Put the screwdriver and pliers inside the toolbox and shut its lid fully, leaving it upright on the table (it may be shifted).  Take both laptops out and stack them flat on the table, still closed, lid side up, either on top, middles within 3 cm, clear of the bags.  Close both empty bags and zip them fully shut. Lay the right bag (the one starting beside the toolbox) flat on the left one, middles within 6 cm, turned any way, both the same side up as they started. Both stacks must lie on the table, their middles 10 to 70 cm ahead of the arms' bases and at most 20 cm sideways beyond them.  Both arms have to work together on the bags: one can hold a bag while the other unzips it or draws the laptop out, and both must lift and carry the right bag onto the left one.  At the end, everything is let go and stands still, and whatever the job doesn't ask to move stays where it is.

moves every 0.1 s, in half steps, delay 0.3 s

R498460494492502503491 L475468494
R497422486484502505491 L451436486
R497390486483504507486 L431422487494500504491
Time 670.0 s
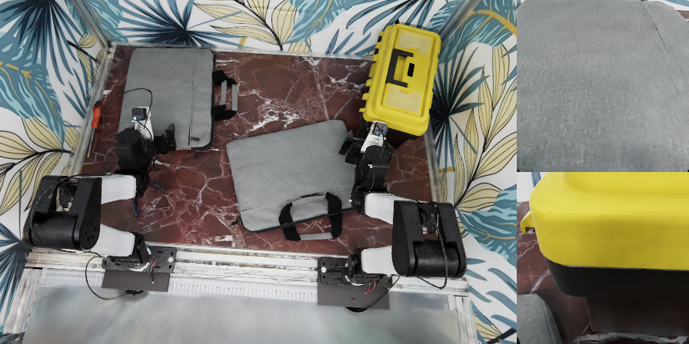C570 R585707347525537590596499474093 L427710359506542590600496495094

R497394484479504508491 L427428494487500509491
R494446474467504509494 L444462496477504512495
R494476468458504507490 L447500490465504513489
R494466470460504507490 L449514486459504513489
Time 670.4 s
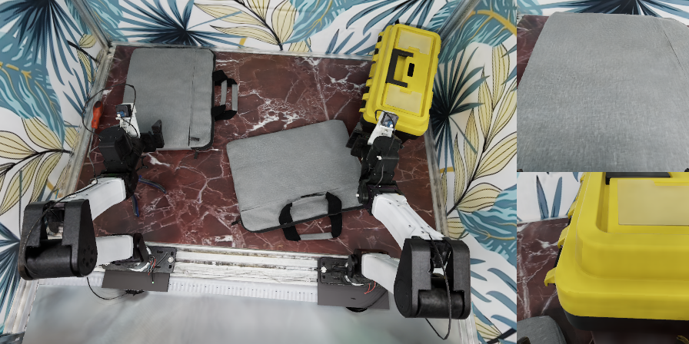C570 R585687348525536590596502473077 L416698359502540591600497500085

R496448474468504506495 L451510490463502515494
R506434496472506506492 L450510496463502515488
R511436511473506508493 L448520496461502517489
R514450519472504506500 L449522494463500515494
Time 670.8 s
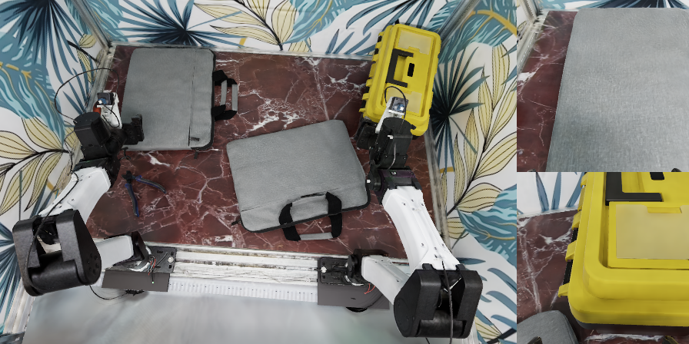C570 R584680346524552582596501472067 L406695359497553585600503502075

R521474535474504506500 L445516492465498517489
R523492544476502506500 L441512493465498517489
R522496552480500506500 L441510495467496517494
R523496560484498505500 L437510495465496519488
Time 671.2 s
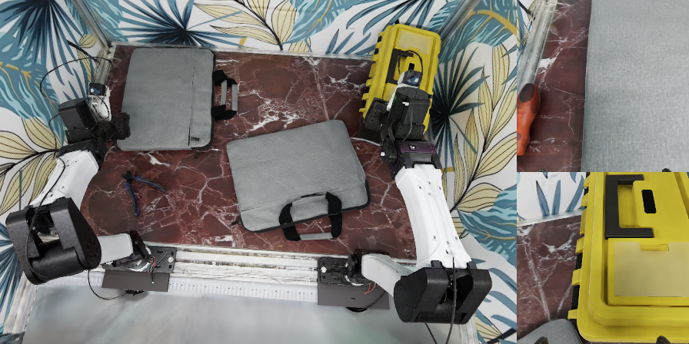C570 R586668351524559577595500470061 L399697360493566575600509501059

R521490563490498505500 L441510493465496519489
R521488563492498503500 L441510493467496519494
R513492543494498500500 L455508489475496514500
R511492535 L463508487477496512489
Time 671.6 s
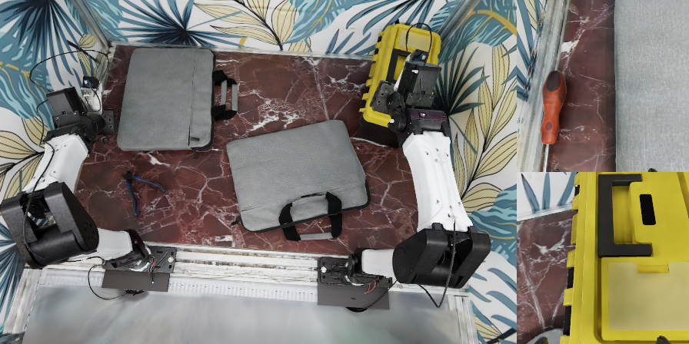C570 R591668362523567571595501468061 L390698361486575564599517501043

R510492529496496500500 L467506489479498510489
R513488533 L465500495481498510494
R510490531498498500500 L465500495483498509500
R508494525 L471500492485498507500
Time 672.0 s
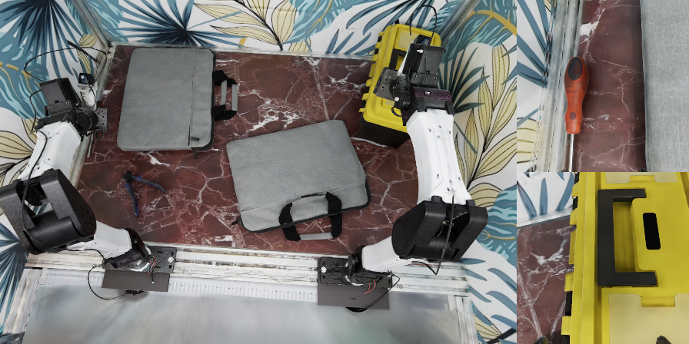C570 R593668369523569569595501468061 L385699361481581556597523501033

R506494522496498500500 L475502492487498507500
R508494519 L477502494488498507500
R508492519 L478500496488498507500
R507492517 L476498496490498507500
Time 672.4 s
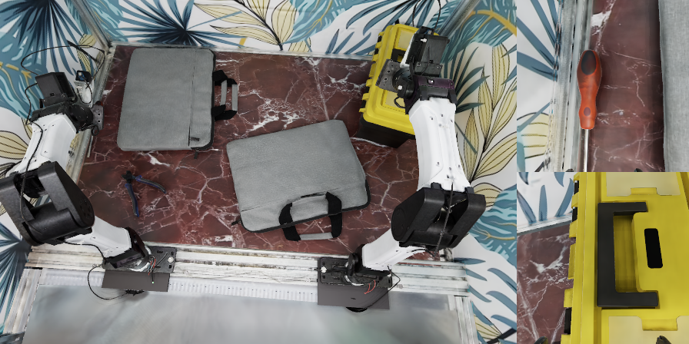C570 R595668373522570568595501468061 L382699361478583551597525500033

R505494514 L478496498492498505500
R505494510 L482498495492498505500
R502494506 L486498495494498502500
R502492506 L490498497
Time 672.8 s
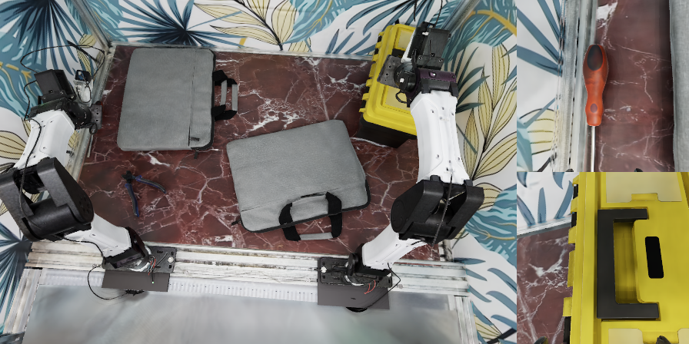C570 R596667376522571567595501468061 L380700361476584548596527500033

R502492506 L490498497
R502492506 L490498499
R502496504 L490498499
L494500498
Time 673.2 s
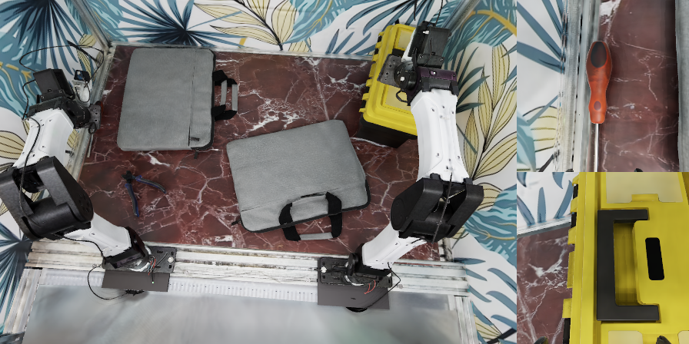C570 R596667376522571567595501469061 L379700360476585547596528500033

hold
hold
hold
hold
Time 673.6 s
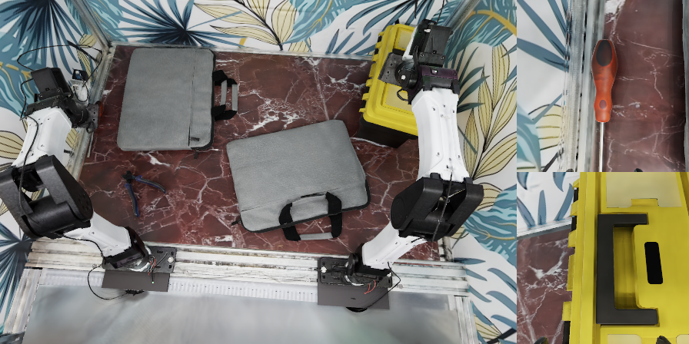C570 R596667376522571567595500469061 L378699360475585546596528500033

hold
R504516524 L492526501500502500500
R510534547504500500500 L482552499500506500500
R511544559 L478566500502506500500
R513548567508502497500 L480584498500508500500
R514536571512502497500 L484580505504512500500
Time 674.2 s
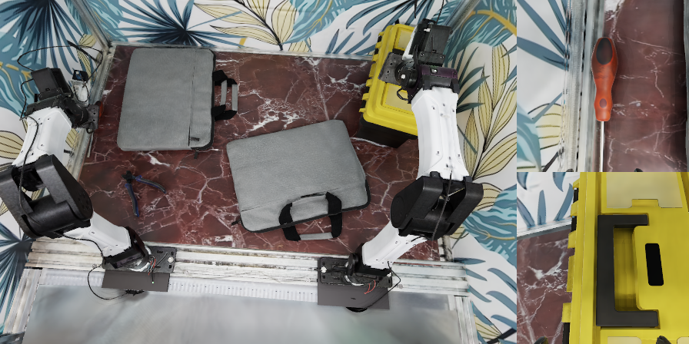C570 R597669379522571567595500469061 L376701360474585545596529499033

R514522573516502497500 L487572511506512500500
R510502553516500497500 L493544513508510499500
R507500540514502497500 L495536512508508499495
R506500528512502497500 L497532512510508499495
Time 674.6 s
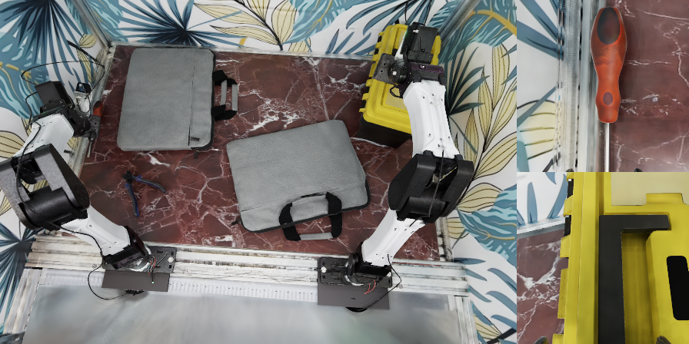C570 R598680388522572566595500469061 L372714358475587543596529496033

R506504526512502497500 L496540506508508499500
R506508522510502497500 L500540500504506498500
R505512516506502498500 L502534502504506498500
R503518510 L502526506506504498500
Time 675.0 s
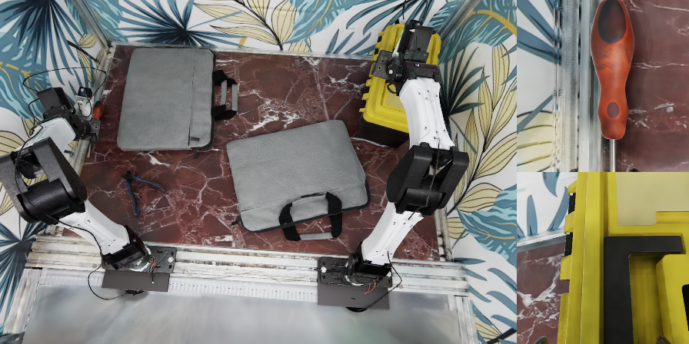C570 R599681392522569569595500469061 L370719360475586545595530495028

R502524506 L502526504504504498500
R502526504 L504528500
R502524502 L506524498
R502520502 L508524497
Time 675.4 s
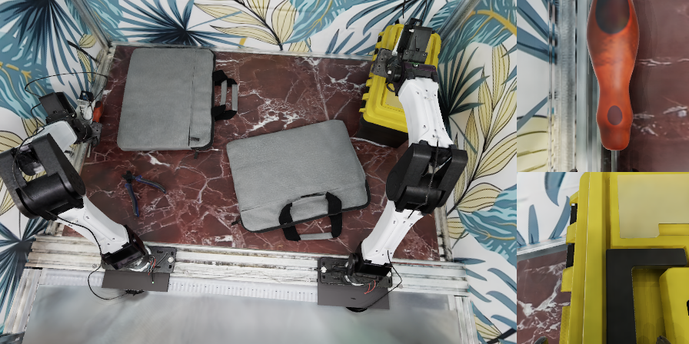C570 R599681394523567570595501469061 L369723360475585546595531494028

R502518502 L506526496504502496500
R502516500 L508524495502502496500
R502518500 L510520495502502494500
R502514500 L512516495502504496500
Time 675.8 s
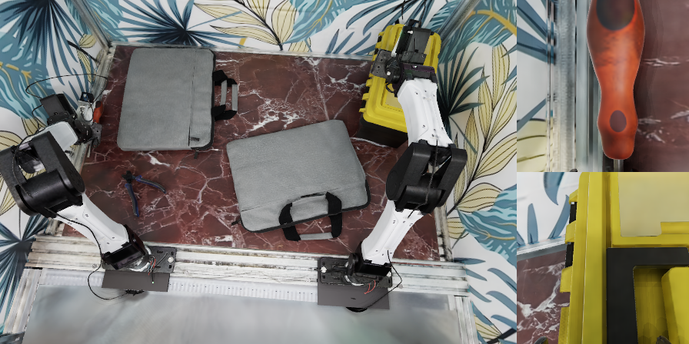C570 R599682394523567570595501469061 L368725361475585546595531494028

R502506502502502500460 L512516495502504494471
R504500502502502500460 L512516495502502494471
R504500500502502500460 L512516495500502496490
R500498500500500500467 L515516493500502494495
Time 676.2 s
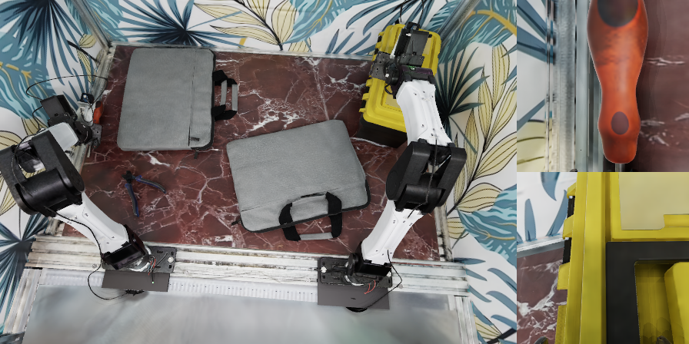C570 R599685394523568570595501469043 L368725361475585547595531494010

R498498500500498500467 L515516493500502494495
R498498500500498500467 L515514493497500492495
L515514493497500492496
L515514493495500492496
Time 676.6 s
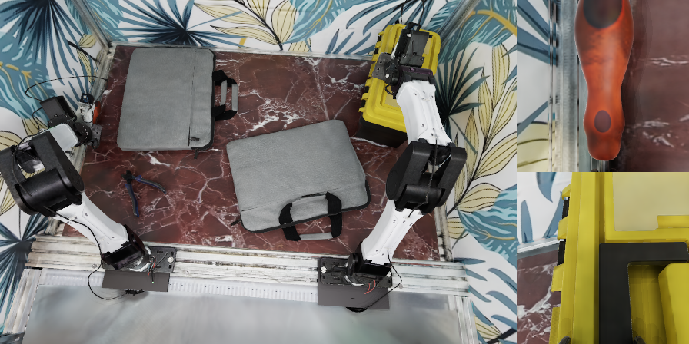C570 R600685394524567570595500468034 L367725361474584548594533494005

L515514493495500492496
L515514491495500492496
L513514491495500492496
L513514491495500492496
L513514491495500492496
L513514491495500492496
L511514489495500492496
L511514489495500492496
L509512491498500494496
L510512493498500494496
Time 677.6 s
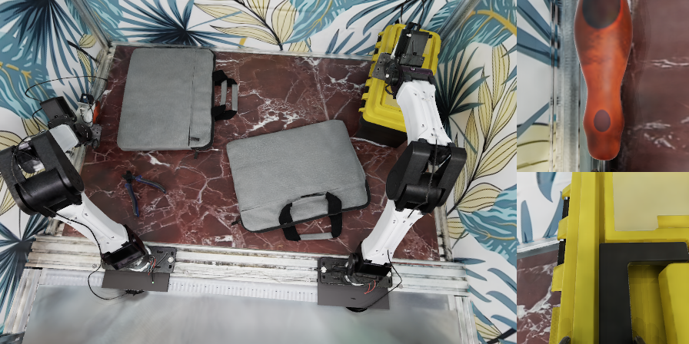C570 R600685394524567570595500468034 L367725361474583549594533494005

L510512493498500494496
L509512491496500494496
L509512491496500494496
L509512491496500494496
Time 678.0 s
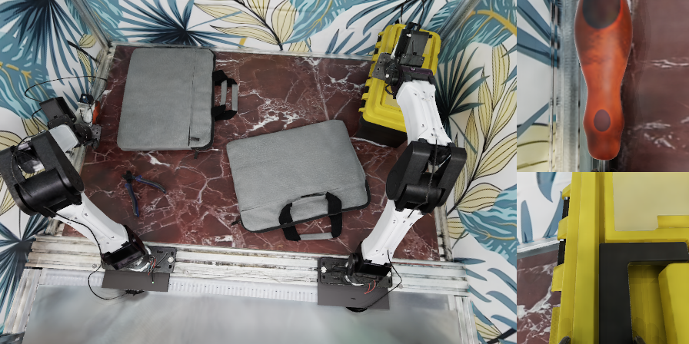C570 R600685394524567570595500468035 L367725361475583549595532494005

L510512493496500494496
L510512493496500494496
L509512491496500494496
L510510493496500494496
R502502500500500496490 L517482493496500494496
R504504498500500494490 L527454492496500494496
R504504498497500492490 L529446492496500494496
R502504498497500490490 L536422495498502496496
R500504500497500488490 L528398502500502504495
R500502500497500486490 L513390511505502510496
R500502500495500482490 L518378521510500505496
R500502500494500480490 L522370528516500497495
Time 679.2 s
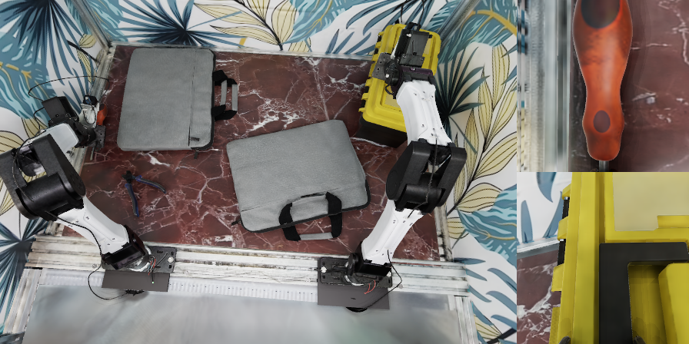C570 R600685394524567570595500468035 L376724356485589542598519493005

R500500500494502480490 L522374530518498497495
R498500500492502479490 L536380527519500488495
R498500500492502477490 L548390522519500483495
R500500500492502481490 L532404524519500488495
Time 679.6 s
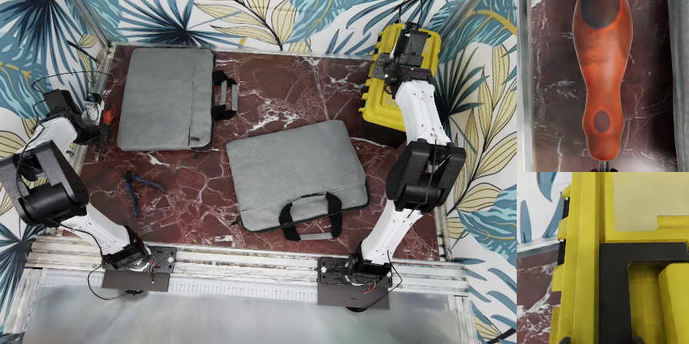C570 R600684394525567570595498468035 L384717354495593538599508492005

R498500500492502481490 L538404525519500486495
R498502500490502479490 L544402527521500482495
R500502500492502481490 L531406532523502490495
R498502500490502479490 L539402531525502486495
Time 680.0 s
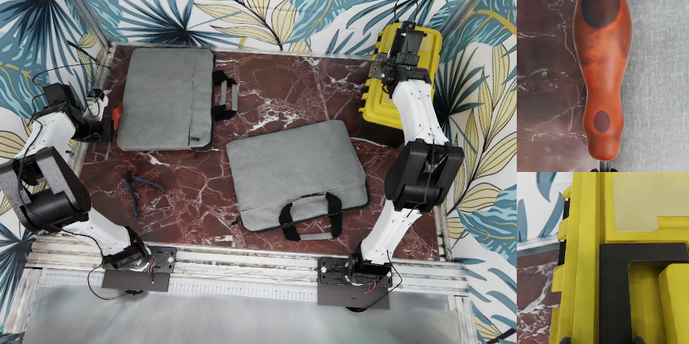C570 R599684394528566569595492468035 L394713352511593535599490495005

R498502500490502477490 L546400531525502482495
R498502500490502479490 L533406534525502490495
R498500500490502477490 L543404533527502486495
R496500502488502473490 L550404530527502480495
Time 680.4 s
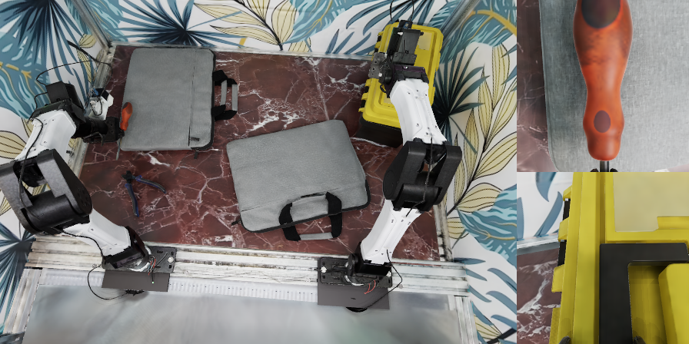C570 R599683394532566568594487469035 L403709350527591533596473498005

R496502500490502475490 L537410531527502488495
R496500500488502471490 L546412527527504484495
R494500500488504469490 L554412524527502480495
R496502500488504471490 L544418525527504486495
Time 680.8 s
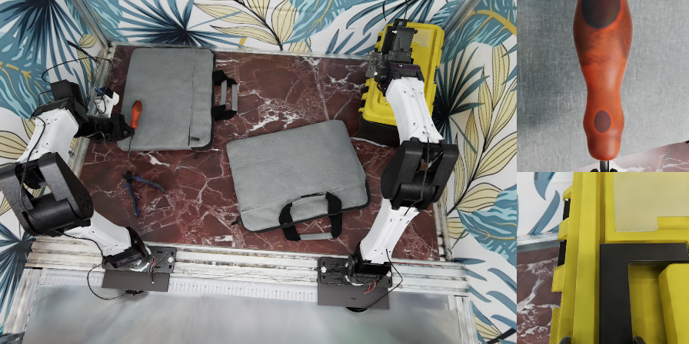C570 R598683395537565567593479469035 L413705350541585532590456500005

R494502500487504467490 L554422520527504482495
R494502502485504465490 L562426517525502480495
R494502502485504467490 L558430518525502482495
R492502503485504465490 L564426521529502482495
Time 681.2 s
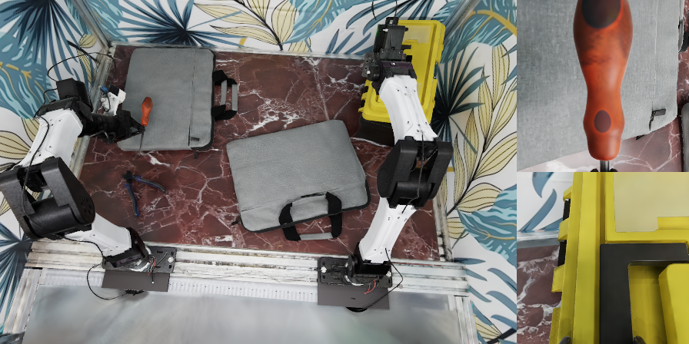C570 R596682395543563565590469470035 L422700349553578533582443502005

R492504501485504463490 L566422527533502479495
R492504501485504463490 L568424527533500479495
R492504501485504459490 L572422528533500479495
R492506501483504459490 L575422530535498479495
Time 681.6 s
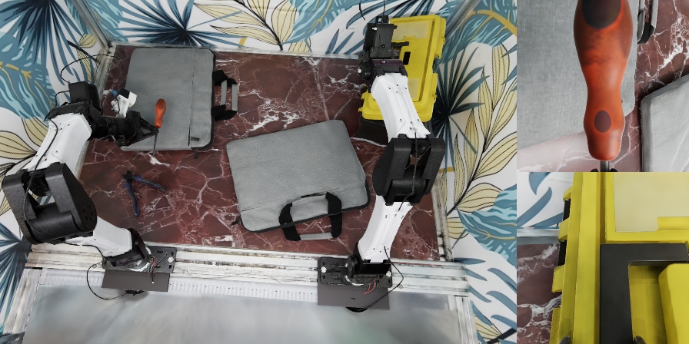C570 R594682396551559562585456472035 L434697346565569530571430506005

R490506501483504459490 L575420530536498479495
R490508501483506457490 L579420532537498481495
R490508501483506457490 L579418536539496481495
R492510501483506459490 L579416540541496481495
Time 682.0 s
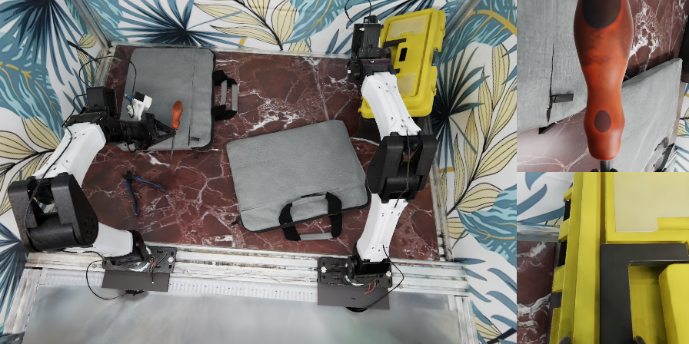C570 R592681397560553559577442474035 L448695343575560529560420510005

R498510500488506469490 L579414540540494479495
R502510498490504479490 L579408542542492477495
R504510498493504485490 L580404544544492477495
R506510498493504488490 L582400544544490475495
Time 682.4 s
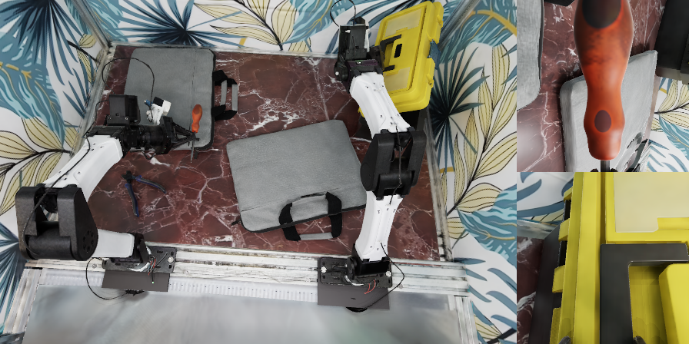C570 R590681397568546557566429478035 L462695341582551527550414513005

R506510496493504488490 L582396548546488474495
R506510496495506490490 L580398548546484472495
R506508496495506492490 L582400550546482470495
R508508495496504494490 L582404552544480469495
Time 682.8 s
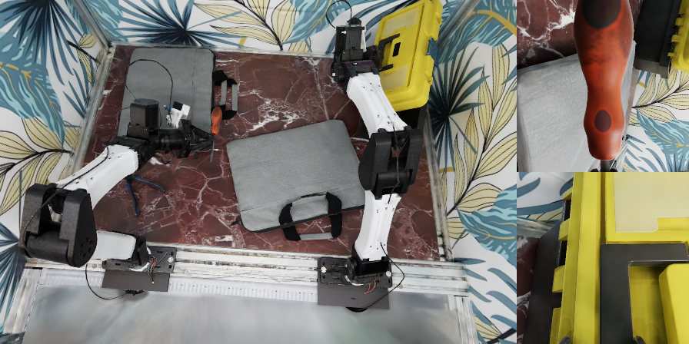C570 R590681398569545556564427479035 L477693338587542524539409515005

R508508495498504496490 L576404552542480471495
R508508495 L552400554544480475495
R504508496 L542396555546478474495
R504508496 L538398553546478474495
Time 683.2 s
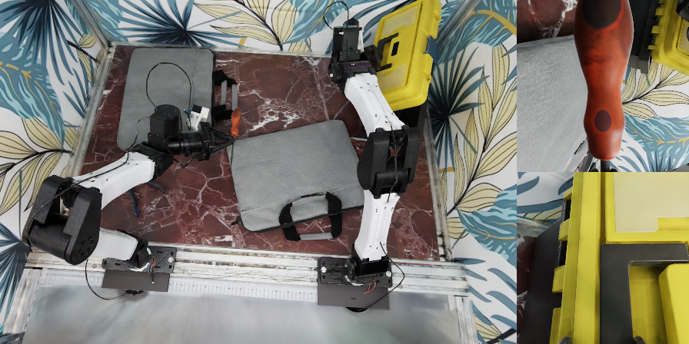C570 R589681398571543556562424480035 L491692337591533524530406516005

R504508496 L540404547544480477495
R504508496 L535406543542482477495
R504508496 L527404544542482479495
R504508496 L521402544542482479495
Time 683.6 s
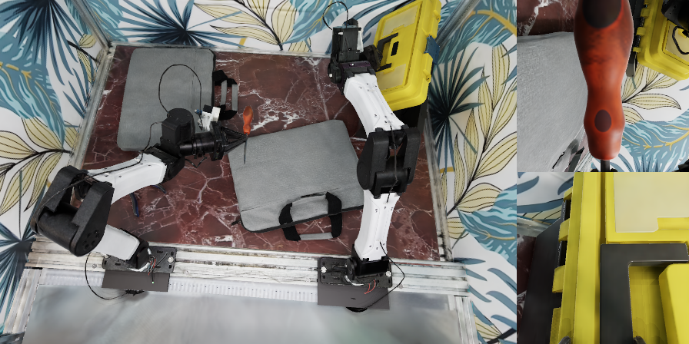C570 R589681398571543556561424480035 L498690337592527527524404516005

R504508496 L520402545542482479495
R504508496 L520402545542482479495
R504506496 L519402543542482479495
R504506496 L519402543543484481495
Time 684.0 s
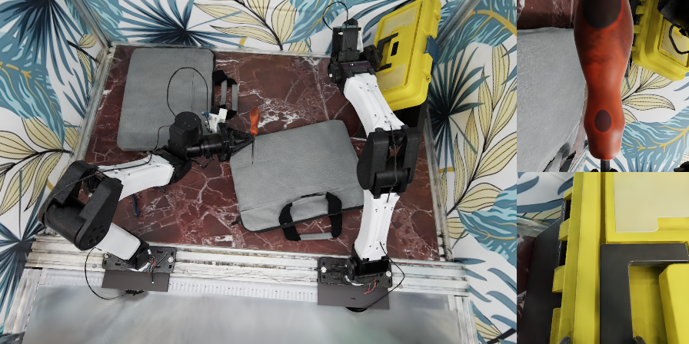C570 R589681398571542556561424480035 L501690337593524528520404517005

R504506496 L513400543545484480495
R504506496 L509400543545484482495
R504506496 L505398544545484482495
R504506496 L505400544545484482495
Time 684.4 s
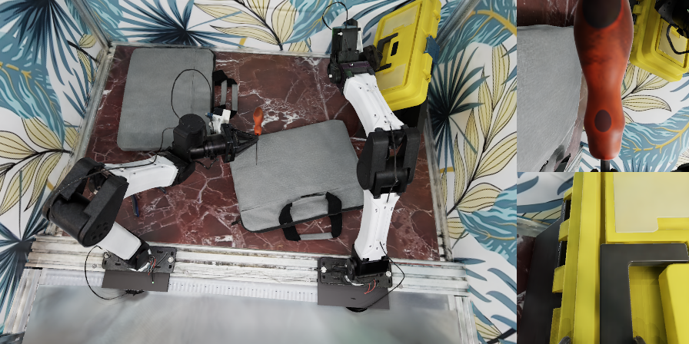C570 R589681398571542556561423480035 L504690337593523528518403518005

R504506496 L505400544543484483495
R504506496 L505400542543484485495
R502506496 L505406538541486485495
R502506498 L502416530537488487495
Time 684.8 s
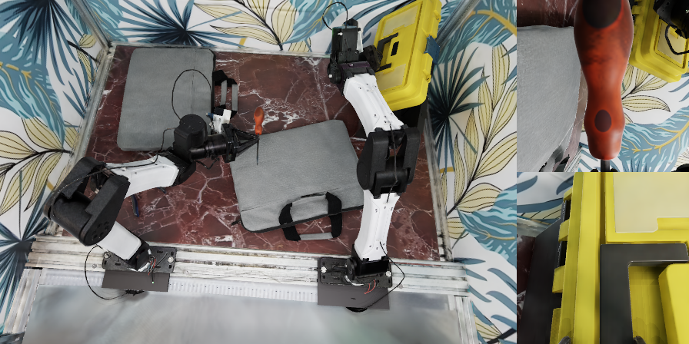C570 R589681398572542556561423479035 L504690338593522529517403517005

R502506498 L497436518529492490495
R502506498 L497454510519496492495
R502506498 L498470504512498495495
R502506498 L500486502
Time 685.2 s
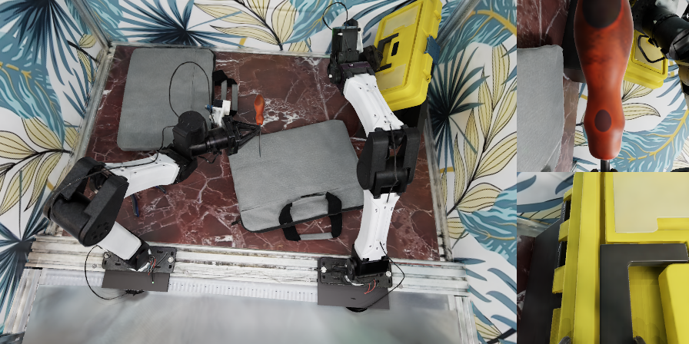C570 R589681398572542556560423479035 L505682342592514536513401505005

R502506498
R502506498
R502506498 L500504498
R502506498 L500504498
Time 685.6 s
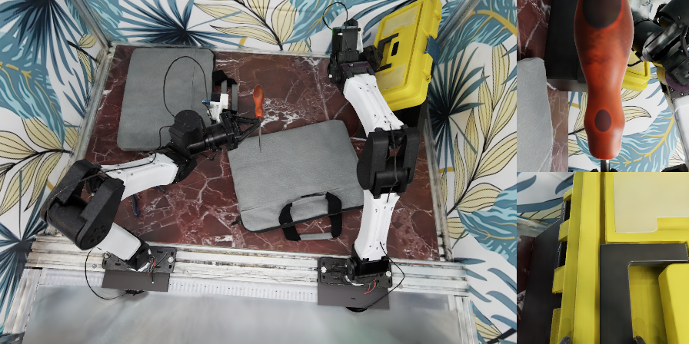C570 R589681398572542556560423479035 L505677343592509538511401499005

R500506498 L500504498
R500506498 L500504498
R502506498 L500504498
R502506498 L500504498
R500506498 L500504500
R502506498 L500504500
R494508500493502488490 L500504500
R488510501488502475490 L500504500
R482512503483502461490 L500504500
R476514506480502451490 L500504500
R475516508478500448490 L500504500
R473516508478500446490
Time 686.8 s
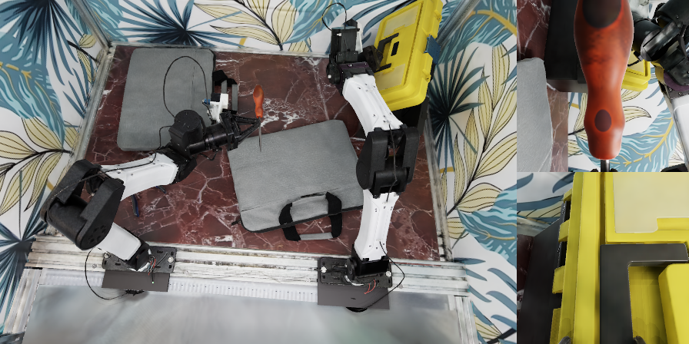C570 R589682398575538554555419480035 L505677343592509538511401499005

R474518506480500449490
R477518508480502451490
R479518508482502455490
R481518508485502457490
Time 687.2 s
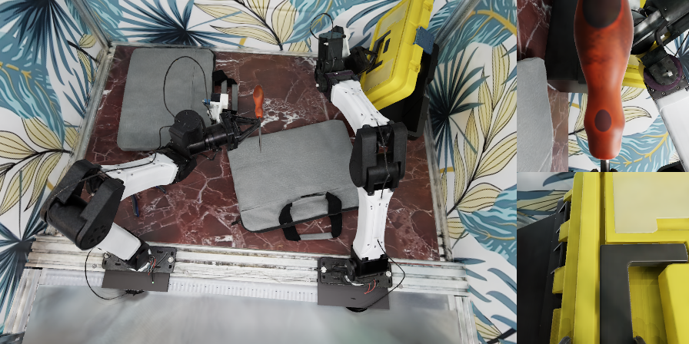C570 R586683398583523551533406488035 L505678343592510538511401499005

R483518507485500461490
R483518507487500461490
R485516507487500467490
R486514505490500471490
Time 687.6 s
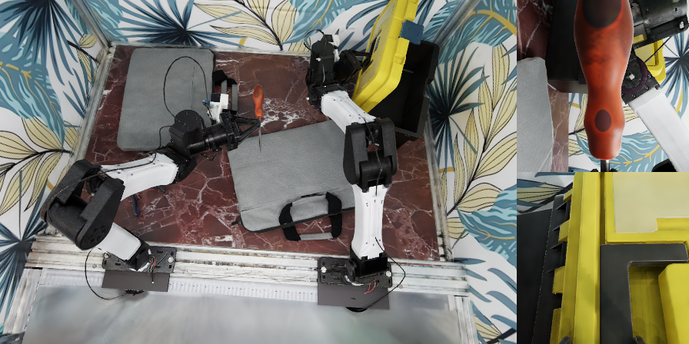C570 R584685399586509550513401495035 L505678343592510538511401499005

R490510505494498480521
R492508503497498488521
R494506502497498492519
R492486505502496496500
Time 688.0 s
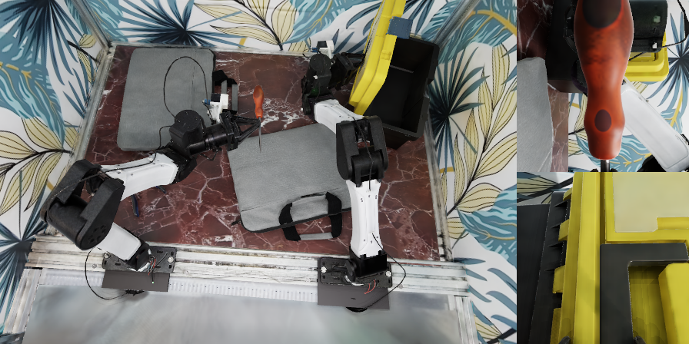C570 R582686400587499549498400500035 L505678343592510538511401500005

R494484504
R494484504
R494484504
R494484504
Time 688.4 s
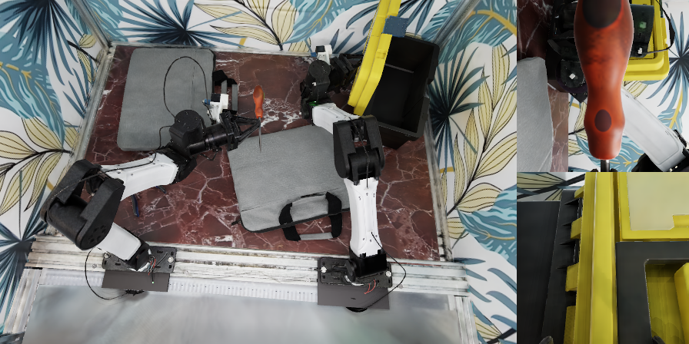C570 R582689399587498549496400503055 L505678343592510538511401500005

R494484504
R494484504
R494486504
R494486504
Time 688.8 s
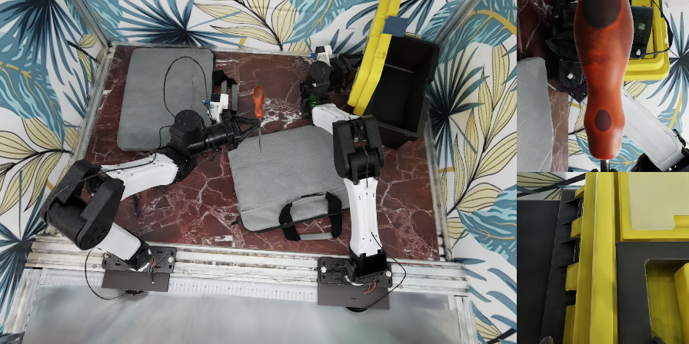C570 R582689399587498548495400504055 L505678343592510538511401500005

R494486504
R494486504
R496486504
R496488502
R496488502
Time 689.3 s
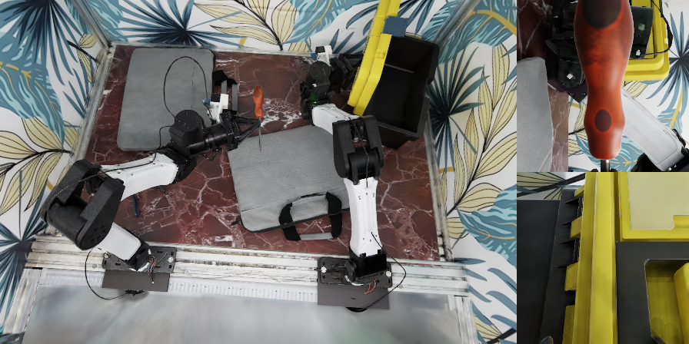C570 R582689399587497549495400504055 L505678343592510538511401500005

R496488502
R498490502
R498490502
R498490502
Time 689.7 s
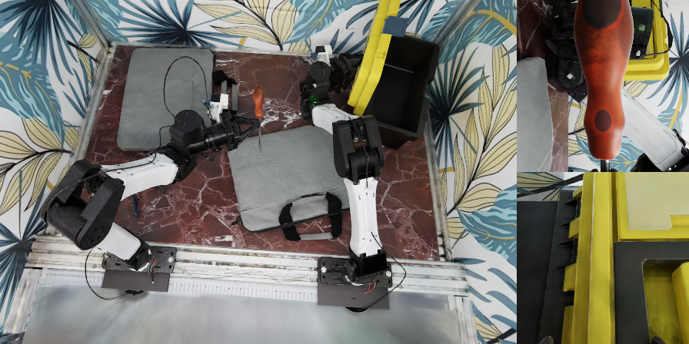C570 R582689399587497549495400503055 L505678343592510538511401500005

R498490502
R500492502
R500494502
R500496500
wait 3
R473494508
R443492518
R425492514503498514500
R412516501498496524500
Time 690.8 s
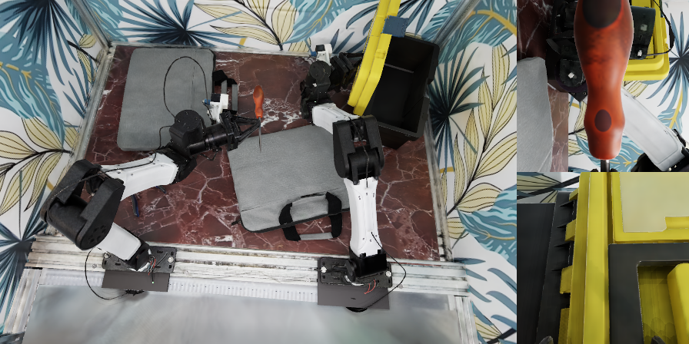C570 R582688400587497549496400501055 L505678343592510538511401500005

R421516486501492536500
R443500468505496544500
R469484456510500549500
R476484454510500553500
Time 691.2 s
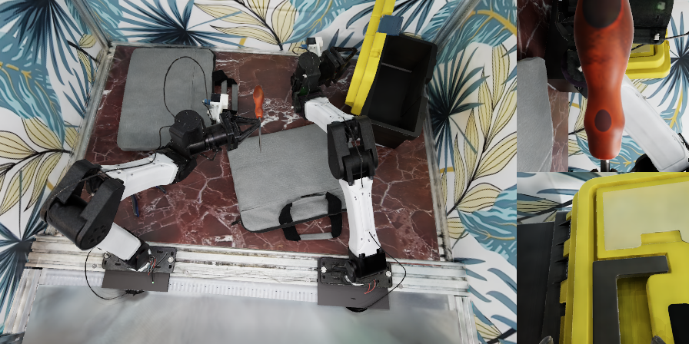C570 R570688403585503553505400498055 L505678343592510538511401500005

R476500450508498554505
R466514448504496552505
R462518447502494552505
R460508449506494552500
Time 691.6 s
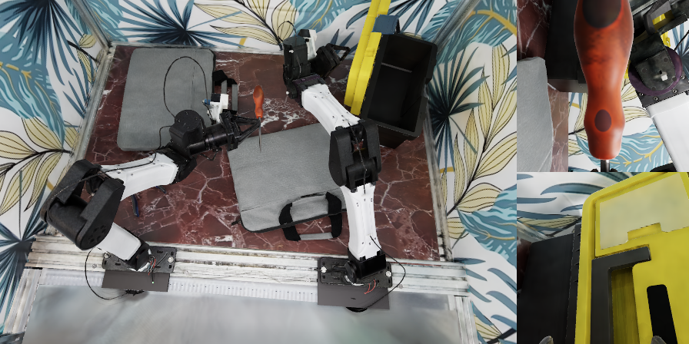C570 R566682400581520555532406488056 L505678343592510538511401500005

R462494451508494554500
R464486451510494553500
R462492451510494553500
R460502453508492552500
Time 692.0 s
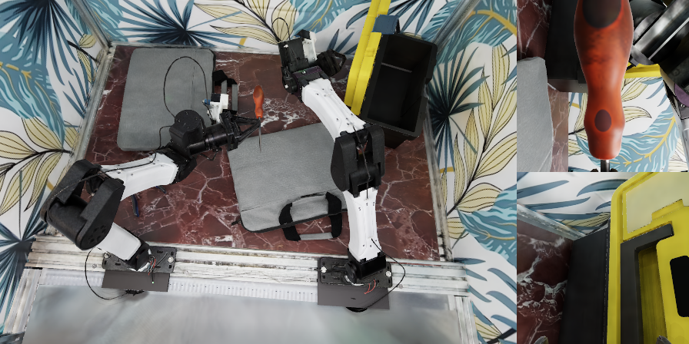C570 R560683395571538560556418485061 L505678343592510538511401500005

R458508455506492552505
R456508455506492552505
R457504457508492552500
R457500457510492551500
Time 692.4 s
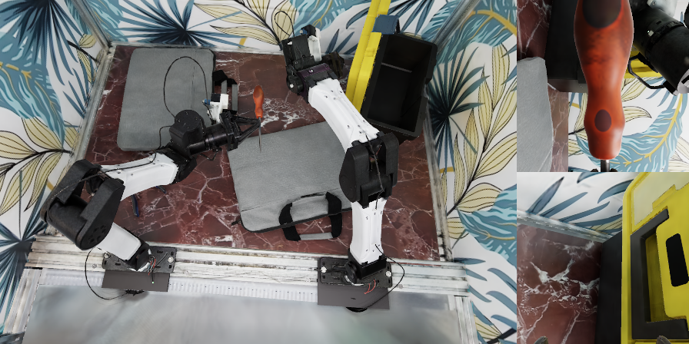C570 R555680389556550565577439481063 L505678343592510538511401500005

R455496461510490553500
R453492466512490553500
R452492470512490555500
R454492471512492555500
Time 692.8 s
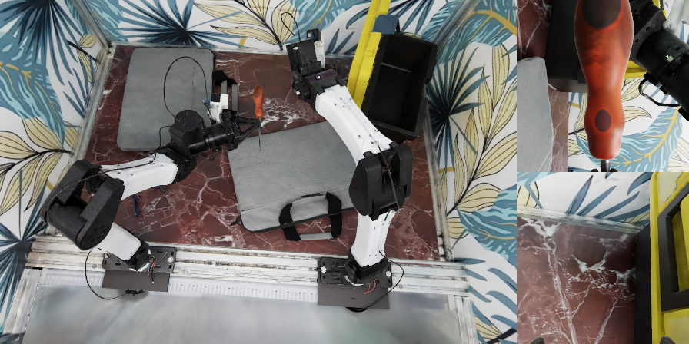C570 R551679383540560569590461482065 L505678343592510538511401500005

R454494473510492555505
R456496475508492556505
R460496477504490556505
R462498479502490556500
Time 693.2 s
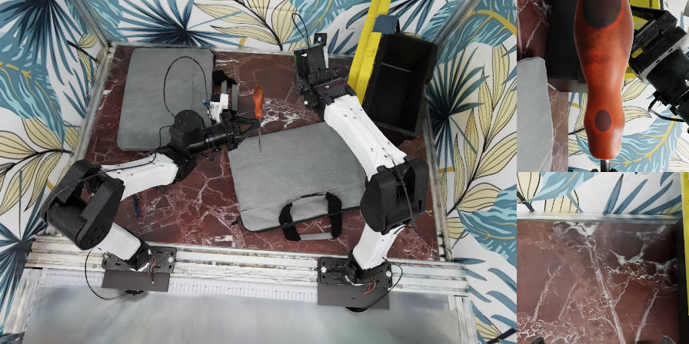C570 R544678379520564574598489484067 L505678343592510538511401500005

R464498481500488556500
R464500481500488556500
R460502481498486556500
R458500481498484556500
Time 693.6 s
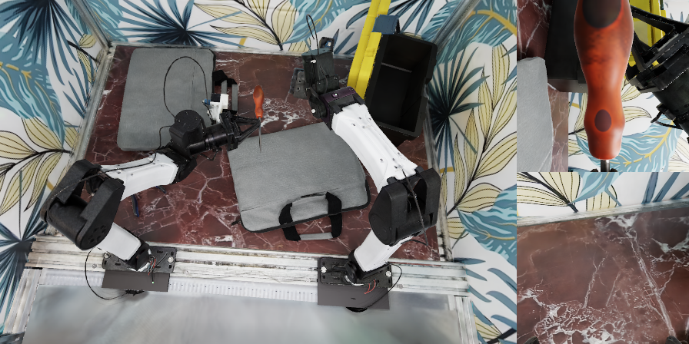C570 R539677375498565576598517488071 L505678343592510538511401500005

R458498481496484556500
R458496481496484556500
R458494479498484556500
R458494479498484556500
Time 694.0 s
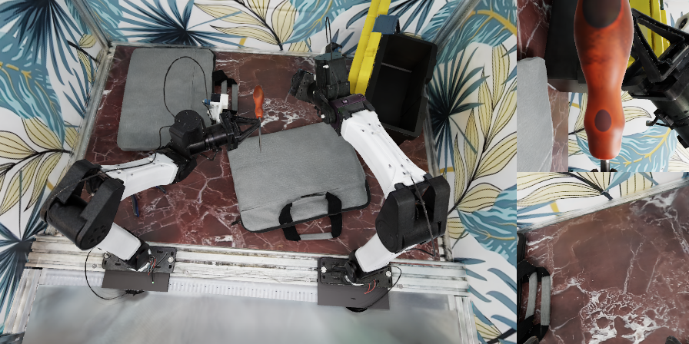C570 R534678373476563574590543492071 L505678343592510538511401500005

R458492479498484556505
R458488481500482556505
R460484481500482556500
R460482481502482556500
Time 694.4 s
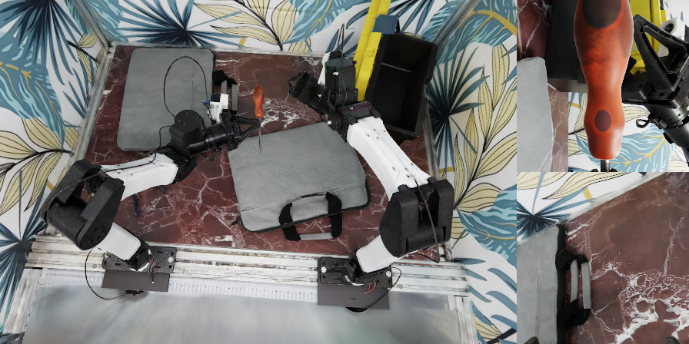C570 R530679370456556570575566494073 L505678343592510538511401500005

R460480481502484556500
R462480481502484556500
R462480481502484558500
R465480483502484558500
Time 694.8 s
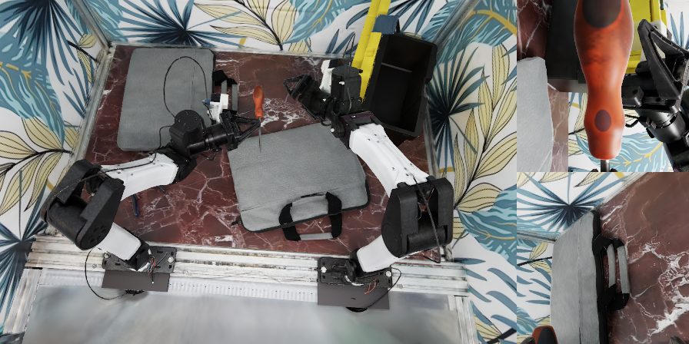C570 R525679368438544566555584495076 L505678343592510538511401500005

R457486483502484556500
R449494486500484554500
R461502489501488540500
R459502491502492526505
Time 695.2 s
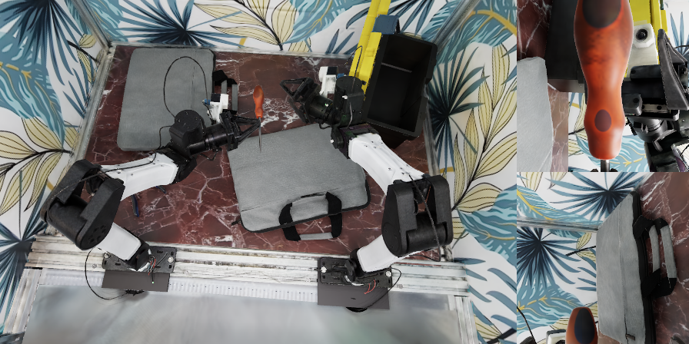C570 R520676365425524562529596498076 L505678343592510538511401500005

R459498493503494514505
R460502497505496508500
R466514501
R474518504
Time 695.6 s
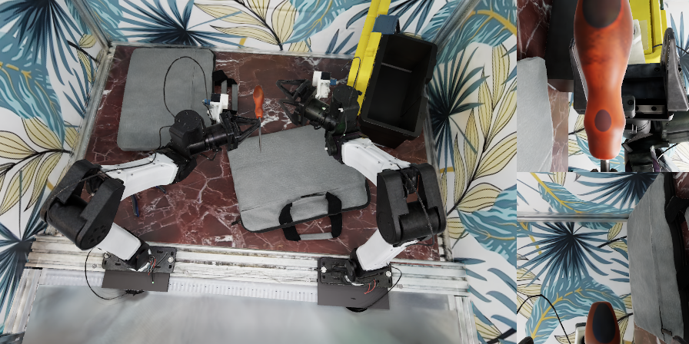C570 R515675365420511558512599498080 L505678343592510538511401500005

R478516506
R479512508
R479514510
R481514512
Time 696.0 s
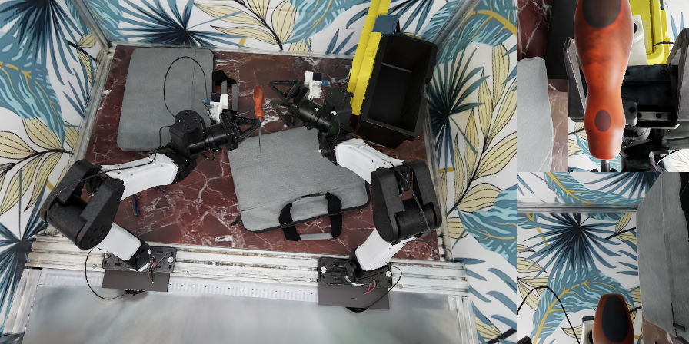C570 R511675363418509556510599498080 L505678343592510538511401500005

R487512511
R493512511
R495510510
R495510508
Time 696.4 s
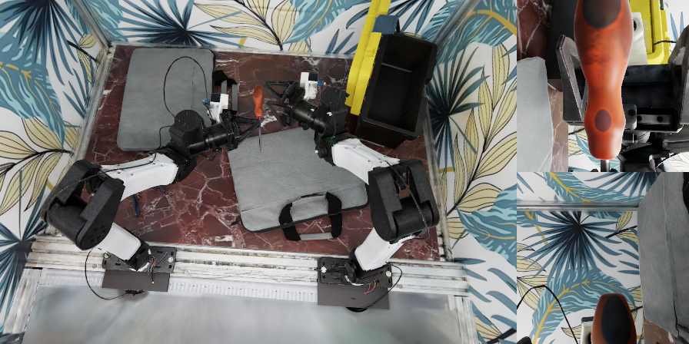C570 R508676363418509556510600498080 L505678343592510538511401500005

R495512508
R496510506
R498506504
hold
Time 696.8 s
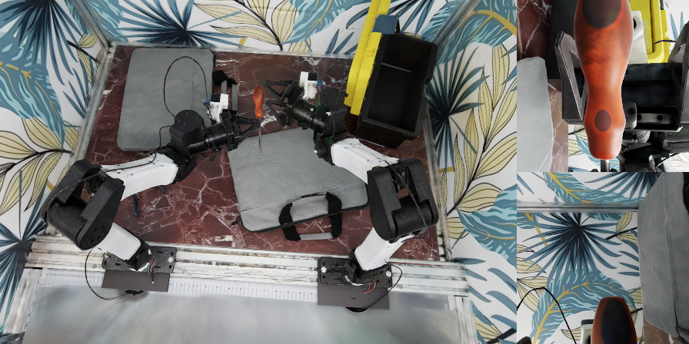C570 R508676364418509557510599498080 L505678343592510538511401500005

hold
hold
hold
hold
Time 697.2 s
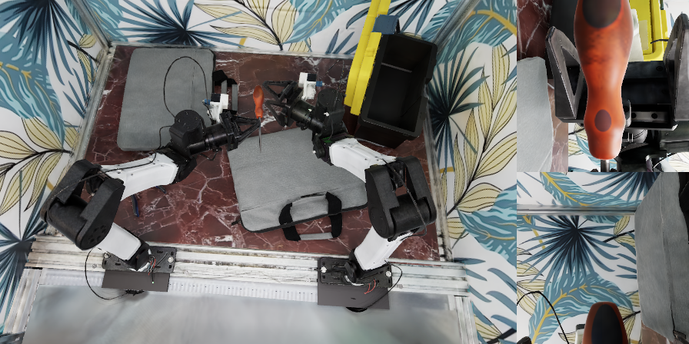C570 R508677365419510558510599498080 L505678343592510538511401500005

hold
R484502501498498502495
R474502502498498502495
R468504502498500502493
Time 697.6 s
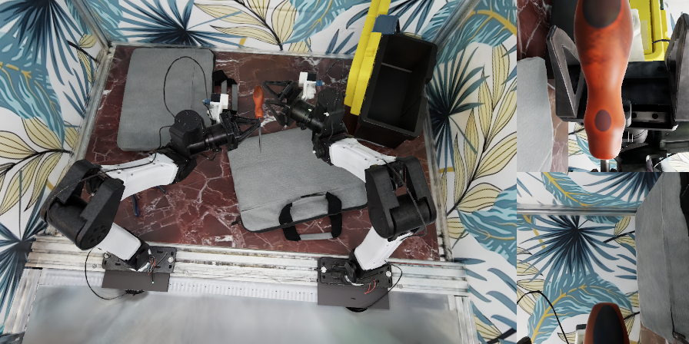C570 R508677365419509558511599499080 L505678343592510538511401500005

R480506502
R486504503498502502490
R490504507496504502490
R487504507496502502494
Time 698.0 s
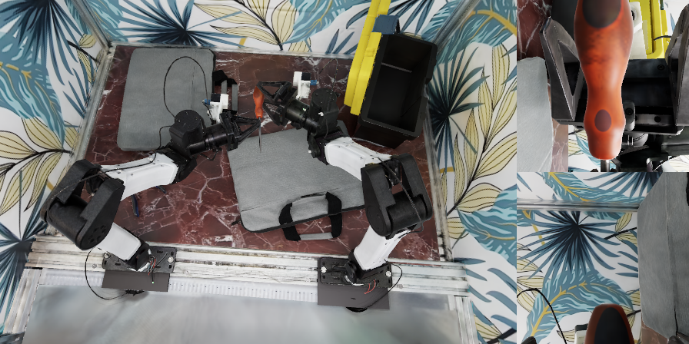C570 R503677364418509556511599500072 L505678343592510538511401500005

R484504503
R484504503
R486506503
R492504505496502502495
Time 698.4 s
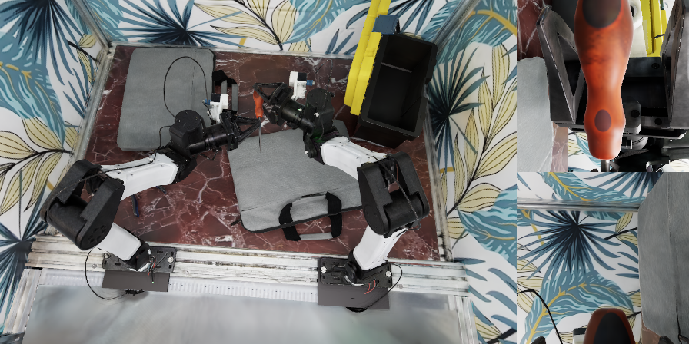C570 R500677365418509557511599500063 L505678343592510538511401500005

R498506504496502500495
R502504504496502500490
R502504502496502502490
R502504502496502500490
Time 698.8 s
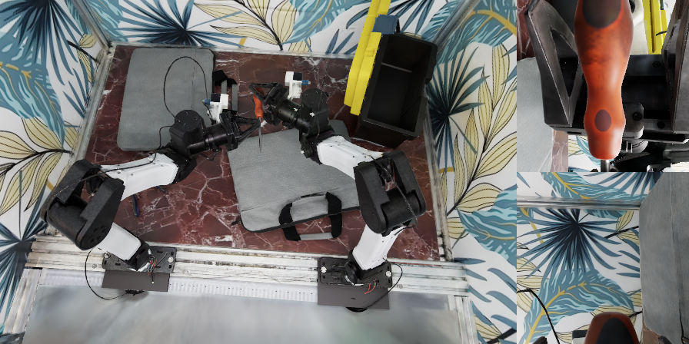C570 R498678365418509557511599500059 L505678343592510538511401500005

R502506502496502500490
R502506500496502500490
R502506500496500500490
R502506500496500500490
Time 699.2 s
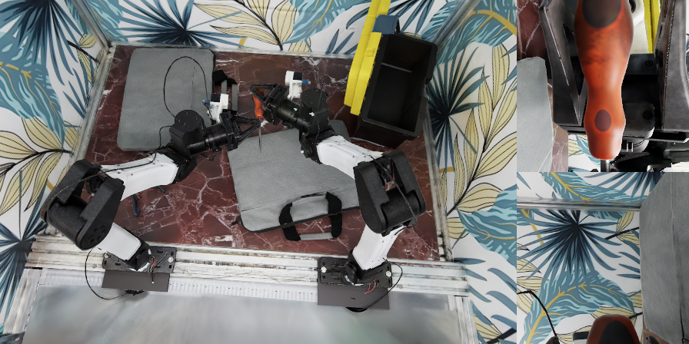C570 R499677366418509557511599500044 L505678343592510538511401500005

R500504498496500500490
R500500498498500500490
R500498498500500500490
R500498498500498500495 L500504500
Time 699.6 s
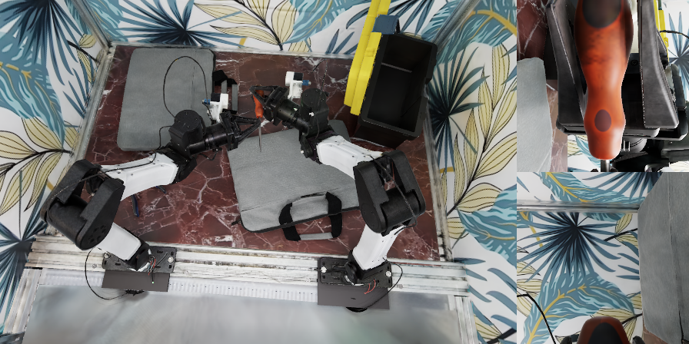C570 R499678366419510558511599498030 L505677343592509538510401499005

R500498498500498500495
R500498498500500500495
R500498498500500500505
hold
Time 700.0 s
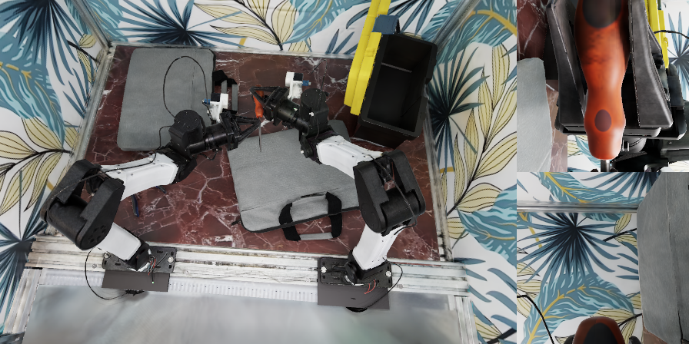C570 R499678366419510558511599498029 L505677343592509538510401499005

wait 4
L500502500498500500535
L500502500498500500535
L500502500500500500525
R500496498
R500496498
R500496500
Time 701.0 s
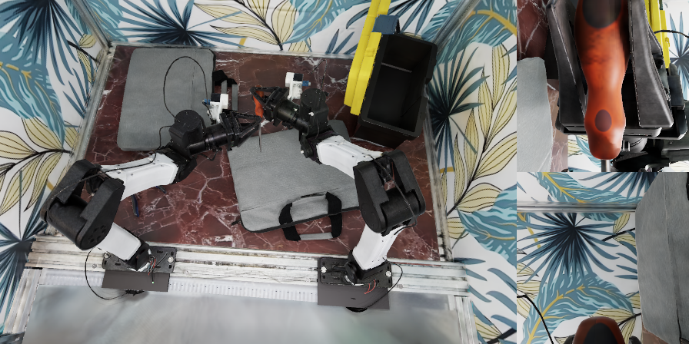C570 R499679366419510558511599497029 L505678343592510538511401500039

R500496500
R500496500 L470496502
R500496500 L440494505
R500496500 L430492501
R526480496 L419488494500500504500
R552466494 L426484480501504508500
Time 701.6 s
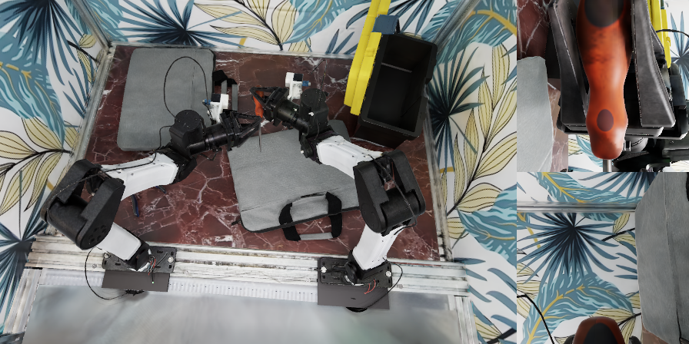C570 R499679366419510558511599497029 L503679343592510538511401501039

R576452492 L422490474499504512500
R588444493503504488500 L425508466494500523507
R586450491502506478500 L430524457486496531507
R565468487500504472500 L444532454484496531500
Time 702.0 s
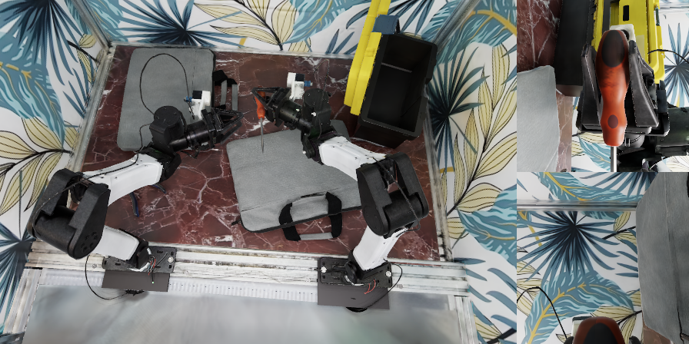C570 R504675365419509558510599498029 L490676345591512541513401500039

R553480486497506462500 L440542450481494538505
R550484492498510454500 L432552451477488544505
R554482494500514448500 L422552448476484548508
R560480495502518444500 L418542448478482550506
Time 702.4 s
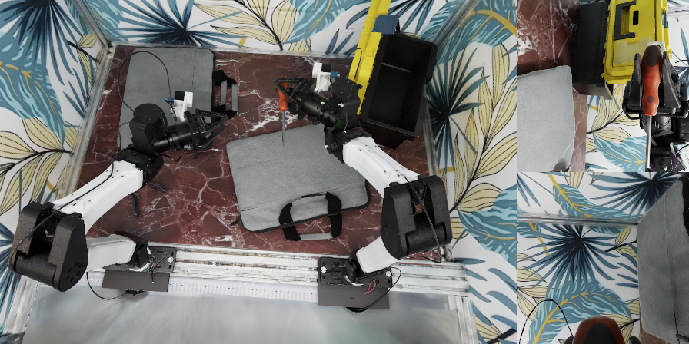C570 R516666364423515562520598500029 L481675340587524542525403503048

R562484495502520442500 L416538450480482552508
R566490497499522440500 L414542449478482554505
R568494495499522440500 L411546445476482554507
R570492495499522438500 L409544443476480556505
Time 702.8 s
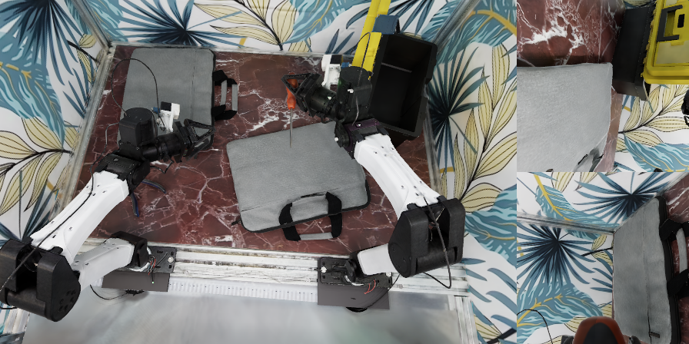C570 R521660362432530567541591502029 L471680333576546545544411514057

R570488493499522438500 L409542441476480556508
R567482491501522438500 L407538441478480556506
R565478487501522440500 L407536439478480554508
R565478485501522440500 L405536437478480554505
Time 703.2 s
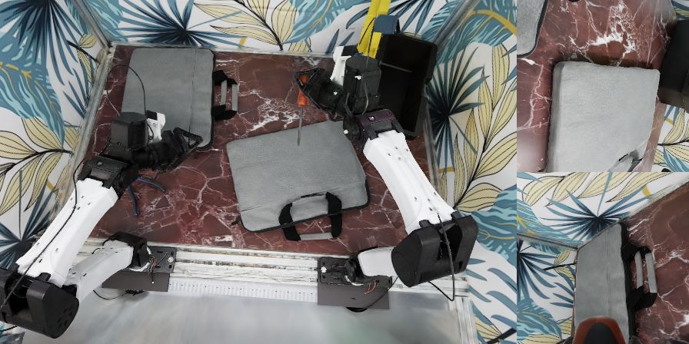C570 R530657362449545573564577497029 L460685327559567546563427527066

R569476487501522440500 L405532437478480554507
R571472486501522440500 L405530437480482556505
R571472486501522438500 L405526437480482556508
R571470486501524438500 L405524437480482556506
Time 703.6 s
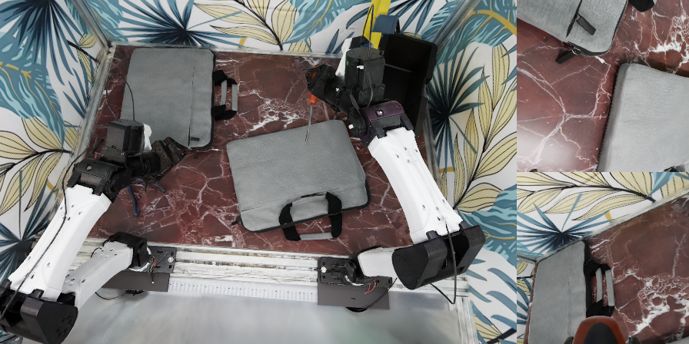C570 R537652361469554578582557493029 L448690320537582543575446539075

R579472488501524438500 L405522437480480556508
R587474487501524438500 L403522437480480556505
R601478488500522442500 L407518439482480552507
R607476486500520448500 L411516443484480549505
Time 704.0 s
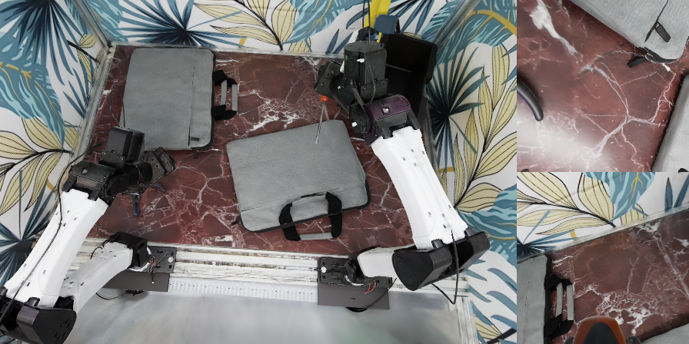C570 R544646359490557582593535487029 L437694313512592537582470548085

R605472486501518456500 L422514446485482543500
R611468483503516466500 L440512456488486531500
R609472484502512474500 L457510463490488523500
R609482486500508480500 L470508470493492515500
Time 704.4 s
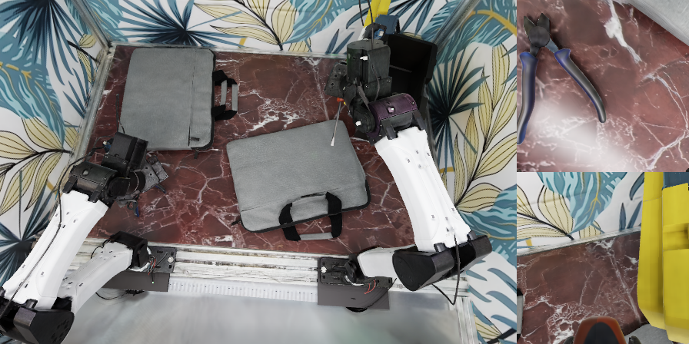C570 R556645358510556582597512480029 L427696307490594532583490555092

R573496490497504486500 L476508474493492511500
R562504493495498490500 L478508476495494510500
R562504497496494494500 L478508476495494508500
R580504494498494496500 L482506479495494508500
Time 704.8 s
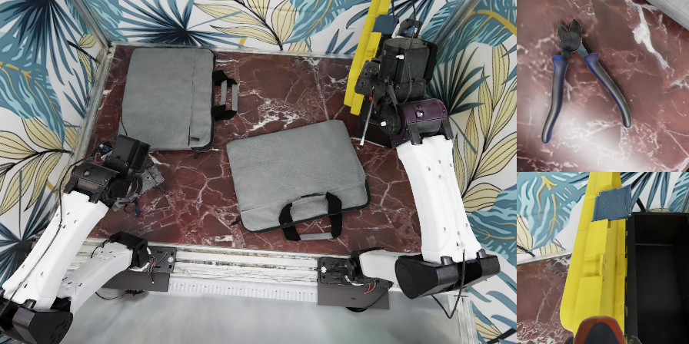C570 R574640355523553582596503472029 L424696306485594530582496556092

R562498495 L489504487496496504500
R552502502500494498500 L494502494
R553506512498492500500
R571512517498492500500
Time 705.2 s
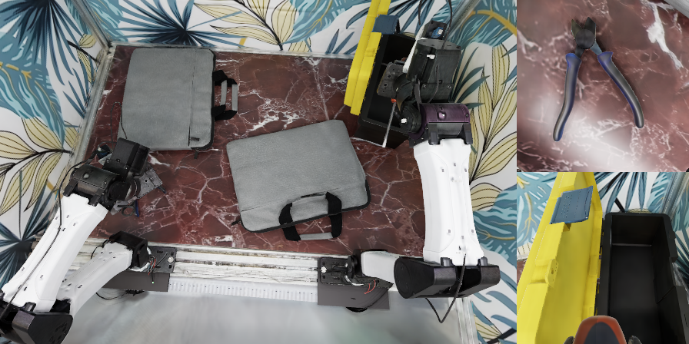C570 R587641354525554580595500470029 L422697303480594528581500559092

R575530534494496500500
R556546554490494503500
R541554567488492503500
R534554572490494505500
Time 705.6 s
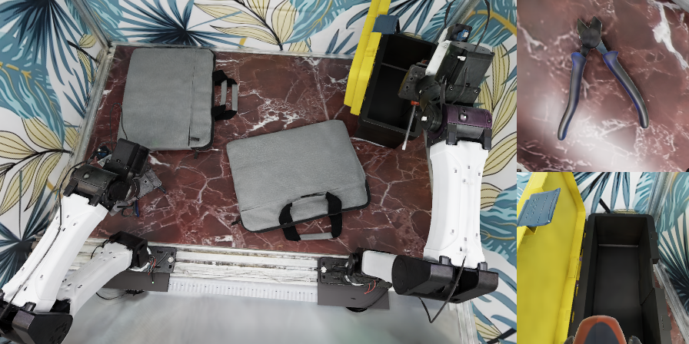C570 R597642354525555580595500470029 L422697303480594527581500559092

R532548572492498503500
R530544572494500502500
R528548574492500503500
R530552574490502503500
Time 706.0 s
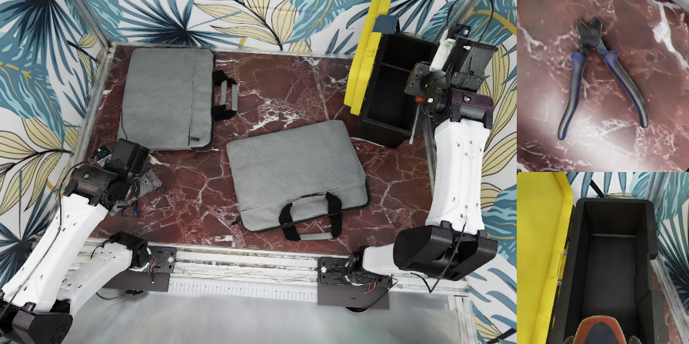C570 R602654363521563575596500472029 L422697303480594527581500559092

R530554572490502503500
R531558570488504503500
R531562566488504505500
R533566566486504505500
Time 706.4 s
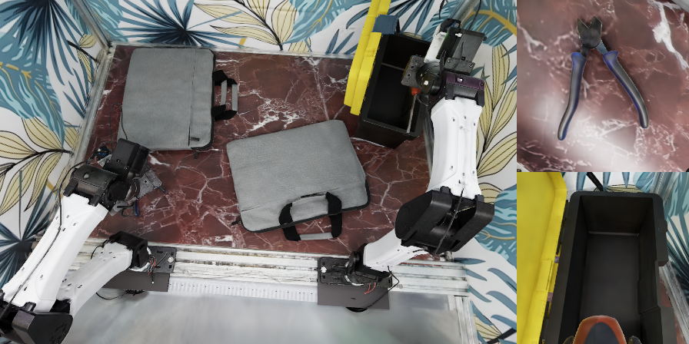C570 R605662374520568571596500472029 L422697303480594527581500559092

R533572560482504505500
R533578558480506506500
R532580554481506508500
R532588548479506508500
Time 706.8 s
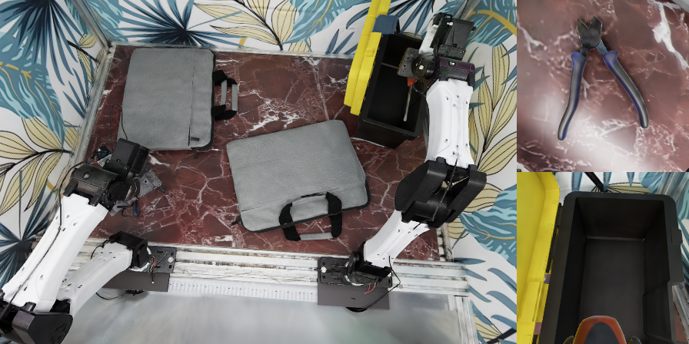C570 R608670386519571568596500472029 L422697303480594527581500559092

R531594542479508508500
R529594534479508508500
R524602522480508506500
R521606516482506505500
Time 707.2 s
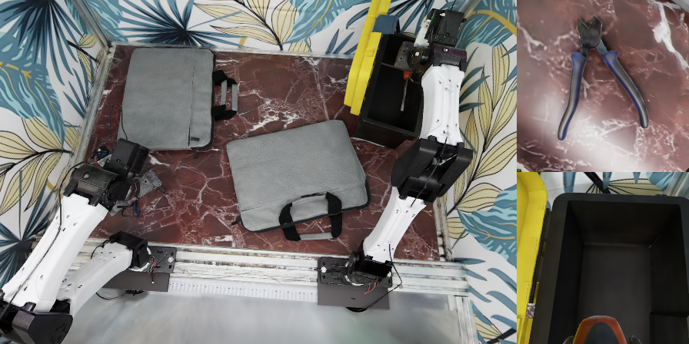C570 R611680397519574564596501472030 L422697303480594527581500559092

R521598508484506503500
R519602511488506503500
R519606513494506500500
R517594511496506500500
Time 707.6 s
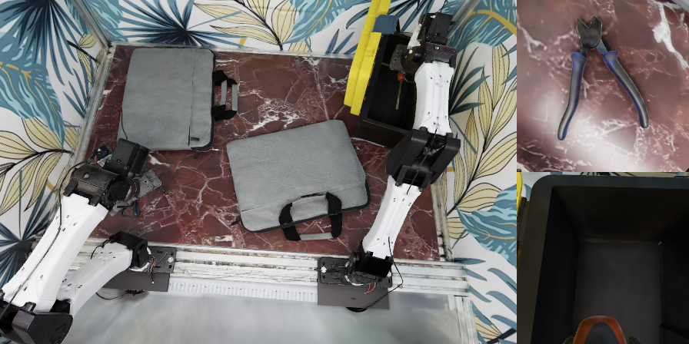C570 R612692401517579559596501471030 L422697303480594527581500559092

R517598509496506500500
R519586513500506500500
R519586513500506500500
R519578507498506500500
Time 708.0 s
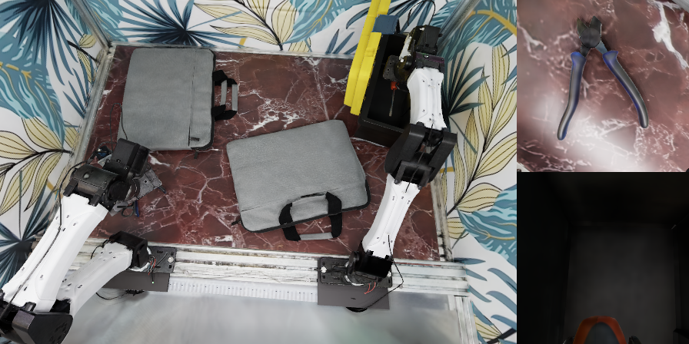C570 R613704402517581556596501471030 L422697303480594527581500559092

R516574505496506500500
R516568501496506500500
R516566501496506500500
R516566497494506500500
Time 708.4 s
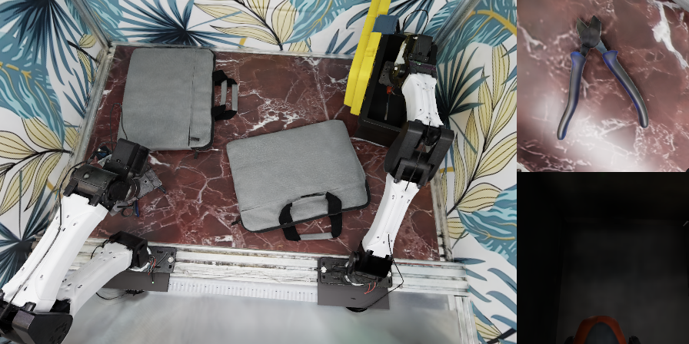C570 R613711403517580558595501470030 L422697303480594527581500559092

R514564497494506500500
R514562495492504501500
R513560493492504501500
R513562493492504501500
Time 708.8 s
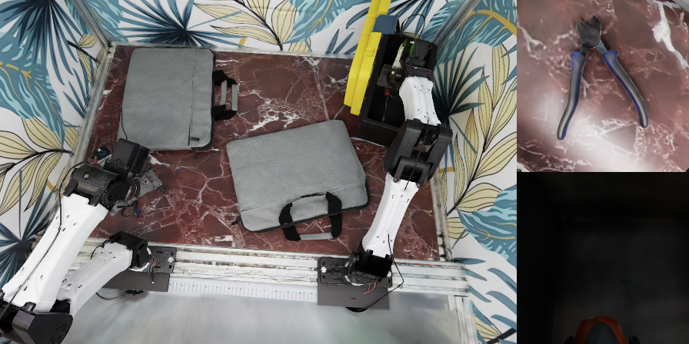C570 R613715404517579559595501470030 L422697303480594527581500559092

R513562491492504501500
R513558491492504501500
R511554489492504501500
R511548491492504501500
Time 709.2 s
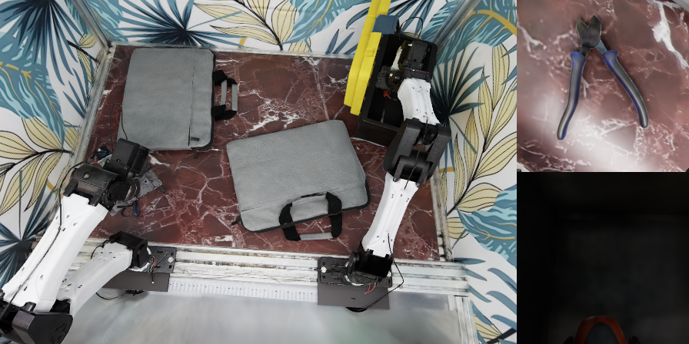C570 R614717405517579559595501470030 L422697303480594527581500559092

R511546489492504501500
R513542491492504501500
R511542491492504501500
R511540489492504501500
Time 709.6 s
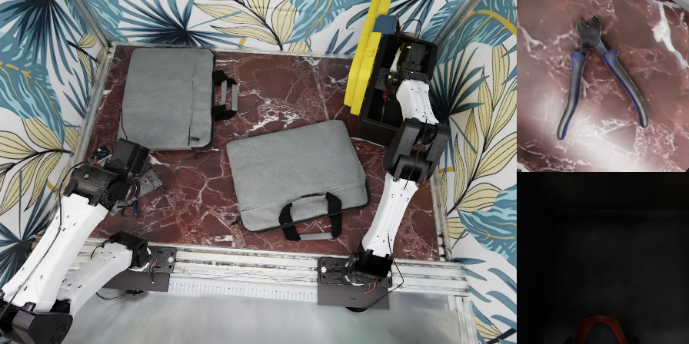C570 R614719405517579559595501470030 L422697303480594527581500559092

R507526491494504500500
R506508496
R504498498
R504496498
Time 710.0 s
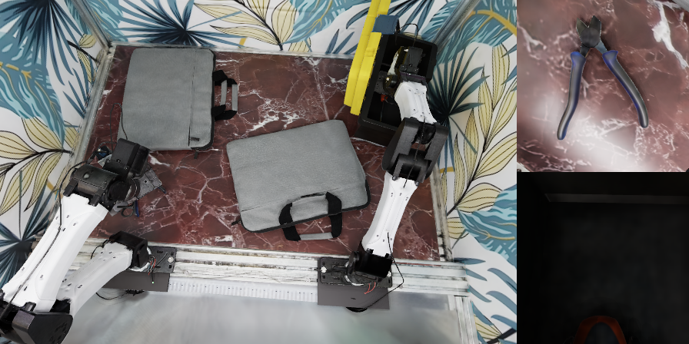C570 R614724404518581556595500469030 L422697303480594527581500559092

R502496500
hold
hold
hold
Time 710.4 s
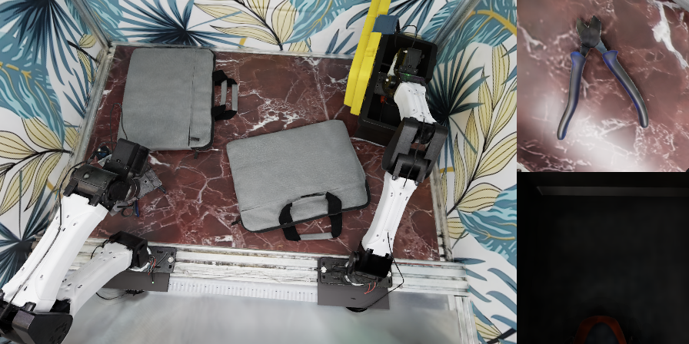C570 R614724404518581556595500468030 L422697303480594527581500559092

hold
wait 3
R500496502
R500496502
R500496502
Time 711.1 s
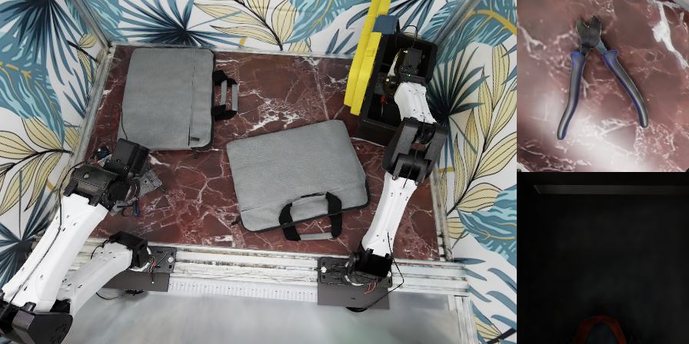C570 R614724403518581555595500468030 L422697303480594527581500559092

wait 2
R500498502500500500516 L491528509500496500500
R500498502500500500516 L481556517500492500500
R500500500500500500511 L478568522500490500500
R498508494 L481568534506490500500
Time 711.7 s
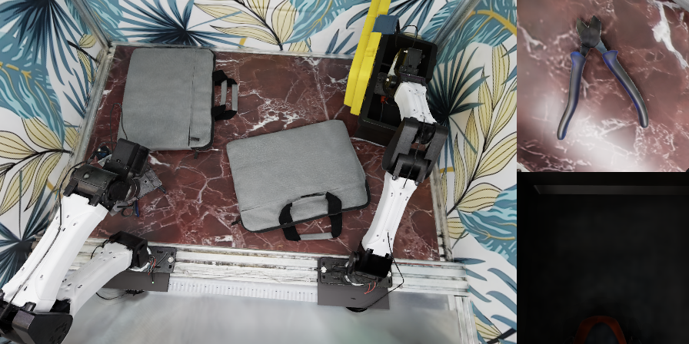C570 R614724403518581556595500468034 L422697303480594527581500559092

R497512492 L483568543510492497500
R498512494 L483564545510492497500
R497482492 L485562543512492497500
R497450490 L489560545512494497500
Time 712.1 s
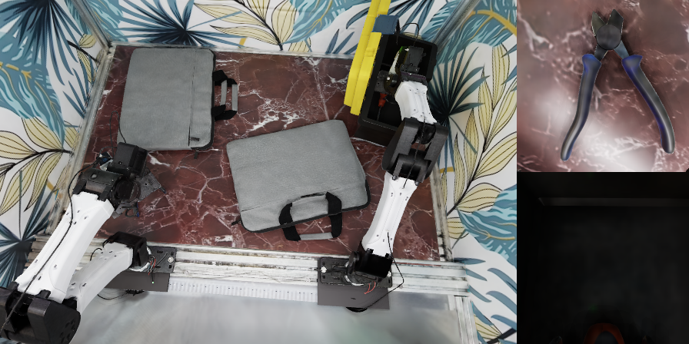C570 R615723404519580557595500468044 L417710304477595522577504564092

R497446490 L493546539512496497500
R499412492 L497532534512498499500
R499390488 L500522530514500499500
R499368484506500498500 L500530528514498499500
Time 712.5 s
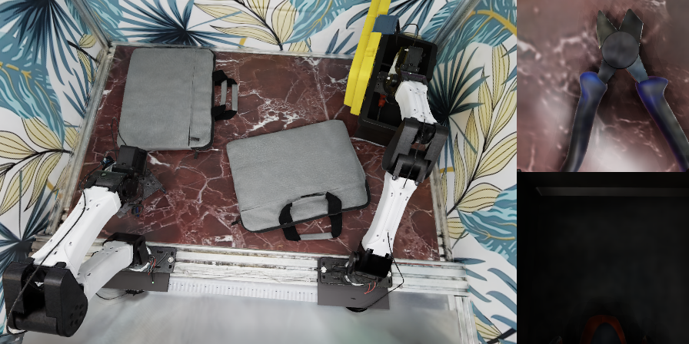C570 R614722403518582554595500468044 L414721306476595519574505567092

R501350482508500497500 L498532524512498499500
R500344480510500497500 L495534512506496502500
R500352474508498497500 L492532501
R493368462508498497500 L492534497
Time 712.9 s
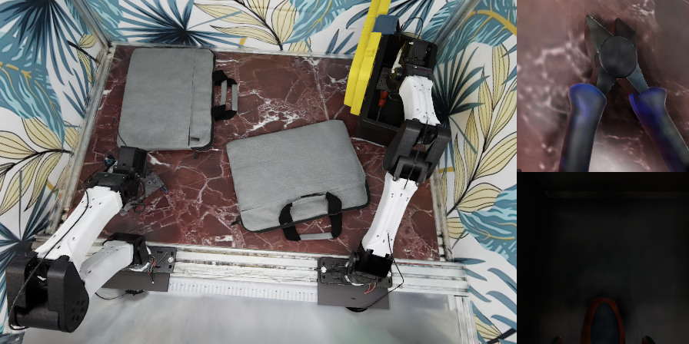C570 R614713401518583553595500468044 L416722310479594527575498566092

R488378453508498497500 L492532497
R484384447510496497500 L492532497
R479392441512496497500 L492532497498496502495
R479400437514494495500 L492532497498496502495
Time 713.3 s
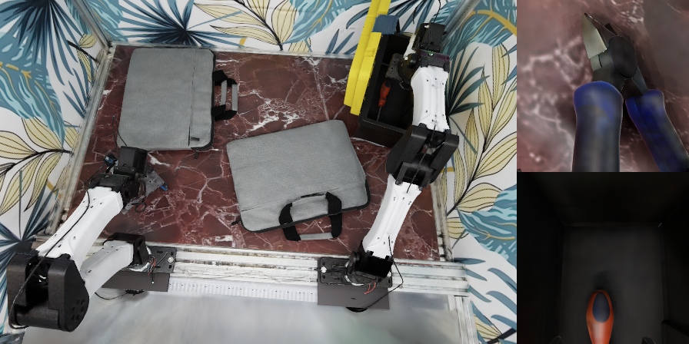C570 R614695398519581556595501467044 L416722310479594527575498566092

R477406438518494495500 L492528495498496504490
R478400446523494492500 L489528493496496504490
R478394450527494492500 L489526491496496506490
R478392454527492492500 L487522487494496506490
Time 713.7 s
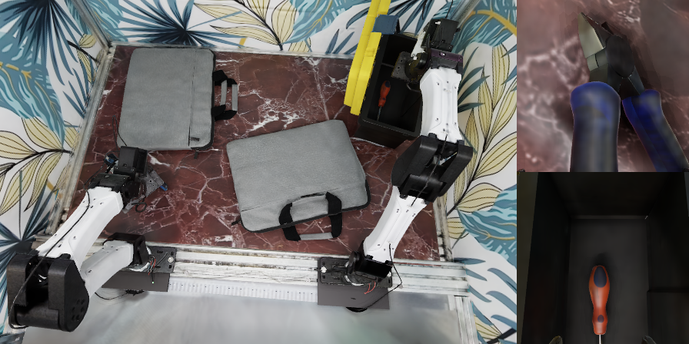C570 R611684387519580557595500468044 L416722311480594527575496566085

R476392452527492492500 L485522485495496508490
R474396452527492492500 L483522483493496509490
R474402448525492492500 L481522481493496511490
R474404448525492492500 L478522480491496511490
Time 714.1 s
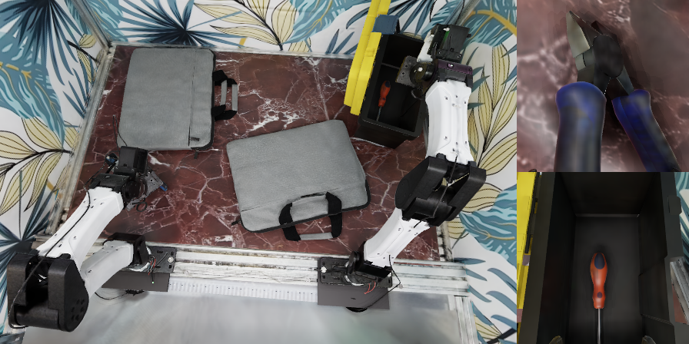C570 R608672378521574564595500468044 L417723312482594529575494566070

R474404446525492492500 L478522478491496513490
R474406446524490494500 L478522478491496513495
R468408446524490494500 L478522478491496513495
R460412447522490494500 L478522478491496513495
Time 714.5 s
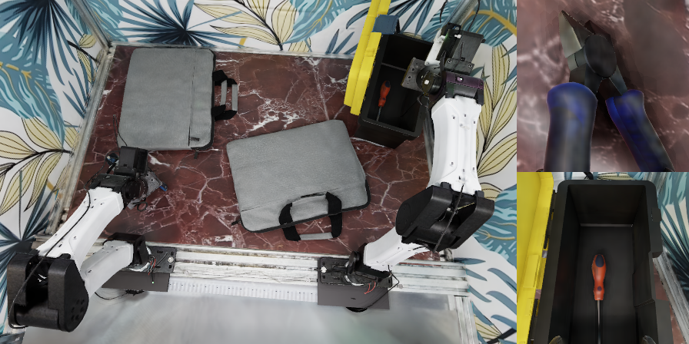C570 R606661368523568570595500469044 L418723312483594530575493566066

R455422443520492494500 L478522478491496513505
R434434453516492495500 L478522478491496513500
R419448462512492497500 L478522478491496513500
R413460469510494497500 L478522478491496513500
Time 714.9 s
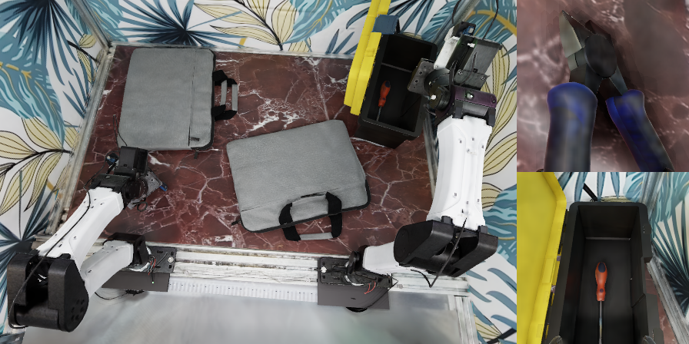C570 R602648360523559577596501471044 L418723312483594530575493566066

R416478478506500498500 L478522478491496513500
R419490484 L478522478491496513500
R419494492502506500500 L478522478491496513500
R421498494502506502500 L478500478491496513500
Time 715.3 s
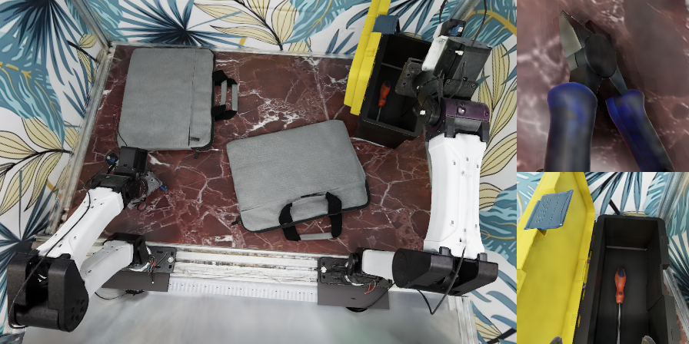C570 R588641356519555582597500477044 L418723312483594530575493566066

R425498496502508502500 L478476478491496513500
R426498500502508504500 L478456480491496513500
R424506504501506510500 L487434487494498506500
R424508506501504518500 L500416506502500498500
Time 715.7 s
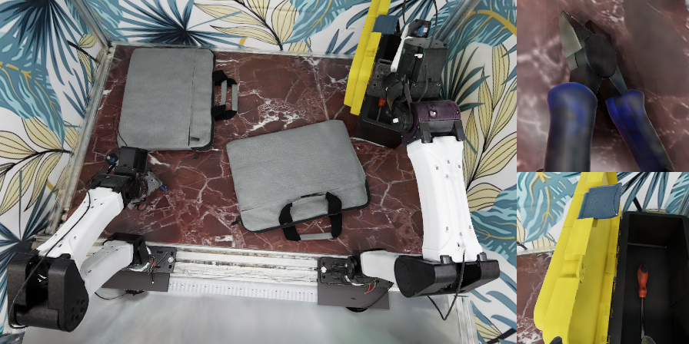C570 R572641356517554582598500479044 L417723312482594529575494566066

R426504504502502524500 L509410515508502493500
R428508504503498534507 L530418524510510479505
R430514505501494542507 L550434520509516467500
R450508504503494534500 L543458513506514471505
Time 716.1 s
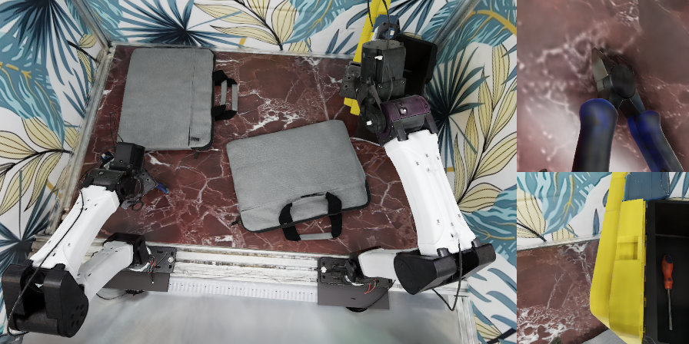C570 R559646357513558581598506480044 L417713311481594527575496566061

R500500500500500500500 L500500500500500500500
R500500500500500500500 L500500500500500500505
hold
L500496504502500500505
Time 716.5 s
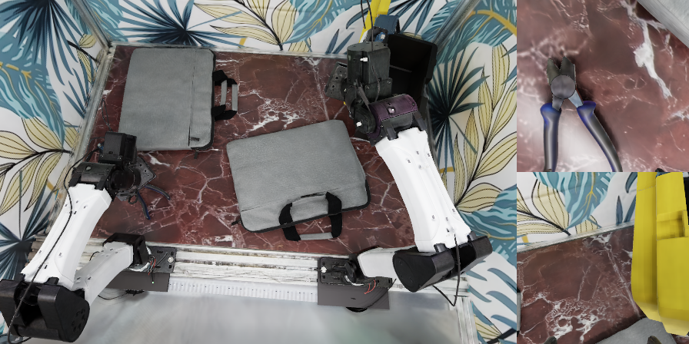C570 R553648357506560580596518480051 L422706313493595530578486562055

L500496504
L500496504502500500505
L500496504
L500496504502500500505
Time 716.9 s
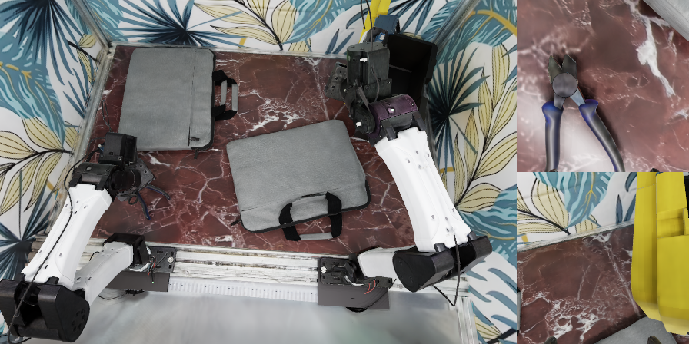C570 R553648357506560580596517480051 L421706312492595530578487562049

L500496504
L500496504502500500505
L500496504
L500496504502500500505
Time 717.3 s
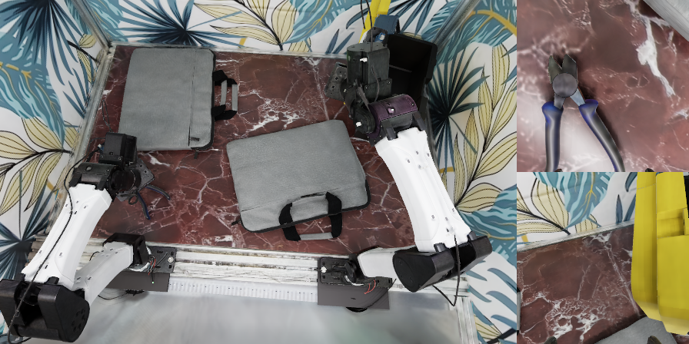C570 R553648357506560580596517480051 L421706312492595530578487562044

L500496504
L500496504502500500505
L500496504
L500496504502500500505
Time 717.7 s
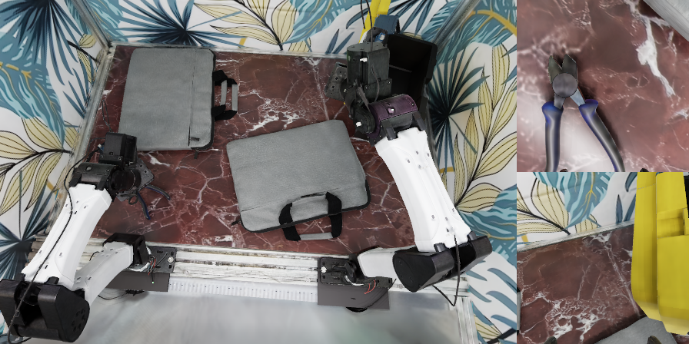C570 R553648357506560580596517480051 L421706312492595530578487562038

L500496504
L500496504502500500505
L500498504
L500498502502500500505
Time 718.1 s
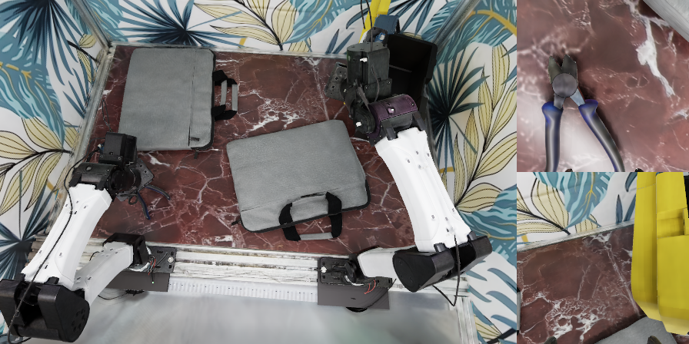C570 R553648357506560580596517480051 L421706313492595530578487562032

hold
L500500502500500500505
hold
L500498502500500500505
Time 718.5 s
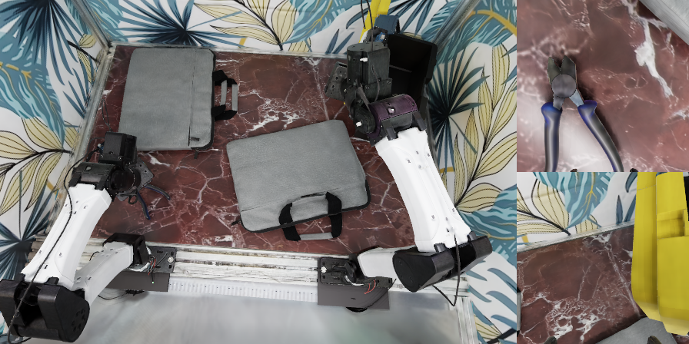C570 R553648357506559580596518480051 L421706313492595530578487562026

hold
L500500500500500500505
hold
L500502498500500500505
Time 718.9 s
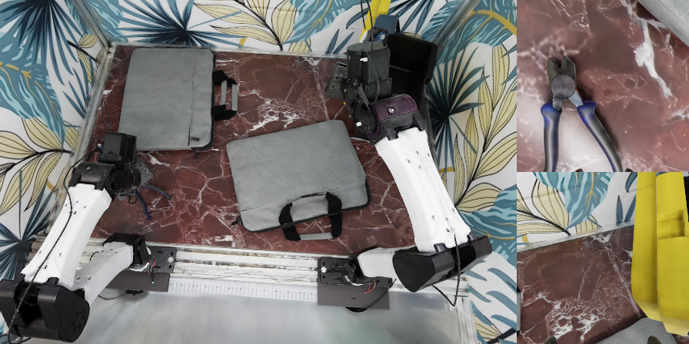C570 R553648357506559580596518480051 L421706313492595531578487562021

hold
L500502498500500500505
hold
L500502498500500500505
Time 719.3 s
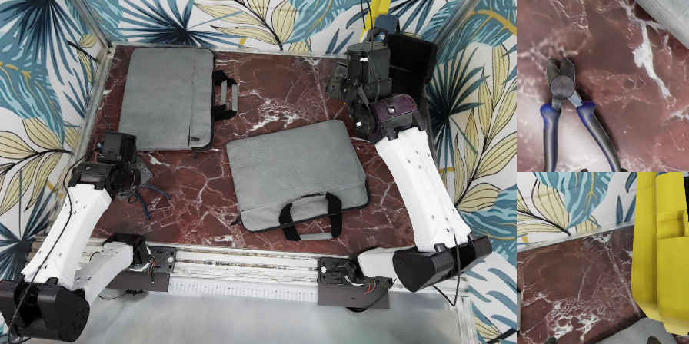C570 R553648357506559580596518480051 L421706313492595531578487562015

hold
L500502498500500500505
hold
L500504498498500500505
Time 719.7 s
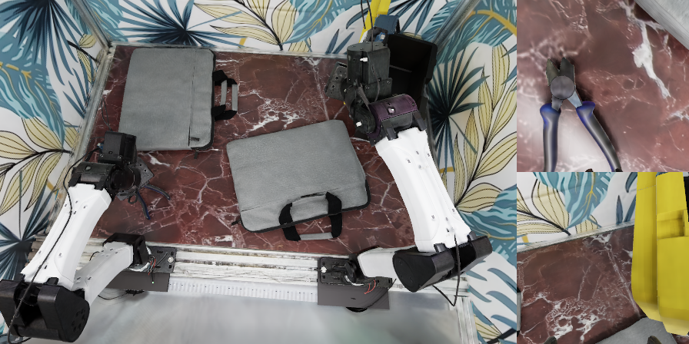C570 R553648357506559580596518480051 L421706313492595531578486562009

L500504498
L500504498498500500505
L500504498
L500504498498500500505
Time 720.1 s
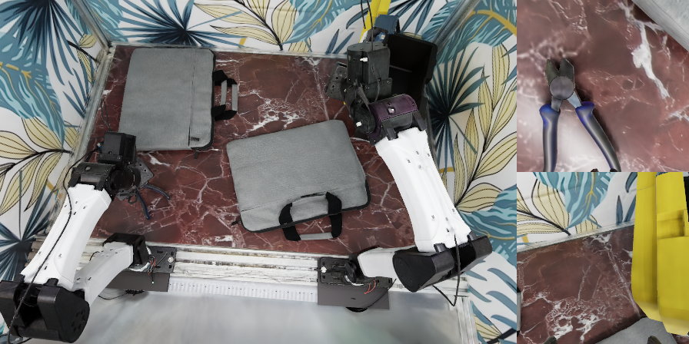C570 R553648357506559580596518480051 L421705313492595531578486562003

L500504498
L500504498498500500505
R473514494499496512527 L497512492496490506540
R445526488498492524527 L497518488493480513540
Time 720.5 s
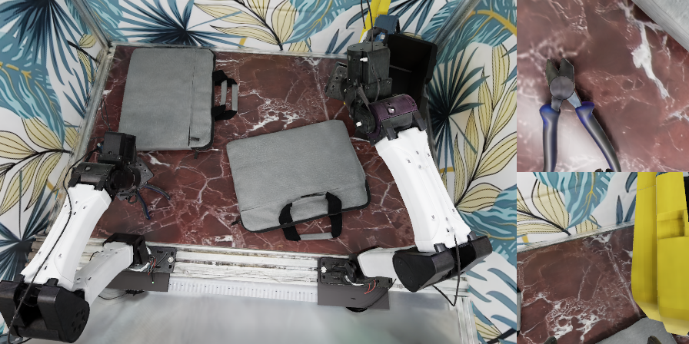C570 R553648357506559580596518480051 L421705313492595531578486562000

R437532485498490528515 L493518487493476517540
R428540481497488534500 L489526487495472516540
R426534480499488538500 L483532483497472516540
R432520481501490538500 L483532483497476514526
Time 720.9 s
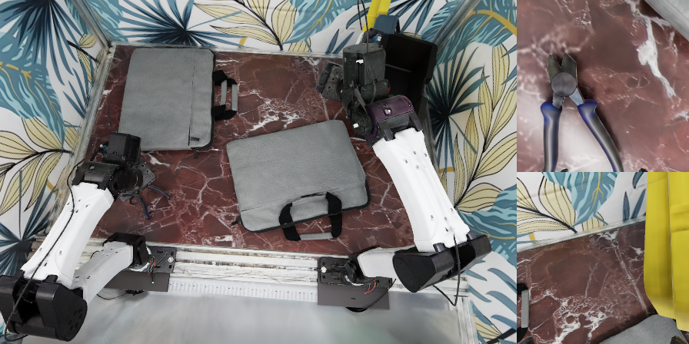C570 R547651356500561579596523482077 L422708312488595528576491564047

R424520482501488542495 L485534489501478512511
R422524482502488546495 L487536493503480510500
R435520485501490538500 L490530495503484508500
R437520489501488542500 L490532497505488508500
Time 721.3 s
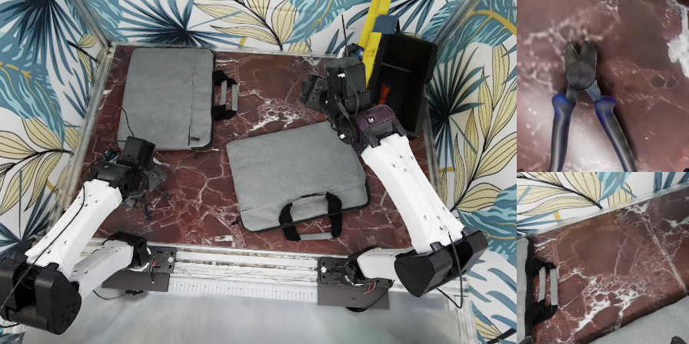C570 R537657354487562577592537486076 L421713309480595523571498571092

R435514495502488548500 L492534503506490506500
R438522499500484552500 L492540503504492506500
R438520503500482556500 L494542504504492504500
R445514510502482558500 L495532510506494504500
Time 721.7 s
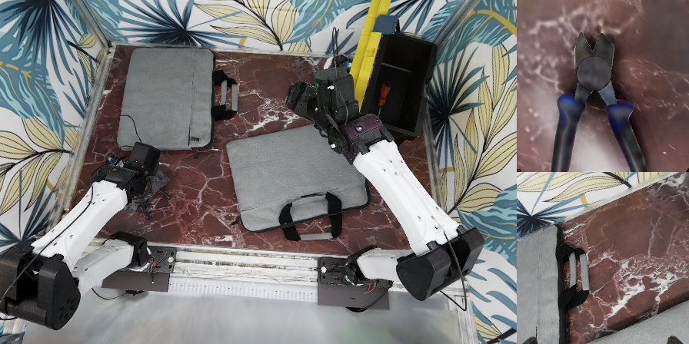C570 R528663352472560575584553489073 L421720308477595522568499574092

R451512516502482558500 L497524510506494504500
R458512521500482558500 L497510512506496504500
R458516521500480556500 L495502508506496504500
R457520519498478556504 L494500502504496504500
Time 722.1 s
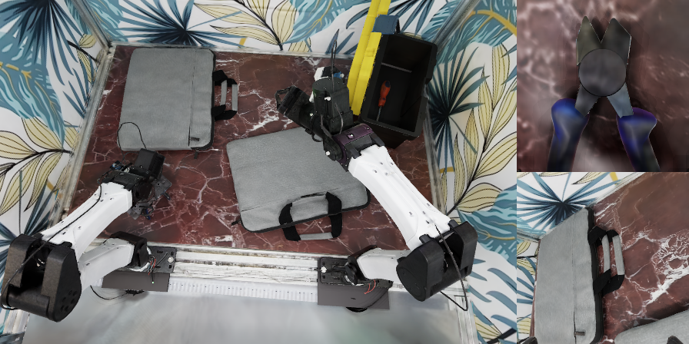C570 R520667353454552572569572493073 L420726307476595521567500574092

R457520515500476556500 L494500500
R469506508503482542500 L494500500
R470502506503482540500 L496500498
R474496506505484538500 L496500498
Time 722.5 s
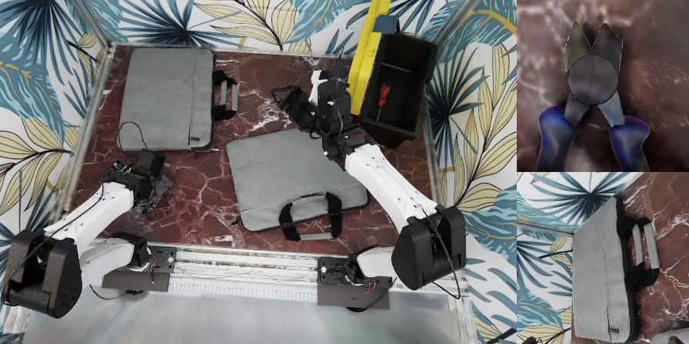C570 R515673357437540567549587495076 L420727308476594522567499575092

R479504508503484536500 L496500498
R486510501500488526500
R490506501502490522500
R490502499502490522500
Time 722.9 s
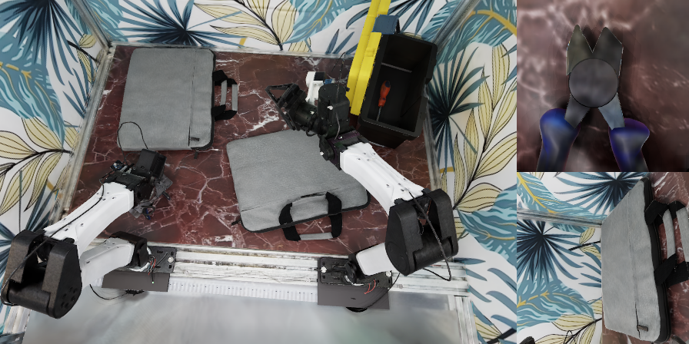C570 R511674359427527563533594497076 L420727309475594523566499575092

R490510501502490524500
R490520501498490524500
R492520499498490522500
R496510496501492516500 L500500498498500500495
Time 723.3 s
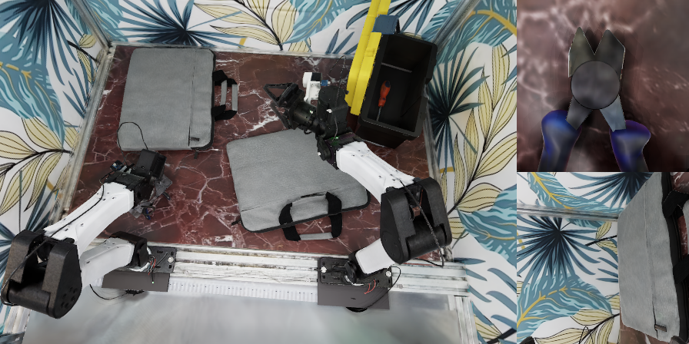C570 R509674360423519561523597499076 L420727309474594523565499576092

R500502494503494510500 L502502498498500500495
R503500492502496506500 L502500500500500500490
R503506492 L502500500500500500490
R505510492 L502500500500500498490
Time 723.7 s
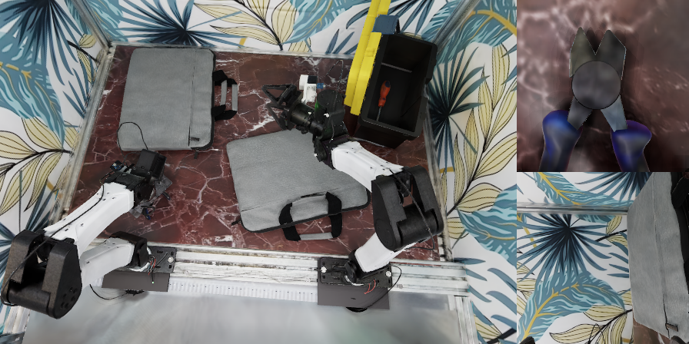C570 R507676361420513558515599498076 L420727309474594523565499576088

R505512492 L502500502500500498490
R506512494 L504500502500500498490
R502508496 L504500502500502498490
R500504498 L504500502500500498490
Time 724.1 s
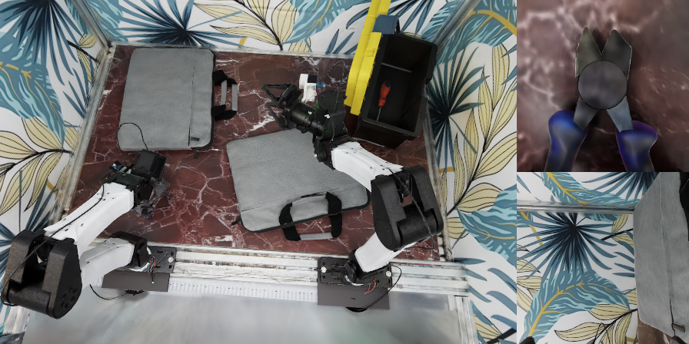C570 R508675361419512558514599499076 L419727308473594523565500576073

L504500502500502498490
L502500502500502498490
R500504500 L502500500500502500490
R500504500 L502500500498500500490
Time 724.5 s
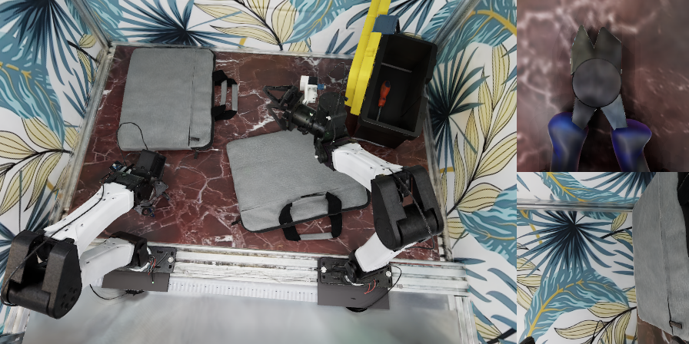C570 R508676360419512557513599499076 L420727309474594523565499576059

L502500500498500500490
L500500500498500500490
L500500500500502500490
L502500500500502500490
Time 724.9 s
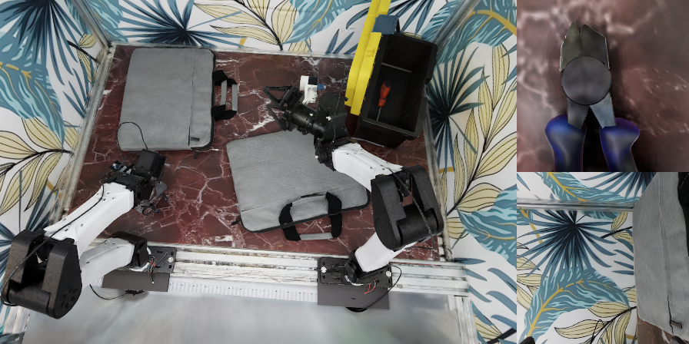C570 R508676360419512557513599499076 L420727309474594523565499576045

L500500500500502500495
L500500500500502500495
L500500500500502500495
L500500500500502500505
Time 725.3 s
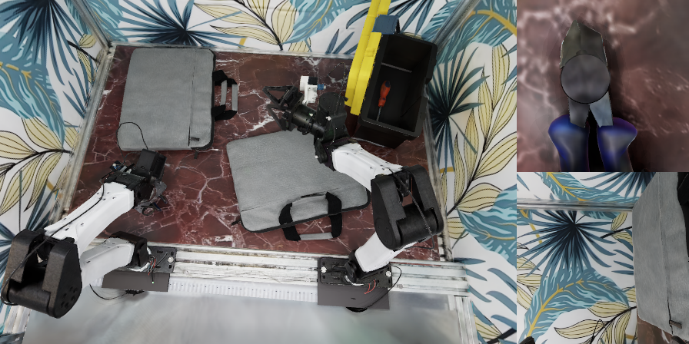C570 R508676360419512557513599499076 L420727309474594523564499576041

hold
hold
L500470500
L500440498
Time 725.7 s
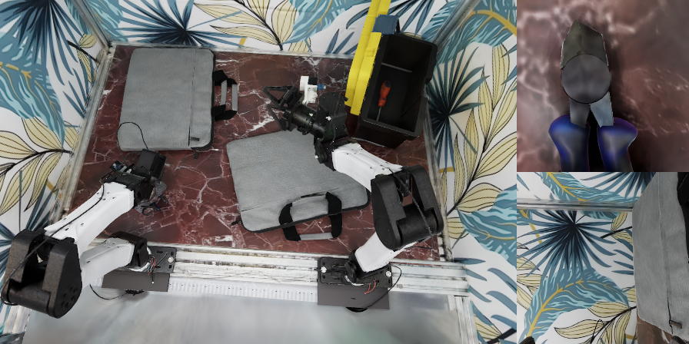C570 R508676360419512557513599499076 L420727309474594523565499576041

L504408504502500496500
L507388513508502495500
L521396518511508485500
L533412517510514475500
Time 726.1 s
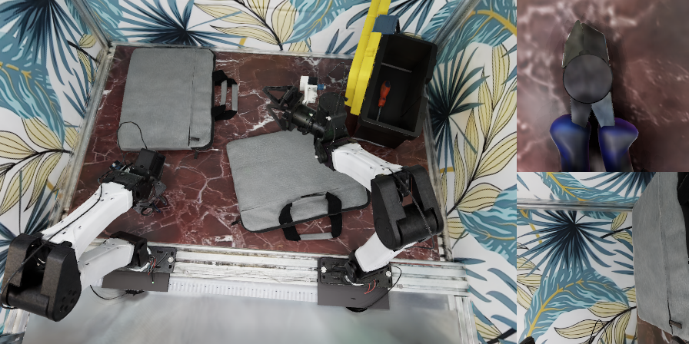C570 R508676360419512557513599499076 L421722308476595522566499575041

L546434521512518469500
L552444528515522463500
L557448538519522460500
L562442547523522456500
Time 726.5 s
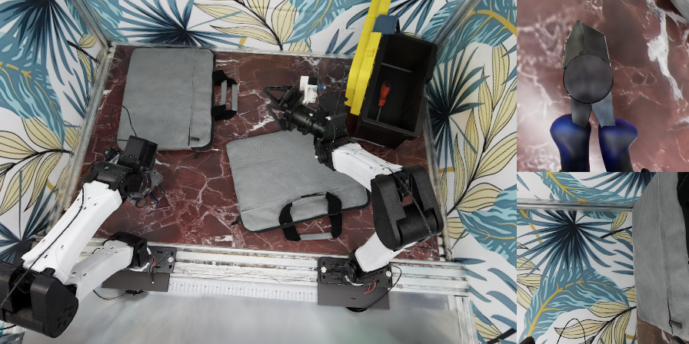C570 R508676360419512557513599499076 L426708311489595528570487570041

L567436559529524454500
L571430565532524453500
L573430567534524453500
L575426566534524451500
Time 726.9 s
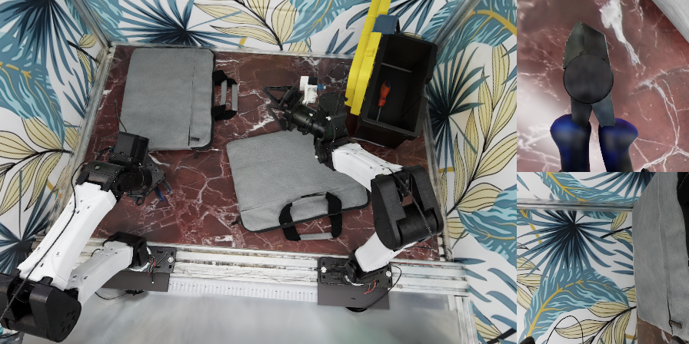C570 R508676360419512557513599499076 L434705313511595530573472562041

L579424568536524449500
L582422570536524449500
L590420571536524449500
L594420571538524449500
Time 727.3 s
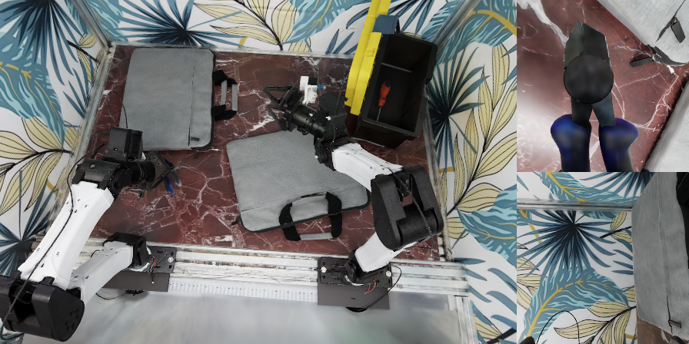C570 R508676360419512557514599498076 L444700318534587535571452551041

L600418569538524449500
L605418566536522447500
L584430554531516456500
L584434550527514458500
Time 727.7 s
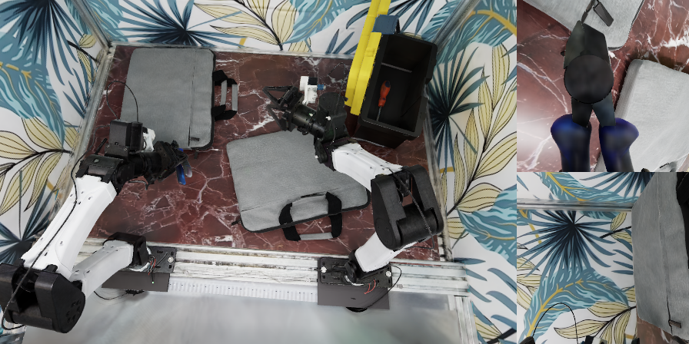C570 R508676360419512557514599498076 L455695325555575537564434538041

L586434548527514458500
L586436544525514460500
L590434543527514458500
L592430545527514456500
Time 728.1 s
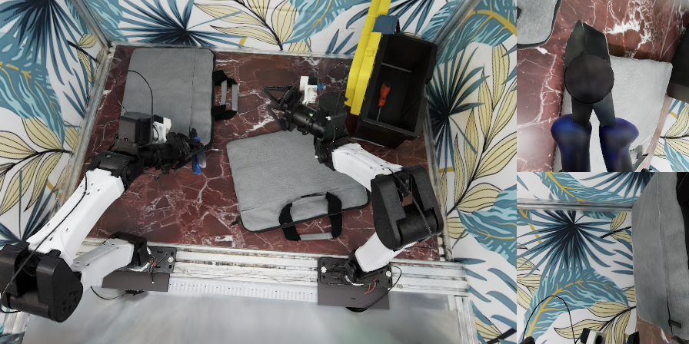C570 R508676360419512557514599498076 L467691330570562537555421528041

L594428545529516456500
L598426545529516456500
L596420543531514454500
L593416541531514456500
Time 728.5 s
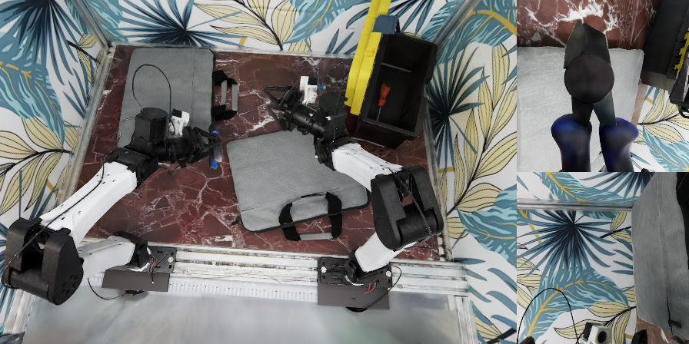C570 R508676360419512557514599498076 L479690334580550533545413521040

L569414535529510462500
L559410534529508464500
L555404534529508464500
L555408534529508466500
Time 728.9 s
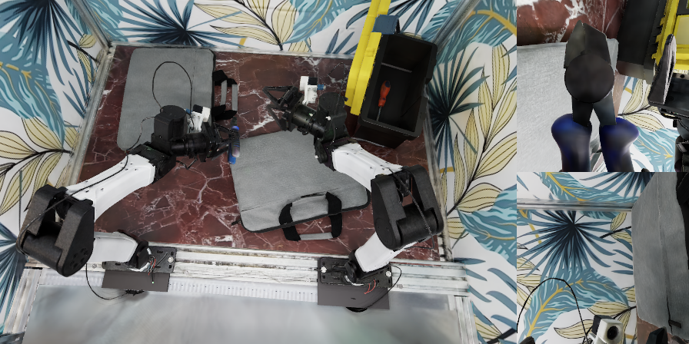C570 R508676360419512557514599498076 L491690337588539529536408516040

L550412528528508468500
L542414525526508470500
L538414523526506472500
L536416523526506474500
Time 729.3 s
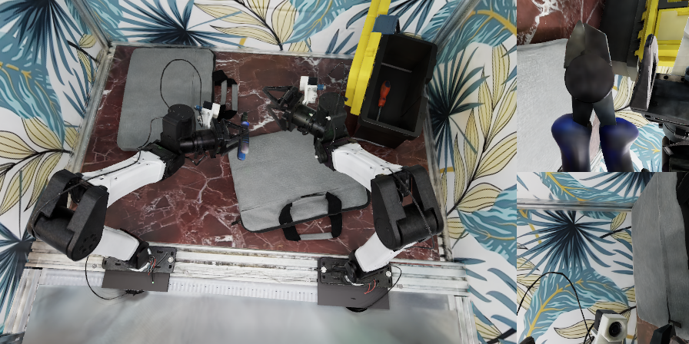C570 R508676360419512557514599498076 L497688339591530528528405512040

L534420521524506474500
L534422519522506476500
L529424518522506476500
L523426514522504478500
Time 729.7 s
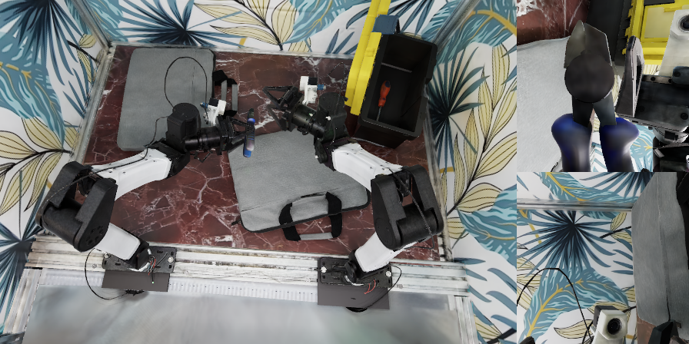C570 R508676360419512557514599498076 L501686341593525527524403508040

L517428515521502480500
L515430513521502482500
L515432513519502483500
L515434513519502483500
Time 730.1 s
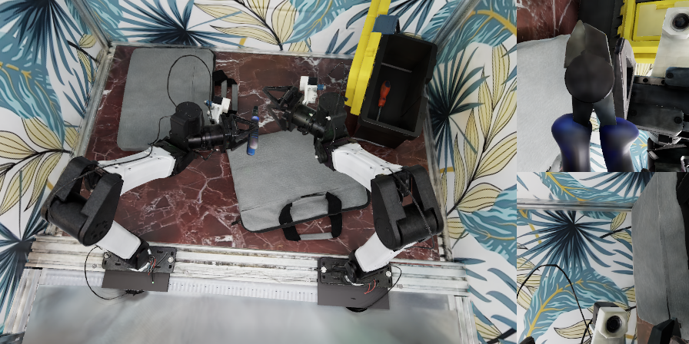C570 R508676360419512557514599498076 L503685341594522526521403507040

L513438511519502484500
L507456508515502489500
L504472504510500493500
L500486502506500496500
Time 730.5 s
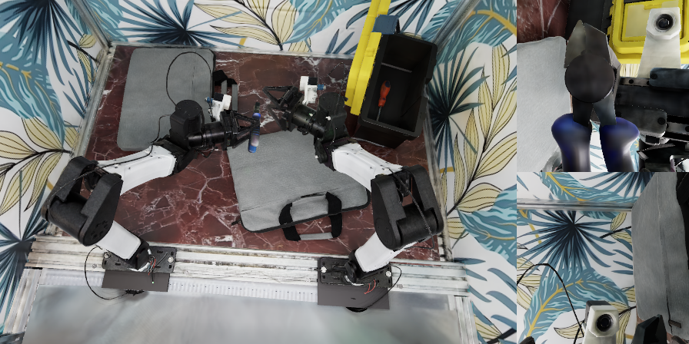C570 R508676360419512557514599498076 L504680342595517526517402503040

L500492502
L500496502
hold
hold
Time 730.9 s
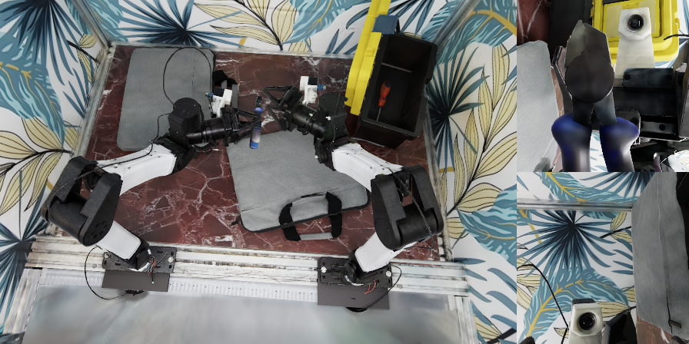C570 R508676360419512557514599498076 L505677343596513526514401499040

hold
R484502501500500500495
R472504502500498500495
R466504505
R470498504
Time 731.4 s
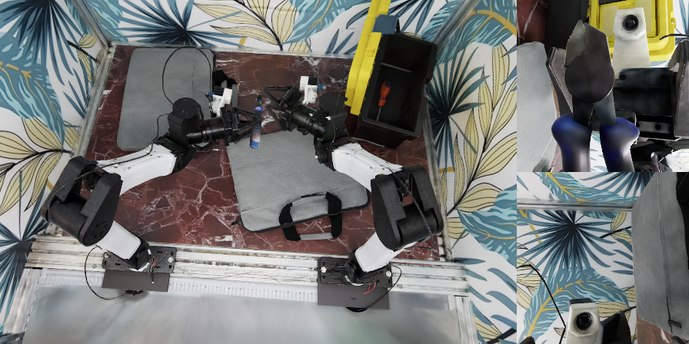C570 R508676360419512557514599498075 L505677343596513526514401498040

R473486508504502502495
R477480510506502504495
R475480512506502504490
R475482510506502504493
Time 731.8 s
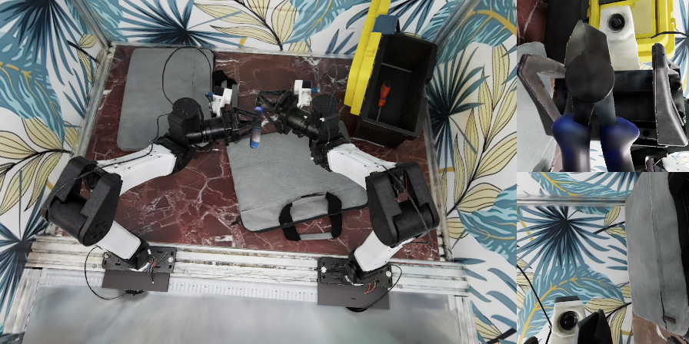C570 R505680359418515556515599496070 L505677343596513526514401498040

R475478510506502504500
R473474512508502503500
R479474512508502505500
R485476511506502504495
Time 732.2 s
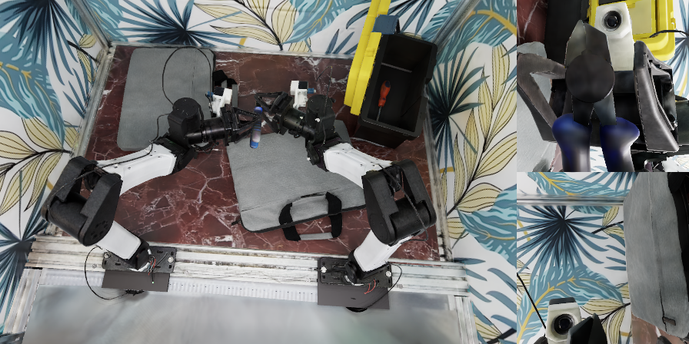C570 R502681359418516556516599495061 L505677343596513526514401498040

R491476509506502504495
R491474509506502504490
R491476509506502506490
R491476509506502504490
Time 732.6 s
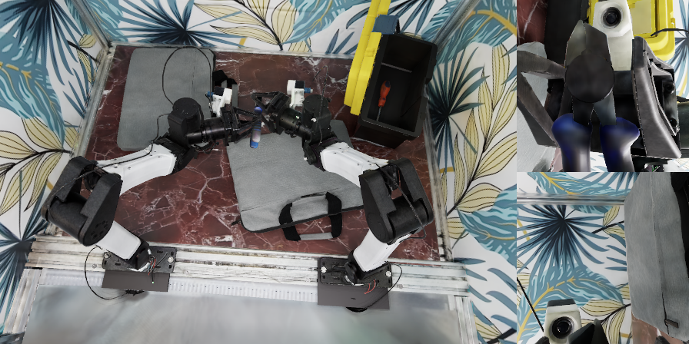C570 R500681360419515556516599496057 L505677343596513526514401498040

R492480507504502504490
R494484504504500504490
R498492502502500502490
R498494500502500502490
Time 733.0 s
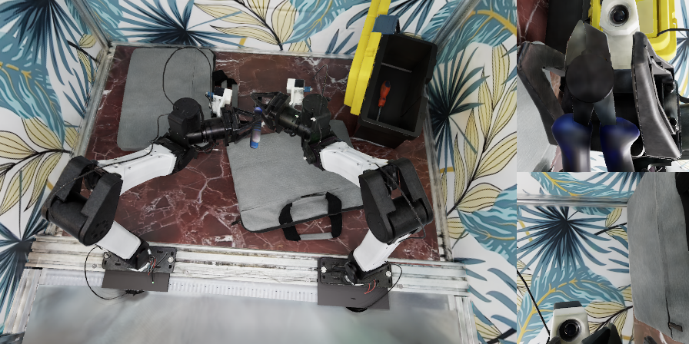C570 R499679361419514557515599498042 L505677343596513526514401499040

R498494500502500502495
R498494500502500502495
R498494500502500502495
R498494498500500502505
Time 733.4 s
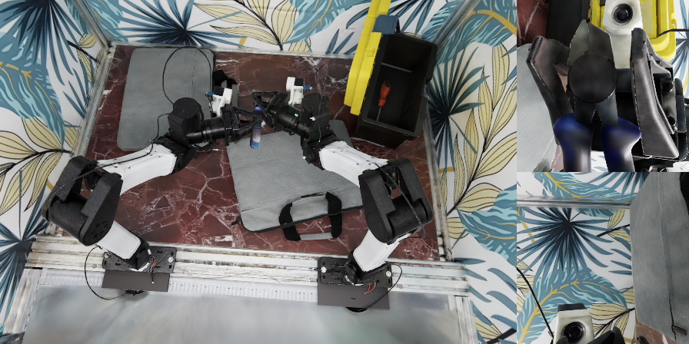C570 R499679361419513557515599498038 L505677343596513527514401499040

R498494498
R498494498
R498494498
R498496498
R498496498
R498496498
R500496498
R500496498
R500496498
R500496498
R500496498
R500496498500498500514
R500496498500498500509
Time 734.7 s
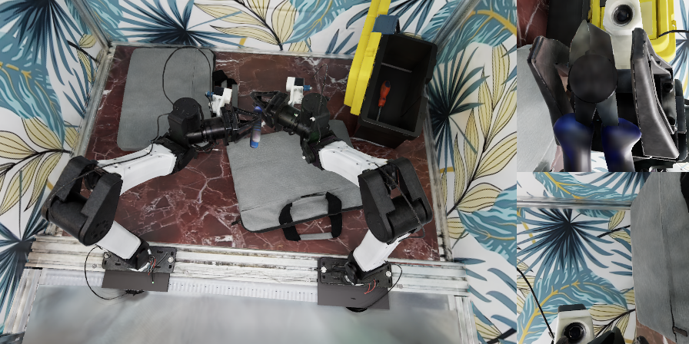C570 R499679361419513558514599498038 L505677343595513527514401499040

R500498498502498500505
R504504502
R504504500
R504504500 L500500498500500500505
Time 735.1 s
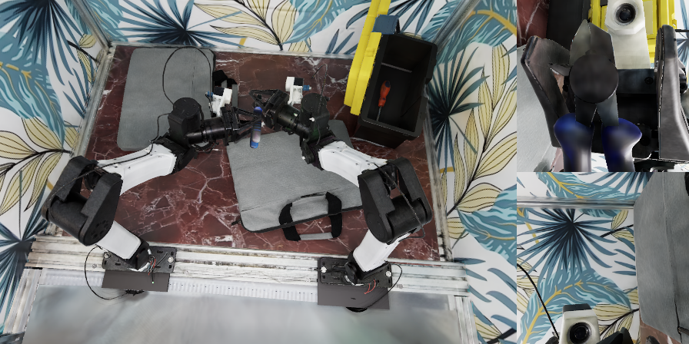C570 R499678361419512558513599498047 L505677343596513526514401499039

R502504500
R508502503
R513502507
R515502509
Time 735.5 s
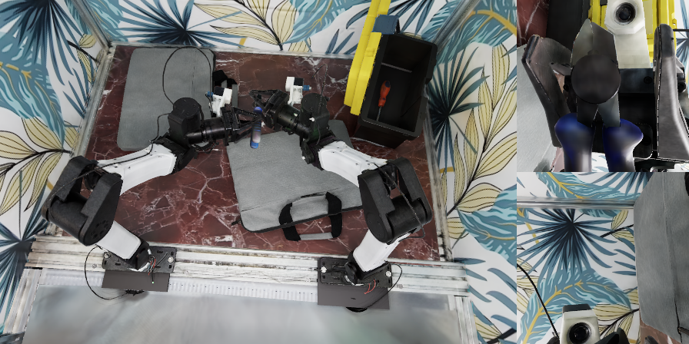C570 R499678361419512558513599498047 L505677343596513526514401499039

R511500507500500498495
R509504507500502498495
R504506504500502496490
R506508504498502496490
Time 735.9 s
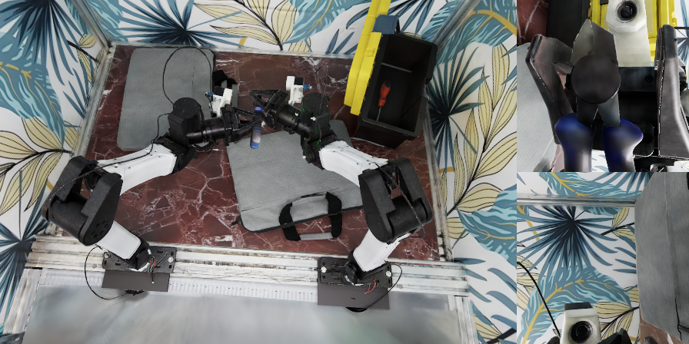C570 R499677361418511557512599499045 L505677343596513526514401499039

R506508506498502496490
R506506506498502498490
R504504504500502498490
R502500504500502500490
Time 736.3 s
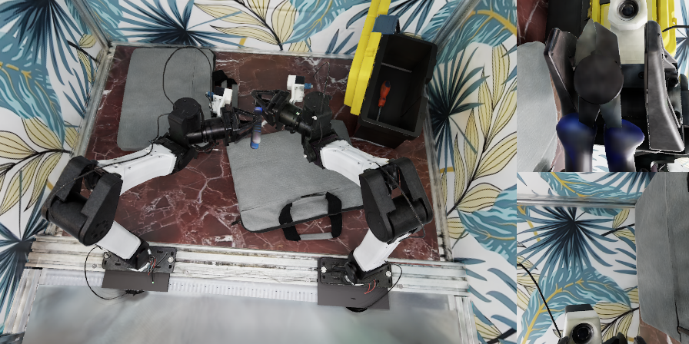C570 R500677362418512557513599499032 L505677343596513526514401498039

R502502504500502498495
R502502504502502498490
R502500502504502498490
R502500502504502498495
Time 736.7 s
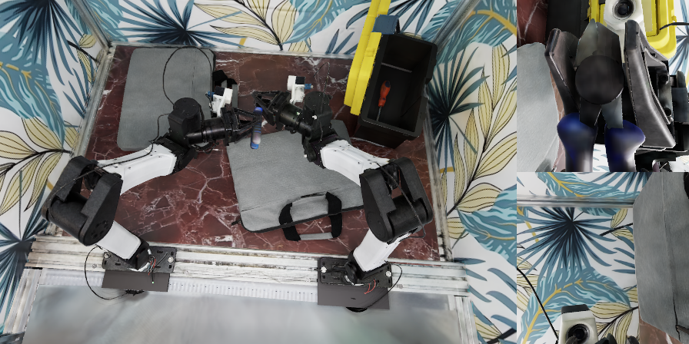C570 R500678362418512556513599497025 L505677343596513526514401496039

R502500502504502498495
R502500502504502498495
R502500502504502498505
hold
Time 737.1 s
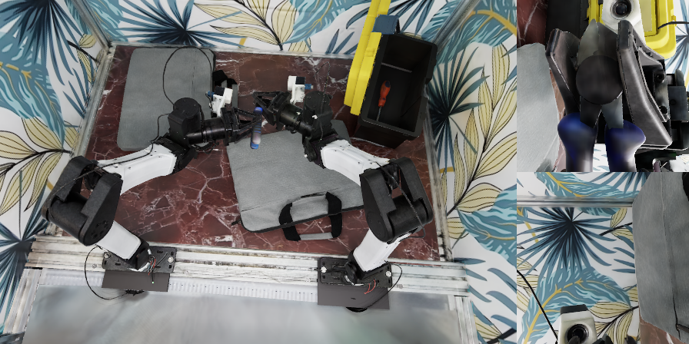C570 R500678362418512556513599497025 L505677343596513526514401496039

hold
hold
hold
hold
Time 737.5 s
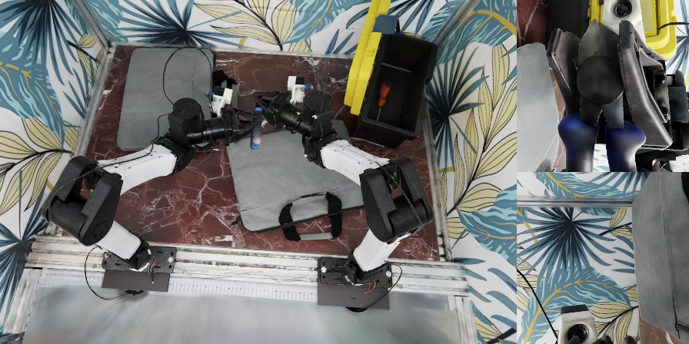C570 R500678362418513556513599497025 L505677343596513526514401497039

hold
hold
hold
hold
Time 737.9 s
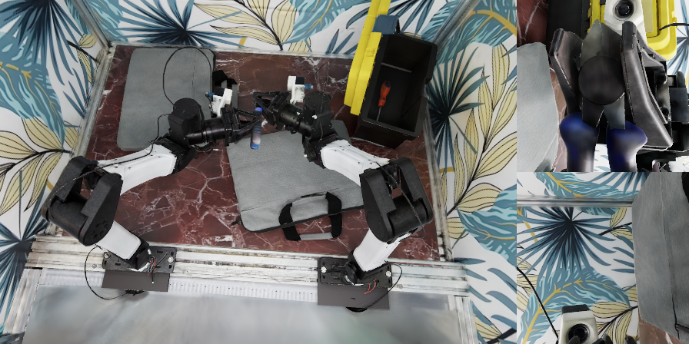C570 R500678362418513556513599497025 L505677343596513526514401498039

hold
hold
L500498500500500500540
L500498500500500500540
R498500498494498504500 L500500500506502502533
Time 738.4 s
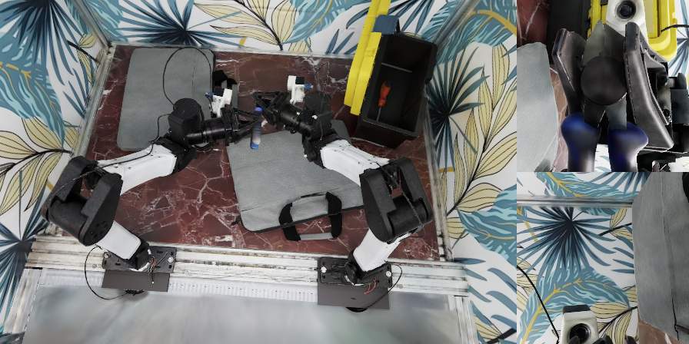C570 R500678362418512556513599498025 L505677343595513527514401498039

R493500490489494509500 L502512502506502504511
R493500490487492511500 L502516502506502506505
R493500490487494509500 L502516502506502504500
R493500490489494509500 L502516502504502504500
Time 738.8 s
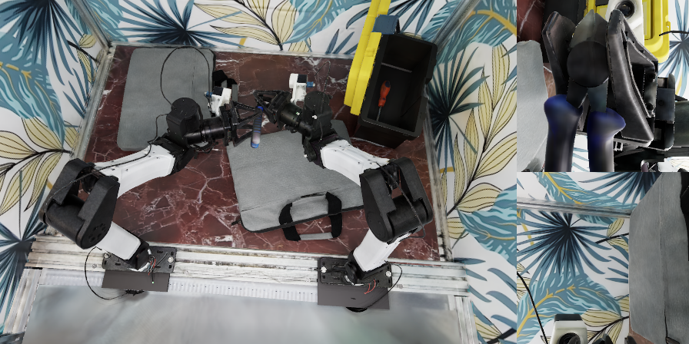C570 R501678363421513560518598503025 L504675343596512527512401501087

R493500492492494507500 L502516502
R496500494494496504500 L502512502
L500506502
L470498502
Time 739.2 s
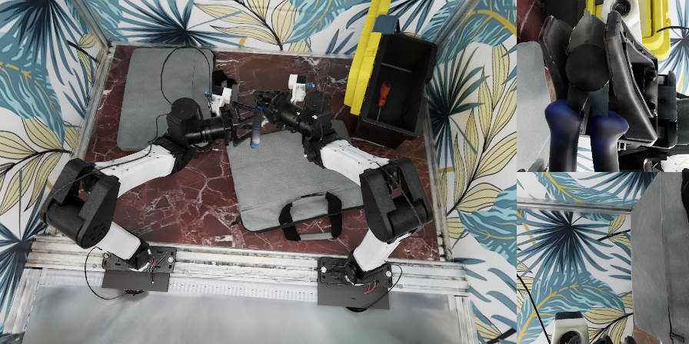C570 R501678362420512558515599500025 L505676343596512526513401499087

L440492505
L430492505
R521482490502502498500 L426488508502498506500
R542464479502502496500 L434488507503502512500
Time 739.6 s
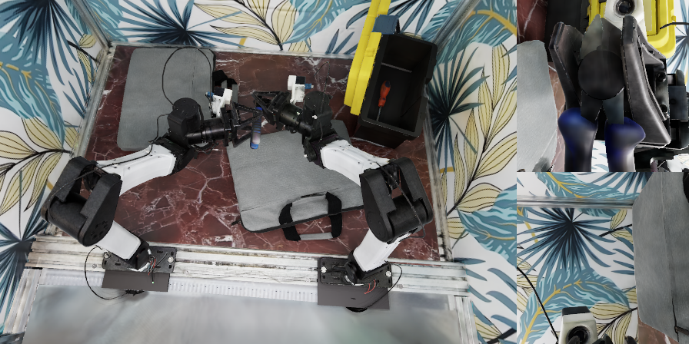C570 R500678362419512557513599498025 L502678343596513526514401499087

R558446469502502494500 L435496511503502518500
R568430471504506480500 L448512528504498528495
R568432473505508465500 L465520539507496538495
R547466480502506468500 L482516527504498532495
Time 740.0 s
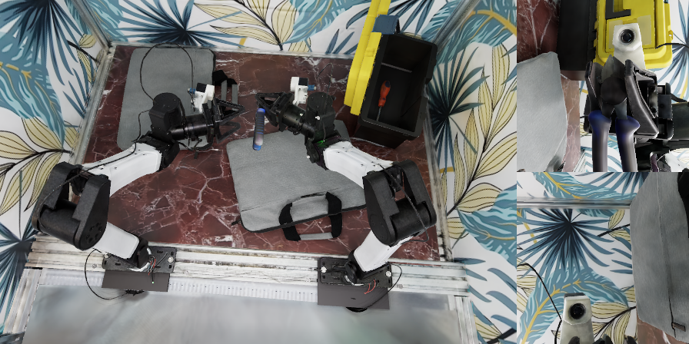C570 R505675360420513558514599497025 L490678347594517529518402498087

R539482489499510460500 L481534538503494538493
R542494497496514454500 L476556548499490544493
R552488500498518446500 L471566562500486552492
R560472499504520444500 L467566565502484556495
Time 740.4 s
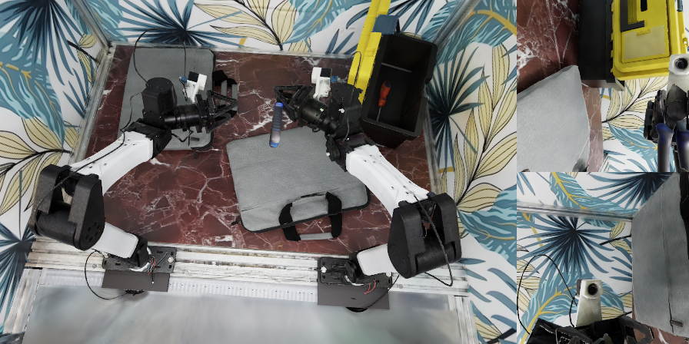C570 R514664357423518561525597502025 L487677352591527530531405491079

R564468497505520441500 L465564563504484558492
R566474495503522440500 L465566563504484558494
R568480495501522438500 L467566561505484560492
R570482493501522438500 L465564561505484560495
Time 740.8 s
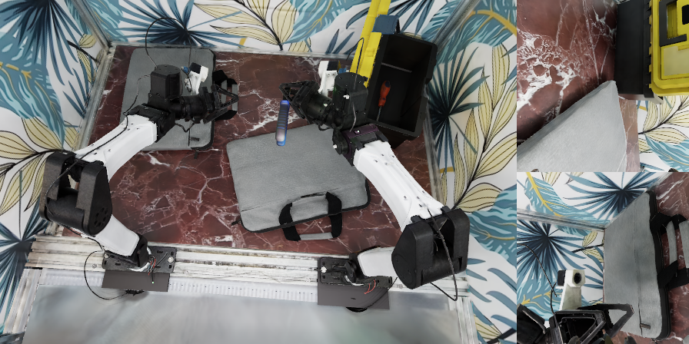C570 R520660358434534567546589501025 L485685363581546536552416489069

R573478490501522438500 L466562559505484560492
R571474488501522438500 L466558557505486560495
R571468486503522438500 L466558557505484560492
R567466485503520438500 L464556557505484560495
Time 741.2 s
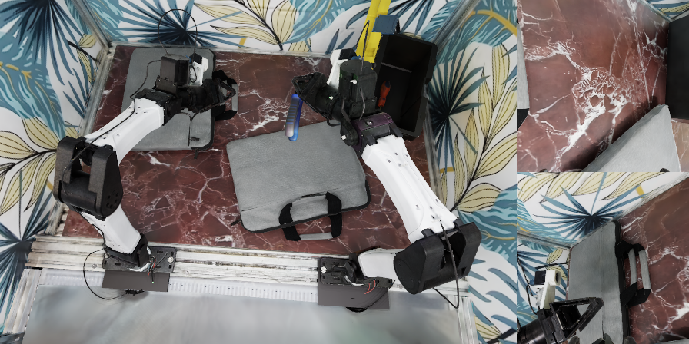C570 R529657359452547574568574496025 L482693374564563544573433489060

R567470485501520438500 L462556557505484560492
R569472487501520438500 L460554557505484562495
R573472488501522436500 L458554557505484562492
R575478490499522436500 L458552555507482562495
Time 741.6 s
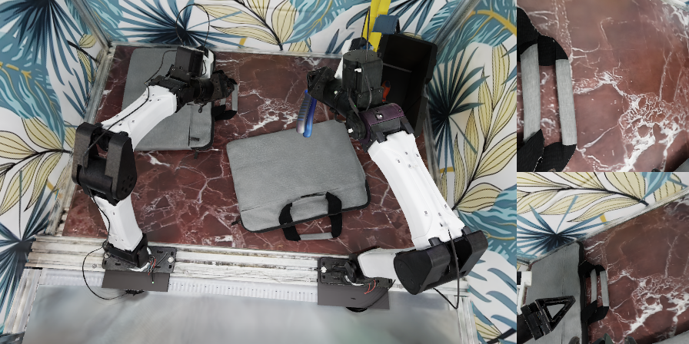C570 R537651359473554579584554492025 L480700385544574550588454490050

R586478491499522434500 L458550553507482562492
R596478491499522434500 L456548554507482562494
R606482490498520442500 L462532533504486546500
R611480487496518450500 L467520513500488532500
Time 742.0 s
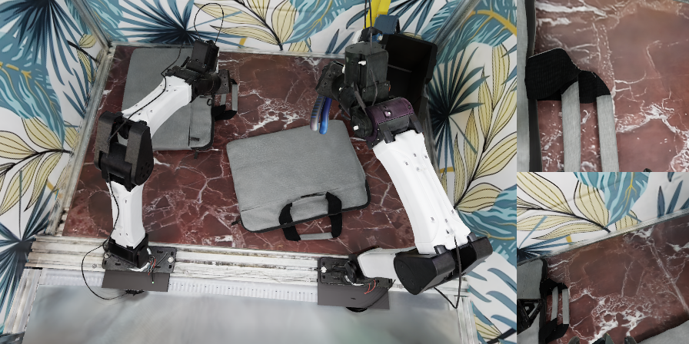C570 R546645358494555583594532485025 L477708396521580556598479493041

R615476485499516456500 L471508494498492520500
R611472479499510466500 L480498496497492514500
R604472476500506476500 L486498495497494510500
R600476474499502482500 L488498495497494508500
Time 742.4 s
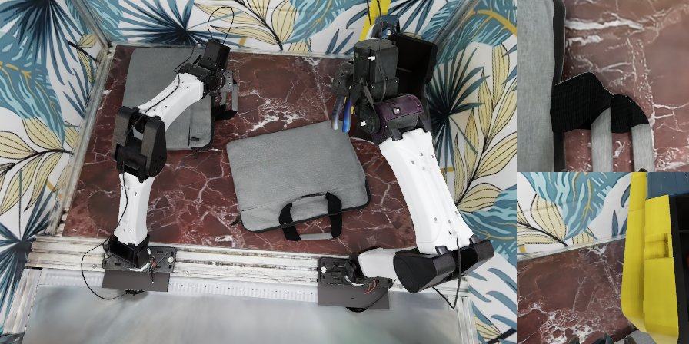C570 R560644359513555582597511478025 L474712400506581559600495496038

R590488477497498486500 L491506493496496506500
R581498482495494490500 L493508492496496504500
R577502486495492492500 L498508496
R574510496494490494500 L500506498
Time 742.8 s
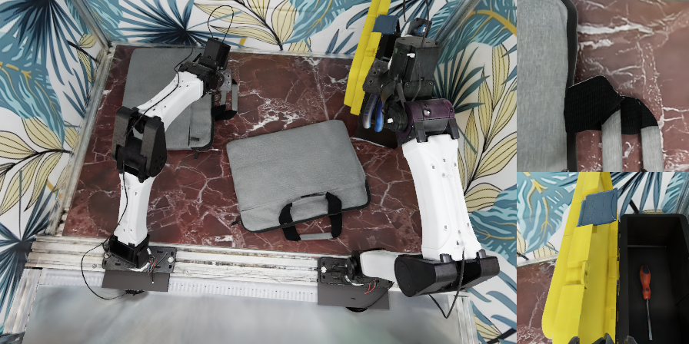C570 R579640357522552582596504472025 L472711400502581559600499498038

R569516507494490496500
R561524515492490497500
R549544534488490499500 L502496502
R538558549484492499500 L502496502
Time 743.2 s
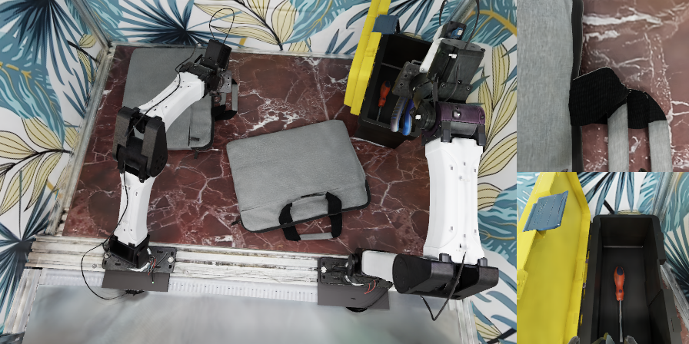C570 R594641355524554581595502470025 L472712399500582558600501498038

R530558554484494501500 L502496502
R524552556486494501500 L502496502
R522544556488496501500 L502496502
R524544556488498499500 L502496502
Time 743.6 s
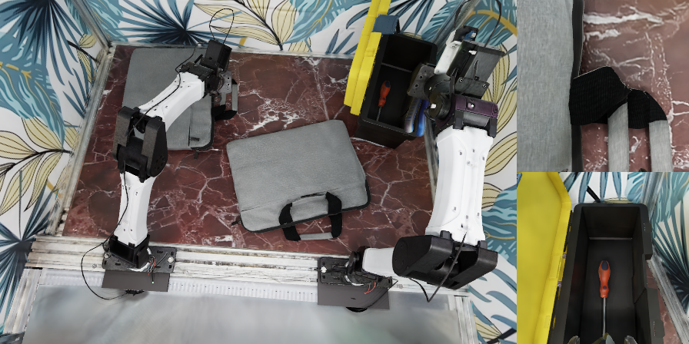C570 R602652360522562575596502471025 L472712399500582558600500499038

R524550556486500499500 L502496502
R524556554484500499500 L502496502
R526558552482502501500 L500496502
R528560550482502501500
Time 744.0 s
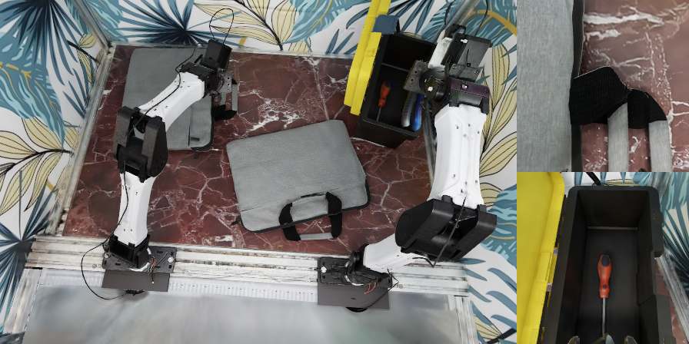C570 R605662369519568571596503471025 L472712399500582558600500499038

R528564546478502502500
R525570540476502502500
R523578534476502502500
R520586527474504504500
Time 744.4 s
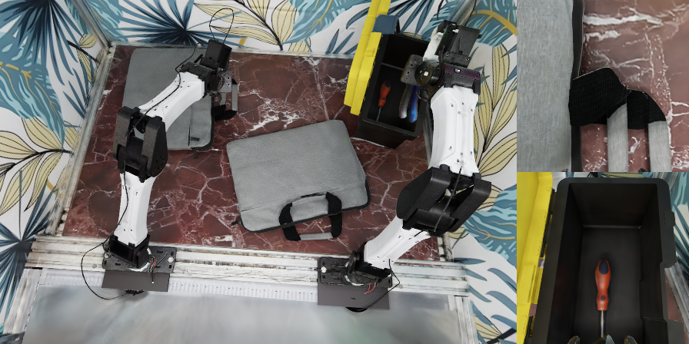C570 R609671380518573566596503471025 L472712400501582558600500499038

R518582521476504504500
R517584515478502502500
R517588507482502501500
R514578503484502499500
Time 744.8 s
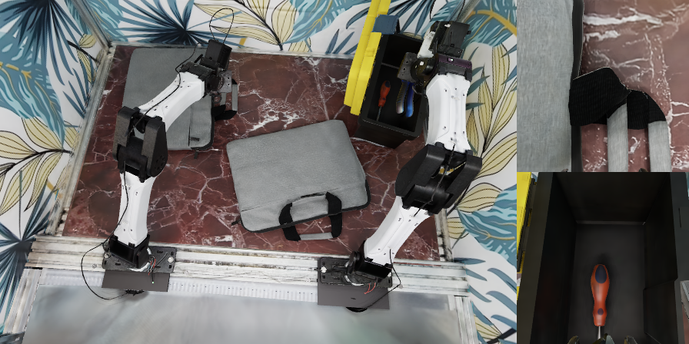C570 R612683388517578560595502470025 L472712400501582558600500499038

R512584501490502499500
R510596499490502499500
R508590495490502499500
R510588499492502499500
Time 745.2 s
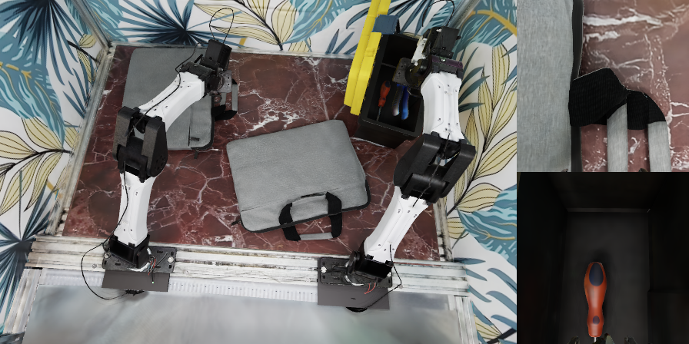C570 R614693390516581557595502469025 L472712400501581558600500499038

R512580501
R510578499
R510564497496502496500
R508558495494500496500
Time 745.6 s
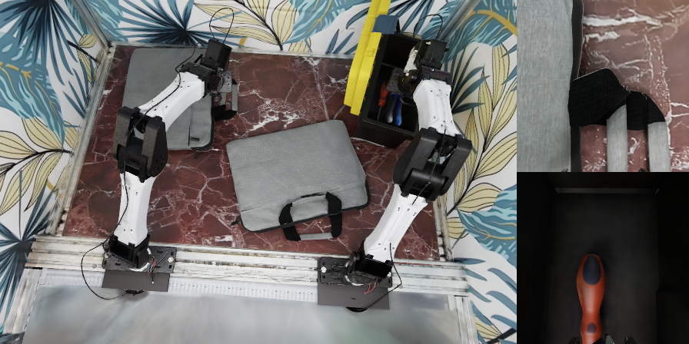C570 R614705390516582555595502469025 L472712400501581558600500499038

R508550495494500498500
R508550495494500498500
R505552492492500499500
R503550488490500499500
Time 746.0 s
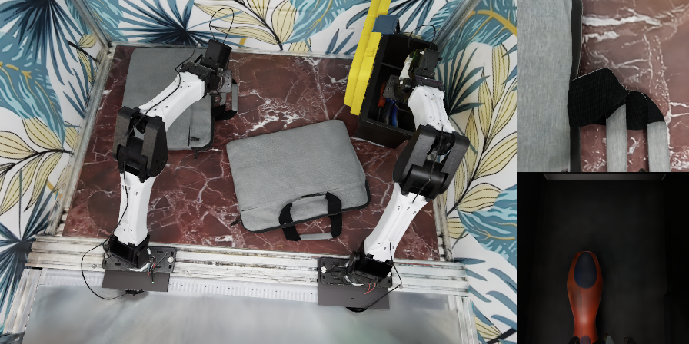C570 R615711391516581556595502469025 L472712400501581558600500499038

R501548488490500499500
R501544488490500499500
R501546488490500499500
R501548488490500499500
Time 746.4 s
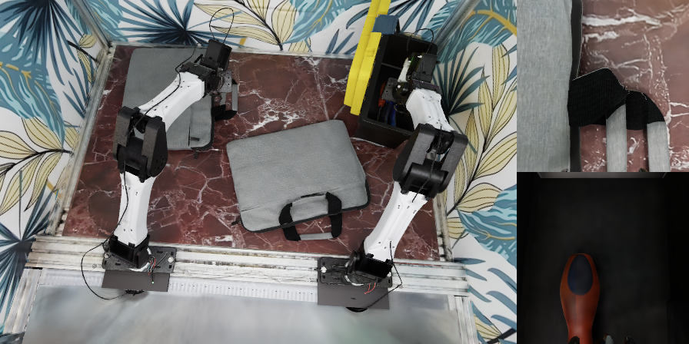C570 R615715391517581557595502469025 L472712400501581558600500499038

R501544486490500499500
R501540486488500499500
R501532486490500499500
R501530486490500499500
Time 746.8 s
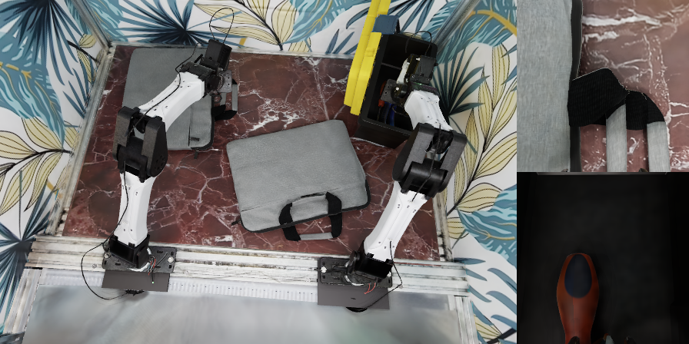C570 R615717391517580557595502469025 L472712400501581558600500499038

R501528488490500499500
R499528486488500499500
R499528486488500499500
R501520486490500499500
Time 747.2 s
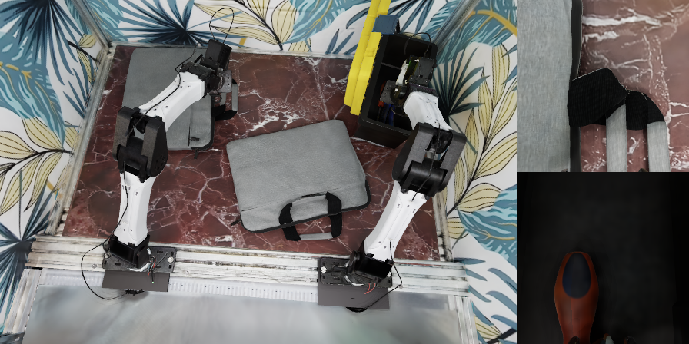C570 R616718392517580557595502469025 L472712400501581558600500499038

R501510490494500498500
R501510490494500500500
R497510490494500500500
R497508492
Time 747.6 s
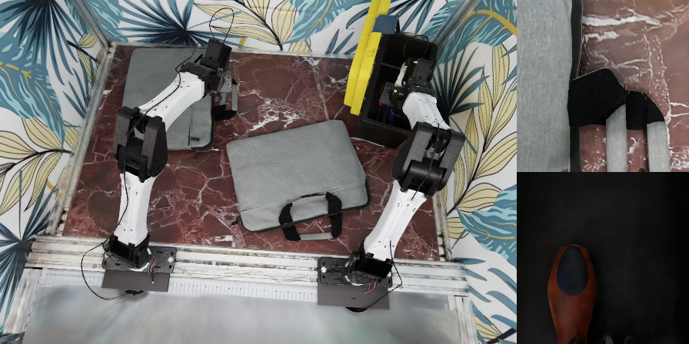C570 R616720391517581556595501468025 L472712400501581558600500499038

R497508492
R497508492
R498508494
R496508494
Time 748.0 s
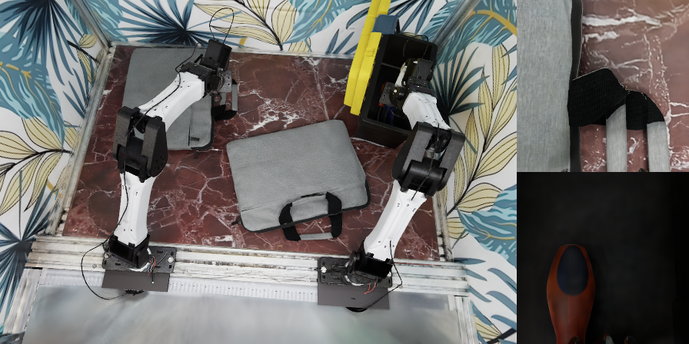C570 R616720391518581555595500468025 L472712400501581558600500499038

R498508494
R498506496
R498506496
R498506496
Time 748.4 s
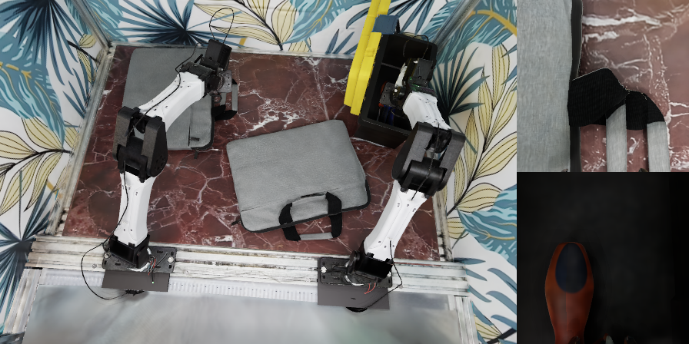C570 R616720390518582554595500468025 L472712400501581558600500499038

R498506496
R498506498
R498506498
R498506498
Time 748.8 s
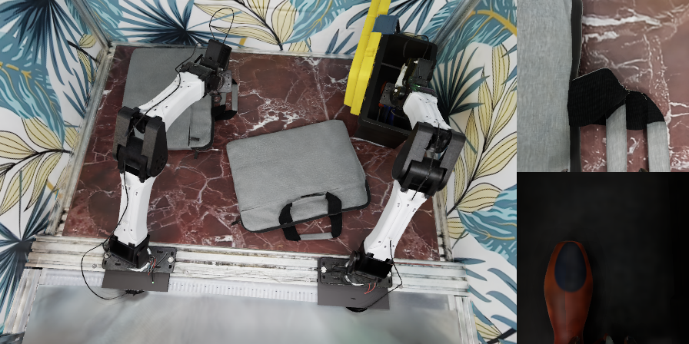C570 R616720390518582554595500468025 L472712400501581558600500499038

R500498504
R503476516510500497500
R506466522514500497500
R506466522514500497500
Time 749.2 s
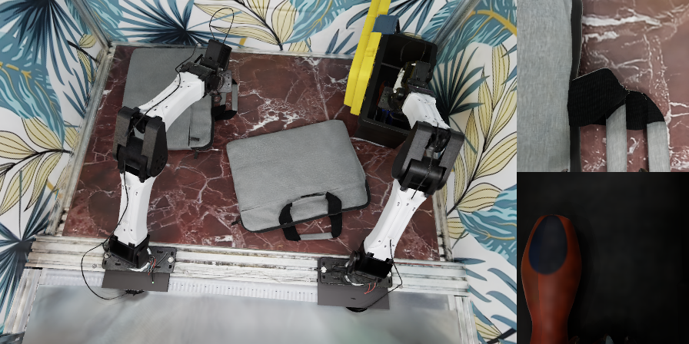C570 R615725387516586548595500468025 L472712400501581558600500499038

R506468520514500497516
R506468520514500497516
R503474514510500497511
R500480504
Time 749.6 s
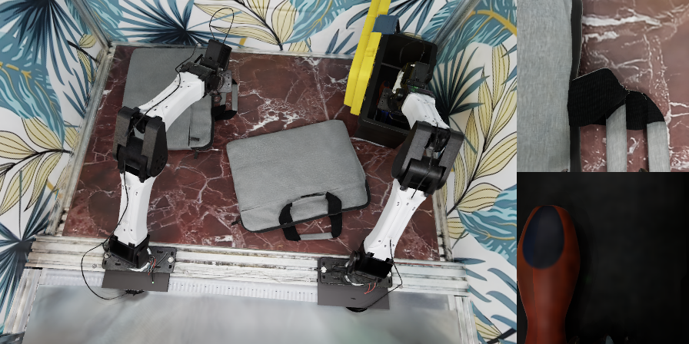C570 R616725388517585549595500468029 L472712400501581558600500499038

R498488498
R498496494
R497472492
R495442488
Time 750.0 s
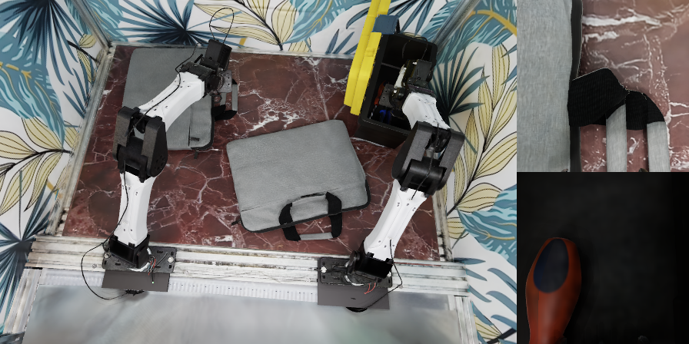C570 R616721390518582554595500468039 L472712400501581558600500499038

R492402481
R490366479
R486354471
R483360463
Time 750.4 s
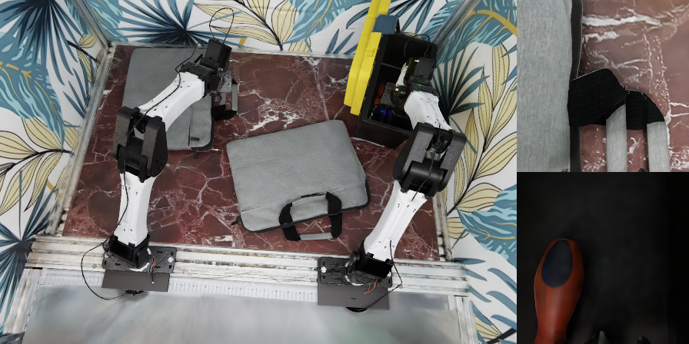C570 R616715389518582554595500468039 L472712400501581558600500499038

R476380450494500502500
R471396440496498500500
R465404433502498500500
R463400435510496497500
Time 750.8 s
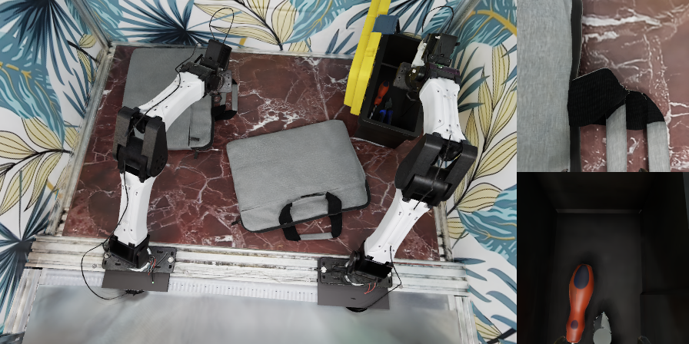C570 R615688388520578559595500468039 L472712400501581558600500499038

R461402435514496495500
R461404441516494495500
R462404445518494495500
R464406449518494495500
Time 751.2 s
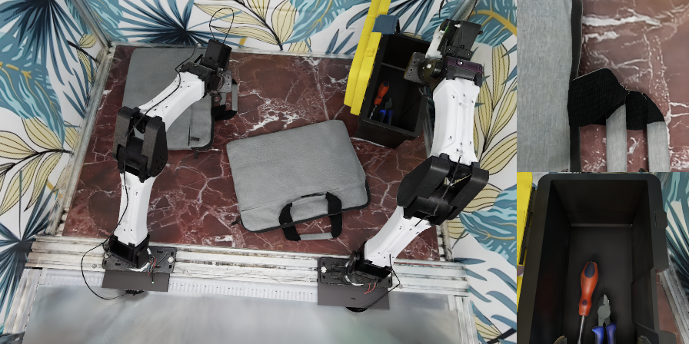C570 R611667378521572566595501469039 L472712400501581558600500499038

R448412456515494491500
R433418465513496487500
R419452484503498484500
R418482500494502480500
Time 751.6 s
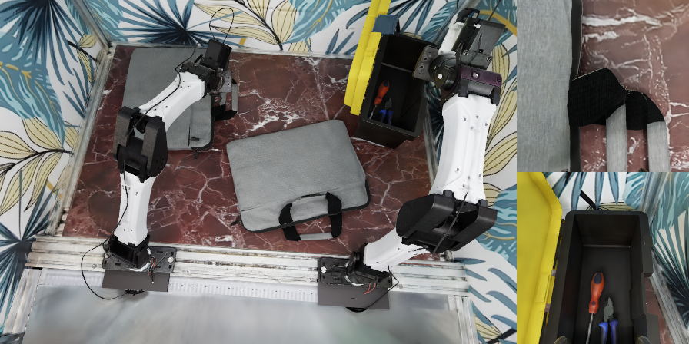C570 R606646369523560577596501471039 L472712400501581558600500499038

R429500510490508479500
R435510517488514477500
R440516523488516477500
R440524531486518475500
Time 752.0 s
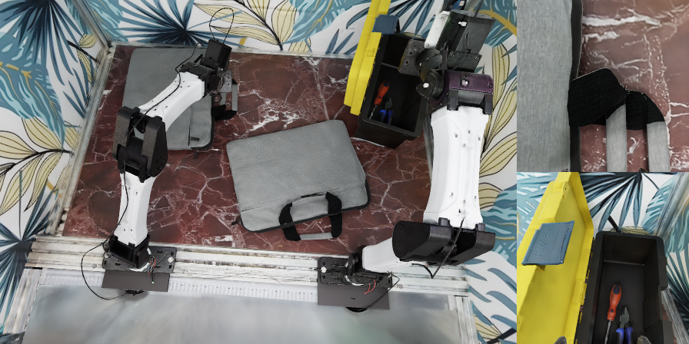C570 R589637367522554581597494478039 L472712400501581558600500499038

R440534531484518475500
R440536531484520473500
R438532527484520473500
R440536531483520467500
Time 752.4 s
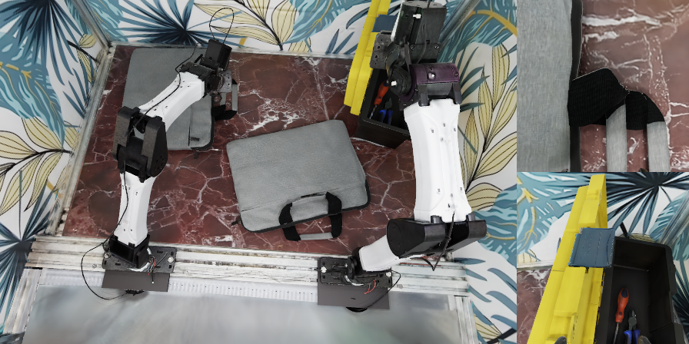C570 R575635371528553580596484477039 L472712400501581558600500499038

R442544533483520463500
R454550530481518461500
R468564533479520456500
R479570536476520448500
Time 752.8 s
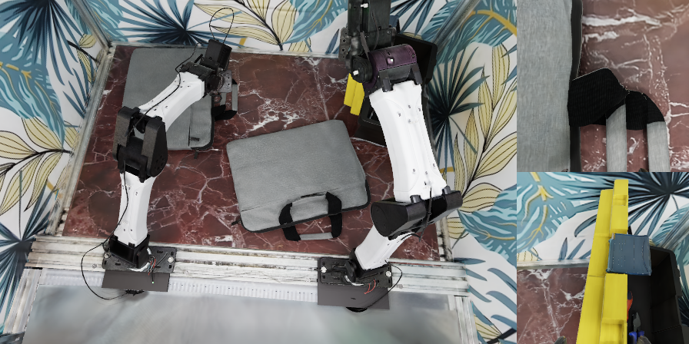C570 R561636376536551578593472475039 L472712400501581558600500499038

R493578539473520442505
R501586540471518438505
R515592537471516436505
R525588536471514434500
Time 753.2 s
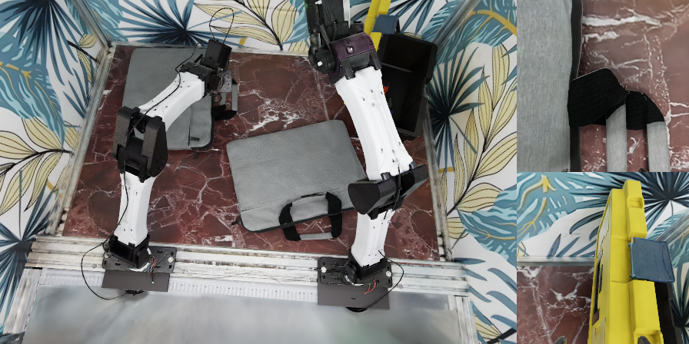C570 R554642382549548572585454473041 L472712400501581558600500499038

R527584540475514436500
R528586548477514436500
R532594552475514436505
R532596552475514436505
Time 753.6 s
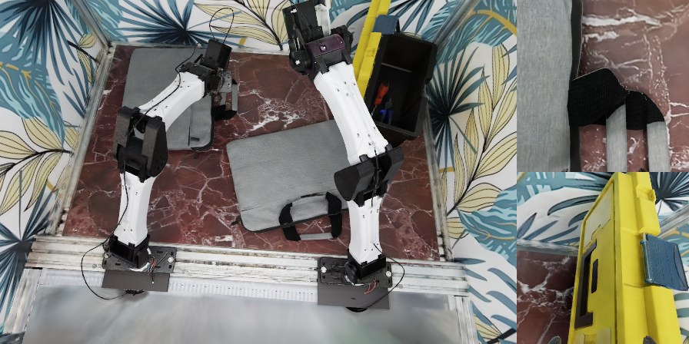C570 R556653387564542564568430478046 L472712400501581558600500499038

R536592551477516438505
R534588550479516437500
R530582546481514441500
R525574540484514447500
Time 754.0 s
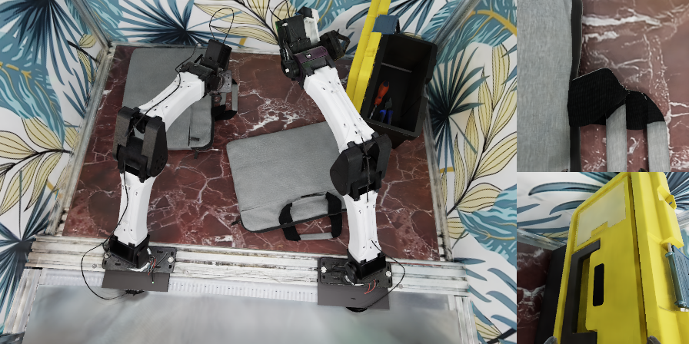C570 R560666394575530559546412486051 L472712400501581558600500499038

R519560535487514457500
R514540523494512470500
R511538515494512474500
R513542511492512477500
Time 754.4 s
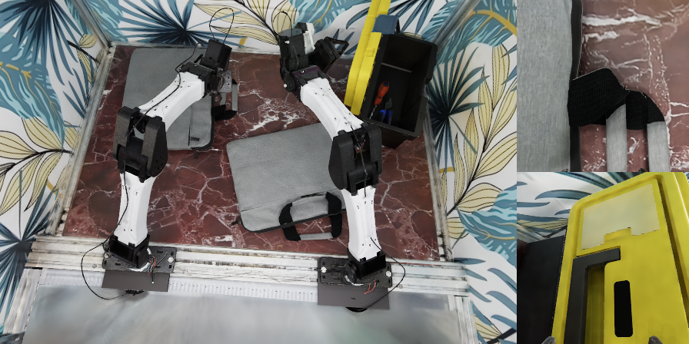C570 R564676401582515555522403493052 L472712400501582558600500499038

R511552511490510479500
R511562509486510481500
R511562507487510483500
R511560507487510485500
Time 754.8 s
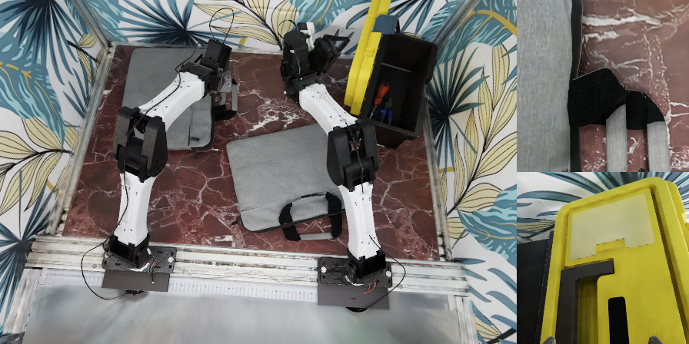C570 R565676403584506554512401492052 L472712400501581558600500499038

R510558505487508485500
R510558505489508485500
R508550503491508489500
R504548502491506493500
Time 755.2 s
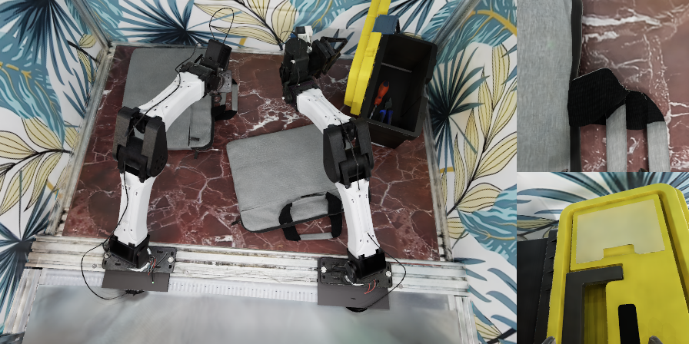C570 R565679405585502553505400496052 L472712400501581558600500499038

R502542500492506497500
R502538500494506498500
R504538502494506498500
R504538502494506498500
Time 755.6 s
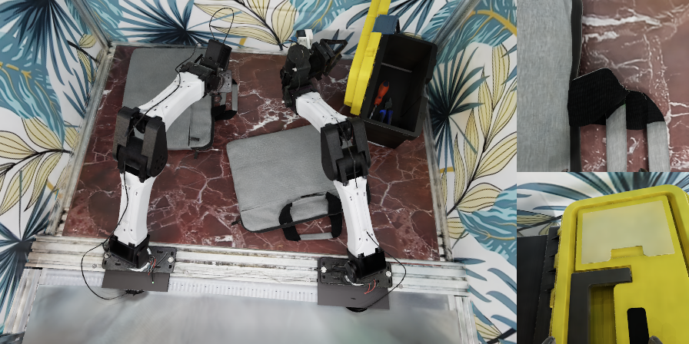C570 R566680405586499552501400497052 L472712400501581558600500499038

R502536502494504498500
R500528500
R500514500
hold
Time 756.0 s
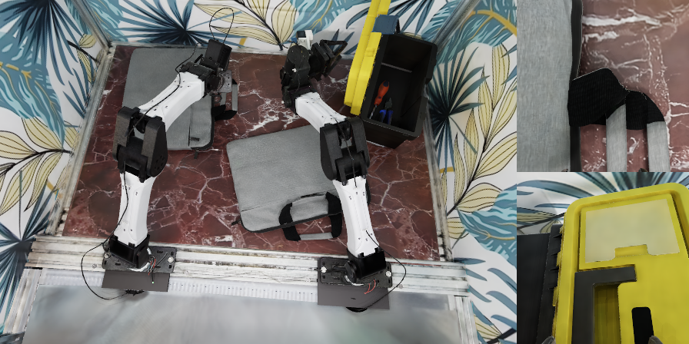C570 R566683405586500550500400499052 L472712400501581558600500499038

hold
hold
R520508494500500498500
R535514489500500496500
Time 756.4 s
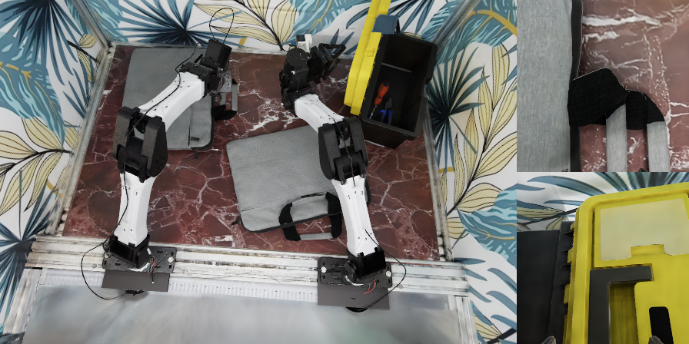C570 R567685405587500549500400500052 L472712400501581558600500499038

R545520486
R545510486498498494500
R533492489504496496500
R523478492506494498500
R513468493508492499500
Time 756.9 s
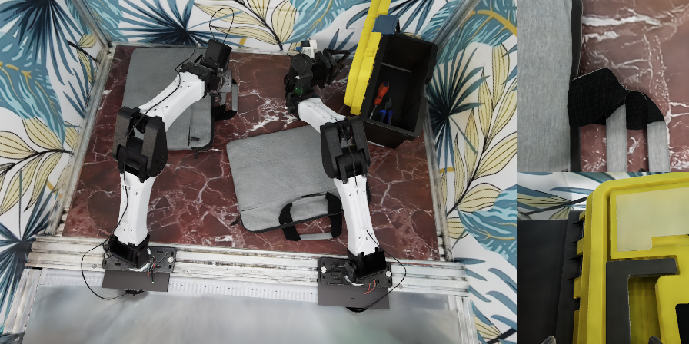C570 R573691403588500547498400504052 L472712400501581558600500499038

R504464498508492499500
R506458496508492501500
R510450495510494501500
R513452493510494501500
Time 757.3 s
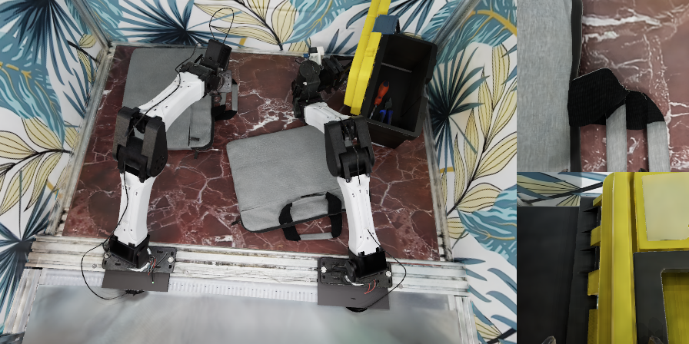C570 R577695402589499546496400506052 L472712400501581558600500499038

R516452495510494501500
R514454495510494501500
R514454495510496503500
R514454495510498503460
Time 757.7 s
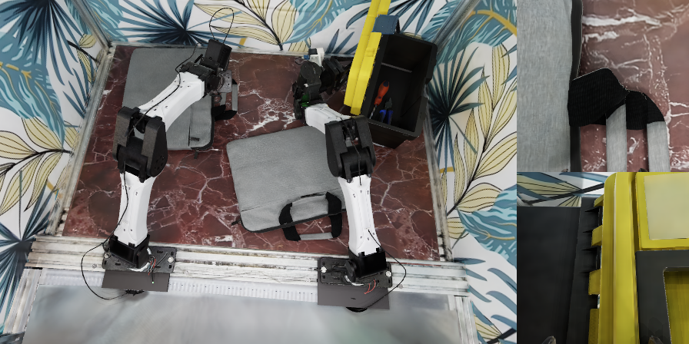C570 R578694401587499548496400506052 L472712400501581558600500499038

R512452493510500503460
R512454493510500503466
R512480493502502502487
R512478493504502502490
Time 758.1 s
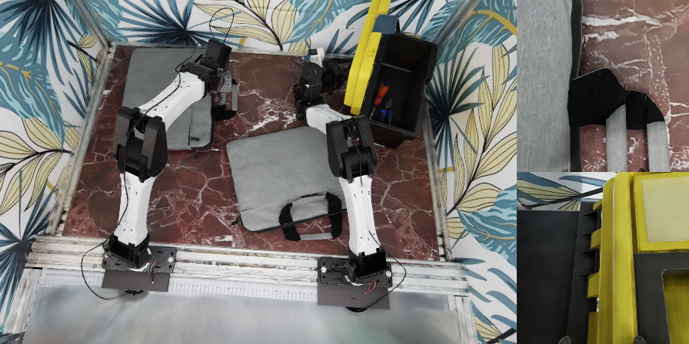C570 R578691402586498550496400502013 L472712400501581558600500499038

R510480493504502502491
R510480495502502500491
R508480495
R508482497
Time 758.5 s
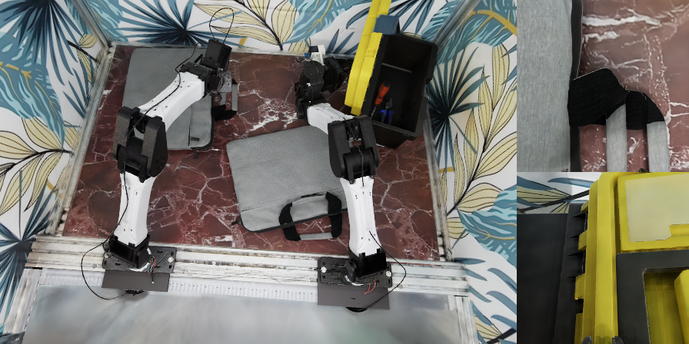C570 R578691402586498551496400502011 L472712400501581558600500499038

R506482498
R506482498
R502482498
R500482498
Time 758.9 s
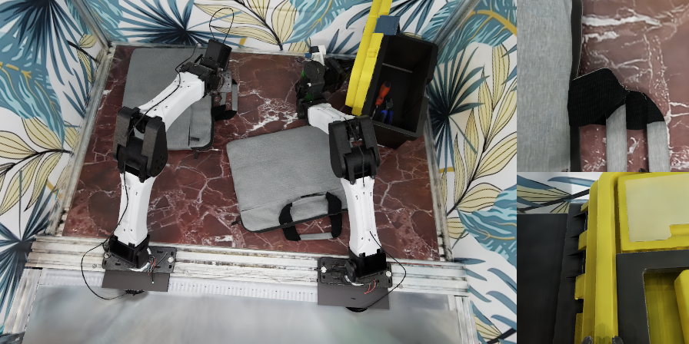C570 R579691401586498551497400502011 L472712400501581558600500499038

R496484498
R496484498
R496484498
R496486498
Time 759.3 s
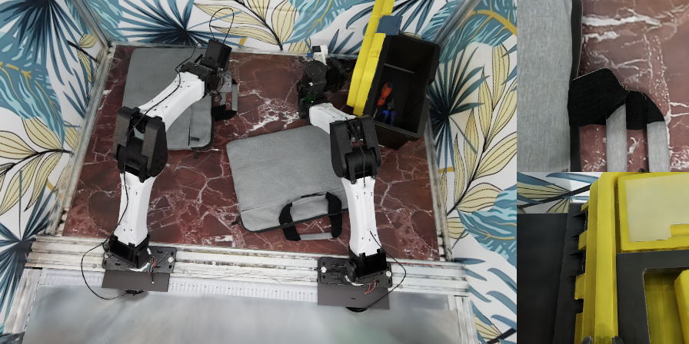C570 R580691401587498550497400503011 L472712400501581558600500499038

R494486498
R494488500
R494490500
R494492502
R494492502
R496494502
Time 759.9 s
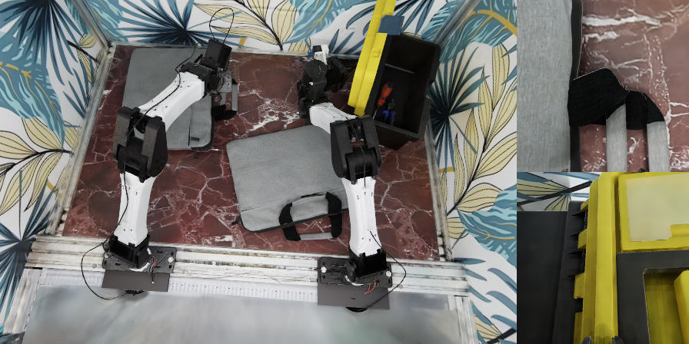C570 R580690401587498549496400503011 L472712400501581558600500499038

R496494504
R498494504
R498494504
R498494504
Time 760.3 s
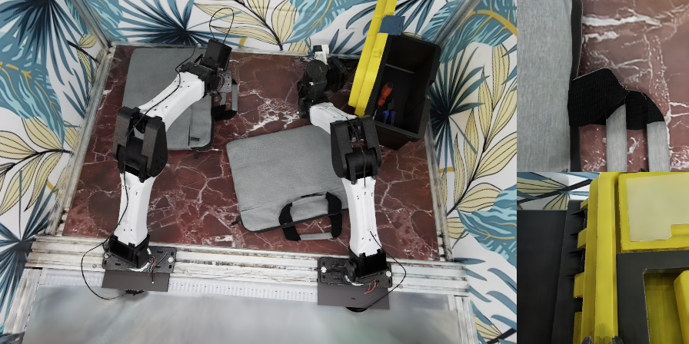C570 R580690401587498549496400503011 L472712400501581558600500499038

R498494504
R498496504
R498496502
R498496502
R498496502
R498496502
R498496502
R498496502504498502521
R498496502504498502521
R498498502504498502517
R502524500
R502570500484502499500
R500592502476502496500
R496590504475502494507
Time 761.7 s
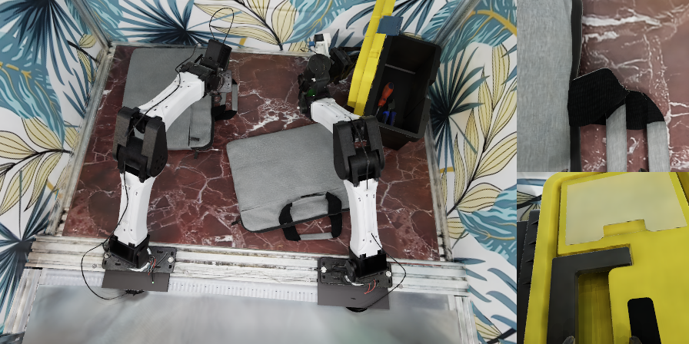C570 R579677401586494550498400490030 L472712400501581558600500499038

R490582507475502492507
R487562507479502490511
R486532505485502489507
R484512505493500488511
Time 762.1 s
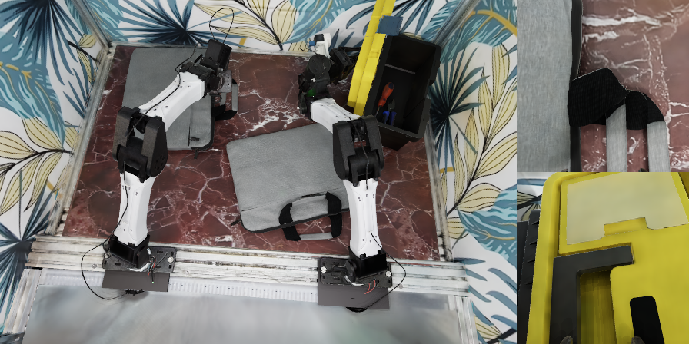C570 R579684401587496550497400496036 L472712400501581558600500499038

R478500506497500490508
R475500508500500494512
R469502508500498496508
R467506509498498496505
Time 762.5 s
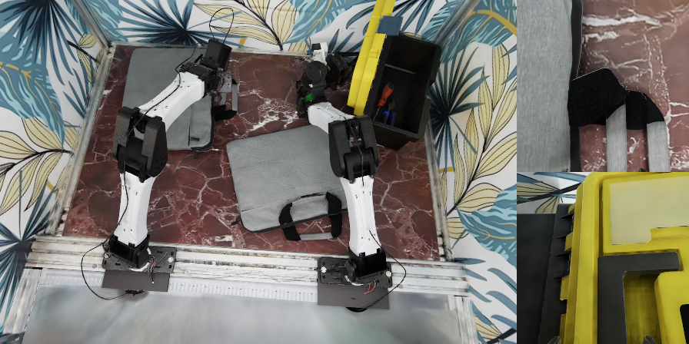C570 R579688402587494549492400502050 L472712400501581558600500499038

R472510506
R480512504
R486514503
R488512503
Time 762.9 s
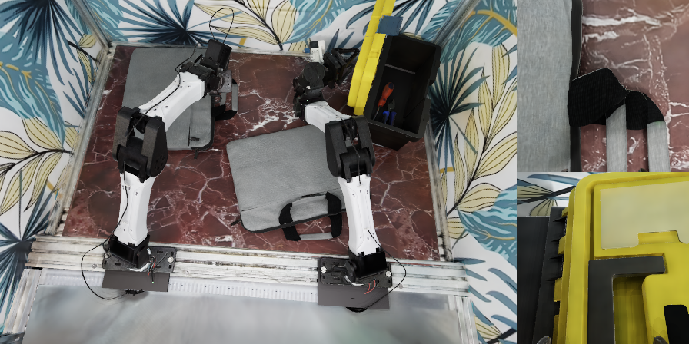C570 R576686402587493548491400502058 L472712400501581558600500499038

R488514503
R488514503
R488512503
R490506503
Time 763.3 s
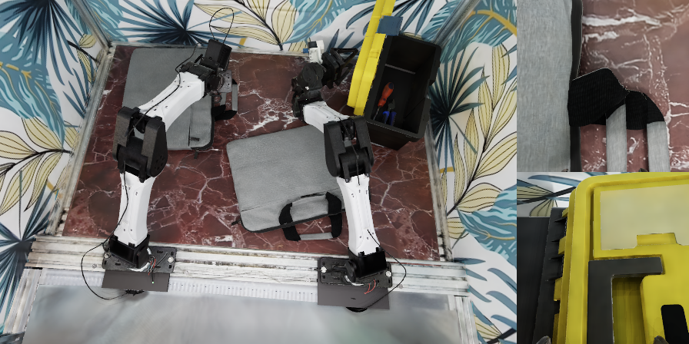C570 R576686402587493548490400502058 L472712400501581558600500499038

R494500502
hold
hold
hold
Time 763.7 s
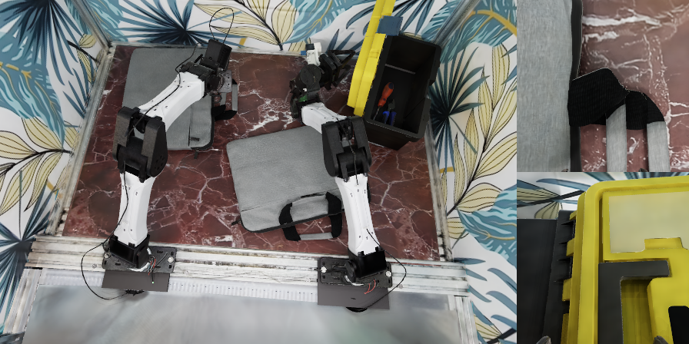C570 R574688403587493549490401504058 L472712400501581558600500499038

hold
R510504497500498500500
R520508494500496498500
R525510492
R531502492500494496500
R526486494504494500500
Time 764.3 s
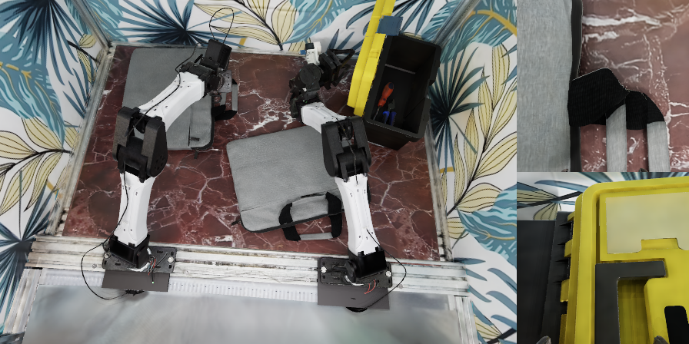C570 R574689402587493549490401504058 L472712400501581558600500499038

R524472496508494499500
R520458496510496501500
R522450494512496503500
R521450492512496503500
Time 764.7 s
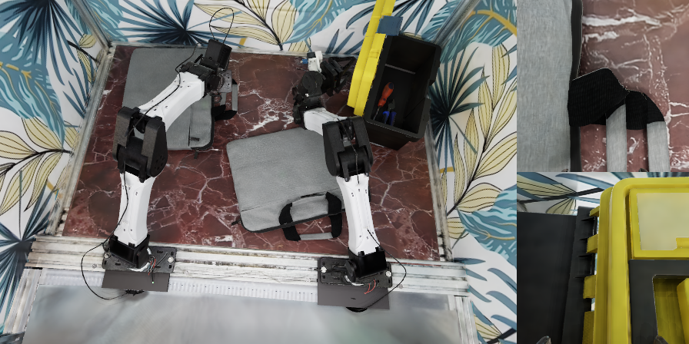C570 R578695401586494550487401509058 L472712400501581558600500499038

R523448492512496503500
R524450494510496501500
R520454494510496501500
R514456497510496501500
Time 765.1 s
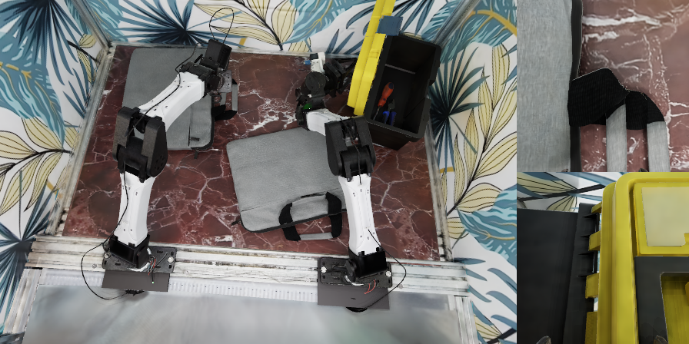C570 R580694401586493551488401508058 L472712400501581558600500499038

R510456495510498503460
R510456495510498503460
R510456495510498503460
R512472495504500502481
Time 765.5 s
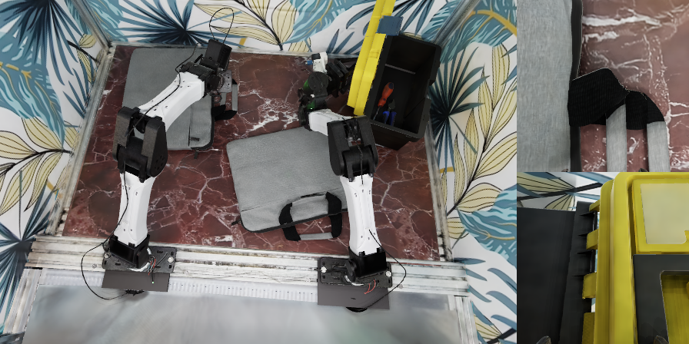C570 R581694401585493552487401508041 L472712400501581558600500499038

R512480495502502502490
R512480495502502500490
R512480497502502500490
R510482497
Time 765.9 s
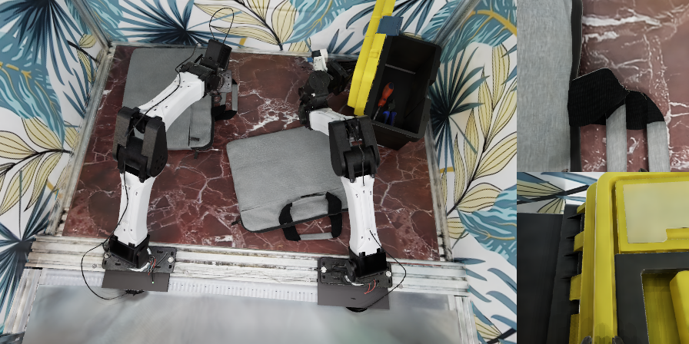C570 R581691401585492553488401504011 L472712400501581558600500499038

R510482497
R510482497
R508482497
R504482500
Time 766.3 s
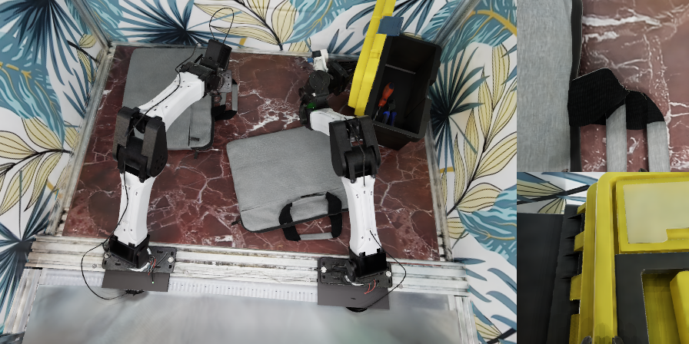C570 R581691400584493553488401505011 L472712400501581558600500499038

R500484500
R494484500
R494484500
R494484500
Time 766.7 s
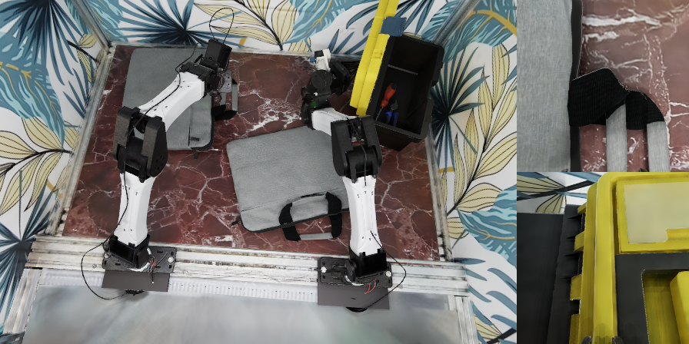C570 R583691400585493552488401505011 L472712400501581558600500499038

R494484500
R494484500
R494486500
R494486500
R494486500
R498488500
R498488500
R498490502
R498490502
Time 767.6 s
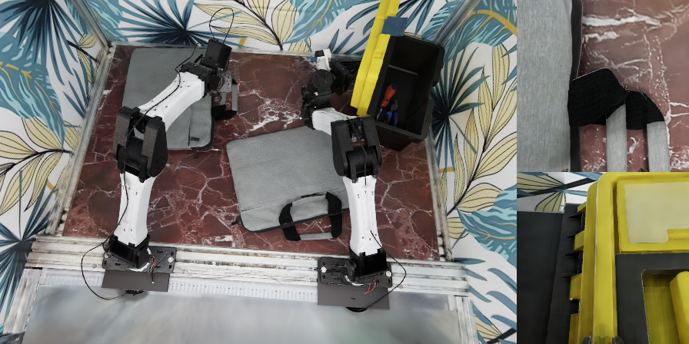C570 R583691400585493551488401505011 L472712400501581558600500499038

R498492502
R498492502
R498492502
R498494504
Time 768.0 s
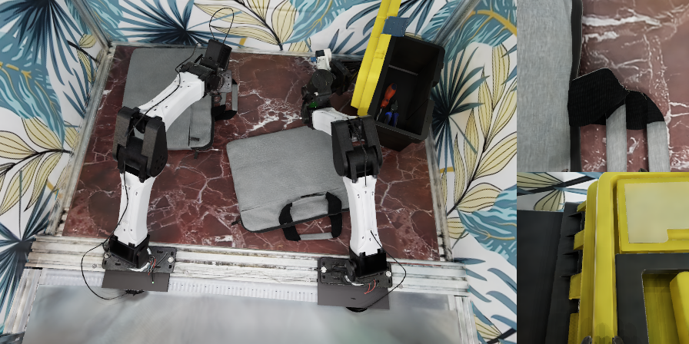C570 R583690400586493551488401505011 L472712400501581558600500499038

R498494504
R498494502
R498494502
R496496502
R496496502
R498496502
R496496502
R496496502
R496496502
R498496502
R498498502
R498498502
R498500502
R498500502
R496500504502500504490
R496502504502500506490
R494504504505500510490
R494506502505500512490
R494508502505502516490
R494512502506502520490
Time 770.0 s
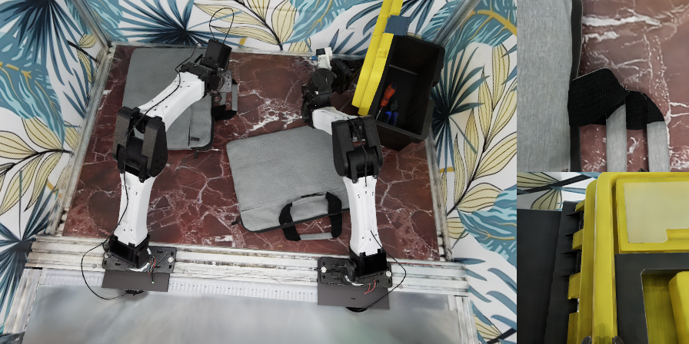C570 R583689400586493551489401504011 L472712400501581558600500499038

R496514500508502525490
R498516498508502527490
R500516496508502531490
R504518494509502535490
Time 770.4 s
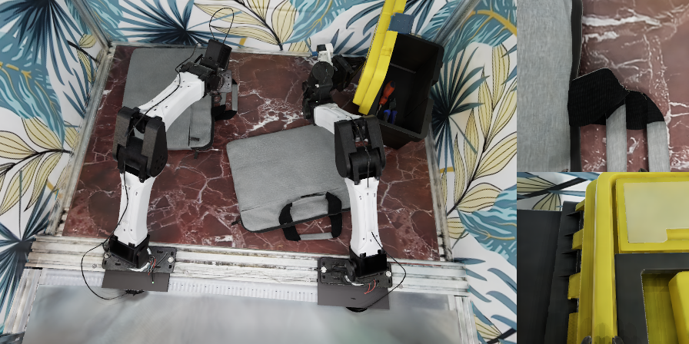C570 R583686401586497551495400502011 L472712400501581558600500499038

R506518494509502537490
R509520491509504539490
R513524489509506539490
R515528487507508540490
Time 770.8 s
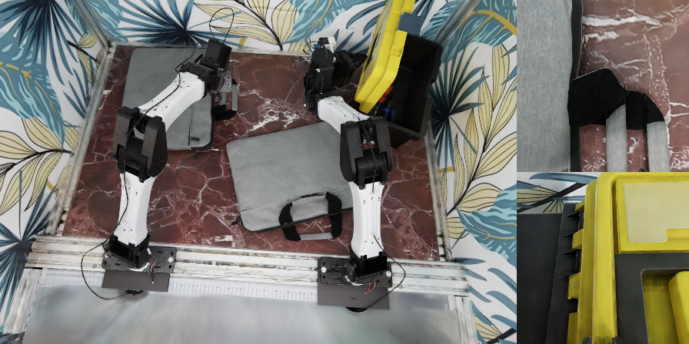C570 R583683401585507553510401497011 L472712400501581558600500499038

R521530482507508542490
R524528478505510544490
R528528476505510544490
R530528474503512544490
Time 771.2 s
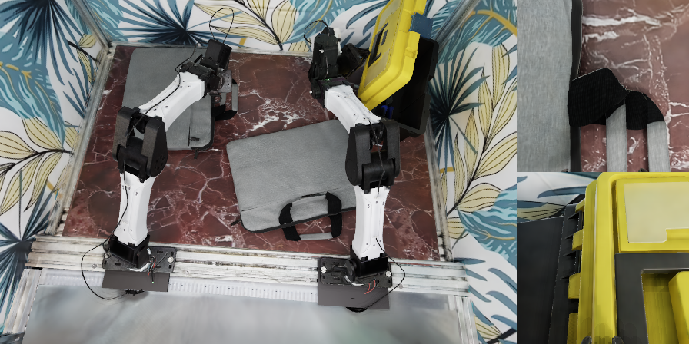C570 R584680402580520556530405490011 L472712400501581558600500499038

R530530472503512542490
R530532474501512542490
R524536474496512528490
R518538477491512513490
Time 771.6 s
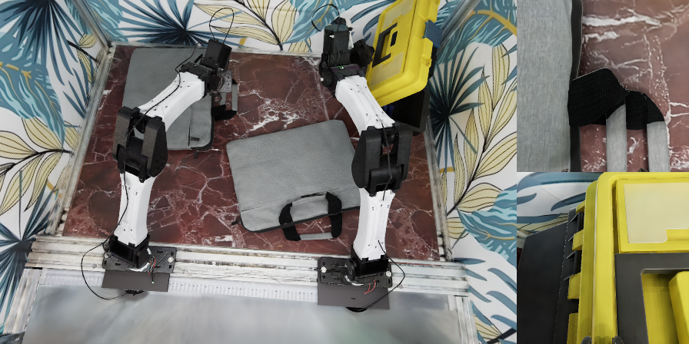C570 R586678401572535560553417483011 L472712400501581558600500499038

R512542477488512501490
R510542479486512495490
R512540477485514491490
R512538477483514491490
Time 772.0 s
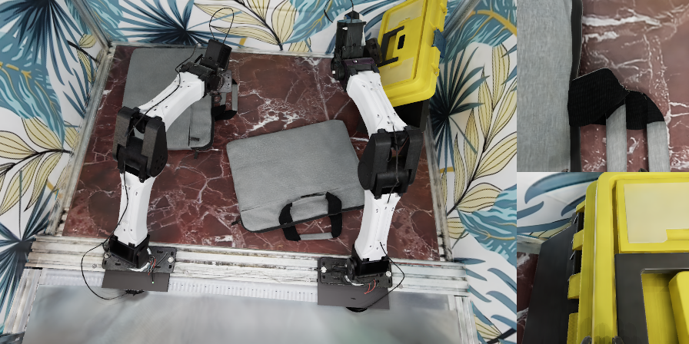C570 R588678401566543562566427480011 L472712400501581558600500499038

R514536477485514489490
R514534479485512489490
R517532481487512489490
R519528483487512489490
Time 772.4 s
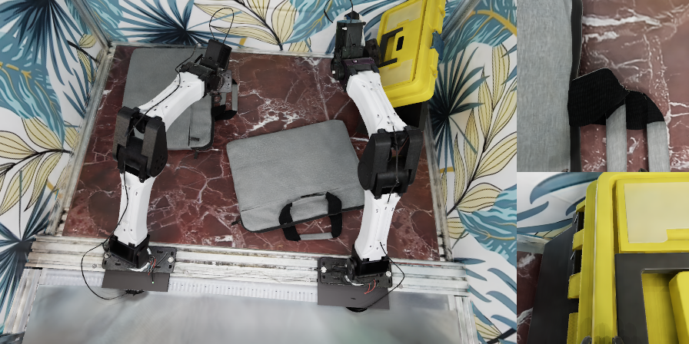C570 R587678401565544561567428480011 L472712400501581558600500499038

R519526484489512489490
R521524488491512491490
R521522490493510490490
R519518492495508492490
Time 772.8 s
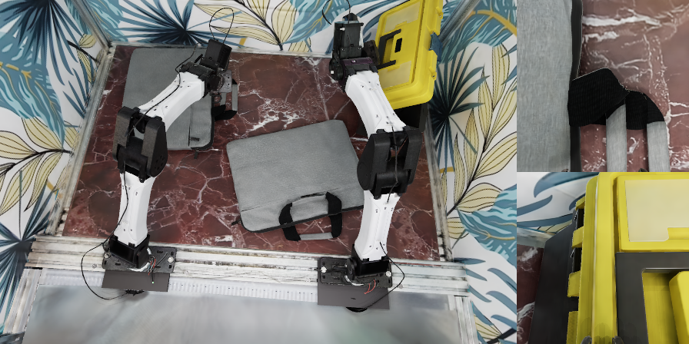C570 R586679399566545560566427482011 L472712400501581558600500499038

R520512494496506494490
R518510495498506496490
R516508497
R514504497
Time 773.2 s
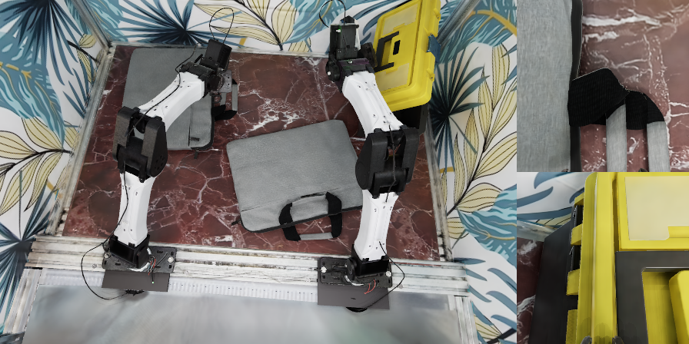C570 R586681399568544558564425482011 L472712400501581558600500499038

R508502499
R504500500
hold
R496500502
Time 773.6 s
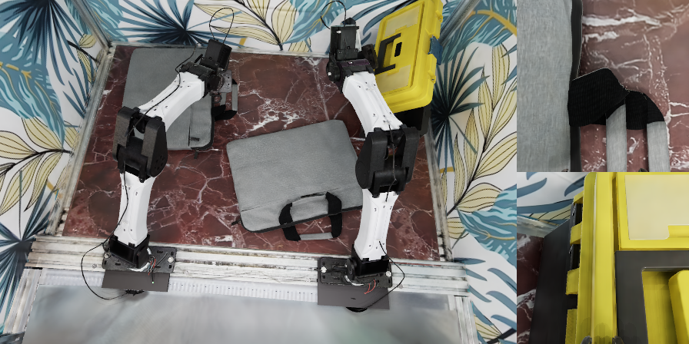C570 R588682398570544556562424481011 L472712400501581558600500499038

R496500502
R496500502
R496500502
R496502502
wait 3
R504498500505498516490
R512496497508498529490
R518494495513498543490
R524494494516496555490
R525494492519496563490
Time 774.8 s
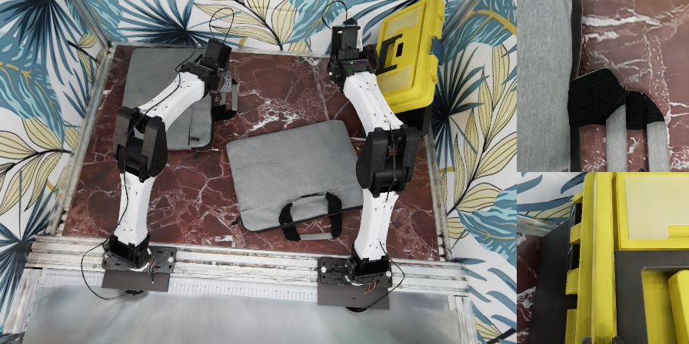C570 R589682398571544555562424481011 L472712400501581558600500499038

R521496492517494563490
R513500491517494565490
R505502490515492563490
R499504490515490561490
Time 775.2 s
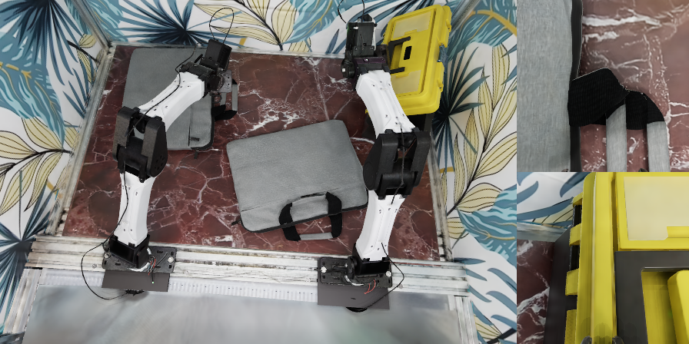C570 R595681397561553559577441474011 L472712400501581558600500499038

R495504490515490561490
R495506490512490557490
R493506490512490553490
R485506493507490542490
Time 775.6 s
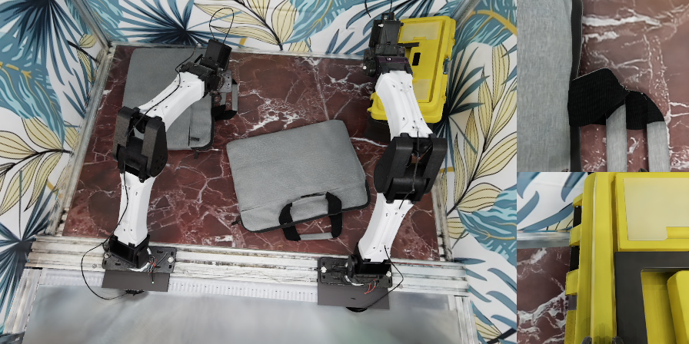C570 R599680396547561563588464469011 L472712400501581558600500499038

R484506495507490538490
R484506495507490536490
R483506493507488538490
R485508493507488540490
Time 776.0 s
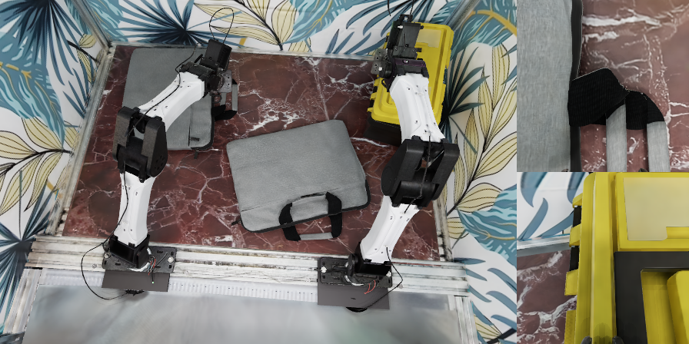C570 R602681396537565567593481468011 L472712400501581558600500499038

R484508495507488538490
R484508495507488536490
R480506496504488528530
R476504498502488522530
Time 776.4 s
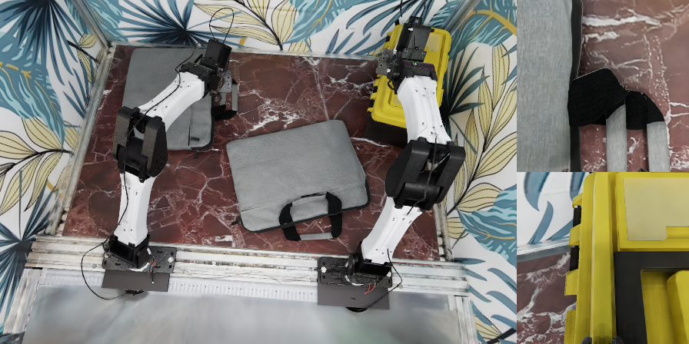C570 R604682395529566570594494467011 L472712400501581558600500499038

R474502498499490518524
R460504501499486518500
R452502502499486518500
R452504502499486518500
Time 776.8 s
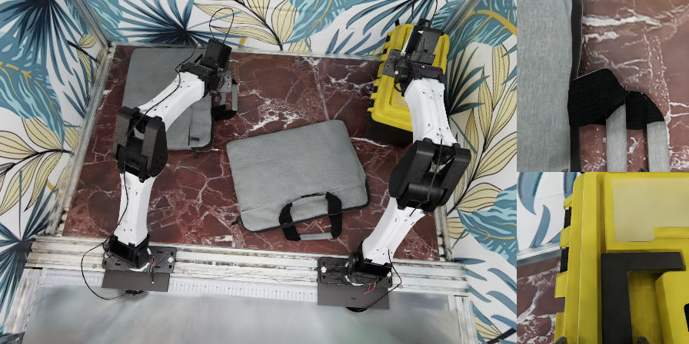C570 R608682394527566570594498465040 L472712400501581558600500499038

R454504502499486518500
R458502503501486516500
R464498503501488514500
R472496504503490510500
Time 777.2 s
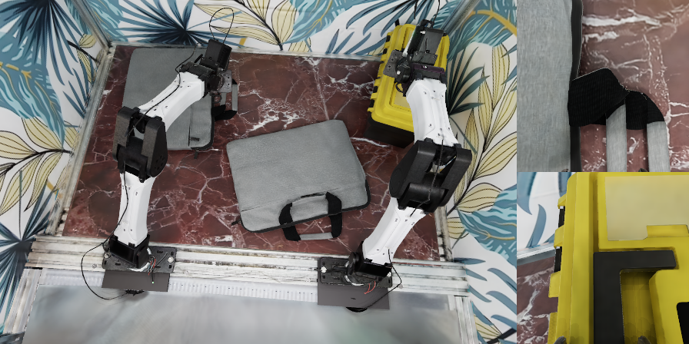C570 R607683394526567570594500465040 L472712400501581558600500499038

R472496504503490510500
R472496504503490508500
R476496504500490506500
R480498504500492504500
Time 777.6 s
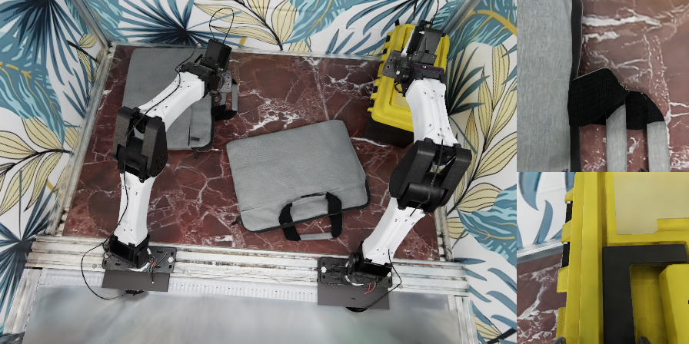C570 R606683394523568570594502466040 L472712400501581558600500499038

R484498503500494502500
R490498503
R492498503
R494498502
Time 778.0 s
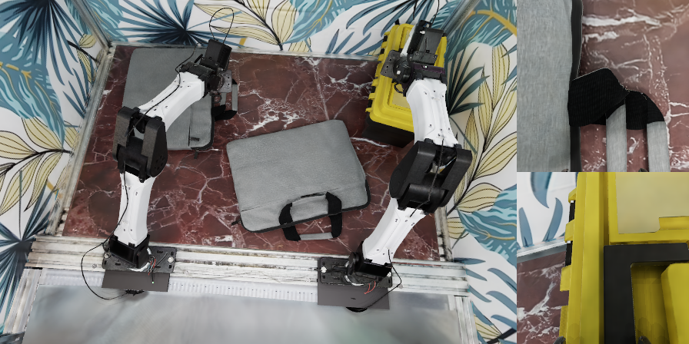C570 R604683394519568571595505469040 L472712400501581558600500499038

R494498502
R496498502
hold
hold
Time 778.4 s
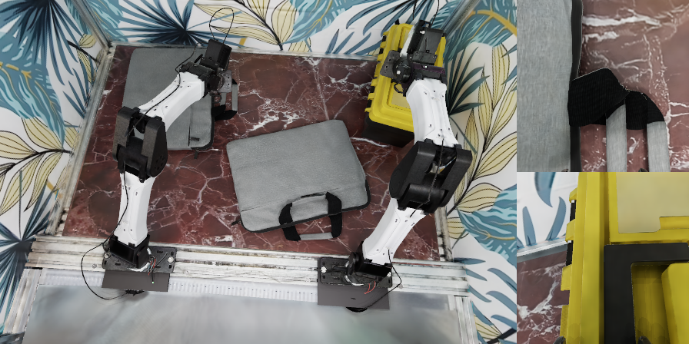C570 R603683394518568571595506470040 L472712400501581558600500499038

R504498502
R504498502
R504498502
R504498502
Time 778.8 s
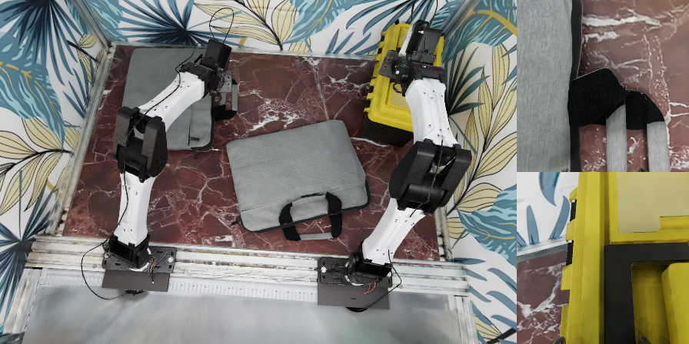C570 R602682394518568571595506471040 L472712400501581558600500499038

R504498502
R504498502
R504498502
R504498502
R504460494
R501424484
R491410463498490494500
R483416439493480490500
R491458412485472483500
R501492406478468480500
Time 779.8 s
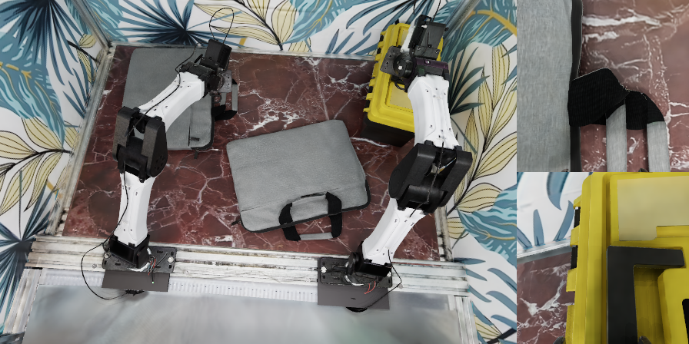C570 R599673394515567573596507474040 L472712400501581558600500499038

R503520406474464476500
R503540408470462476500
R503544409470462474500
R503538408472462474500
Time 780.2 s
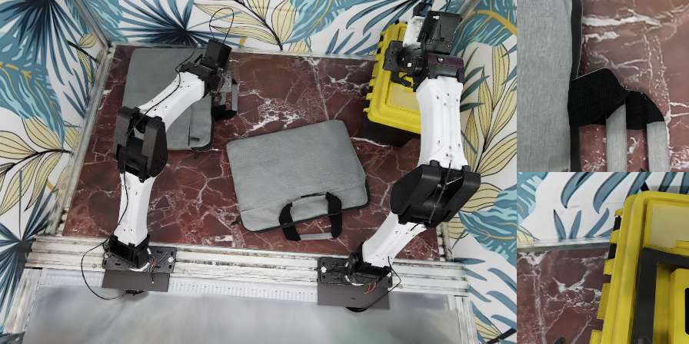C570 R592662383504568574600500495040 L472712400501581558600500499038

R503530406474460474500
R503528406476460474500
R501530404474460476500
R501534404472460476500
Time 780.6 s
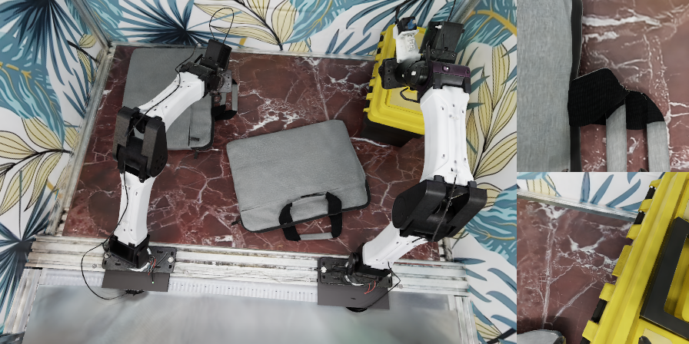C570 R587664371495574567598490519040 L472712400501581558600500499038

R499536404472460476500
R498538402470458476500
R496542400470458474500
R494542400470458474500
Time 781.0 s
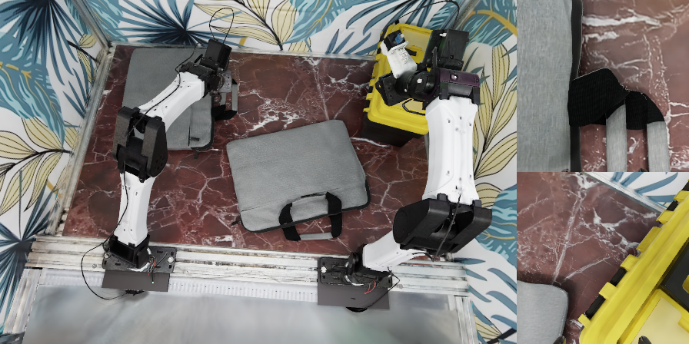C570 R582663360488579560589482542040 L472712400501581558600500499038

R490546400470458476500
R486548403470458476500
R487554405470456476500
R487558407468456474500
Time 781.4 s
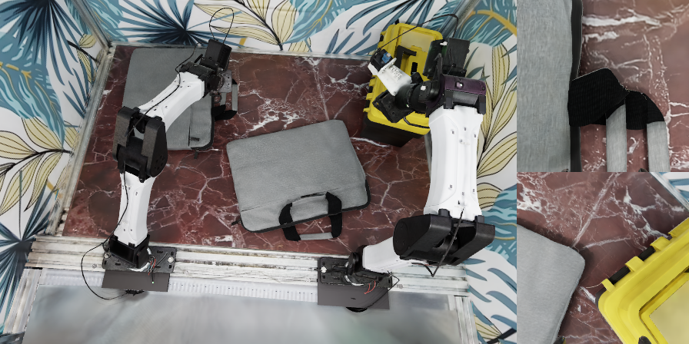C570 R578664348484585550574476563040 L472712400501581558600500499038

R489562409468458474500
R489566409470458472500
R493572410470460470500
R495572412470460470500
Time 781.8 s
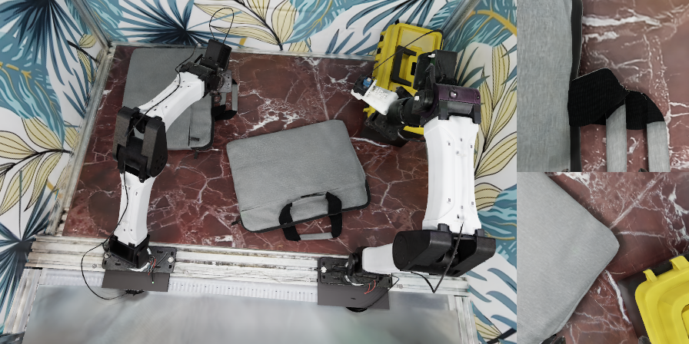C570 R571667337480590539553476582040 L472712400501581558600500499038

R496576418472460470500
R498580420471460468500
R498586420471460468500
R498584424473460468500
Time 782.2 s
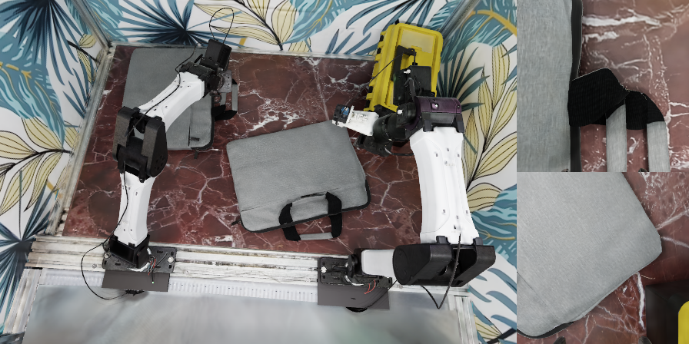C570 R565674327481594526528480594040 L472712400501581558600500499038

R503580430475464468500
R505572441480468469500
R512562453484476473500
R523546466488486477500
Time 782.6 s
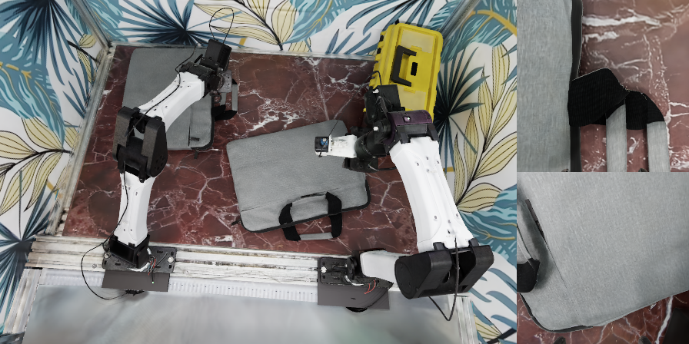C570 R558684316485598513502488599040 L472712400501581558600500499038

R526540470488490479500
R526536472488492479500
R524540468486492479500
R526538468486494481500
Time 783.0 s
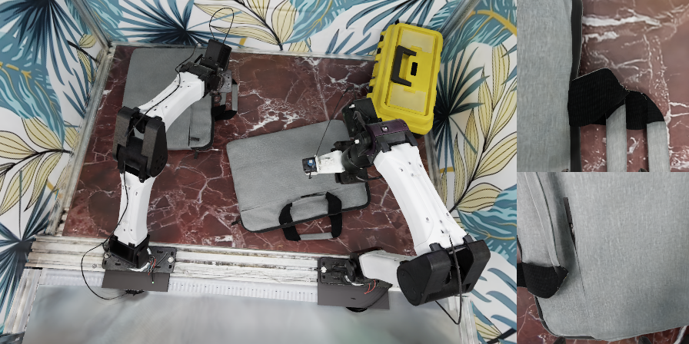C570 R555690312490599508488491599040 L472712400501581558600500499038

R528536470486496481500
R528534472488496481500
R528534472488496481500
R528534472488496481500
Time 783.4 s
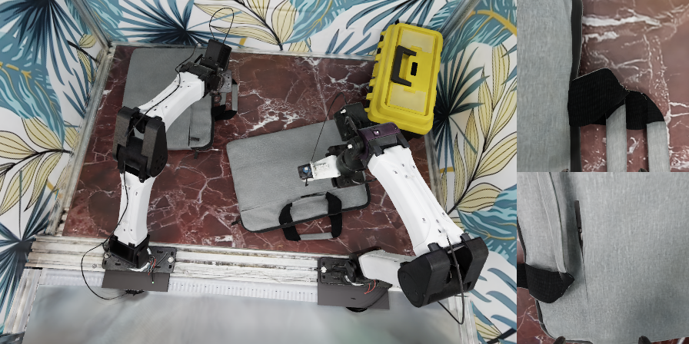C570 R553692310492599506481493598040 L472712400501581558600500499038

R530530476489498483500
R533524479489500483500
R537522481491504485500
R537522481491504485500
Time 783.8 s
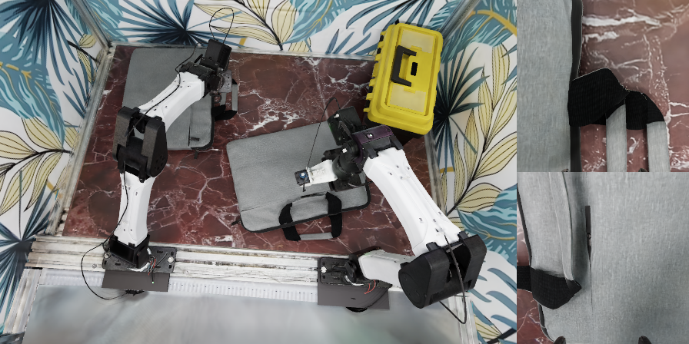C570 R551694308493600505476494597040 L472712400501581558600500499038

R535522481489504485500
R537522481489504485500
R533518483491504487500
R525512484491504489500
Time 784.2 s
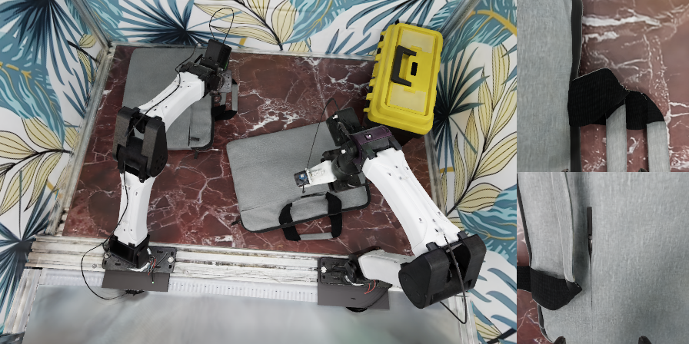C570 R552695308494600504475494597040 L472712400501581558600500499038

R515506489493502492500
R505504492496502496500
R502502496
hold
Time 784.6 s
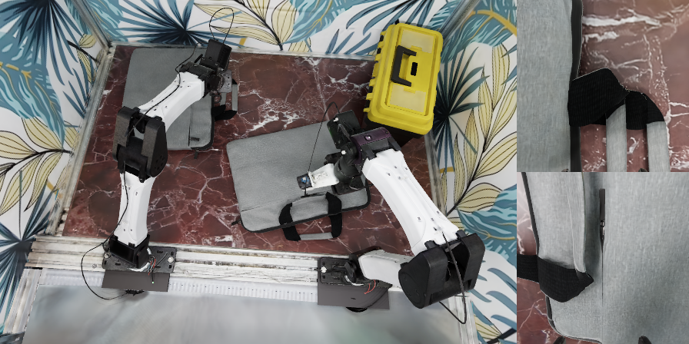C570 R555697307500600502476498597040 L472712400501581558600500499038

hold
hold
hold
hold
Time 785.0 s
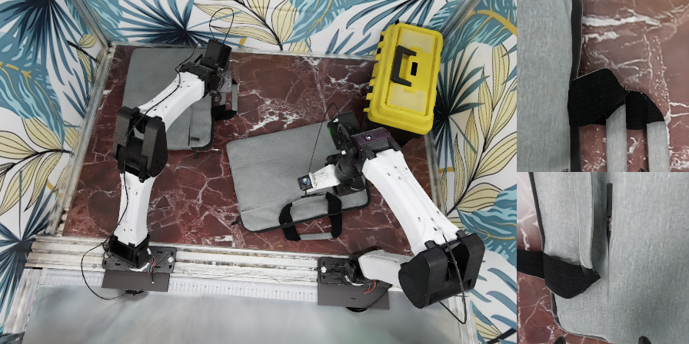C570 R556697306501600501476499597040 L472712400501581558600500499038

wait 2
R485524493 L506518494
R471548484 L511536487500498500500
R462562481 L515550483
R459556489506502504500 L519546484502496500500
R462544503510504505500 L519534492504496498500
R469536510510504505500 L512526505506494498500
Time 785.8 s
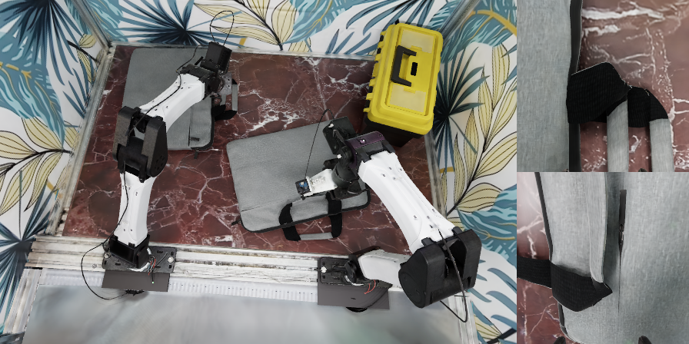C570 R554703301503600496476505597040 L472717398500583556600500499038

R475530512510504505500 L505526510504496500500
R479528512508502505500 L501528510
R483524511506502504500 L501534508
R485520511506500504500 L499538508
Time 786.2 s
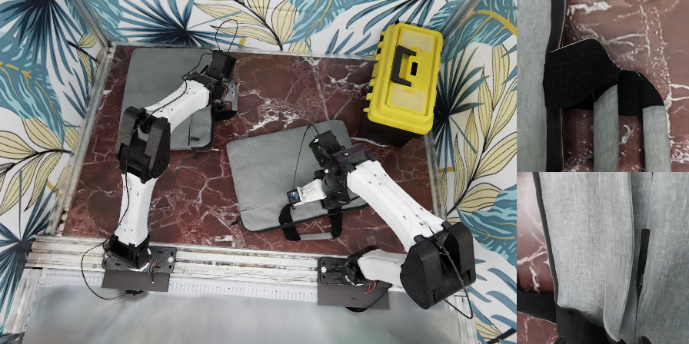C570 R550710300502600497477503597040 L475719397501581558600499499038

R487518511506500504500 L499544508
R489518509506498504500 L499544510
R491520509506498504500 L499540512
R491516509504498504500 L499532514
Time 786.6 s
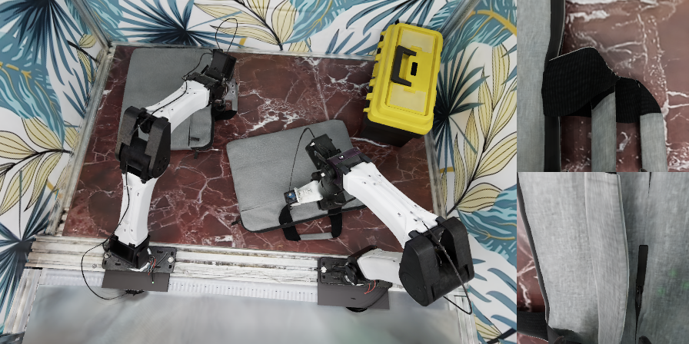C570 R549714300502600498479502598040 L475720398501581559600499499038

R491510509504498504500 L501524512
R489504511504498504500 L501520512
R491502509504498504500 L501520510
R490502507 L501520510
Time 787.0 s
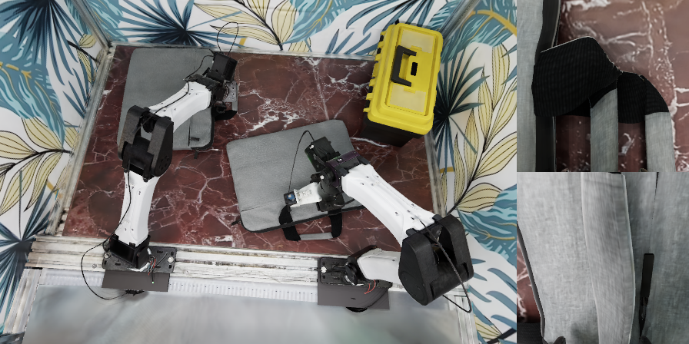C570 R549716300502600498479502598040 L475722398501582558600499499038

R490500507 L501522508
R492500505 L498520506
R494500502 L498514502
R496500500 L498504502
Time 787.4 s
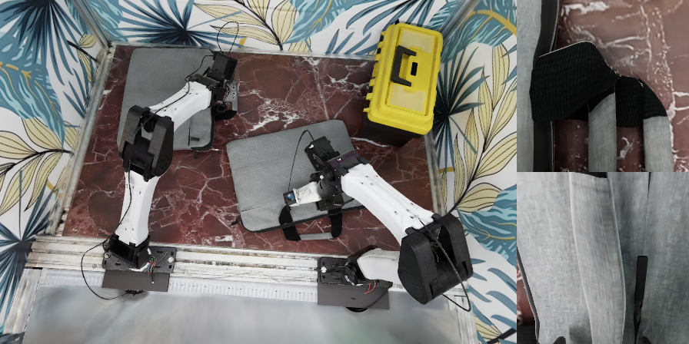C570 R549716301501600499479501598040 L475723399501581558600499500038

L500496504
L500496504
L500496502
L500502498
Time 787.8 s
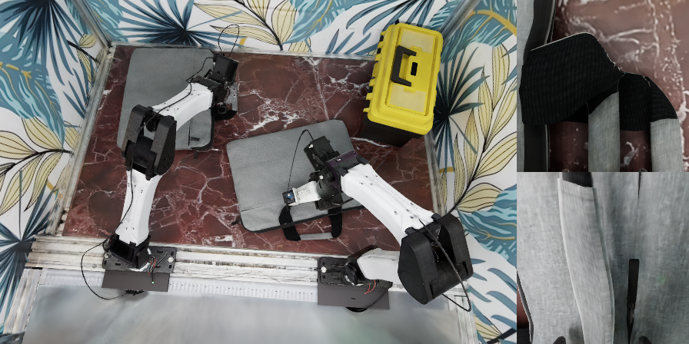C570 R548716301501600500479500598040 L475725399500582558600500500038

hold
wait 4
R500500500500500500460 L500502498500498500462
R500500500500500500460 L500502498500498500462
R500500500500500500481 L500502498500498498482
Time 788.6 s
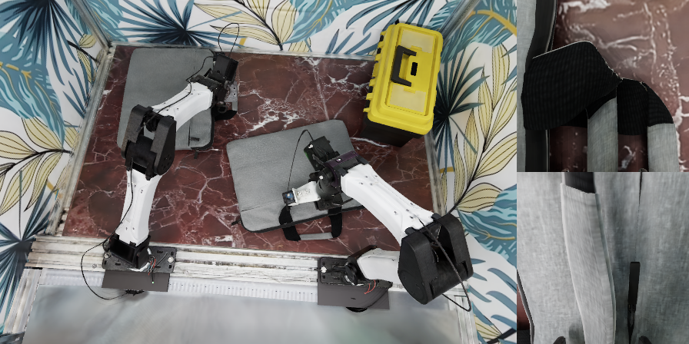C570 R548716301500600500479500598040 L475724399500581558600500500038

R500500502502500500490 L498502498500498498483
R500500502502500500490 L500502498500498498484
R500500502502500500491 L500502498500498498484
R492498497502504500491
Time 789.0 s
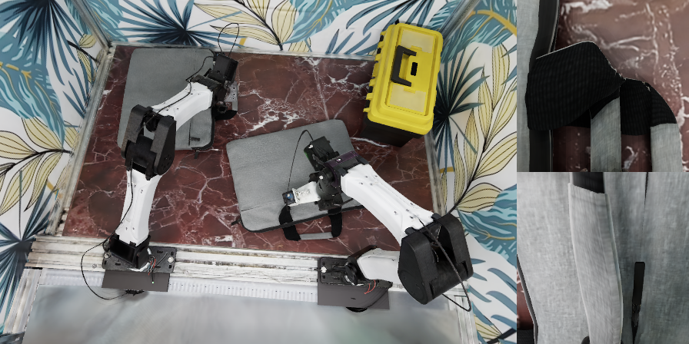C570 R548716301500600500479500598010 L475724399500581559600500500016

R483498491502508500491
R473496486502516500491
R466496481500520500491
R460494477500530502491
R456494475500540502491
R460496475500552502491 L499498484498506498490
R466496477500560502491 L498496470498512498490
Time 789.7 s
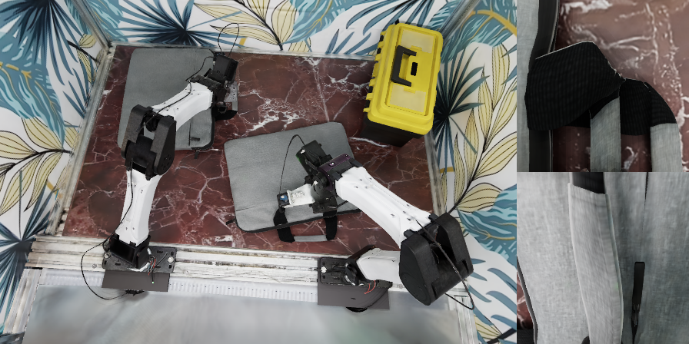C570 R543716298501600500484500599010 L475724399500581559600500500016

R497496482500566502491 L496494444498522500490
R521496488500570502491 L494494424494532502490
R554496494500558500491 L493496408492542505490
R576496500500550500491 L495496404492550507490
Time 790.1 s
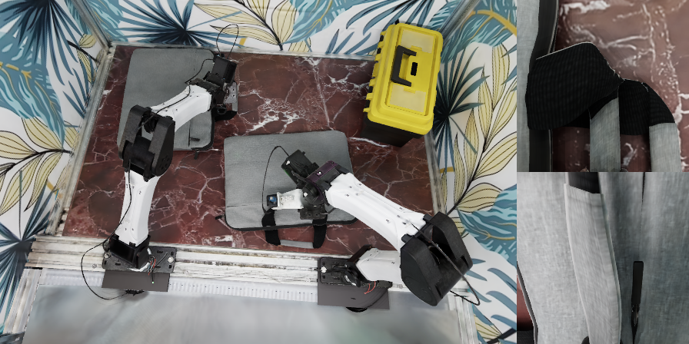C570 R537716294501600500501500600010 L475724397503579561600499497016

R570496503498536498491 L500496424494546506490
R570496501498524496491 L500496424494548506490
R570494499498512494491 L498496420496554506490
R562494495498508494491 L500498426494550506490
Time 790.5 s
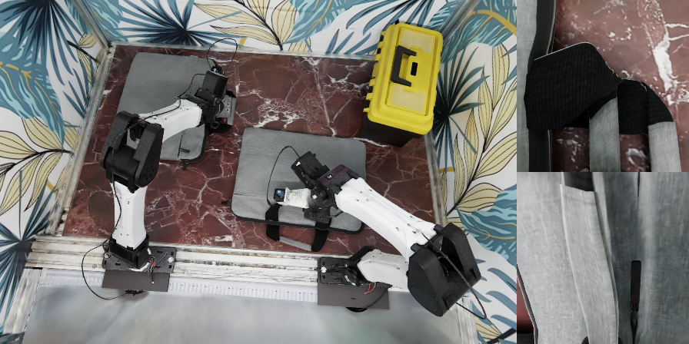C570 R545716294498600501523499597010 L473724384512580559599498483016

R562494495498506494491 L500498422495554508490
R560494495498502494491 L502498418497558508490
R552496496498502494491 L504498421496554506490
R554494496498502494491 L505498415497558508490
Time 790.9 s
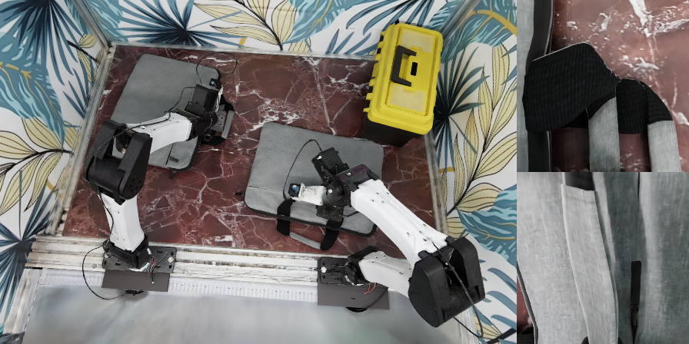C570 R552716294497600501527500596010 L471724374520580557595498469016

R558494496500500494491 L505498411497562508490
R550494494500502494491 L508498421497556508490
R536494493499502492491 L508500417497560508490
R522494494499502492491 L510500421498560506490
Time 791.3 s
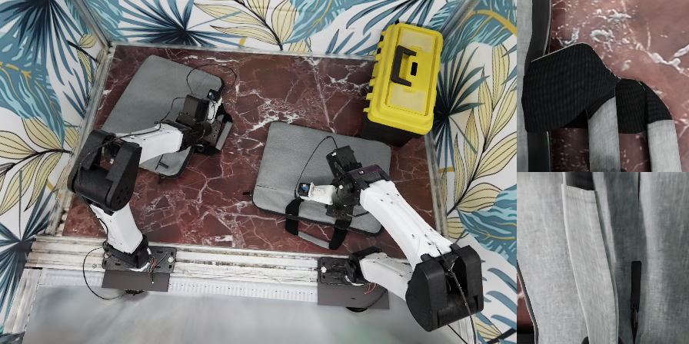C570 R559716295497600500526500597010 L469724363528580553589499455016

R518494495497502492491 L510500423498558506490
R518494495497502492491 L512500427498556506490
R518494495497502492491 L513500433498552506490
R516494495500502494491 L513500437498550506490
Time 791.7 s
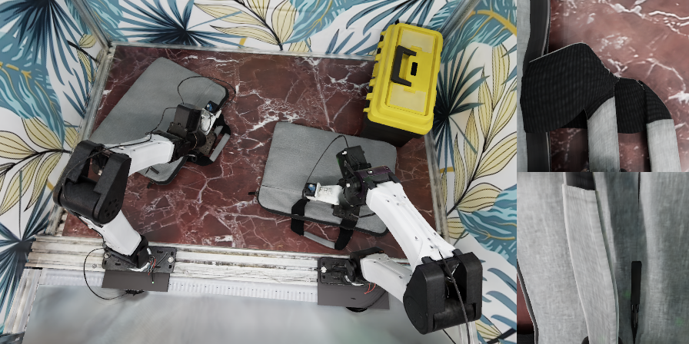C570 R561716294497600501527500596010 L467724354535580548582499442016

R514494495500502494491 L512500443498548506490
R512494495500502494491 L512500447498546506490
R510496497500502494491 L512500449498544506490
R508496499 L512500449498544506490
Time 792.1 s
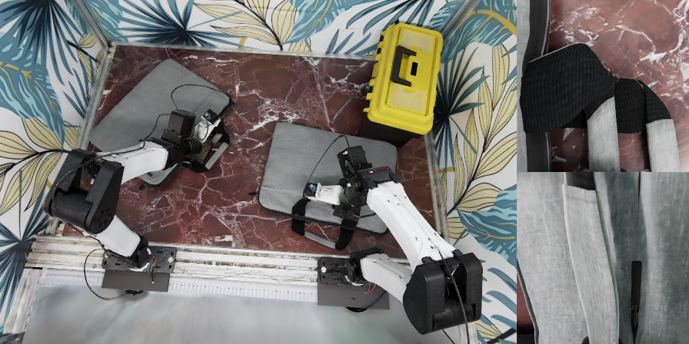C570 R562716294497600500526500596010 L466724349539580545576499435016

R506496502 L512500449498542506490
R504496502 L512500451498542506490
R502498504 L511500455498538506490
R500498504 L511500461498534506490
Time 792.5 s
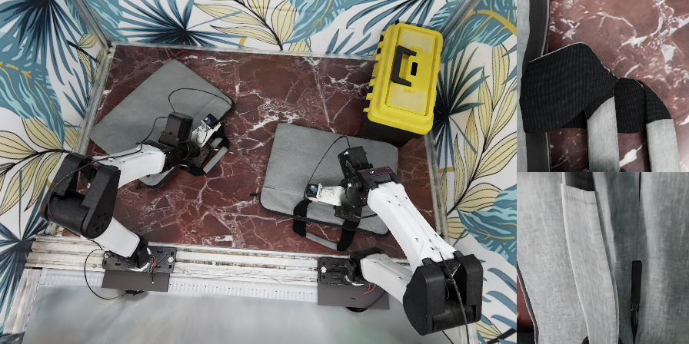C570 R563716293499600500526501596010 L466724346542580543572499431016

R500498504 L511500465498532504490
R500498506 L512500469498530504490
R498498506 L512500469498530504490
R498498506 L512500469498530504490
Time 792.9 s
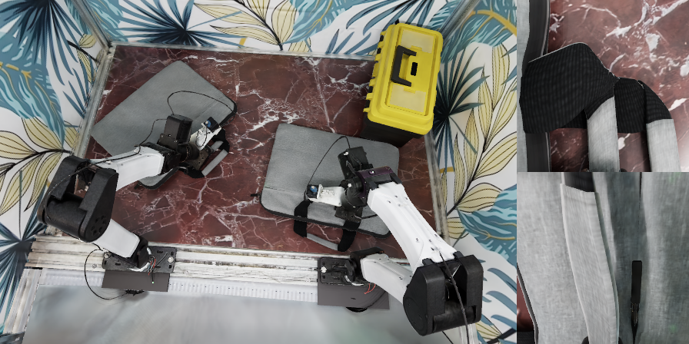C570 R563716293500600499526501596010 L466724344543580541570500428016

R498498506 L512500471498530504490
R498498504 L510500475498526504490
R498498506 L511500481500522502490
R498498506 L509500489500516502490
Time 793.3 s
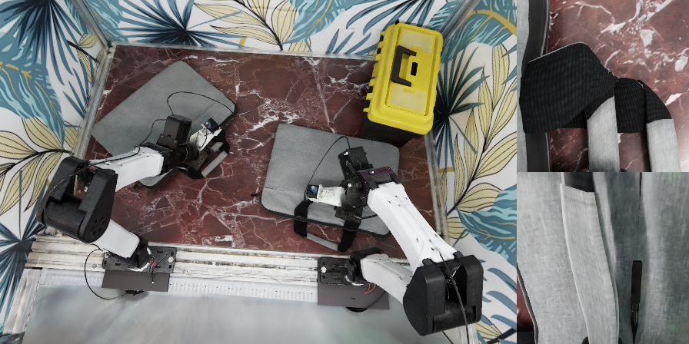C570 R563716293500600499526501596010 L466724342544581539567500426016

R498498506 L508498495502510500490
R498500506 L508498499502506500490
R498500506 L506498502
R498500506 L504498504
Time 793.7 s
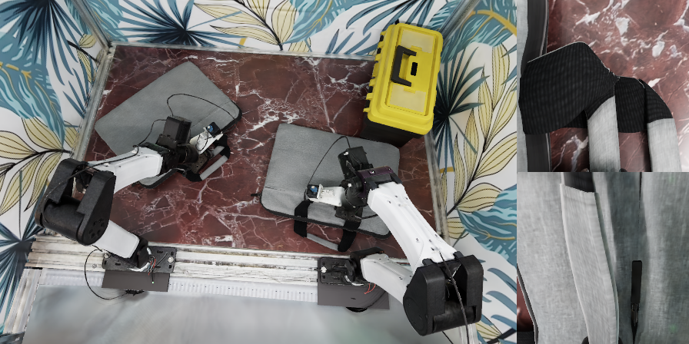C570 R563716293500600499527501596010 L467724340546582535561500421016

R498500506 L504498504
R498500506 L504498506
R498500506 L504498506
R498500504 L504498504
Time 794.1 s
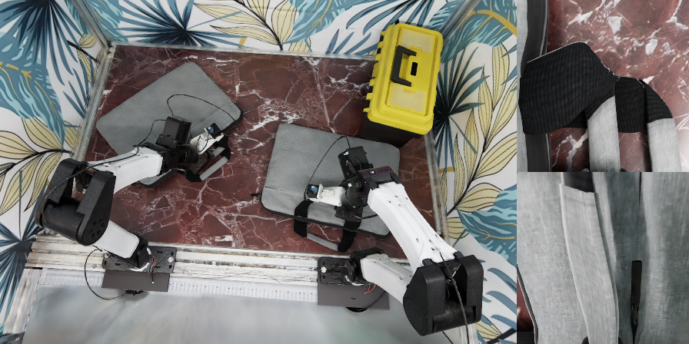C570 R564716293500600499527501596010 L467724339546582534560500420016

R498500504 L504498506
R498500504 L502498506
R498500504 L502498506
R498498504502500502527 L502496506502500500517
R498496504500500502527 L502492506502500500517
R496466500500498502521 L502492506502498500514
R489440487494494506500 L493492511500492500500
R489434483492494507500 L493492511500490498500
R477424490493494511500 L482468505500490498500
R464424481485492511500 L472444498500488498500
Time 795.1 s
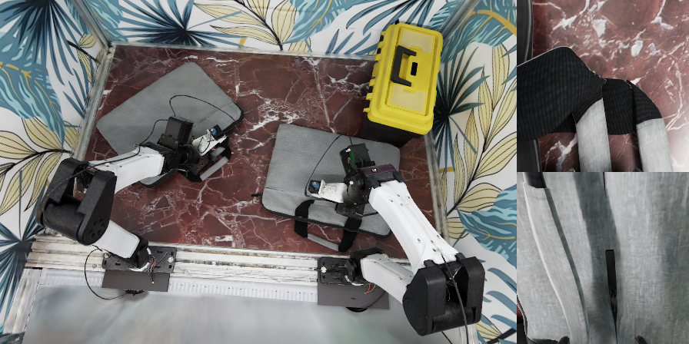C570 R565711296503600503530497595036 L468724339547582532556501417031

R443456486483492515506 L467420494500488498500
R423492496481492517506 L464404499502486498500
R414524501480494522500 L462408503502484502500
R409532511482496525505 L432444497497478508500
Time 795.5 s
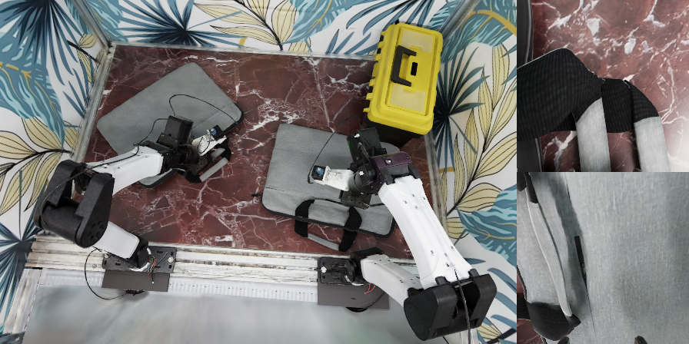C570 R563694302501599512531488594038 L469720336549582530553499415031

R404526524490496527505 L405476487493474513500
R398522534494496531500 L386498481491470515500
R394522536496496530505 L386506475491472517500
R394524536496496530505 L387512467491474519500
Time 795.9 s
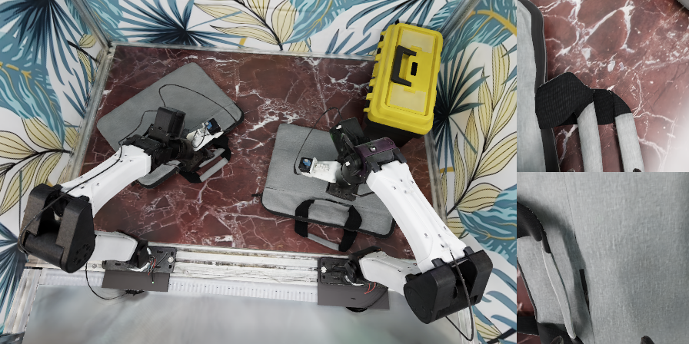C570 R553696306497600508532493594046 L465708335550581530553499415031

R392524536496494530500 L387514467491476519500
R394524536496494530505 L387512465491476519500
R395524538496494530505 L389514464491476519500
R394524536496492530500 L391514462491478519500
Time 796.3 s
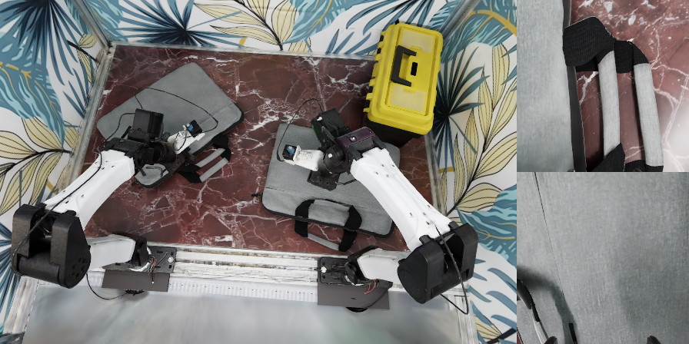C570 R541698315489599512535493593050 L452708331544585530558500418031

R392524534496492530505 L392516458489478517500
R392524534496490528505 L392516456489478517500
R392524534496490528500 L394516454489480517500
R392524534496490528500 L396518452489482517500
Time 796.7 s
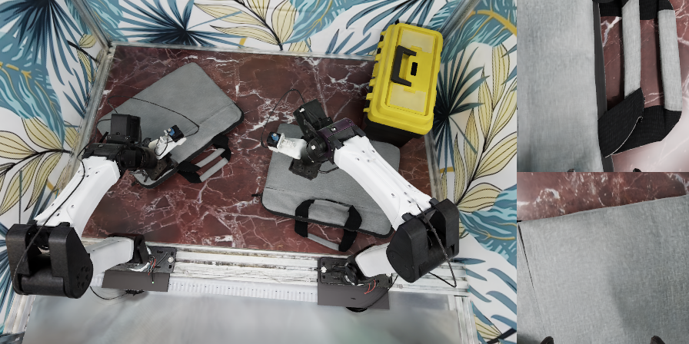C570 R529700324480597516537493592056 L439709327538588530562501422031

R392524532496490528500 L398520452489482517500
R392524530498490528500 L402522449489484517500
R392524530498490528509 L404522447489484517500
R392526530498490528509 L404522447489484517500
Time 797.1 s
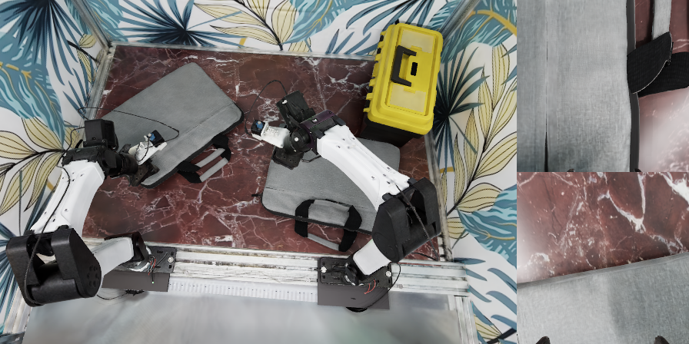C570 R516701333472594519539493592059 L425710323532590530566501425031

R392526532498488528505 L403524445487484517500
R392526530498488528505 L430522455489488513500
R392526528498488526505 L457520463487490509500
R392526528498488526500 L476516472489490509500
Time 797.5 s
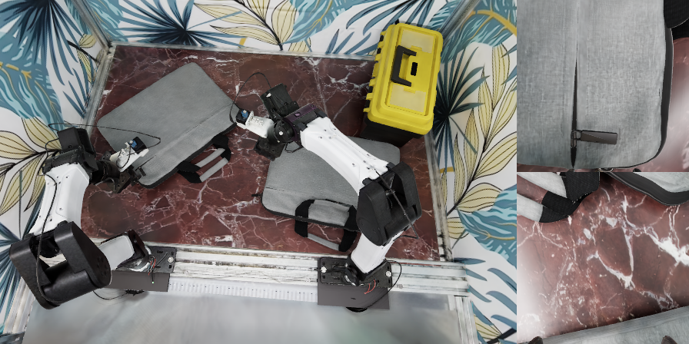C570 R504702342464590524542493591067 L411712319526591531569505428031

R392526528498486526505 L478514474488486507500
R394528526498486526505 L478512476488484507500
R394530526498486526500 L478512476488482507500
R394530524498486524500 L480512477488484507500
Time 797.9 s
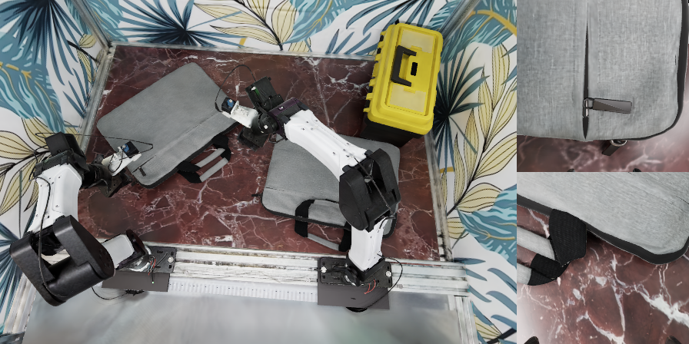C570 R492704351457586528544493590073 L409712317525592530567506426031

R392530524498486524500 L485508483492486505500
R392532524498486524500 L489502491496490504500
R393534522498486524509 L494498496498494502500
R393536520498486524509
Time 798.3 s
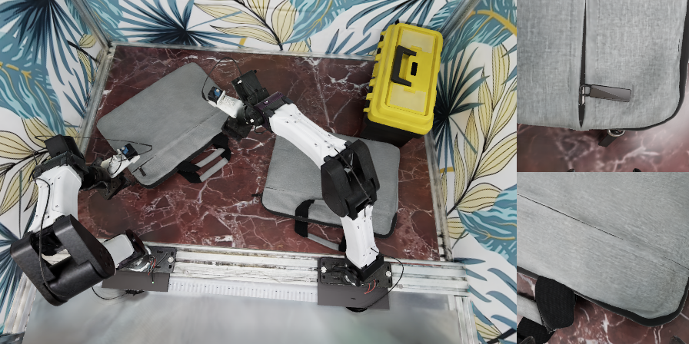C570 R480705360450581531546494589076 L407714315523594527570504429031

R399536516498484522505
R418534502497484518500
R443540486495482512500
R460544473493482509500
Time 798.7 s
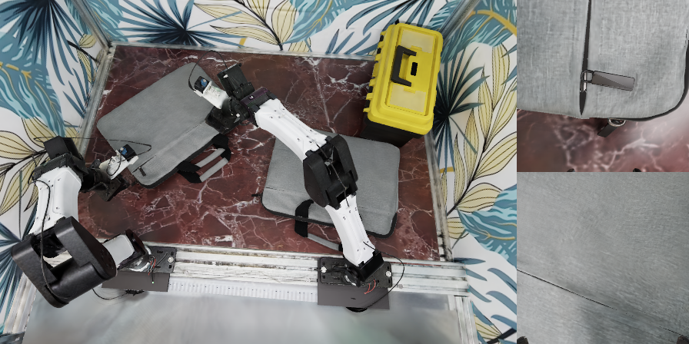C570 R467706369443575535548495588084 L406714314521594527572504431031

R466548473494482506500
R466552473494482506500
R468562470494480504500
R471572468492480503500
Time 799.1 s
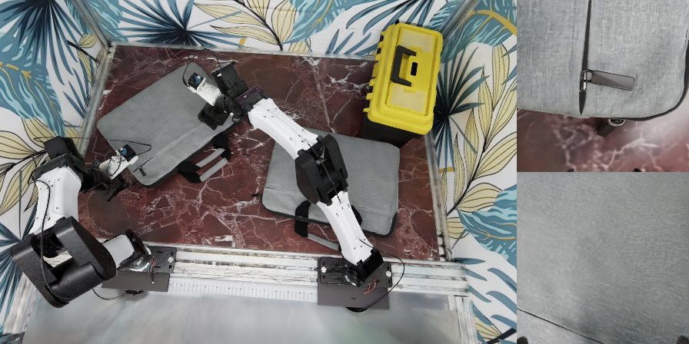C570 R464706371441572536549496587084 L406714314521594527572504431031

R473582464490480501500
R473584464490480501500
R477582462492480503500
R477576462492480503500
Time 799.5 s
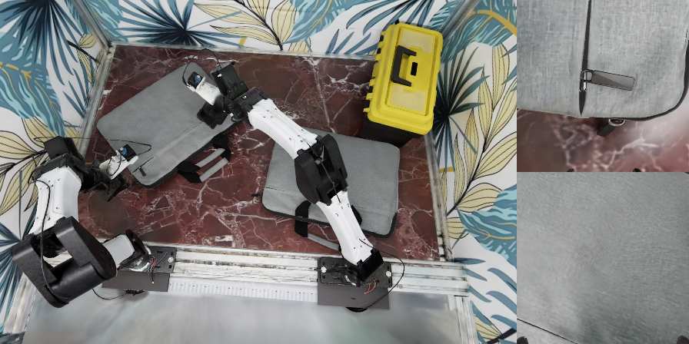C570 R463707372440571537549496587084 L406714314521594527572504431031

R479570460492480503500
R477556464494482504500
R479556464494482504500
R483556461494482504500
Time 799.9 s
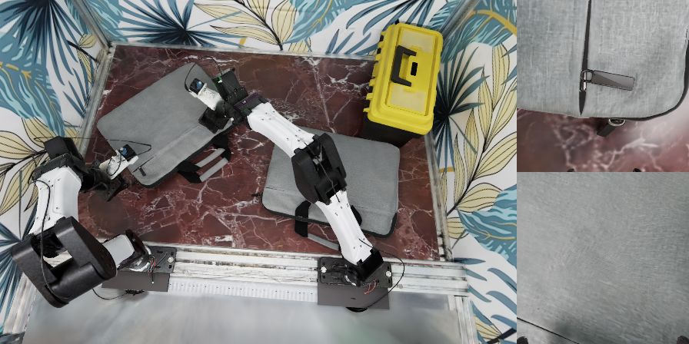C570 R464713371441573536549497587084 L406714314521594527572504431031

R481546463494482504500
R479536465494482504500
R476524470496482506500
R477524468496482506500
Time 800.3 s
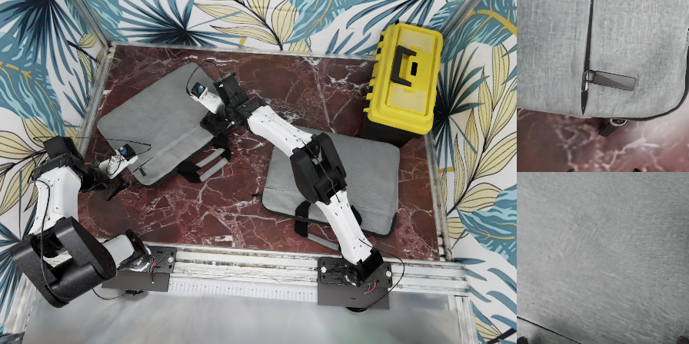C570 R465718370442573535549497587084 L406714314521594527572504431031

R477524468496482506500
R477526468496482504500
R480524469494482502500
R486524471494486500500
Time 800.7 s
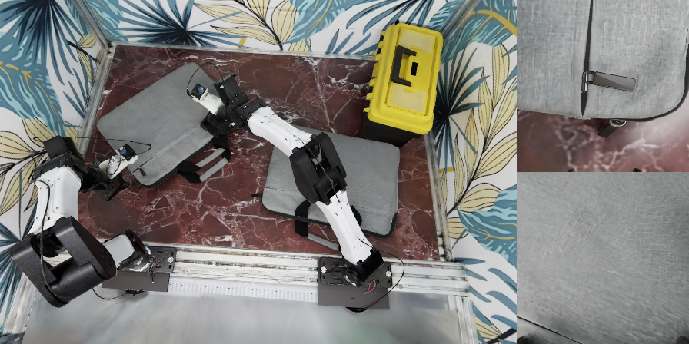C570 R464718370441572535548497587084 L406714314521594527572504431031

R490522477496488498500
R497522484496494498500
R503520490496498496500
R506520494
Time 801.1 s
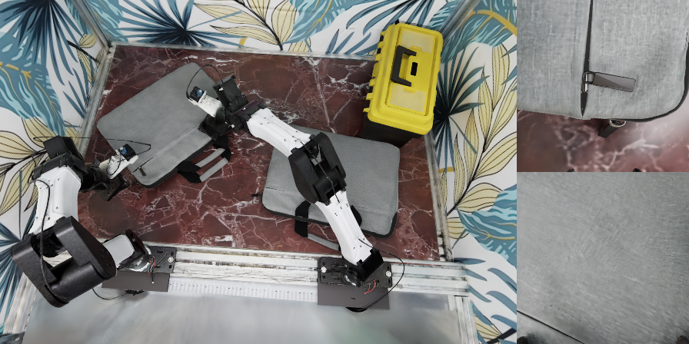C570 R461718367436570531543499590084 L406714314521594527572504431031

R506520494496500494500
R506520494496500494500
R506518496496500494500
R506518496496500494500
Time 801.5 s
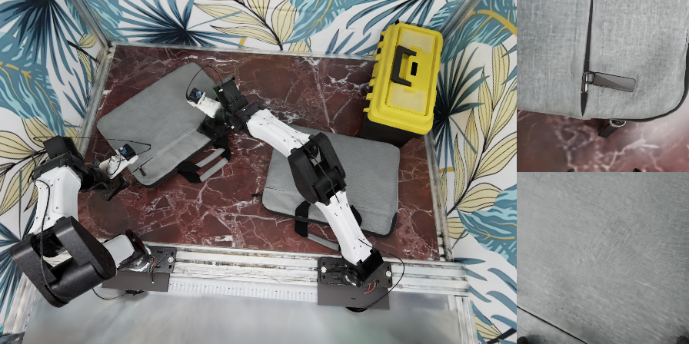C570 R461718367435570530541499591084 L406714314521594527572504431031

R506518496496502496500
R506518496496502496500
R506516496496500496500
R506516496
R506516496
R504514496
R504514498
R504514496
R504512498
R504512498
R504512496
R504512498
R504512496
R504512498
R504512498
R504512496
R506516496 L504516504
R508520493 L509534507
R508522493 L513546509
R509526491 L517554507
R509526491 L513550509
R509526491498502494500 L507544512
R509526491498502494500 L507532513
R509526491497502492500 L509522513
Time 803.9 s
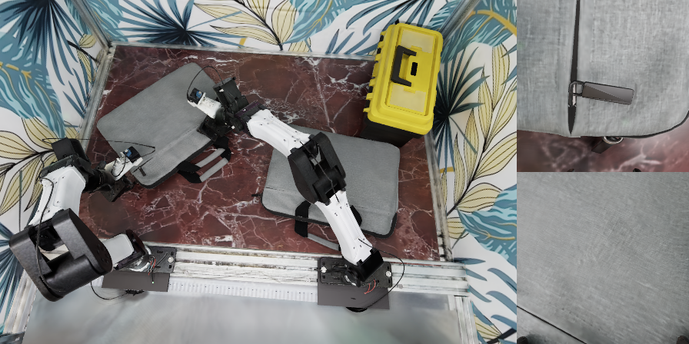C570 R461718367434569530541500591084 L408720315523594525571502430031

R509526491497502492500 L516514501502496504493
R511526491497502492500 L519514484500494504493
R511526491497502492500 L524514472496488502500
R509526491497502492500 L522510470498482502500
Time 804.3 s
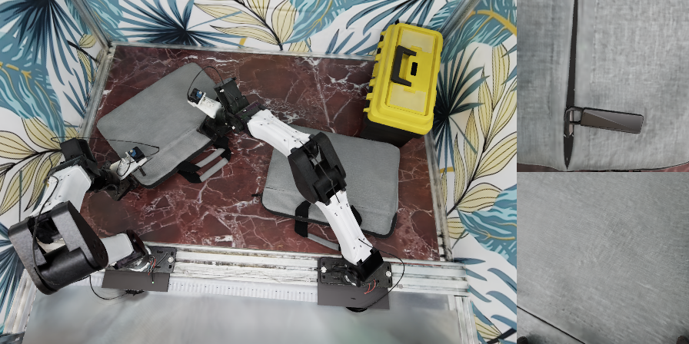C570 R461718367434569530541500591084 L409723317522594527571503430029

R509526491497502492500 L528510468494474500500
R509526491497502492500 L531512465492468499500
R509526491497502492500 L532512467490458497500
R511526491497502492500 L530510472490448495500
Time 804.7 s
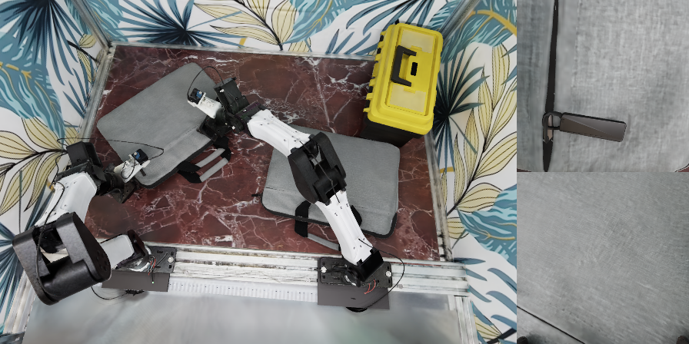C570 R461718367434569530541500591084 L412724314518594529575506434025

R511526491497502492500 L528510476489442493500
R509526491497502492500 L526510478489438493500
R509526491497502492500 L523510480489436493500
R511526491497502492500 L523510482491436493500
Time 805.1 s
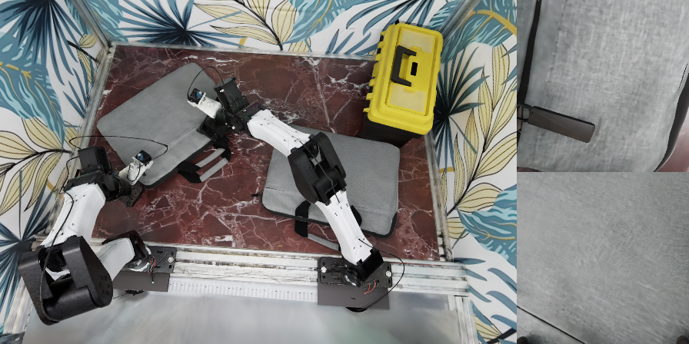C570 R461718367434569530541500591084 L416724312513595530586505449025

R511526491497502492500 L525510486493436492500
R509526491497502492500 L525510488495436492500
R509526491497502492500 L528508494499436492500
R509526491497502492500 L528506498501436490500
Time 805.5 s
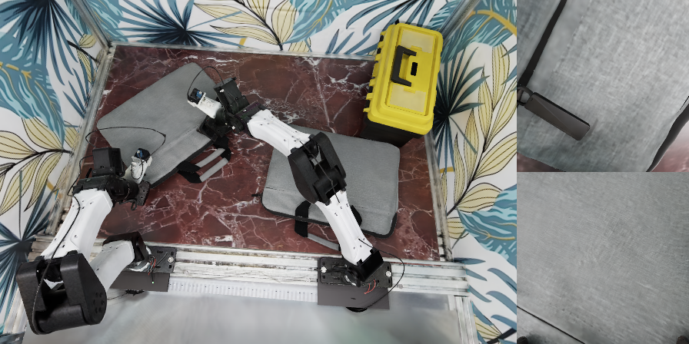C570 R461718367434569530541500591084 L418724311504596529597504474025

R509526491497502492500 L524504504505434492500
R509526491497502492500 L523502510508434493500
R509526491497502492500 L519500515510432495500
R509526491497502492500 L514498521512432497500
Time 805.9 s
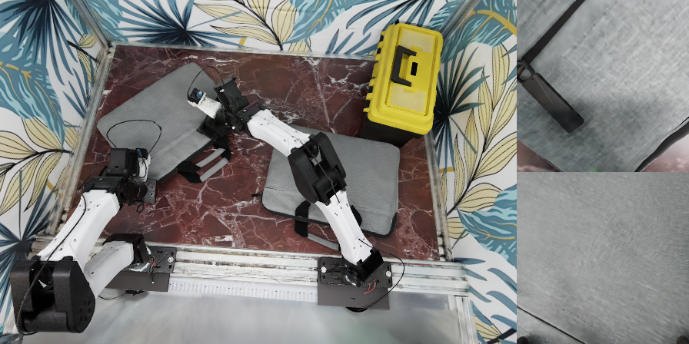C570 R461718367434569530541500591084 L422724310498596527600502501025

R509526491497502492500 L512494525514430497500
R509526491497502492500 L512492531516432499500
R509526491497502492500 L515492533518434499500
R509526491497502492500 L515490535520438498500
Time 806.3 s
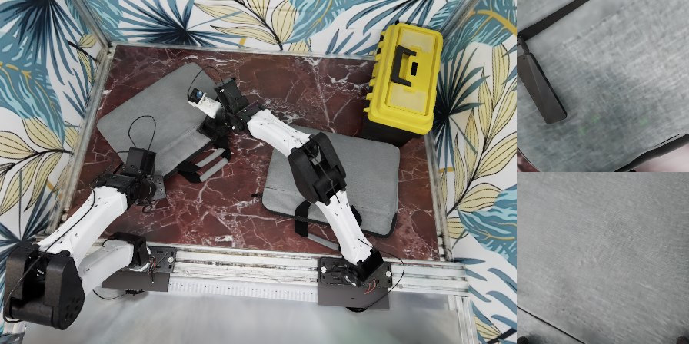C570 R461718367434569530541500591084 L426725311492596526596500528025

R511526491497502492500 L523490542520444498500
R509526491497502492500 L532490550520452500500
R509526491497502492500 L541490557518464501500
R509526491497502492500 L545490559518474501500
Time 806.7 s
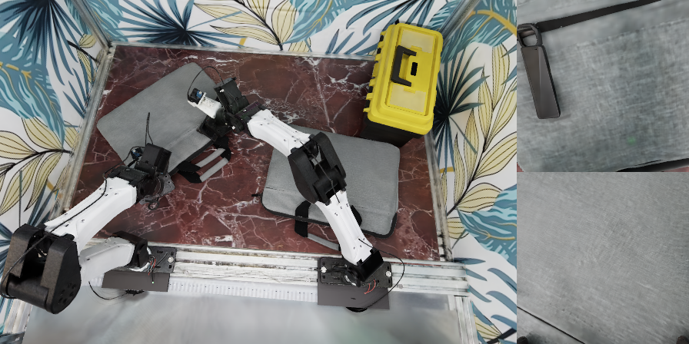C570 R461718367434569530541500591084 L429725313486596526586499552025

R509526491497502492500 L532490548518482499500
R509526491497502492500 L530490546516488501500
R511526491497502492500 L527488544516492501500
R509526491497502492500 L532488546514494503500
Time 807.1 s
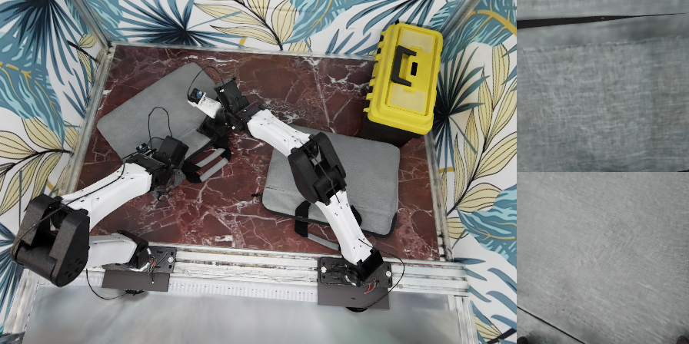C570 R461718367434569530541500591084 L436725319482595525579499561025

R509526491497502492500 L525488542516494503500
R511526491497502492500 L521490538516494503500
R509526491497502492500 L517492535514496503500
R511526491497502492500 L519492535514496503500
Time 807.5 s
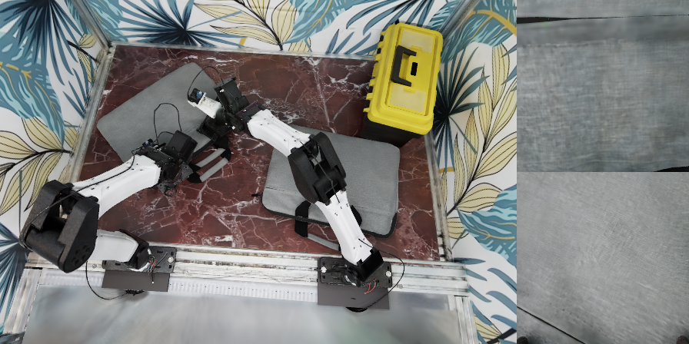C570 R461718367434569530541500591084 L440725322482595525578498563025

R509526491497502492500 L519492535514496503500
R509526491497502492500 L519492535514496503500
R509526491497502492500 L516494531514496503500
R509526491497502492500 L512492527514496503500
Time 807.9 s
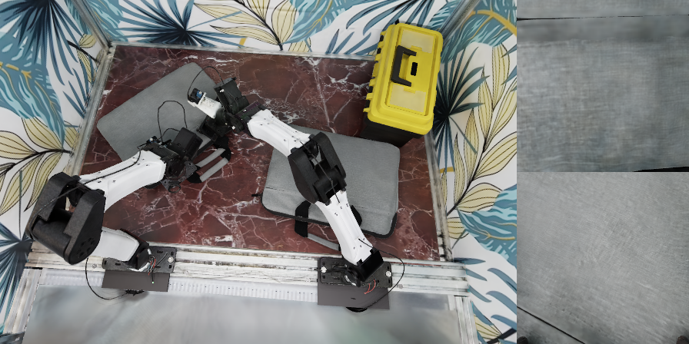C570 R461718367434569530541500591084 L442725324482595525577498563025

R509526491497502492500 L508492523514496503500
R509526491497502492500 L506492524514496503500
R509526491497502492500 L506492522514498503500
R509526491497502492500 L506492522514498503500
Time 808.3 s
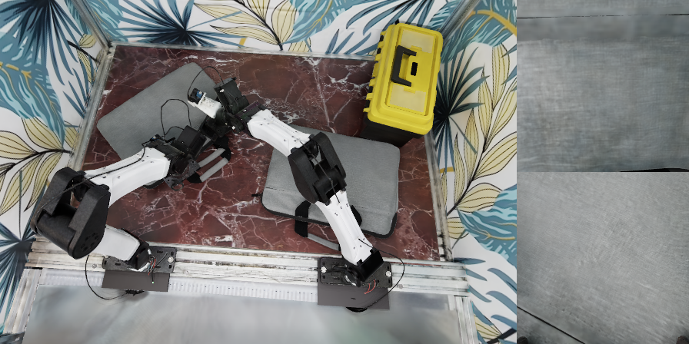C570 R461718367434569530541500591084 L444725326482595525577498564025

R509526491497502492500 L504492522514498501500
R509526491497502492500 L504492520512498501500
R511526491497502492500 L501494518510498501500
R509526491497502492500 L499494512508498501500
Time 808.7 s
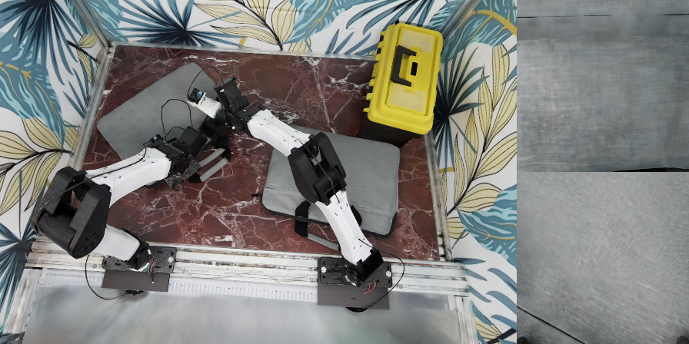C570 R461718367434569530541500591084 L444725326481595527577497564025

R509526491497502492500 L499496508
R511526491497502492500 L498498502
R511526491497502492500
R509526491497502492500
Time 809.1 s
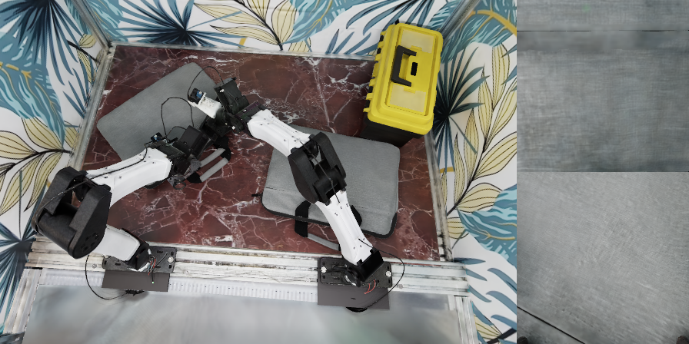C570 R461718367434569530541500591084 L445725328481593530576495564025

R509526491497502492500
R504504496497502492500 L496494502500500500507
R496480502497502492500 L496490504500500500507
R496446502497502492500 L503462492
R496412502 L510434479
R496392494496512502500 L500416480502510502500
R489372493497520510500 L490412477502520502500
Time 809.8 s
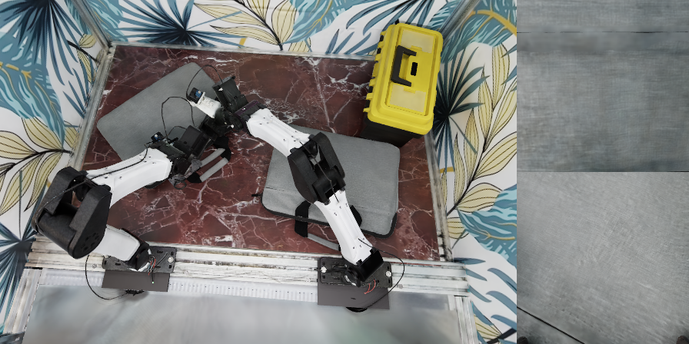C570 R461718367436572528541500591084 L445724329481593531576494564031

R479380492495534518490 L465452467498534506506
R471382488494544527490 L453492458493546513506
R469388484492552531488 L447518458491554515507
R467392483493556533493 L453528462493560515500
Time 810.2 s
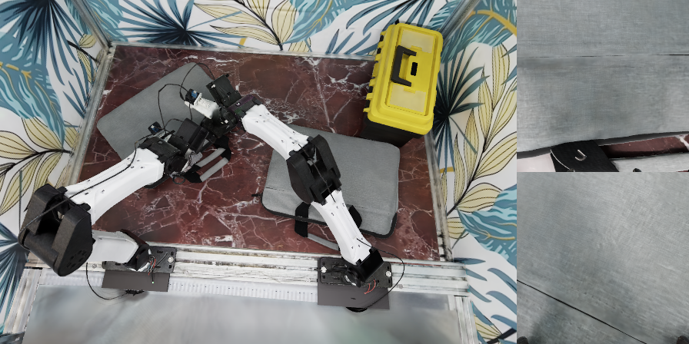C570 R461718362444579523545506589081 L448708332487589544580483558034

R463396489493560533490 L466522471497564508506
R463402493493562535493 L474518474500568506500
R465406491491562535490 L480518477500570504506
R467410487489562535493 L484520477502572504500
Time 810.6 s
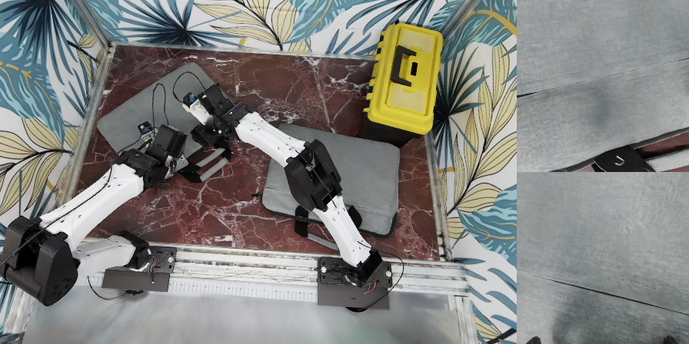C570 R458717354448582526563516576066 L438708329490586550591487540042

R467414485489560535490 L490520479502574502505
R466416481487560535493 L492520477502576502500
R466420479487560535490 L498518478504578500506
R464422477485560535493 L502518478506580500505
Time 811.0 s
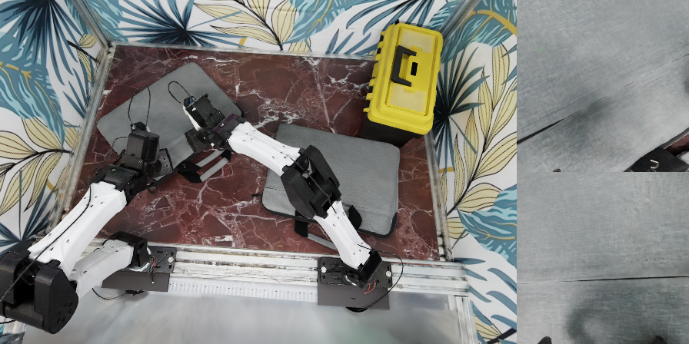C570 R455717348453582532580525554054 L431708329500582557598488517048

R466424477485560535490 L506518475508580497506
R466426475483560533493 L510516475510582495500
R468428472483560533490 L512512475512582493506
R468428476483560533493 L514514475511582491500
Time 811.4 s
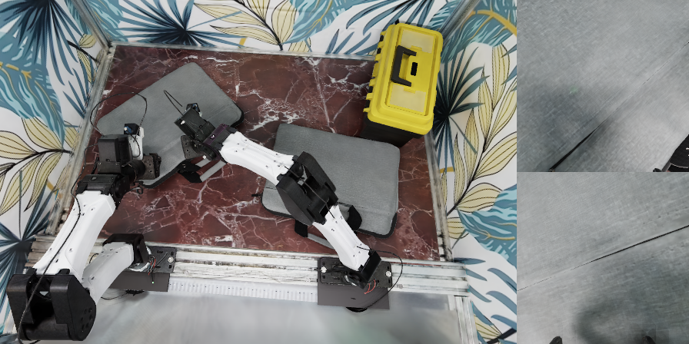C570 R452717342457583535590533529042 L424709329511580559599493491056

R463424487487562535490 L516510477513582491506
R460422497489564537493 L518500479515582489500
R458422501491566537490 L519488483519582486505
R456424497491566537493 L517486481519580484500
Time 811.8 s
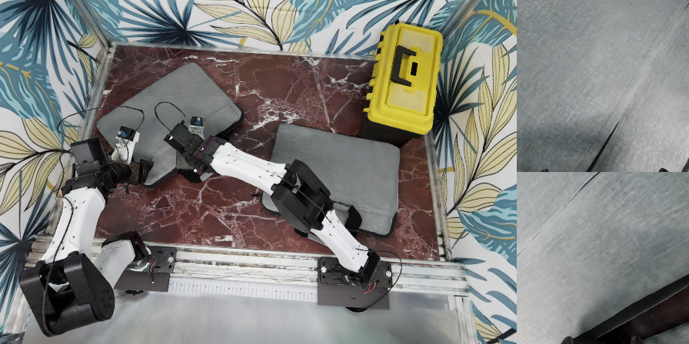C570 R450720331464588531593537502029 L418712328525579556593496464063

R456424495491564535490 L518486477519578483506
R455426493489564535493 L520486472519576483505
R457428493489564535492 L532490471516558479500
R461430493489564535495 L542494471512538477500
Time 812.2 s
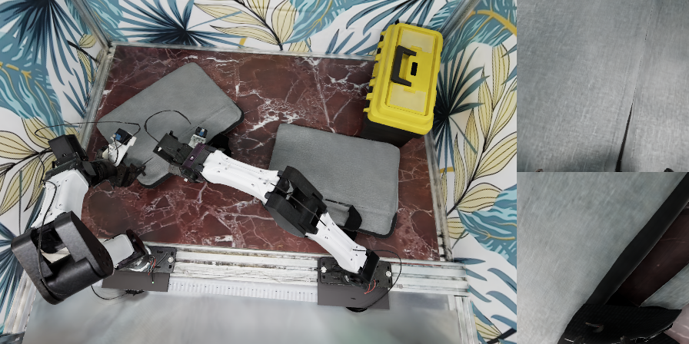C570 R447721325469590531588540473017 L412712329540577550577501436069

R461432491489564533489 L550498470506522475500
R459434491489564533493 L546500474502514474500
R462430503494550531500 L544500475500508472500
R471430516502536528500 L544506477498506470500
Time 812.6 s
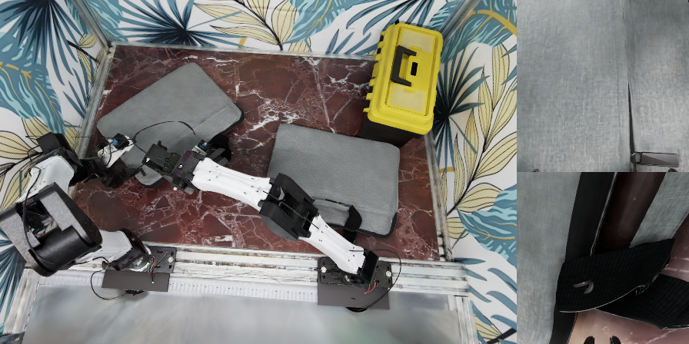C570 R444722318473592528576538447000 L410713329548575545562508422071

R476426528508524525500 L542510477498506472500
R475424534512518525500 L540514479498504472500
R473422536514514525500 L540516479500504472500
R471422536514512525500 L538514479500504472500
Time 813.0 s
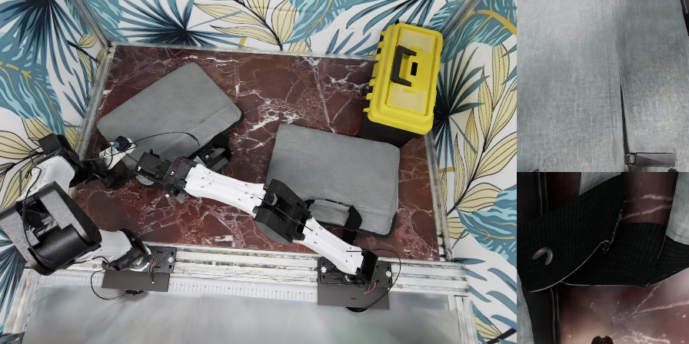C570 R442722314476594526565535433000 L411714328549575544560508421071

R471426534514508523500 L538512477500504472500
R476434528512506521500 L536506477500504472500
R484446521509504515500 L536506473500504474500
R493460513507502512500 L534510467498504474500
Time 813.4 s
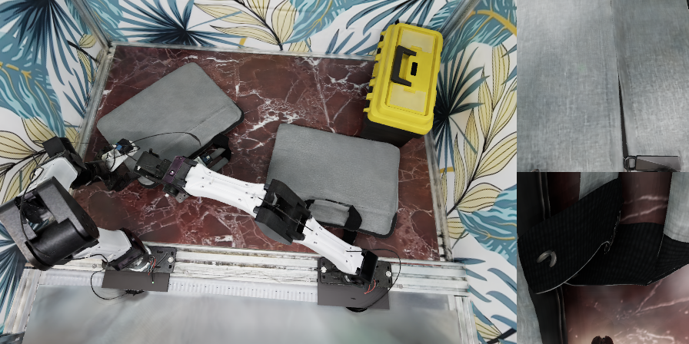C570 R441720316474592529561539431000 L411718328549575544560507420071

R496474506504500506500 L533512465496504476500
R498488500 L533512465494504476500
R504506498 L534512467492504479500
R504514496 L534514467492504479500
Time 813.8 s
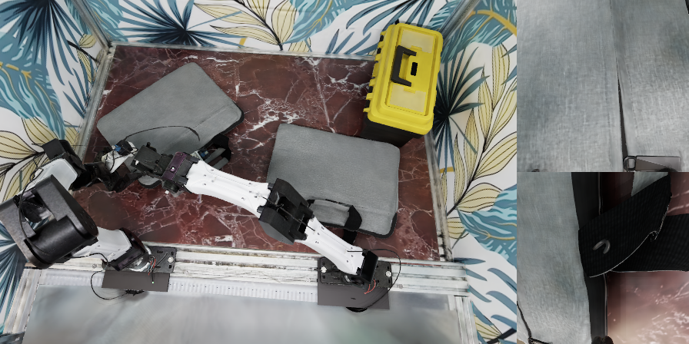C570 R439713319468588534556547431000 L411718328551572546560508421071

R504514496 L534514467490504481500
R504514496 L534512467490504481500
R504514496 L532512469491504483500
R504512496 L530512470489504485500
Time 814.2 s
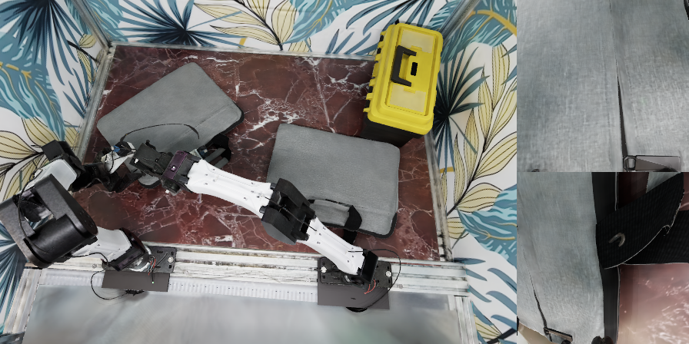C570 R438712319467588534555547431000 L411718328552571547560509421071

R504512496 L530512470487502485500
R504512496 L528512470487502485500
R504512496 L528512470487502487500
R504512496 L528512470487502487500
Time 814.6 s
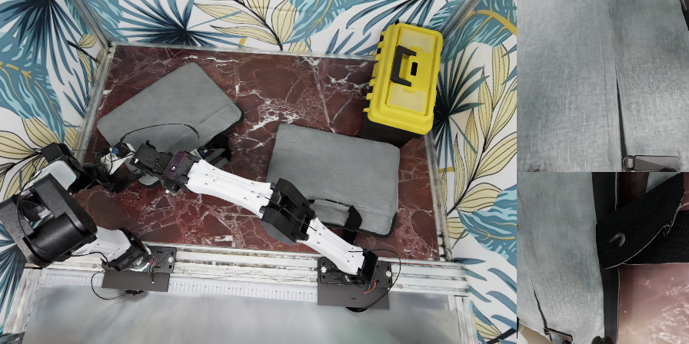C570 R438712319467588534555547432000 L411718328553569548560509421071

R504510496 L528512470485502487500
R502508498 L526512470485502487500
R500506498 L526512470485502487500
R498504498 L528512470485502487500
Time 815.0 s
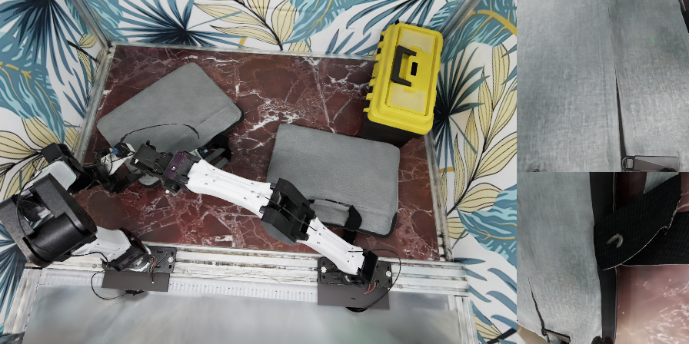C570 R439712319468588534556547432000 L411718328554569549560509421071

R498504498 L526512470485502487500
R498504500 L526512470485502487500
L524512472485502489500
R498504500 L522512472485500489500
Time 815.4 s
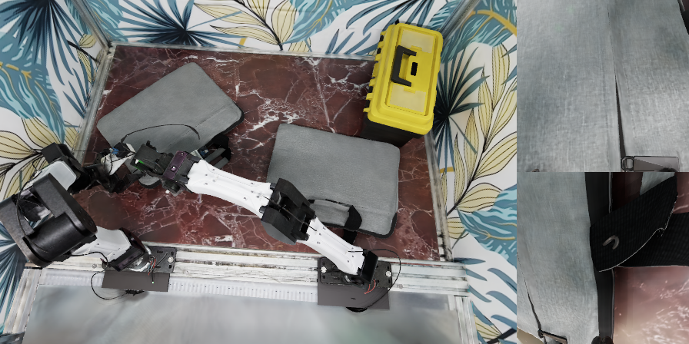C570 R439713319468589534556546432000 L411718328554569549560509420071

L520512472485500491500
L520512474485500491500
L518512475485500493500
L516512475485500493500
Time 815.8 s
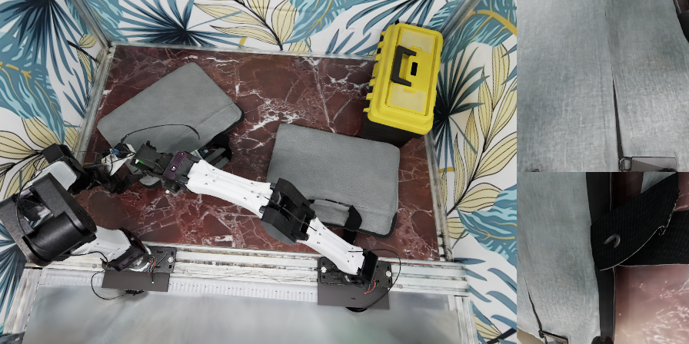C570 R439713319468589534556546432000 L412718327556568548560508420071

L516512475485500493500
R498496500 L516512475485500493500
R498496500 L516512477485500493500
R498496500 L516512477485500493500
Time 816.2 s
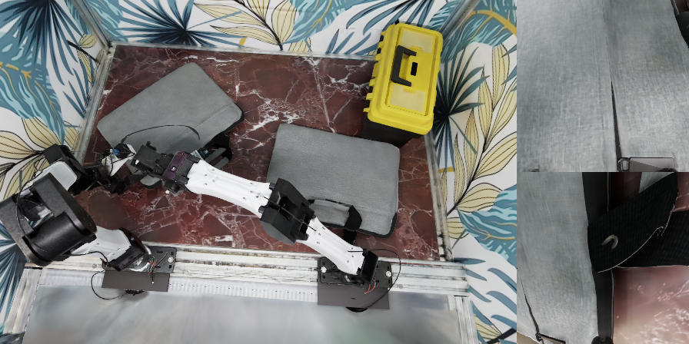C570 R439713319469589534557546431000 L412718327556567548560507420071

R498496500 L514510477485500493500
R498496500 L514512477485500493500
R498496500 L514512477486500495500
R498496500 L514510477488500495500
R498496500 L514510477488500495500
R498496500 L514510477488500495500
R498496500 L514510477488500495500
L512510477488500495500
L512510479488500495500
L512510479488500495500
L512510479488500495500
L512510479488500495500
L512510479488500495500
R498520500498498500500 L507514481488500495500
R496542500 L503516484488500497500
R496558500498496500500 L499518486488500497500
R500574502498496498500 L495518488488502499500
R500568506 L495518488488502501500
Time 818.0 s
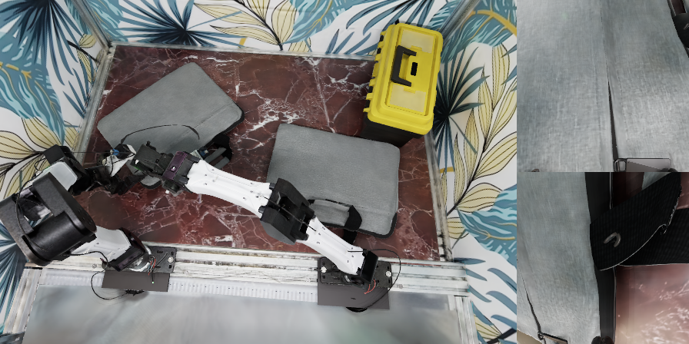C570 R438713319467588534556547432000 L413718327557566548560505420071

R499558512 L495518488490502503500
R502540522498498498500 L495516488490502505500
R504530528 L495516488490502507500
R514522529498500494500 L495516488490502507500
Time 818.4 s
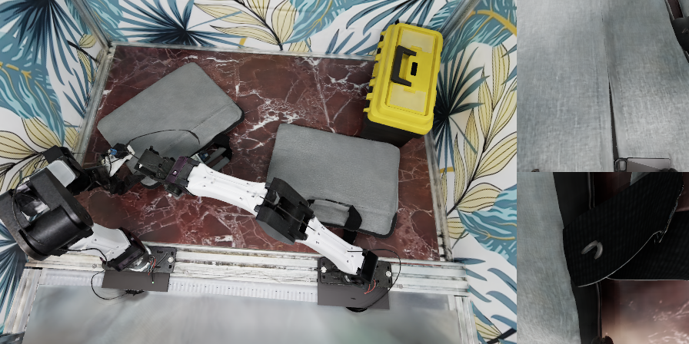C570 R438721319467589532558546433000 L413718327560565547561502420071

R524512530497500492500 L495516488490502507500
R541510535497502490500 L495516488490502507500
R553512540497502488500 L495516488490502507500
R560514544499502486500 L495516488490502507500
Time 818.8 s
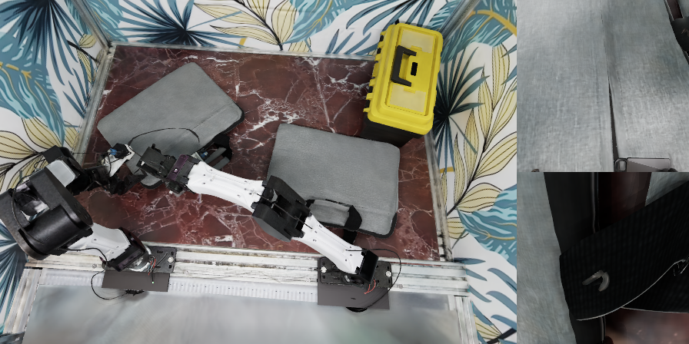C570 R438724322467589532558546433000 L413718327560565547560502420071

R566512547499502486500 L495516488490502507500
R577508556505504482500 L495516488490502507500
R587502567510508477500 L495516488490502507500
R596496575514512475500 L495516488490502507500
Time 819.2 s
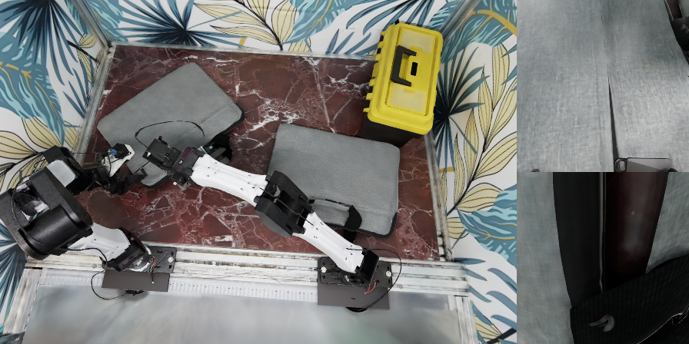C570 R442725326469590530561543433000 L413718327560565547560502420071

R603494582518514471500 L495516488490502507500
R609492588522518468500 L495516488490502507500
R616490593525520464500 L495516488490502507500
R618490597527520464500 L495518488490502507500
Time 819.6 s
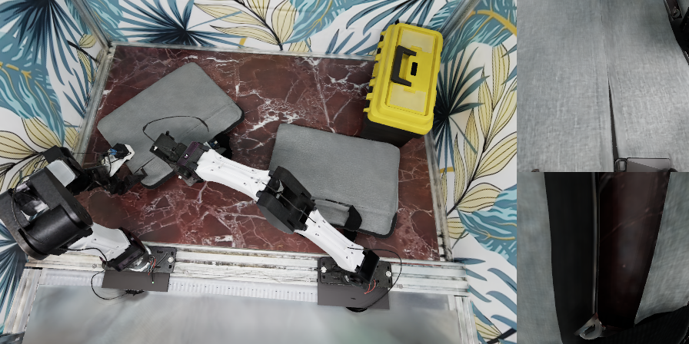C570 R447726330472592529564540434000 L413718327560565547560502420071

R616488595527520466500 L493518488491502509500
R612488594526522468500 L493518488491500509500
R601486582524520472500 L491516489491500509500
R596486577522520474500 L491518489489500509500
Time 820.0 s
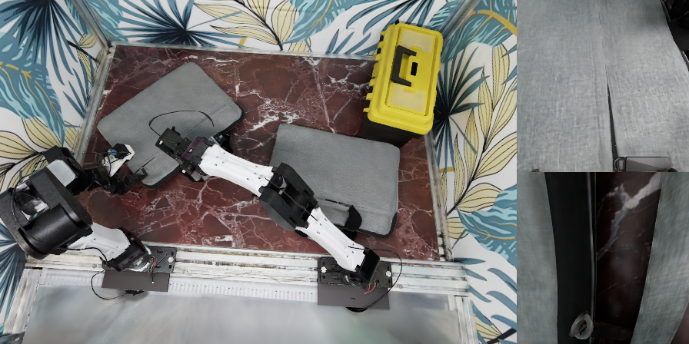C570 R453727335480592534567538436000 L413718327561564547560502420071

R590488571520518476500 L491516491489498509500
R587488567518518477500 L491516491491498509500
R585488568516518479500 L491516491491498509500
R585488568516518479500 L491516491491498509500
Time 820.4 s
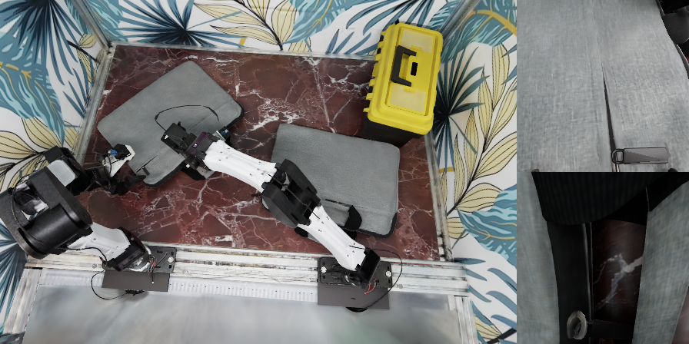C570 R457727339484591538567538437000 L413718327561564547559502419071

R585488568516518479500 L491516491491498509500
R583488564516518479500 L491516491491498509500
R577488558517518481500 L491516491491498509500
R570488553517518483500 L491516491491498509500
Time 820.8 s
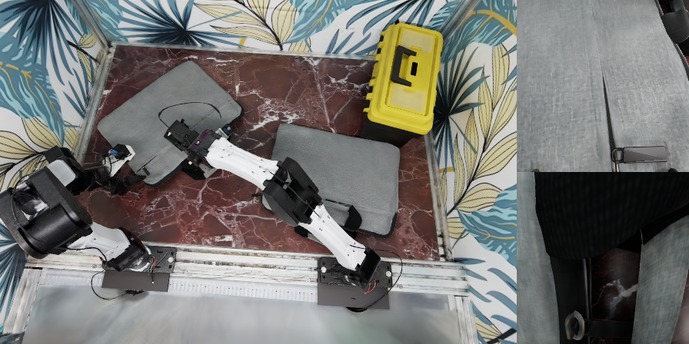C570 R460727342486591539568537437000 L414718327561564547559502419071

R566488549515516483500 L489516491490498507500
R562488545515516485500 L489516491490498507500
R562488543513514485500 L491516491490498507500
R557488542513514485500 L491516491490498507500
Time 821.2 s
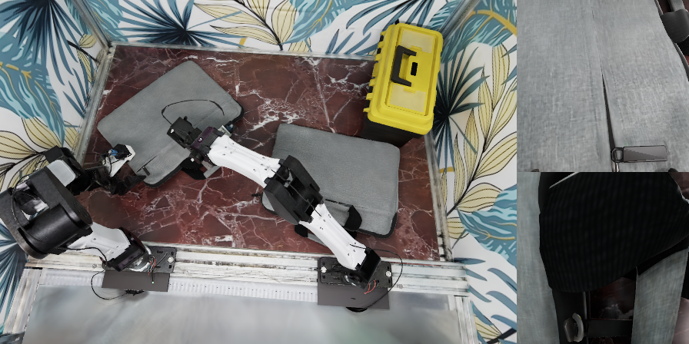C570 R462727344489591540568537436000 L414718327561564547559502419071

R553488536511514487500 L491516491490498507500
R542488529511510489500 L491516491490498507500
R529488518507508491500 L493516490490498507500
R515490509506504494500 L493516490488498507500
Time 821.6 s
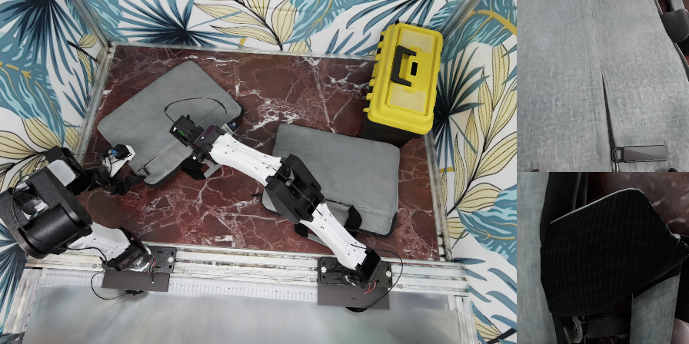C570 R466727347492590542567536435000 L414718327561564547559502419071

R500490500 L491516491490498507500
R491492493 L491516491490498507500
R485492489 L491516491490498507500
R483494487498496504500 L491514491490498507500
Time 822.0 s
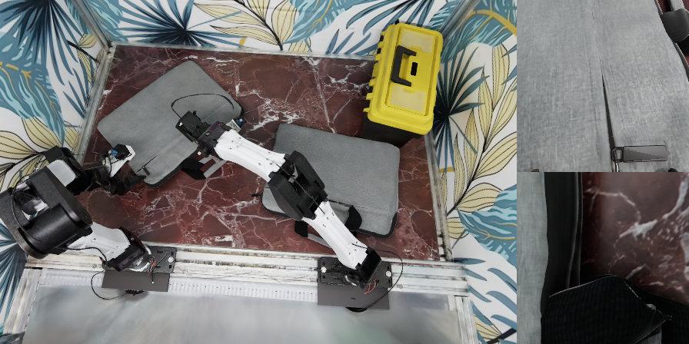C570 R471726351499588547565536434000 L414718327561564547559503419071

R483494489496496504500 L491516491490498507500
R483496489498496504500 L491516491490498507500
R485496493498498506500 L493516490490498507500
R485500493498498506500 L491514491490498507500
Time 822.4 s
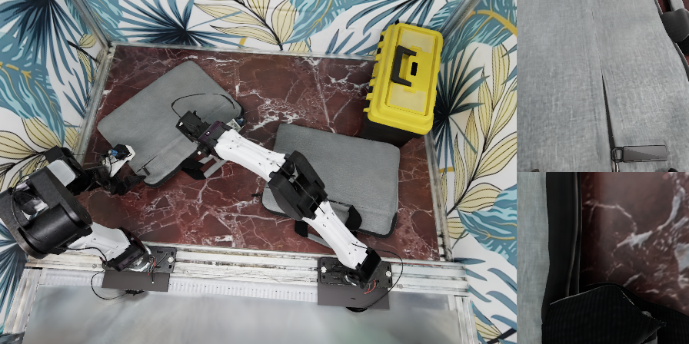C570 R472726351500588547566536433000 L414718327561564546559503419071

R485500493498498506500 L491514491490498507500
R486500495498498506500 L491516491490498507500
R499500514498494506500 L493518490490498507500
R511498535500490506500 L493522488490498507500
R526498550500488506500 L491522489490498507500
R539500559500490504500 L491522489490498507500
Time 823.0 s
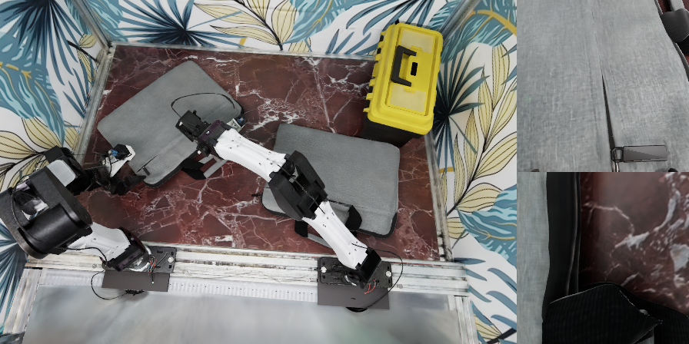C570 R472725351500588547566535434000 L414718327561564546559503419071

R549500566502494502500 L493522488490498507500
R549500566 L493522488490498507500
R547500559506498502500 L493522488490498507500
R533500544506498502500 L493522488488498507500
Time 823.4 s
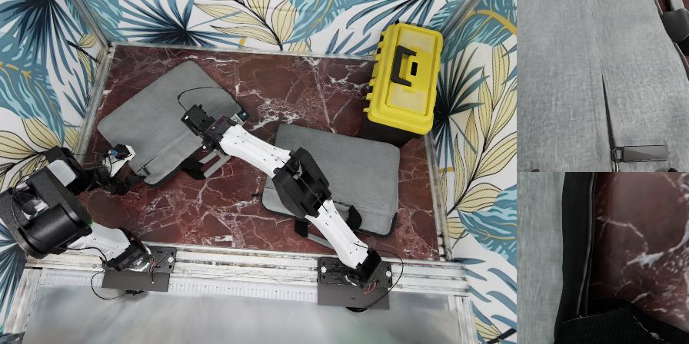C570 R474725355495589545569535436000 L414719327561564547559503419071

R525500536 L493522488488498507500
R518500531 L493522488490498507500
R516500529 L493522488490498507500
R518502529 L493522488490498507500
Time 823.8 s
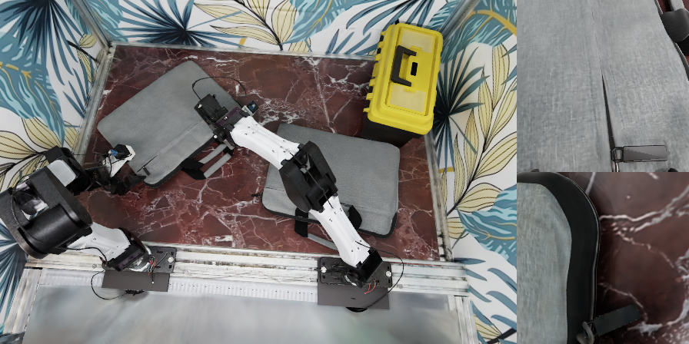C570 R480725362495589546569536437000 L414719327561564547559503419071

R518504527 L493522488490498507500
R518504527 L493522488488498507500
R518504527 L493522488490498507500
R514504521 L493522488490498507500
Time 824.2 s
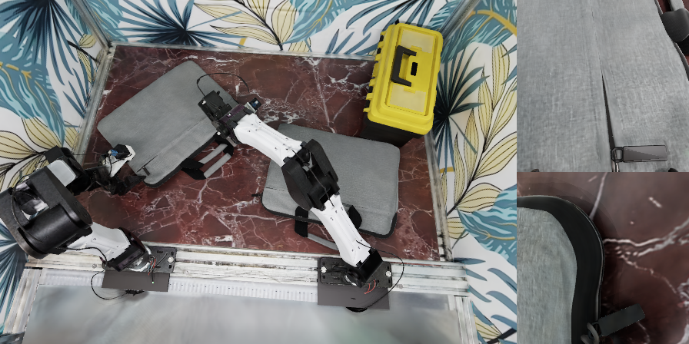C570 R482725364495589546569537437000 L414719327561564547559503419071

R509504517 L491522489488498507500
R505504514 L493522488490498507500
R503504512 L493522488490498507500
R503504510 L493522488490498507500
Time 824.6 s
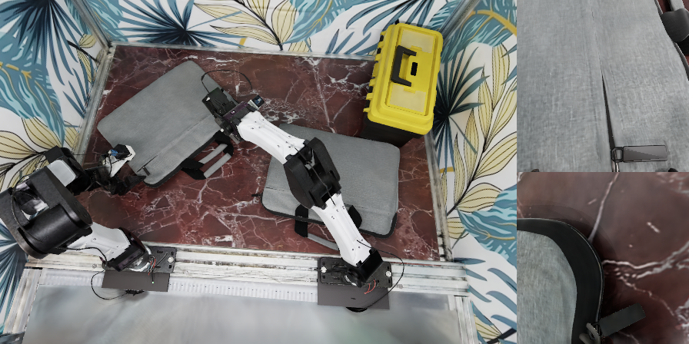C570 R484725366495589546569537437000 L414719327561564547559503419071

R503504510 L493522488490498507500
R503504510 L493522488488498507500
R502506502 L493522488488498507500
R500508498 L493522488490498507500
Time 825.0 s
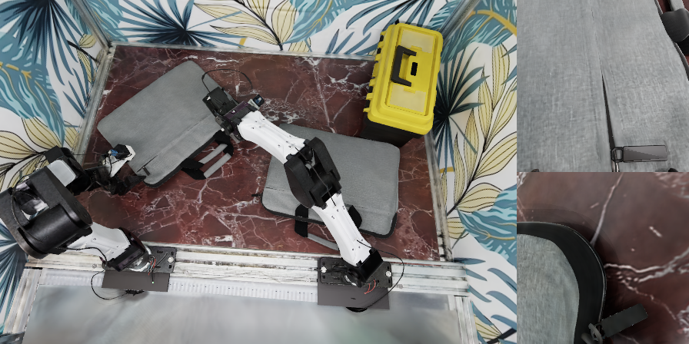C570 R484724367494588547569538438000 L414719327561564547559503419071

R500508498 L491522489490498507500
R500506498 L491522489490498507500
R500506498 L493522488490498507500
R500506498 L493522488488498507500
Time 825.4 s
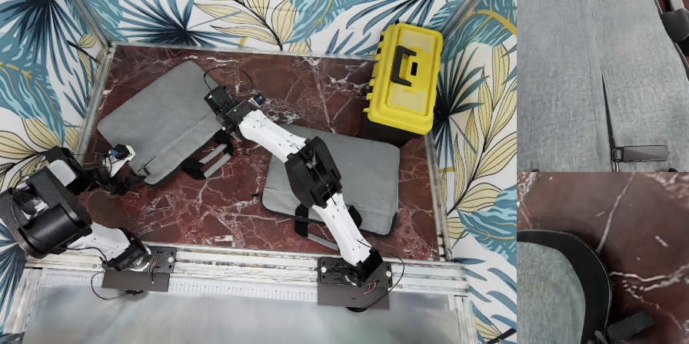C570 R484725368494588547569538438000 L414719327561564547559503419071

R500506498 L493522488490498507500
R500504498 L493522488490498507500
R500504498 L493522488490498507500
R500504498 L493522488488498507500
R502504498 L493522488488498507500
R502504498 L493522488490498507500
R502504498 L491522489490498507500
R502504498 L493522488490498507500
R502504498 L493522488488498507500
L493522488490498507500
L493522488490498507500
L493522488488498507500
R501480484 L493522488488498507500
R502458470 L493522488490498507500
R509432461 L491522489488498507500
R517408459502498496500 L491522489488498507500
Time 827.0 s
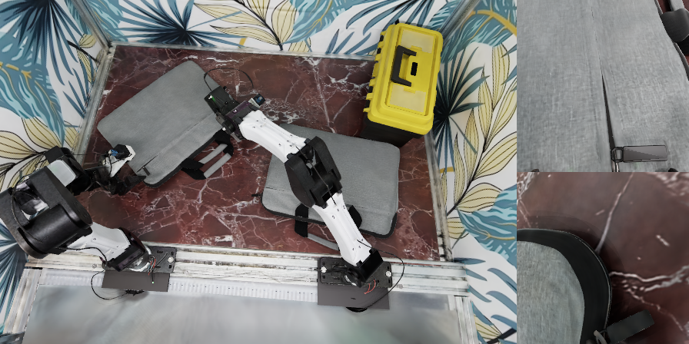C570 R484725368493588547569539438000 L414719327561564547559503419071

R515394463 L493522488490498507500
R509406461509484491514 L491522489490498507500
R507430459515472481506 L493522488488498507500
R505458461516462473500 L493522488488498507500
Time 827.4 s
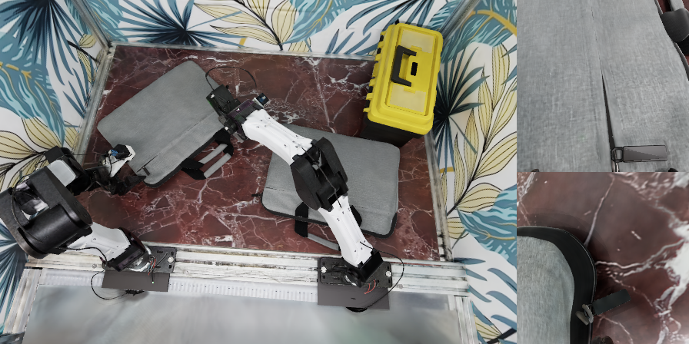C570 R487716363494589546569537438000 L414719327561564547559503419071

R500472468520456468500 L493522488490498507500
R494468478524454470505 L491522489488498507500
R495460484528452472505 L491522489490498507500
R491452489530452476505 L493522488490498507500
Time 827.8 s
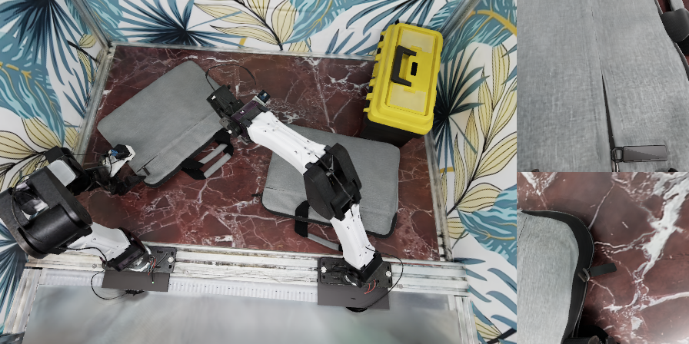C570 R490711356495588547581531450003 L414719327561564547559503419071

R489448491530452476500 L493522488488498507500
R485450491530452476500 L493522488490498507500
R485454489530452476500 L493522488488498507500
R487456487530452476500 L491522489488498507500
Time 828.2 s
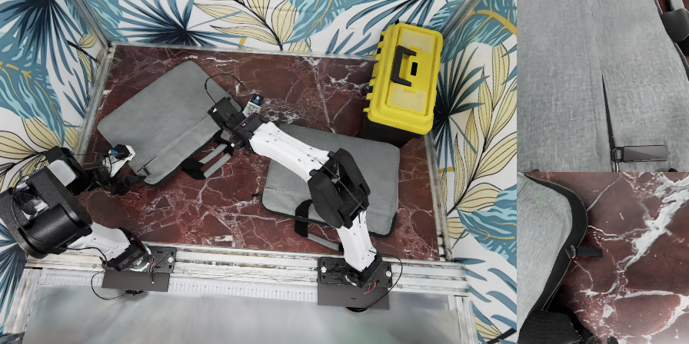C570 R491710351495585552594521473006 L414719327561564547559503419071

R487454489530452476500 L493522488490498507500
R485452489530452476506 L501502492490498507500
R483450489530452478506 L512482495490498507500
R483452489530452478505 L512454495488498507500
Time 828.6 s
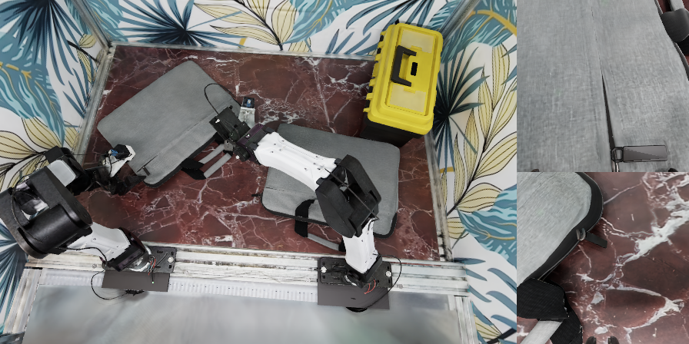C570 R492709347493582557600509498006 L414719327561564547559503419071

R483454489528452478500 L514426497490498505500
R482456497525464484500 L508424503
R482458495525466486500 L532422524504490498491
R483458493525466486500 L561432531504488498491
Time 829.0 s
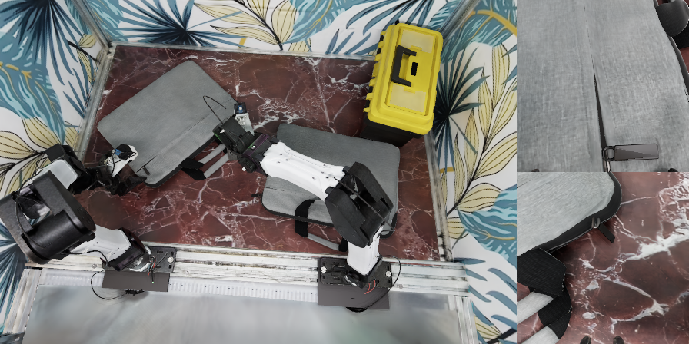C570 R493707343489579561597496523013 L415718324557571540558500418071

R485462491521470488500 L569440533504486498494
R481458493521470488500 L569452539504480498488
R479458494523470490500 L570464545502476500489
R481462489521468488500 L574468548504476500494
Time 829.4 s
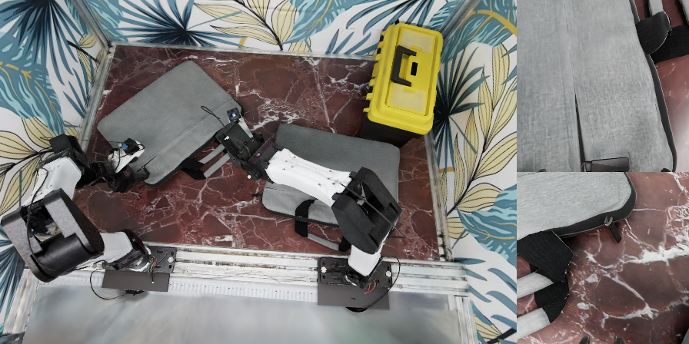C570 R493706341486576563591485539013 L422711324554576536556500417063

R483462487521468488505 L576466554506476500489
R481458489521466488505 L575464558508472499490
R481460489521468490500 L575464560510474497495
R479460488521466490500 L579466560512474495495
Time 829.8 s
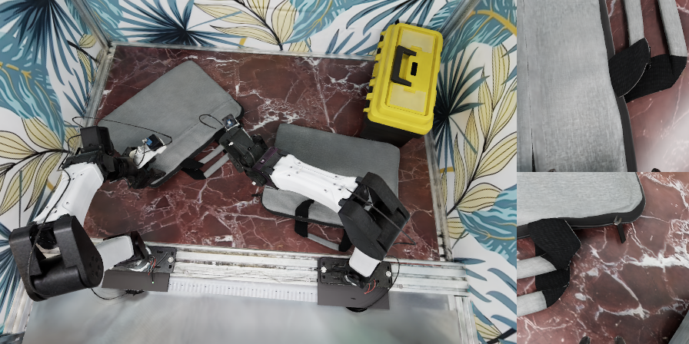C570 R494705339483574565583475550015 L434713325547582533560497420047

R477462486519464488500 L583470562513476493495
R475464486517464491500 L585472562513480489500
R475464484517464491500 L587470565515482485500
R475466482517464491500 L594466571519484483500
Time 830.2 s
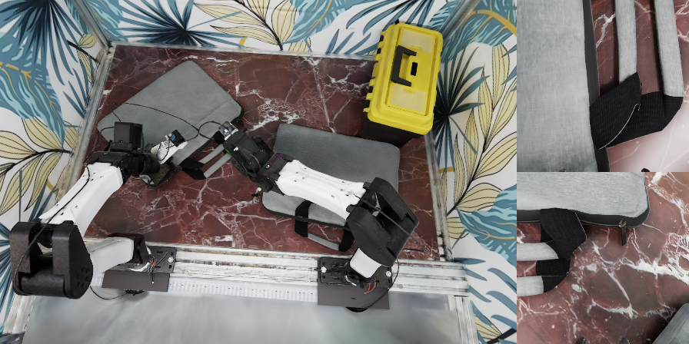C570 R495703336480572566572465560017 L446715327539586532564499423038

R475466482517464491500 L598460575523488480500
R474464480519460488506 L576450568522490478500
R476462476521454486506 L551442562522490476500
R476462474521450484505 L538438555522492476500
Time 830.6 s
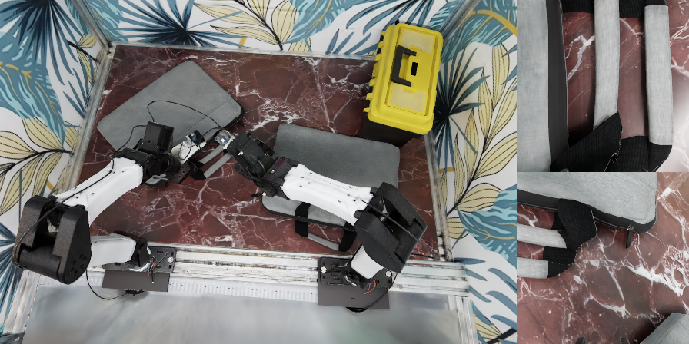C570 R495702334476571566557456569017 L456720329534589531567500425038

R476462472523448482500 L536440547520494476500
R474462474523448482500 L535442543518496477500
R476464472523448480500 L535442541516498477500
R476466472523448480500 L533446536514500479500
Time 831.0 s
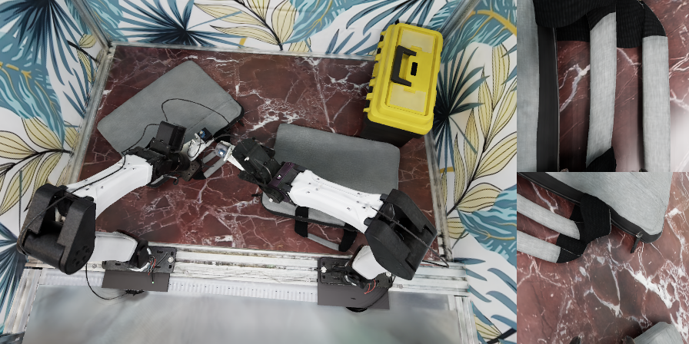C570 R496700330470570565536446576024 L459720332533588534569502428038

R478466470521446480500 L526460522511502483500
R477468468521446480505 L517476509507502489500
R479470465521446480505 L508488499504502494500
R481474463520446478505 L502496498
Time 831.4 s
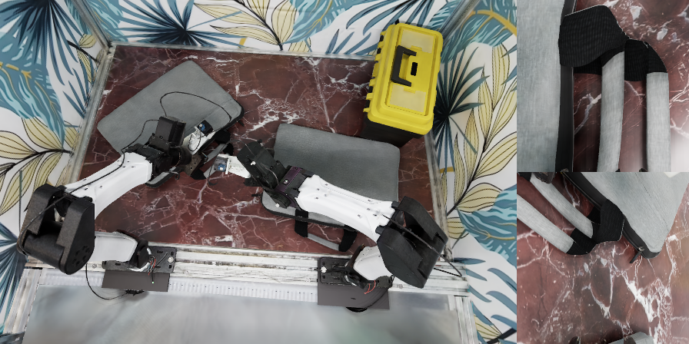C570 R496698327465570563511436576024 L462715337539583540570501429038

R483476463518446477500 L498502496
R483478463516448477500 L498506494
R485482465514454479500 L496506494
R485484467513458481500 L496506496
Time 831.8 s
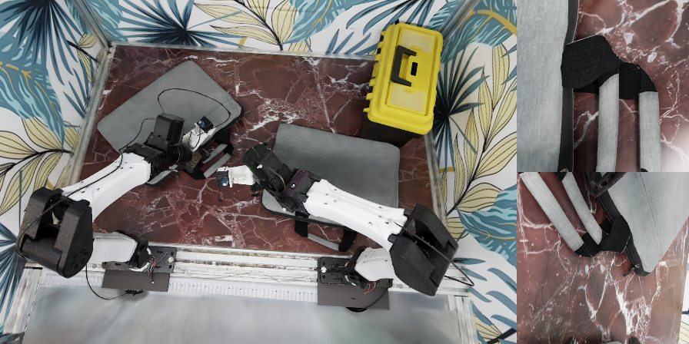C570 R496695323458569560485430570030 L464713338542581541570500428038

R486484469511462483500 L496506496
R488484469511462483500 L496508496
R488482469511462485500 L498506496
R486480475509470491500 L498506496
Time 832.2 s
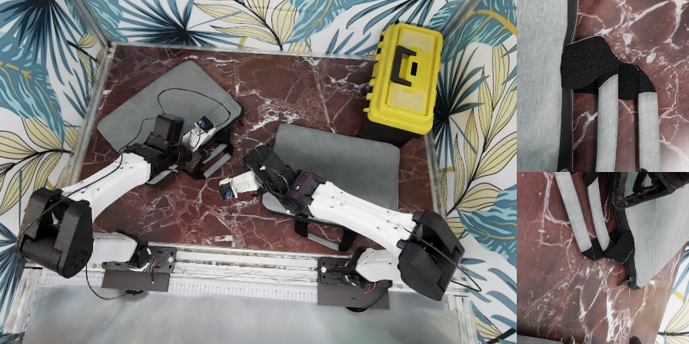C570 R496694320456570555464429561030 L464713338542581541570500428038

R484482481506480498500 L498504498
R483486485502488500500 L498504498
R483486487500490502500
R483486489500492504500
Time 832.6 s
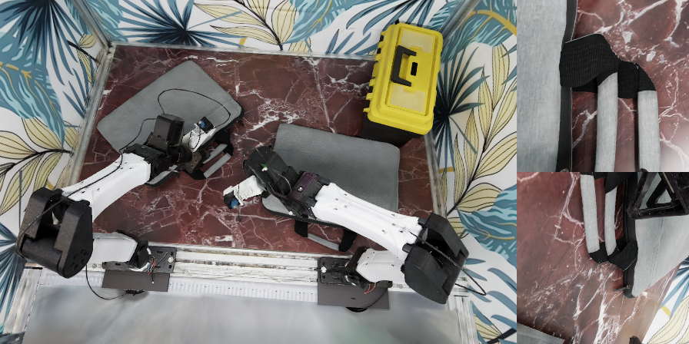C570 R496693318454572553452430553030 L464713337542581541570500428038

R483484491500494504500
R485484493500496506500
R488484497
R492484503
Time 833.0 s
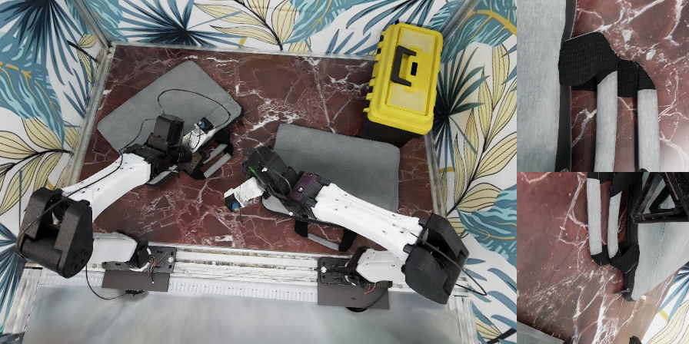C570 R496694316454572551449431552030 L463713337542581541570500428038

R494486504
R496490502
R498496502
hold
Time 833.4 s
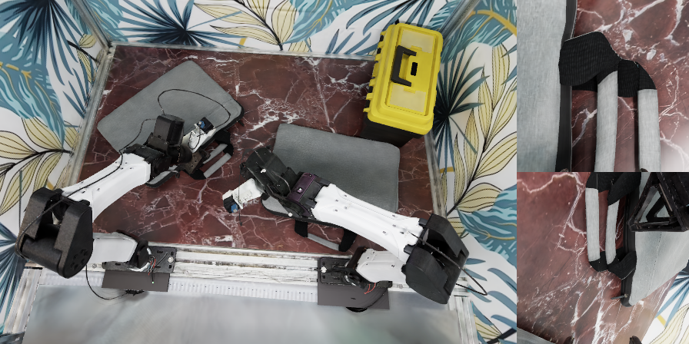C570 R494692316452572550450430551030 L463713337542581541570500429038

hold
L506518506
L513534511
L511534513
L513536515
L517528519502502500500
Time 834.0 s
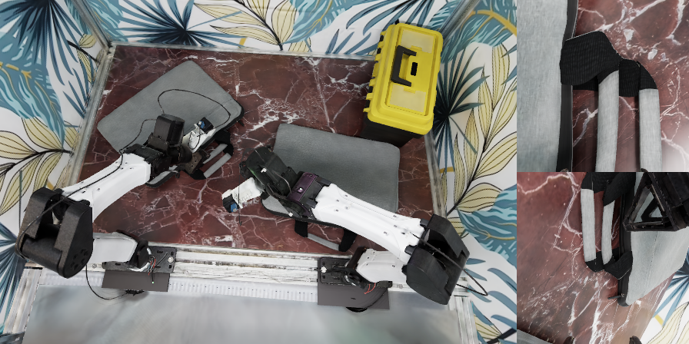C570 R494692316451571551450430551030 L463715338541581541570500429038

L520526521
L515520517
L515512517
L516508519506500496500
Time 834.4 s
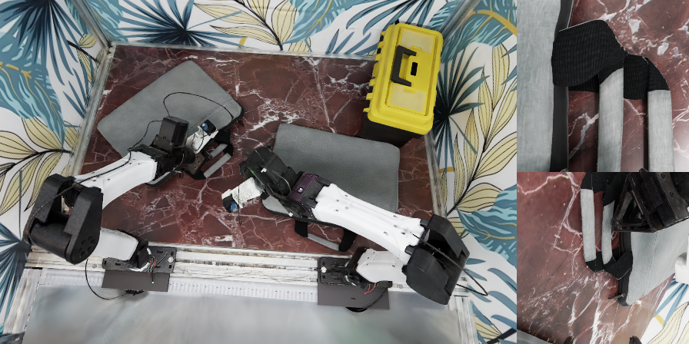C570 R494692316451571551450430551030 L464721339540583539570500428038

L517512517
L517516517
L517516515
L515518515
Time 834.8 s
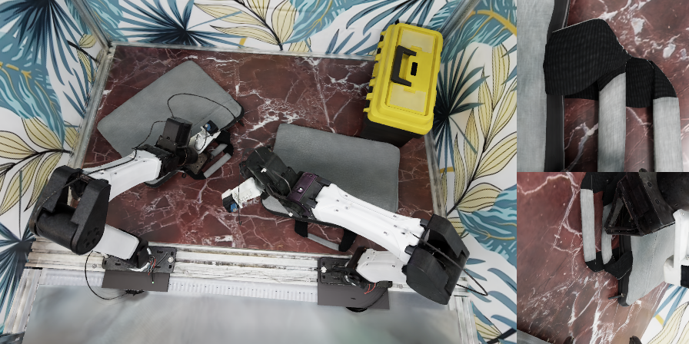C570 R494692316451571551451430551030 L465723340541582540570500428038

L509512515
L505508514
L505504512
L505502512
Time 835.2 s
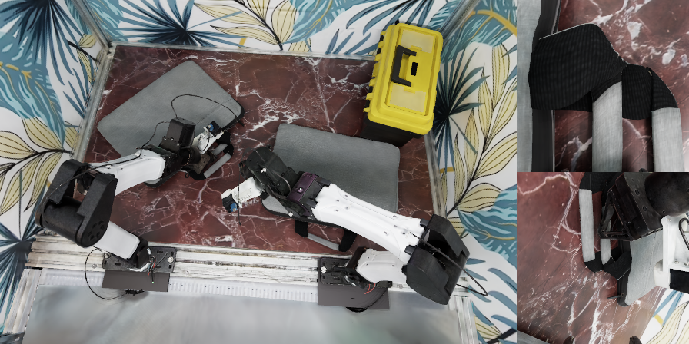C570 R494692316451571551451430551030 L468725341542582539568500427038

L503502512
L503502512
L503502510
L503500508
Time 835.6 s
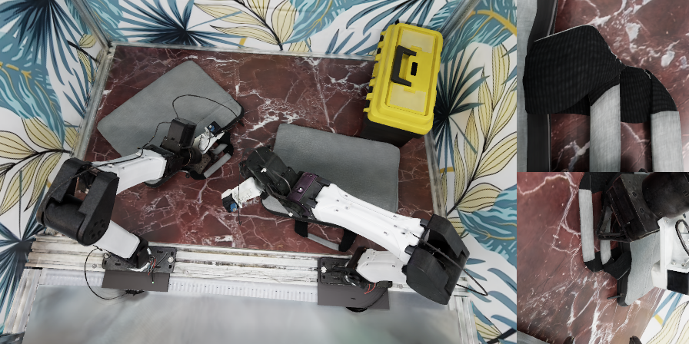C570 R494692316451571551451430551030 L468725341542582539569500427038

L501498508
L499498508
L498498506
L498496506
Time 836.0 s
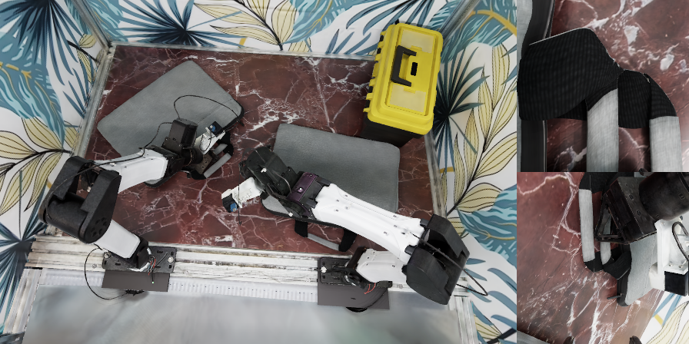C570 R494692316451571551451430551030 L469726341543582539569499427038

L498496506
L498496506
L498496504
L498498504
L498498502
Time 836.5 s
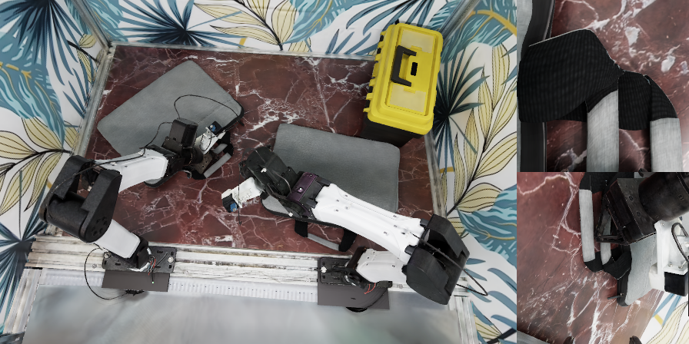C570 R494692316451571551451430551030 L469726341543582539569499427038

L498498502
L498498502
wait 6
L498498502500500502462
L498498502500500502462
L502500498500502500482
L500502496498500500483
L500500496498500498483
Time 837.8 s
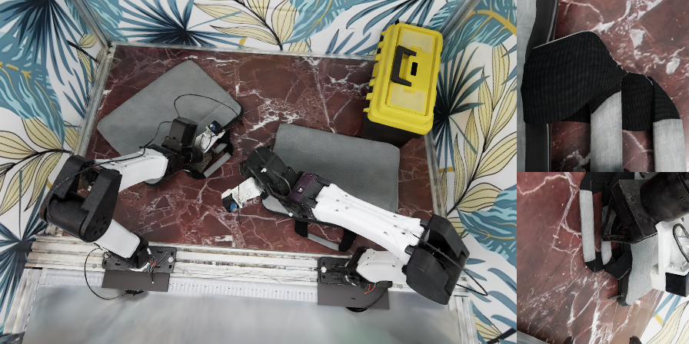C570 R494692316451571551451430551030 L469725342542581540569501427018

L500502496498500498483
L502470496491500493490
L502440496483500485490
L502428494481500481490
L497414492476500478490
L495412488474500476490
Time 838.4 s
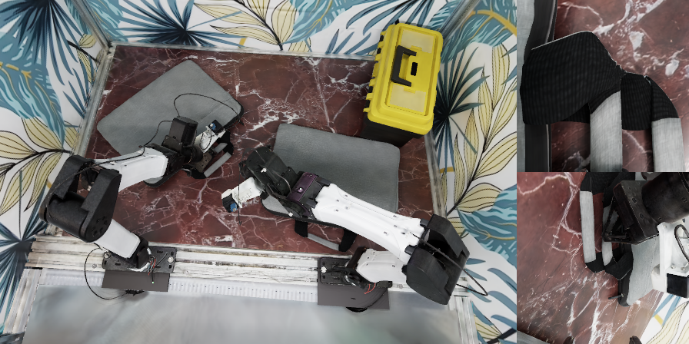C570 R494692316451571551451430551030 L469723343543582538568498427017

L495418488476500478490
L491416489474502478490
L489412489474502476490
L489418489474502478490
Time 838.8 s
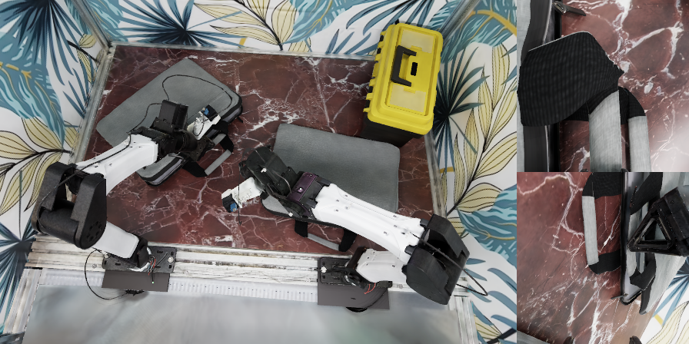C570 R494692316451571551451430551030 L468710345552580530568483429017

L487420489474504478490
L485422491472506478490
L487432489472506480490
L485434491472508480490
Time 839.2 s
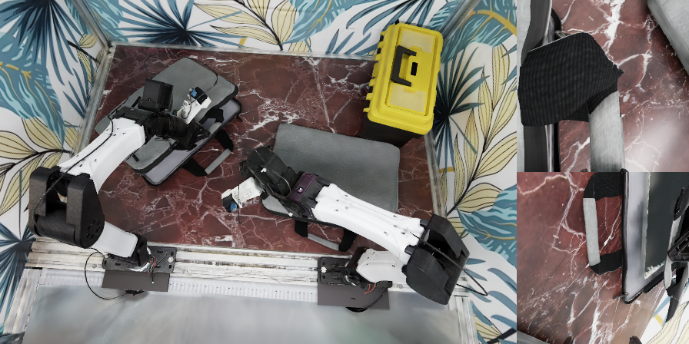C570 R494692316451571551451430551030 L466697347561576524566468432017

L481434493470508480490
L483438493473508482490
R477510514502500502500 L481442493472510480490
R452522530504500504500 L479444494472510480490
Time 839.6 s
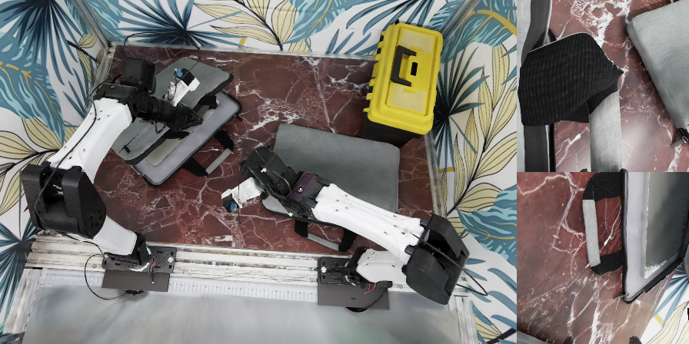C570 R494692316451571551451430551030 L463684351569571516562454437017

R437528539506500506500 L480442496472510480490
R429524544509500507500 L489464487479510486490
R425514548511502511500 L500484476485510491490
R426508550511502513500 L506500471490508497490
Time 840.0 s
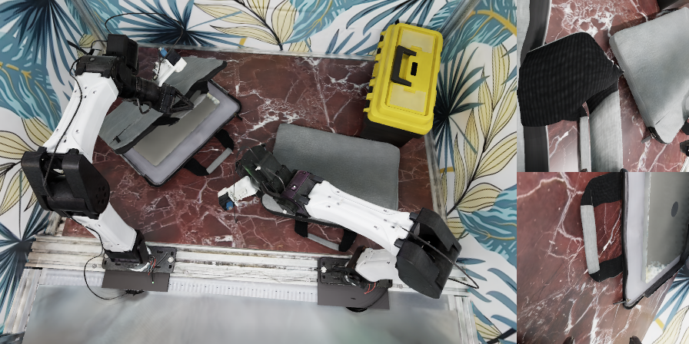C570 R489697319452572550450430551030 L458673355576565509557441443017

R426512552511502511500 L508500473492508497490
R430516554509502509500 L508500473492508497490
R432516553509502509500 L508500473492508497490
R436518555507502508500 L508500475492506497490
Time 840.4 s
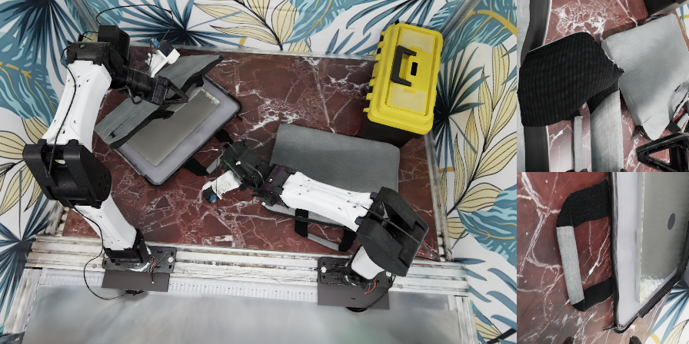C570 R478701326449569552452427549030 L457672356577563507556439444017

R440520557506502506500 L508500479492504497490
R446522556504502504500 L509498483492502497490
R467516543 L507498487492502497490
R477516538 L505498490492500497490
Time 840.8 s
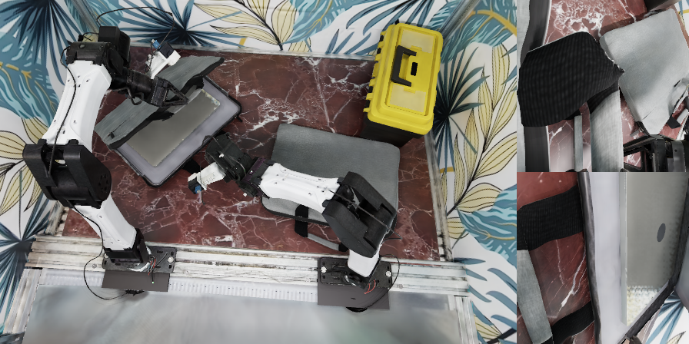C570 R466706334447566554454425547030 L457672354577564505554439442017

R483514535 L503498492492498497490
R481514536 L504498494494498496490
R486518529 L504498496494498496490
R490518525 L504498496494498496490
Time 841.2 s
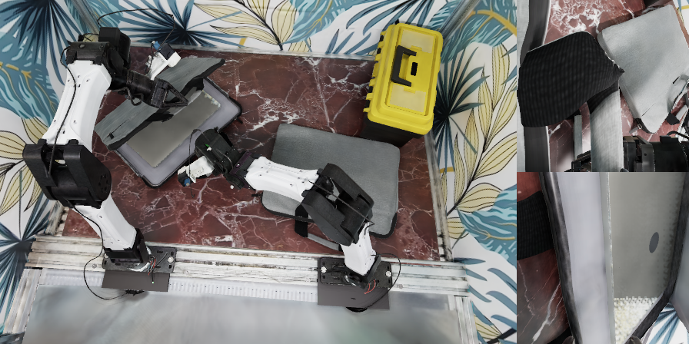C570 R460708339447565555455424547030 L457672354577564504554439442017

R494518521 L504498496494498496490
R495518516 L504498496494498496490
R497520516 L504498496494498496490
R497522516 L504498498494498496490
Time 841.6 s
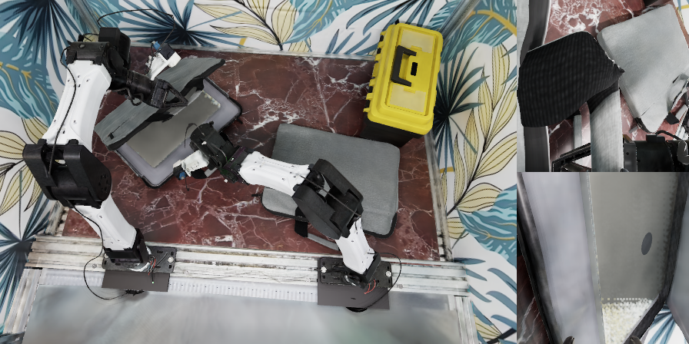C570 R457709344447563556457423546030 L457672354577564504554439442017

R499522514 L504498498494498496490
R505520510 L504500498496498496490
R508520505
R510518503
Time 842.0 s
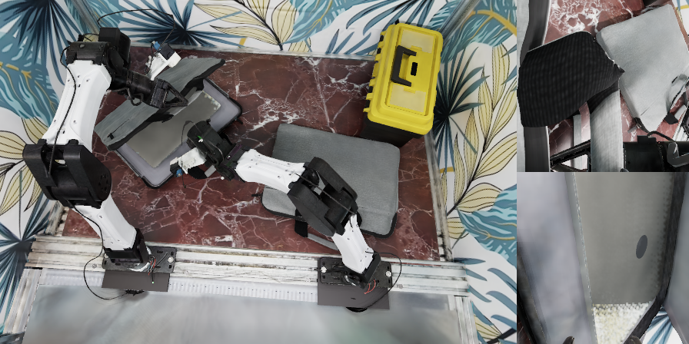C570 R455710346446563556457422546030 L457672353577563504553438443017

R510518503
R508518501
R508518501
R506516502
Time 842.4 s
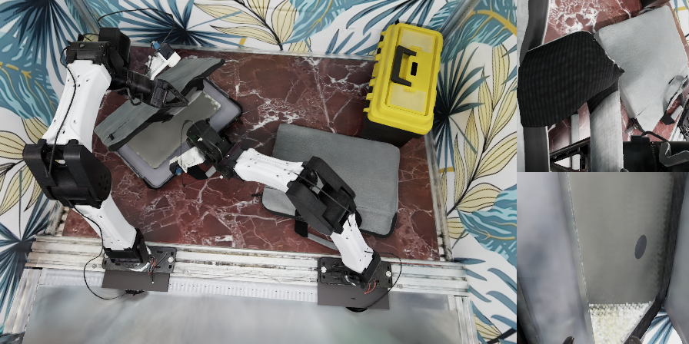C570 R455710346446563556457422546030 L457671353578563503553437443017

R506510500
R502504500
hold
hold
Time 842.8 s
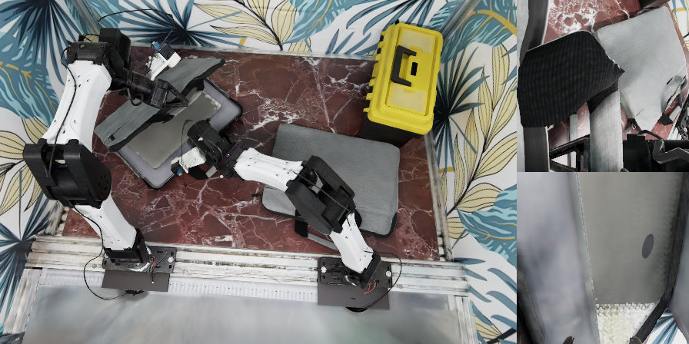C570 R456712347448565555455424547030 L458672353578562503553436444017

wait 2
R487516515502492502500
R476532530502484502500
R474544532502482502500
R478546530502484502500
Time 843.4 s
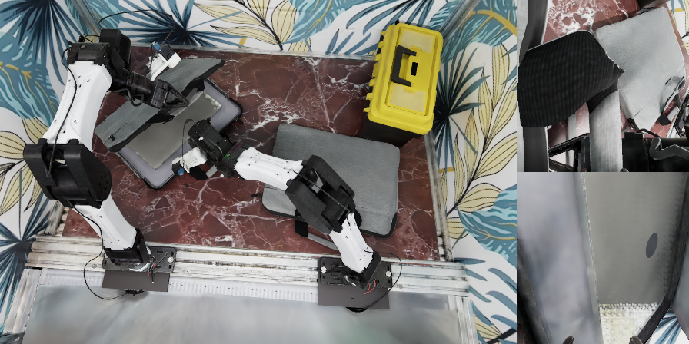C570 R455712347447565555455424546030 L458672353579562503552436444017

R485532517502490502500
R483518511504494504500
R482512503504496506500
R484516503504496506500
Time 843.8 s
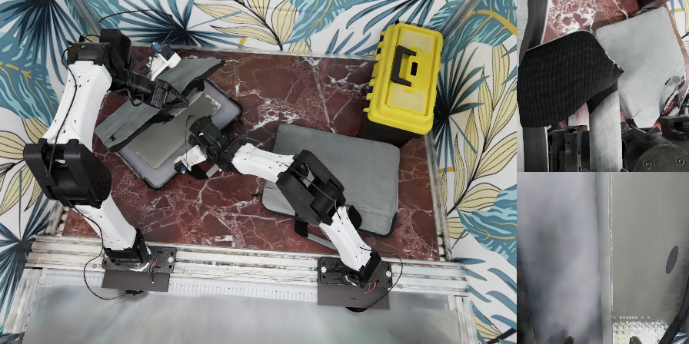C570 R454722352445567550450426545030 L458672353579562503552435445017

R481516508504498506500
R475514512 L496500502
R473514516
R475514514
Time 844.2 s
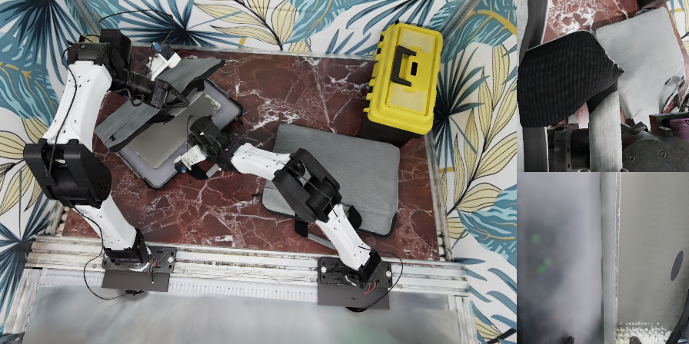C570 R451723353443564551451424542030 L458672353579562503552435445017

R479516512
R481516512496498496500
R477514514
R475514516
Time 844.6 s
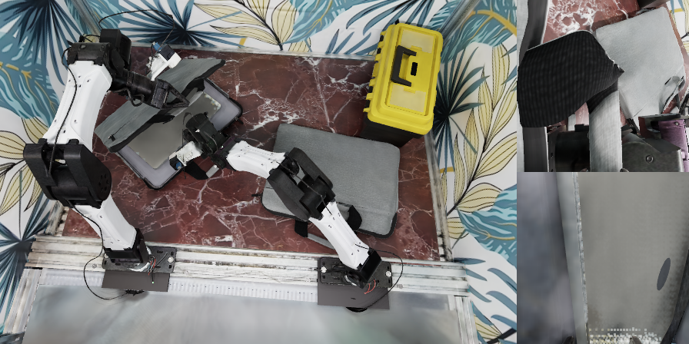C570 R447723357442563552453422541030 L458672353579562503553435445017

R483514509
R485514509
R487514509
R483514511
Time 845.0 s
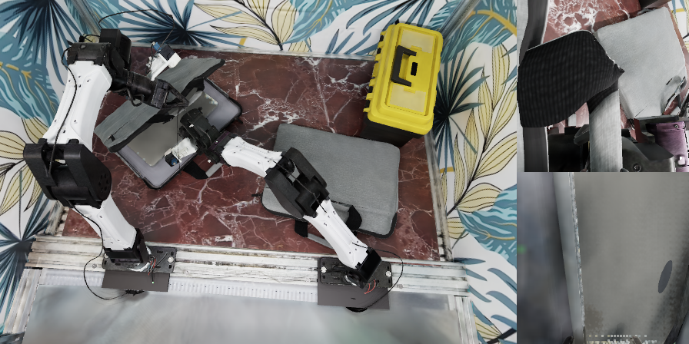C570 R444723359442564550452423542031 L458672353578562503553436445017

R487514511 L502496498
R494516506502502500494 L506496496
R500520502502502502494 L508494495
R502522500502502502485 L508494495
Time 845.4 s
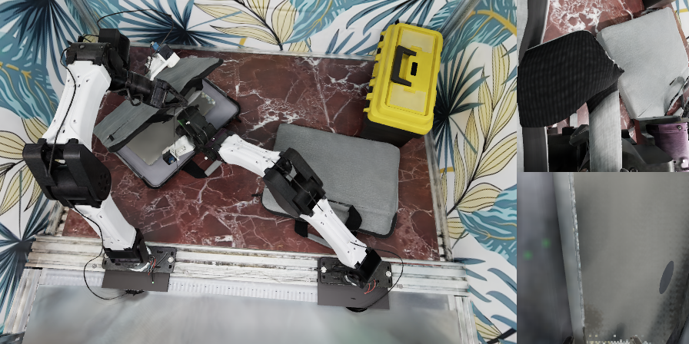C570 R442723360442565549450424542031 L456673354577563504555437445017

R502522500504502502489 L508494495
R502518500504502504480 L508492495
R500516502504502504484 L508492495
R502516502504502504485 L508492495
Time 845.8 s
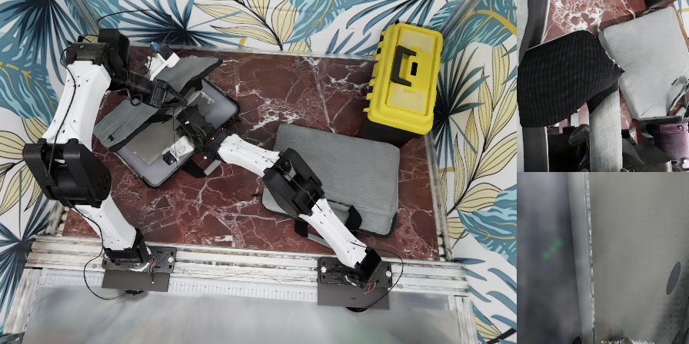C570 R442724359443566548450425543016 L456673354577564504555437445016

R502516502504502502485 L508492495
R502516502 L508492495
R502516500 L508492495
R502516502 L508492495
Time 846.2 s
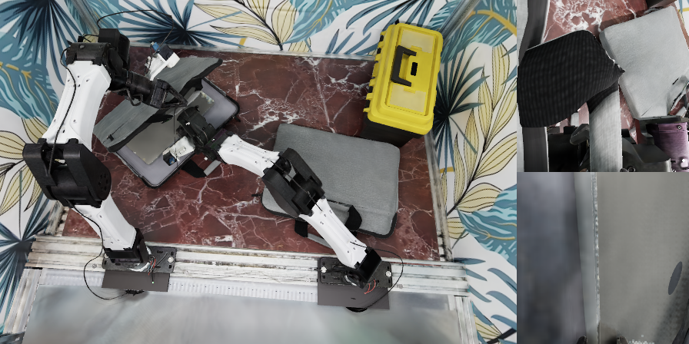C570 R442724360442565549450424542016 L456673354577564504555438444016

R502516502 L508492495
R502516500 L508492495
R502514502 L508492495
R502516502 L508492495
R502516500 L508492495
R502516502 L508492495
R502516502 L506492496
R502514502 L506492496
R504504500506504506490 L508492495
R504494500511506511490 L508492495
R508484495515506517490 L506492496
R511476491517508519490 L508492495
R517468481520506521490 L506492496
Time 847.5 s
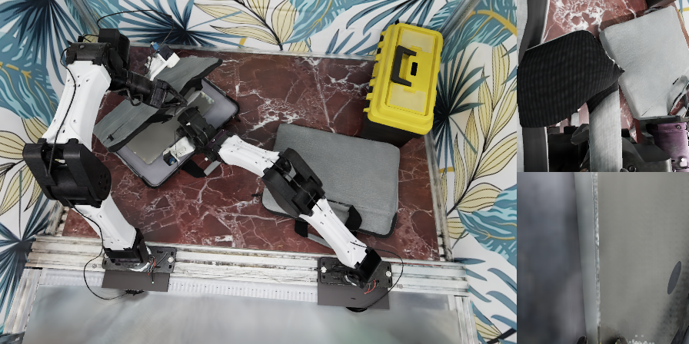C570 R442724359441563550452423541016 L456673354577564504555438444016

R520462476520506523490 L502496500
R524460468520506523490 L498498504
R523456464517504519490 L493502509
R527458458513504515490 L487506515506496504490
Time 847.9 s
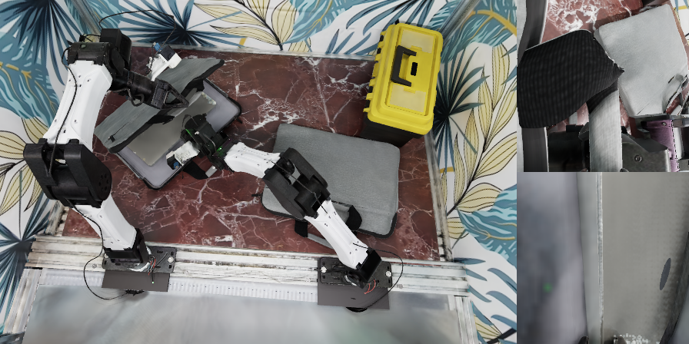C570 R445724357437555555458417536014 L458672352578562501553435445017

R529458454509504511490 L483512519507496508490
R530458450507504508490 L482516521509496509490
R530458450507502508490 L483518519509496509490
R534458447506502506490 L483518517507498510490
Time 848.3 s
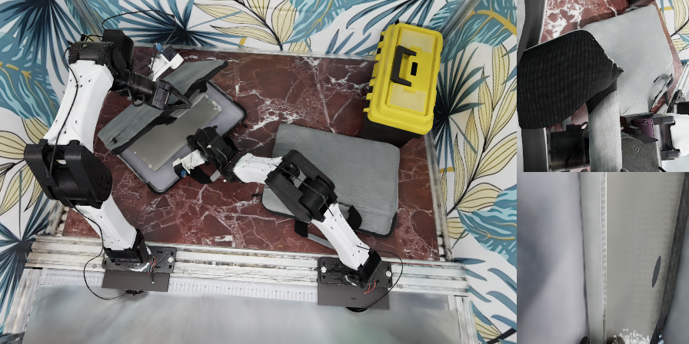C570 R450724351435549558463413533013 L460670350581559499549432446017

R536460449507502508490 L483518517507498510490
R540460449507502508490 L483518517507498510490
R540460449507502508490 L485518515507498510490
R542460449507502508490 L485516515507498510490
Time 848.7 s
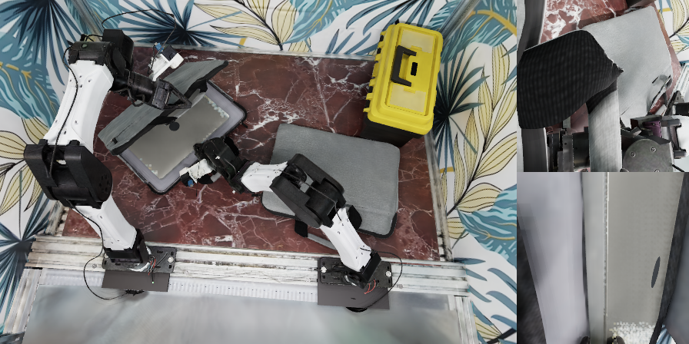C570 R456724344436550558463413533012 L460669350581559499550432446016

R542464449506502506490 L487516513507498508490
R542466451506502506490 L489514511505500508490
R544466450506502506490 L489512509504500506490
R546468450505502508490 L490510507
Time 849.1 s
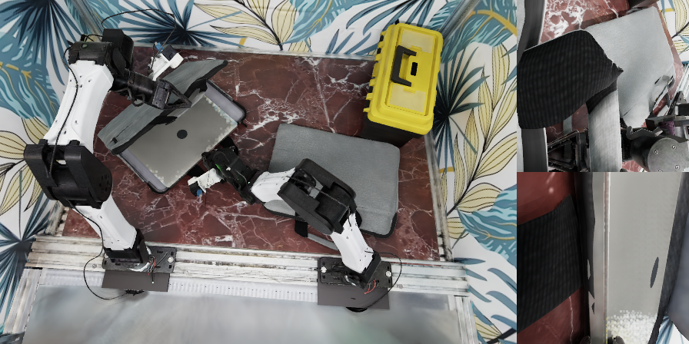C570 R463723337435549558463413533012 L460670351580560500550433446017

R546468452507502508490 L492508505
R546468452507502508490 L496506502
R543468457507502508490 L498504500
R531468465507502508490
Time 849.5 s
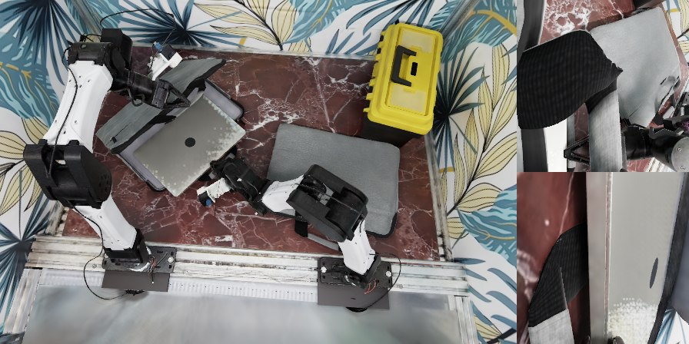C570 R470723329435549558463413533012 L459671352579561502552435445017

R526474472504502506490 L504502498
R522480476504504504490 L504500498
R522482476 L506500498
R521484480502504504490 L506498498
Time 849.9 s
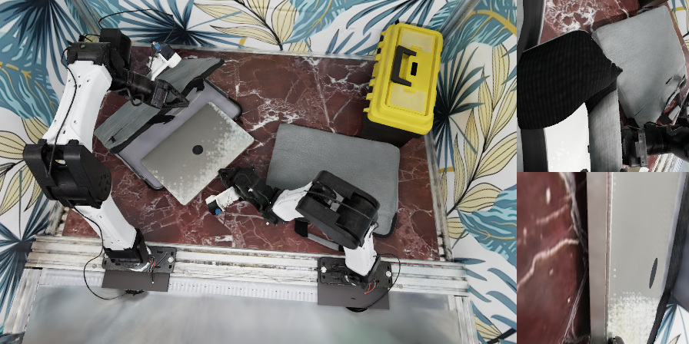C570 R476723324435549558463413532012 L458672353578563503553436444016

R521488482500502502490 L506498498
R519492483 L506496498
R521498480498502498490 L506496498
R523502480 L506496498
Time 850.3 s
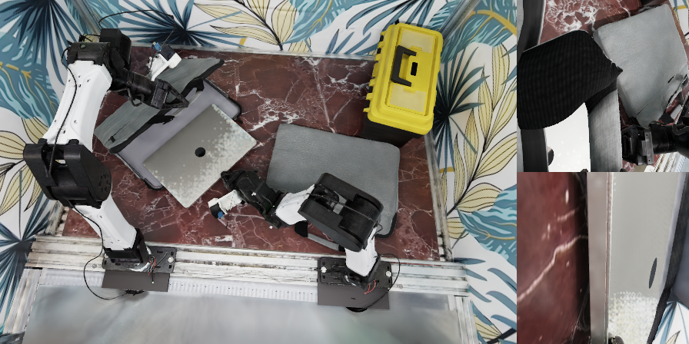C570 R477723322435549558463413532011 L458672353578563503553437443016

R522504478 L506498498
R519502483 L506496496
R517502483 L506496496
R517502483 L506496496
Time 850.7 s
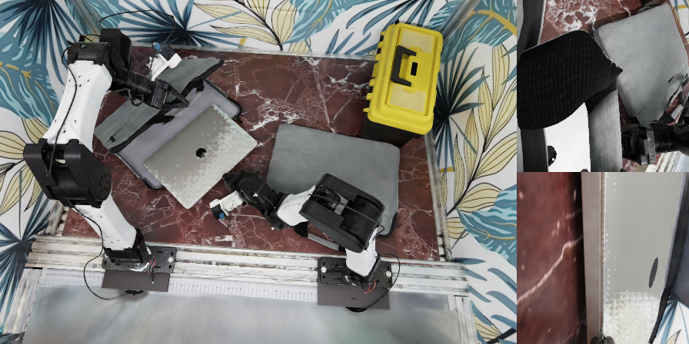C570 R478723321435549558463413532002 L458672353578563503553437443016

R517502483 L504496496
R517502483 L506496496
R517502485 L504496496
R515502487 L504496498
R510502493 L504496498
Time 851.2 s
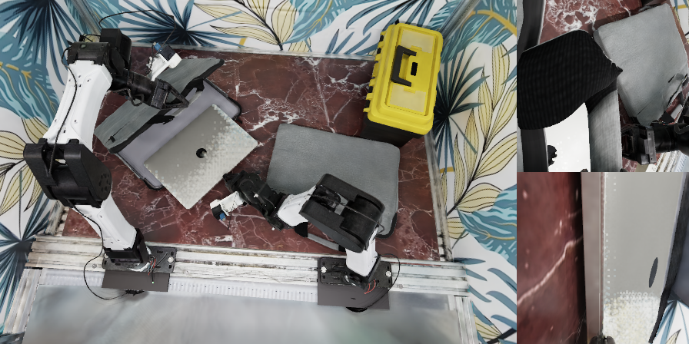C570 R479723321435549558463413532002 L458672353578563502553437443016

R508504497 L504496498
R504504500 L504498498
R504504500 L504498498
R504504500 L504498498
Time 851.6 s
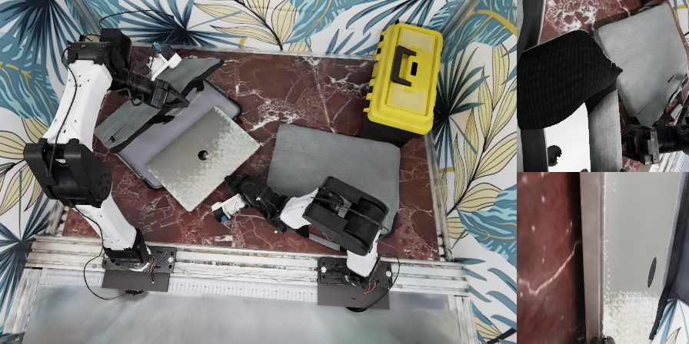C570 R480722319435549558463413533002 L458672353578563502553437443016

R504504500
R504504500
R504504500
R504504500
R502504500
R502504502
R502504502
R504490502509504509540
R506474504520506521540
R499472512526506528540
R486472529531506532524
R473474538526506528519
R471484536517502517508
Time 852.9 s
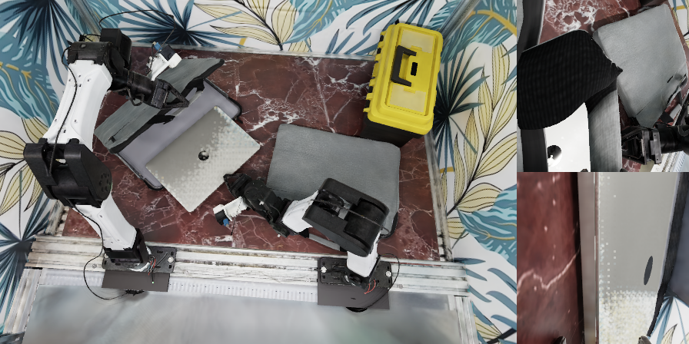C570 R482722317434544561468410529046 L458672353578563502553436444016

R471492534511502509500
R467494535509500507500
R467494535509500507500
R470494530508498505500
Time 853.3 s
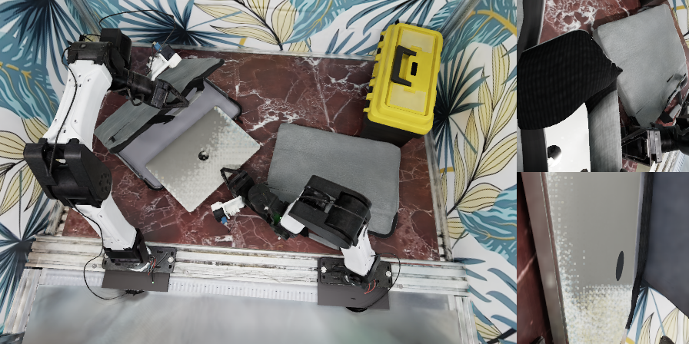C570 R478719321431531566478405522065 L458672353578563502553436444016

R472494528508498505500
R478500524506498506460
R481506519506498506460
R481500517509498509460
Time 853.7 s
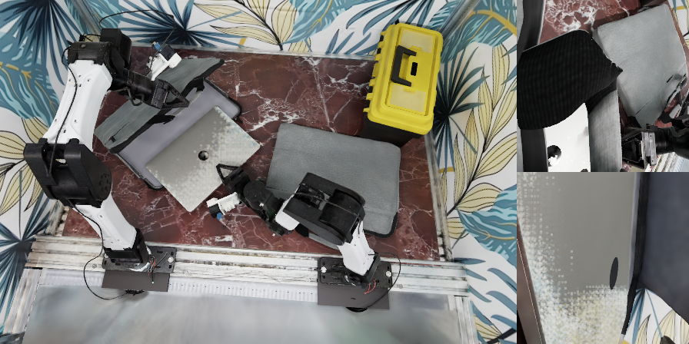C570 R475719324431529566479404520065 L458672353578563502553436444016

R477490520511498511474
R479490520509498511483
R479492518509496509484
R481492516509496507484
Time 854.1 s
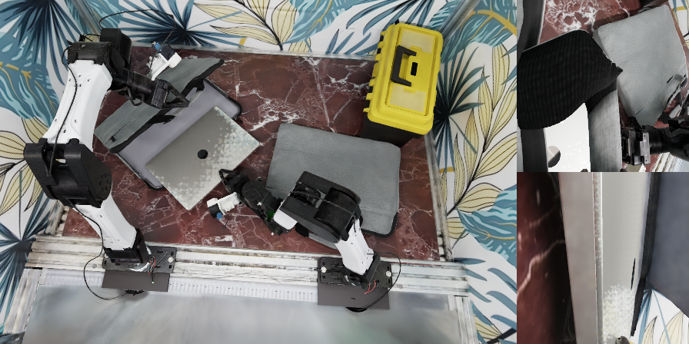C570 R476722324432531566478405522017 L458672353578563503553436444016

R481492516509496507490
R481494517507498508490
R481494517507498508490
R481494517507498508490
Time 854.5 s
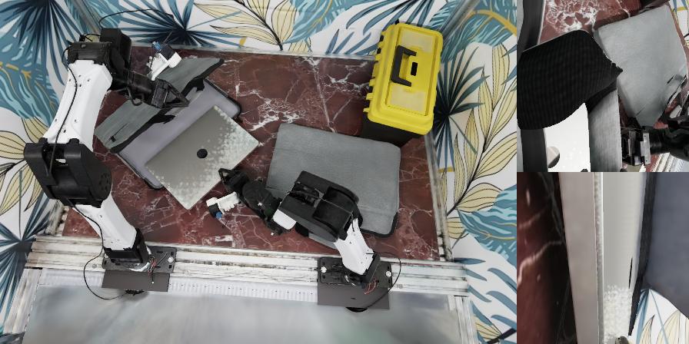C570 R475722324432530567478405521017 L458672353578563503553436444016

R481494516507496508490
R481494516507496508490
R481494516507496508490
R481494517507498508490
R483494517507498508490
R483494517507498508490
R485478513509496509490
R487462511511496511490
R489448509513498513490
R492432507515498515490
R494418504517498517490
R496404506517498519490
R494392506522498522490
R492382505524498526490
R494374502528498530490
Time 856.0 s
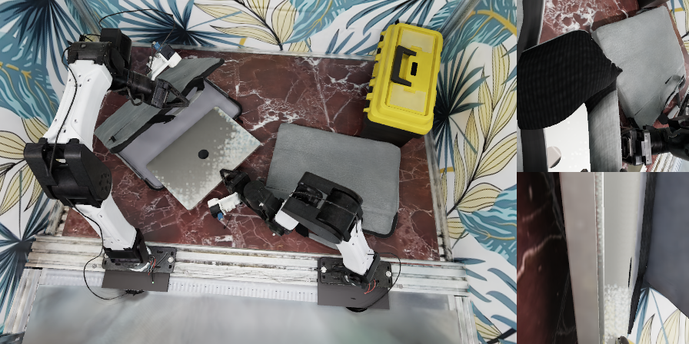C570 R477720323432532566477405522017 L458671353579562502552435444016

R494366500531498532490 L496502500
R486370505531498534490 L496502500
R484368505533498534490 L498502500
R484368503533498536490
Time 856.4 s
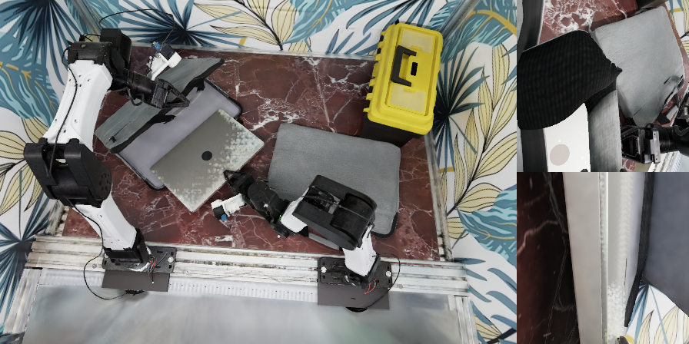C570 R481717321432533566476406523016 L458671353579561502552435444016

R486366501533498536490
R482370505533498536490 L496502500
R480372506533496536490 L496502500
R480374506533496536490
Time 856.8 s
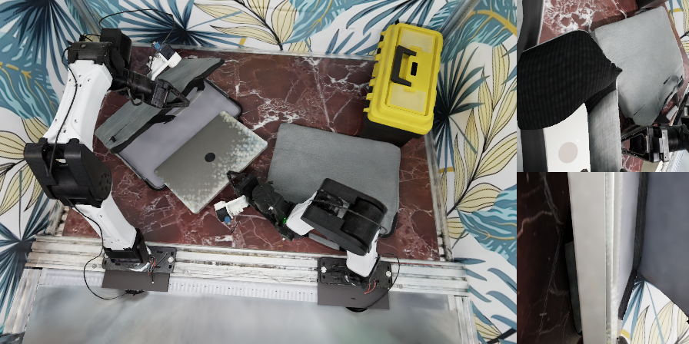C570 R483714319433532567477405522015 L458671353579561502552435444016

R482374501533496536490
R482374501533496538490
R482372501533496538490
R478374504533496538490
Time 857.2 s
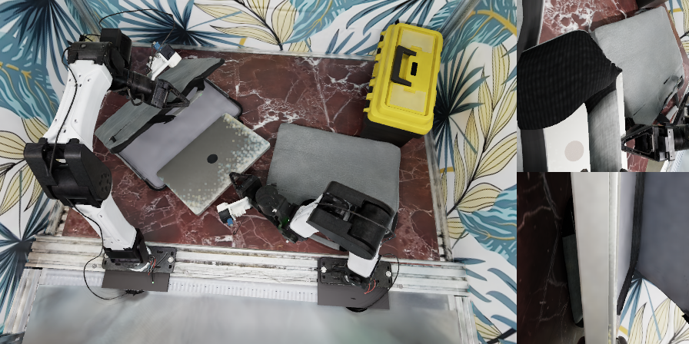C570 R485713318433531567477405521015 L458671353579561502552435444016

R474376506533496536490
R473378508533496536490
R471378510533496536490
R471378510533496536490
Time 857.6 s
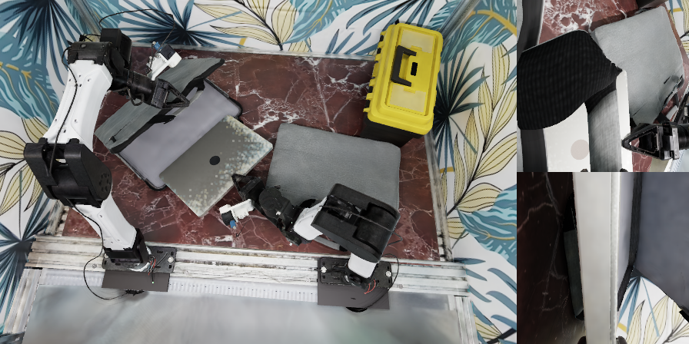C570 R486712317433531567478405521015 L458671353579561502552435444016

R471378510533496536490
R471378510533496536490
R471382510531496536490
R473390510529496536490
R473394512525496538490
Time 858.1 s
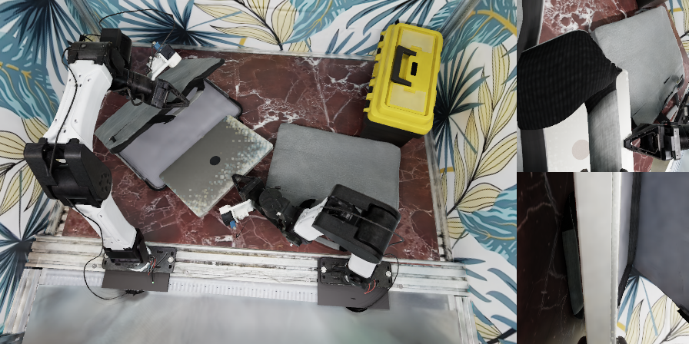C570 R486711316433530568478404519014 L458671353579562502552435444016

R475398512523498538490
R477400512521498538490
R481404512519500539490
R485406513519502539490
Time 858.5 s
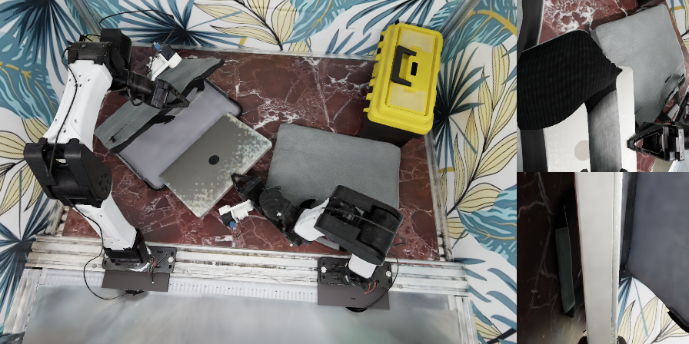C570 R486710316432528568475404515014 L458672353578562502552436444016

R489412513517502537490
R493420513515504533490
R495430510514504529490
R497442508512502525490
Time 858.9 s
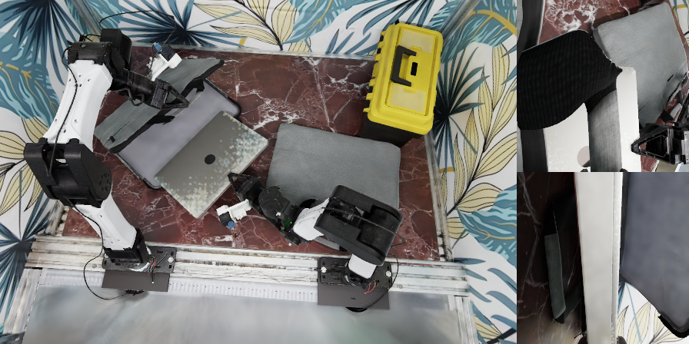C570 R483706316430524567479403513014 L458672353578563502553437444016

R499452508510502519490
R500462506509502515490
R500470506507502512490
R502474504507502510490
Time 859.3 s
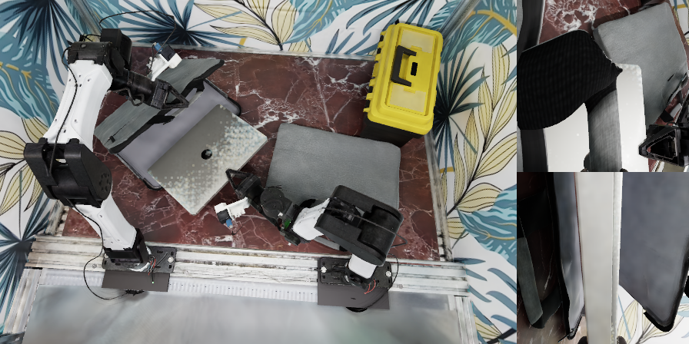C570 R482701317428517568487401510014 L458672353578563502553437444016

R502476504507502510490
R502476504507502510490
R500476504507502510490
R500476504507502510490
R500476504507502510490
R500476502507500510490
R500476502507500510490
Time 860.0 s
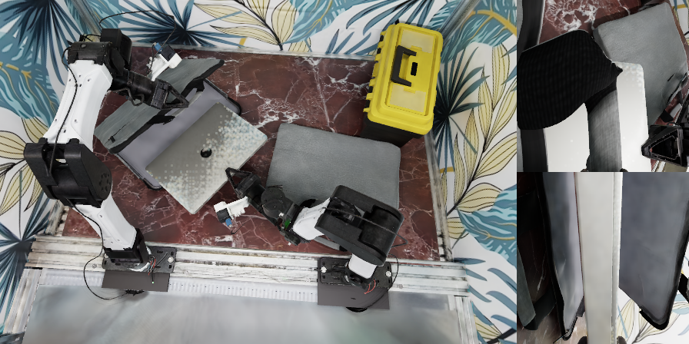C570 R483701317428516568488401510014 L458672353578563502553436444016

R498476502507500510490
R498476500507500510490
R498474500507500510490
R514476525507508510490
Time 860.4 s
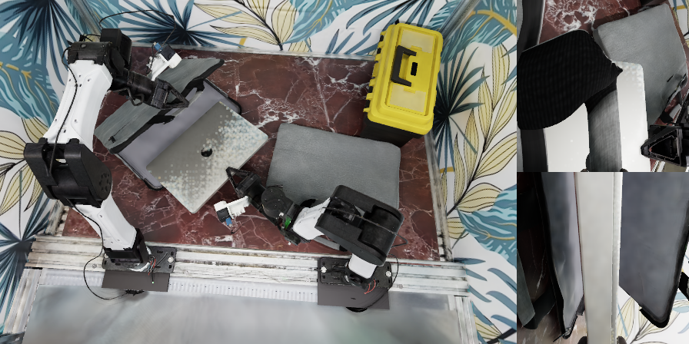C570 R483701318429516569488401510014 L458672353578563502553436444016

R532474552507518510490
R537474557507522510490
R546474571507528510490
R544474575507528510490
R535476563505524510490
R535480565505524508490
R539490567502526506490
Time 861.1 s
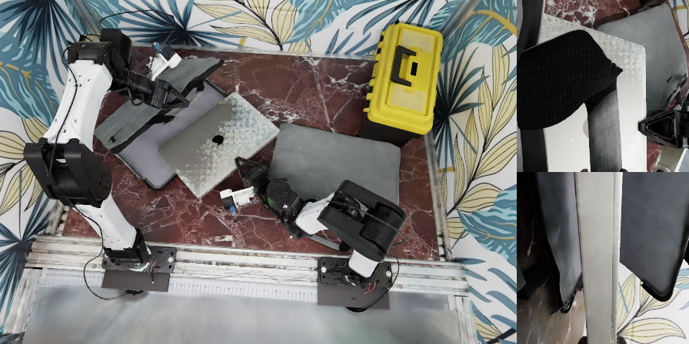C570 R491700328439515578489401510014 L458672353578563502553436444016

R535498559500522504490
R539506563498524502490
R545514569496528500490
R541520561494524498490
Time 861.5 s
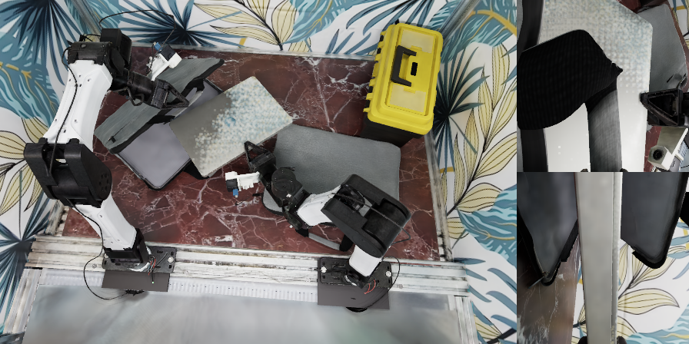C570 R497695338449510585494400508014 L458672353578563502553436444016

R543522563494526498490
R547522567494528498490
R541522559494524498490
R545522561494526498490
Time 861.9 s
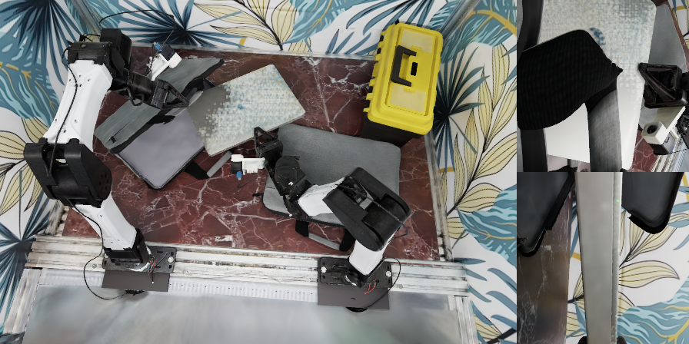C570 R505695348461509592496400508014 L458672353578563502553436444016

R549522562494528498490
R543522557494524500490
R547524559494526500490 L511526489507500508490
R553524562494528500490 L522550478515500515490
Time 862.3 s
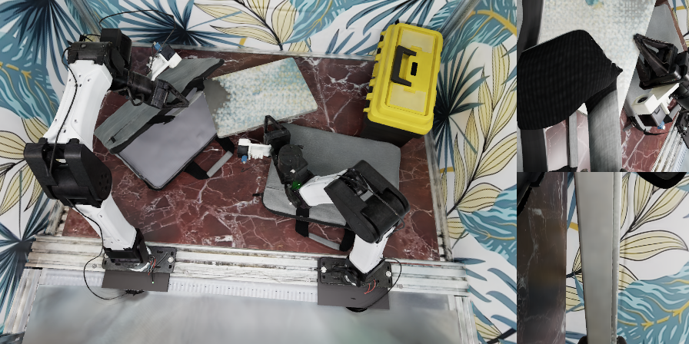C570 R512695358474510596497400509014 L458672353578563502553436444016

R546524555494526498490 L522558476515498517490
R552524556494528498490 L523568484520496521490
R559526558494530498490 L522578494524494522490
R548526550494526498490 L516574501522494522490
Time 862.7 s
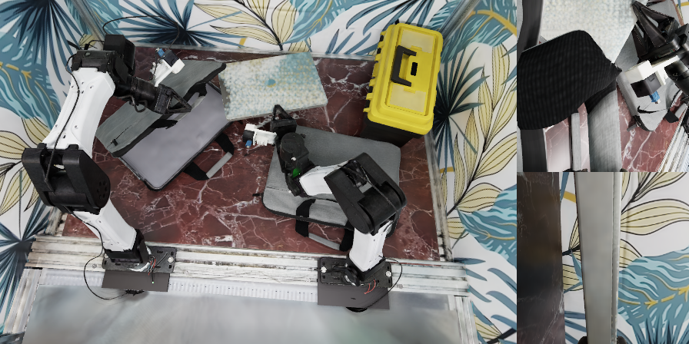C570 R520695367487510599499401510014 L460676348576565504554441440016

R550528554494526498490 L512578505522494524490
R556528556492530501490 L513584509524492524490
R548528550492526501490 L509580509524492522490
R550528550492526501490 L507584512524492524490
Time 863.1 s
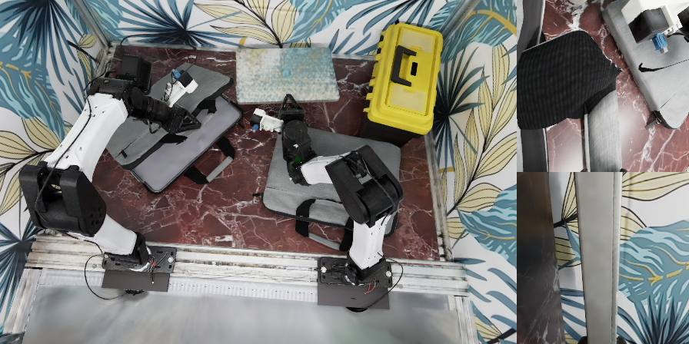C570 R528695376501510600500400510014 L464685344570571510558451435016

R552530548492528499490 L503580514524492522490
R552532550492526499490 L503580514524492522490
R535534533492520499490 L497558518519492517490
R521532516492512499490 L496548520517492515490
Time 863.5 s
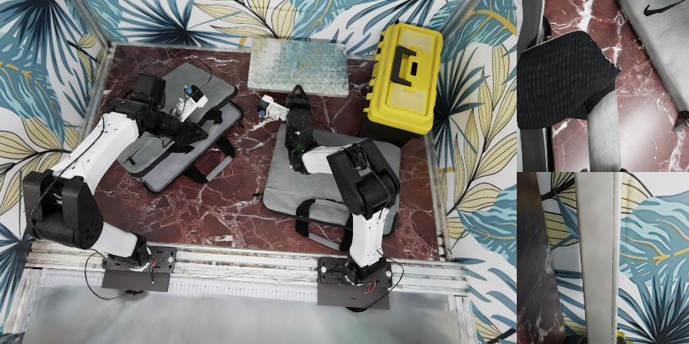C570 R536695384513510599502401510014 L467697341563576517562464431016

R510532505492508499490 L496542520515492513490
R498530502492502499490 L495544518515492513490
R496528502494500498490 L495540518515492513490
R496528502494500498490 L495536518513492511490
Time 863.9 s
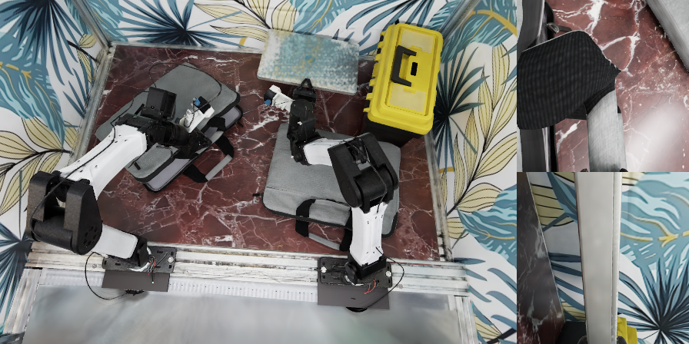C570 R541696388522510597503401510014 L468704340558578522564472429016

R496524502494500498490 L493532519513492511490
R496516502 L493530519513492511490
R496504500 L493532519513492511490
R498496500 L493530519513492509490
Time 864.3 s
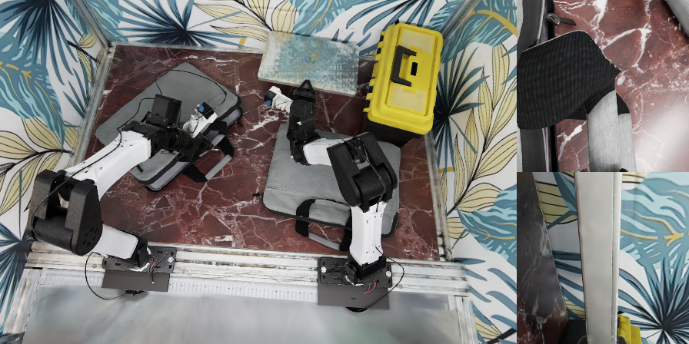C570 R541699388522512597502401512014 L469708340555580525565477428016

R498494500 L493524519511492509490
R498494500 L494518521509492507490
R498494500 L492514521508492505490
R500494500 L492514521508494505490
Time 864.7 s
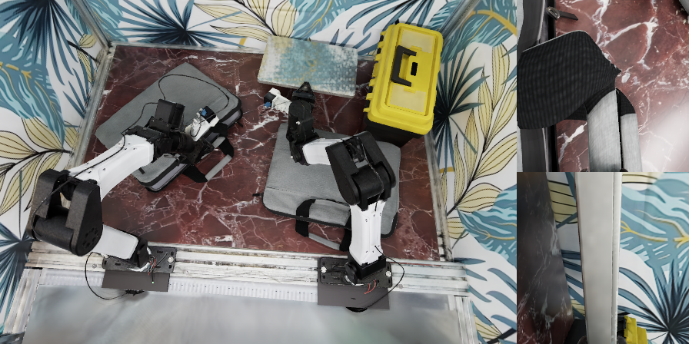C570 R541700388522514597502401514014 L469711340553580527566480427016

R500496500 L492514521506494506490
R502496500 L491514519506494506490
R502496500 L493512519506494506490
R502496500 L493510515506496506490
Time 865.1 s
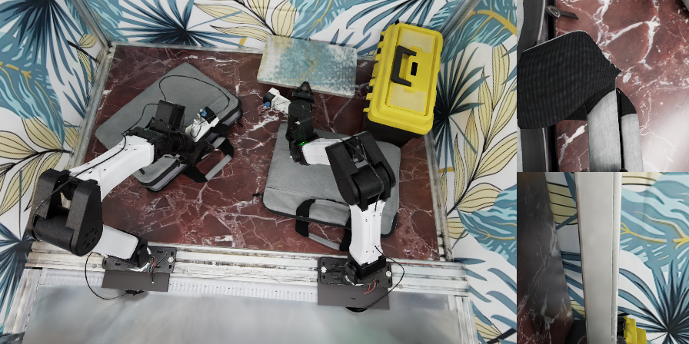C570 R541700388522514597502401514014 L469711340553580527566481428016

R502496500 L495506510504498504490
L496502506
R502496500 L498500504
hold
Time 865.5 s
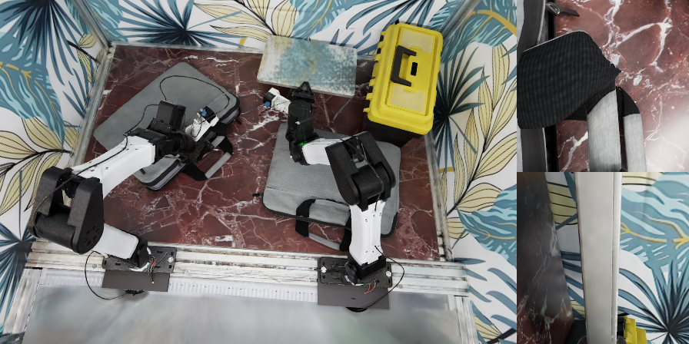C570 R541700388522514597502401514014 L468713342551580530568483429016

hold
R500514500498500502490 L500524502509500507490
R500532502494500502490 L502550502515500515490
R500550502490500503490 L502558502517500517490
R500566504486500503490 L502550504515500515490
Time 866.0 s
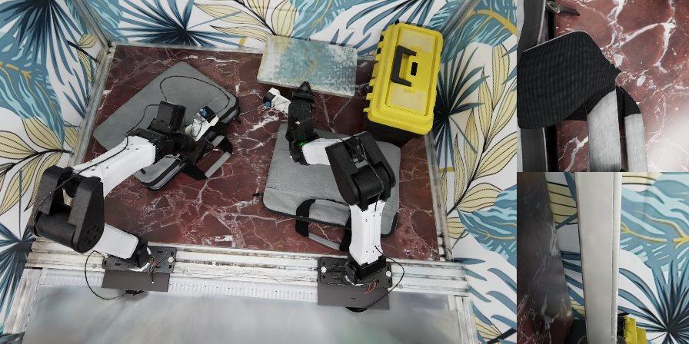C570 R541700388522514597502401514014 L468714342551581531569484429016

R502572504482500503490 L500540504513500511490
R502570504482500501490 L500536504513500509490
R502560502482500501490 L500522504511500507516
R502550502484500501490 L500506504506500504516
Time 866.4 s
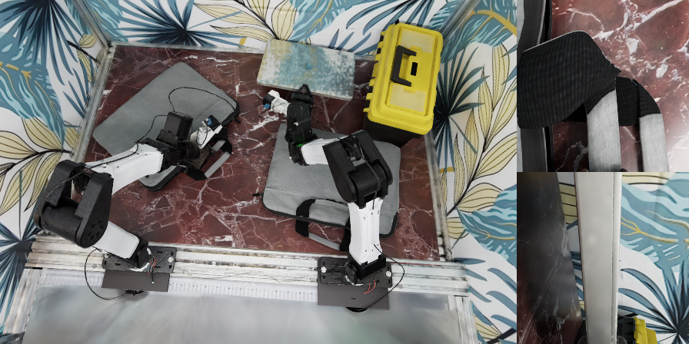C570 R541706388522518596504402517014 L468723342544582537570495429016

R504534504480498504514 L496476498504500500517
R504522504478498504513 L487460483
R504534504464498507520 L484436475
R506564494444496504509 L484418469494502500500
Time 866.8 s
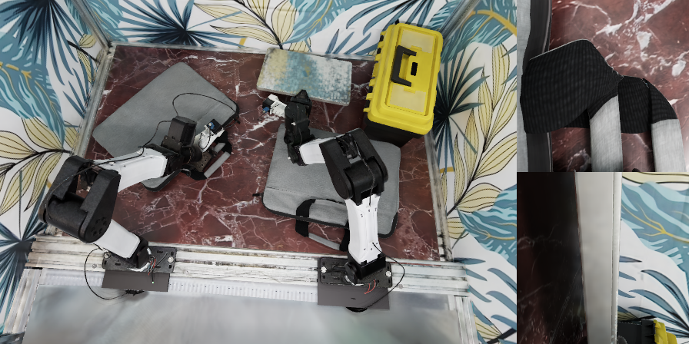C570 R540711389522523595505403522015 L468725343541581542570501429032

R509592483426494504512 L486442473490502503500
R514614473416492502507 L488472477488502503500
R519628456412494501506 L488500475486502503500
R524632442412496499500 L488510475486502503500
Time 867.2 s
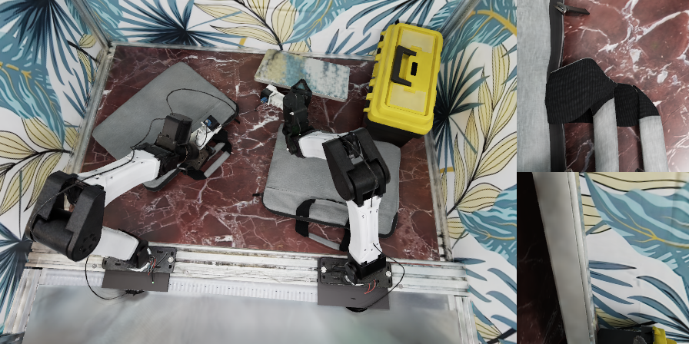C570 R538706394520527594514404525038 L467713343543578545570503428034

R526622426423498496500 L492506479488500501500
R525610412433498493500 L494504480490500501500
R522584400443498492500 L497502484490500501500
R520556398449498490500 L497498488494500498500
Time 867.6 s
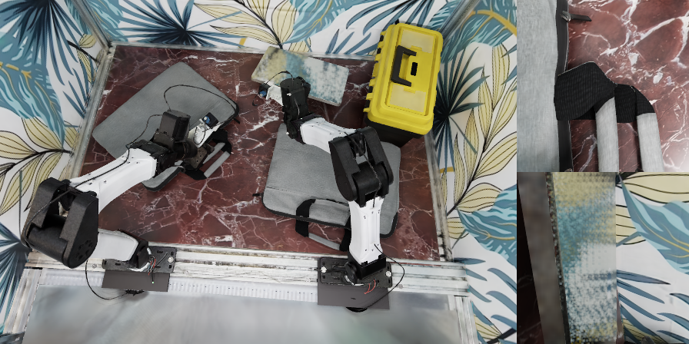C570 R536711395515548587518413545044 L466713341541580543570503428034

R521544402455498489500 L500494494
R517544408457498487500 L502490500
R517558410455498487500 L504492502
R519568412455498485500 L504496504
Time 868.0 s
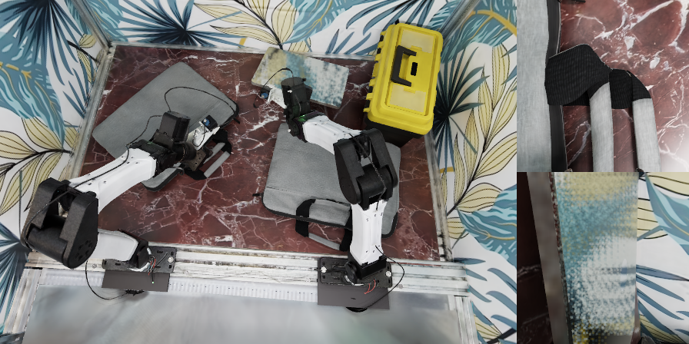C570 R537708391514553584520416550044 L465714339541582540569501428034

R521578414453498484500 L502498504
R525602412446498480500 L502498504
R525628412442496476500
R525638414440496477500
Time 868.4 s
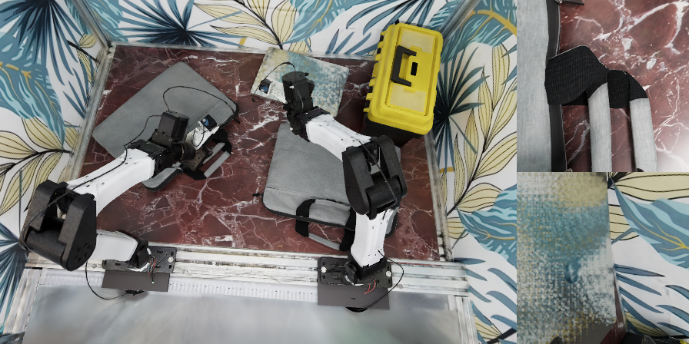C570 R536697390512548587524414544044 L466713339541582540569500428034

R526638416440496477500
R526636416440496477500
R528636416442496476500
R526634418442496478500
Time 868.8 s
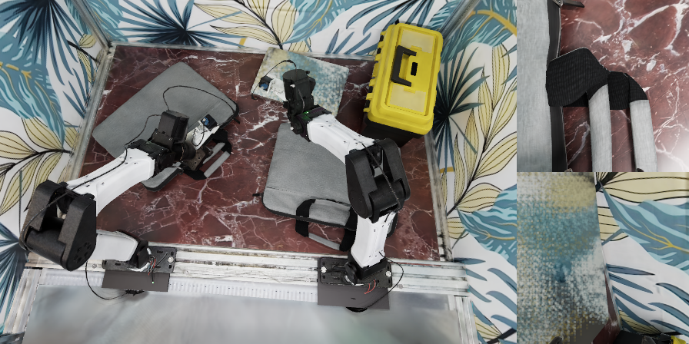C570 R535696389512548587524414544044 L466713339542582540569500428034

R526626422444496478500
R521600430450496482500
R515574439459496485500
R512554445465498487500
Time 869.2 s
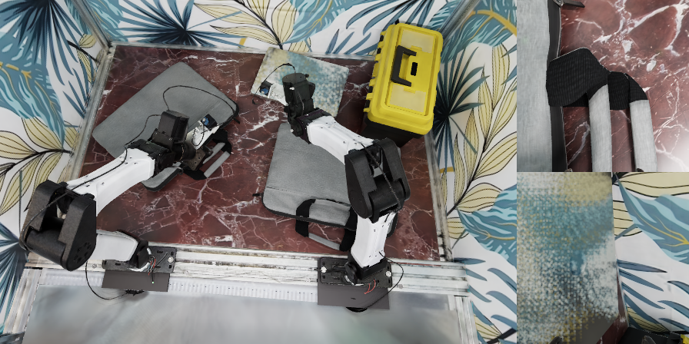C570 R537702385514554583521417551044 L466713339542582540569500428034

R510544451469498488500
R513538455471498490500
R515536459473498490500
R517538461473498490500
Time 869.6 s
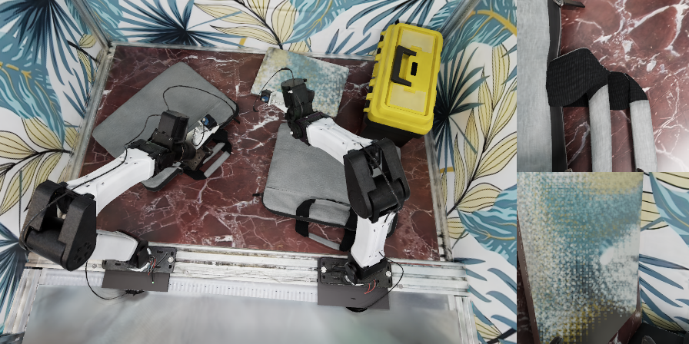C570 R537706382515559580519419556044 L466713339542582540569500428034

R517540461473498490500
R517542461473498490500
R515540463475500490500
R514536469477500490500
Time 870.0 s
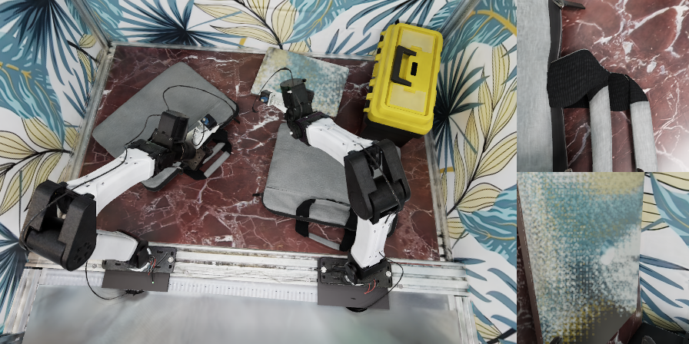C570 R537705382514559579519420557044 L466713339542581541569500428034

R512530473481500491500
R510524479485500493500
R507516485490500495500
R505510490492500497500
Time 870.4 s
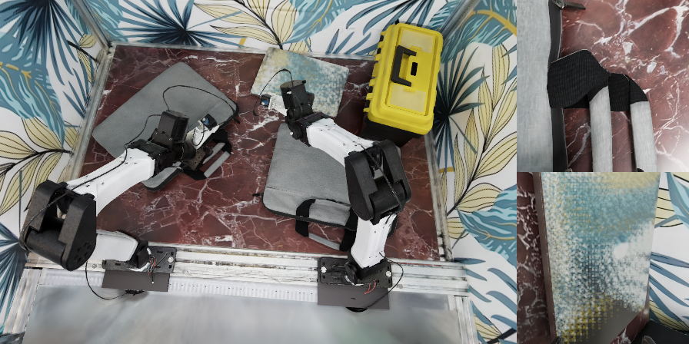C570 R538708379516564575516423562044 L466713339542581541569500428034

R504506496
hold
R498496504
R498496506
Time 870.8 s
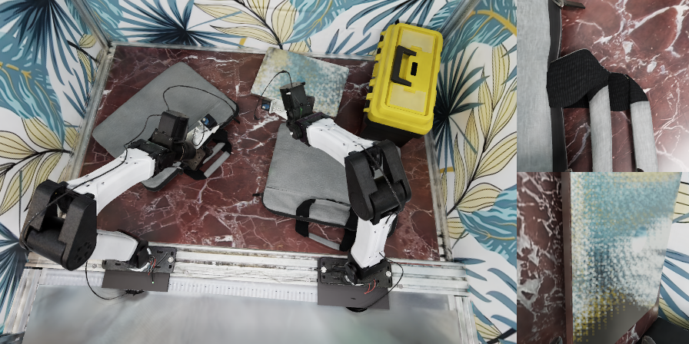C570 R539711377517568572515426566044 L466713339542581540569500428034

R498496506
R498494506
R498494506
R498494506
R498496504
R500496504
hold
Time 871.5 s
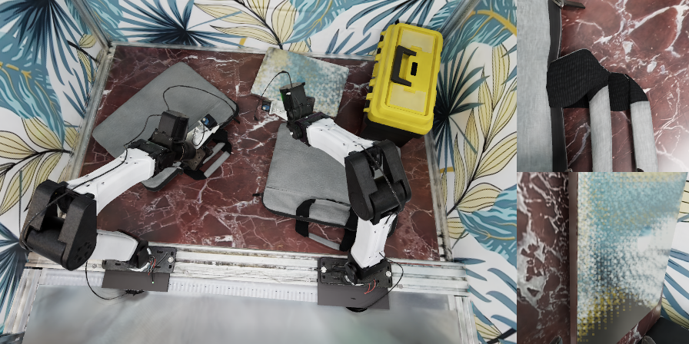C570 R539711377517568572515426566044 L466713339542581540569500428034

hold
R480500498495504510500 L471498490502500498509
R461500493487506519500 L444498480504500496509
R451504490482508523500 L428496472506502496505
R440520481476508526500 L423494460508506493508
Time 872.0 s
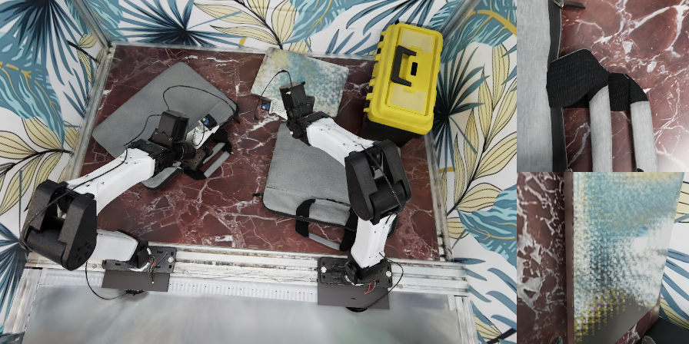C570 R538710377517568572516426566044 L465713340542581540570500428038

R437544469468508525500 L428494455508510493508
R443558464464508523500 L432500453506510494500
R445560462462508523500 L434504449504512494508
R443554462462508525500 L436506445501514492507
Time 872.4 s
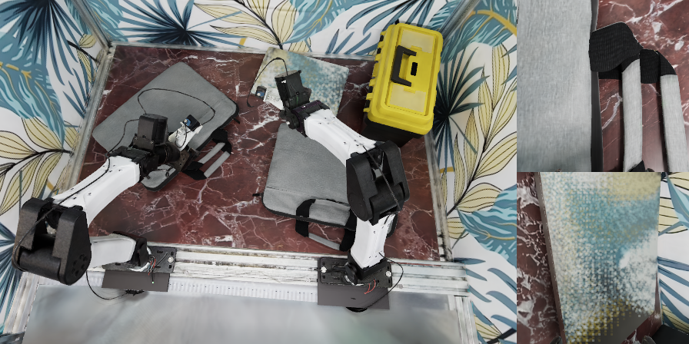C570 R530703379509571570529431566044 L452711338542578547573501432050

R445548464464508523500 L440506445501514492500
R443548462464508525500 L443506440501516492508
R441550460462508525500 L445506438503518490508
R443550460462508523500 L449506440501518490500
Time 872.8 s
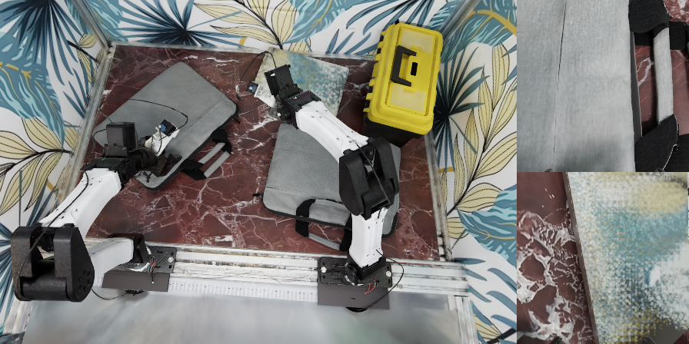C570 R522704378501579561541444572044 L437710335542575551575502434056

R439550461462508523500 L453506437503518488508
R437550459462506525500 L455502439503520488508
R439550461464506523500 L460500445505518486500
R428554457460508527500 L487502459503520488500
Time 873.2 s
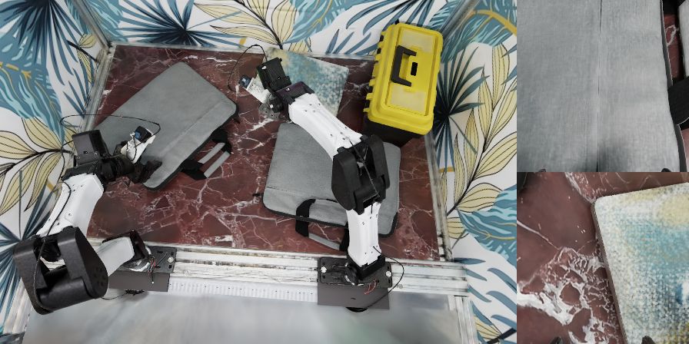C570 R513704376492585552552459575044 L424710330543573553575503434067

R417554458458508531500 L514504471505520490500
R433554459464506523500 L529502480503518490500
R434556457464506521492 L527504484503512490500
R439556459465506519492 L525508484499508490500
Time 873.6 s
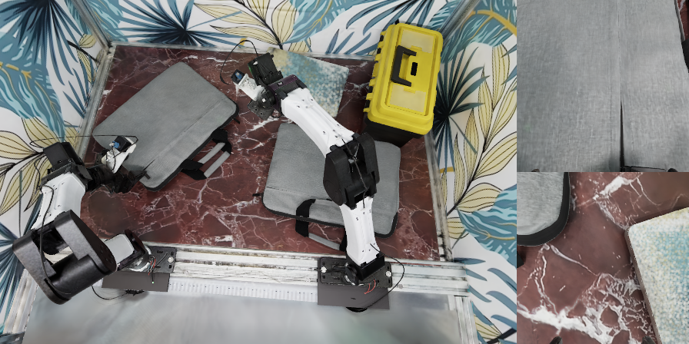C570 R503705374480588543560476576044 L415711325546572553574502433071

R437554465467506521495 L523510484499506490500
R449552466471504514500 L523512484499506490500
R467548468477500508500 L523518482497506490500
R482544473482500501500 L525522482497506488500
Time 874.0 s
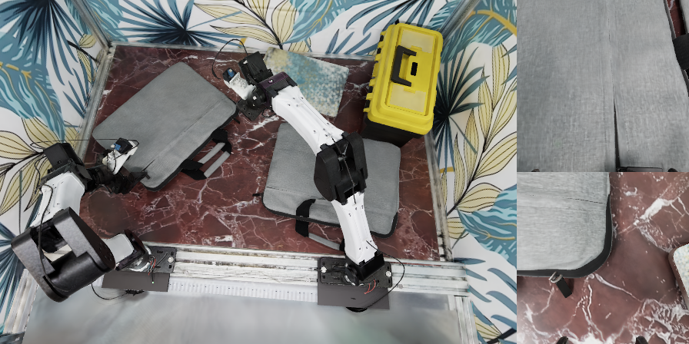C570 R493707372470589535565492576037 L415711326547571553572504431071

R490540477486498499500 L525526482497506488500
R492540479488498497500 L523528482499506490500
R492540481488496497500 L523526482499506490500
R494540480488496495500 L521522480501506492500
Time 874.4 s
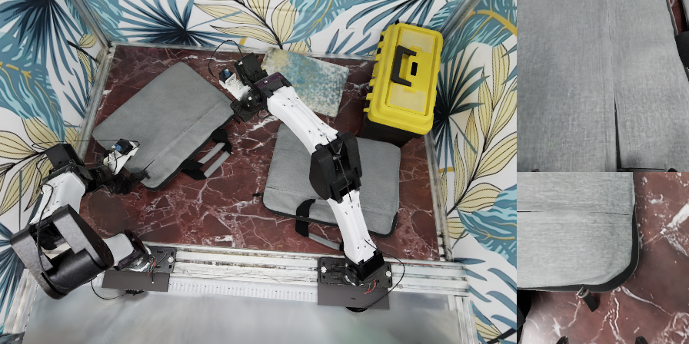C570 R490708371466589531567500575037 L416714325548571552572503430071

R495538482490496495500 L521518480501506492500
R497528486492498497500 L520516476501504490500
R497510492 L518516475499504490500
L516516473499504490500
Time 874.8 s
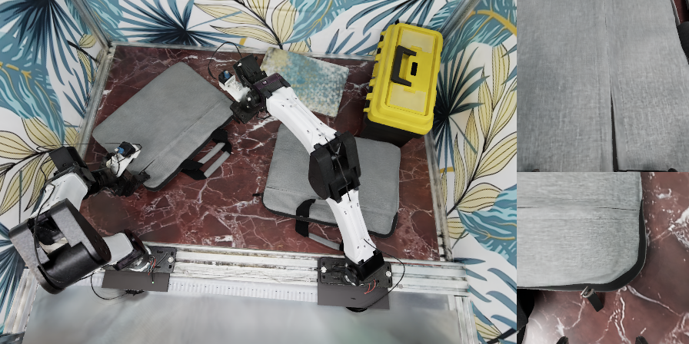C570 R489712369467590527566502575037 L416717325548571552571503430071

L518512477499504490500
R502498502 L520510478499504490500
R502498502 L520510478497504490500
L520510478495504490500
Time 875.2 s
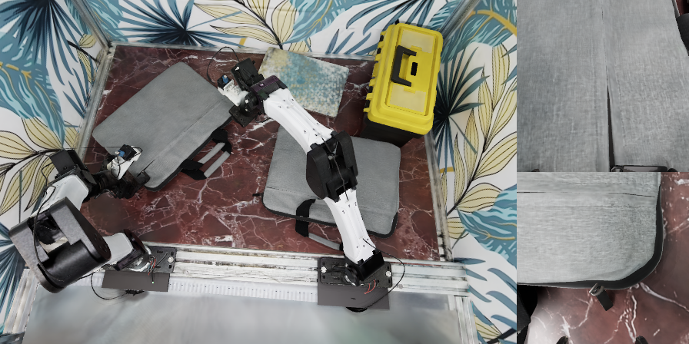C570 R489714368467591525565503576037 L416718324548570552571503430071

L520510478495504490500
L520510478495504490500
L518510479495502492500
L513510483496502494500
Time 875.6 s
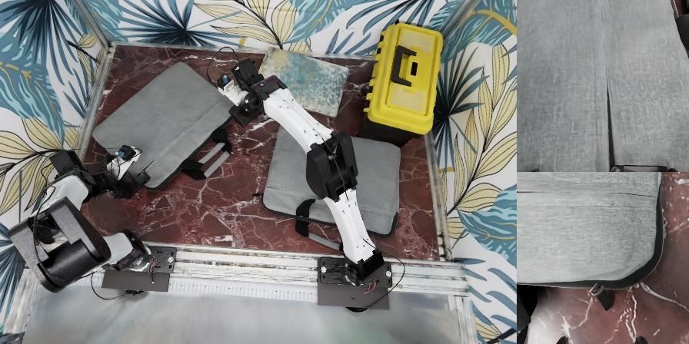C570 R489714368467591525566503576037 L416718324549570553571504429071

L509508485494502498500
L503508490
L501508490494500500500
L501508492
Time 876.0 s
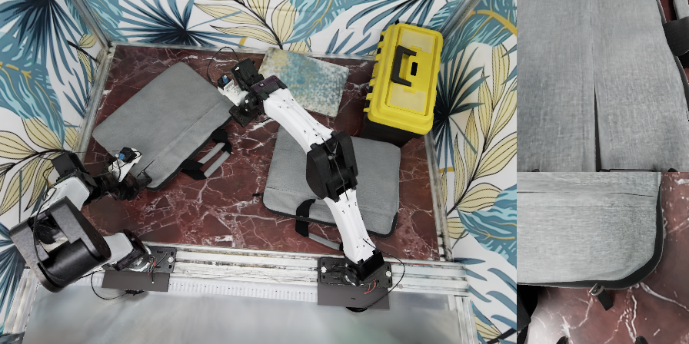C570 R489714368467591525566503575037 L418718323552567553570502429071

L502508494
L500506494
L500506494
L500506494
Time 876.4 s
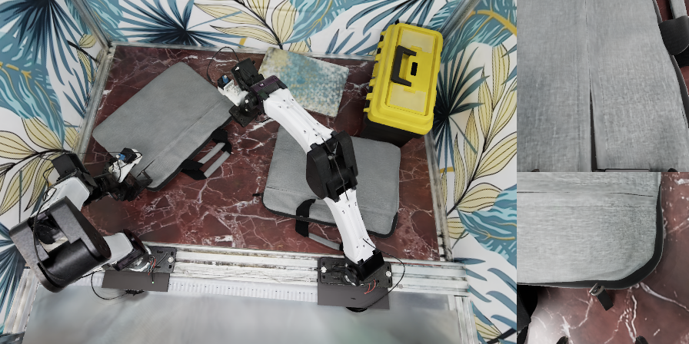C570 R489714368467591525566503575037 L418718322552567552569502428071

L500506494
L502506494
L500506496
L500504496
L500504496
L502504496
L500504496
L500504496
L500504496
L500504496
L500504496
R490514505 L500508494
R483528509 L497512492
R477542512 L497516488
R473552514 L495520486
R475554512 L497520488
R475544510 L497520488
R473526514506498502493 L497520488494498502500
R471516516506498502493 L497520488492498503500
R466510503504498500491 L495520488492498503500
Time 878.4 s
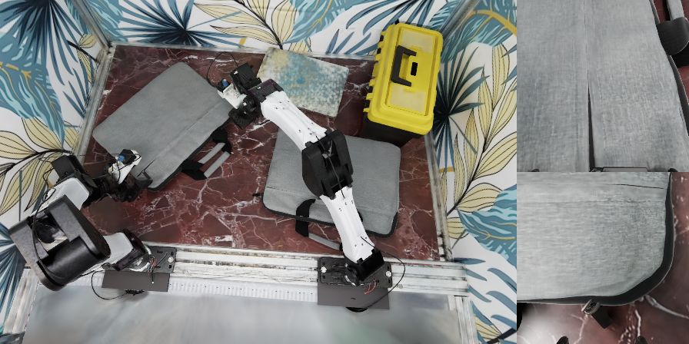C570 R488722369468592524566504575037 L418718322553566553569502428071

R463510491502500500495 L495518488492498503500
R462510475 L495518488492498505500
R461512469 L495518488492498505500
R459514459500500496500 L497520488492498503500
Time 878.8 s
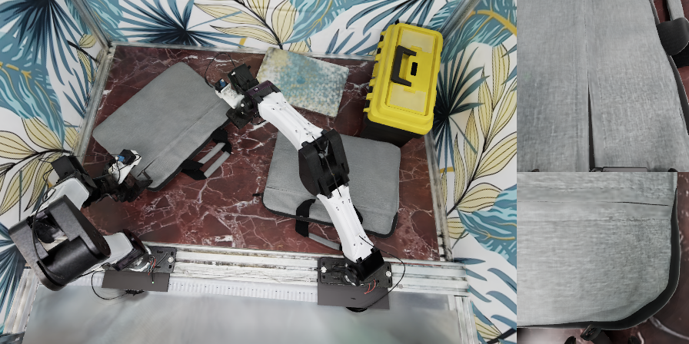C570 R485722370466591525566504575026 L418718322554566553569502428071

R452510450 L495520488492498505500
R443500440498498496500 L497520488492498505500
R439492437 L497518488492498505500
R437486435 L495518488492498505500
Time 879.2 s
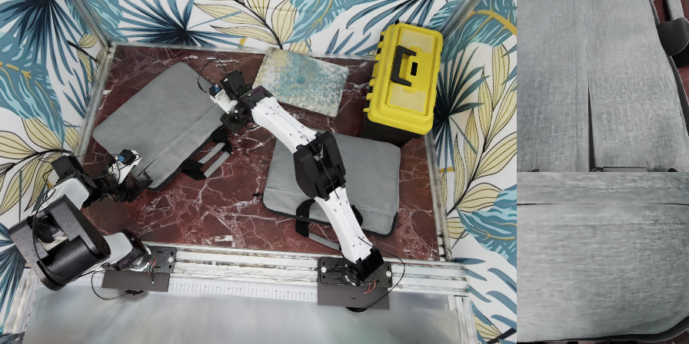C570 R480725366468591525567503574026 L418718322554565553569502428071

R437486433 L495520488492498505500
R436484431 L495518488492498505500
R434482429 L495520488492498503500
R432480427 L495520488492498503500
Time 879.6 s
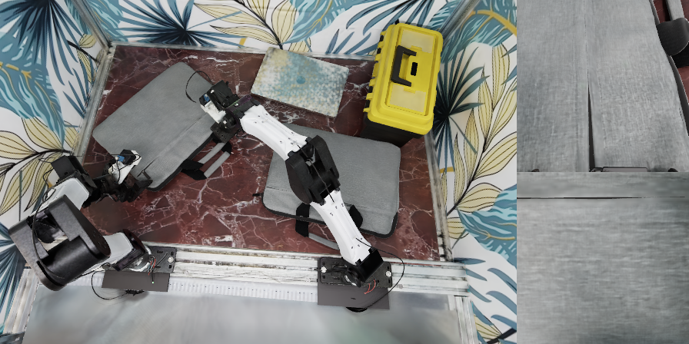C570 R474726359471592524567502574026 L418718322554565553569502428071

R430480425 L497518488492498505500
R426480422496496506500 L495518488492498505500
R423480418496494506500 L495520488492498505500
R417480410497492508500 L497518488492498505500
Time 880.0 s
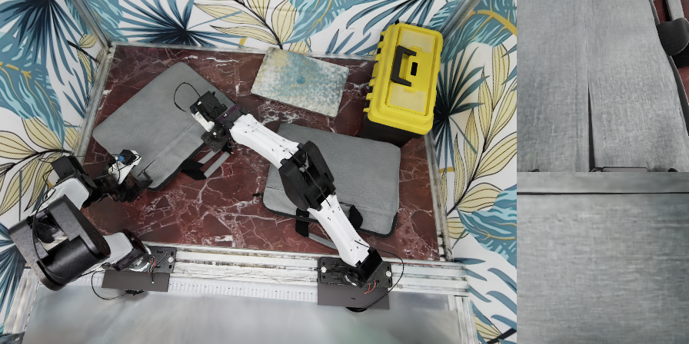C570 R468726352472593526568500573026 L418718322554565553569502428071

R404480399495488510500 L497518488492498505500
R395480388495486512500 L497518488492498505500
R402480399493484515500 L497518490492498505500
R402482399493482515500 L495520490492498505500
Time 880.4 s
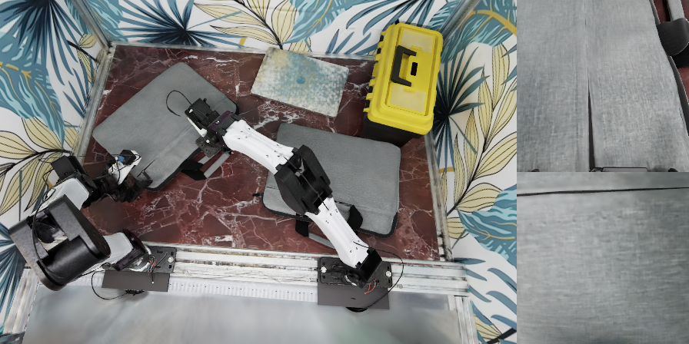C570 R465726349477593529572496570026 L418718322553565553569502428071

R411482411491482515500 L495518490492498505500
R411482411491482515500 L495518490492498505500
R413484414493484515500 L495518490492500505500
R416486420493484515500 L495520490492500505500
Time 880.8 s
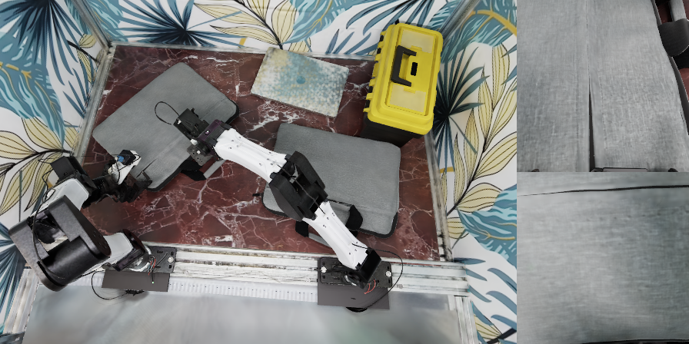C570 R459726342477593530572496570026 L418718322553566554570502428071

R420488426495484514500 L495518490492498505500
R424488432495486514500 L495518490494498504500
R429490437497486514500 L497518490494498504500
R429490441497486514500 L497518490492500505500
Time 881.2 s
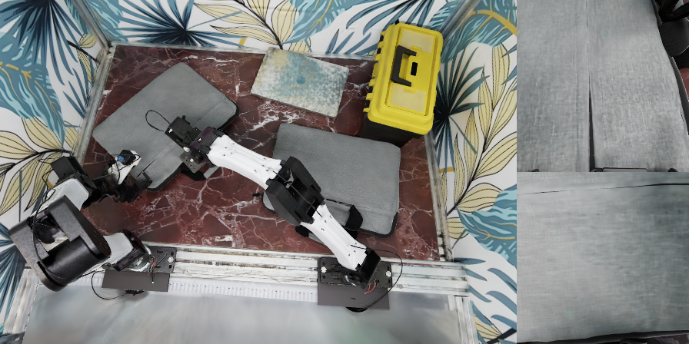C570 R455725337475593528571497571026 L418718322553566554570502428071

R431490443497486514500 L497518490492500505500
R434492445499488514500 L497518490492500505500
R436492449499488514500 L497518490492498505500
R440494454499488512500 L497518490492498505500
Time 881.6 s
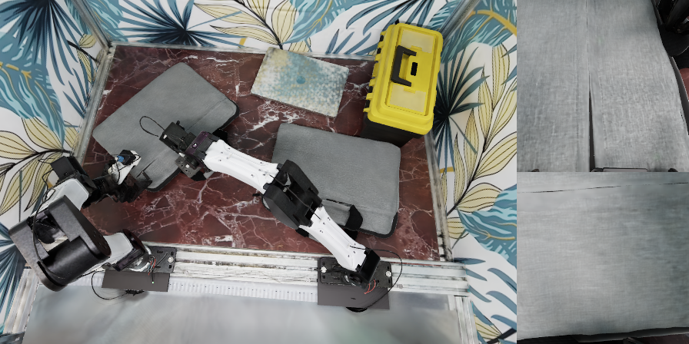C570 R452725333474593528570498571026 L418718322553566554570502428071

R445494460499488512500 L495518490492498505500
R449494466499490512500 L495518490492498505500
R451494468499490512500 L495518490492498505500
R454494469499490510500 L495520490492498505500
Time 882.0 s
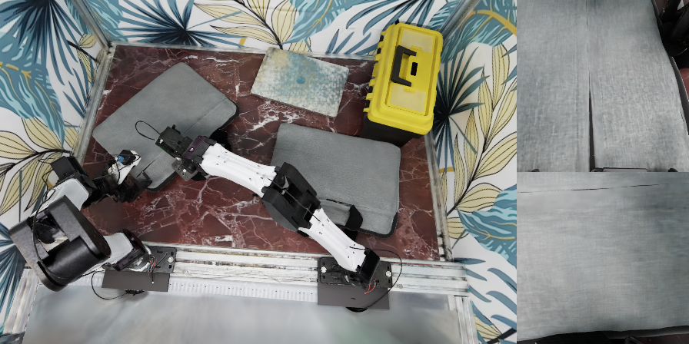C570 R450724331473592528570499572026 L418718322553566554570502428071

R454494471499490510500 L495520490492498505500
R458494473499490510500 L495518490492498505500
R468494480499492510500 L495518490492500505500
R477494492499496508500 L495518490492500505500
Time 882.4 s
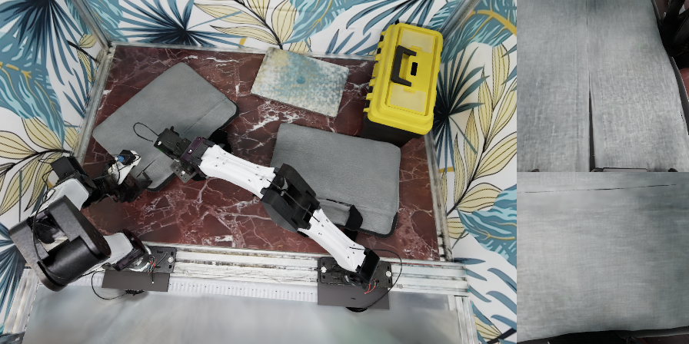C570 R448724329472592527569499573026 L418718322553566554570502428071

R488496501500498506500 L497518490492500505500
R495496508 L497518490492500505500
R501498512 L497518490492498505500
R503498512 L495518490492498505500
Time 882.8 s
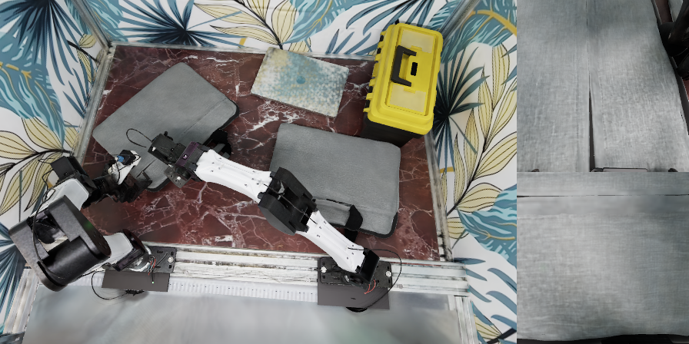C570 R444724325468592524566503575026 L418718322553566554570502428071

R503498514 L495518490492498505500
R503498512 L495518490492498505500
R503498512 L495518490492500505500
R503498512 L495518490492500505500
R503500512 L495518490492498505500
R503500512 L497518490492500505500
R503498510 L497518490492500505500
R503496508502502500506 L497518490492498505500
R502494504502502500506 L495518490492498505500
R514468495 L495518490492498505500
R525442490 L495518490492498505500
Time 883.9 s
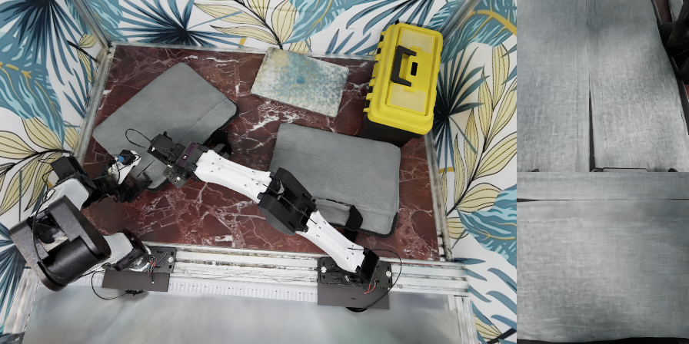C570 R444724325467591524565504576028 L418718322553566554570502428071

R525442490 L495518490492500505500
R526414496504500500500 L500504498492500505500
R528396502 L503490508492500505500
R530392504502498496500 L503480512492498505500
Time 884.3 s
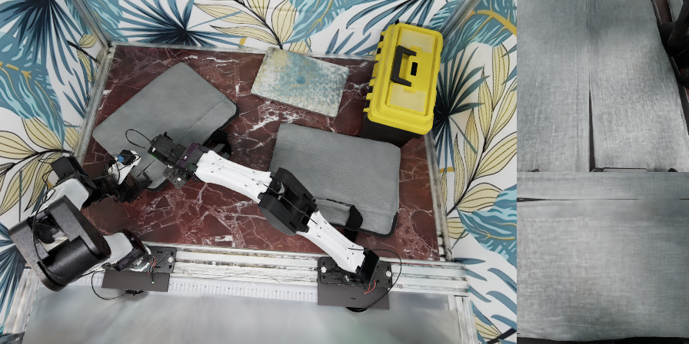C570 R443722324465591524565505576031 L418718322553566554570502428071

R544418527504490496516 L503458514496498502500
R562458547504484494516 L503434514500496498500
R573490565504478494509 L503414516504496496500
R564504549501484492500 L500416528514498497500
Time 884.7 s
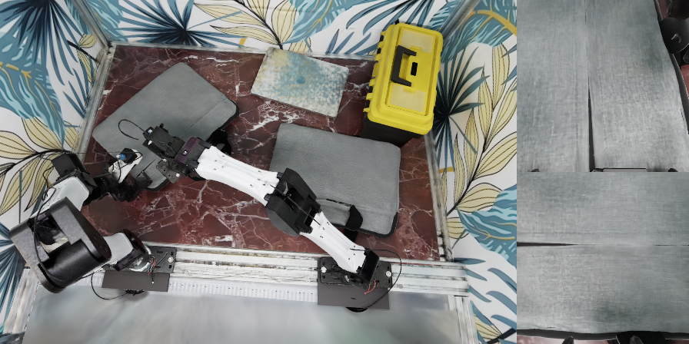C570 R439709327457586529563506577038 L418718322551570550569501428071

R554502546502480496513 L505424540520490498500
R541492543504476500513 L513440539518482497500
R534490548506470504507 L517444543518474497500
R537496533502476498500 L509450543520478496500
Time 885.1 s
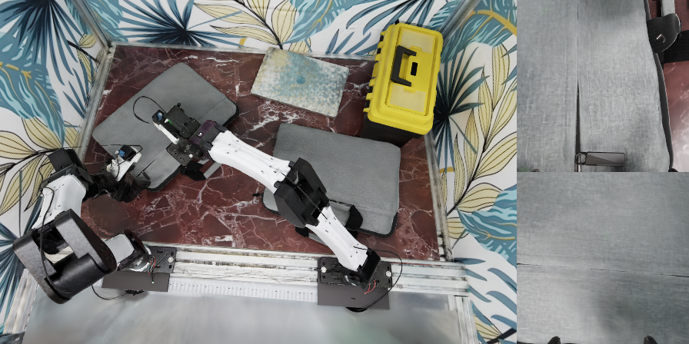C570 R447710341454584530559504581052 L418713319549575544572493431071

R539506541502476498513 L508454548520476494494
R540514547502474498513 L506456552522472496494
R534520556502470502507 L514456551522470496500
R529530534498478496500 L508450554526478498500
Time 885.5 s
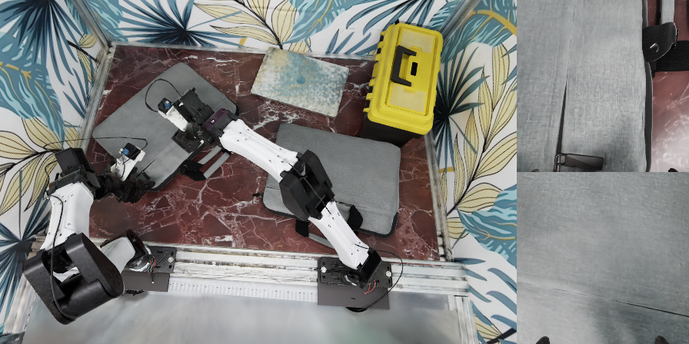C570 R449706351445578530550502587064 L421713317544578545580489441069

R531540532496476496513 L504448558526476498500
R535540539496474496513 L509450560526472496500
R532536548498470500508 L516450557524470496500
R532536526492476497500 L510446557528478496500
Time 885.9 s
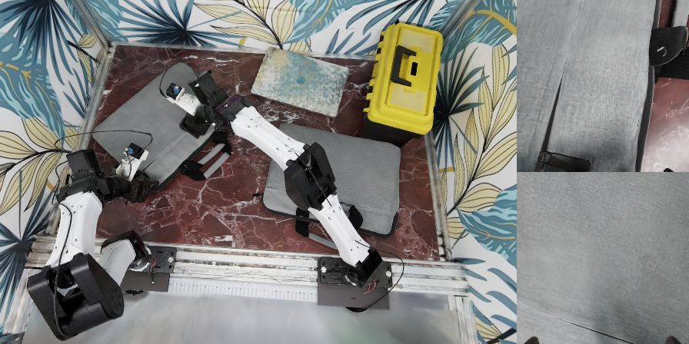C570 R452705363437572530541498591076 L423714317536581546587488452066

R536552495485484487500 L513444561526470494493
R530560468479490484500 L521448561524462494493
R517562455479490484500 L533448558522456494493
R514568453477492484500 L531448560521448492500
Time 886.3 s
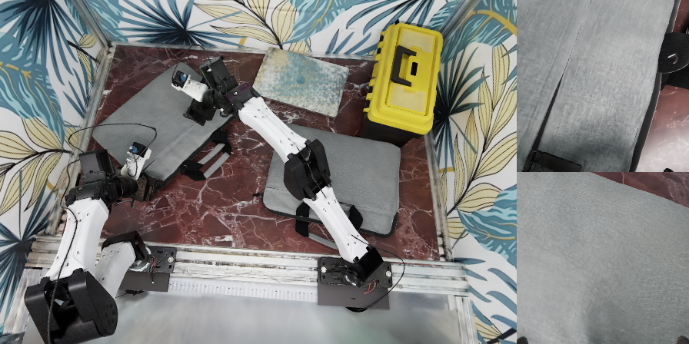C570 R454704375430565530533493594084 L425715317528584546593489465063

R515562459479494486500 L527448562521440490495
R513556465483496487500 L529448562521438488500
R513554467483496487500 L535446563521436486495
R514550469485498487500 L537442567521436484500
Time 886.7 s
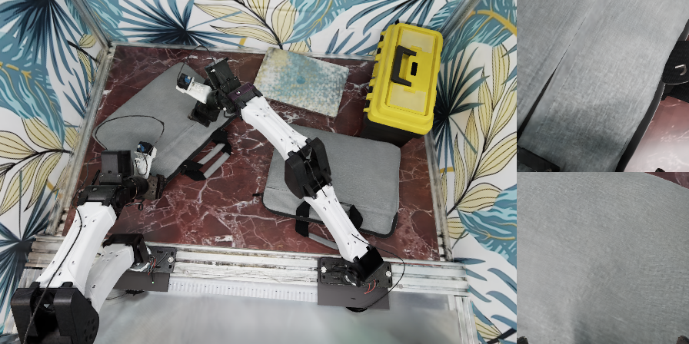C570 R454709373430567526530495595084 L430717316514588545598493483056

R516544469485498489500 L543440569521436482495
R519552464485498489500 L545442565521436480500
R523550462483498487500 L551446558520436478495
R523528464487498491500 L552452554518436477500
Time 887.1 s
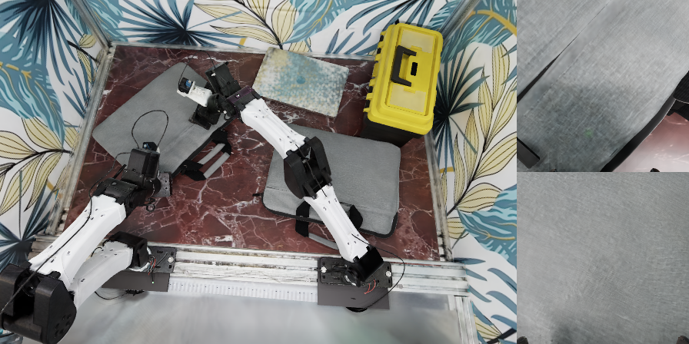C570 R454714373430567526530495595084 L433718316497591542600499509050

R525524466487498487500 L556456550516438477495
R525524466485498485500 L558462548514438477500
R525526466483498485500 L552462544516454477500
R525526466483498485500 L549466540514458475500
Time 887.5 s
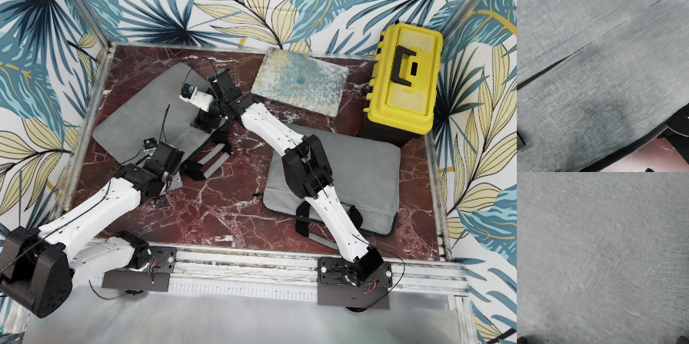C570 R454718372429566526530495595084 L436717318483591537593503536044

R525526466483498483500 L549468536514460475500
R527526466483500483500 L555472536512462477500
R527526466483500483500 L553472536514474477500
R526526468483500483500 L551474534512474477493
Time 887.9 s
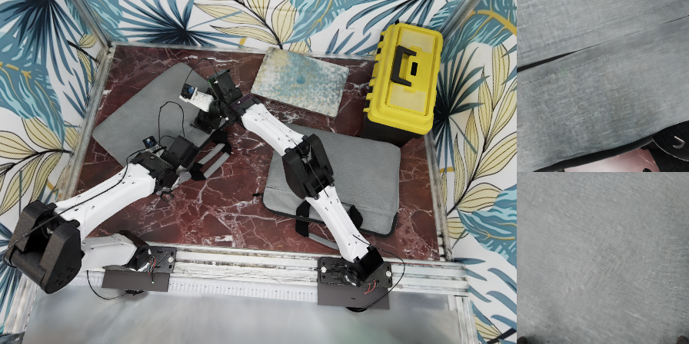C570 R454718372429565526529495595084 L439716320475591532583503555043

R520524474485500485500 L551476532510472477493
R518524479485500487500 L557478534508470477500
R515524481487500489500 L555478532510474477500
R513522483489500491500 L548478530512480477500
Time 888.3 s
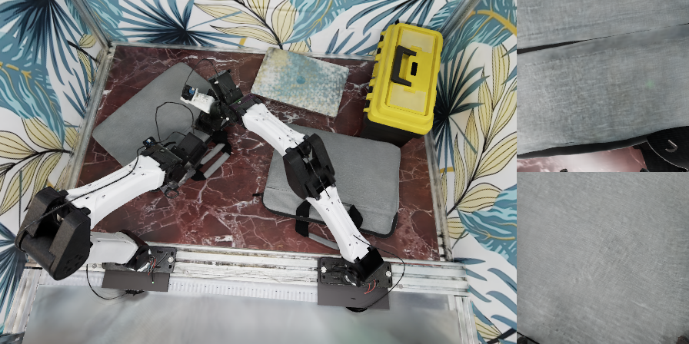C570 R455718371430567524529496596084 L441716320471592527575504566036

R509520487491500493500 L544478529512488477500
R507520489493500492500 L542478529512494477500
R506518494496500494500 L544480531512496479500
R504518496 L545480533512498477500
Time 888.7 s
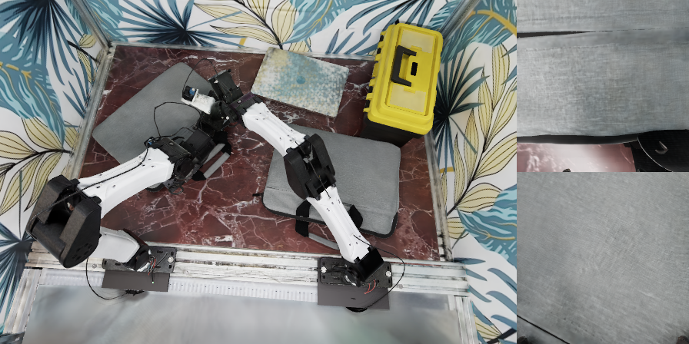C570 R457718369432570522529498596084 L442716320469592524568504573036

R502516498 L542484529510498479500
R500516498 L532492520507500483500
R500514498 L519496511503500490500
R500514498 L512498505502500494500
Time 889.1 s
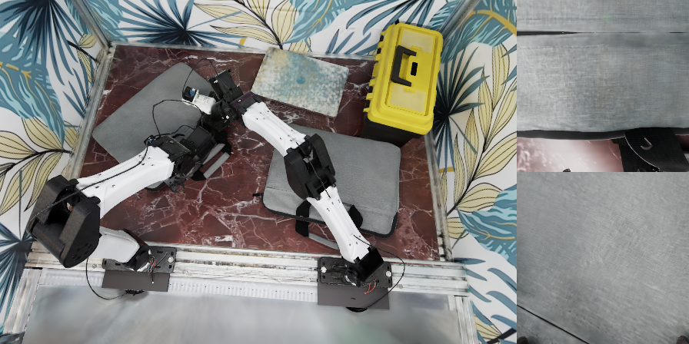C570 R457718368433571521529499596084 L445714323472592527567498575036

R500514498 L506498504
R500514498
R500514498
R500514498
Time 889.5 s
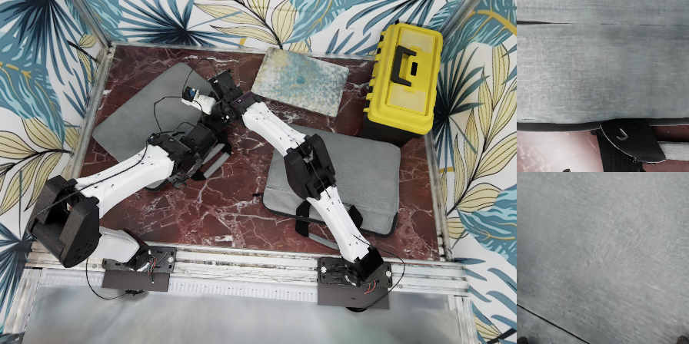C570 R457718368433571520529499596084 L448714324477593528566494575036

R500512498
R500512498
R500512498
R500512498
R500512498
R500512498
R500510498
R500510498
R500510498
R500510498
R500510498
R500510498
R500510498
R500510498
R500510498
R500510498
R504514498 L498516506500502502500
R506518496 L499532516
R508522495 L498546520500504500500
R512526493 L498556520
R512524495 L493554515
R512524495498502494500 L493550513
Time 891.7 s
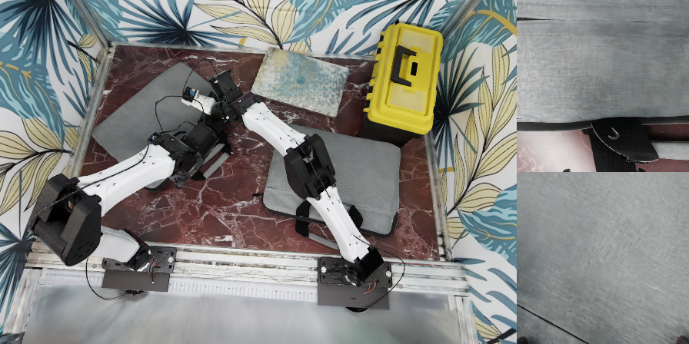C570 R457718368431570521528499596084 L449716326477593528567494574036

R512524495496502494500 L489538511502502500494
R513526493495502492500 L485526511500502500494
R513526493495502492500 L478518500500502500491
R513526493495502492500 L471518488500500500494
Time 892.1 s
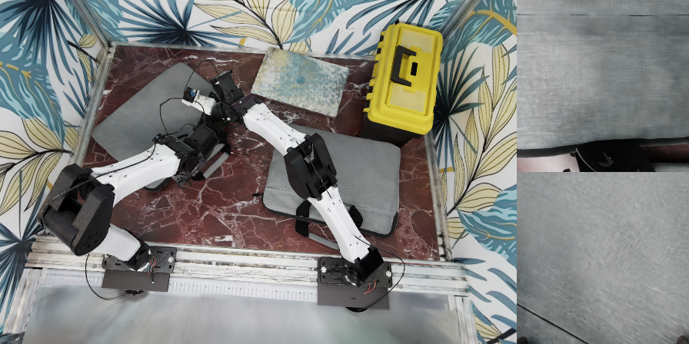C570 R457718368430569521528499596084 L448722328477593529568494573034

R513526493495504492500 L464520479
R513526493495504492500 L459522469
R515526493495504492500 L448524456
R515526493493504490500 L450514452
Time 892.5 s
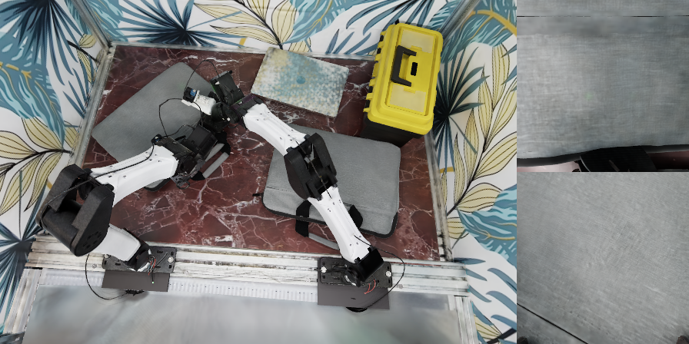C570 R456718369430568521527498596084 L447722327479593531568492572025

R515526493493504490500 L448506446
R517526493493504490500 L441508438494500502500
R520526494493504490500 L441510434490504505500
R520526496493504488500 L441514432488508507500
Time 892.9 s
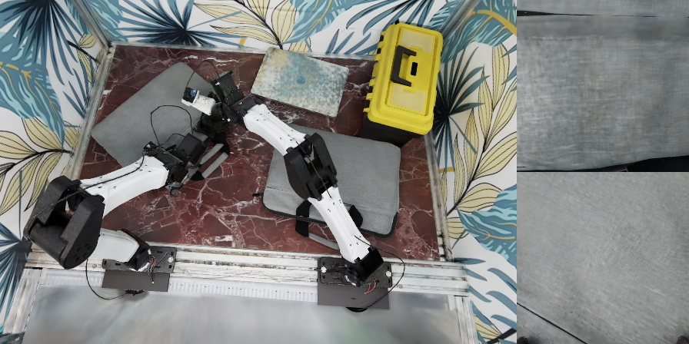C570 R456718368429567521527498596084 L441724322479592532568490573025

R520526496493504488500 L445514436487514507500
R520526496493504490500 L451516442485518507500
R522526496493504490500 L458516447483530507500
R522526496493504490500 L464516453481542508500
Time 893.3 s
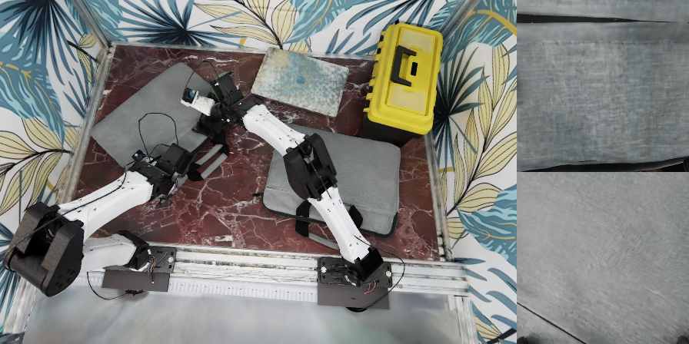C570 R455718368429567521527498596084 L435723316481592534569488571025

R522526496493504490500 L467516456481552508500
R520526496493504490500 L471516462481556508500
R520526496493504490500 L475516468483560507500
R520526496493504490500 L478516474483562507500
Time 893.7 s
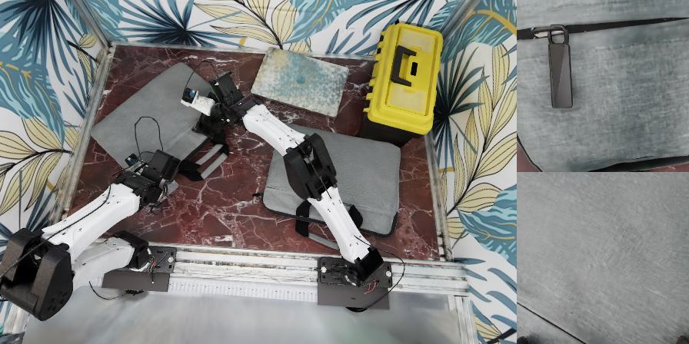C570 R455718368429567521527498596084 L430723311484593533579492561025

R520526496493504490500 L480514477485564507500
R520526496493504490500 L483514481488564505500
R520526496493504490500 L485512485490564505500
R520526496493504490500 L487510491492564503500
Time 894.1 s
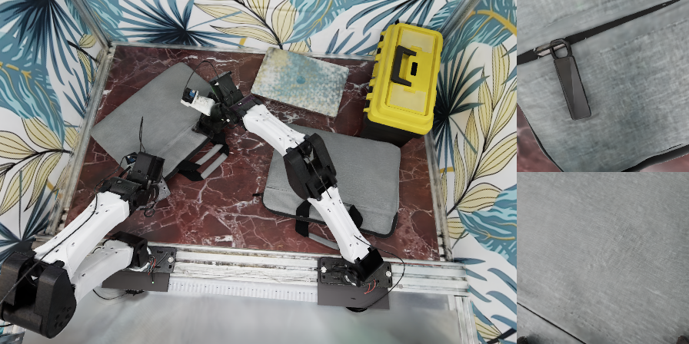C570 R455718368429567521527498596084 L426723309490595530592498539025

R520526496493504490500 L490510495494566502500
R520526496493504490500 L490510499496566502500
R520526496493504490500 L490506503500566502500
R520526496493504490500 L489504509502566502500
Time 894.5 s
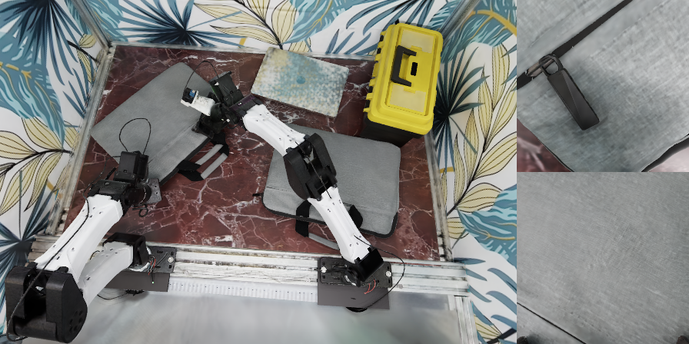C570 R455718368429567521527498596084 L422724308496596529599500513025

R520526496493504490500 L489504513504566500500
R520526496493504490500 L488500521508566499500
R520526496493504490500 L490496527512568499500
R520526496493504490500 L489492533516568499500
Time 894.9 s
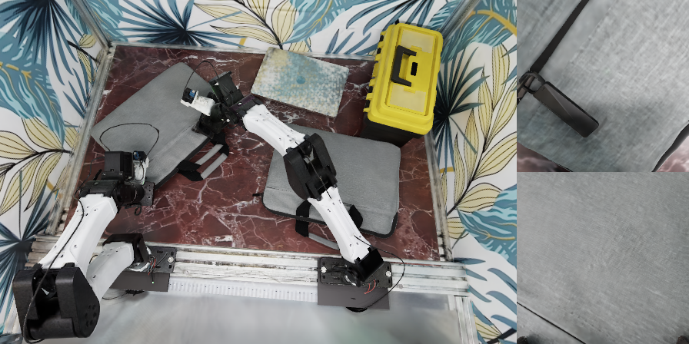C570 R455718368429567521527498596084 L419725308503597526599500486025

R520526496493504490500 L487490537518564501500
R520526496493504490500 L483488543520560500500
R520526496493504490500 L480488548520548500500
R520526496493504490500 L478488550520538498500
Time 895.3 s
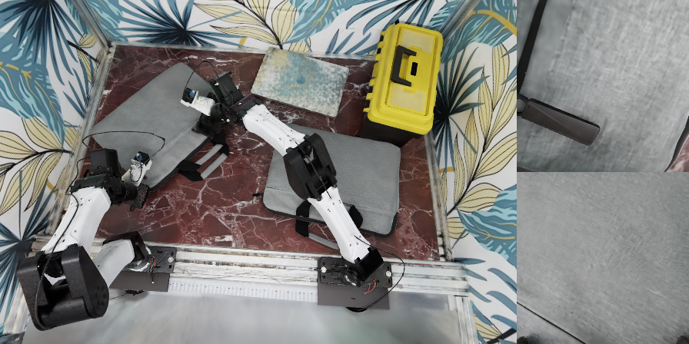C570 R455718368429567521527498596084 L416725309511597523591499460025

R520526496493504490500 L478488552520526498500
R520526496493504490500 L480488552520518498500
R520526496493504490500 L482486550520512500500
R520526496493504490500 L487486545520508498500
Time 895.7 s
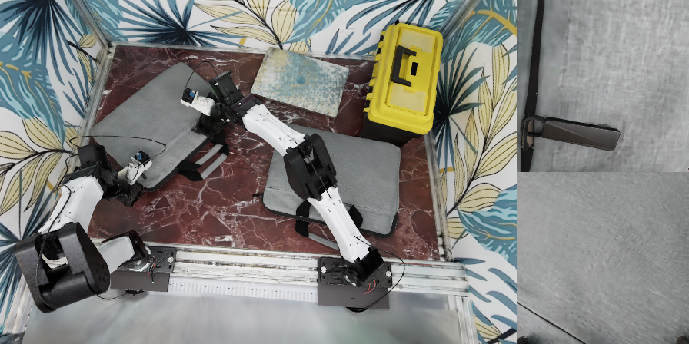C570 R455718368429567521527498596084 L413725311516596521583499444025

R520526496493504490500 L485488545520504498500
R520526496493504490500 L483490545520502498500
R520526496493504490500 L481492546520502498500
R520526496493504490500 L481492546520502498500
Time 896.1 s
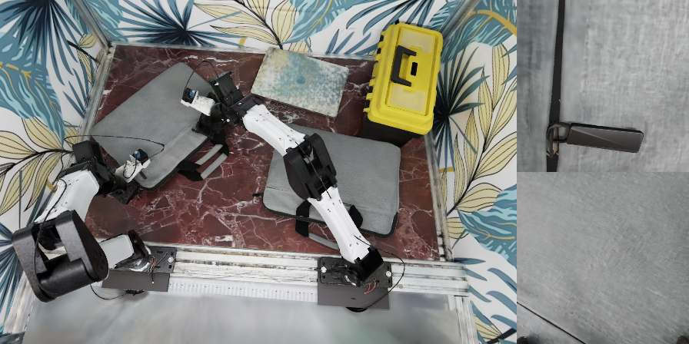C570 R455718368429567521527498596084 L411725313517596521580499440025

R520526496493504490500 L485492543520502498500
R520526496493504490500 L489490539518502499500
R520526496493504490500 L493490537518502499500
R520526496493504490500 L493490535518502499500
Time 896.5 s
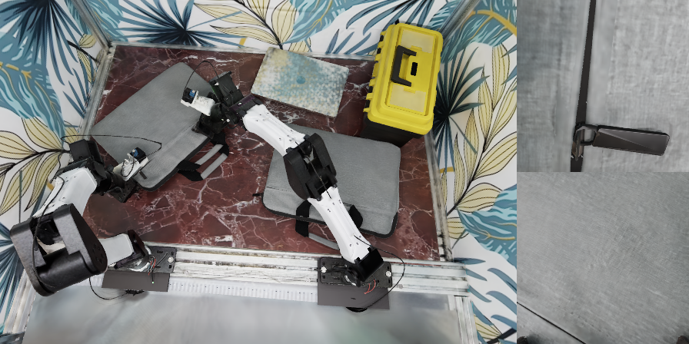C570 R455718368429567521527498596084 L409726314517596521581499441025

R520526496493504490500 L493488535518502499500
R520526496493504490500 L493488535518502499500
R520526496493504490500 L494490533516502499500
R520526496493504490500 L494490533516502501500
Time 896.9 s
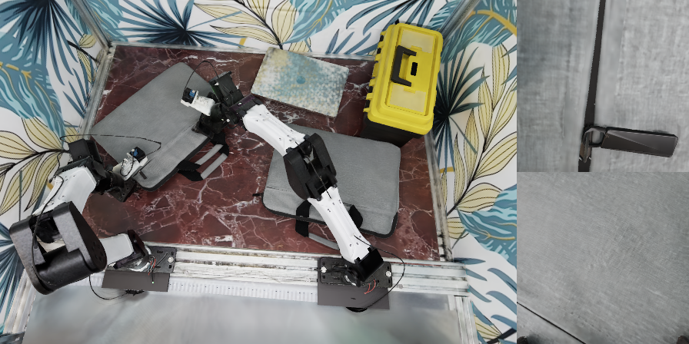C570 R455718368429567521527498596084 L409726314517596522580499440025

R520526496493504490500 L496490528514502499500
R520526494493504490500 L498490524512502499500
R519526492493504490500 L502492520510502497500
R519528490491502491500 L505492514506500498500
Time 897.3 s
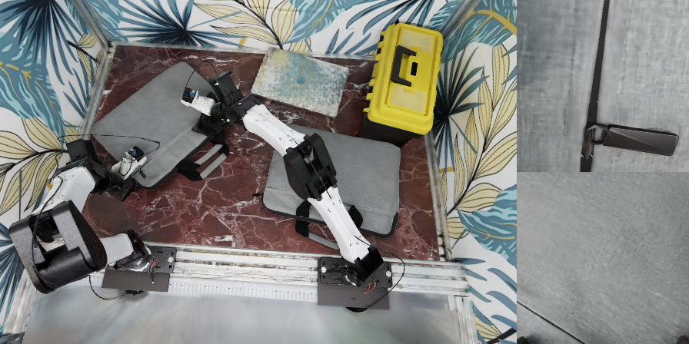C570 R455718369429567522527498596084 L408726316517595525580502440025

R519528488491502491500 L507494510
R519528488489502491500 L508494505
R519528486489502491500 L506496502
R519528484489502491500 L508498499
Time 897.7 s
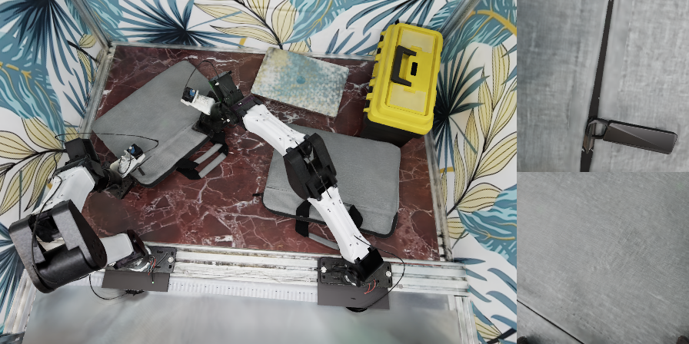C570 R456718369429567523528496596084 L407725318516595528580504440025

R519528484489502491500 L508500497
R519528484489502491500 L508500497
R519528484489502491500 L506500498
R519528484489502491500 L506500498
R519528484489502491500 L506500498
R519528484489502491500 L506500498
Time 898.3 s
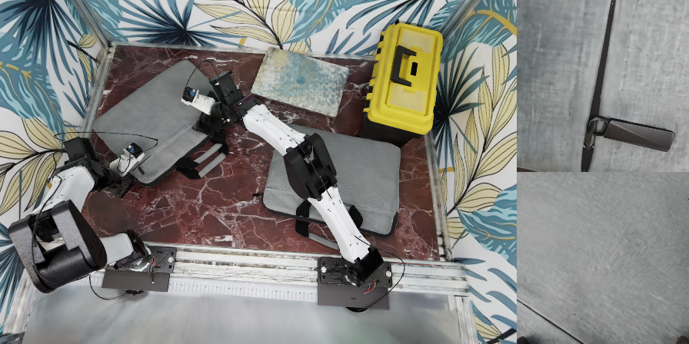C570 R456718370430567524528496596084 L407725319516595529580505440025

R519528484489500491500 L506500498
R519528484489500491500 L506500498
R511506489489500491500 L504496500500502498506
R504486494489502491500 L502492504500502498506
R500458494489500491500 L497476492
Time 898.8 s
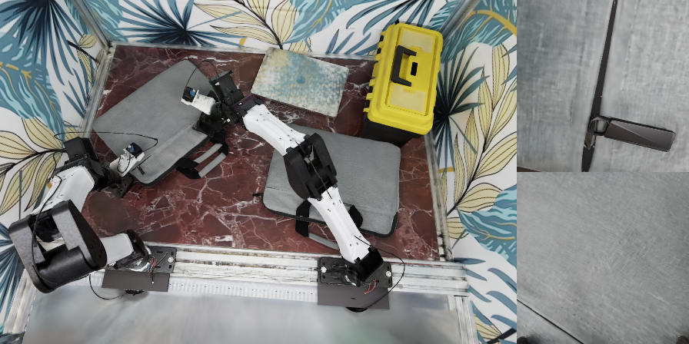C570 R456718370429567524528496596084 L407725319516594529581504441025

R495428492492498495500 L490462477
R501396486494502500500 L487442463492500505500
R507362483498506506500 L486430451488500507500
R527354484501520508492 L503474415479500510505
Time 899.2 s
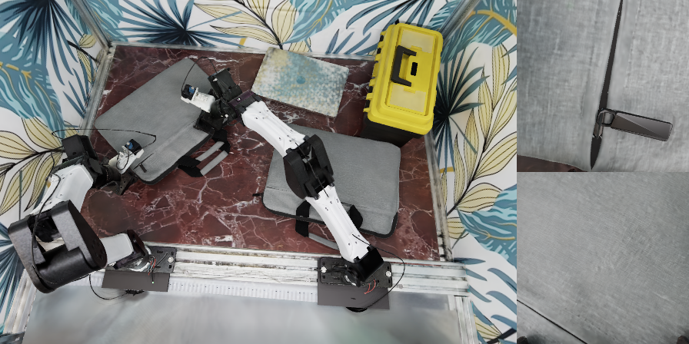C570 R457718370435573521530499596084 L409720322521592533580504440030

R521354492505520512492 L507514407471500508505
R512356505509516517495 L505542409467500509500
R490358525518512527500 L496550426465500509500
R503356518516520523500 L505556411469500510500
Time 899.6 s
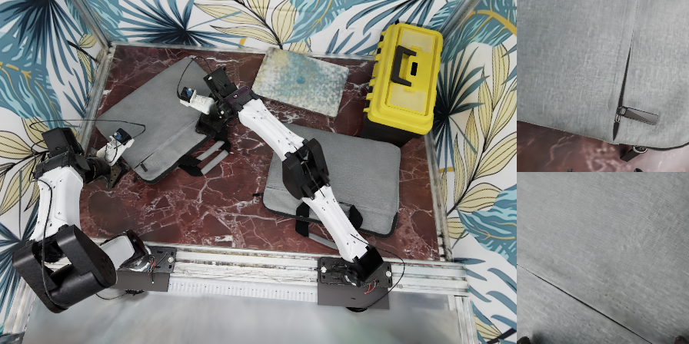C570 R462718364444582516533504594077 L409707322521588543580509441035

R501354518516520525500 L503554415471500510500
R496348522518516527500 L500550420471500512500
R482350531522512530500 L491540438473500512500
R478356532522508530500 L488542445473500512500
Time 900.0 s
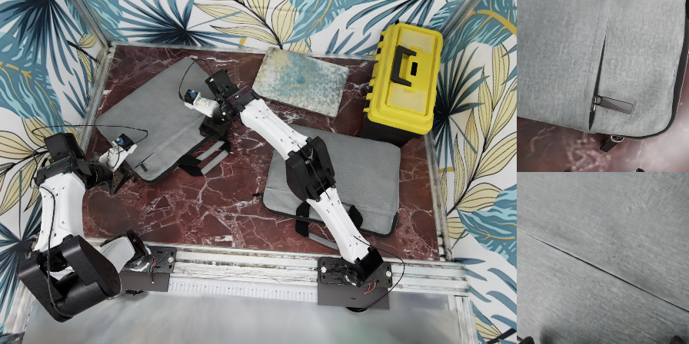C570 R465718361449584516538505592077 L411709317523589540580506440035

R476356532524506530500 L488542445473500512500
R474352532525506532500 L488542445473500512500
R476358530524504530500 L486538449475498514500
R484370525522506526500 L484530453479496514500
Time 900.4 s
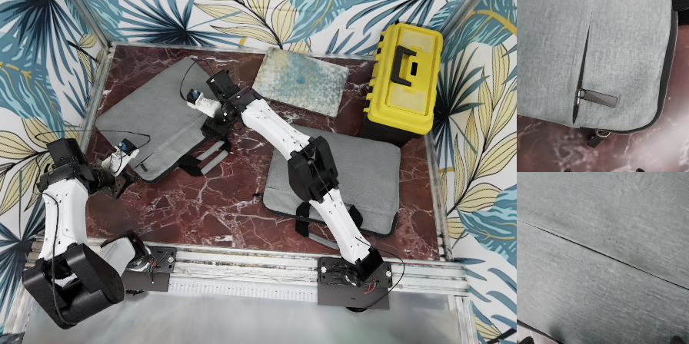C570 R466717362450585518541505591077 L412709316523589539580506440035

R513392507513518517493 L481520467485496515500
R541426487504530506493 L483510481491496513500
R564458475496542496489 L483506489495498512500
R572468476493548492493 L483504493495498510500
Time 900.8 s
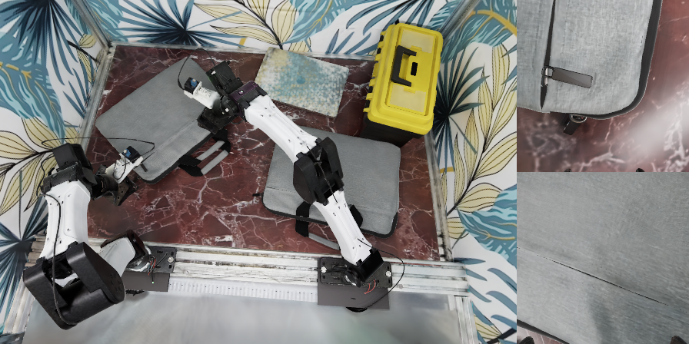C570 R464701364443577527545502590074 L413714310523592531579501439035

R571468478495552490490 L486504495497498510500
R575468478495552490493 L486504495497498510500
R572470476495550488489 L488502497497498508500
R570476476493546488493 L492502497498498506500
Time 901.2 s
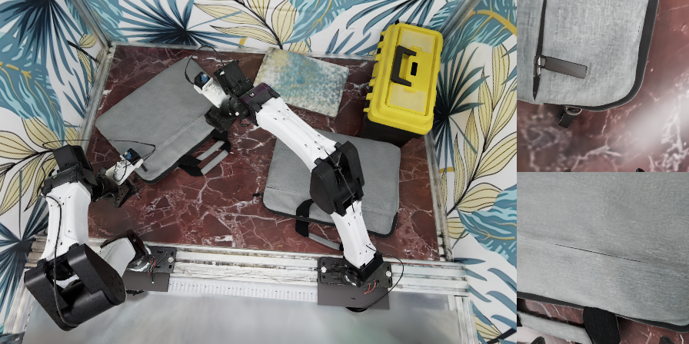C570 R475695358451581534562504579062 L412714310521593530579502439035

R563486479493540488500 L496502498
R549500484495528488500
R543504485495524488493
R539504485495520488493
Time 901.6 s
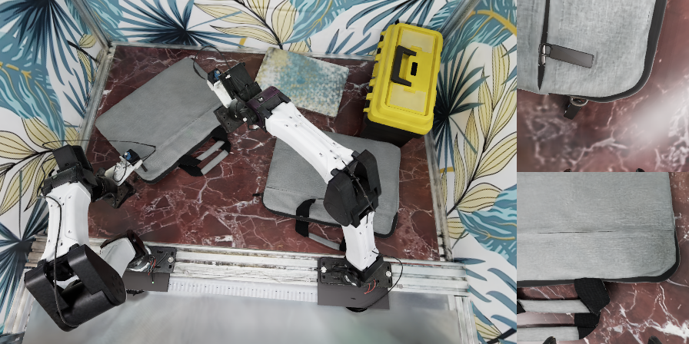C570 R483688355461582542577504563051 L411714309517594529580504440035

R537500485495520490500
R535496485497518490500
R533496485497516490500
R533498485497514490500
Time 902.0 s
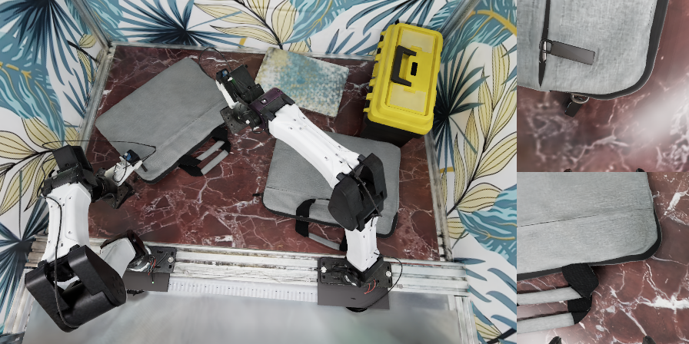C570 R487688353468585543583503555045 L411714309517594529580504440035

R531500486497512490500
R531500488497512490500
R525500490497510492500
R519502492499506492500
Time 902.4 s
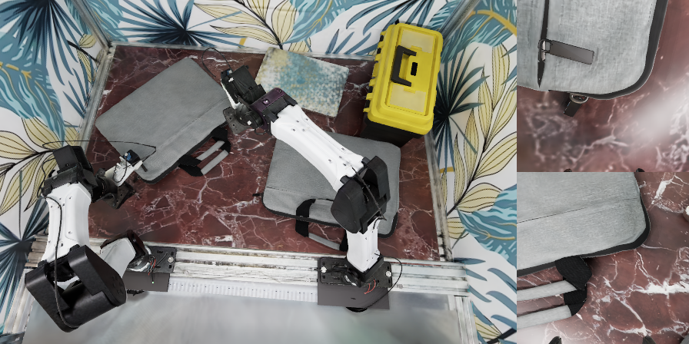C570 R490687352472585544587503550045 L411714309517594529580504440035

R516502495500504494500
R514502495502502494500
R514500495502502494500
R514500495502502494500
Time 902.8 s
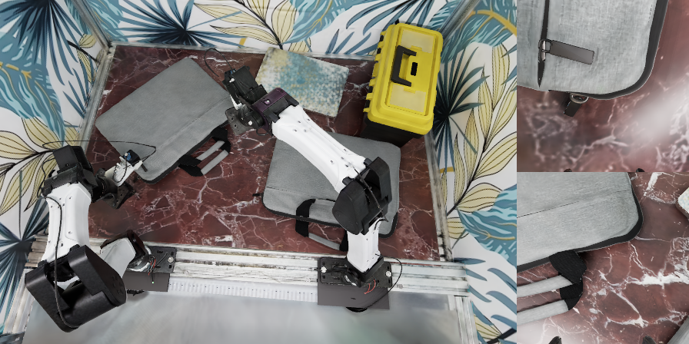C570 R491687351474586544588503547045 L411714309517594529580504440035

R510498497
R508500497
R506504498
R504504498
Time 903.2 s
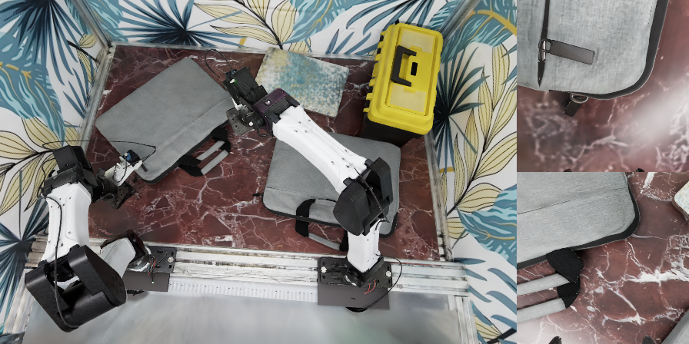C570 R492686351476586544589501546045 L411714309517594529580504440035

hold
hold
hold
R523500484496490496500 L517476511
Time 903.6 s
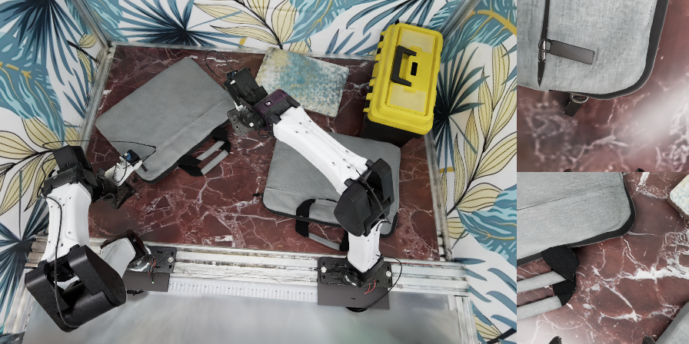C570 R493687350477587544589500546045 L411714309517594529580504440035

R546500466493482492500 L535454517
R565498453489474489500 L548432526
R550494466491478493500 L528440522
R552496468489476493500 L530452520494486496500
R555508460487472491500 L541462515485480491500
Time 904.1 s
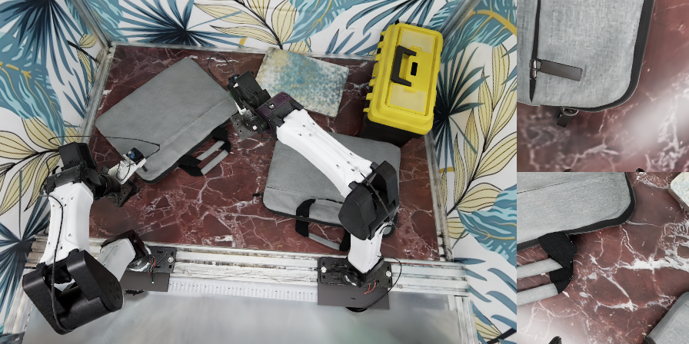C570 R498687345478589541586498551045 L416710311520594529577503437035

R564514445483468489500 L558456522483480487500
R570508440483466489500 L558464526483476483500
R570502442485464489500 L552476522483472481500
R570504440483464489500 L552486520480470477500
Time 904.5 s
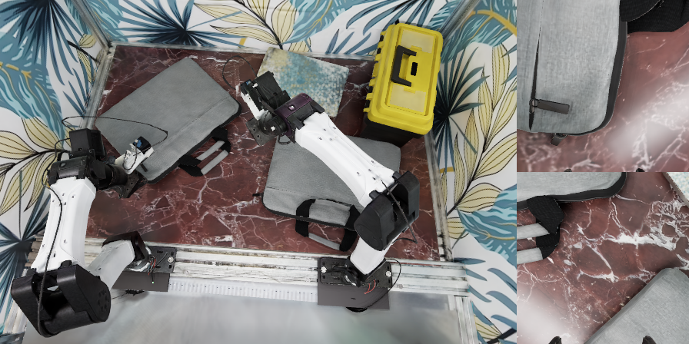C570 R508686340479591535580495559045 L425703315524593527579498439035

R569508438481462487500 L558486522480472475505
R571512436481462487500 L560484525482474473505
R571512434481462487500 L562482527484474473500
R571512432479464488500 L563482531486474473500
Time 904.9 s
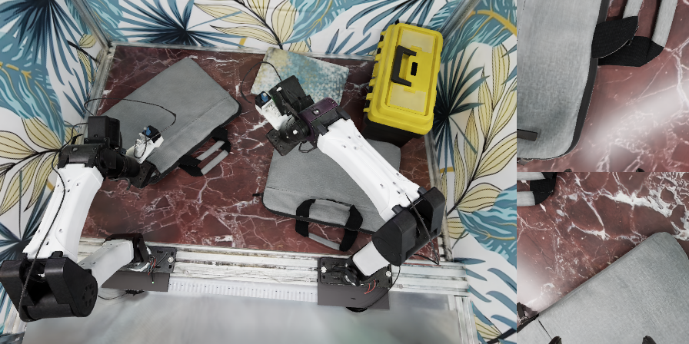C570 R520684332480594528571494570045 L434701317531593521584484449037

R569510432479464490500 L563482535488474473500
R569514432479464490500 L563480539488476473500
R569518430479466490500 L565480539488476473500
R569520430481468489500 L567480541488476471500
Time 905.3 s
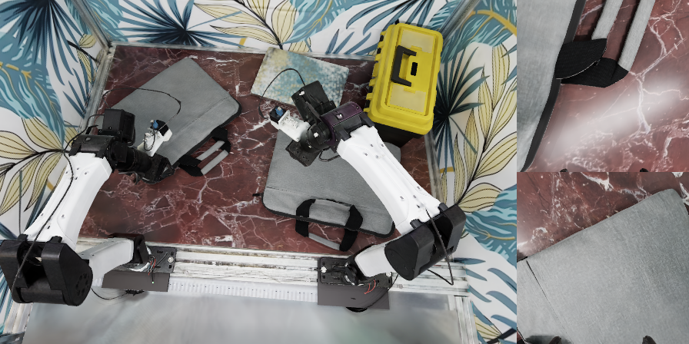C570 R533684324484597520559493580045 L443700318540590515586468461039

R567522431481468489500 L567480541490476471500
R567526431481470491500 L567480541490476471505
R567528433483472491500 L568478543490476471505
R565530435483474491500 L570478543490478471500
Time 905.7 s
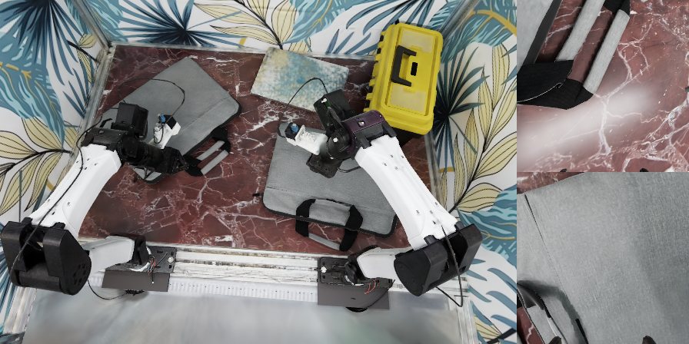C570 R545686315489599513548494588045 L453700321550586511585454474039

R565532435485476491500 L570478545490478471500
R565536437485478491500 L572476545490478471500
R565538437485478491500 L570476545490478471500
R565538437487478489500 L570476547490476471500
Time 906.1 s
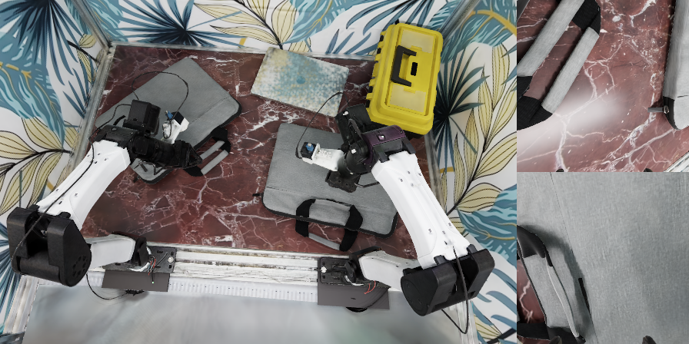C570 R556689306493599508538495592045 L463699324560579510580441487044

R563538437487478491500 L572476547490476471500
R563536437487478491500 L572478545490478471500
R543526457488482495500 L580478546487474467505
R520516474490486497500 L588480549483472463505
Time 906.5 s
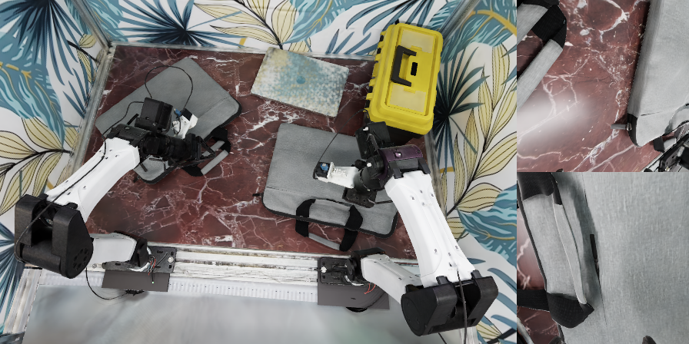C570 R567694297498600505532496595045 L472698327569572510572431501044

R503508486490488501500 L567486541488478471500
R499508488490494503500 L569488541488476469500
R497508488490496503500 L576484544485474465500
R497508488490498503500 L565486537490480473500
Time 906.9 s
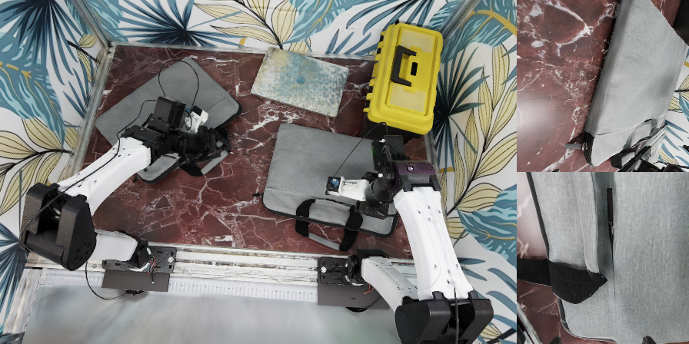C570 R573697293501600504527495596045 L484696331578562512560422515048

R497506488490498503500 L565484539490478471500
R497506490492500503500 L561480539492478471500
R495504492494500502500 L563482539492478473500
R496502496 L547488534496482480500
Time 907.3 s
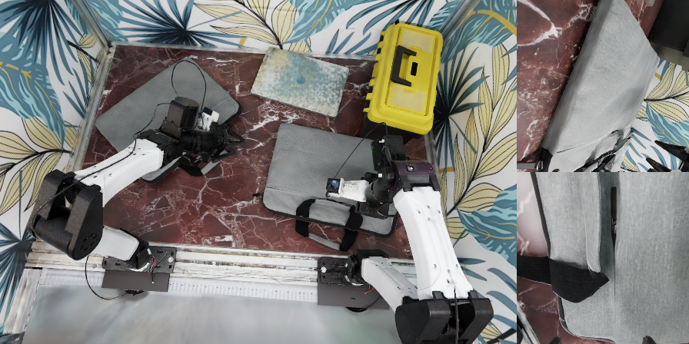C570 R573697292501600503524497597045 L493695335583553515548417528048

R496500498 L537486535499482482506
L531486536501482484506
L533492534499484486500
L530496530499486488500
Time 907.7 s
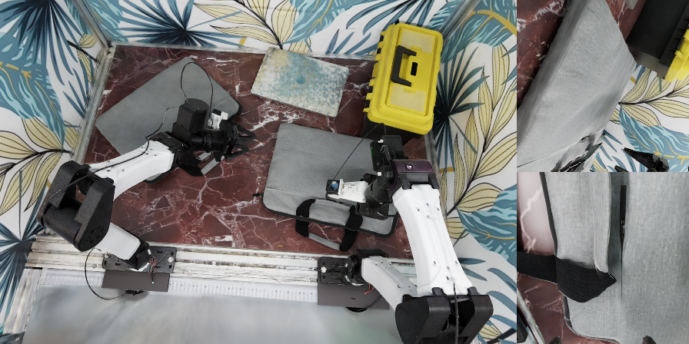C570 R572698291501600500524499597045 L501694336588545517536414537051

L526496528501486490500
L524494528503486490500
L524492528503486490500
L522496526503486492500
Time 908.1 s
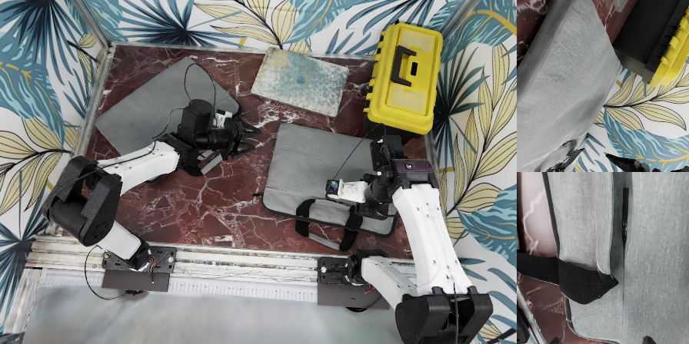C570 R572698291500600500524500597045 L505694338589540519530414542053

L518496525504488494500
L512498523506490496500
L508498521506492498500
L506498520508494497500
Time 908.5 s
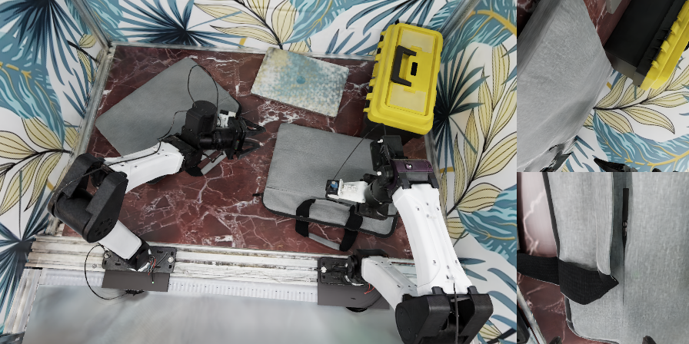C570 R572698291500600500524500597045 L507693339590537522525414545053

L506500520508494499500
L505500518508494499500
L505500516506494500500
L503496512506496500500
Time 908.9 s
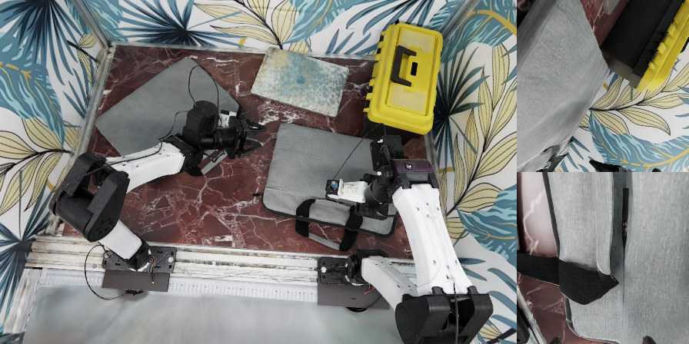C570 R572698291500600500524500597045 L508692340590536523523414545053

L503494508
L502494504
L502496502
hold
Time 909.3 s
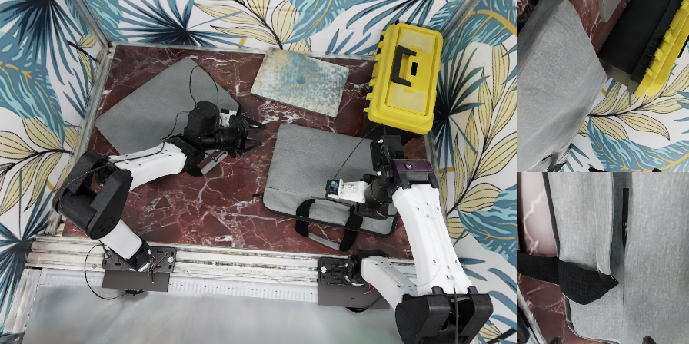C570 R572698291500600500524500597045 L508693342590536526522413544053

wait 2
R488524505 L500526502
R475546510 L498554502
R467564513500498500500 L496574500
R469566514 L492576495
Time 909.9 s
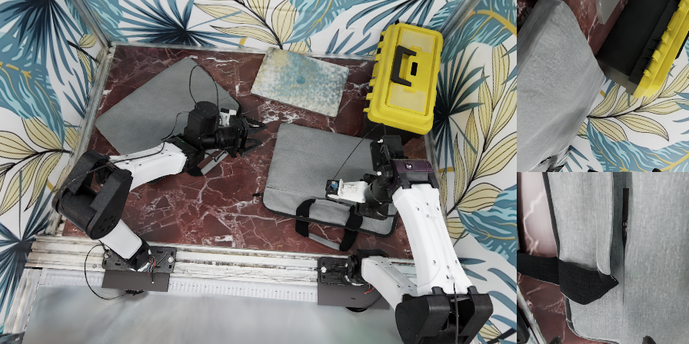C570 R572698291500600500525500597045 L508693342590536526522413543053

R473556520 L490560495
R483536519506502500500 L492530499
R487534515 L494512498506502496500
R493532511 L494504496
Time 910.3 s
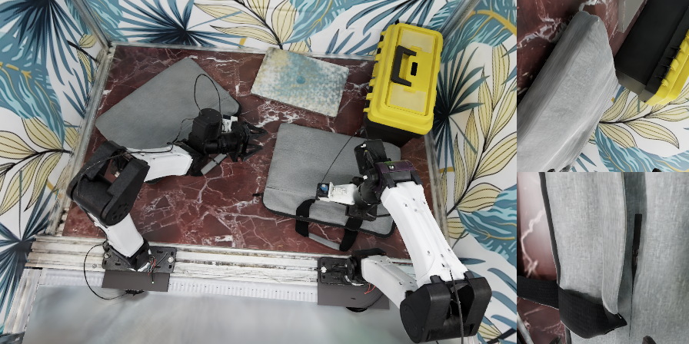C570 R567706292500600498523502597045 L509705342589538526523414545053

R492536505 L493506492
R494532504 L493510490
R496528504 L491514489
R498528504 L493514490
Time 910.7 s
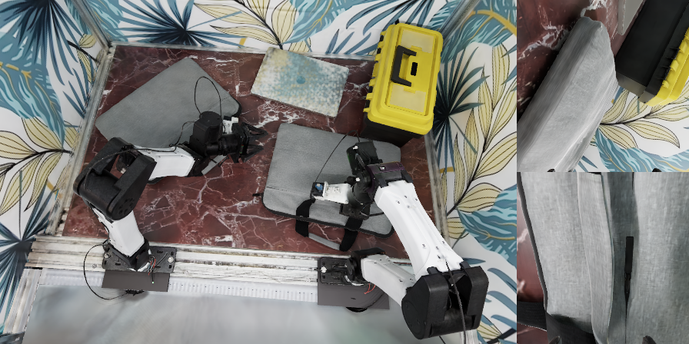C570 R566710294500600499524501597045 L509705343590534527521412542053

R498528502 L494508494
R498528500 L496504498
R498522500
R498516500
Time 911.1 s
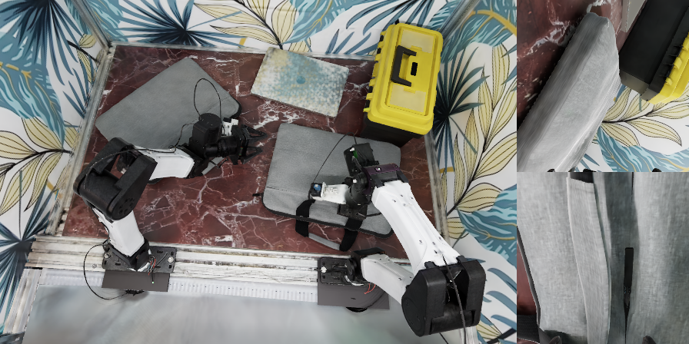C570 R565713294500600500524500597045 L509707341590535525522412543053

R498514498
R500512496
R500512496
R500508496
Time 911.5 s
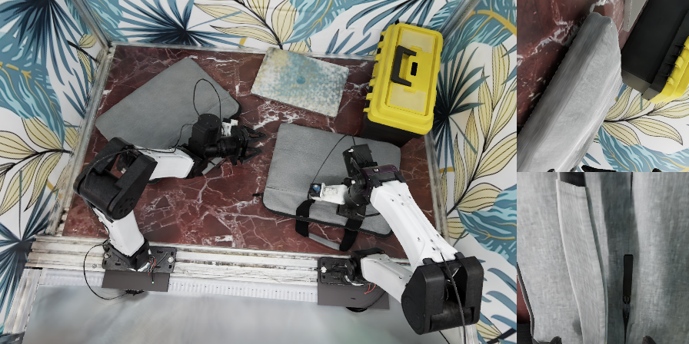C570 R565715295500600500524500597045 L508707341590535525522412543053

R500504500
hold
hold
hold
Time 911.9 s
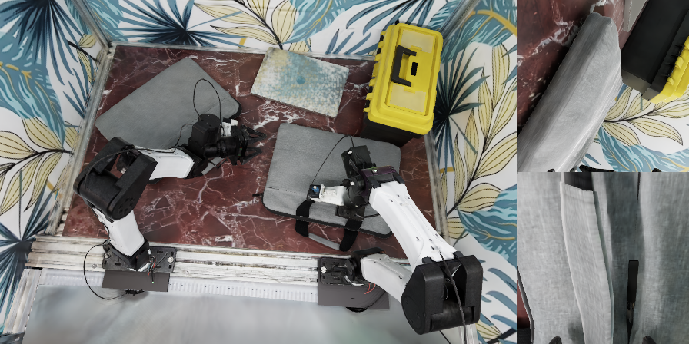C570 R565716294500600500523500597045 L508707341590535525522412543053

R502502498500500500460
R502500500500500500460
R502500500500500500476
R502500502500500500490
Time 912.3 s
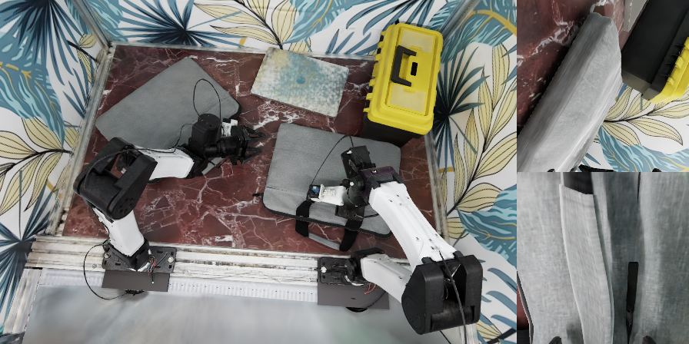C570 R565716294500600500523500597025 L508707341590535525522412543053

R502500502502500500490
R502500502502500500491
R502478506
R503458508
R503438512
R503420516
R504414522
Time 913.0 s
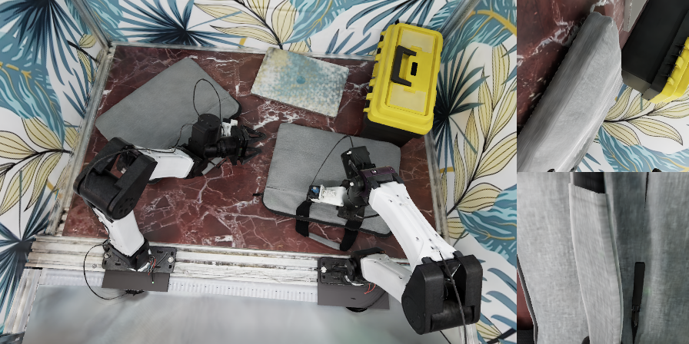C570 R565716294500600499523501597010 L508707341590535525522412543053

R504414526504500500491
R502432524506500502491
R502436528508500501491
R502438530510500501491
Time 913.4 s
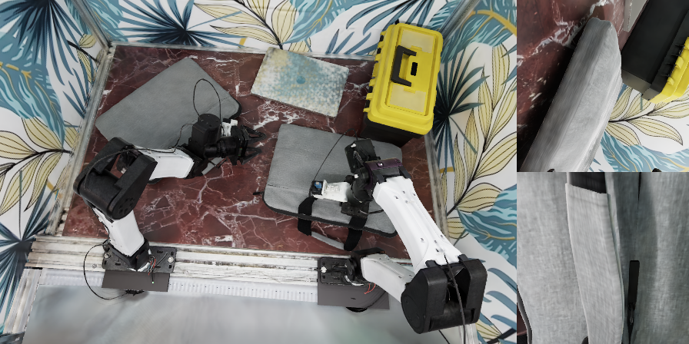C570 R566707294500600496524504597010 L508707341590535525522412543053

R503436534512498501491
R500446532512498501491
R500450530514498501491
R500452532514498501491
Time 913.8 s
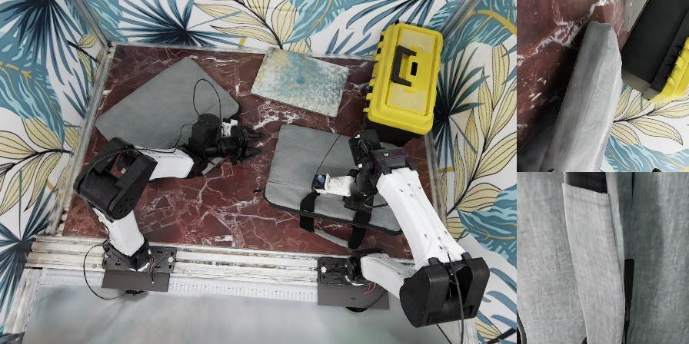C570 R566702296500600494525506597010 L508707341590535525522412543053

R501450534514498501491
R503450534514498501491
R503450536516498501491
R503450536516498501491
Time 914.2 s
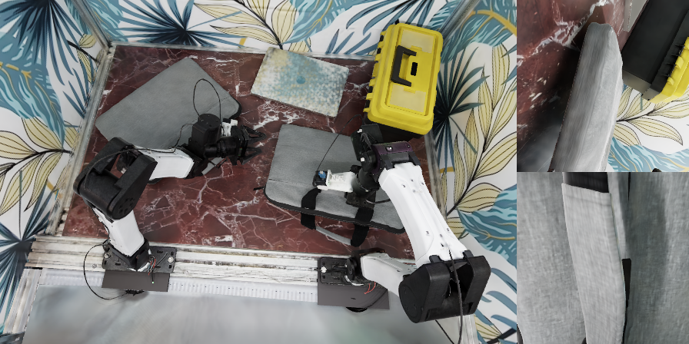C570 R566699297501600493525507597010 L508707341590535525522412543053

R501454534516500503491
R500460530516500503491
R500464526516498503491
R500466524516498501491
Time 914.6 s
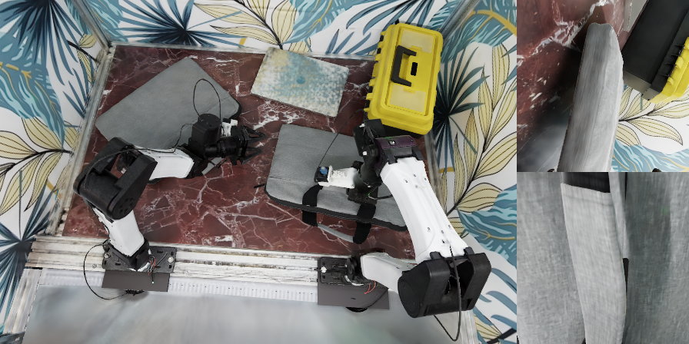C570 R567696299501600493525507597010 L508707341590535525522412543053

R498466524516498501491
R498466524516500501491
R498472522514500501491
R499480516512500501491
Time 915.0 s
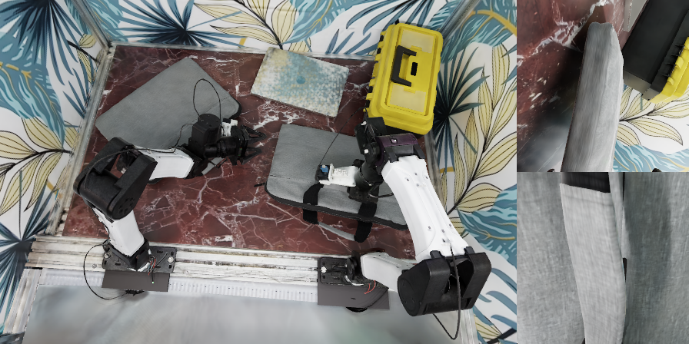C570 R567695299501600493525506597010 L508707341590535525522412543053

R499488510508500501491
R500494504
R500496502
R500500502
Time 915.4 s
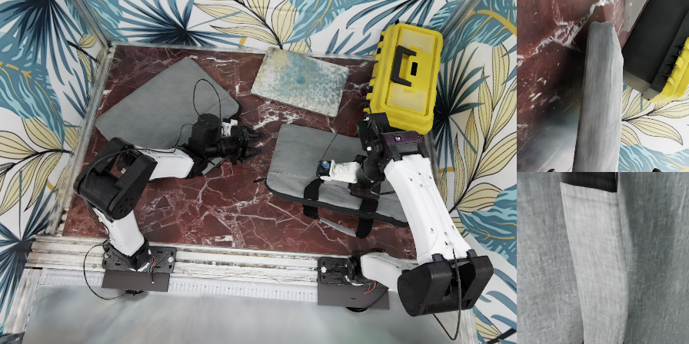C570 R567692301500600498525502597010 L508707341590535525522412543053

hold
hold
hold
hold
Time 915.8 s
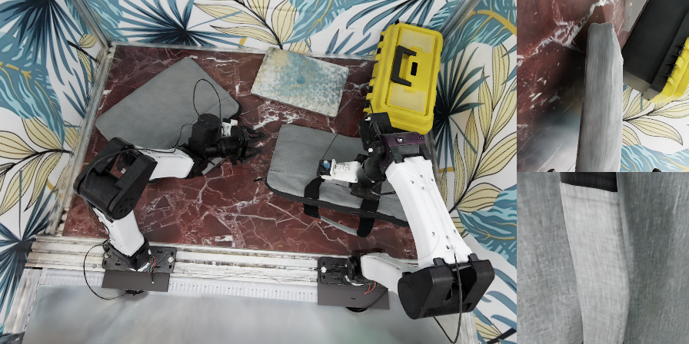C570 R567692302501600500525500597010 L508707341590535525522412543053

hold
L519506507
L539514513
L558520518
L570522523
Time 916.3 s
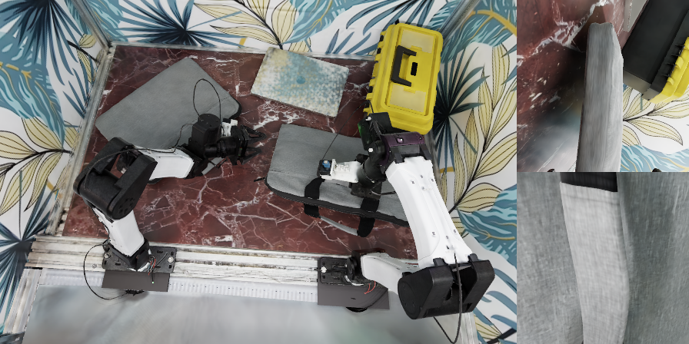C570 R567692302501600500525500597010 L508707341590535526522412543053

L553510514
L549506514
L543504515
L549508514
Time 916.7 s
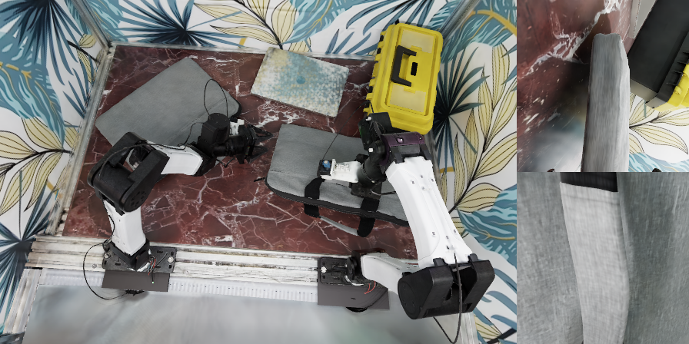C570 R567692302501600500525500597010 L515711344590537525523413543053

L539508507
L535508505
L533504507
L535504507
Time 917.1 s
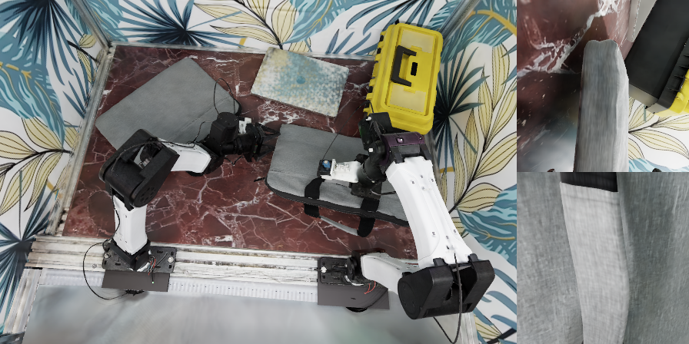C570 R567692302501600500525500597010 L520712346589536526523413543053

L535506505
L532506504
L532506504
L530506504
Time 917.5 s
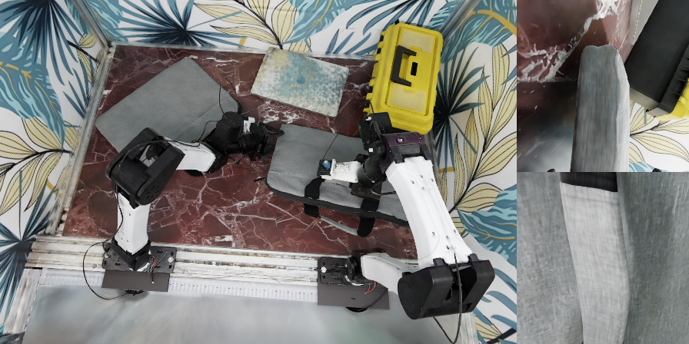C570 R567692302501600500525500597010 L522713347589536527523413543053

L526504502500502498460
L522504500500502498460
R498502496 L522490500502502496464
R499502492 L522488498500502496468
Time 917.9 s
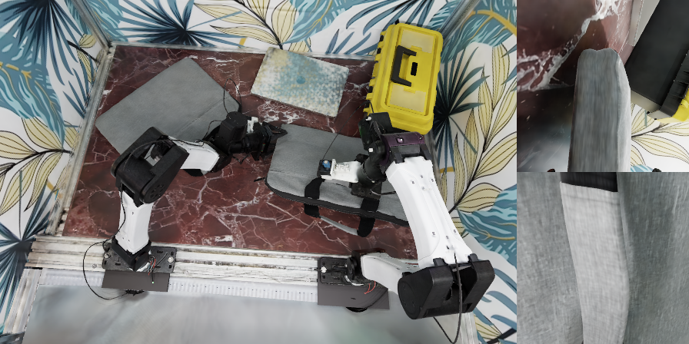C570 R567692302500600500525500597010 L524716348589538526524413544036

R499502492 L522488498500502496468
R499502492 L522488498500502496468
R500502494 L520488498
R500502494 L518488497
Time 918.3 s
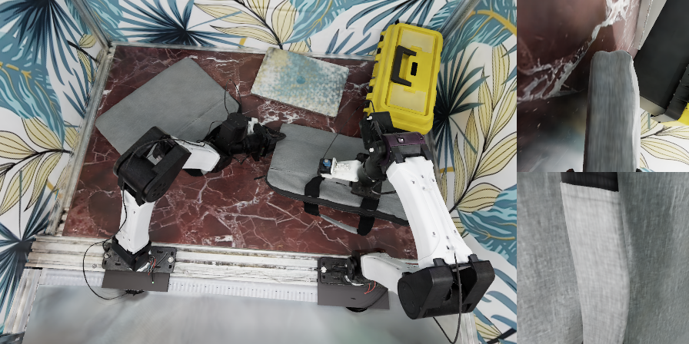C570 R567692303500600501525499597010 L524716348589537527523413543032

R498502494 L516488495
R498502494 L514488495
R496502494 L512490495
R496502494 L510490495
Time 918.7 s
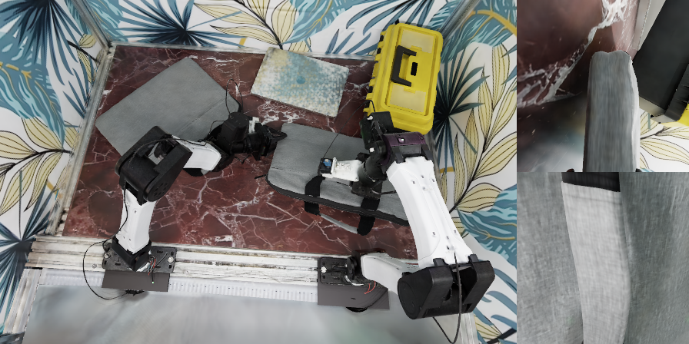C570 R568692303501600502526498597010 L525716349589537527524412542032

R496502494 L510490493
R496502494 L510490493
R494502494 L510490493
R496502494 L510490493
R496502494 L510490493
R496502494 L510490493
R496502494 L510490493
R496502494 L510490493
R491494491 L505478492502502494490
R485486485 L499468488507502491490
R476476480 L491454485511500489490
R472468476 L485440483517500487490
R464464475 L473428482521500484490
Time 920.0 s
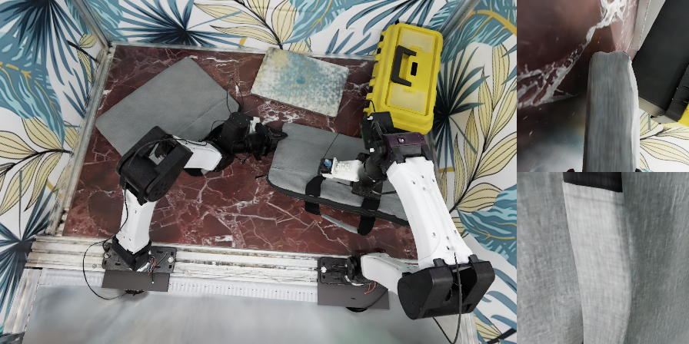C570 R568691302502600501526498597010 L525716349589537527524412542032

R458460475502494502491 L467414487527502482490
R448464480504494504491 L457408493535502479490
R443466486508494503491 L448400502540500477490
R435472495512492503491 L439398511544500475490
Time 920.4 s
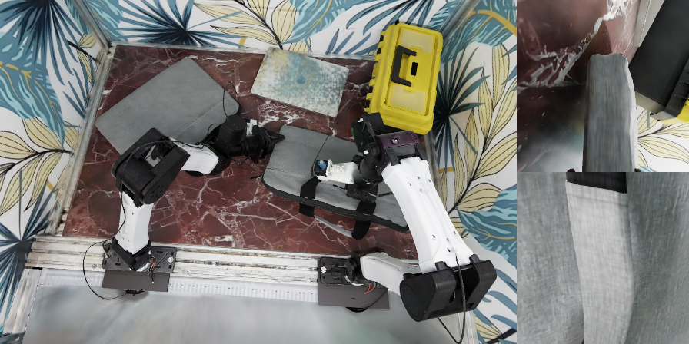C570 R563689298502600497528502596010 L522715345589537528523413543031

R432476501514492505491 L435394519550500474490
R432478507514492505491 L436392525552500474490
R437480513515492507491 L442392525552500474490
R443480516515492507491 L446392528552500476490
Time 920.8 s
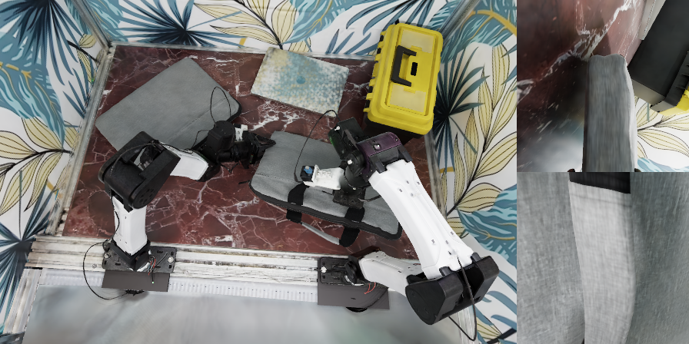C570 R554687294504600496528503596010 L514715341589535528521413544031

R461480519515492507491 L464392527552500476490
R467480521515492507491 L468392527550500478490
R469480520515490507491 L470394526550500478490
R467480521514490505491 L468394525551500480490
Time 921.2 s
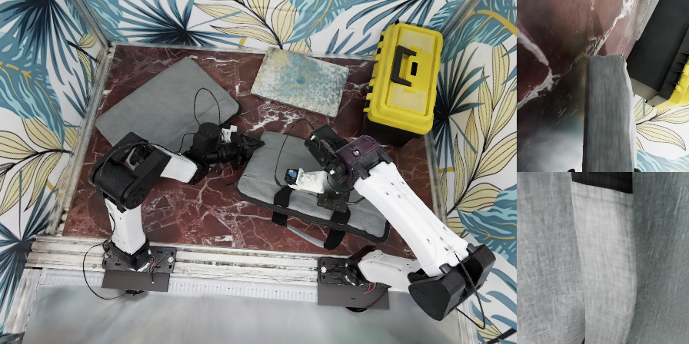C570 R546687293504600498529501596010 L507714341590533528519411542031

R468480523514490505491 L468396527551500480490
R470480522514490505491 L470398524549500480490
R472480522514490505491 L470398524549500480490
R472482522514490505491 L470398522549500482490
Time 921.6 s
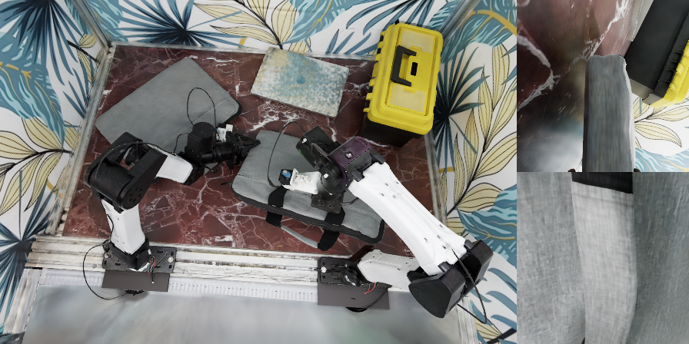C570 R543687293504600499529500596010 L504713342590531529518410541030

R478482522514490505491 L476400522549500482490
R482482521512490505491 L482402521549500482490
R488484521512490505491 L486404521547500482490
R488484521512488505491 L488404521547500482490
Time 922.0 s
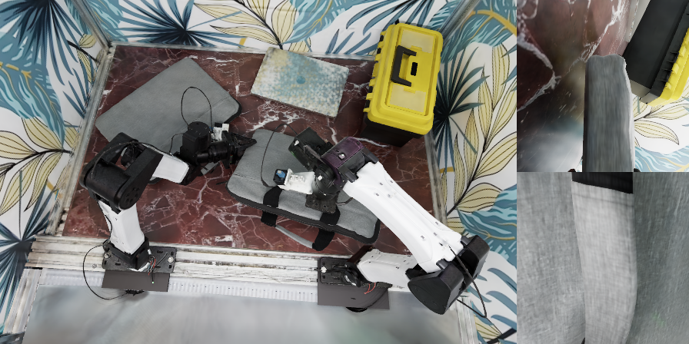C570 R540687293504600500529499596010 L501712342591530530517410540030

R488484521512488505491 L488404521547500482490
R488484521512490505491 L488404521547500482490
R490484521510490505491 L489408519545500482490
R493488517508492503491 L497420514543502485490
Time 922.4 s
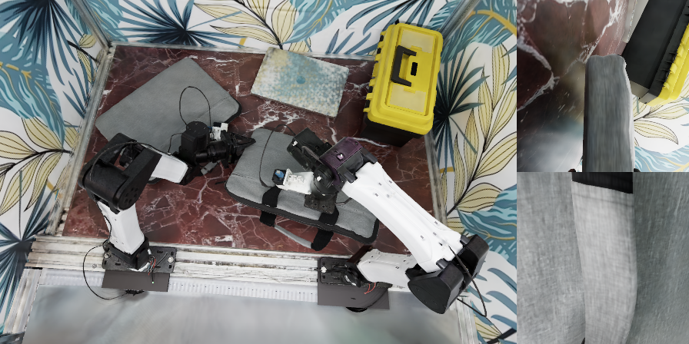C570 R540686293504600501529498596010 L501711342591530530517410540030

R499494508504494502491 L507436508537506487490
L508452503529506490490
L512460499523506492490
R504502500 L512466495521508492490
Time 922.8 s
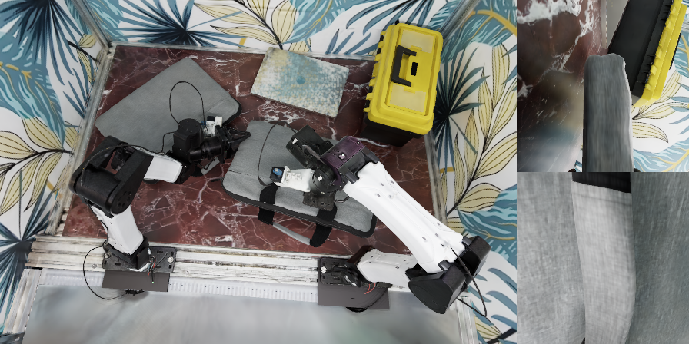C570 R538684296502600505526494597010 L497705346590524536512406531030

R504502500 L512470495517508493490
L512474493515508493490
L511482491510508495490
L511490489506508498490
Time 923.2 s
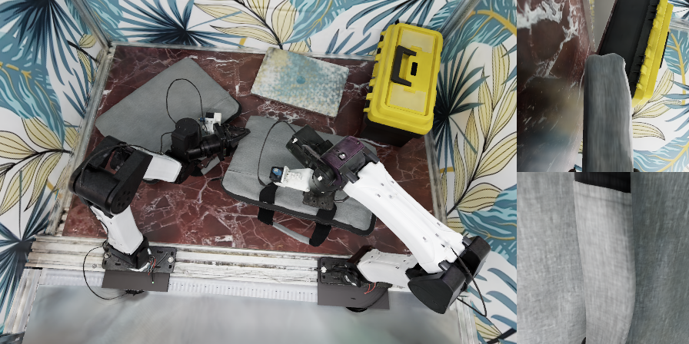C570 R538684296502600505524494597011 L497702347590520538511404526030

L509496487502508498490
R502502504 L509498487500506498490
L509500487498506498490
L509502487498506500490
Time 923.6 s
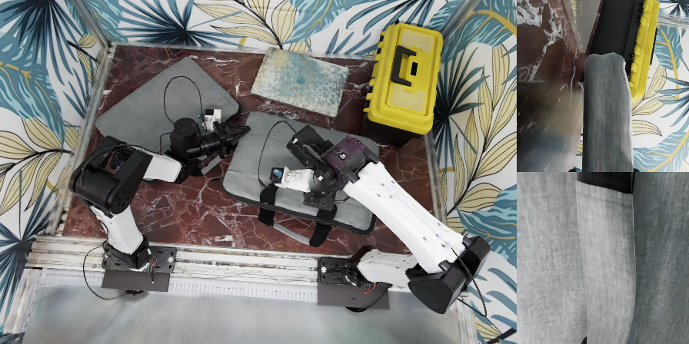C570 R539684295502600505524495597011 L498700347591517538509403521030

L507502489498506500490
R500502504 L507502489496506500490
R500502504 L505502490496506500490
R500502504 L505502490498506500490
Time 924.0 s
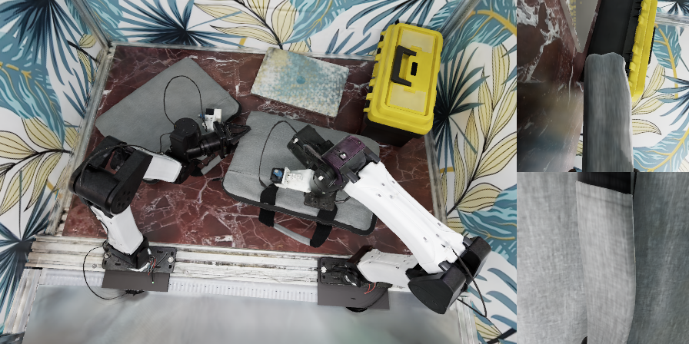C570 R539684295502600504524496597011 L498700347591516538509402520030

R500502504 L505502492
R500502506 L505502492
R500502506 L503502492
R498500506 L504504494
R498500506 L504502494
R498500506 L504502494
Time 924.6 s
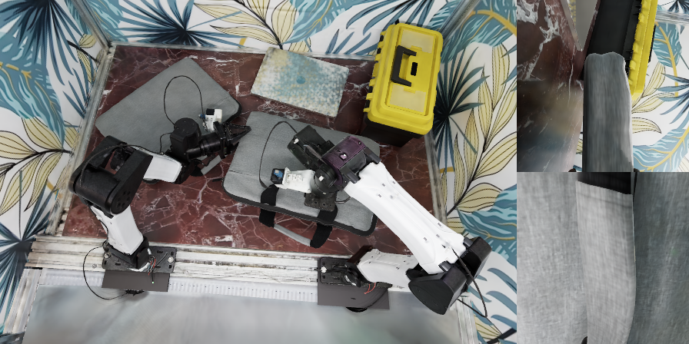C570 R539684294502600503524497597011 L498699347591516537509402520030

R498500506 L504502496
R498500506 L504502496
R496500506 L504502496
R496500506 L504504496
R496500506 L504502496
R496500506 L502502496
R496500506 L502502496
R496500506 L502502496
R496500506 L502502496
R497500508 L502502496
R479496510506498500490 L480496498498500500490
R459490513510496499491 L460492499500498500490
R439482521514492499491 L430484499500494500490
R426474530520486502491 L410478499500488498490
R444476528516488505491 L430482497500490498490
R446478532520486504490 L430488497496488498490
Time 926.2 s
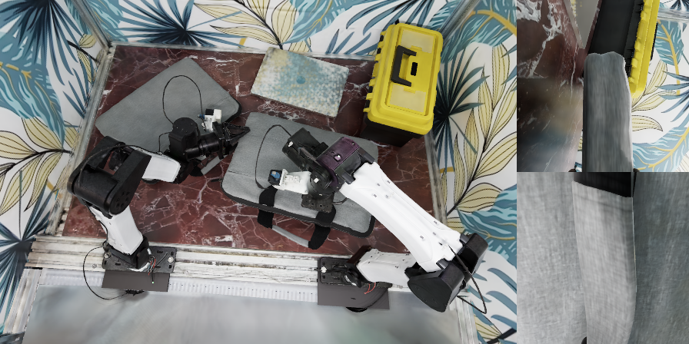C570 R536685294505600504524495597011 L495699347591517537510402520030

R443478537520484502490 L423498496492486497490
R441480539522482502491 L419502494490484497490
R435480547526478502491 L411506497490480497490
R434482553528476504491 L410508499488478497490
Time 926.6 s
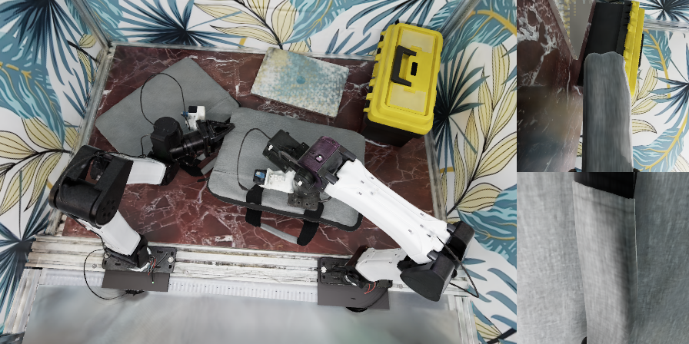C570 R528683296505599510518489598011 L484695347589514543509402515030

R438480553528478504491 L416512499486480495490
R435480563531472506491 L408514501486474495490
R433478569533468506491 L406518499483472493490
R437476567531470508491 L412518499483470493490
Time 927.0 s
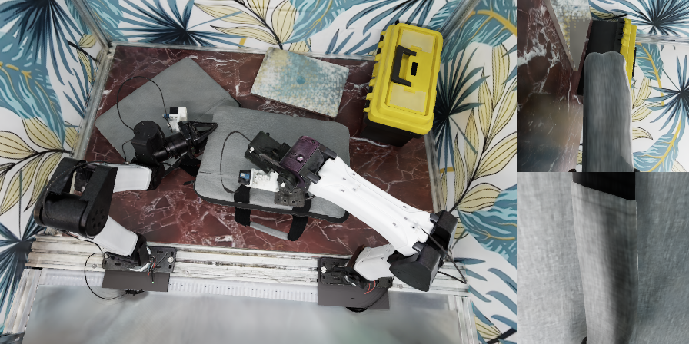C570 R520683300506598517510483598011 L472693347586513550508401513030

R430474576533466509491 L406518501483466493490
R426470580535462511490 L402516502483464493490
R426470576533464511490 L408518501483466491490
R420468582535460513490 L404522501481462489490
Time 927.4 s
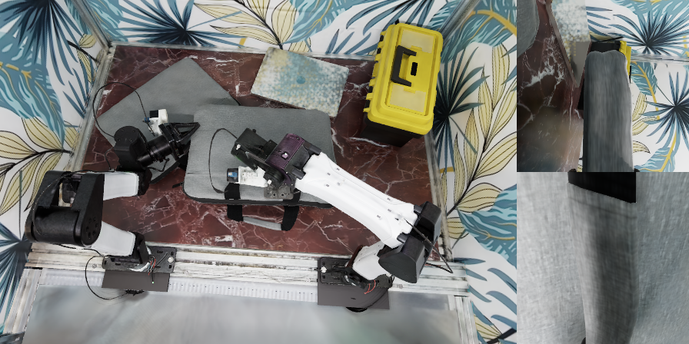C570 R514684306505597525499475597011 L460692347580513559507401512030

R416466587533458515490 L400526502479460488490
R420464580531460516490 L410528499479462488490
R412462585531458518491 L406524503479460486490
R408460585532458520490 L404524503481460485490
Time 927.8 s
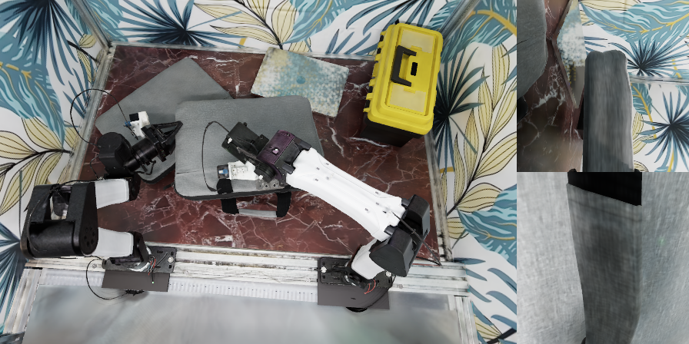C570 R508684315500594534485466593011 L448691347571512569506401511030

R410458577530460522490 L410524503481460483490
R402456578530460524491 L408526503481460483490
R398454576528460524490 L406524505481460481490
R401452568526462524490 L410522507483462481490
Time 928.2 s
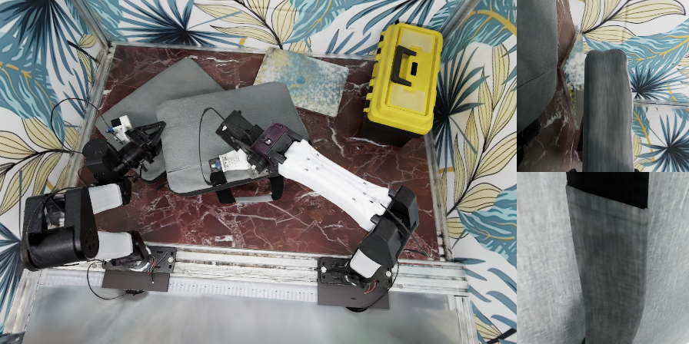C570 R500685326494591542473458586011 L436691348561511578505401511029

R393452566526462526490 L406522509483462481490
R391454563524462528490 L407522511484464481490
R394454554520466529491 L411524513484466481490
R388456553518466531491 L409524517484468481490
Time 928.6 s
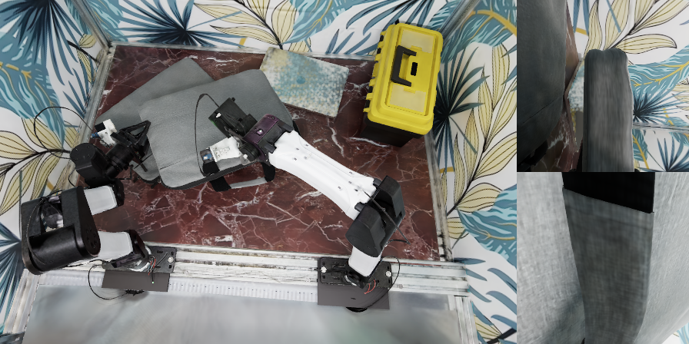C570 R493685336487586549463450578011 L427691349552512585503401512029

R384454553518466531491 L405522521486468481490
R389452545516466531491 L411516521489472483490
R385452545516466531491 L407518521489470483490
R383454541514464531491 L405520519488470481490
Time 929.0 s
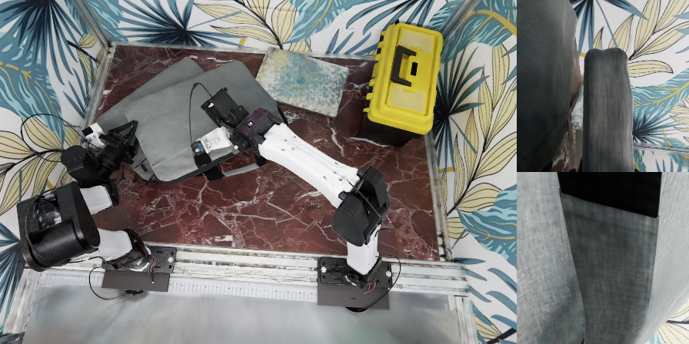C570 R484686346481582554458444571010 L417693350543513589501401514029

R394454530512466531491 L417520516488472481490
R392458530512466531491 L413524517488472481490
R392458526510464531491 L415524517488472481490
R399456518508466529491 L421524514490474481490
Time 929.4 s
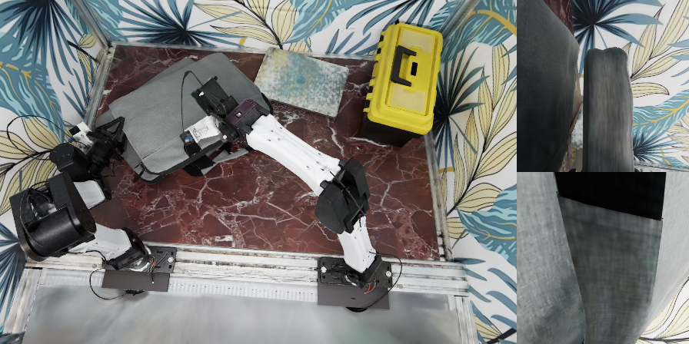C570 R474686355473577557455437564010 L407694353536513593499401515029

R405462511508468527491 L427534510486474479490
R412468503506470526492 L434544507482476477490
R419466496504472526492 L442542506482478477490
R425468492502472524492 L448548504478480478490
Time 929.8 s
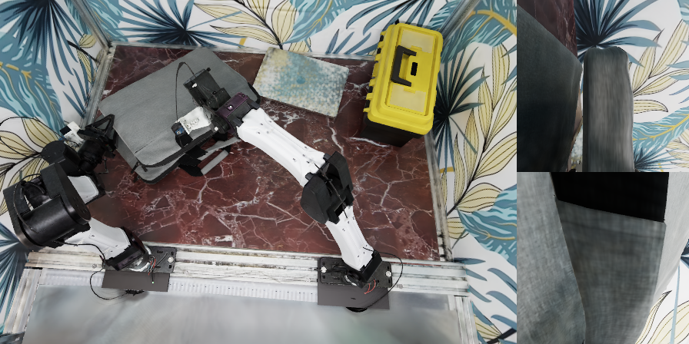C570 R467687362468574559454433559009 L400695356531514594497401516029

R431468485500474524492 L456552501474482476490
R432470483500474522492 L458556499470482476490
R436472477500474522492 L462558497470482476490
R436472475498474520492 L463558495470484476490
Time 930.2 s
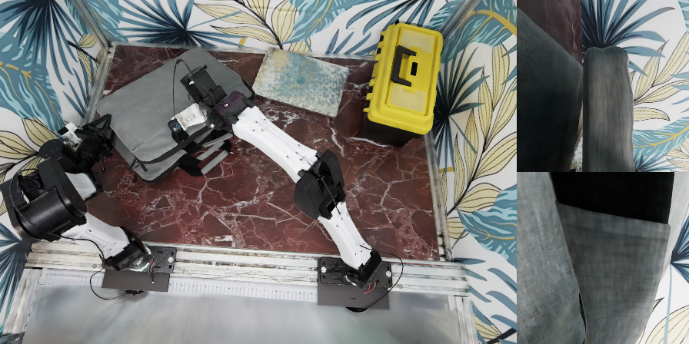C570 R463688366466572560454431556009 L398698357530517594495402519029

R436472475498474520492 L463558493472484478490
R436472477498474520492 L461558495470484478490
R438476473497474518493 L465562493470484480490
R440476471497474518493 L467564489470484478490
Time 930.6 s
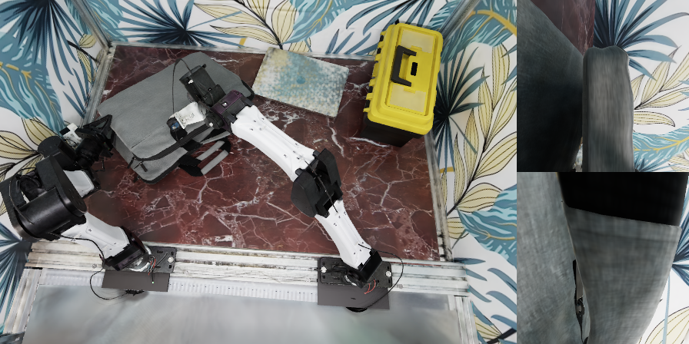C570 R462689368465571561455430556008 L397700358531522593492404525029

R441478466495472518493 L469566484470482478490
R441478466495472516493 L471568482470482478490
R441478466495472516493 L471568482470482478490
R441478464495472516493 L471568482470482478490
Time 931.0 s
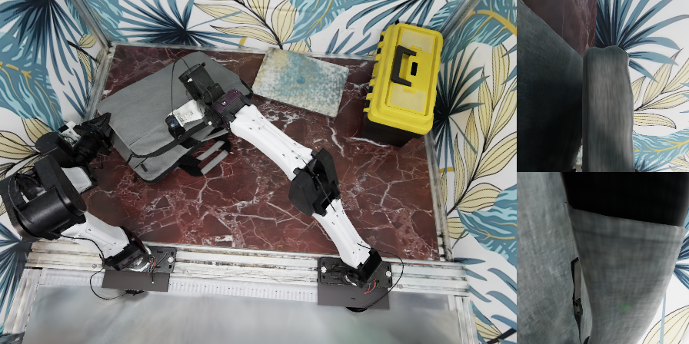C570 R462689369465570562456429555008 L396700360532522592492404526029

R443480464495472516493 L470568480470482478490
R445480464495474516493 L472566480472482480490
R449482464495474514493 L475562482473480482490
R455488465493478513493 L477556486475482486490
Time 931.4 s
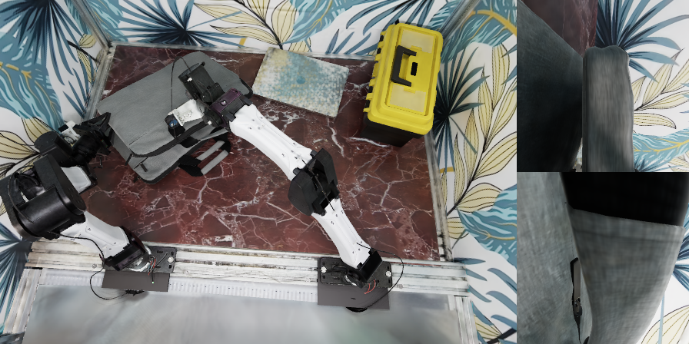C570 R461688369464570562456429555008 L396700359533523592491404527029

R463496465491480511493 L481550489477482490490
R469502466489482509494 L483544491479484494490
R475506468488486507494 L485540493482484497490
R479508467488488505494 L485536493484486499490
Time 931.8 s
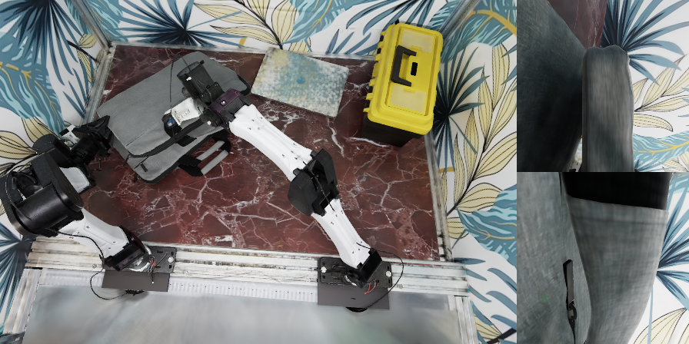C570 R458686369459567562456426551007 L395703358534524591485406530029

R484510469488490503494 L488532495486488499490
R490512473490492501495 L492524497490490501490
R494514476490494499495 L496518496492494501490
R498514478490496497495 L498514498494496500490
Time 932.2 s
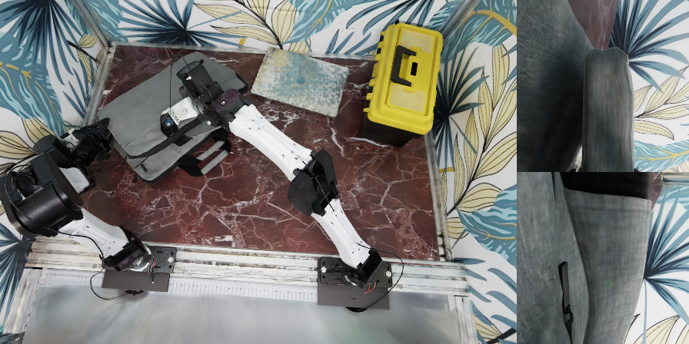C570 R456685369454565560457424550006 L394705358531528591482408534029

R503514482492498497495 L498508500
R505514484492498495495 L498504502
R507514485492500495495
R507514487492500495495
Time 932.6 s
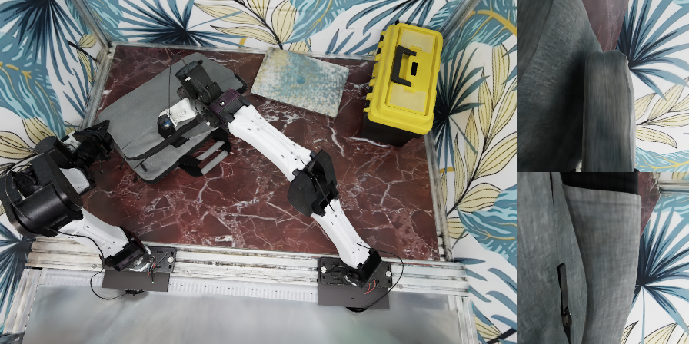C570 R454685368452565559457424549006 L393707357528530591481409536029

R507514487492500495496
R509514487492500495496
R509514489492500495496
R509514489494500494496
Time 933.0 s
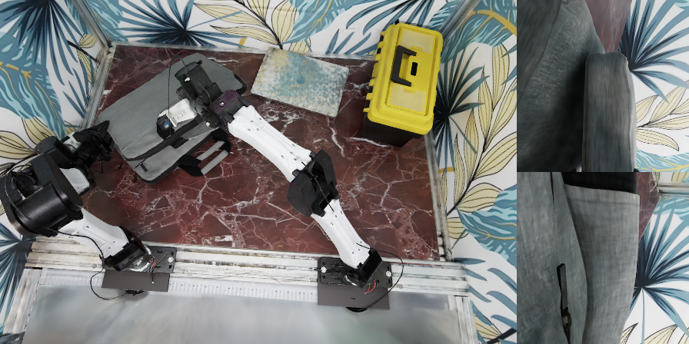C570 R454684367451565558457424549005 L393708357528531591481409537029

R509514489494500494496
R509514489494500494496
R509516489494500494496
R509514489494500494496 L502502502502500502523
R509516489494500494496 L500506502502500502523
R511516491494502494496 L496498478502500500519
R523512506496506494496 L479474456508500499500
R525508512498508494496 L477464434508500497500
R527502516500510494496 L478456421508502495500
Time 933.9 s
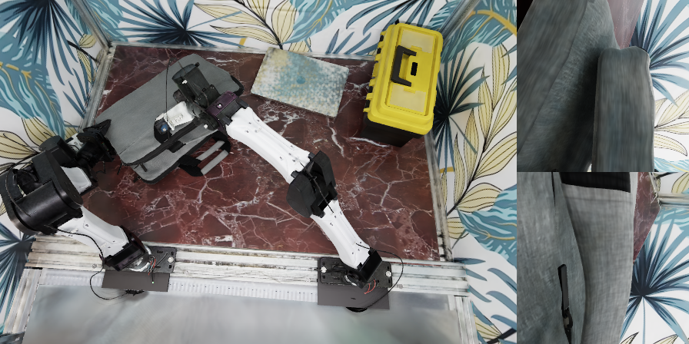C570 R451685364449566555456425549005 L393711357527534590483410540051

R532500526502514494495 L480436423510504495500
R541498537504518496495 L480418429512506497500
R545508539504520496495 L488394451516506499500
R547518532502518494495 L494380468516506499500
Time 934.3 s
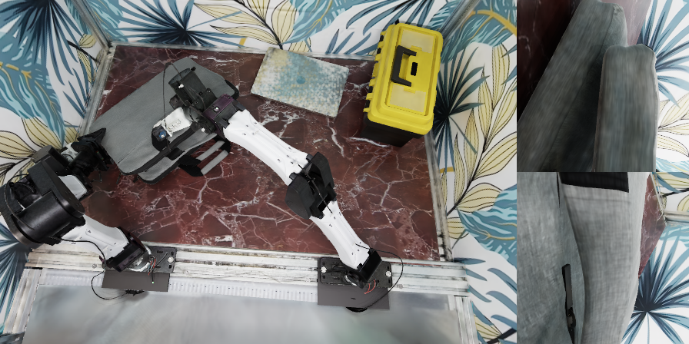C570 R449687360446568550452427549006 L390710347526537589481412543051

R546524531502518494495 L495372486516506499500
R546540529501520492495 L495382492523518514500
R546560527501522488495 L497396492530530528500
R546576525501520484495 L503414490533542538500
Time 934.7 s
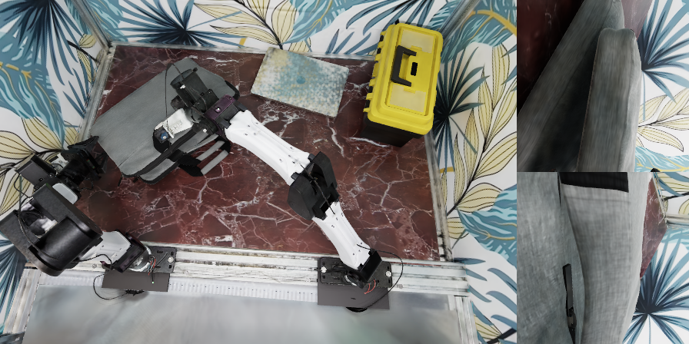C570 R450686359445568548452427549006 L390704339527542587478415548052

R548588524498520480495 L509420489535548541500
R548590524496520478495 L511424491537550543500
R548592524494522478495 L513436489537550541500
R542572529497524484494 L514464479529546538500
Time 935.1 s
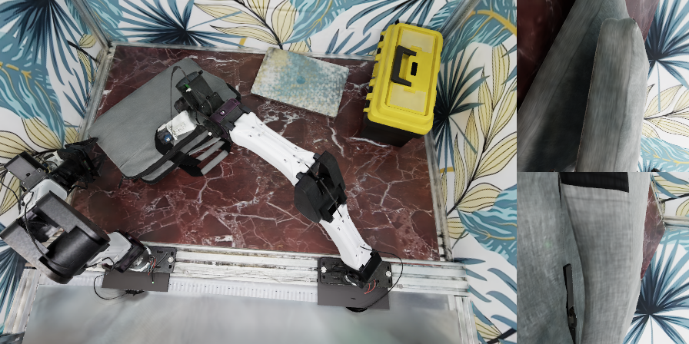C570 R451688357443567548454426548006 L391701336534547581495415552052

R541568531499524486494 L512480475523542536500
R541564531499524486494 L508478475521538536495
R539562531499524488494 L504476478521536538495
R539560533501524488493 L500482480519536541500
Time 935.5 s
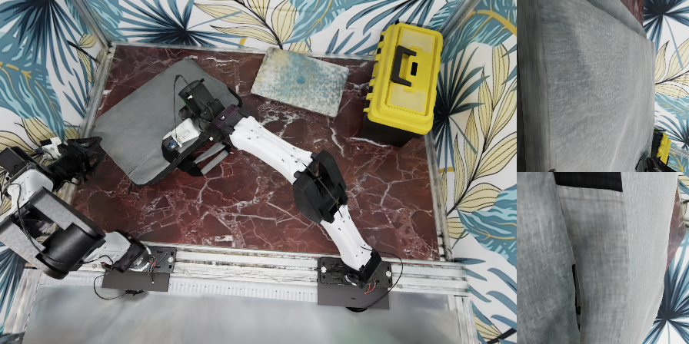C570 R453696355447572545449430551007 L395698334546549574525413542052

R539562533501524488493 L498488480519534541500
R537560533501524488493 L499490482517534541500
R537556535501524488493 L499492482517534543500
R535550535501524490493 L499490486515534543500
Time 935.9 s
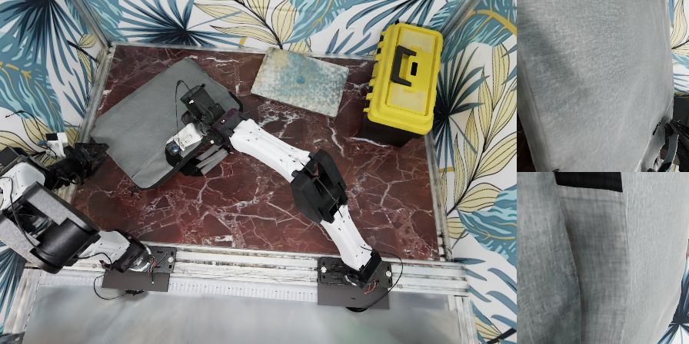C570 R454701354449574544447433552008 L398698330552554566548418530048

R535546537501524490493 L497492488515534543500
R533544538503524490493 L495492488515532543495
R533540538503522490493 L493490488517530543495
R533540538503524490493 L493488490517530543500
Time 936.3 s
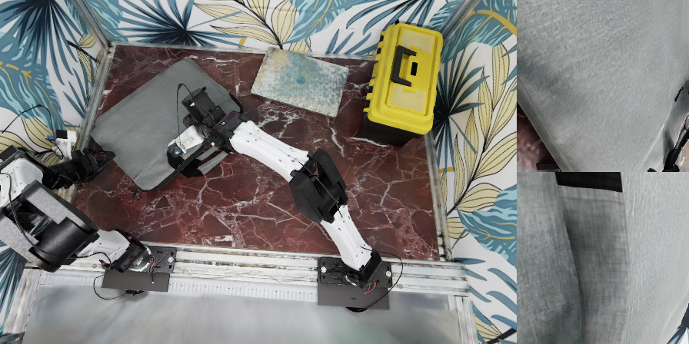C570 R455703354449574543447433552008 L402700326555563554568428516048

R533540538503524490493 L493486492520530545500
R531538536503522490493 L493488492520530545500
R531536536503522492493 L493490492519530543500
R526530530503518492493 L493494490517528543500
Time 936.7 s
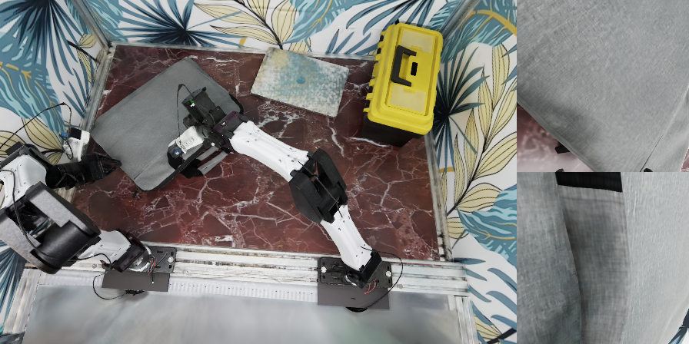C570 R455704354449575543447434553008 L405703322553573543581442498043

R522514528506516494492 L497498490515528541500
R520502527506514496492 L499500488515528539495
R520502527506514496492 L497500490515526539495
R520502525506512496492 L495502492515526539500
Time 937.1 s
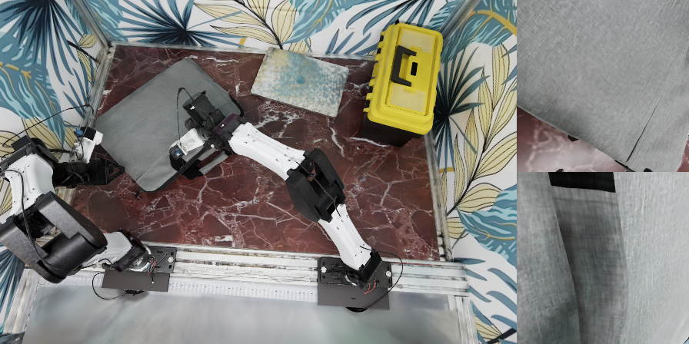C570 R456708354452576543447435555009 L407703318546582535589460477043

R518502523506510496492 L496502494515526541500
R517502519506508496492 L494500498517524539500
R515502515504506496492 L490498503519518535500
R513502511504502496492 L487496509518512529500
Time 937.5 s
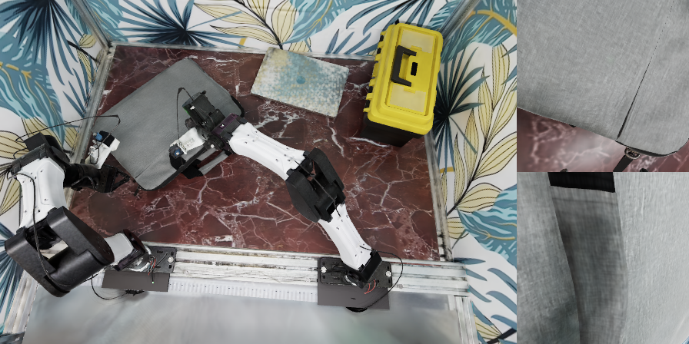C570 R456708355453576546449435556009 L410706314537589526587477457039

R511502509 L487496513520510527500
R508502505 L487496515520510525500
R506504502 L489494515520510525500
R502502498 L488492521521504518500
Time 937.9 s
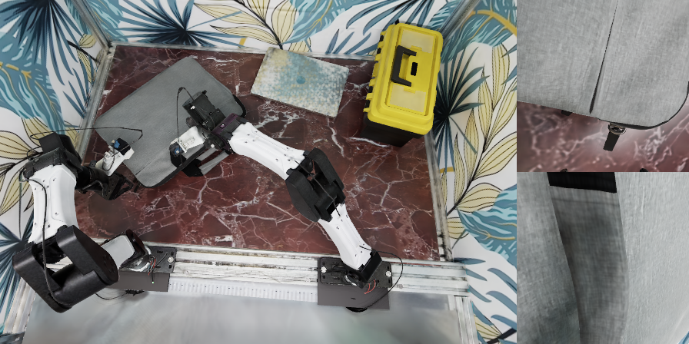C570 R457708357455575548451434557009 L411707310527594521581490443039

R500502494 L486490525521496512500
R497502492 L484488527521490506500
R497502492 L484486531520488502500
R497504492 L486486531520486500500
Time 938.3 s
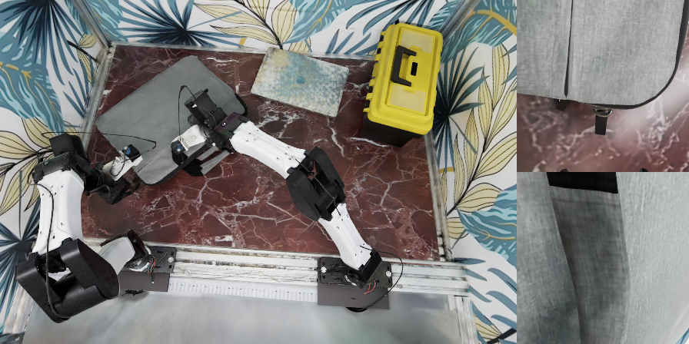C570 R458708358456575549451434557009 L412708308520596519575497434039

R497502492 L489486533520486500500
R497504492 L492486529518488499500
R497504492 L494490525514490497500
R497502492 L497494516510492495500
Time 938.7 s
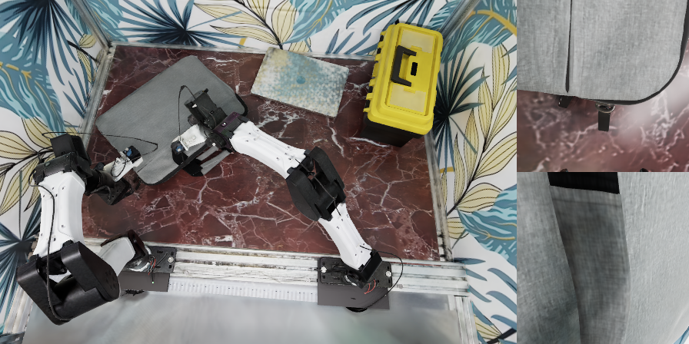C570 R458708358456575549450434556009 L411708309517596521575501434039

R497504492 L499496510506494496500
R497504492 L502498504
R497502492
R498502494
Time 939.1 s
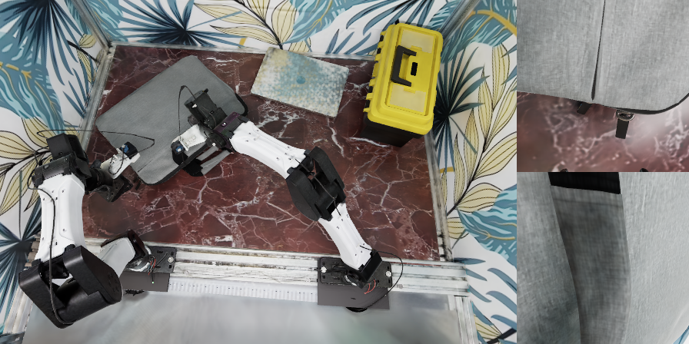C570 R458708358456575549450434556009 L410707311517595527578504437039

R498502494
R500502494
R498502494 L508518495498500500506
R498502494 L515534493498500500506
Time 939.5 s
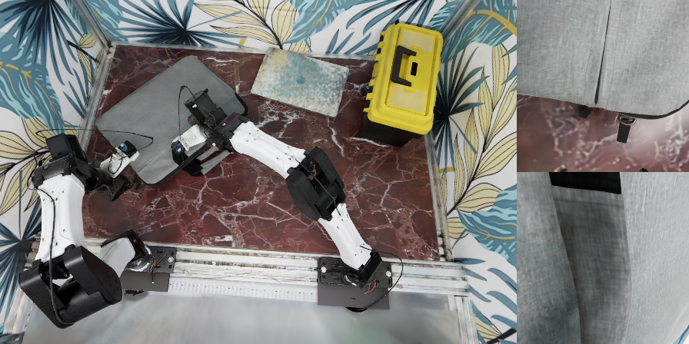C570 R458708358456575549450434556009 L411707312518594528578504438039

R500502494 L518544495498498500511
R500502494 L516542501500498502507
R500502494 L507534510504498506500
R500502494 L501532514504500506500
R498502494 L500520520505500508500
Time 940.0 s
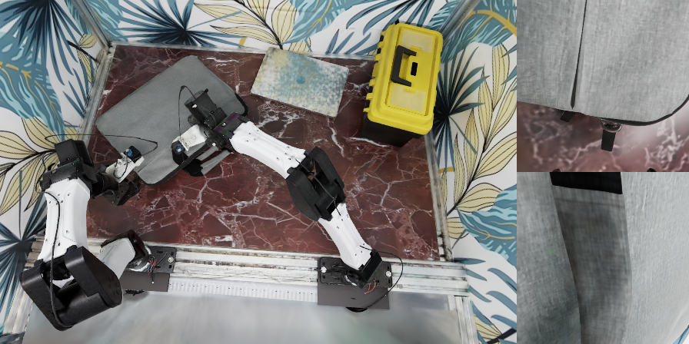C570 R458708358456575550450434556009 L414713309520594526579500439051

R498502494 L502510526503500508500
R498502496 L504506526500500506495
R498500496 L504504524498498506495
R498500496 L497502518500498506478
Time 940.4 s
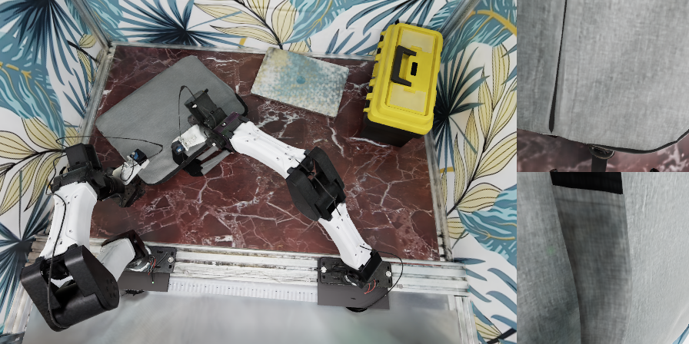C570 R458708358456575550450434556009 L416717311519594528579502439051

R498500496 L495498514500498506481
R498500496 L491498511500498506490
R498500496 L496498506
R498500496 L496498506
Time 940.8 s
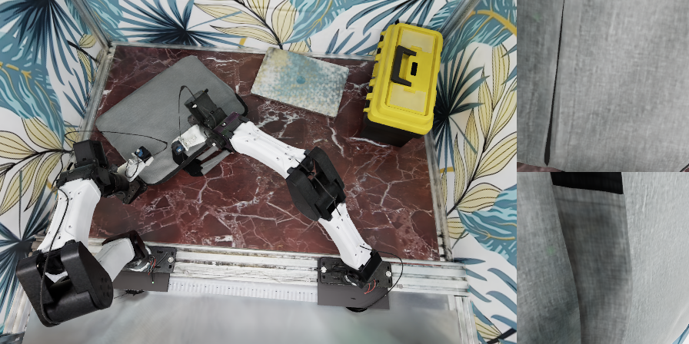C570 R458708358456575550450434556009 L417718313519594528579503439028

R498500496 L496498506
R498500496 L504498500500492504500
R498500496 L511498491500482504500
R498500496 L519498484500472504500
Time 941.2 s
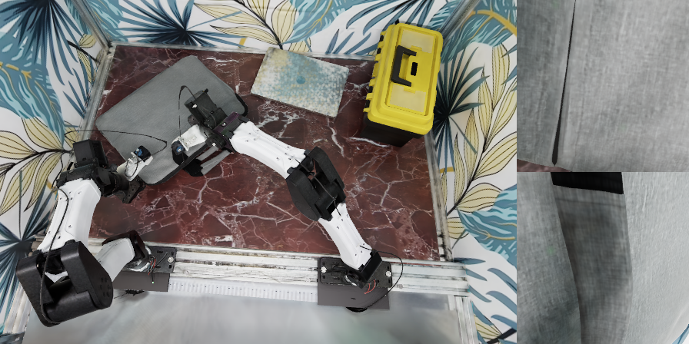C570 R458708358456575550450434556009 L416718313518594528580502440028

R498500496 L527500480502466500500
R498500496 L531502480500460498500
R498500496 L533504481500454496500
R498500496 L531504488502448494500
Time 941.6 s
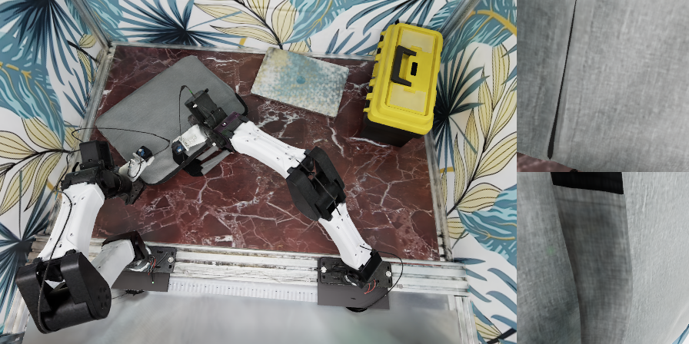C570 R458708358456575549450434555009 L418717312511595529585507447028

R498500496 L525504492502442494500
L520504496504438496500
L518502499506438496500
L522502502508438495500
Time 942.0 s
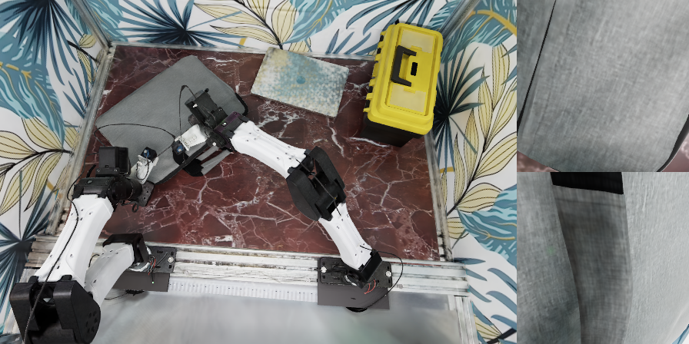C570 R458708358456575549449434555009 L423717310504595532593508465028

L522500504512440493500
L523500508513440493500
L525498512515440491500
L521496518517440491500
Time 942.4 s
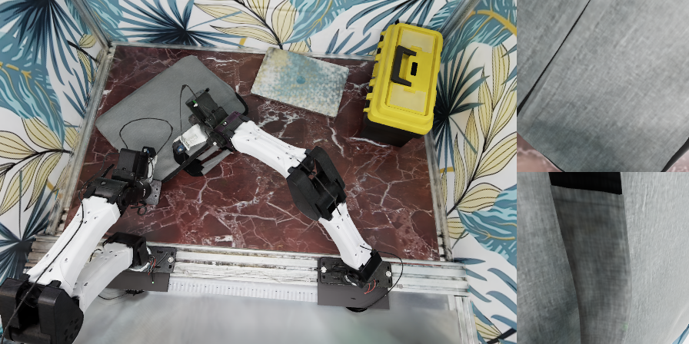C570 R459708359456575549449434555009 L426717309493594533599511492028

L522492522519440492500
L520488527523440492500
L518488529526442494500
L510486527524454494500
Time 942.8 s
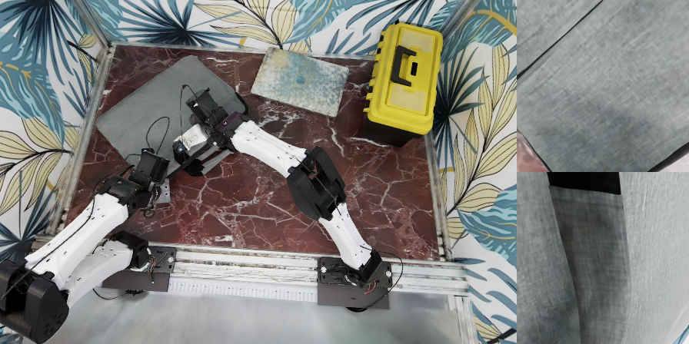C570 R459708359456575549449434556009 L430718309485593534598509517028

L508486525524454496500
L506486526526452496500
L510488527528452498500
L508490527528452498500
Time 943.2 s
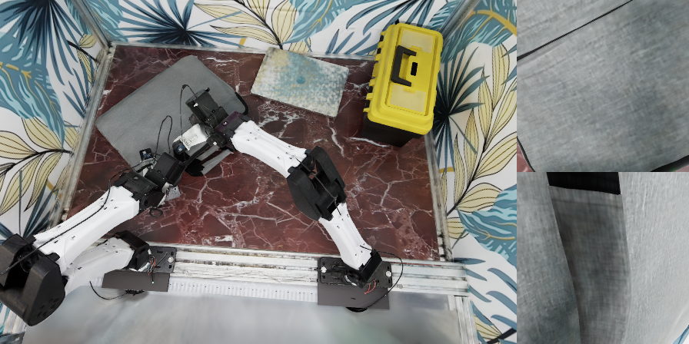C570 R459708359456575549449434556009 L433719310479591536592506539028

L506490524526460498500
L500488520520472498500
L495486518516484501500
L493486517512490503500
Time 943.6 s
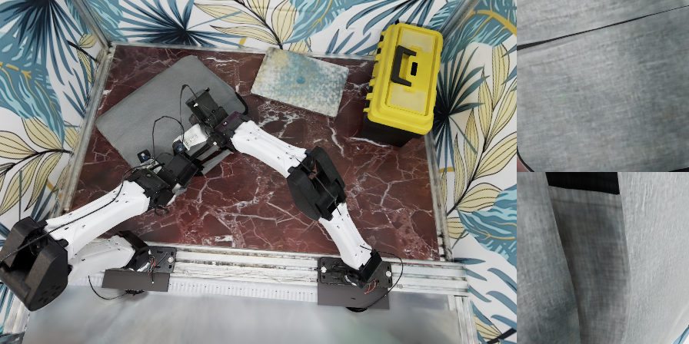C570 R459708359456575549450434556009 L435719312472588538582501557028

L493486515510494503500
L493486515510496505500
L495488512508498505500
L495490510506500506500
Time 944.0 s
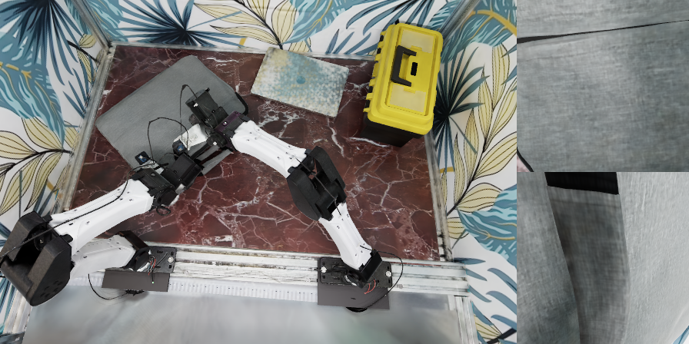C570 R459708359456575549450434556009 L435719313471587539578498563028

L495492508504500504500
L494496506
L496496504
L498498504
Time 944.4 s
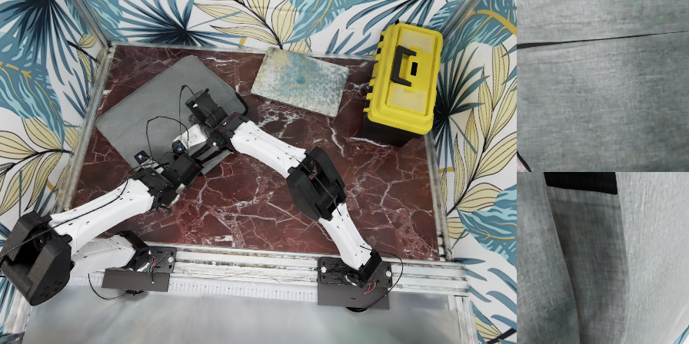C570 R459708359457575550450434556009 L435718314470586541577497563028

L498498504
L498498502
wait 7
R500502500500500498528
R500502500500500498528
R500500502500500500521
hold
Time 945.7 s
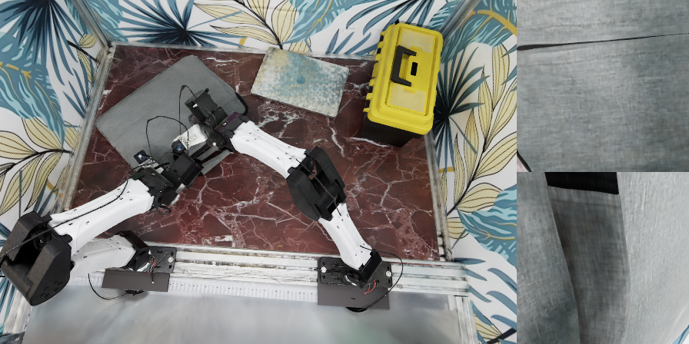C570 R459708358457576549450434557014 L435718314470586541577497563028

hold
hold
hold
hold
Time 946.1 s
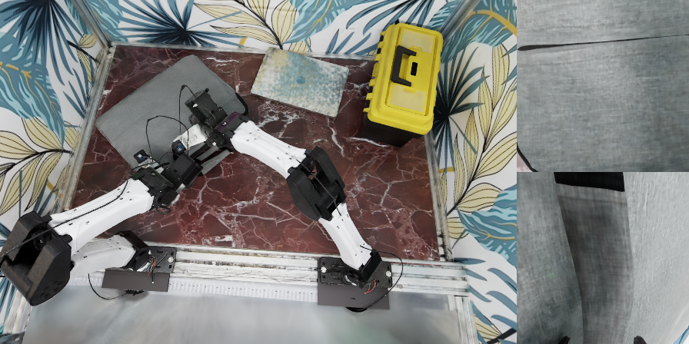C570 R459708358457575550450434557035 L434717314469585542578497563028

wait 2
R507482491
R515464483
R522438474
R528412470
R516410479
R515386487503504512500
R515370491499510518500
R502372502504510522500
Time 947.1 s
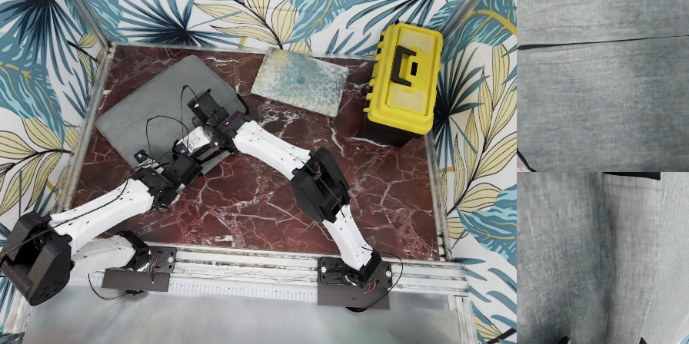C570 R463706355460579546447439559035 L435717315469585542578497563028

R499372518501520536500
R502384528497528544500
R507398534490534549500
R511406537488538551500
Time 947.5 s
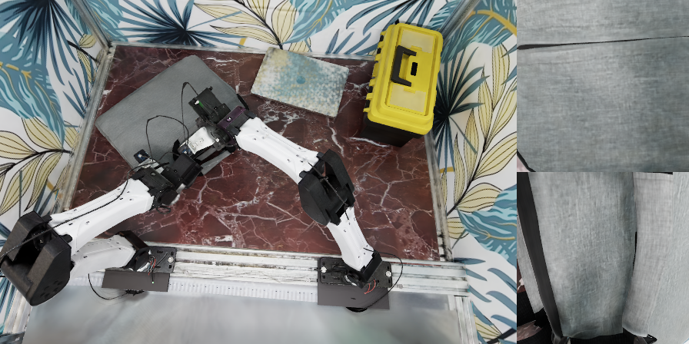C570 R467702350464584540447446566035 L435717315469585542578497563028

R511412535486540553495
R506412530486540553495
R502408530486538555500
R496404532488538555500
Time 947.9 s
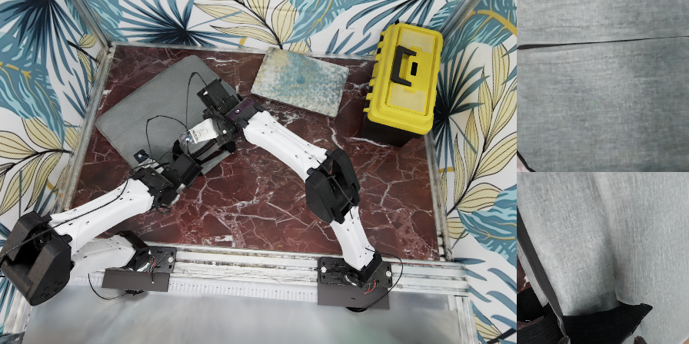C570 R472701353461585535466451581034 L435717315469585542578497563028

R497404536488538557500
R497404538490540557500
R497404540490540557495
R497402542492540555495
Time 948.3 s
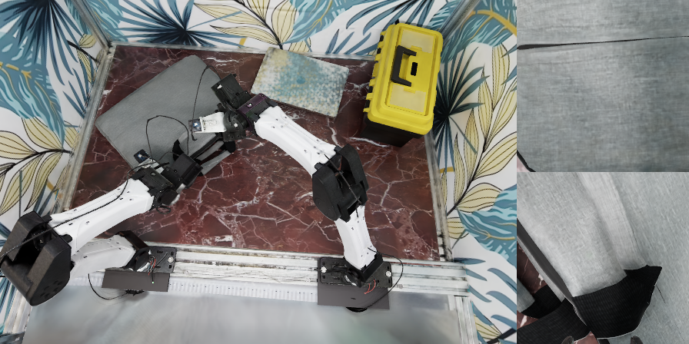C570 R477702353456585529489463592031 L435717315469585542578497563028

R495400542492538557500
R497400542492538555500
R497400542492538555500
R497398544494538555500
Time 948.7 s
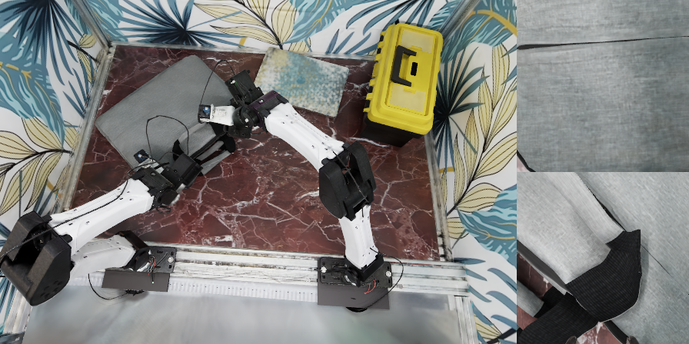C570 R481703355451583525513479597027 L435717315469585542578497563028

R497400544494538555495
R497398544494538555495
R498400548494538555495
R496400550494538553500
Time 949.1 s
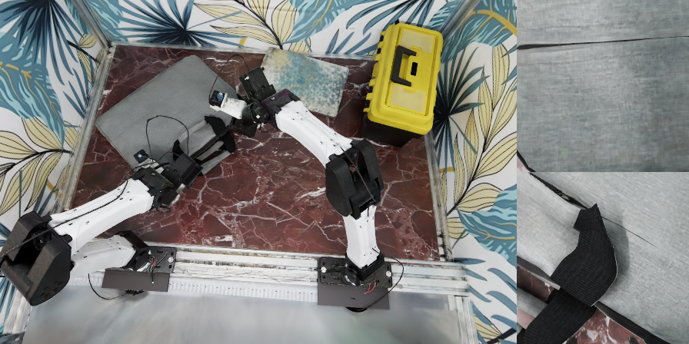C570 R485703356444580522535498594025 L435717315469585542578497563028

R494404555492536551500
R493406559490534549500
R493414563487532545500
R491426567483530543500
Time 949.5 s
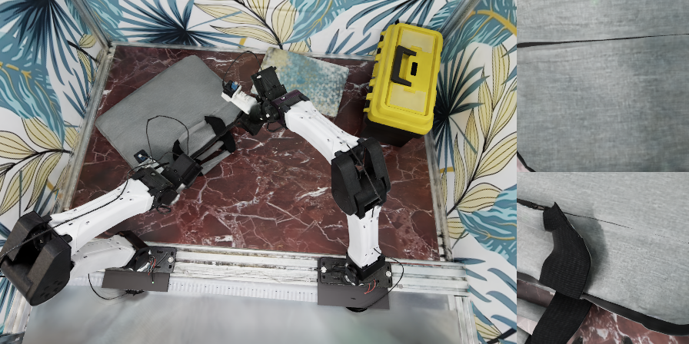C570 R488703358438576522552518584021 L435717315469586542578497563028

R487436571481528542494
R489454565477526538494
R491462561473526536494
R493460559473526536500
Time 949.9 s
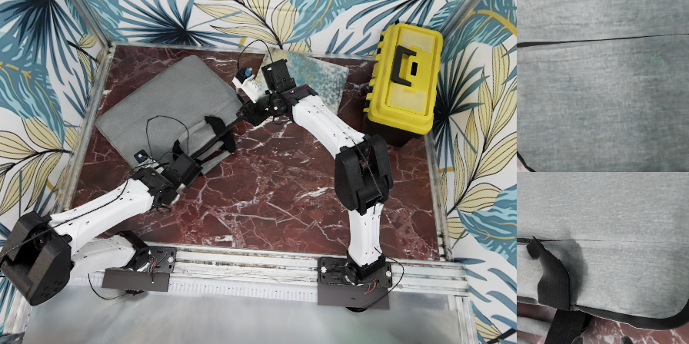C570 R490700364431570521561539569018 L435717315469586542578497563028

R493456561473526536500
R495456561475526534500
R495456563475526534500
R495458563473526534500
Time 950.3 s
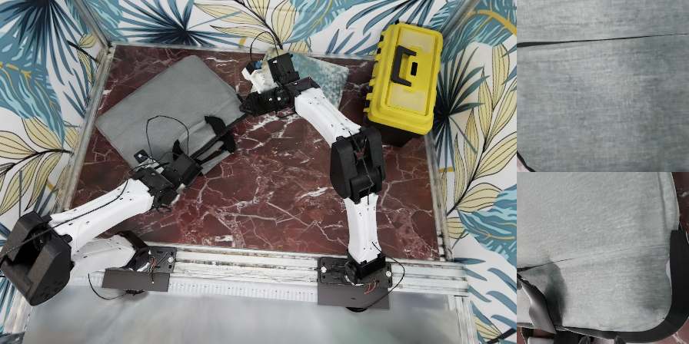C570 R492704369427566516564559549013 L435717315469586542578497563028

R497460562473524534495
R497460560473524534495
R499462560472524532500
R498462558472524532500
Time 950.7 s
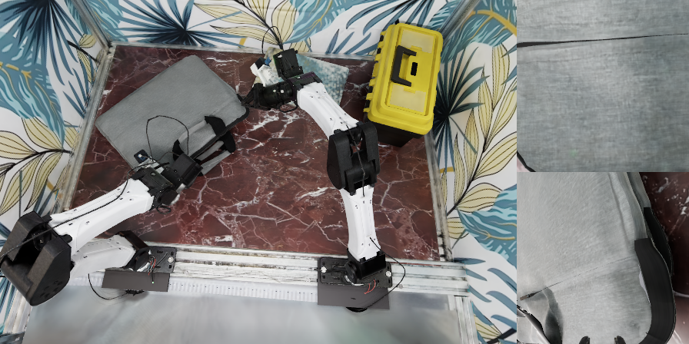C570 R493706375422561512562574524010 L435717315470586542578497563028

R499460560472526532500
R501462560472526532500
R498472558476524532494
R498480558482522529494
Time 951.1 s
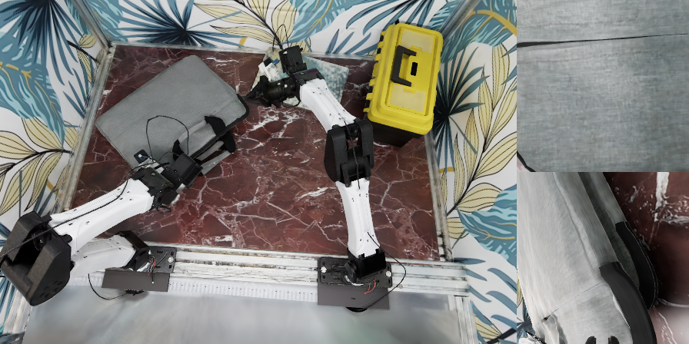C570 R494709381417555510556583498006 L435717315470586542578497563028

R494472549496514524500
R491470545510508519500
R487462541521504514500
R485460539527502514500
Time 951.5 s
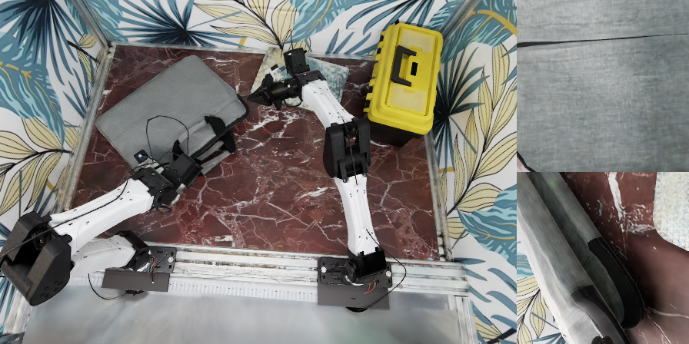C570 R496716384414551508547584471000 L435717315470586542578497563028

R487468537527500512500
R489472533525500510500
R484474527525500510500
R482470523525500510500
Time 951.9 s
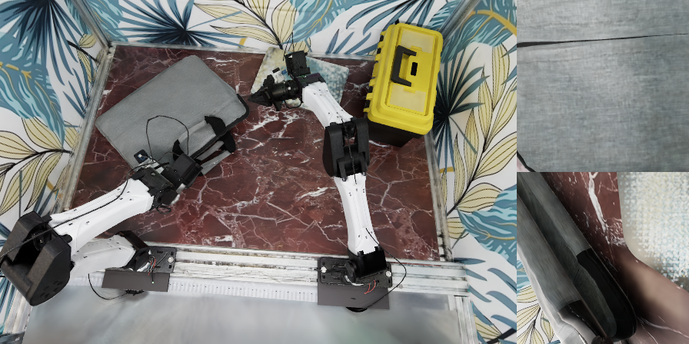C570 R496717386413549509544584469000 L435717315470586542578497563028

R477468520525500510500
R473456520527500510500
R474448522527500510500
R477446520525500508500
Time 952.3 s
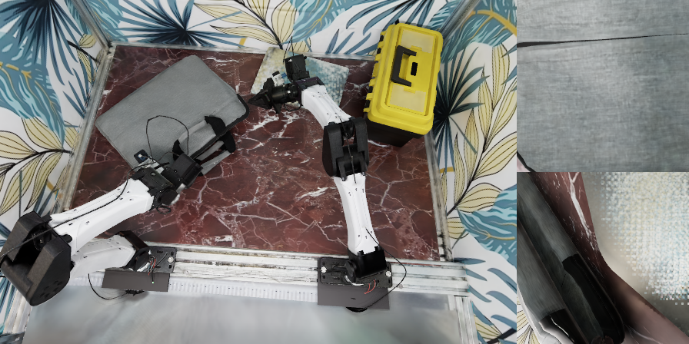C570 R496721385413549509544584468000 L435717315470586542578497563028

R481444517521500506500
R483444517519500507500
R483444517519500507500
R483444517519500507500
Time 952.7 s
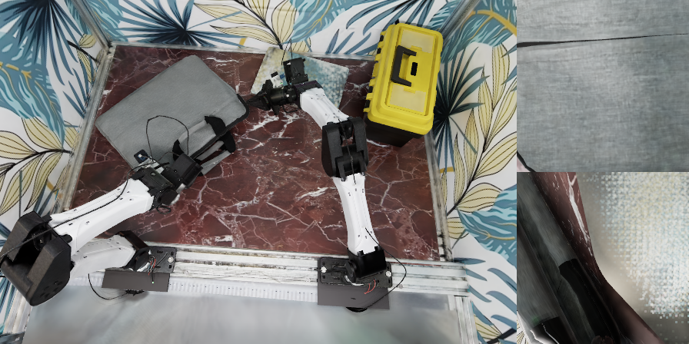C570 R495722385412547510543586472000 L435717315470586542578497563028

R485444517519500507500
R489448517518500505500
R496452520518500505500
R502462520516502503500
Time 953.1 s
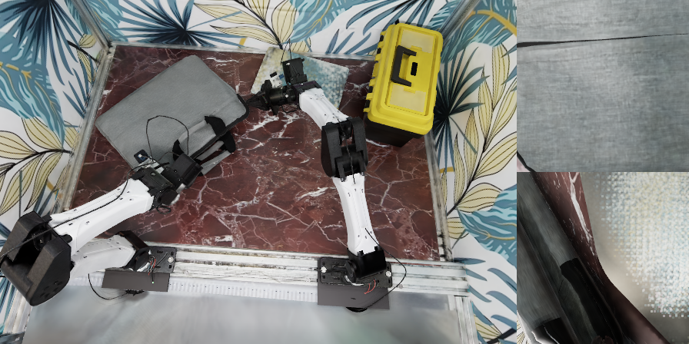C570 R493721385412547510542586471000 L435717315470586542578497563028

R503480514510502501500
R505492510
R504502506
R504506504
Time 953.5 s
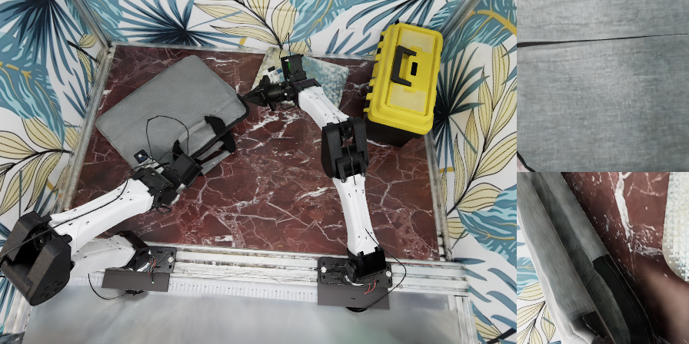C570 R492715387411544513540589478000 L435717315470586542578497563028

R504506504
R504504504
R504504502
R502504502
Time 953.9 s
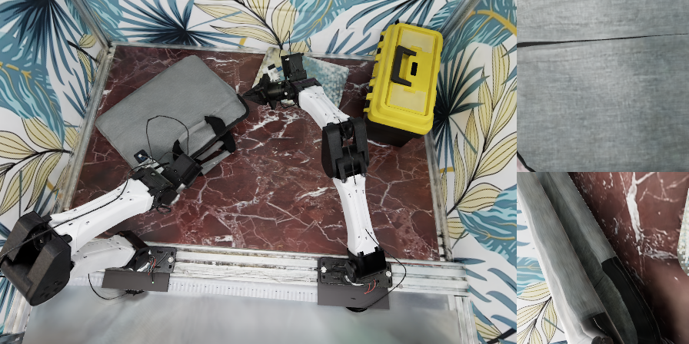C570 R492715387411544514540589478000 L435717315470586542578497563028

hold
L509498509502500500500
L517498517504498500500
L528496528504496500500
R500504498 L537494537506492500500
R500506498 L548492546506494500500
R500506498 L552488550508496499500
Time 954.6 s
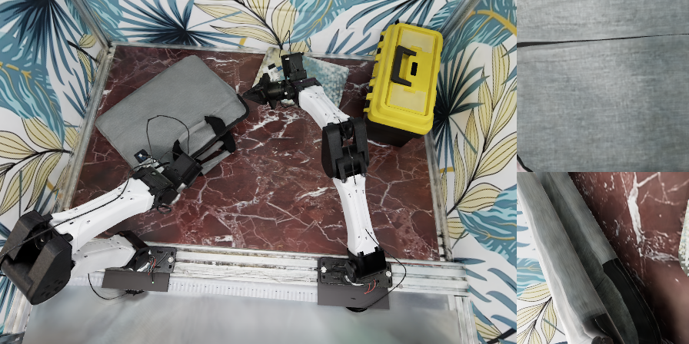C570 R492714388411544514540589479000 L436717315469586541577497563028

R502506498 L556486556508496499500
R502506498 L557486558508498499500
R500508498 L557488560508498499500
R500506498 L555490558508498499500
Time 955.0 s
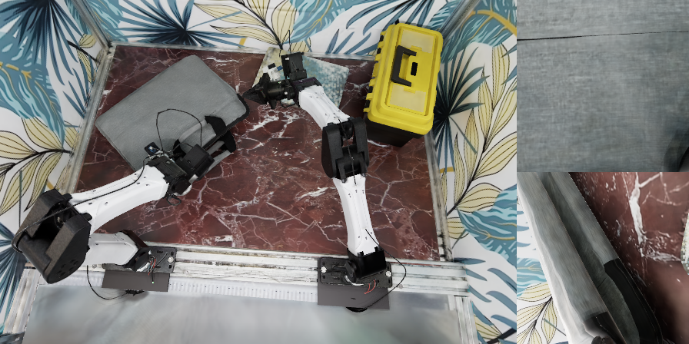C570 R492714388411544514541589479000 L443717321469586540576498565028

R500506496 L542490545508498499500
R496506496 L539492541510498499500
R494506494 L535492539510498499500
R494504494 L537492541510498499500
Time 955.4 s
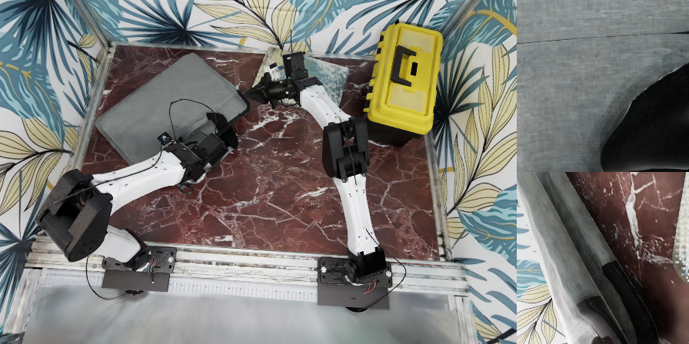C570 R493714388412544515541589478000 L451716328468586540576498565028

R496504494 L535492539510500499500
R496504494 L531494536510500499500
R496504494 L529494534510500499500
R496504494 L529496536510500499500
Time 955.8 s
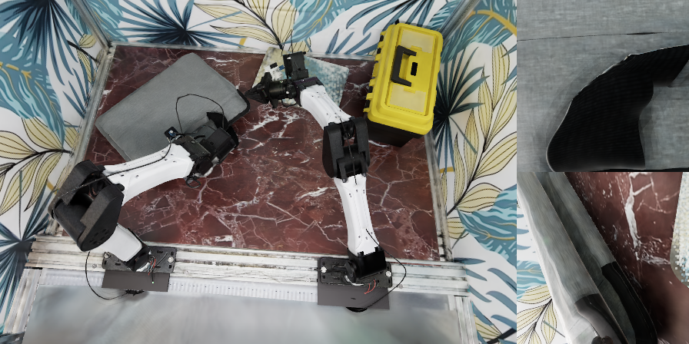C570 R493714388412544515541589478000 L454716331468586539576498566028

R496504494 L529496536510500499500
R496504494 L529496536510500499500
R496504494 L527496534512498499500
R496504494 L522496530512498497500
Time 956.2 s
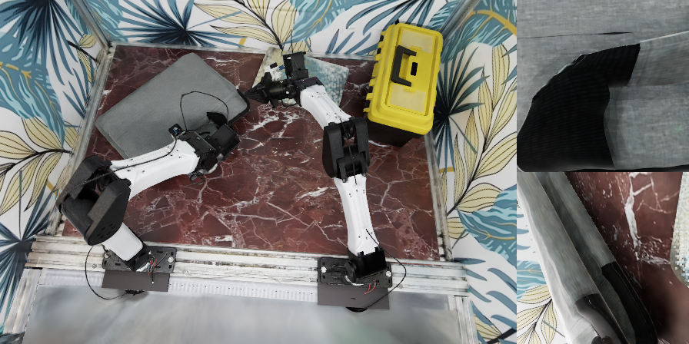C570 R493714388412544515541589478000 L456716333468586539576499565028

R496504494 L518498527512498497500
R496504496 L516498525512500499500
R496504496 L516498525512500499500
R496504496 L516496525512500499500
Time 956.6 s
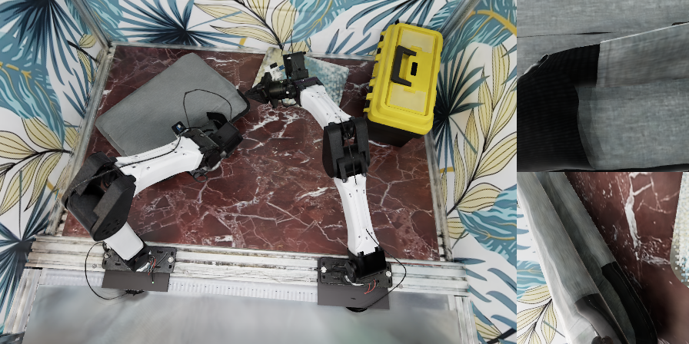C570 R493714388412544515541589478000 L458716334468586539576499565028

R496504496 L516496525512500499500
R496504496 L514496523512500497500
R496504496 L512496521510498497500
R498504496 L507496515508498497500
R498504496 L505496512506498500500
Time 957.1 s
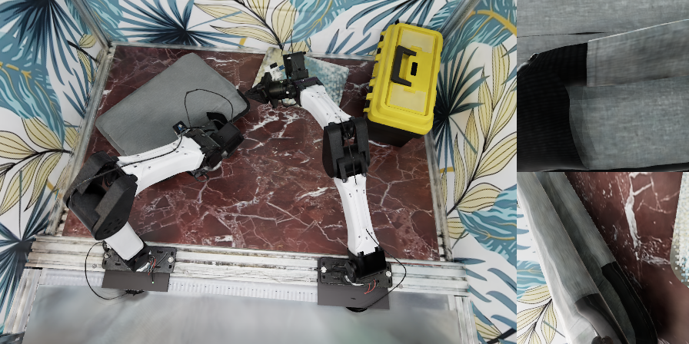C570 R493714388412544515541589478000 L459716335467586540576498565028

R498504496 L501496508
R498504496 L498496504
R498504496 L496496502
R498504496 L496496502
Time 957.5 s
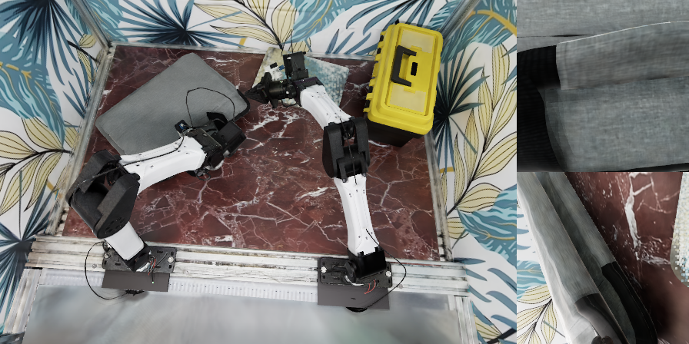C570 R493714388412544515541589478000 L460716337468585542575496565028

R498504496 L496498500
R498502496 L496498500
R498502496 L496498498
R498502496 L496500498
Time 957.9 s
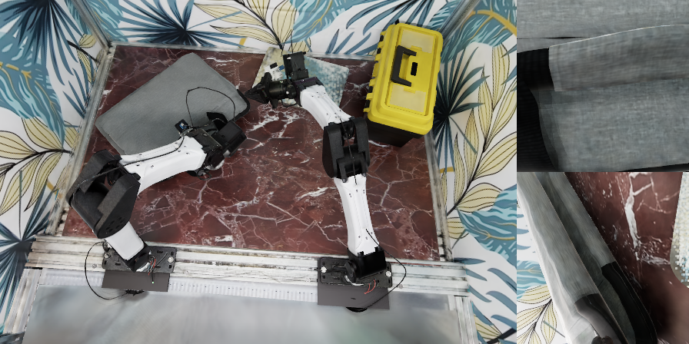C570 R493714388412544515541589478000 L460716337469585543575495565028

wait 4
L504500506498496500500
L511500513498492500500
L524500524498492500500
L535498531
L543496541
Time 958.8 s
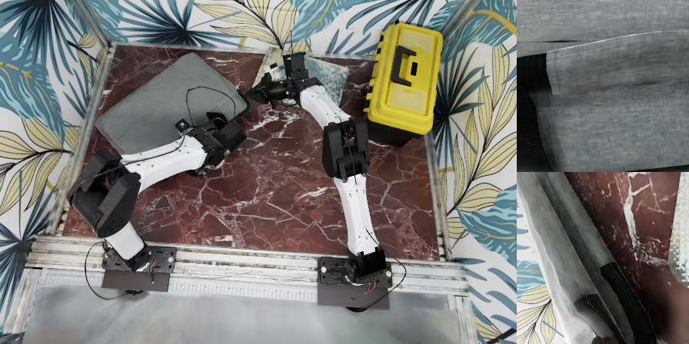C570 R493715388412544515541589478000 L461716338467584542575496566028

L548496546506498494500
L541496539508498493500
L539496537507500491500
L539496537507500491500
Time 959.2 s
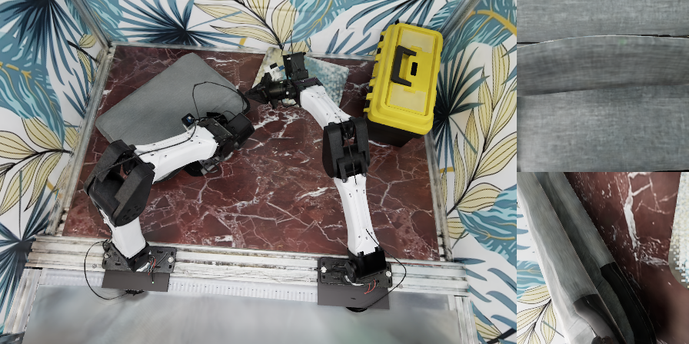C570 R493715388412544515541589479000 L465716342464585539573500568028

L537496537507500491500
L535498533507500491500
L528498526508500493500
L524500522506500494500
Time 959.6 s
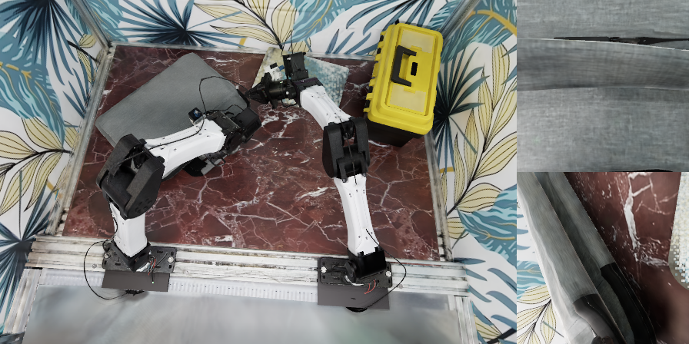C570 R493715388412544516541589479000 L469716346464585539573499568028

L522500522504500496500
L522502520
L520502521
L515504515
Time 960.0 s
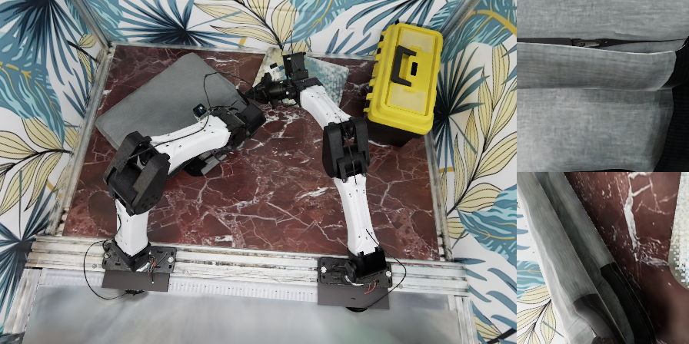C570 R493715388412544515541589479000 L472716349465585540573497568028

L511504509
L506504506
L502506502
L500506500
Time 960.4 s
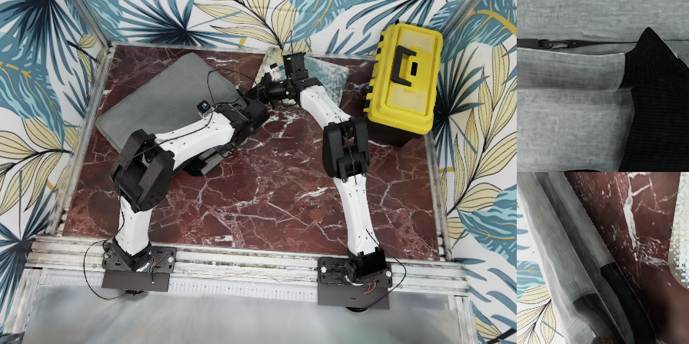C570 R493715388412544515541589478000 L474715352466585541573496568028

L500506500
L500506500
L500506500
L500506500
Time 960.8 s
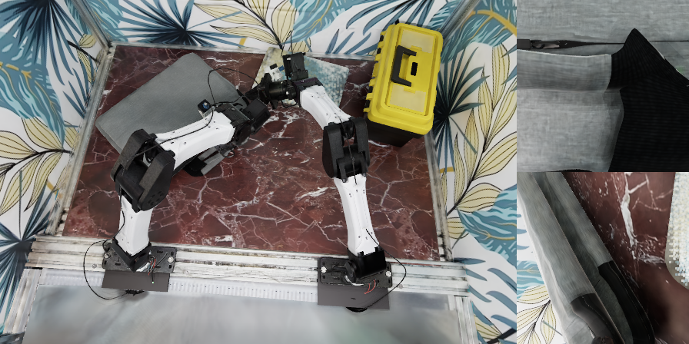C570 R493715388412545515541588478000 L475715352467584542573495568028

L500506500
L500506500
L500506498
L500506498
L500506498
L500506498
L500506498
L500504496
L498504496
L498502496
L498502496
L506502504
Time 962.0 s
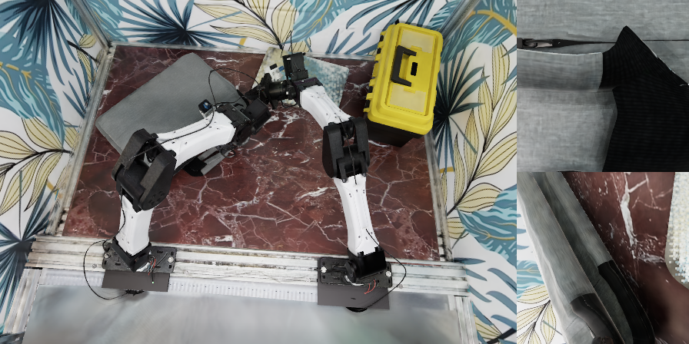C570 R493715388412545515541588478000 L475716353467584542573495568028

L515500511
L524498520
L530492526
L537490531
L543488539500502496500
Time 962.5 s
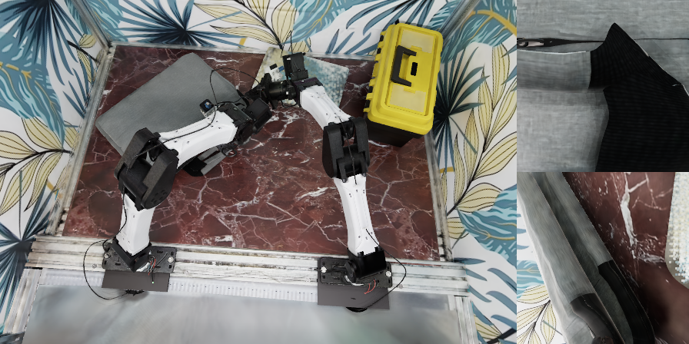C570 R493715388412545515541588478000 L477716354466584542573496568028

L545486543504502494500
L546484545505504492500
L545484543509504489500
L545482543511506487500
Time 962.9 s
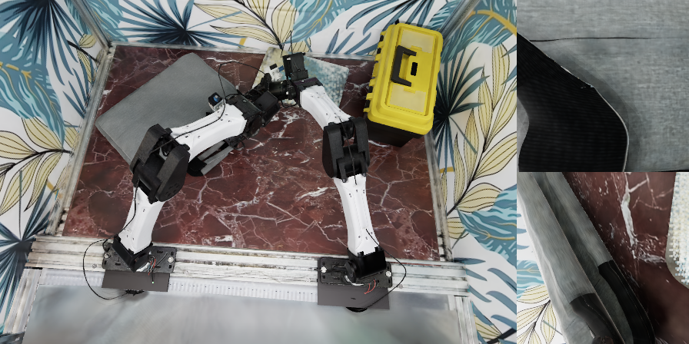C570 R493715388412544515541589478000 L483717361467584542573494568028

R524486502 L548482544513508485500
R546472500 L552480548515508483500
R566450499 L548484544513508483500
R584428499 L541486539513508485500
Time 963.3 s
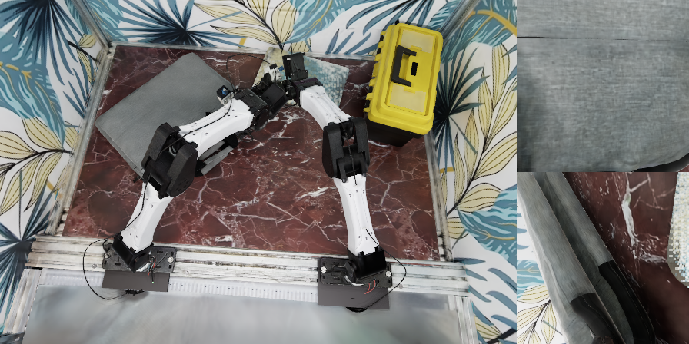C570 R493715388412544515541589478000 L490716367472584547573487567028

R583414508506504500500 L530488528509508487500
R590390519512506499500 L519488515503506492500
R598378526518510497500 L510490505500506494500
R601380530520512494500 L506490500498506496500
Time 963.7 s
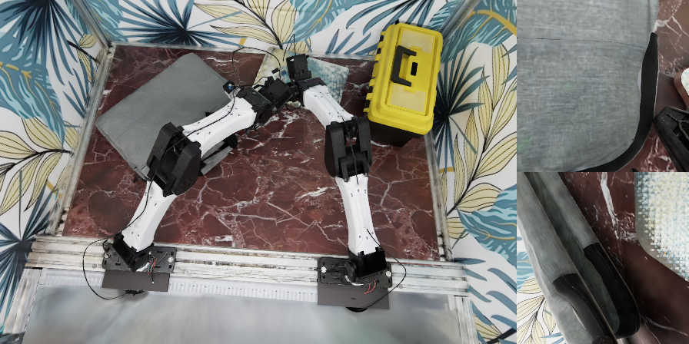C570 R497715383410543507540587473000 L496715373479582554574477563028

R589398533519514492500 L511476485
R573420536519514492500 L514464471
R559440536519512492500 L512464471
R549450532517512493500 L505454465496502498508
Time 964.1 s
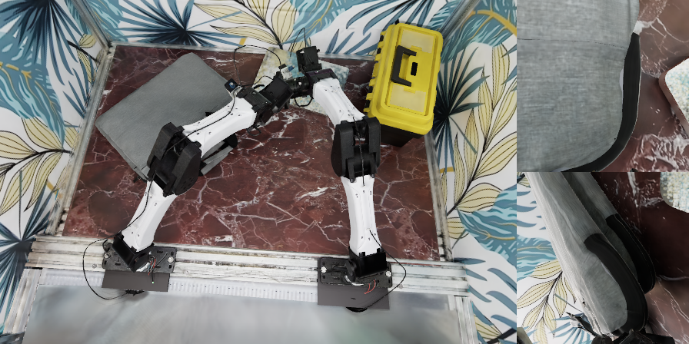C570 R503705382409542505539588473000 L497715374480581555574475562028

R549450534519512492500 L501446460494502500508
R549452536519514492500 L495440458
R543456533517512493500 L487436463
R536462529515512493500 L485434467
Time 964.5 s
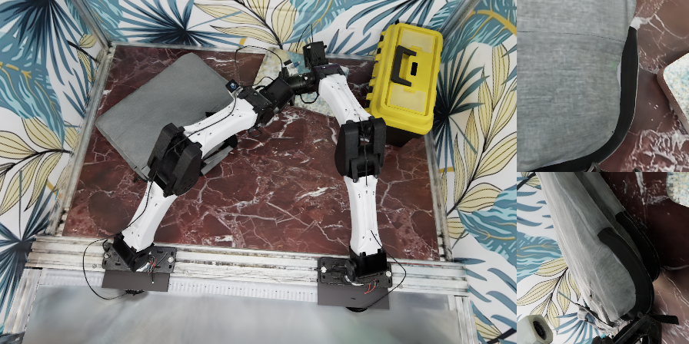C570 R505703382409541505539588473000 L498715372481581555575476562035

R522478520510508493500 L483438467496498500500
R507500508504504496500 L481450463494500502500
R496514500 L481458461492500505500
R492516497 L483456463494500502500
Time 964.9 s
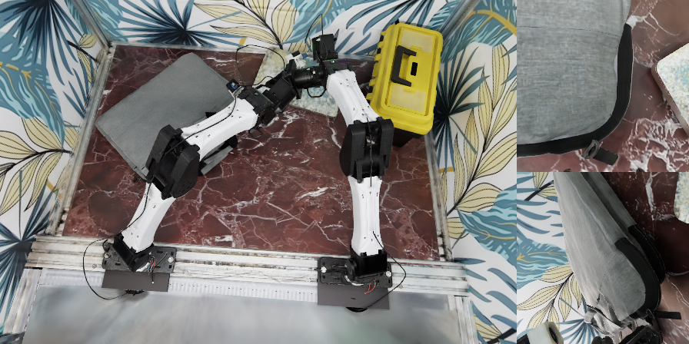C570 R511695387411543514539589478000 L498710371481581556574474562035

R492516495 L483456467
R492514495 L486458471
R494512496 L484464473
R498506500 L486466473
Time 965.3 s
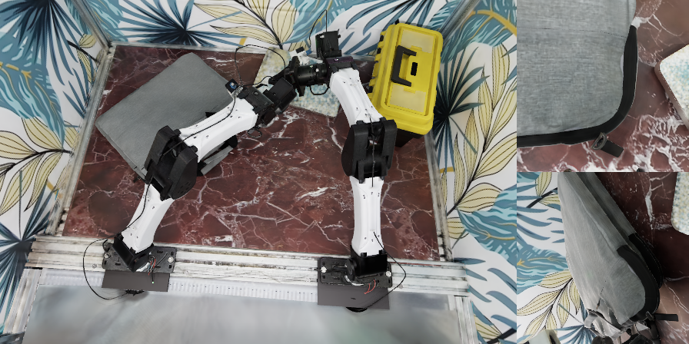C570 R512695387411544515540589479000 L498709369480581555574476563035

L486468473
L486468473
L488470477
R502504500 L491482485
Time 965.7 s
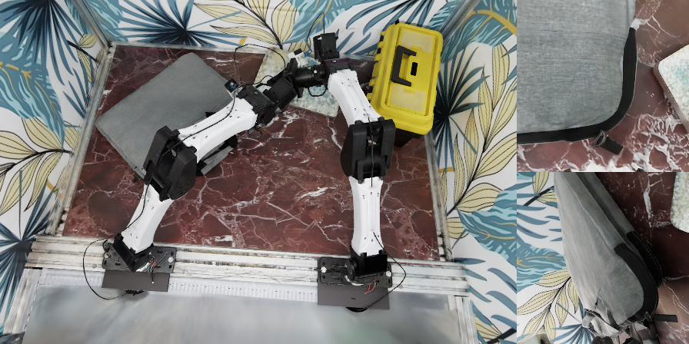C570 R511696387411544514540589479000 L497708369480582554574476563035

R502504500 L495498490
R502504500 L498510494
R502504500 L500512498
L502510500
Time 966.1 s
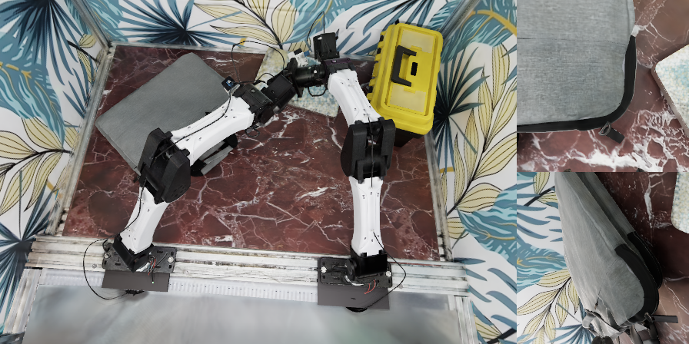C570 R511696387411544514540589479000 L496703366480582554574476563035

L502510500
L504510500
L502510500
L502510500
L502508500
L502506502
L502504502
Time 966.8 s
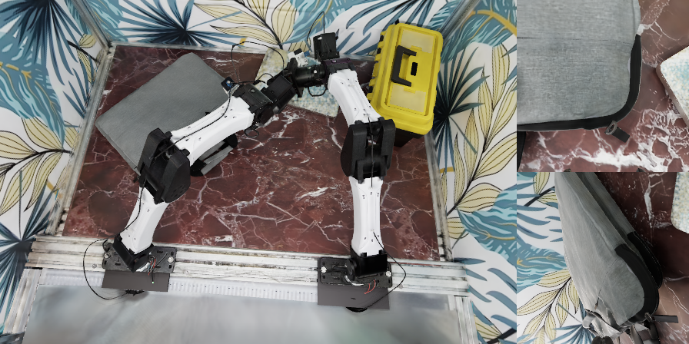C570 R511696387411544514540589479000 L495703365480582553574478563035

L502504502
L502504502
L502504502
L500504502
L502504502
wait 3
L500494502
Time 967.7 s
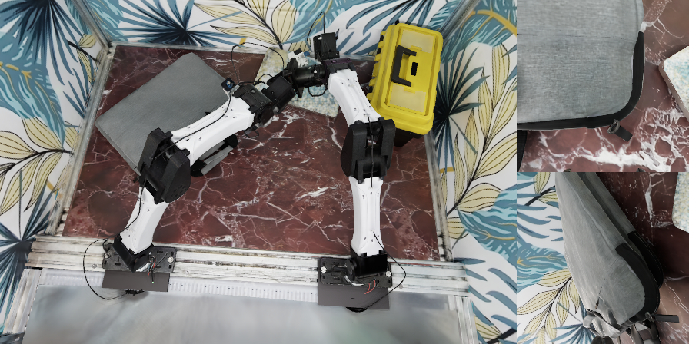C570 R511696387411543514540589479000 L495704365479583553575478563035

L502494502
L502494502
L500494502
hold
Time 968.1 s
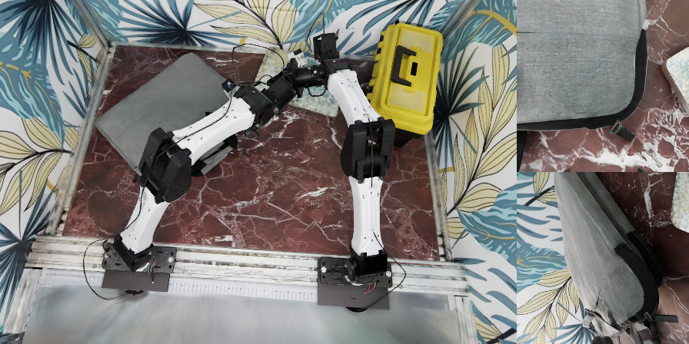C570 R511697387411544514540589478000 L495705365479583552575479563035

hold
hold
L485484493500516502500
L473468488500530506500
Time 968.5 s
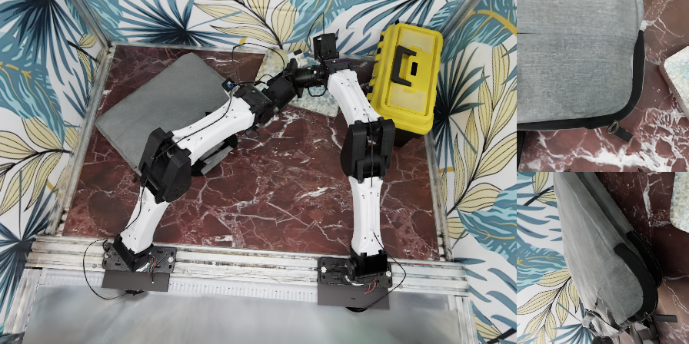C570 R511697386411544514540589478000 L496705365480583553575478563035

R497496488512490493514 L465456485501544508500
R492494475523482488506 L469432490504552504500
R491492467535474483500 L472432502506554502500
R489490459540470479500 L474448506506556502500
R484484455544468477505 L478466504504558506500
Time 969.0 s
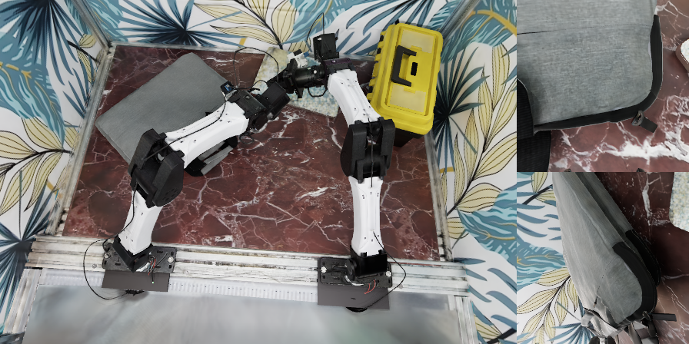C570 R511697385411544513542589482009 L491704361484584552585485550035

R484476453548468474505 L480476502504560506500
R486466453552468476505 L482474501504562506500
R490458451554468476500 L484468501506562504500
R492454454554466476500 L484462503508562503500
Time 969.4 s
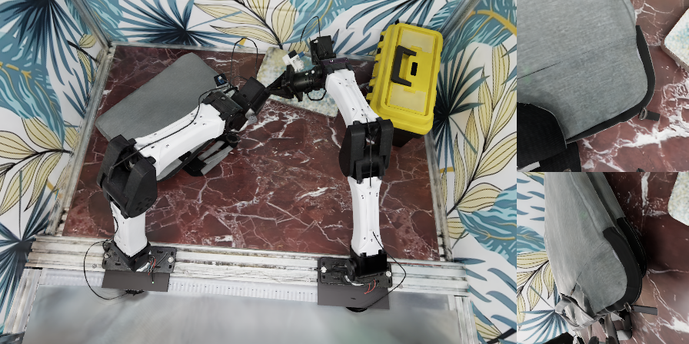C570 R509700380414550507550587501005 L486700360495584554595488528035

R493458456554466476500 L484464501508562503500
R493464456552466474500 L484466499506562504500
R492468452552468474500 L484468497506562504500
R492468452552468474505 L484470495506562504500
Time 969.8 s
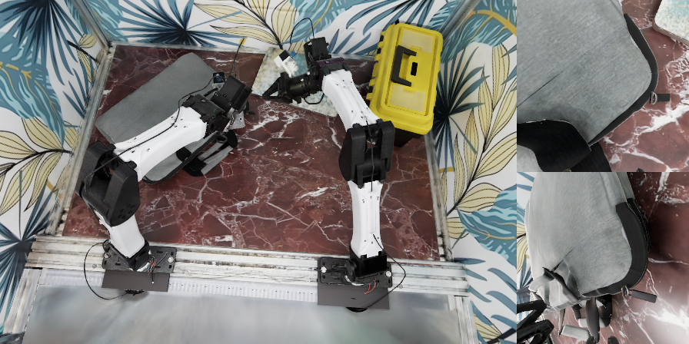C570 R507697374418556505555579528006 L481698359506585553600492501035

R494466454552468476505 L483470493506562504500
R493462462554466476505 L483470491508562503500
R495464464556466478500 L481472489508564503500
R495466464556466478500 L479474486506564504500
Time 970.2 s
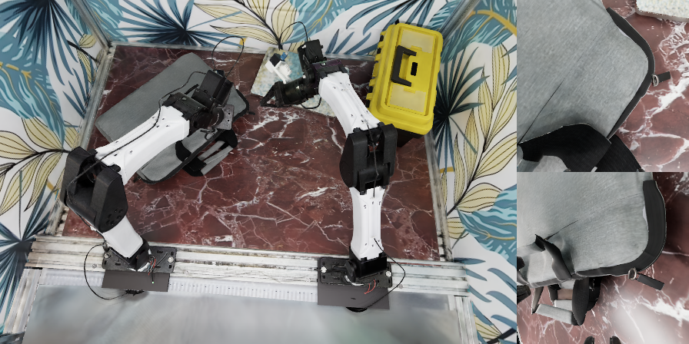C570 R506697367423564503557565550010 L477697359517586548597495475035

R495468462554468476500 L477474484506564504500
R493464466556468478500 L460480475504562504500
R492464469556468478500 L445482468504562504500
R494464472553470480506 L429486461504548502500
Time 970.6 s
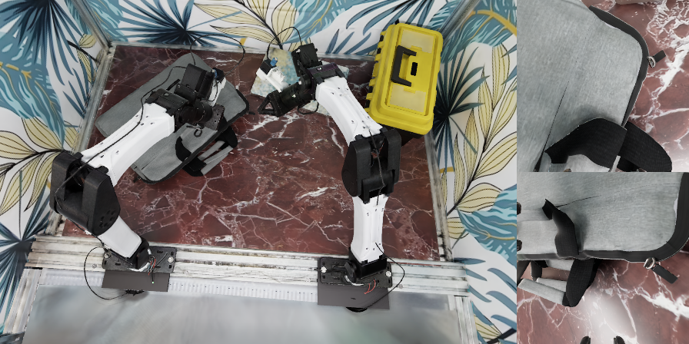C570 R505696360429570504552548571012 L472695359526586543587498451035

R496466478549474482506 L425494458504534500500
R498468480545476482500 L428500457504526498500
R498468476547476482500 L457496469504520496500
R496468472549472480500 L486490481506516496500
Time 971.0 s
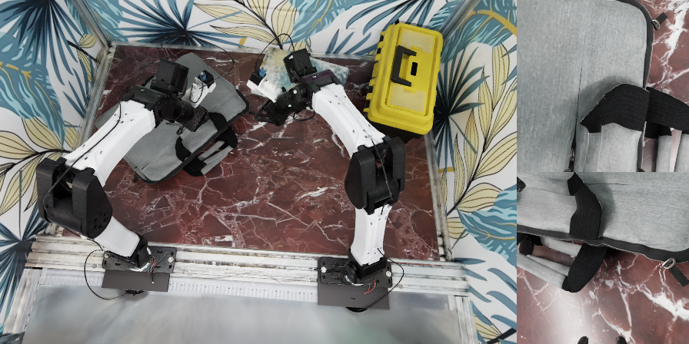C570 R503694355434575508542528586018 L460695356531588537576500435035

R494466468553470480500 L507488487506512494500
R494462470555470480500 L509488489506510494500
R496464472555470480505 L507488489506508494500
R496464474557470480505 L507486491506506494500
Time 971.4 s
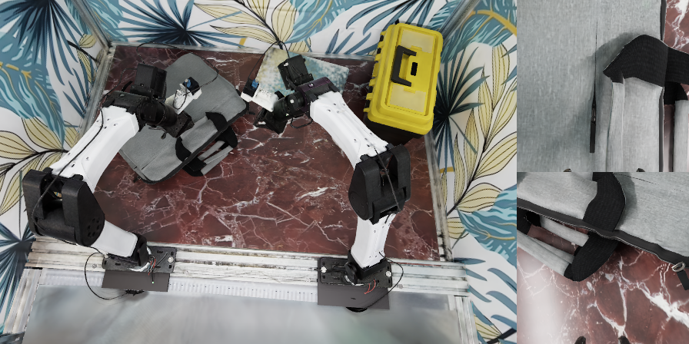C570 R502694350439579511531510594018 L454696353532588535572501431035

R496464474557470480505 L508486495506504496500
R496466474555470480500 L506488500506504496500
R496464474555470480500 L502496504
R496464476555470482500
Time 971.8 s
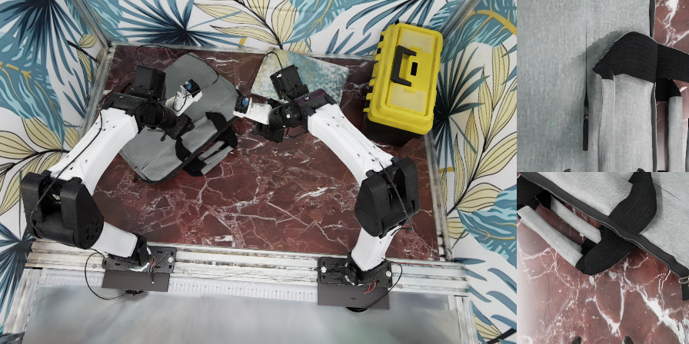C570 R500692343444581518515488598023 L454694351535587535571500429035

R496466476555470482500
R496464476555472482500
R496464476555472482505
R496462476557472482505
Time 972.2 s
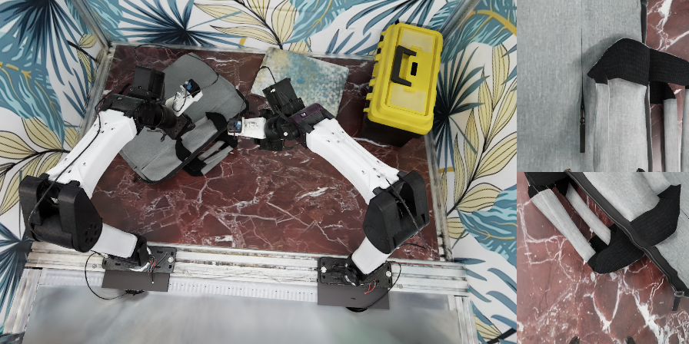C570 R499691337448582525496468595024 L455694351537586535569500428035

R496462478557472482505
R496462478555472482500
R497462482553474484500
R499464486549478486500
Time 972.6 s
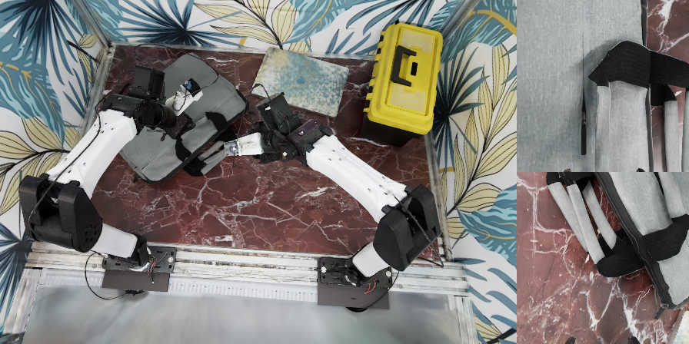C570 R497689331450580533476451584029 L455694352537586536569500428035

R501466490543482489500
R502468498534490493500
R502468498530492496500
R502470496530492496500
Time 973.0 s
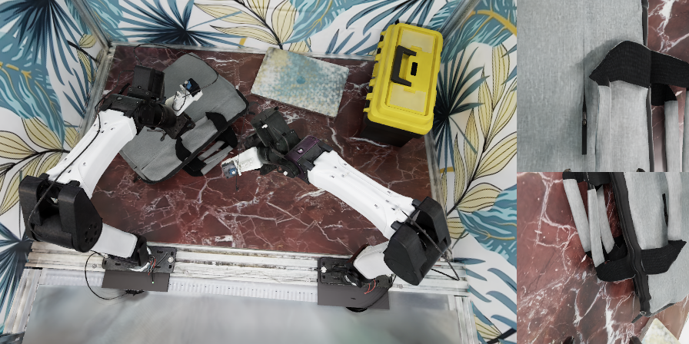C570 R496688327452578540460440569030 L455694352537586536569500428035

R501470490530490494500
R499468488532490494500
R500468494528492498500
R504470500522496500500
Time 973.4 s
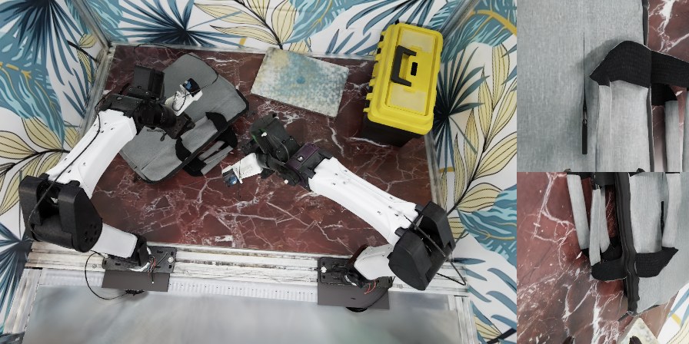C570 R495688325452576544453436561030 L455694352537586536569500428035

R506472506518500503500
R504472506514502503500
R506474504512504503500
R506474504512504503500
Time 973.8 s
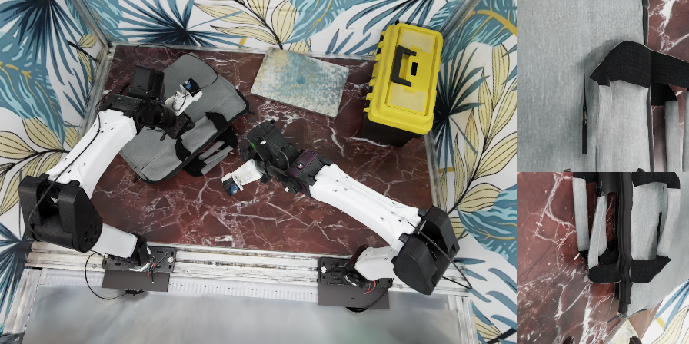C570 R494687324451575546449433554030 L455694352537586536569500428035

R504476502510504503500
R502486502506502502500
R500496502
hold
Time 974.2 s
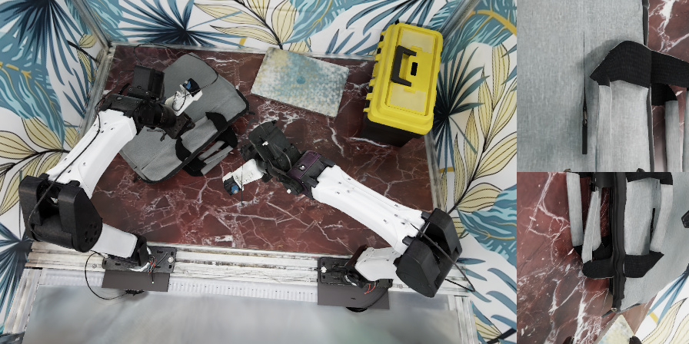C570 R495684324451572549450431552030 L455694352537586536569500428035

hold
hold
hold
hold
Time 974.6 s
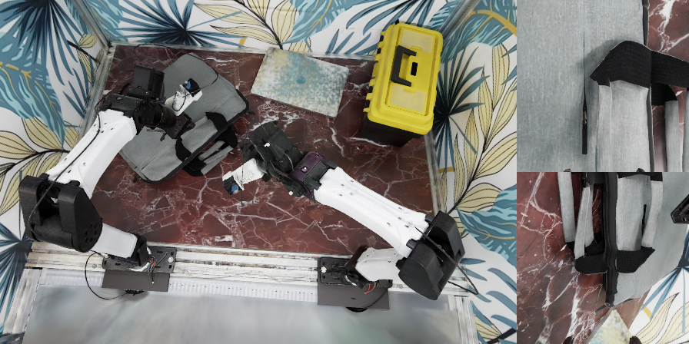C570 R495683324451571551450430551030 L455694352537586536569500428035

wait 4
L498522502
L496538502
L496546506
L501538512
L506524520506502500500
L508514521508502499500
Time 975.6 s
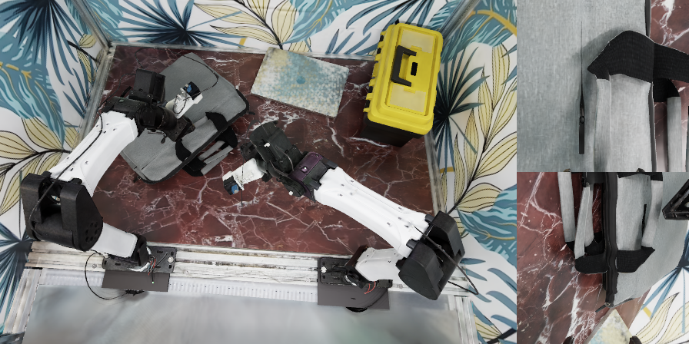C570 R495683324451571551450430551030 L454700350536587533570498429035

L508510519508502499500
L509510515506502500500
L509510513506502500500
L511512513
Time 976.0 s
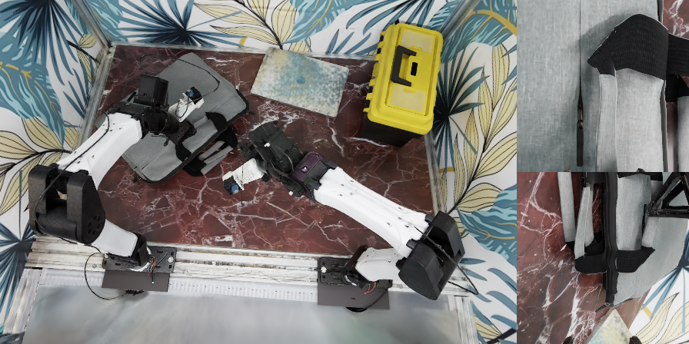C570 R495683324451571551450430551030 L454704352536587533570499429035

L513512513
L513506511
L509500509
L506496506
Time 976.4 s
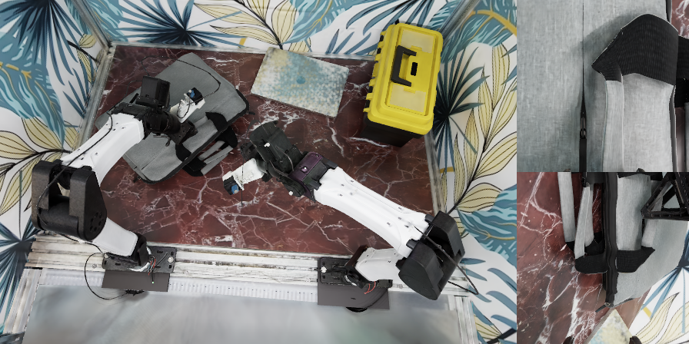C570 R495683324451571551450430551030 L454707353536587534570499429035

L506496504
L508496503
L508496503
L506494504
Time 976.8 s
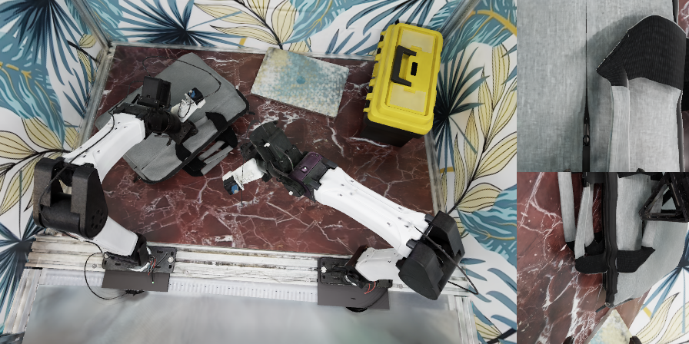C570 R495683324451571551450430551030 L455707354536587534570499429035

L506496502
L504496500
L504496500
L502498500
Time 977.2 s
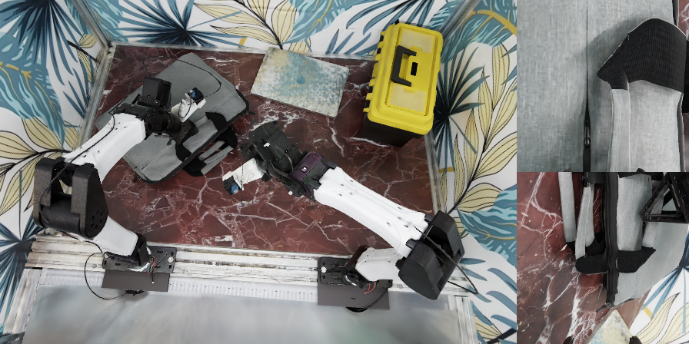C570 R495683324451571551450430551030 L455707354536587535570500429035

hold
hold
L500498500500500500464
L500498500500500500464
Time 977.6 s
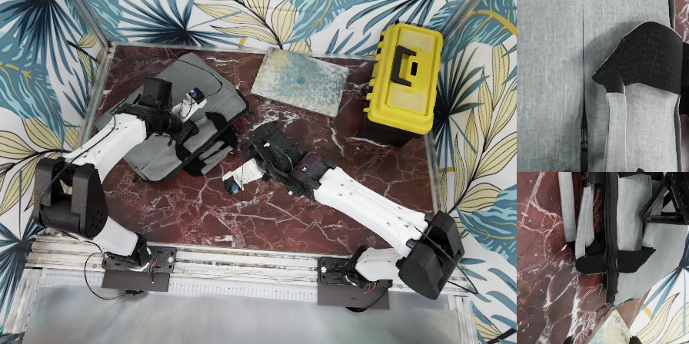C570 R495683324451571551450430551030 L455707354536586535570500428035

L494498504502498502485
L494498504502498502487
L494498504502498500487
L496498502502498500487
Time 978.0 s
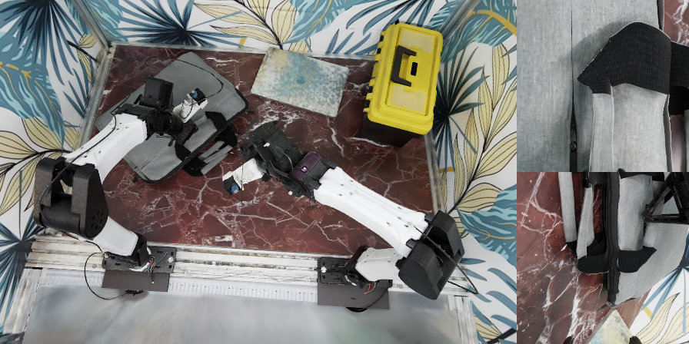C570 R495683324451571551450430551030 L456707354537586534569499428013

L496474504493500492490
L496452504487500485490
L491424509476500478490
L487408511470500472490
L489424509476502476490
L487426507476502476490
L485424507474504474490
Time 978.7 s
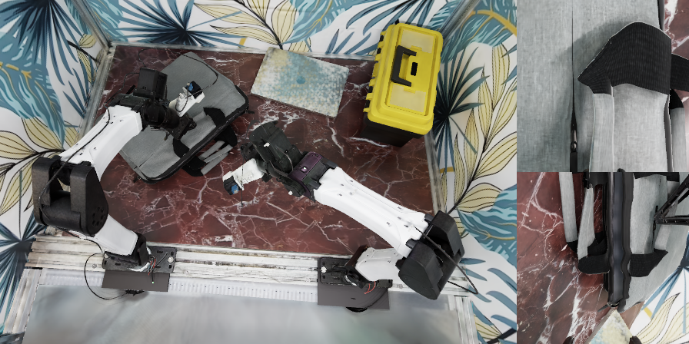C570 R495683324451571551450430551030 L456699355544586527569486429013

L484434505476504478490
R475512510502500504500 L484436505476504476490
R449526520504500506500 L482436503476506476490
R434528525507500508500 L482436505476506474490
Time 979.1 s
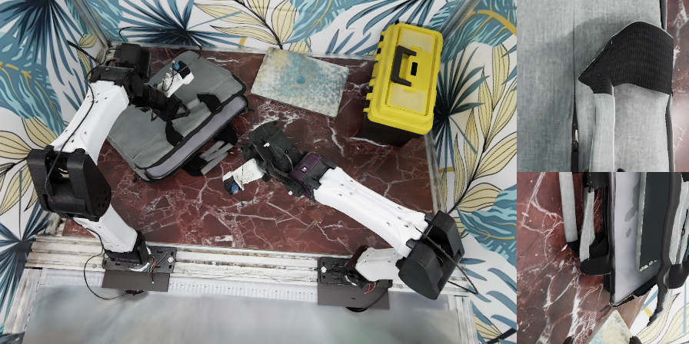C570 R495683324451571551450430551030 L453687359554582518568470433013

R424522532511502511500 L490454497483506481490
R419506540513504517500 L497476488489506487490
R419492544516504519500 L503486486493506492490
R416488553516504519500 L503488488495506492490
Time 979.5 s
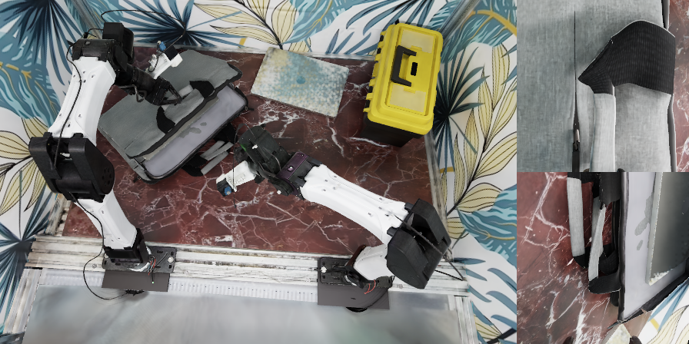C570 R489693325453574548447433552030 L450679362562578510564457437013

R416488557516504519500 L503488488495506492490
R422486554516504519500 L503488488495506492490
R424492558513504517500 L505490488497504492490
R429492562511504515500 L505492490498504494490
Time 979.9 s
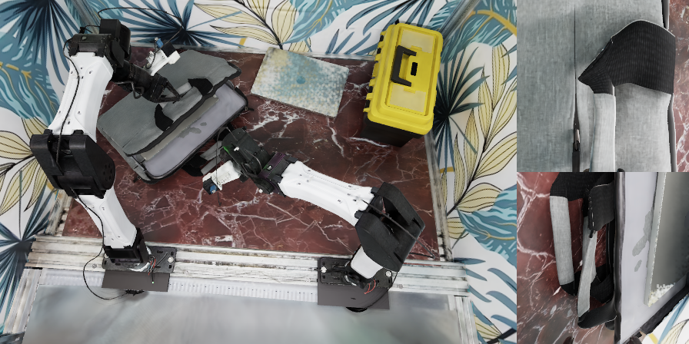C570 R478698331451571550449430550030 L450679362562578509564457437013

R431490564509502513500 L505494492498502494490
R452484548509502511500 L508494493498502494490
R463482541507502512500 L508494495
R469484539507502510500 L508494497
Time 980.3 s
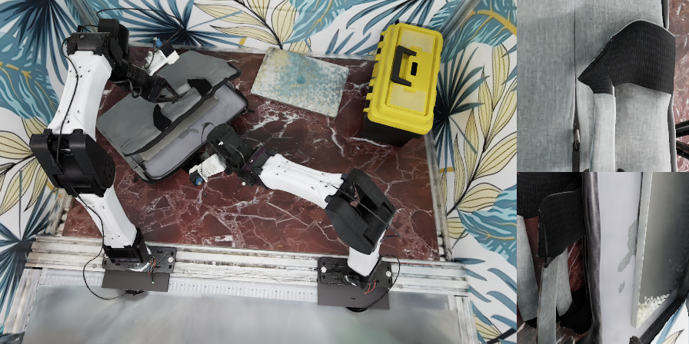C570 R468703338449569552451427548030 L449679361563578507562456435013

R465486543507502510500 L506494500
R469488539507502508500 L506494500
R475488534507502508500 L506496500
R478486532507502508500 L506496500
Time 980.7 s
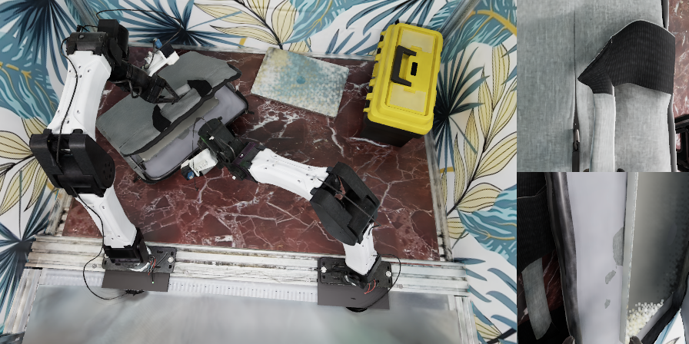C570 R463704342449568553452426548030 L449678361563578507562456435013

R480484530505502508500 L506498502
R480484530505502508500 L506498502
R480486530505502508500 L506498502
R484488525504502506500 L506498502
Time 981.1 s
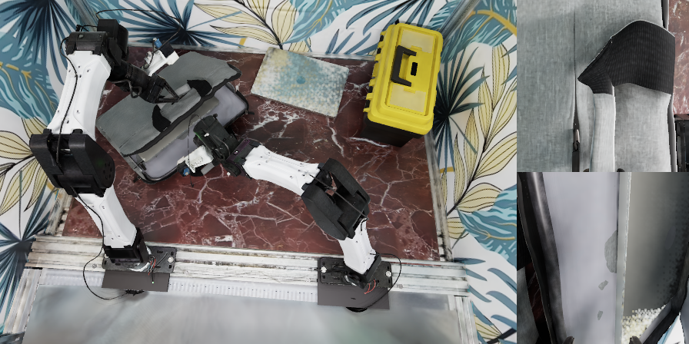C570 R461706344449567553453426548030 L449678361563577506562455435013

R490488521504502506500 L504498502
R493486519504502506500 L504498502
R495484516504500506500
R495484516504500506500
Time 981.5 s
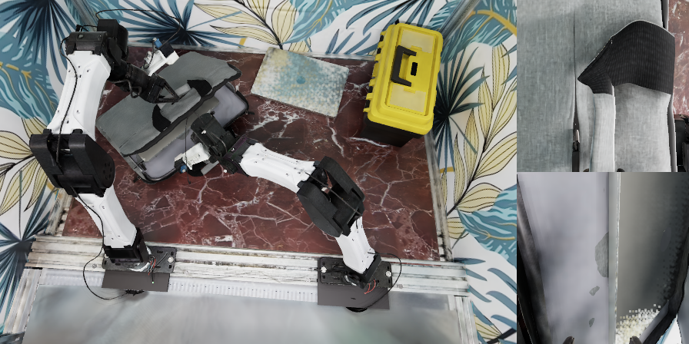C570 R459706346448567554453425547030 L449678361563577506561455435013

R493484517504500506500
R491484515504500506500
R491486511
R494492504
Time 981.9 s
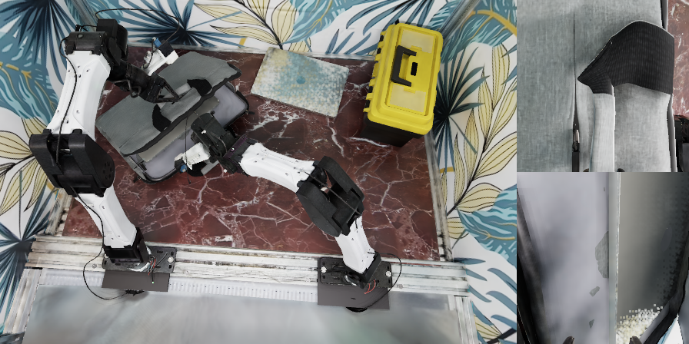C570 R459706347449566554454425547030 L449678361564576507561454436013

R496498500
hold
hold
hold
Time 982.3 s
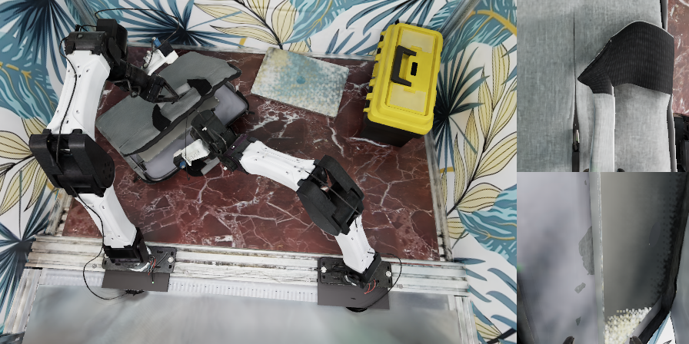C570 R458704349447564556456423546030 L449678361564576507561454436013

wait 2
R482512503
R467524509500498500500
R455534512
R452540508500496498500
R464534501
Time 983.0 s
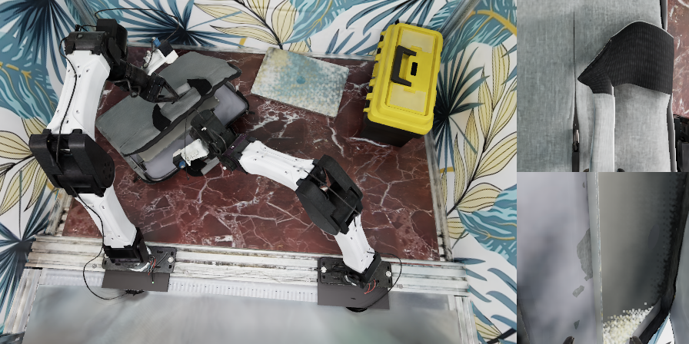C570 R456705350447564556456423546030 L449677361565576507561454436013

R476526498
R488522497
R490518499
R490520499
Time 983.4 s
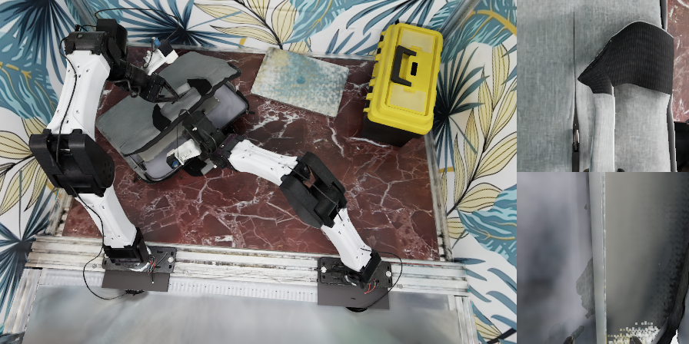C570 R451712352447565555454424546030 L449677361565576507561454436013

R490522499
R486516503
R483516507
R481516510
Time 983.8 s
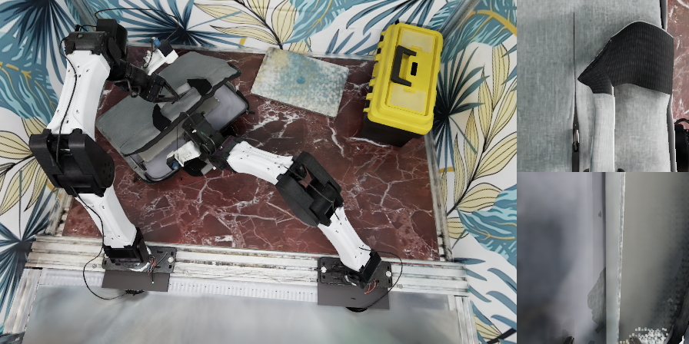C570 R450714353446564555455423545030 L449677361565576507561453436013

R483516511
R485516509496500494500
R487516509494500494500
R489516509493500492500
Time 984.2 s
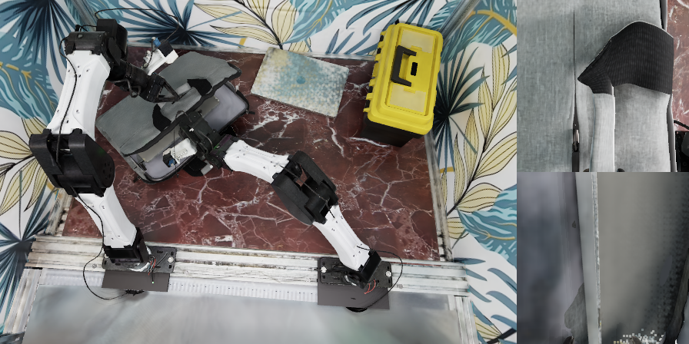C570 R446714356445561556457421543030 L449677361565576507561453436013

R485516513496500496500
R481514517
R477514518 L502498494
R483514513 L505496490
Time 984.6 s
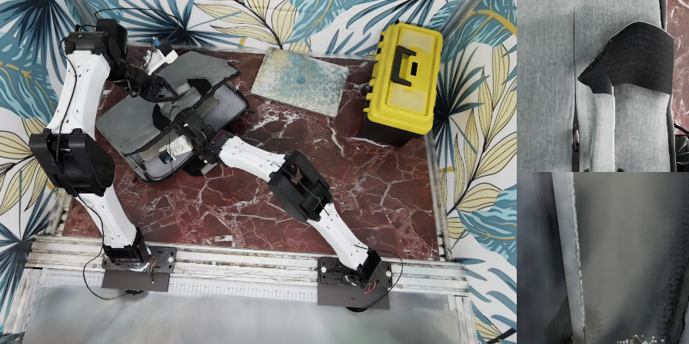C570 R444715358446564555455423545031 L449678362564576507562454436013

R483514513 L507492487
R483514513 L511490483
R479514516 L511490483
R483516511502498504493 L511490483496500496490
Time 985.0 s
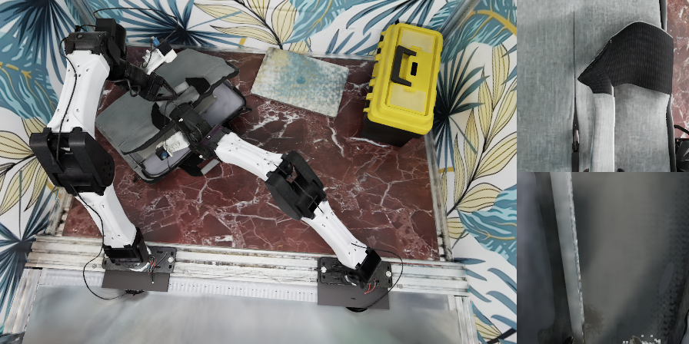C570 R442715360447565555454424546031 L448679363563577509563456436013

R488520505502498504493 L513490481494500494490
R494522502502498504486 L514488479494502494490
R494522500502498506489 L514486479494502494490
R494518500504498506479 L514486479494502494490
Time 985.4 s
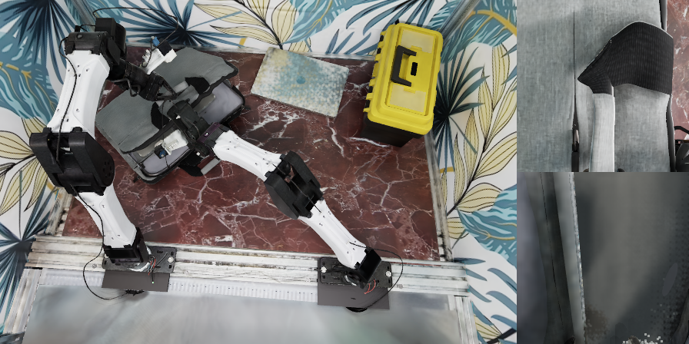C570 R441715361448566554453425547025 L447680364562578510563458435013

R492516501505498508484 L514486477492502495490
R492516503502498506484 L514486477492502495490
R492516501502498506484 L514486477492502495490
R492516503 L514486477492502495490
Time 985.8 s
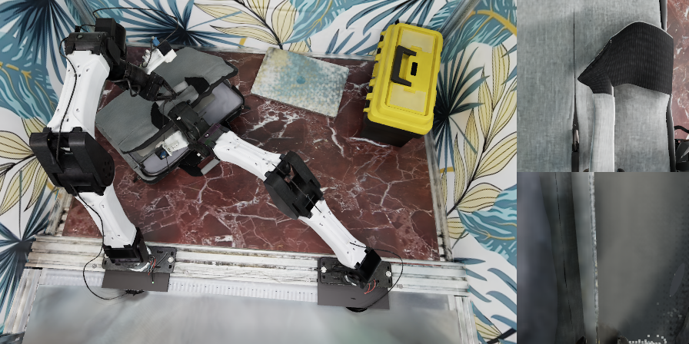C570 R442716361448566554453425547017 L447680364562578510563458435013

R492516503 L514486477492502495490
R492516503 L514486477492502495490
R492516501 L514486477492502495490
R492516501 L514486477492502495490
R492516503 L514486477492502495490
R492516501 L514486477492502495490
R492516503 L514486477492502495490
R492516503 L514486477492502495490
R492516503 L514486477492502495490
R492516503 L514486477492502495490
R496502498 L514486477492502495490
R498490494502500506490 L514486477492502495490
R509484485505500508490 L514486477492502495490
R518476475509502509490 L516486477492502495490
R529472464511502513490 L514486477494502494490
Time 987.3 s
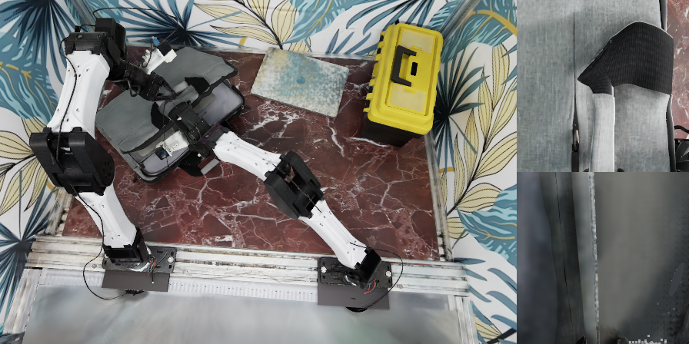C570 R442716361448566554453425546017 L447680364562578510563458435013

R533466461513502515490 L511488483496500496490
R537464455513502515490 L501492490
R536462453515500515490 L492496499
R538462451515500515490 L485504507504496504490
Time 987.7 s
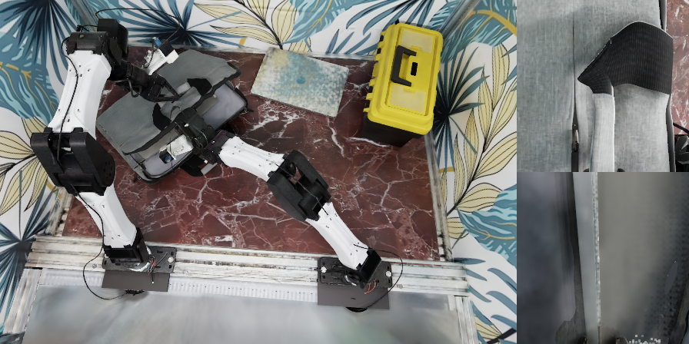C570 R446716357445561557457421544015 L450678361565576506561453435013

R538460449515502515490 L481508514507496508490
R540460451515502513490 L481510516507496508490
R540460451515502515490 L483510517507498508490
R542460453513502513490 L485510517507498508490
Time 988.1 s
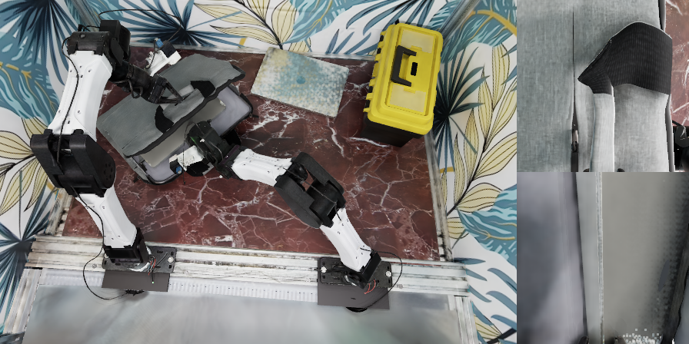C570 R453716349441555559461417539014 L452676359567574504559450437013

R542458453513502511490 L485510515507498508490
R542460453511504509490 L485510513505498508490
R544460452511504509490 L485510513505498508490
R546462450509504509490 L487510513505498508490
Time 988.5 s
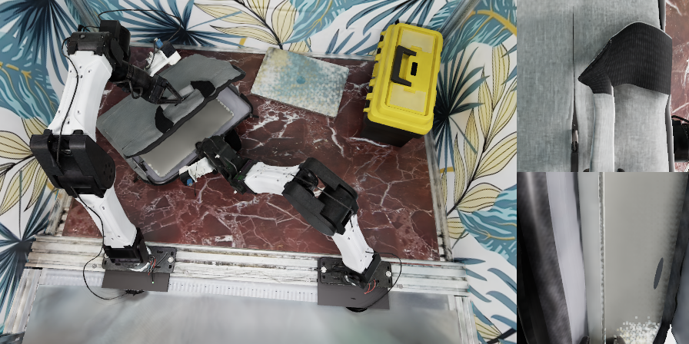C570 R460716342439551560464414536013 L452676359567574504559450437013

R545464454509504509490 L487510513505498508490
R532464467507504508490 L487510511505498508490
R526464474509504507490 L489508511504500506490
R524466476509504507490 L489508511504500506490
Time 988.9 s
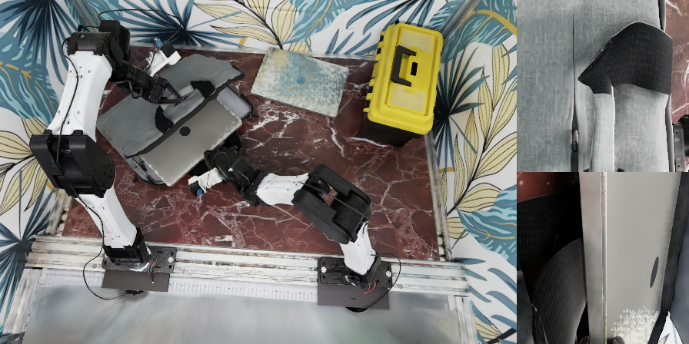C570 R467715334438549561465413534012 L452676359567574504559450437013

R526466474507504508490 L489508511504500506490
R524466476507504508490 L491508509504500506490
R521468480507504508490 L491508509502500506490
R519470483507504508490 L493506509
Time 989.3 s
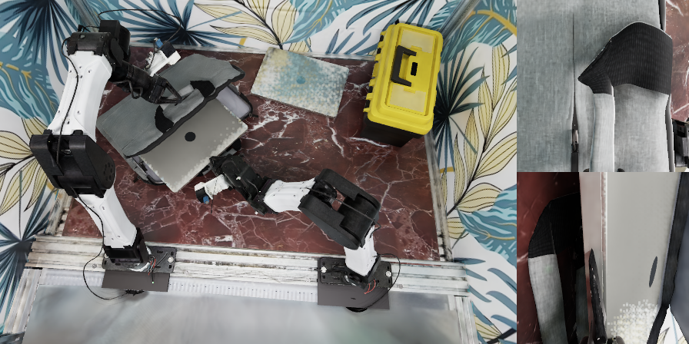C570 R470715330438548562466412534012 L452677359567574504560450437013

R517470483506504506490 L492506507
R519472483506504506490 L492506507
R519472483506504506490 L494506506
R515472487506504506490 L496504504
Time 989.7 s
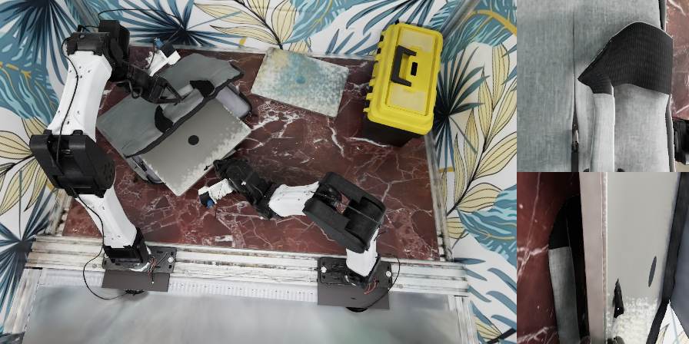C570 R472715328437548562466412533012 L451677359566575505560451437013

R510472493504504506490 L498504504
R508472495504504506490
R508472495504504504490
R508472495504504504490
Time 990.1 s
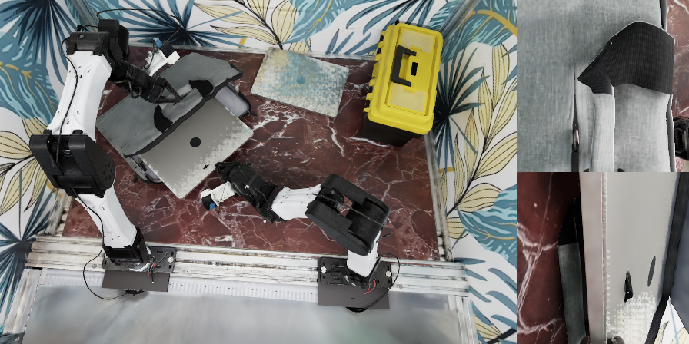C570 R474715327437547562466412533012 L450677360565576506561453436013

R506474498504502504490 L504500496
R502476502504502506490 L506496494
R498478504504502506490 L509496491
R496480506506502506490 L509494491496500494490
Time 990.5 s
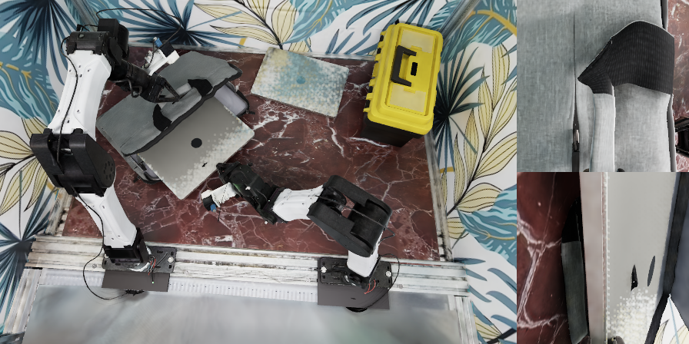C570 R475715325438547562466412533012 L449678361563577507562455436013

R494480506506502506490 L509494491498500494490
R494480506504502506490 L509496491496500494490
R496480506504502506490 L509496491496500494490
R496482506504500506490 L507496491
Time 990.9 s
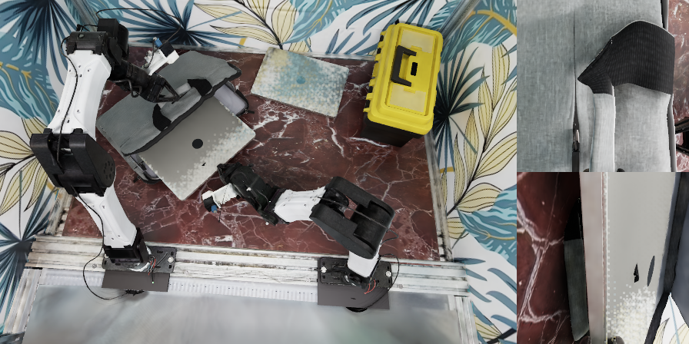C570 R475714325438548562466412534012 L449678361563577507562455436013

R494484506504500506490 L507496491
R494488506 L507496491
R494488504 L507496491
R494488504 L507496491
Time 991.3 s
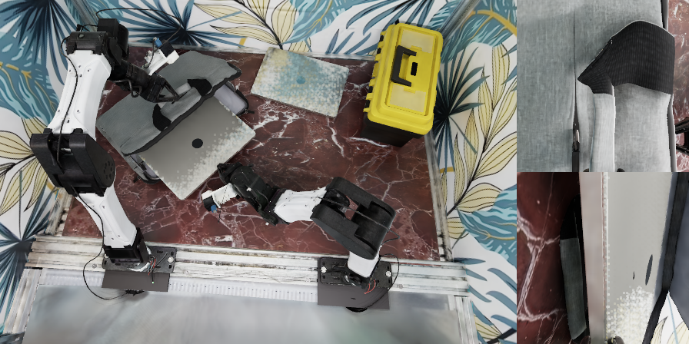C570 R475714325438547563467412533012 L449678361563577507562455436013

R494488504 L507496491
R496488504 L507496491
R496490504 L508496493
R498494502 L506496494
L506496496
L506496496
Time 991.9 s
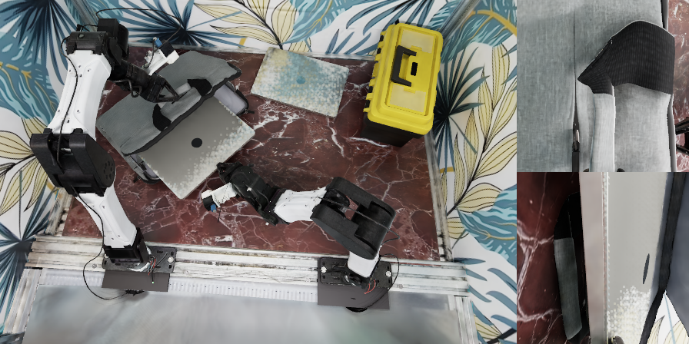C570 R475712326438545564468411532011 L449678361563577507562455436013

L506496496
L506496496
L506496496
L506496496
L506496496
L506496496
L506496496
R504500494 L506496496
R509500489 L506496496
R513500485 L506496496
R517502483 L504496496
R515504483 L502498498
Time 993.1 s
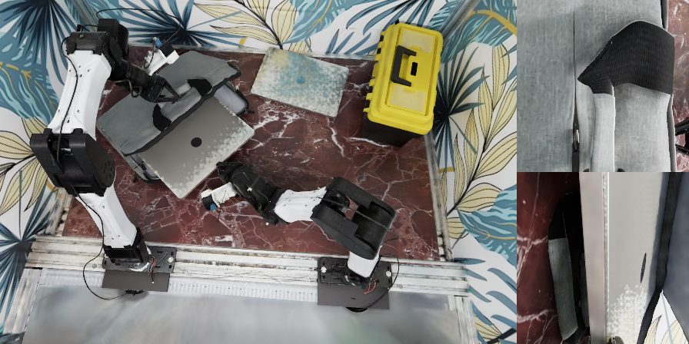C570 R475712326437544564469410531011 L449678361564577507562455436013

R515506481 L502498498
R511506483
R507508485
R503508488
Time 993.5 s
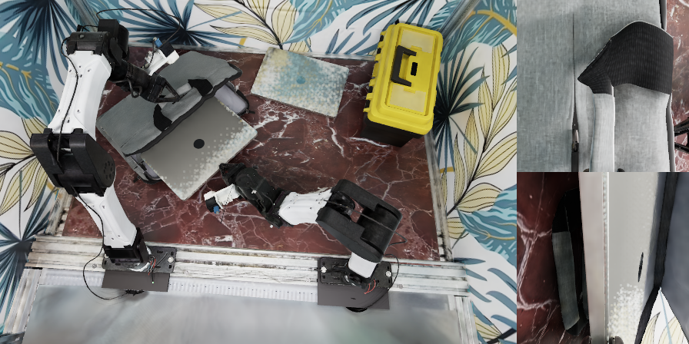C570 R478711324437544564469410531011 L450678361565576506561453436013

R501508490
R501508490
R499508490
R499508490
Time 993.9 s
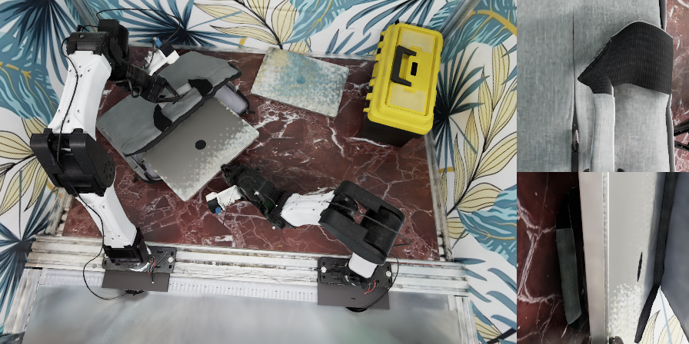C570 R478711323437544564469410531011 L450678361565576506561453436013

R499508490
R499508492
R500508494
R500508496
R500508496
R500508496
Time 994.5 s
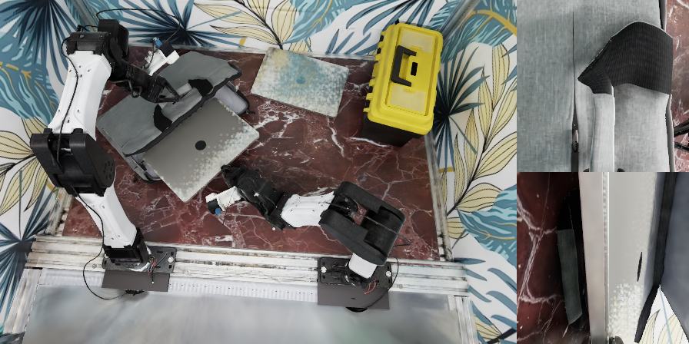C570 R478711323437543565469410531011 L450678361565576506561453436013

R502508496
R502508498
R502506498
R502506498
R502508498
R502506498
R502506498
R502506498
R502506498
R502506498
R502506498
R500510504506498506535
R501514510513498513535
R497514512522498520540
R499532514523500518522 L498502502
R500540520517502507516 L498504502
R494530527510502501505 L498504502
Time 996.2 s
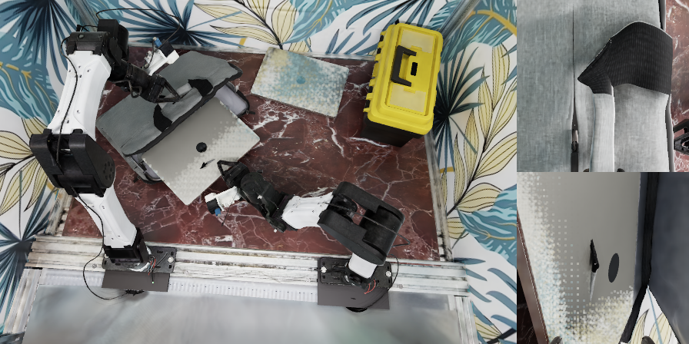C570 R476707323432532566479405524050 L450677360565576506561453436013

R494538529501502492500 L498504502
R490540531497502488500 L498506502
R492546529495504486500 L498504502
R496554524493504485500 L498504502
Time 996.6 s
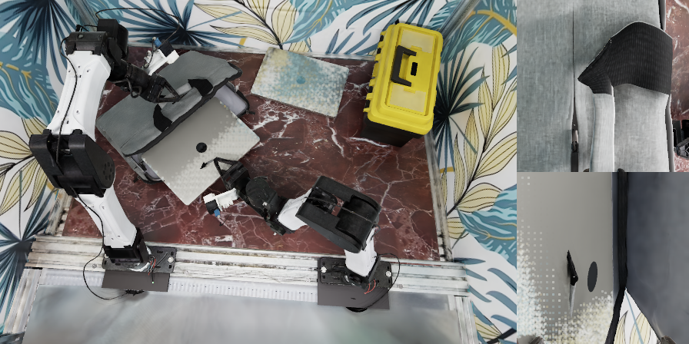C570 R474706324429519568488402515066 L450677360565576506561453436013

R498562524492504481500 L498504502
R500566522490504479500 L498504502
R500566524490504479500 L498504502
R505572518488504479460 L498504502
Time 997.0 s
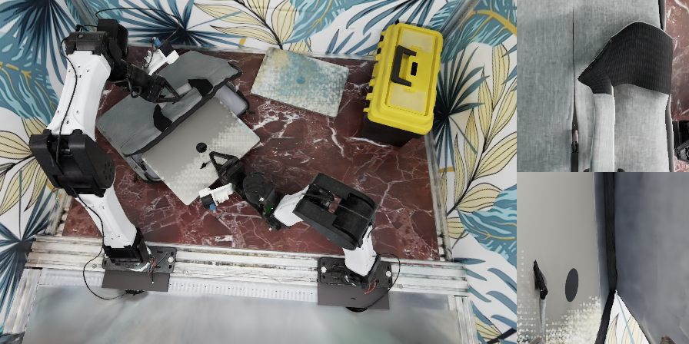C570 R471704327429515568491401513066 L450677360565576506561453436013

R509580515488504477460 L498504502
R513582511488504477460 L498504502
R513578511488504477474 L498504502
R513572511488504479483 L498504502
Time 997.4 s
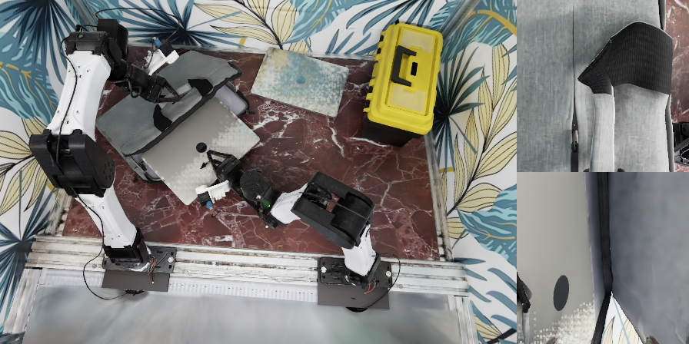C570 R470703329429514569492401512027 L450677360565576506561453436013

R513570511490504479500 L498504502
R513570511490504479500 L500504502
R511564509490502481500 L500504502
R508544505493502487500 L498504502
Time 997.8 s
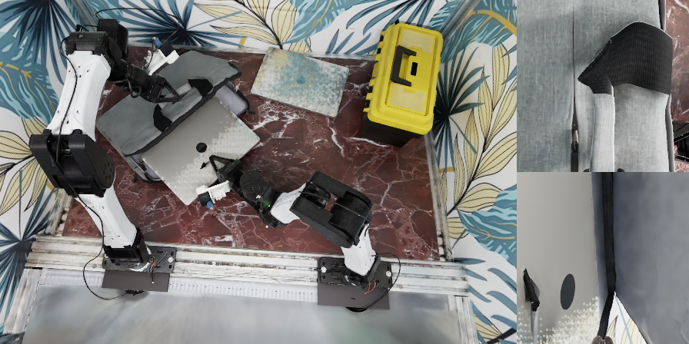C570 R470704329429516569491401513000 L450677360565576506561453436013

R504520504495502492500 L498504502
R500506500 L498504502
L500504502
L498504502
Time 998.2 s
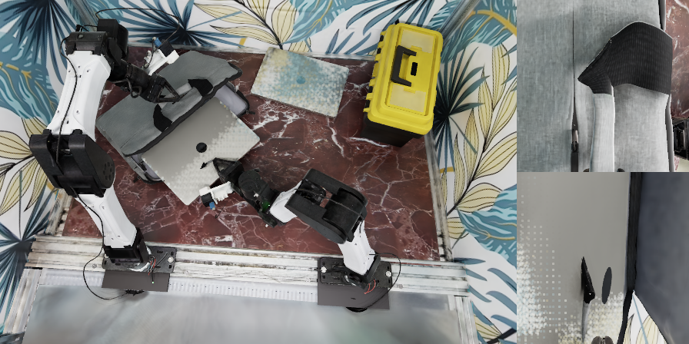C570 R472712330431524569483403517000 L450677360565576506561453436013

R498496498 L498504502
R498496498 L498504502
R498496498 L500504502
R498496498
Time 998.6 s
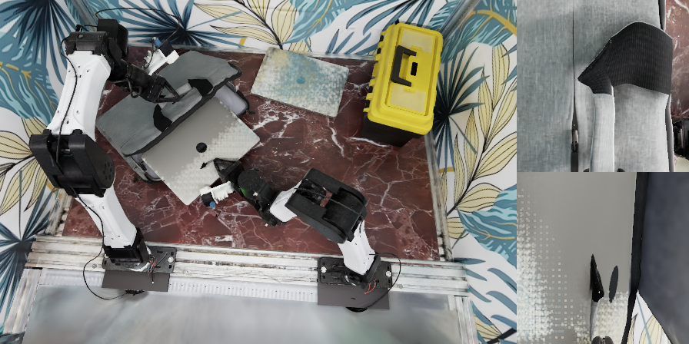C570 R471713330431525568482403517000 L450678361565576506561453436013

R498496498
R498496498
R500496500
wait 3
R517496485
R530494472
R532494467
R530484470502500504514
R528482474502500504506
R528482476
R528492478
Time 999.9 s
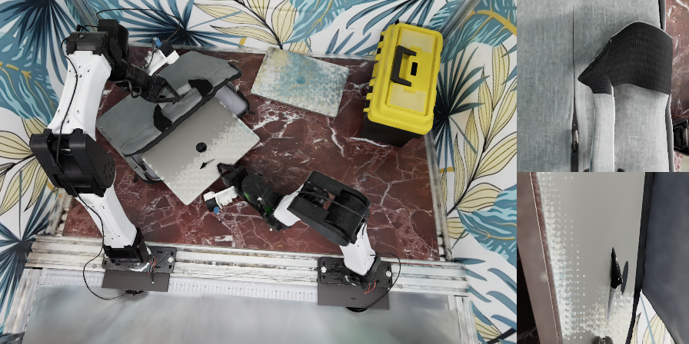C570 R475714326431527567480404518002 L450678361565576506561453436013

R521486482
R515482491504502506500
R511484491505504508540
R509490491504504506540
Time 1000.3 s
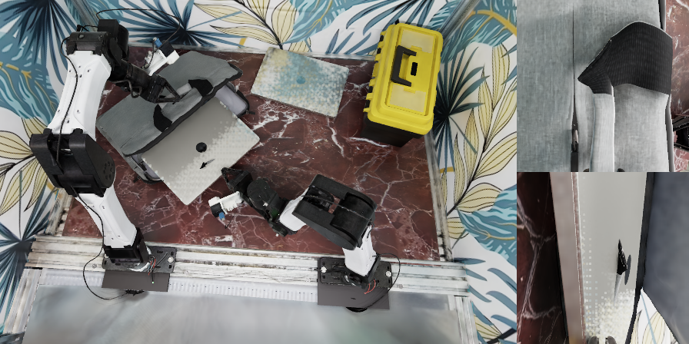C570 R478715322431528567479404519003 L450678361565576506561453436013

R511498489502504506540
R513504491500504504520
R514506495500504504512
R512508495
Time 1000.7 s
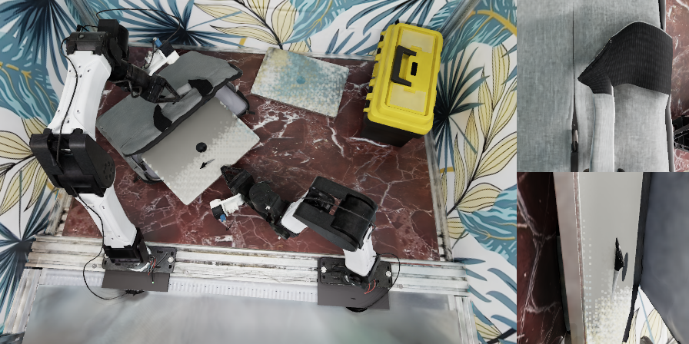C570 R479713321431526568481403517050 L450678361565576506561453436013

R510508495
R510510495
R510512495
R510512495
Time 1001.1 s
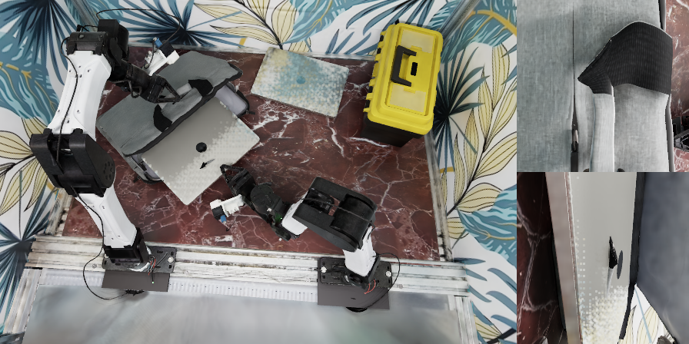C570 R479712321431524569483403516061 L450678361565576506561453436013

R508512497
R504506498
hold
hold
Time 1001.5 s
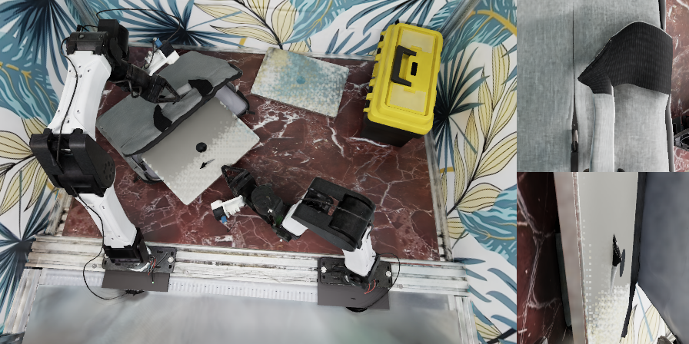C570 R480714320432525569482403517061 L450678361565576506561453436013

hold
hold
hold
R494500506
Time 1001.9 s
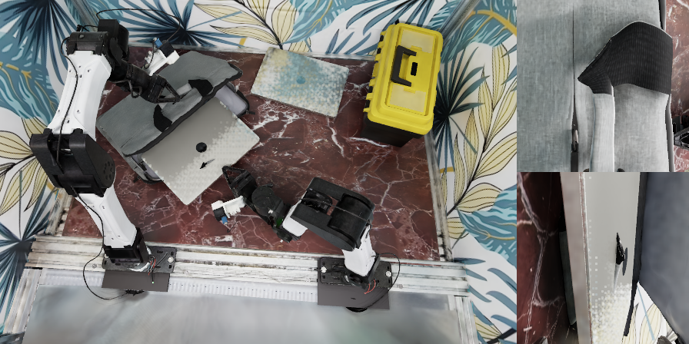C570 R480714320432524569483403517061 L450678361565576506561453436013

R487500513
R479500520
R474500526
R474502528
R478506528
R480508528
R482508525
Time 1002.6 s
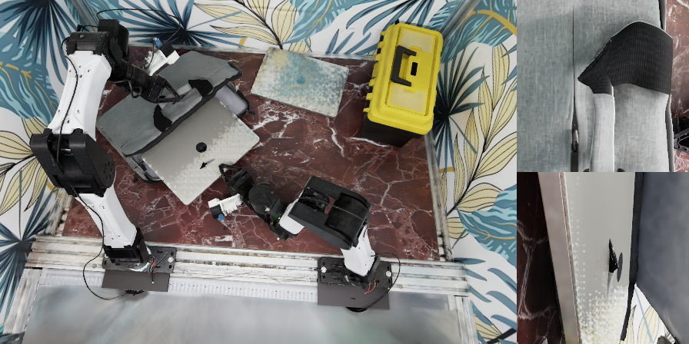C570 R477713323432522569485403516061 L450678360565576506561453436013

R486508523
R485510519
R485510519
R483508519
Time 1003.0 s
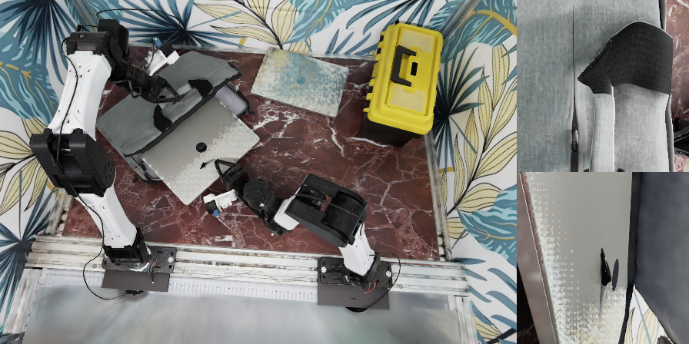C570 R474713326432522570485402516061 L450678360565576506561453436013

R485506515
R491506511498498496460
R495510508498498496460
R495506508500498496460
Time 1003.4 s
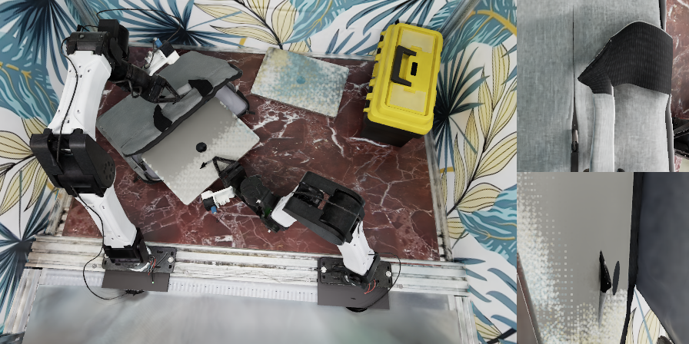C570 R473713328433523570485403517061 L450678360565576506561453436013

R493490511502498502477
R493486511502498502482
R493488511502498502482
R493488509502498502482
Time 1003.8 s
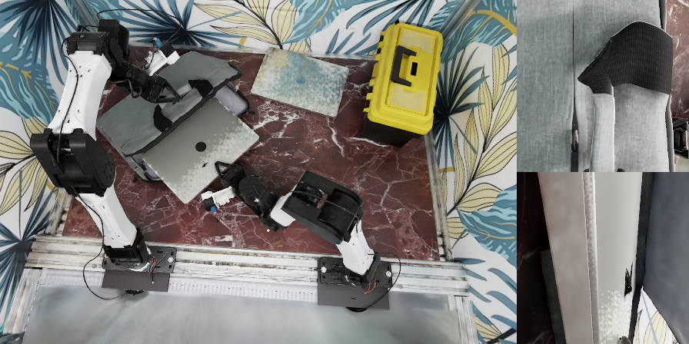C570 R473716328433526570482403519019 L450678361565576506561453436013

R490488505
R492490505
R496492502
R498492502
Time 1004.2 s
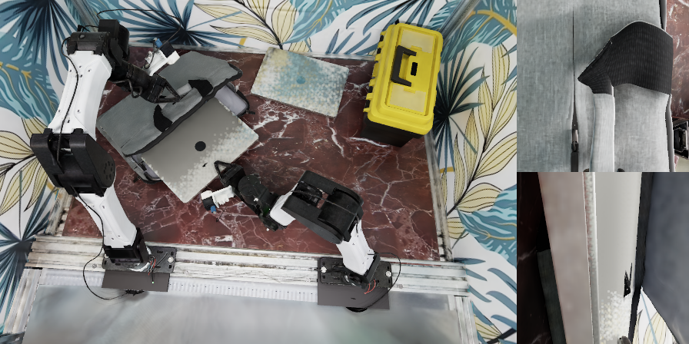C570 R473716328433526570482403518019 L450678361564576506561453436013

R500494500
R500494500
R500494500
R500494500
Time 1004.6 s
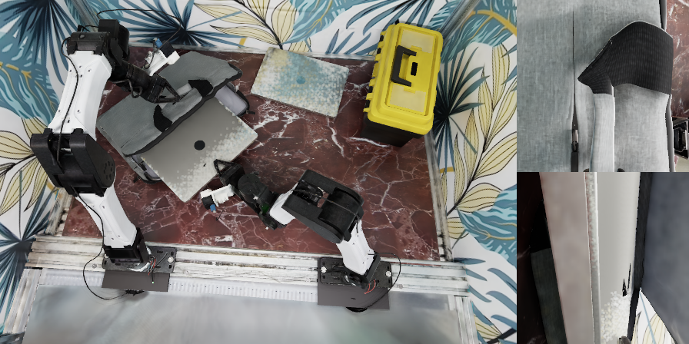C570 R472715329433526569482403518018 L450678361564576506561453436013

R500494500
R500494500
R500494500
R500496500
R500494500
R500494500
R500480500502500504490
R502464498504500504490
R504448498506500506490
R506436496507500508490
R508436493506500506484
R511448489504500504486
R515448485506500506487
R517436483509500509487
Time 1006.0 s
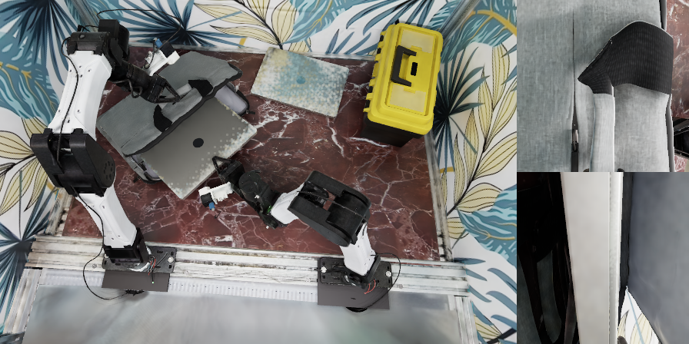C570 R472707329432521570485402515014 L450678361564576506561453436013

R520428476513500515490
R520418472516500519490
R512420479517500519490
R511420481520500521490
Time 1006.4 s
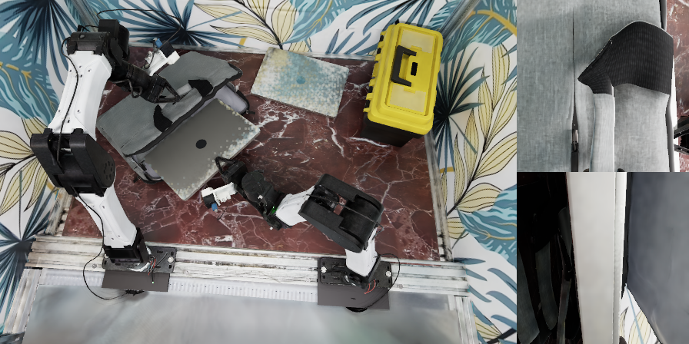C570 R475706327432524570483403517014 L450678361564576506561453436013

R511420483520502523490
R515420481522502524490
R509418487522502524490
R507418489520502525490
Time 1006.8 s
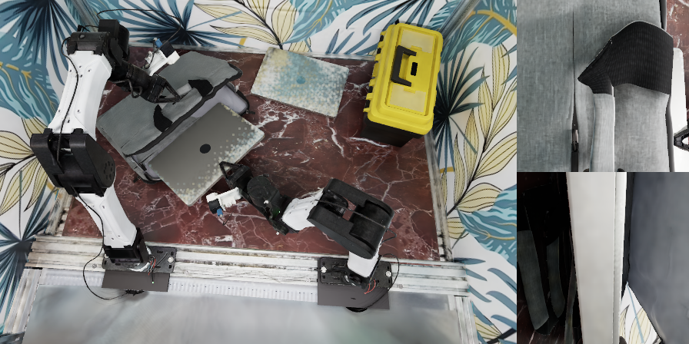C570 R478706323432525569482403517014 L450678361564576506561453436013

R507420491520502525490
R509420489520502525490
R509422489520502525490
R509422489520504525490
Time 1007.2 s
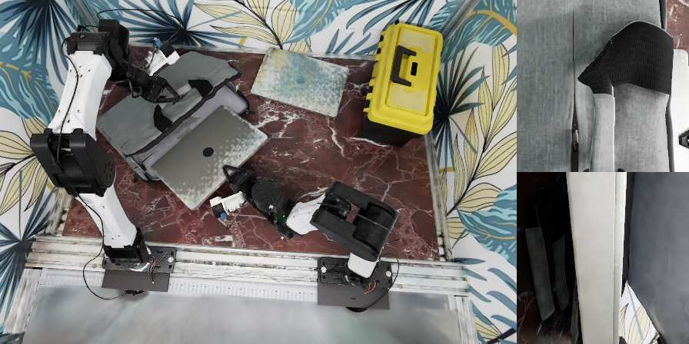C570 R481706321431524569482403516014 L450678361564576506561453436013

R506422494520504525490
R502422498520504525490
R498422500520502525490
R498420502520502525490
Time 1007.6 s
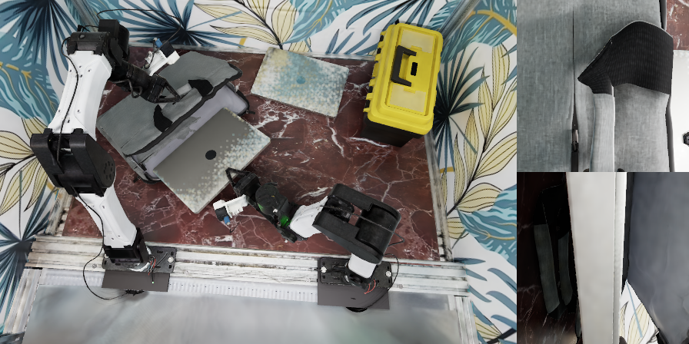C570 R483706319431524569482403515014 L450678361564576506561453436013

R498422502520502525490
R496420502520502525490
R496422504518502525490
R494424504516502525490
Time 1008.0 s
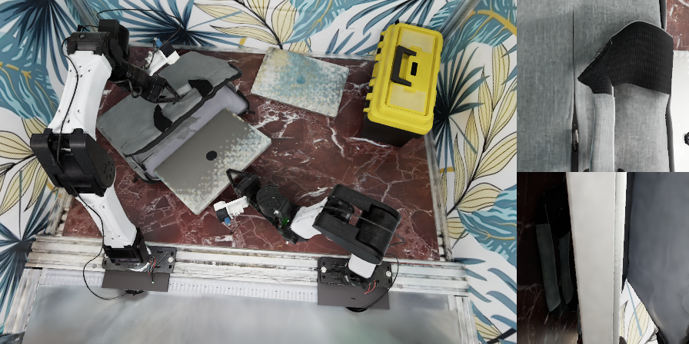C570 R483706318431523569482403515014 L450678361564576506561453436013

R494428506514502527490
R494434506514504525490
R494440506512502523490
R494450506510502521490
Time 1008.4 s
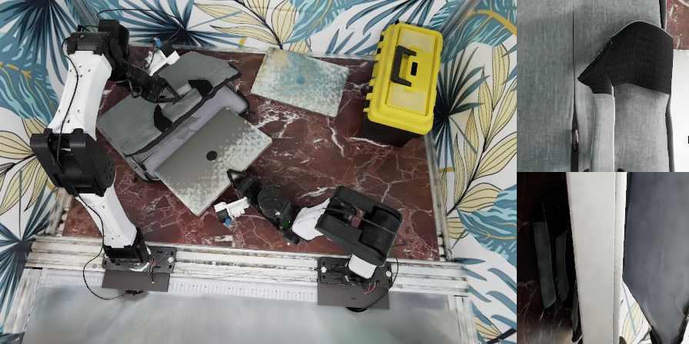C570 R483704318431522569482402512014 L450678361564576506561453436013

R494458504507500517490
R494466504505500516490
R496472504505500512490
R496474504505500512490
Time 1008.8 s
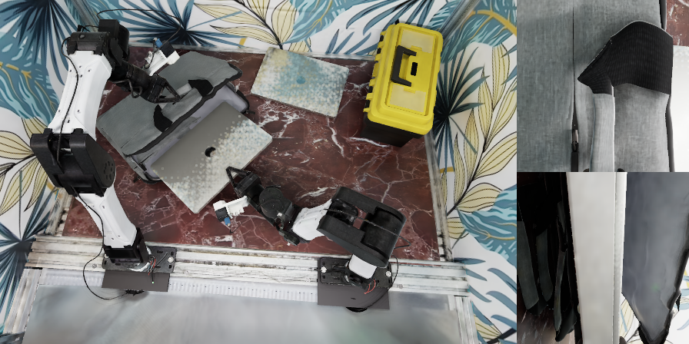C570 R483700318431516571487401509014 L450678361564576506561453436013

R496474502505500512490
R496474502505500512490
R496474502505500510490
R496476504507500510490
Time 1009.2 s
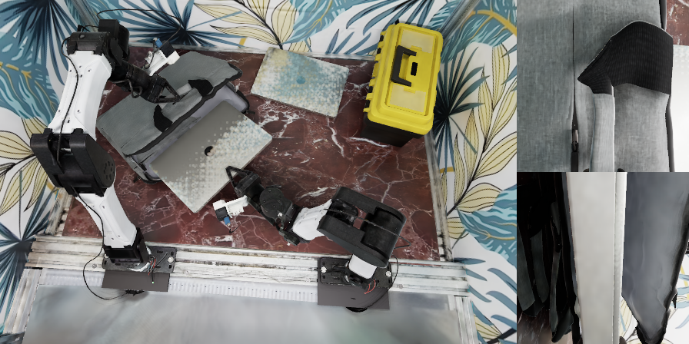C570 R483700318431516571487401510014 L450678361564576506561453436013

R496476502507500510490
R496476502507500510490
R496476502507500510490
R496476502507500510490
R496478502507500508490
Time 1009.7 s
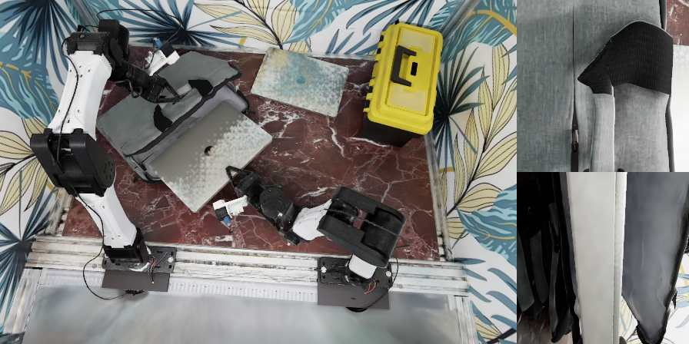C570 R483699318431515571488401510014 L450678361564576506561453436013

R496478502505500508490
R496478502505500508490
R498480502505500508490
R498482502505500508490
R498482502505500508490
R498482502505500508490
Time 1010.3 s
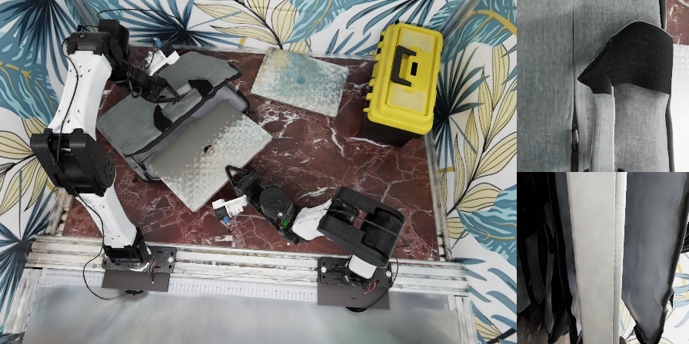C570 R482699319431514571489401509014 L450678361564576506561453436013

R498482500505500508490
R498482502505500508490
R498482502505500508490
R498482500505500508490
R500482500505500508490
R500484500504500506490
R500484500505500508490
R522484522504510506490
R544484545504522506490
R550484550504526506490
R565484563504532506490
R571484565504536506490
R565484557503532508490
R562484555503532508490
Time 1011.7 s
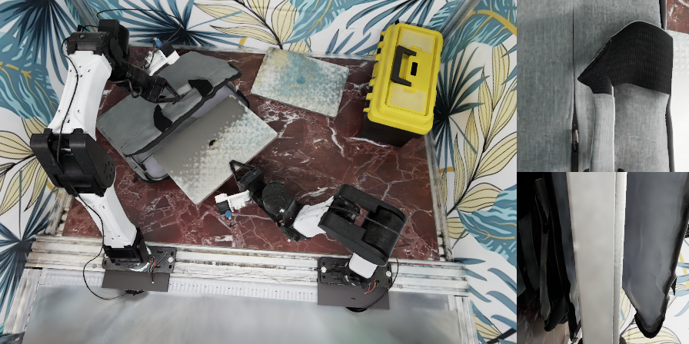C570 R488699325438514577490401510014 L450678361564576506561453436013

R565484559503534508490
R556482554503530508490
R559482560502532506490
R561486565502534506490
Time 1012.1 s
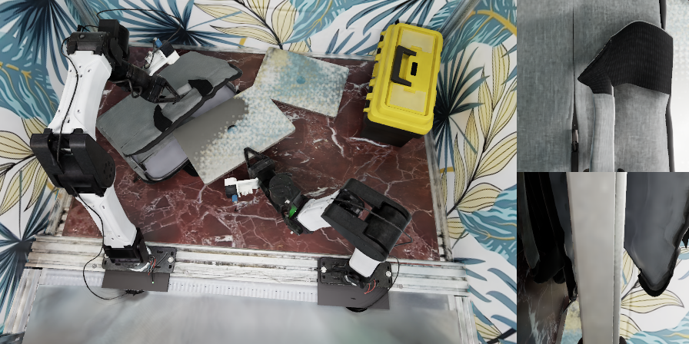C570 R497699334450514586491401511014 L450678361564576506561453436013

R557494558500532504490
R559502562498532502490
R559514566496534498490
R550520556494530496490
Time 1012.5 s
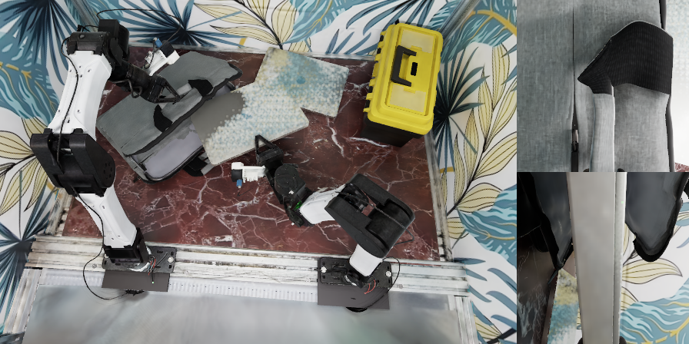C570 R506695343463510593496400509014 L450678361564576506561453436013

R551524558492530497490
R555522564492532497490
R547522557492528499490
R549520562492528499490
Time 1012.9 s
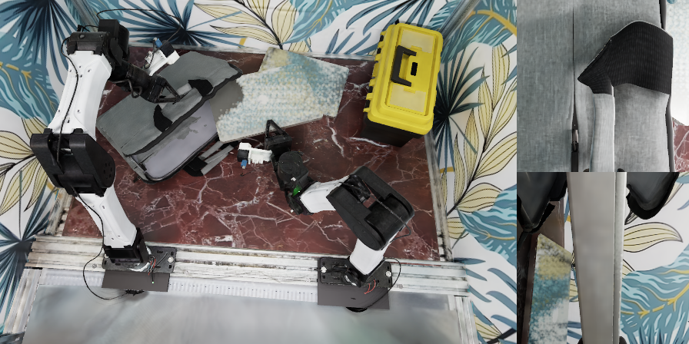C570 R514693353478509597498400509014 L450678361564576506561453436013

R553522566492532499490
R547524559492528499490
R545524561492528497490
R551524562492530497490
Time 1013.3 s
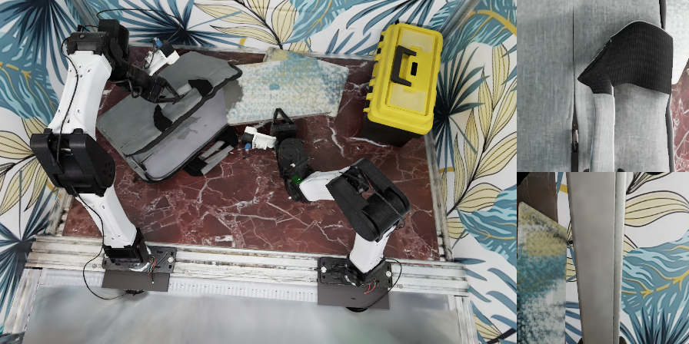C570 R520693363491509599500400509014 L450678361565576506561453436013

R544524555492528497490
R545522559492528499490
R544524555490528499490
R544524555490528497490
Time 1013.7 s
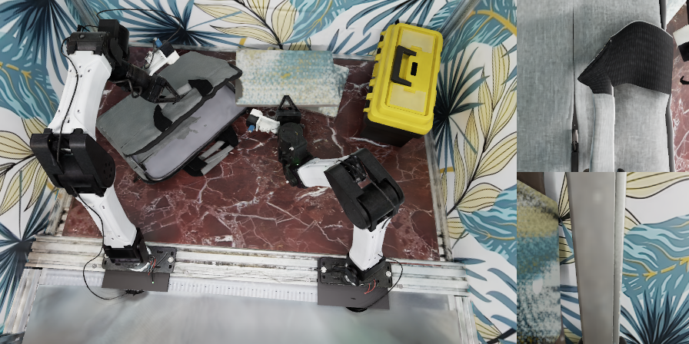C570 R526693374504509600501400509014 L450678361565576506561453436013

R533526536490522497490
R532528528490520497490
R530530524490518497490
R526530526490516497490
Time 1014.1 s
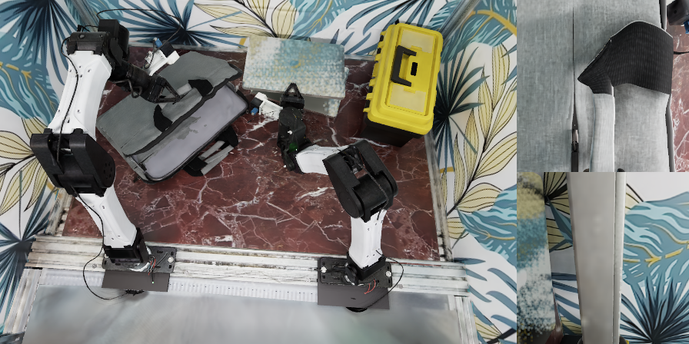C570 R531692383515509598503400508014 L450678361565576506561453436013

R524528524490514497490
R521526518490514497490
R521524516492514497490
R523524516492514497490
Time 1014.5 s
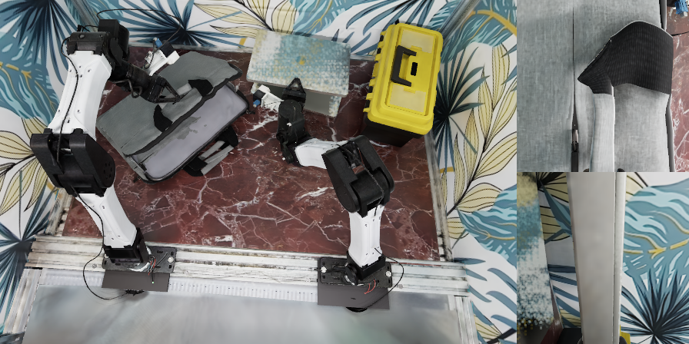C570 R533693387520510597503400509014 L450678361565576506561453436013

R523526516492514497490
R523526514492512497490
R519526509492510499490
R516526503490508499490
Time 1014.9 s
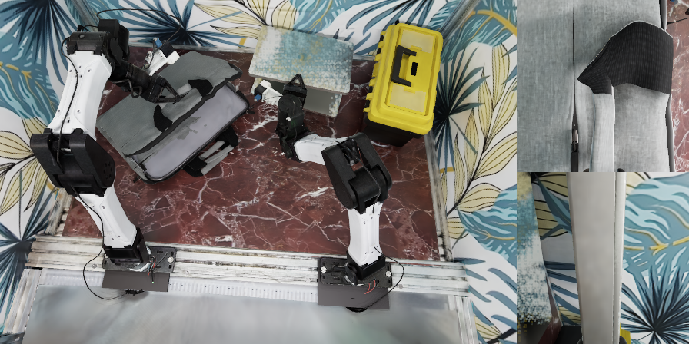C570 R534692390524509597504400509014 L450678361565576506561453436013

R514524501492508499490
R514524501492508497490
R512520501492508497490
R510520501492506497490
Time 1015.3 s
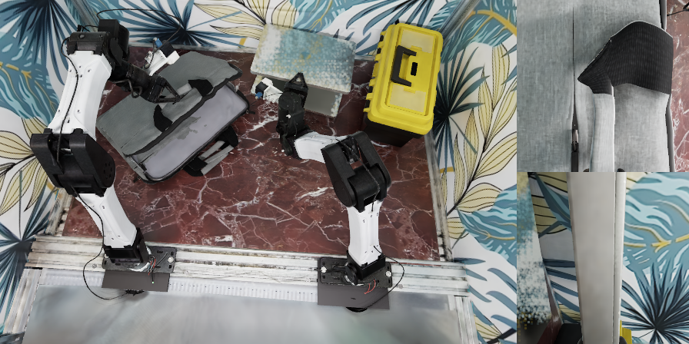C570 R536693391526510596504401509014 L450678361565576506561453436013

R510520499494506498490
R508518499494504498490
R506512500
R502506500
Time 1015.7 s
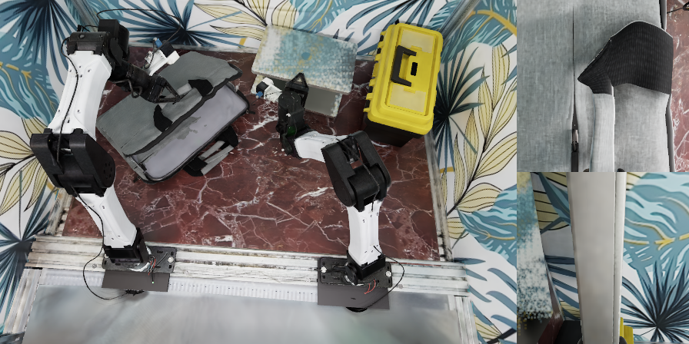C570 R536694391527511595504401511014 L450678361565576506561453436013

hold
R500494500
R500494500
R500496500
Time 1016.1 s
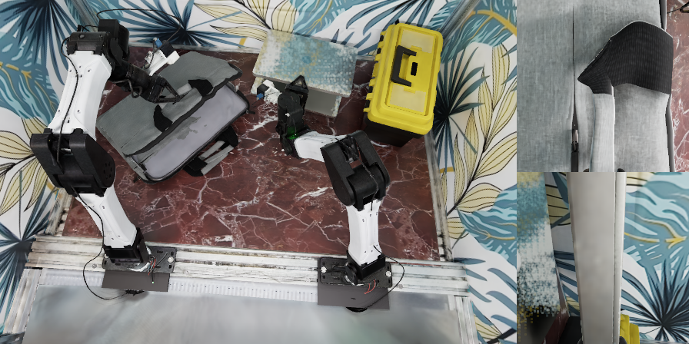C570 R537696391529514595503401514014 L450678361565576506561453436013

R500494500
R500496500
R500496500
R500496500
R500496500
R500510500498500502490 L509526491511500511490
R500526502496500502490 L519554483522500520490
R500532502494500502490 L517560483522498522490
R500546502490500501490 L516572497526496526490
R500554500488498501490 L509586515530492530490
R498548500488498501490 L504584520530492530490
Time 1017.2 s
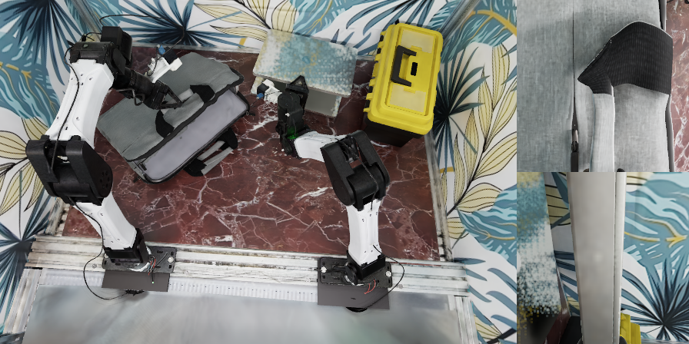C570 R537697391529514595504401514014 L453682354561579509562460432013

R498552500486498501490 L500590526531490532490
R496554500484498503490 L498598528533490534490
R496546500486498503490 L496582530528490530490
R496546498486496501490 L493576533526490528490
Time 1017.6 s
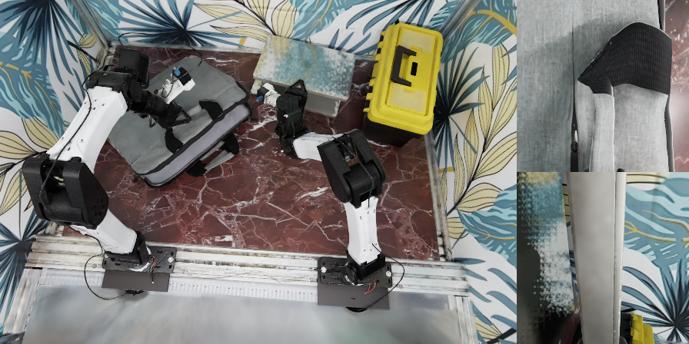C570 R537703391529518594505402517014 L456691351553583518565475428013

R496544498484496501490 L489570533526488526490
R496534500482496503514 L486554527520488523519
R496524500478496504513 L486534525513488515519
R496534500464496507520 L477496520509488511519
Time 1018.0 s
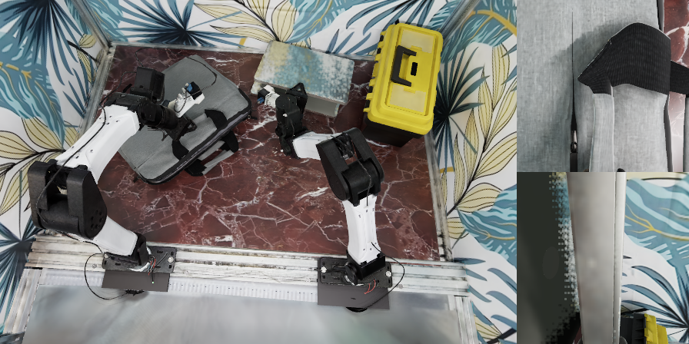C570 R538707391530522593507402521014 L457702352543586528566491425013

R497566490444494506509 L473476508507488510500
R500590478430490505512 L470450500505490510500
R503602466420490506507 L470432498503490510500
R504608452418490506506 L472452504501490510500
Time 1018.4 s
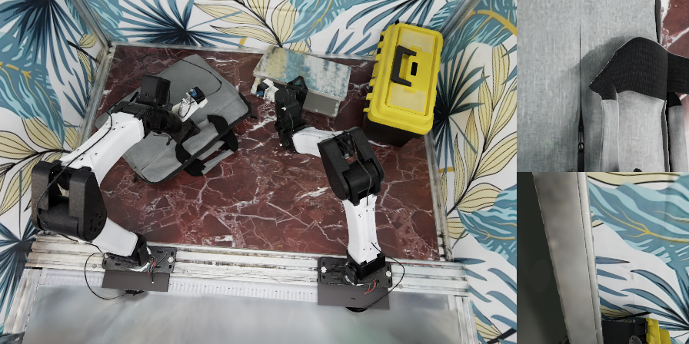C570 R536704395529525592514404522035 L457703352541585533566497425033

R501608440418492506500 L474486502495490510500
R500604420428492502500 L474518498491490513500
R499602406438492497500 L476528500491492513500
R498576396445494494500 L479524508495492510500
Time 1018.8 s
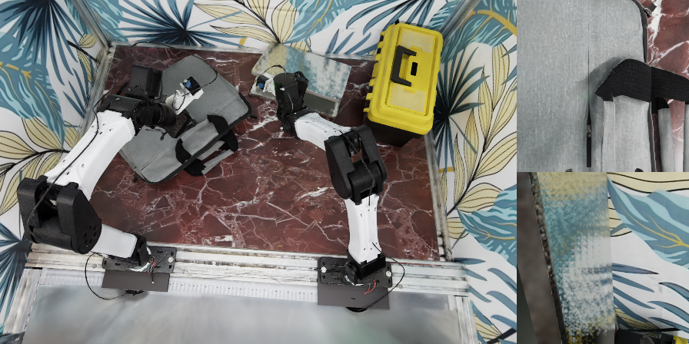C570 R536707398524545586521411541044 L457690352542583537567499425034

R496548394453494492500 L479522512497492510500
R496534400457494491500 L481520512497492510500
R499530408461494491500 L487518509497494508500
R505540415461494489500 L492514507498496504500
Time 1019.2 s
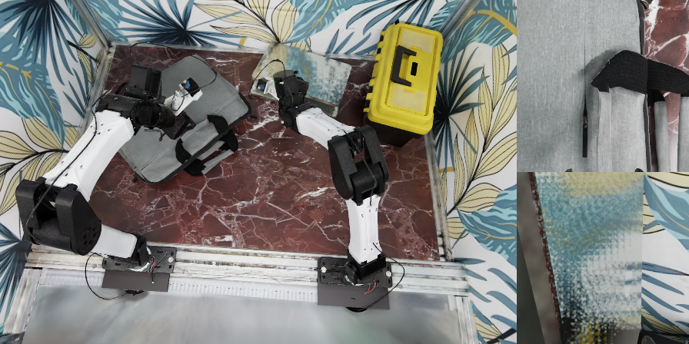C570 R535709393522555580524417551044 L456691351540585535567499426034

R511564415457494485500 L496506504
R513594413448494480500
R513616413446494478500
R515622415444494476500
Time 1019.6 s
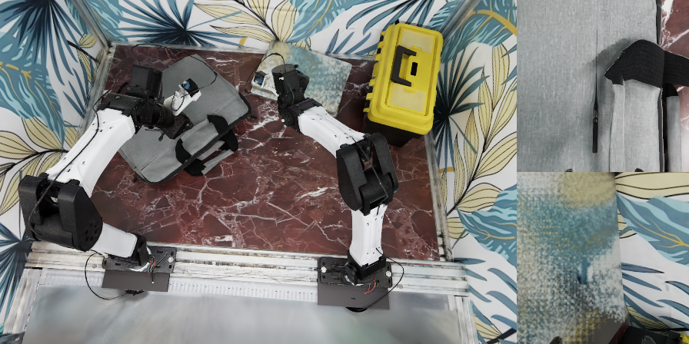C570 R533695392518550585528415544044 L454694352536587535569500428034

R516620419446494478500
R518612416446494478500
R516606417448494478500
R515600415448494478500
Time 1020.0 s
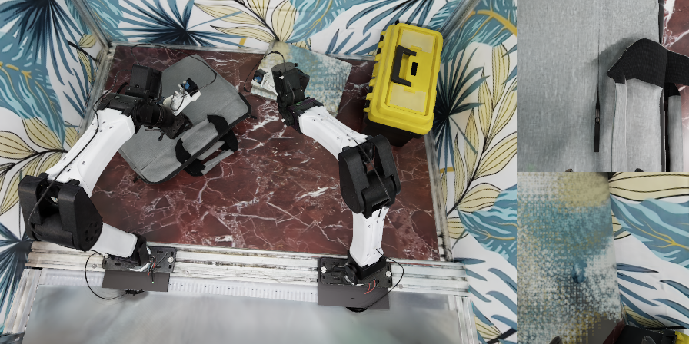C570 R532695391518551584528416545044 L453694352536587535569500428034

R515596415450494478500
R515598415448494478500
R516604419448494478500
R518612420448494478500
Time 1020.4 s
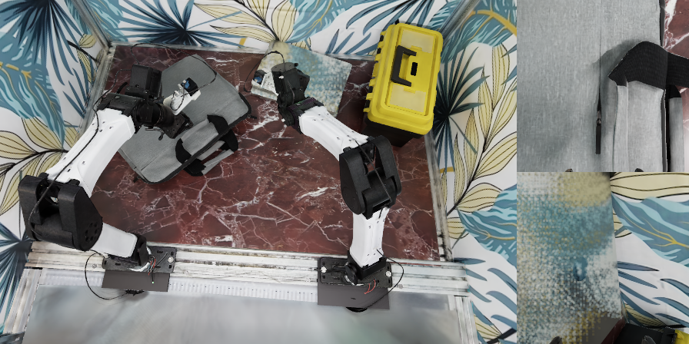C570 R532694390518552584528416546044 L454694352536586536569501428034

R516614423448494478500 L502502496
R516612423448494478500 L502502496
R516612423448494478500
R516608427450494480500
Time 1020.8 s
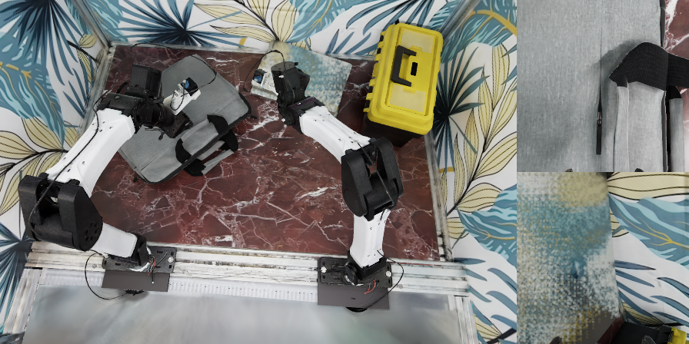C570 R532693389518552584528416546044 L454694352536586536569501428034

R519596434456496481500
R518572448465496485500
R515554459471498488500
R512540469475498490500
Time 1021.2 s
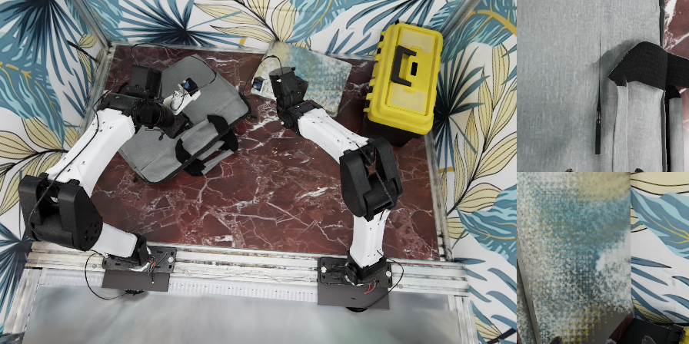C570 R532700385520558579524419554044 L454694352536586535569500428034

R510532475481498491500
R508524479485500493500
R507518485490500495500
R505512492492500497500
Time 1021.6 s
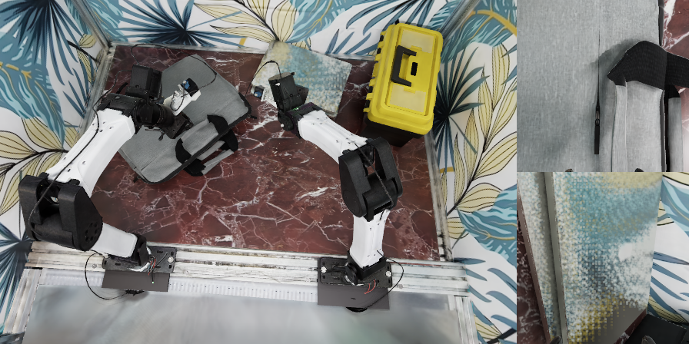C570 R533704381521564574521423560044 L454694352537586535569500428034

R502506496
hold
R498500504
R498498506
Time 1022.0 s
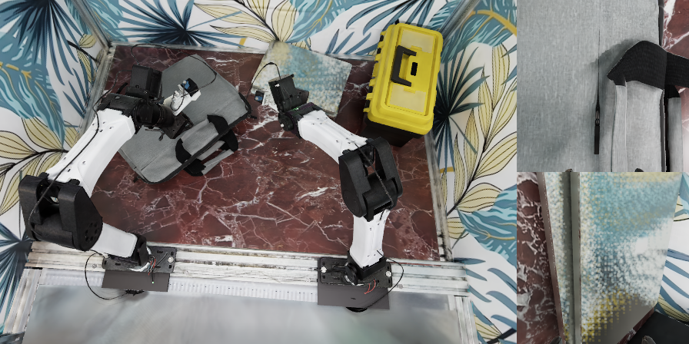C570 R534706379522567571519426564044 L454694352537586535569500428034

R498496506
R498496506
R498498506
R498500504
hold
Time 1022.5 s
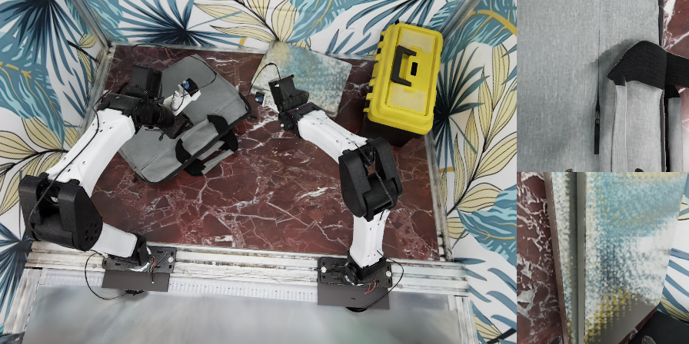C570 R534706379522568570519426565044 L454694352537586535569500428034

hold
hold
R488496497497502508500 L473506488504502498512
R477492494493504519500 L448512476508504493512
R471488488490506525500 L427512468511506491507
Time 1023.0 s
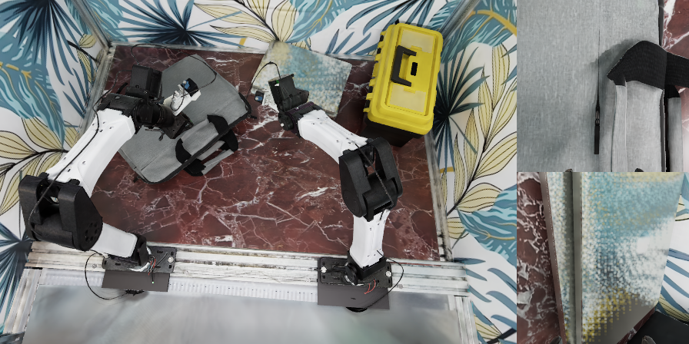C570 R534706379522567571520426564044 L454694352537586535569500428034

R466492479484506527500 L426504472517510489512
R466498471480506528500 L434500475521516486511
R465500469478506528500 L440502475521518486506
R467502468478506528500 L440504471521520486511
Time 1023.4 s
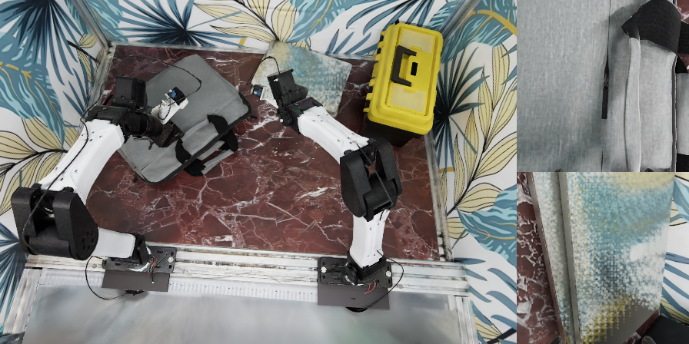C570 R530702380516570570529429564044 L442698346539585536572497430051

R467502468476506530500 L440504471523522486511
R467504468476506528500 L441504468523522486506
R467504466476506528500 L441504466523524486512
R465506467476506528500 L443506462521524486511
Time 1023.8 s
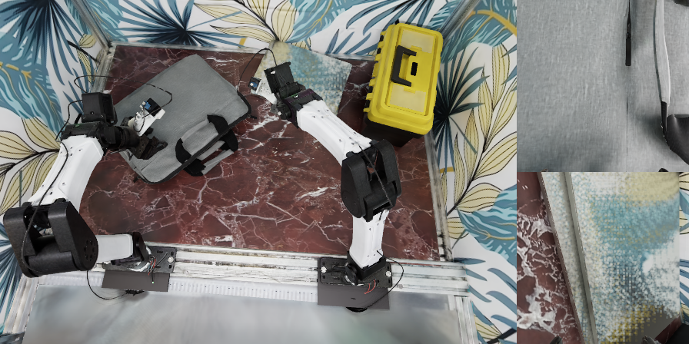C570 R525699378507576565542438567044 L429700341545579541571496429066

R465506467476506528500 L445508458519524486506
R459504465475508534500 L473518466511522487500
R455500463473508538500 L502520476505520490500
R449504460471508542500 L519518486503518492500
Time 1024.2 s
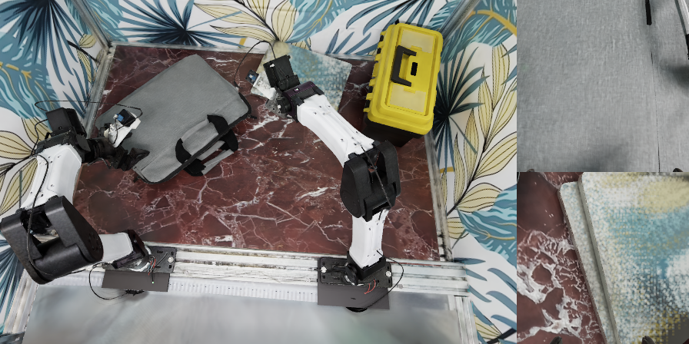C570 R520696376498580560553450569044 L416701337550572547568501427077

R443510460471508542500 L517518493502512494500
R439528459471508544500 L514524495500508494500
R435542459471508544500 L512526495500506494500
R451538468476506532500 L510518499500506494500
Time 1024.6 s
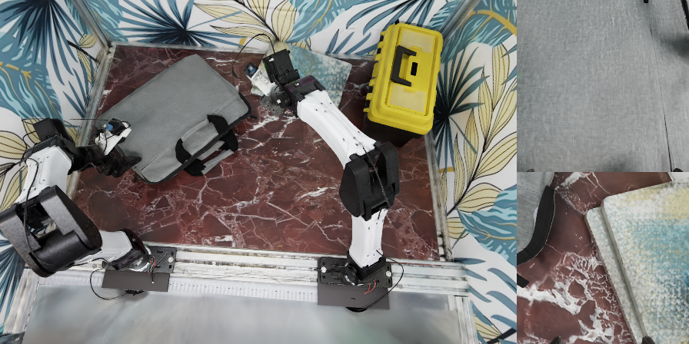C570 R513694373484583553564468570044 L414704334554570547564502423077

R458546471480506528492 L510516501502506496500
R462546477484504525492 L508512501502506496500
R464550479486504523495 L510514499502506496500
R466542481488502521500 L510514499500506494500
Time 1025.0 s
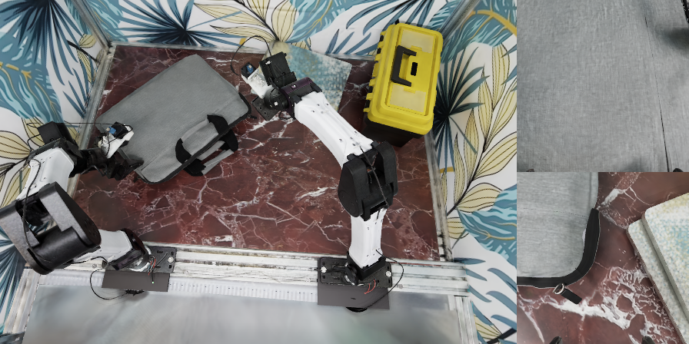C570 R506697369471584545571488569042 L414706334554570546564501423077

R471534486489502519500 L510512499500506494500
R479526488493500513500 L510516497500506494500
R487522489494500506500 L510518493500506496500
R491520491 L510518493500504496500
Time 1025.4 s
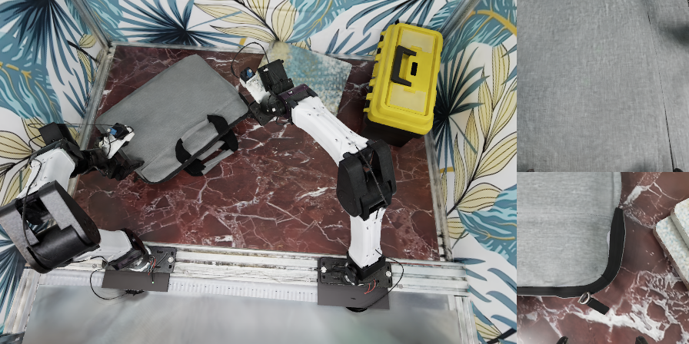C570 R502702367463583542574499567037 L414708334554570546564501423077

R493520490 L507518491500504496500
R495520488 L503518492500504496500
R497520490 L503518490500506496500
R497518490 L503516490500506496500
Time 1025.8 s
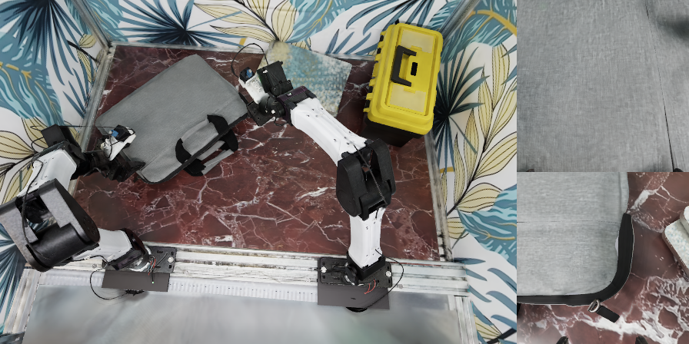C570 R501702367462582542575501566037 L415710333555570546564501423077

R499512492 L503516490498504496500
R500506496 L503516490496504498500
L503516490496504498500
L503516490494504498500
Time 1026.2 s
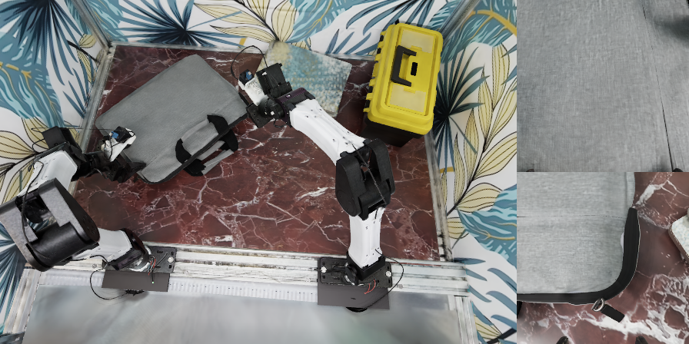C570 R500705366461583540574502567037 L415710333556568547563502422077

L503516490494504498500
L501516492494502498500
L499514492
L499514492
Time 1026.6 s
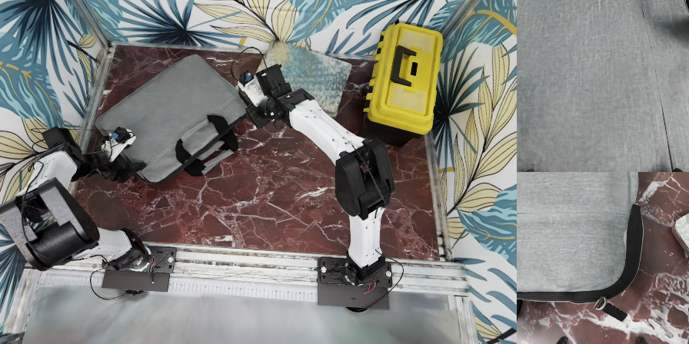C570 R500705366461583540574503567037 L415710333557568547562502422077

L499512492494500502500
L499514492494500502500
L499514492494500502500
L499512492494500502500
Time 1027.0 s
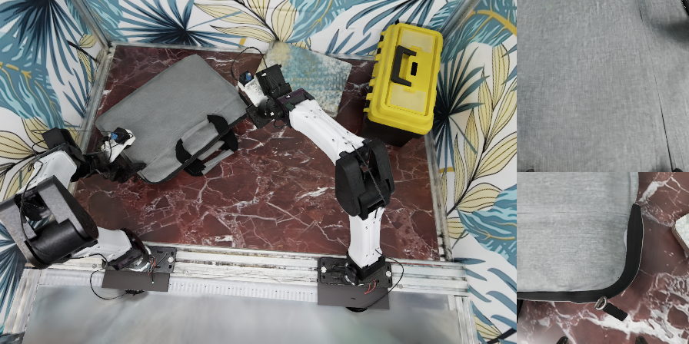C570 R500705366461583540574503567037 L415710333558567547561502421077

L499512492494500502500
L499512492494500502500
L499512492494500502500
L500510494494500502500
L499512492494500502500
L500510494494500502500
R496516500500498500509 L495516490494500502500
R492534501500498500509 L493522488494500502500
R490548503500498500512 L493522488494500502500
R486552505500496500507 L493522488492498505500
R488536507 L493522488490498507500
R489524509 L493522488490498507500
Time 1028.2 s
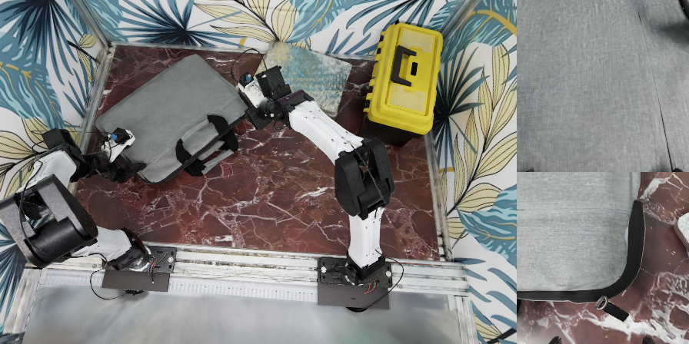C570 R500708365461583539574503567048 L415710333559565547561502421077

R491518509 L493522488490498507500
R491516509 L493522488490498507500
R489516509 L493522488490498507500
R487510513 L493522488490498507500
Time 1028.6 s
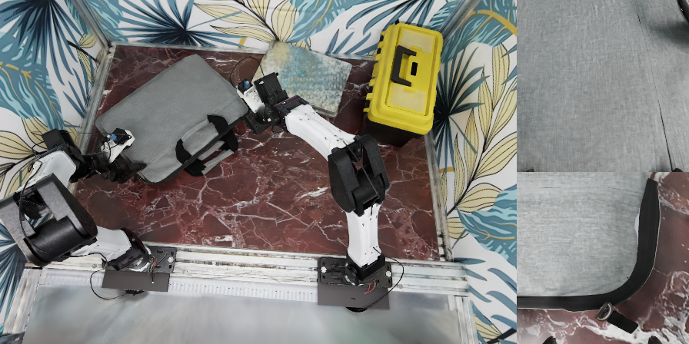C570 R499714366461584539574503567051 L415710333560565548561502421077

R485504513 L493522488490498507500
R483494517504500502495 L493522488490498507500
R480486522504500504495 L493522488490498507500
R482484521 L493522488490498507500
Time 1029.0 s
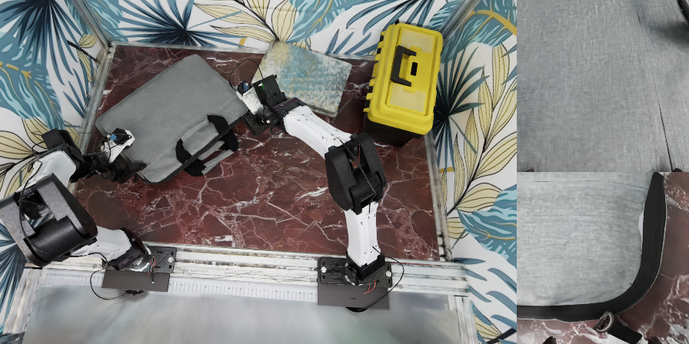C570 R498718366462584538574503568051 L415710333560565548561502421077

R487486517 L493522488490498507500
R493492511 L493522488490498507500
R494492506 L493522488490498507500
R494492506 L493522488490498507500
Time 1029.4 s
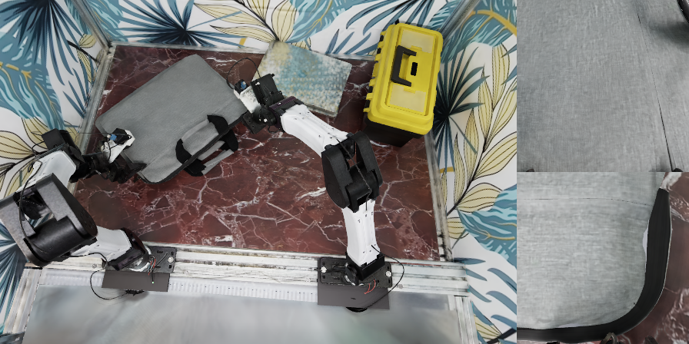C570 R496717368461583539573503568047 L415710333560565548561502421077

R495492508 L493522488490498507500
R496494506 L493522488490498507500
R498496502 L493522488490498507500
R498496502 L493522488490498507500
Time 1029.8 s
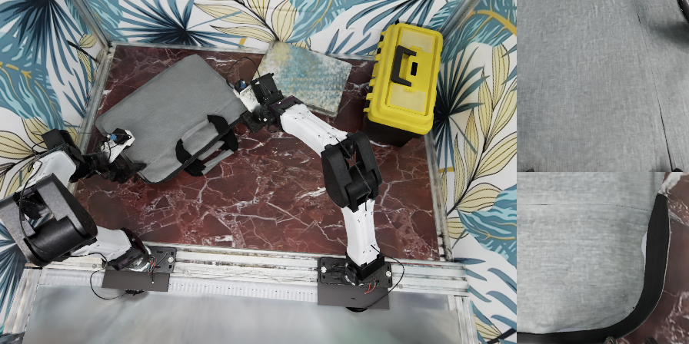C570 R496716369460583539573503568047 L415710333560565548561502421077

R498496502 L493522488490498507500
L493522488490498507500
L493522488490498507500
L493522488490498507500
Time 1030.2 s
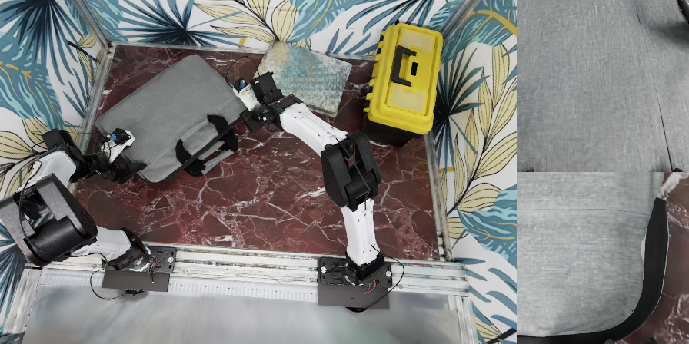C570 R496716369461583539573503568047 L415710333560565548561502421077

L493522488490498507500
L493522488490498507500
L493522488490498507500
R498498502502500500481 L493522488490498507500
R498498502502500500481 L493522488490498507500
R490498495502500500486 L493522488490498507500
R483498487 L493522488490498507500
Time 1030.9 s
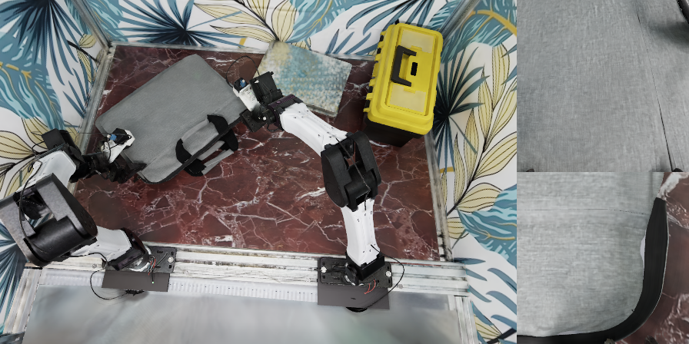C570 R496716369461583539573503568039 L415710333560565548561502421077

R474500476 L493522488490498507500
R467500468 L493522488490498507500
R457500457 L493522488490498507500
R450500450 L493522488490498507500
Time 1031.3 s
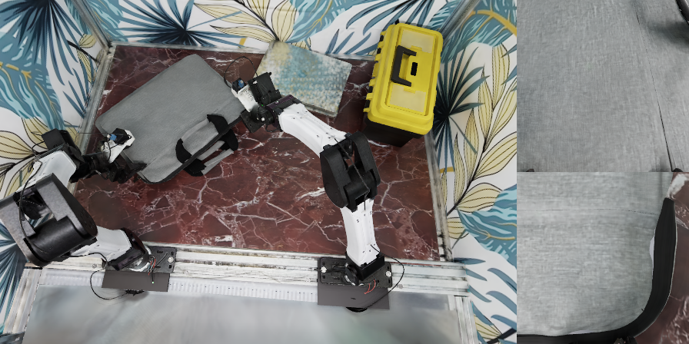C570 R494716368461583539574503568026 L415710333560565548561502421077

R448496444 L493522488490498507500
R448490444 L493522488490498507500
R449488442 L493522488490498507500
R451484442 L493522488490498507500
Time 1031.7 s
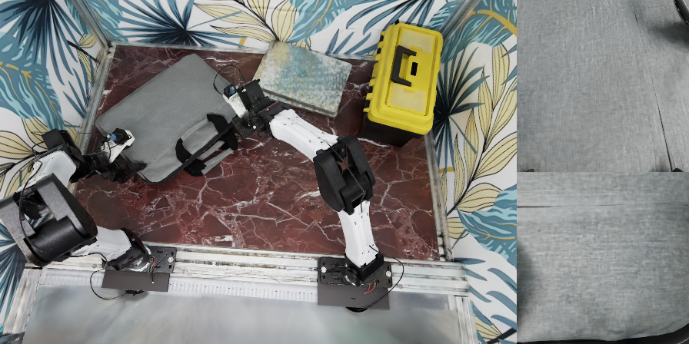C570 R487718362462584539573502568026 L415710333560565548561502421077

R449484440 L493522488490498507500
R447482438 L493522488490498507500
R460482451 L493522488490498507500
R462482453498496506500 L493522488490498507500
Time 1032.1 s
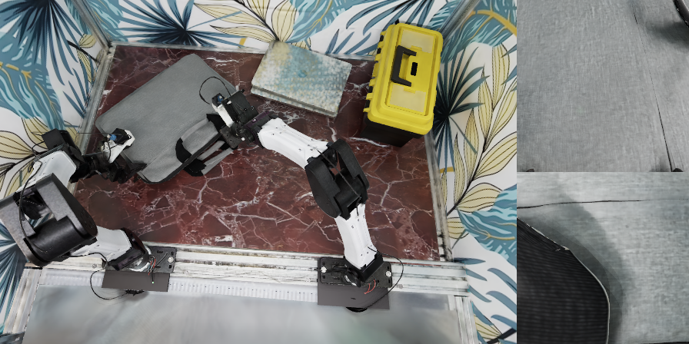C570 R480718356463584540574500567026 L415710333560565548561502421077

R467482456498496506500 L493522488490498507500
R467482456498496506500 L493522488490498507500
R469482458498496506500 L493522488490498507500
R469482460498496506500 L493522488490498507500
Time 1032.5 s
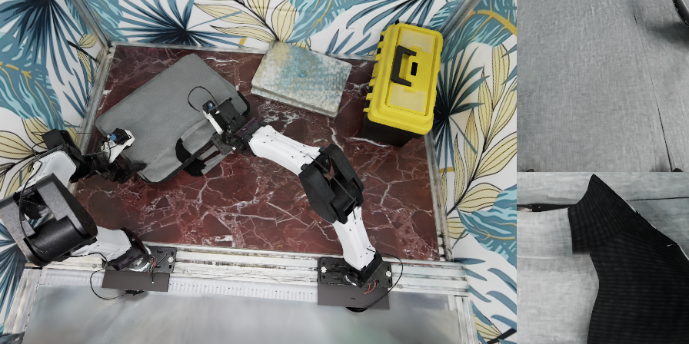C570 R475718351463584540574500567026 L415710333560564548561502421077

R471484464500496504500 L493522488490498507500
R473484464500496504500 L493522488490498507500
R471484464500494506500 L493522488490498507500
R471484464498494506500 L493522488490498507500
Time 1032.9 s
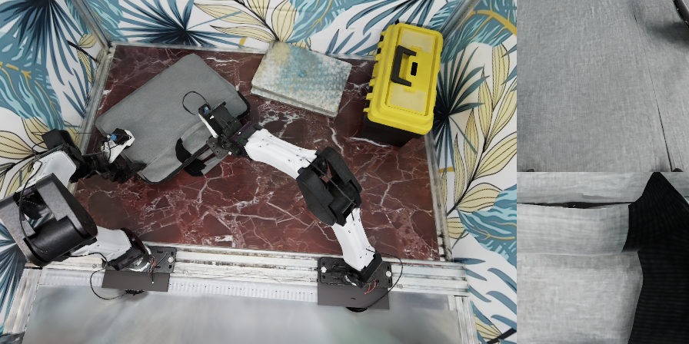C570 R472718348463584541575501566026 L415710333560564548561502421077

R473484466498494506500 L493522488490498507500
R476484472498494506500 L493522488490498507500
R480484473498494506500 L493522488490498507500
R480484475498494506500 L493522488490498507500
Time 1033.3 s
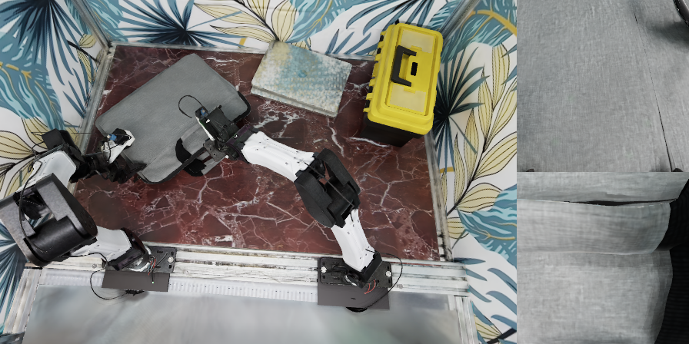C570 R470718346464584541575500566026 L415710333560564548561502421077

R482484477498494506500 L493522488490498507500
R482484477500494504500 L493522488490498507500
R484484479500494504500 L493522488490498507500
R487486483500494504500 L493522488490498507500
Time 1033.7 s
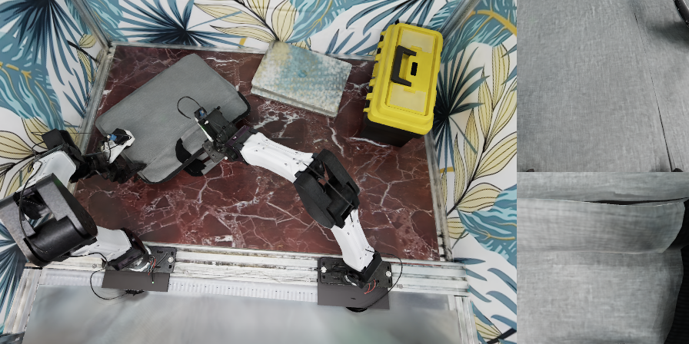C570 R470718346464584541575501566026 L415710333560564548561502421077

R493486488 L493522488490498507500
R498486494 L493522488490498507500
R498486498 L493522488488498507500
R498488502 L493522488488498507500
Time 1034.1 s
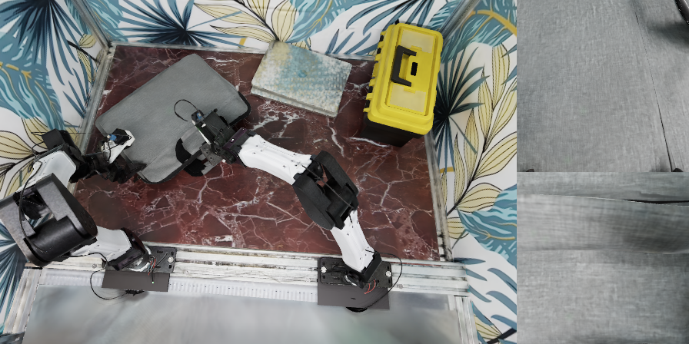C570 R468718343463584540574501567026 L415710333560564548561503420077

R498490504 L493522488488496507500
R498492504 L493522488488496507500
R500494504 L493522488488496507500
R500494504 L493522488488496507500
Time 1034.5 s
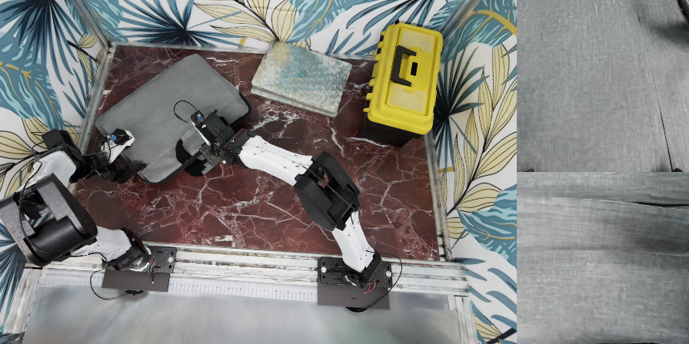C570 R468717343461584539573502568026 L415710333560564548561503420077

R500494504 L493522488488496507500
R500494506 L493522488488496507500
R500496506 L493522488488496507500
R500496504 L493522488488496507500
R500496504 L493522488488496507500
R500496504 L493522488488496507500
R500498504 L493522488488496507500
R500498504 L493522488488496507500
R500498504 L493522488488496507500
R500498504 L493522488488496507500
R500498504 L493522488488496507500
R498498504 L493522488488496507500
R492498497 L493522488488496507500
R483498491 L493522488488496507500
R475496482 L493522488488496507500
R466496475 L493522488488496507500
R453496464 L493522488488496507500
R442496454 L493522488488496507500
R434496447 L493522488488496507500
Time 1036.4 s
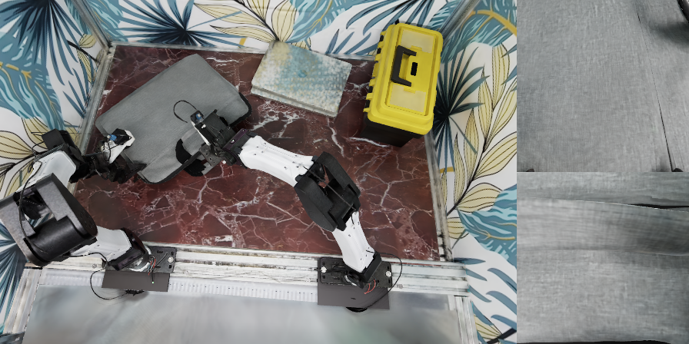C570 R467717342462583540574501568026 L415710333560564548561503420077

R427500443 L493522488488496507500
R423504442496498506500 L493522488490496507500
R419510440496498506500 L493522488490498507500
R417516440494496506500 L493522490490498507500
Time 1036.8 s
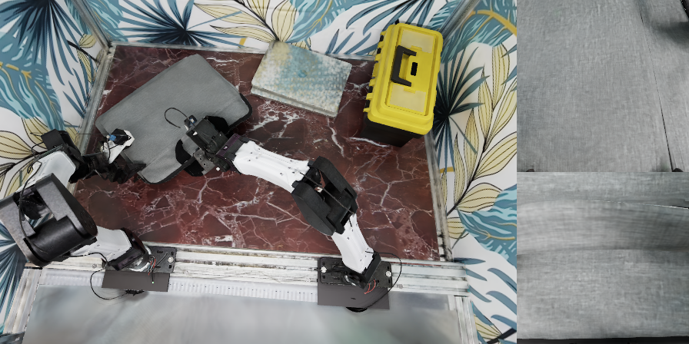C570 R463715337464583542574499567026 L415710333560564548561502421077

R417518440494496504500 L493522490490498507500
R463546465493502492500 L493522490489498509500
R503580490492512481500 L493522490491498509500
R520596500490516475500 L493522490491498509500
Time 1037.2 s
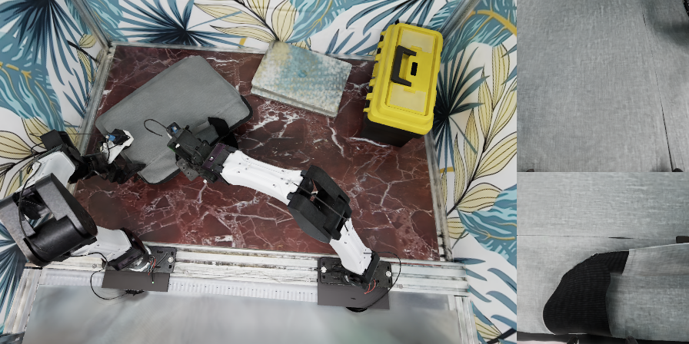C570 R447705326451578540569506572026 L415710333560564548561502421077

R518592501492516475500 L493522490491498509500
R516582499494514476500 L493522490491498509500
R520580494496512474500 L493522490491498509500
R522582498496512474500 L493522490491498509500
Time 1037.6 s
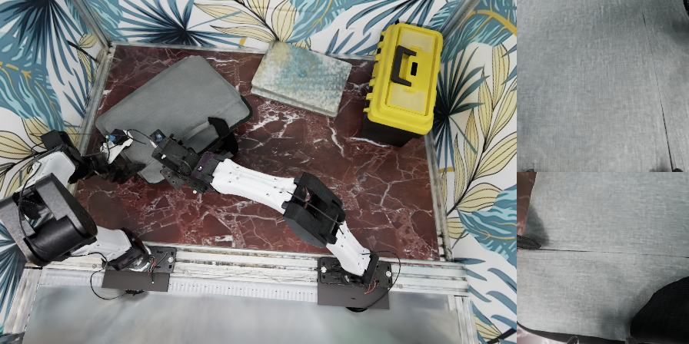C570 R442706323449577538569509572026 L415710333560564548561502421077

R524586502496514472500 L493522490491498509500
R524588504496514472500 L493522490491498509500
R526588502496514470500 L493522490489498509500
R530588504496514470500 L493522490489498509500
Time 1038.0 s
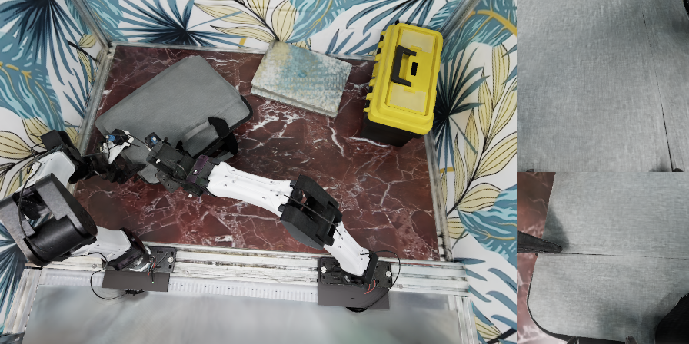C570 R439705320448576538568511573026 L415710333560564548561502421077

R535586509496514470500 L493522490491498509500
R537588513498514472500 L493522490491498509500
R539588515498514472500 L493522490491498509500
R539588515498512472500 L493522490491498509500
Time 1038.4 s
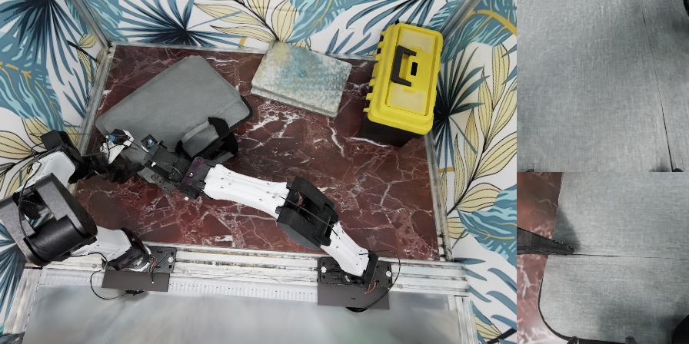C570 R437705318448577537568511572026 L415710333560564548561502421077

R539588515498512472500 L493522490491498509500
R537582511496510474500 L493522490489498509500
R531562510496508478500 L493522490489498509500
R523532508499506486500 L493522490491498509500
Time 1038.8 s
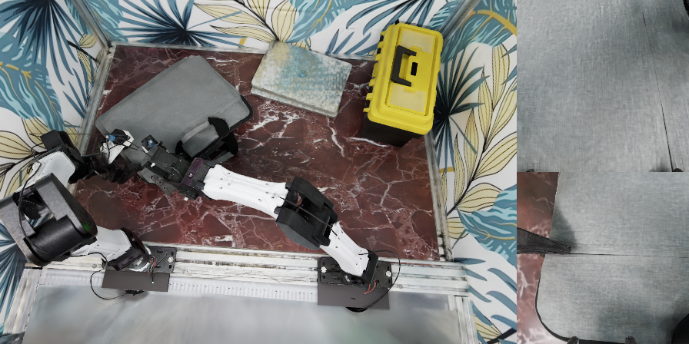C570 R438708319451578539570509571026 L415710333560564548561502421077

R519530507499504488500 L493520490490498507500
R516528505499504490500 L493520490490498507500
R516528503497502490500 L493520490488498507500
R516526503497502492500 L495520490490498507500
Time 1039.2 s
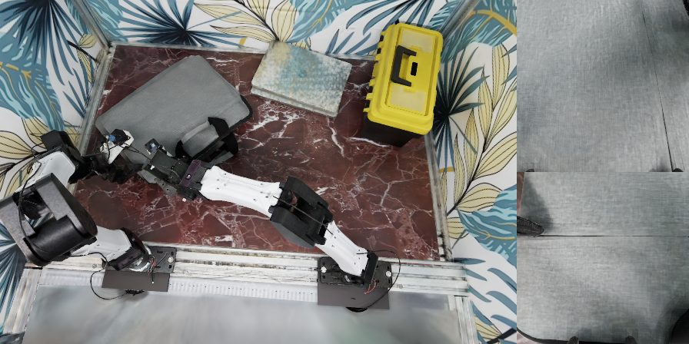C570 R440712319456581539572505570026 L415710333560564548561502421077

R516526503497502492500 L493520490490498507500
R514524501497502492500 L493520490490498507500
R514524501497502492500 L493520490490498507500
R514524501497502492500 L495520490490498507500
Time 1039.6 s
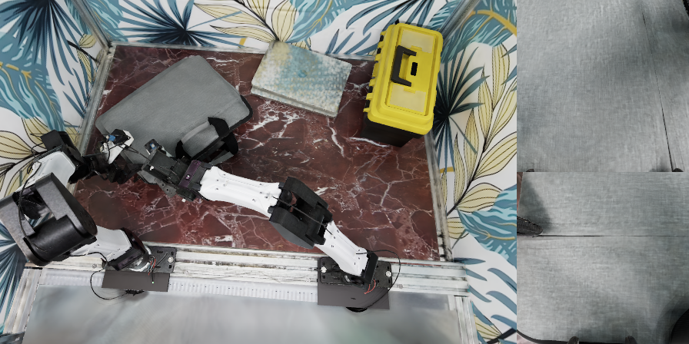C570 R440712319456581540572505569025 L415710333560564548561502421077

R514524501497502492500 L495520490490498507500
R514524501497502492500 L493520490490498507500
R514522501497502492500 L493520490490498507500
R514522503498502494500 L493520490490498507500
R514522501498502494500 L495520490490498507500
R514524501497502492500 L495520490490498507500
R510506497497502492507 L493520490490498507500
R506488494497502492507 L493520490490498507500
R523472490498502494506 L493520490488498507500
R541462491500504494500 L495520490488498507500
R541458489 L493520488489498509500
R534440497500502506500 L493520488489498509500
R510404503504500520500 L493520488489498509500
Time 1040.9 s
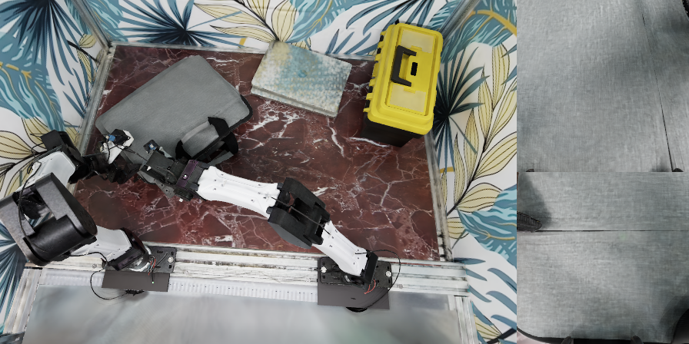C570 R442714318462584539573501568032 L415710333560564548561502421077

R497382508508500527500 L493520488489498509500
R486376505508498531500 L493520488489498509500
R484384501508496529500 L493520488489498509500
R484396501508496527500 L493520488489498509500
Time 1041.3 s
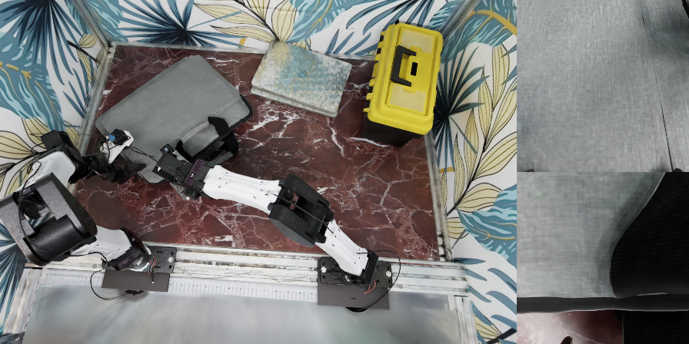C570 R453719319473589537576496565033 L415710333560564548561502421077

R484402501508496527500 L493520488489498509500
R484402501508496525500 L493520488489498509500
R482398501508496527500 L493520488489498509500
R474398500508494527500 L493520488489498509500
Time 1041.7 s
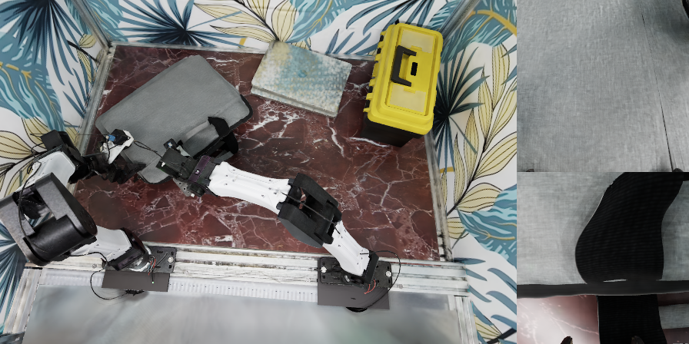C570 R455716320473588538576496564033 L415710333560564548561502421077

R472400498508494527500 L493520488489498509500
R470406496508494527500 L493520488489498509500
R470406496508494527500 L493520488489498509500
R470406496508494527500 L493520488489498509500
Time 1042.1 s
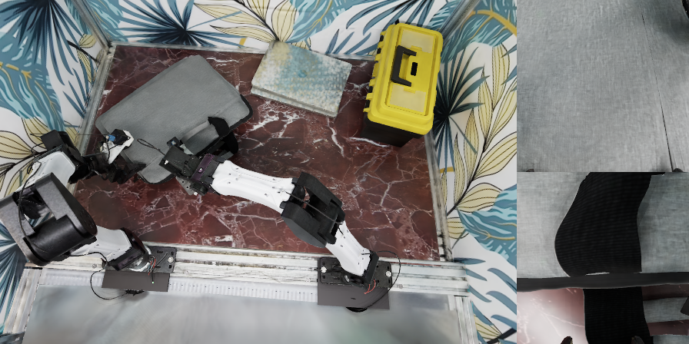C570 R457715321473588538577496564033 L415710333560564548561502421077

R470406496508494527500 L493520488489498509500
R470412496508494525500 L493520488489498509500
R471430494506494522500 L493520488489498509500
R477458494503494516500 L493520488489498509500
R483484493501494508500 L493520488489498509500
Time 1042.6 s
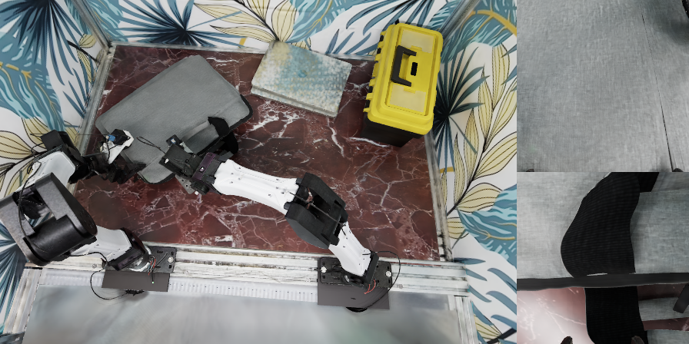C570 R456708321468586540577499564033 L415710333560564548561502421077

R491500493 L493520488489498509500
R498504496 L493520488489498509500
R500506498 L493520488489498509500
R502506500 L493520488489498509500
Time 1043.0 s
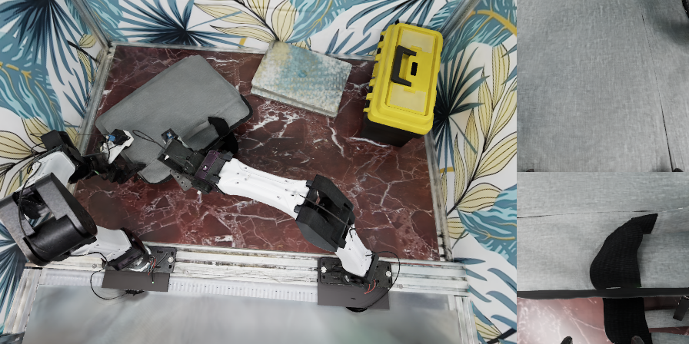C570 R453703321461583541576503565033 L415710333560564548561502421077

R502506500 L493520488489498509500
R502504500 L493522488489498509500
R502504500 L493520488489498509500
L493520488489498509500
L493520488489498509500
L493522488489498509500
L493520488489498509500
R518512521500500500508 L493520488489498509500
R535522539500500500508 L493522488489498509500
R550528556500500500509 L493520488489498509500
R554518570502502502505 L493522488489498509500
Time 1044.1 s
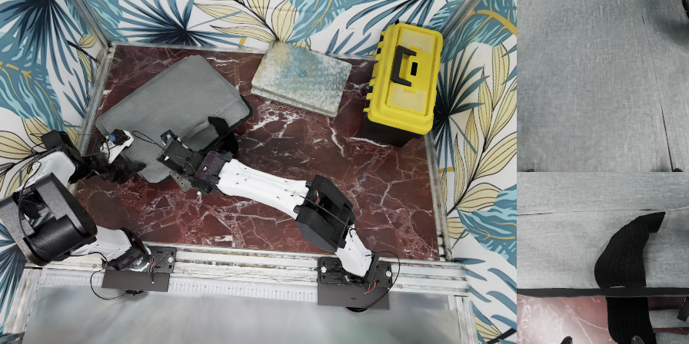C570 R453703320461583540575503566036 L415710333560564548561502421077

R546504573505500508507 L493522488489498509500
R535496561505498510505 L493520488489498509500
R521494542505496508500 L493520488489498509500
R508498529505494508500 L493522488489498509500
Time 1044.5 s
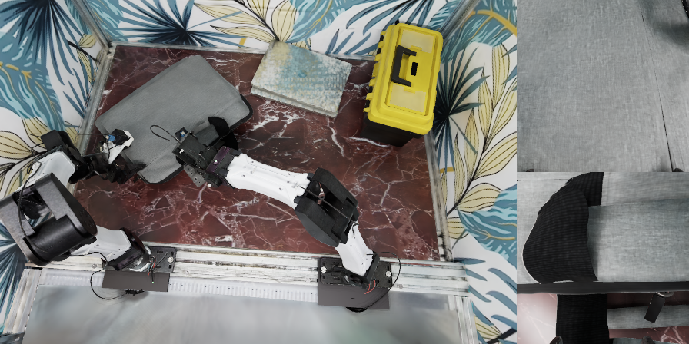C570 R463712329465585539576501565046 L415710333560564548561502421077

R500504522505496508500 L493522488489498509500
R500510520502496506500 L493520488489498509500
R499504518 L493520488489498509500
R495506518 L493522488489498509500
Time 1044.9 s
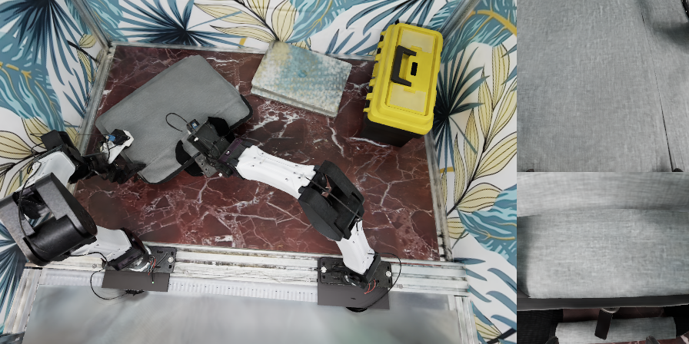C570 R466714334463584540575502566048 L415710333560564548561502421077

R495514516 L493522488489498509500
R493518517 L493522488489498509500
R492520521498502500496 L493520488489498509500
R490522525 L493522488489498509500
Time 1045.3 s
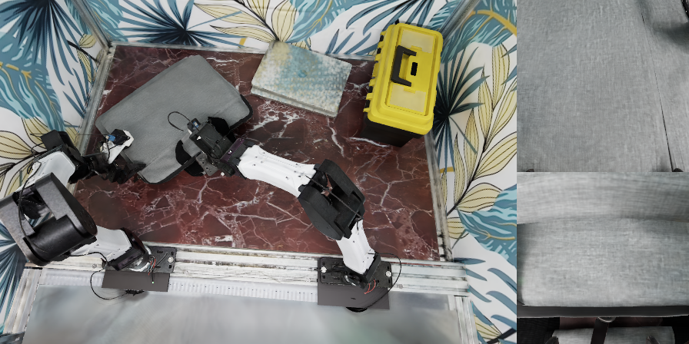C570 R466714335461583541574502567048 L415710333560564548561502421077

R488518525 L493522488489498509500
R492514521 L493522488489498509500
R497512514 L493522488489498509500
R501514512 L493522488489498509500
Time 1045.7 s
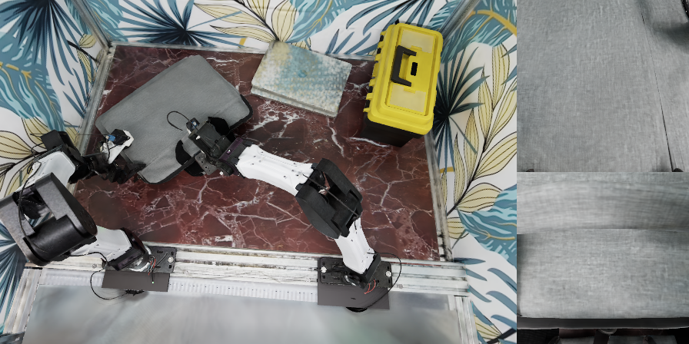C570 R464715337461583541574502567045 L415710333560564548561502421077

R501516510 L493522488489498509500
R501516510 L493522488489498509500
R501514508 L493522488489498509500
R502510506 L493522488489498509500
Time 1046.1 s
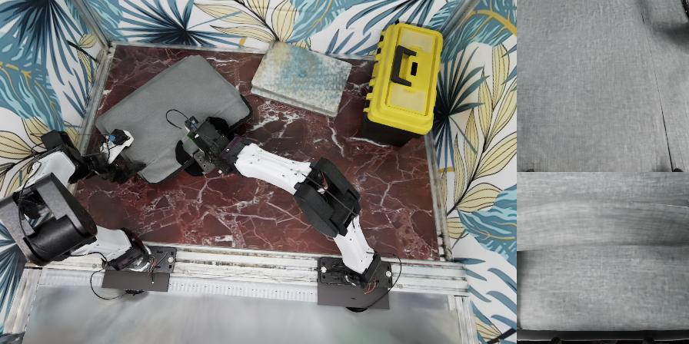C570 R464715337461582541575503567045 L415710333560564548561502421077

L493522488489498509500
L493522488489498509500
L493522488489498509500
L493522488489498509500
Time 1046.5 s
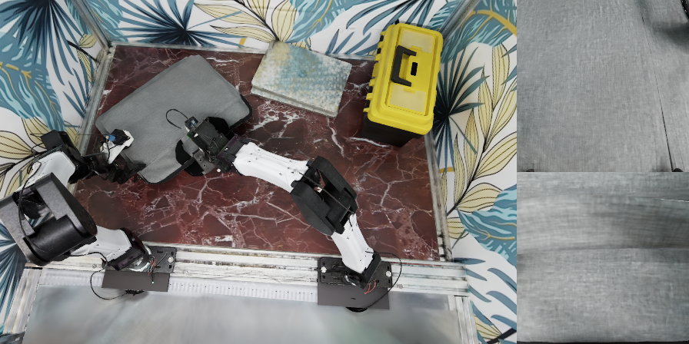C570 R464717338461583540575503566045 L415710333560564548561502421077

L493522488489498509500
L493522488489498509500
R500498500502500502483 L493522488489498509500
R500498500502500502483 L493522488489498509500
R498498500502500502490 L493522488489498509500
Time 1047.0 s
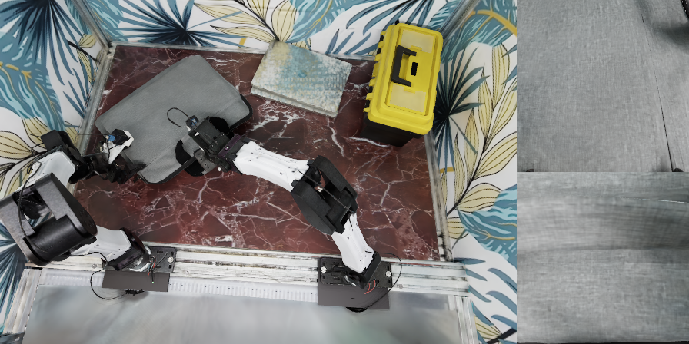C570 R464717338462583540575503566045 L415710333560564548561502421077

R504500504 L493522488489498509500
R504500504 L493522488489498509500
R504500504 L493522488489498509500
R498498496 L493522488489498509500
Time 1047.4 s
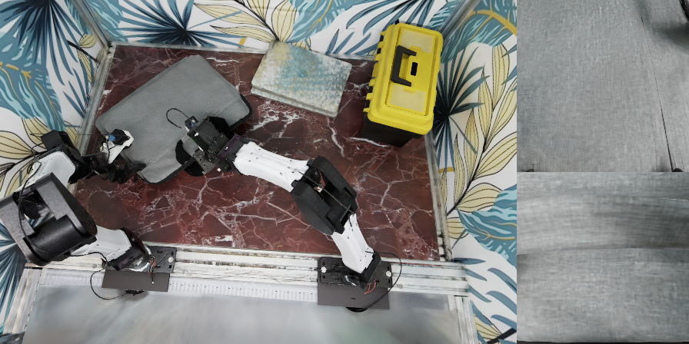C570 R463717338460583539574504567029 L415710333560563548561502421077

R491498491 L493522488489498509500
R485496485 L493522488489498509500
R478496480 L493522488489498509500
R470496472 L493522488489498509500
R463496467 L493522488489498509500
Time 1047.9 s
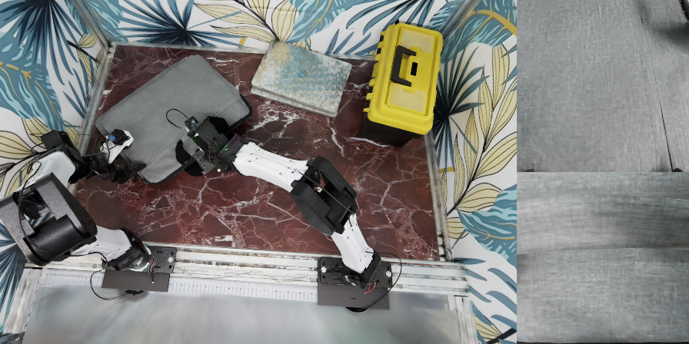C570 R463717338461583540575503566029 L415710333560563548561502421077

R468496474 L493522488489498509500
R470500476 L493522488489498509500
R472504476 L493522488489498509500
R468504470494498500500 L493522488489498509500
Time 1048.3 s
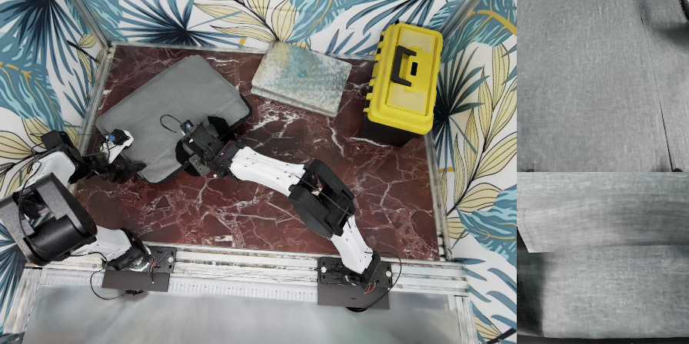C570 R460716335462582542575501566029 L415710333560563548561502421077

R465504469494496502500 L493522488489498509500
R461504467492496505500 L493522488489498509500
R457504463492496507500 L493522488489498509500
R453504460492494507500 L493522488489498509500
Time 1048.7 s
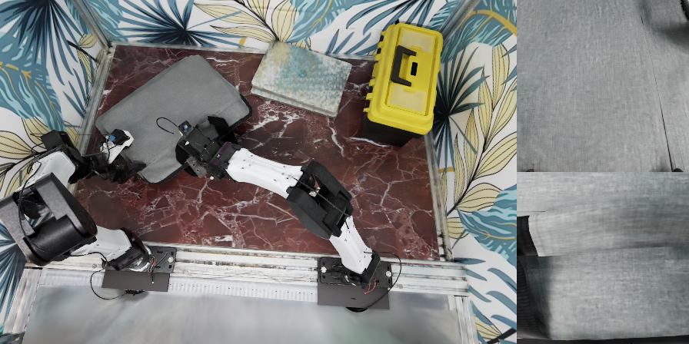C570 R460716335465583544576498564029 L415710333560563548561502421077

R453504460493492509500 L493522488489498509500
R453502460493492509500 L493522488489498509500
R453502460491490511500 L493522488489498509500
R453502462491490511500 L493522488489498509500
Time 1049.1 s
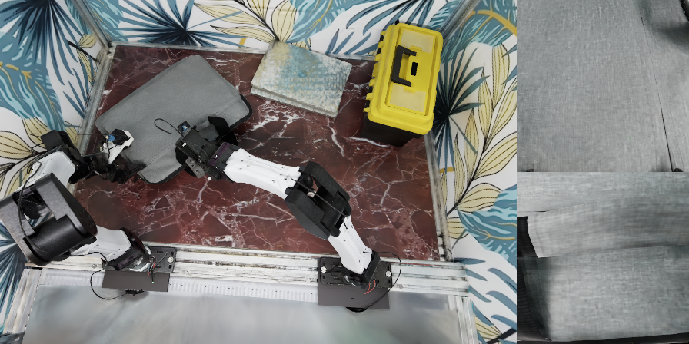C570 R460716335467583545578496563029 L415710333560564548561502421077

R453502462491490511500 L493522488489498509500
R453502460491490511500 L493522488489498509500
R455502463491490511500 L493522488489498509500
R461500469493490511500 L493520488489498509500
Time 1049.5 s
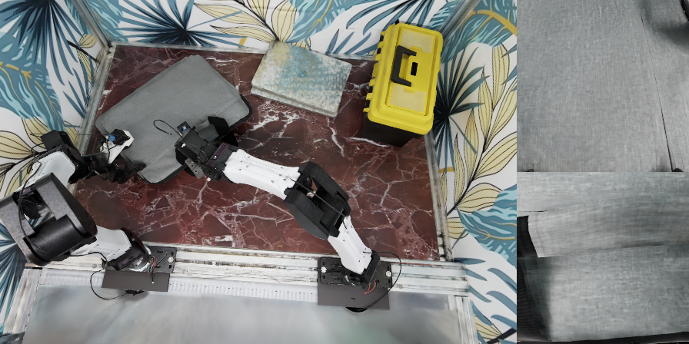C570 R460716335468583546578496562029 L415710333560564548561502421077

R470500476493490509500 L493520488489498509500
R479498484495492508500 L493520488489498509500
R489498491496494504500 L493522488489498509500
L493520488489498509500
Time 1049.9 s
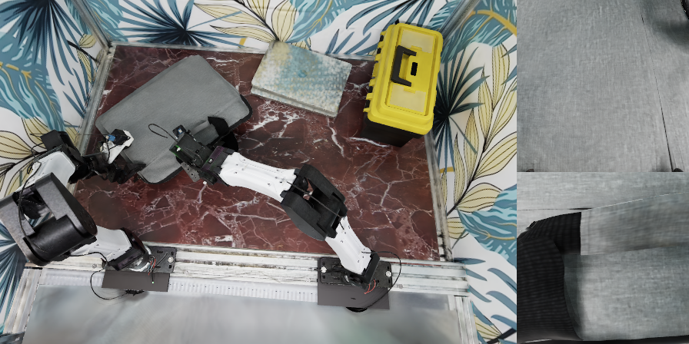C570 R456717331465583544577499564029 L415710333560564548561503421077

R504500504 L493520488489498509500
R509500509 L493522488489498509500
R511500509 L493520488489498509500
R511500511 L493520488489498509500
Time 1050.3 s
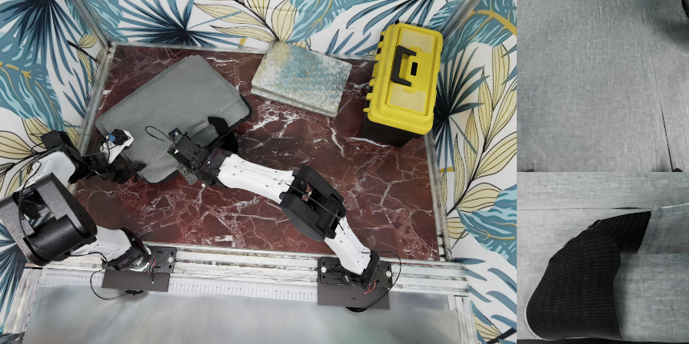C570 R453717329460583539574504567029 L415710333560564548561503421077

R511500511 L493520488489498509500
R511500509 L493520488489498509500
R511500509 L493520488489498509500
R509500509 L493520488489498509500
R502500502 L493520488489498509500
R494500494 L493520488489498509500
R485500487 L493520488489498509500
R479498482 L493520488489498509500
R470496472 L493520488489498509500
R461496467 L493520488489498509500
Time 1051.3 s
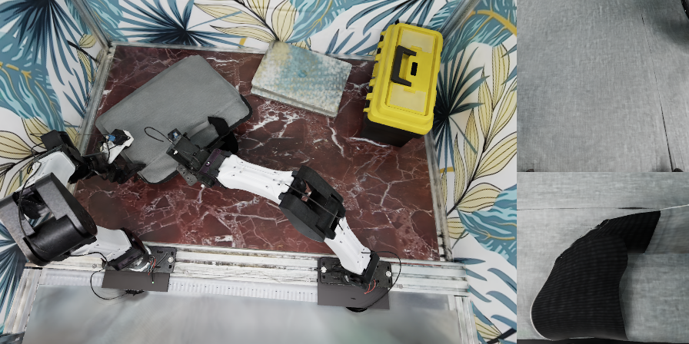C570 R453717328462583541575502566029 L415710333560564548561503421077

R466496471 L493520488489498509500
R468494470496500506500 L493520488489498509500
R470494472496500506500 L493520488489498509500
R472494474496500504500 L493520488489498509500
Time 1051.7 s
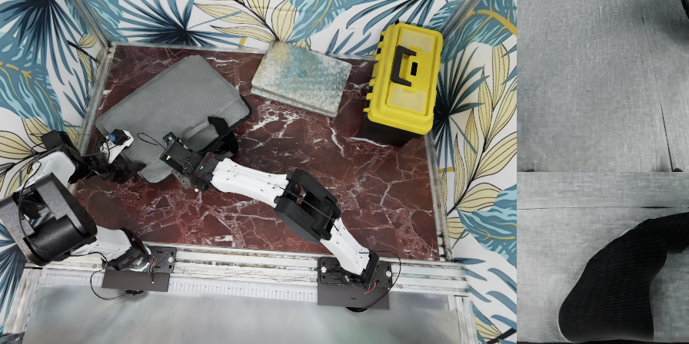C570 R450717326464583542575499566029 L415710333560564548561503421077

R476494478 L493520488489498509500
R479496482 L493522488489498509500
R483496483 L493520488489498509500
R483496485 L493522488489498509500
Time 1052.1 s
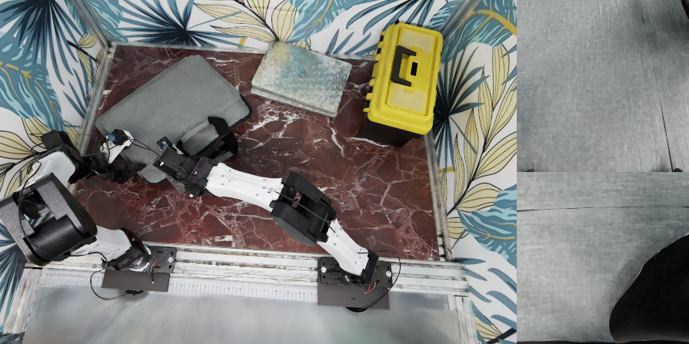C570 R446717322462583541574501567029 L415710333560564548561503421077

R487496487 L493520488489498509500
R491496493 L493520488489498509500
R498496498 L493520488489498509500
R502496502 L493522488489498509500
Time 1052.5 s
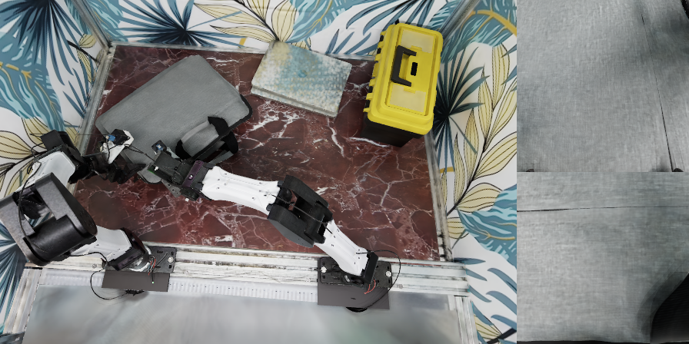C570 R443717320461583540574502567029 L415710333560564548561503421077

R504496504 L493520488489498509500
R504496504 L493522488489498509500
R504496504 L493520488489498509500
R502498502 L493520488489498509500
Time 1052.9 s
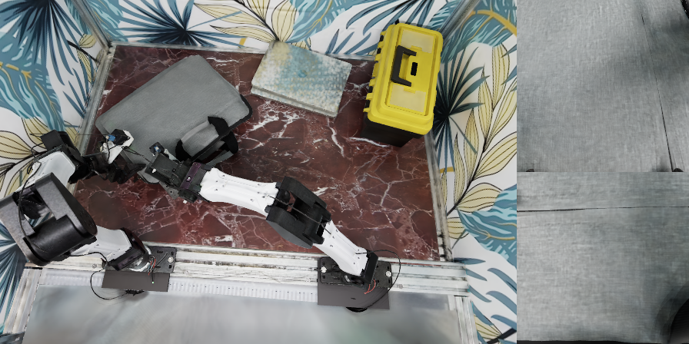C570 R442717319461583540574502568029 L415710333560564548561503421077

R502498502 L493520488489498509500
L493520488489498509500
L493522488489498509500
L493520488489498509500
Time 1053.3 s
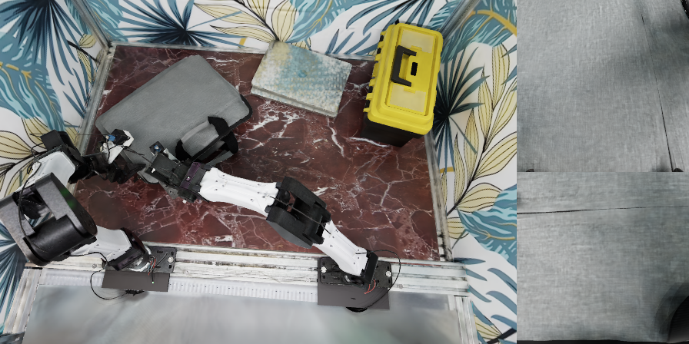C570 R442717319461583540574503567029 L415710333560564548561503421077

L493522488489498509500
L493520488489498509500
L493522488489498509500
R504498502 L493522488489498509500
R506496504 L493520488489498509500
R520478494500500500504 L493520488489498509500
R531462488 L493522488489498509500
R533462485 L493522488489498509500
R536446493 L493522488489498509500
R534442501 L493520488489498509500
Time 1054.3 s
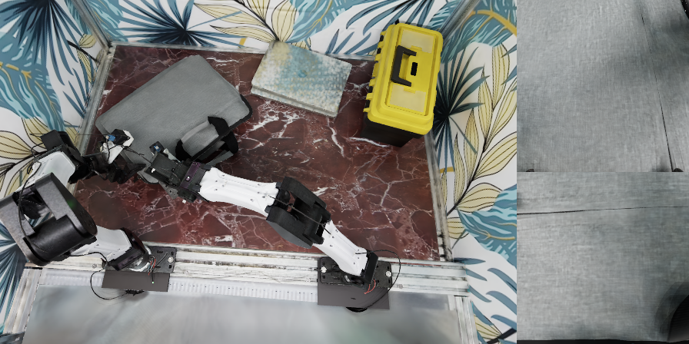C570 R443717319461583540574503567032 L415710333560564548561503421077

R539450505 L493522488489498509500
R540462505 L493522488489498509500
R541472507498502494500 L493522488489498509500
R543476507498502494500 L493522488489498509500
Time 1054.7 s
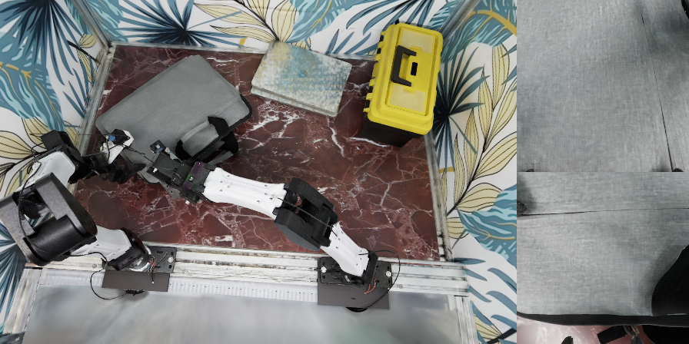C570 R444710318459582541574504567032 L415710333560564548561503421077

R541476507498502494500 L493522488489498509500
R539470507 L493522488489498509500
R537468507 L493522488489498509500
R535470507 L493522488489498509500
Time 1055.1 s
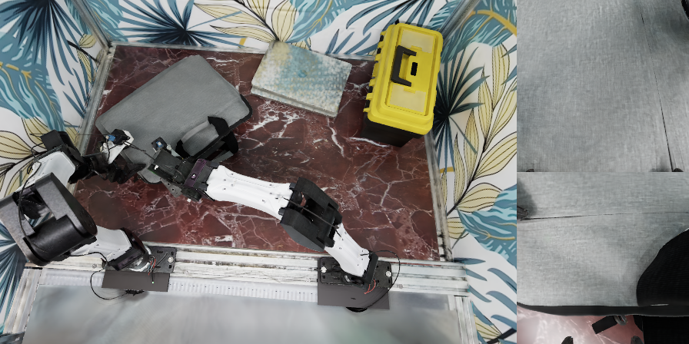C570 R446708318460582540575504566032 L415710333560564548561503421077

R531476508 L493522488489498509500
R529478506 L493522488489498509500
R526480504 L493522488489498509500
R524480504 L493522488489498509500
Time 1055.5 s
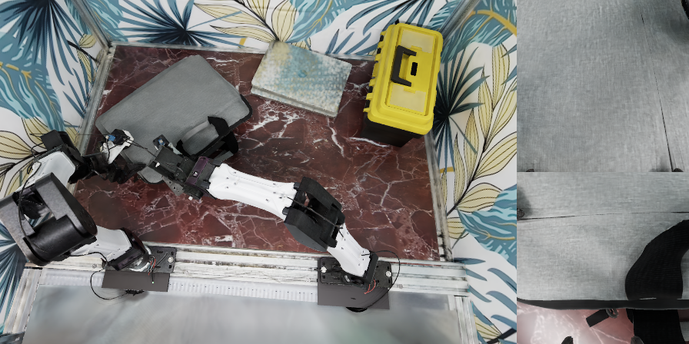C570 R448706319461583540575504566032 L415710333560564548561503421077

R524480504 L493522488489498509500
R525480506 L493522488489498509500
R522482504 L493522488489498509500
R514492501 L493522488489498509500
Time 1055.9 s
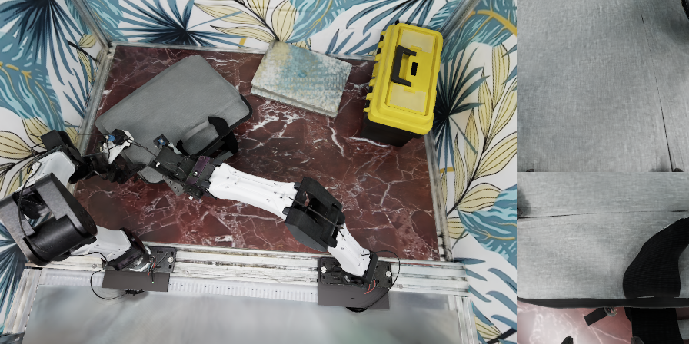C570 R448706319461583540575503566032 L415710333560564548561503421077

R510504499 L493522488489498509500
R506512500 L493522488489498509500
R502512496 L493522488489498509500
R498506498 L493522488489498509500
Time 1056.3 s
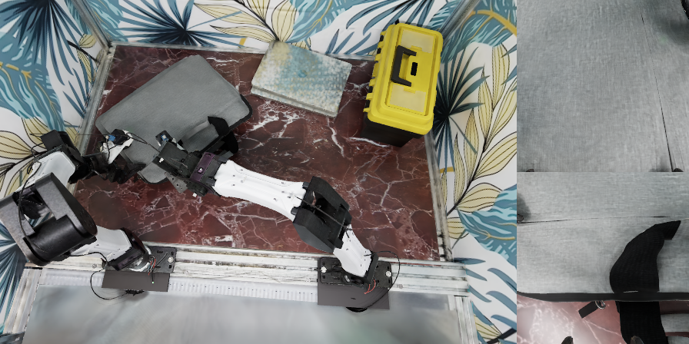C570 R451702320461582541575504566032 L415710333560564548561503421077

R498504500 L493522488489498509500
R498504498 L493522488489498509500
R498504498 L493522488489498509500
R498504500 L493522488489498509500
R496502500 L493522488489498509500
L493522488489498509500
L493522488489498509500
L493522488489498509500
L493522488489498509500
L493522488489498509500
R503498512494512506500 L500500498489498509500
R508494523487522513500 L505478508489498509500
R510492531481530517500 L506448506489494509500
R513488535479536520500 L508422503490490507500
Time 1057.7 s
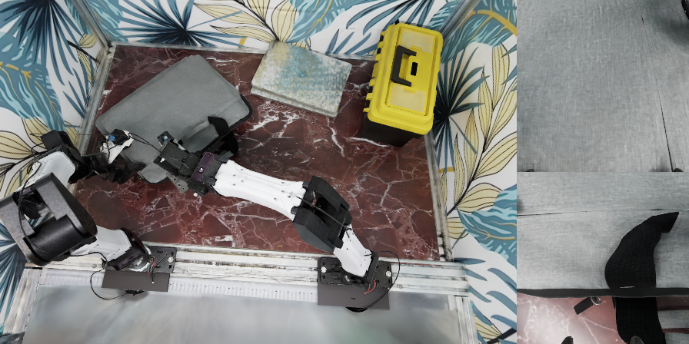C570 R451703319461583540575503566032 L415710333560564548561502421077

R513486533481532519500 L506412502494486500500
R512484531479534520500 L514418503498472498500
R512484529478536522500 L528440498496460494500
R513480533476540524500 L538456493495448492500
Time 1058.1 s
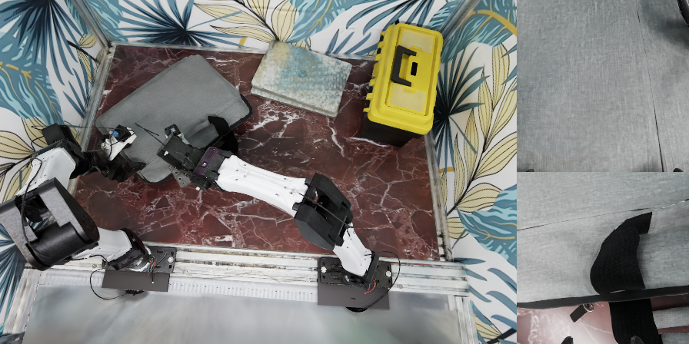C570 R453702324461583539583514554032 L415705333555570545562501422077

R515480537474544524500 L536466495495442492500
R515478537474544524500 L527466506497436492500
R517480537472544524500 L521464512500432494500
R517486535472544524500 L519462515500430494500
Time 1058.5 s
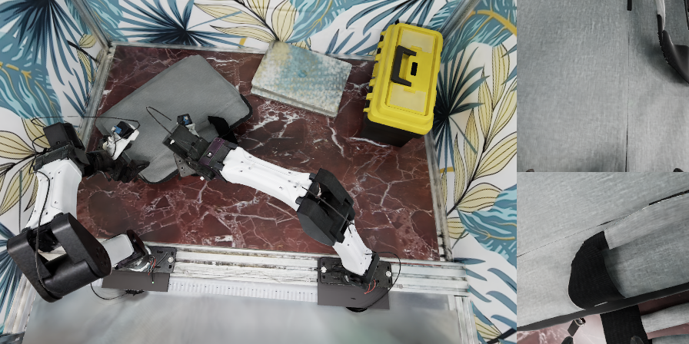C570 R455701328459583537589527537032 L422701329547574549575497433077

R519490535470544522500 L517460513502428494500
R519492535470544522500 L515460513501426492500
R515492535472542522500 L513462511503426492500
R517498535470542522500 L513464511503424492500
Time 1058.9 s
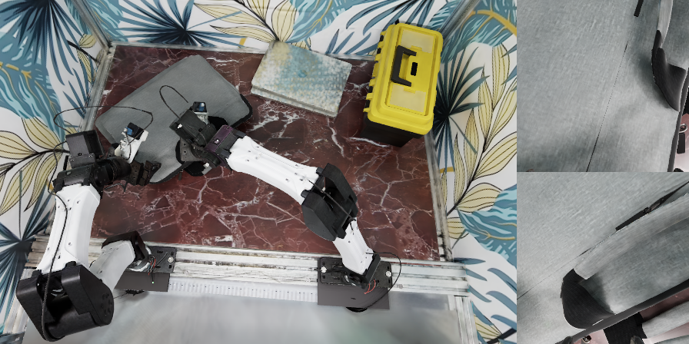C570 R458697334457582537590541513032 L428701326532577554589495454077

R517502535469542520500 L511464507503422492500
R519504535469544520500 L510462505505422492500
R519502537469544520500 L508456505505420492500
R519504537470544522500 L511454509509418491500
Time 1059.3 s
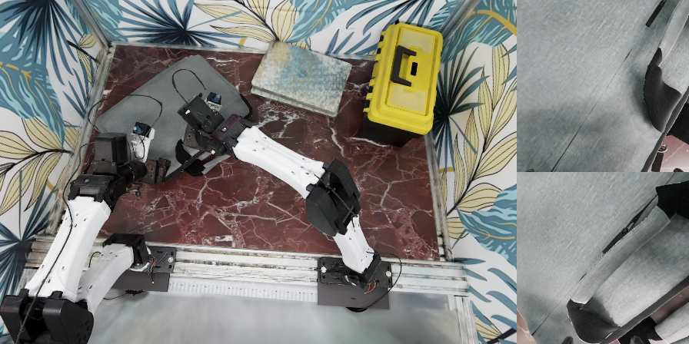C570 R460694340454581536585552489032 L434701324516581556598495479077

R519504541470544522500 L515456509511418489500
R521508542470544522500 L516470503511418489487
R520510547470542522500 L518478501511420489487
R519510543471540520500 L520486500511424489479
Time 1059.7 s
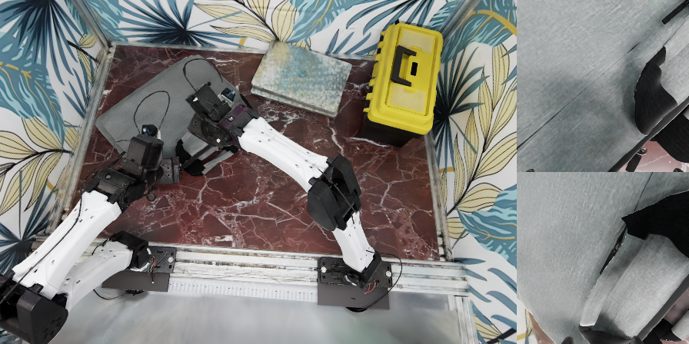C570 R463693346453581536574558466032 L439701322498584554600498507077

R517510537473536518500 L520490500513430489485
R514510529477532516500 L516488501515438489492
R507510517483522509500 L510480505517454487500
R503510510488512505500 L511476507515462487485
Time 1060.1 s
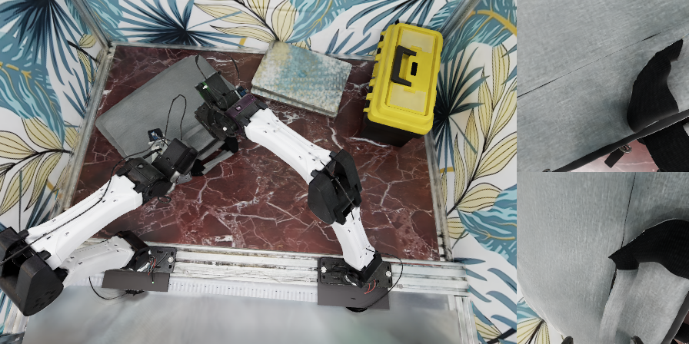C570 R466693353451579536558561445032 L444704320480586547593502536051

R502510506492506503500 L513478509515466489485
R504512504494504500500 L519480509513470491492
R506512504494504498500 L519484507511474491500
R506512506496504498500 L517482507511474491500
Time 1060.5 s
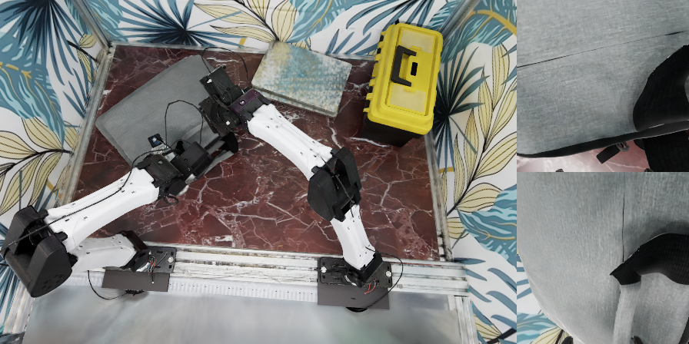C570 R466692355450579536551560438032 L445706319473585545586500552037

R504512504 L517482507511476491500
R504508504 L517482507511478491500
R502504502 L513478509512482493500
L509474509512486493500
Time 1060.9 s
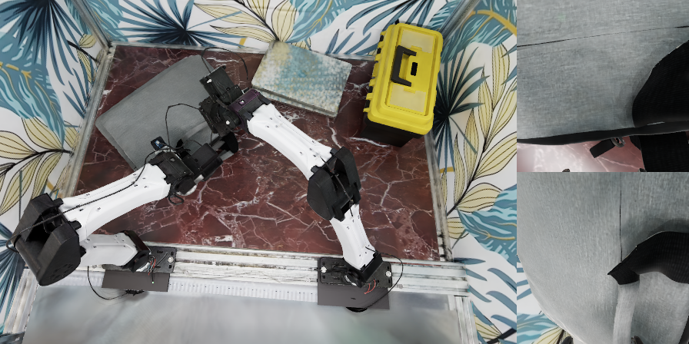C570 R466693355450579535550559436032 L447708318469586542580500559037

L507472512512490493500
L507472512512492493500
L507472512512494493500
L507472512512494493500
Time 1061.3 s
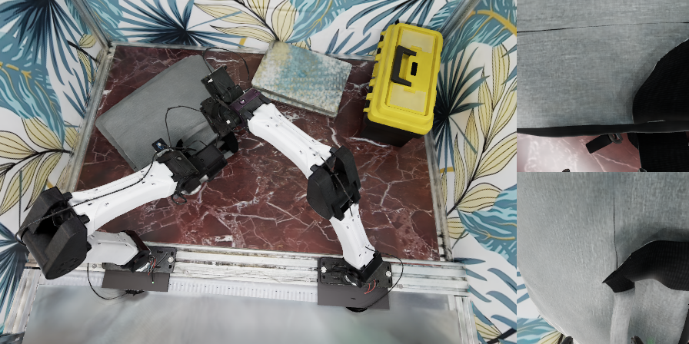C570 R467694355451580535550558436032 L448709318468586540577500563037

L507476510510496495500
L504482506508496495500
L502488502
L500494500
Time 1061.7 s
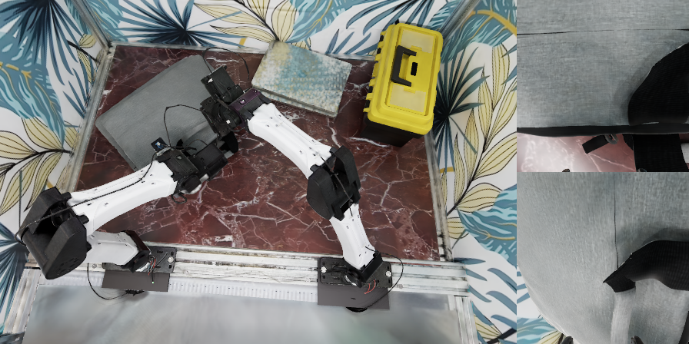C570 R467694355451580535550558436032 L448707319468585542576497565037

hold
hold
hold
hold
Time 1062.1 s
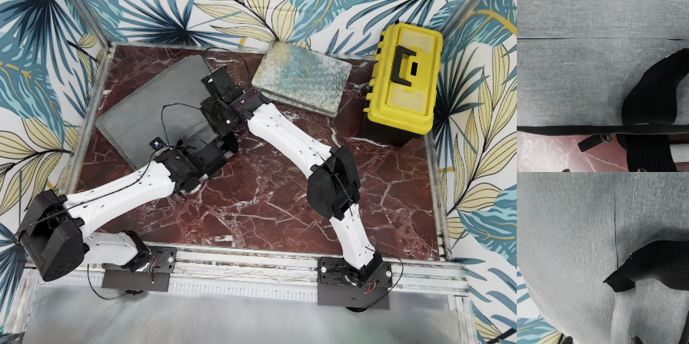C570 R467694355451580535550558436032 L449706319468584543575494566037

R496520502
R494538504
R494550506
R492556507
R490550507
R491538509
R492530507
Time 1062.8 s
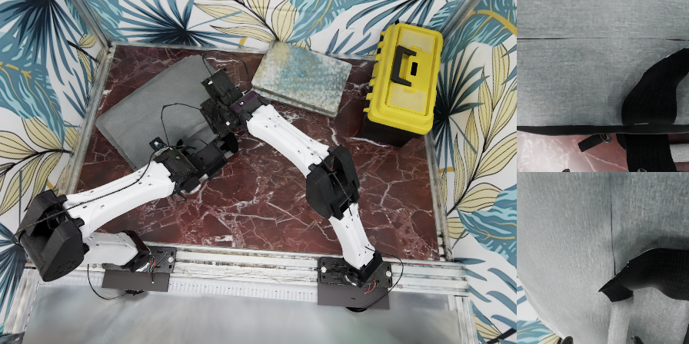C570 R466699356451580534550558435032 L449706319468584543575494566037

R492526507
R492528505
R490530505
R490526507
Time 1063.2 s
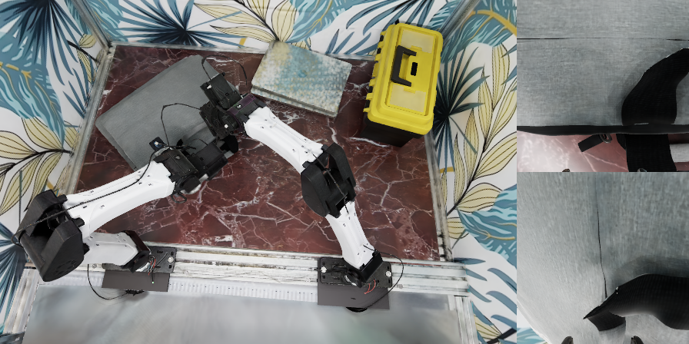C570 R465702357451580535549559436032 L449706319468584543575494566037

R490518505
R492506505
R492494505504500504468
R492490505504500504468
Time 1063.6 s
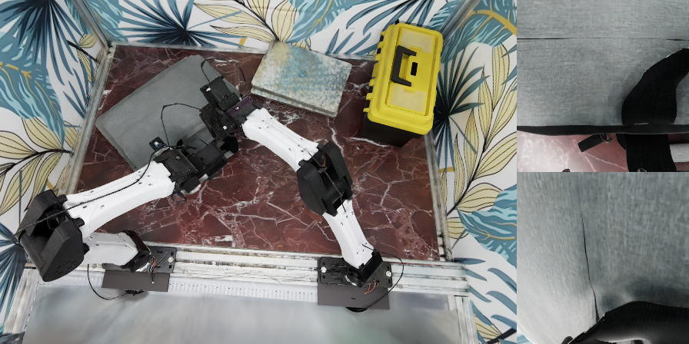C570 R465707357452581533550557435032 L449706319468584543575494566037

R496496500502500502486
R498498498500500500490
R498498498500500500490
R498498498500500500490
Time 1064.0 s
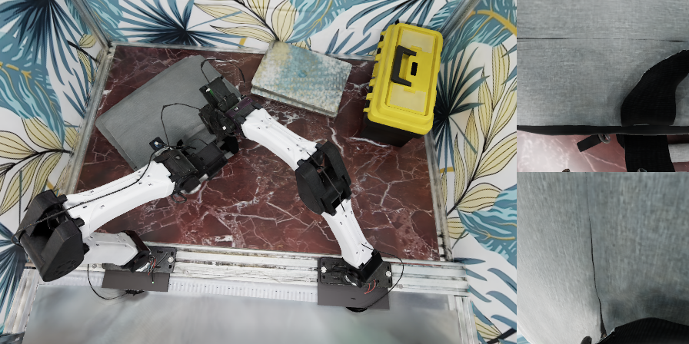C570 R464707358451580535550558436011 L449706319468584543575494566037

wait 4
L496518500500502500505
L494534500500506500505
L488548499498506502507
L484554497498506502505
L490548503
L490546507
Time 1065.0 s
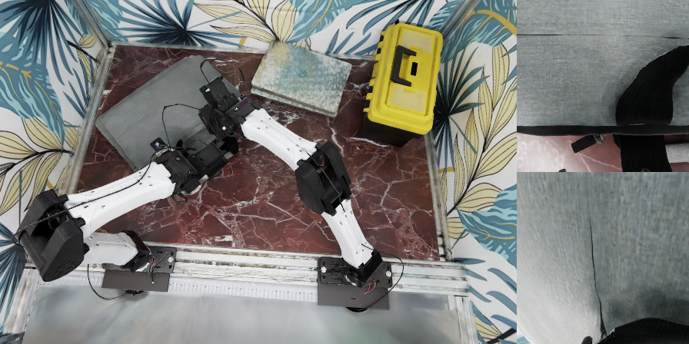C570 R464707358451580535550558436010 L449709319469584544576494564043

L489532511
L483526511
L479520512
L479520510494502504500
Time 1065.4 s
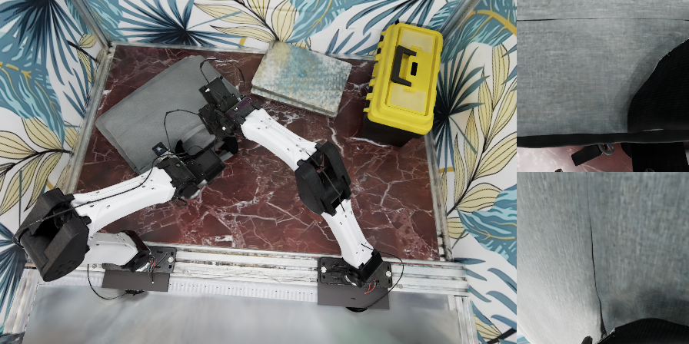C570 R464707358451580535550558435010 L448714320471584546577492563045

L482518503494502504482
L486518497492502505482
L487520493492502505490
L490518495494502502500
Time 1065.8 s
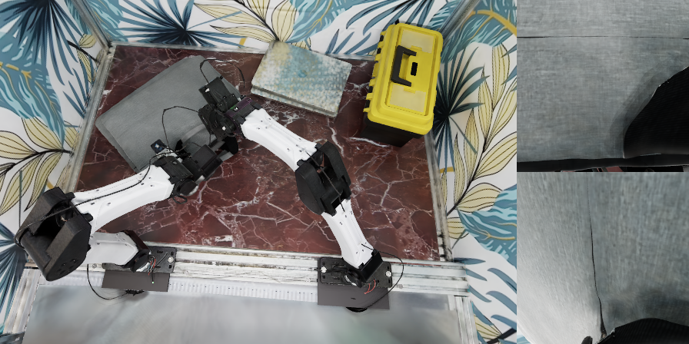C570 R464707358451580535550558435010 L447714323471583547577491563038

L490518495494500502500
L492518495
L483516487
L478514480
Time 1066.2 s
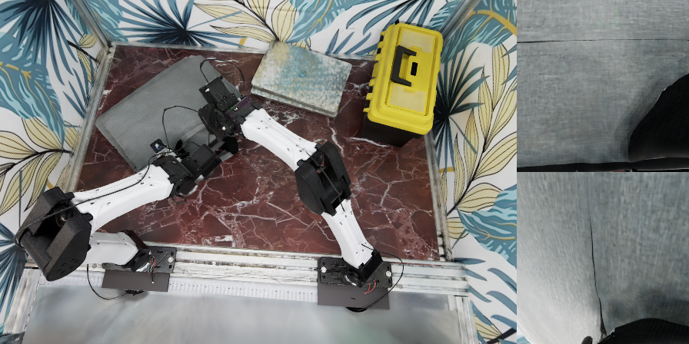C570 R464707358451580535550558435010 L446715322471584546578493562028

L468512472
L468502472
L466496473500504498500
L457498467498506502500
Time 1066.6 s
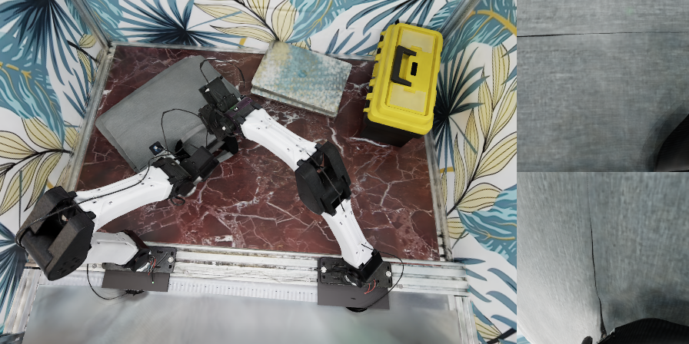C570 R464707358451580535550558435010 L443718320469585544578496563028

R504502504 L455498465494510504500
R504502504 L455498465490514507500
R504502504 L457498469485524509500
R504502504 L460500471481534512500
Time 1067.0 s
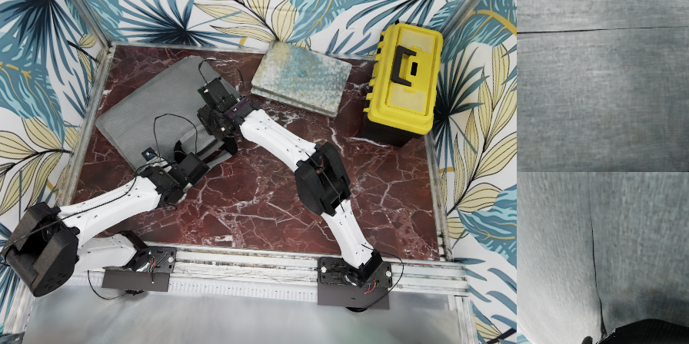C570 R463707357451580534550558436010 L439718316474585546579492560028

R504502504 L460500473479544514500
R502502502 L462502475477552516500
L466502477477556516500
L470504478477560516500
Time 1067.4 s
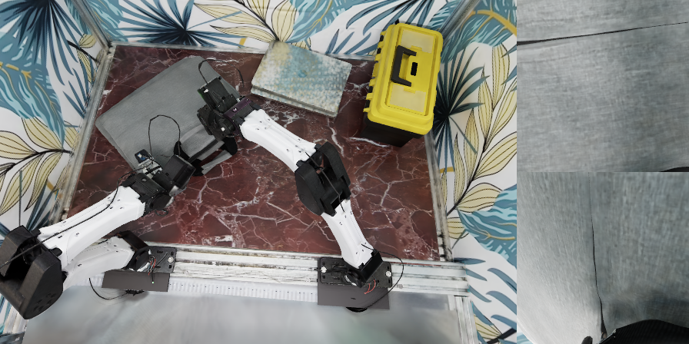C570 R463706358451580535550558436010 L434717314480587544586495550028

L473504482479562514500
R502504500 L475502486479564512500
L479502490483566509500
R502502498 L481500493485566507500
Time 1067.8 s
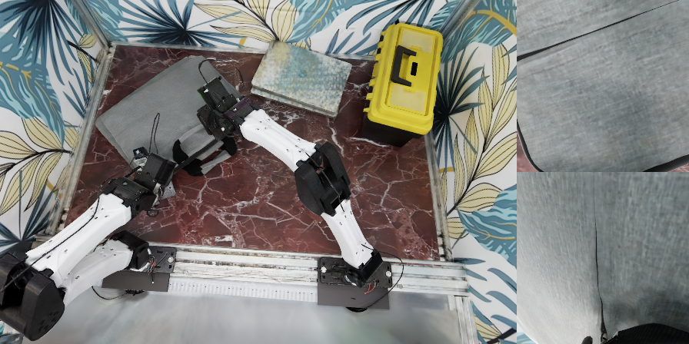C570 R463706358451580535549559436010 L429717312486591540596502528028

L486498497488568505500
L486496503490568505500
L489492509494570502500
R502502498 L489490515496570500500
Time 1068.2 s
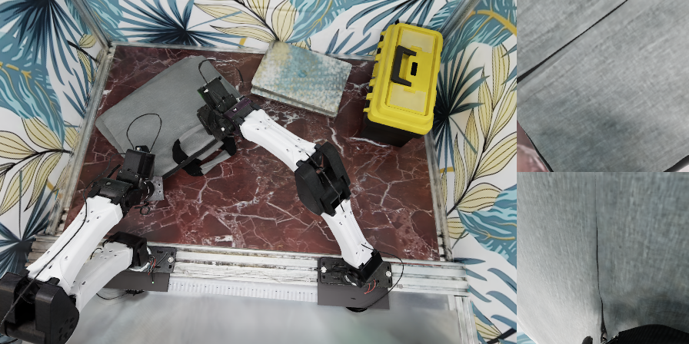C570 R463706358451580535549559436010 L425718311495594535600505501028

L490484523500570500500
L490482527502570498500
L489482533506568498500
L487480539510566497500
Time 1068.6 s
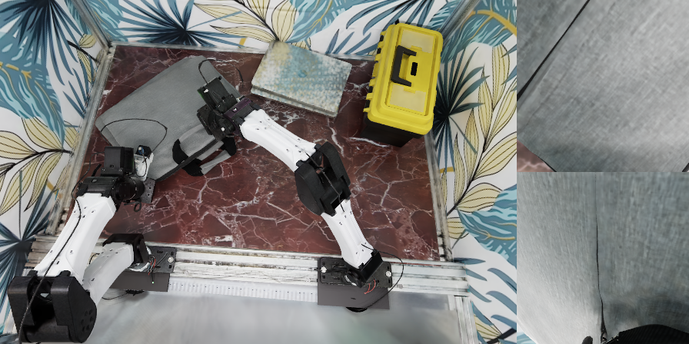C570 R463706358451580535550559436010 L421719311504595529596504472028

L487478543512556499500
L487478543514546499500
L489476543514534499500
L495478537514522499500
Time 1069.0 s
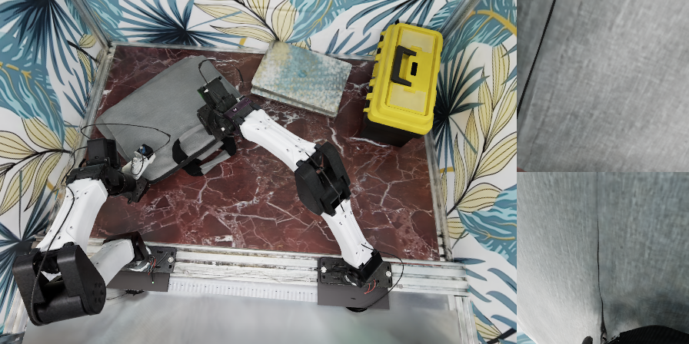C570 R463706358451580535550559436010 L418719313514596523585500447028

L495478535514516499500
L493480537514510497500
L489482539514508497500
L487482541514508497500
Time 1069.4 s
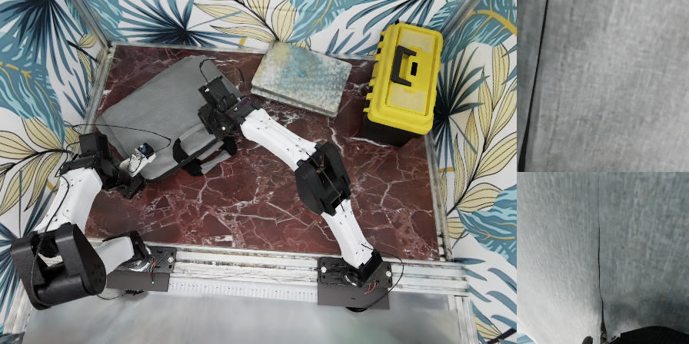C570 R463706358451580535549559436010 L417719315517596522577501436028

L491480539514506499500
L495480537514504499500
L496480532514502499500
L496480532514502499500
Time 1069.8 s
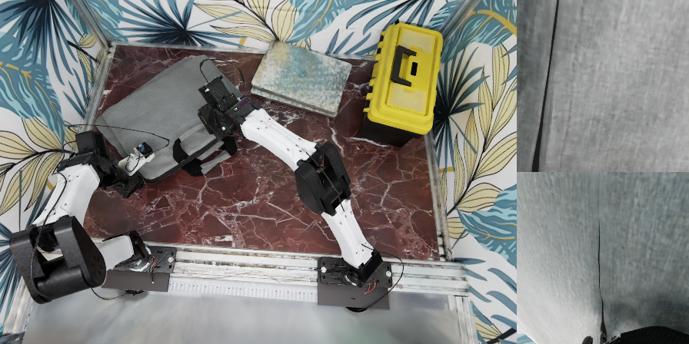C570 R463707358451580535549559436010 L415720316519596521575500434028

L496480532514500499500
L496480532514500499500
L498482530512500499500
L500484526512500499500
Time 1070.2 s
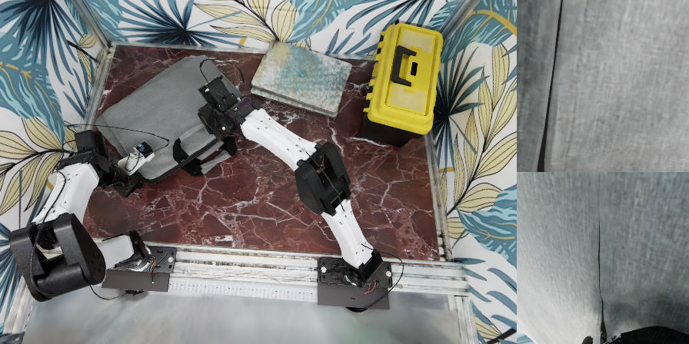C570 R463707358451580535550559436010 L415719317519596521574500433028

R498502496 L501488518508500497500
R496502494 L503492512506500498500
R496502494 L503494510
R496502494 L505496508
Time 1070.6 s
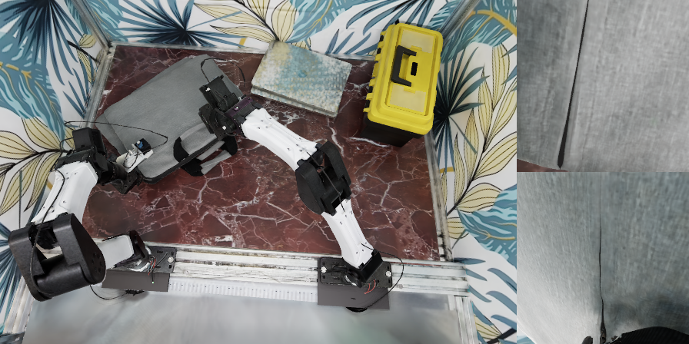C570 R464707359451580536549559436010 L414718319519595525574503433028

R496500494 L504496506
R496502494 L504496504
R496500494 L504498504
R496502494 L504498504
R498502494 L504498504
R498502494 L504498504
R498502494 L504498502
R498502494 L504498502
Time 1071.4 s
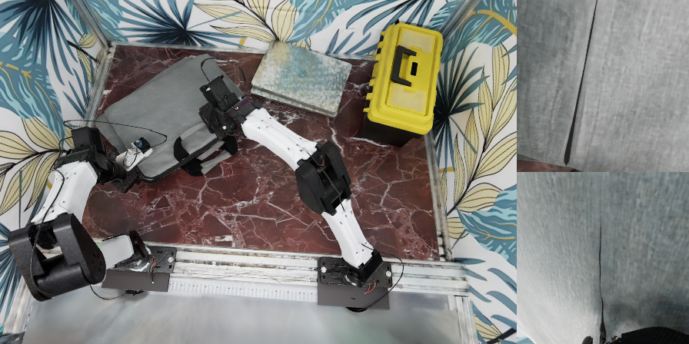C570 R464707359452580536549559435010 L414717320519595526574504433028

R498502496 L502498502
R498502496
R498502496
R498502496 L504498502
R498502496 L504498502
R498502496
R498500496
R498502496 L502496500
R498502496 L504494498
R498500496 L497480490
R498502496 L493468485
R498500496 L493470483
R498502496 L492476477494504500508
R498500496 L492486471490508503508
L486498455482508505500
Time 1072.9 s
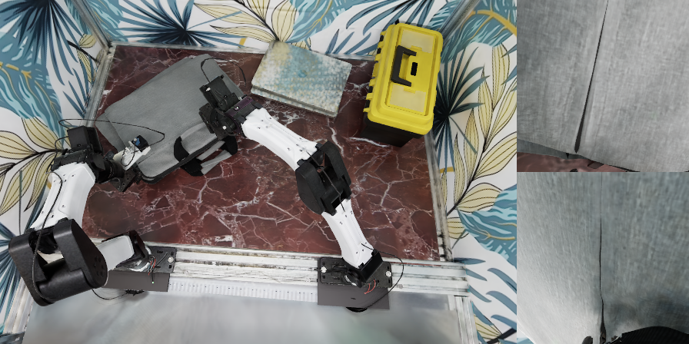C570 R464707359452580536549559435010 L413713321520593531575506434028

R509498511 L485510441475506508500
R513498517 L487514437473506508500
R513498517 L487514437471504508500
R513498517 L485512439473504508500
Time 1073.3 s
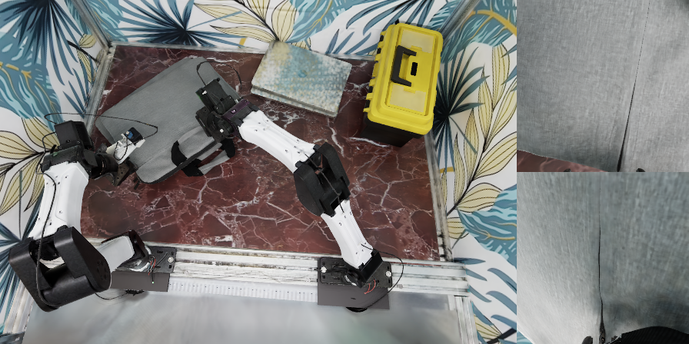C570 R462707356451580534551558437010 L413706325523590538573510432035

R511498515 L485514439473504508500
R509498513 L487520441473502508500
R507498512 L491526440471502508500
R507498510 L494530442471502508500
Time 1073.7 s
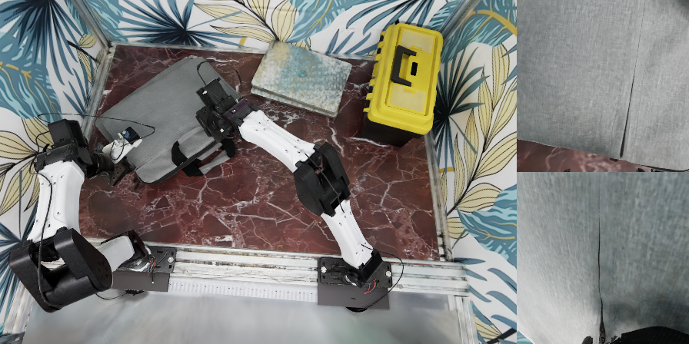C570 R462707356451580533551558437010 L412704324524590537571510431035

R505498510 L492530444473500508500
R505498508 L492528446473500508500
R505498508 L492528446473500508500
R505498508 L490528451475498508500
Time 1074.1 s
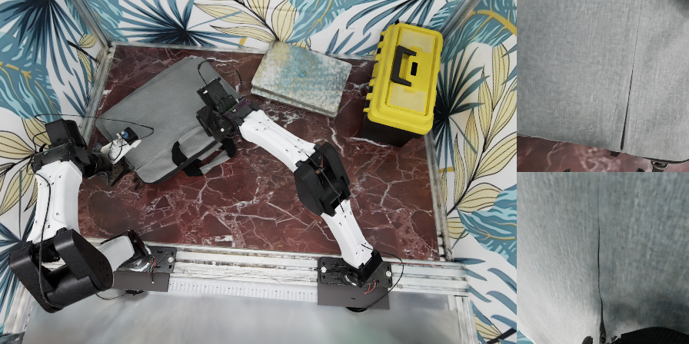C570 R462707356450580533551558437010 L412703323524590537571510430035

R505498508 L489524457477498508500
R505498508 L491522465481498508500
R504498506 L494518474486498505500
R502498506 L497514484490498503500
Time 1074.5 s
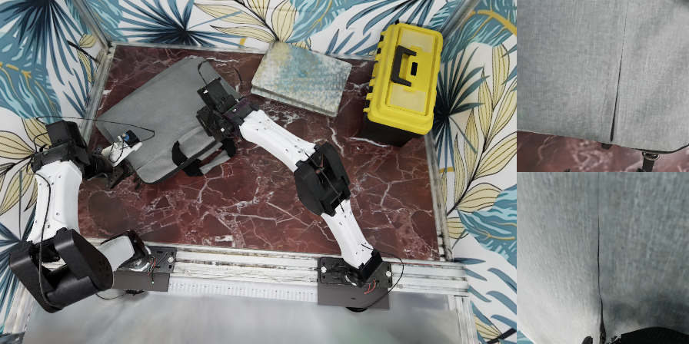C570 R462707357450580533551558437010 L412705320523592531570507429035

R502498506 L499510492
R502498506 L502506498
R502498504 L502504500
R502498504
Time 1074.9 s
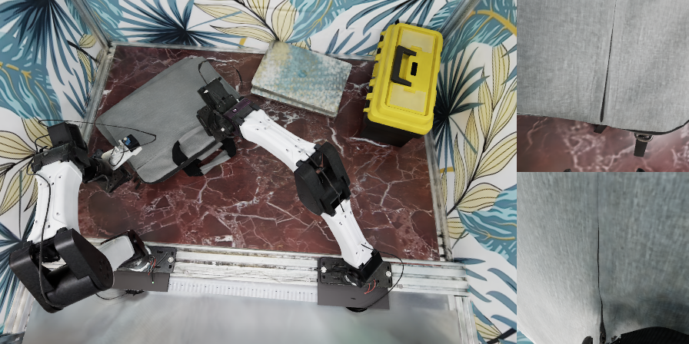C570 R463707357450580533551558436010 L410706317520594526570505429035

R500498504 L502500504
R500498504 L502500504
L502498504
L502498504
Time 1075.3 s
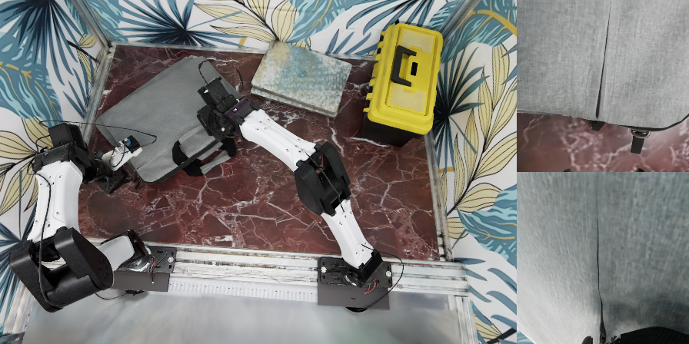C570 R463707357450580533550558436010 L410707317520595525570504429035

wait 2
L509514491502490498500
L519530481502482498500
L524540478502478500506
L521536488504478504506
L509528509506484506500
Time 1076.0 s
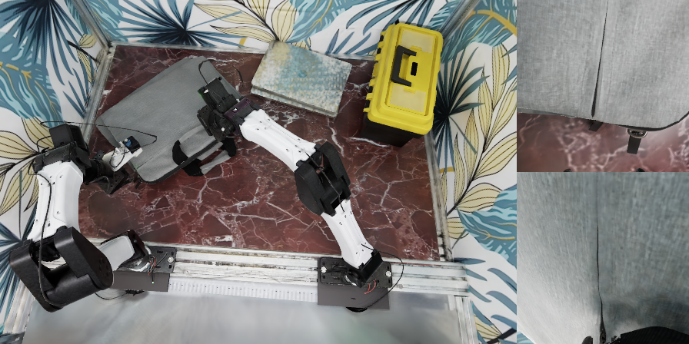C570 R463707357451580534550558436010 L412710314520595524573502432035

L500526520508488505500
L498514528508492505493
L502506528506496504493
R496498498 L496500530506506502487
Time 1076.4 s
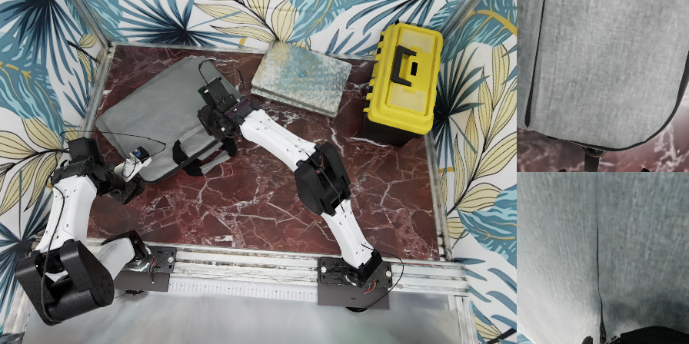C570 R463707357451580534550558435010 L416716311519595524578501437041

R494498496 L492498531506516500490
R494498494 L487494533506518500494
R494498496 L485488537508518499500
R496500496 L481482542512514501500
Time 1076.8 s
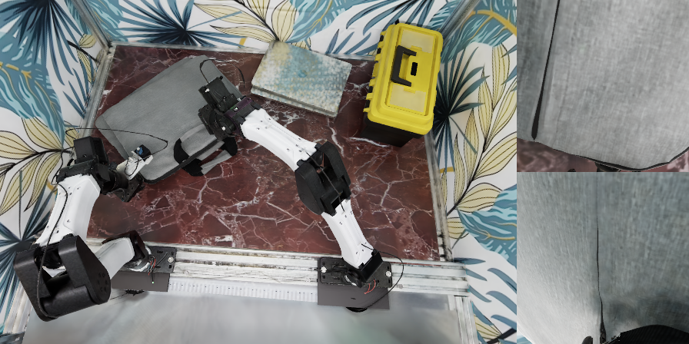C570 R464707358452580535550558435010 L415719314517596524578502437026

R496498496 L479482544512512501500
R496498498 L479482542512510501500
R496500498 L481484540510508501500
R496500496 L481484538512506501500
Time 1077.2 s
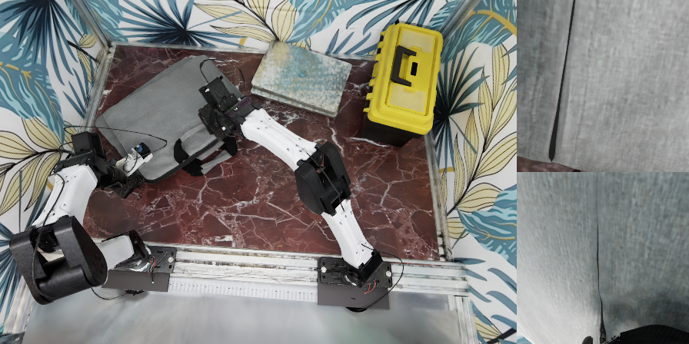C570 R464707358452580535550558435010 L414719317520595522574500433025

R496500496 L479484538512504503500
R496500496 L477482538512504503500
R496500494 L475482540512504505500
R496500496 L477482538512502505500
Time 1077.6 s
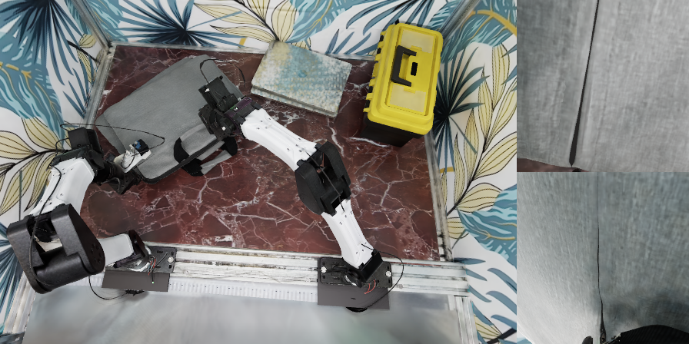C570 R464707359452580536549558435010 L413719319522595521573499431025

R496500496 L481482534512502505500
R496500496 L482482529512502505500
R496500496 L484482529512502505500
R496500496 L484482529512502505500
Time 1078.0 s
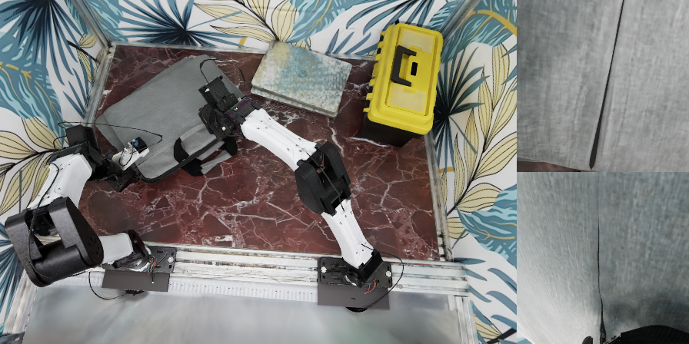C570 R464707359452580536549558435010 L412719320523595521572498431025

R496500496 L484482529512502505500
R498500496 L486484525510502505500
R498502496 L488488521510500505500
R500502494 L491492517508500503500
R499504492 L493494515506500504500
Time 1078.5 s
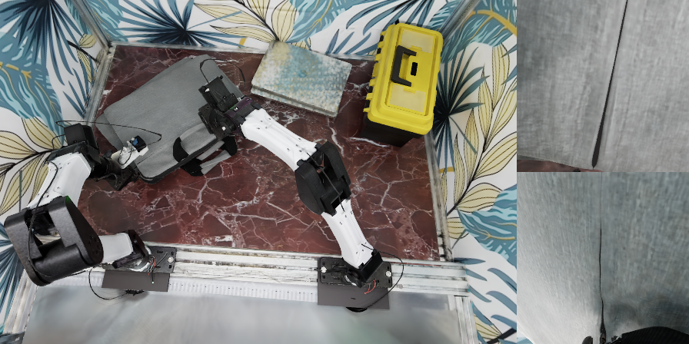C570 R464707359452580536548559435010 L411718322522595523572500430025

R499504492 L493494513506500504500
R499504492 L493494513506500504500
R499504492 L495496510
R499504492 L497496508
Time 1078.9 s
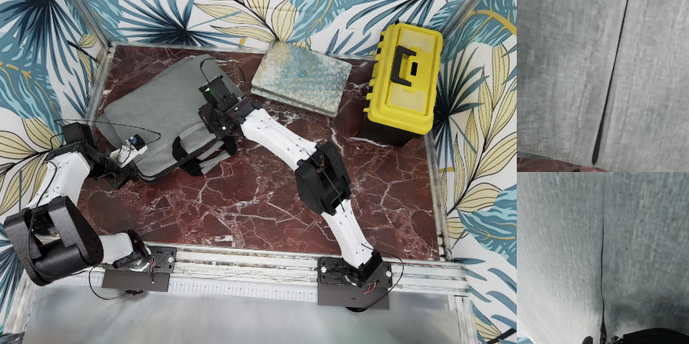C570 R464706359451579537548559435010 L410717322522595524572501430025

R499504492 L496498506
R499504492 L498498504
R499504492
R499504492
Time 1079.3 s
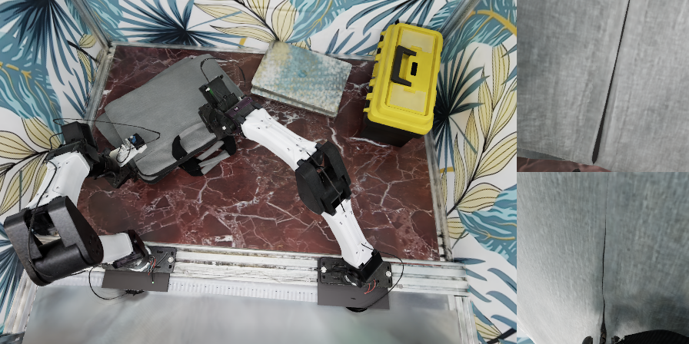C570 R464706359451579537548559435010 L410717323521594525572503430025

R499504492
R499504492
R500502494 L501486488500500500507
R500502494 L500474476500500500507
R500502494 L499464466500500500508
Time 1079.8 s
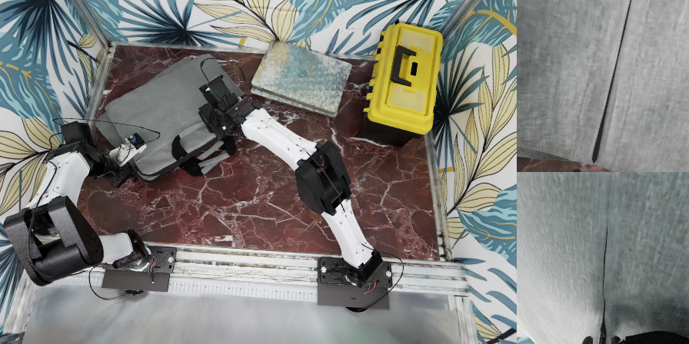C570 R464706359451579537548559436010 L410717324521594526572503430025

R500502496 L499466456
L502474454492502497500
L508486449485504493500
R503498508502508500491 L521504436477506490500
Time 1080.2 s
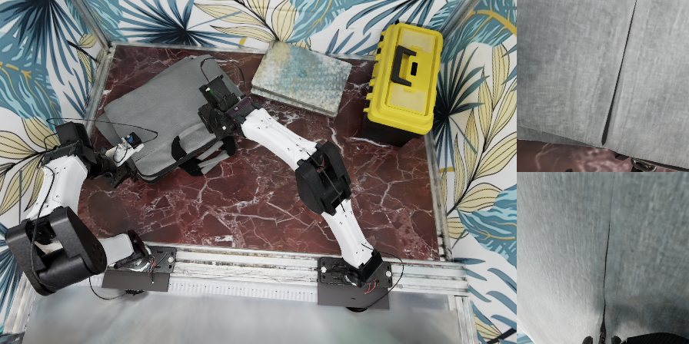C570 R464707358451580535551559437010 L408711323518593532572510431035

R503498510502508502491 L527512430473504486500
R503498508502508502491 L529512432475504486500
R503498508502508502491 L527510434475504486500
R503498508502506502491 L527508436477504486500
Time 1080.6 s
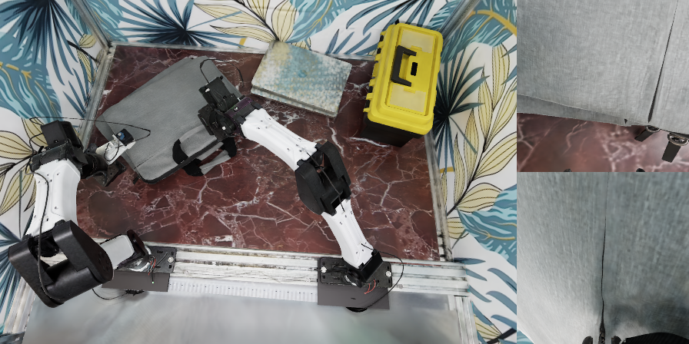C570 R463707357450580533552558437010 L405706323514592536572515432035

R503498508502506502491 L529512440477504486500
R503498508 L532514445477504486500
R503498508 L532518449477504484500
R503498508 L532520451477504484500
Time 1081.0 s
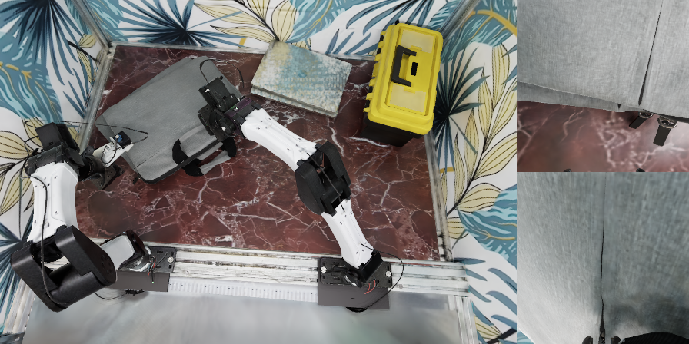C570 R463707357450580533551558436010 L404705321514593535572515432035

R502498506 L532522451477504484500
R502498506 L532522451477502484500
R504498506 L531522456479502486500
R502498506 L525520462483502487500
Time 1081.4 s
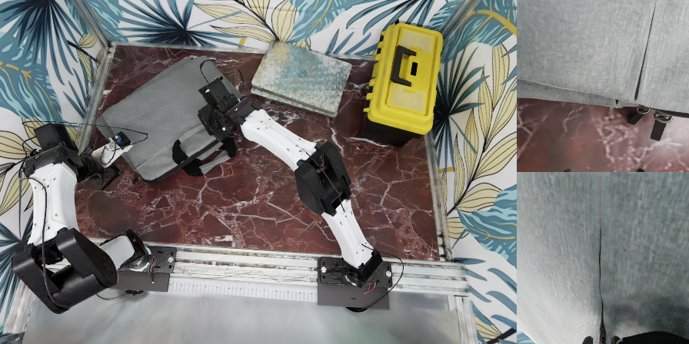C570 R463707357450580534550558436010 L404704320514593534571515431035

R502498506 L522518468485502489500
R502498506 L516514475489500491500
R502498506 L509510483492500495500
R502498506 L503506492
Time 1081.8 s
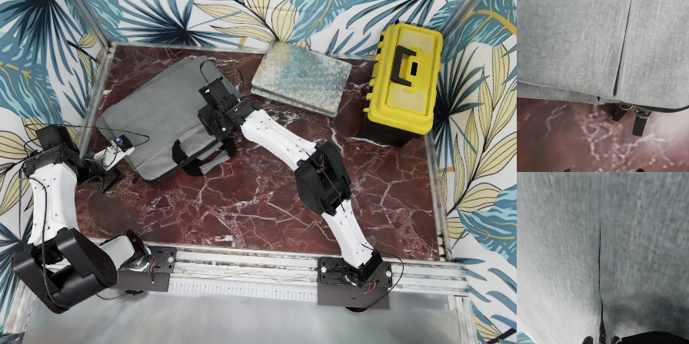C570 R463707357450580534550558436010 L406705317518594530571509430035

R502498506
R502498504
R502498504
R502498504
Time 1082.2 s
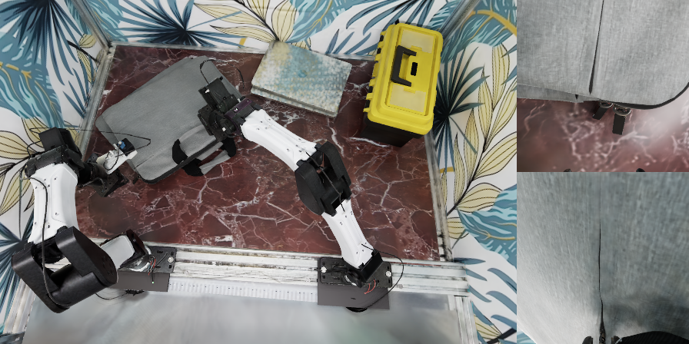C570 R463707357450580534550558436010 L408707315521594526571504429035

R502498504500502498527 L494472494
R502498504500502498527 L489444485
R500498502500500500521 L489430485
R492494499498496504500 L489412485
R490494497496496506500 L492408479
R490494497496496506500 L496420476
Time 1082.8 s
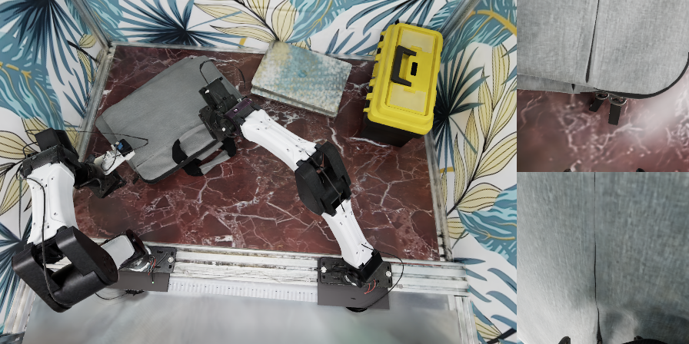C570 R465708358454581537550558435035 L406702313520595525572503431035

R490496495496496506500 L501446482
R494502494496496504500 L509472485
R503488490 L507484489
R515472487 L504484498
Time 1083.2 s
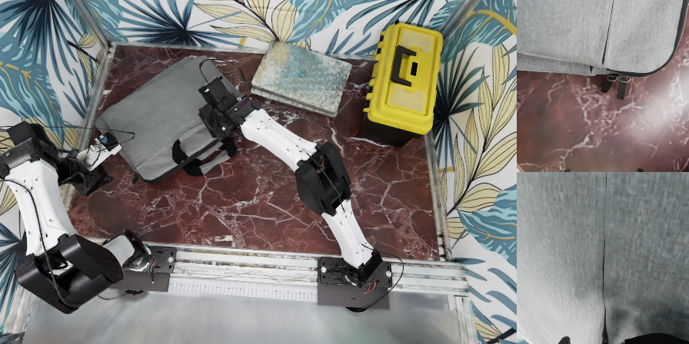C570 R464706358452580536550559436035 L404691311520594527572505431035

R523450482 L500484502
R531428480 L500484504
R531400480 L498484504
R529382482 L500488504
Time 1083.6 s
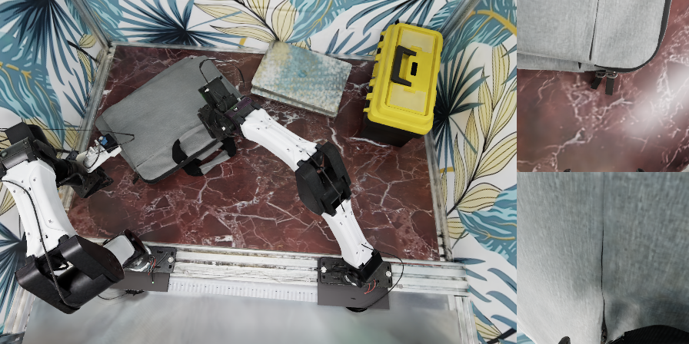C570 R464706357452581534550557435035 L405691309521595524571502430035

R523386486 L500494502
R540404471
R563426455
R572446446
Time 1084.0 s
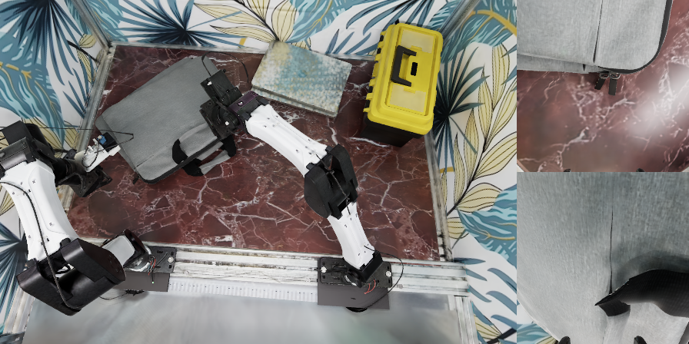C570 R467694356451580534550558435035 L405689310520594526571504430035

R574450446
R571458452
R565464457
R542466473506498504500
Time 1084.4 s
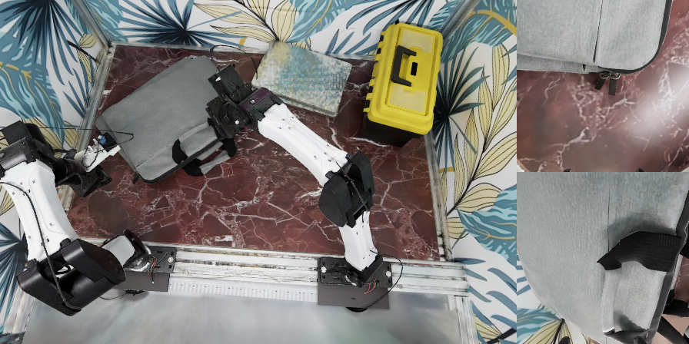C570 R475686348452581533550557435035 L405689310520594526571504430035

R533466479506498504500
R529472480506500504500
R530478476
R530474478506500504500
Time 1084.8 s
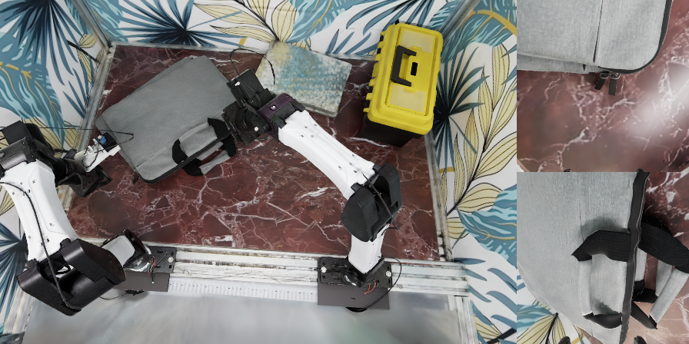C570 R484682343452582533550556434035 L405689310520594526571504430035

R525472484506500504500
R521474488506500504500
R521478488506500504500
R523484486
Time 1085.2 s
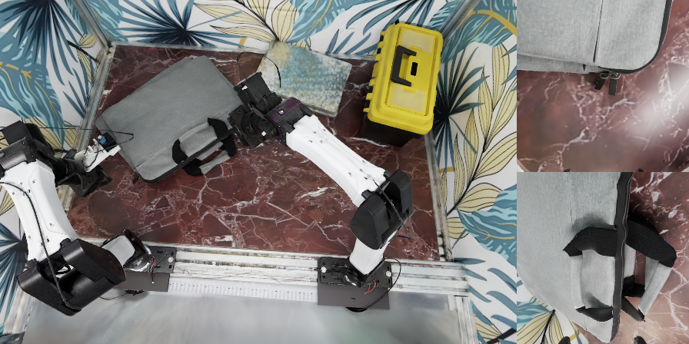C570 R488681339452582532551556434035 L405689310520594526571504430035

R523482486
R517480489504498504500
R512480493504498504500
R510484493
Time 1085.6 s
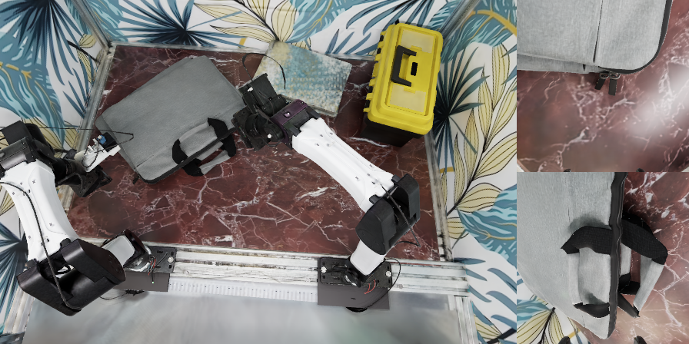C570 R490681338453582533551556434035 L405689310520594526571504430035

R508486493
R508488493
R508486493
R508488493
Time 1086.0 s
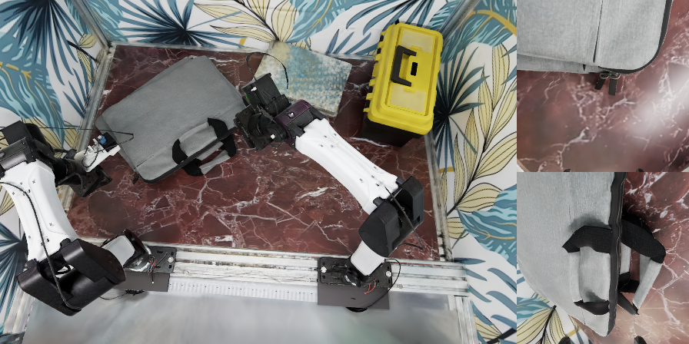C570 R491680338452581533551556435035 L405689310520594526571504430035

R508488495
R506492498
hold
hold
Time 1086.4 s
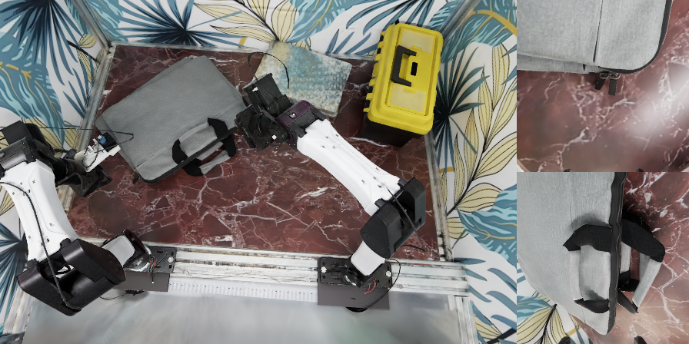C570 R492678337451581533550557435035 L405689310520594526571504430035

hold
hold
hold
hold
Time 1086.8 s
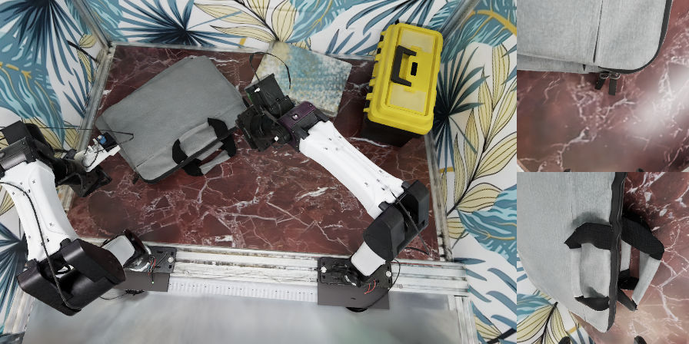C570 R492678337451581533551557436035 L405689310520594526571504430035

hold
hold
hold
hold
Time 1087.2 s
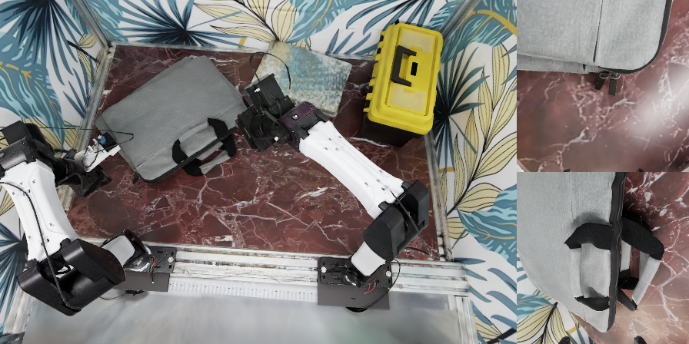C570 R492678337451580534550558436035 L405689310520594526571504430035

hold
hold
hold
hold
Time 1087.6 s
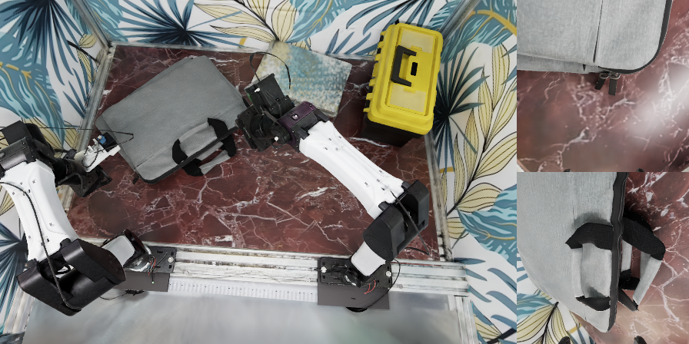C570 R492678337451580534550558436035 L405689310520594526571504430035

hold
hold
hold
hold
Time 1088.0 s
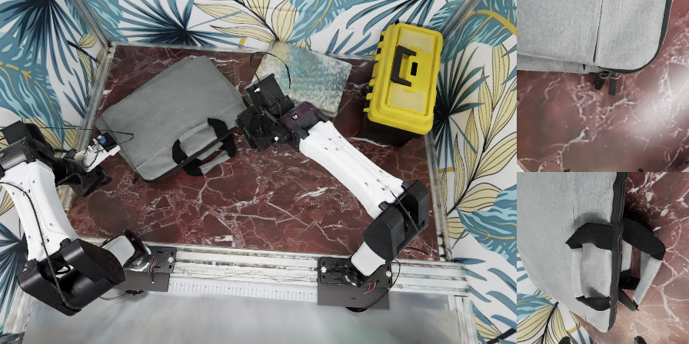C570 R492678337451580534550558436035 L405689310520594526571504430035

done
